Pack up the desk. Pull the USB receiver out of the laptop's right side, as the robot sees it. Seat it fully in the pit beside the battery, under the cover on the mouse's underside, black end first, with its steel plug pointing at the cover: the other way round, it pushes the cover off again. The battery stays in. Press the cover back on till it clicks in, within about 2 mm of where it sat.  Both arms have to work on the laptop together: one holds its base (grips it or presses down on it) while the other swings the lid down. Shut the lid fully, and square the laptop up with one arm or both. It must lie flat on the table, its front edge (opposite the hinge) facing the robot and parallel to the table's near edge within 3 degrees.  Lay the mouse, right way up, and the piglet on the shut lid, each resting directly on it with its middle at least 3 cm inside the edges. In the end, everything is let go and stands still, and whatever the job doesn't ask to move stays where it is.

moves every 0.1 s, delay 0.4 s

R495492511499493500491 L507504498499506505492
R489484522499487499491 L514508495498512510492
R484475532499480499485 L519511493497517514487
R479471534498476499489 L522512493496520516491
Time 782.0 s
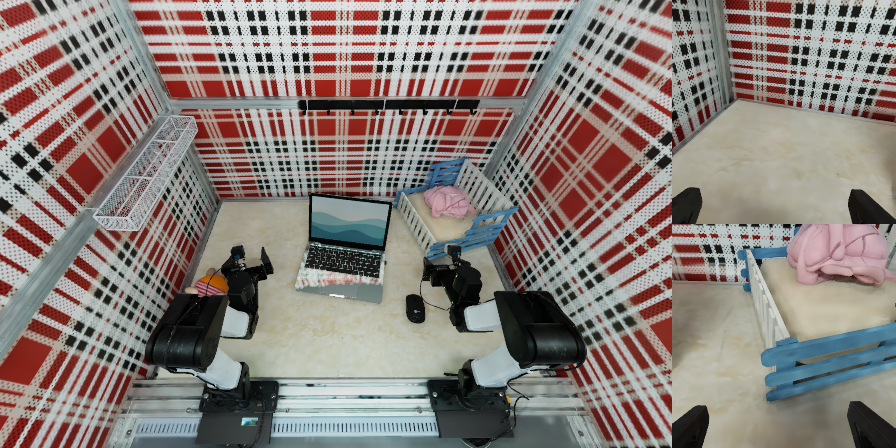C550 R583694382498531595600498503088 L426682380479509597598496521088

R481483522497480499494 L518505496499516513495
R479490520495478498489 L521505495499517514492
R477496521493476498489 L522507494498519515492
R483499517493481499494 L517506495499515512495
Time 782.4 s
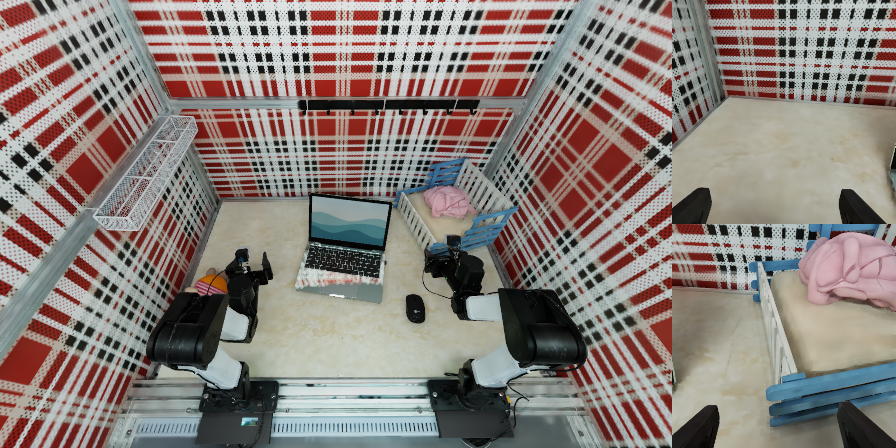C550 R582687392487530595599498515069 L430685378489512599599506510072

R482496520495479499490 L518508494498517513491
R479499520494477499490 L521510493497519515491
R477500529494474498484 L524513491496521517487
R476499531494472498489 L526515490496523518491
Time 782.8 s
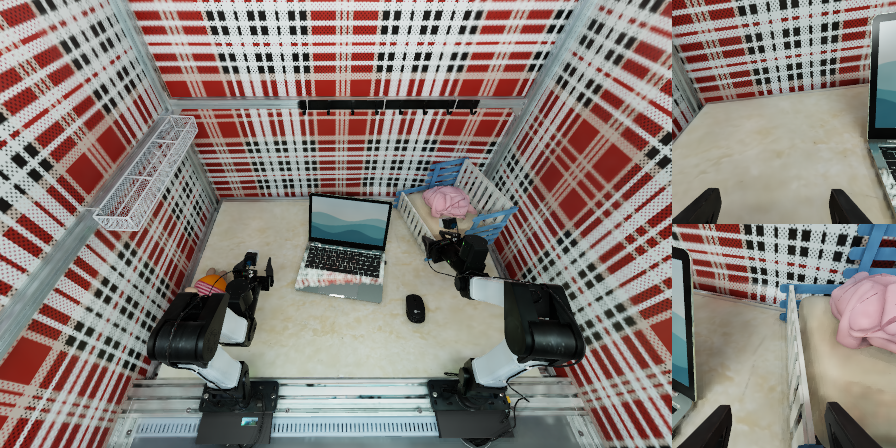C550 R577681401470531590594496533058 L435687377503514599598517494064

R475501528494471499484 L527515489496523518487
R475505526493470499489 L527515488496524518492
R475507524493470499484 L527515488496524519488
R475507522492470500490 L526514489496524519491
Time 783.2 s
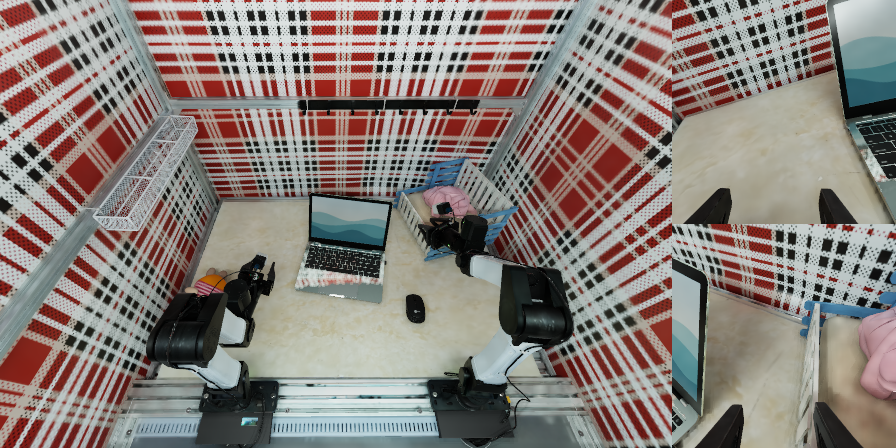C550 R572678411452534581585495552038 L441690375518518597593530477048

R476507520492470500486 L526514490496524519487
R475508517491471500491 L526513491496524518491
R480510505491478501495 L520511492497518513495
R481513499490480502492 L520512491496519513491
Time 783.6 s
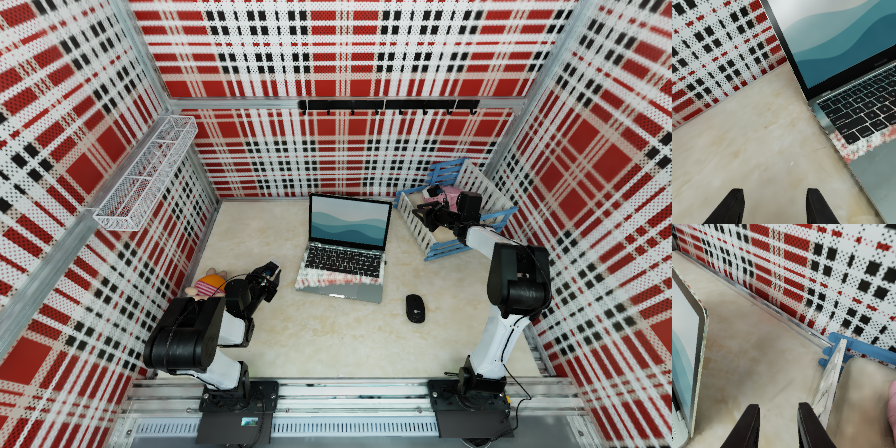C550 R566676425434537566569494572018 L448695372534527590579543457032

R481513496489481502492 L522512490496519513492
R483509499492483502500 L520507492497517510500
R486511490491488503500 L520506492498517510493
R489513481490492503500 L518508491497516510493
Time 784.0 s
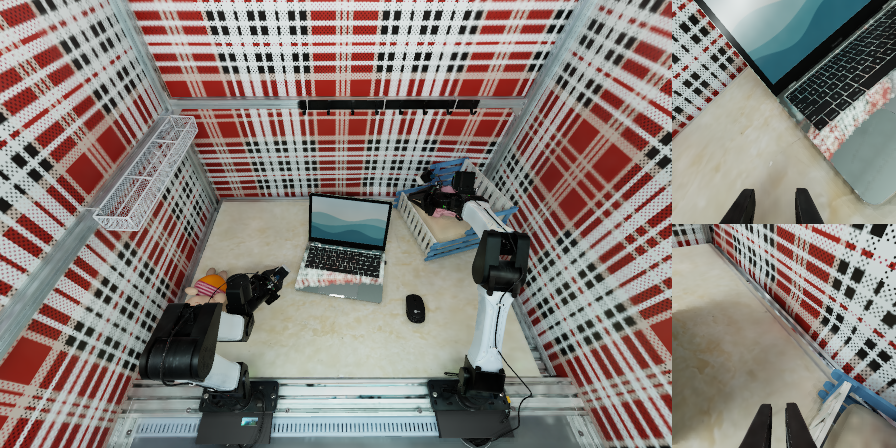C550 R563675434423540550553494585000 L452699370544537582563552443019

R491511483491494504500 L518507492497515510500
R492507488494495503500 L515504493498513507500
R492505490495496503500 L513503493499511506493
R493504493496496503500 L512503494499511505493
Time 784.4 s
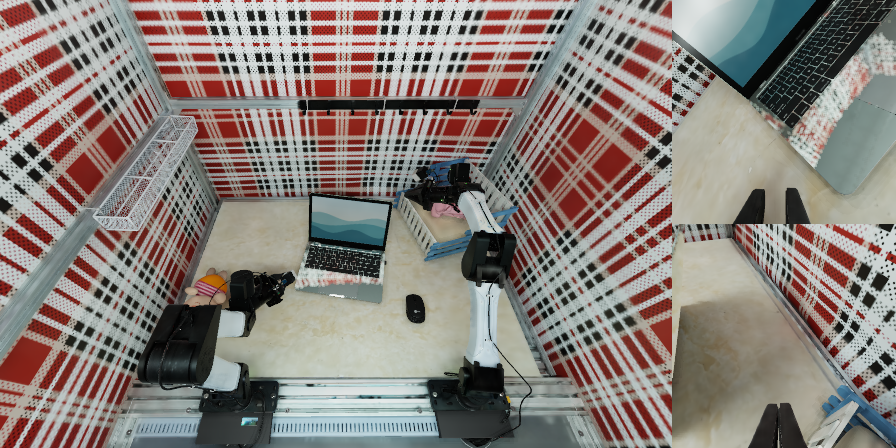C550 R561676437419542541543495590000 L457701368551545574548556433007

R494504494497497503500 L513501495499511506500
R495504497498498502500 L513500496499511505500
R498502497 L512501496499510505500
R499502498 L509500495499508503500
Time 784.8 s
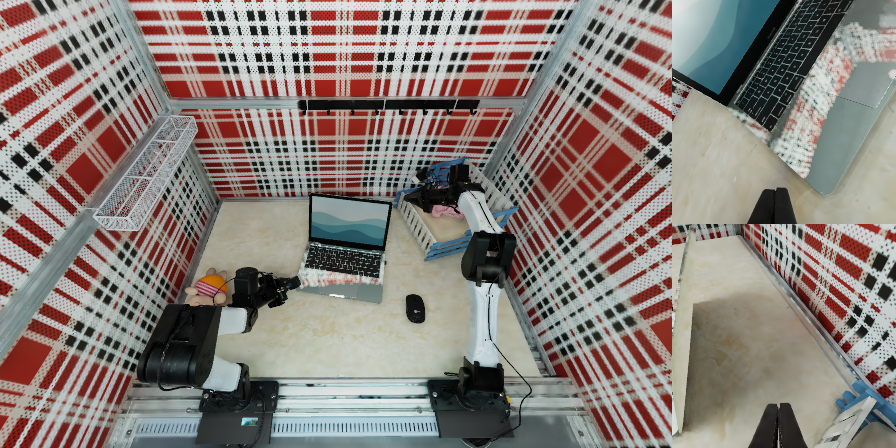C550 R560677435418543538541499591000 L460704366554551568537558427000

R500503499 L507499496499506501500
R501503500 L506498498499505500500
L506496499500504499500
L506495500500504498500
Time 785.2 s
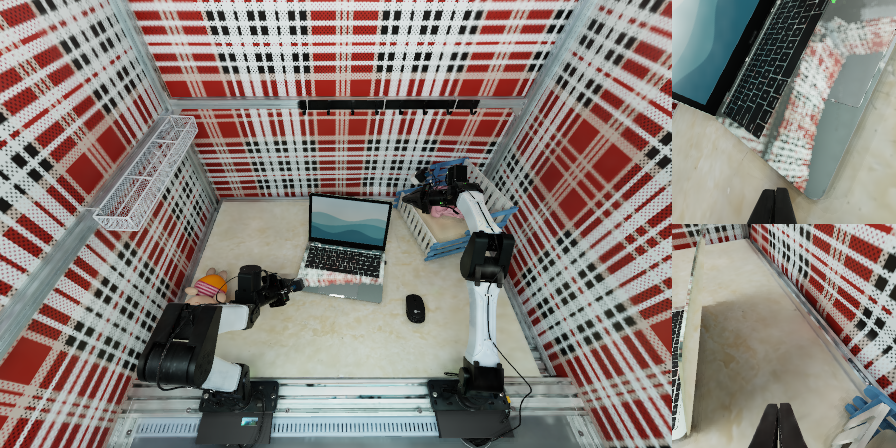C550 R559677434416542536539501592000 L462705366555554563528559425000

L506495499500504498500
L505496500500503499500
L503497499
L502498499
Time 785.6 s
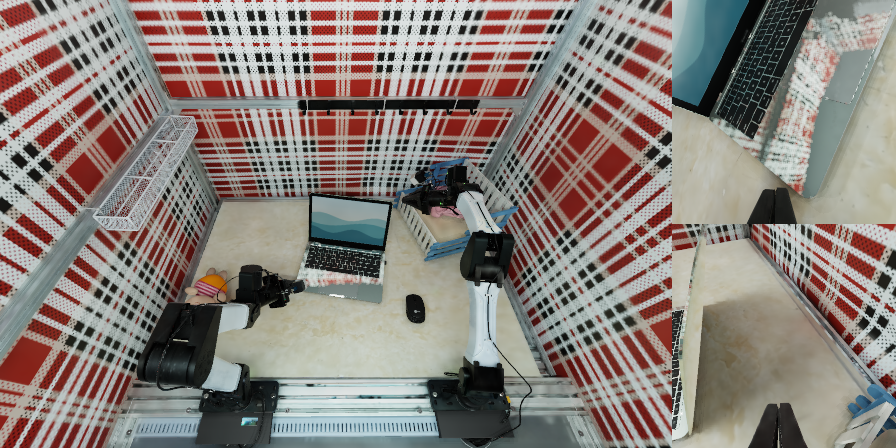C550 R559677434416542535539501592000 L462705365556555562527559424000

hold
hold
hold
hold
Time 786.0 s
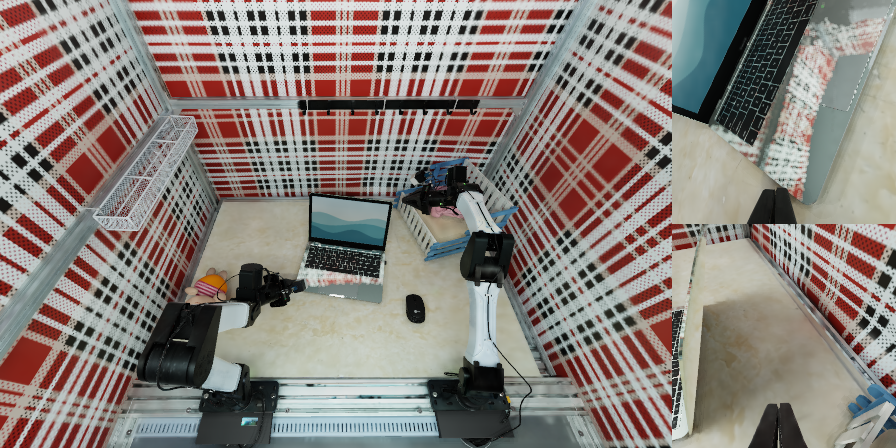C550 R559678434416542535539501592000 L463705365558555560525558423000

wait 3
L501510503
L503519505
L504525506500501500500
L503526505
L501518504
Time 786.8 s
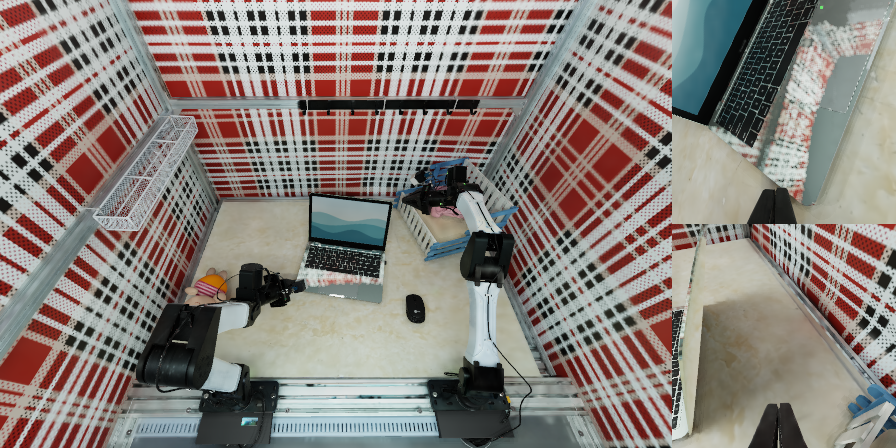C550 R559678434416542535539501592000 L464704365558555560525559423000

L501513503
R486501501 L499512498501499500500
R472503503 L497514494498498501500
R459503504500501500500 L496517490495498501500
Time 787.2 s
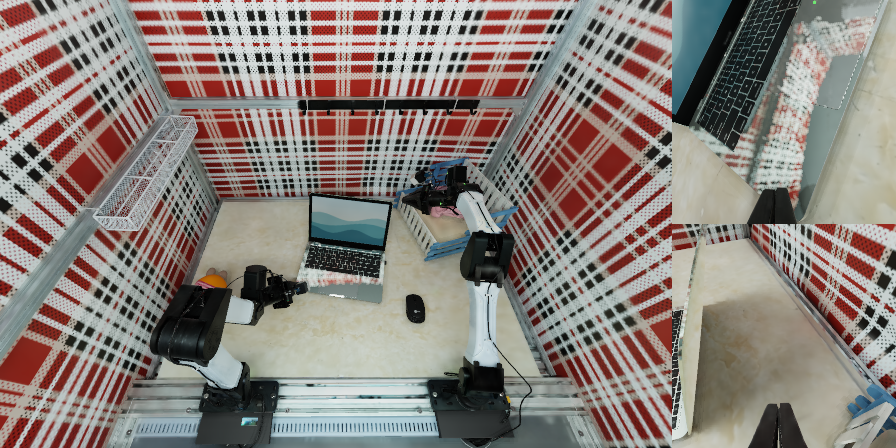C550 R559677434416542535539501592000 L465712367559556558524557421000

R451494506 L495518489493498502500
R461482499504502499500 L496517490494498502500
R475470493506503499500 L496516490494498502500
R489460484506504498500 L496515491495498502500
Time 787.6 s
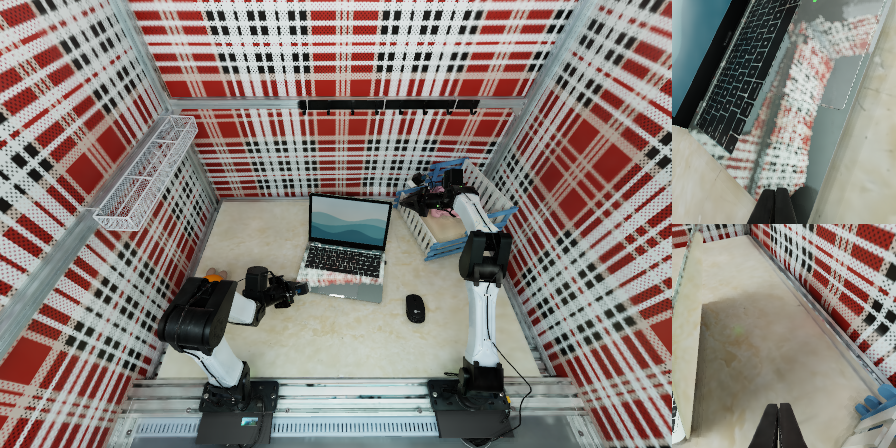C550 R553683434416543533539505592000 L465712367559554559524559423000

R497453481508504498500 L495515491495498502500
R498452477508503498500 L495515491495498502500
R494453473507501498500 L495515491495498501500
R487456466506499498500 L496513493496498501500
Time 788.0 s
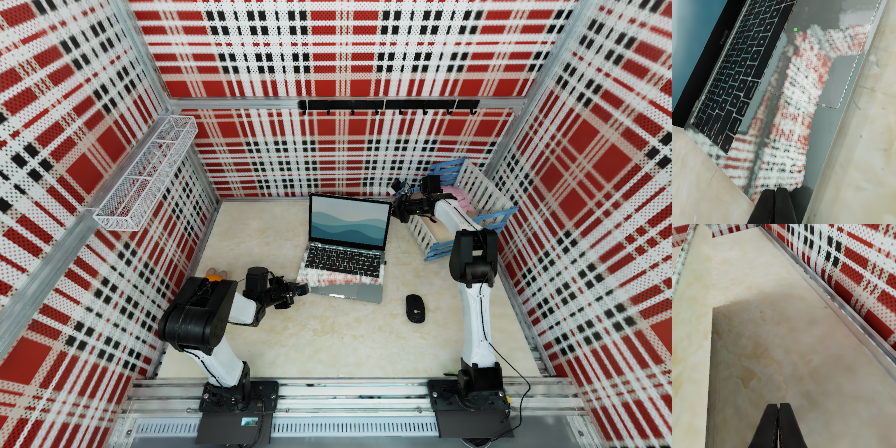C550 R540687429416546530538508592000 L466713367559555559524558422000

R483457459504497497500 L496509496497498501500
R480461461504496498500 L497509495496498501500
R478465458503496498500 L497509496495498501500
R477471452502495497500 L497509496495498501500
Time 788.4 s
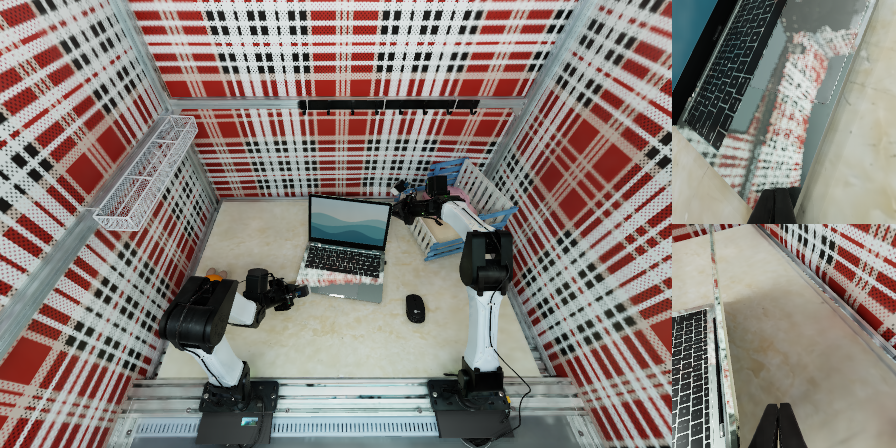C550 R544681423421549536544505590000 L465714366559556558524557422000

R477476450501495497500 L497509495495499501500
R476481449501495497500 L498508496496499501500
R478486448501495497500 L499507496496499501500
R481491451500496496500 L499507496496499501500
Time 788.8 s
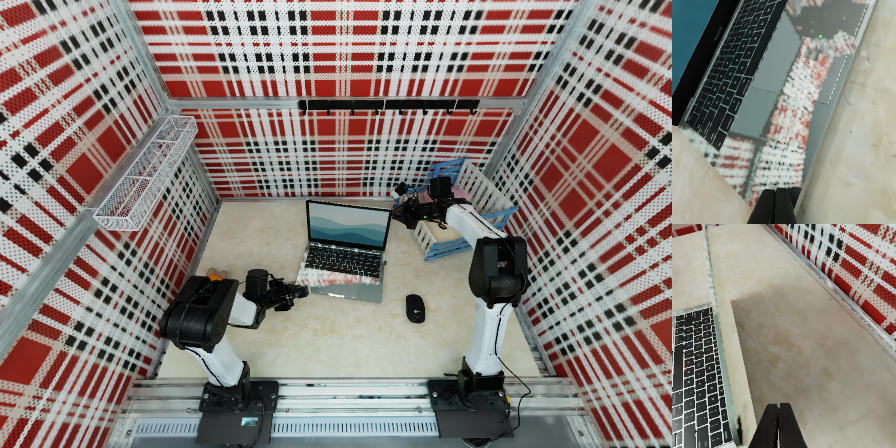C550 R542676412424554537545503589000 L465714366559555559524558422000

R484496454500497496500 L498507496496499501500
R486501455500498496500 L497507496496499501500
R487505456499498496500 L498507496496499501500
R488510459499499495500 L498507496496499501500
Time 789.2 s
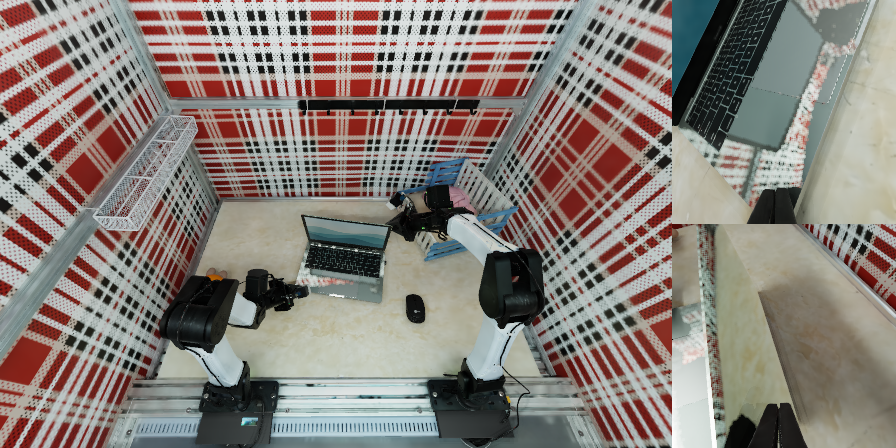C550 R537675397426558534543502590000 L465714366559555559524558422000

R490513462499500495500 L499507496496499501500
R492515465499501495500 L498507496496499501500
R494519467499501495500 L489502493497499500500
R494522471499501495500 L479497491499499500500
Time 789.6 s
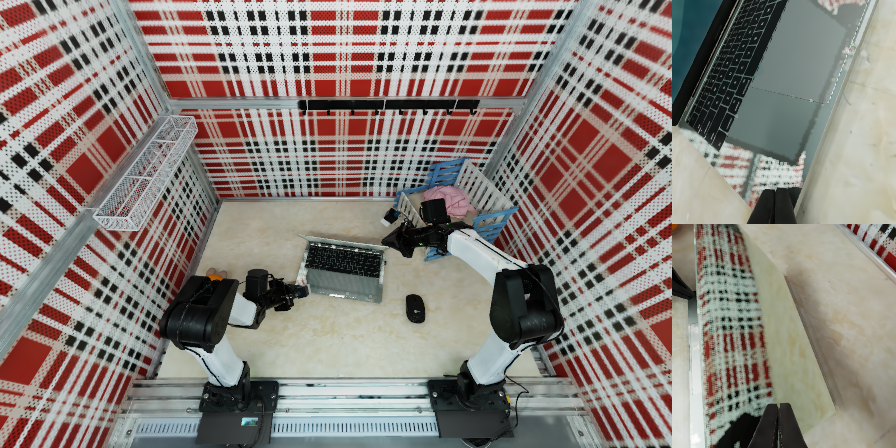C550 R534679383428562531540501591000 L465714366559555559524558422000

R496522475499502495500 L474494489
R496524478499502494500 L470488488500499500514
R497525481500502494500 L474480489502502499505
R498523486501502495500 L487474497501499497500
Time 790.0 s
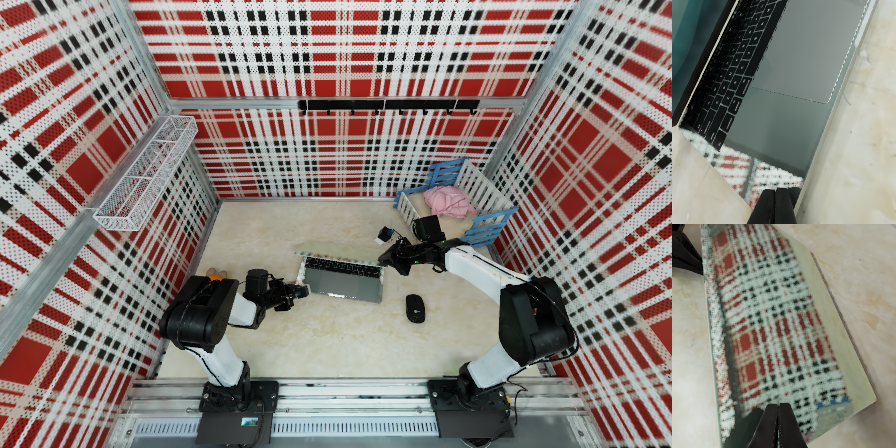C550 R531687372432567528539502592000 L464714365559555559524557422000

R499521490501502496500 L498476502496496496500
R499518494501502496500 L506480506490492496509
R499519496501502496500 L506482511487488496509
R499523496500502496500 L504481514486485497509
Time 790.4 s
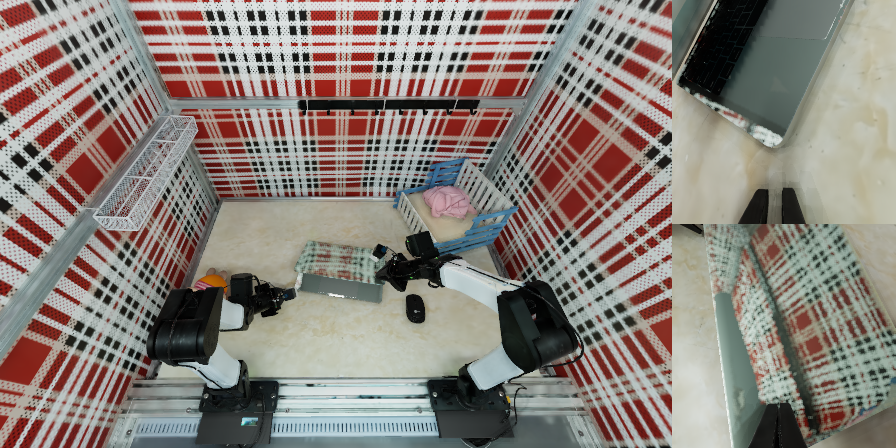C550 R530698364436572525539503592000 L452714361553560560530553420000

R500527496499502496500 L502483514485482497505
R501526496499502495500 L501484513484481497507
R501523497499502495500 L501483513484480497505
R503519496498502495500 L501482513484480497507
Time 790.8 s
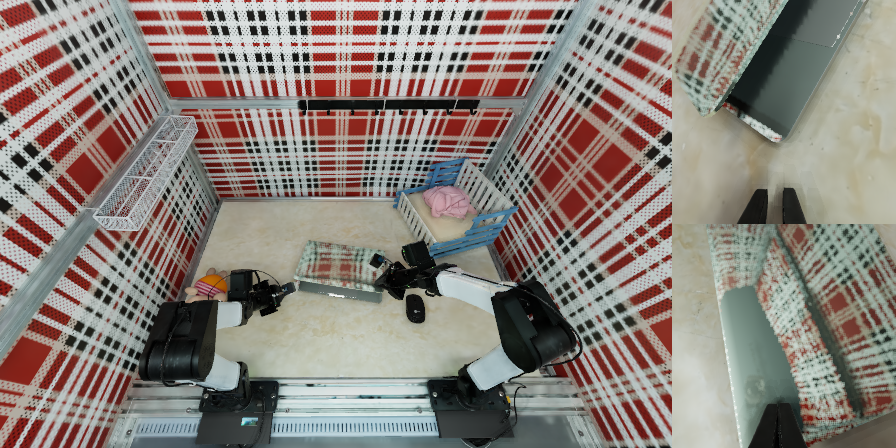C550 R529704361438574526539501592000 L454713361549568554537539416010

R505517495498502495500 L502483513484480497505
R507515493496502495500 L502486511484480497507
R508515492495502494500 L502488509483481497505
R507513493496502495500 L503488509483481497507
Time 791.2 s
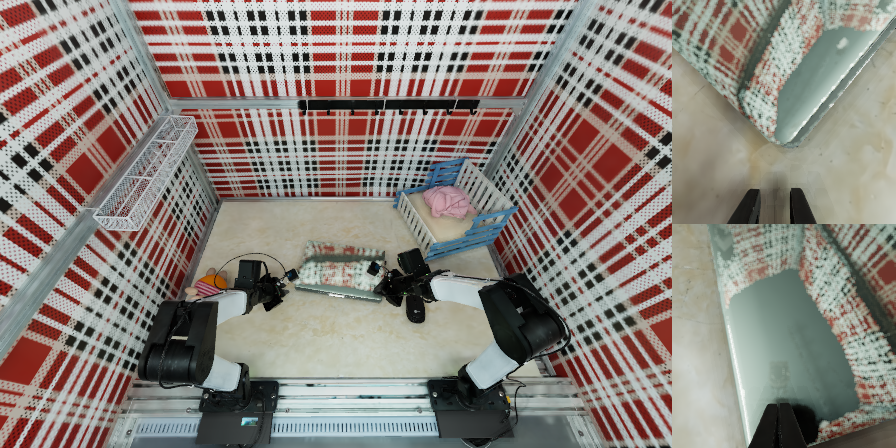C550 R529711359441577524540502592000 L454711363540578547552522418019

R507512493496502495500 L503486510483481496500
R507512493496502495500 L504486510483481496507
R507512493496502495500 L504486509483480496500
R504499496498502496500 L505486508483481497507
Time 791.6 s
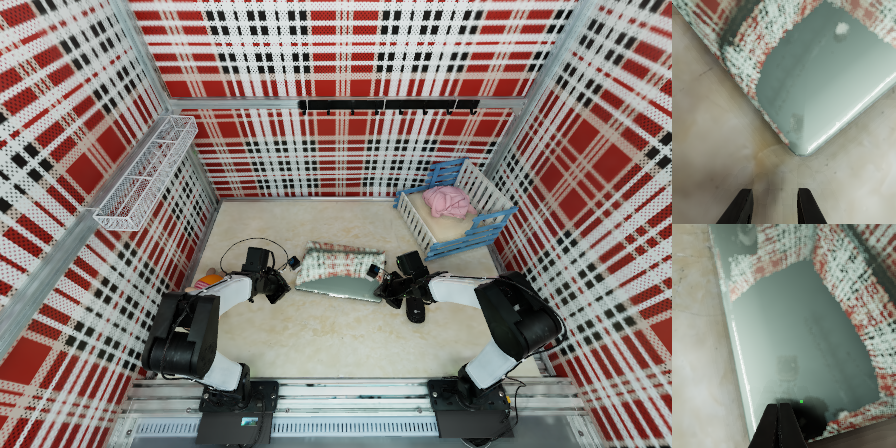C550 R530713359442578524540502592000 L455710365533587537566506426028

R502485500499501498500 L506486508483481497500
R500476505499504499514 L506486508483481497506
R499467513499507501507 L506487507483481497500
R498469523498513502510 L506487506482481497507
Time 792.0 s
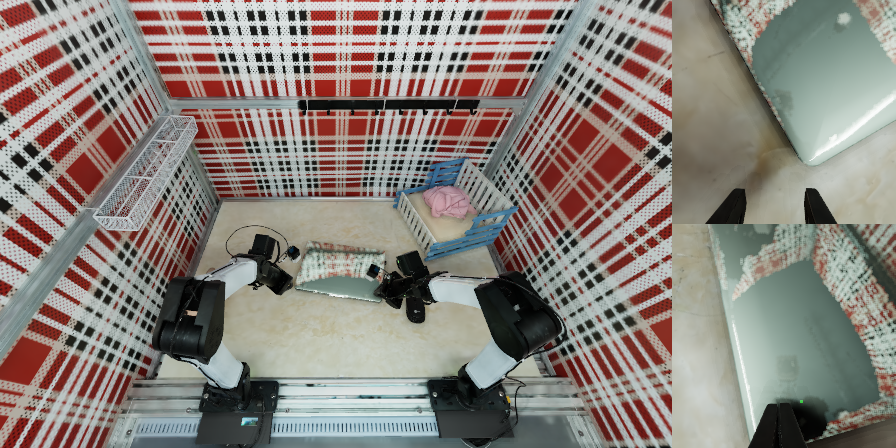C550 R530713359442578524540502592000 L455709367528593524579492439036

R499474528495517502500 L506486505482481497505
R503482529492521501513 L507486505482482497507
R505489528489523501509 L509486503482482496505
R507494527487524500513 L518488500486485496522
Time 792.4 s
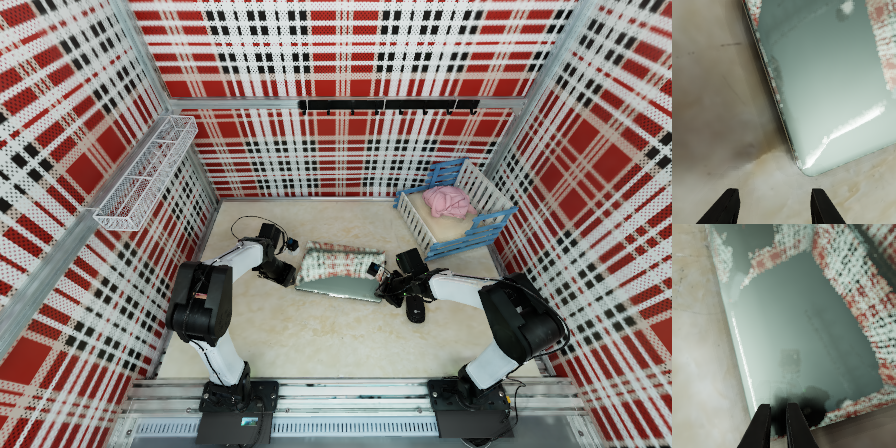C550 R530709360445580523545505589008 L456708370525596511589481458044

R508494528487525500509 L527489497489488495519
R507492529488525500513 L535491495494493495527
R507492529488525500509 L538491497498495495518
R508492528488525500513 L528490501501496495510
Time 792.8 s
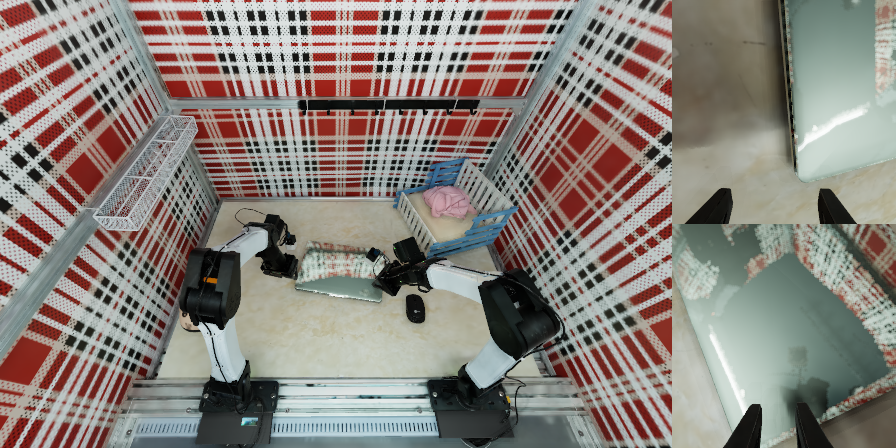C550 R530707367450582526561513578024 L457708372524597498594476478060

R509492528488526500509 L517489505502497495500
R509493527488526500513 L510489508503497495500
R509493527488526500509 L507490509503498496500
R509493527488525500514 L507490509504498496500
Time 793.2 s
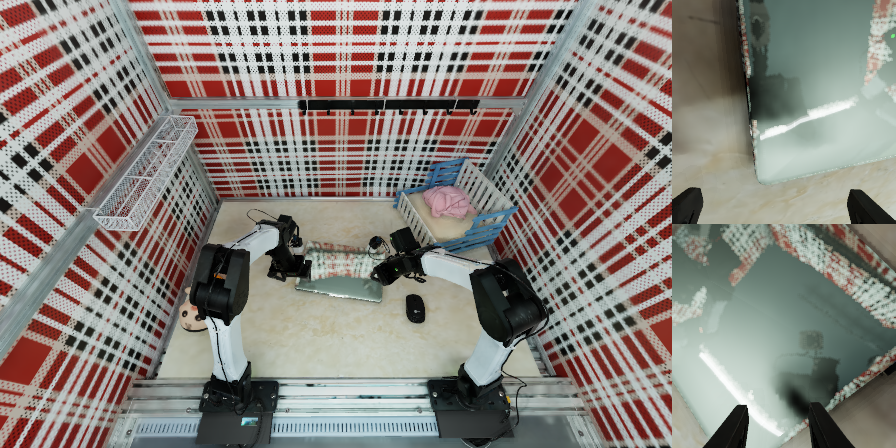C550 R531707375456586526577521560041 L466708368524597491595475483087

R509493527487525500509 L507490509504499495500
R509492526487525499513 L506490509504499496500
R510493524487525499509 L505490508504500497500
R509494515491519499505 L503492506503500498500
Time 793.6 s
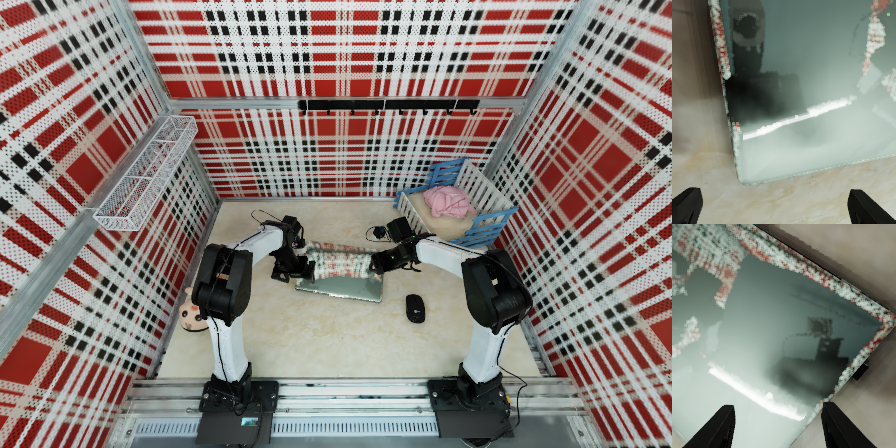C550 R533707383463589524589527538058 L467708368524597491596475485087

R509494513491517499509 L501495503
R508494512492515499509 L500496501
R506493516493515499505 L499496501
R507493513495512500500 L499497501
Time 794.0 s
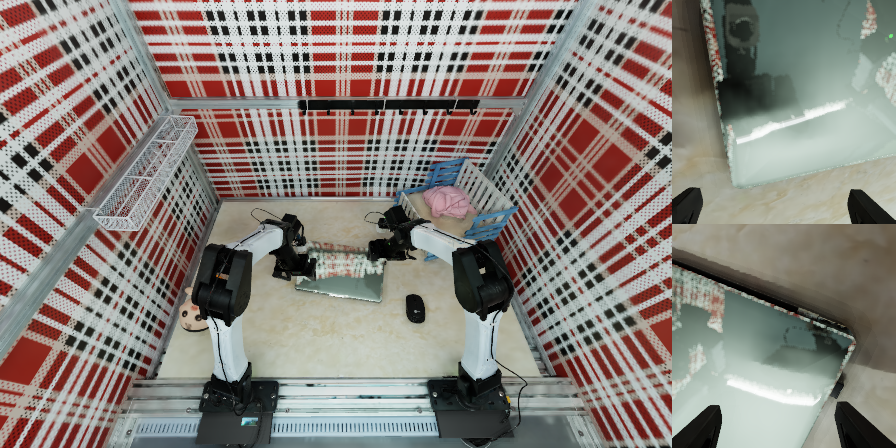C550 R534707391468592521595530514071 L468707370527596493595472485087

R507494510495511499507 L499497501
R507494510495510499507 L499497501
R506493512496511499500 L499497501
R506493512496511499500
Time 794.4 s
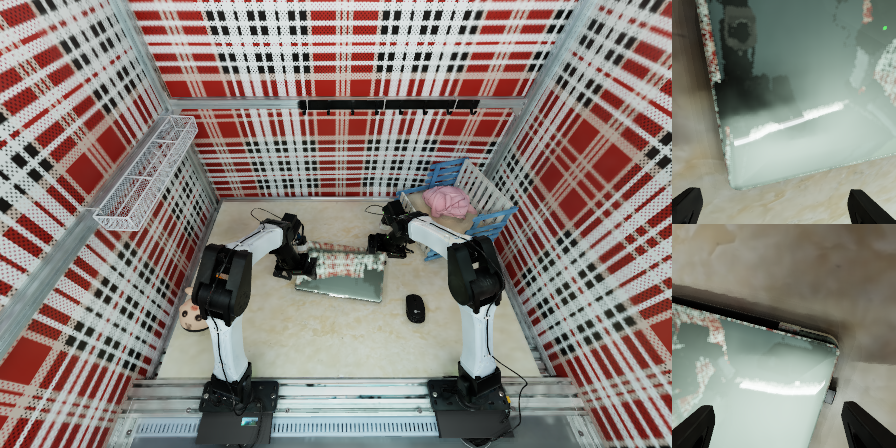C550 R535707394471594518595530499080 L468707370528596493595472485087

R506493510497509499500
R506493508498506499500
R505493505499504499500
R505493504
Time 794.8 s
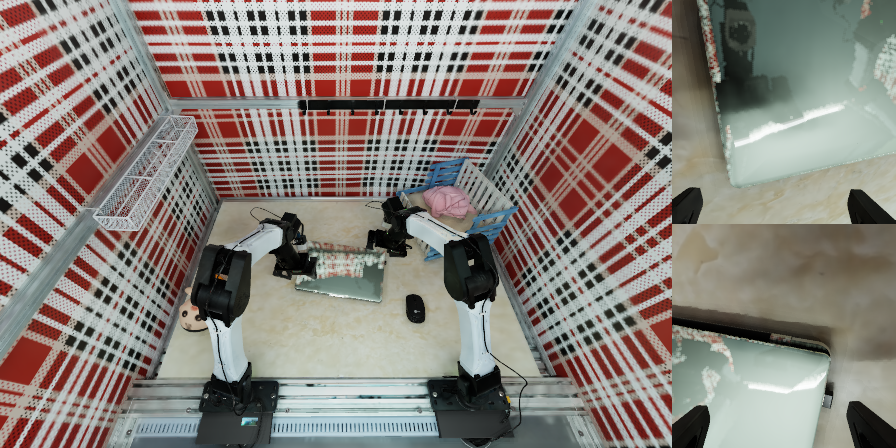C550 R536707397473595515595529490086 L468706370528596494595472485087

R504493505
R504493505
R503494505
R503496503
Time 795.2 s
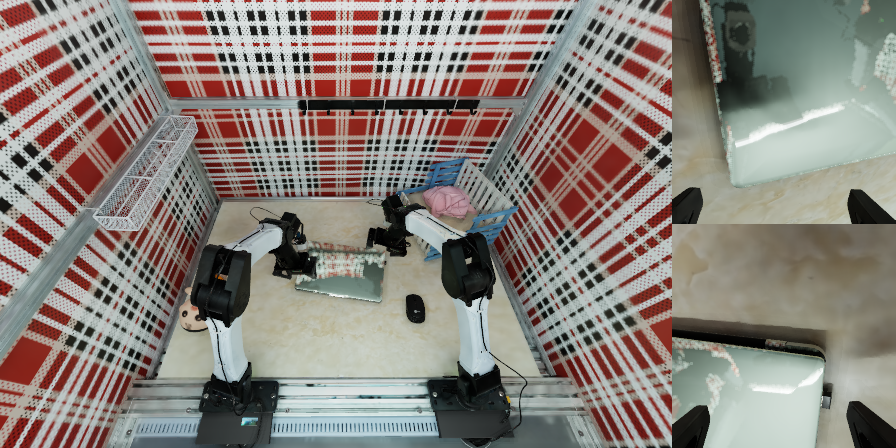C550 R536707397474595514595528485086 L468706371528596494595472485087

R501498502
hold
hold
hold
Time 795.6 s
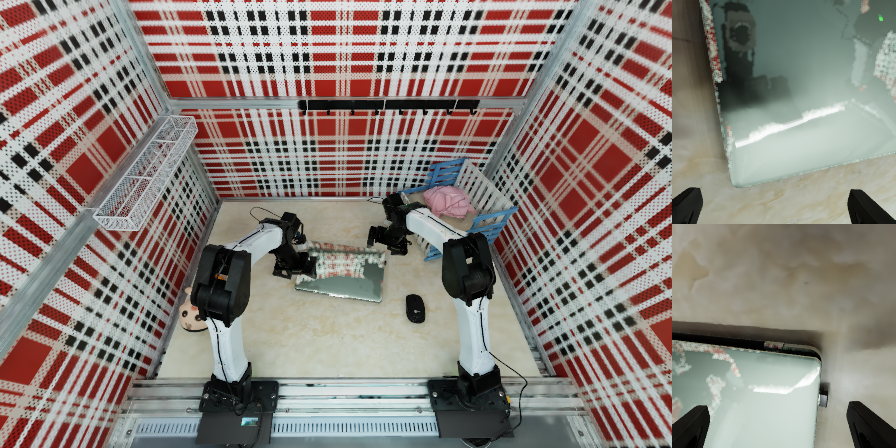C550 R537706398474596515595528484086 L468706371528596494595472485087

hold
R498508501 L500509500
R497516502501499500500 L500517500
R497521502 L500523499
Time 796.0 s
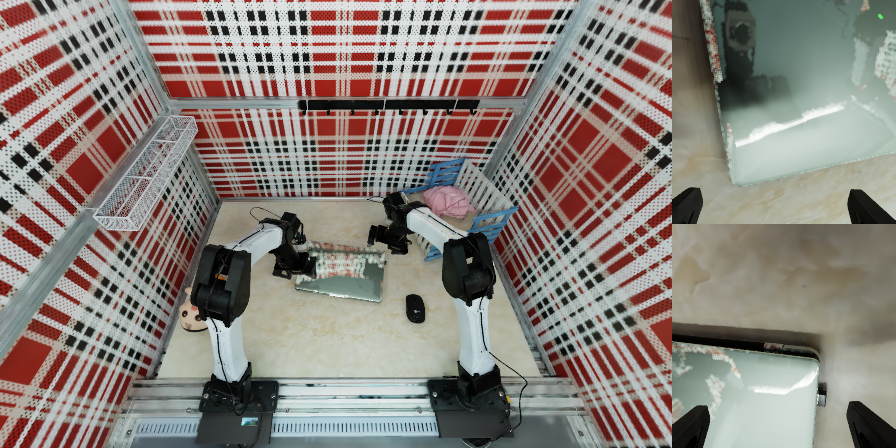C550 R537705399474595515595528484086 L468706370528596494595472485087

R497525501 L500528497
R497521500 L501526497
R496515501 L502523498
R492509501502500501500 L505521497
R489506501503500501500 L509520494497499501500
R484505501503500501500 L514519491496499500500
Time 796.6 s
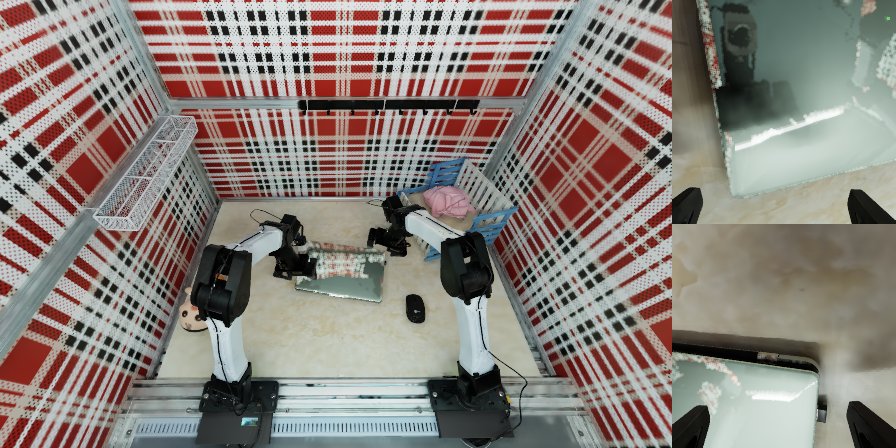C550 R537711399475596515595528484086 L468709371529596496594471484087

R479503501503499502500 L518517490495500500500
R478504501503498503500 L517518490495500498500
R480505502503498504500 L515520491495500497500
R480502504504497506500 L515518493495500495500
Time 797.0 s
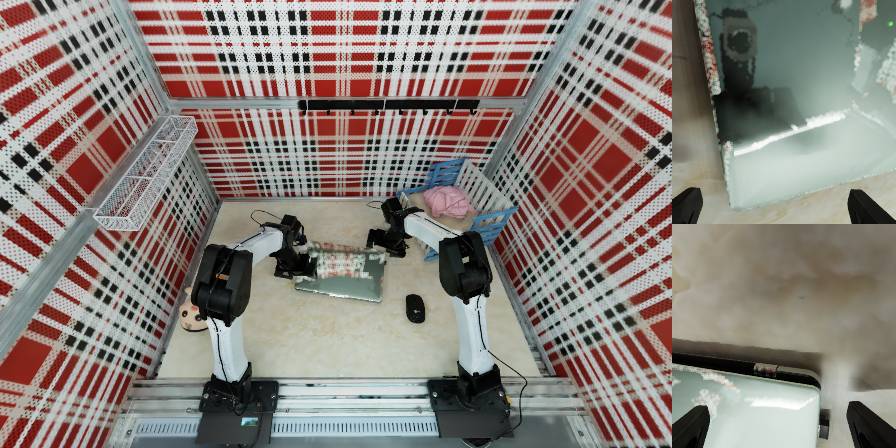C550 R536712400474595517594528483086 L470709372529596498594471484087

R478498505504497508500 L517517491495501495500
R471495510507493509500 L518515486494499494500
R465492514509490511500 L522514481493497493500
R464492515510488511500 L520514480493495494500
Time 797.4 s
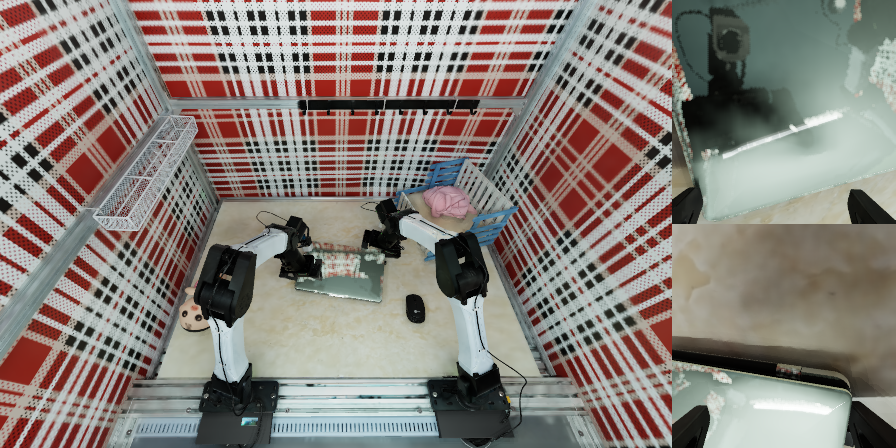C550 R532712400474595518594529484087 L474710372531595498594469483087

R463492516511486510500 L518514480493494495500
R461492517512485511500 L516515480493493496500
R460492518513484511500 L514515481493493497500
R458492520513483511500 L513515481493492498500
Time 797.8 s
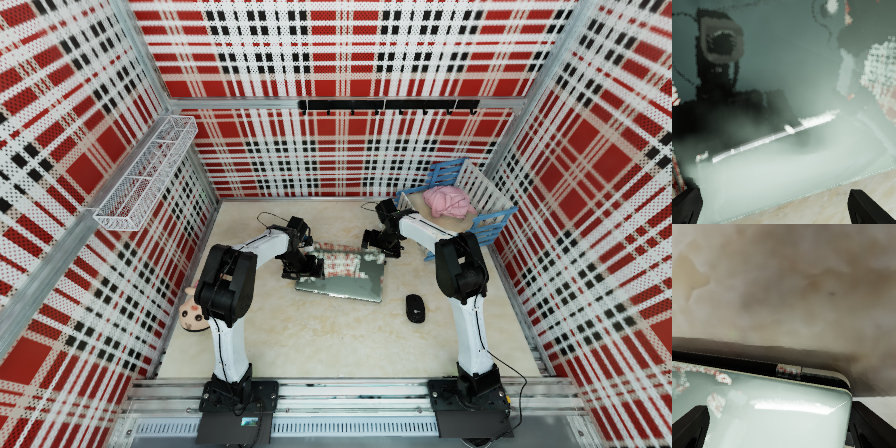C550 R532712400474595517594529484087 L476709371535594500593466485087

R457492521514482512500 L512515481493492499500
R455492522515481512500 L511515481494492499500
R454492523516481513500 L510514482494492499500
R453492524516481513500 L508514483494493500500
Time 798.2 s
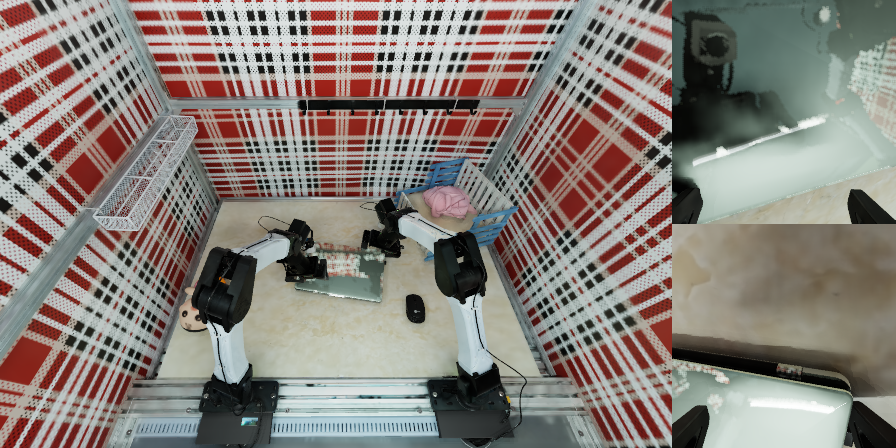C550 R532713400474595516595528488087 L479709370538593502592463491087

R452492524516482514500 L507514484494493500500
R452492525517483515500 L506514485494494500500
R451492525517483515500 L506514485495495500500
R450491526517484516500 L505514486495496501500
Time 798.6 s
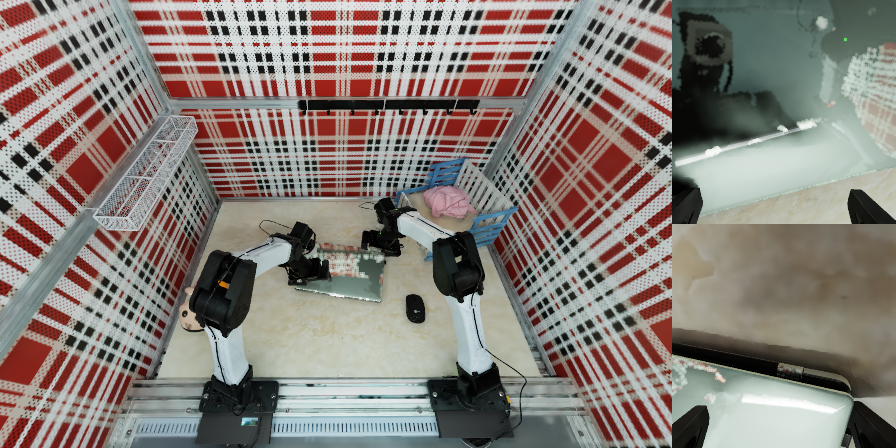C550 R532713400475596513596526493087 L482709368539592505592461497087

R450491525516485516500 L504514486495497501500
R460490519513489513500 L498516488495498504500
R468489513510492511500 L492518489495499505500
R474490510508495509500 L488519490495500507500
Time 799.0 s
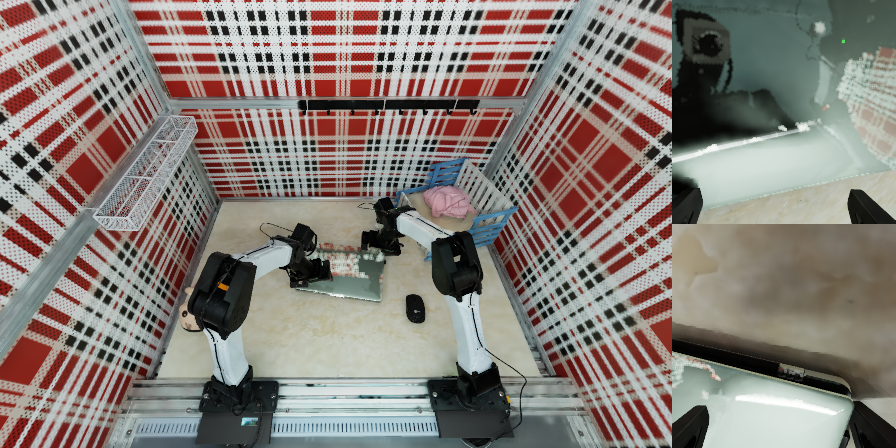C550 R532714402475596514597526499088 L483709367540592506592460502087

R478492506506496508500 L487519490495500507500
R481492505505497507500 L486519489494501508500
R484492505505498506500 L484519489494501509500
R487492505504499505500 L482519489494501509500
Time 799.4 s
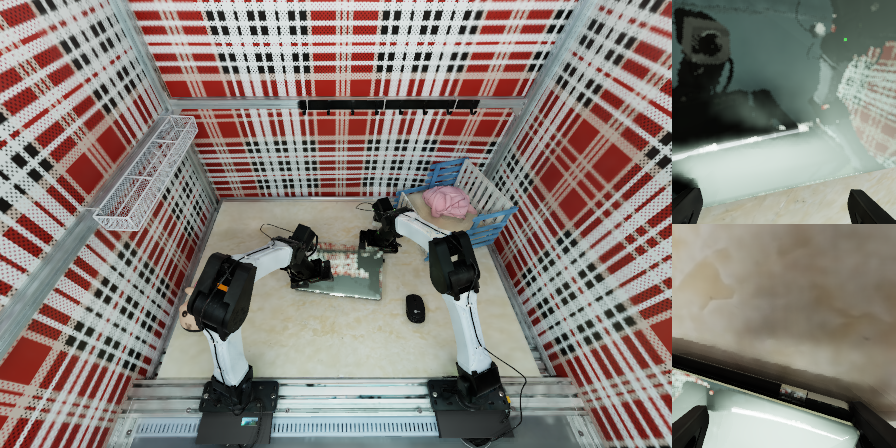C550 R530715404473595517596527502088 L483709367540592507592460503087

R490492504504500504500 L482518490494501509500
R493492504504500503500 L482518491494501509500
R494492504504500503500 L483517491494501509500
R494492503504500503500 L487517492494500507500
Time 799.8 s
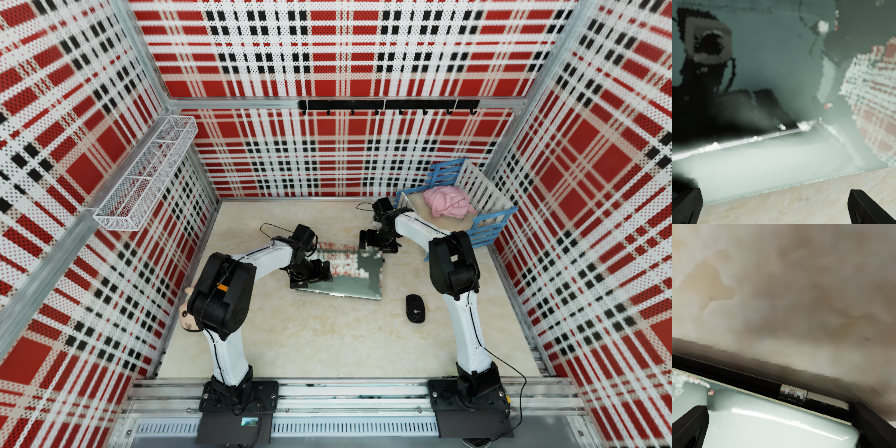C550 R530715404473595518596527502088 L482709367538592506593462502087

R494492503504499503500 L491516493495500506500
R494492503504499503500 L493516495496500505500
R493492503504499503500 L494515495496500504500
R493492503504499503500 L495515495496500504500
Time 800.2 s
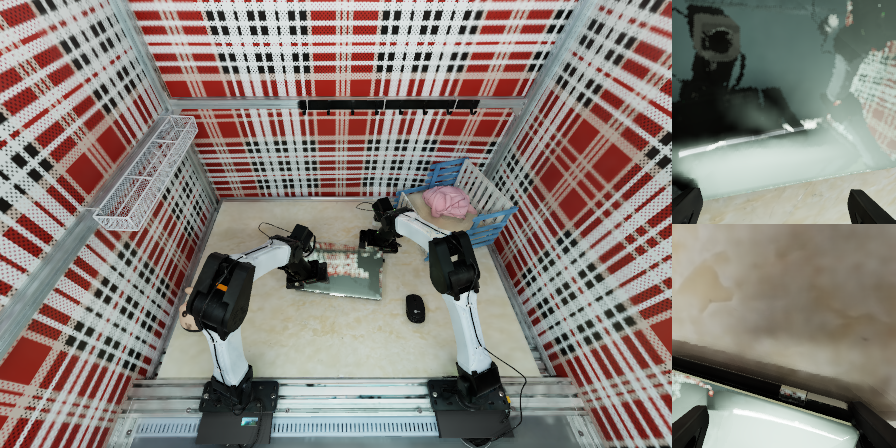C550 R530715405473595518596527501088 L479710366534594504594466502087

R494492503504499503500 L495515495496500504500
R494492503503499502500 L495514495497500503500
R494492502502499502500 L495514495497500503500
R494493502 L495514495498500503500
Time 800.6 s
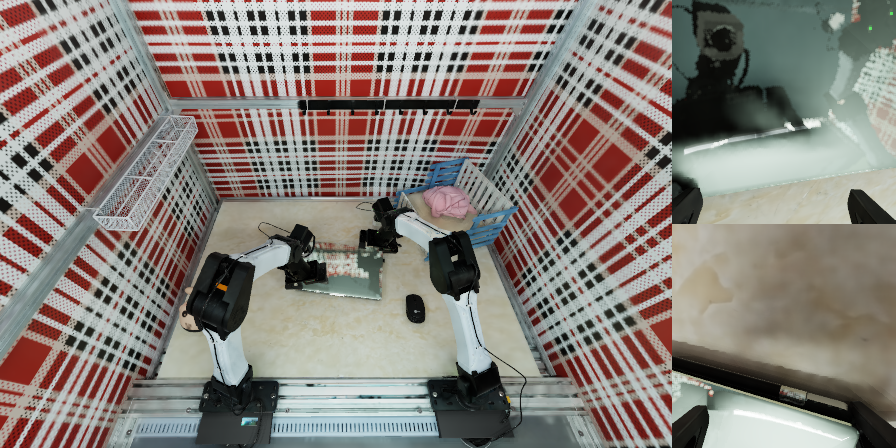C550 R530715405473594519596527501088 L478710365533594503594467502087

R494493502 L495514495498500503500
R494493503 L495514495498500503500
R494493502 L495514495497500503500
R495493502 L495514495497500503500
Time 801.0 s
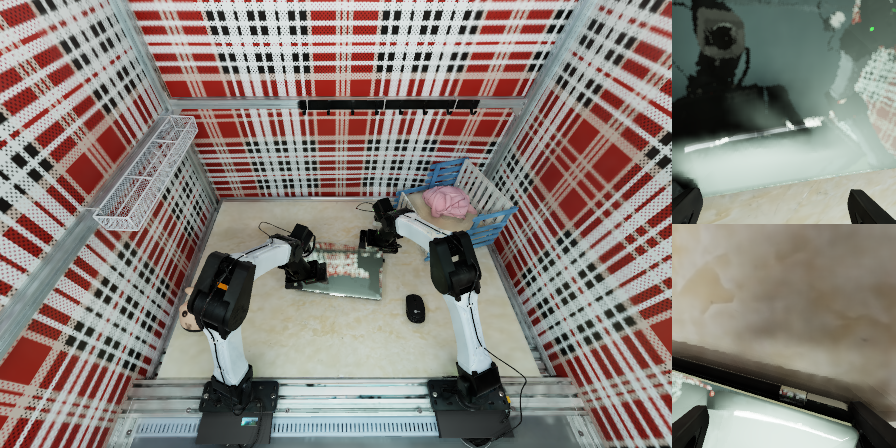C550 R530715405473594520596528501087 L478710366533594502594467503087

R495493502 L495514495497500503500
R495493502 L495514495498500503500
R495493502 L495514495498500503500
R495493502 L495514495498500503500
R495494502 L495514495497500503500
R496495500 L495514495497500503500
R497497498 L495514495497500503500
R498499496 L495514495497500503500
R499500496 L495514495497500503500
R499500496 L495514495497500503500
R499500496 L495514495497500503500
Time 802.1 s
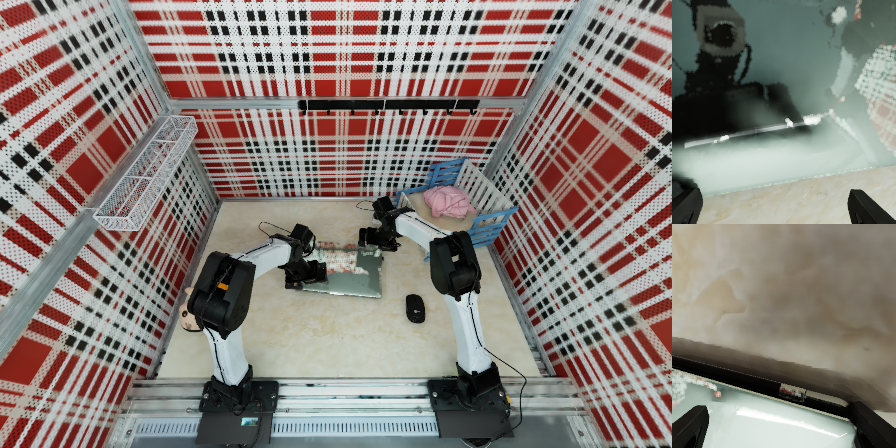C550 R529713407472593522596529502087 L478710366533595502594467502087

R499500496 L495514495497500503500
R499500496 L495514495497500503500
R499500496 L495514495497500503500
R499500496 L495514495497500503500
R499500496 L495514495497500503500
R499501496 L495514495497500503500
R499501497 L495514495497500503500
R499502497 L495514495498500503500
R499502497 L495514495498500503500
R499502498 L495514495498500503500
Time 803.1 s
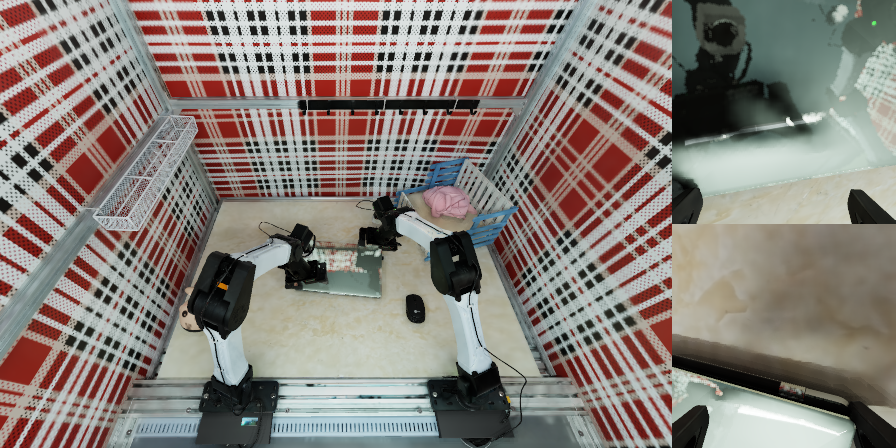C550 R529713406472593522596529501087 L478710366533595502595467502087

R499502498 L495514495497500503500
R499503492497505502500 L494516502497509502500
R500504485495511504500 L492517509498517500500
R494502486495510506500 L497516508498516498500
R486498492498506508500 L502514504500512496500
R478497501501500509500 L509514494499506495500
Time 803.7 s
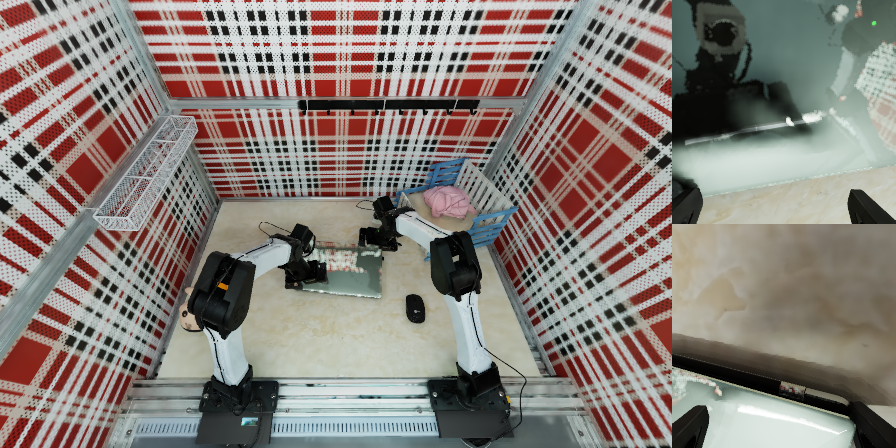C550 R530713406472594521596529501088 L478710365532595501595468501087

R471495505504495510500 L514513490498502494500
R470495506504493510500 L515513490498498495500
R469495507505491510500 L515513489498496495500
R468496507504490510500 L516513488498494495500
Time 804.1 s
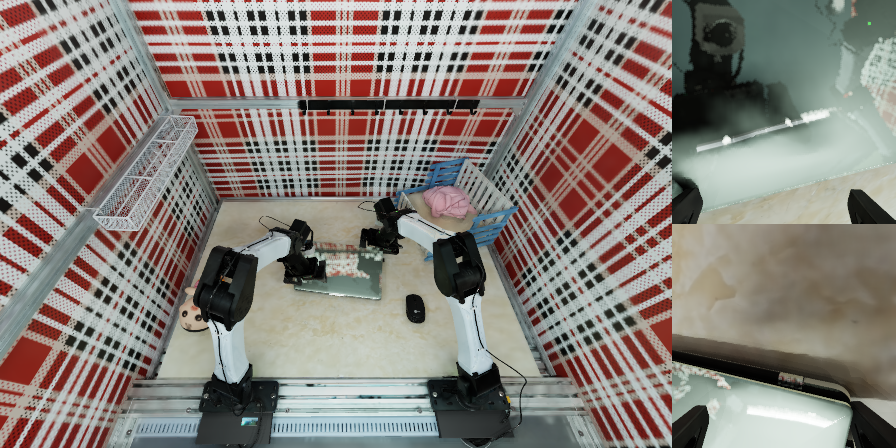C550 R531712403472594521595530494088 L477710368534594497594466491087

R468499505504489509500 L518513487497494495500
R469502503502489509500 L519513485496494495500
R470508501501488508500 L520513483495494495500
R470510500500488508500 L519513482495494495500
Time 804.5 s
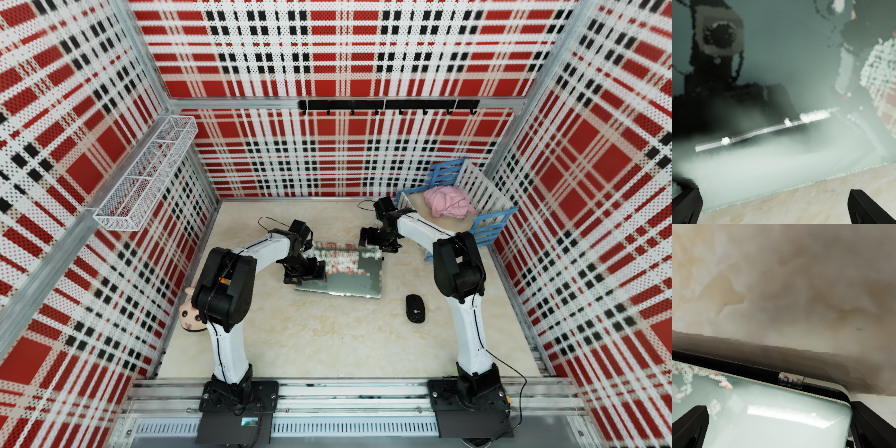C550 R529710405471593524595530498088 L477709368535594501594466494087

R471513499499488508500 L519513481494494495500
R472516497498489507500 L519513480494495495500
R473518496498489507500 L518513479493495496500
R474518495497489507500 L516513479493496496500
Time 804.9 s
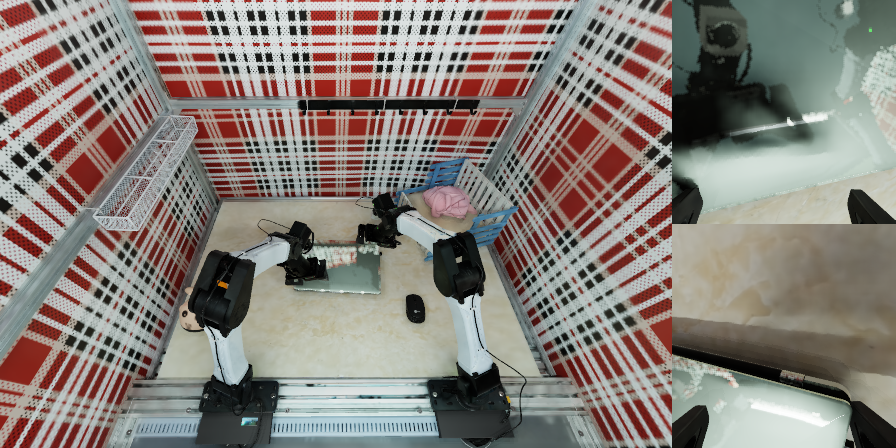C550 R527707408469591527595531506088 L479709369535593506594465500087

R474518494497490507500 L515513479493497496500
R475517494497491507500 L513513479492498496500
R476517493497491507500 L512513479492498496500
R484519492495495505500 L505515481492500499500
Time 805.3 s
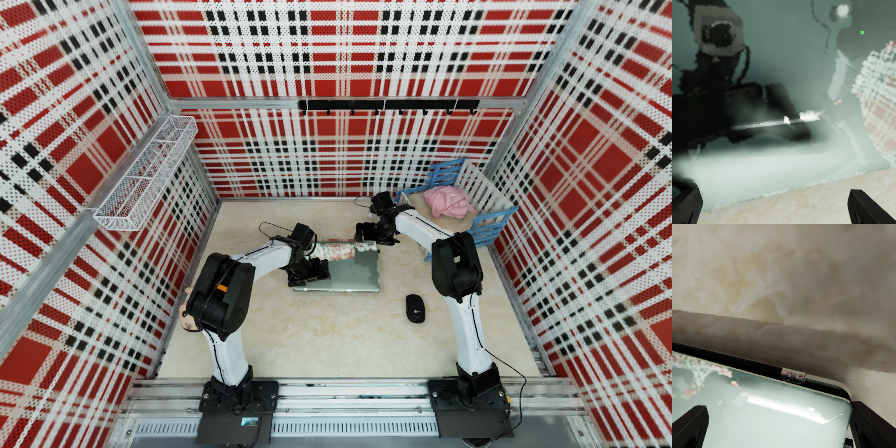C550 R525707409467590527594531511088 L481709369535593510593464504087

R491521491493498503500 L499517481492502501500
R496523490492501502500 L495518482492504503500
R499524490492502501500 L493519483492504504500
R502524489491503500500 L491519483491504504500
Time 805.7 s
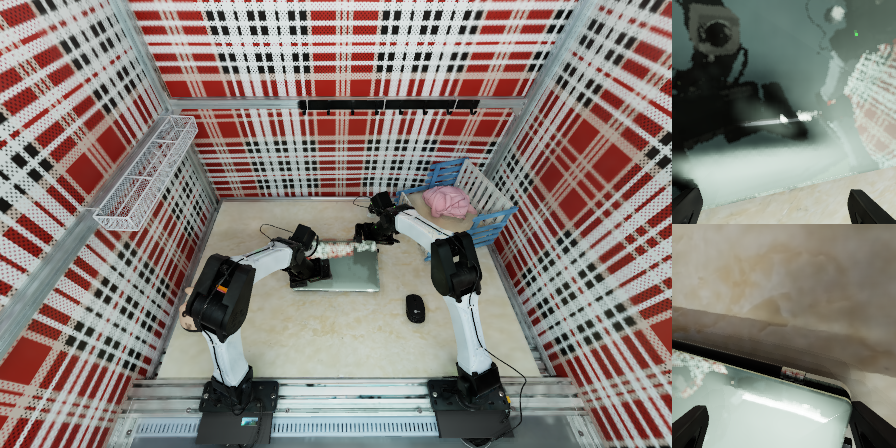C550 R525707409466590527594531513088 L482709369536593511593463507087

R505524489491504499500 L489518483491504505500
R508523489491505499500 L488518484491503505500
R509522489492506498500 L485518484491503506500
R511522490492506498500 L483518485491502507500
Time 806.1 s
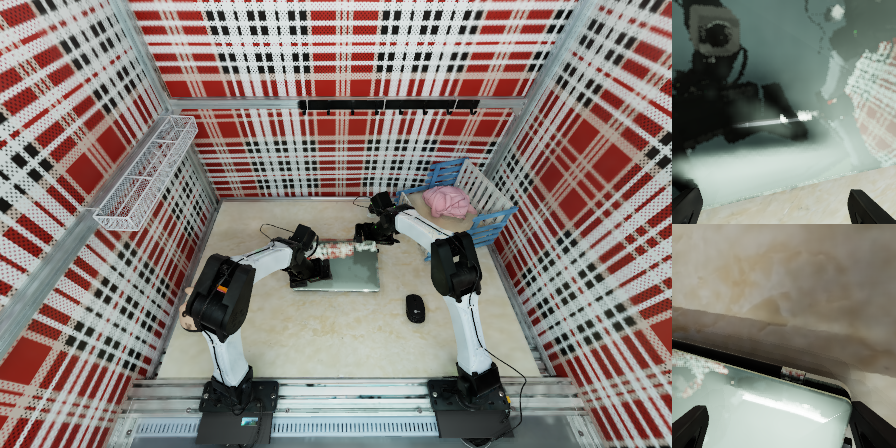C550 R525707409467590527594531512088 L482709368536593510593463504087

R513520491493506497500 L481517486491502507500
R511516494494505498500 L482517486492501507500
R510515495495504498500 L484516486492500506500
R511514498497504497500 L487516486493500506500
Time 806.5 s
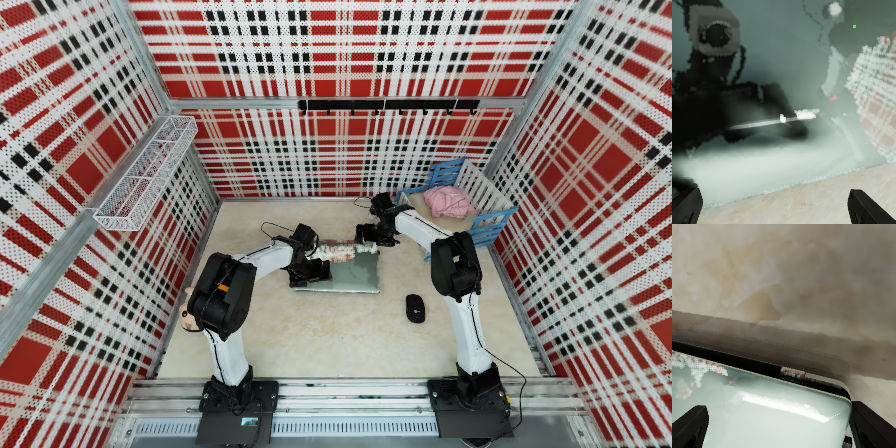C550 R526709407469592524595530508088 L482709368536593507593464501087

R522517504498506494500 L488516486493499506500
R531519509499508493500 L488516486493499505500
R534520511499508492500 L488515487493499505500
R532520510499508492500 L488515487493499505500
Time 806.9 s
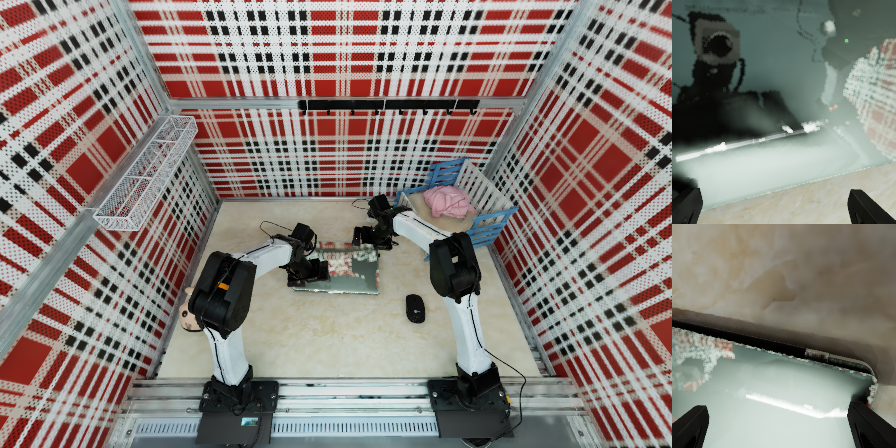C550 R521708403464591520593535509087 L480709368535594506594465500087

R525516509500506492500 L489515487493499505500
R514515504500503493500 L489515487493499505500
R506514500499501495500 L489515487493499505500
R503512499499500497500 L489515487493499505500
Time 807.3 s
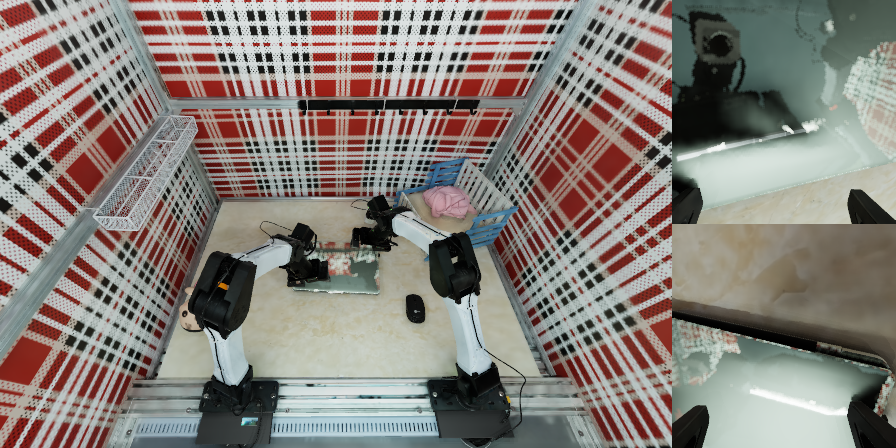C550 R524709404464591520593535506087 L480709368535594506594465500087

R501510499 L489515487493499505500
R499508499 L489515487493499505500
R498505500 L489515487493499505500
R498501501 L489515487493499505500
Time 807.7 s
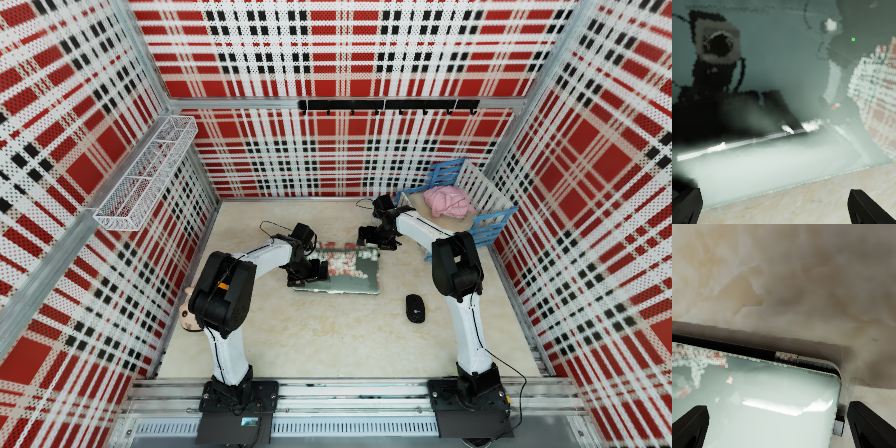C550 R528711405470593522595530503087 L480709368535594506594465500087

R498498501 L489515487493499505500
R498497501 L489515487493499505500
R499498501 L489515487493499505500
R499498501 L489515487493499505500
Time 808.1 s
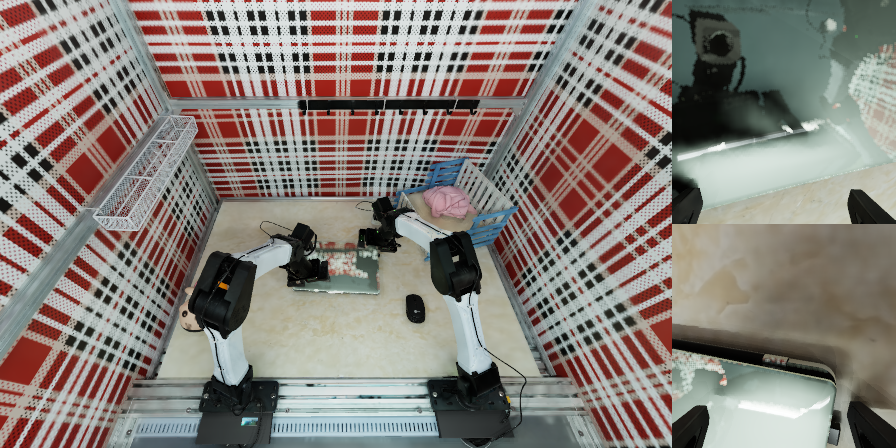C550 R529713405471594520596529502087 L480710368535594505594465500087

R499498501 L489515487493499505500
R499498500 L489515487493499505500
R499498501 L489515487493499505500
R499498501 L489515487493499505500
R499498501 L489515487493499505500
R500500500 L500500500500500500500
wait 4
R499501495498504502500 L494510498497504501500
R498501491496507503500 L488519496494508503500
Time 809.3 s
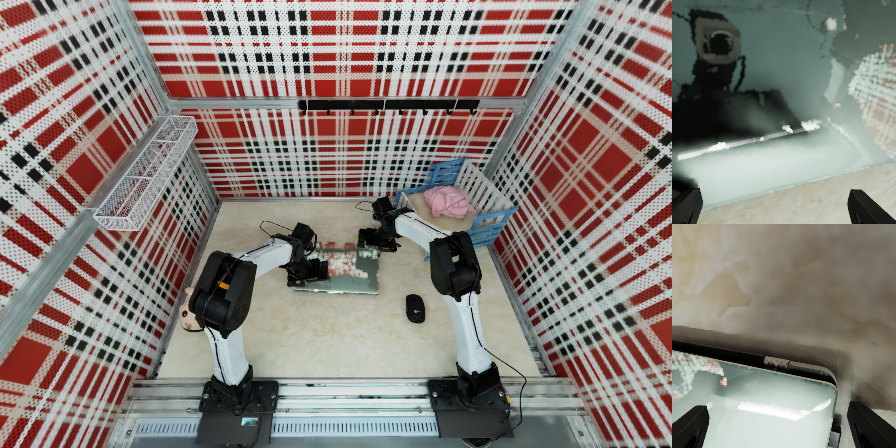C550 R529713405471593521596529503087 L480710368534594505594466500087

R492498492497506505500 L492517496494508501500
R486491495499503507500 L497516496496507499500
R477489500502495508500 L505514490497499498500
R469487505505487509500 L513513485498492497500
R468488508507483507500 L518512483498486497500
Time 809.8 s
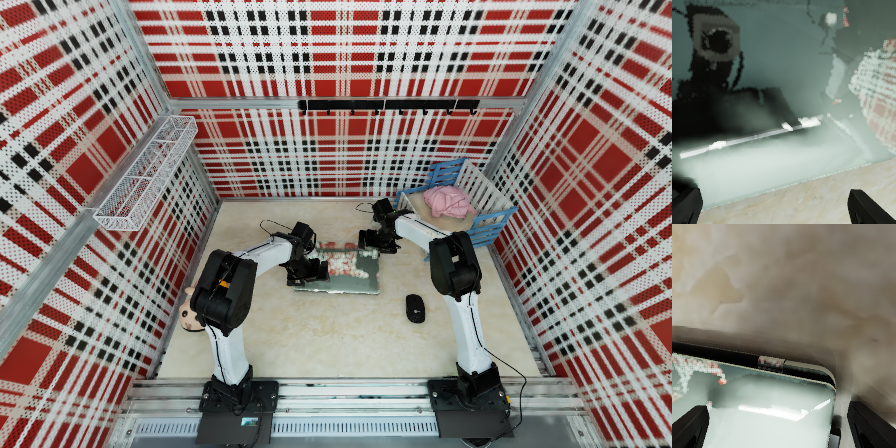C550 R529715405471593521595530499087 L480709368535594501593465497087

R467490511508480507500 L522511482498482497500
R467489512509483508500 L520511482495486497500
R468489511509486509500 L517511482493491496500
R468488510508489510500 L513511483492495496500
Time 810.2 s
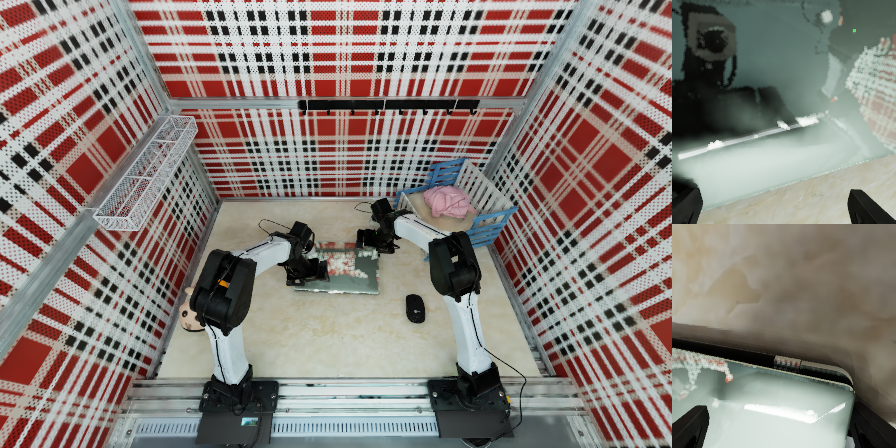C550 R527714405468593519595532503087 L480709368536593506593464499087

R468488511508491511500 L511512483493498496500
R476490510506496509500 L504514483493502499500
R483492508505499507500 L499516484492504501500
R489494508504502506500 L495517485492505502500
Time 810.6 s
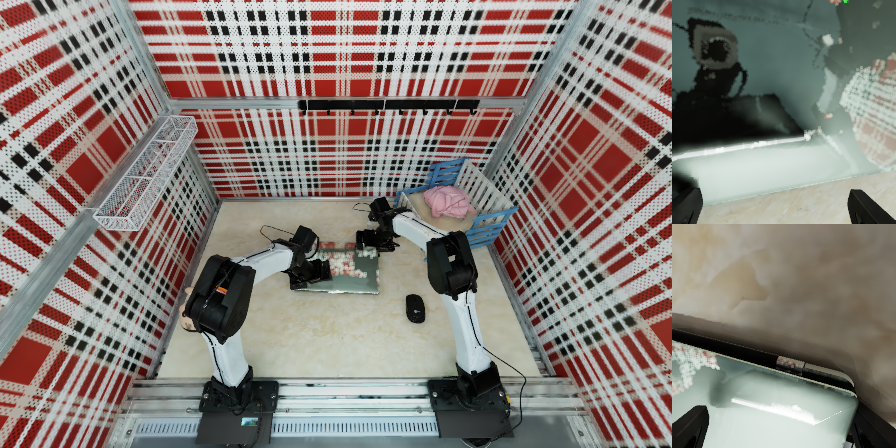C550 R526715405469594517595529511087 L482709368535593512593464510087

R492495507503503505500 L493517485492506503500
R495494506503505504500 L491517485492506504500
R498494505502505503500 L489517486492505504500
R501494503502506502500 L487517487492505505500
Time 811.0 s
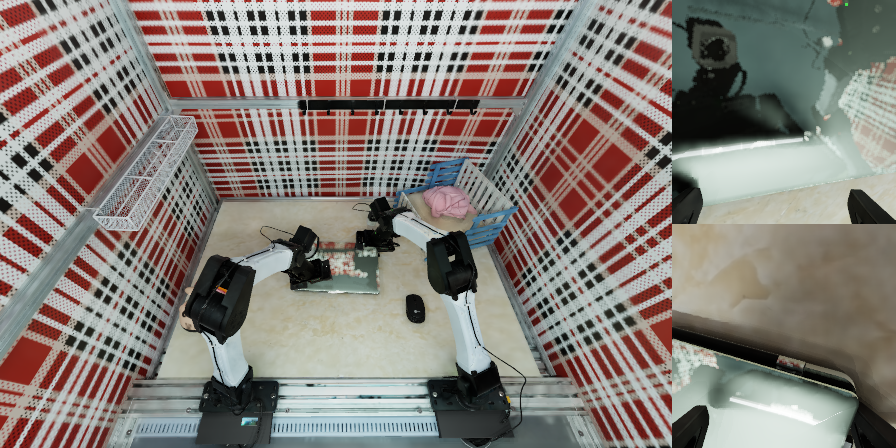C550 R526715405469594517595529512087 L482709368535593511593464509087

R504494502501507501500 L484517488492504506500
R506494501501507500500 L482517488493504507500
R509494500500508499500 L480516489493503507500
R509494499500507499500 L482516489494502507500
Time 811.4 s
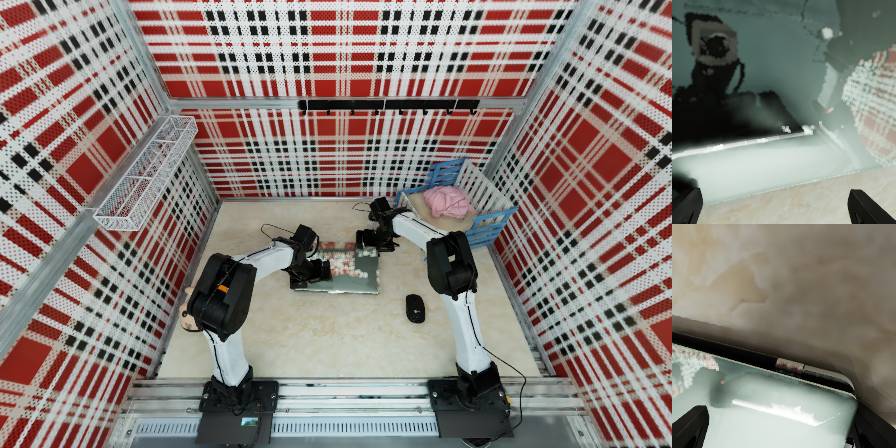C550 R526715405469593518595530509087 L482709367536593508593464504087

R509494499499506499500 L484516489494501507500
R509494498499505499500 L487516489494500506500
R509494498499505498500 L488516489494500506500
R509494498499505498500 L488516489494499506500
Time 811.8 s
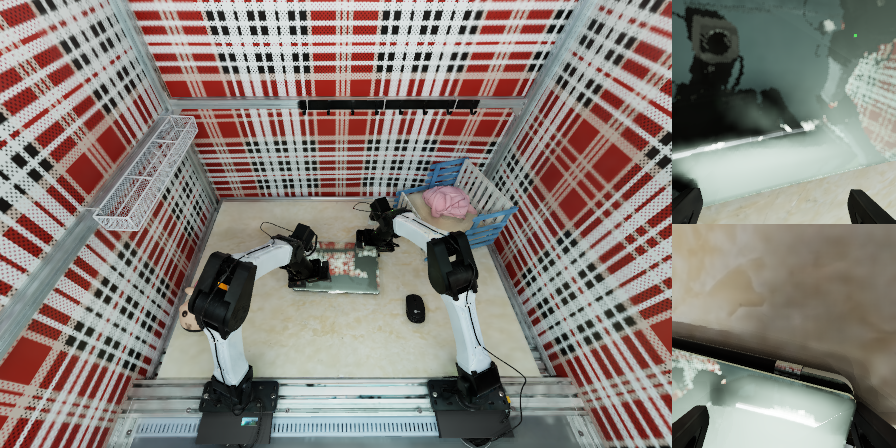C550 R526715406469593520595531506087 L480709367535594505594465502087

R509494498499505498500 L488516489494499506500
R509495498499504498500 L488516489494499506500
R507494498500503499500 L488516489494499506500
R505495498 L488516489494499506500
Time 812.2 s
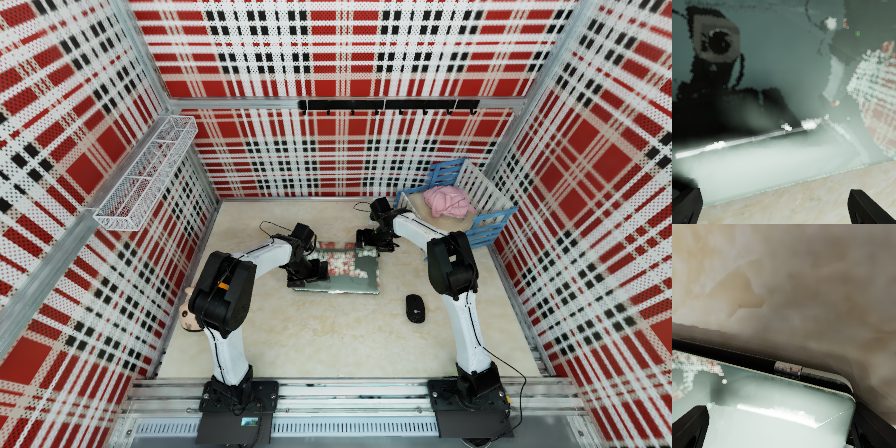C550 R526715406469593520595531505087 L480709367535594505594465501087

R503495498 L488516489494499506500
R502497500 L488516489494499506500
L488516489494499506500
L488516489494499506500
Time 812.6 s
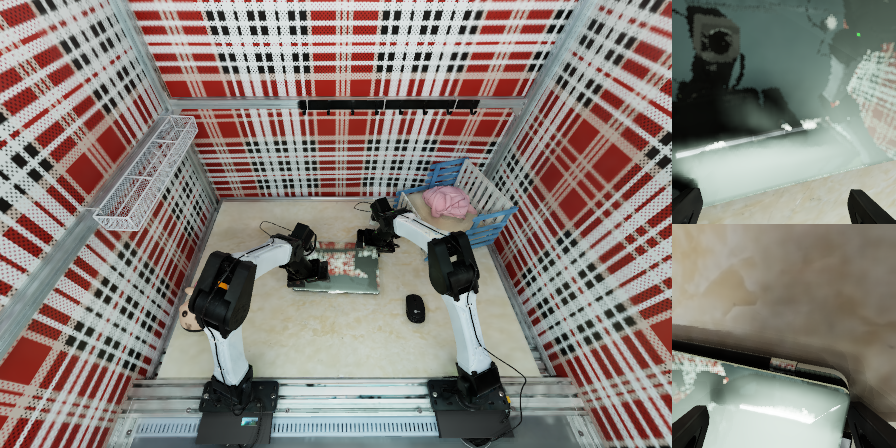C550 R527714405470593520595530502087 L480709367535594504594465501087

R501502499 L488515489495499506500
L488515489495499505500
R500500500 L500500500500500500500
R500500500
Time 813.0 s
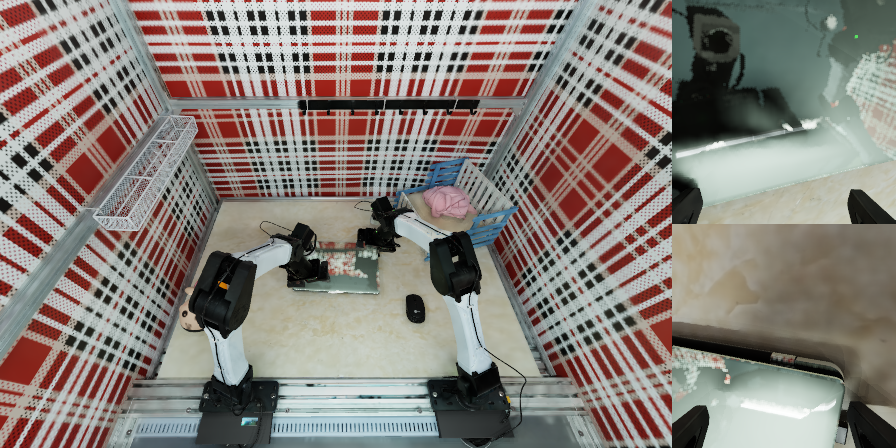C550 R527713405470593521595530502087 L480710367535594504594465501087

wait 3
R499501506501505499500 L499502499
R498502512503509499500 L499503498499500501500
R492501512503508500500 L500505496498500500500
R486500511504505501500 L501507495497501500500
R481498512505502504500 L501507495
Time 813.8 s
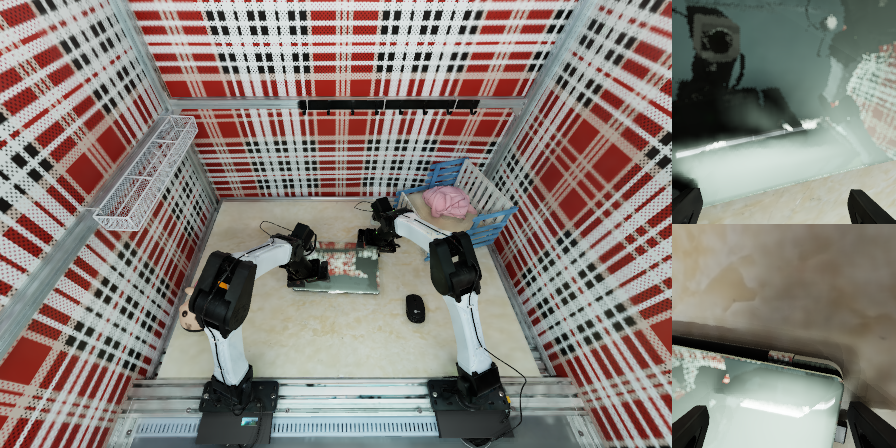C550 R528713405471593520595530502087 L480709367535594504594465501087

R477498512506499505500 L501506495
R475495515507497506500 L501506495
R475493517509497507500 L501506495
R476494518509496507500 L501506495
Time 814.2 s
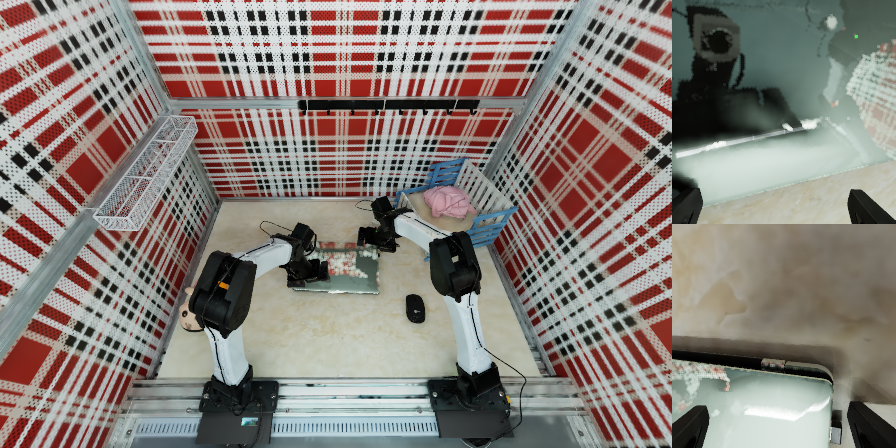C550 R528712406473593524595529495087 L480710367535594504594465501087

R474494520509495507500 L501506495
R472494522510494507500 L501506495
R470493523511493507500 L501506495
R468494523511492507500 L501506495
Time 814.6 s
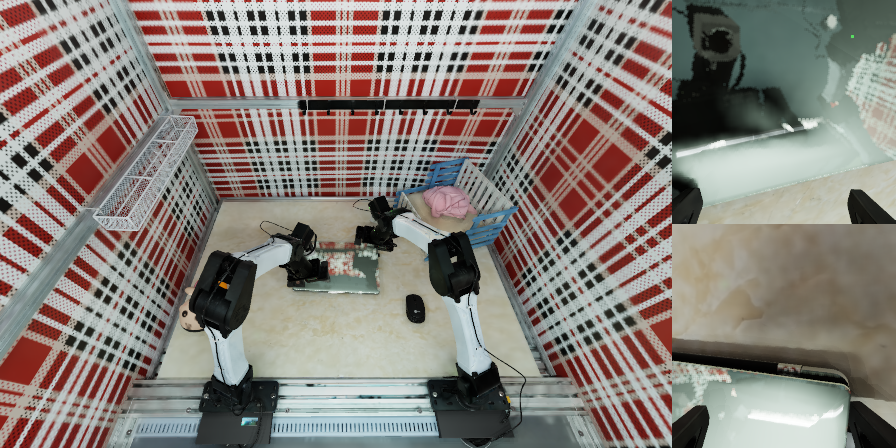C550 R526712407472592526595530496087 L480710367535594504594465501087

R467494523511491507500 L501506495
R467494521511491507500 L501506495
R468495517510491507500 L501506495
R469495515509492507500 L501506495
R469495514509492507500 L501506495
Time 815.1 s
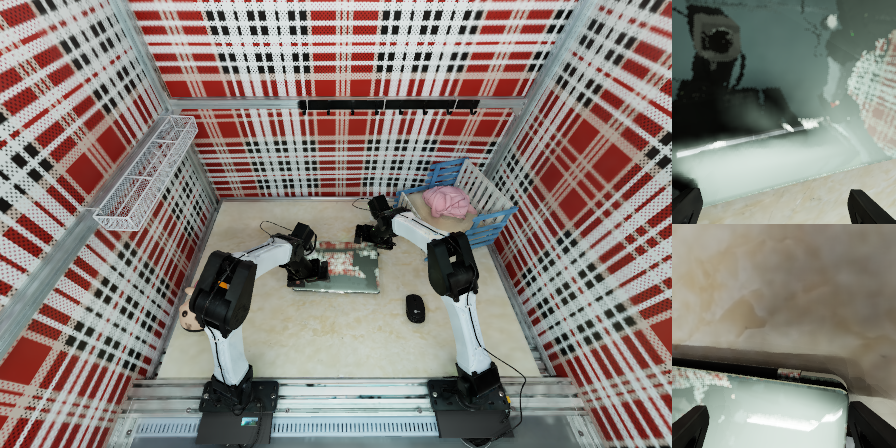C550 R526711410472592528595530497087 L480710367534594504594465500087

R475499513507493506500 L501506495
R479501511506494504500 L501506495
R483503509504496503500 L501506495
R483502507504496504500 L501506495
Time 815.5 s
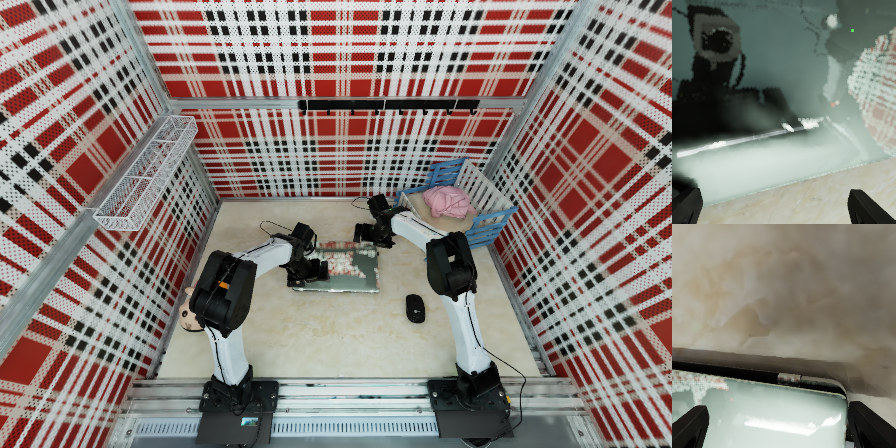C550 R525711410472592528596529498087 L480710367534594504594466500087

R486503506503497503500 L501506495
R489504505502497502500 L500505496498500500500
R492505504502498501500 L500504497
R495506503501498500500 L499504497
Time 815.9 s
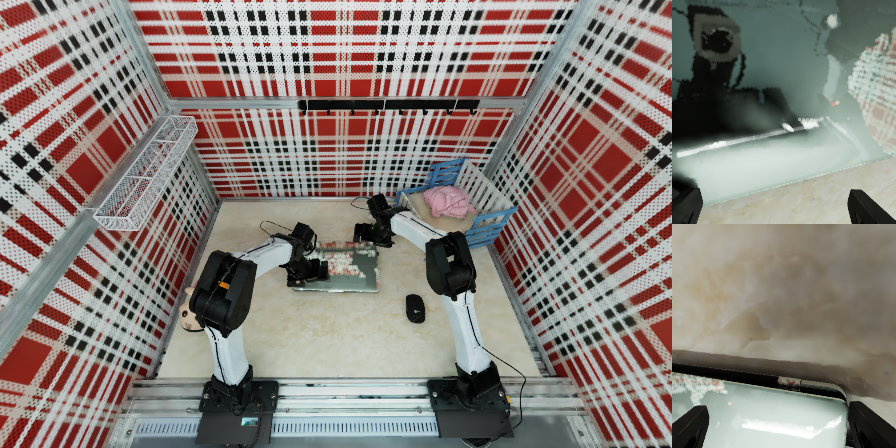C550 R525712411472592529596529499087 L480710367534594504594466500087

R497507502500499500500 L499503498499499500500
R498507502 L499503498
R498507502 L499503498
R498507502 L499503498
R498507502 L499503498
R498507502 L499503498
R498507502 L499503498
R498506502 L499503498
R498505501 L499503498
R499502500 L499503498
L499503498
L499503498
L499503498
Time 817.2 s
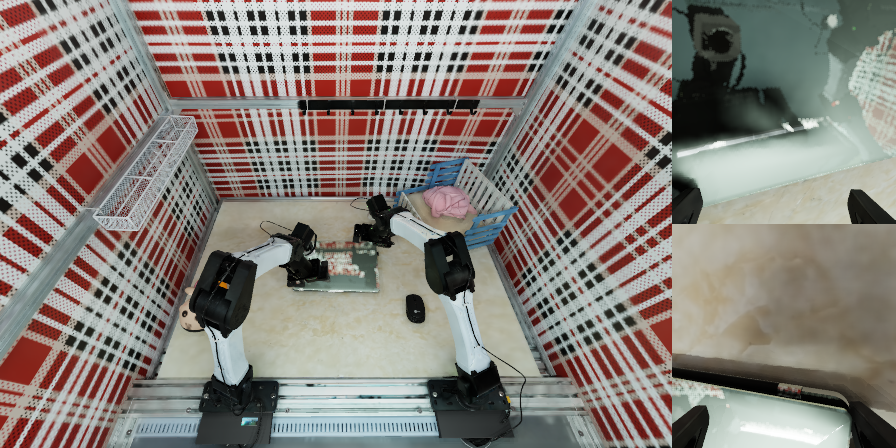C550 R525713412472592529596529501087 L480710367534594504594466500087

L499503498
L499503498
R505500496498502499500 L500505496498500500500
R510500493497504499500 L500507494
R504499493497503500500 L500507494
R498499493498503501500 L500507494
R491497493498501504500 L504507495498501498500
R484496493499499506500 L507506496498501497500
R477492493500497508500 L507506496498501497500
R469489493501495511500 L506506496498501497500
R468489495502494511500 L506506496499501497500
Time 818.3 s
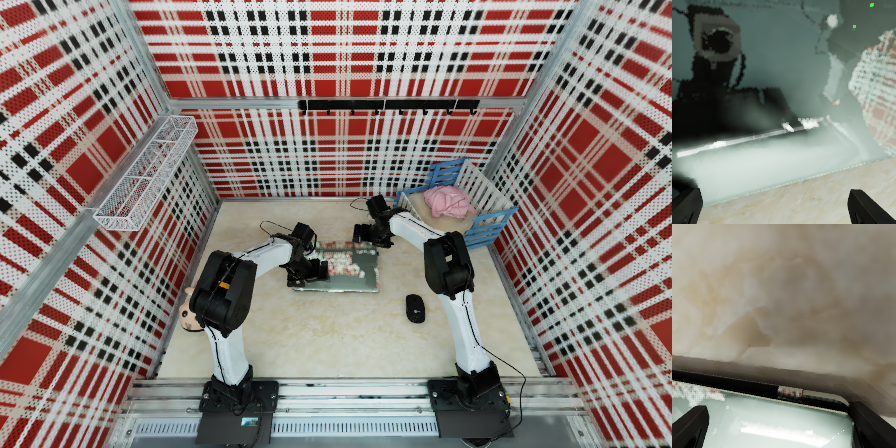C550 R525713412472592529596529500087 L480710367534594504594466500087

R466489497503493510500 L506506496499501497500
R464489499503492510500 L506506496498501497500
R462489501504491510500 L506506496498501498500
R462489501504491510500 L506506496498501498500
R462489501505491511500 L506506496498501497500
R463488500505492511500 L506506496499501497500
R463488500505492511500 L506506496499501497500
R471491500504494508500 L503507495498500499500
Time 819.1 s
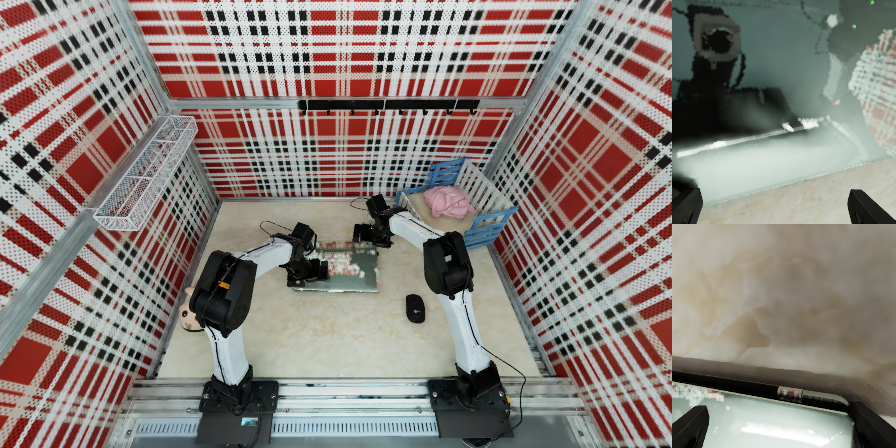C550 R525714412472592528596529500087 L480710367534594504594466500087

R477494500504495506500 L501507494
R483496501503496505500 L499508494497500501500
R487496501503497504500 L499507495
R490497501502497503500 L499506496498500501500
R493497501502498502500 L499505496
R495497502 L499504496
R498498502502499501500 L499504497499500500500
R501498502502500500500 L499503497
R503499502 L499503498
R502498502 L499503498
R502498502 L499503498
R502498502 L499503498
R502498502 L499503498
R502498502 L499503498
R502498502 L499503498
R502498501 L499503498
R503497500 L499503498
R503497500 L499503498
R503496499 L499503498
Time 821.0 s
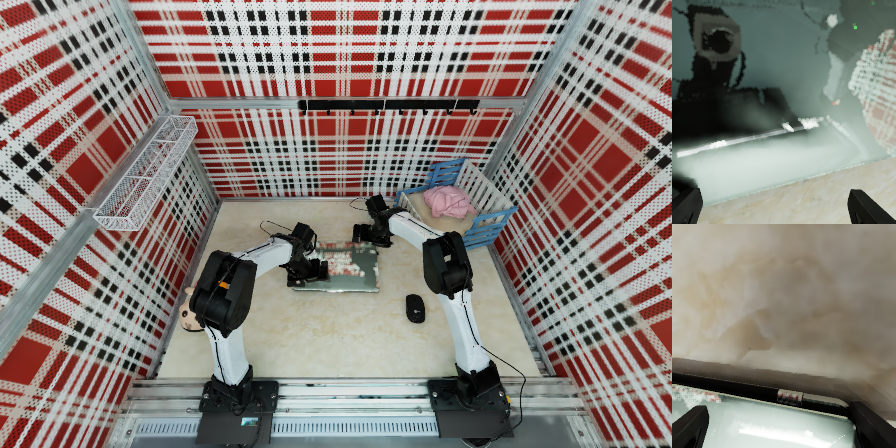C550 R524714413472592529596529501087 L480710367534594504594466500087

R503496499 L499503497
R503496499 L499503497
R503496499 L499503498
R510495499 L499492498
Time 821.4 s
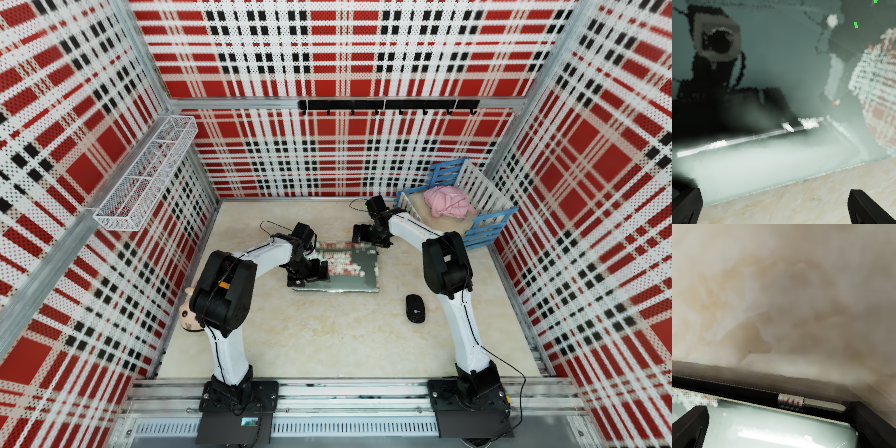C550 R524715413472591530596529501087 L480710367534594504594466500087

R518494499 L499482499500501500500
R525493500 L497480505502506500494
R528494501 L499478514506512499494
R525486503 L501479526511518497489
R517479502 L502482529513523496492
R510475499499498498500 L502485530514525495488
R508473499499496497500 L503485530515527495492
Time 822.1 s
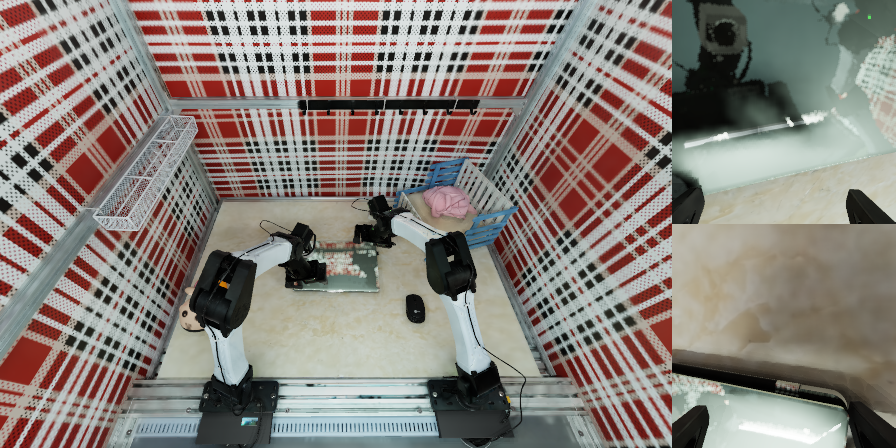C550 R527712412471591530595530503087 L477709366531595499595469498082

R509482497501489497493 L505484531515528494488
R512494494502483496493 L506483531515529494492
R513504490502478495491 L507482531515529493488
R515510490502476494494 L506483530515529493492
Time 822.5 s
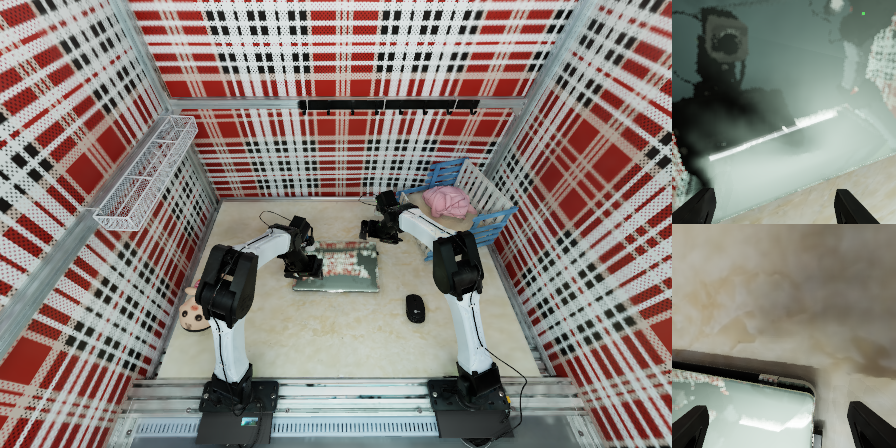C550 R530706413470590531595530504087 L475710373530595499593470477067

R516511491502475495491 L506483529515528492488
R515510492503474495494 L507482530515528492492
R513509491503473495492 L507482530515529492488
R513510489503473495495 L508481530515529492492
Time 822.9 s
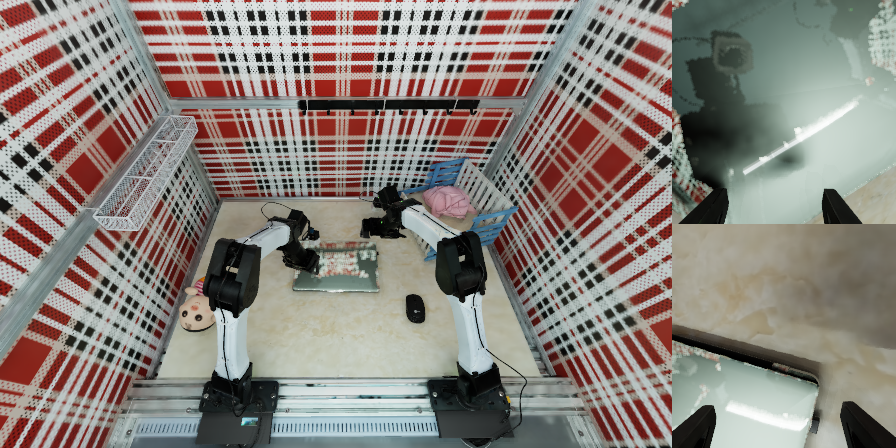C550 R531703412467590529593527524076 L473710381531595499583472451052

R512511488502472495491 L507482529514529493488
R513512487502472495494 L507482528514529493492
R514513488502473496491 L506482527514529493488
R513514488502473496494 L506482526513528492492
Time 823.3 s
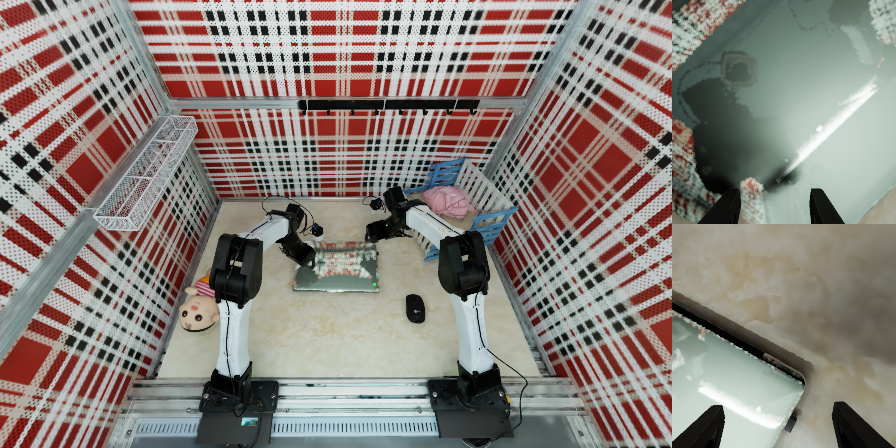C550 R533704411463589526585522548065 L472711388533595499567476429037

R513515488501473496492 L506482526513528492488
R513517487500473495495 L506482526513528492492
R512518487500472495492 L506483525513528493490
R512519488500474496494 L507482523512527493494
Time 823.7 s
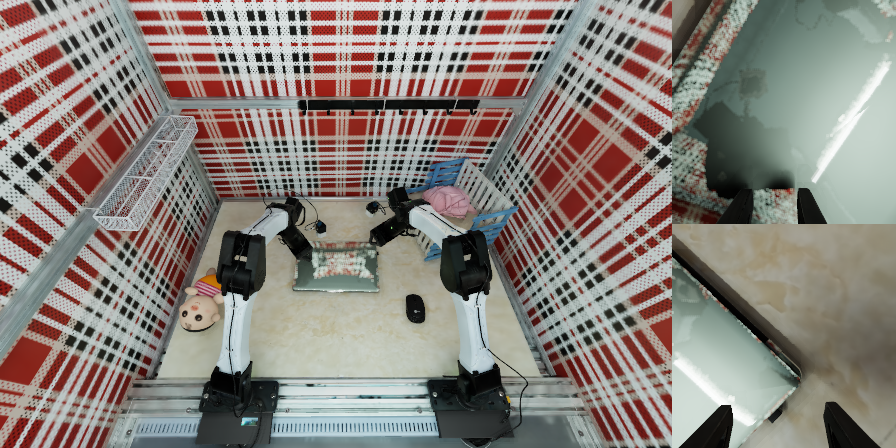C550 R535704409459589521569515570054 L471712396533594498545482413022

R511522489497480496500 L508482516510521493500
R511525488496482496494 L508482513509519493493
R510525489495484496494 L508481510507516493493
R510523489495485497500 L509481514508515493500
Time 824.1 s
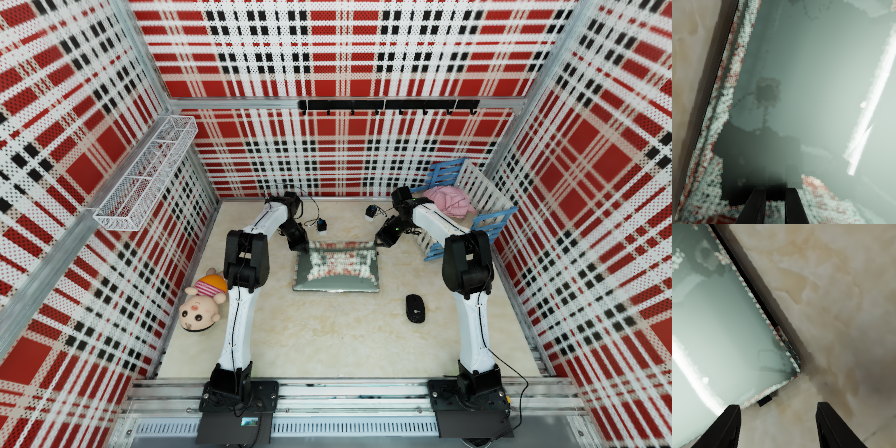C550 R536703408458589517549506587044 L469713404534594498521490403007

R510522490495488498500 L509482510506511493500
R511522489495485497494 L509482505504507493500
R512523488496481496494 L509481502504504493500
R513524487496479496493 L510481503504502493500
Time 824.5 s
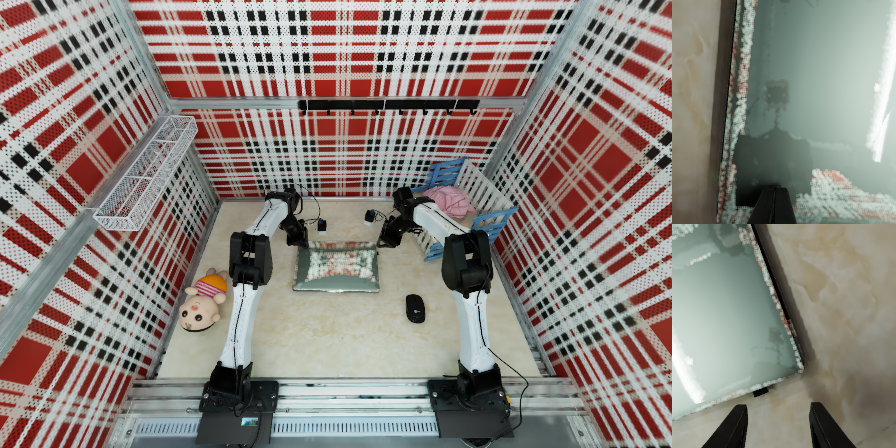C550 R537705406458590513533502595038 L469713408534594497505495400000

R513525485496478496495 L510481504504502493500
R512524486494484497500 L510481504504501493500
R510522487493491498500 L509482504504501494500
R508520489492496498500 L508483505504500495500
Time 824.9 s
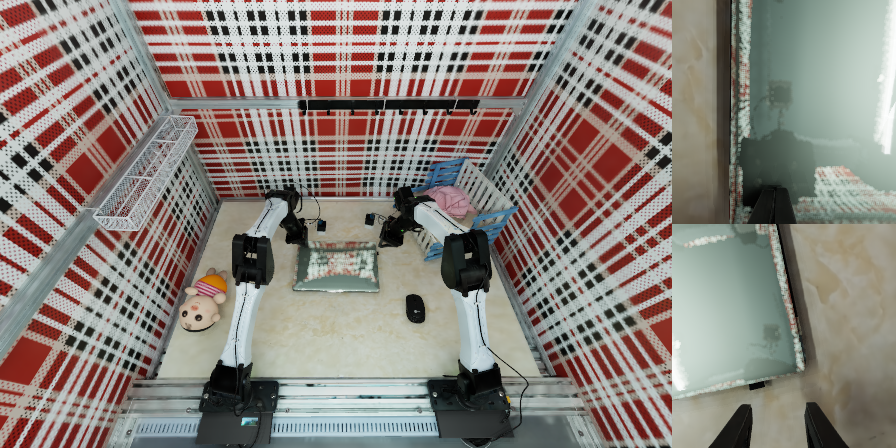C550 R539706406458590511516496599031 L468713408535594495499495400000

R507519489491499499500 L505484505504500497500
R507519489491500499500 L503485505504500498500
R507519490490501499500 L502486506504500499500
R507517491491501499500 L501488505504500500500
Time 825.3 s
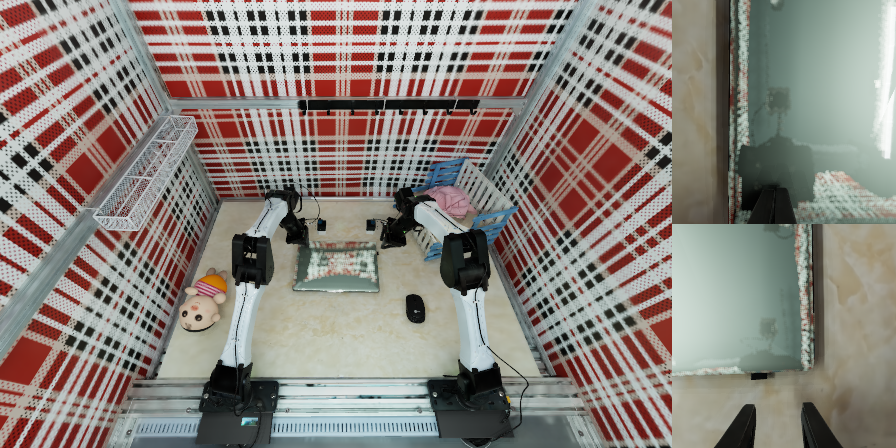C550 R540707405459591508502493600028 L470712408538592494498495400000

R505511493494501499500 L500492503
R502503495497500500500
R500498498 L500504499
R499498499 L500507498
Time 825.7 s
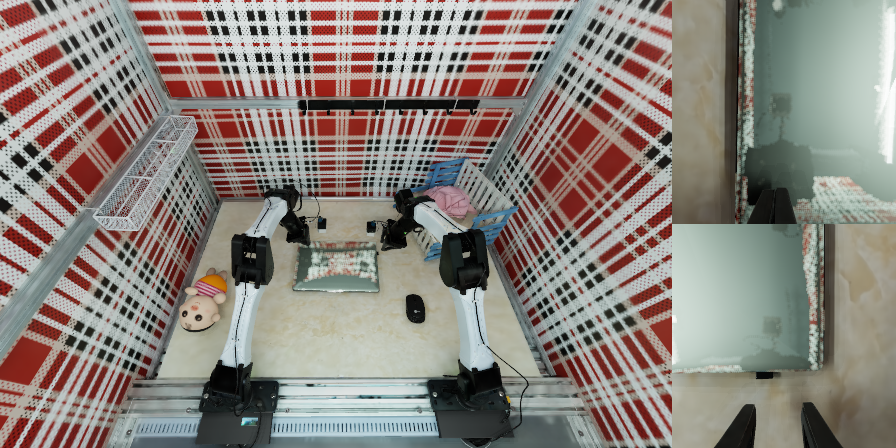C550 R541711404460591502502498600028 L471709409540592497498498400000

R499498501 L500507499
R499498501 L500507499
R499498501 L500507498
R500498501 L499506498
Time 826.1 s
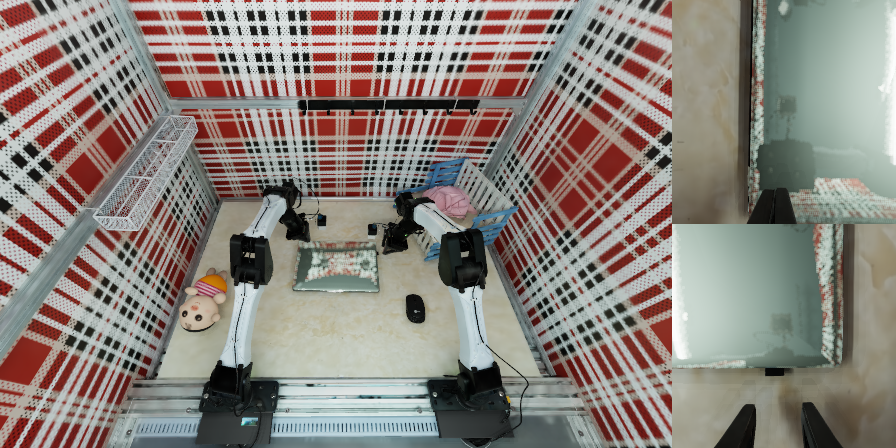C550 R542712402460592499502502600028 L471707410540591499498500400000

R500498501 L499506499
R500498501 L499506499
R500498501 L499505499
L499505499
R495504500 L498509499499500500504
R490509499501501499500 L497513498
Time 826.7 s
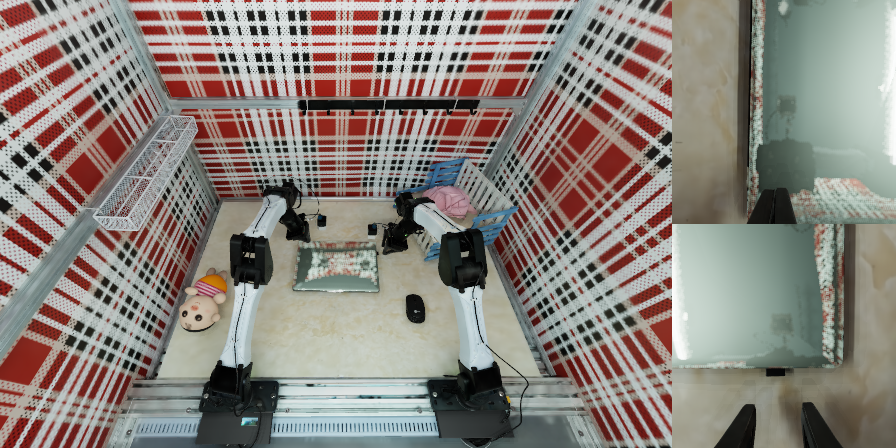C550 R542712402460591499502502600028 L471707410540592499498500400000

R490509500 L498511498
R490511499 L499509500500500500500
R489511499 L499504503
R493512499 L499502503
R495512499 L497504500500500500500
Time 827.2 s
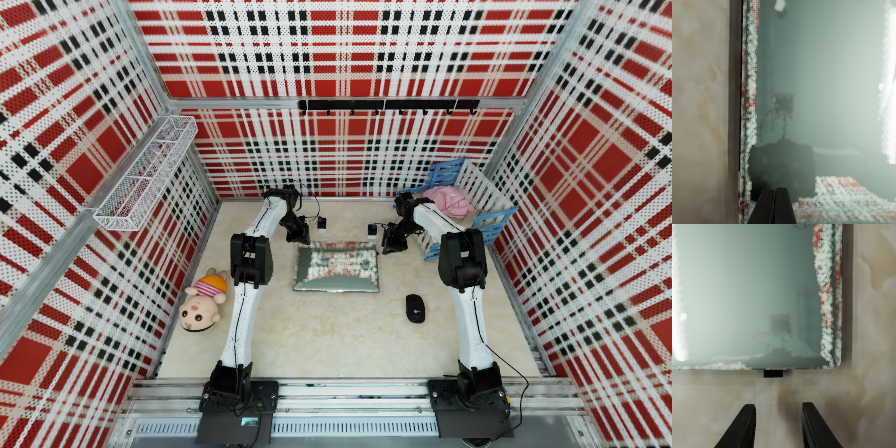C550 R541713402459591500502501600028 L470712408539592495498496400000

R497511500 L497507499499500501500
R497512500 L496509499
R498512498 L496512498498500502500
R498512497 L495515497497500502500
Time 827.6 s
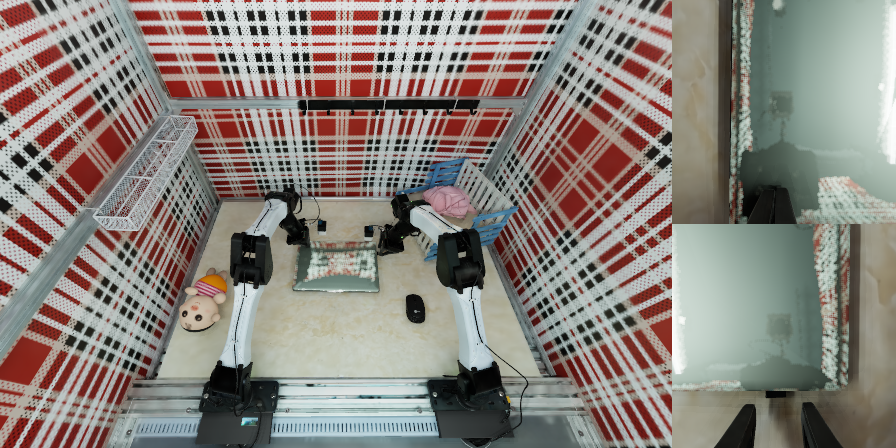C550 R538714402459591501502500600028 L470713408540592496498497400000

R499512497 L494517496497500503500
R499511498 L494517496497500503500
R499511498 L494517496497500503500
R499511498499501498494 L494517496497500503500
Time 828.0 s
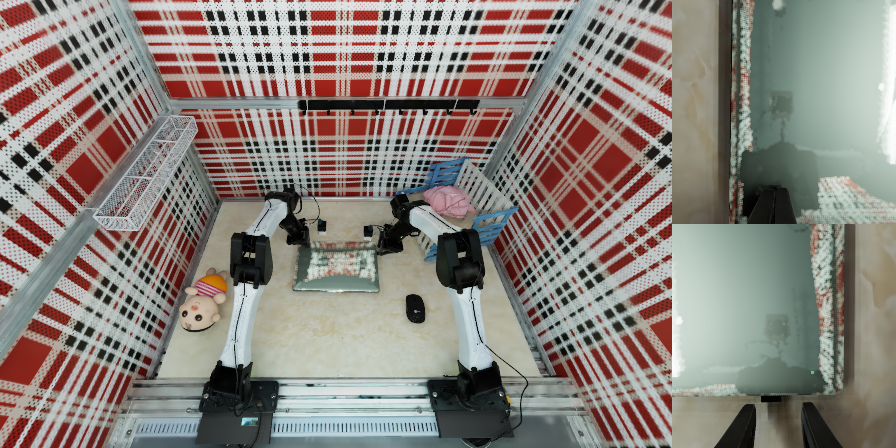C550 R538714403459591502502499600028 L470713408540592496498497400000

R499510497499501498494 L494517496497500503500
R501509498499501498488 L494517496497500503500
R502506500499501498488 L494517496497500503500
R502503501500501499490 L494517496497500503500
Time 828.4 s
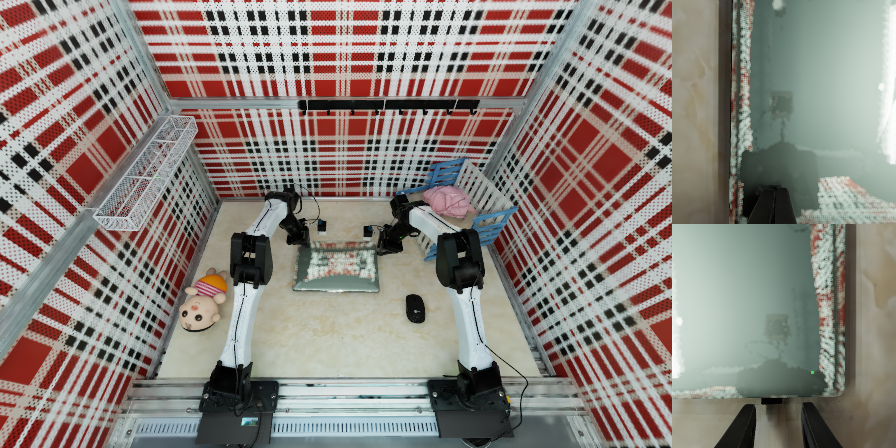C550 R538715403459591502503499600025 L470713408540592496498497400000

R502502501500500499492 L494517496497500503500
R502502502500500499495 L494517496497500503500
R502502501500500499495 L494517496497500503500
R502502502500500499504 L494517496497500503500
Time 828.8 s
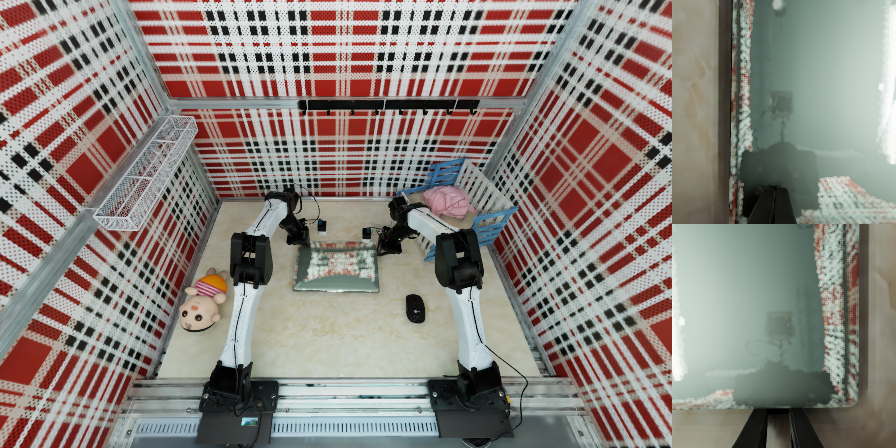C550 R537716402460591501503500600013 L470713408540592496498497400000

R502502502 L494517496497500503500
R502502501 L494517496497500503500
R502502501 L494517496497500503500
R502502500 L494517496497500503500
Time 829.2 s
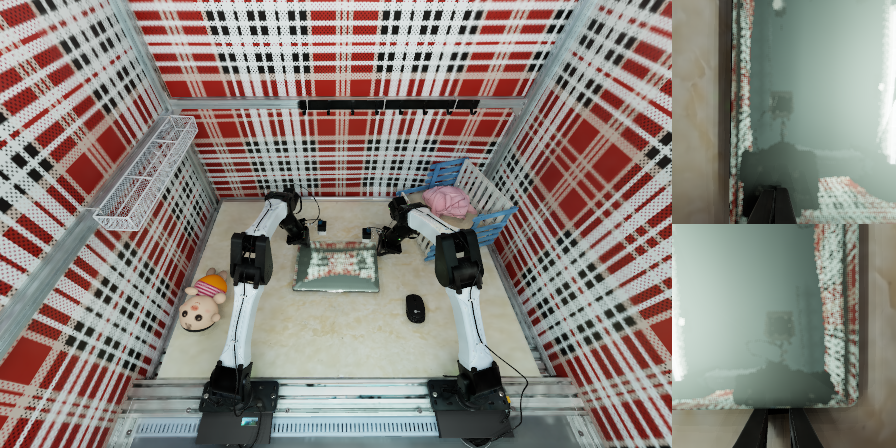C550 R537716402460591501503500600013 L470713408540592496498497400000

R501502500 L494517496497500503500
L494517496497500503500
L494517496497500503500
L494517496497500503500
L494517496497500503500
L494517496497500503500
L494517496497500503500
L494517496497500503500
L494517496497500503500
R504501500 L492518496497499503500
R508501500 L490519496497499504500
R511501499 L489519496496499505500
R513501499 L487520496496499505500
R517501498 L485521496496499506500
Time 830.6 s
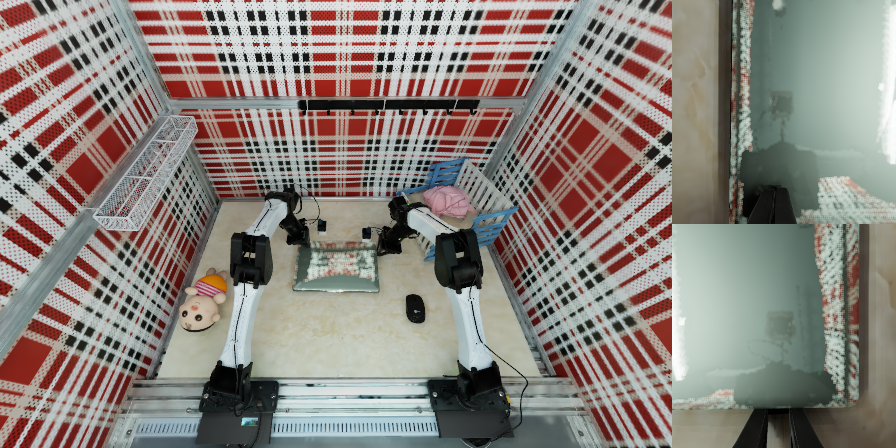C550 R537716402460592500503501600013 L470713408540592497498497400000

R520500498 L484521496496498506500
R523500498 L484521496495498506500
R526500499 L484521496496498506500
R529496499500502497500 L484521496496499506500
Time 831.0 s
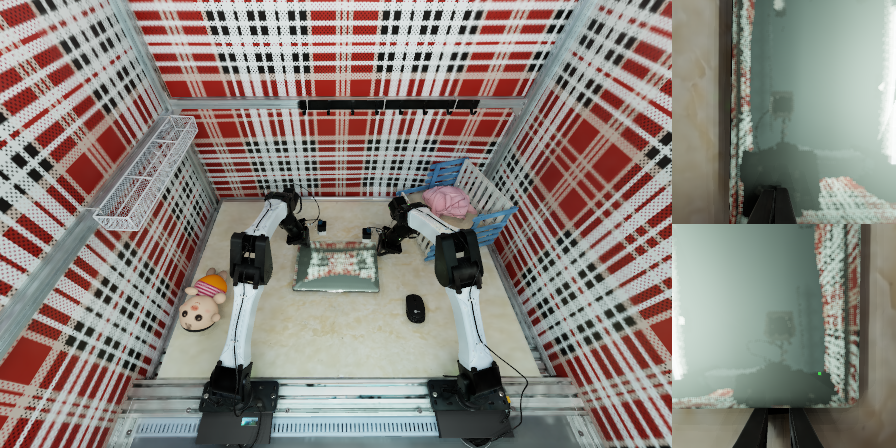C550 R537716402459591500502500600013 L470713408540592497498498400000

R532493499500502496500 L484521496496499506500
R534488499500503495500 L486520496496499505500
R535484498499503494500 L488518496496499505500
R536481498499504494500 L489518496496499504500
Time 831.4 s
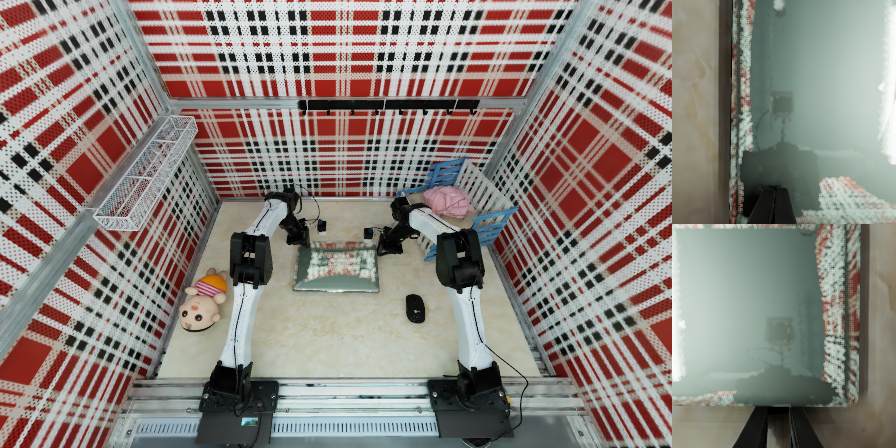C550 R537717402455589500500500600013 L470713408540592497498498400000

R536479498499505494500 L490517497496499504500
R537477498499505494500 L491516497497499504500
R537477498498505494500 L493514497497499503500
R536477498498505494500 L495513498497500502500
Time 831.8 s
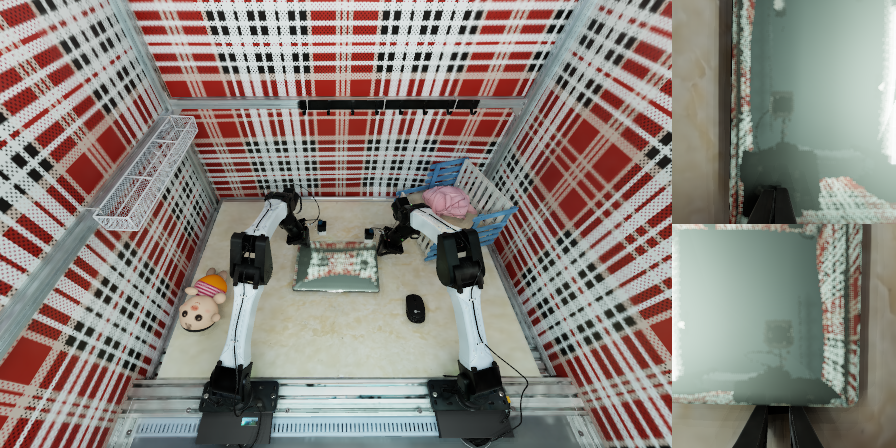C550 R537717402455589500498499600013 L470713408540592497498498400000

R536477498498506494500 L497512498498500501500
R534477499499505494500 L496512498
R529477500500505495500 L497512498
R528477501501504495500 L496512497
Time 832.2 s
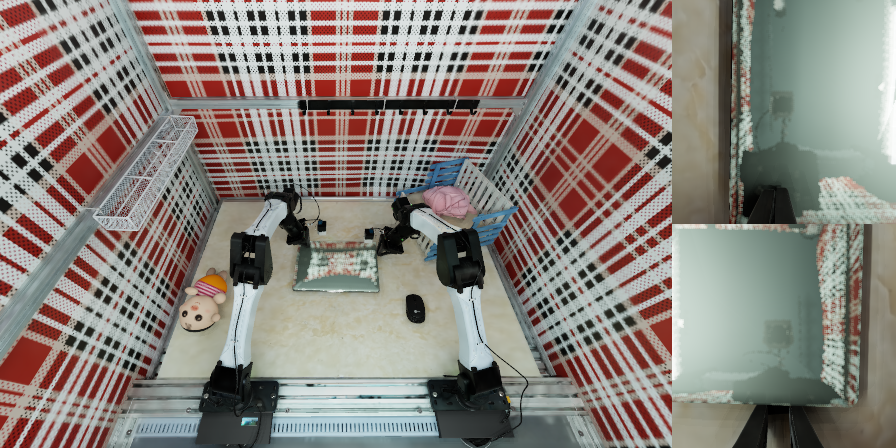C550 R538717402455589499498500600013 L470713408539592497498498400000

R528477500501504495500 L496512497
R526477500501504495500 L496512497
R521478501501503496500 L496512497497500502500
R500479501 L496512497497500502500
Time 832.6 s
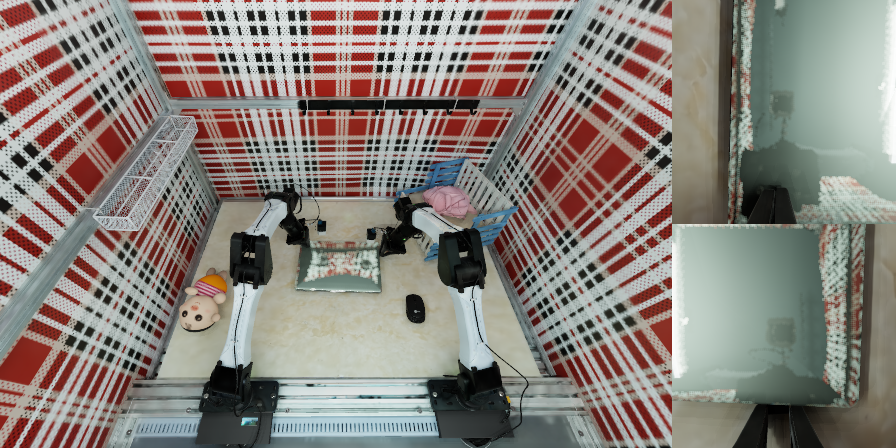C550 R540717401456590499499501600013 L470713408539592497498498400000

R480483498502496505500 L496512497497500502500
R471490495501495506500 L496512497497500502500
R478496496500496506500 L497511497497500502500
R489499499500499506500 L497511497497500502500
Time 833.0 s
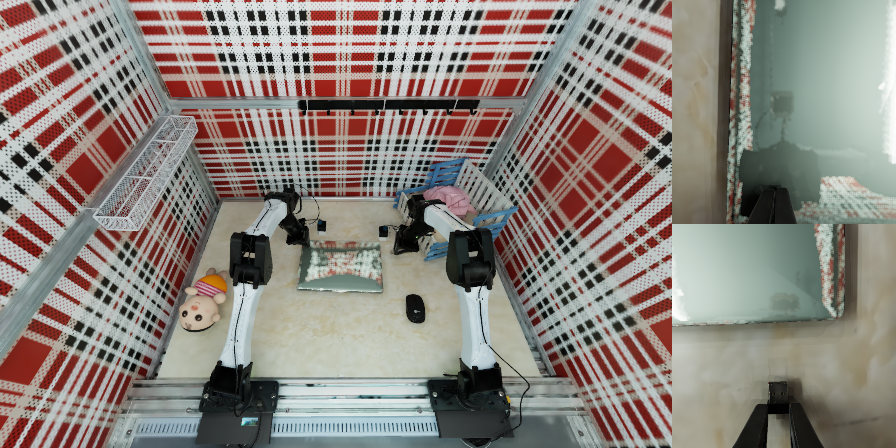C550 R555713403465594502508501600013 L470713408540592497498498400000

R497500501500501504500 L497511497
R501501502 L497511497
R502502502 L497511497
R502502502 L497511497
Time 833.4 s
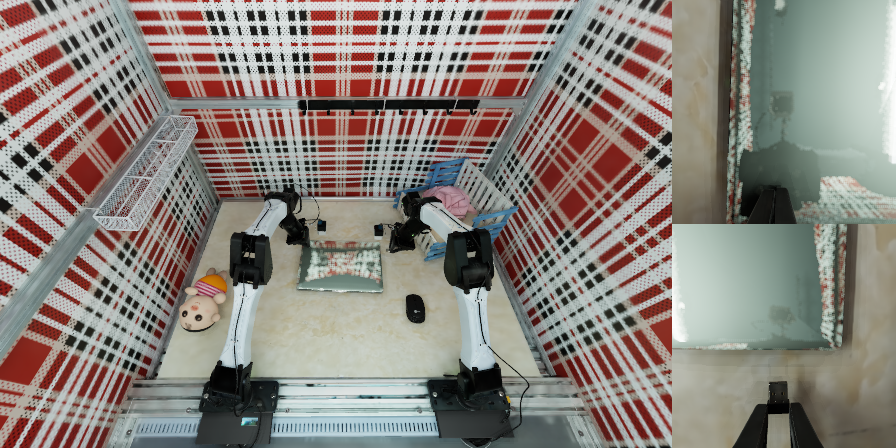C550 R547711401463593500502500600013 L470713408540592497498498400000

R501502501 L497511497
L497511497
L497511497
L497511497
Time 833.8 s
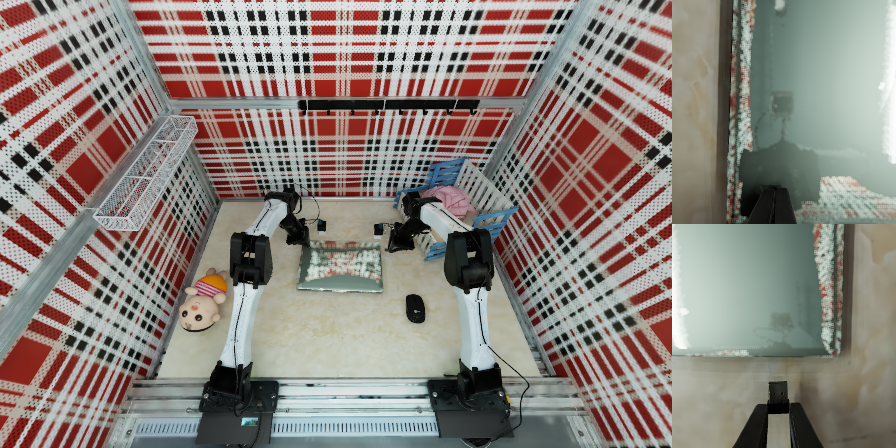C550 R547711402460592501503500600013 L470713408540592497498498400000

L497511497
L497511497
R503492489 L495498494
R506484478500501500500 L493485490
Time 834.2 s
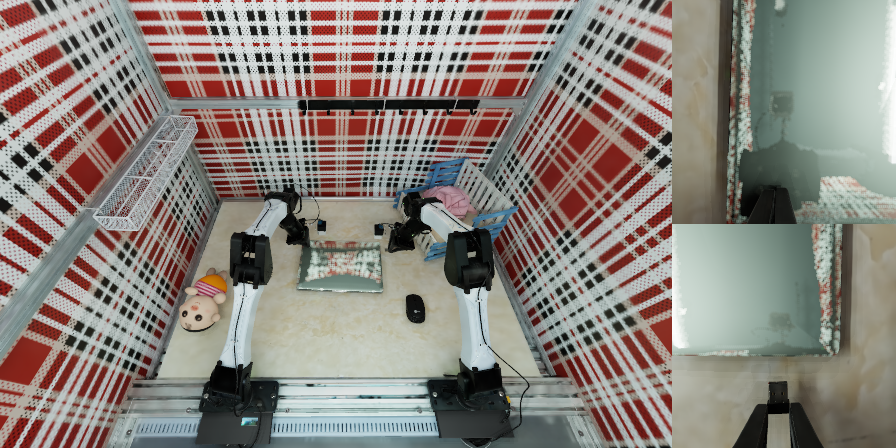C550 R547711402460592501503500600013 L470713408540592497498498400000

R507483477500507500500 L488484477
R506485486502513500500 L482484463
R504492495502515500500 L481484459499500501500
R500500500500500500500 L500500500500500500500
R500500500500500500500 L500500500
L509501526505500498500
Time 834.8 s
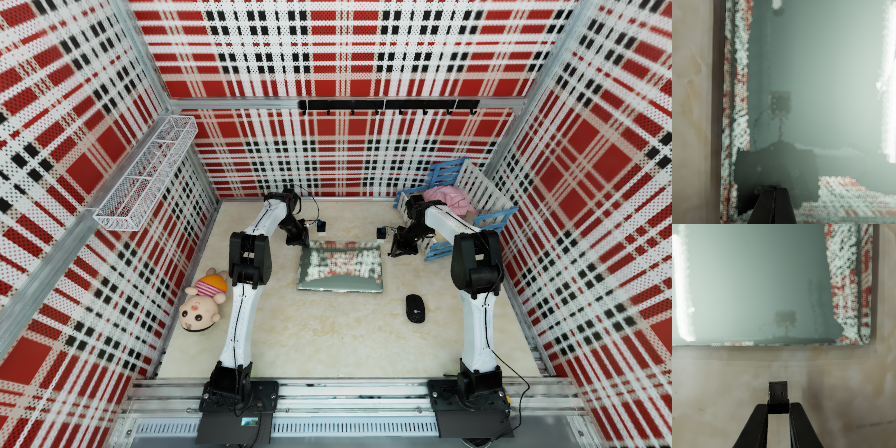C550 R549706394460592502507501600013 L469713406538592494498495400000

R500505497 L505500508503500499500
R500504498 L508500507
R500503499 L508500507
R500503499 L506500507
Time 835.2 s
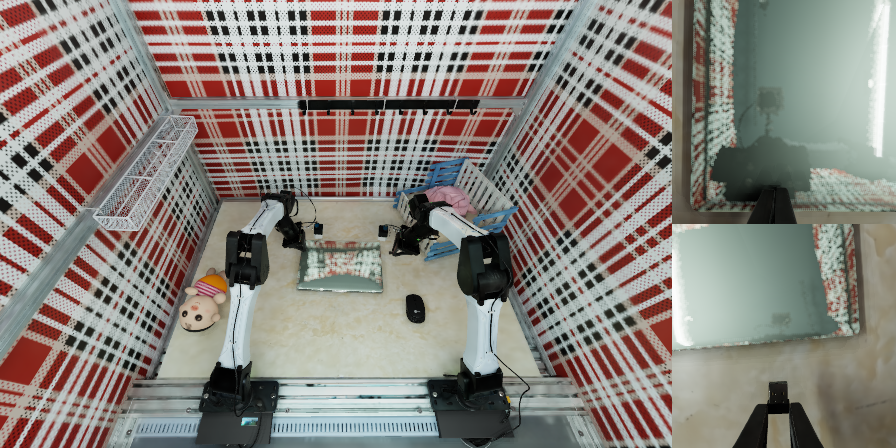C550 R549704393460591505512500599013 L467713405538592494499494400000

R500503499 L505500504
R500503499 L505500504
R500503500 L505500504
R501504496499507500514 L505493504
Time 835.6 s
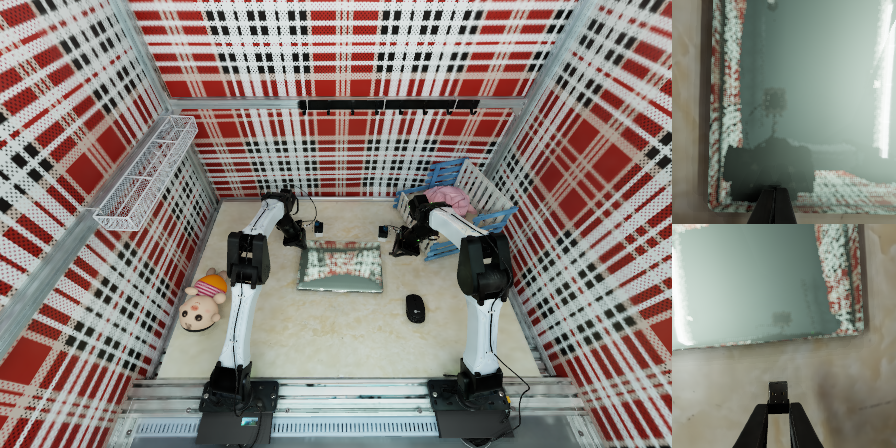C550 R549704393460591504512501599013 L467713406538592494499494400000

R502504493499515500514 L505485504
R503503491500522500509 L505478503
R504495497503526499500 L504471500
R504492503505528499500 L503466495
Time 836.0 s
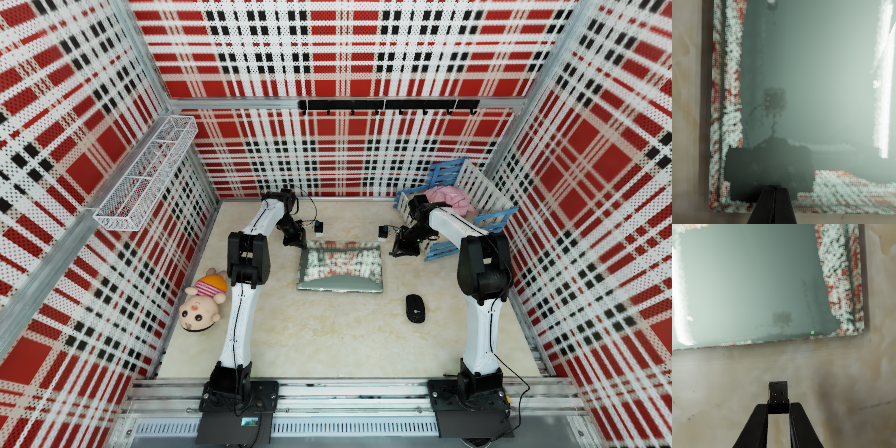C550 R549705393460591504512501599016 L467713406538592494499494400000

R504493504505529498500 L502463492
R503497503504529498500 L498469481
R503498502504529498500 L494471473503501498500
R504498503504530498500 L491469468506501497500
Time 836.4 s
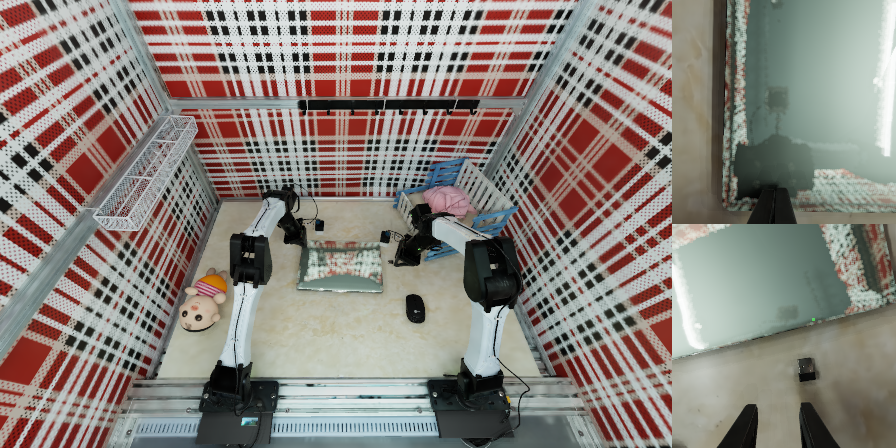C550 R551707386461592509534505594026 L467711408537593495498495400000

R500500500500500500500 L500500500500500500500
R500500500500500500500 L500500500
R499500502 L503503517
R500503500 L501500502
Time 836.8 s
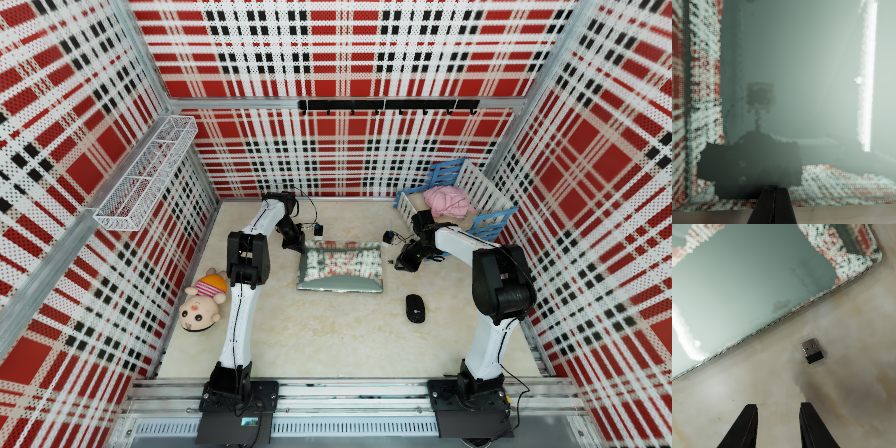C550 R552708382466592517557506582026 L466713401535593487499487401000

R500503500
R500503500
R499504505499495497500 L501495500
R498505509499490495500 L501490502502500500500
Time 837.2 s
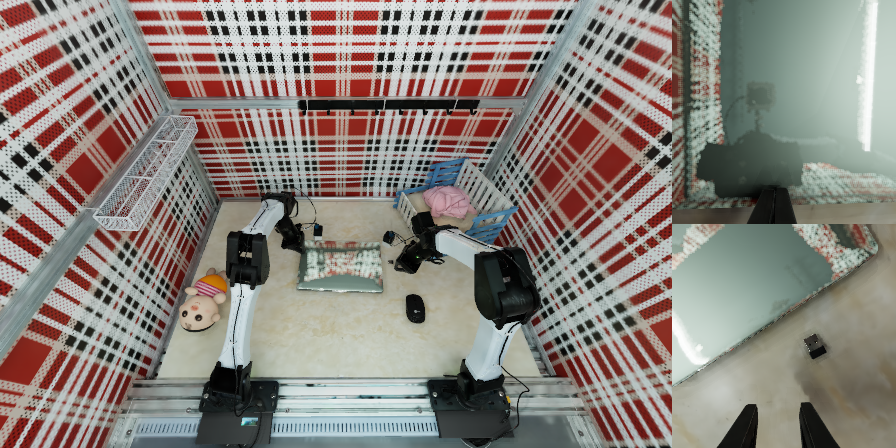C550 R551707382466592518556505582026 L466713401535593488499487401000

R497506514499486493500 L501479503505500499500
R499508516499483491500 L501469505507500499500
R500509513499482490500 L500460506510500499500
R500510511498481489500 L500451506512500498500
R500510509498480489500 L499450503512500498500
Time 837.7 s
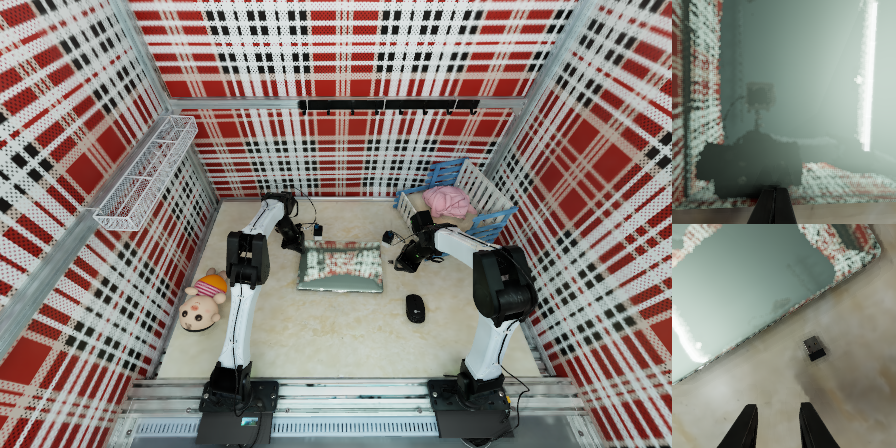C550 R551707384466593515552505585026 L466713401535593487499487401000

R501511510498480488500 L500450501512500497500
R502512508497481489500 L499455497511501497500
R502513507497482489500 L497461495511501497500
R503516503497486490500 L495465492511501497500
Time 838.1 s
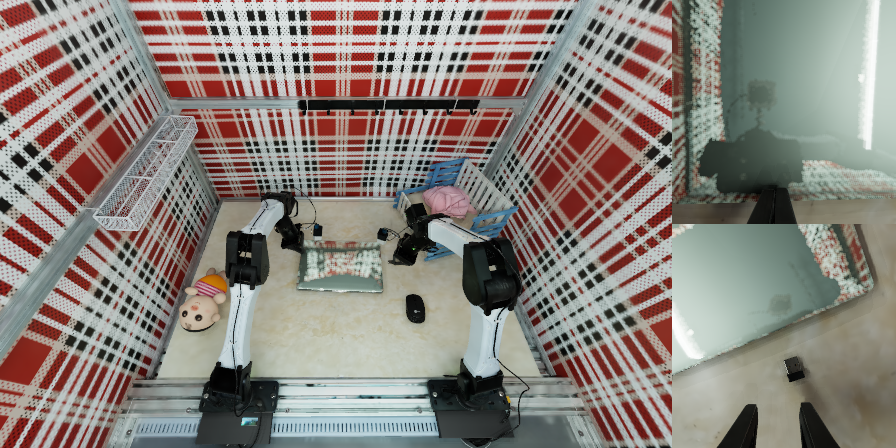C550 R550708390470595511538501592026 L465711400534593489499489401000

R503519500497489492500 L493465491512501497500
R503521497497493494500 L492465491513500496500
R503521499498495495500 L491465491514500496500
R502519500499497496500 L491467490514501496500
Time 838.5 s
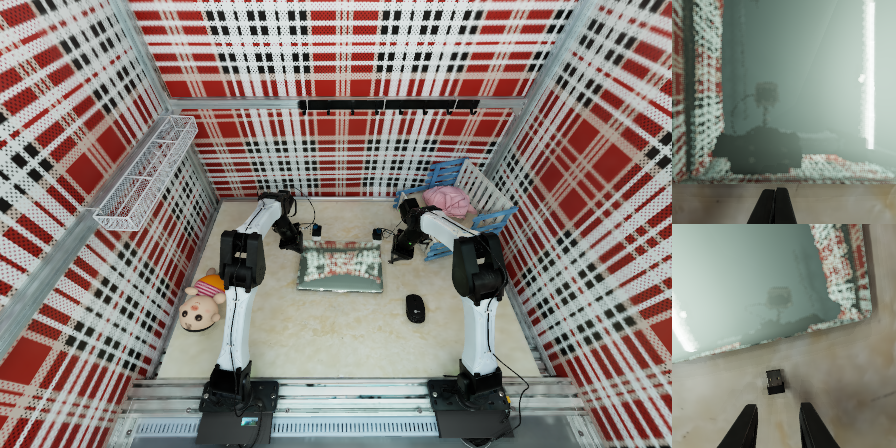C550 R549710394475597506523499597026 L465708396534593491498491400000

R502518500500498496500 L492469488514501496500
R502517500499498496500 L492472487514501496500
R502515499499498496500 L492474485513501497500
R501512500499498497500 L493477485513501497500
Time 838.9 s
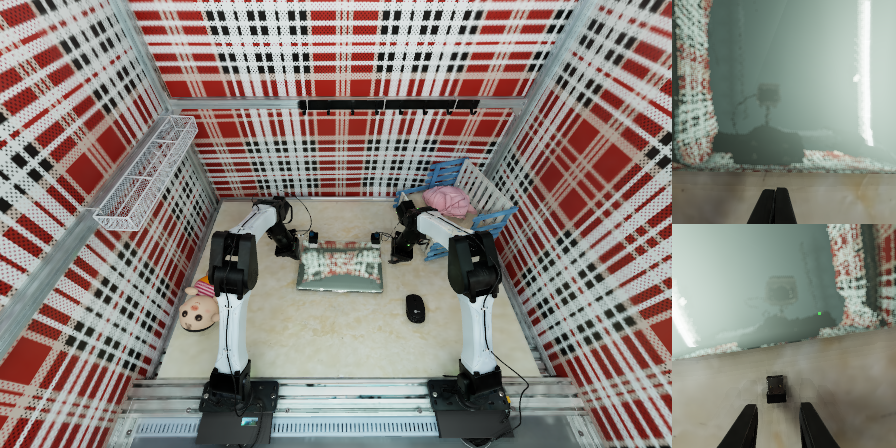C550 R549714393478597504519501598026 L462708389534594493498493400000

R501511500499498497500 L493480485512501497500
R501511500499498497494 L494486485510501497500
R501511499499498497494 L494490488509501497500
R501509500499498497488 L496487495509501497500
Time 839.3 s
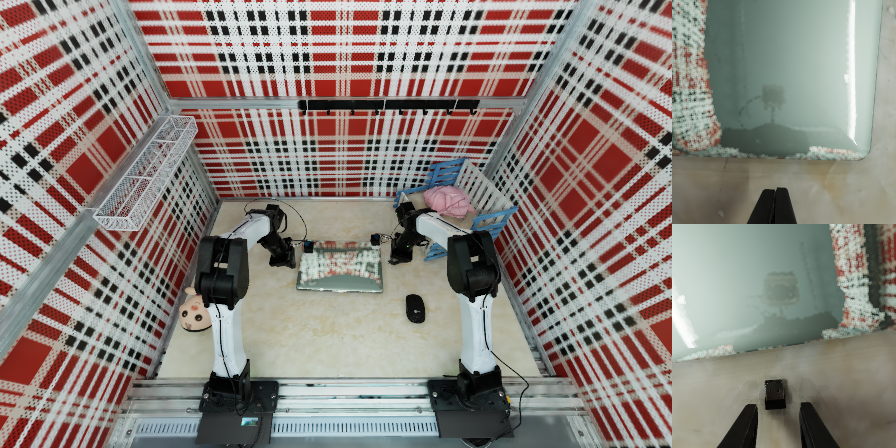C550 R550715393478597504519500598026 L459708380535594496497496400000

R501505500500499498489 L498487498508501497500
R501501501500499499491 L499485500508500497500
R501500501501500499492 L499485499507500497500
R501500501501500499495 L499484500507500497500
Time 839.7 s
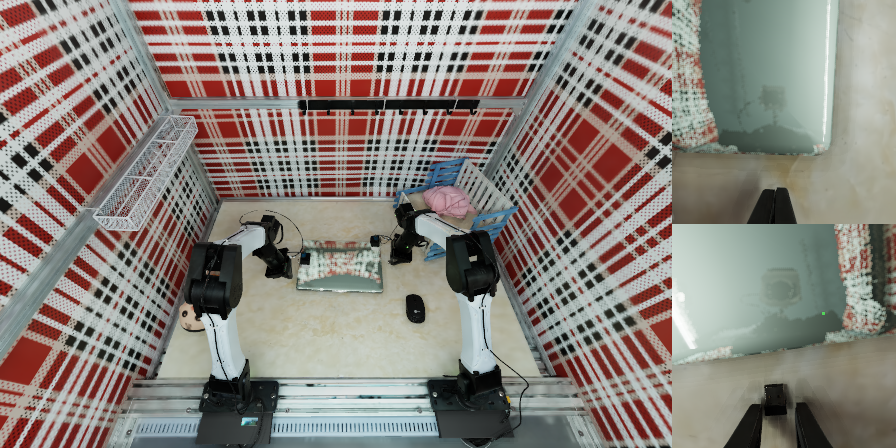C550 R550718393480598502518501598016 L457713372535594495497496400000

R501500501500500500495 L499482503507500497500
R501500501500500500504 L500482503507500497500
L500483503506500497500
L500484502505500497500
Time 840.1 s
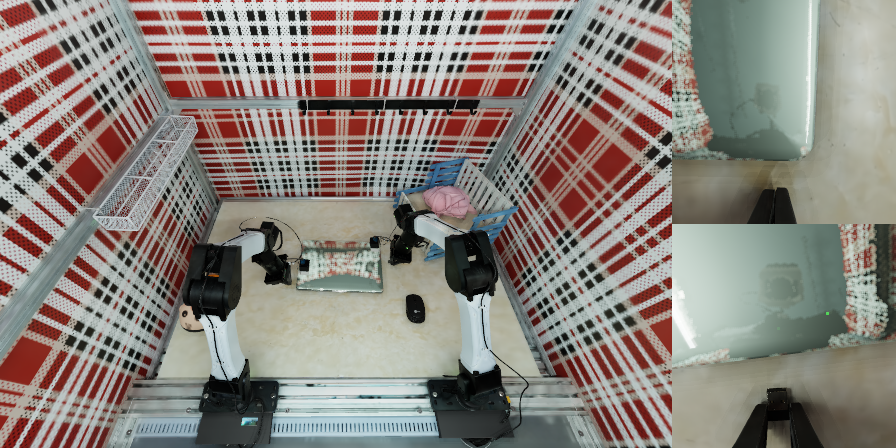C550 R550718393480598502517501599013 L456716369535594494496495400000

L500484503505500497500
L500485503504500497500
L500485503504500497500
L500484504505500497500
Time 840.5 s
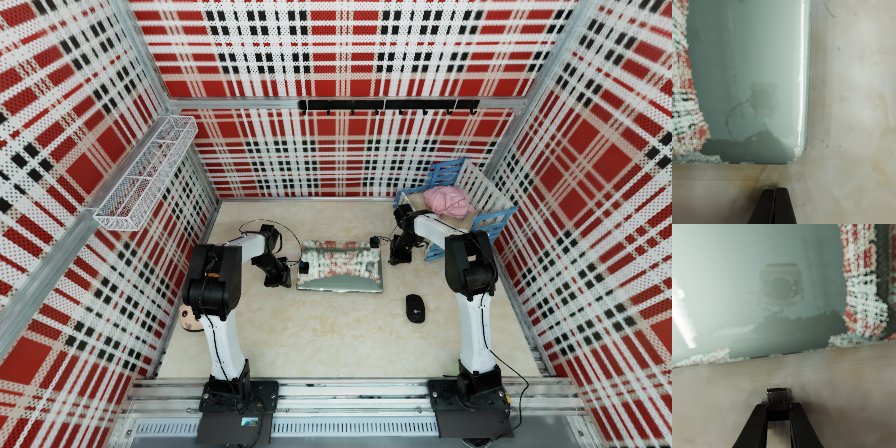C550 R550718393480598502517501599013 L456717368535594493496494400000

L501484504504500497500
L501484503504500497500
L501484503504500497500
L501484504504500497500
L501484503504500497500
L502485503504500498500
L503489501503500498500
L503494499
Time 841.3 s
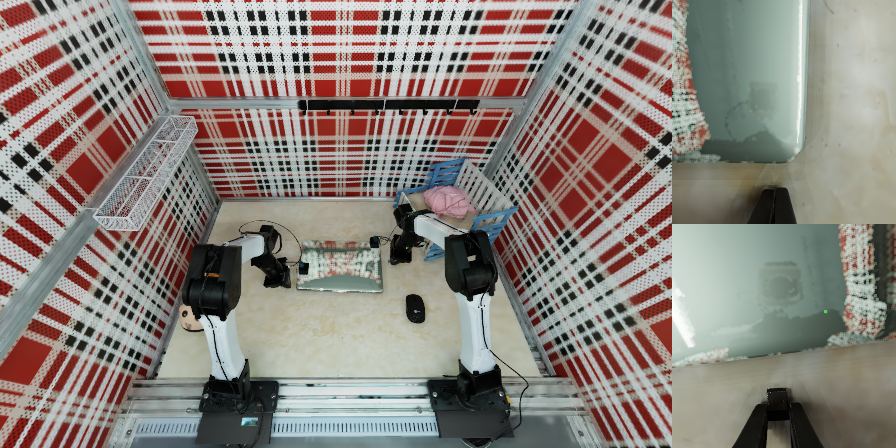C550 R550718393481598503517501599013 L455717368535594494496495400000

L502500498
L501502498
L501502498
L501502499
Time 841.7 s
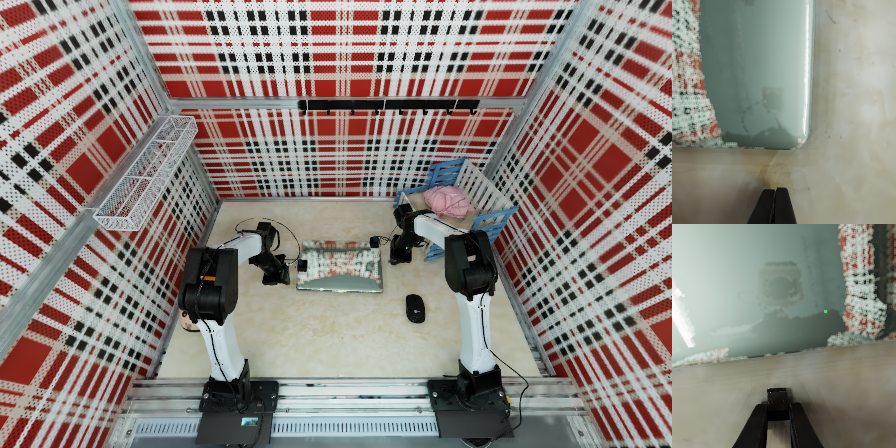C550 R550718393481598503517501599013 L455713369536593498496500400000

L500502499
hold
hold
R499490500 L502506500
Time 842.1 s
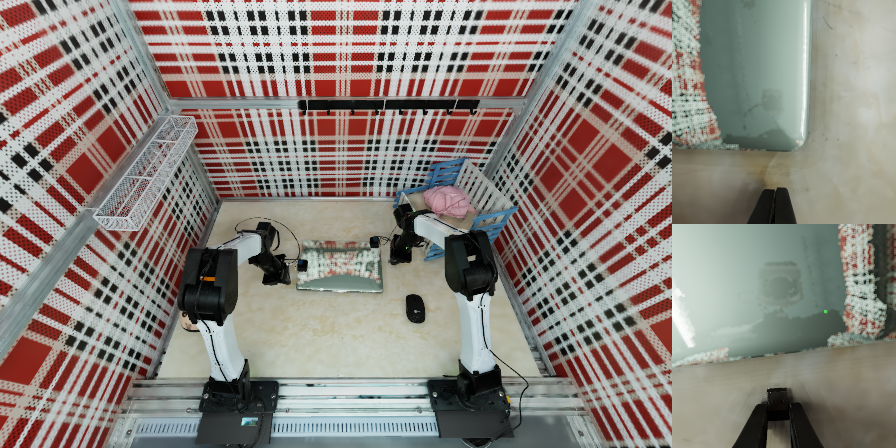C550 R550718393481598503517501599013 L456713369537593497496499400000

R499481500 L503510500
R500474499500502500500 L506512501
R500471497500504500500 L507513502
R502475492500511500500 L510512503
R503476490501518500500 L511512502
R504478489503524500500 L511510502
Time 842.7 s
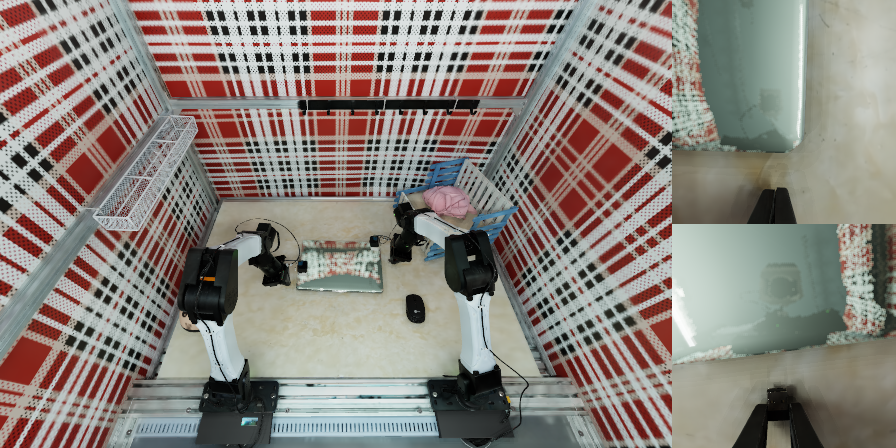C550 R550716394481598502517501599013 L456714368537593497496499400000

R504480490504527500500 L511508502499499499500
R504482493506529500500 L511506502
R504484496506529499500 L512505501498500497500
R504485497506530499500 L512504501499500496500
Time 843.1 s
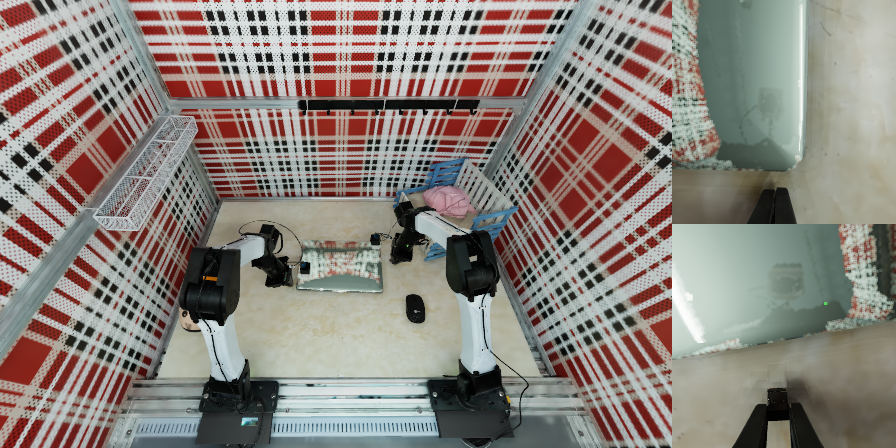C550 R551714390481598500528505596013 L458715368537593498495500400000

R504484499507530499500 L512504502499500495500
R504485498507531498500 L515503501499500495500
R505485497507531498500 L519502501499499494500
R505485497507531498500 L520502501499499494500
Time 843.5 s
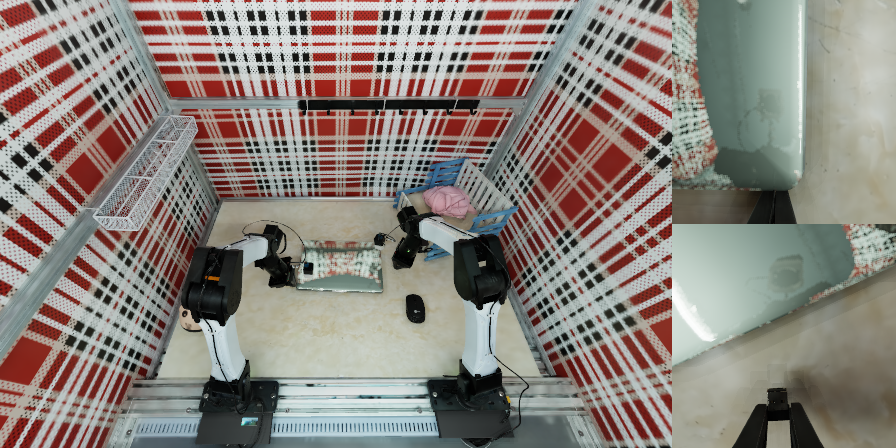C550 R552713385483598503551506586013 L460715368537593498495499400000

R506485497507531499500 L522502501500499494500
R506485498508531499500 L524502500500499494500
R506485498508531499500 L525501500500500494500
R506486498508531498500 L526500501501500494500
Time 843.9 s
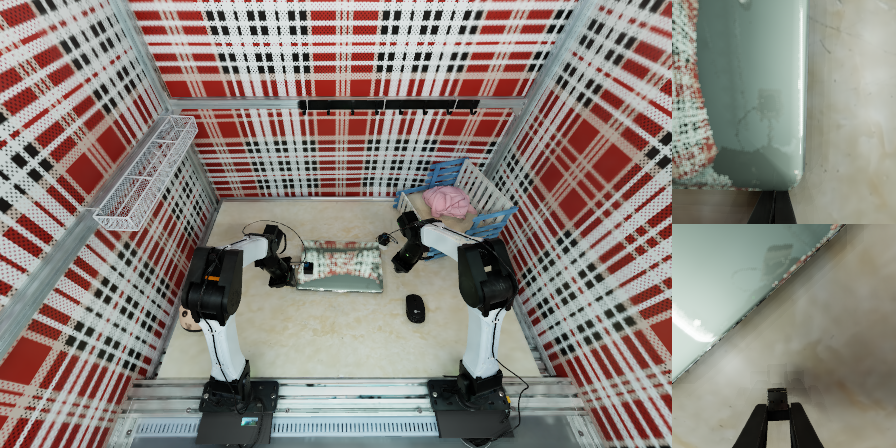C550 R553713381486599507572505569013 L460715368537593498496499400000

R506486498507532498500 L526498502501499493500
R507487497507532498500 L523498502501499493500
R507487496507532498500 L522498502501500493500
R507488496508530498500 L522498501502502493500
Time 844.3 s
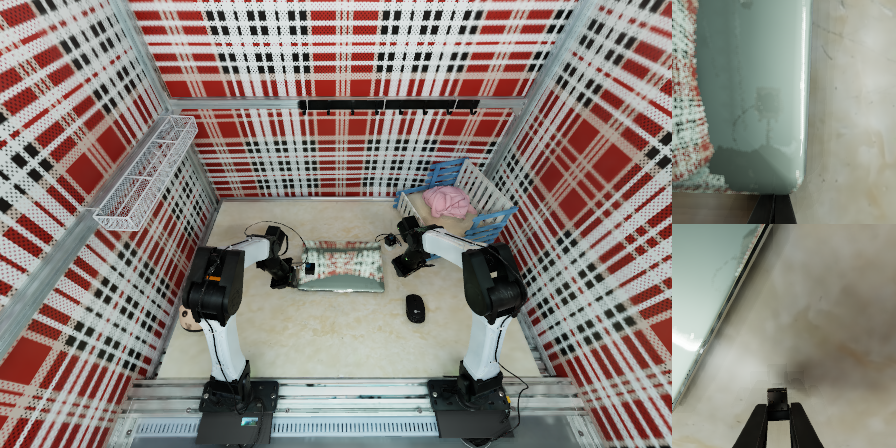C550 R554713377490599510588504547013 L462716367537593497498498400000

R507489498508528498500 L522498501502502493500
R506495501508523499500 L518499501502502495500
R506499504508517499500 L514500501501501497500
R505498506508512499500 L514500501501501497500
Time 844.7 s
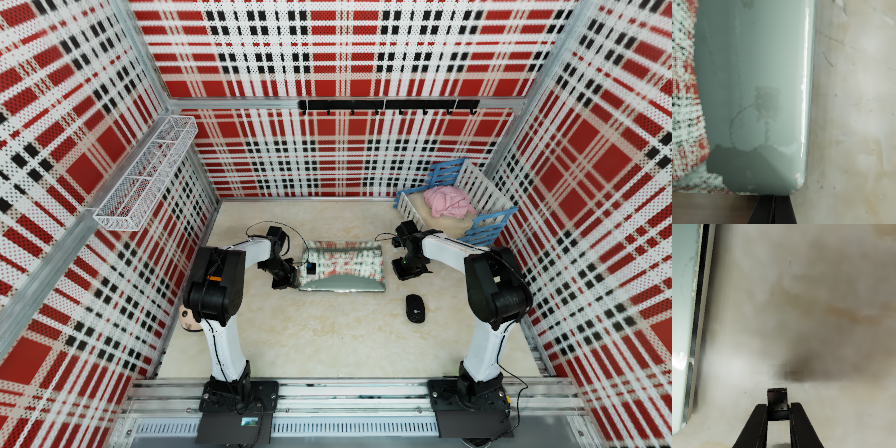C550 R555713373496599512598502521013 L462716367537593497501497400000

R503498508508508499500 L510501501501501498500
R502498509508505498500 L508502502
R503500508507503498500 L505502502502501499500
R503502506506503498500 L503503502501500500500
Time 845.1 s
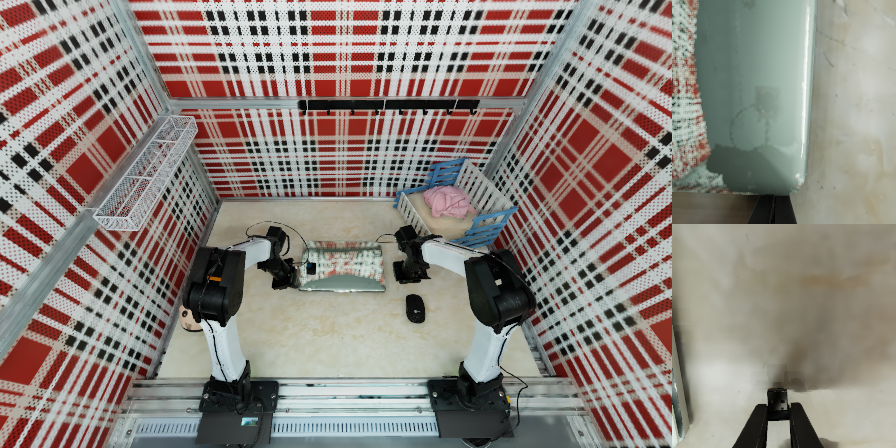C550 R556716371498599512600501505013 L462716367537593498501497400000

R503502506506503498500 L503503502
R504504505505503498500 L503503502
R504505505505502497500 L503503502
R504504505505502497500 L503503502
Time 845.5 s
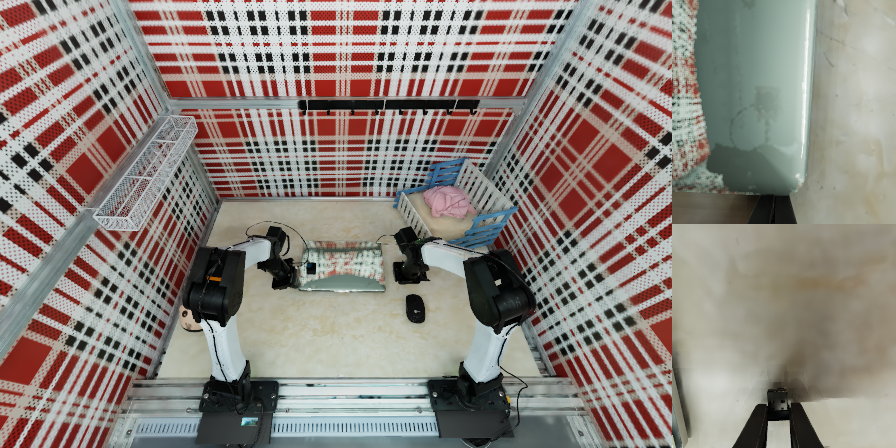C550 R556717372498599515600502502013 L462717367537593498501497400000

R504501505504502497500 L503503502
R504500504504502497500 L503503502
R504500504504502497500 L502503501
R504500504504502497514 L502503500
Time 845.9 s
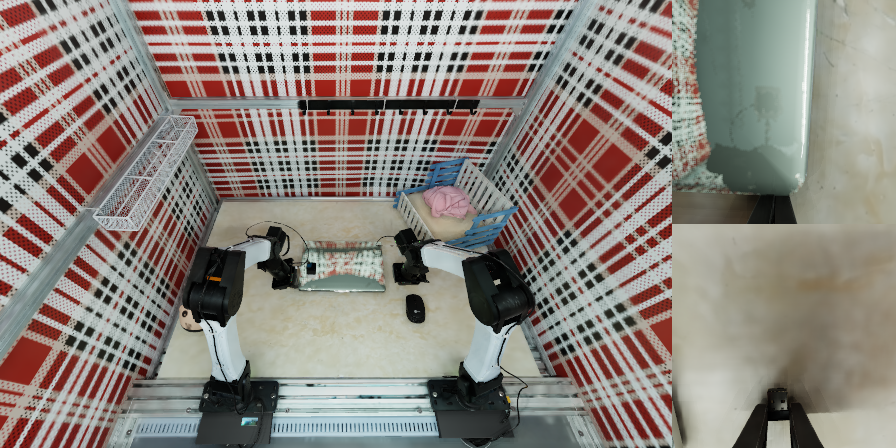C550 R556718372498599516600502502013 L462717367537593498501497400000

R504500504504502497513 L502503500
R504500503503502498509 L502503500
R504500501502502498500 L502503500
R503500501 L502503500
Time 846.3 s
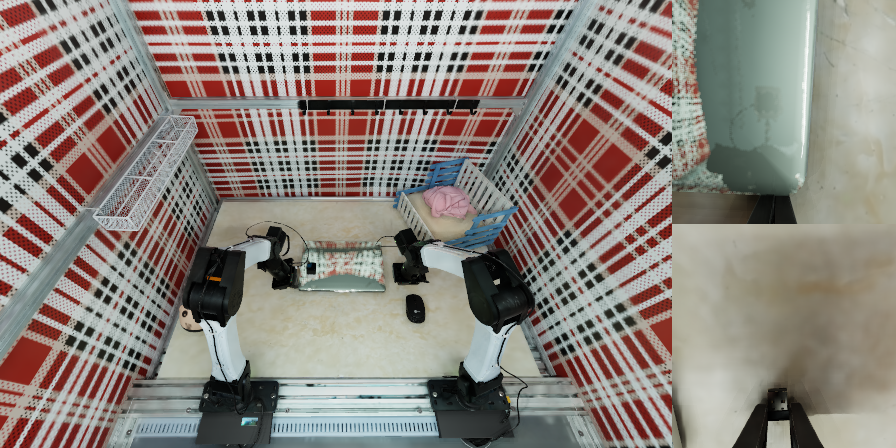C550 R556718372498599517600502502016 L462717367537593498501497400000

R503500500 L502503500
R503499500 L502503500
R503500500 L502503500
R503500500 L502503500
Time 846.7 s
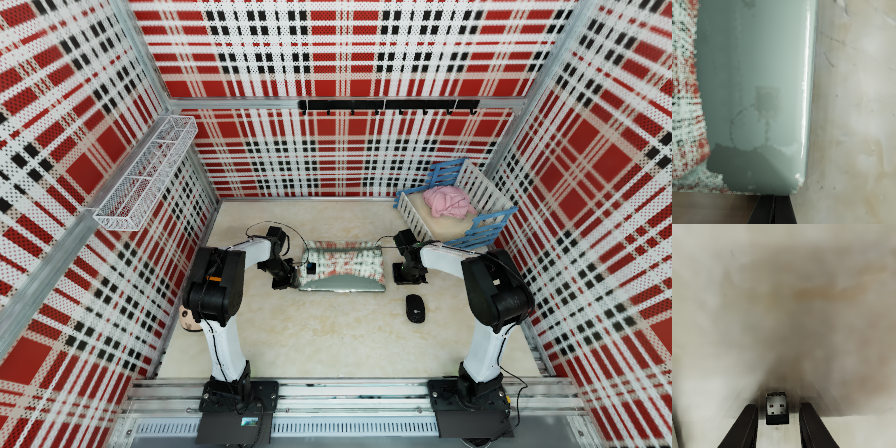C550 R556718373499598519600501501025 L462717367537593498501497400000

R502500499 L502503500
R502500499 L502503500
L502503500
R502500499 L502503500
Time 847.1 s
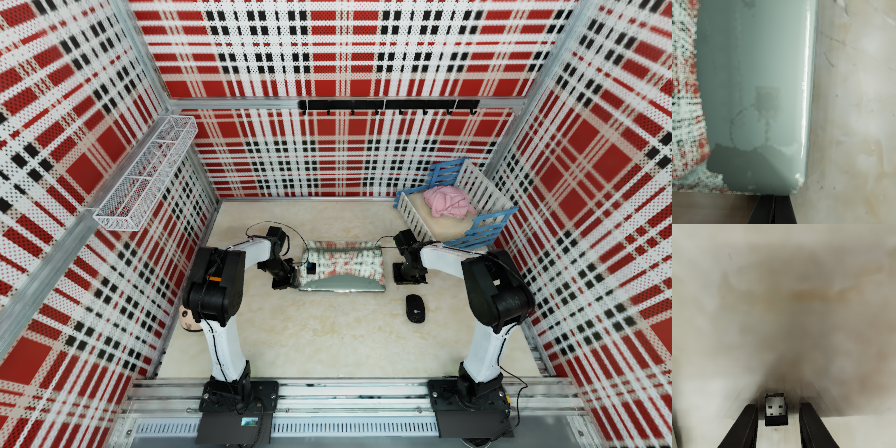C550 R556718373500598519600500500025 L462717367537593498501497400000

L502503500
L502503500
L502503500
L502503500
L502503500
L502503500
R500487499 L501504501500502500500
R500474499 L500504502501503500500
R499461499 L505503502501504498500
R495449504502499503500 L511502502501504496500
R495452497507499504510 L514500502501504494500
R497462484510499504510 L518499502501504493500
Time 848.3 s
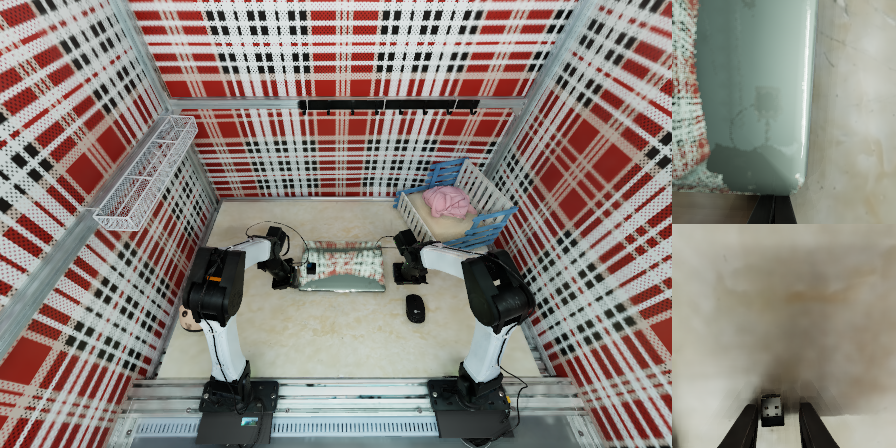C550 R558718372503598518600497500025 L462717367537593498501497400000

R501480467512499504523 L521498502501504492500
R500492461514499504518 L523498502501504491500
R498495469516500504509 L526497502501504491500
R495493477519500505517 L527497501501503491500
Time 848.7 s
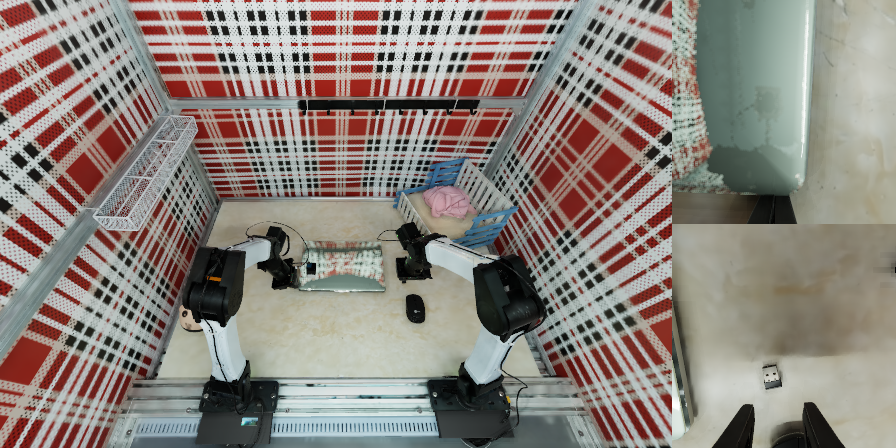C550 R559707370503598522600497500035 L462717367537593498500498400000

R494491481522501506516 L528497501502503491500
R495491482521501507509 L529497501502503491500
R495491482520501507512 L531497501502503491500
R495491484519502507512 L533497501502503491500
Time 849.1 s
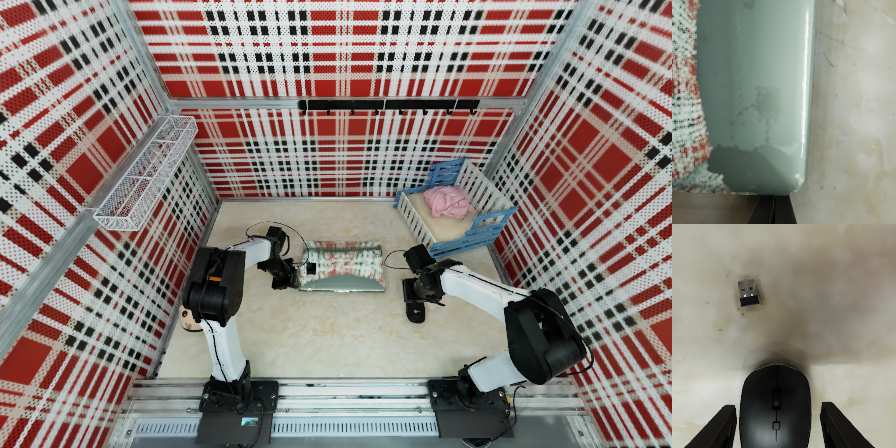C550 R562708352505596529600494501060 L462717367537593498500498400000

R493491491516502506507 L533497501502503490500
R494491492514502506508 L531497501502503490500
R500500500500500500507 L500500500500500500500
R500500500500500500500 L500500500
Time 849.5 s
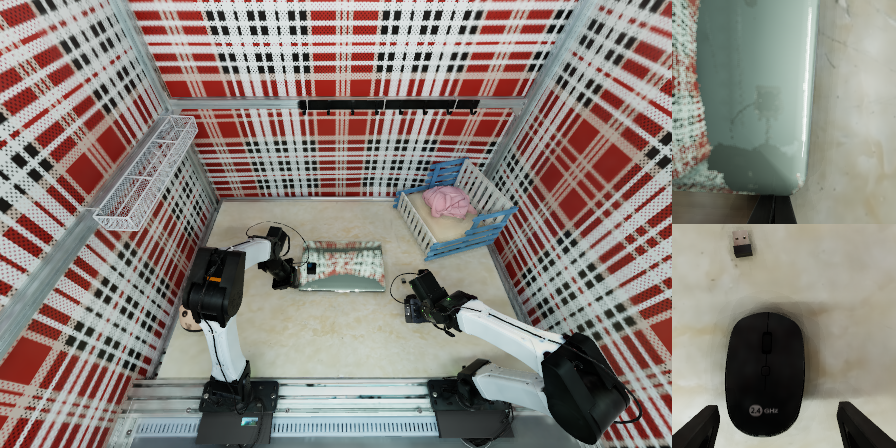C550 R564709341504590544600495502080 L463716367536593499502498400000

R498498503
R492493504502498503500
R491491506503499504500
R491492505503498504500
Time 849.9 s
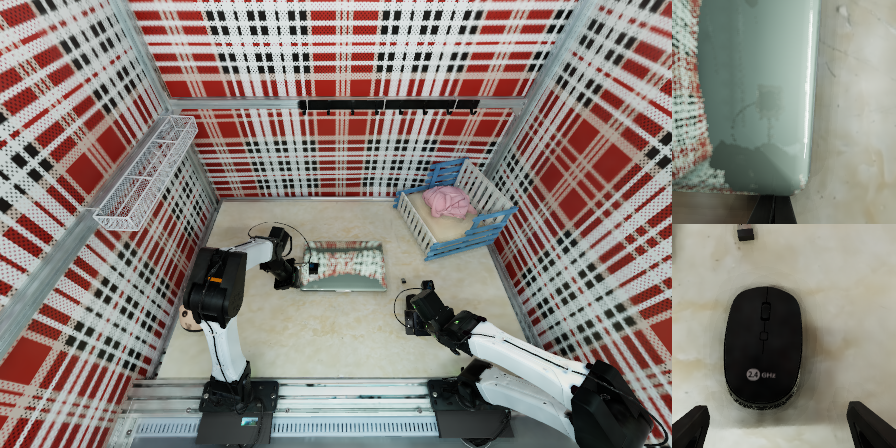C550 R566711337506588548600493501087 L464717367536593499502498400000

R491493505502498504500
R491493505502498504500
R491493505502499504500
R492494505502499504500
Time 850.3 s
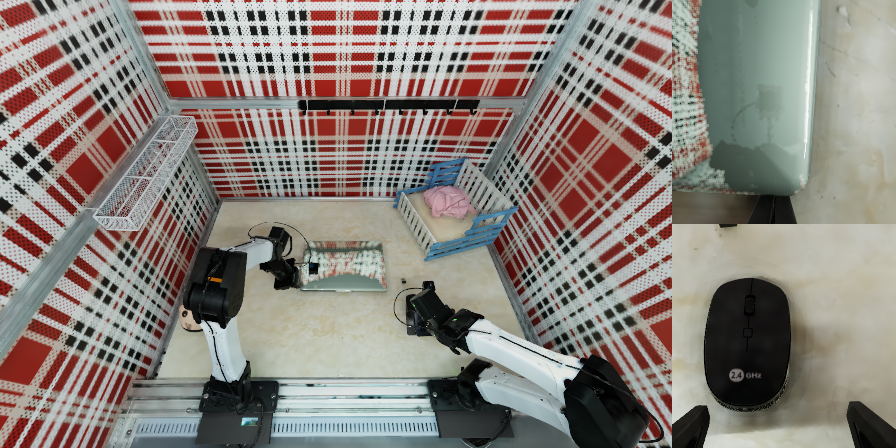C550 R566711337507588547600491501087 L464717367536593499502498400000

R492494505502499504500
R493495505502499503500
R495496504
R497498502
hold
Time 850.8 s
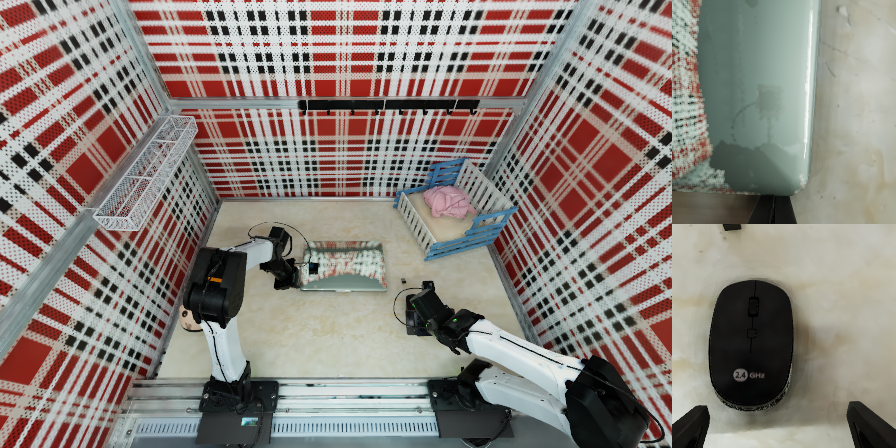C550 R566710337506587548600493501087 L464717367536593499502498400000

hold
hold
hold
R494502510504503502500 L495498500500500500490
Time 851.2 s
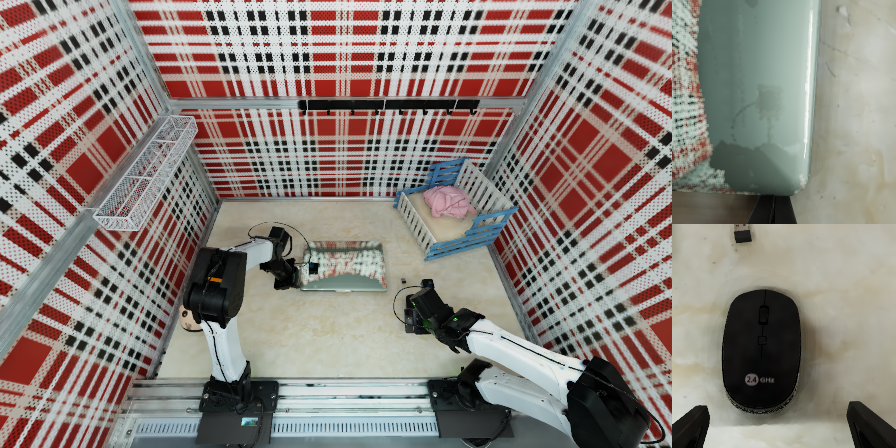C550 R564709338504587549600495502087 L464717367536593499502498400000

R488505519509507505500 L489495500
R490512521509507505500 L487488500
R496516519508507503500 L485480500
R502518514505506502500 L486472499
R504517511504505500500 L486466501
R506515509503504500500 L488465503
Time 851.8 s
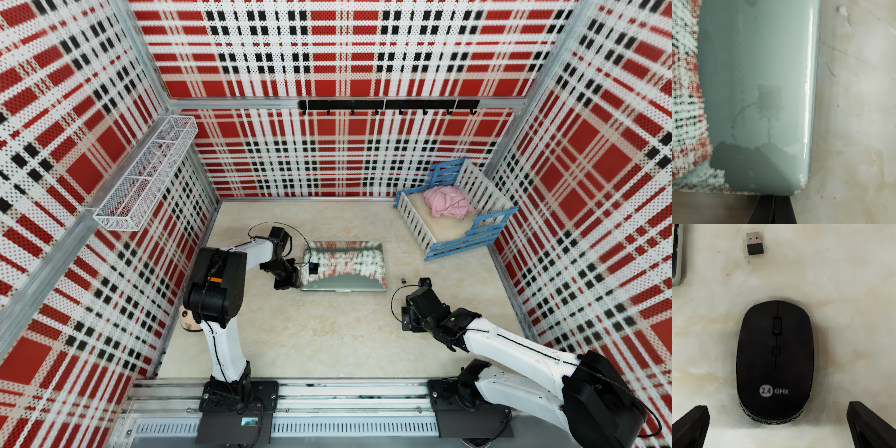C550 R561711341501585553600498501087 L464717367536593499502498400000

R507512506502503500500 L490472502
R508509503501503499500 L490477499
R507507500 L489479499
R507507497 L490478501
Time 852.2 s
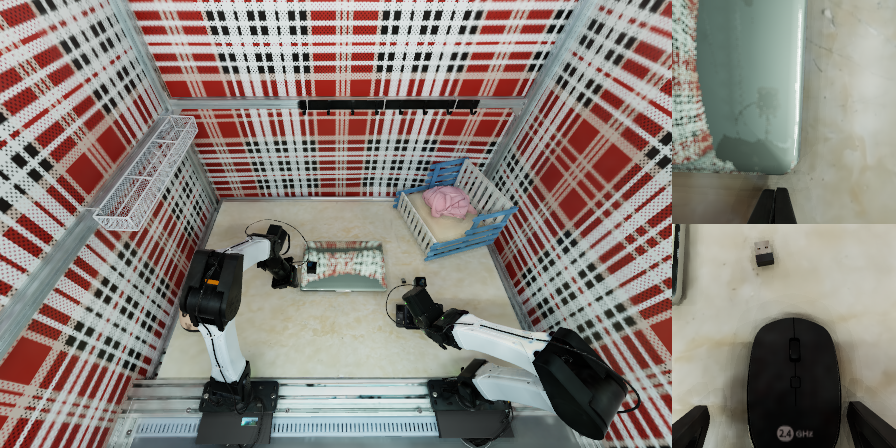C550 R559715345501583555600500499087 L462711367536593499501499400000

R508507496499501497500 L490476503
R508508496499501497500 L490476503
R508508495499502497500 L489477502
R508507496499502497500 L489480502
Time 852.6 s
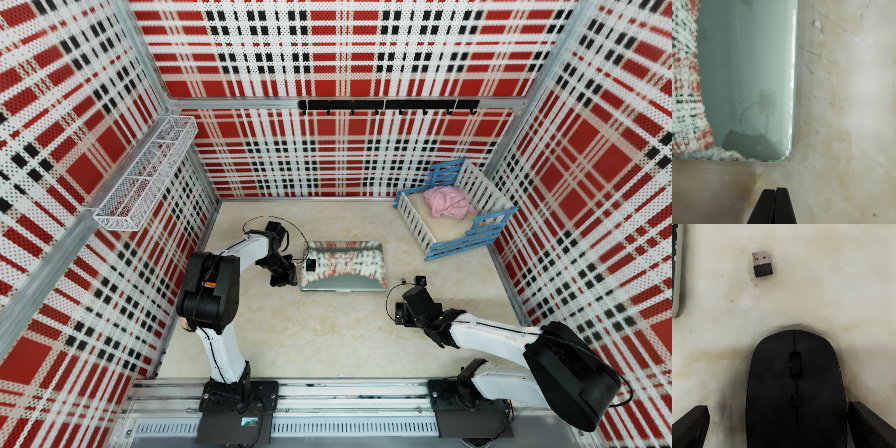C550 R559715347500582557600502497087 L462708366536593497501497400000

R506504498 L490483503
R504501500500501499460 L490486503
R502500500500501500460 L491486503
R502500500500501500460 L491486504
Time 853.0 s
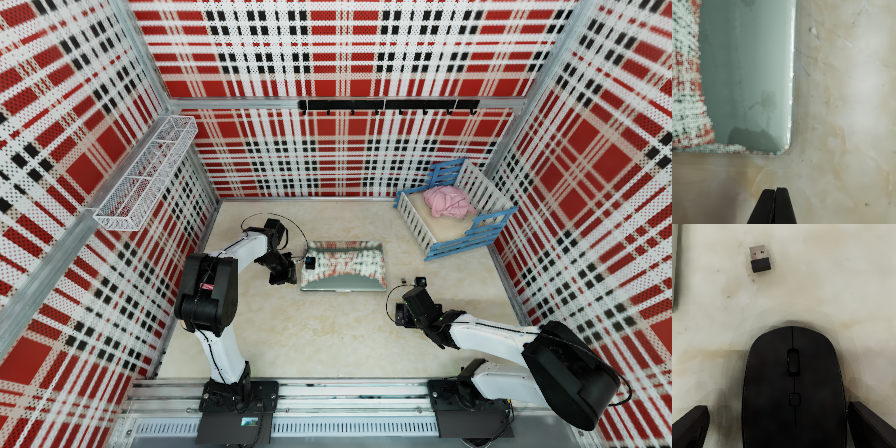C550 R560717346501583556600500497087 L462705366536593498501497400000

R500500500500500500460 L491486504
R500500500500500500460 L492488504
R500500500500500500460 L496493502
L499498499
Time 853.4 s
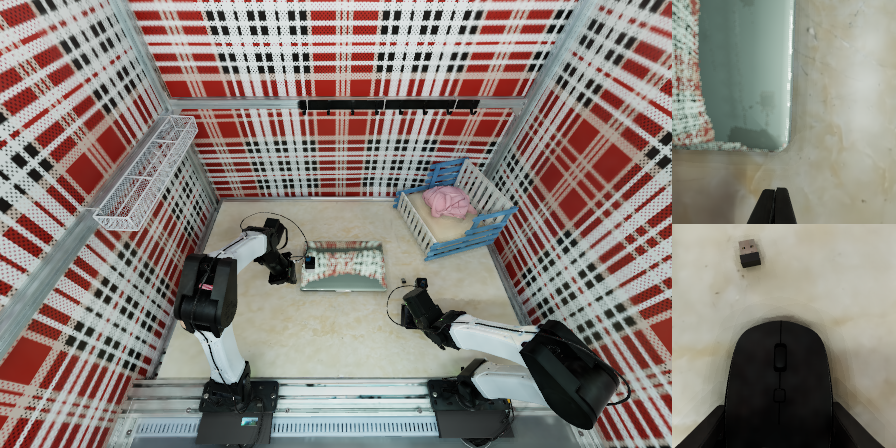C550 R561717346503583556600499496060 L462705366536593497501497400000

hold
hold
hold
hold
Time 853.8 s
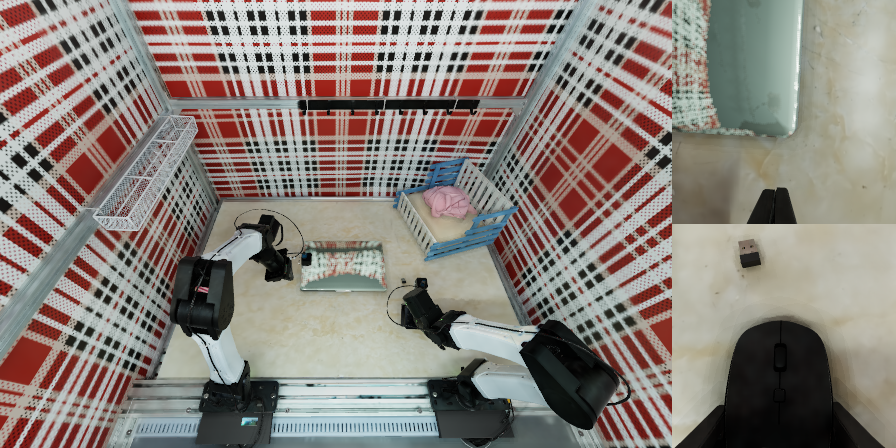C550 R561717346503583556600499496060 L460701367536593500502499400000

R500485500
R500470500
R500469500
R498460503501497500490
R500461499498493499490
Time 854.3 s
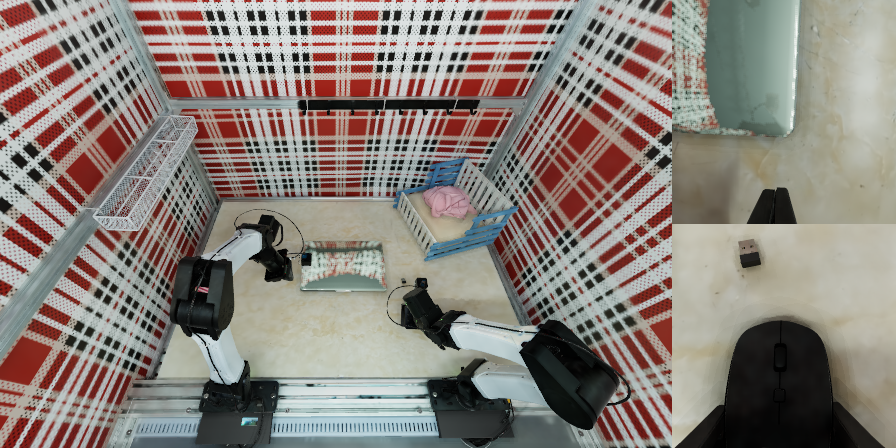C550 R561717345503583556600499496060 L460701366536593499502499400000

R501462497497491498490
R498457497498485499490 L504500504500494497514
R496457495497479499490 L509500508501488494508
R496464494496480499490 L510500509500487493505
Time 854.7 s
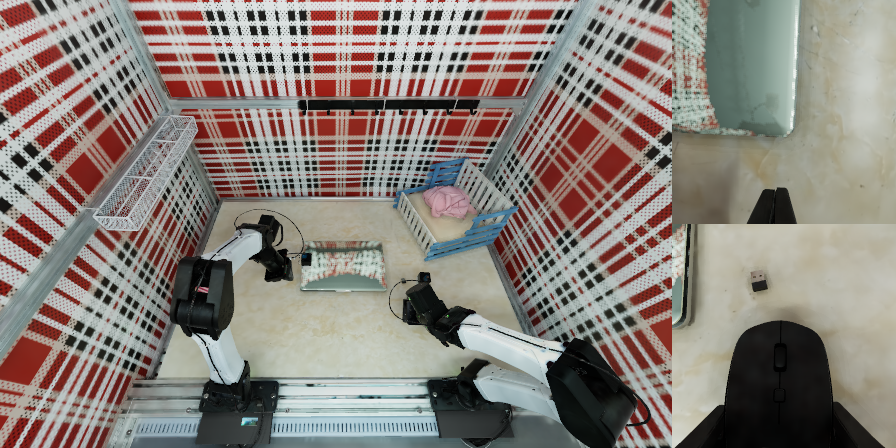C550 R561707346502581558600500497060 L460701366536593499502499400000

R491464497498476499490 L513500510500483491500
R486466498499473499490 L516498511499479488505
R479470505502471499490 L518497512498476486510
R473472511506470500490 L520494514498475484508
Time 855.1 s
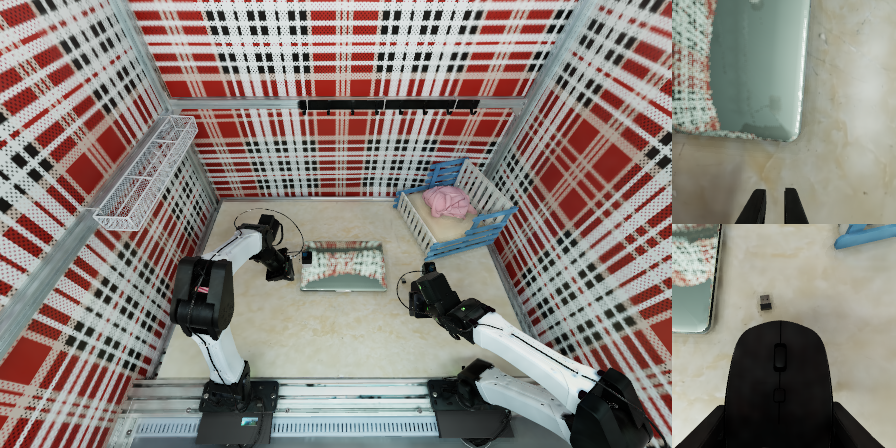C550 R563693347496581559600499508060 L461701368539592502508499400007

R467481516510470500490 L522491515498476483509
R464485521513470501490 L522489515497476482506
R462484526517471502490 L522487514496477481509
R461484527519472502490 L523486513496478480506
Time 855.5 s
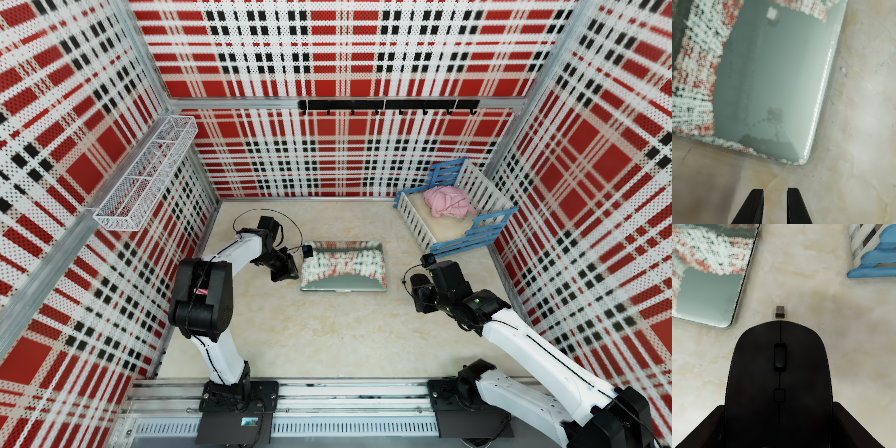C550 R560686349486581557596496529060 L465701371548587509528495404016

R462485525521473502490 L524485511495479479509
R462484524521473502490 L524484510494480479506
R462481522523473502490 L523482510493481478509
R461478522524473502490 L522480509493483477506
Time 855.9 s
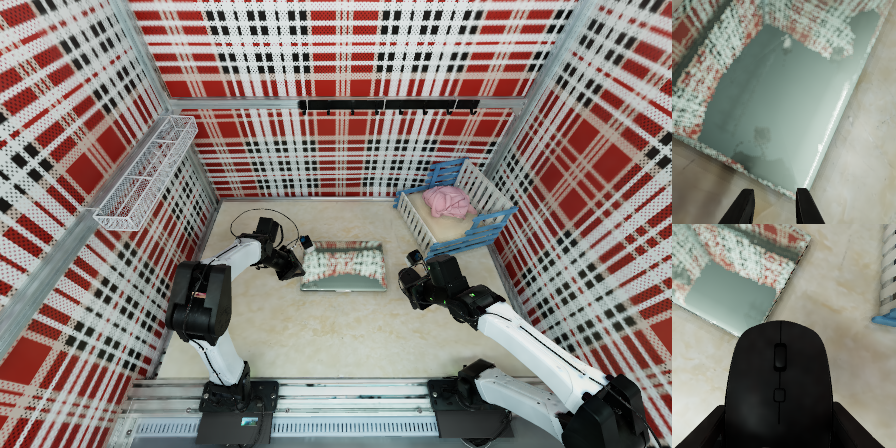C550 R553686354475577559586489551060 L470699374558579518547485413027

R462477519524474501490 L522478507492484476509
R462477517525474501490 L522477506491485476506
R462476514526474501490 L522475503490487476509
R463476512526475500490 L521474502489488476506
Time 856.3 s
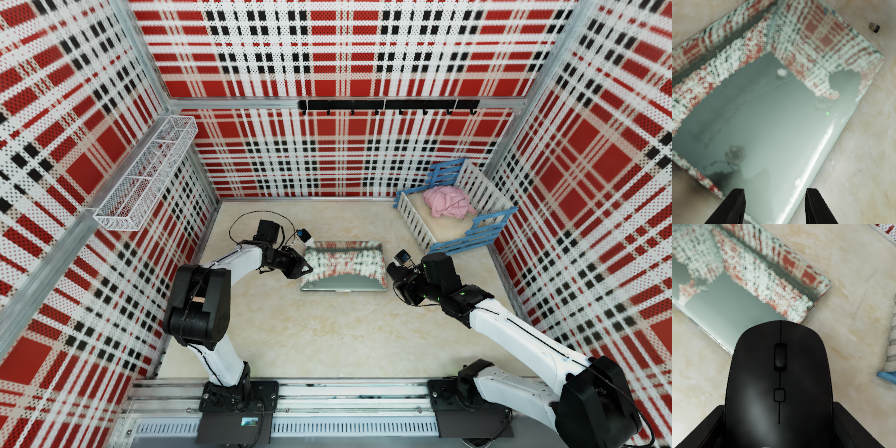C550 R546686360464569563573478565060 L475696376568569525559469425038

R464474510526475500490 L520473499488490476509
R464472509527476500490 L519473497488491475506
R466472507528476500490 L519472494487493476509
R466473504528476500490 L518472492486495476506
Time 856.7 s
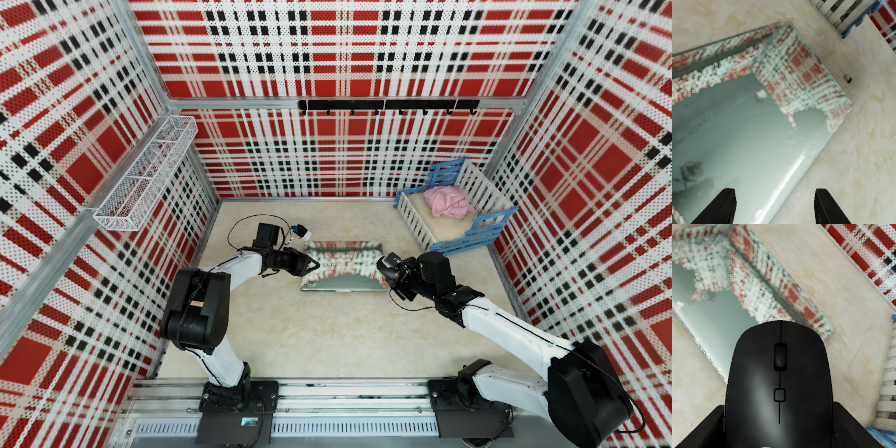C550 R539685364454559566558463573060 L480691376578556528560448439049

R468473502529477500490 L517470491486497476509
R468471500529477500490 L516470488485498477506
R470470498530478500490 L515470485484500478509
R470469496530479500490 L515469482484502478506
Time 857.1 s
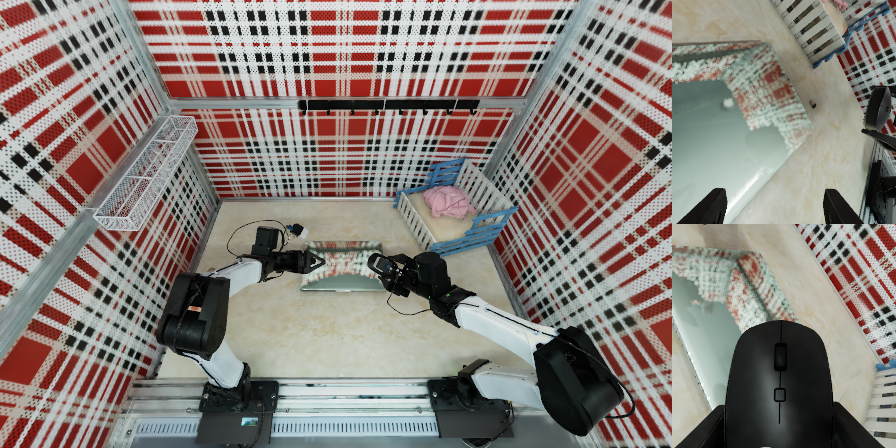C550 R533683367444548568542446573060 L484686374586542528551427455060

R472470494531479500490 L513470480483504479509
R473470492531480499490 L511471477482505481506
R475470491531481499490 L510472474481507482509
R476470489531481499490 L509473472482508484506
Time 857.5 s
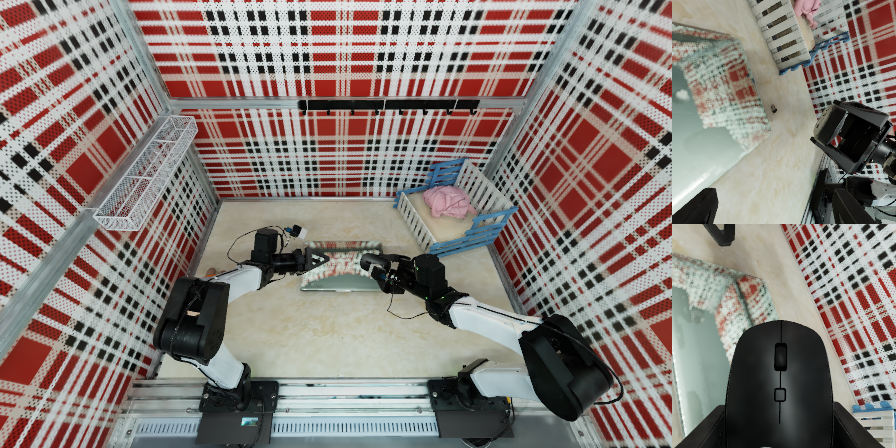C550 R528681368435536567528429565060 L488679370593528524534411471071

R480473490525485501490 L507479479488507488500
R482474489524486501490 L506482480489507491505
R483475488522487501490 L504484482491506492505
R483476487522487501490 L504486480491506493500
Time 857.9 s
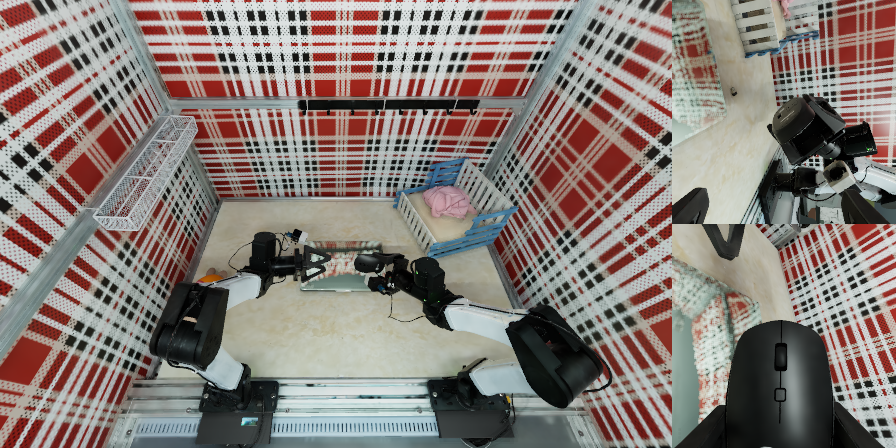C550 R523678367428525564515415550060 L490673363598515515517402490082

R486480489517489501490 L503489485494504495500
R486480488518489501490 L503491491498503497500
R487480487519489501490 L502493496
R486481485520488500490 L502495498
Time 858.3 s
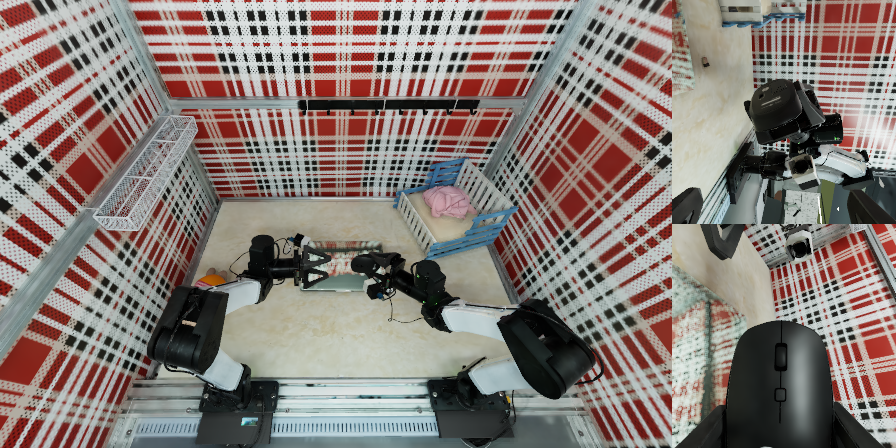C550 R520675366423516562510407536060 L491670357599508507508400503087

R488483487516489501490 L502496499503500499500
R488482487517490501490 L502496499503499499500
R488482486518490501490 L502497499503499499500
R488483485519490500490
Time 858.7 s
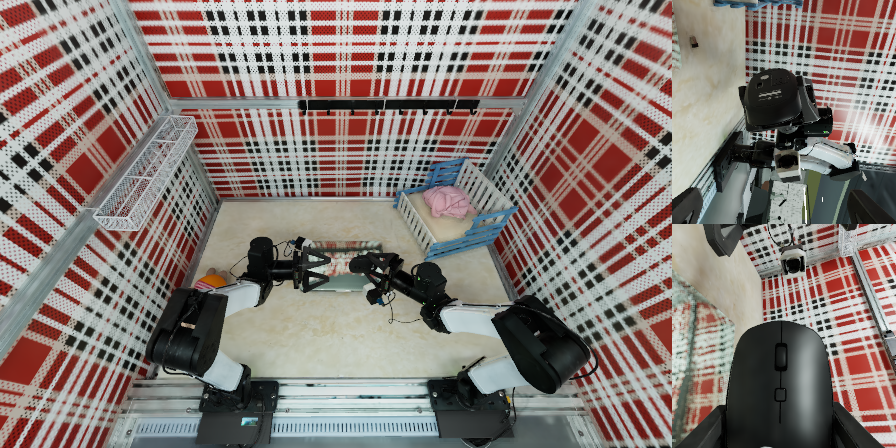C550 R519674364420510560506403524060 L492668355600506504506400507087

R489484486515491501490
R491484489511492502490 L500501503
R492486490508493502490 L500501502
R493488491506494502490 L500502502
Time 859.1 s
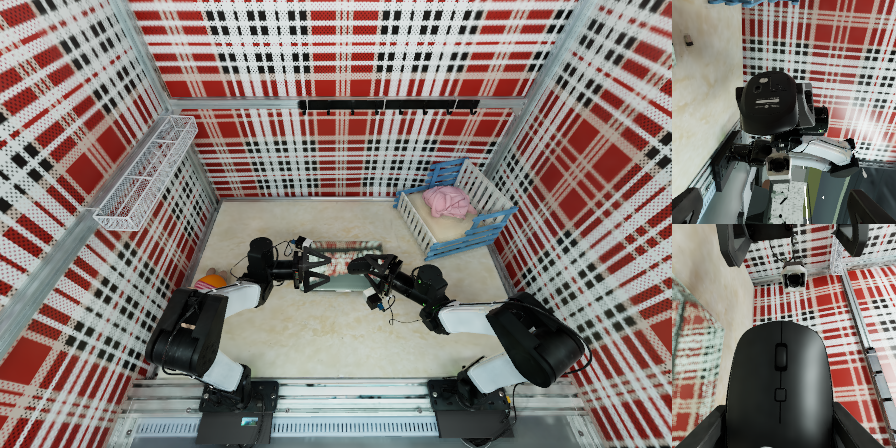C550 R518672363418505557503401513060 L492667354600505503505400505087

R493489492505494502490 L500502501
R493489492505494502490
R494491493504495502490
R496493496503497502490
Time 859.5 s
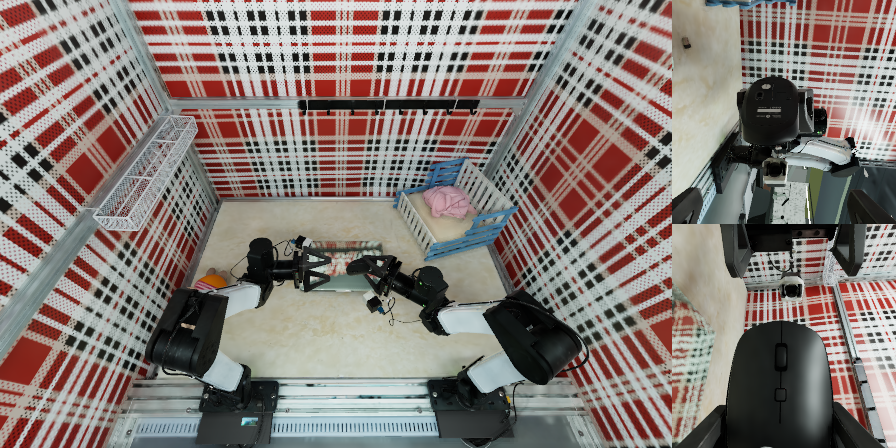C550 R517671362417502555502400507060 L492667355600505504505400504087

R498496498
hold
hold
hold
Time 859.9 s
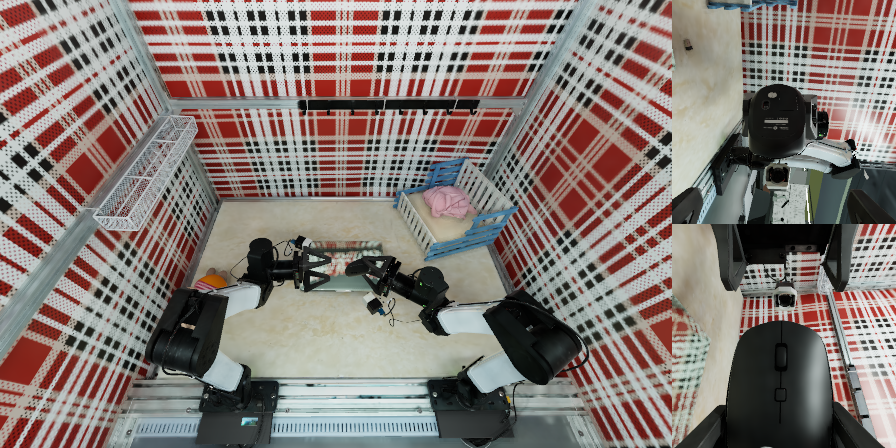C550 R515669360414499551503400504060 L492667355600505505505400504087

hold
hold
hold
hold
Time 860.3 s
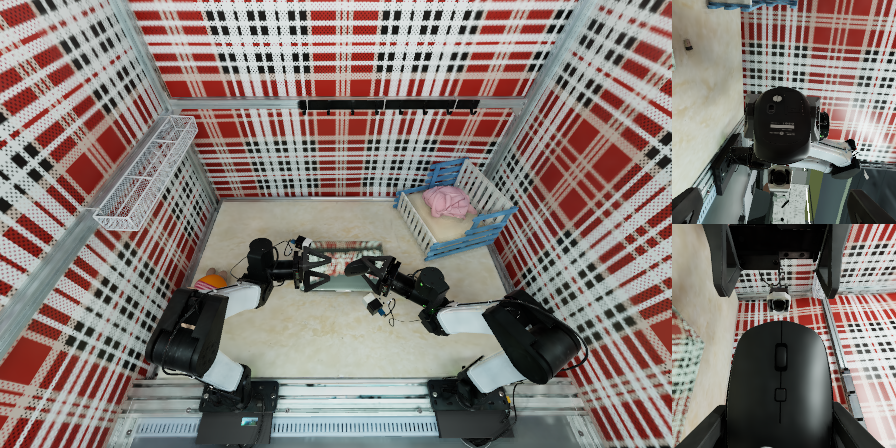C550 R515668359414498551504400503060 L492667355600505505505400504087

L512501501
L524501501499501501500
L522501502
L522500507
L520498511501498500500
L520497512
L519497510
L515496511
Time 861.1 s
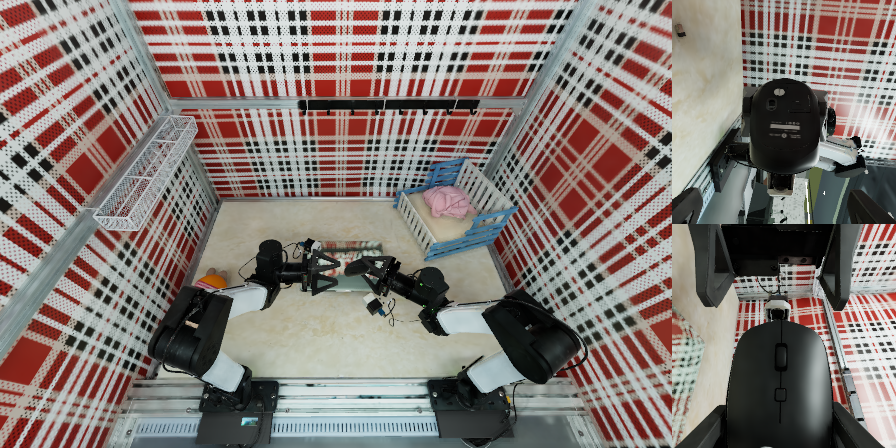C550 R515668359414498551504400503060 L499668352600506501506400505087

L513496510
L509496509
L508496509
L509496509
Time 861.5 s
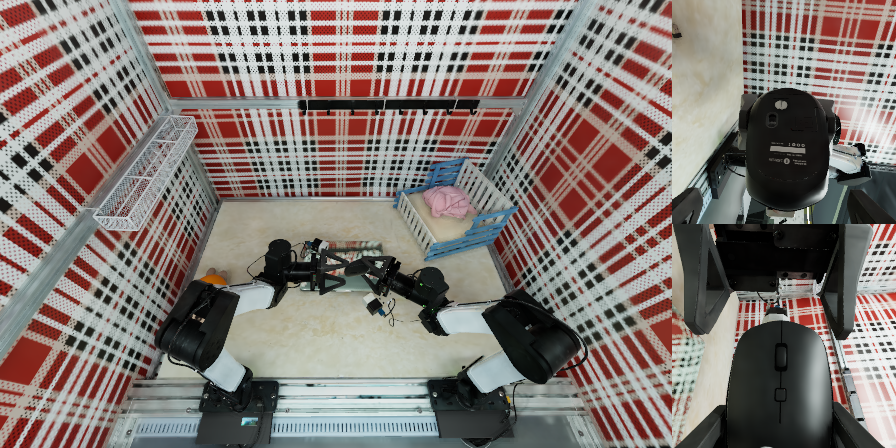C550 R515668359414498551504400503060 L505669353600507501507400506087

L511496509
L512496508
L509496508
L506496508
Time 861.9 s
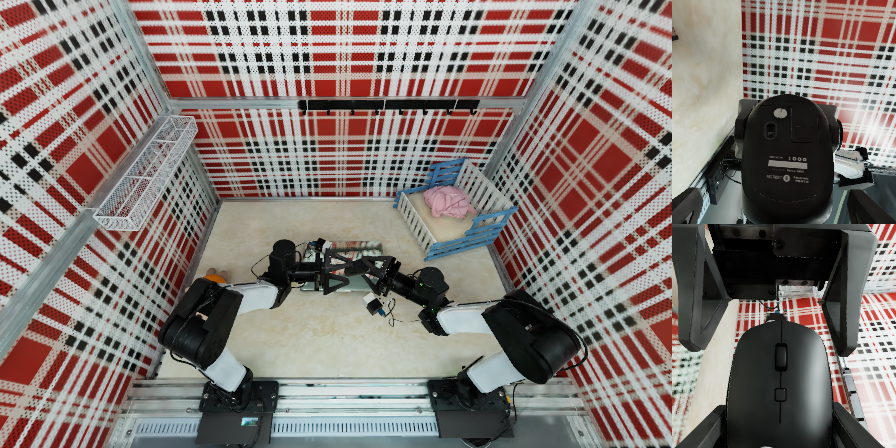C550 R515668359414498551504400503060 L507669354600507502507400506087

L503496509
L503496508
L503496508
L502496506501500500460
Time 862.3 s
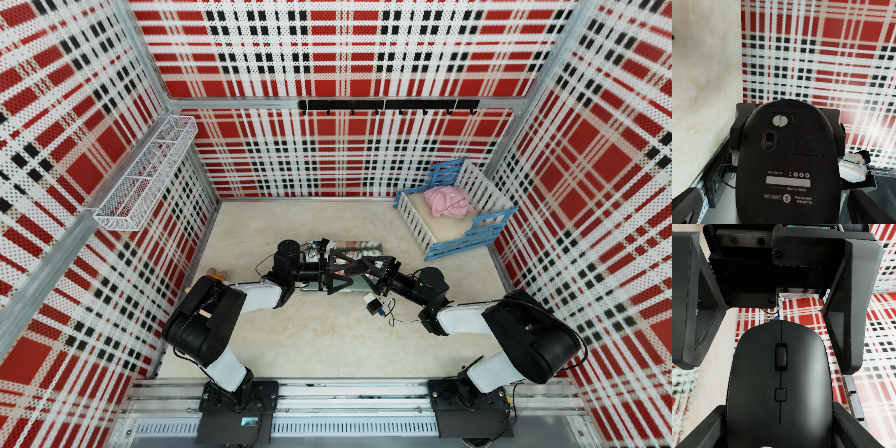C550 R515668359414498551504400503060 L509669353600507502507400506087

L501497503501500500460
L500499501500500500460
L500501500500500500460
L499501500500500500460
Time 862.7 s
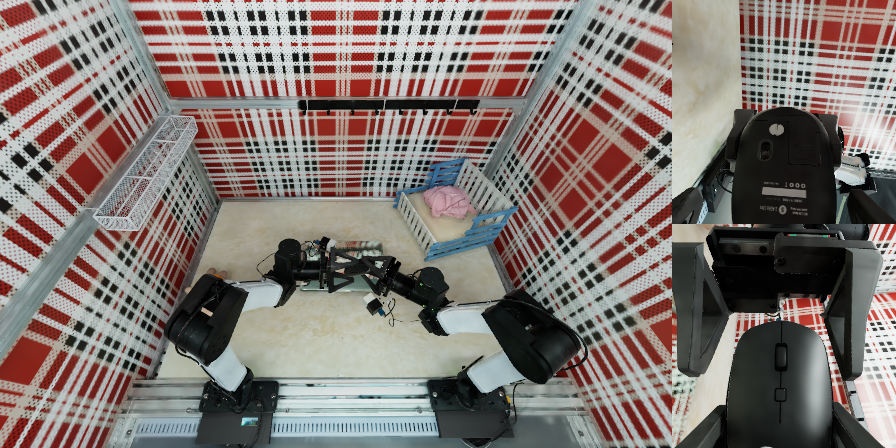C550 R515668359414498551504400503060 L510668355600507503507400505069

L499501500500500500460
hold
hold
hold
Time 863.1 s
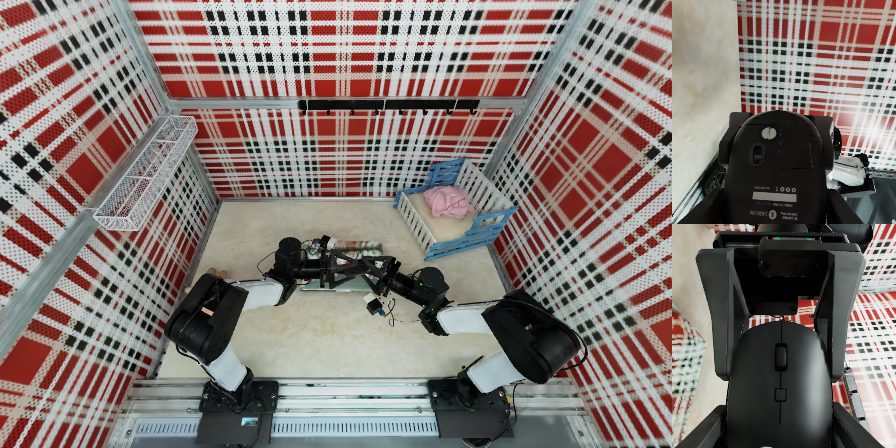C550 R515668360414498551504400503060 L510668356600507503507400504057

hold
R499499500500500500528
R499499500500500500528
R500499500500500500525
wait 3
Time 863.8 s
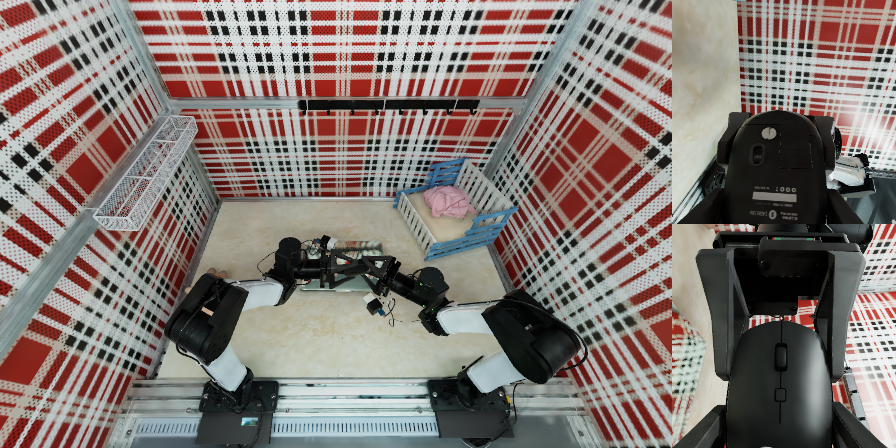C550 R515668359414498551504400503086 L510668356600507503507400505057

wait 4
R513500493
R526500485
R526502484
R528505479
R529509477497496498500
R527511478496496498500
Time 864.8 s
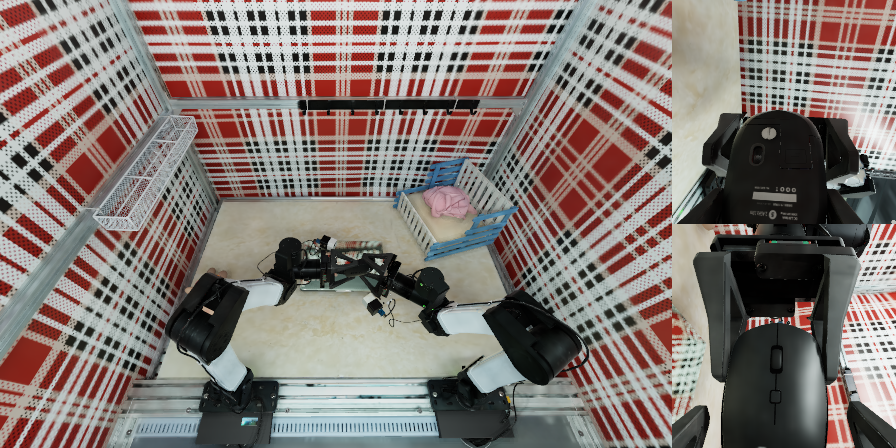C550 R518667359415497552505400502087 L510668356600507503507400504057

R521514482492496498500 L501506497508501501490
R514520487486495498500 L502514495516501503490
R508529494477496498500 L503521493523501504490
R502532501472497498500 L503525493527502504490
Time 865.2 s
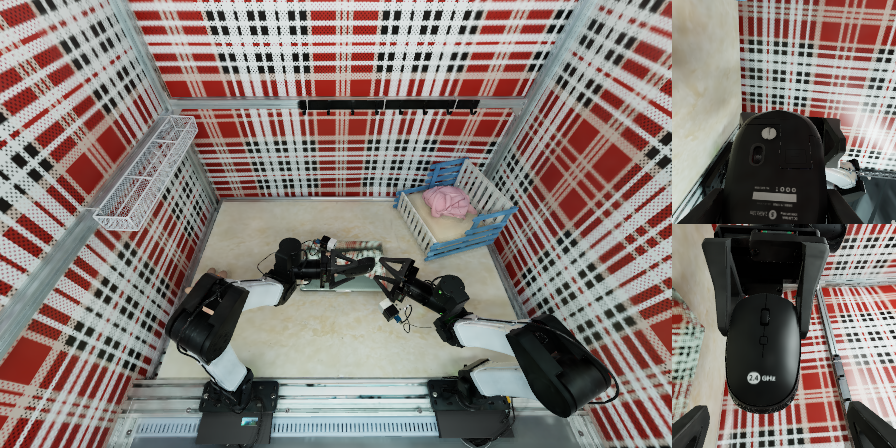C550 R529666354416495554505400500087 L510668356600507503507400505057

R497535503468498498500 L503527494528501505490
R496531506468499498500 L503528495529501505490
R497530505467501498500 L503527494530501505490
R499531503466501497500 L503527494531502505490
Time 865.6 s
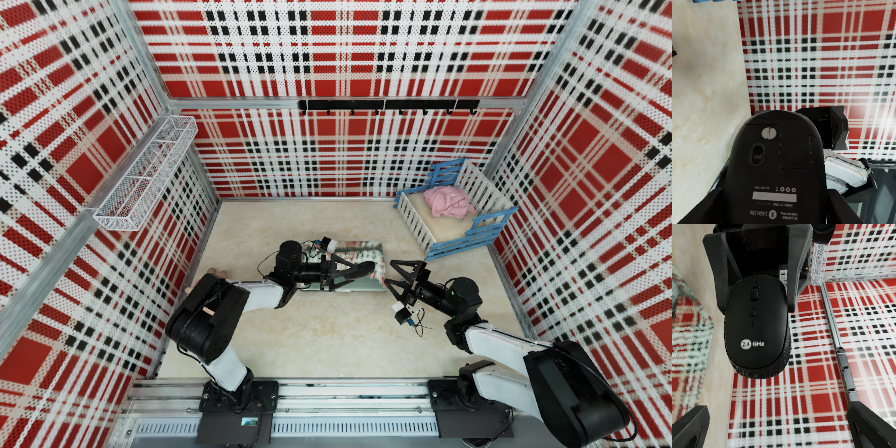C550 R533669353416503553504401512087 L510672353600509502509401488057

R500532500465502497500 L502527494531502505490
R501532498465503497500 L501526495531502505490
R502532495465504496500 L501526494531503505490
R503531493465505496500 L500525493531503505490
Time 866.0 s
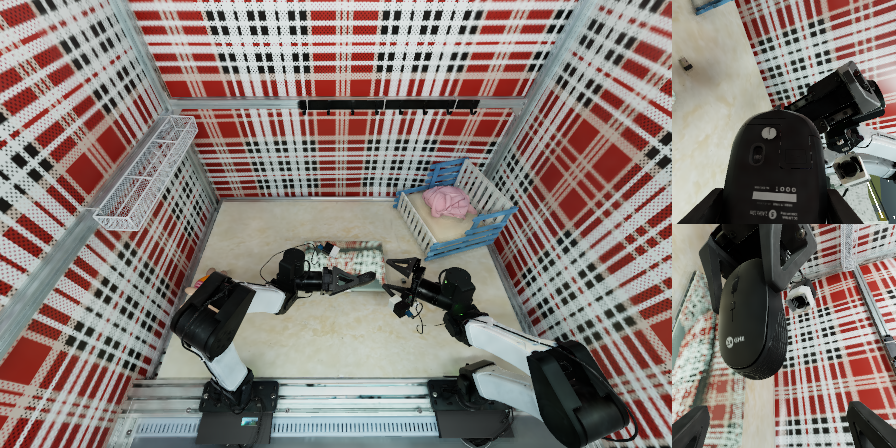C550 R532674355416518551503407537087 L511680349599513501512408462057

R505528491466505496500 L500525492531504505490
R506528488466505496500 L500525492531504505490
R506526485466505495500 L500525492531504506490
R506525482466506495500 L499525491531505506490
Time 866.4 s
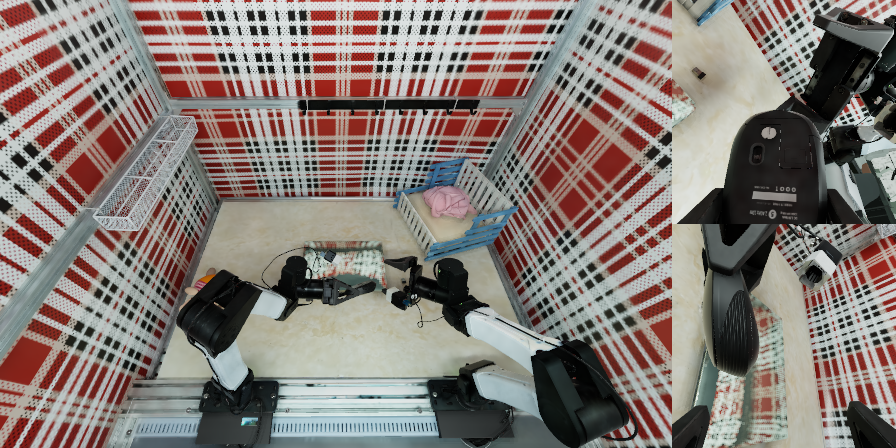C550 R533679356419534547503421562087 L511687346599517501514423438057

R507522480466506495500 L498525491530505506490
R508521478466507495500 L498525491530506506490
R509519475465507494500 L497525490530506506490
R509517472466507494500 L497524489530507506490
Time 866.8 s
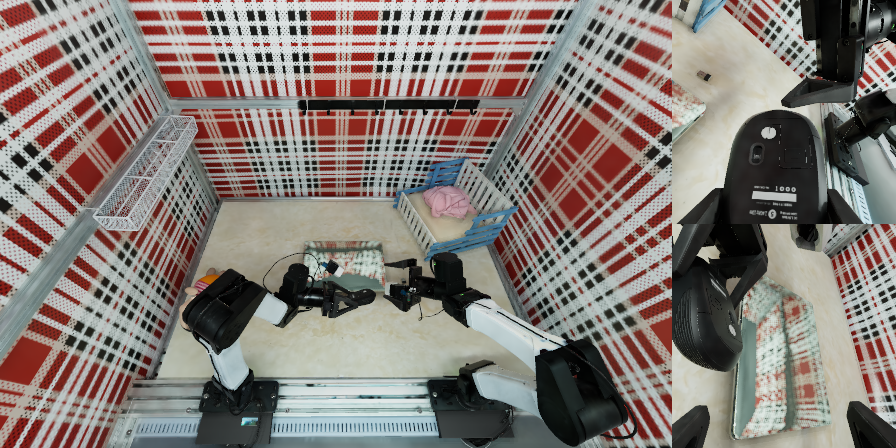C550 R534684355423549540504441580087 L510693342598521501513444418057

R509515470466507494500 L497524489529507506490
R509514467467507494500 L497524490528507506490
R503516467470506494500 L497526492523506505490
R496518468474505495500 L497527494519505504490
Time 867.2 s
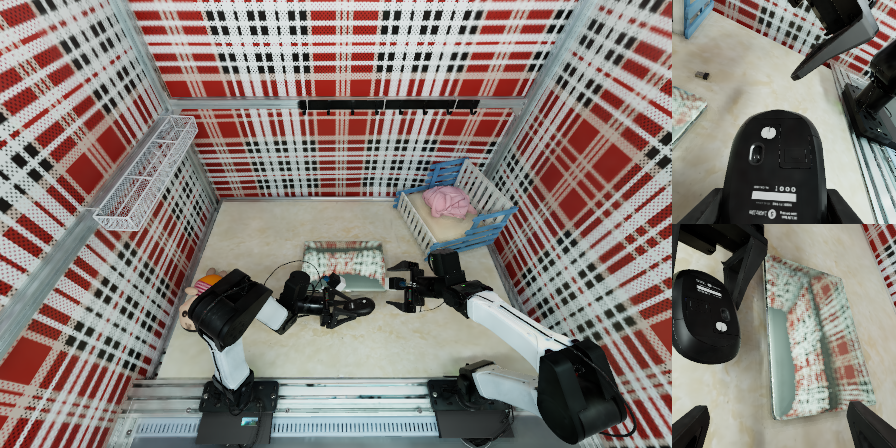C550 R536686351428562531509464593087 L509699338597526501509469405057

R485525472480503496491 L498529498512503503490
R478529477485502498491 L500528499508502502490
R475532482490502499489 L501520501505501501490
R478531487493503499494 L501512502503500500490
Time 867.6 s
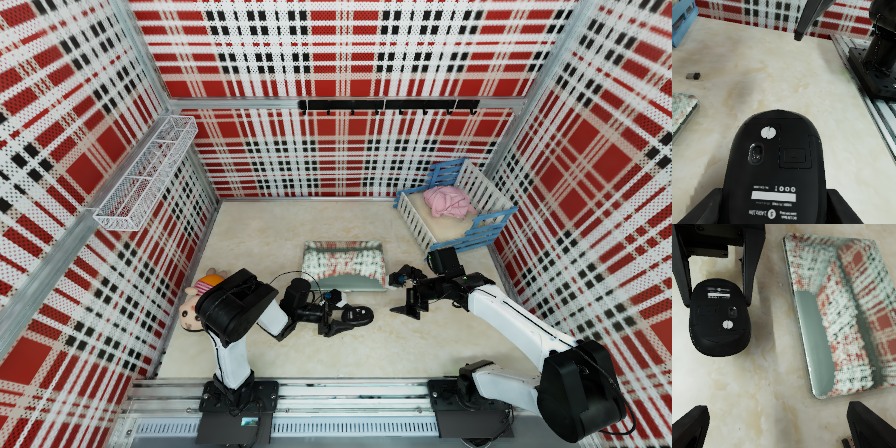C550 R537688344433571519514487598087 L508706335595530500503491400057

R480524494497503500500 L501505502
R485516499499503501500 L501504502
R487513500499503501495 L500506501
R489513498499502501495 L500508500499499502490
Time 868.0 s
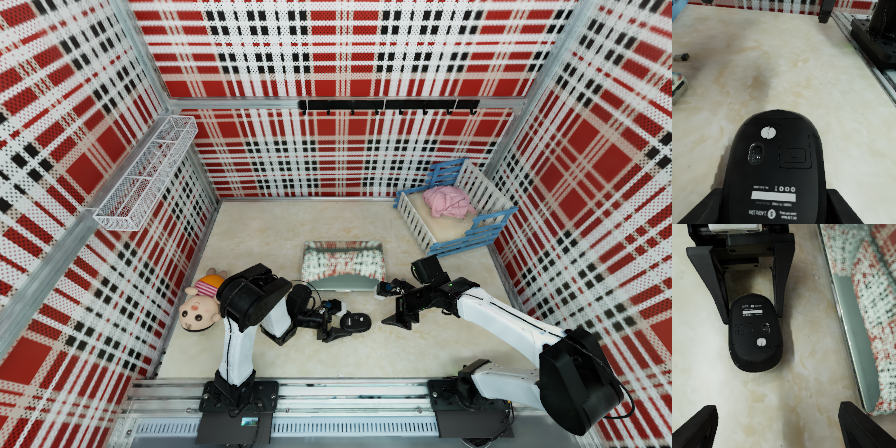C550 R530697337435575510513498599073 L508713334595532500501496400057

R490514496 L499509500498499503490
R492514494 L499509500498499503490
R493513495 L499510499498499503490
R493512495 L499510499498499503490
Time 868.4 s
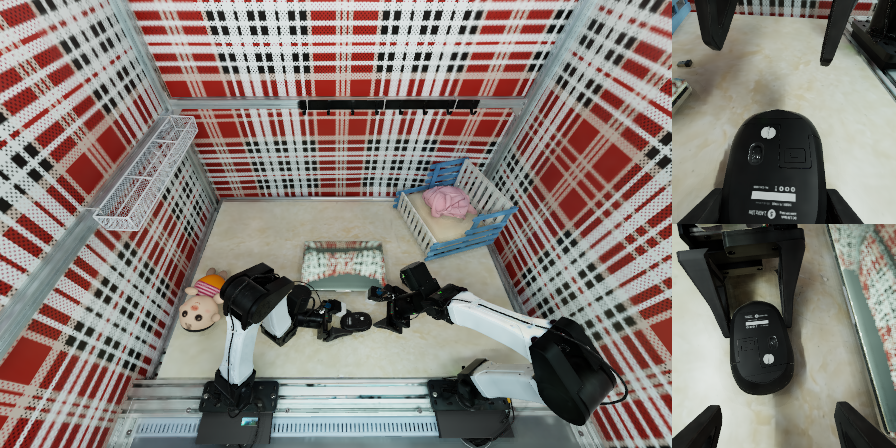C550 R525700337435575512515497599068 L508713334595531501501498400057

R495511495 L498512498497499503490
R498509495 L498514498496499503490
R500508495 L498513497497500503490
R500508495 L499510498497500503490
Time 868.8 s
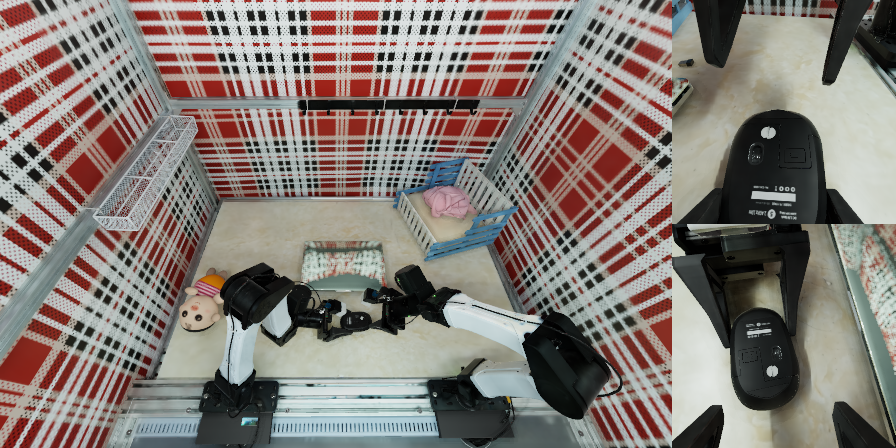C550 R523702336435574513516497599068 L508713334595531502502499400057

R500508494497499500500 L499507499
R501508494497499500500 L499507499498499502490
R501507494497499500500 L499507499498499502490
R499504495 L499507499498499502490
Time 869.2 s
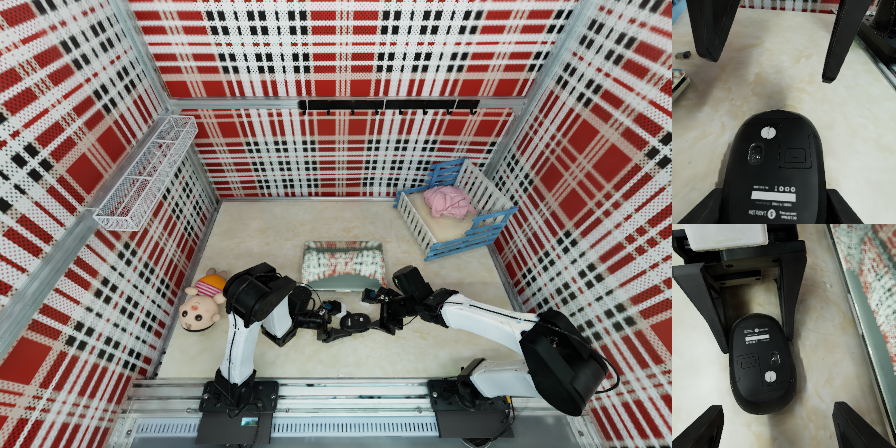C550 R522702337434574514516496599068 L508715334595532501502497400057

R498500497 L499507499498499502490
R498499498 L499507499498499502490
R499499498 L499507499498499502490
R499499498 L499507499497499502490
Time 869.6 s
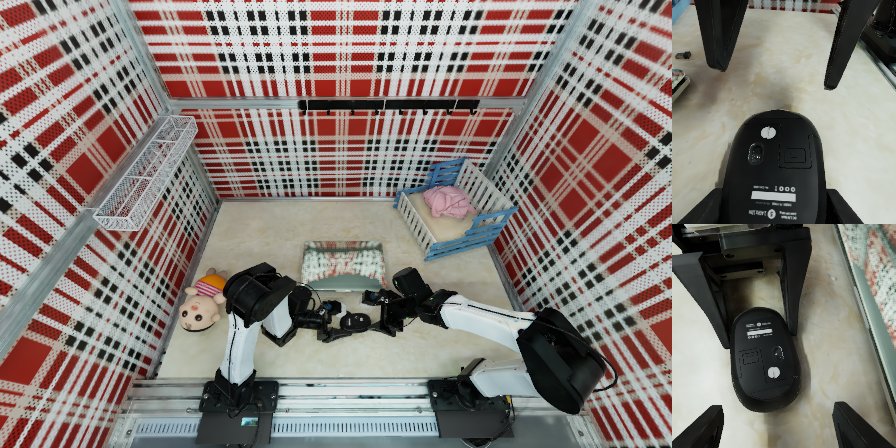C550 R523704336435575512516498599068 L508715334595532501502498400057

L499507499497499503490
L498506499497499503490
L498506499497500503490
L498506498497500502490
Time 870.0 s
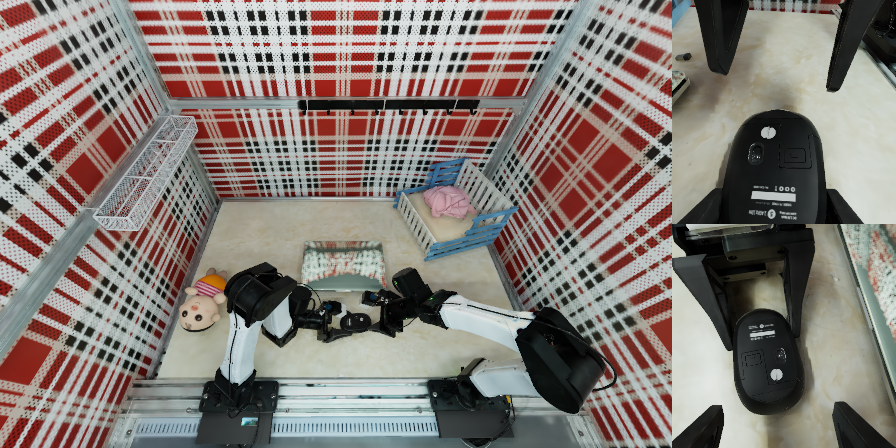C550 R522704335434575512516499599068 L508715334595532501502499400057

L498505498497500502490
L498505498498500502490
L498505498498500502490
L498504498498500502490
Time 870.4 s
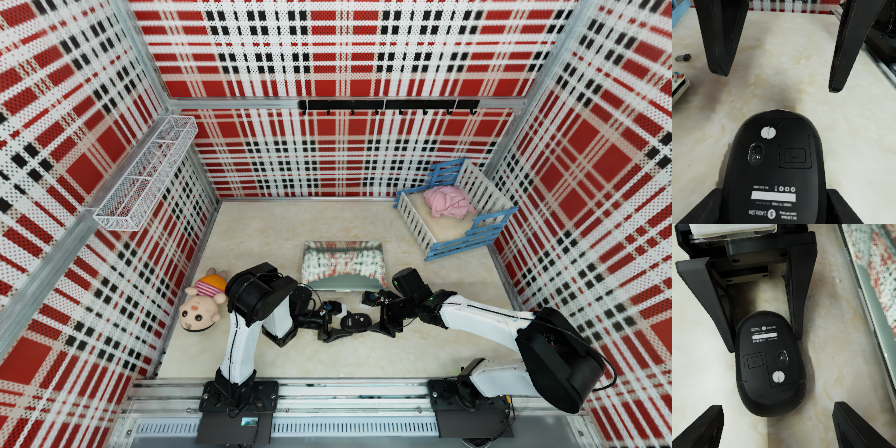C550 R522704335434574511516499599068 L508715334595532501502499400057

L498504498
L497504498
L497504498
L497504498
L497504498
L498504498
R495505500499500500500 L498504498
R491509499499499501500 L498504498
R489512500 L497504498
R490512501499499501500 L497504498498499502490
R492509503 L497504498
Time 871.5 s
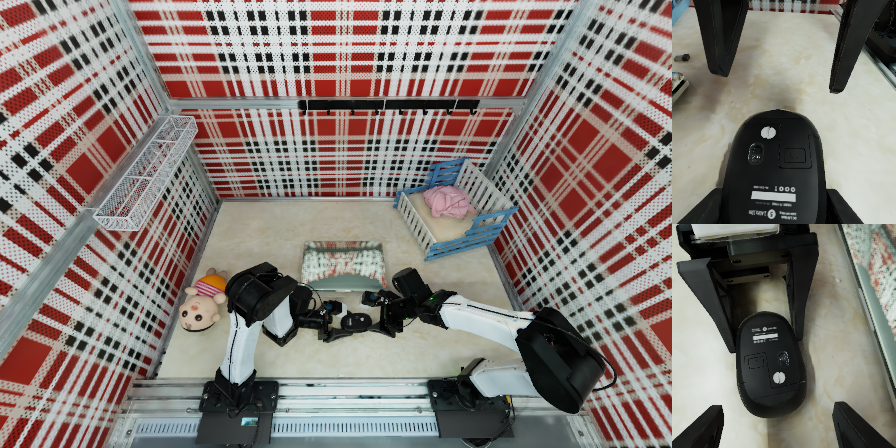C550 R522704335434574511515499599068 L508715334595532501501498400057

R492507504 L497504498498499502490
R494505504 L497504498
R495506503 L497504498
R497507503 L498504499
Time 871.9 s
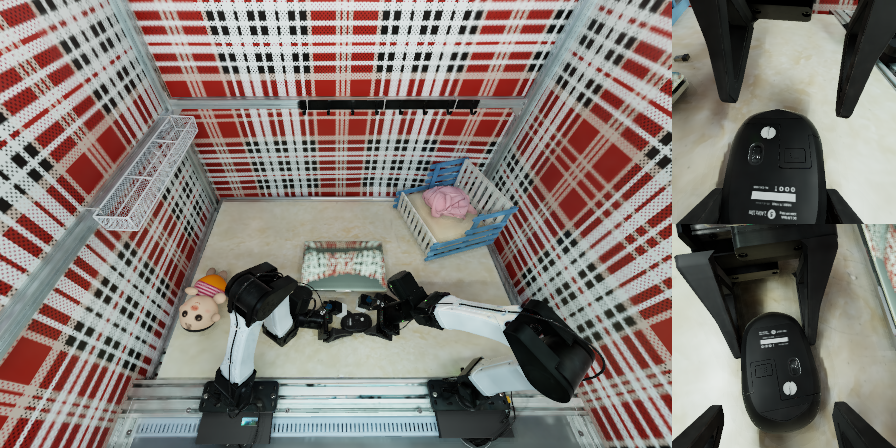C550 R520708334434575508514502599068 L508715334595532501501498400057

R498508503 L499503500
R498506503 L499503500
R498503504 L499503500
R498501504 L499503500
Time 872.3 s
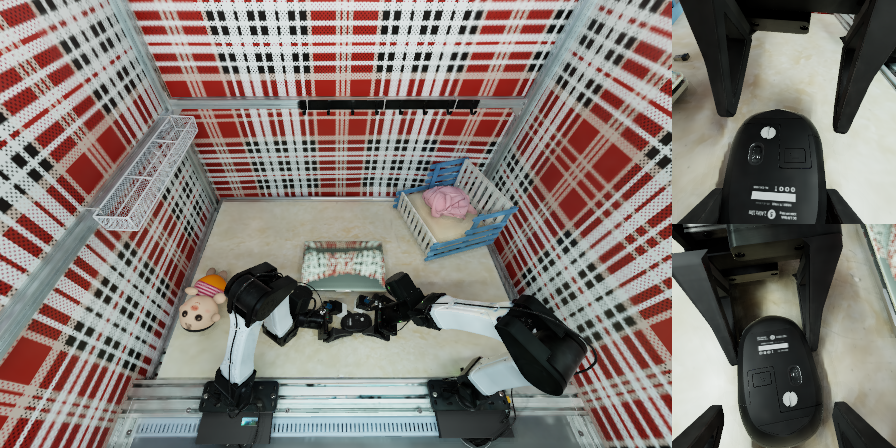C550 R519710334434574508514501599068 L508715334595532501501498400057

R498501503 L499503500
R499502502 L499503500
R499502502 L499503500
R499502502 L499503500
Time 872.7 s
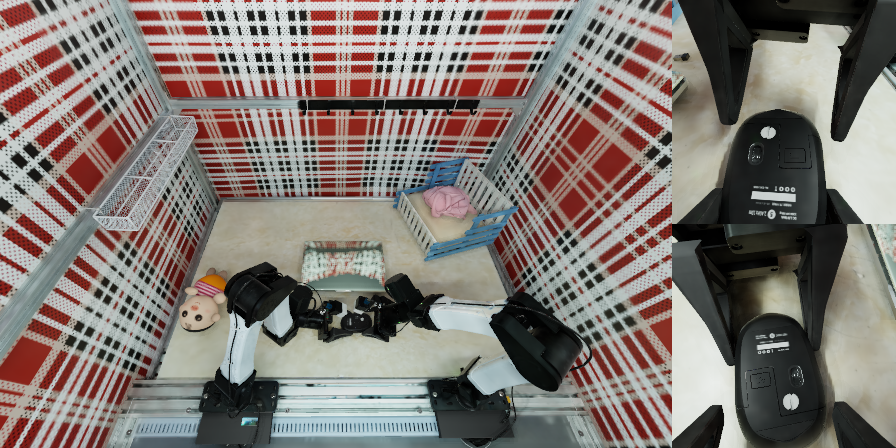C550 R518711334433574508514501599068 L508715334595532501501498400057

L499502500
L499503500
L499503500
L499503500
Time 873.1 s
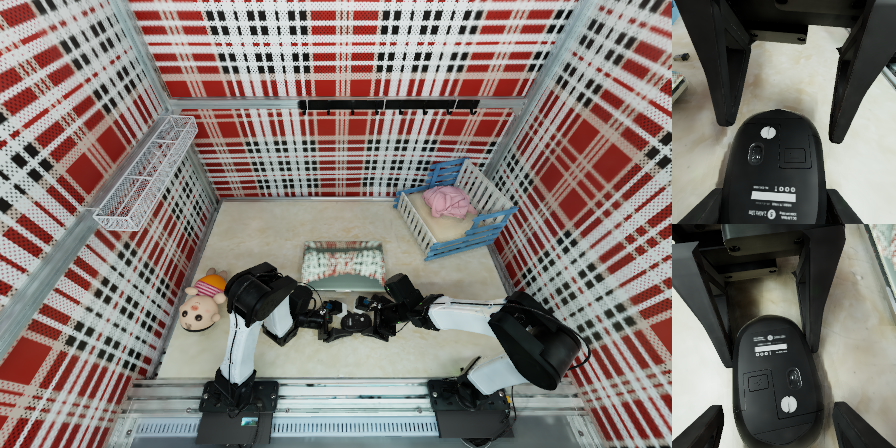C550 R518712334433574508514501599068 L508715334595532501501498400057

L499503500
L499503500
R500499500500500500460 L499502500
R500500500500500500460 L499502500
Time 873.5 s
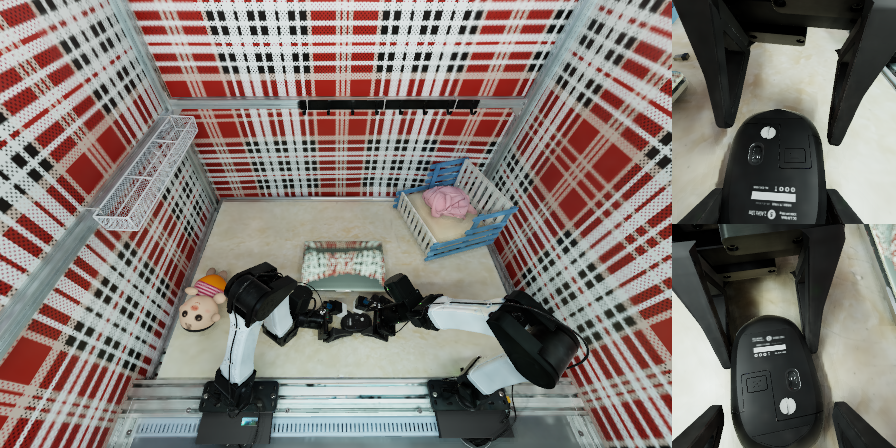C550 R518712335433574509514501599068 L508715334595532501501498400057

R501500501500501500460 L499503500
R501500501500501500460 L499502500
R501501501500500499460 L499502500497499501490
R501501501500500499460 L499502500497499501490
L499502500497499501490
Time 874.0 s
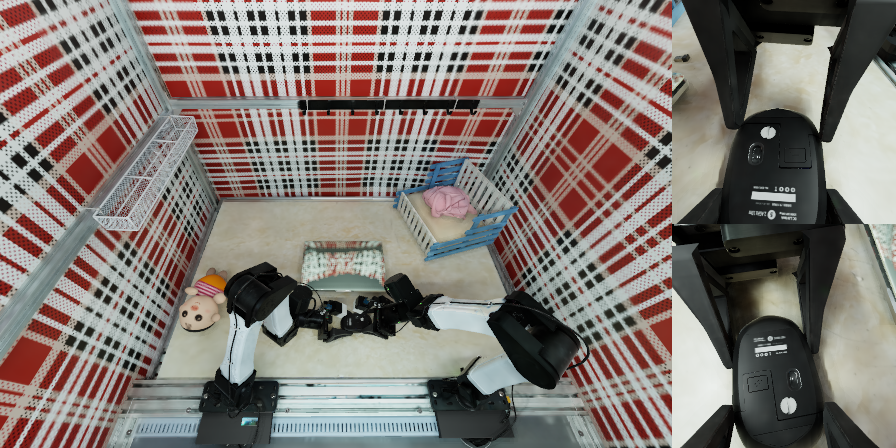C550 R518711334433574508514501599055 L508715334595532501501500400057

L500502500497499501490
L500502500497499500490
L499502500497499500490
L499502500497499500490
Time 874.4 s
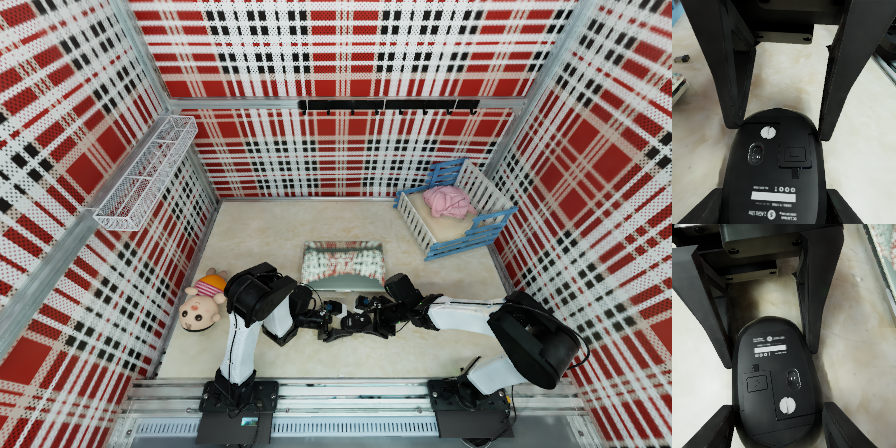C550 R518711334433574508514501599054 L508715334595532501501500400057

L500502500497499500490
L500502499497499500490
L500502499497499500490
L500502500497499500490
L500502500
L500502500
L499502500
L499502500
L500502500
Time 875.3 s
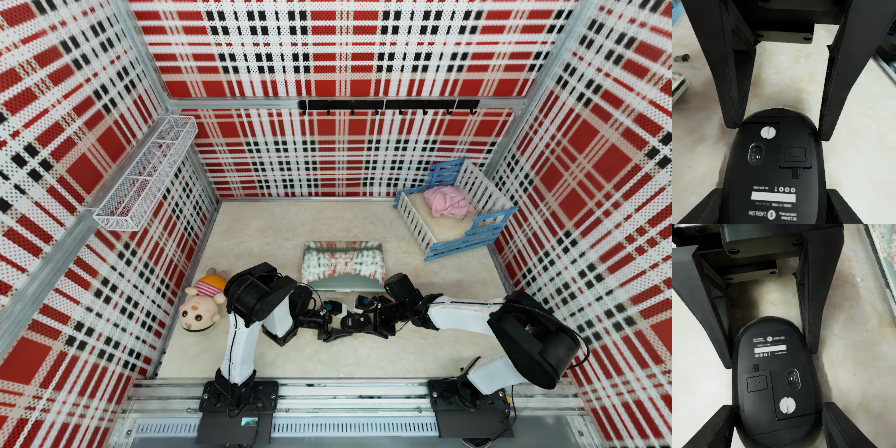C550 R518711334433574508513501599054 L508715334595532501501500400057

L500502499
R500497500 L500502499
R500493500 L500502500
R500489500 L500502500
R500486500 L500502500
R499482501 L500502500
R499480500 L499502500
R499483500 L500502500
R498486499 L500502500
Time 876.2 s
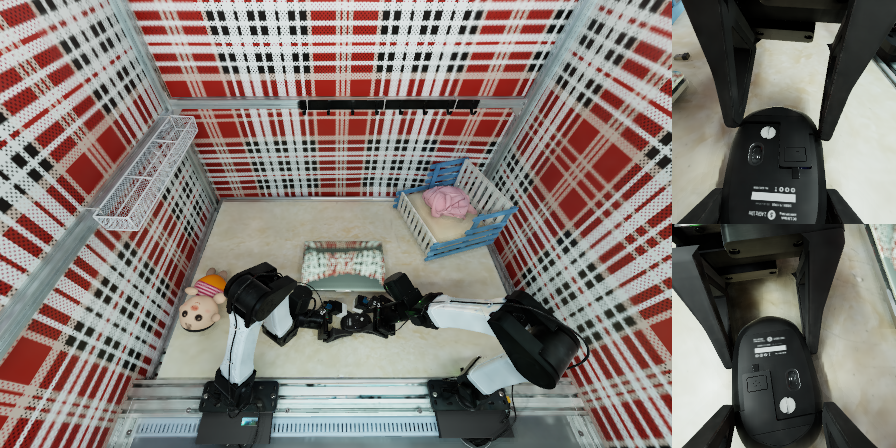C550 R518711335434575507513502599054 L508715334595532501501498400057

R498489499 L500502500
R497489499501500503490 L499502500
R496488500501500504490 L499502500
R496489500501500504490 L500502500
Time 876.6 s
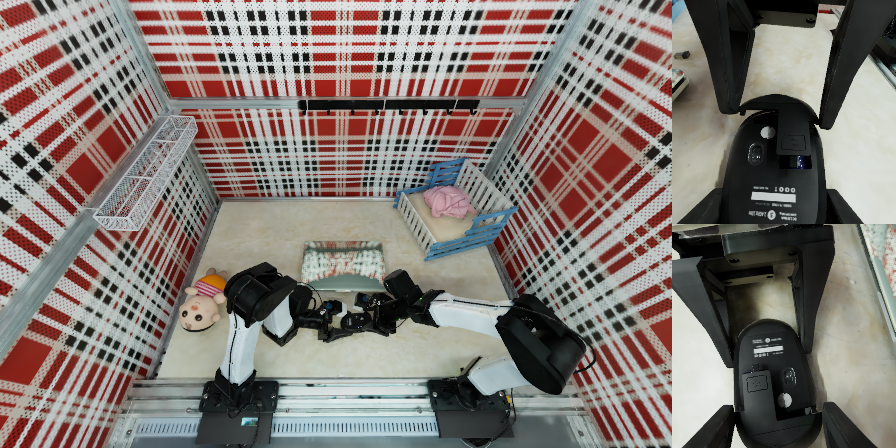C550 R518708335435576508514502599054 L508715334595532501502497400057

R496493499 L500502499
R497496499
R497498499 L500502500
R498498499
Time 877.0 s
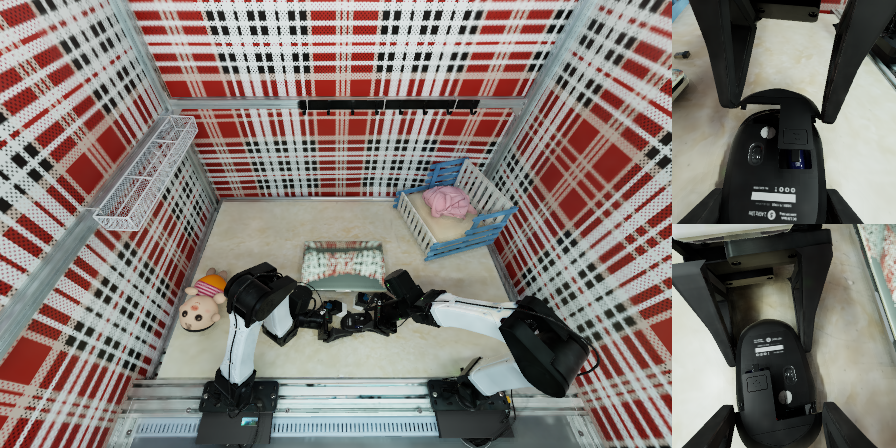C550 R518707335435575509515501599054 L508715334595532501502497400057

R498498499
R498499500 L499502500
R499499500 L499502499
L500502499
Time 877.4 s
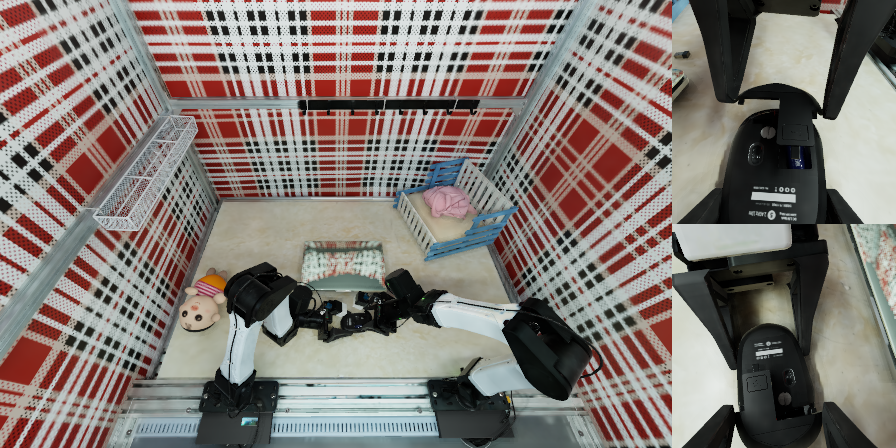C550 R518706335434574509515501599054 L508715334595532501502497400057

hold
R513499499501500499490
R527499498502500498490
R541500495501500497490
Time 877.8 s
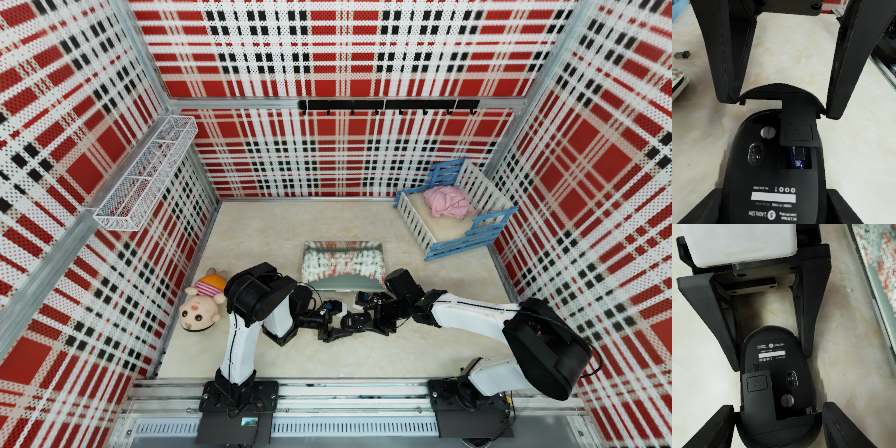C550 R518706335433574508514502599054 L508715334595532501502497400057

R551507490500499494490
R540513485497498493490
R539514481496496493490
R542513480496496493490
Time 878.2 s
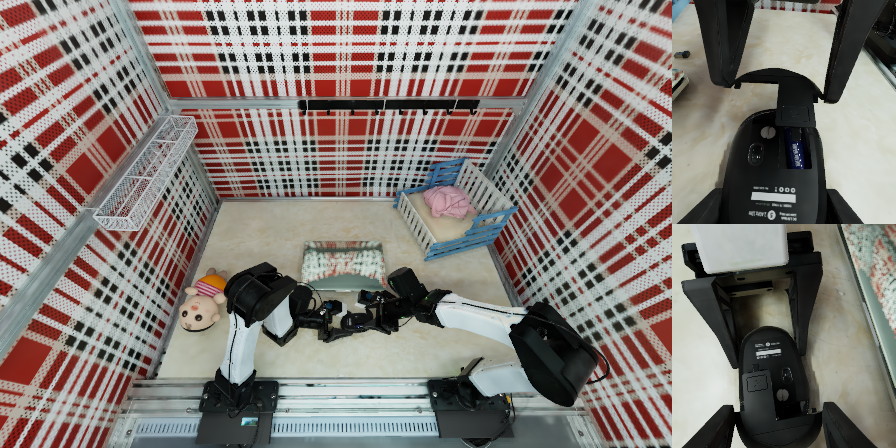C550 R522702337432572512516498599054 L508715334595532501502497400057

R536512482496497494490
R534514481497496495490
R532518479496495495490
R527527480495496496490
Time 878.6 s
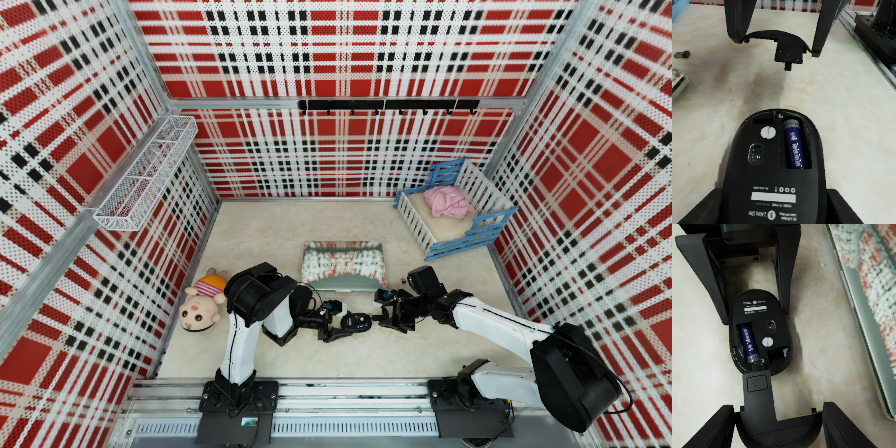C550 R534702336435574514517496598054 L508715334595532501502497400057

R518530483495496496490
R508529484496495498490
R504526488497496499490
R502522492
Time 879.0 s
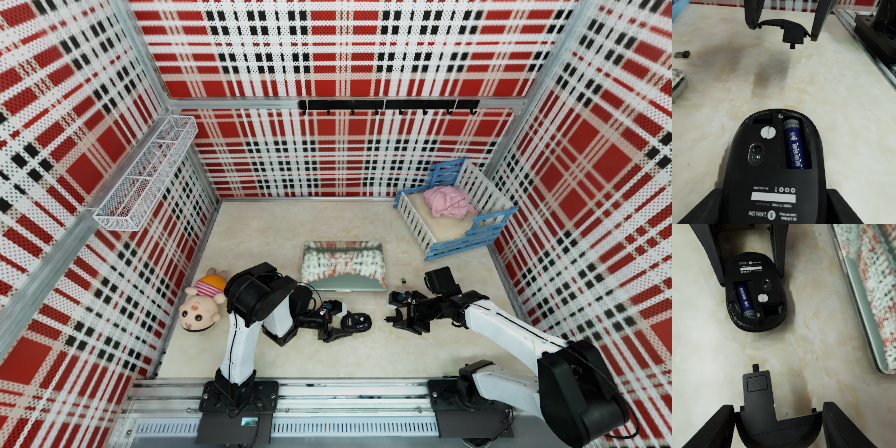C550 R544704335438576516518495598054 L508715334595532501502497400057

R502519494
R502518494
R502516494
R503517493
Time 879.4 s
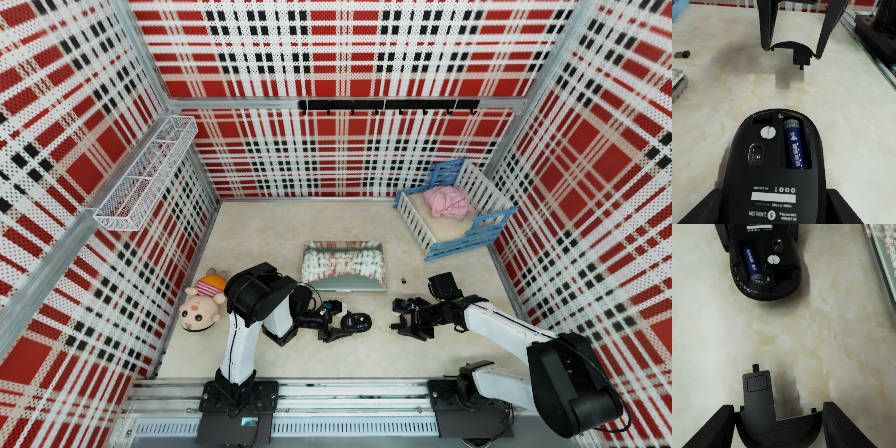C550 R545710332438578512515497599054 L508715334595532501502497400057

R503517492
R503516492
R503512492
R503509492
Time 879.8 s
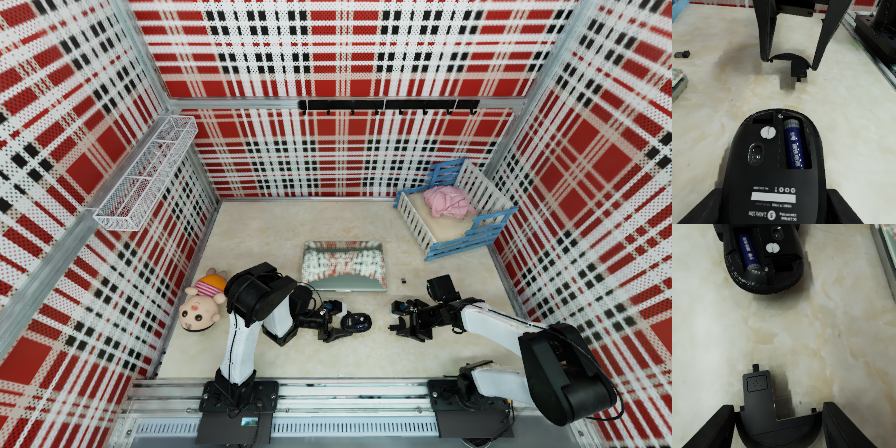C550 R545714333438577512515496599054 L508715334595532501502497400057

R503509491497500499514
R504509490497500499514
R504509489496500499513
R503508491496500499500
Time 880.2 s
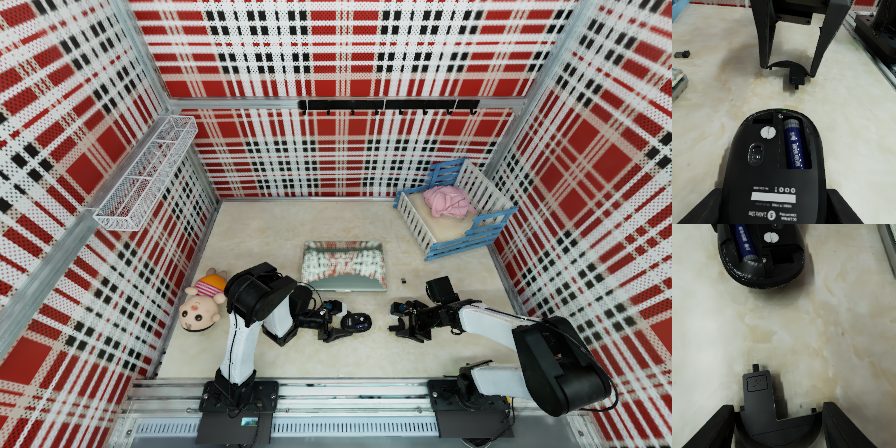C550 R545715333438577513514495599054 L508715334595532501502497400057

R502504495
R502503497
R501501497
R501501497
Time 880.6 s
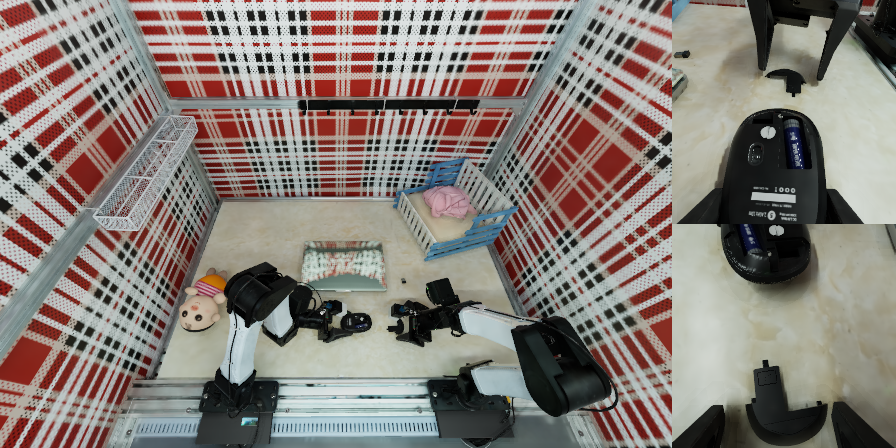C550 R545717332438578511514497599067 L508715334595532501502497400057

R500501498
hold
hold
hold
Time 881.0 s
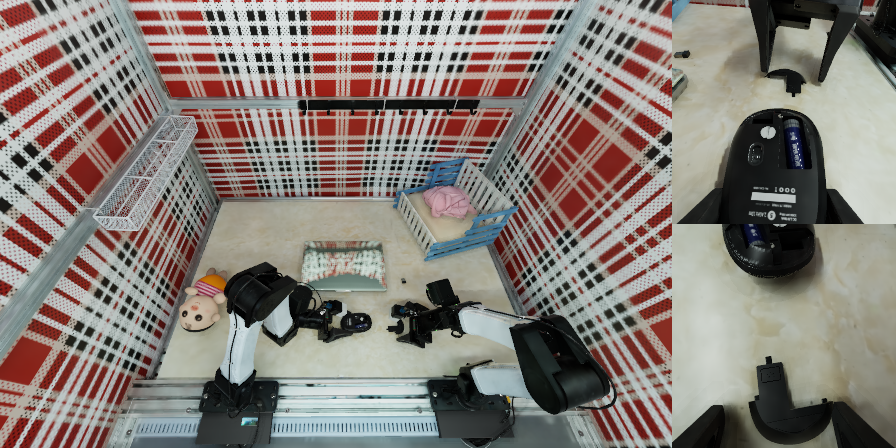C550 R546717331438578511515498599067 L508715334595532501502497400057

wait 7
R500484500
R500468500
R500455504500501499500
R500451508498503499500
R503467509490508495500
R506483511483514493500
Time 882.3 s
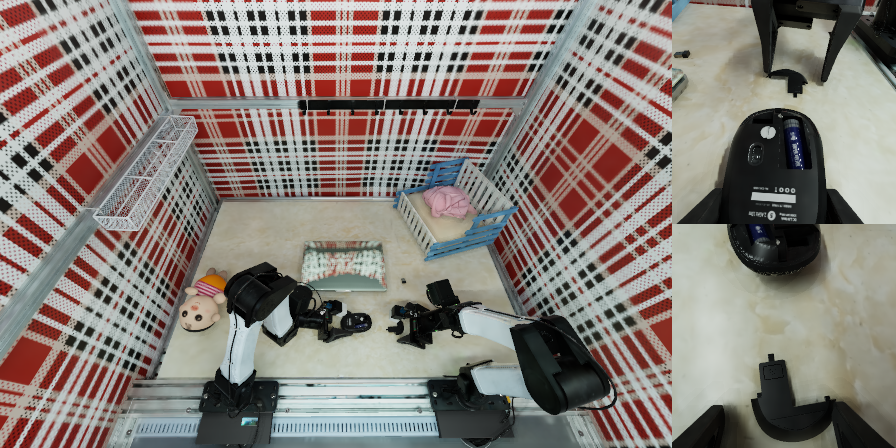C550 R546715330439578509515500599067 L508715334595532501502497400057

R508493516480518490492
R509496520480521489492
R509495524482522488492
R509495525484522487500
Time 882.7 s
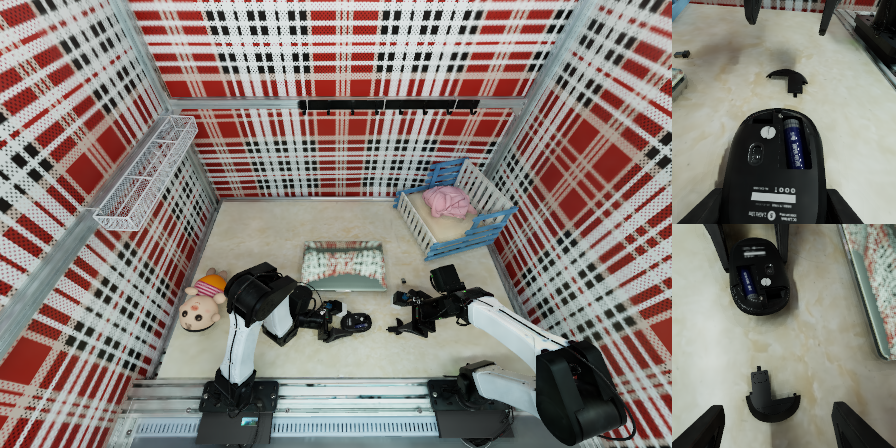C550 R545701336439579510518501598067 L508715334595532501502497400057

R510497526484522487494
R510498525484523486500
R511500525484523486494
R511500525485523485500
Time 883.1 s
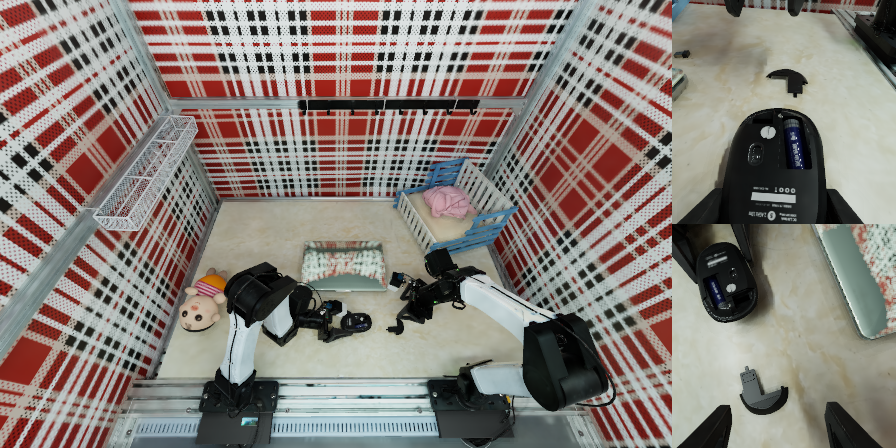C550 R546700343447585505537517591057 L508715334595532501502497400057

R511501524486523485494
R511502523486524484500
R512502522487524484494
R512503523487524483500
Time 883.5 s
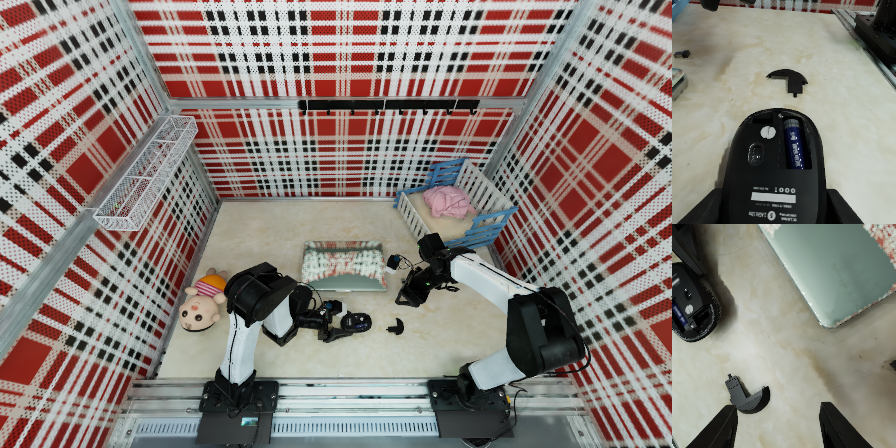C550 R547699352457590500556527578049 L508715334595532501502497400057

R513505522488524483495
R513506522488523482500
R514507520488523482494
R514507520489523481500
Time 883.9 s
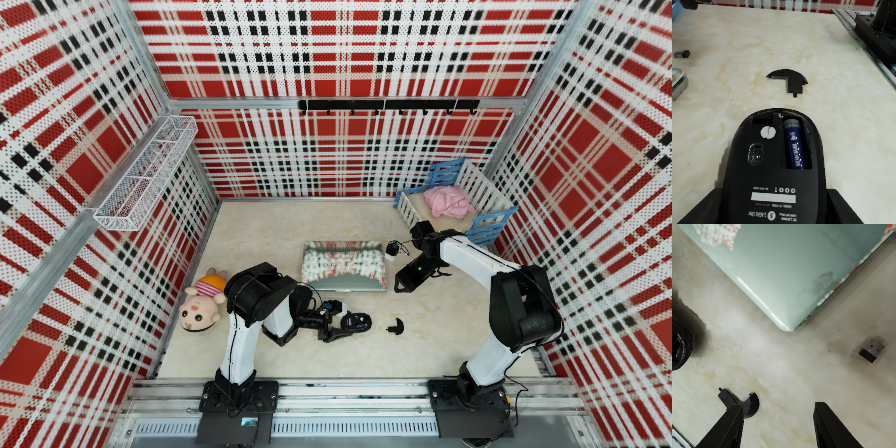C550 R549700360467594496574529560042 L508715334595532501502497400057

R515508519490523481494
R515509517490523480500
R516511516491523480494
R516511515491522480500
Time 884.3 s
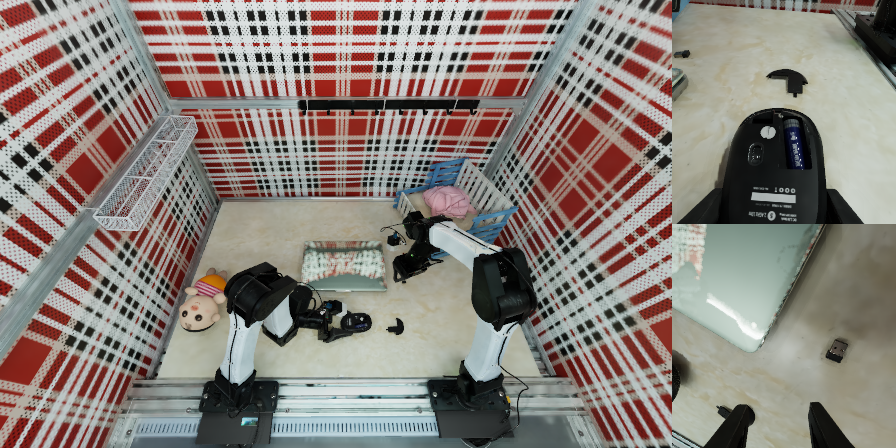C550 R550702368478597490589524540035 L508715334595532501502497400057

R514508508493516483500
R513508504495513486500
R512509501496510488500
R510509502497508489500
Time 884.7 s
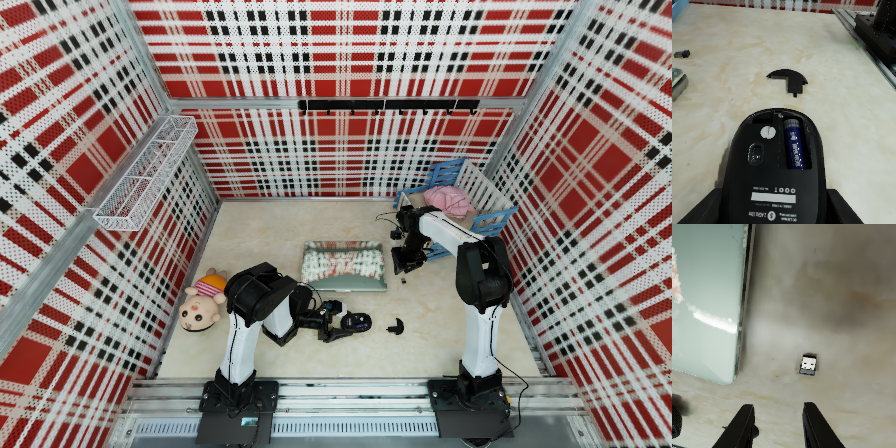C550 R553706375489598484597514518028 L508715334595532501502497400057

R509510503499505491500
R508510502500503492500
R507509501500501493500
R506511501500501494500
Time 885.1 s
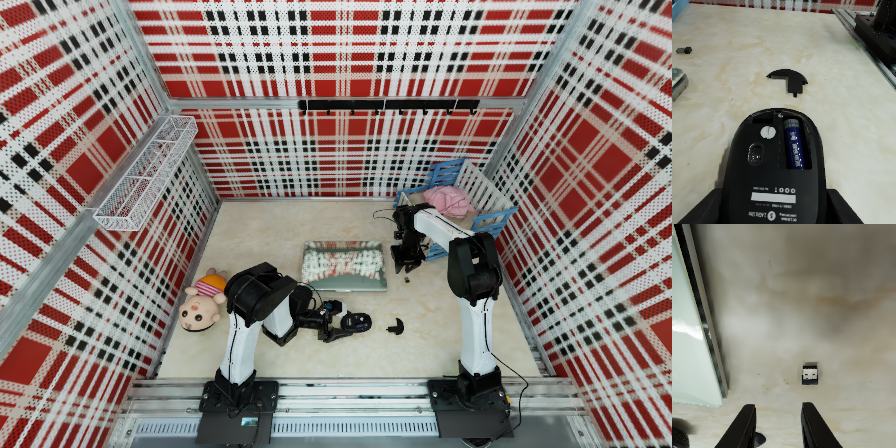C550 R554709377495598480600507506027 L508715334595532501502497400057

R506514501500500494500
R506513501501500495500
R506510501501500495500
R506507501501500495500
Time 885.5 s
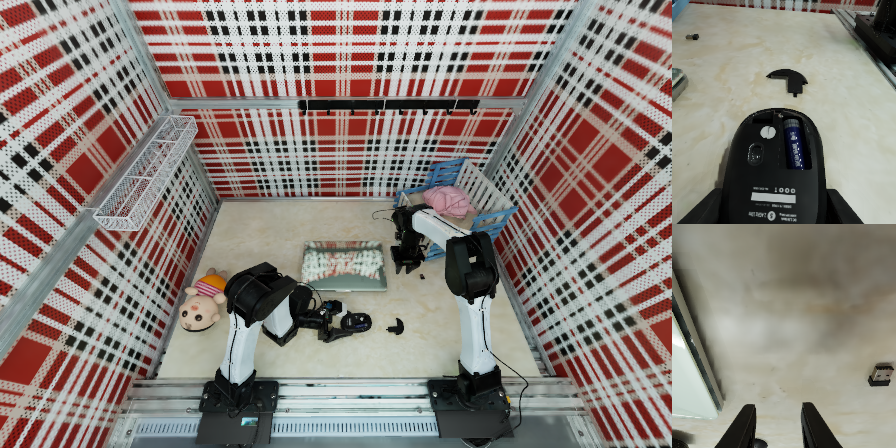C550 R555711377496598479600505504027 L508715334595532501502497400057

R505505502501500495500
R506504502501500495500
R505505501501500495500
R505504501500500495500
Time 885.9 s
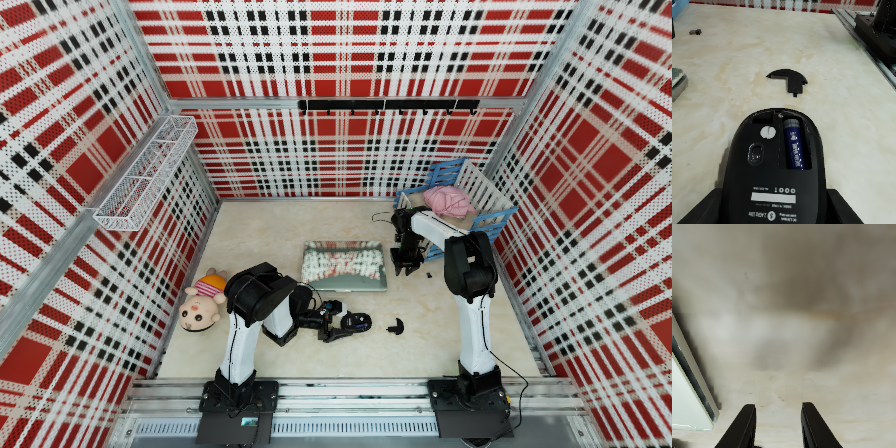C550 R555713377496598479600504504027 L508715334595532501502497400057

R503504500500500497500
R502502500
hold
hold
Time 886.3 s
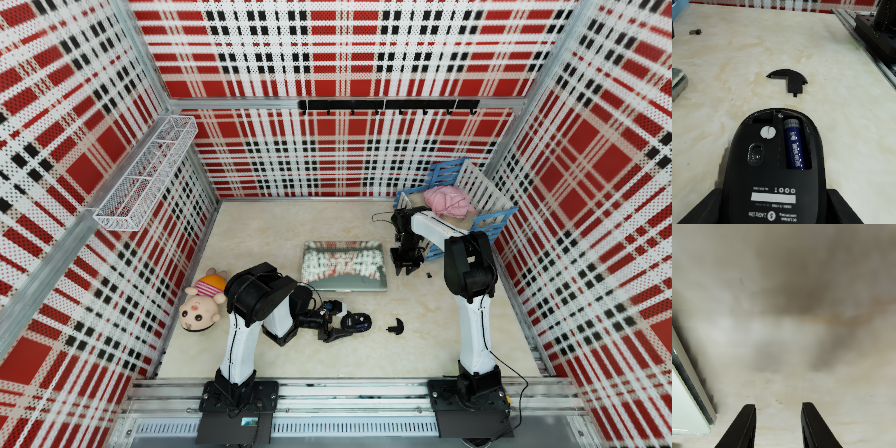C550 R555713377499598480600502503027 L508715334595532501502497400057

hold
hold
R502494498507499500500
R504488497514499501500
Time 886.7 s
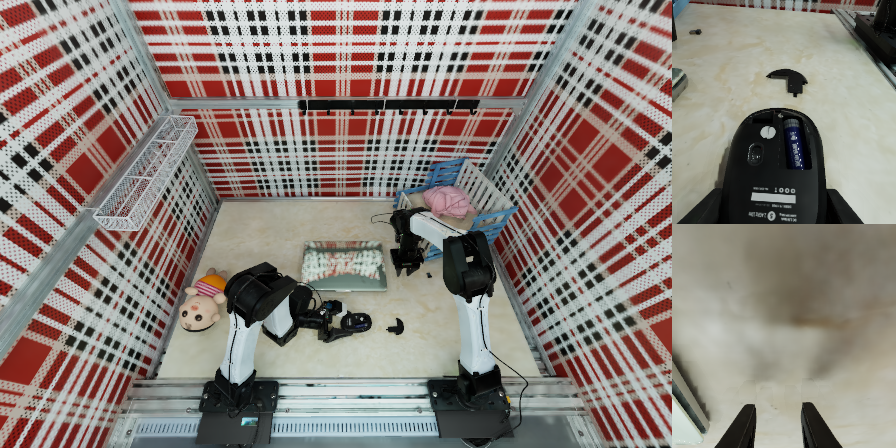C550 R556714377501598480600500504027 L508715334595532501502497400057

R505481496520499501500
R502470505527499503500
R501468513531499504500
R503473513531499503500
R508479514530498503500
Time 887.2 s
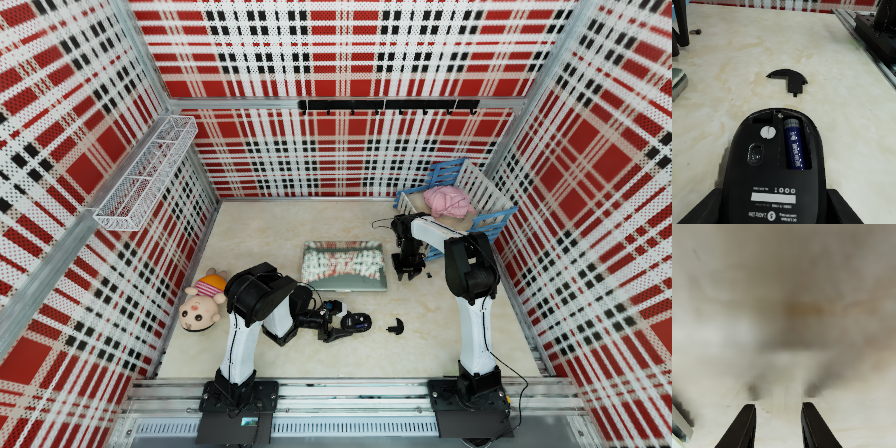C550 R558716372503598482600498504027 L508715334595532501502497400057

R512481515530498503500
R518483518530497504500
R523483520531496504500
R528483522532495503500
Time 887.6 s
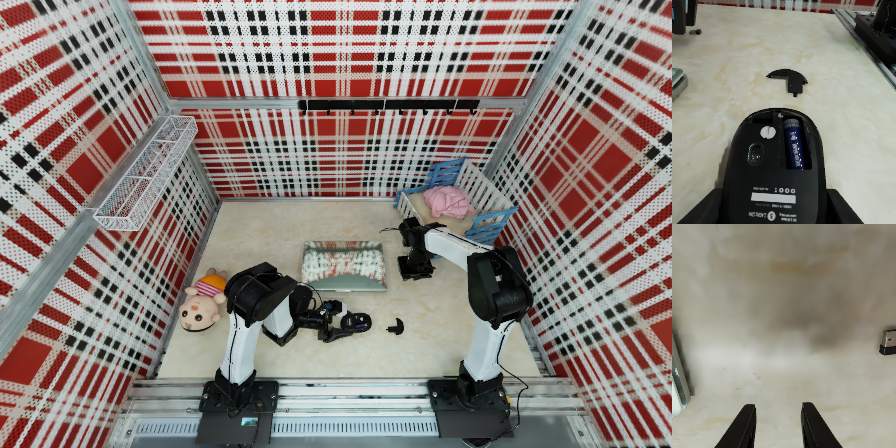C550 R561709370501600507600499505027 L508715334595532501502497400057

R528483523532494503500
R526481524533493503500
R525480525533492503500
R521481524532491503500
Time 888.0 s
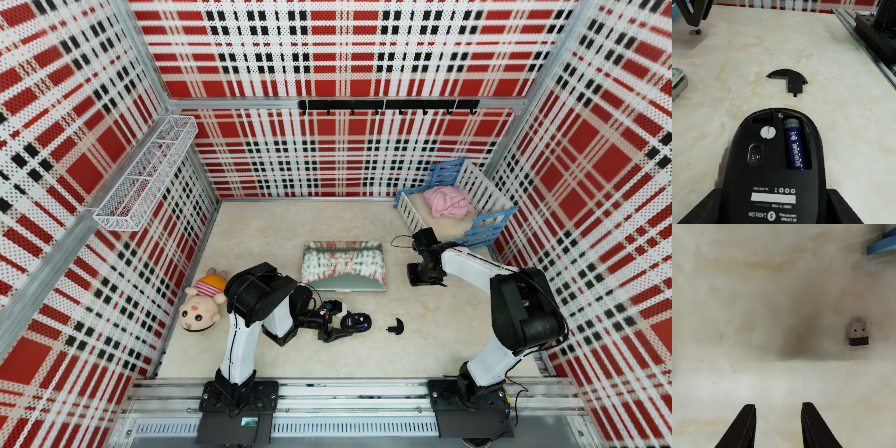C550 R568709368498596528600500506027 L508715334595532501502497400057

R517482525530491503500
R508487525525491502500
R501489525520492502500
R496490524516493501500
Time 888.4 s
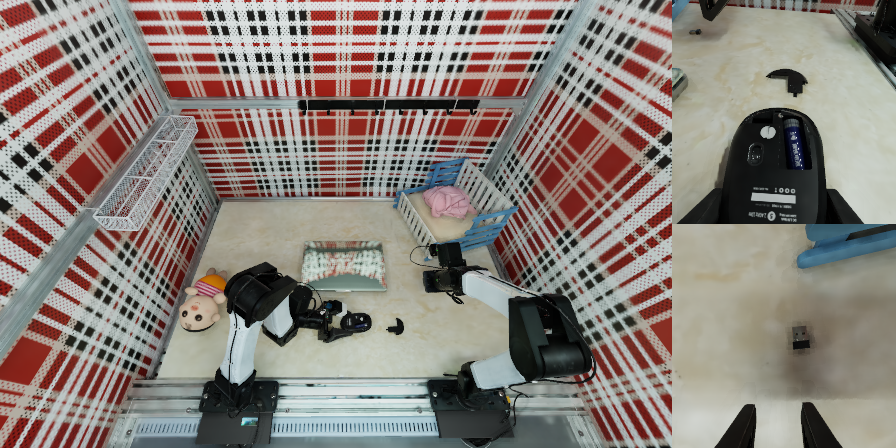C550 R579710367497588547600500507027 L508715334595532501502497400057

R496493520513495501500
R497496516510496501500
R498497514509497501500
R498497514508497501500
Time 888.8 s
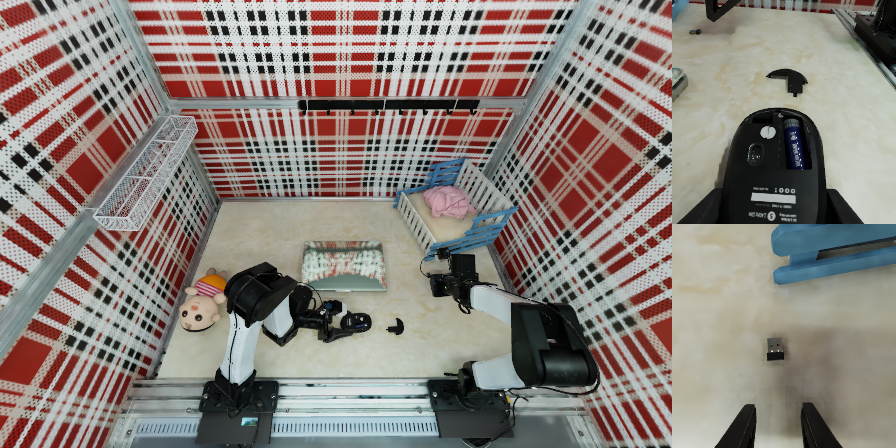C550 R582711370493581558599500511027 L508715334595532501502497400057

R498497513508498501500
R498495512508498501500
R498492511507498501500
R498490511507498501500
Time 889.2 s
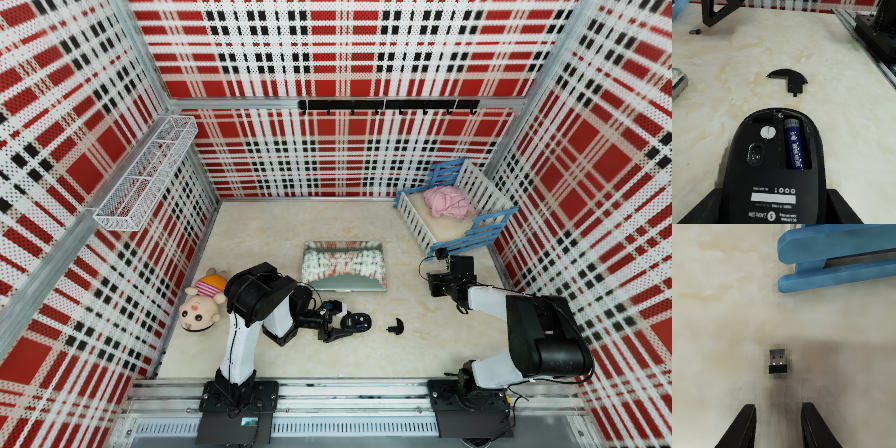C550 R582714371493580560599500512027 L508715334595532501502497400057

R498490511507498501500
R498490510507498501500
R498490510507498501500
R498491508506498501500
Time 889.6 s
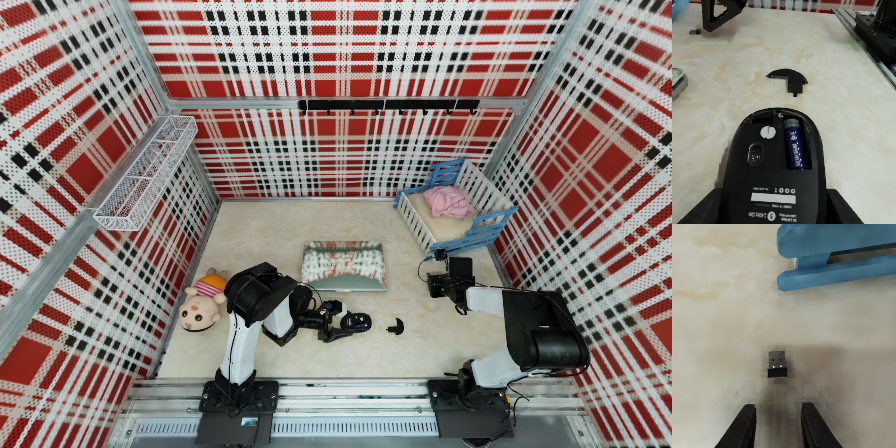C550 R582715372493579560599500512027 L508715334595532501502497400057

R499494505504498501500
R500496503
R500497501
hold
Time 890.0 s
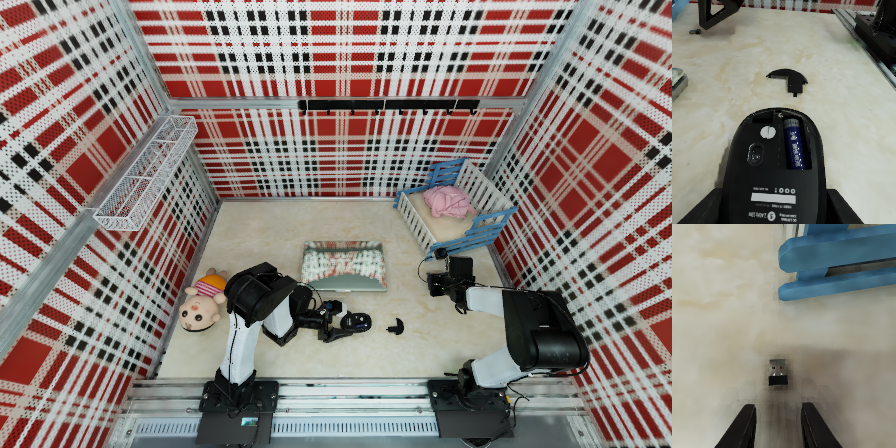C550 R581714374492577564599500513027 L508715334595532501502497400057

hold
hold
R500502503
R499505506500499500500
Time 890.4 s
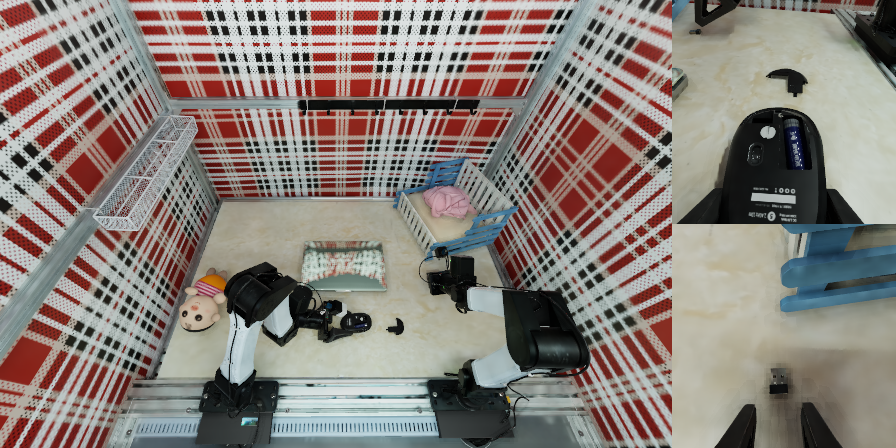C550 R581713374490575565599500514027 L508715334595532501502497400057

R499507509
R498509510
R499507511500498500500
R499503513
R499502513
R500503512
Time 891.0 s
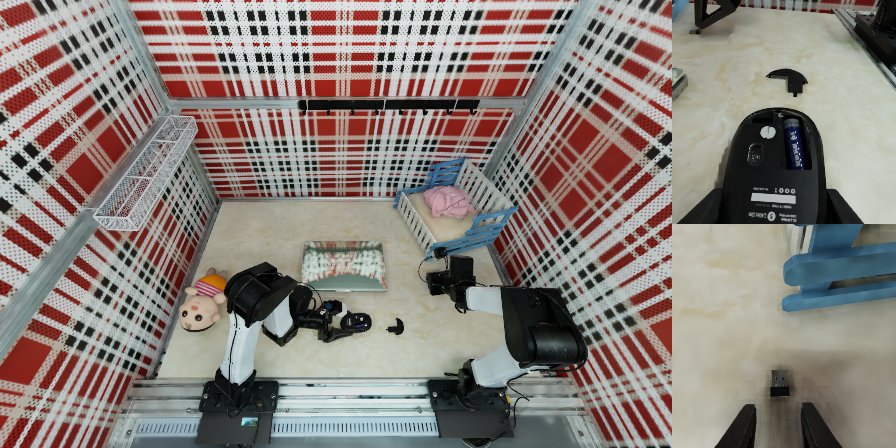C550 R581716375490576564599500515027 L508715334595532501502497400057

R500503509
R500501508
R500500507
R500500506
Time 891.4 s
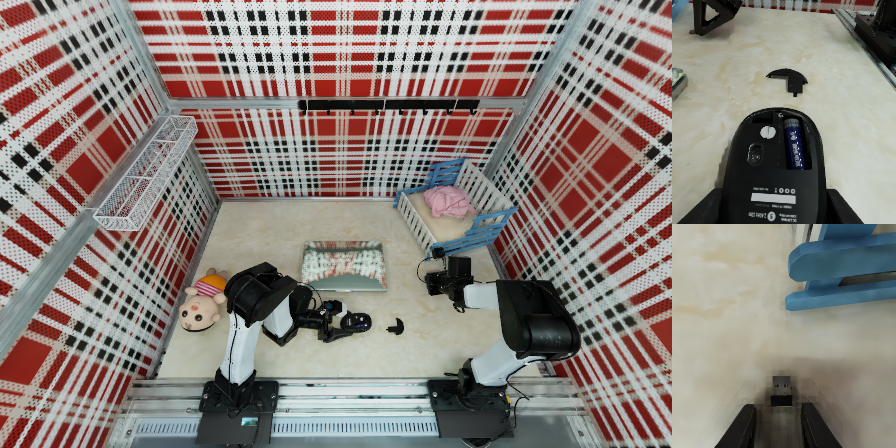C550 R581717376489576564599500517027 L508715334595532501502496400057

R500500506500501500494
R500500505500501500494
R500500503500500500488
R501500501500501500488
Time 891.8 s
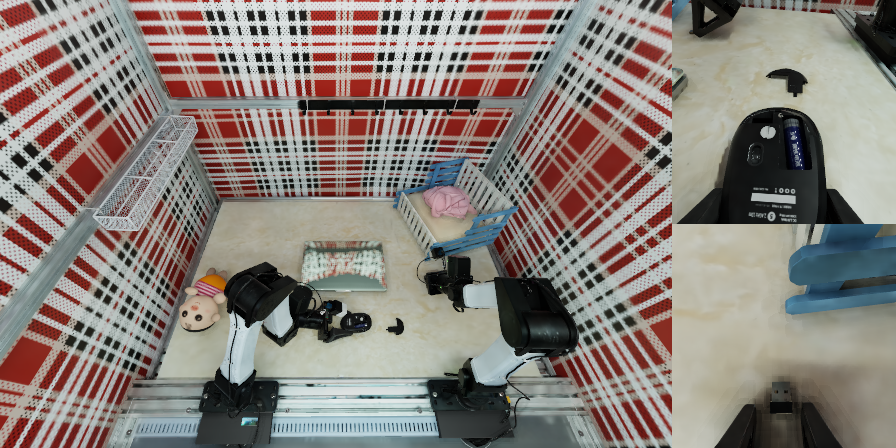C550 R581718377489576564599500517027 L508715334595532501502496400057

R501500500500501500490
R500500500500500500492
R500500500500500499495
R501500500500500499495
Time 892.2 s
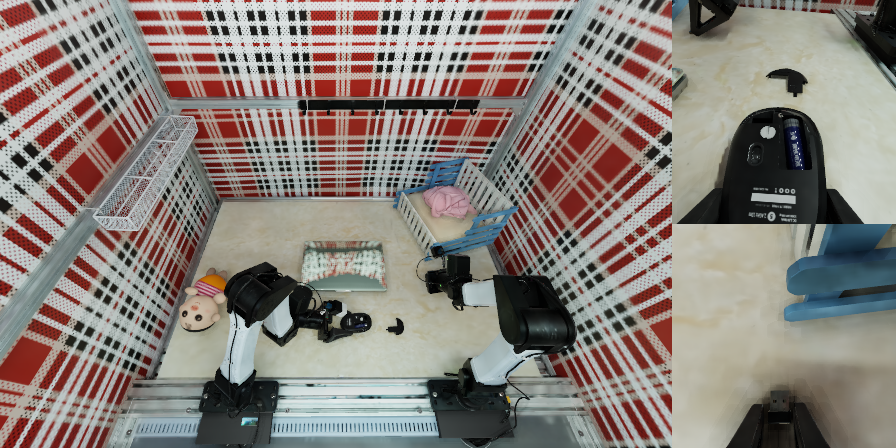C550 R581718378489576564599500517013 L508715334595532501502496400057

R501500500500501500504
hold
hold
hold
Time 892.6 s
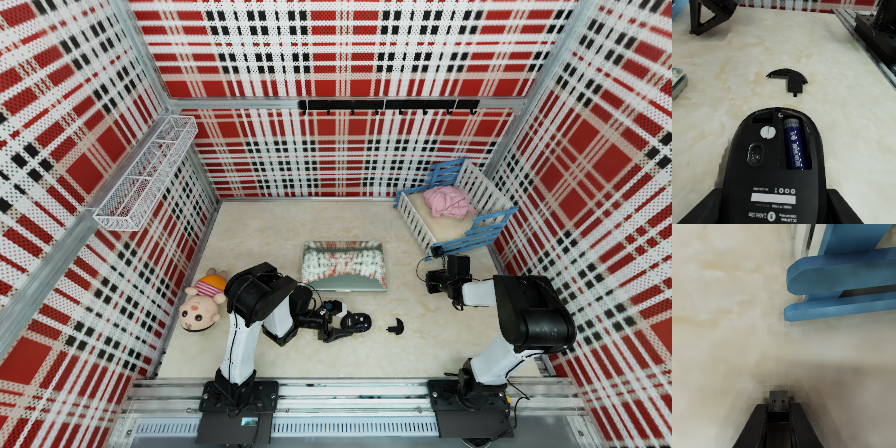C550 R581718378489576565599500517013 L508715334595533501502496400057

R500491497
R499483494
R491480487
R484480481
R473491472
R468504463495500500500
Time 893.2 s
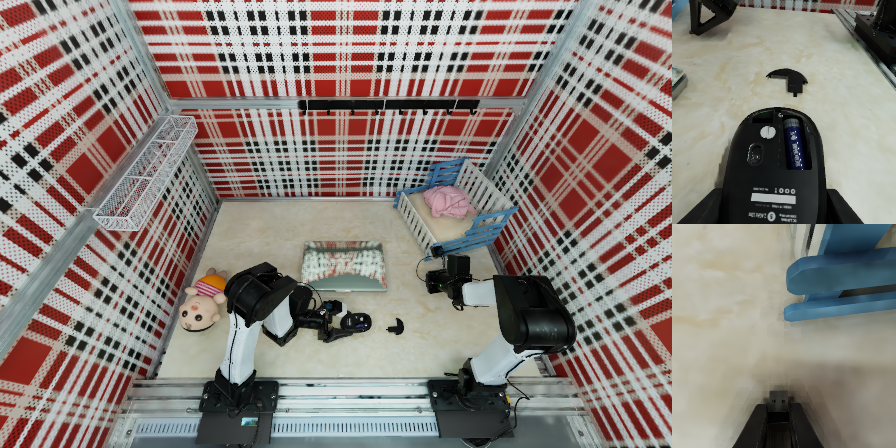C550 R581717378489576564599500517013 L508715334595533501502496400057

R479510468494501500500
R481509470495503499500
R480505470497504499500
R485504475498503499500
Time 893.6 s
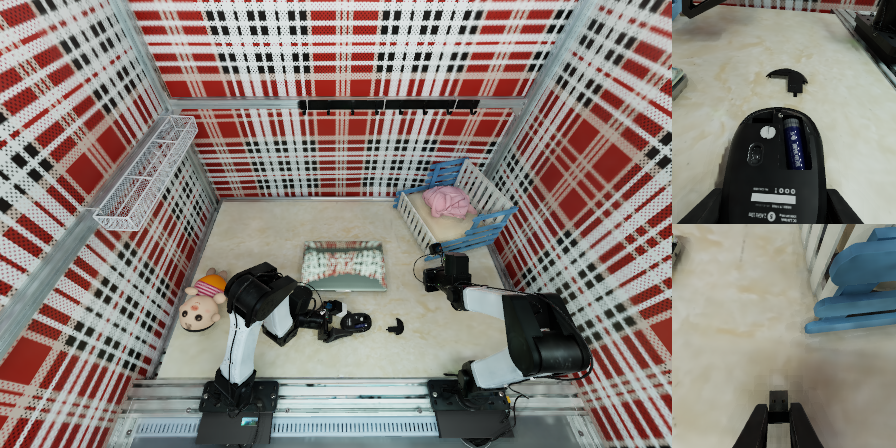C550 R572710374487573567598500519013 L508715334595533501502496400057

R488507478498503500500
R495511482498505499500
R497517484497504499500
R499519489
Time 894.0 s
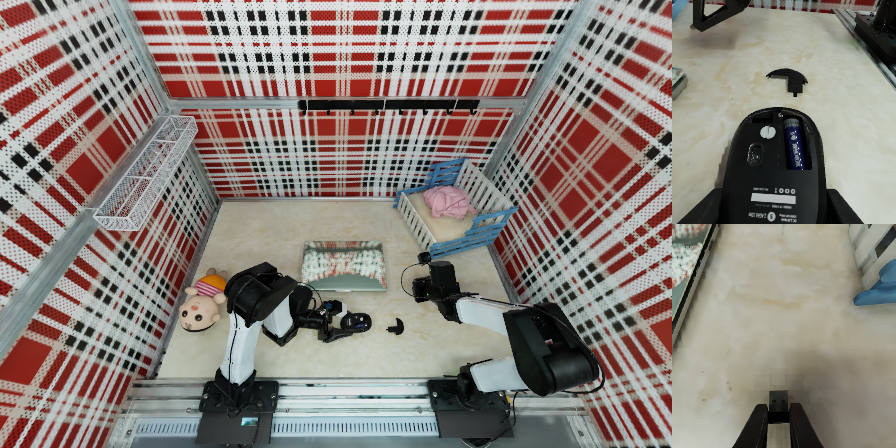C550 R562710366485574566597500523013 L508715334595533501502496400057

R504517496500503500500
R504514497
R503507499
R502502500
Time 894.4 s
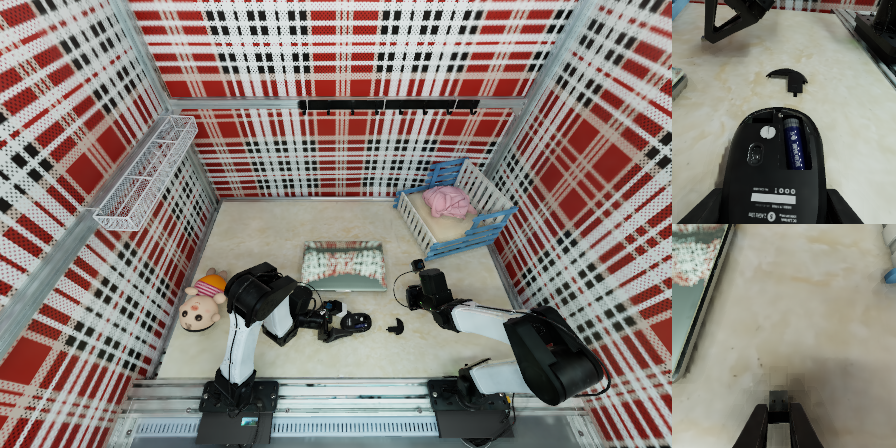C550 R560714362487576564598500520013 L508715334595533501502496400057

R503501499
R503502497
R504503496499501499514
R504504495499501499514
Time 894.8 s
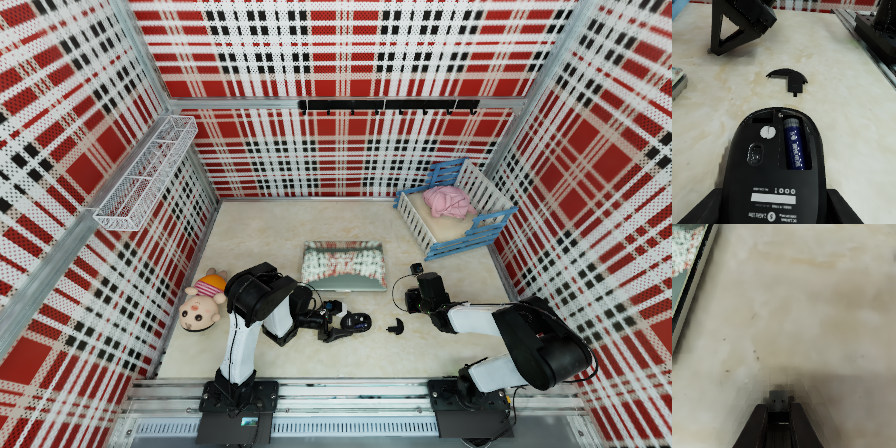C550 R561717362487575564598500519013 L508715334595533501502496400057

R503504495499501499510
R503503496
hold
hold
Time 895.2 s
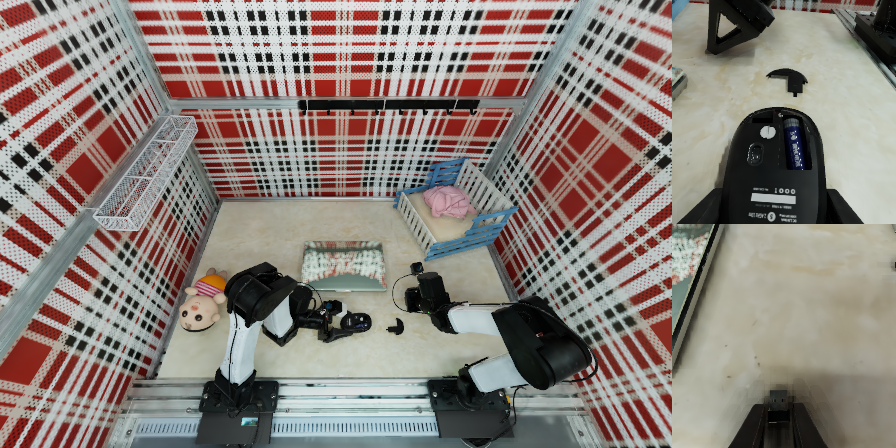C550 R561717362487575565598500519025 L508715334595533501502496400057

R500489500
R500478500
R500475501495500499500
R499477503491500499500
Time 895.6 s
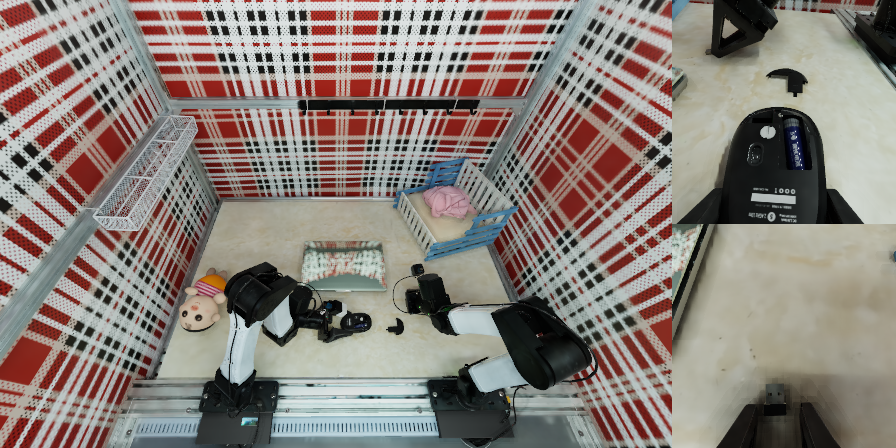C550 R561718361488575565598500518026 L508715334595533501502496400057

R499490501483500497500
R501502495476500496500
R501508492472499495500
R501510490470499495500
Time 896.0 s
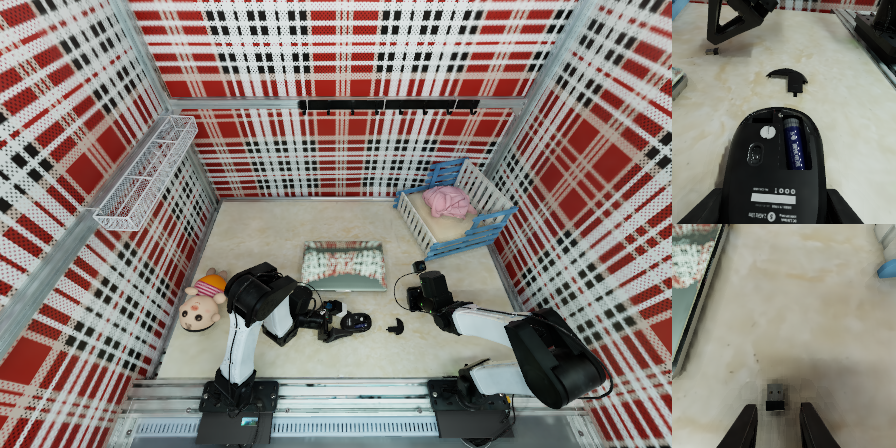C550 R561710363488575565598500518026 L508715334595533501502496400057

R501510488470498496500
R500508487470498496500
R501507485470498496500
R500506485470498496500
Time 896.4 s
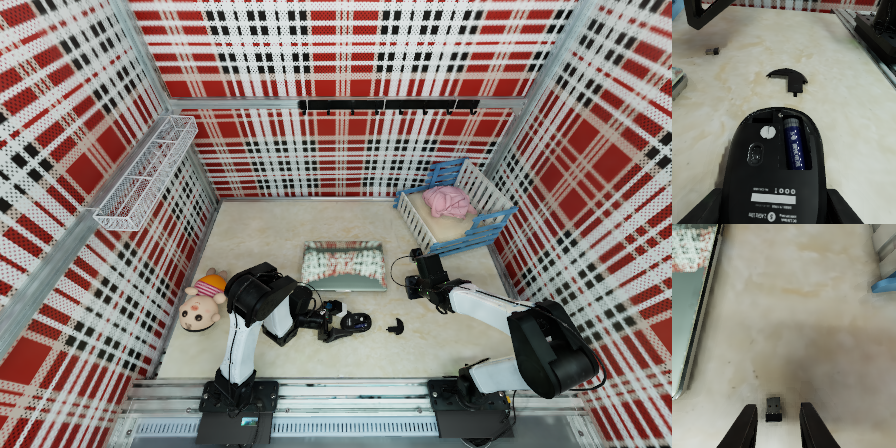C550 R561708367493586551599498516026 L508716334595533501502496400057

R501505484469498496500
R501505484469498496500
R501504483469498497500
R502502481469498497500
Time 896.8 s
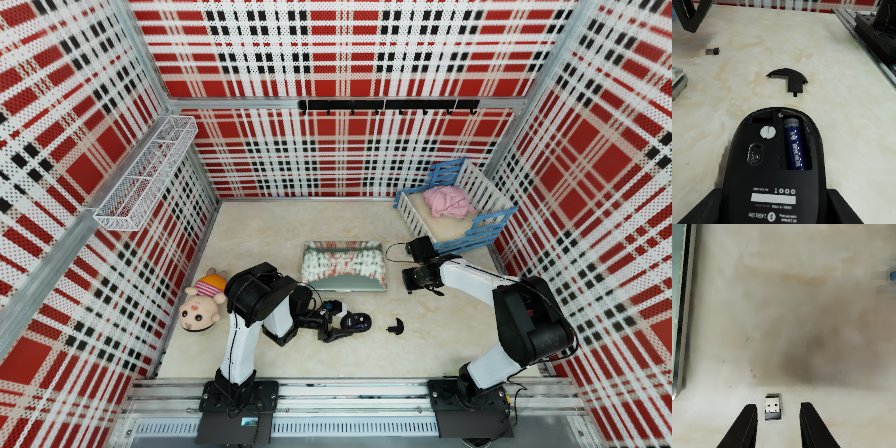C550 R561709368497596529599498516026 L508716334595533501502496400057

R502502480469498497500
R502502479470498497500
R502504478476498498500
R502505477482498499500
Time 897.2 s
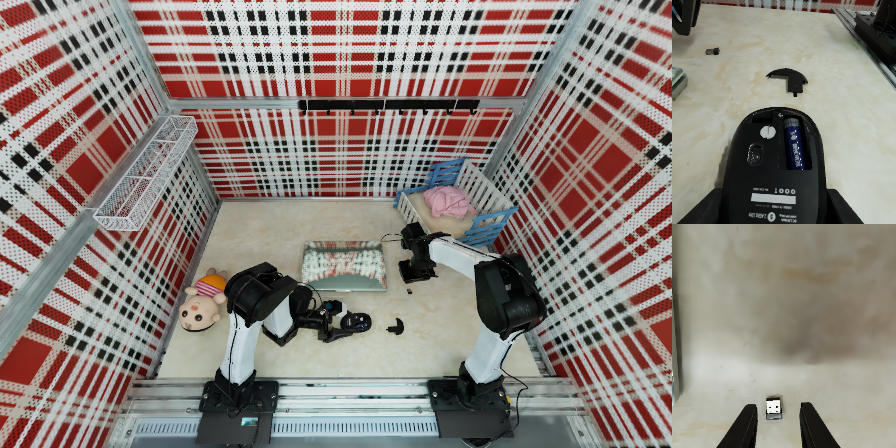C550 R560711370501600507599498516026 L508715334595533501502496400057

R502505478486498500500
R501506483489499501500
R500505485491499501500
R500503486491499501500
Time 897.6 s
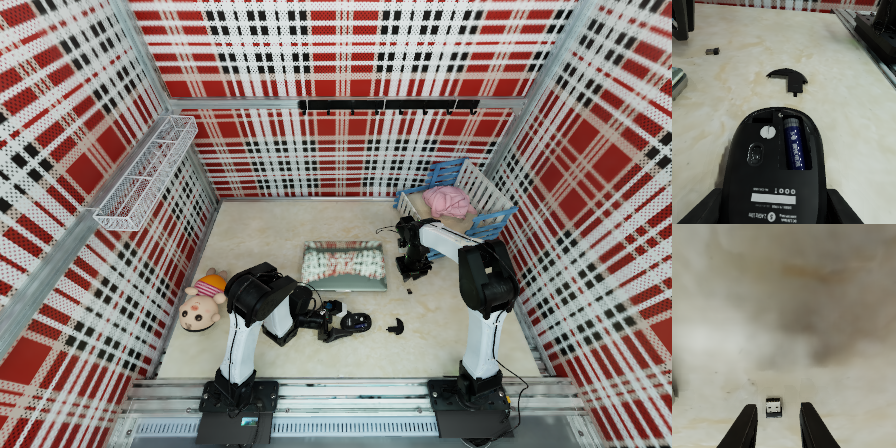C550 R560713370505599490599497517026 L508716334595533501502496400057

R500502487492499501500
R500502487492499501500
R500501487492499501500
R500501487492499501500
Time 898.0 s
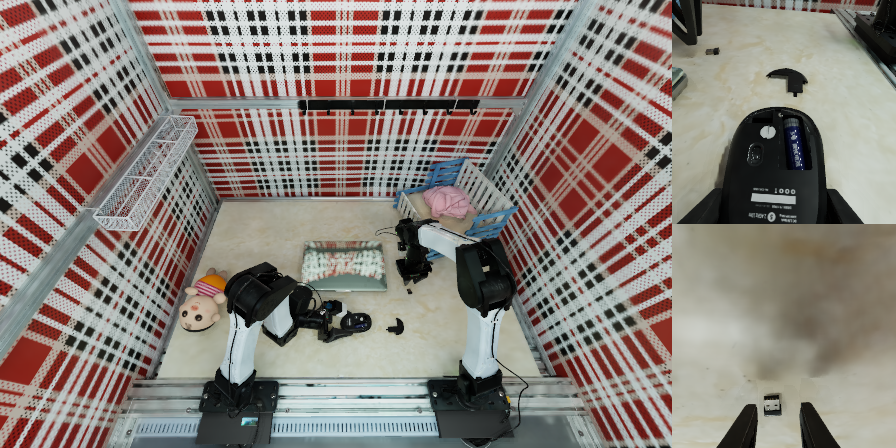C550 R561714369505599487599497517026 L508716334595533501502496400057

R500501489493499501500
R500499492495499501500
R500498496
R500498499
hold
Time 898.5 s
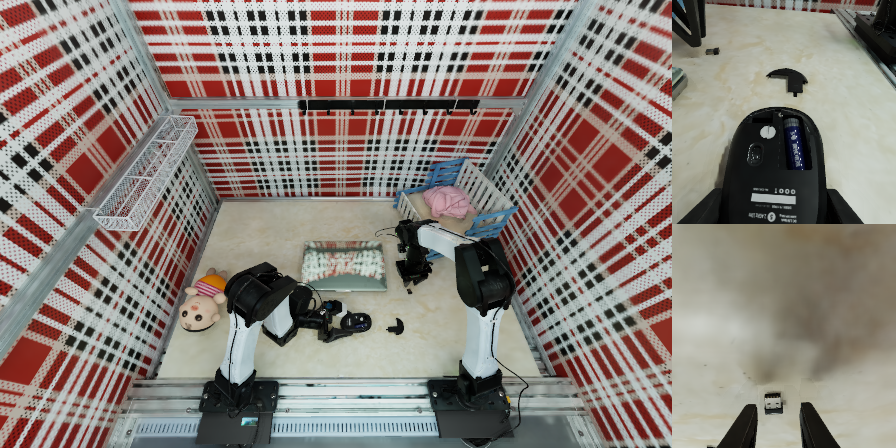C550 R561715366505598482598498517026 L508716334595533501502496400057

hold
hold
hold
R499504501501498500500
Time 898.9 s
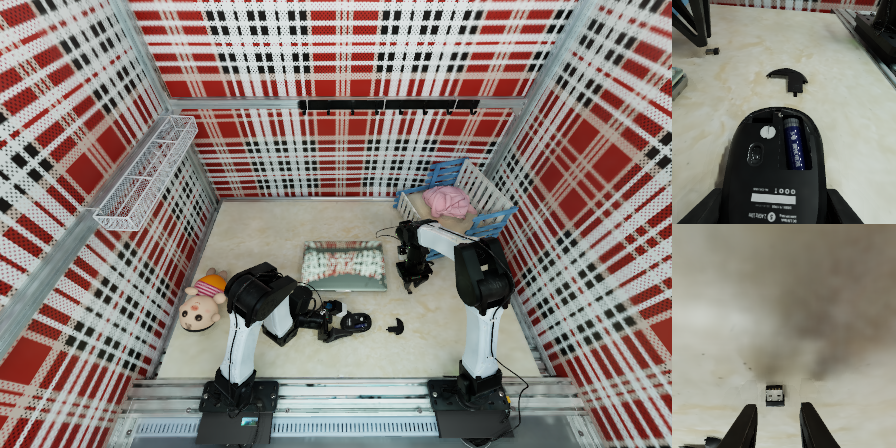C550 R561714365504598480598500518026 L508716334595533501502496400057

R498507501
R497509501501497500500
R497512501501497500500
R497513501501497500500
R498511500
R499511500
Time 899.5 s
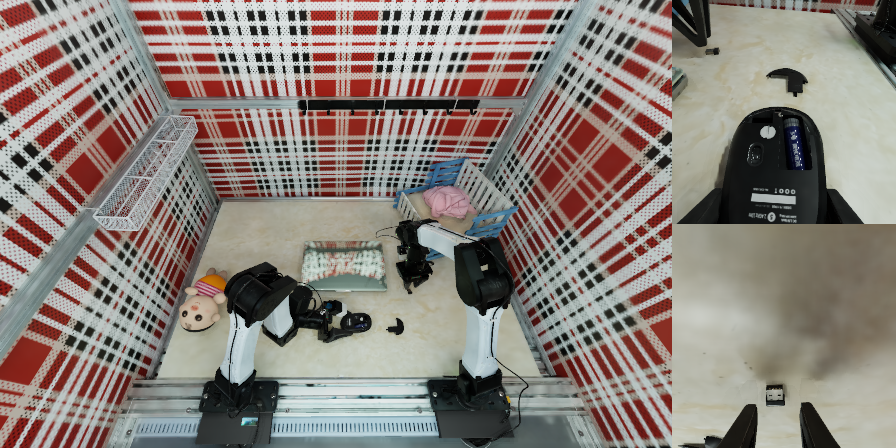C550 R561714365504598480598500519026 L508716334595533501502496400057

R499512499
R499511499
R499509498
R499506499
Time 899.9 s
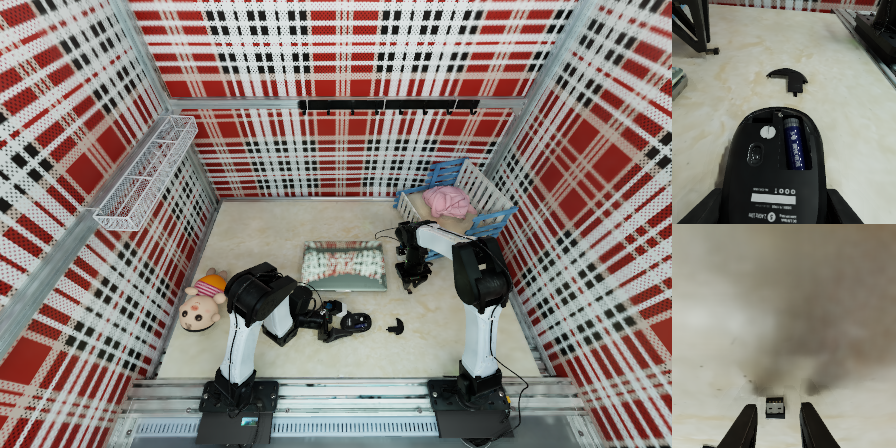C550 R560716366504598480598500520026 L508716334595533501502496400057

R499505499
R499505499500499499493
R499505499500499499493
R499505499500499499486
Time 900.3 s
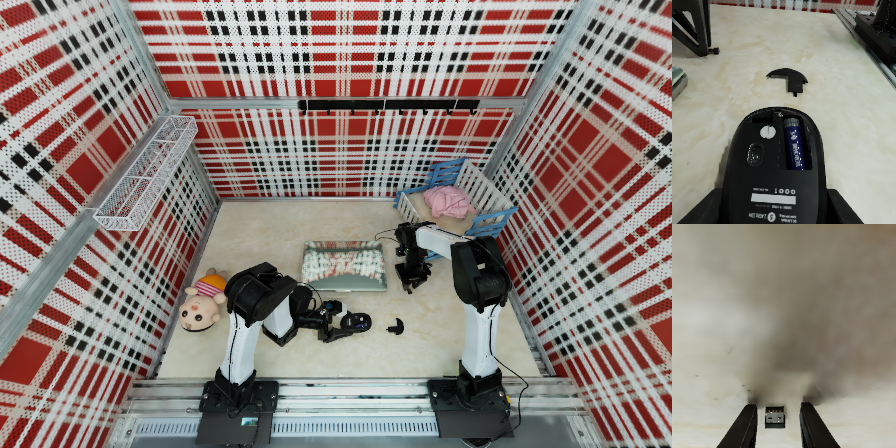C550 R560718366504598480598500520026 L508716334595533501502496400057

R500503499500499499488
R500502499500499500491
R500502499500500500493
R500502499500500500495
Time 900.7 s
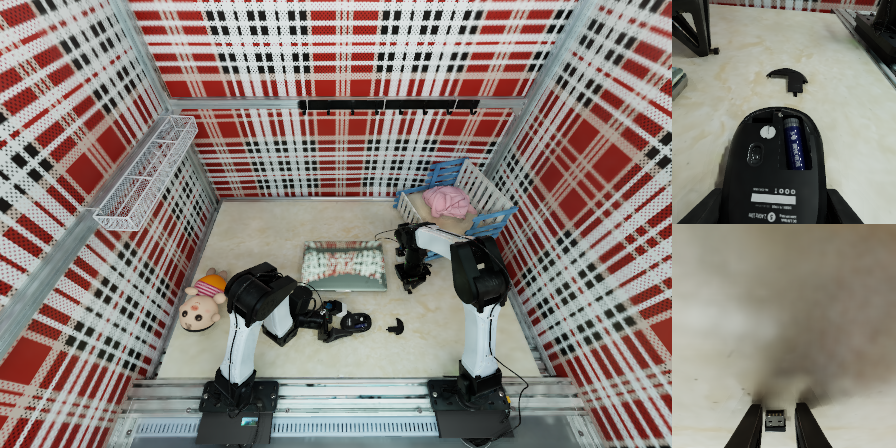C550 R560718366504598480598500521015 L508716334595533501502496400057

R500502499500500500495
R500503499
R500502499
R500502499
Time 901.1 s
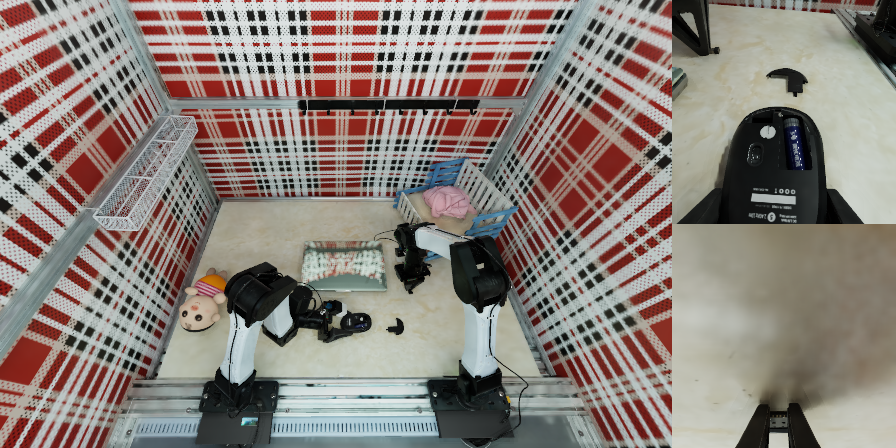C550 R560718366504598480598500521010 L508716334595533501502496400057

R500502499
R500502499
R500502499
R500502499
R500502499
R500502499
R500502499
R500502499
R500502499
R500502499
R500486499
R500470499
R499454499
R498439501501499501490
R493441502504498506490
R490450499505496509490
R484471496506493514490
R478487498508490518490
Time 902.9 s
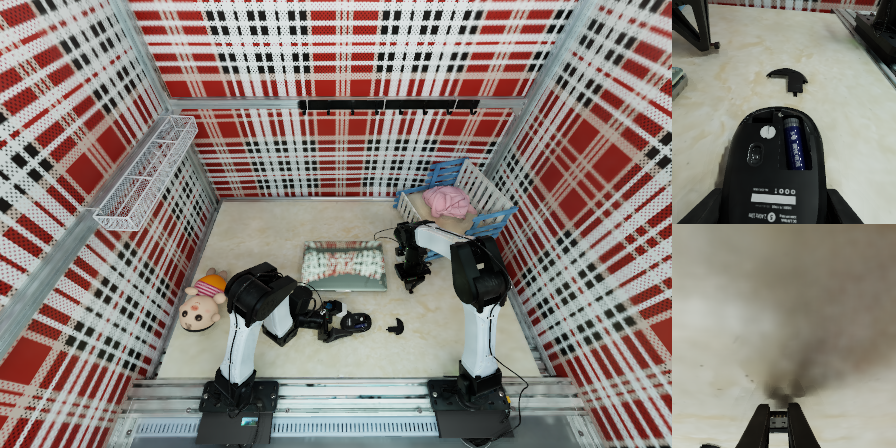C550 R560713366505598479598500521010 L508716334595533501502496400057

R473497500510488521490
R469499505513487524490
R466496511516486525490
R465493513519486526490
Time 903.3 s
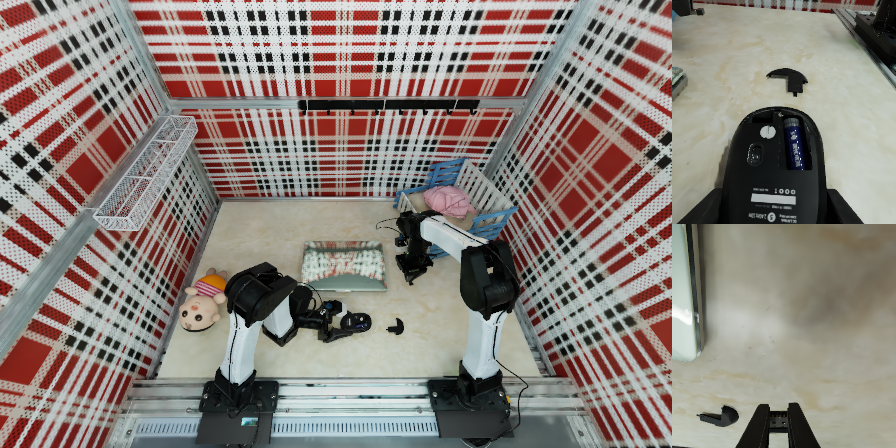C550 R557705366497599484596507527010 L508716334595533501502496400057

R465489513520485526490
R466487513521485526490
R467484513521484525490
R467483512522484525490
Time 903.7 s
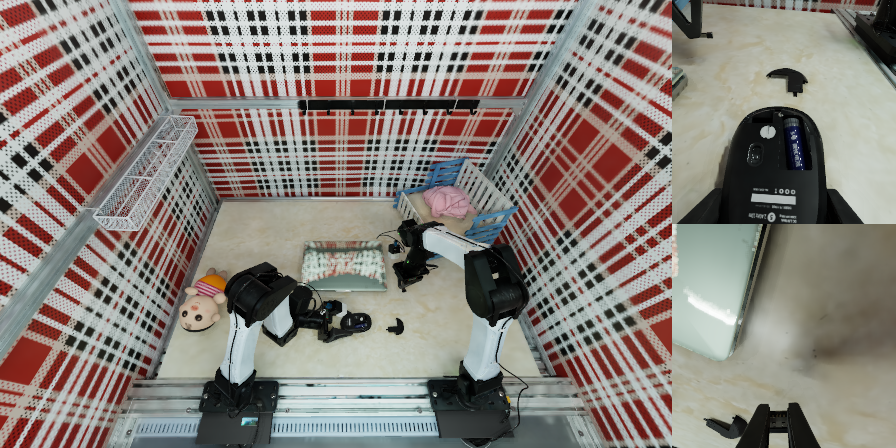C550 R550710363480597488589523539010 L508716334595533501502496400057

R468480510522484524490
R469479507523484524490
R470476506524483524490
R471474505524483524490
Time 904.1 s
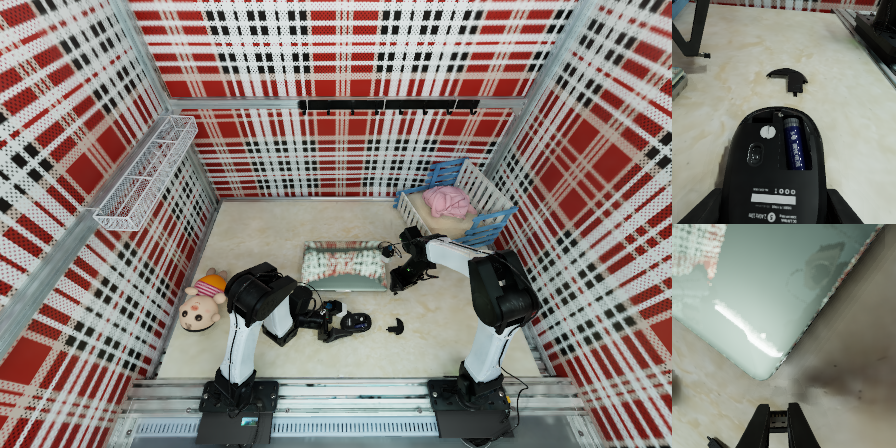C550 R544713362463593497577533554010 L508716334595533501502496400057

R472472505524483524490
R473471503525483524490
R474469500525483523490
R476468498526482523490
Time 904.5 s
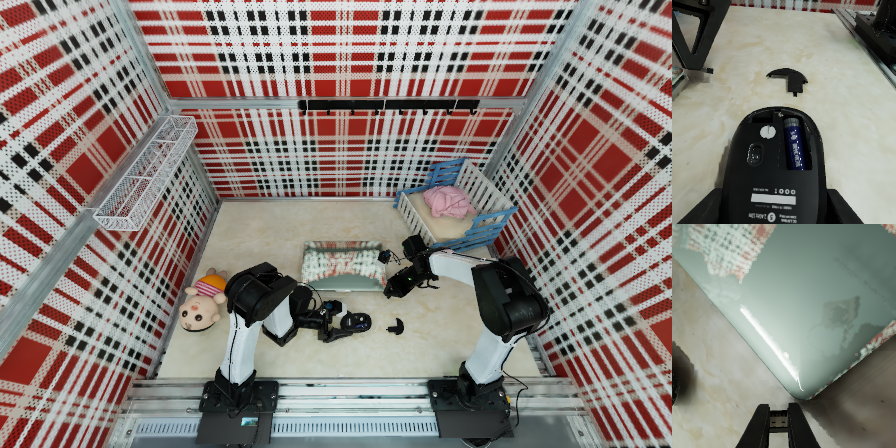C550 R538713359447585503562537570010 L508716334595533501502496400057

R477466497526482523490
R478466495527482523490
R480465492527482522490
R482464490527483522490
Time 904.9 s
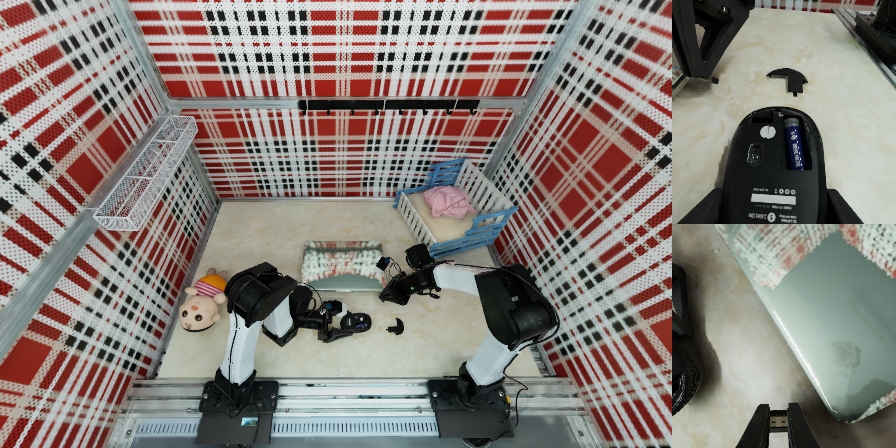C550 R533712355433574507545533583010 L508716334595533501502496400057

R483463488527482522490
R485463486528482521490
R487464484528482521490
R488464481528482521490
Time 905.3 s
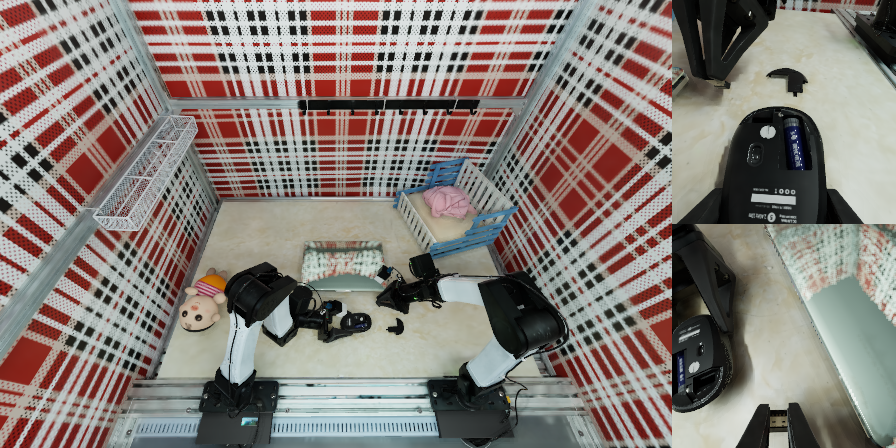C550 R530709349421561508527523594010 L508716334595533501502496400057

R488468483526484519490
R489472485524485518490
R487480492519489514490
R487486499515492511490
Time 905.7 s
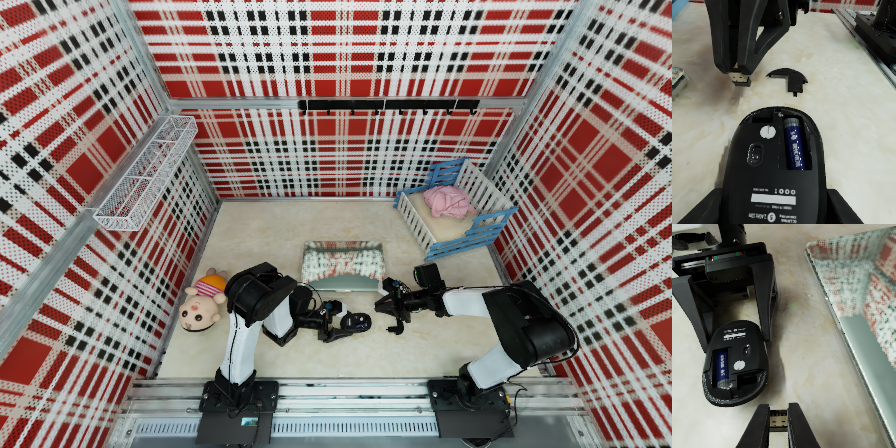C550 R528705342412547506510507599010 L508716334595533501502496400057

R487491503511495509490
R489493505508497507490
R491492505506498506490
R491491506505499506490
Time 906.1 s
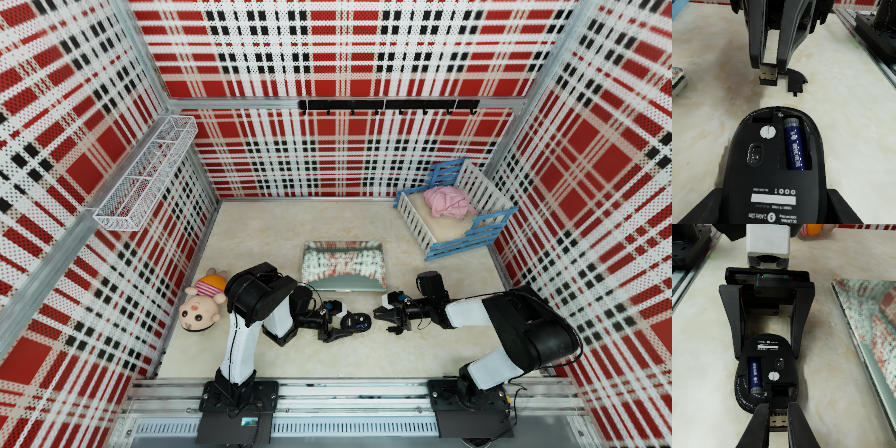C550 R525704336407538502500493600010 L508716334595533501502496400057

R492493506504499505490
R492495506503499504490
R493493506503500504490
R495492506503500503490
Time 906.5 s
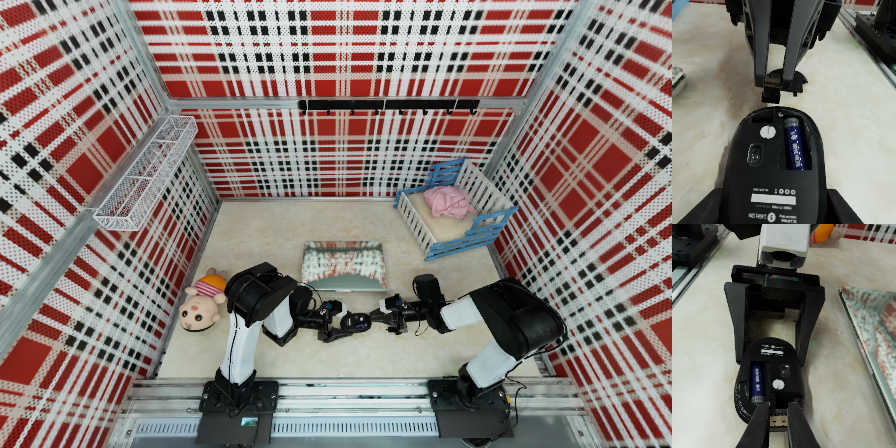C550 R523706336407535502497489599010 L508716334595533501502496400057

R496492506502501503490
R497492506
R498493506
R498492507
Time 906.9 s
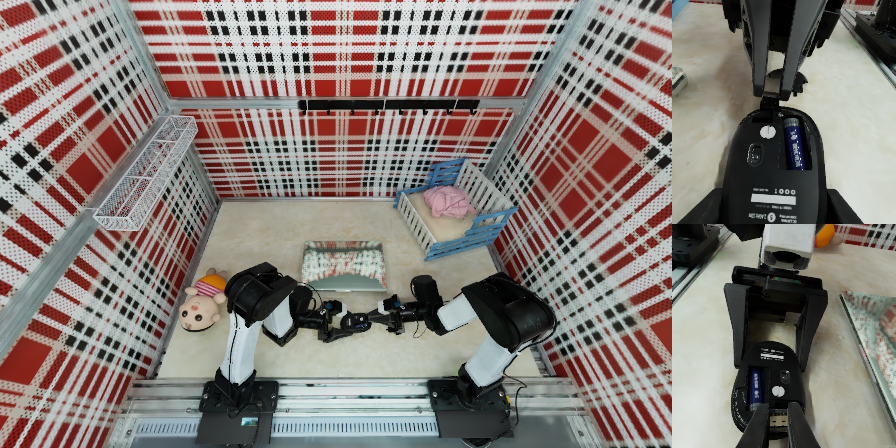C550 R522707336406534501496487599010 L508716334595533501502496400057

R498493506
R498494505
R499495505
R499496504
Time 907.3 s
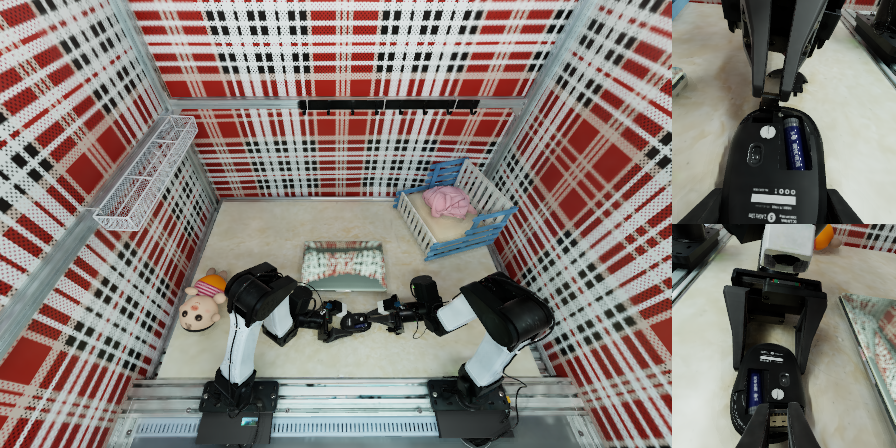C550 R521706336406533502497487599010 L508716334595533501502496400057

R499497503
R499498501
hold
hold
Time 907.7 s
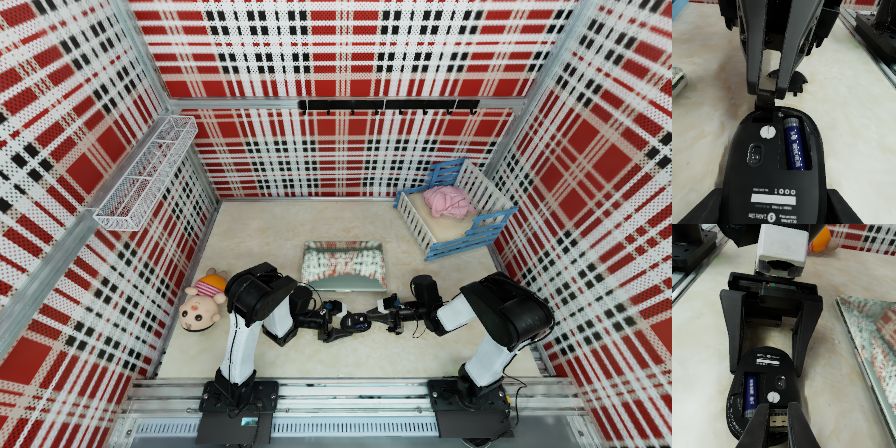C550 R521705337405532502498486599010 L508716334595533501502496400057

hold
R500501499500499499490
R499503499500499498490
R499505499499498497490
R500507498499498496490
R500509497499498495490
R500510496498499494490
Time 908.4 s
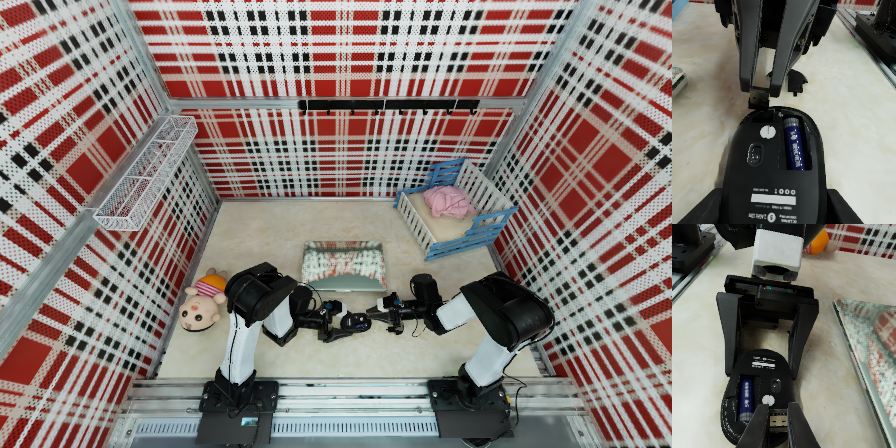C550 R521705338405532502498486599010 L508716334595533501502496400057

R500509495499499495490
R500507496499500496490
R501505498
R501504498
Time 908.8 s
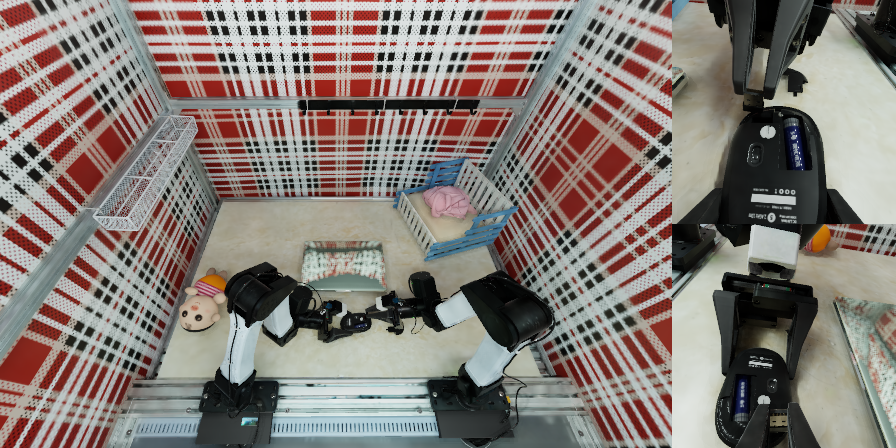C550 R520706338406534501496487599010 L508716334595533501502496400057

R501504498
R501503499
R501503498
R501503498
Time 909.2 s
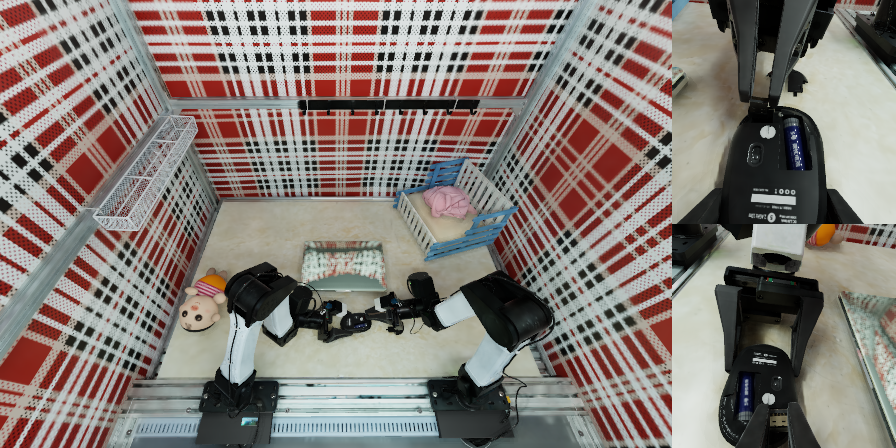C550 R520707338407536500495488599010 L508716334595533501502496400057

R501503499
R501503499
R501503499
R501503499
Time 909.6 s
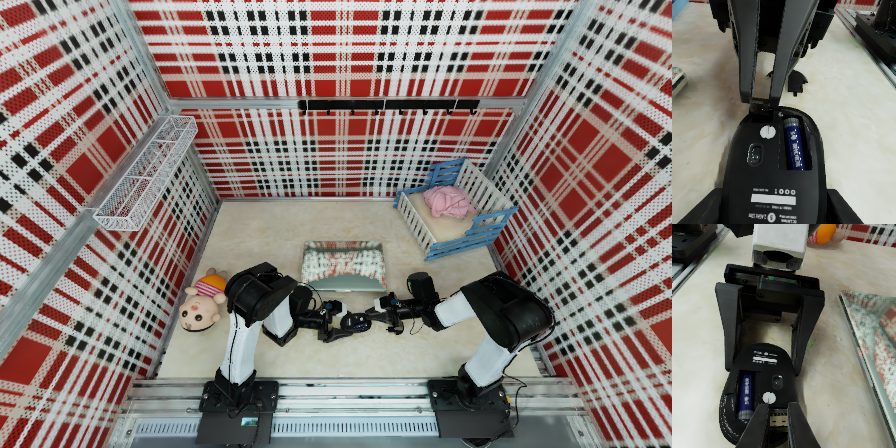C550 R520707338407536500495487599010 L508716334595533501502496400057

R501503499
R501503499
R501502499
R501502499
R500502498
R500502498
R500502497
R499502497
R499502496498499499490
R499503495
R500503494497499500490
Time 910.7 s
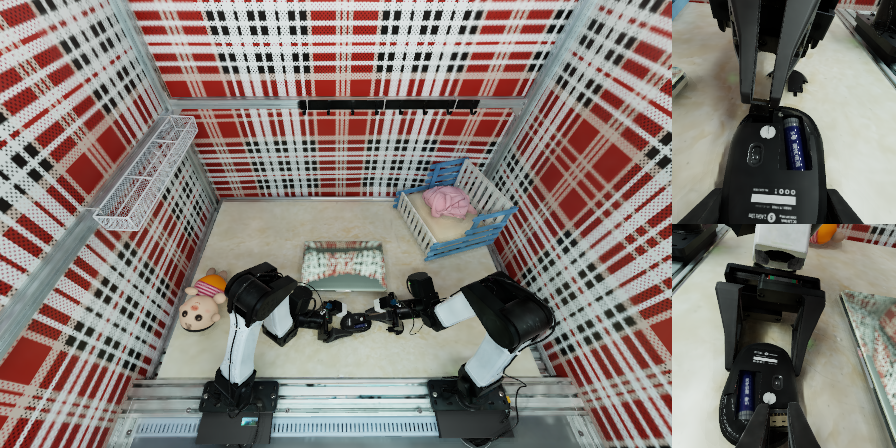C550 R520707338407537500495486599010 L508716334595533501502496400057

R499503494497499500490
R499503493496499500490
R499503492496499500490
R500504491495499500490
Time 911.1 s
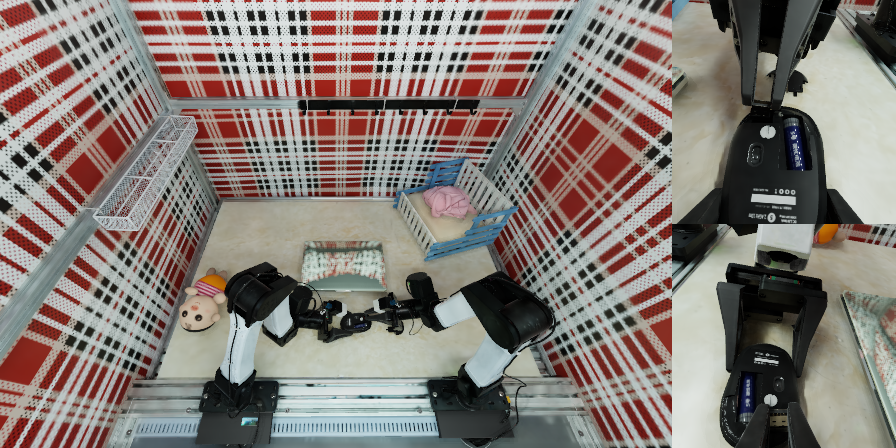C550 R520707337407537500494486599010 L508716334595533501502496400057

R500504491495499500490
R500504491495499500490
R500504491495499500490
R501504493493499501490
R501505494491500503490
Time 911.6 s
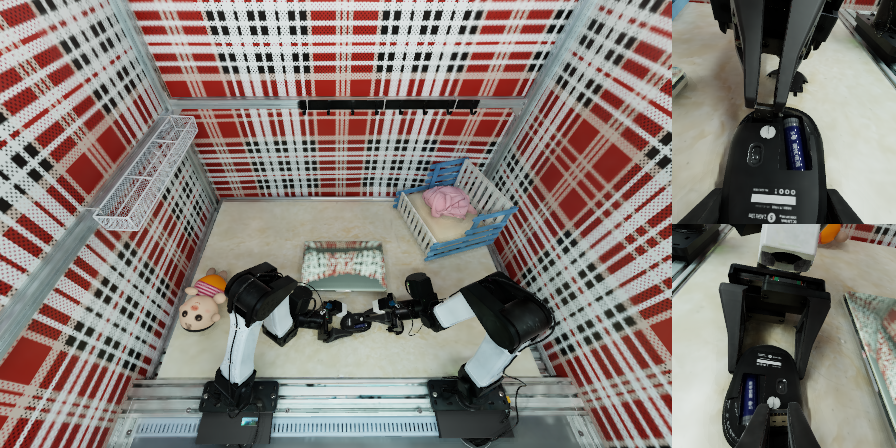C550 R519707337407537500494486599010 L508716334595533501502496400057

R502505495489500504490
R502505496488501505490
R502502496488500507490
R502500496488500508490
R501499496491499507490
R501499495493499505490
R501499495495499503490
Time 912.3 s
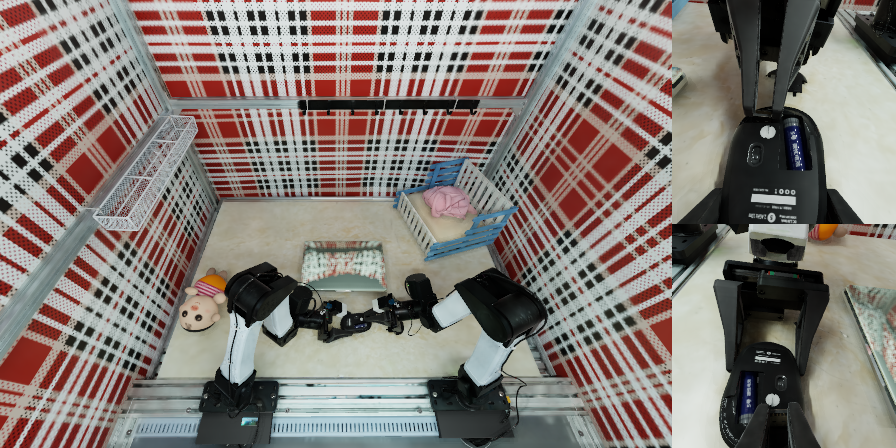C550 R519709337406535499496493600010 L508716334595533501502496400057

R501499495496499503490
R501499495497498502490
R501499495497498502490
R501499495497498502490
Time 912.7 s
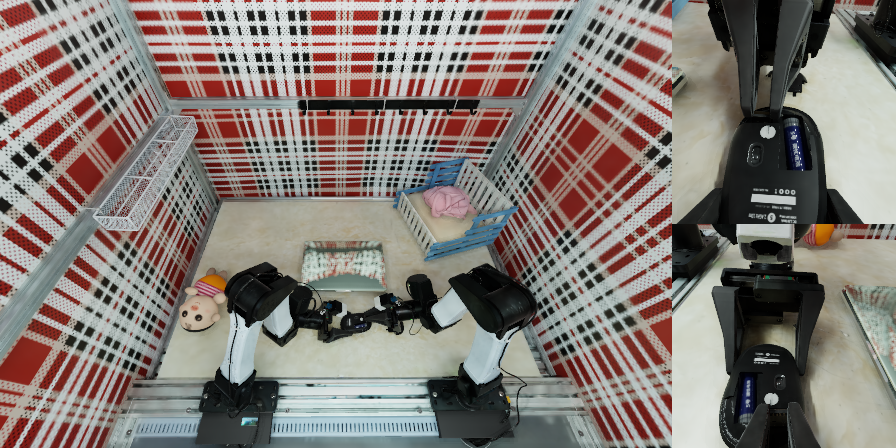C550 R519709337405532498497498600010 L508716334595533501502496400057

R500499495497498502490
R500499495498498502490
R500499495
R500499496
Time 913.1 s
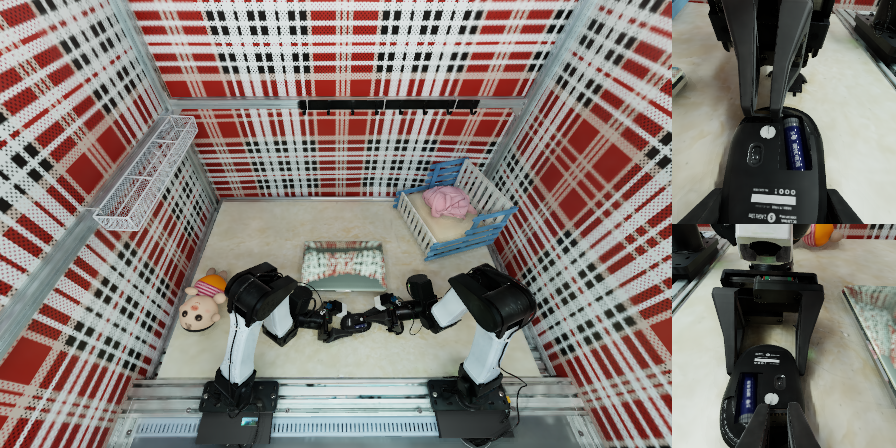C550 R520709337405531498497499600010 L508716334595533501502496400057

R500500496
R500500496
R500500497
R500500498
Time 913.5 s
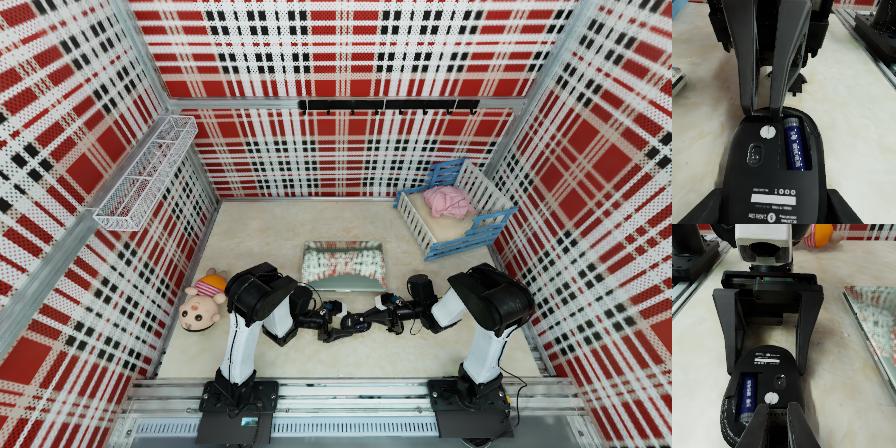C550 R520709337405530497497499600010 L508716334595533501502496400057

hold
hold
R500500499498501501490
R501500500497501502490
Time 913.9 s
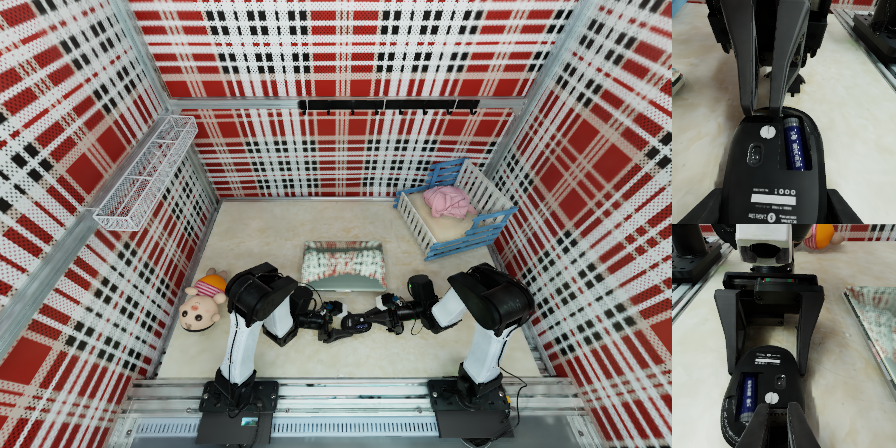C550 R520709337405530497497500600010 L508716334595532500501496400057

R501500501496502502490
R502500501496502503490
R501500501497502502514
R501500501498501501513 L499501502
R501500502499501500511 L499501502
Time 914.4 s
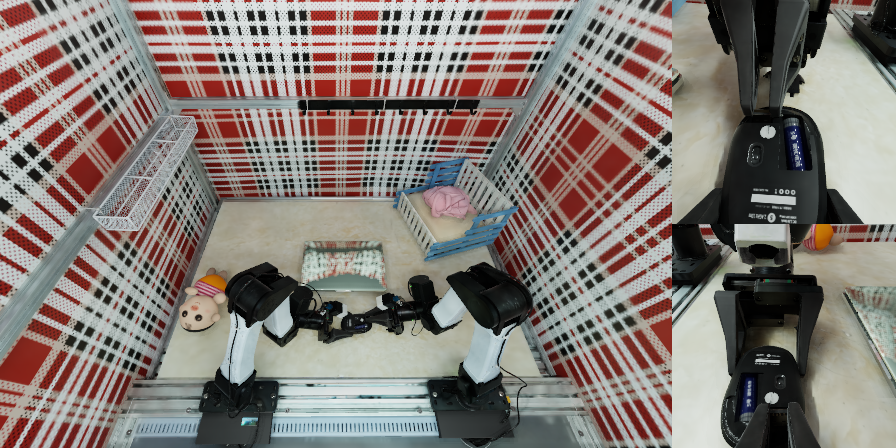C550 R520709337404528497497502600010 L508716334595532500501496400057

R500499507503503499500 L499501502
R500499507503502499500 L499500502
R499499507503502499500 L499500502
R499492508503502499500 L499500502
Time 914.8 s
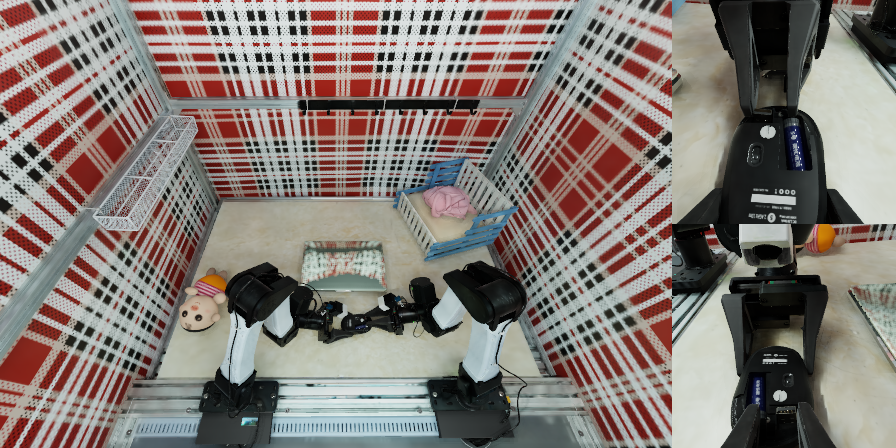C550 R521709335403526495497507600023 L508716333595532500501496400057

R497486507503502499500 L499501502
R496484507503498497500 L499500502
R495484507504494496500 L499500502
R495491506504488492500 L499500502
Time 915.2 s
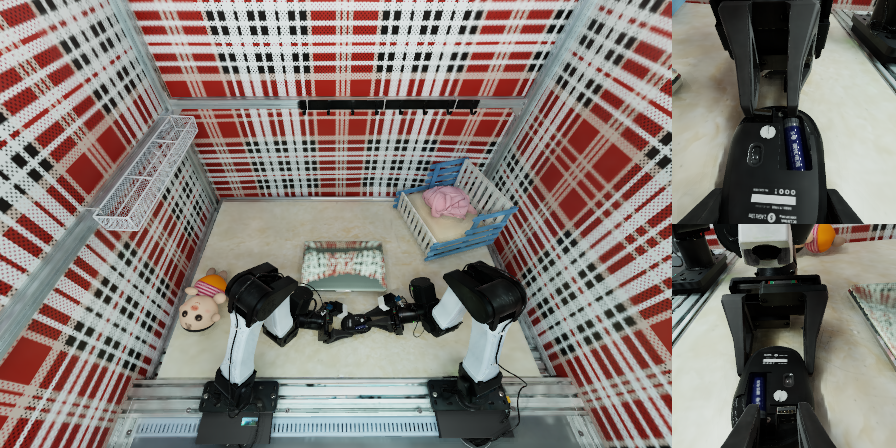C550 R521709335403526495497508600023 L508716333595532500501496400057

R496497501502483489500 L499500502
R498503495501479487500 L499501502
R500505488499476486500 L499500502
R503509483498476485500 L499500502
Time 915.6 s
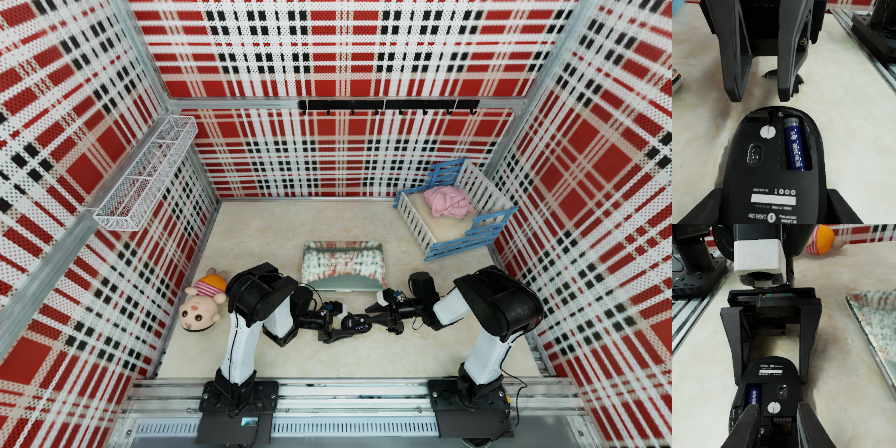C550 R519704338404529492494506600023 L508716333595532500501496400057

R505511480497477485500 L499500502
R508509481498483488493 L499500502
R508507483499489491493 L499500502
R508505487500494494488 L499500502
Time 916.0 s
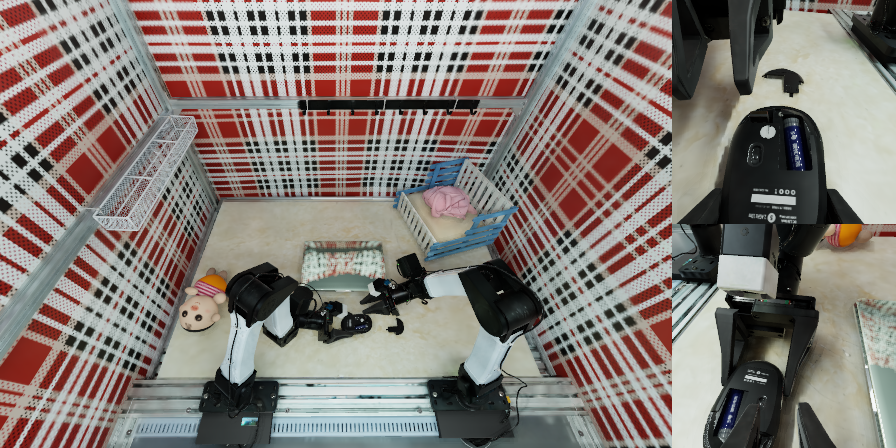C550 R516703342411538475475505597023 L508716333595532500501496400057

R505504492501496496490 L499500502
R503503496502497497492 L499500502
R502503498502497497495 L499500502
R501503499502498497500 L499500502
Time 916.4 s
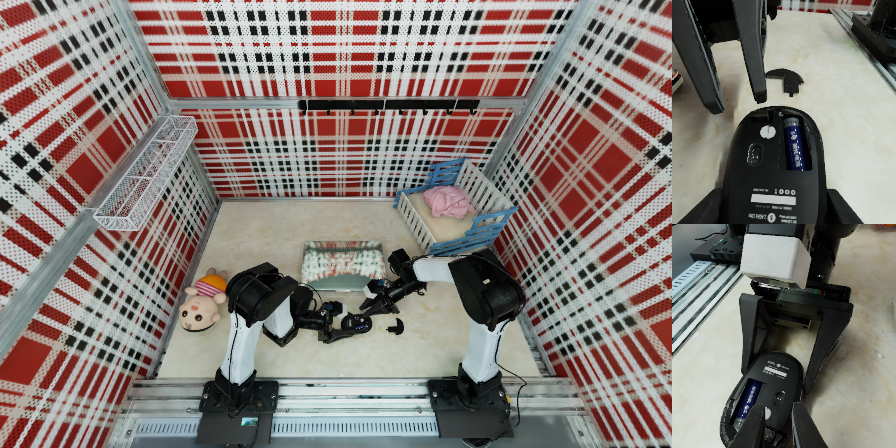C550 R517705338418544463464510593011 L508716333595532500501496400057

L499500502
L499500502
R500500502 L499500502
R500499502 L499500502
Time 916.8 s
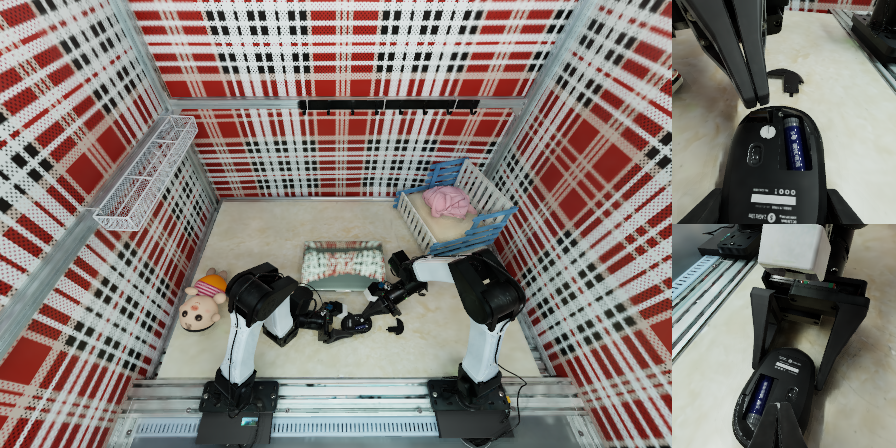C550 R518705337420546461462511592000 L508716333595532500501496400057

L499500502
L499500502
L499500502
L499500502
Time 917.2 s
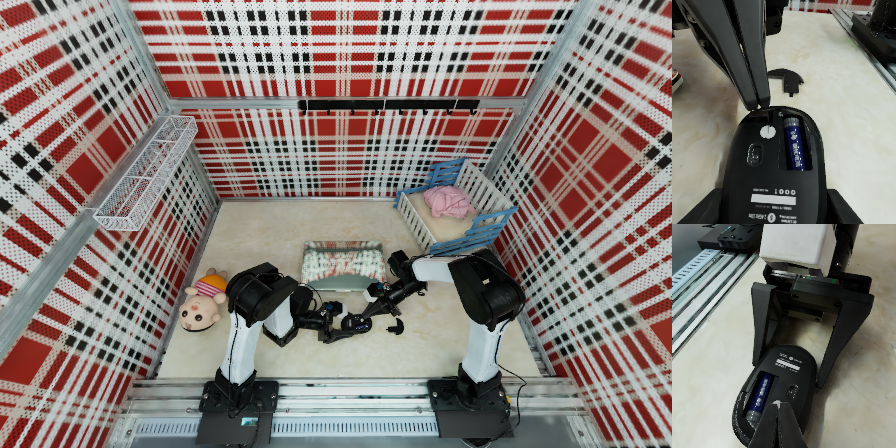C550 R518706337421547461461510592000 L508716333595532500501496400057

L499500502
L499500502
L499500502
L499500502
L499500502
L499500502
L499500502
R500503500 L499500502
R501506500 L499500502
R501508500 L499500502
R502510500 L499500502
R502512499 L499500502
R503513499500501499500 L499500502
R505514498500501498500 L499500502
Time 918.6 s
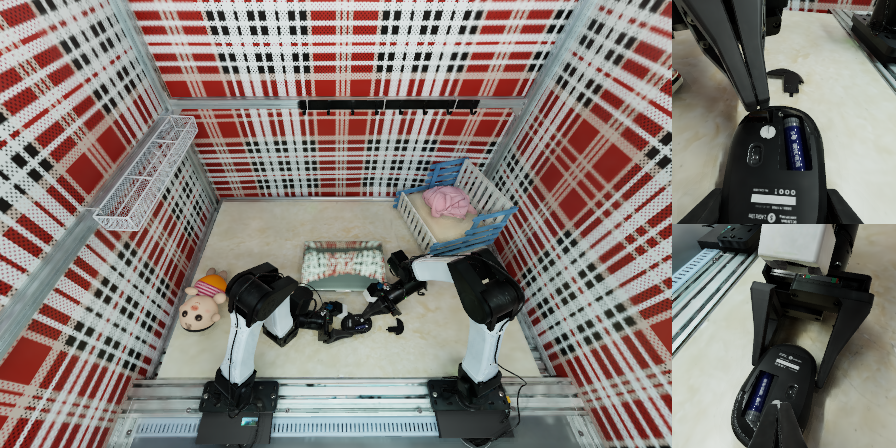C550 R518706337421547461461511591000 L508716333595532500501496400057

R506515498500501496500 L499500502
R509520497500500493500 L499500502
R511524496501500490500 L499500502
R514528495501500488500 L499500502
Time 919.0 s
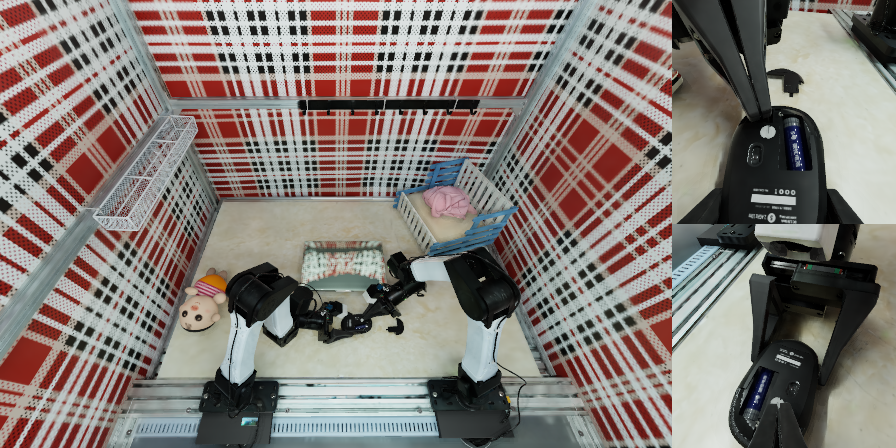C550 R518708336421547460461511591000 L508716333595532500501496400057

R516532494501500485500 L499500502
R516532494501500485500 L499500502
R516531494501500486500
R516531494501499486500 L499500502
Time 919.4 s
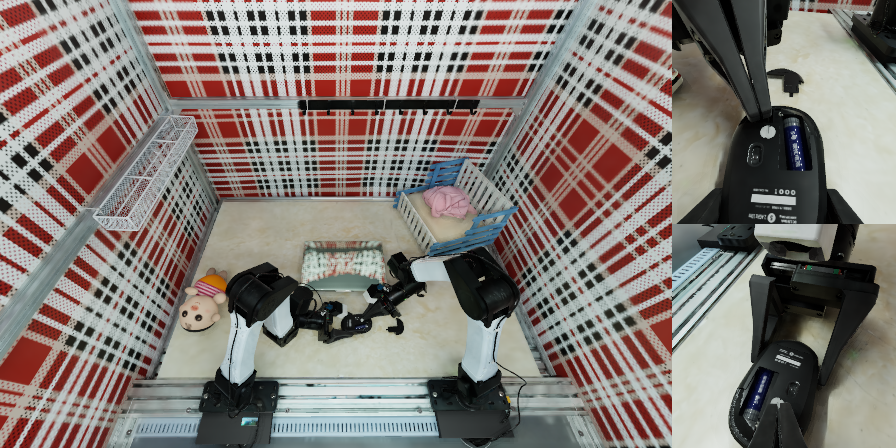C550 R518708336420546460461512591000 L508716333595532500501496400057

R516531494501499486500 L499500502
R513527495501500488500
R511523496501500490500
R508517497501500493500 L499500502
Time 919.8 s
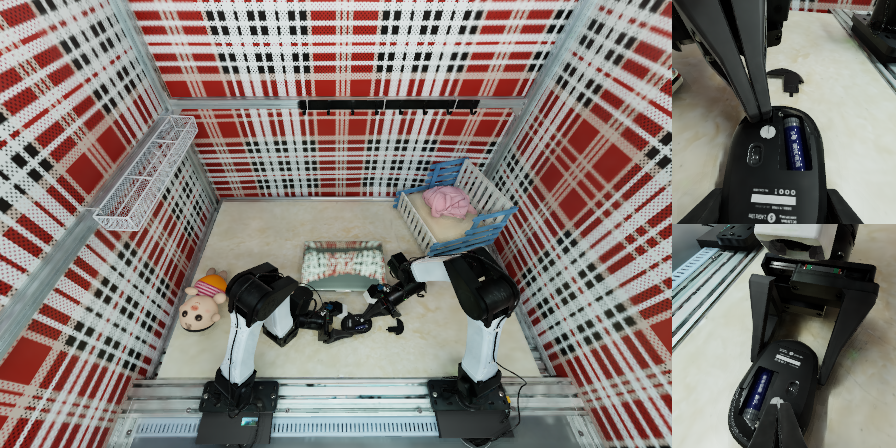C550 R518708337420546461461511592000 L508716333595532500501496400057

R506513498501500495500 L499500502
R506513498501500495500 L499500502
R506513498501500495500
R506514498501500494500 L499500502
R506514498501500494500 L499500502
R506514498501500494500
R506514498501500494500 L499500502
R506513498501500495500 L499500502
R506513498501500495500 L499500502
R506512498501500495500 L499500502
R506512498500500494500 L499500502
R506512498500500494500 L499500502
R505512498500500494500
R506512498500500494500
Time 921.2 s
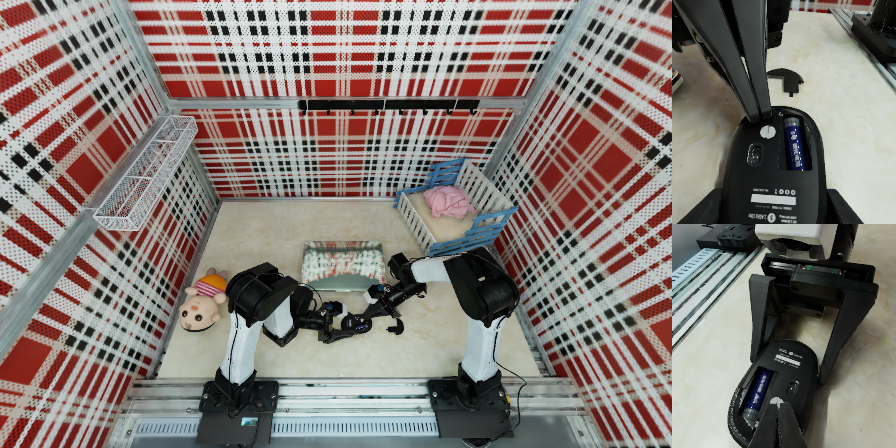C550 R518708336420545461462511592000 L508716333595532500501496400057

R504508498500500496500 L499500502
R504508498500500496500 L499500502
R504508498500500496500 L499500502
R504508498500500496500 L499500502
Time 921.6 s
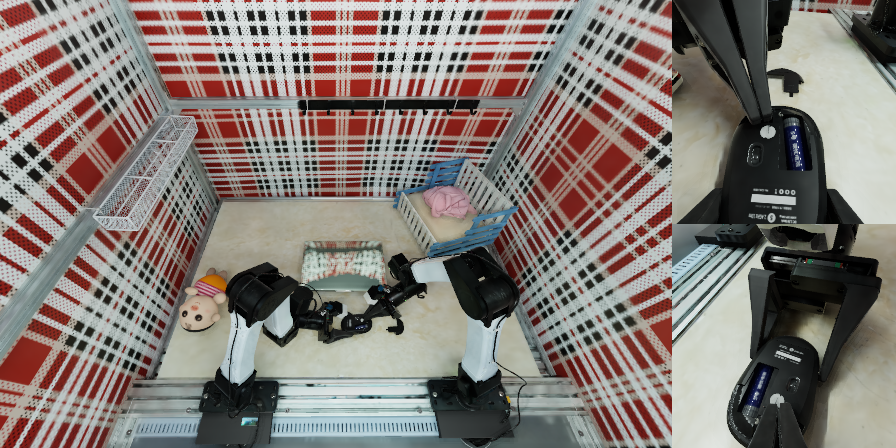C550 R519709336420546461462511592000 L508716333595532500501496400057

R504508498500500495500 L499500502
R504508498500499495500 L499500502
R504508498500499496500 L499500502
R504508498500499496500 L499500502
R504508498500500495500
R504508498500499495500
R502499499500500497500
R499490500500500499500 L499500502
R503485499501501498514 L499500502
R506480498502503498506
R520484494504508494508 L499500502
R531488489504513492500
R524487494504511496500 L499500502
R522485499507512497508
R521486502509512498508 L499500502
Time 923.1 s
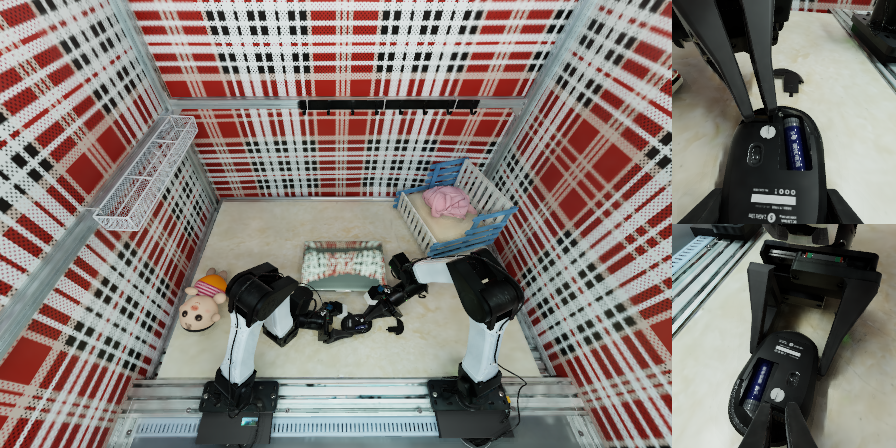C550 R522709335423553464464511593006 L508716333595532500501497400057

R519486499507511499500 L499500502
R516485501508510500508 L499500502
R512485503508508501507 L499500502
R512486500507508501500 L499500502
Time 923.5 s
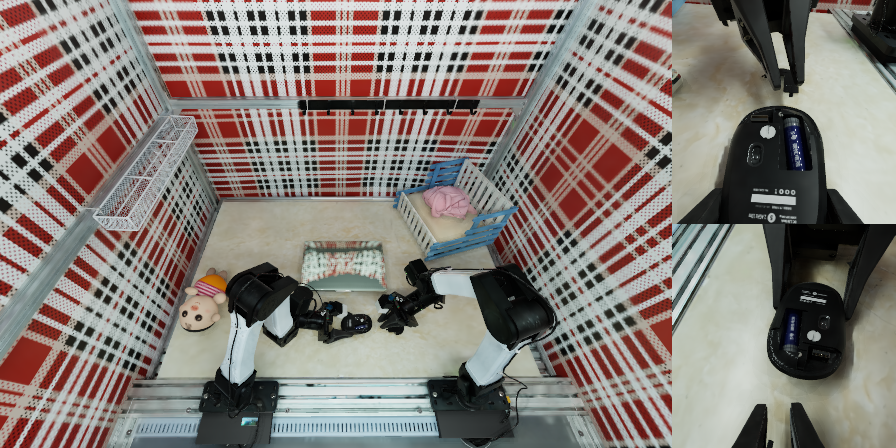C550 R534711331428565476479512597017 L508716333595532500501497400057

R509486501506507502500
R503485502505505504500
R500485502504504505505 L499500502
R499484502504503506505 L499500502
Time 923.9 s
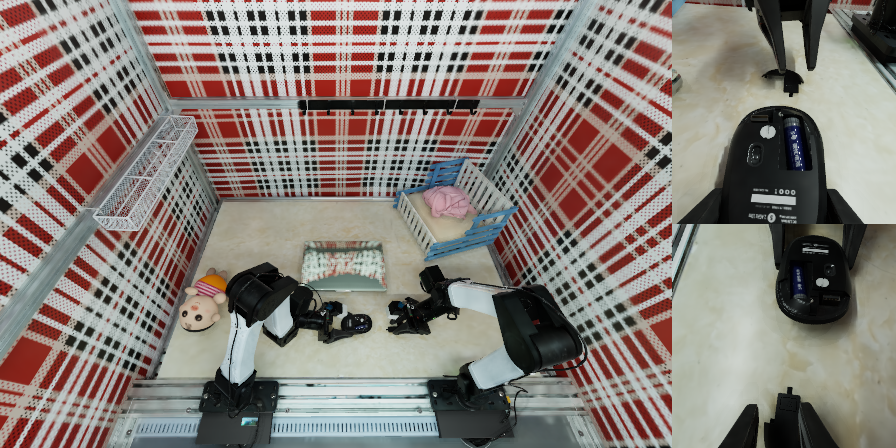C550 R542712329432572488490507599025 L508716333595532500501497400057

R499484502504503506500
R499484501504502506500
R498484500504502506500 L499500502
R499485499503502506500 L499500502
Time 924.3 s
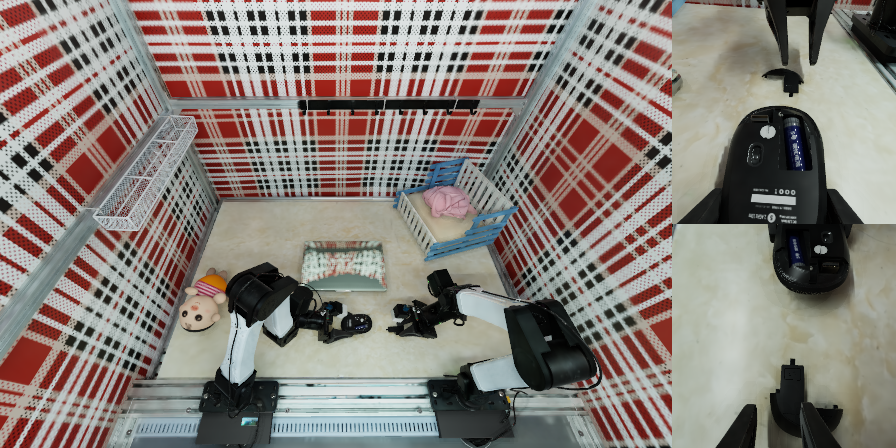C550 R546713328435576493495505600029 L508716333595532500501497400057

R496484500503501507500 L499500502
R493484500502500507500 L499500502
R490483501502499508500 L499500502
R490483501502499509500 L499500502
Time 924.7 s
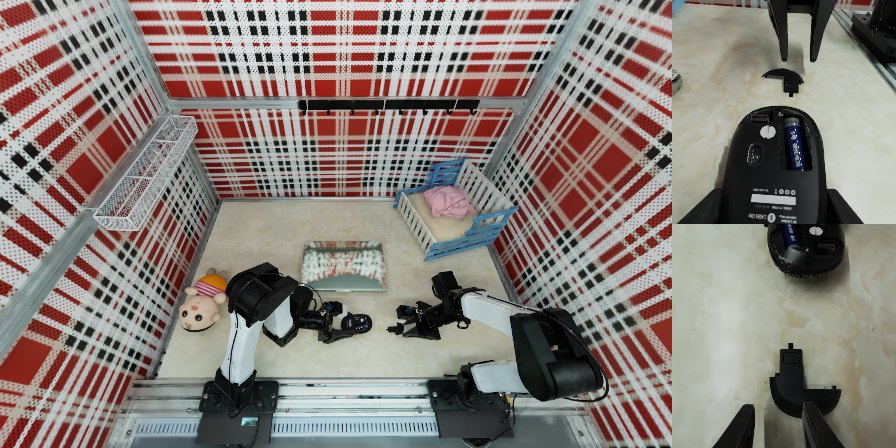C550 R549713328437578498499502600029 L508716333595532500501497400057

R489483501503499509500 L499500502
R489483501503499509500 L499500502
R489484501502499509500 L499500502
R490488500500499509500
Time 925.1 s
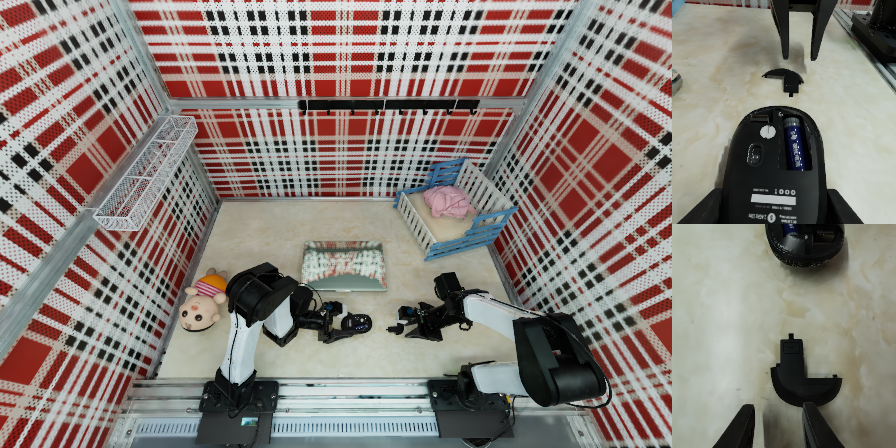C550 R550713328439579498500503600029 L508716333595532500501497400057

R491491499499499507500 L499500502
R493493500500499506500 L499500502
R495495501500499504500 L499500502
R497496502 L499500502
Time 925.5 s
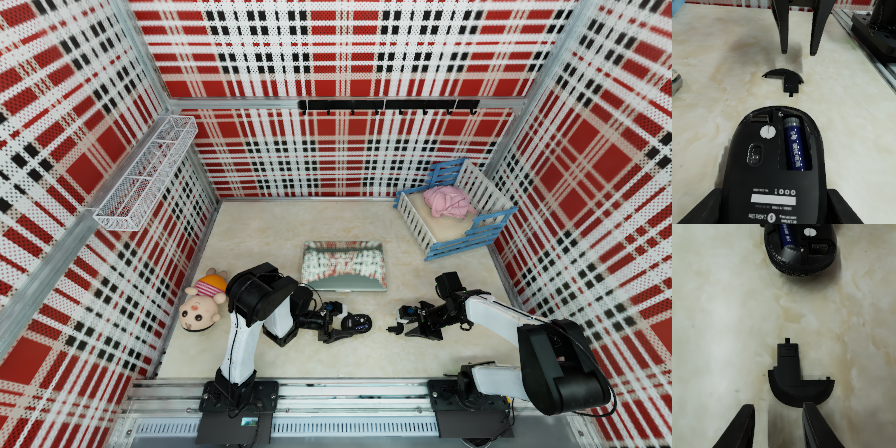C550 R549711328436577500500500600029 L508716333595532500501497400057

R499498503
R500499503 L499500502
L499500502
L499500502
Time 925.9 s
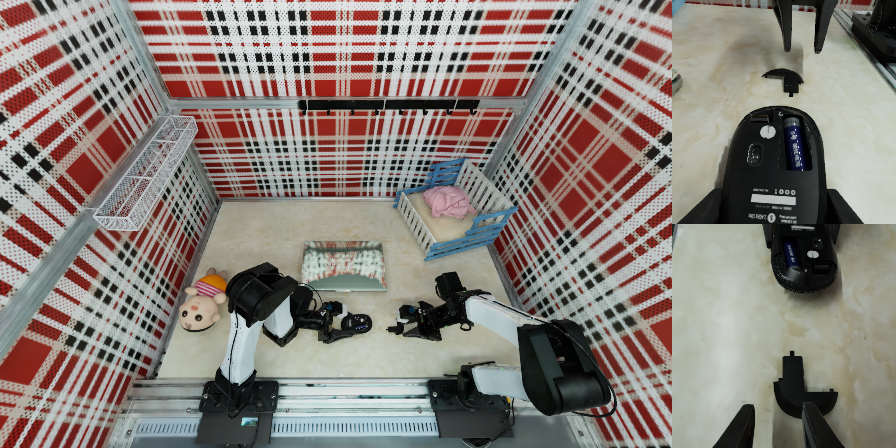C550 R547709328432574499499501600029 L508716333595532500501497400057

hold
L499500502
R493506502 L499500502
R486511505 L499500502
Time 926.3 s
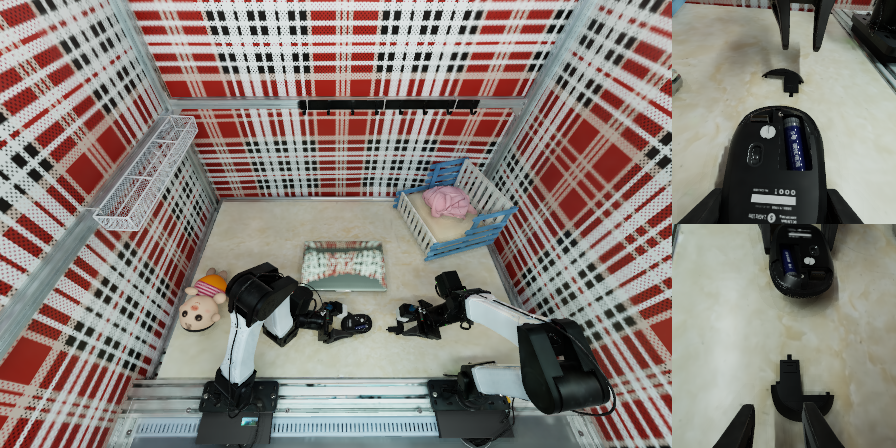C550 R547709328432573499499501600029 L508716333595532500501497400057

R487510505 L499500502
R487512506
R488512507501503499500
R488514505501503498500
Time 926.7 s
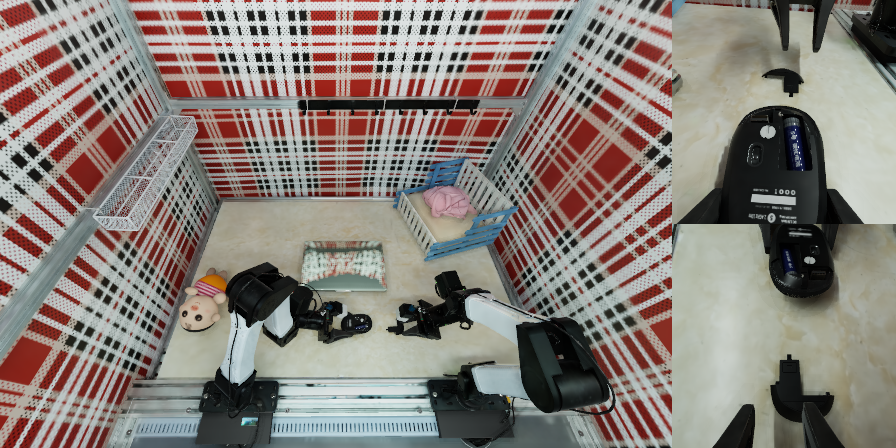C550 R546710329432573498498501600029 L508716333595532500501497400057

R491515504501503498500
R495514505501504498500 L499500502
R498513505501503498500
R499513503501503497500
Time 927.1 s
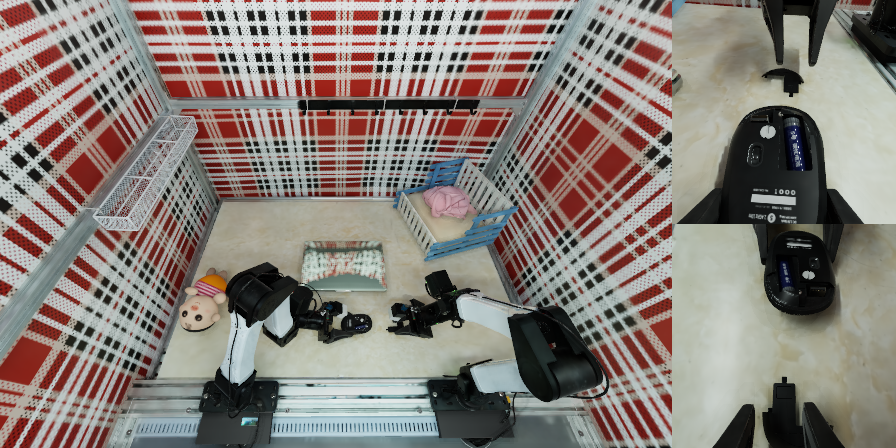C550 R541712330431572497496501600029 L508716333595532500501497400057

R499513502502502497500
R500513500502502497500 L499500502
R501511500501502497500
R503509500501502497500
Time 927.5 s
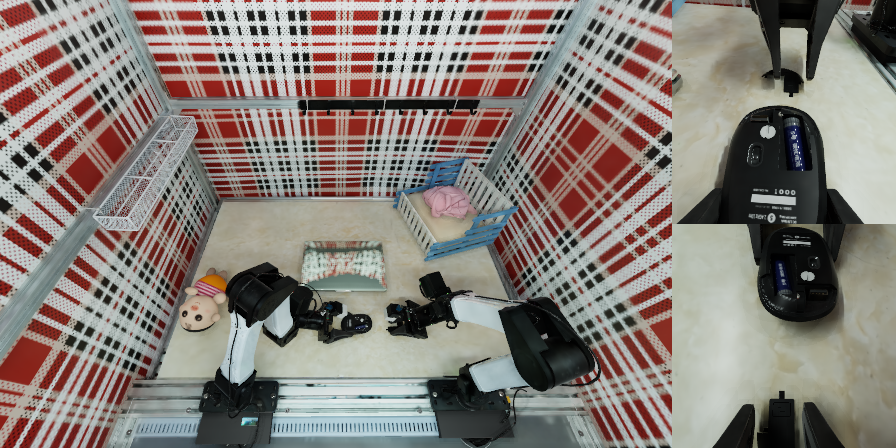C550 R539715331431572497498502600029 L508716333595532500501497400057

R503508500500502497500
R503508499500502497500
R503508499500502497500
R503507499501502497500
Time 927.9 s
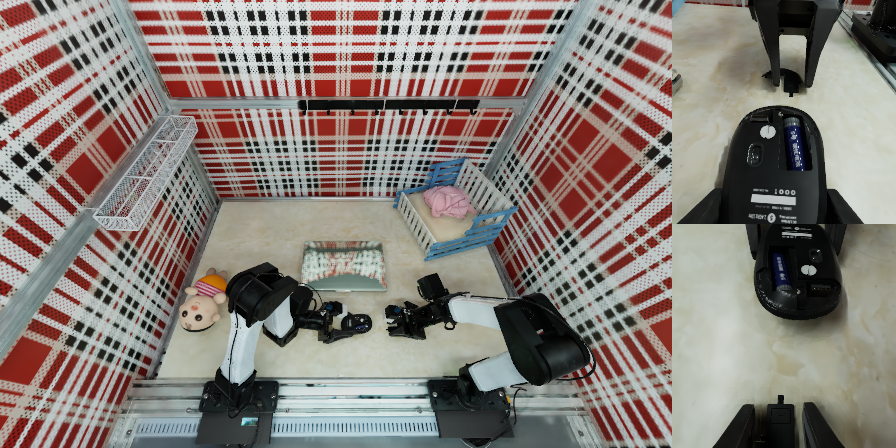C550 R539717331431573498498501600029 L508716333595532500501497400057

R503507499500502497495
R503506498500502497495
R502505499500501498493
R502503499500501498493
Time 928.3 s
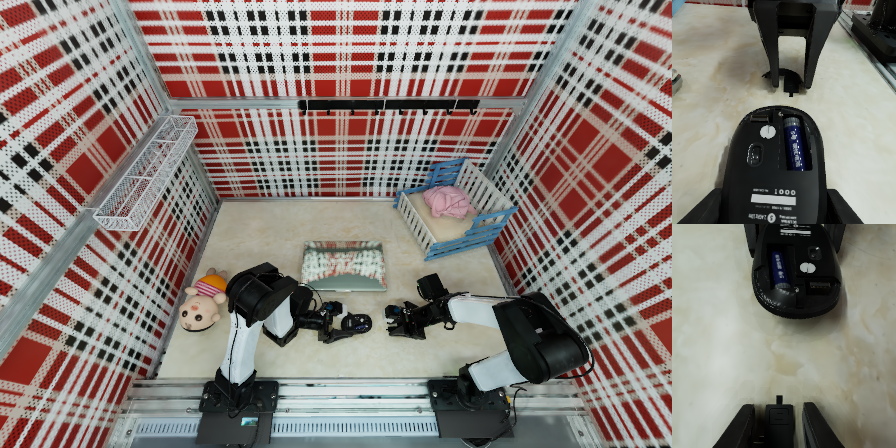C550 R539717331432573498498501600029 L508716333595532500501497400057

R502503498500501498493
R502503497499500498493
R503503498500500498493
R503503498500500498495
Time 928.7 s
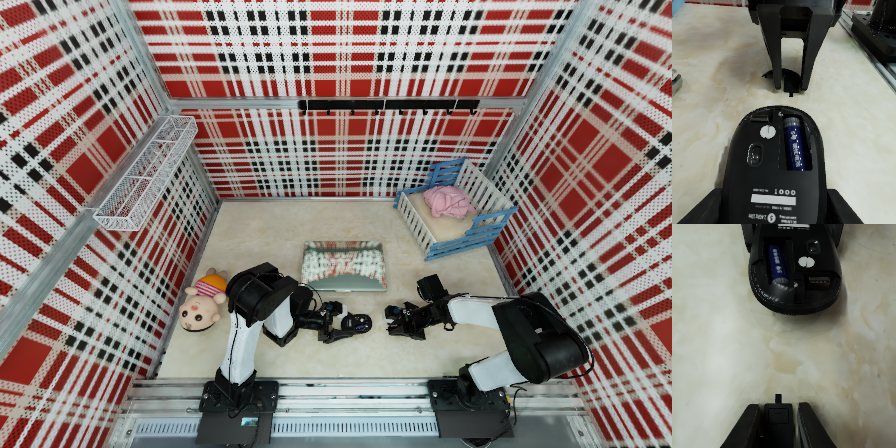C550 R539718331432574499500501600020 L508716333595532500501497400057

R503503498500500498495
R503503498500500498506
R502502498
R502502498
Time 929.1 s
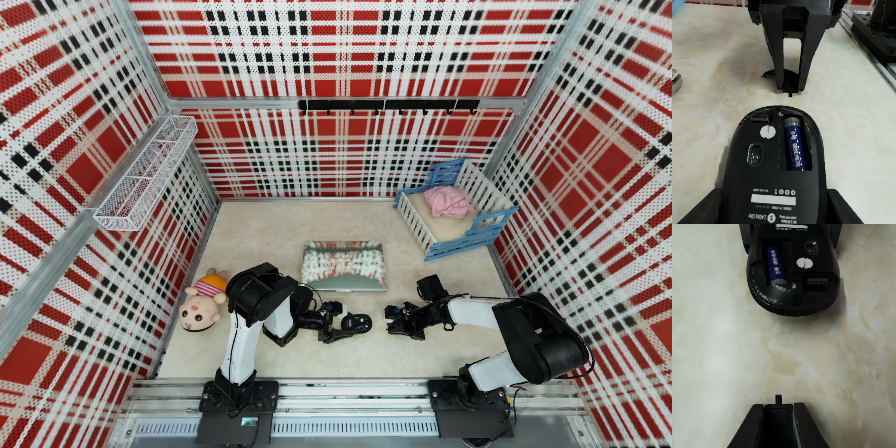C550 R539718331432573499500501600017 L508716333595532500501497400057

R502502498 L499500502
R502502498
R502502498
R502502498
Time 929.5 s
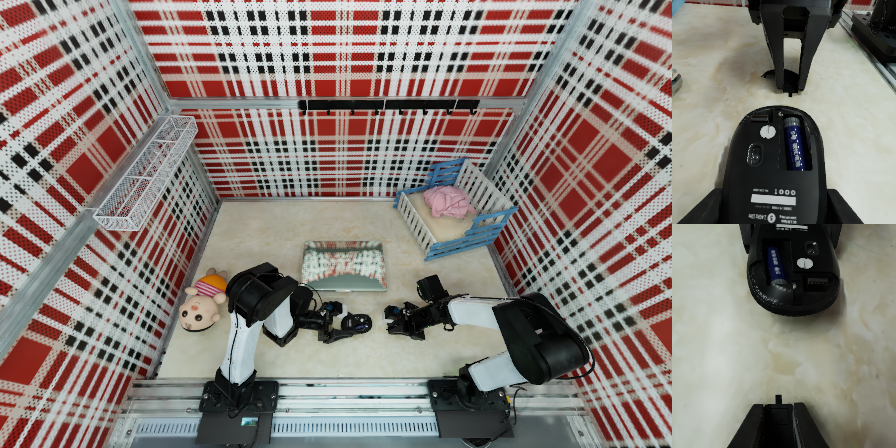C550 R539718331432574500500500600017 L508716333595532500501497400057

R502502499
R502502499
R502502499
R502502498
R502502498
R502502499
R501487498498500507500 L499500502
R501472498497500515500
R499458498496499522500
R491444500498497531500
R479443504500495530500
R473445508501494526500
R464460510502494513500
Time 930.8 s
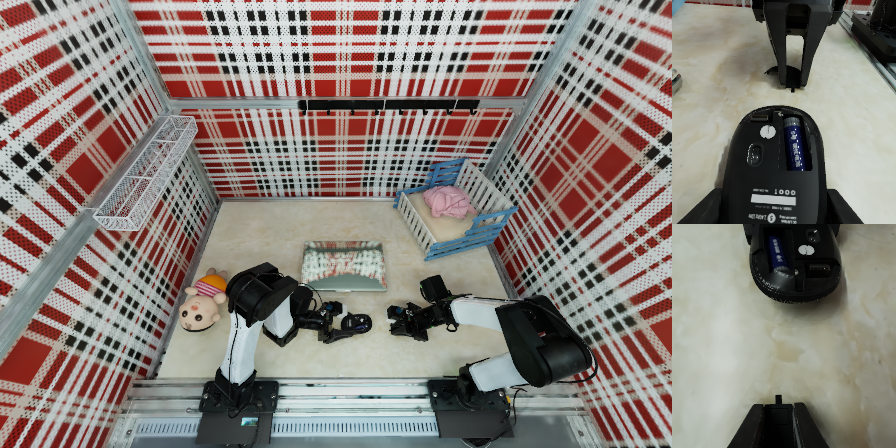C550 R543717329432573498503505600017 L508716333595532500501497400057

R457471511502494502500
R463477512502496501500
R467480518505501499500
R470483521505504499500
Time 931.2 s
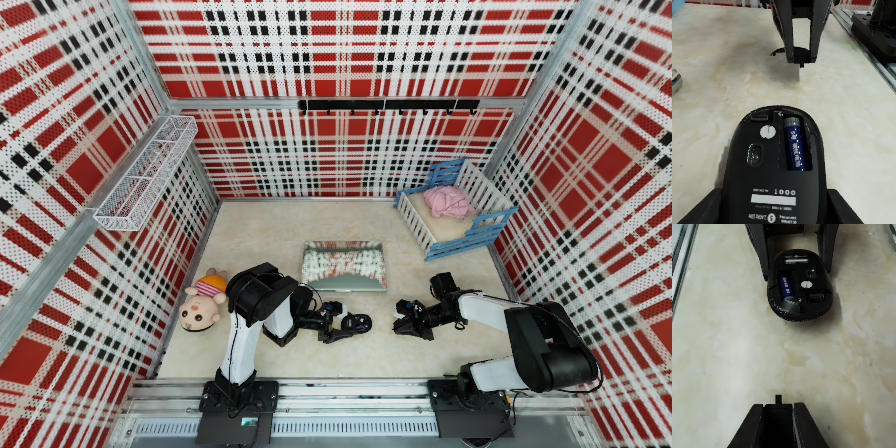C550 R540709328423564493500510599017 L508716333595532500501497400057

R467483519506503499500
R468480521506503502500
R471480522507504505500
R472480519506504506500
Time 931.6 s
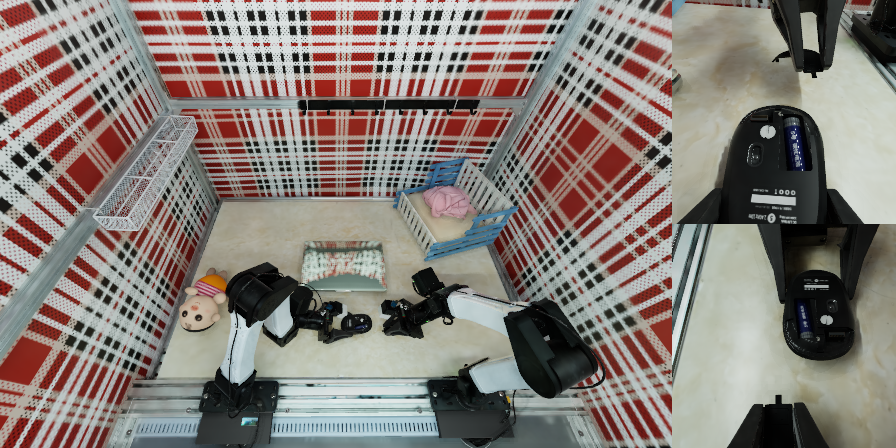C550 R533709326432572487495513599017 L508716333595532500501497400057

R472479517506503508500
R471477517506502509500
R470476518506502509500
R469475517506501509500
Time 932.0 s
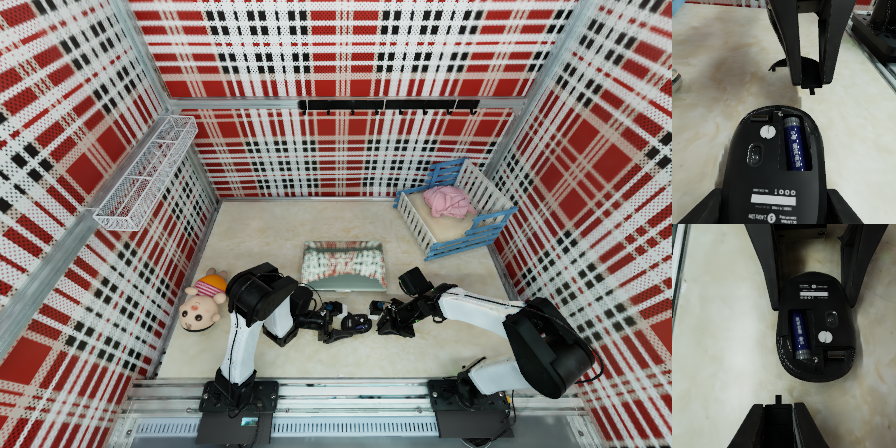C550 R529709327438578490498511599017 L508716333595532500501497400057

R470475516506500510500
R474476515505500511500
R476476515505500512500
R477476514505500513500
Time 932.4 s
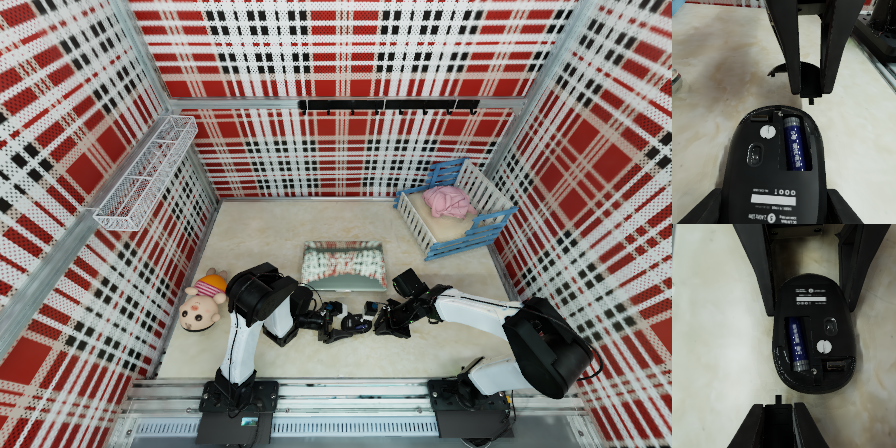C550 R526710328441581492500510600017 L508716333595532500501497400057

R477476514505499513500
R477476513505498513500
R477476512504498513500
R478477511504498512500
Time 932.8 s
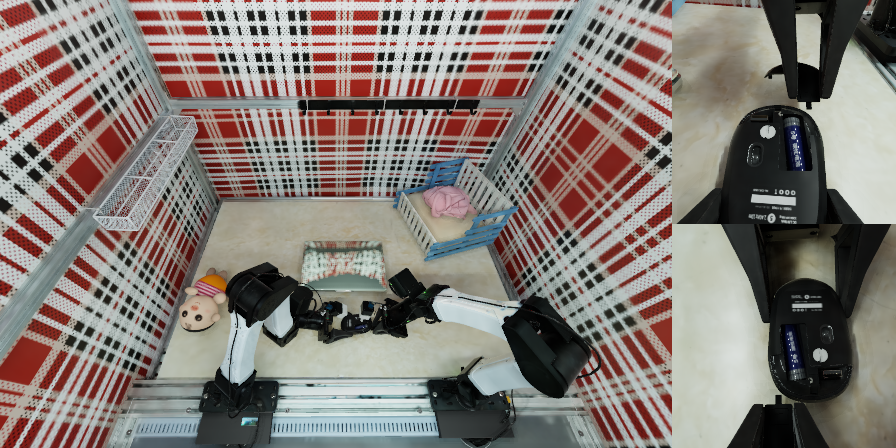C550 R525710328443582494502509600017 L508716333595532500501497400057

R482481506502498511500
R488488501500498508500
R494494498499498505500
R497496498
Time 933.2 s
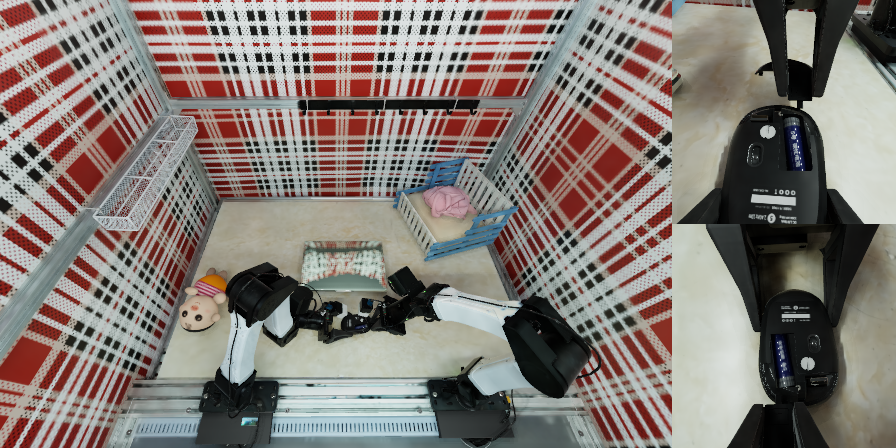C550 R523707331439579497502505600017 L508716333595532500501497400057

R499498499
hold
hold
hold
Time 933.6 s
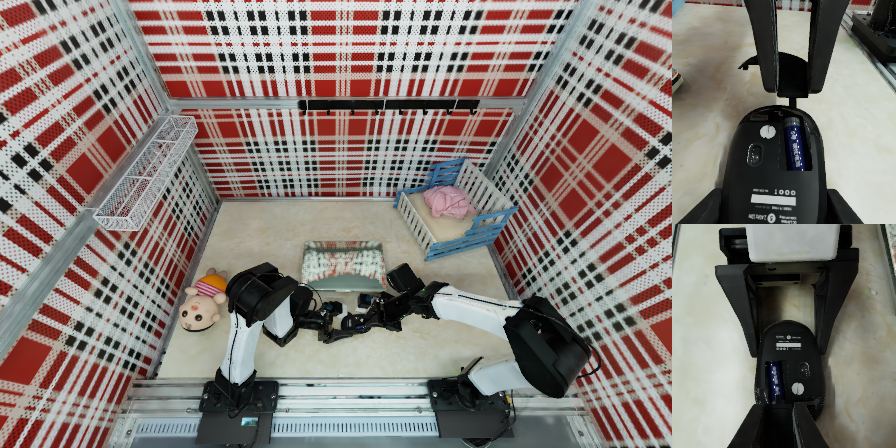C550 R519704332434575496500505600017 L508716333595532500501497400057

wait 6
R496503500
R489504500
R484506499501500498500
R482508501
R487507504501502498500
R489507506501503498500
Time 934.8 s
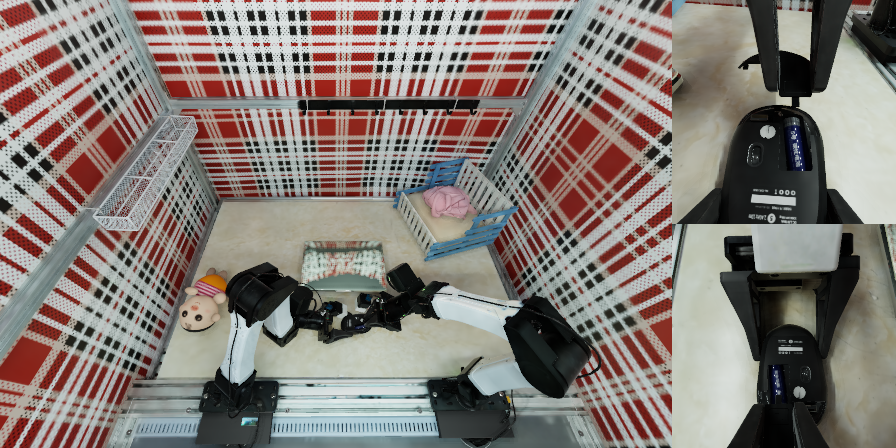C550 R518703331433574495499506600017 L508716333595532500501497400057

R491508506501503498500
R492508504
R495510504
R498510504
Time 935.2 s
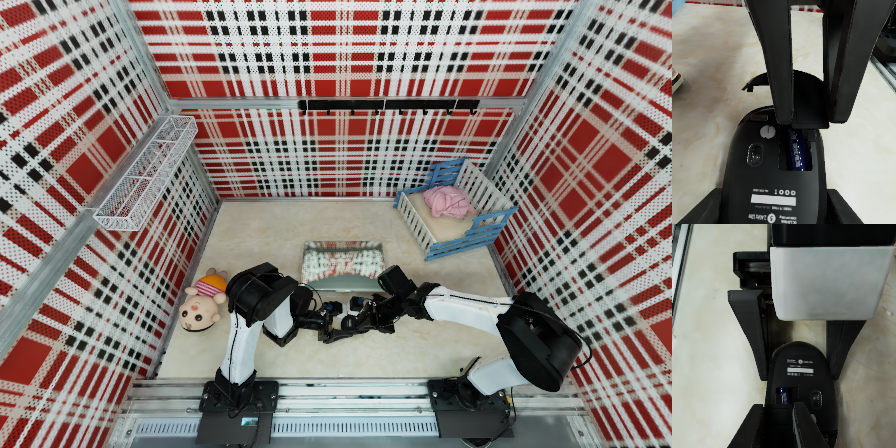C550 R514704330434575494498506600017 L508716333595532500501497400057

R499512504
R501514503
R502513501
R503513500
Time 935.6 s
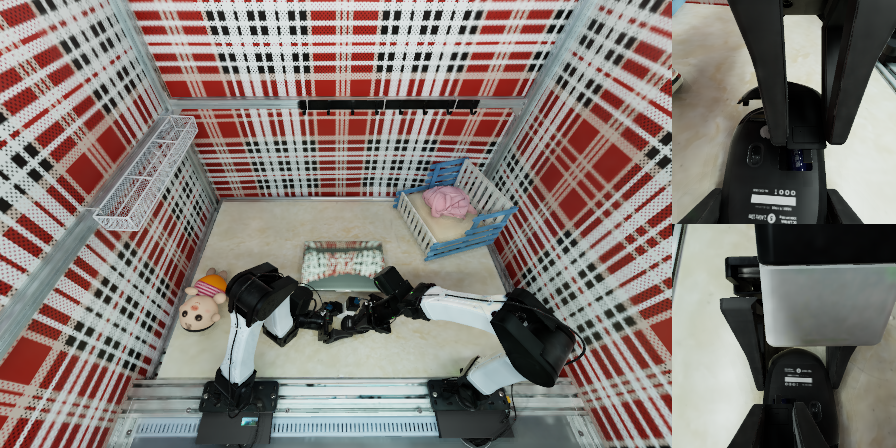C550 R512706331434575495498506600017 L508716333595532500501497400057

R504512499
R504511499
R504512499499501498514
R504512499499501497513
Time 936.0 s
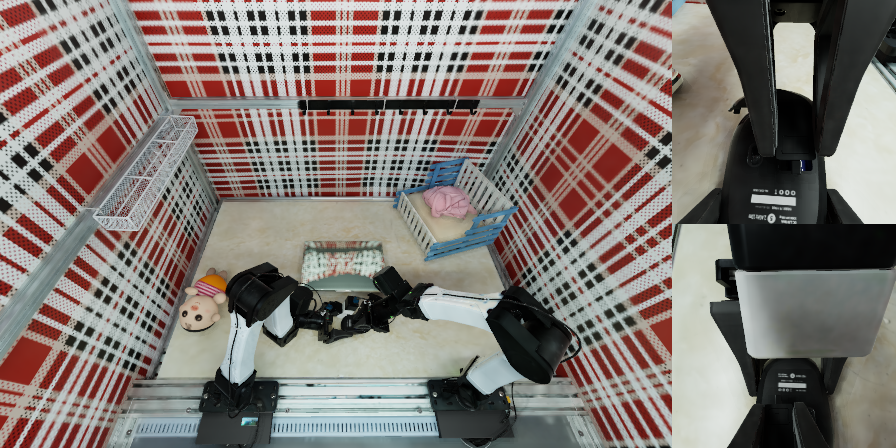C550 R511706331434575496498504600017 L508716333595532500501497400057

R504510499499501498508
R503505500
R501502500
hold
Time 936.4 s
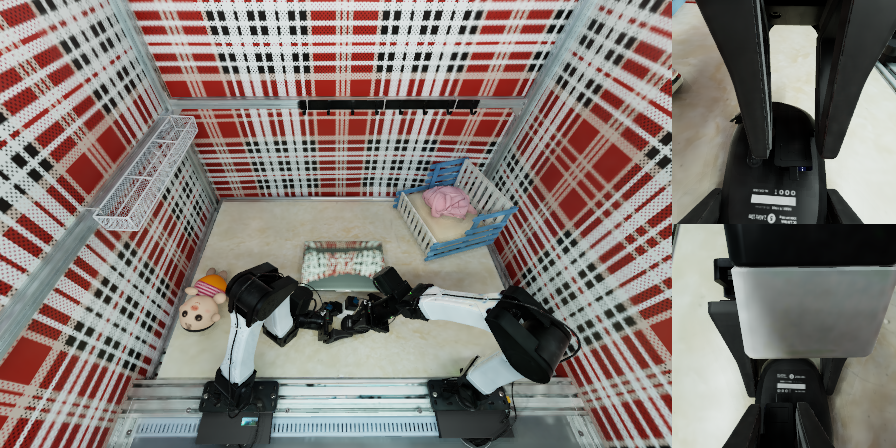C550 R511708331434575495498505600030 L508716333595532500501497400057

hold
hold
hold
hold
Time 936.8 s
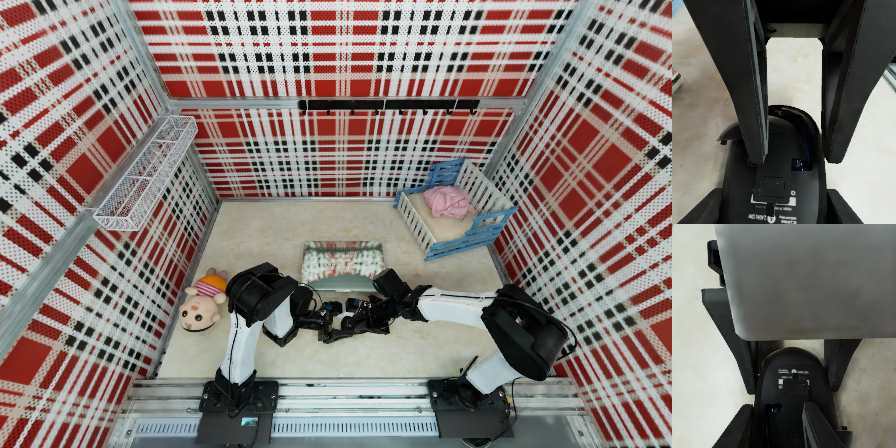C550 R512709331434575496499505600030 L508716333595532500501497400057

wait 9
R500496500
R499491500
R499489501
R498487502
R498488504501500501495
R497489507501500503495
R496489508502500504493
R495490509502500505493
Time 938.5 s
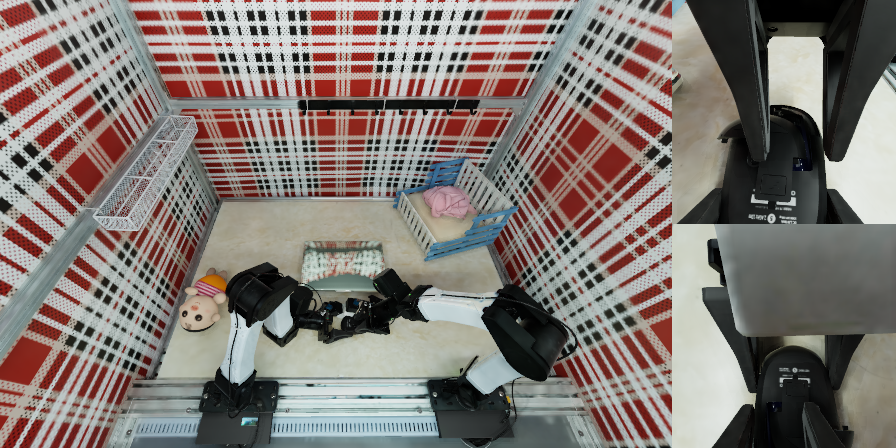C550 R512709331435576495499506600030 L508716333595532500501497400057

R495490509502499505493
R494491510501499506493
R493491508501498506493
R493491506502498506494
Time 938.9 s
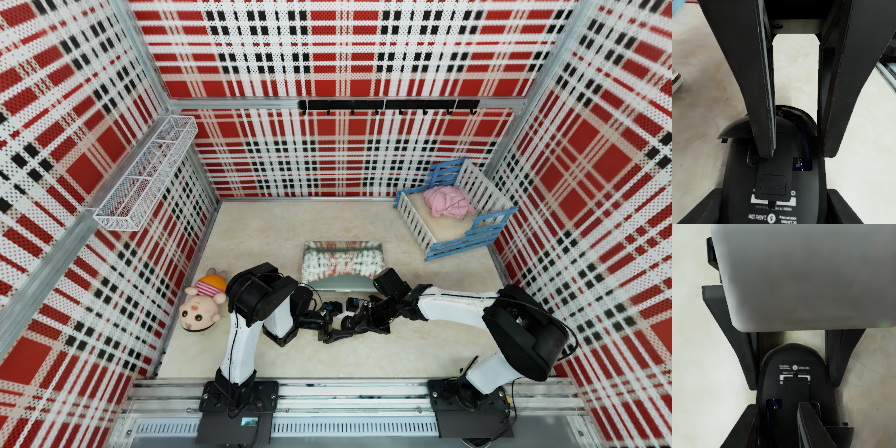C550 R513709331436576495500506600020 L508716333595532500501497400057

R493491504502497505495
R493491504502497504495
R493491504502497504495
R493491504502497504500
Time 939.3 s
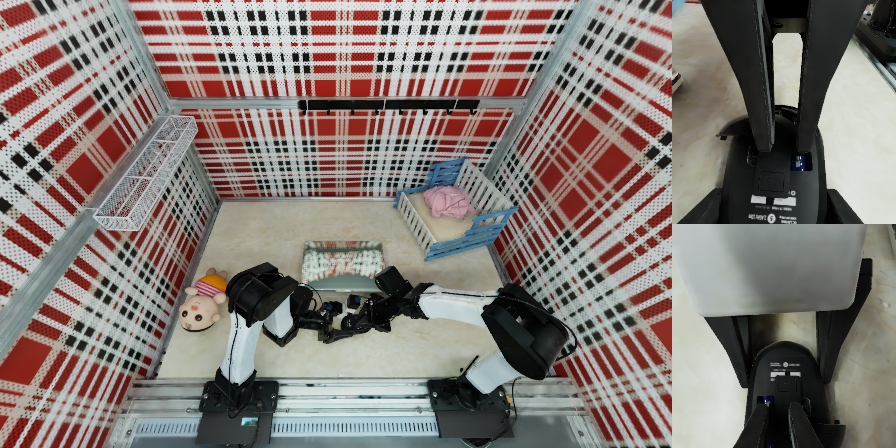C550 R513709333435575496502507600010 L508716333595532500501497400057

R493491503502498504500
R494493503502498504500
R496495502
R497496502
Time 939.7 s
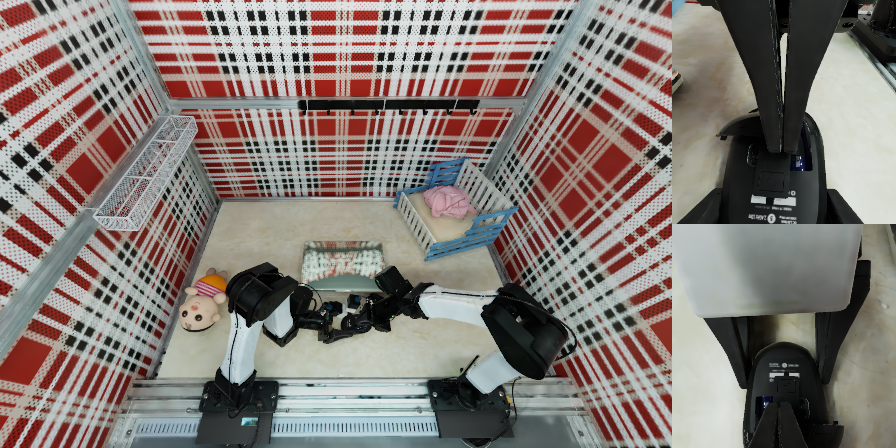C550 R513708333434575496501507600000 L508716333595532500501497400057

R498498502
hold
hold
hold
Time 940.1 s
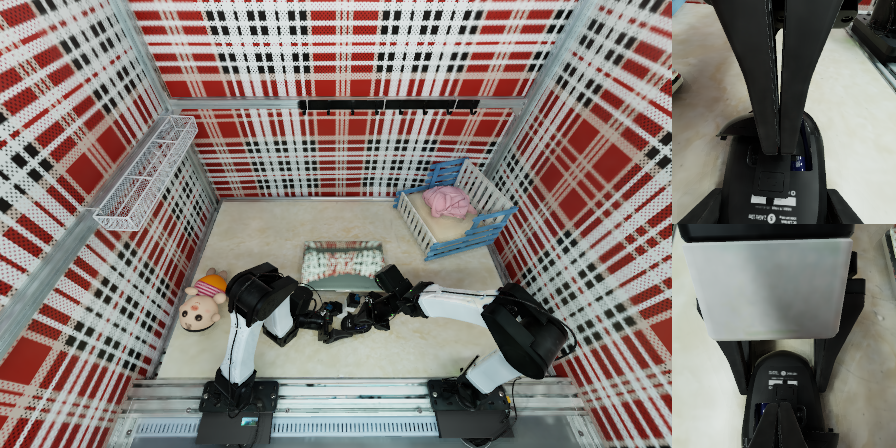C550 R512707333432573495499505600000 L508716333595532500501497400057

hold
R501503500
R502506501499501499500
R502508501
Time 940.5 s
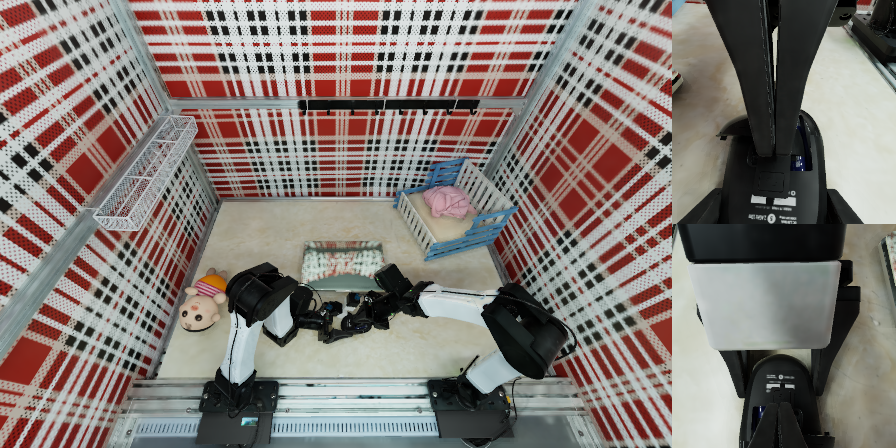C550 R511706334431573496498505600000 L508716333595532500501497400057

R503509500
R503508498
R504509497498500498500
R506509496498500497500
R507510494497500497500
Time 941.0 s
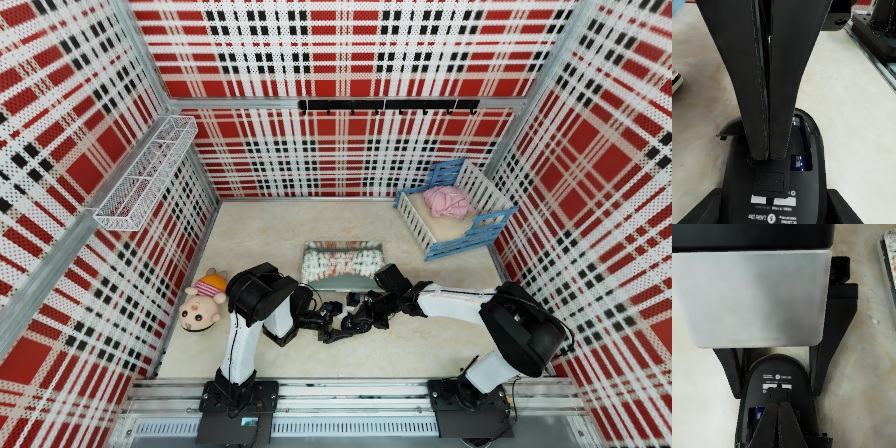C550 R511707335431573496499505600000 L508716333595532500501497400057

R508508494498501497500
R509508494497501497500
R510508494497501497500
R511507494498501497500
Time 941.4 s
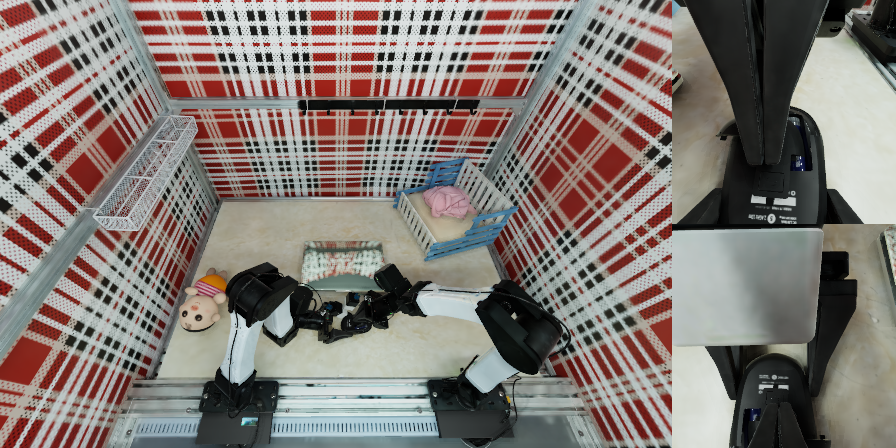C550 R511708335431573496499505600000 L508716333595532500501497400057

R512507493498500497500
R512506492498500497500
R512505492498500498500
R512505492497500497500
R512504491497500497500
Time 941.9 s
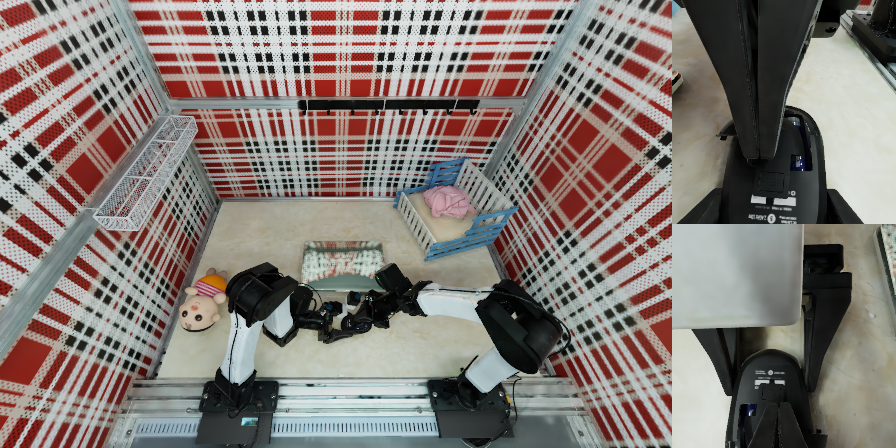C550 R512709335432573496500505600000 L508716333595532500501497400057

R512505491497500497500
R511505491498500497500
R510505491498500497500
R509505491497500497500
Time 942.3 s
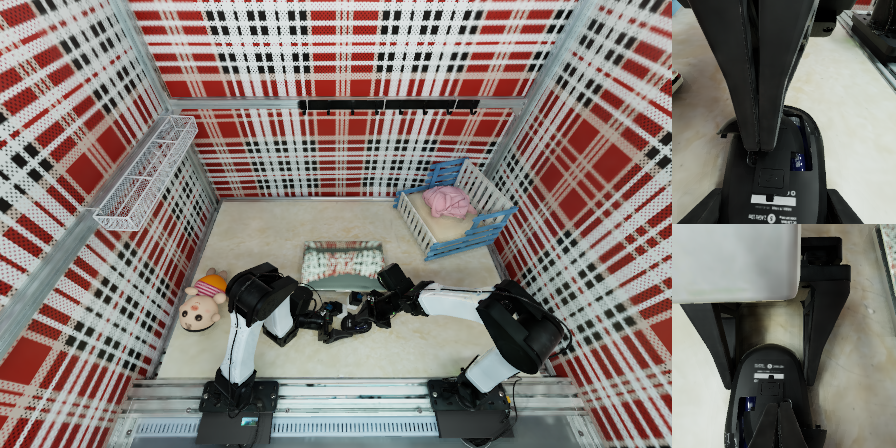C550 R513709336431573496500505600000 L508716333595532500501497400057

R509505491497500497500
R509505491497500497500
R508505492497500497500
R506506493498500497500
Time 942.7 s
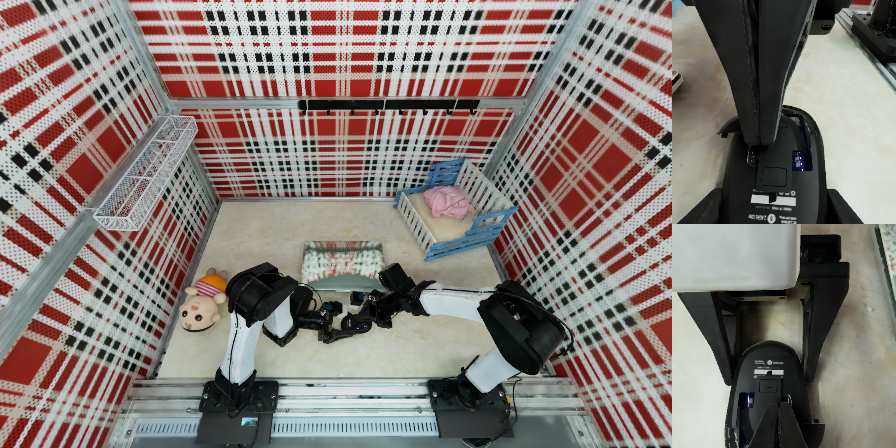C550 R514709336431573496499505600000 L508716333595532500501497400057

R505506495498501497500
R504505496498501497500
R503505497498501498500
R503505498
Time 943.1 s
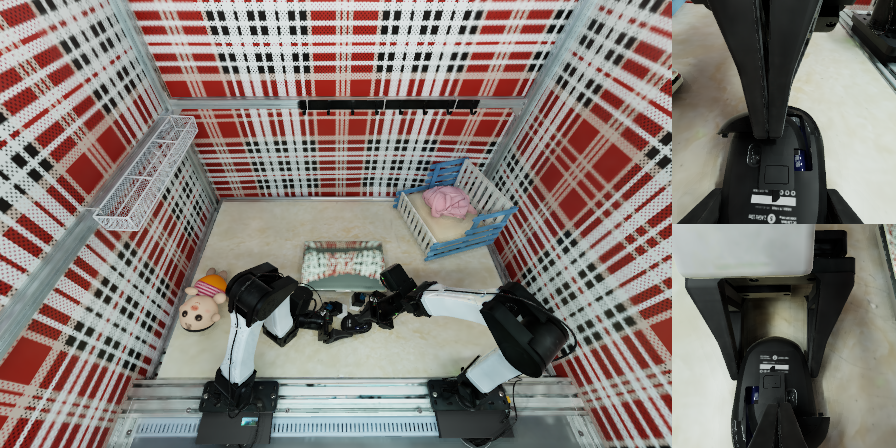C550 R515708335432573496499505600000 L508716333595532500501497400057

R503505498
R503505498
R503504498
R503504498
R503504498
R503504498
R502504498
R502504498
R502504498
R502504499
R502504498
R502504498
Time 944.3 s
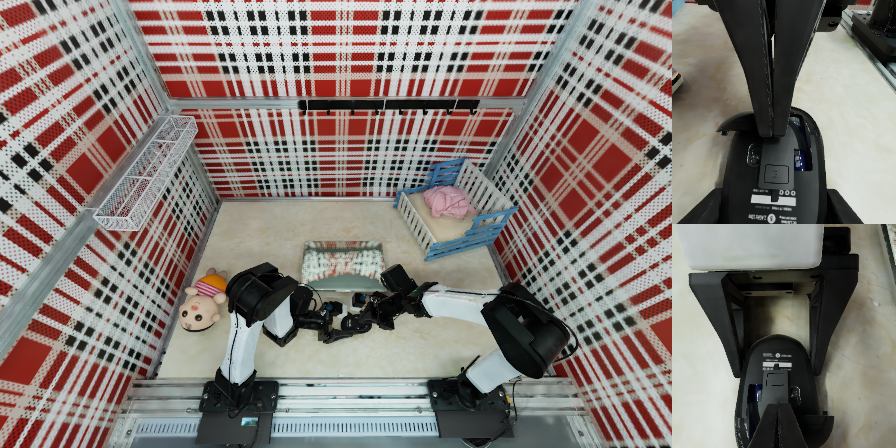C550 R515708334432573496499506600000 L508716333595532500501497400057

R502503498
R502503498
R502503498
R502503498
R500499499500499499500
R499495499
R495495499500499500513
R492495500500500500513
R491495502501500500509
R489495506503501501516
R487496506504501501515
R485496508505501502509
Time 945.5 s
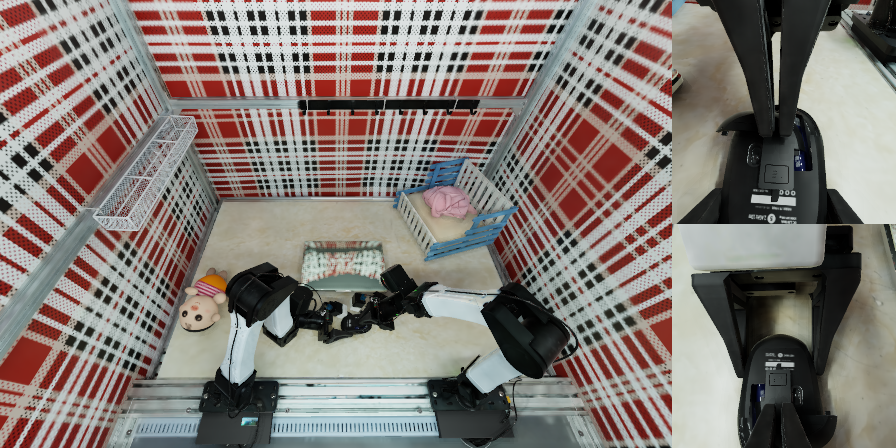C550 R515708333432573493499508600012 L508716333595532500501497400057

R486496511505502502500
R487496511505501502500
R489495512505501502500
R491495512505501502500
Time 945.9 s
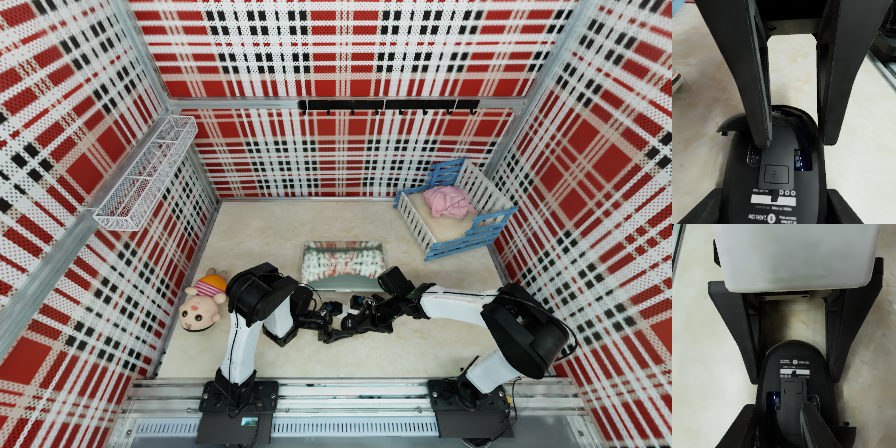C550 R513709331432573492499510599027 L508716333595532500501497400057

R492495512505501502500
R492494512506501502500
R492495512506501502500
R492494512506501502500
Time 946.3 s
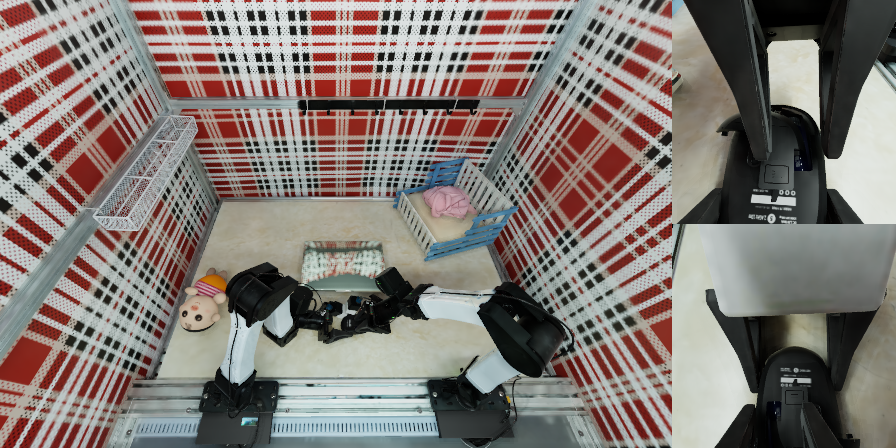C550 R512709331432573492499510599028 L508716333595532500501497400057

R492494512506501501500
R493494511505501501500
R495495510505501501500
R496494508504501502500
R496494505502500503500
R496494503501500503500
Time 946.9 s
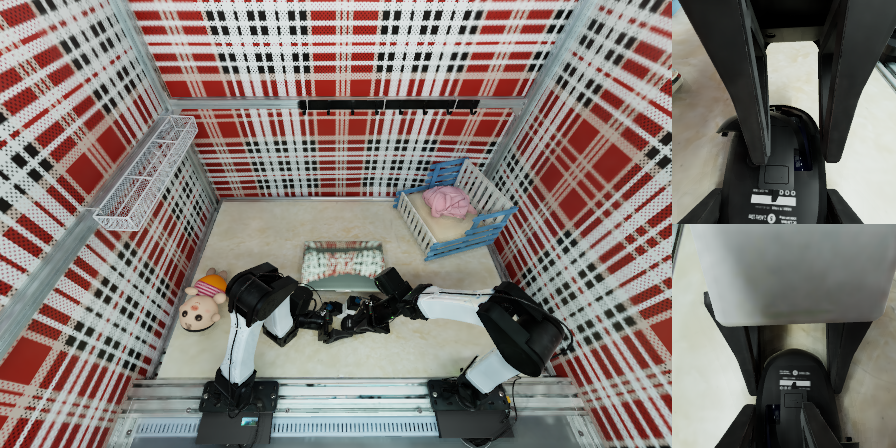C550 R511709332432573493499509600028 L508716333595532500501497400057

R496494502501499503500
R495494501501499503500
R495494500501498503500
R496494500501499503500
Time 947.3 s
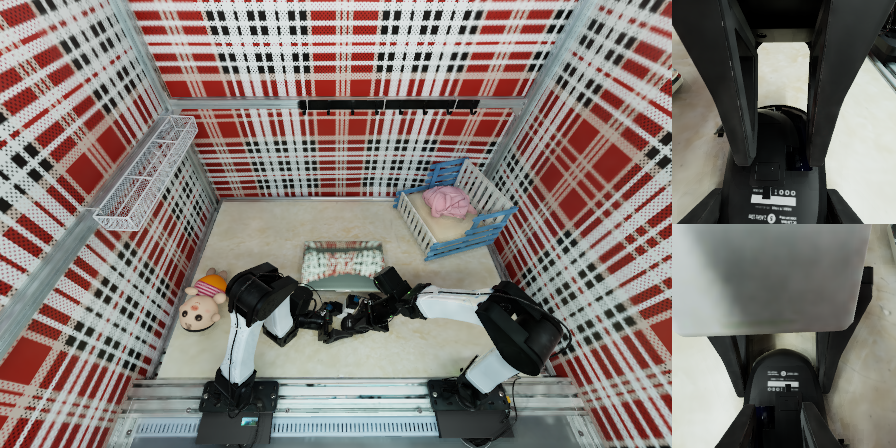C550 R512709333433574496501506600028 L508716333595532500501497400057

R496494501500499503500
R496494501500499503500
R496494500500499503500
R496495499500498503500
R496495499500498503500
R497495500
R497496500
R499498500
hold
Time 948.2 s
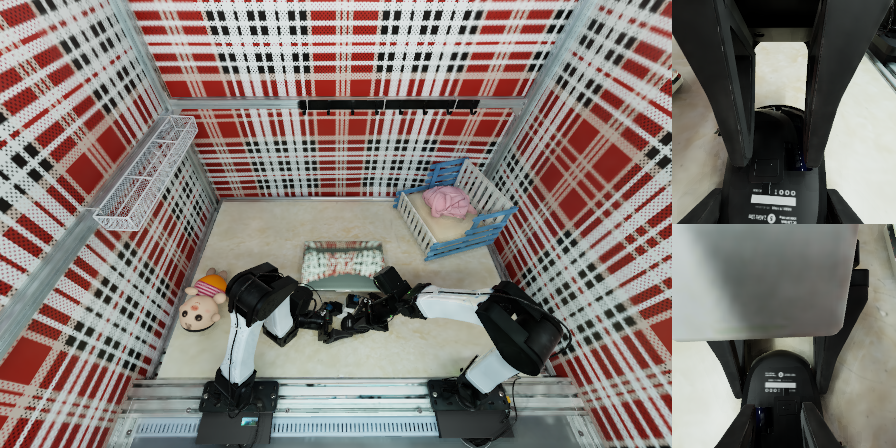C550 R511709333432574496500506600028 L508716333595532500501497400057

hold
hold
hold
R500503503
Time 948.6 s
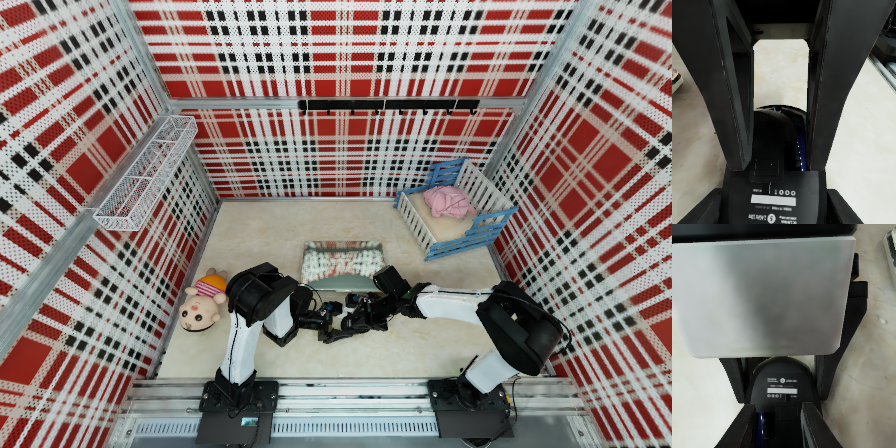C550 R510708333431572495499507600028 L508716333595532500501497400057

R500505506
R500506507
R501508505
R502509502
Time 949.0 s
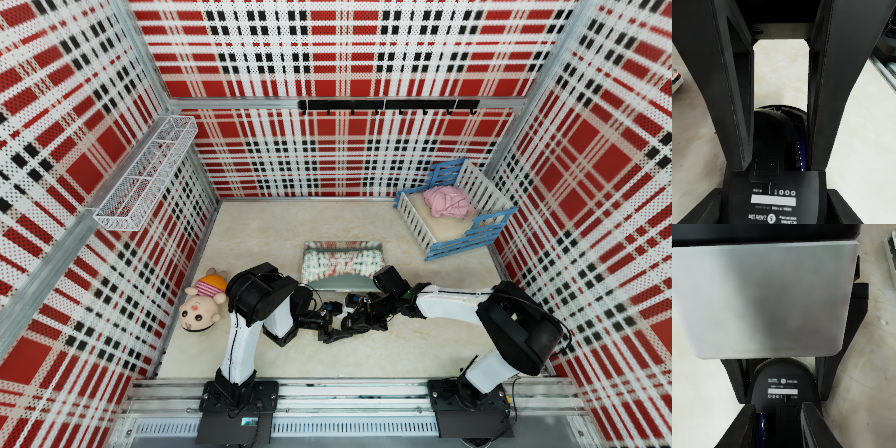C550 R510708333431572495499506600028 L508716333595532500501497400057

R502508501
R503508499500500498500
R504509498
R505510497498500497500
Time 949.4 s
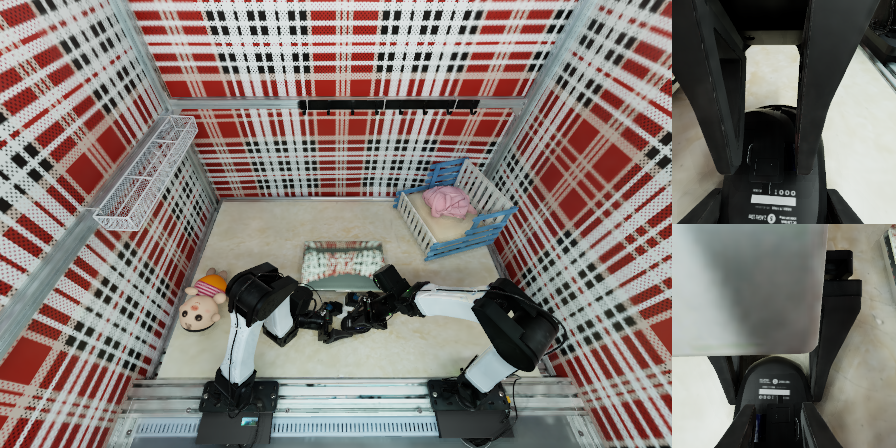C550 R510709335431572495499505600028 L508716333595532500501497400057

R506510496498501496500
R506510496498501496500
R506509496498501497500
R506509497498501497500
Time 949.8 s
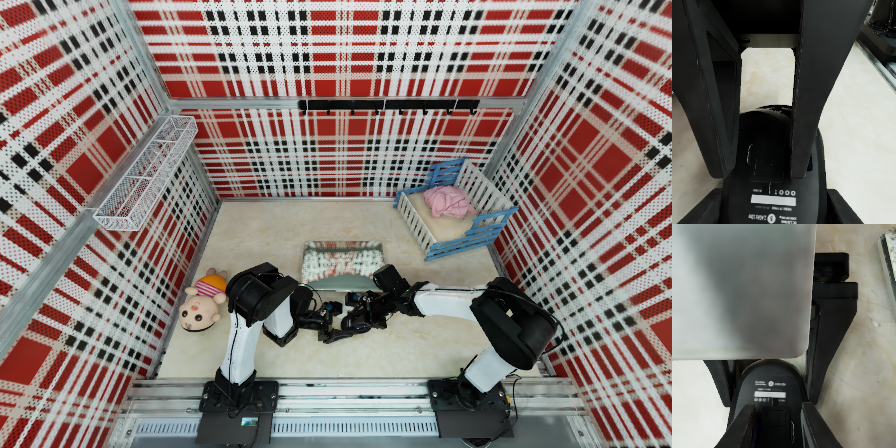C550 R510709335430572496498505600028 L508716333595532500501497400057

R506509496498501497500
R506509496498501497500
R506509496498501497500
R506509497498501497500
R505507498498501497500
R504506499
R504506499
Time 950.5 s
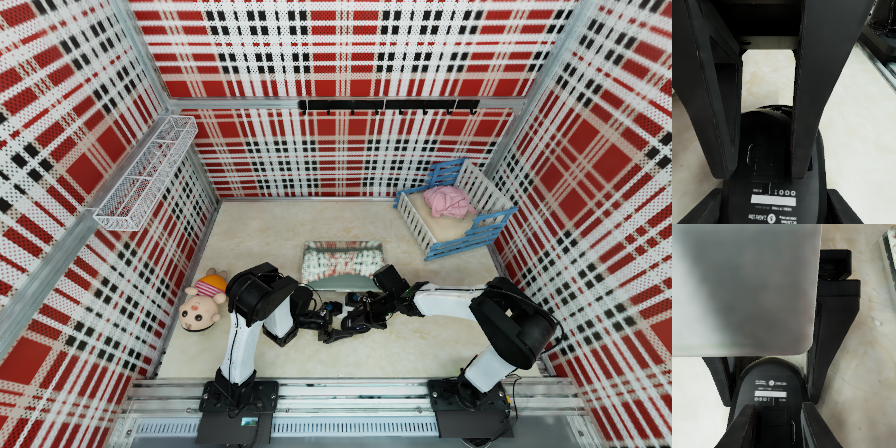C550 R510710335431572495498505600028 L508716333595532500501497400057

R504506499
R504505499499501497500
R504505498499501497500
R504505498499501497500
R504505498
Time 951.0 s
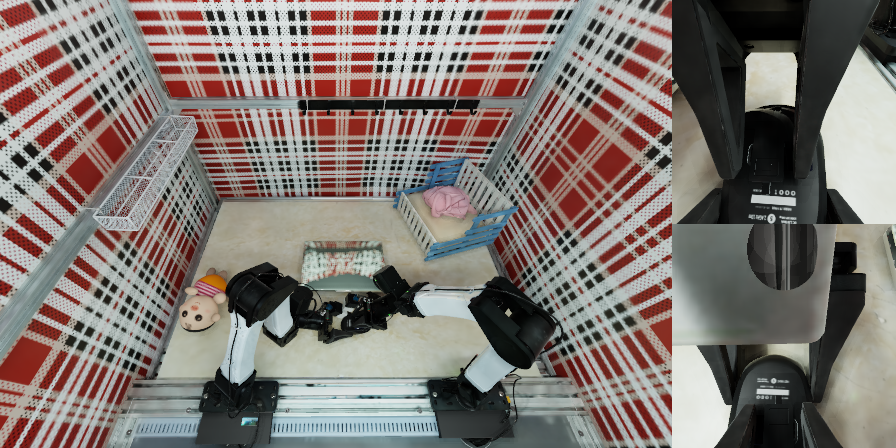C550 R510710335431572495498505600028 L508716333595532500501497400057

R503504499
R503504499
R503504499
R503504499
R503504499
R503504499
R503504499
R503504499
R503504499
R503504499
R503504499499500498495
R503503499499500498495
R503503498499500498493
R503503497498500499493
R503503496498500499493
R503503495498500499493
R503503496498500499493
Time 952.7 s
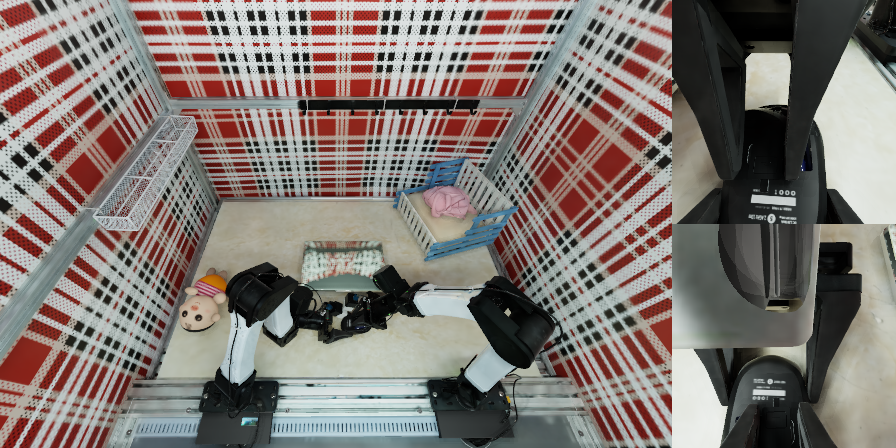C550 R510711336431572496499504600022 L508716333595532500501497400057

R503503496498500499495
R503503496498500499495
R503503496498500499506
R503503496
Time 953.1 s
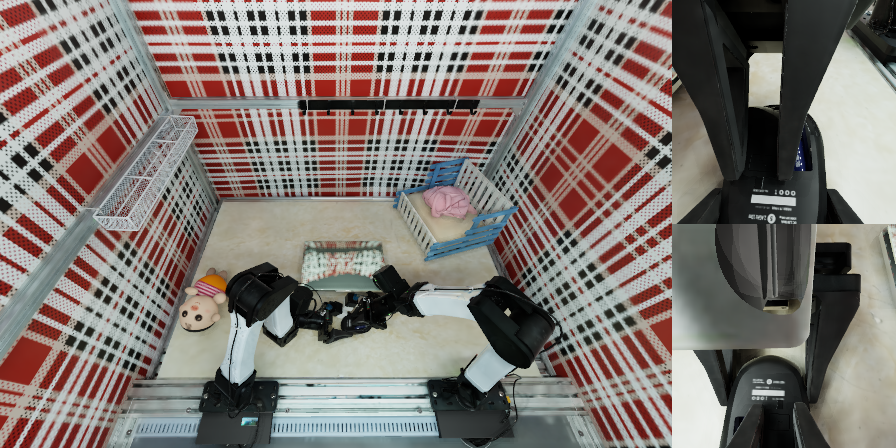C550 R510710336431572496499504600018 L508716333595532500501497400057

R503503496
R503503496
R503503496
R503503496
R503503496
R503503496
R503503496
R503503496
R503503496
R503503496
R503503496
R502500497
R502497498
R501494499499500499500
R500491499
R500488499
R499486499501500501500
R499485496
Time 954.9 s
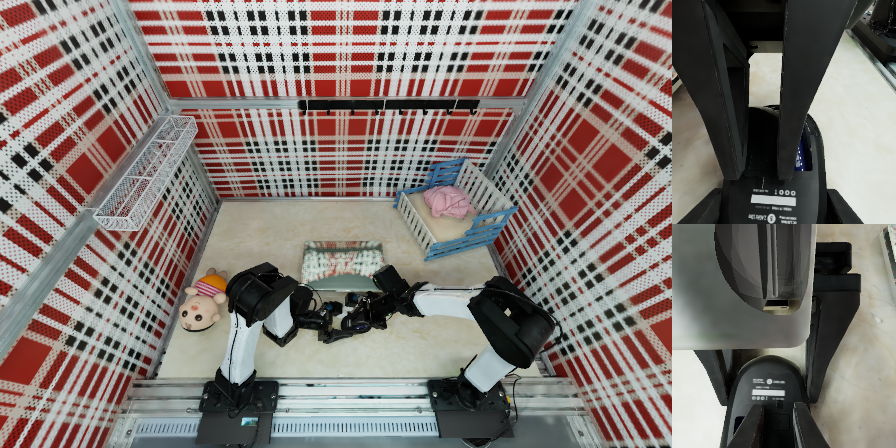C550 R510710336431573496499505600017 L508716333595532500501497400057

R499485493502499503500
R497485493501499504500
R496484492501499505500
R495484490501499505500
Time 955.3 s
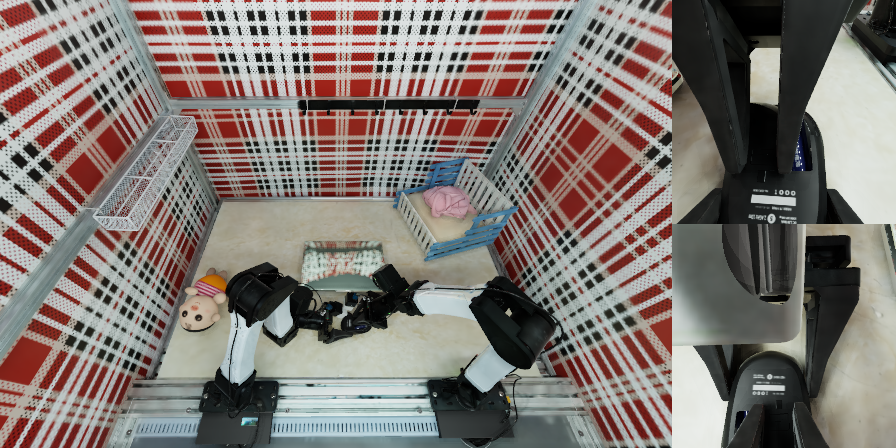C550 R512710336434575496500506600017 L508716333595532500501497400057

R495484489501498505500
R494485490500498506500
R492485493500497506500
R491485494500497507500
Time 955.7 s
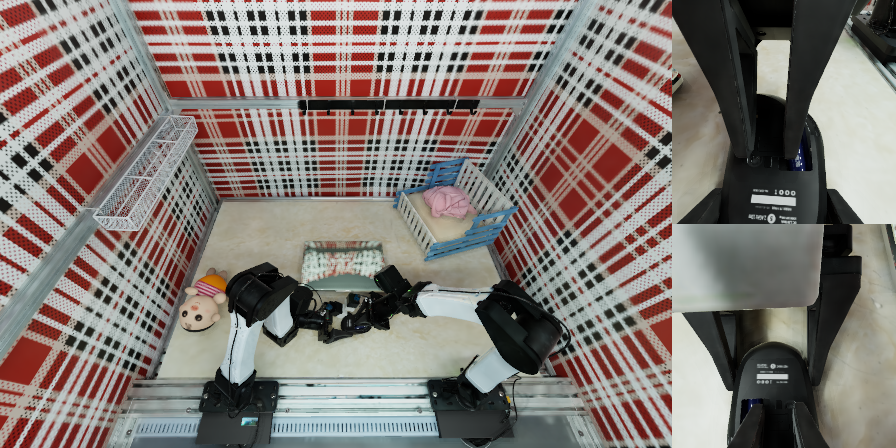C550 R513710335435576498502504600017 L508716333595532500501497400057

R491485494500497507500
R491485494500497507500
R491485494500497507500
R490485494499497507500
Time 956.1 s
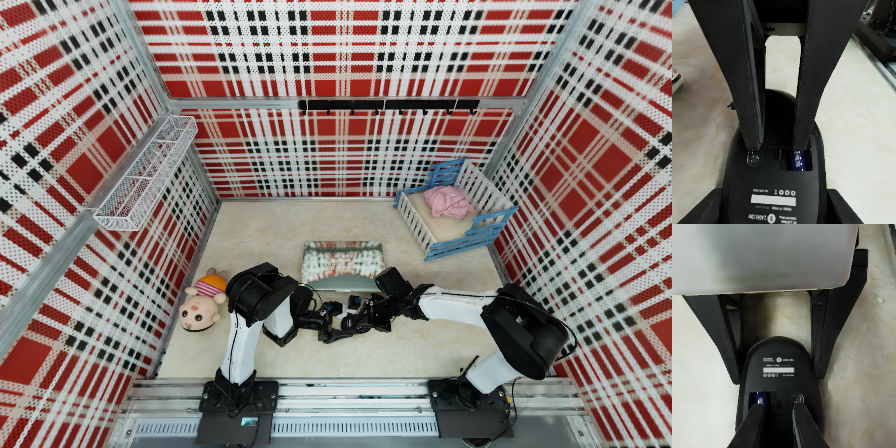C550 R514710334436577499502504600017 L508716333595532500501497400057

R489486495499497507500
R489487500501498507500
R490487505503498507500
R490488506504498506500
R490489507504499506500
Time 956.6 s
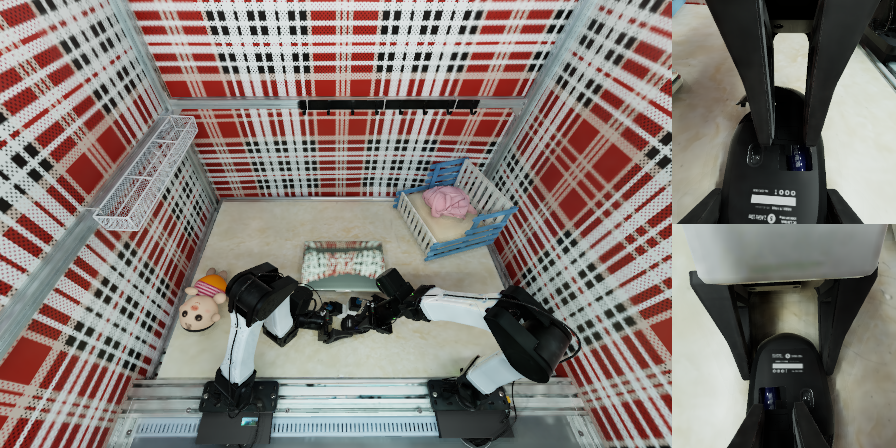C550 R514709331436577496502507600017 L508716333595532500501497400057

R491490507504499505500
R491490508504499505500
R492491507504499504500
R493492507503499504500
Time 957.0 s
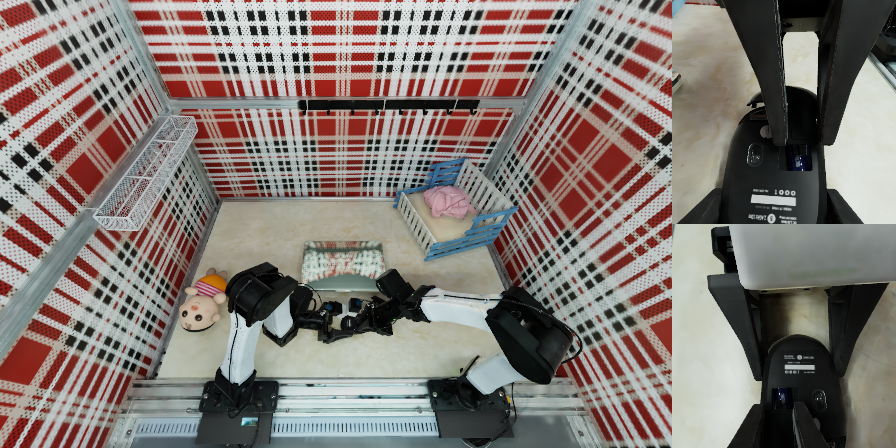C550 R514709330435576494501508600017 L508716334595532500501497400057

R499499504
R504504501500501497500
R506506499499501496500
R506507499499501496500
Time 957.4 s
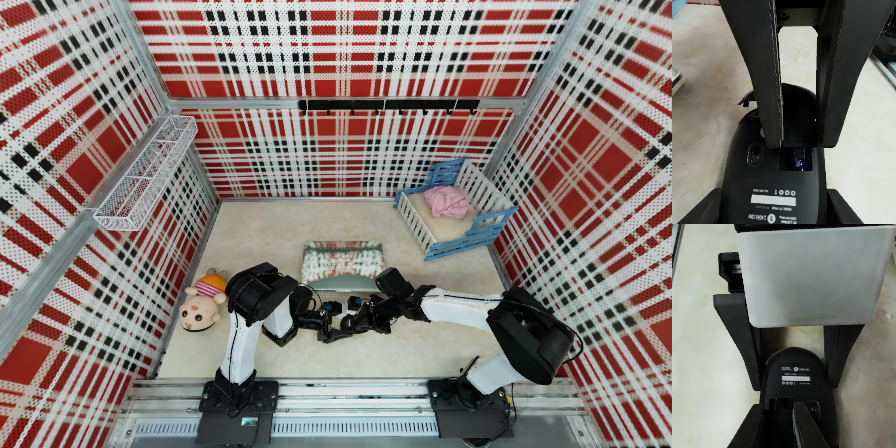C550 R511705332430572496499505600017 L508716334595532500501497400057

R506507499499501496500
R506506500499501496500
R505505500500501497500
R503504500
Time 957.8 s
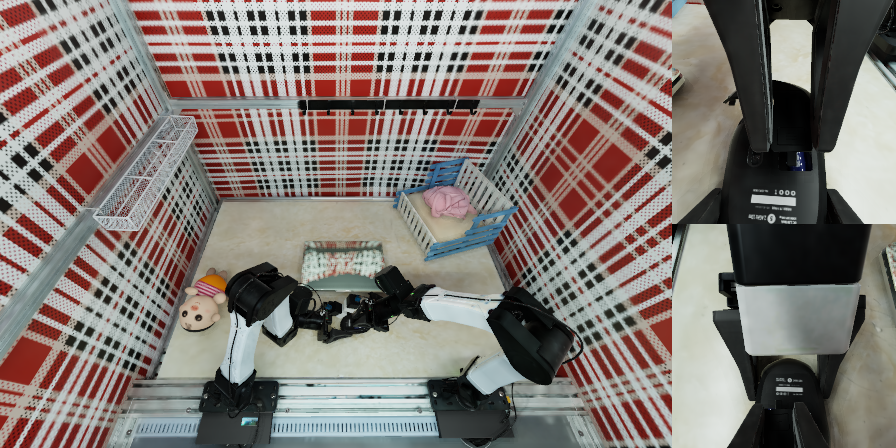C550 R510705332430571496499504600017 L508716334595532500501497400057

R502503500
R501502500
hold
hold
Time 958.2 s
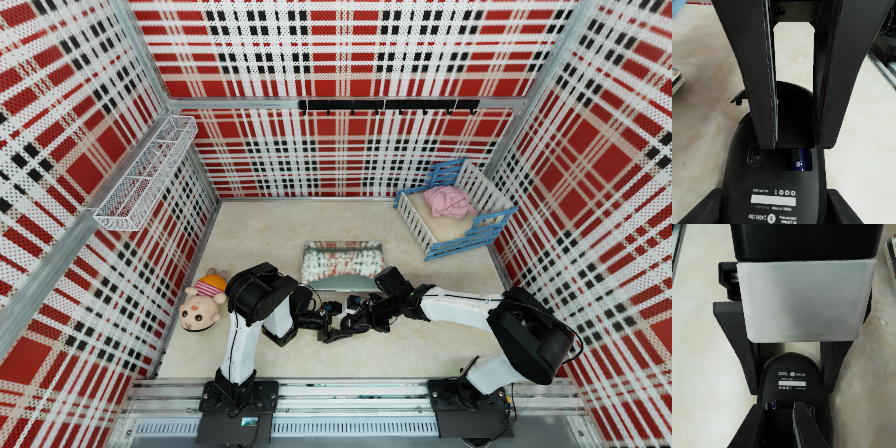C550 R511706332432573496499505600017 L508716334595532500501497400057

hold
R499502499499501501500
R498503498500501503500
R497504497500501504500
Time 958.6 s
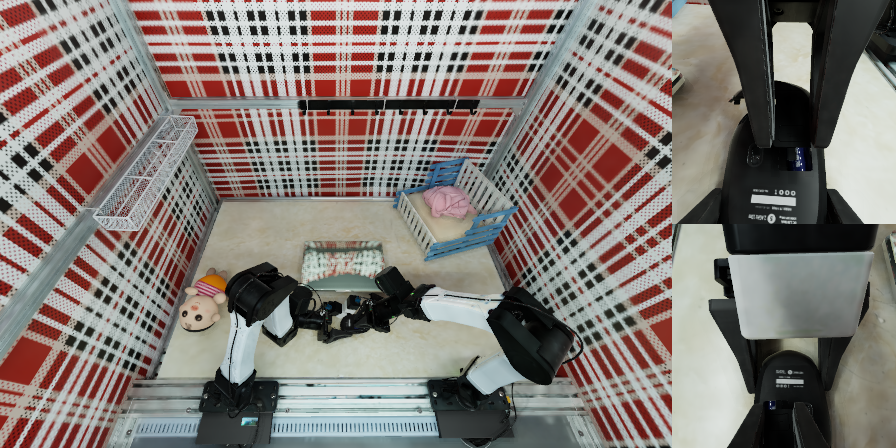C550 R512706332432573497499504600017 L508716334595532500501497400057

R495504497500501504500
R494502499500501504500
R494502499500500504500
R496503499
R497502498
R497500498
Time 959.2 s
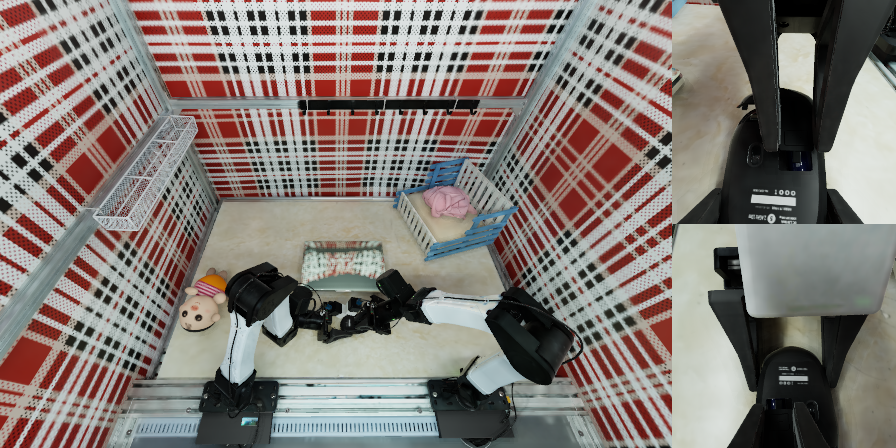C550 R512707331431572498500503600017 L508716334595532500501497400057

R497500497
R497500497
R497500497
R497500497
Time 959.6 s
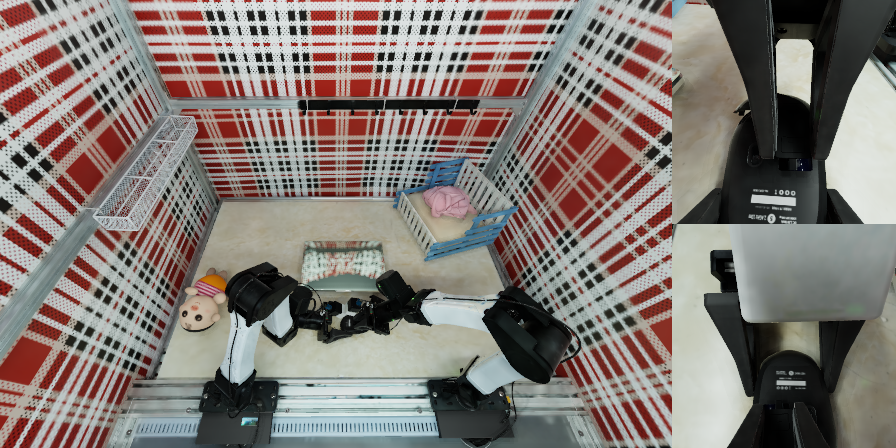C550 R511708332430571499500502600017 L508716334595532500501497400057

R498500497
R499500497
hold
hold
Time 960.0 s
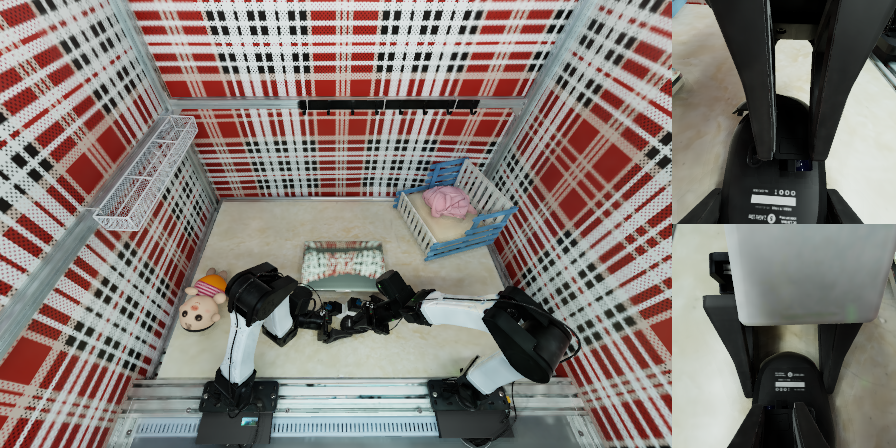C550 R511708332429571498501503600017 L508716334595532500501497400057

hold
hold
hold
R499500501
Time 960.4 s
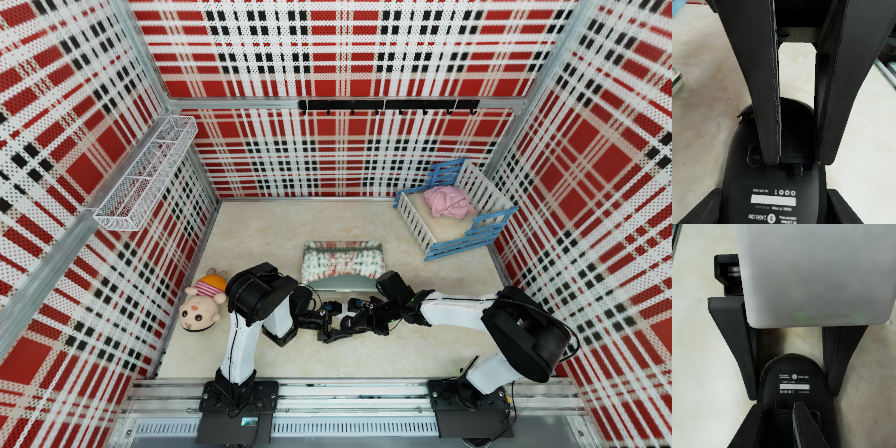C550 R511708331429570497500504600017 L508716334595532500501497400057

hold
hold
R499499502
R499499502
R499499502
R499499502
R499499502
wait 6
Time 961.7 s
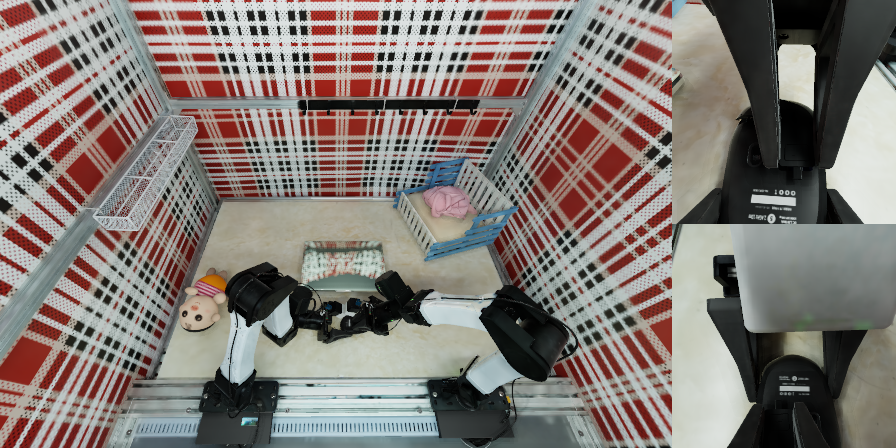C550 R510708331429570497500504600017 L508716334595532500501497400057

R500500500500500500508
hold
hold
hold
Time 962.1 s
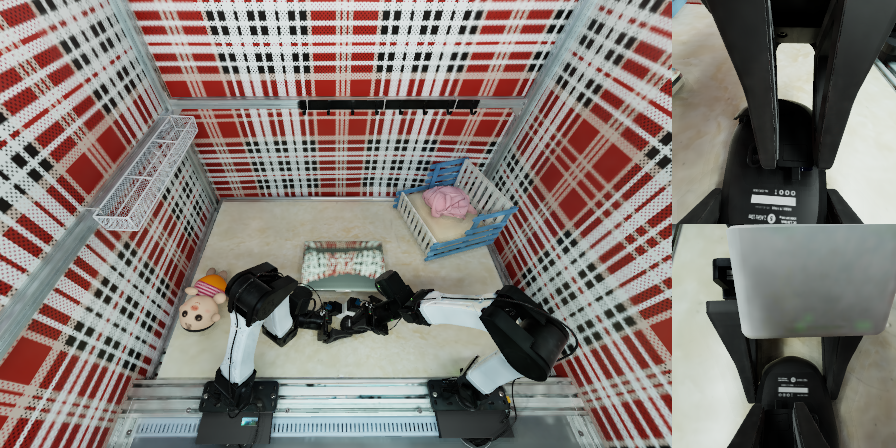C550 R510708331429570497500504600017 L508716334595532500501497400057

hold
R500500500500500500514
hold
R500500500500500500495
R500500500500500500493
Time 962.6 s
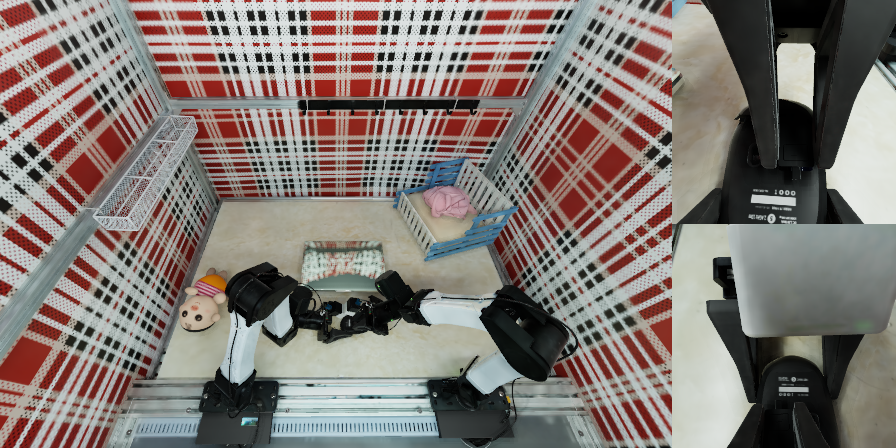C550 R510708331429570497500504600017 L508716334595532500501497400057

R500500500500500500493
hold
hold
hold
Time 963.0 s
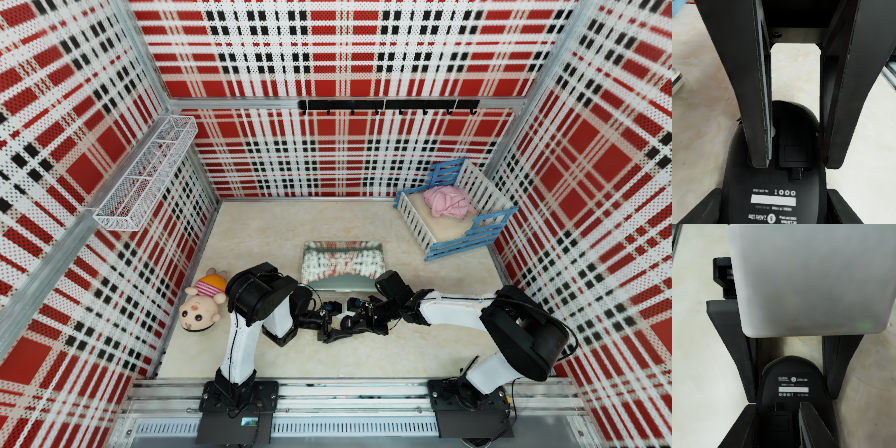C550 R510708331429570497500504600020 L508716334595532500501497400057

hold
hold
hold
hold
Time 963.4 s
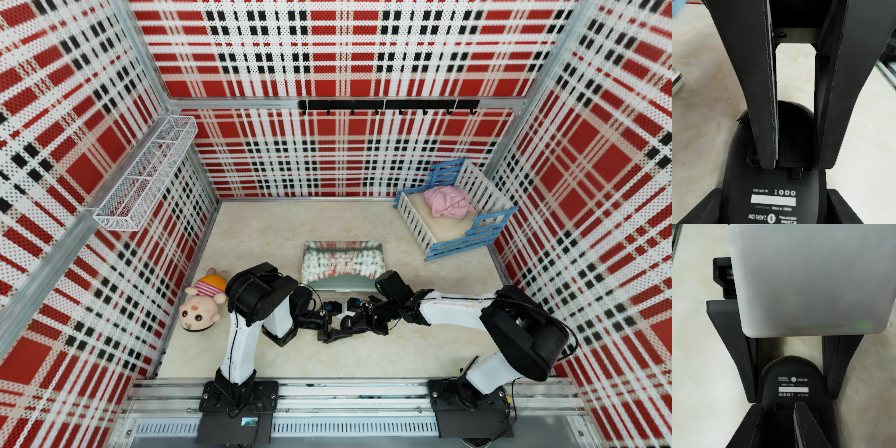C550 R510708331429570497500504600018 L508716334595532500501497400057

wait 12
R500500500500500500508
R500500500500500500508
R500500500500500500505
hold
hold
hold
R499494500
R498488500
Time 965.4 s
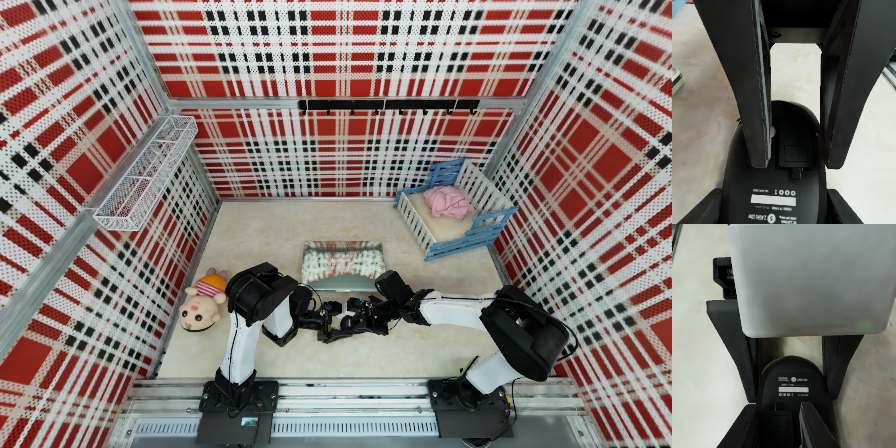C550 R510708331429570497500504600026 L508716334595532500501497400057

R501487502500500499495
R506487503500500498495
R512491504500500497493
R515495503500499496493
R516497504501499496493
R512498501501498497493
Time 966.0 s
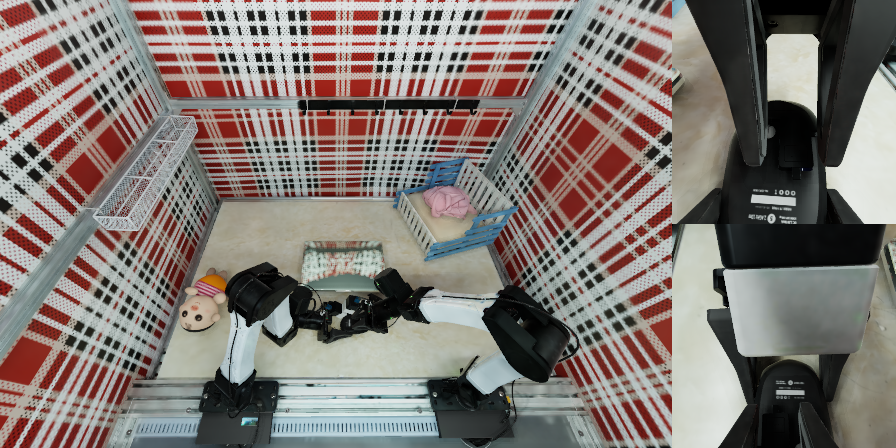C550 R510706332429571497500505600022 L508716334595532500501497400057

R510497501501498498494
R510496502502498498495
R510495503502499499495
R510495503502499499495
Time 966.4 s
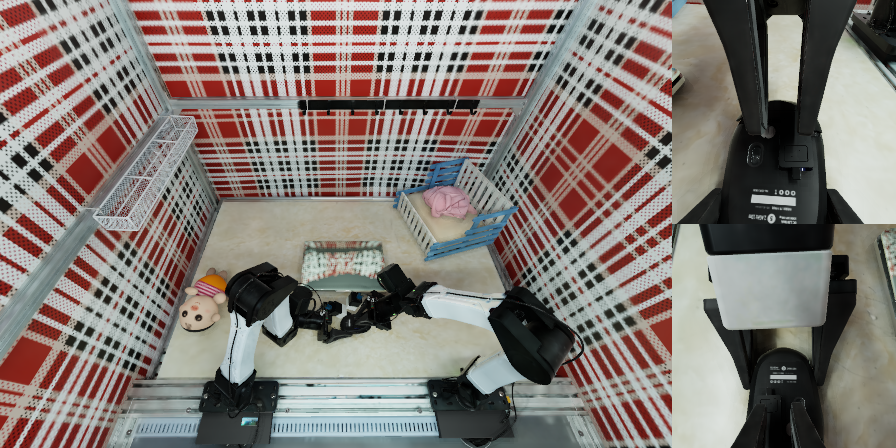C550 R513705333432573496500506600012 L508716334595532500501497400057

R509495503
R507495502
R504495501
R502495499
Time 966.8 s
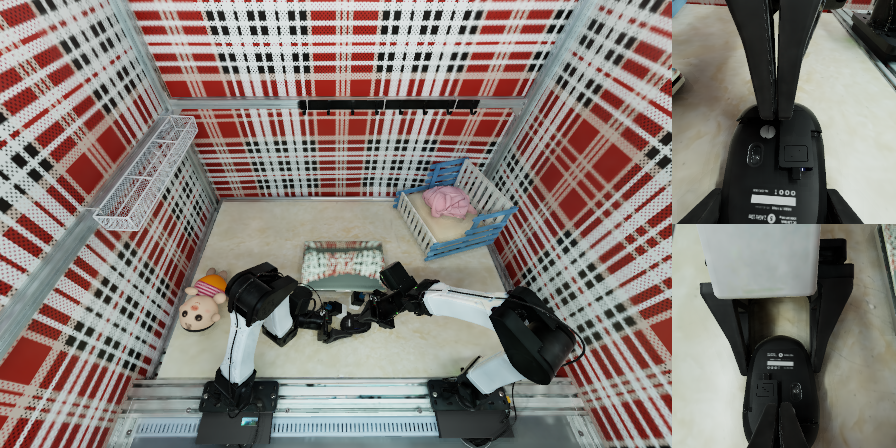C550 R516705334434575496500506600000 L508716334595532500501497400057

R501495499501498500506
R501495500
R501495500
R501496499
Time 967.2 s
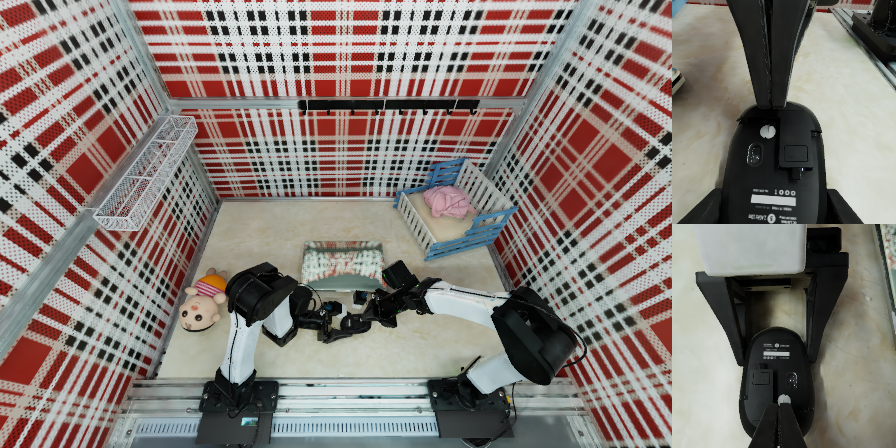C550 R517705335435576496500506600000 L508716334595532500501497400057

R501498499
hold
hold
hold
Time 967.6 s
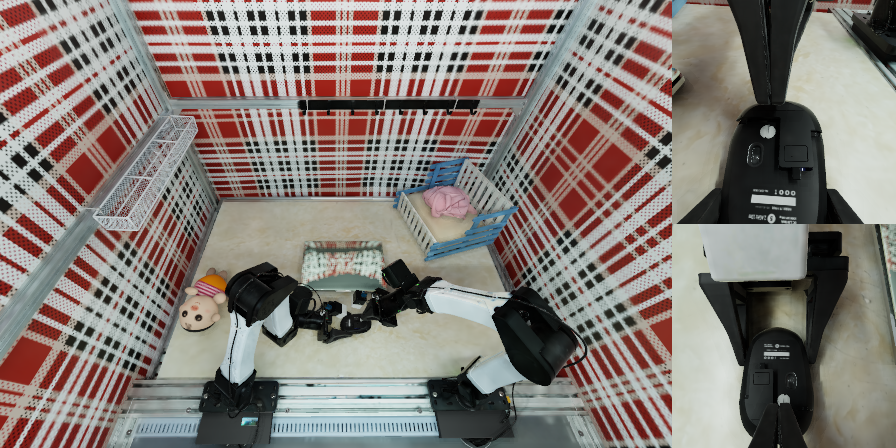C550 R517704335435576496499505600000 L508716334595532500501497400057

R502506500500501501500
R504511501
R504512501
R504513499499501499500
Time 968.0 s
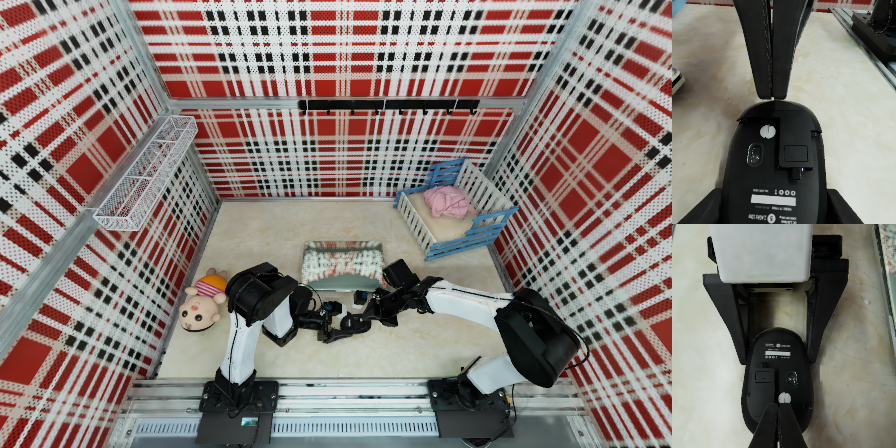C550 R517704335435575496498504600000 L508716334595532500501497400057

R504514497
R503513497
R505515496497501497500
R505515496497501496500
R505514496498501496500
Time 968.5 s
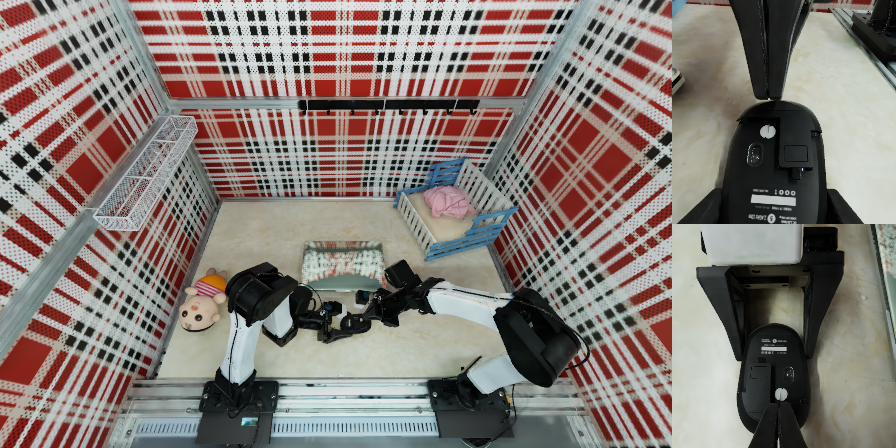C550 R518705335434575497499504600000 L508716334595532500501497400057

R507516495497501496500
R508517495497501495500
R508517495497501495500
R507515496498501496500
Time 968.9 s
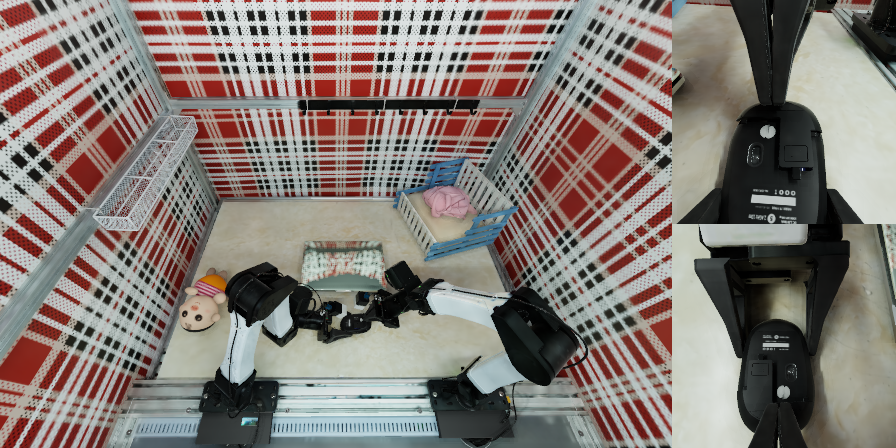C550 R519706335434575496500505600000 L508716334595532500501497400057

R507514496498501496500
R507514496498501496500
R506514496498501496500
R506514496498501496500
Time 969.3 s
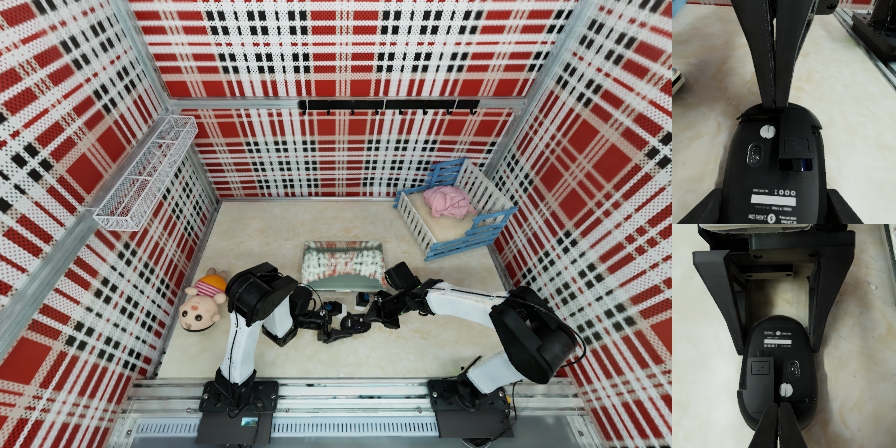C550 R519707334435576495500506600000 L508716334595532500501497400057

R506513496498501496500
R507513496498501495500
R507511496498501495500
R507509496498501495500
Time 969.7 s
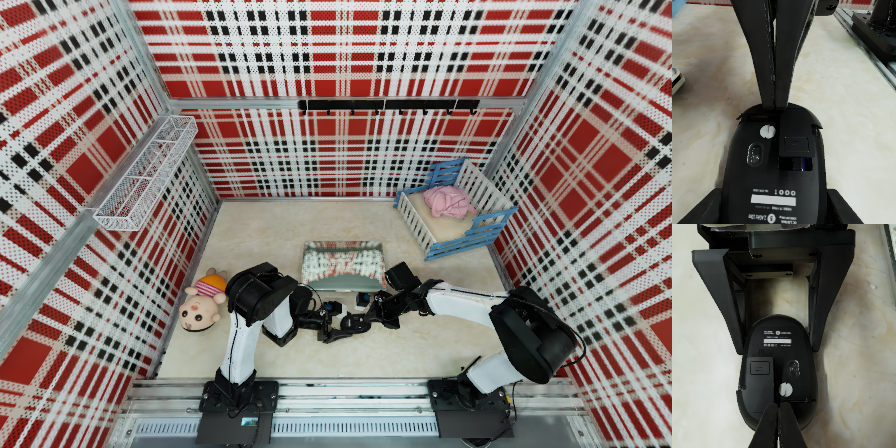C550 R519708334435576496500505600000 L508716334595532500501497400057

R507509496498501495500
R507509496498501495500
R507509496498501495500
R507509496498501495500
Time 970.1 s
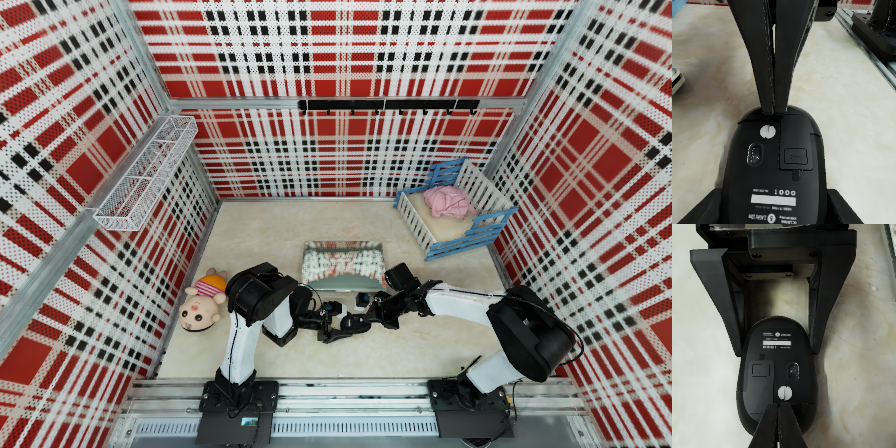C550 R519708334434575495499505600000 L508716334595532500501497400057

R507509496498501495500
R507508496498501495500
R507508496498501495500
R507508496498501495500
R507508496498501495500
R502497499499501498490
R497485501501500500500
R505478503501500501517
R514470506501500501517
R516470506502500502531
R509468509504499505519
R500468509506497507510
R496469509506496508500
R495469511507497509500
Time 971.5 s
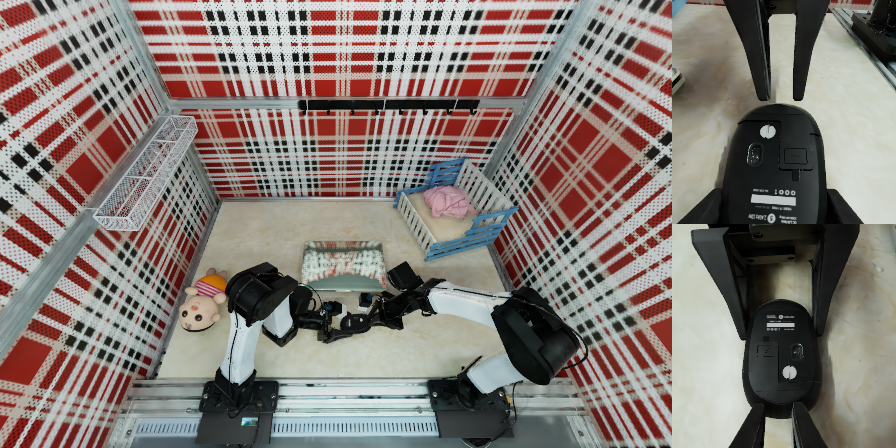C550 R525708334439579494503510599025 L508716334595532500501497400057

R494468511507497510500
R494468511507497510500
R490469511507497511500
R487470511507497511500
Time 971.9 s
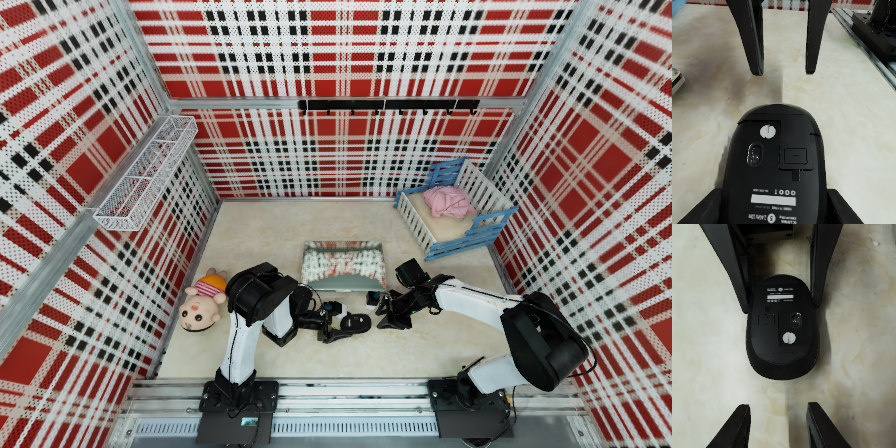C550 R529707333441580493502511599034 L508716334595532500501497400057

R485470510507497511500
R484470511507497511500
R484470511507497511500
R484470511507497512500
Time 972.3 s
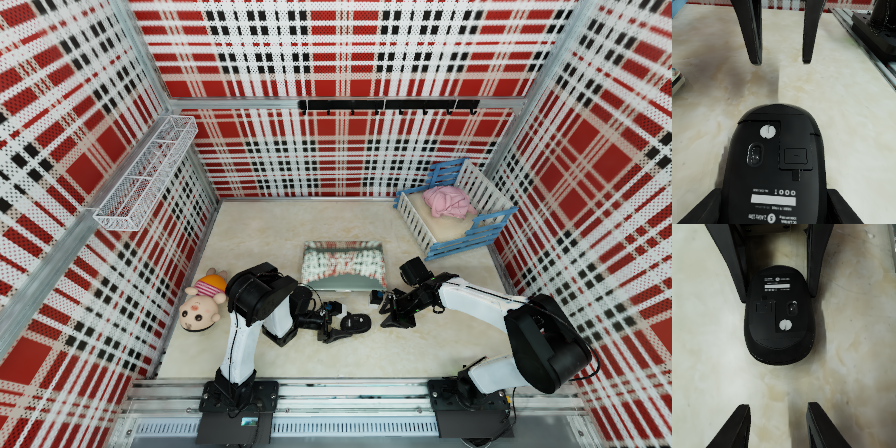C550 R532706334441581493502510599034 L508716334595532500501497400057

R486474509506498511500
R490483505504498508500
R494492503502499504500
R497497502
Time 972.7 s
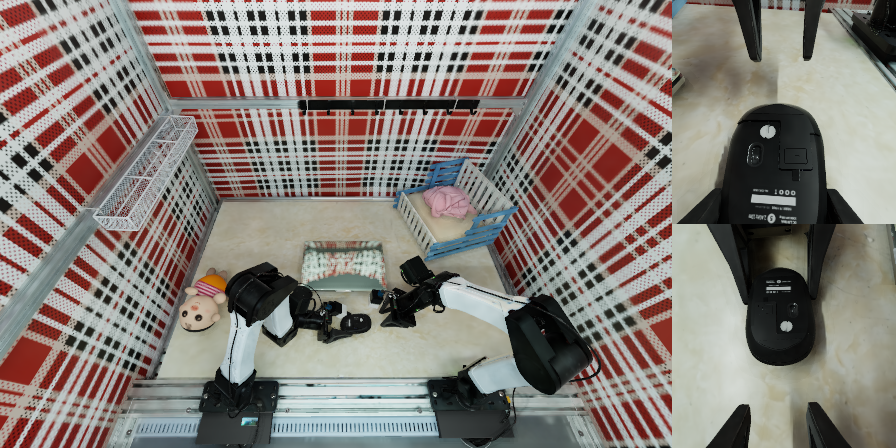C550 R530703335439579494501508600034 L508716334595532500501497400057

R499499502
hold
hold
hold
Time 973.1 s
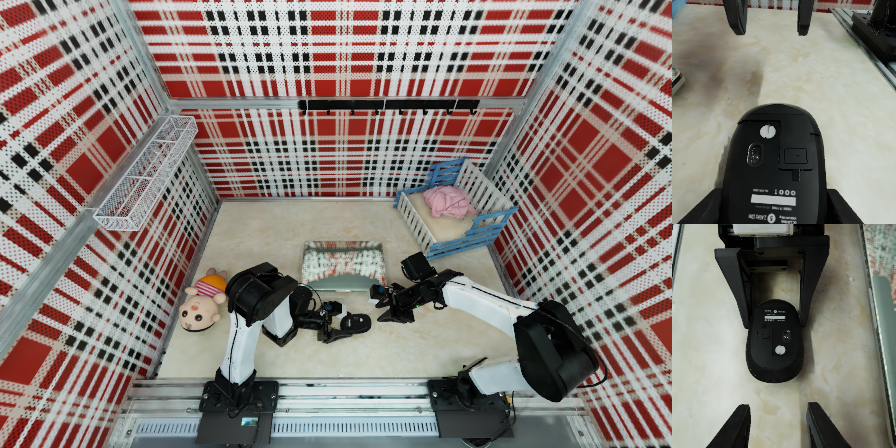C550 R528699336434575496499505600034 L508716334595532500501497400057

hold
R491506500499497502491
R482510499498493505491
R474514499497490507482
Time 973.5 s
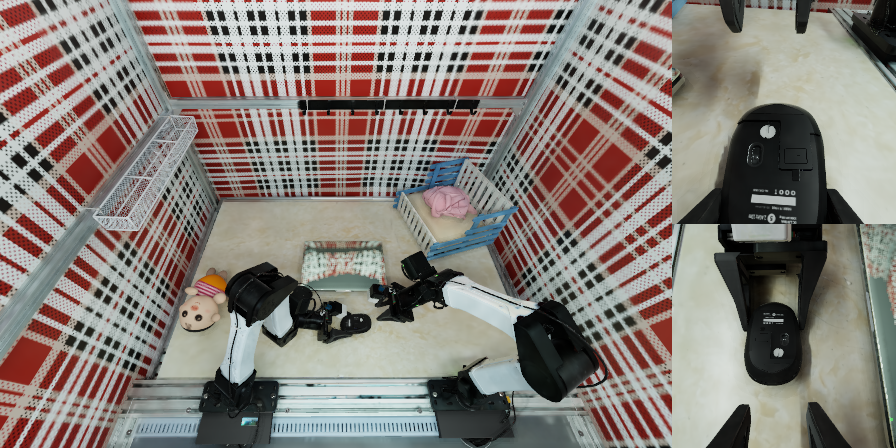C550 R528698336434575496499504600034 L508716334595532500501497400057

R471515497497488508483
R477513498498491507486
R484511499500494506490
R491512498500496504494
R494514497500497503500
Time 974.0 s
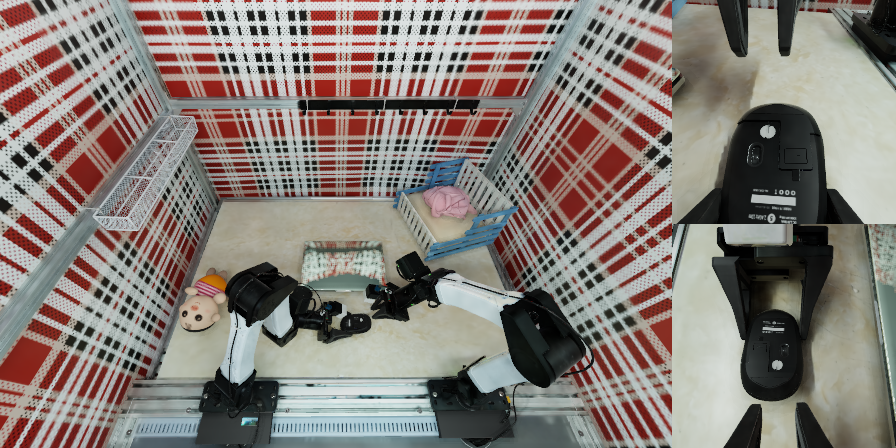C550 R522703337431572489492507599011 L508716334595532500501497400057

R498517493498498500500
R503520490497499498500
R506520488496500495500
R508520487495500494500
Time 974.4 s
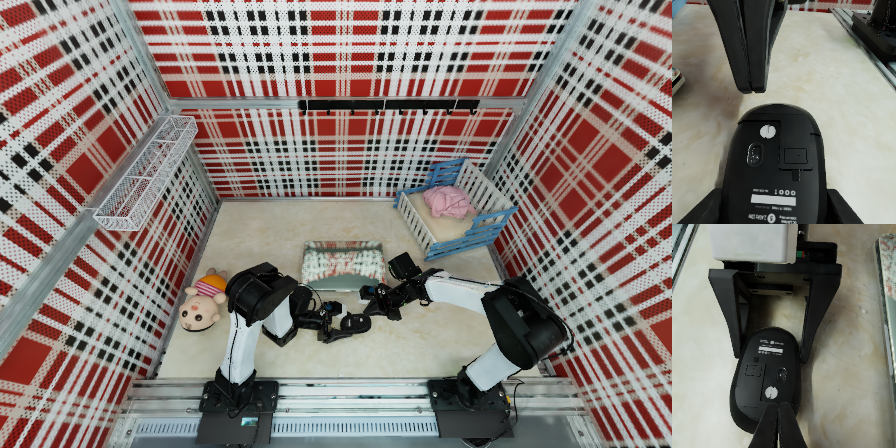C550 R518705338428568488488505599000 L508716334595532500501497400057

R510521487494500492500
R512523487494501491500
R515525486494501489500
R517525484493502488500
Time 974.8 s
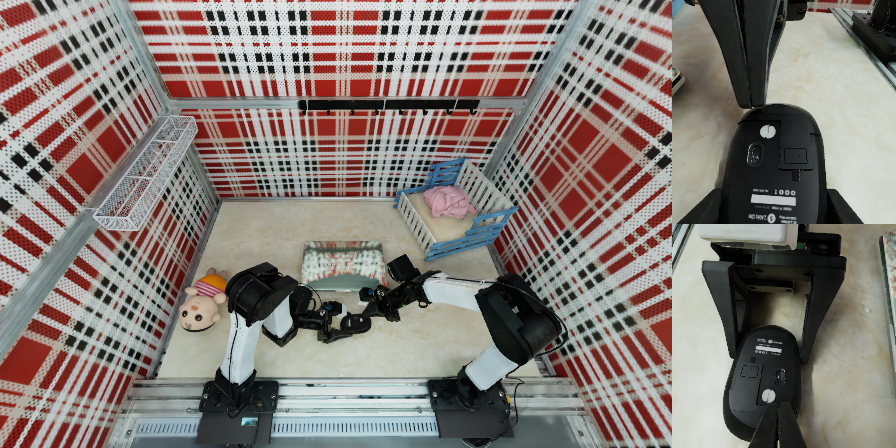C550 R519707337428568487487506599000 L508716334595532500501497400057

R517525485493502488500
R516524485494501489500
R516524485494501489500
R516524485494501489500
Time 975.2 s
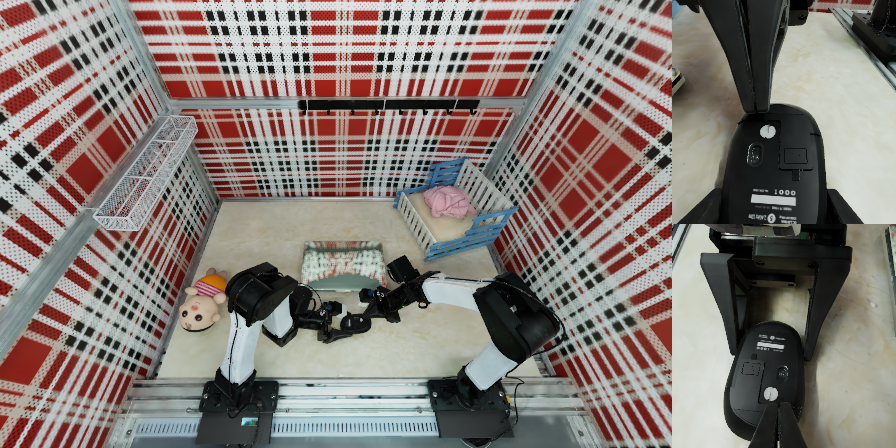C550 R519708337429569487488506599000 L508716334595532500501497400057

R516524485494501489500
R513521487495501491500
R509516489495501493500
R507513490496500495500
R505509492497500496500
R505510492497500496500
R505510492497500496500
R505510492497500496500
R505510492497500496500
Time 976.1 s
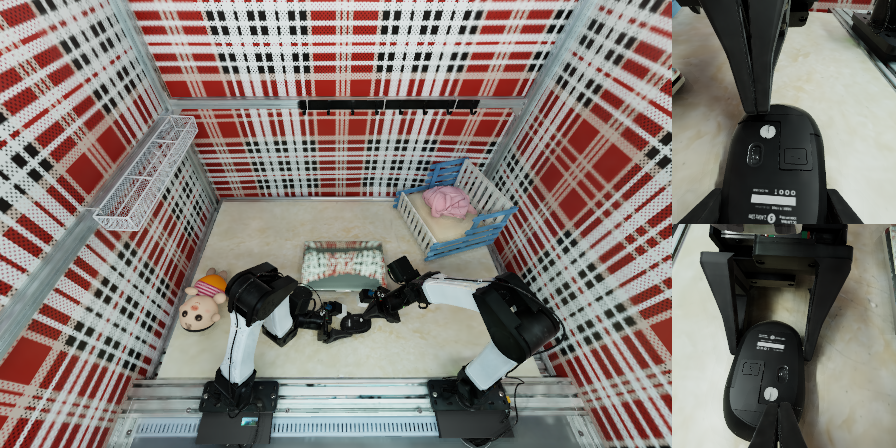C550 R519708337428569487488506599000 L508716334595532500501497400057

R505510492497500496500
R505510492497500496500
R505510492497500496500
R505509492496500496500
R505509492496500496500
R505509492496500496500
R505510492496500495500
R505509492496500496500
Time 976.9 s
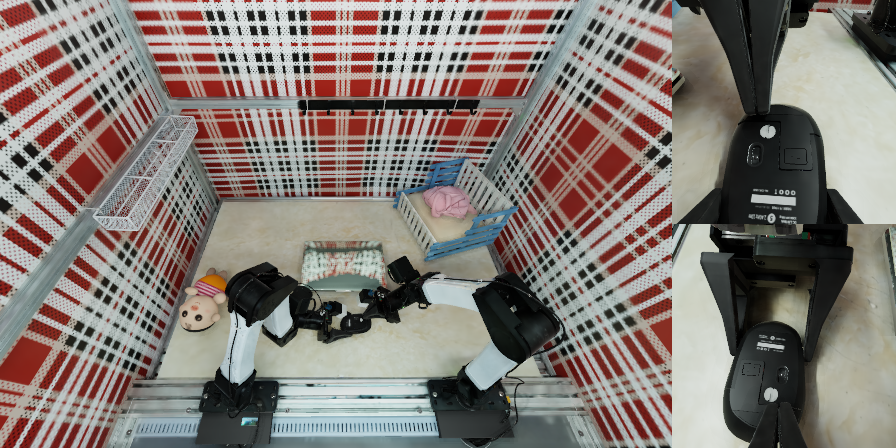C550 R519708337428568487487506599000 L508716334595532500501497400057

R505509492496500496500
R505509493496500496500
R501498494497500498500
R496487496498499500500
R508478499
R520469503499499501500
R519470506
R522465513505499506500
R522462516508498508500
R515464515509497509500
R507466520515497511514
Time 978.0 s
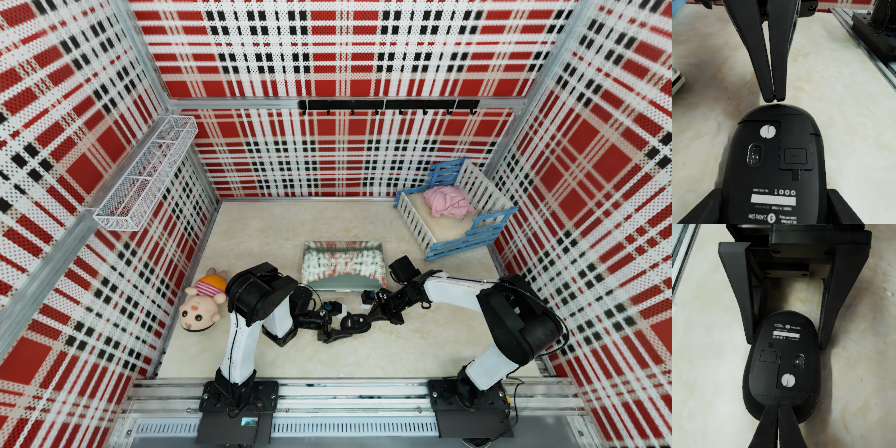C550 R525707335432571483488513599000 L508716334595532500501497400057

R498470521521495513509
R493472526527496515512 L501486500
R491474529531497517500 L501473500
R489473532534497517512 L501460501
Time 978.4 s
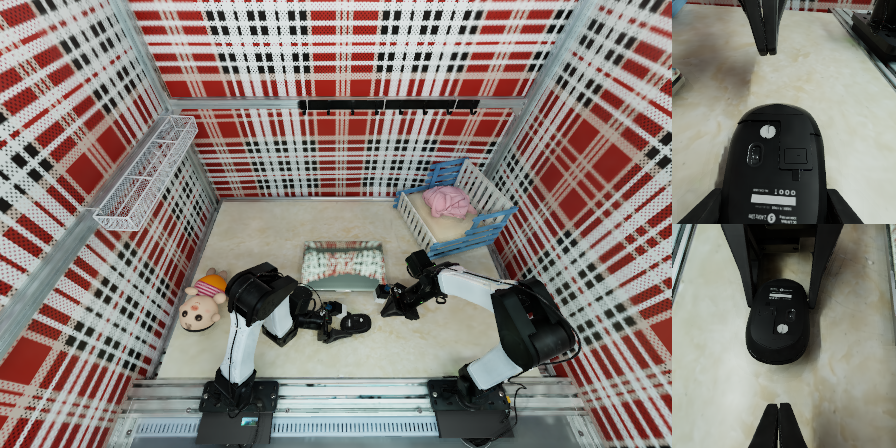C550 R533704337433573485489511599002 L508716334595532500501497400057

R487470536536497518508 L504449502500501497490
R486465538538497518512 L509444506498501492490
R486461538539497518508 L513439510497501488490
R487457536539496517512 L517440514494499484490
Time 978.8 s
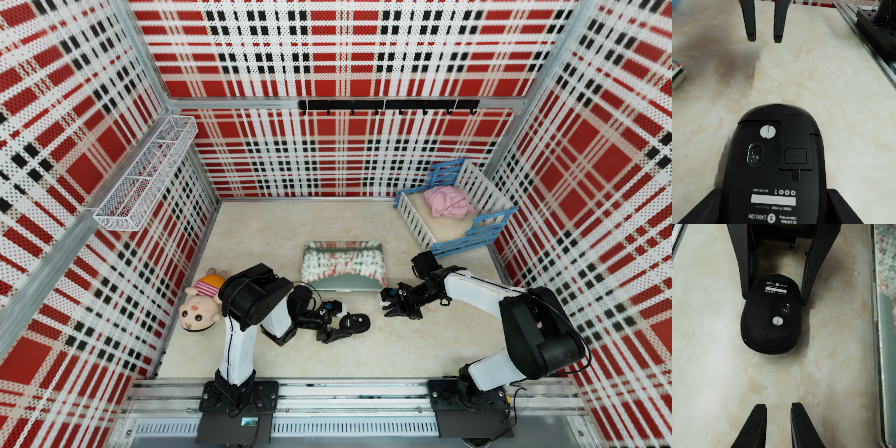C550 R534704339430571494485493599018 L506715333592539502505492400057

R488454535540496517508 L519440517491499482490
R490451532540496516512 L520438518489498479490
R491450529540496516508 L521435519489499478490
R491446526541496516512 L522431517489500476490
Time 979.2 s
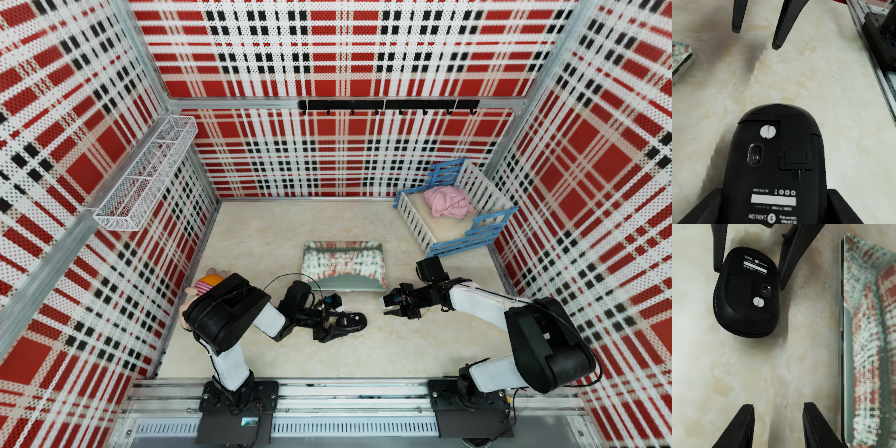C550 R533703344425565511485468593033 L504710333590544502513478403057

R492444524541496515508 L522430516489501476490
R493440520542496515512 L520429515489502476490
R495438518542496514508 L519428515489502476490
R496436514543496514512 L518428514490503476490
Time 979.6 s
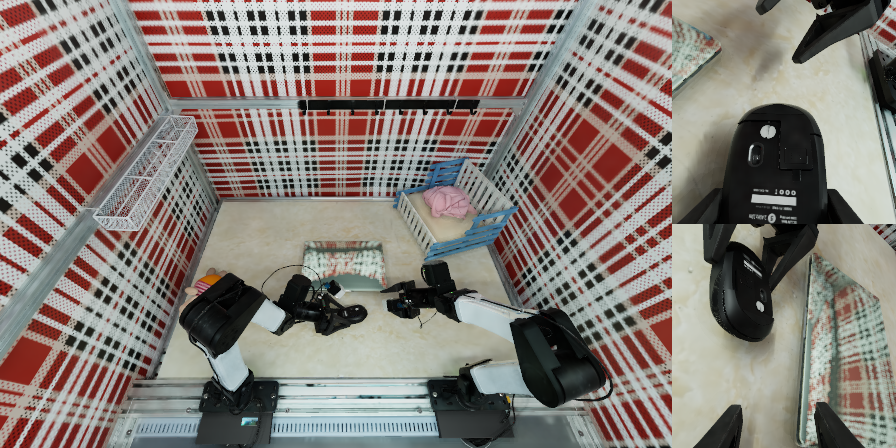C550 R533699348421555526487444582048 L505707338591542504524455414057

R497435511543496513508 L518428513490504476490
R499434507543496513512 L517427512490505476490
R500432504543497512508 L516427512490505477490
R499439504536497510500 L514429511490505478490
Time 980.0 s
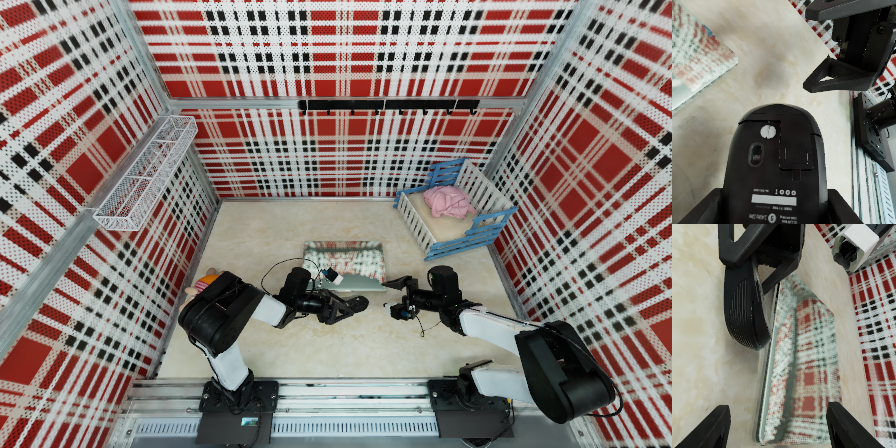C550 R534694350418542539491423563064 L507701343593536504529433432057

R497446504528496508500 L512430509490506479490
R497454506522496507500 L511430508490507479490
R497461504517496506500 L510430508491507479490
R500456499524497507508 L510430507491508480490
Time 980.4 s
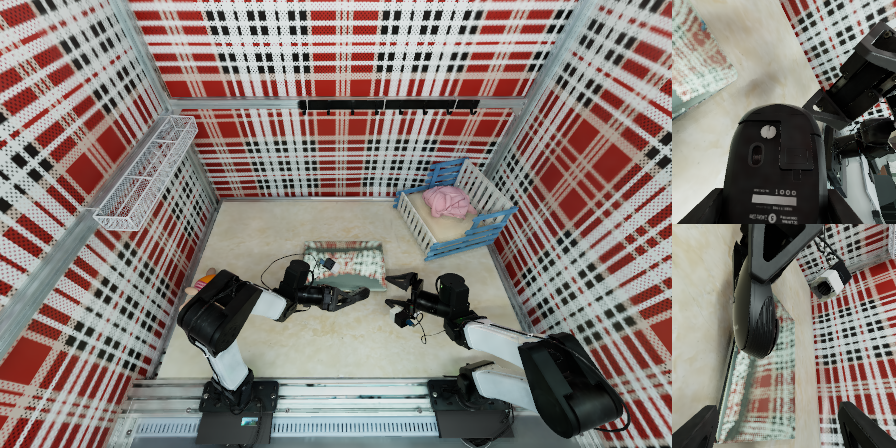C550 R535686350416526547496409542075 L508695347596529504528415455057

R502450494530497508508 L509432505491508481490
R497450494532498508508 L507432504491509482490
R490453498530498507500 L506432503491509482490
R487459504524499506500 L506436501496510483490
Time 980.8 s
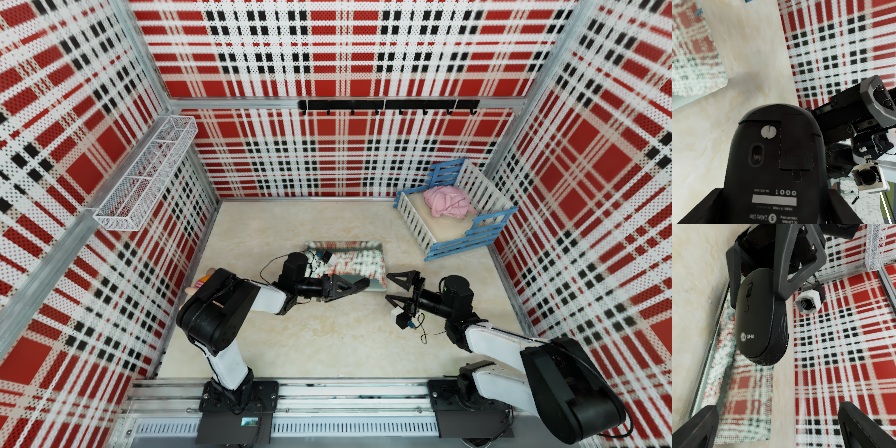C550 R535682350415520549497406534079 L509689351597523504523405481057

R488466506518500505500 L506441498502511485490
R491469509515501505500 L506445495507511486490
R492469510513501504500 L505447494510511486490
R492470511512501504500 L505449494511510487490
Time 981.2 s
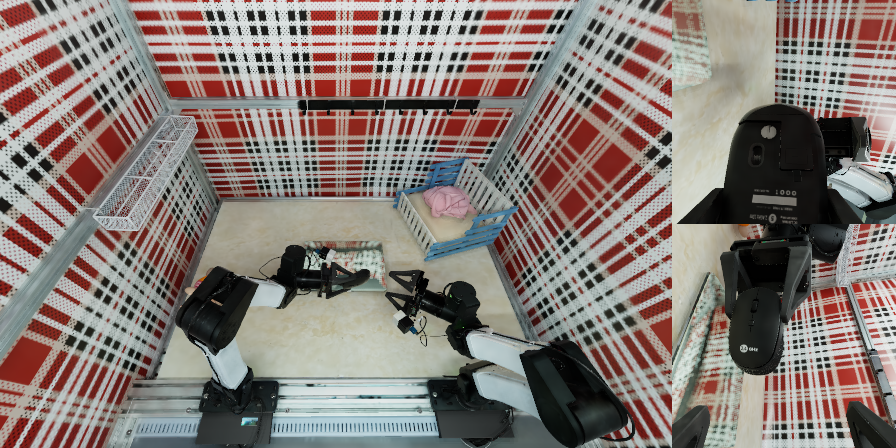C550 R533676348413508549500401516086 L509683355598518503517402508057

R491469511512501504500 L505448495513510487490
R492472510511501504500 L505448495515510487490
R495473508511501504500 L505449494517511487490
R497472507511501505500 L505451493519511487490
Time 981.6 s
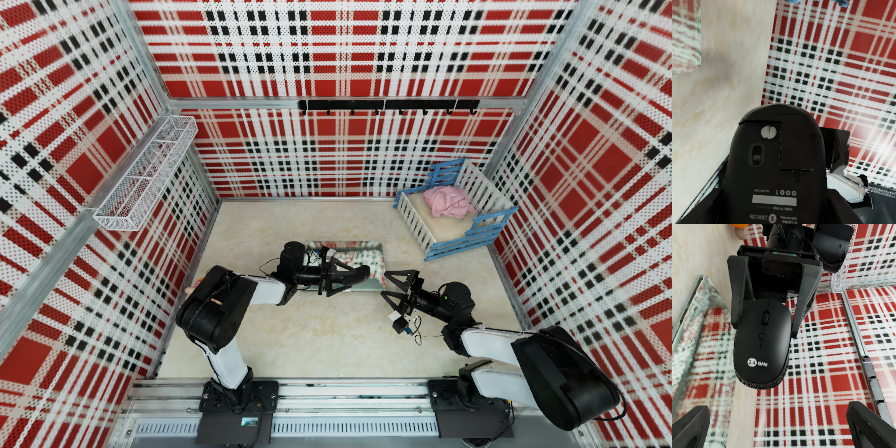C550 R530675350413506550500401513086 L509681356599516501515403520057

R498471506511500505500 L505452493520511487490
R498472505511500505500 L505452493521510487490
R498472505511500505500 L505452493521510488490
R498475504510500504500 L504455493521509488490
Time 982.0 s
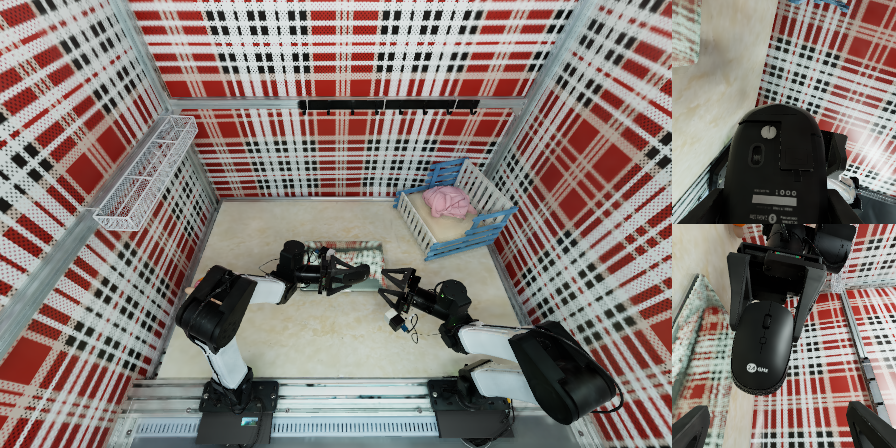C550 R529676351414506550500401513086 L509680356599515501514404525057

R499482502507500503500 L502462493518508490490
R500490500503500502500 L501470492515506492490
R500495499 L501477495512504494490
R500498499 L501484498510502496490
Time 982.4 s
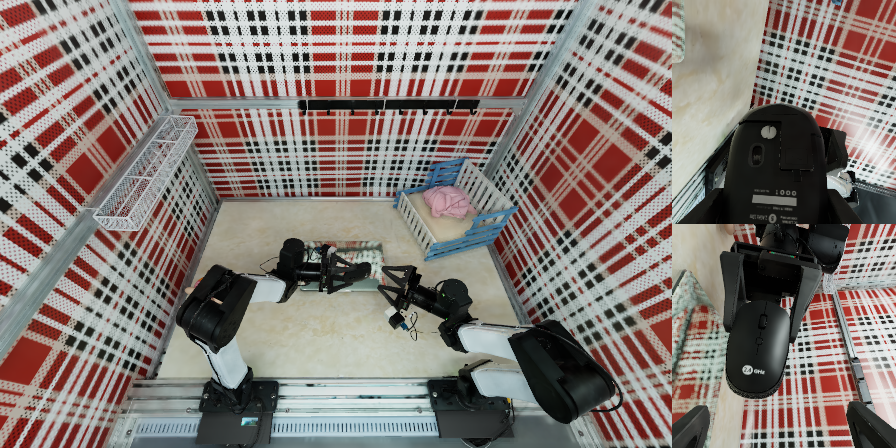C550 R528671352414501551502400506086 L510676357599511498511403520057

L501491500507500497490
L501496501504499498490
hold
hold
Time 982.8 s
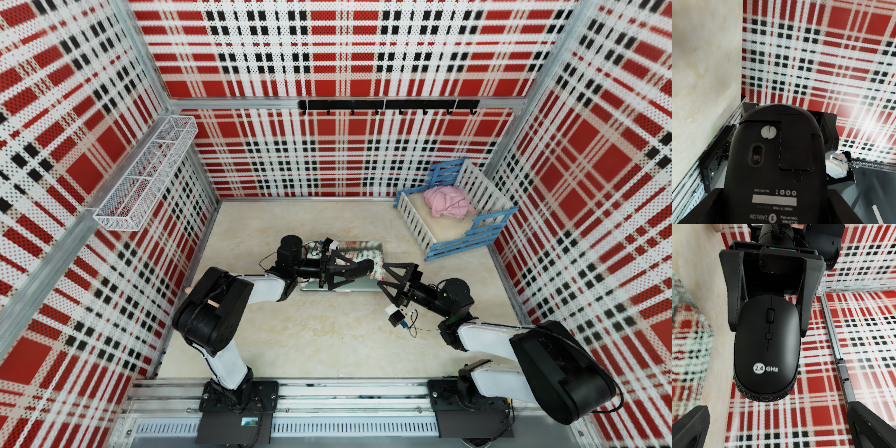C550 R528668352414498550504400502086 L510669355600506493506401510057

L500504501
L500505501
L500505501
L500505501
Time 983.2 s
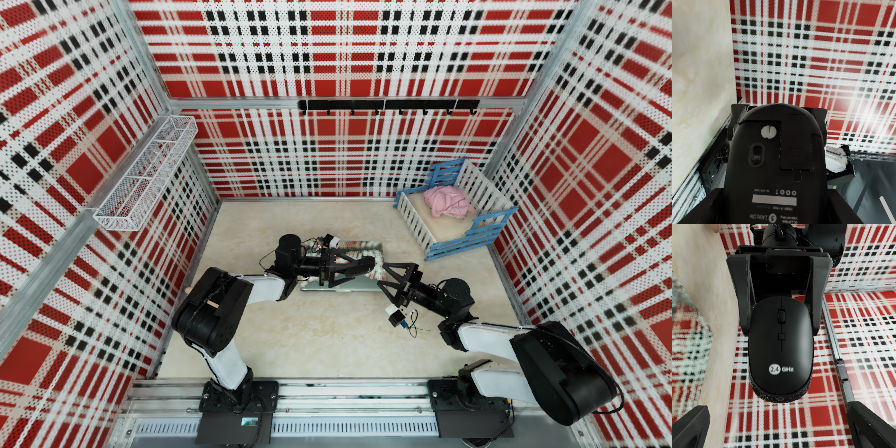C550 R528668352414498550504400503086 L510667355600503493504400505057

L500505501
L500505500
L500504500
L500503500
L500502501
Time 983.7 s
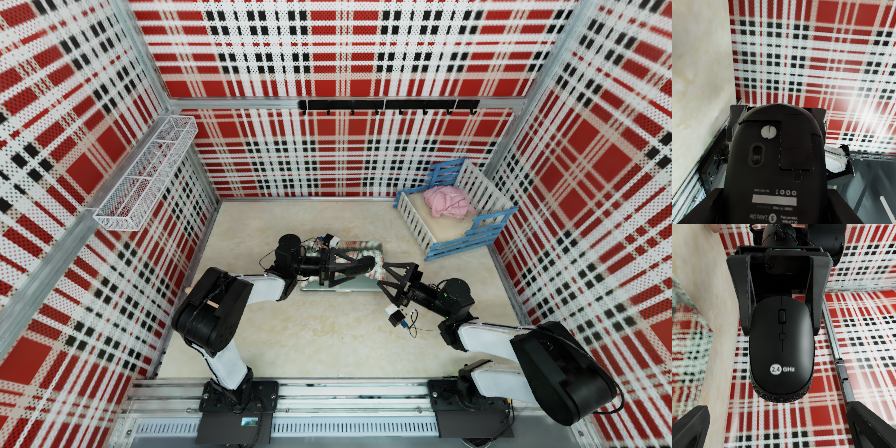C550 R528668352414498551504400503086 L510667355600503493504400505057

hold
R490501505
R481500510500499499500
R482500511
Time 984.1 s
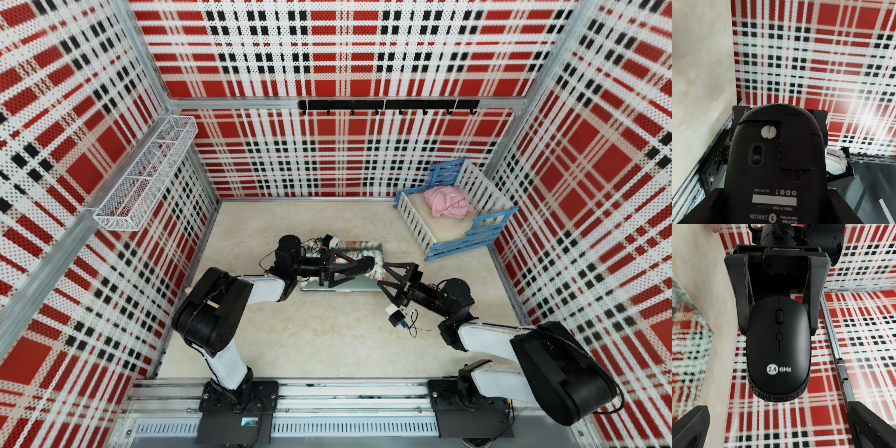C550 R528668352414498551504400503086 L510667355600504494504400506057

R484498514
R486498512
R487499510
R489499510
R491499510502502499500
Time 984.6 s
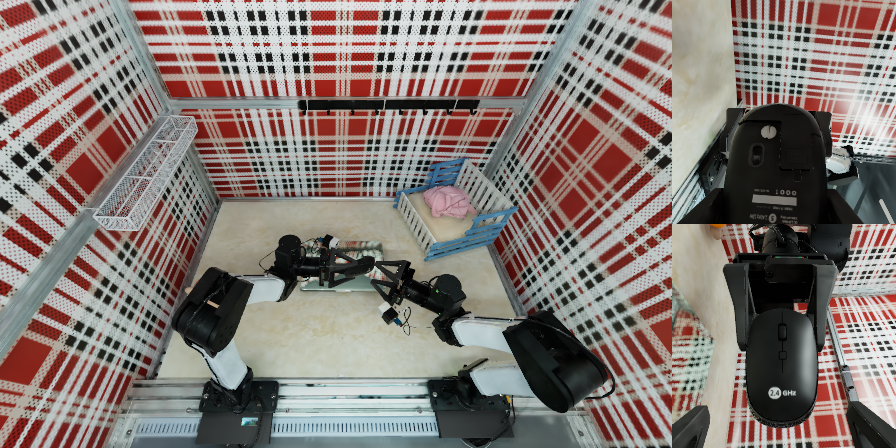C550 R523668354413499549504400504086 L510668355600504494504400506057

R491498509503501499500
R493498507503501499500
R494500507
R493501506
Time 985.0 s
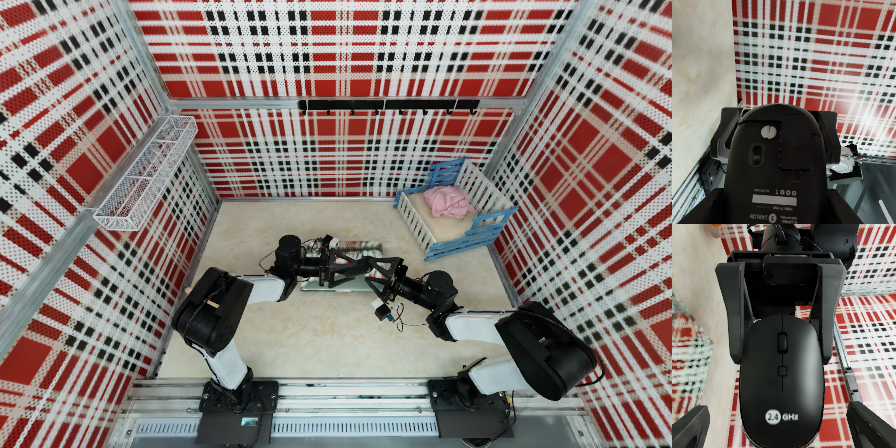C550 R519669356413500549503400506086 L510668355600504494504400507057

R492501507
R492501507
R495501506
R497501505
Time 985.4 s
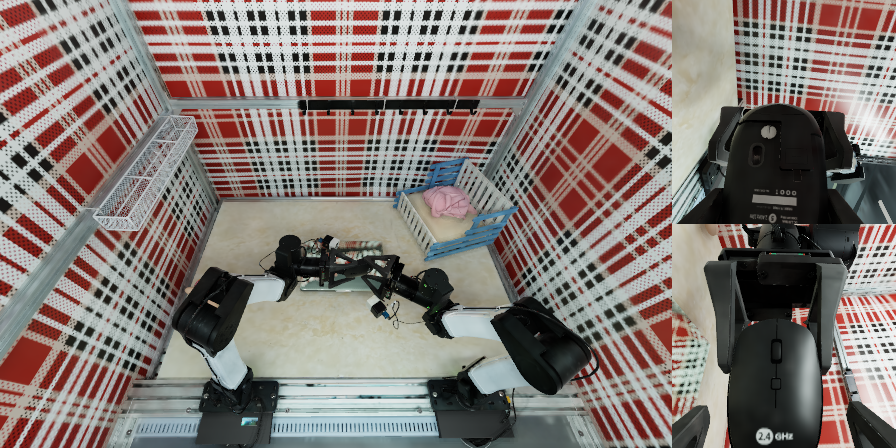C550 R516668358413499549503400504086 L510668355600504494505400507057

R499502503
R499502503
R499502503502500499491
R499502503502500499491
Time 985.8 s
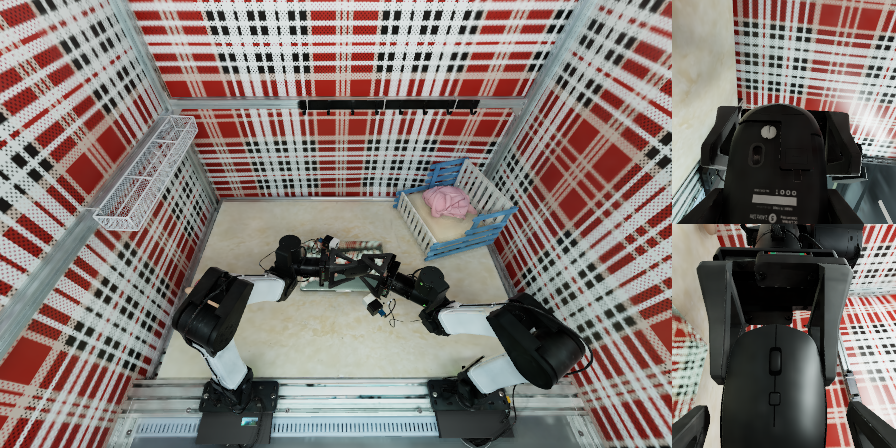C550 R515668359413499550503400504086 L510668355600504494505400507057

R499500502502500499482
R500497501502500500482
R500496500502500501482
R500497500501500501482
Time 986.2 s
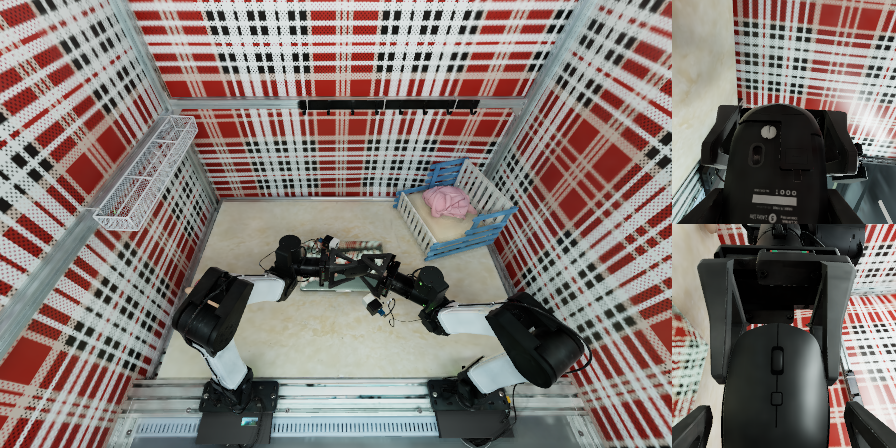C550 R515669359413500550502400505078 L510668355600504494505400507057

R500498500501500501482
R500498500501500501491
R500498500501500501491
R500498500501500501491
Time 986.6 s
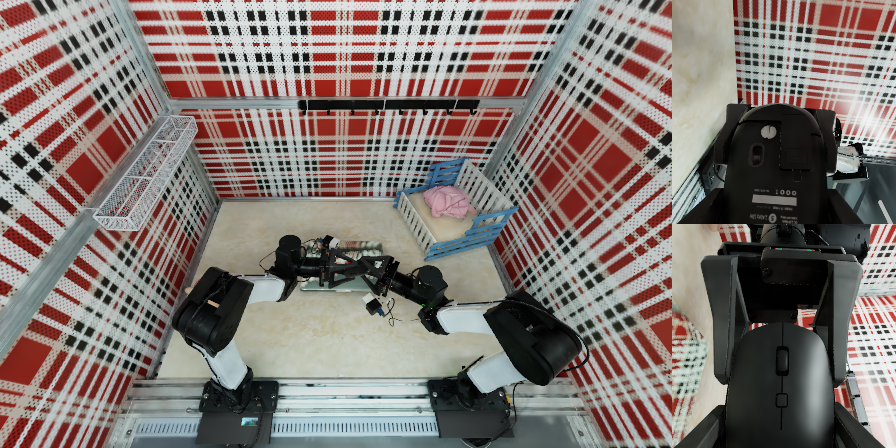C550 R514669359413500550502400504060 L510668355600504494505400507057

R500498500
R500498500
R500498500
R501498499
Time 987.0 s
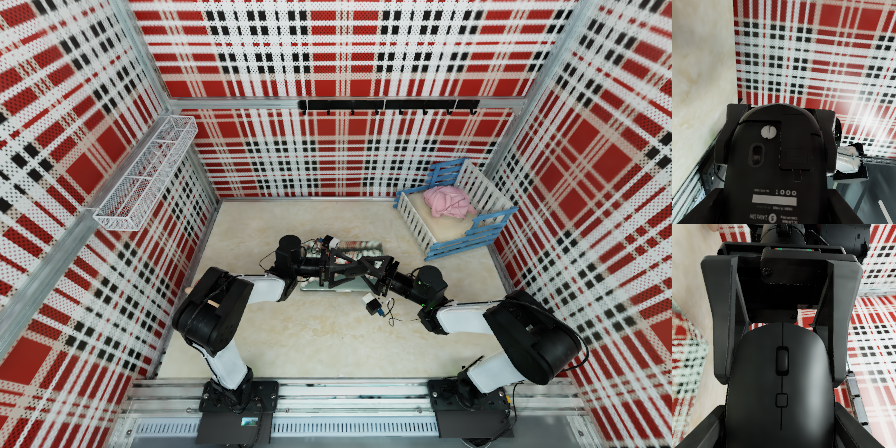C550 R514669360413500550502400504060 L510668355600504494505400507057

R501498499
R501498499
R501498499
R501498499
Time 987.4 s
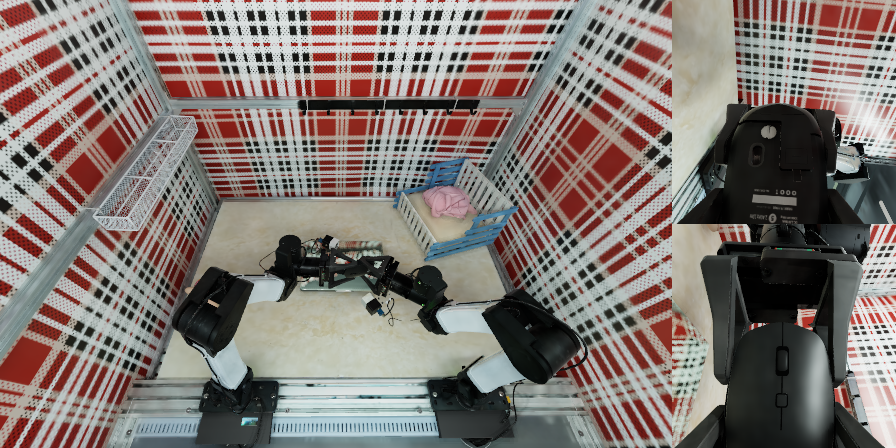C550 R514669360413500550502400503060 L510668355600504494505400507057

R500498499
R500498499
R500498499
R501498499
R500498499 L500499500500500500531
L500499500500500500531
L500499499500500500527
R500504500497500498490
R500507500496500498490 L499502499
R500507500496500498490 L499502499
R500507501497500498490 L499502499
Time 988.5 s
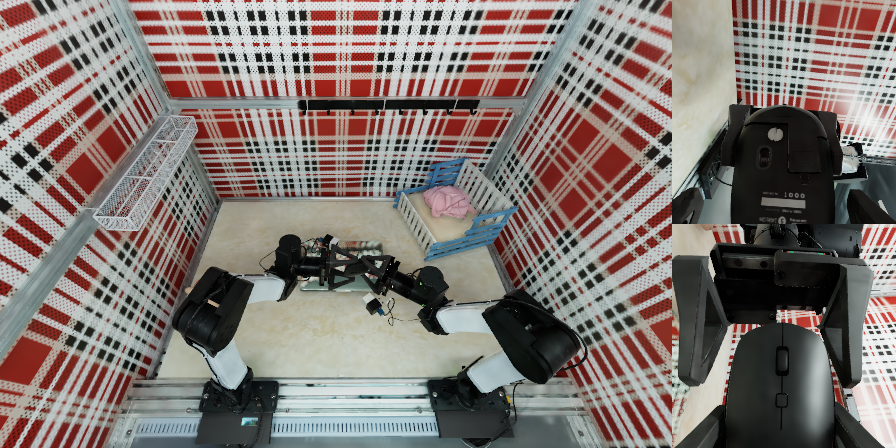C550 R514667359413496550504400500060 L510668355600504494504400507087

R500506501497500498490 L500502498
R500504500 L500502498
L500502499
L484501500
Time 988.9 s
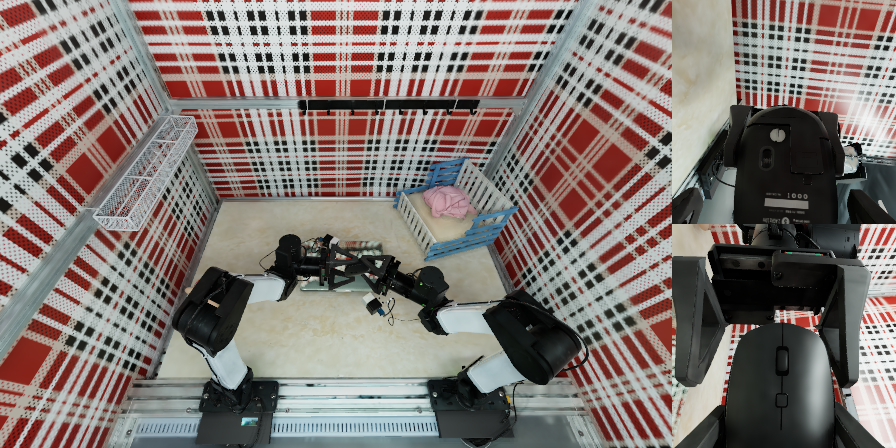C550 R514667359413497550504400501060 L510668355600504494504400507087

L469501501
L470500501
L467498503499500501500
L468499502498500501500
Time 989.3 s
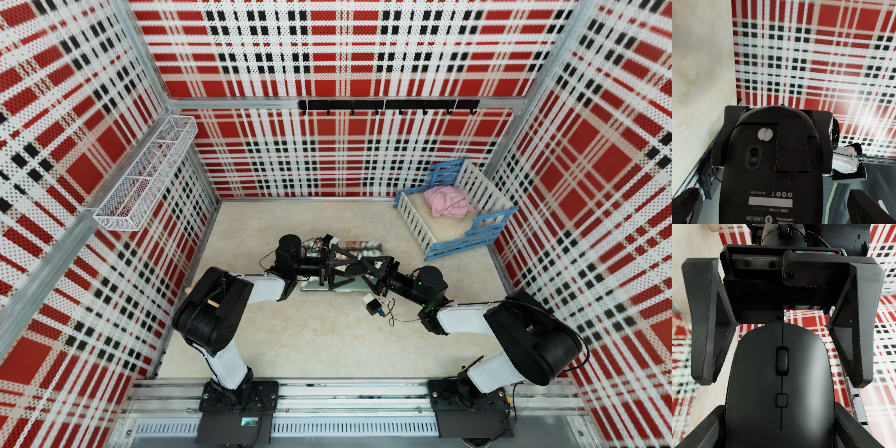C550 R515669359413500550502400504060 L510668355600504494504400507087

R499504509493502500490 L474502511492495503500
R498511517485503500490 L484505520488489505500
R497515524479505501490 L495509523483486508500
R497520527475507501490 L498508530482483509500
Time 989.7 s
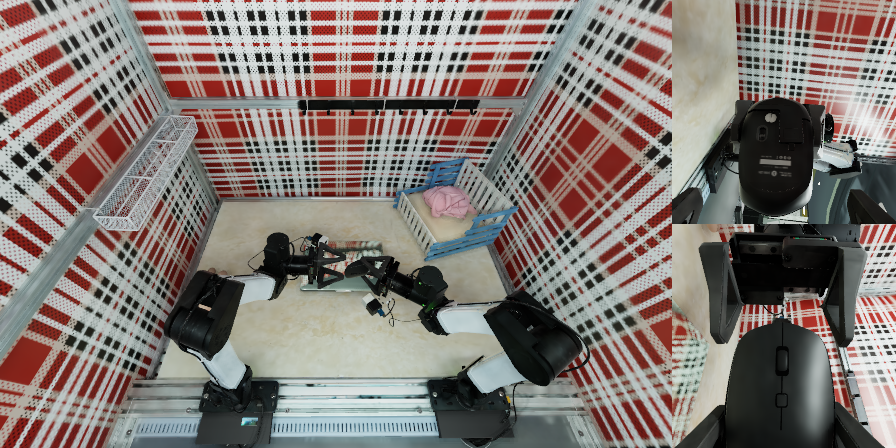C550 R515669359413500550502400504060 L500667357600504496505400507087

R500529528471508500490 L496508533482480510500
R502533528469509499490 L494510532482479511500
R504533527469510499490 L491513530481478512500
R504532525469510499490 L489514529480478512500
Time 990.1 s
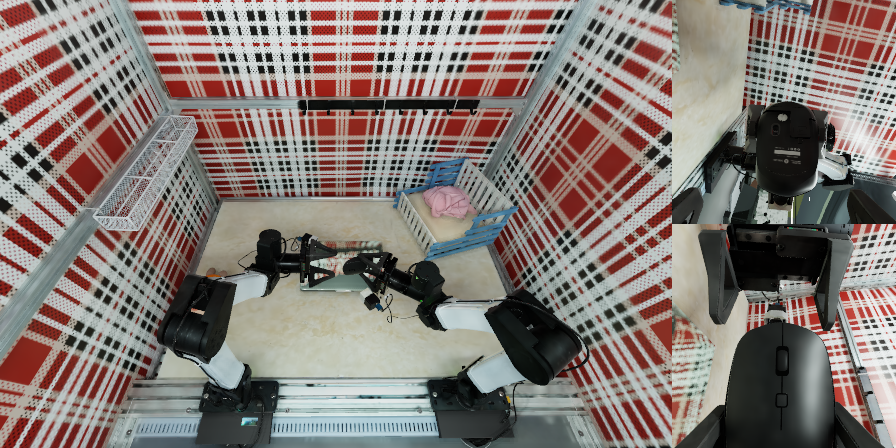C550 R513669364414505551504401517060 L496669363599510506509403520087

R505532522469510500490 L487515526481478513500
R506533521469511500490 L485516524480478513500
R507533519470512500490 L483516520481478514500
R507533518470512500490 L481516518481478515500
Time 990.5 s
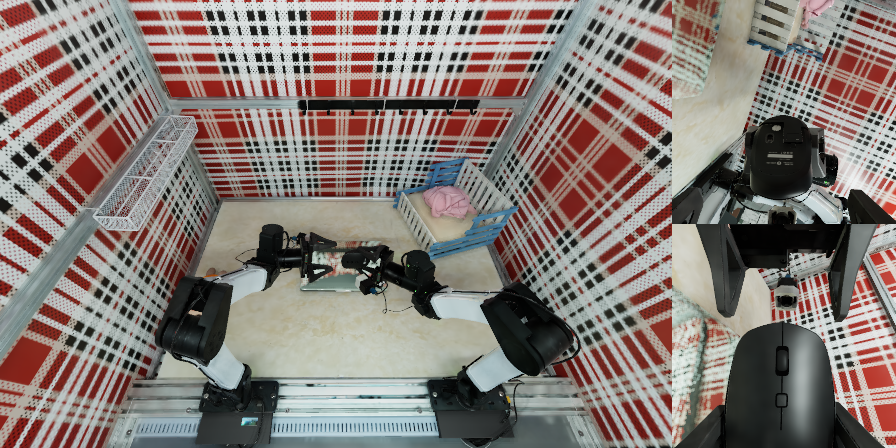C550 R513675371419519555507409541060 L494673371595523521514408537087

R508532516470512500490 L478516514481478516500
R510532516470513500490 L476516512482478516500
R511531513471513500490 L473516507482479517500
R511531511471514499490 L472516504482479517500
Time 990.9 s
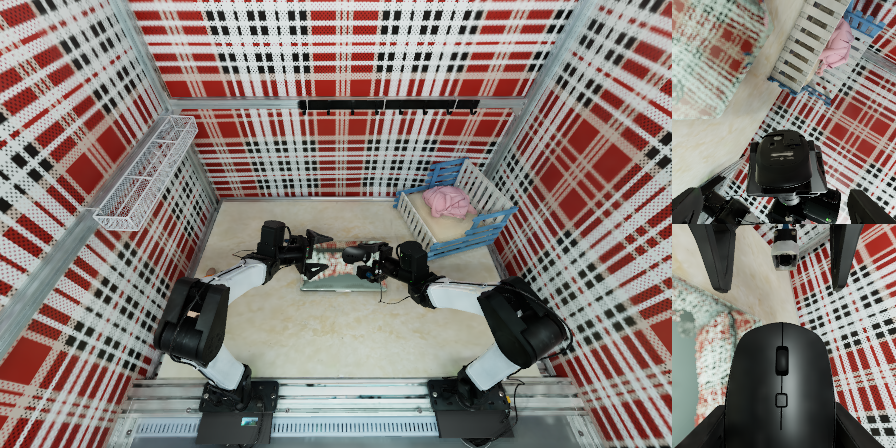C550 R514682377424533557513423562060 L490677377586539533516418555087

R512530509471514499490 L469515500482479518500
R512530509471515499490 L467515497483479519500
R514529507472516499490 L465516493483480520500
R515530505472516499490 L464517490484480520500
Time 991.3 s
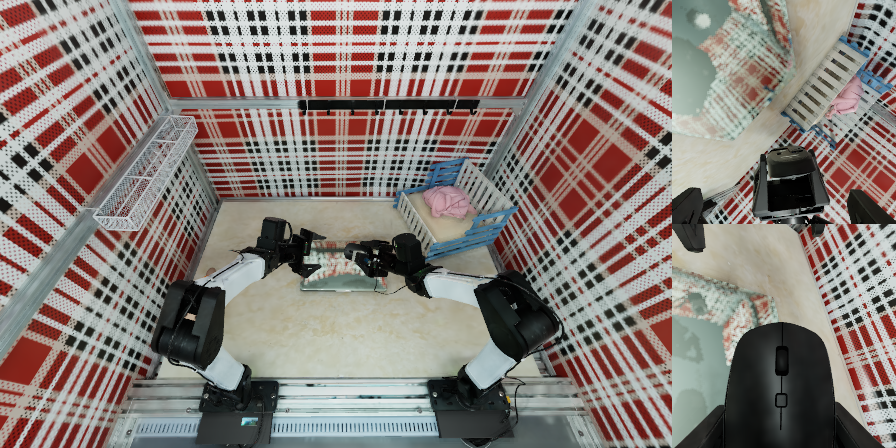C550 R517687382431546556523441577060 L484681379572557540517430569087

R516529503472516499490 L463518487484481521500
R516528503472517499490 L462518485484481521500
R516526501472517498490 L461518484485482522500
R517526499473517498490 L459518484485482523500
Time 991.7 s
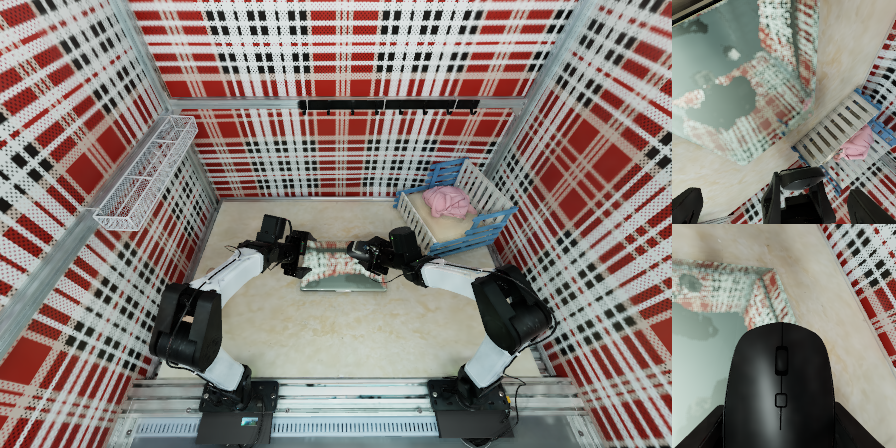C550 R520692385439559552535460585060 L475685379554574541515444581087

R518526497473517497490 L457518481485482524500
R519527495474518497490 L456518479485483525500
R516530494478515497490 L455518477485483526500
R513532493481512497490 L454517474485484527500
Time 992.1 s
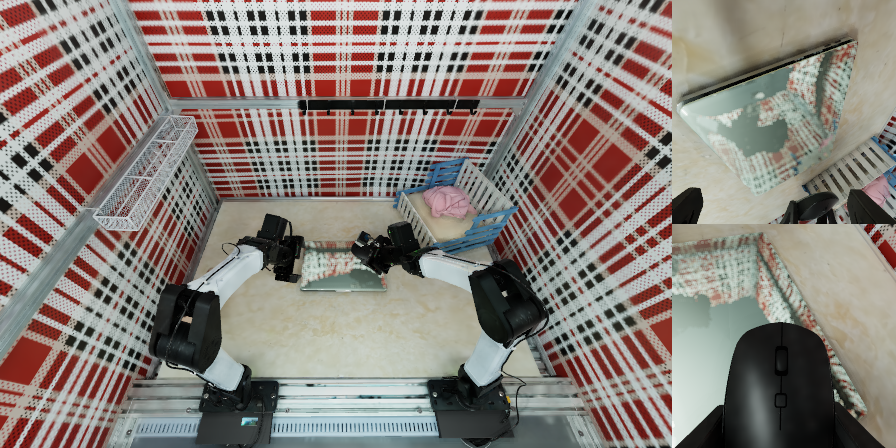C550 R524696387447570547548480585060 L466690375533587537512457590087

R509536494486508498490 L452514473485485528500
R506538496491504498490 L451511472485486529500
R504533498495502499490 L451506471486487530500
R503529499497501499490 L451502470486488530500
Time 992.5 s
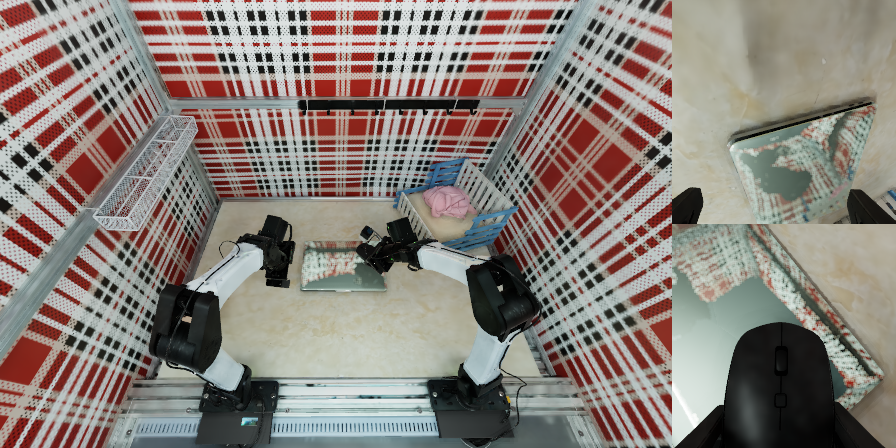C550 R528701386454579540561495579060 L456693370510595530508469595087

R505526495496501498490 L451497470487489531500
R506525493494501498490 L450493470487490532500
R508526489492501497490 L451488470487492533500
R509528486491501496490 L451484470487493534500
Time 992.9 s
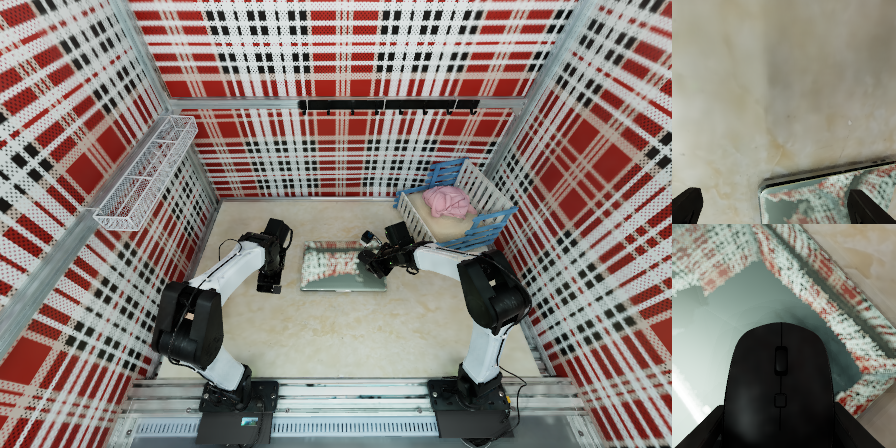C550 R529709385457582537563499577060 L444695364485597520504480598087

R509526487492501496490 L453479471487495534500
R508522488493500496490 L454476472487496534500
R507521489493500497490 L456490477489497529477
R507521489493500497490 L458505481491498524477
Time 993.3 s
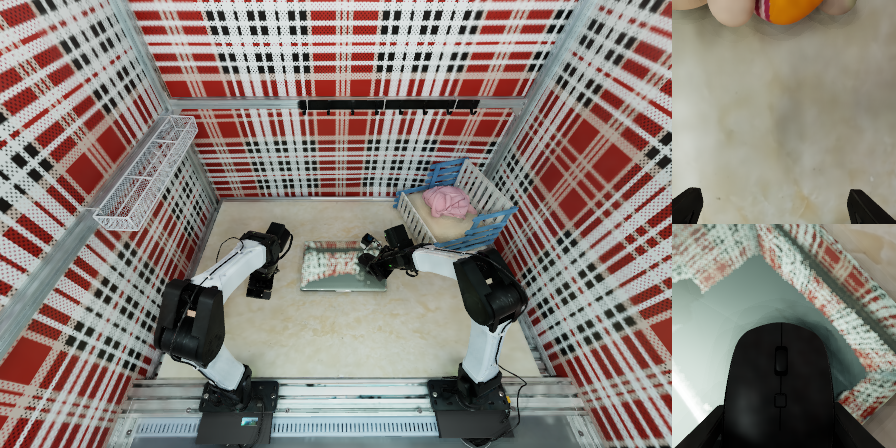C550 R529712385458584535564500577060 L433693358461591510501489599087

R505517492495500498490 L464518485492499517472
R503513495496500499490 L468524489493499513484
R501508499498500500490 L478515496495500509491
R499504502500500501490 L485506498497501508500
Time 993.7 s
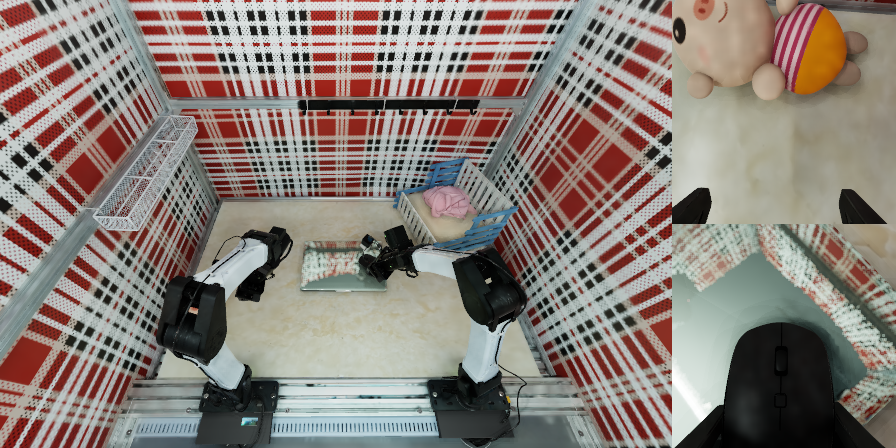C550 R530712385458584535564500577060 L424690353441581504500495600064

R499504502500500501528 L489500497497501507500
R500505501500500501528 L489499494496500507500
R500505501499500501519 L489499491494500507500
R501506500 L489498491494500507500
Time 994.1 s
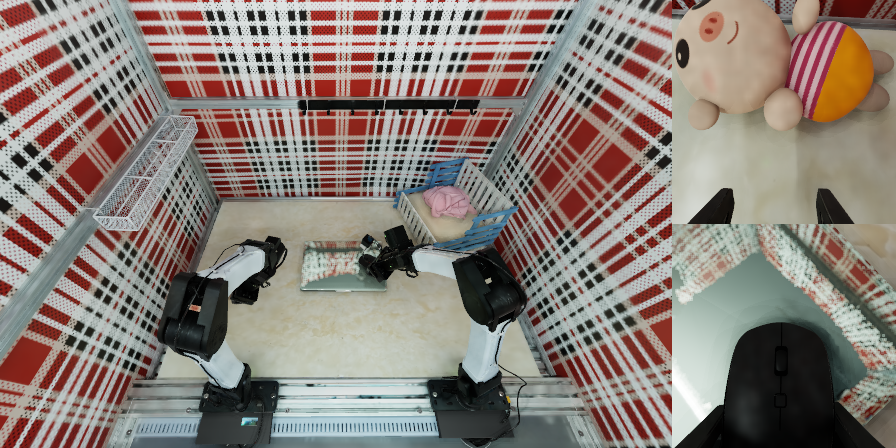C550 R530712385458584535564500577060 L419697352438578502499497600048

R501506499 L490499490494500506500
R501506499 L493500491495500505500
R503492496 L496500493496500503500
R506476493 L498499497
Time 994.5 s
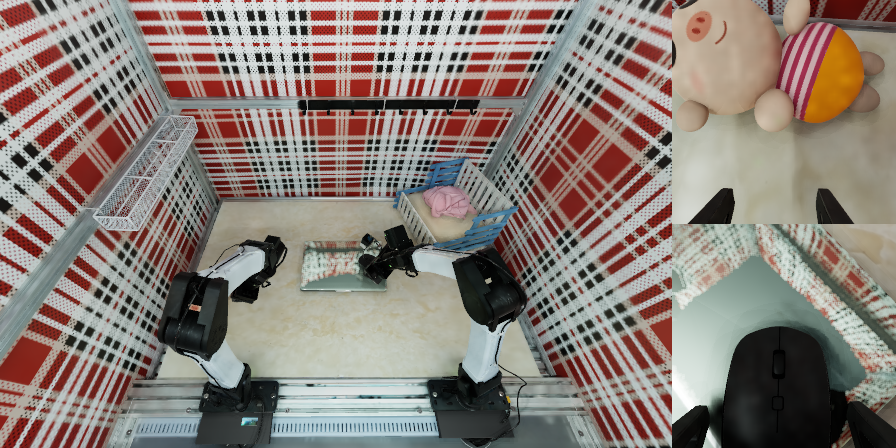C550 R529712385458583536564499577087 L418697352436577503499496600048

R505474493
R511465487
R516461482502498502500
R519464479502498501500 L501500502
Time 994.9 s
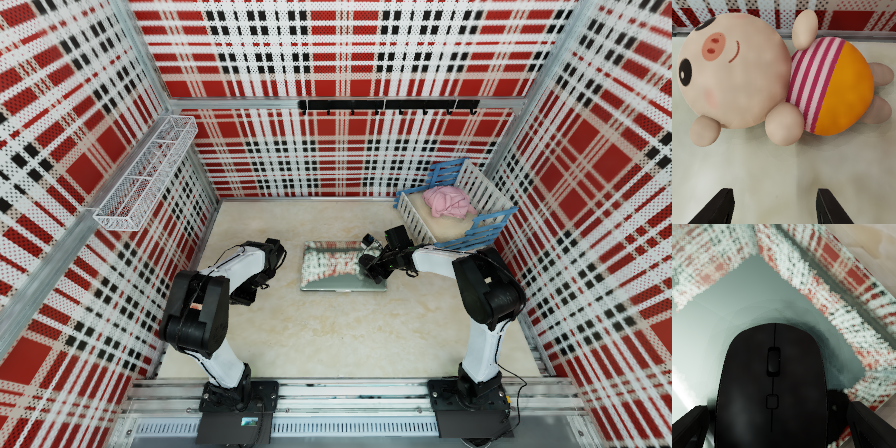C550 R531713385459584535565500576087 L416697350433574499500501600048

R525473471501497500500 L501500502
R527483466499496500500 L501500502
R531489461498496500500 L501500502
R532488462498496500500 L501500502
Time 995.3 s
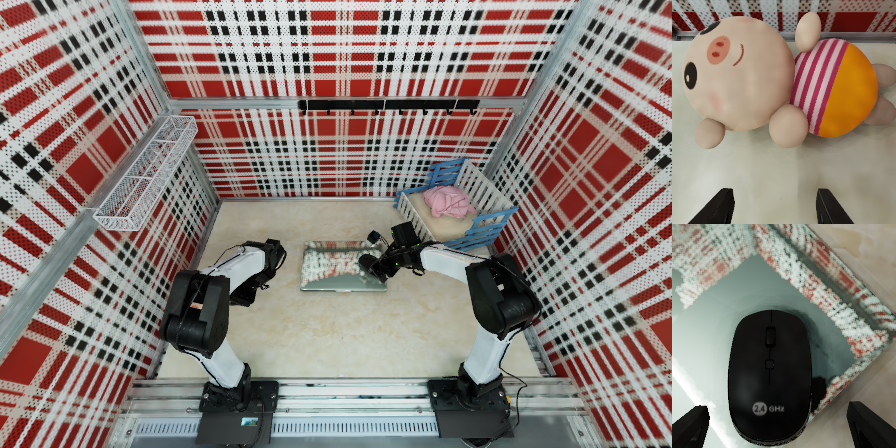C550 R536703382458583538566500575087 L416696350432574498500502600048

R530486463499495500500 L501500502
R527486464500495500500 L501500502
R516490471499495500500
R513493473499495500500
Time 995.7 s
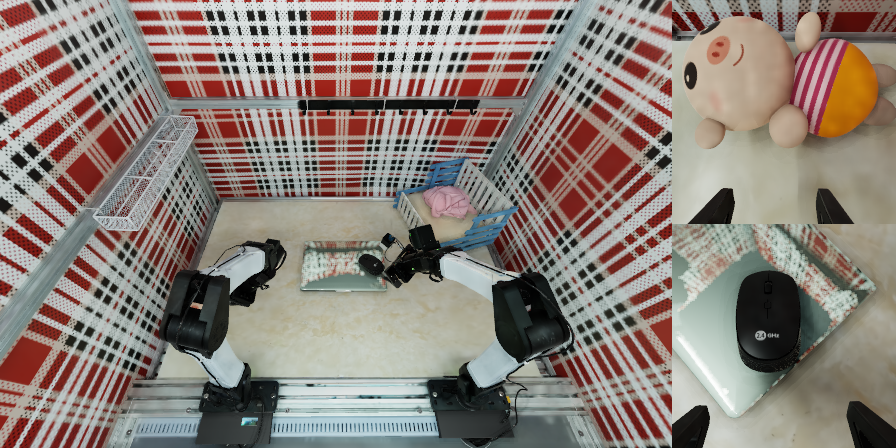C550 R546699373459583538567500574087 L416696350432574498500502600048

R512494475498495501500
R514495475498496501500
R512494477499496501500
R506494480499495501500
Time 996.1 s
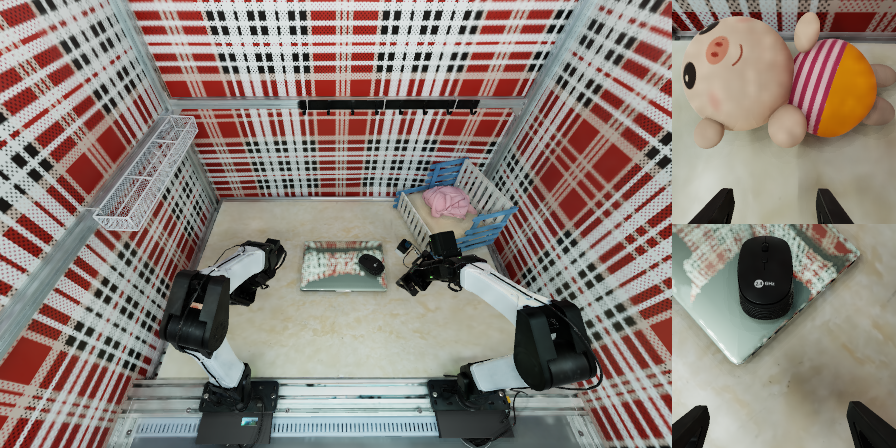C550 R554695367459583538567499574087 L416696350432574499500502600048

R505496481499495501500
R504496483499495501500
R504497483499496501500
R503496484499496501500
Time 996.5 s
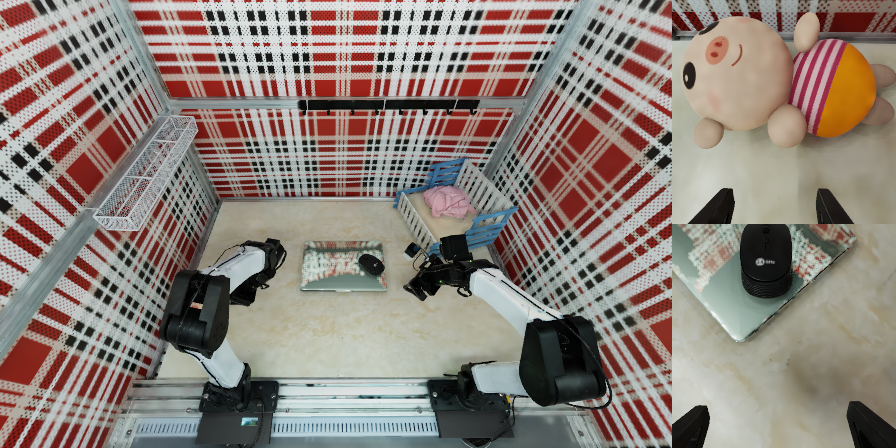C550 R559694362459583538567499574087 L416696350432574499500502600048

R503496484499496501500
R503496485499496501500
R501497487499496501500
R498498488499496501500
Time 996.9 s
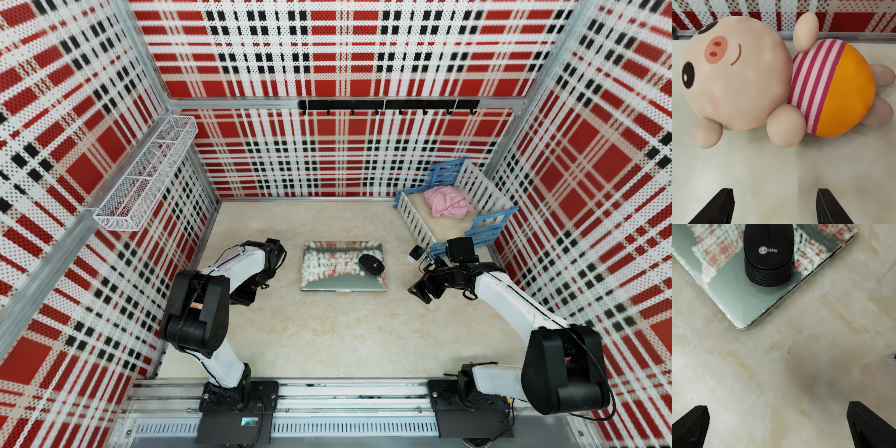C550 R561693360458583538566499575087 L416696350432574499500501600048

R496499490499496501500
R496498490499497501500
R496498491499497501500
R496498491499497501500
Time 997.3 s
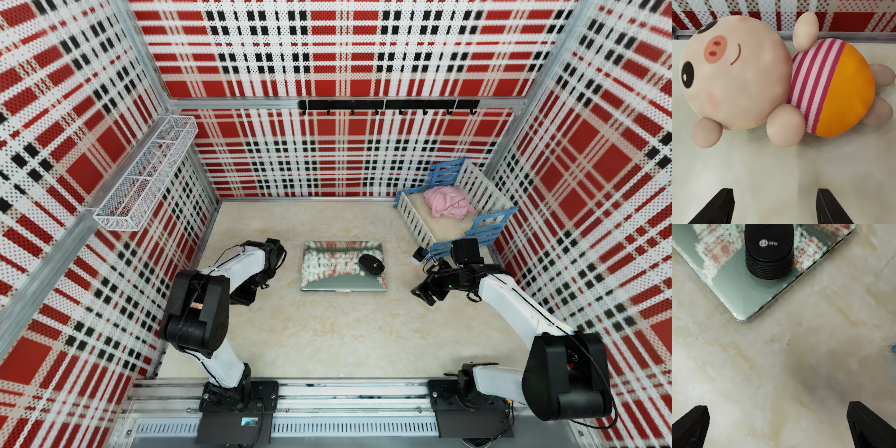C550 R563693358458583538566499575087 L416696350433574499500501600048

R497498493
R498499495
R499500497
hold
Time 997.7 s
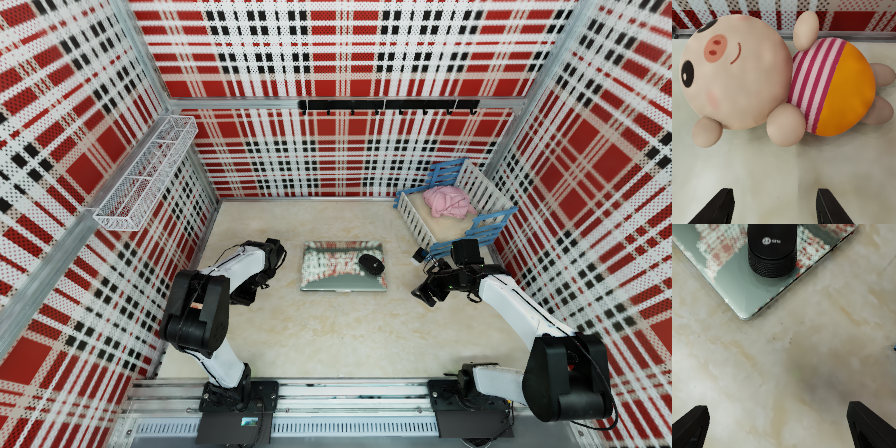C550 R563692357458583537565499576087 L416696350433574499500501600048

hold
hold
hold
L492506503500499500500
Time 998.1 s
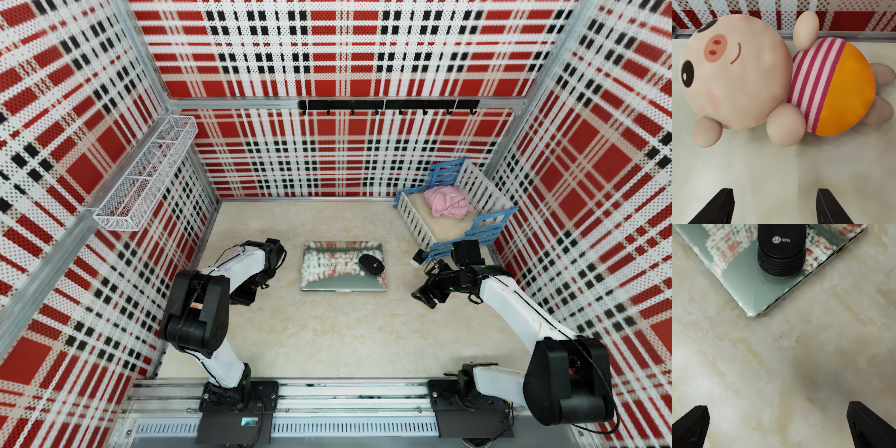C550 R562692356457583536564501577087 L416696350433574499500501600048

L485513505500497500500
L486512505
L486515504
L488514503
L489513501499501501500
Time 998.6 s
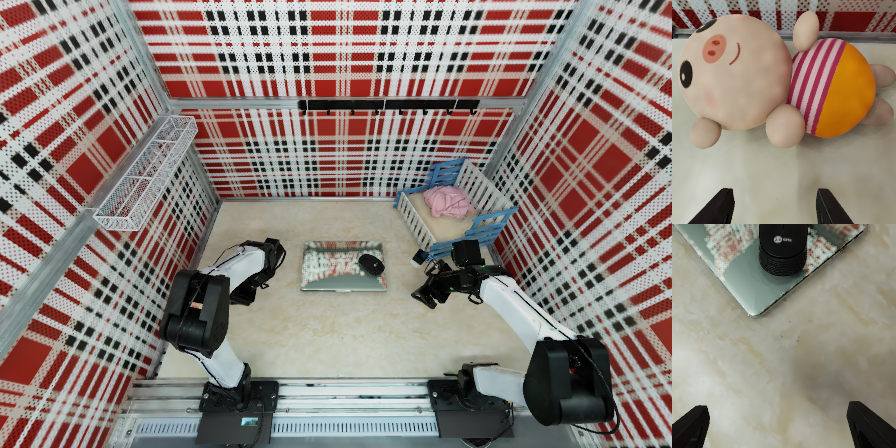C550 R562692356457583535564501577087 L414698351433574498497501600048

L489513500
L491512500
L491512498
L493509497
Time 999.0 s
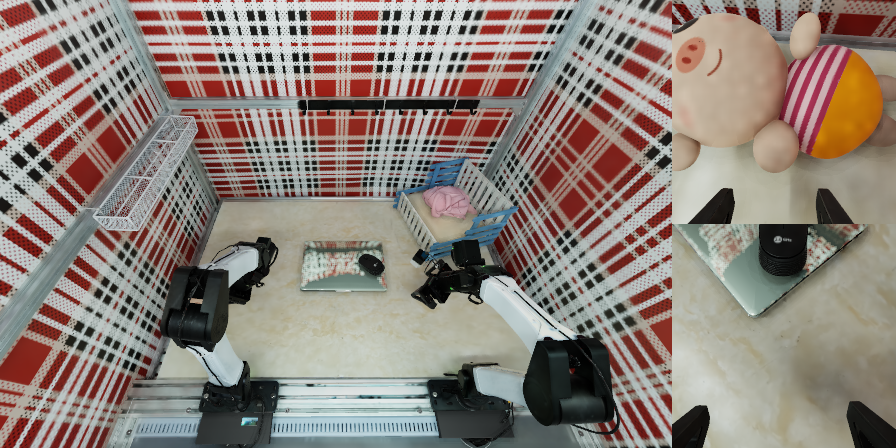C550 R562692356457583535564501577087 L410701352434575496495500600048

L494508498
L493507498
L492508497
L491509496
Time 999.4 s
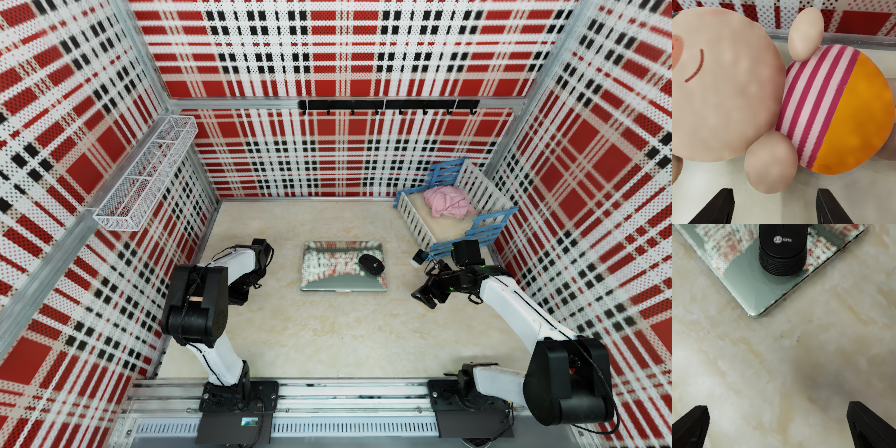C550 R562692356457583535564501577087 L407704353434575496494500600048

L493507496498502502500
L496505497498502502500
L497503497
L498502496
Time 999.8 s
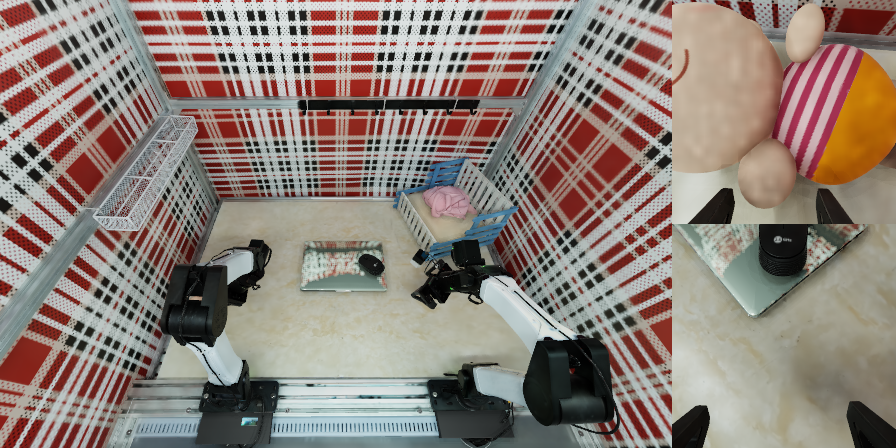C550 R562692356457583535564501577087 L406706353434575497495500600048

L498502496
L498502495498501502494
L498501496498501502494
L498500498499501502488
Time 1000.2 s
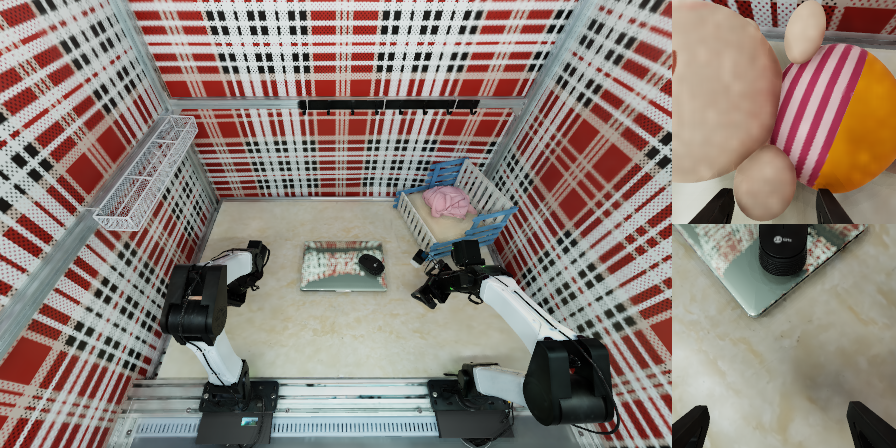C550 R562692356457583535564501577087 L405707353434575497495500600048

L498499500500500502488
L499499500500500501488
L499499500500500501488
L499499500500500501488
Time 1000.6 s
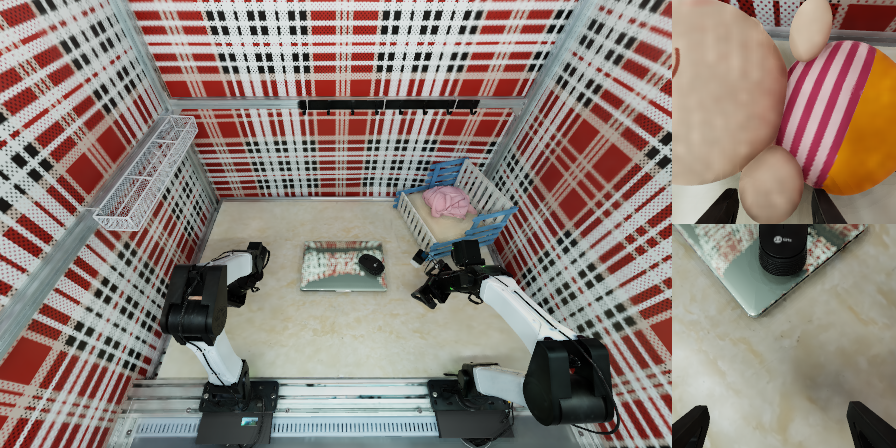C550 R562692356457583536564501577087 L405707352434575496496501600039

L499499500500500501488
L500499500500500500488
L500499500500500500488
L500499500500500500488
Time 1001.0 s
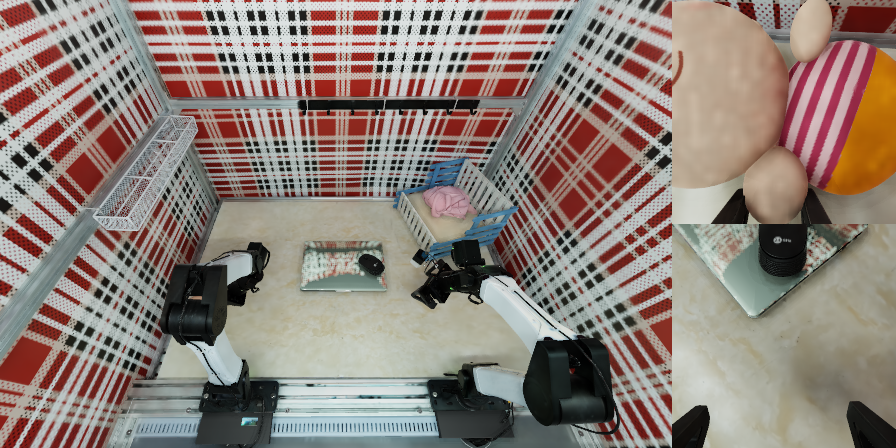C550 R562692356457583536564500577087 L405708352433574496496501600028

L500500500500500500494
L500499500500500500494
L500499500500500500494
L500500500500500500504
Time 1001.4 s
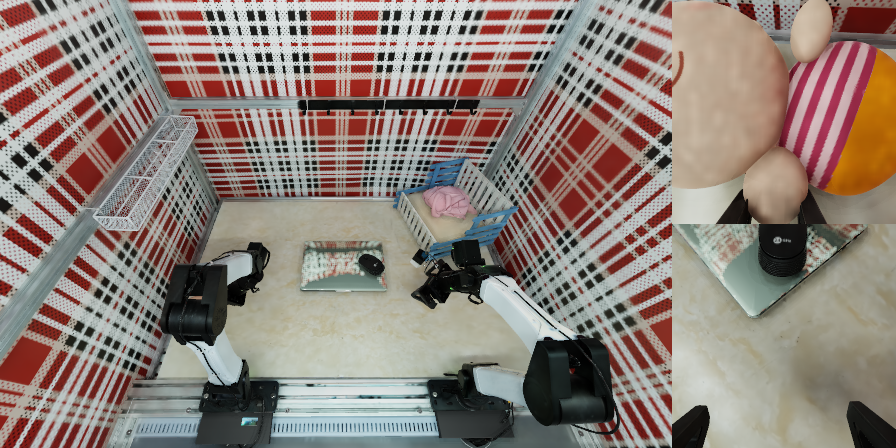C550 R562692356457583536564500577087 L405708352433574496496501600025

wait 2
L504485500
L508471500
L514458502
L518450503503501500500
R507497495 L526455503502504500500
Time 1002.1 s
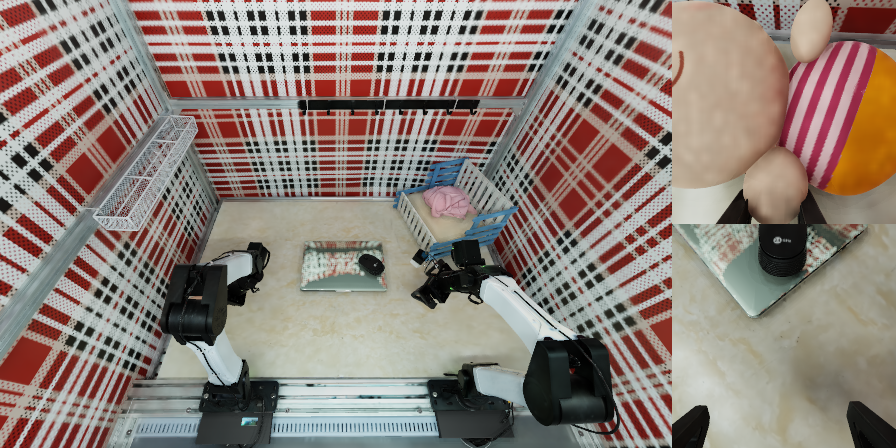C550 R562692356457583536564500577087 L405707352433574496496502600026

R514494490 L532464500500506500500
R518492486 L539477502499509500500
R517493482 L542485505500510500500
R511496482497497501500 L536491505500509499500
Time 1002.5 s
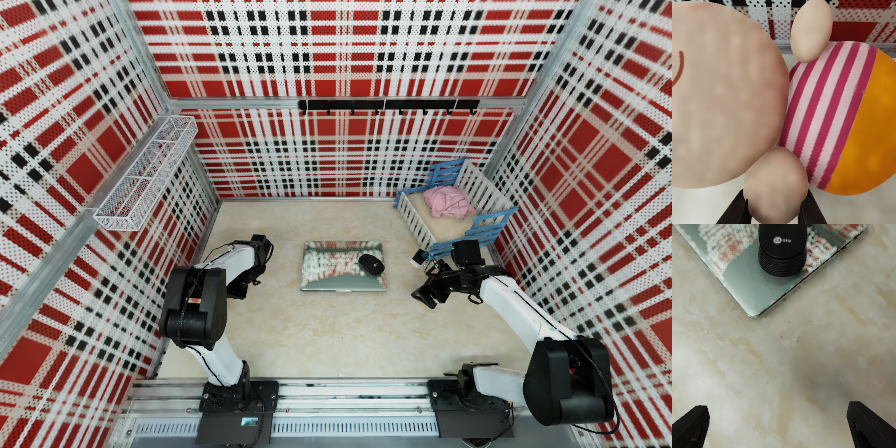C550 R562692356457583536564500577087 L410696355433574499499501600026

R509496482497496501500 L536494507500509499500
R510495482497496501500 L538497508499510499500
R509494484498496502500 L538498508499510499500
R510492484498496502500 L541498509500511499500
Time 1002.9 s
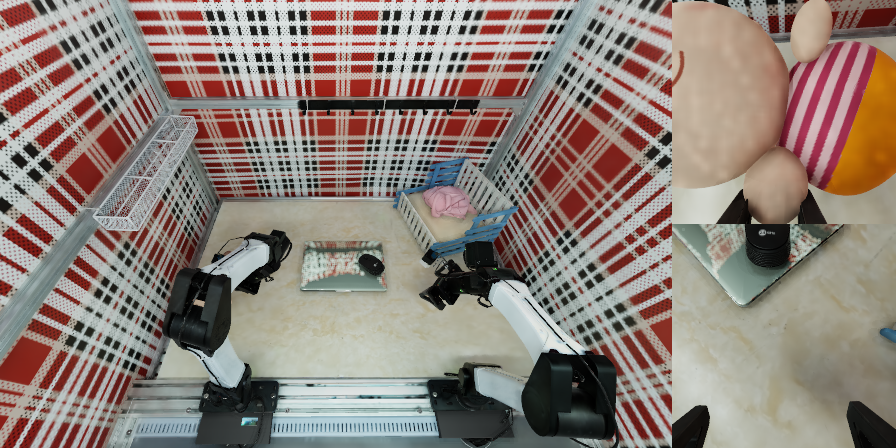C550 R569689354459582539567498575087 L423691357433574508513501599026

R509490485499496502500 L541498509500511499500
R508489487499496502500 L538498509500510499500
R503489491500496502500 L540498510500511499500
R498491494500496502500 L540498510499511499500
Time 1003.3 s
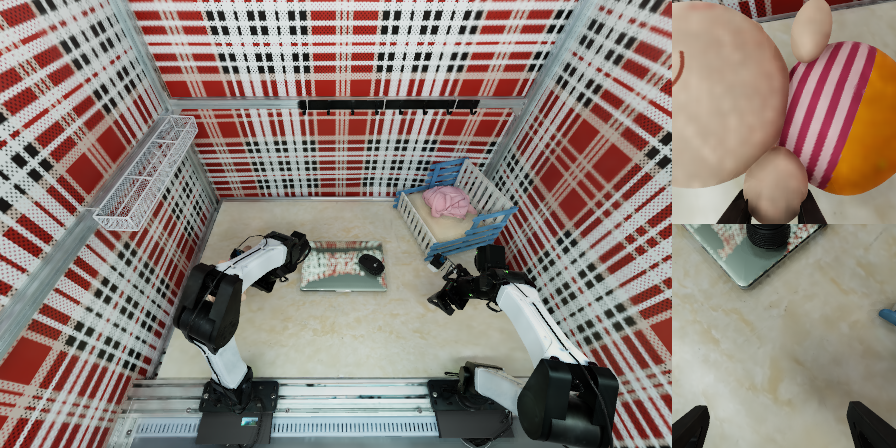C550 R574689349459583537566499575087 L434691361434574516526501597026

R496493496500497502500 L538498510499511500500
R497494498500498502500 L540498510499512500500
R497494498 L540498510499513500500
R497494499 L538497509499513500500
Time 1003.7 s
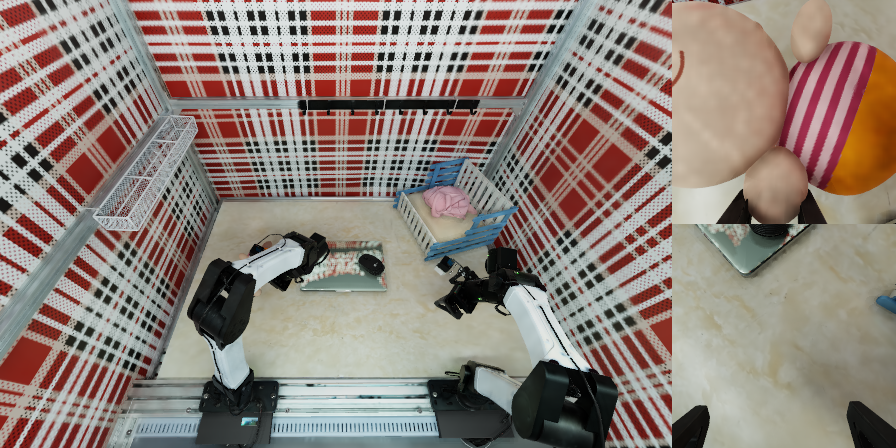C550 R577688347459583537566499576087 L447691364437574525538500593026

R498495499 L539497510499513500500
R499496500 L541497512499514500500
L540498512499513501500
L542498512499514501500
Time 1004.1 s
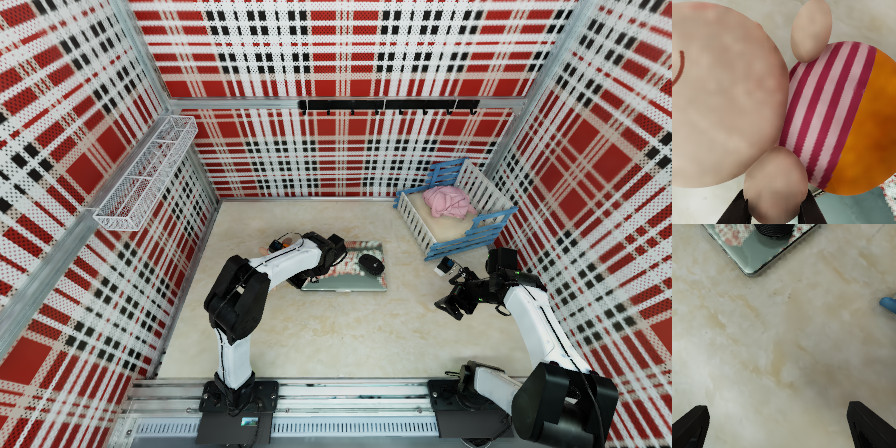C550 R576687346458583536565500576087 L460691368442574533550500587026

L543498513500515501500
L539497512500514501500
L541497513500515500500
L542497514501514500500
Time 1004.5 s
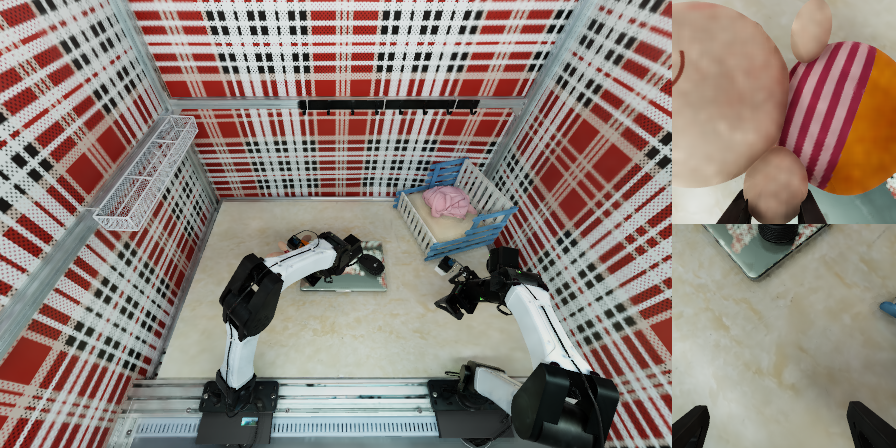C550 R576686346456583536564500577087 L472692371447574540561501579026

L536498513501512500500
L530505510501510500500
L522511508501508500500
L516510507501506500500
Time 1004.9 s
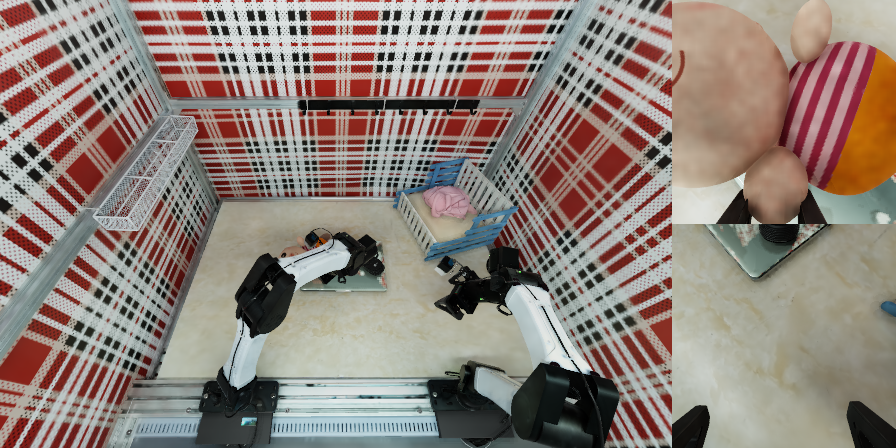C550 R576686346456583536564500577087 L484692375452575546571502570026

L512511506502504499500
L509511504502503499500
L507512502502502499500
L506513501
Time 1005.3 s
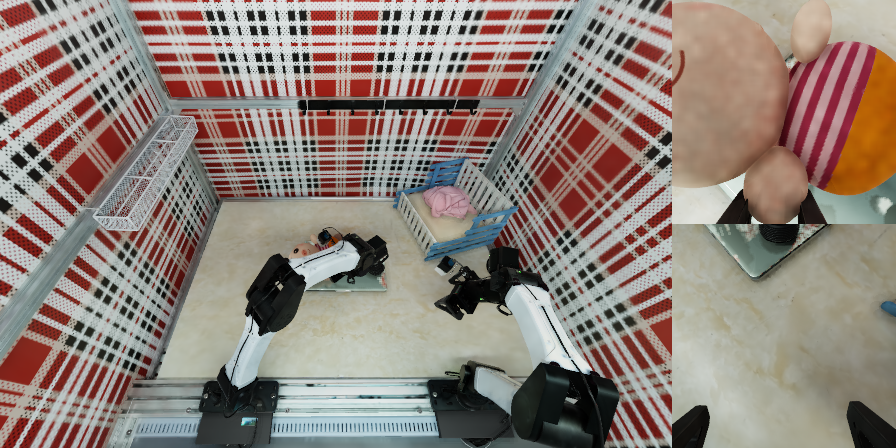C550 R576686346456583536564501577087 L491695376456575549577503564026

L506511501
L506510501
L505510501
L505511501
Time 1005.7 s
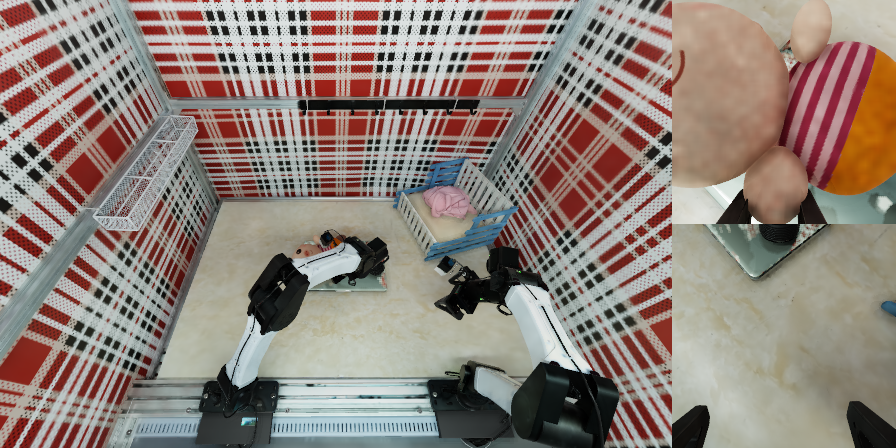C550 R576686346456583536564501577087 L492698377457575550577503563026

L505510501
L505507501
L505504501
L504502501
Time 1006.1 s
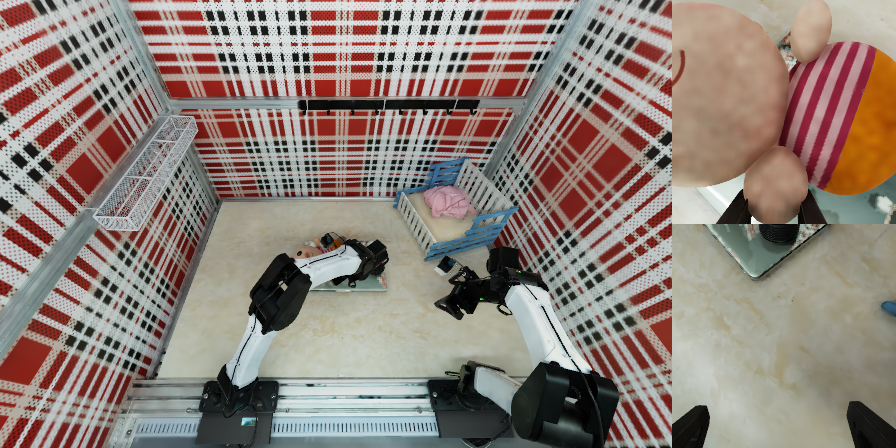C550 R576686346456583536564501577087 L492701377457575550578502563026

L504502500
L503502500
L502502500
L501502500
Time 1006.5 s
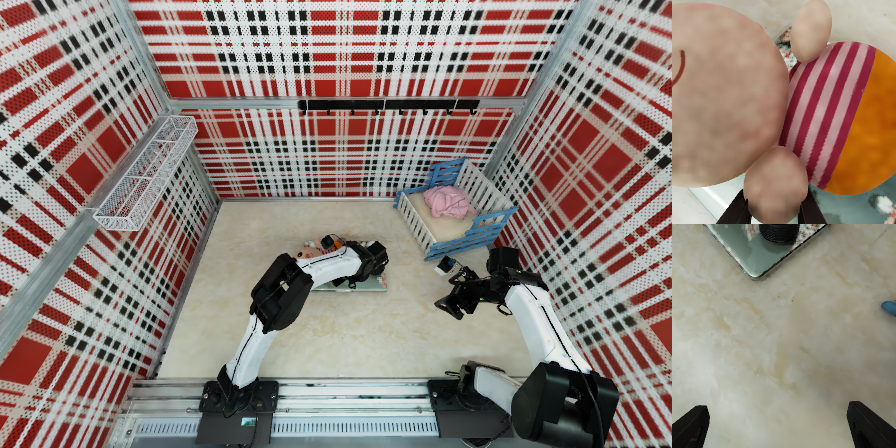C550 R576686346456583536564501577087 L492702377457575551578502563026

hold
hold
hold
L500501500500500500525
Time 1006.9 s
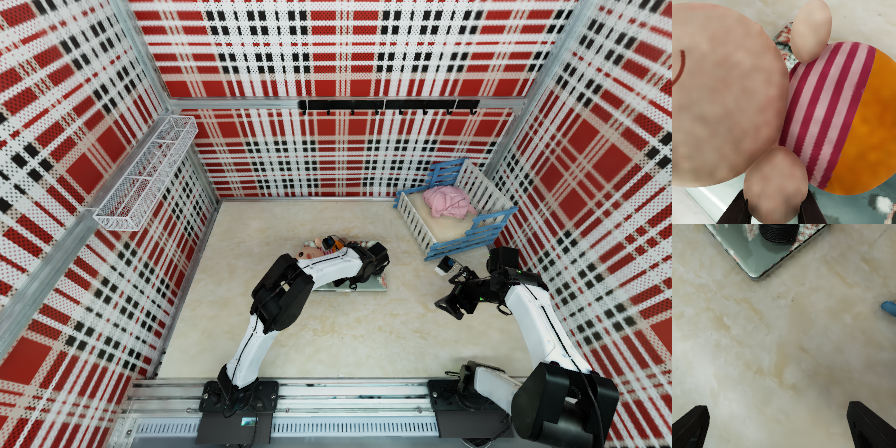C550 R576686346456583536564501577087 L493702377457574552578502562026

L500501499500500500525
L500501499499500500516
hold
hold
hold
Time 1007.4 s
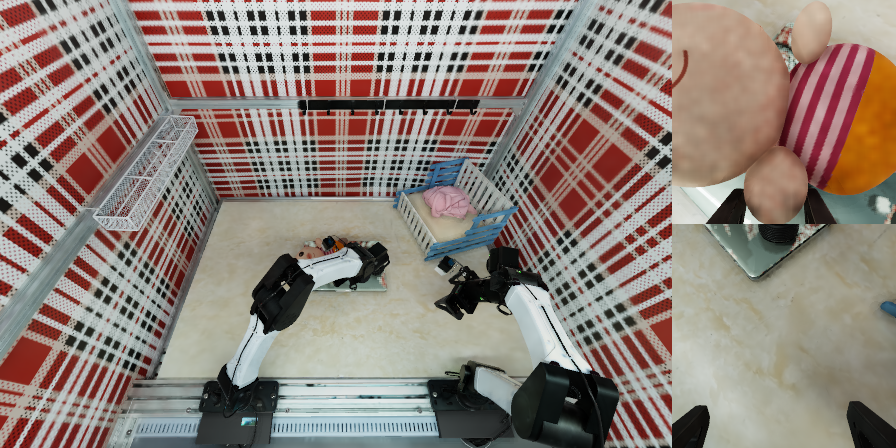C550 R576686346456583536564500577087 L493702378457574553578501562049

L505493493
L509485487
L514475483
L516469481
L513465481
L509463481500497499500
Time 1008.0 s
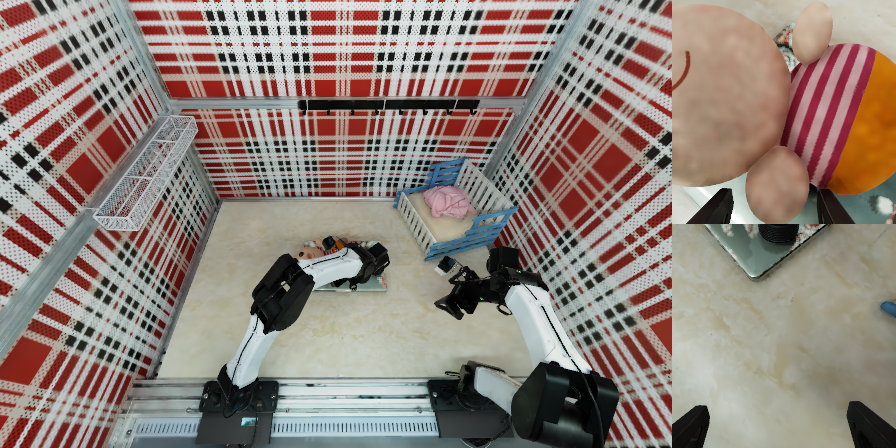C550 R576686346456583536564500577087 L494701376457574552579503561050

L505466483499497499500
L502471484499497500500
L498481489499497500500
L496489493499497500500
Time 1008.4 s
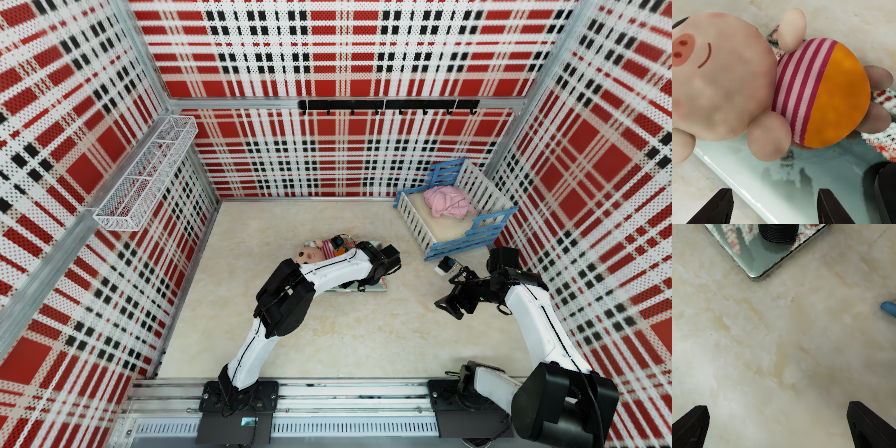C550 R576686346456583536564500577087 L500692372459574554580501560050

L496494496499497500500
L497495498499497499500
L499495499500498498500
L499496499
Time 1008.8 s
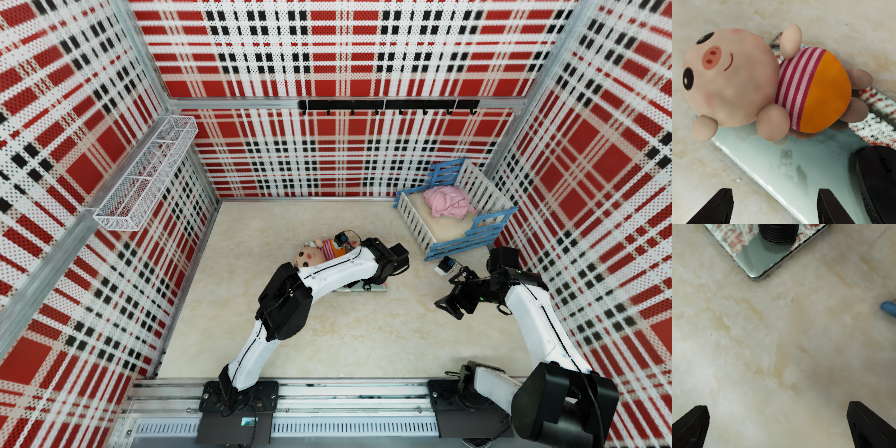C550 R576686346456583536564500577087 L502686368458573553580502560050

L500497499
L500497499
L500498499
L501498499
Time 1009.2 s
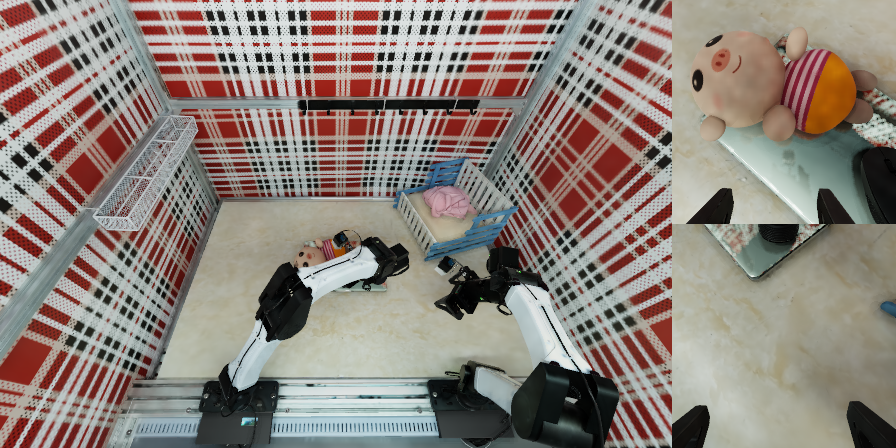C550 R576686346456583536564500577087 L501685368457573553579502561050

hold
hold
hold
hold
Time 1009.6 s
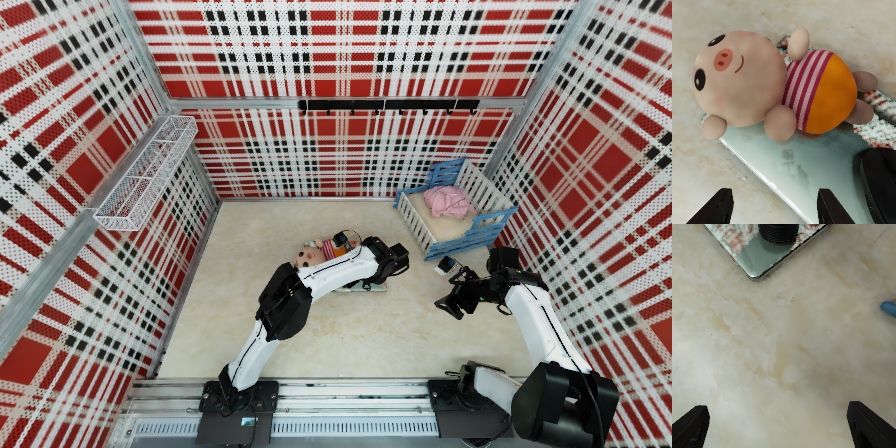C550 R576686346456583536564500577087 L501685368457574552579502562050

L500498500
L500498500
L500498500
L500498500
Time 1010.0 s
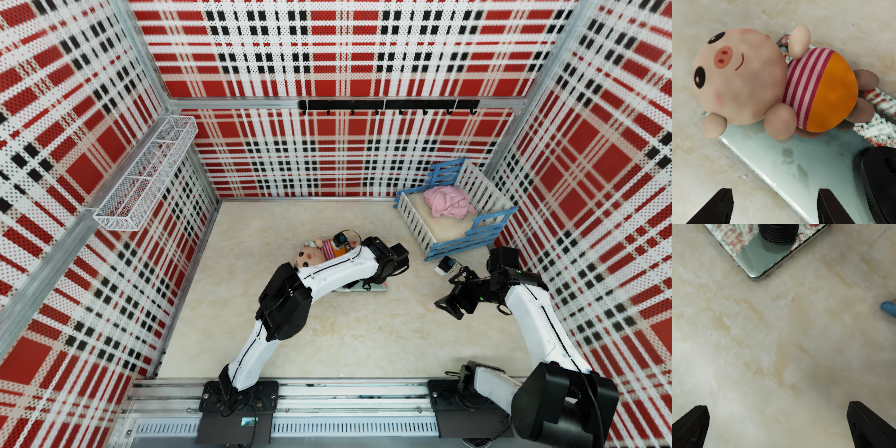C550 R576686346456583536564500577087 L501685368457574552579502562050

L500498500
L500498500
hold
hold
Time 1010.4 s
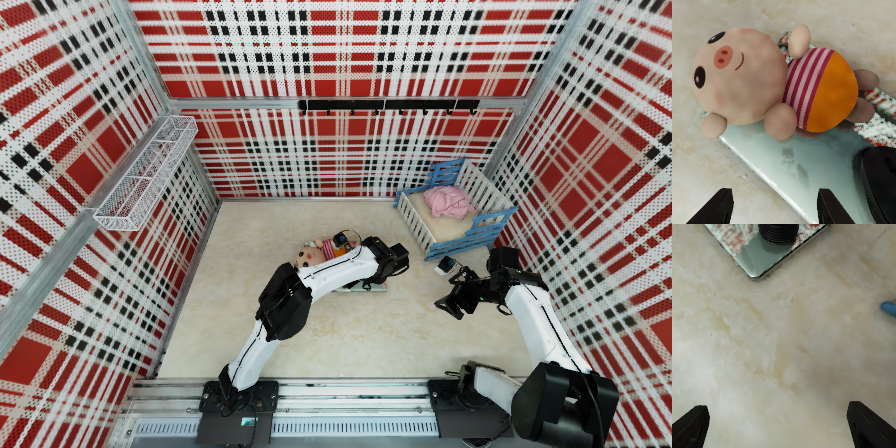C550 R576686346456583536564500577087 L501685368457574552579502562050

L500498501
hold
hold
hold
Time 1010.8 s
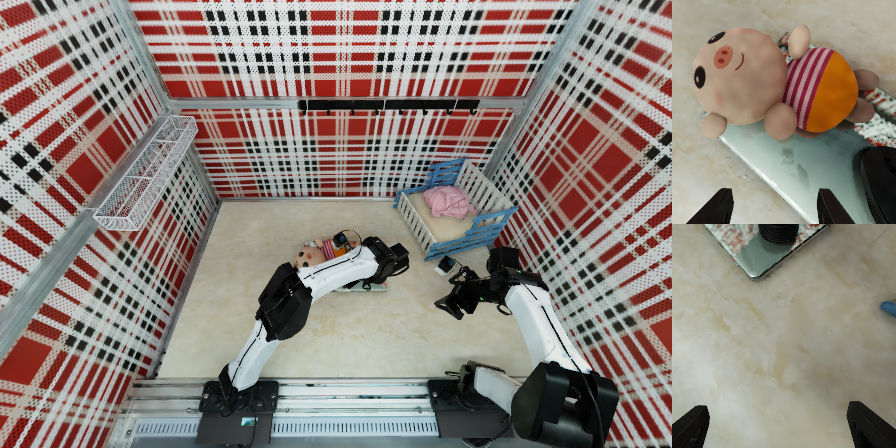C550 R576686346456583536564500577087 L501685368457574552579502562050

done
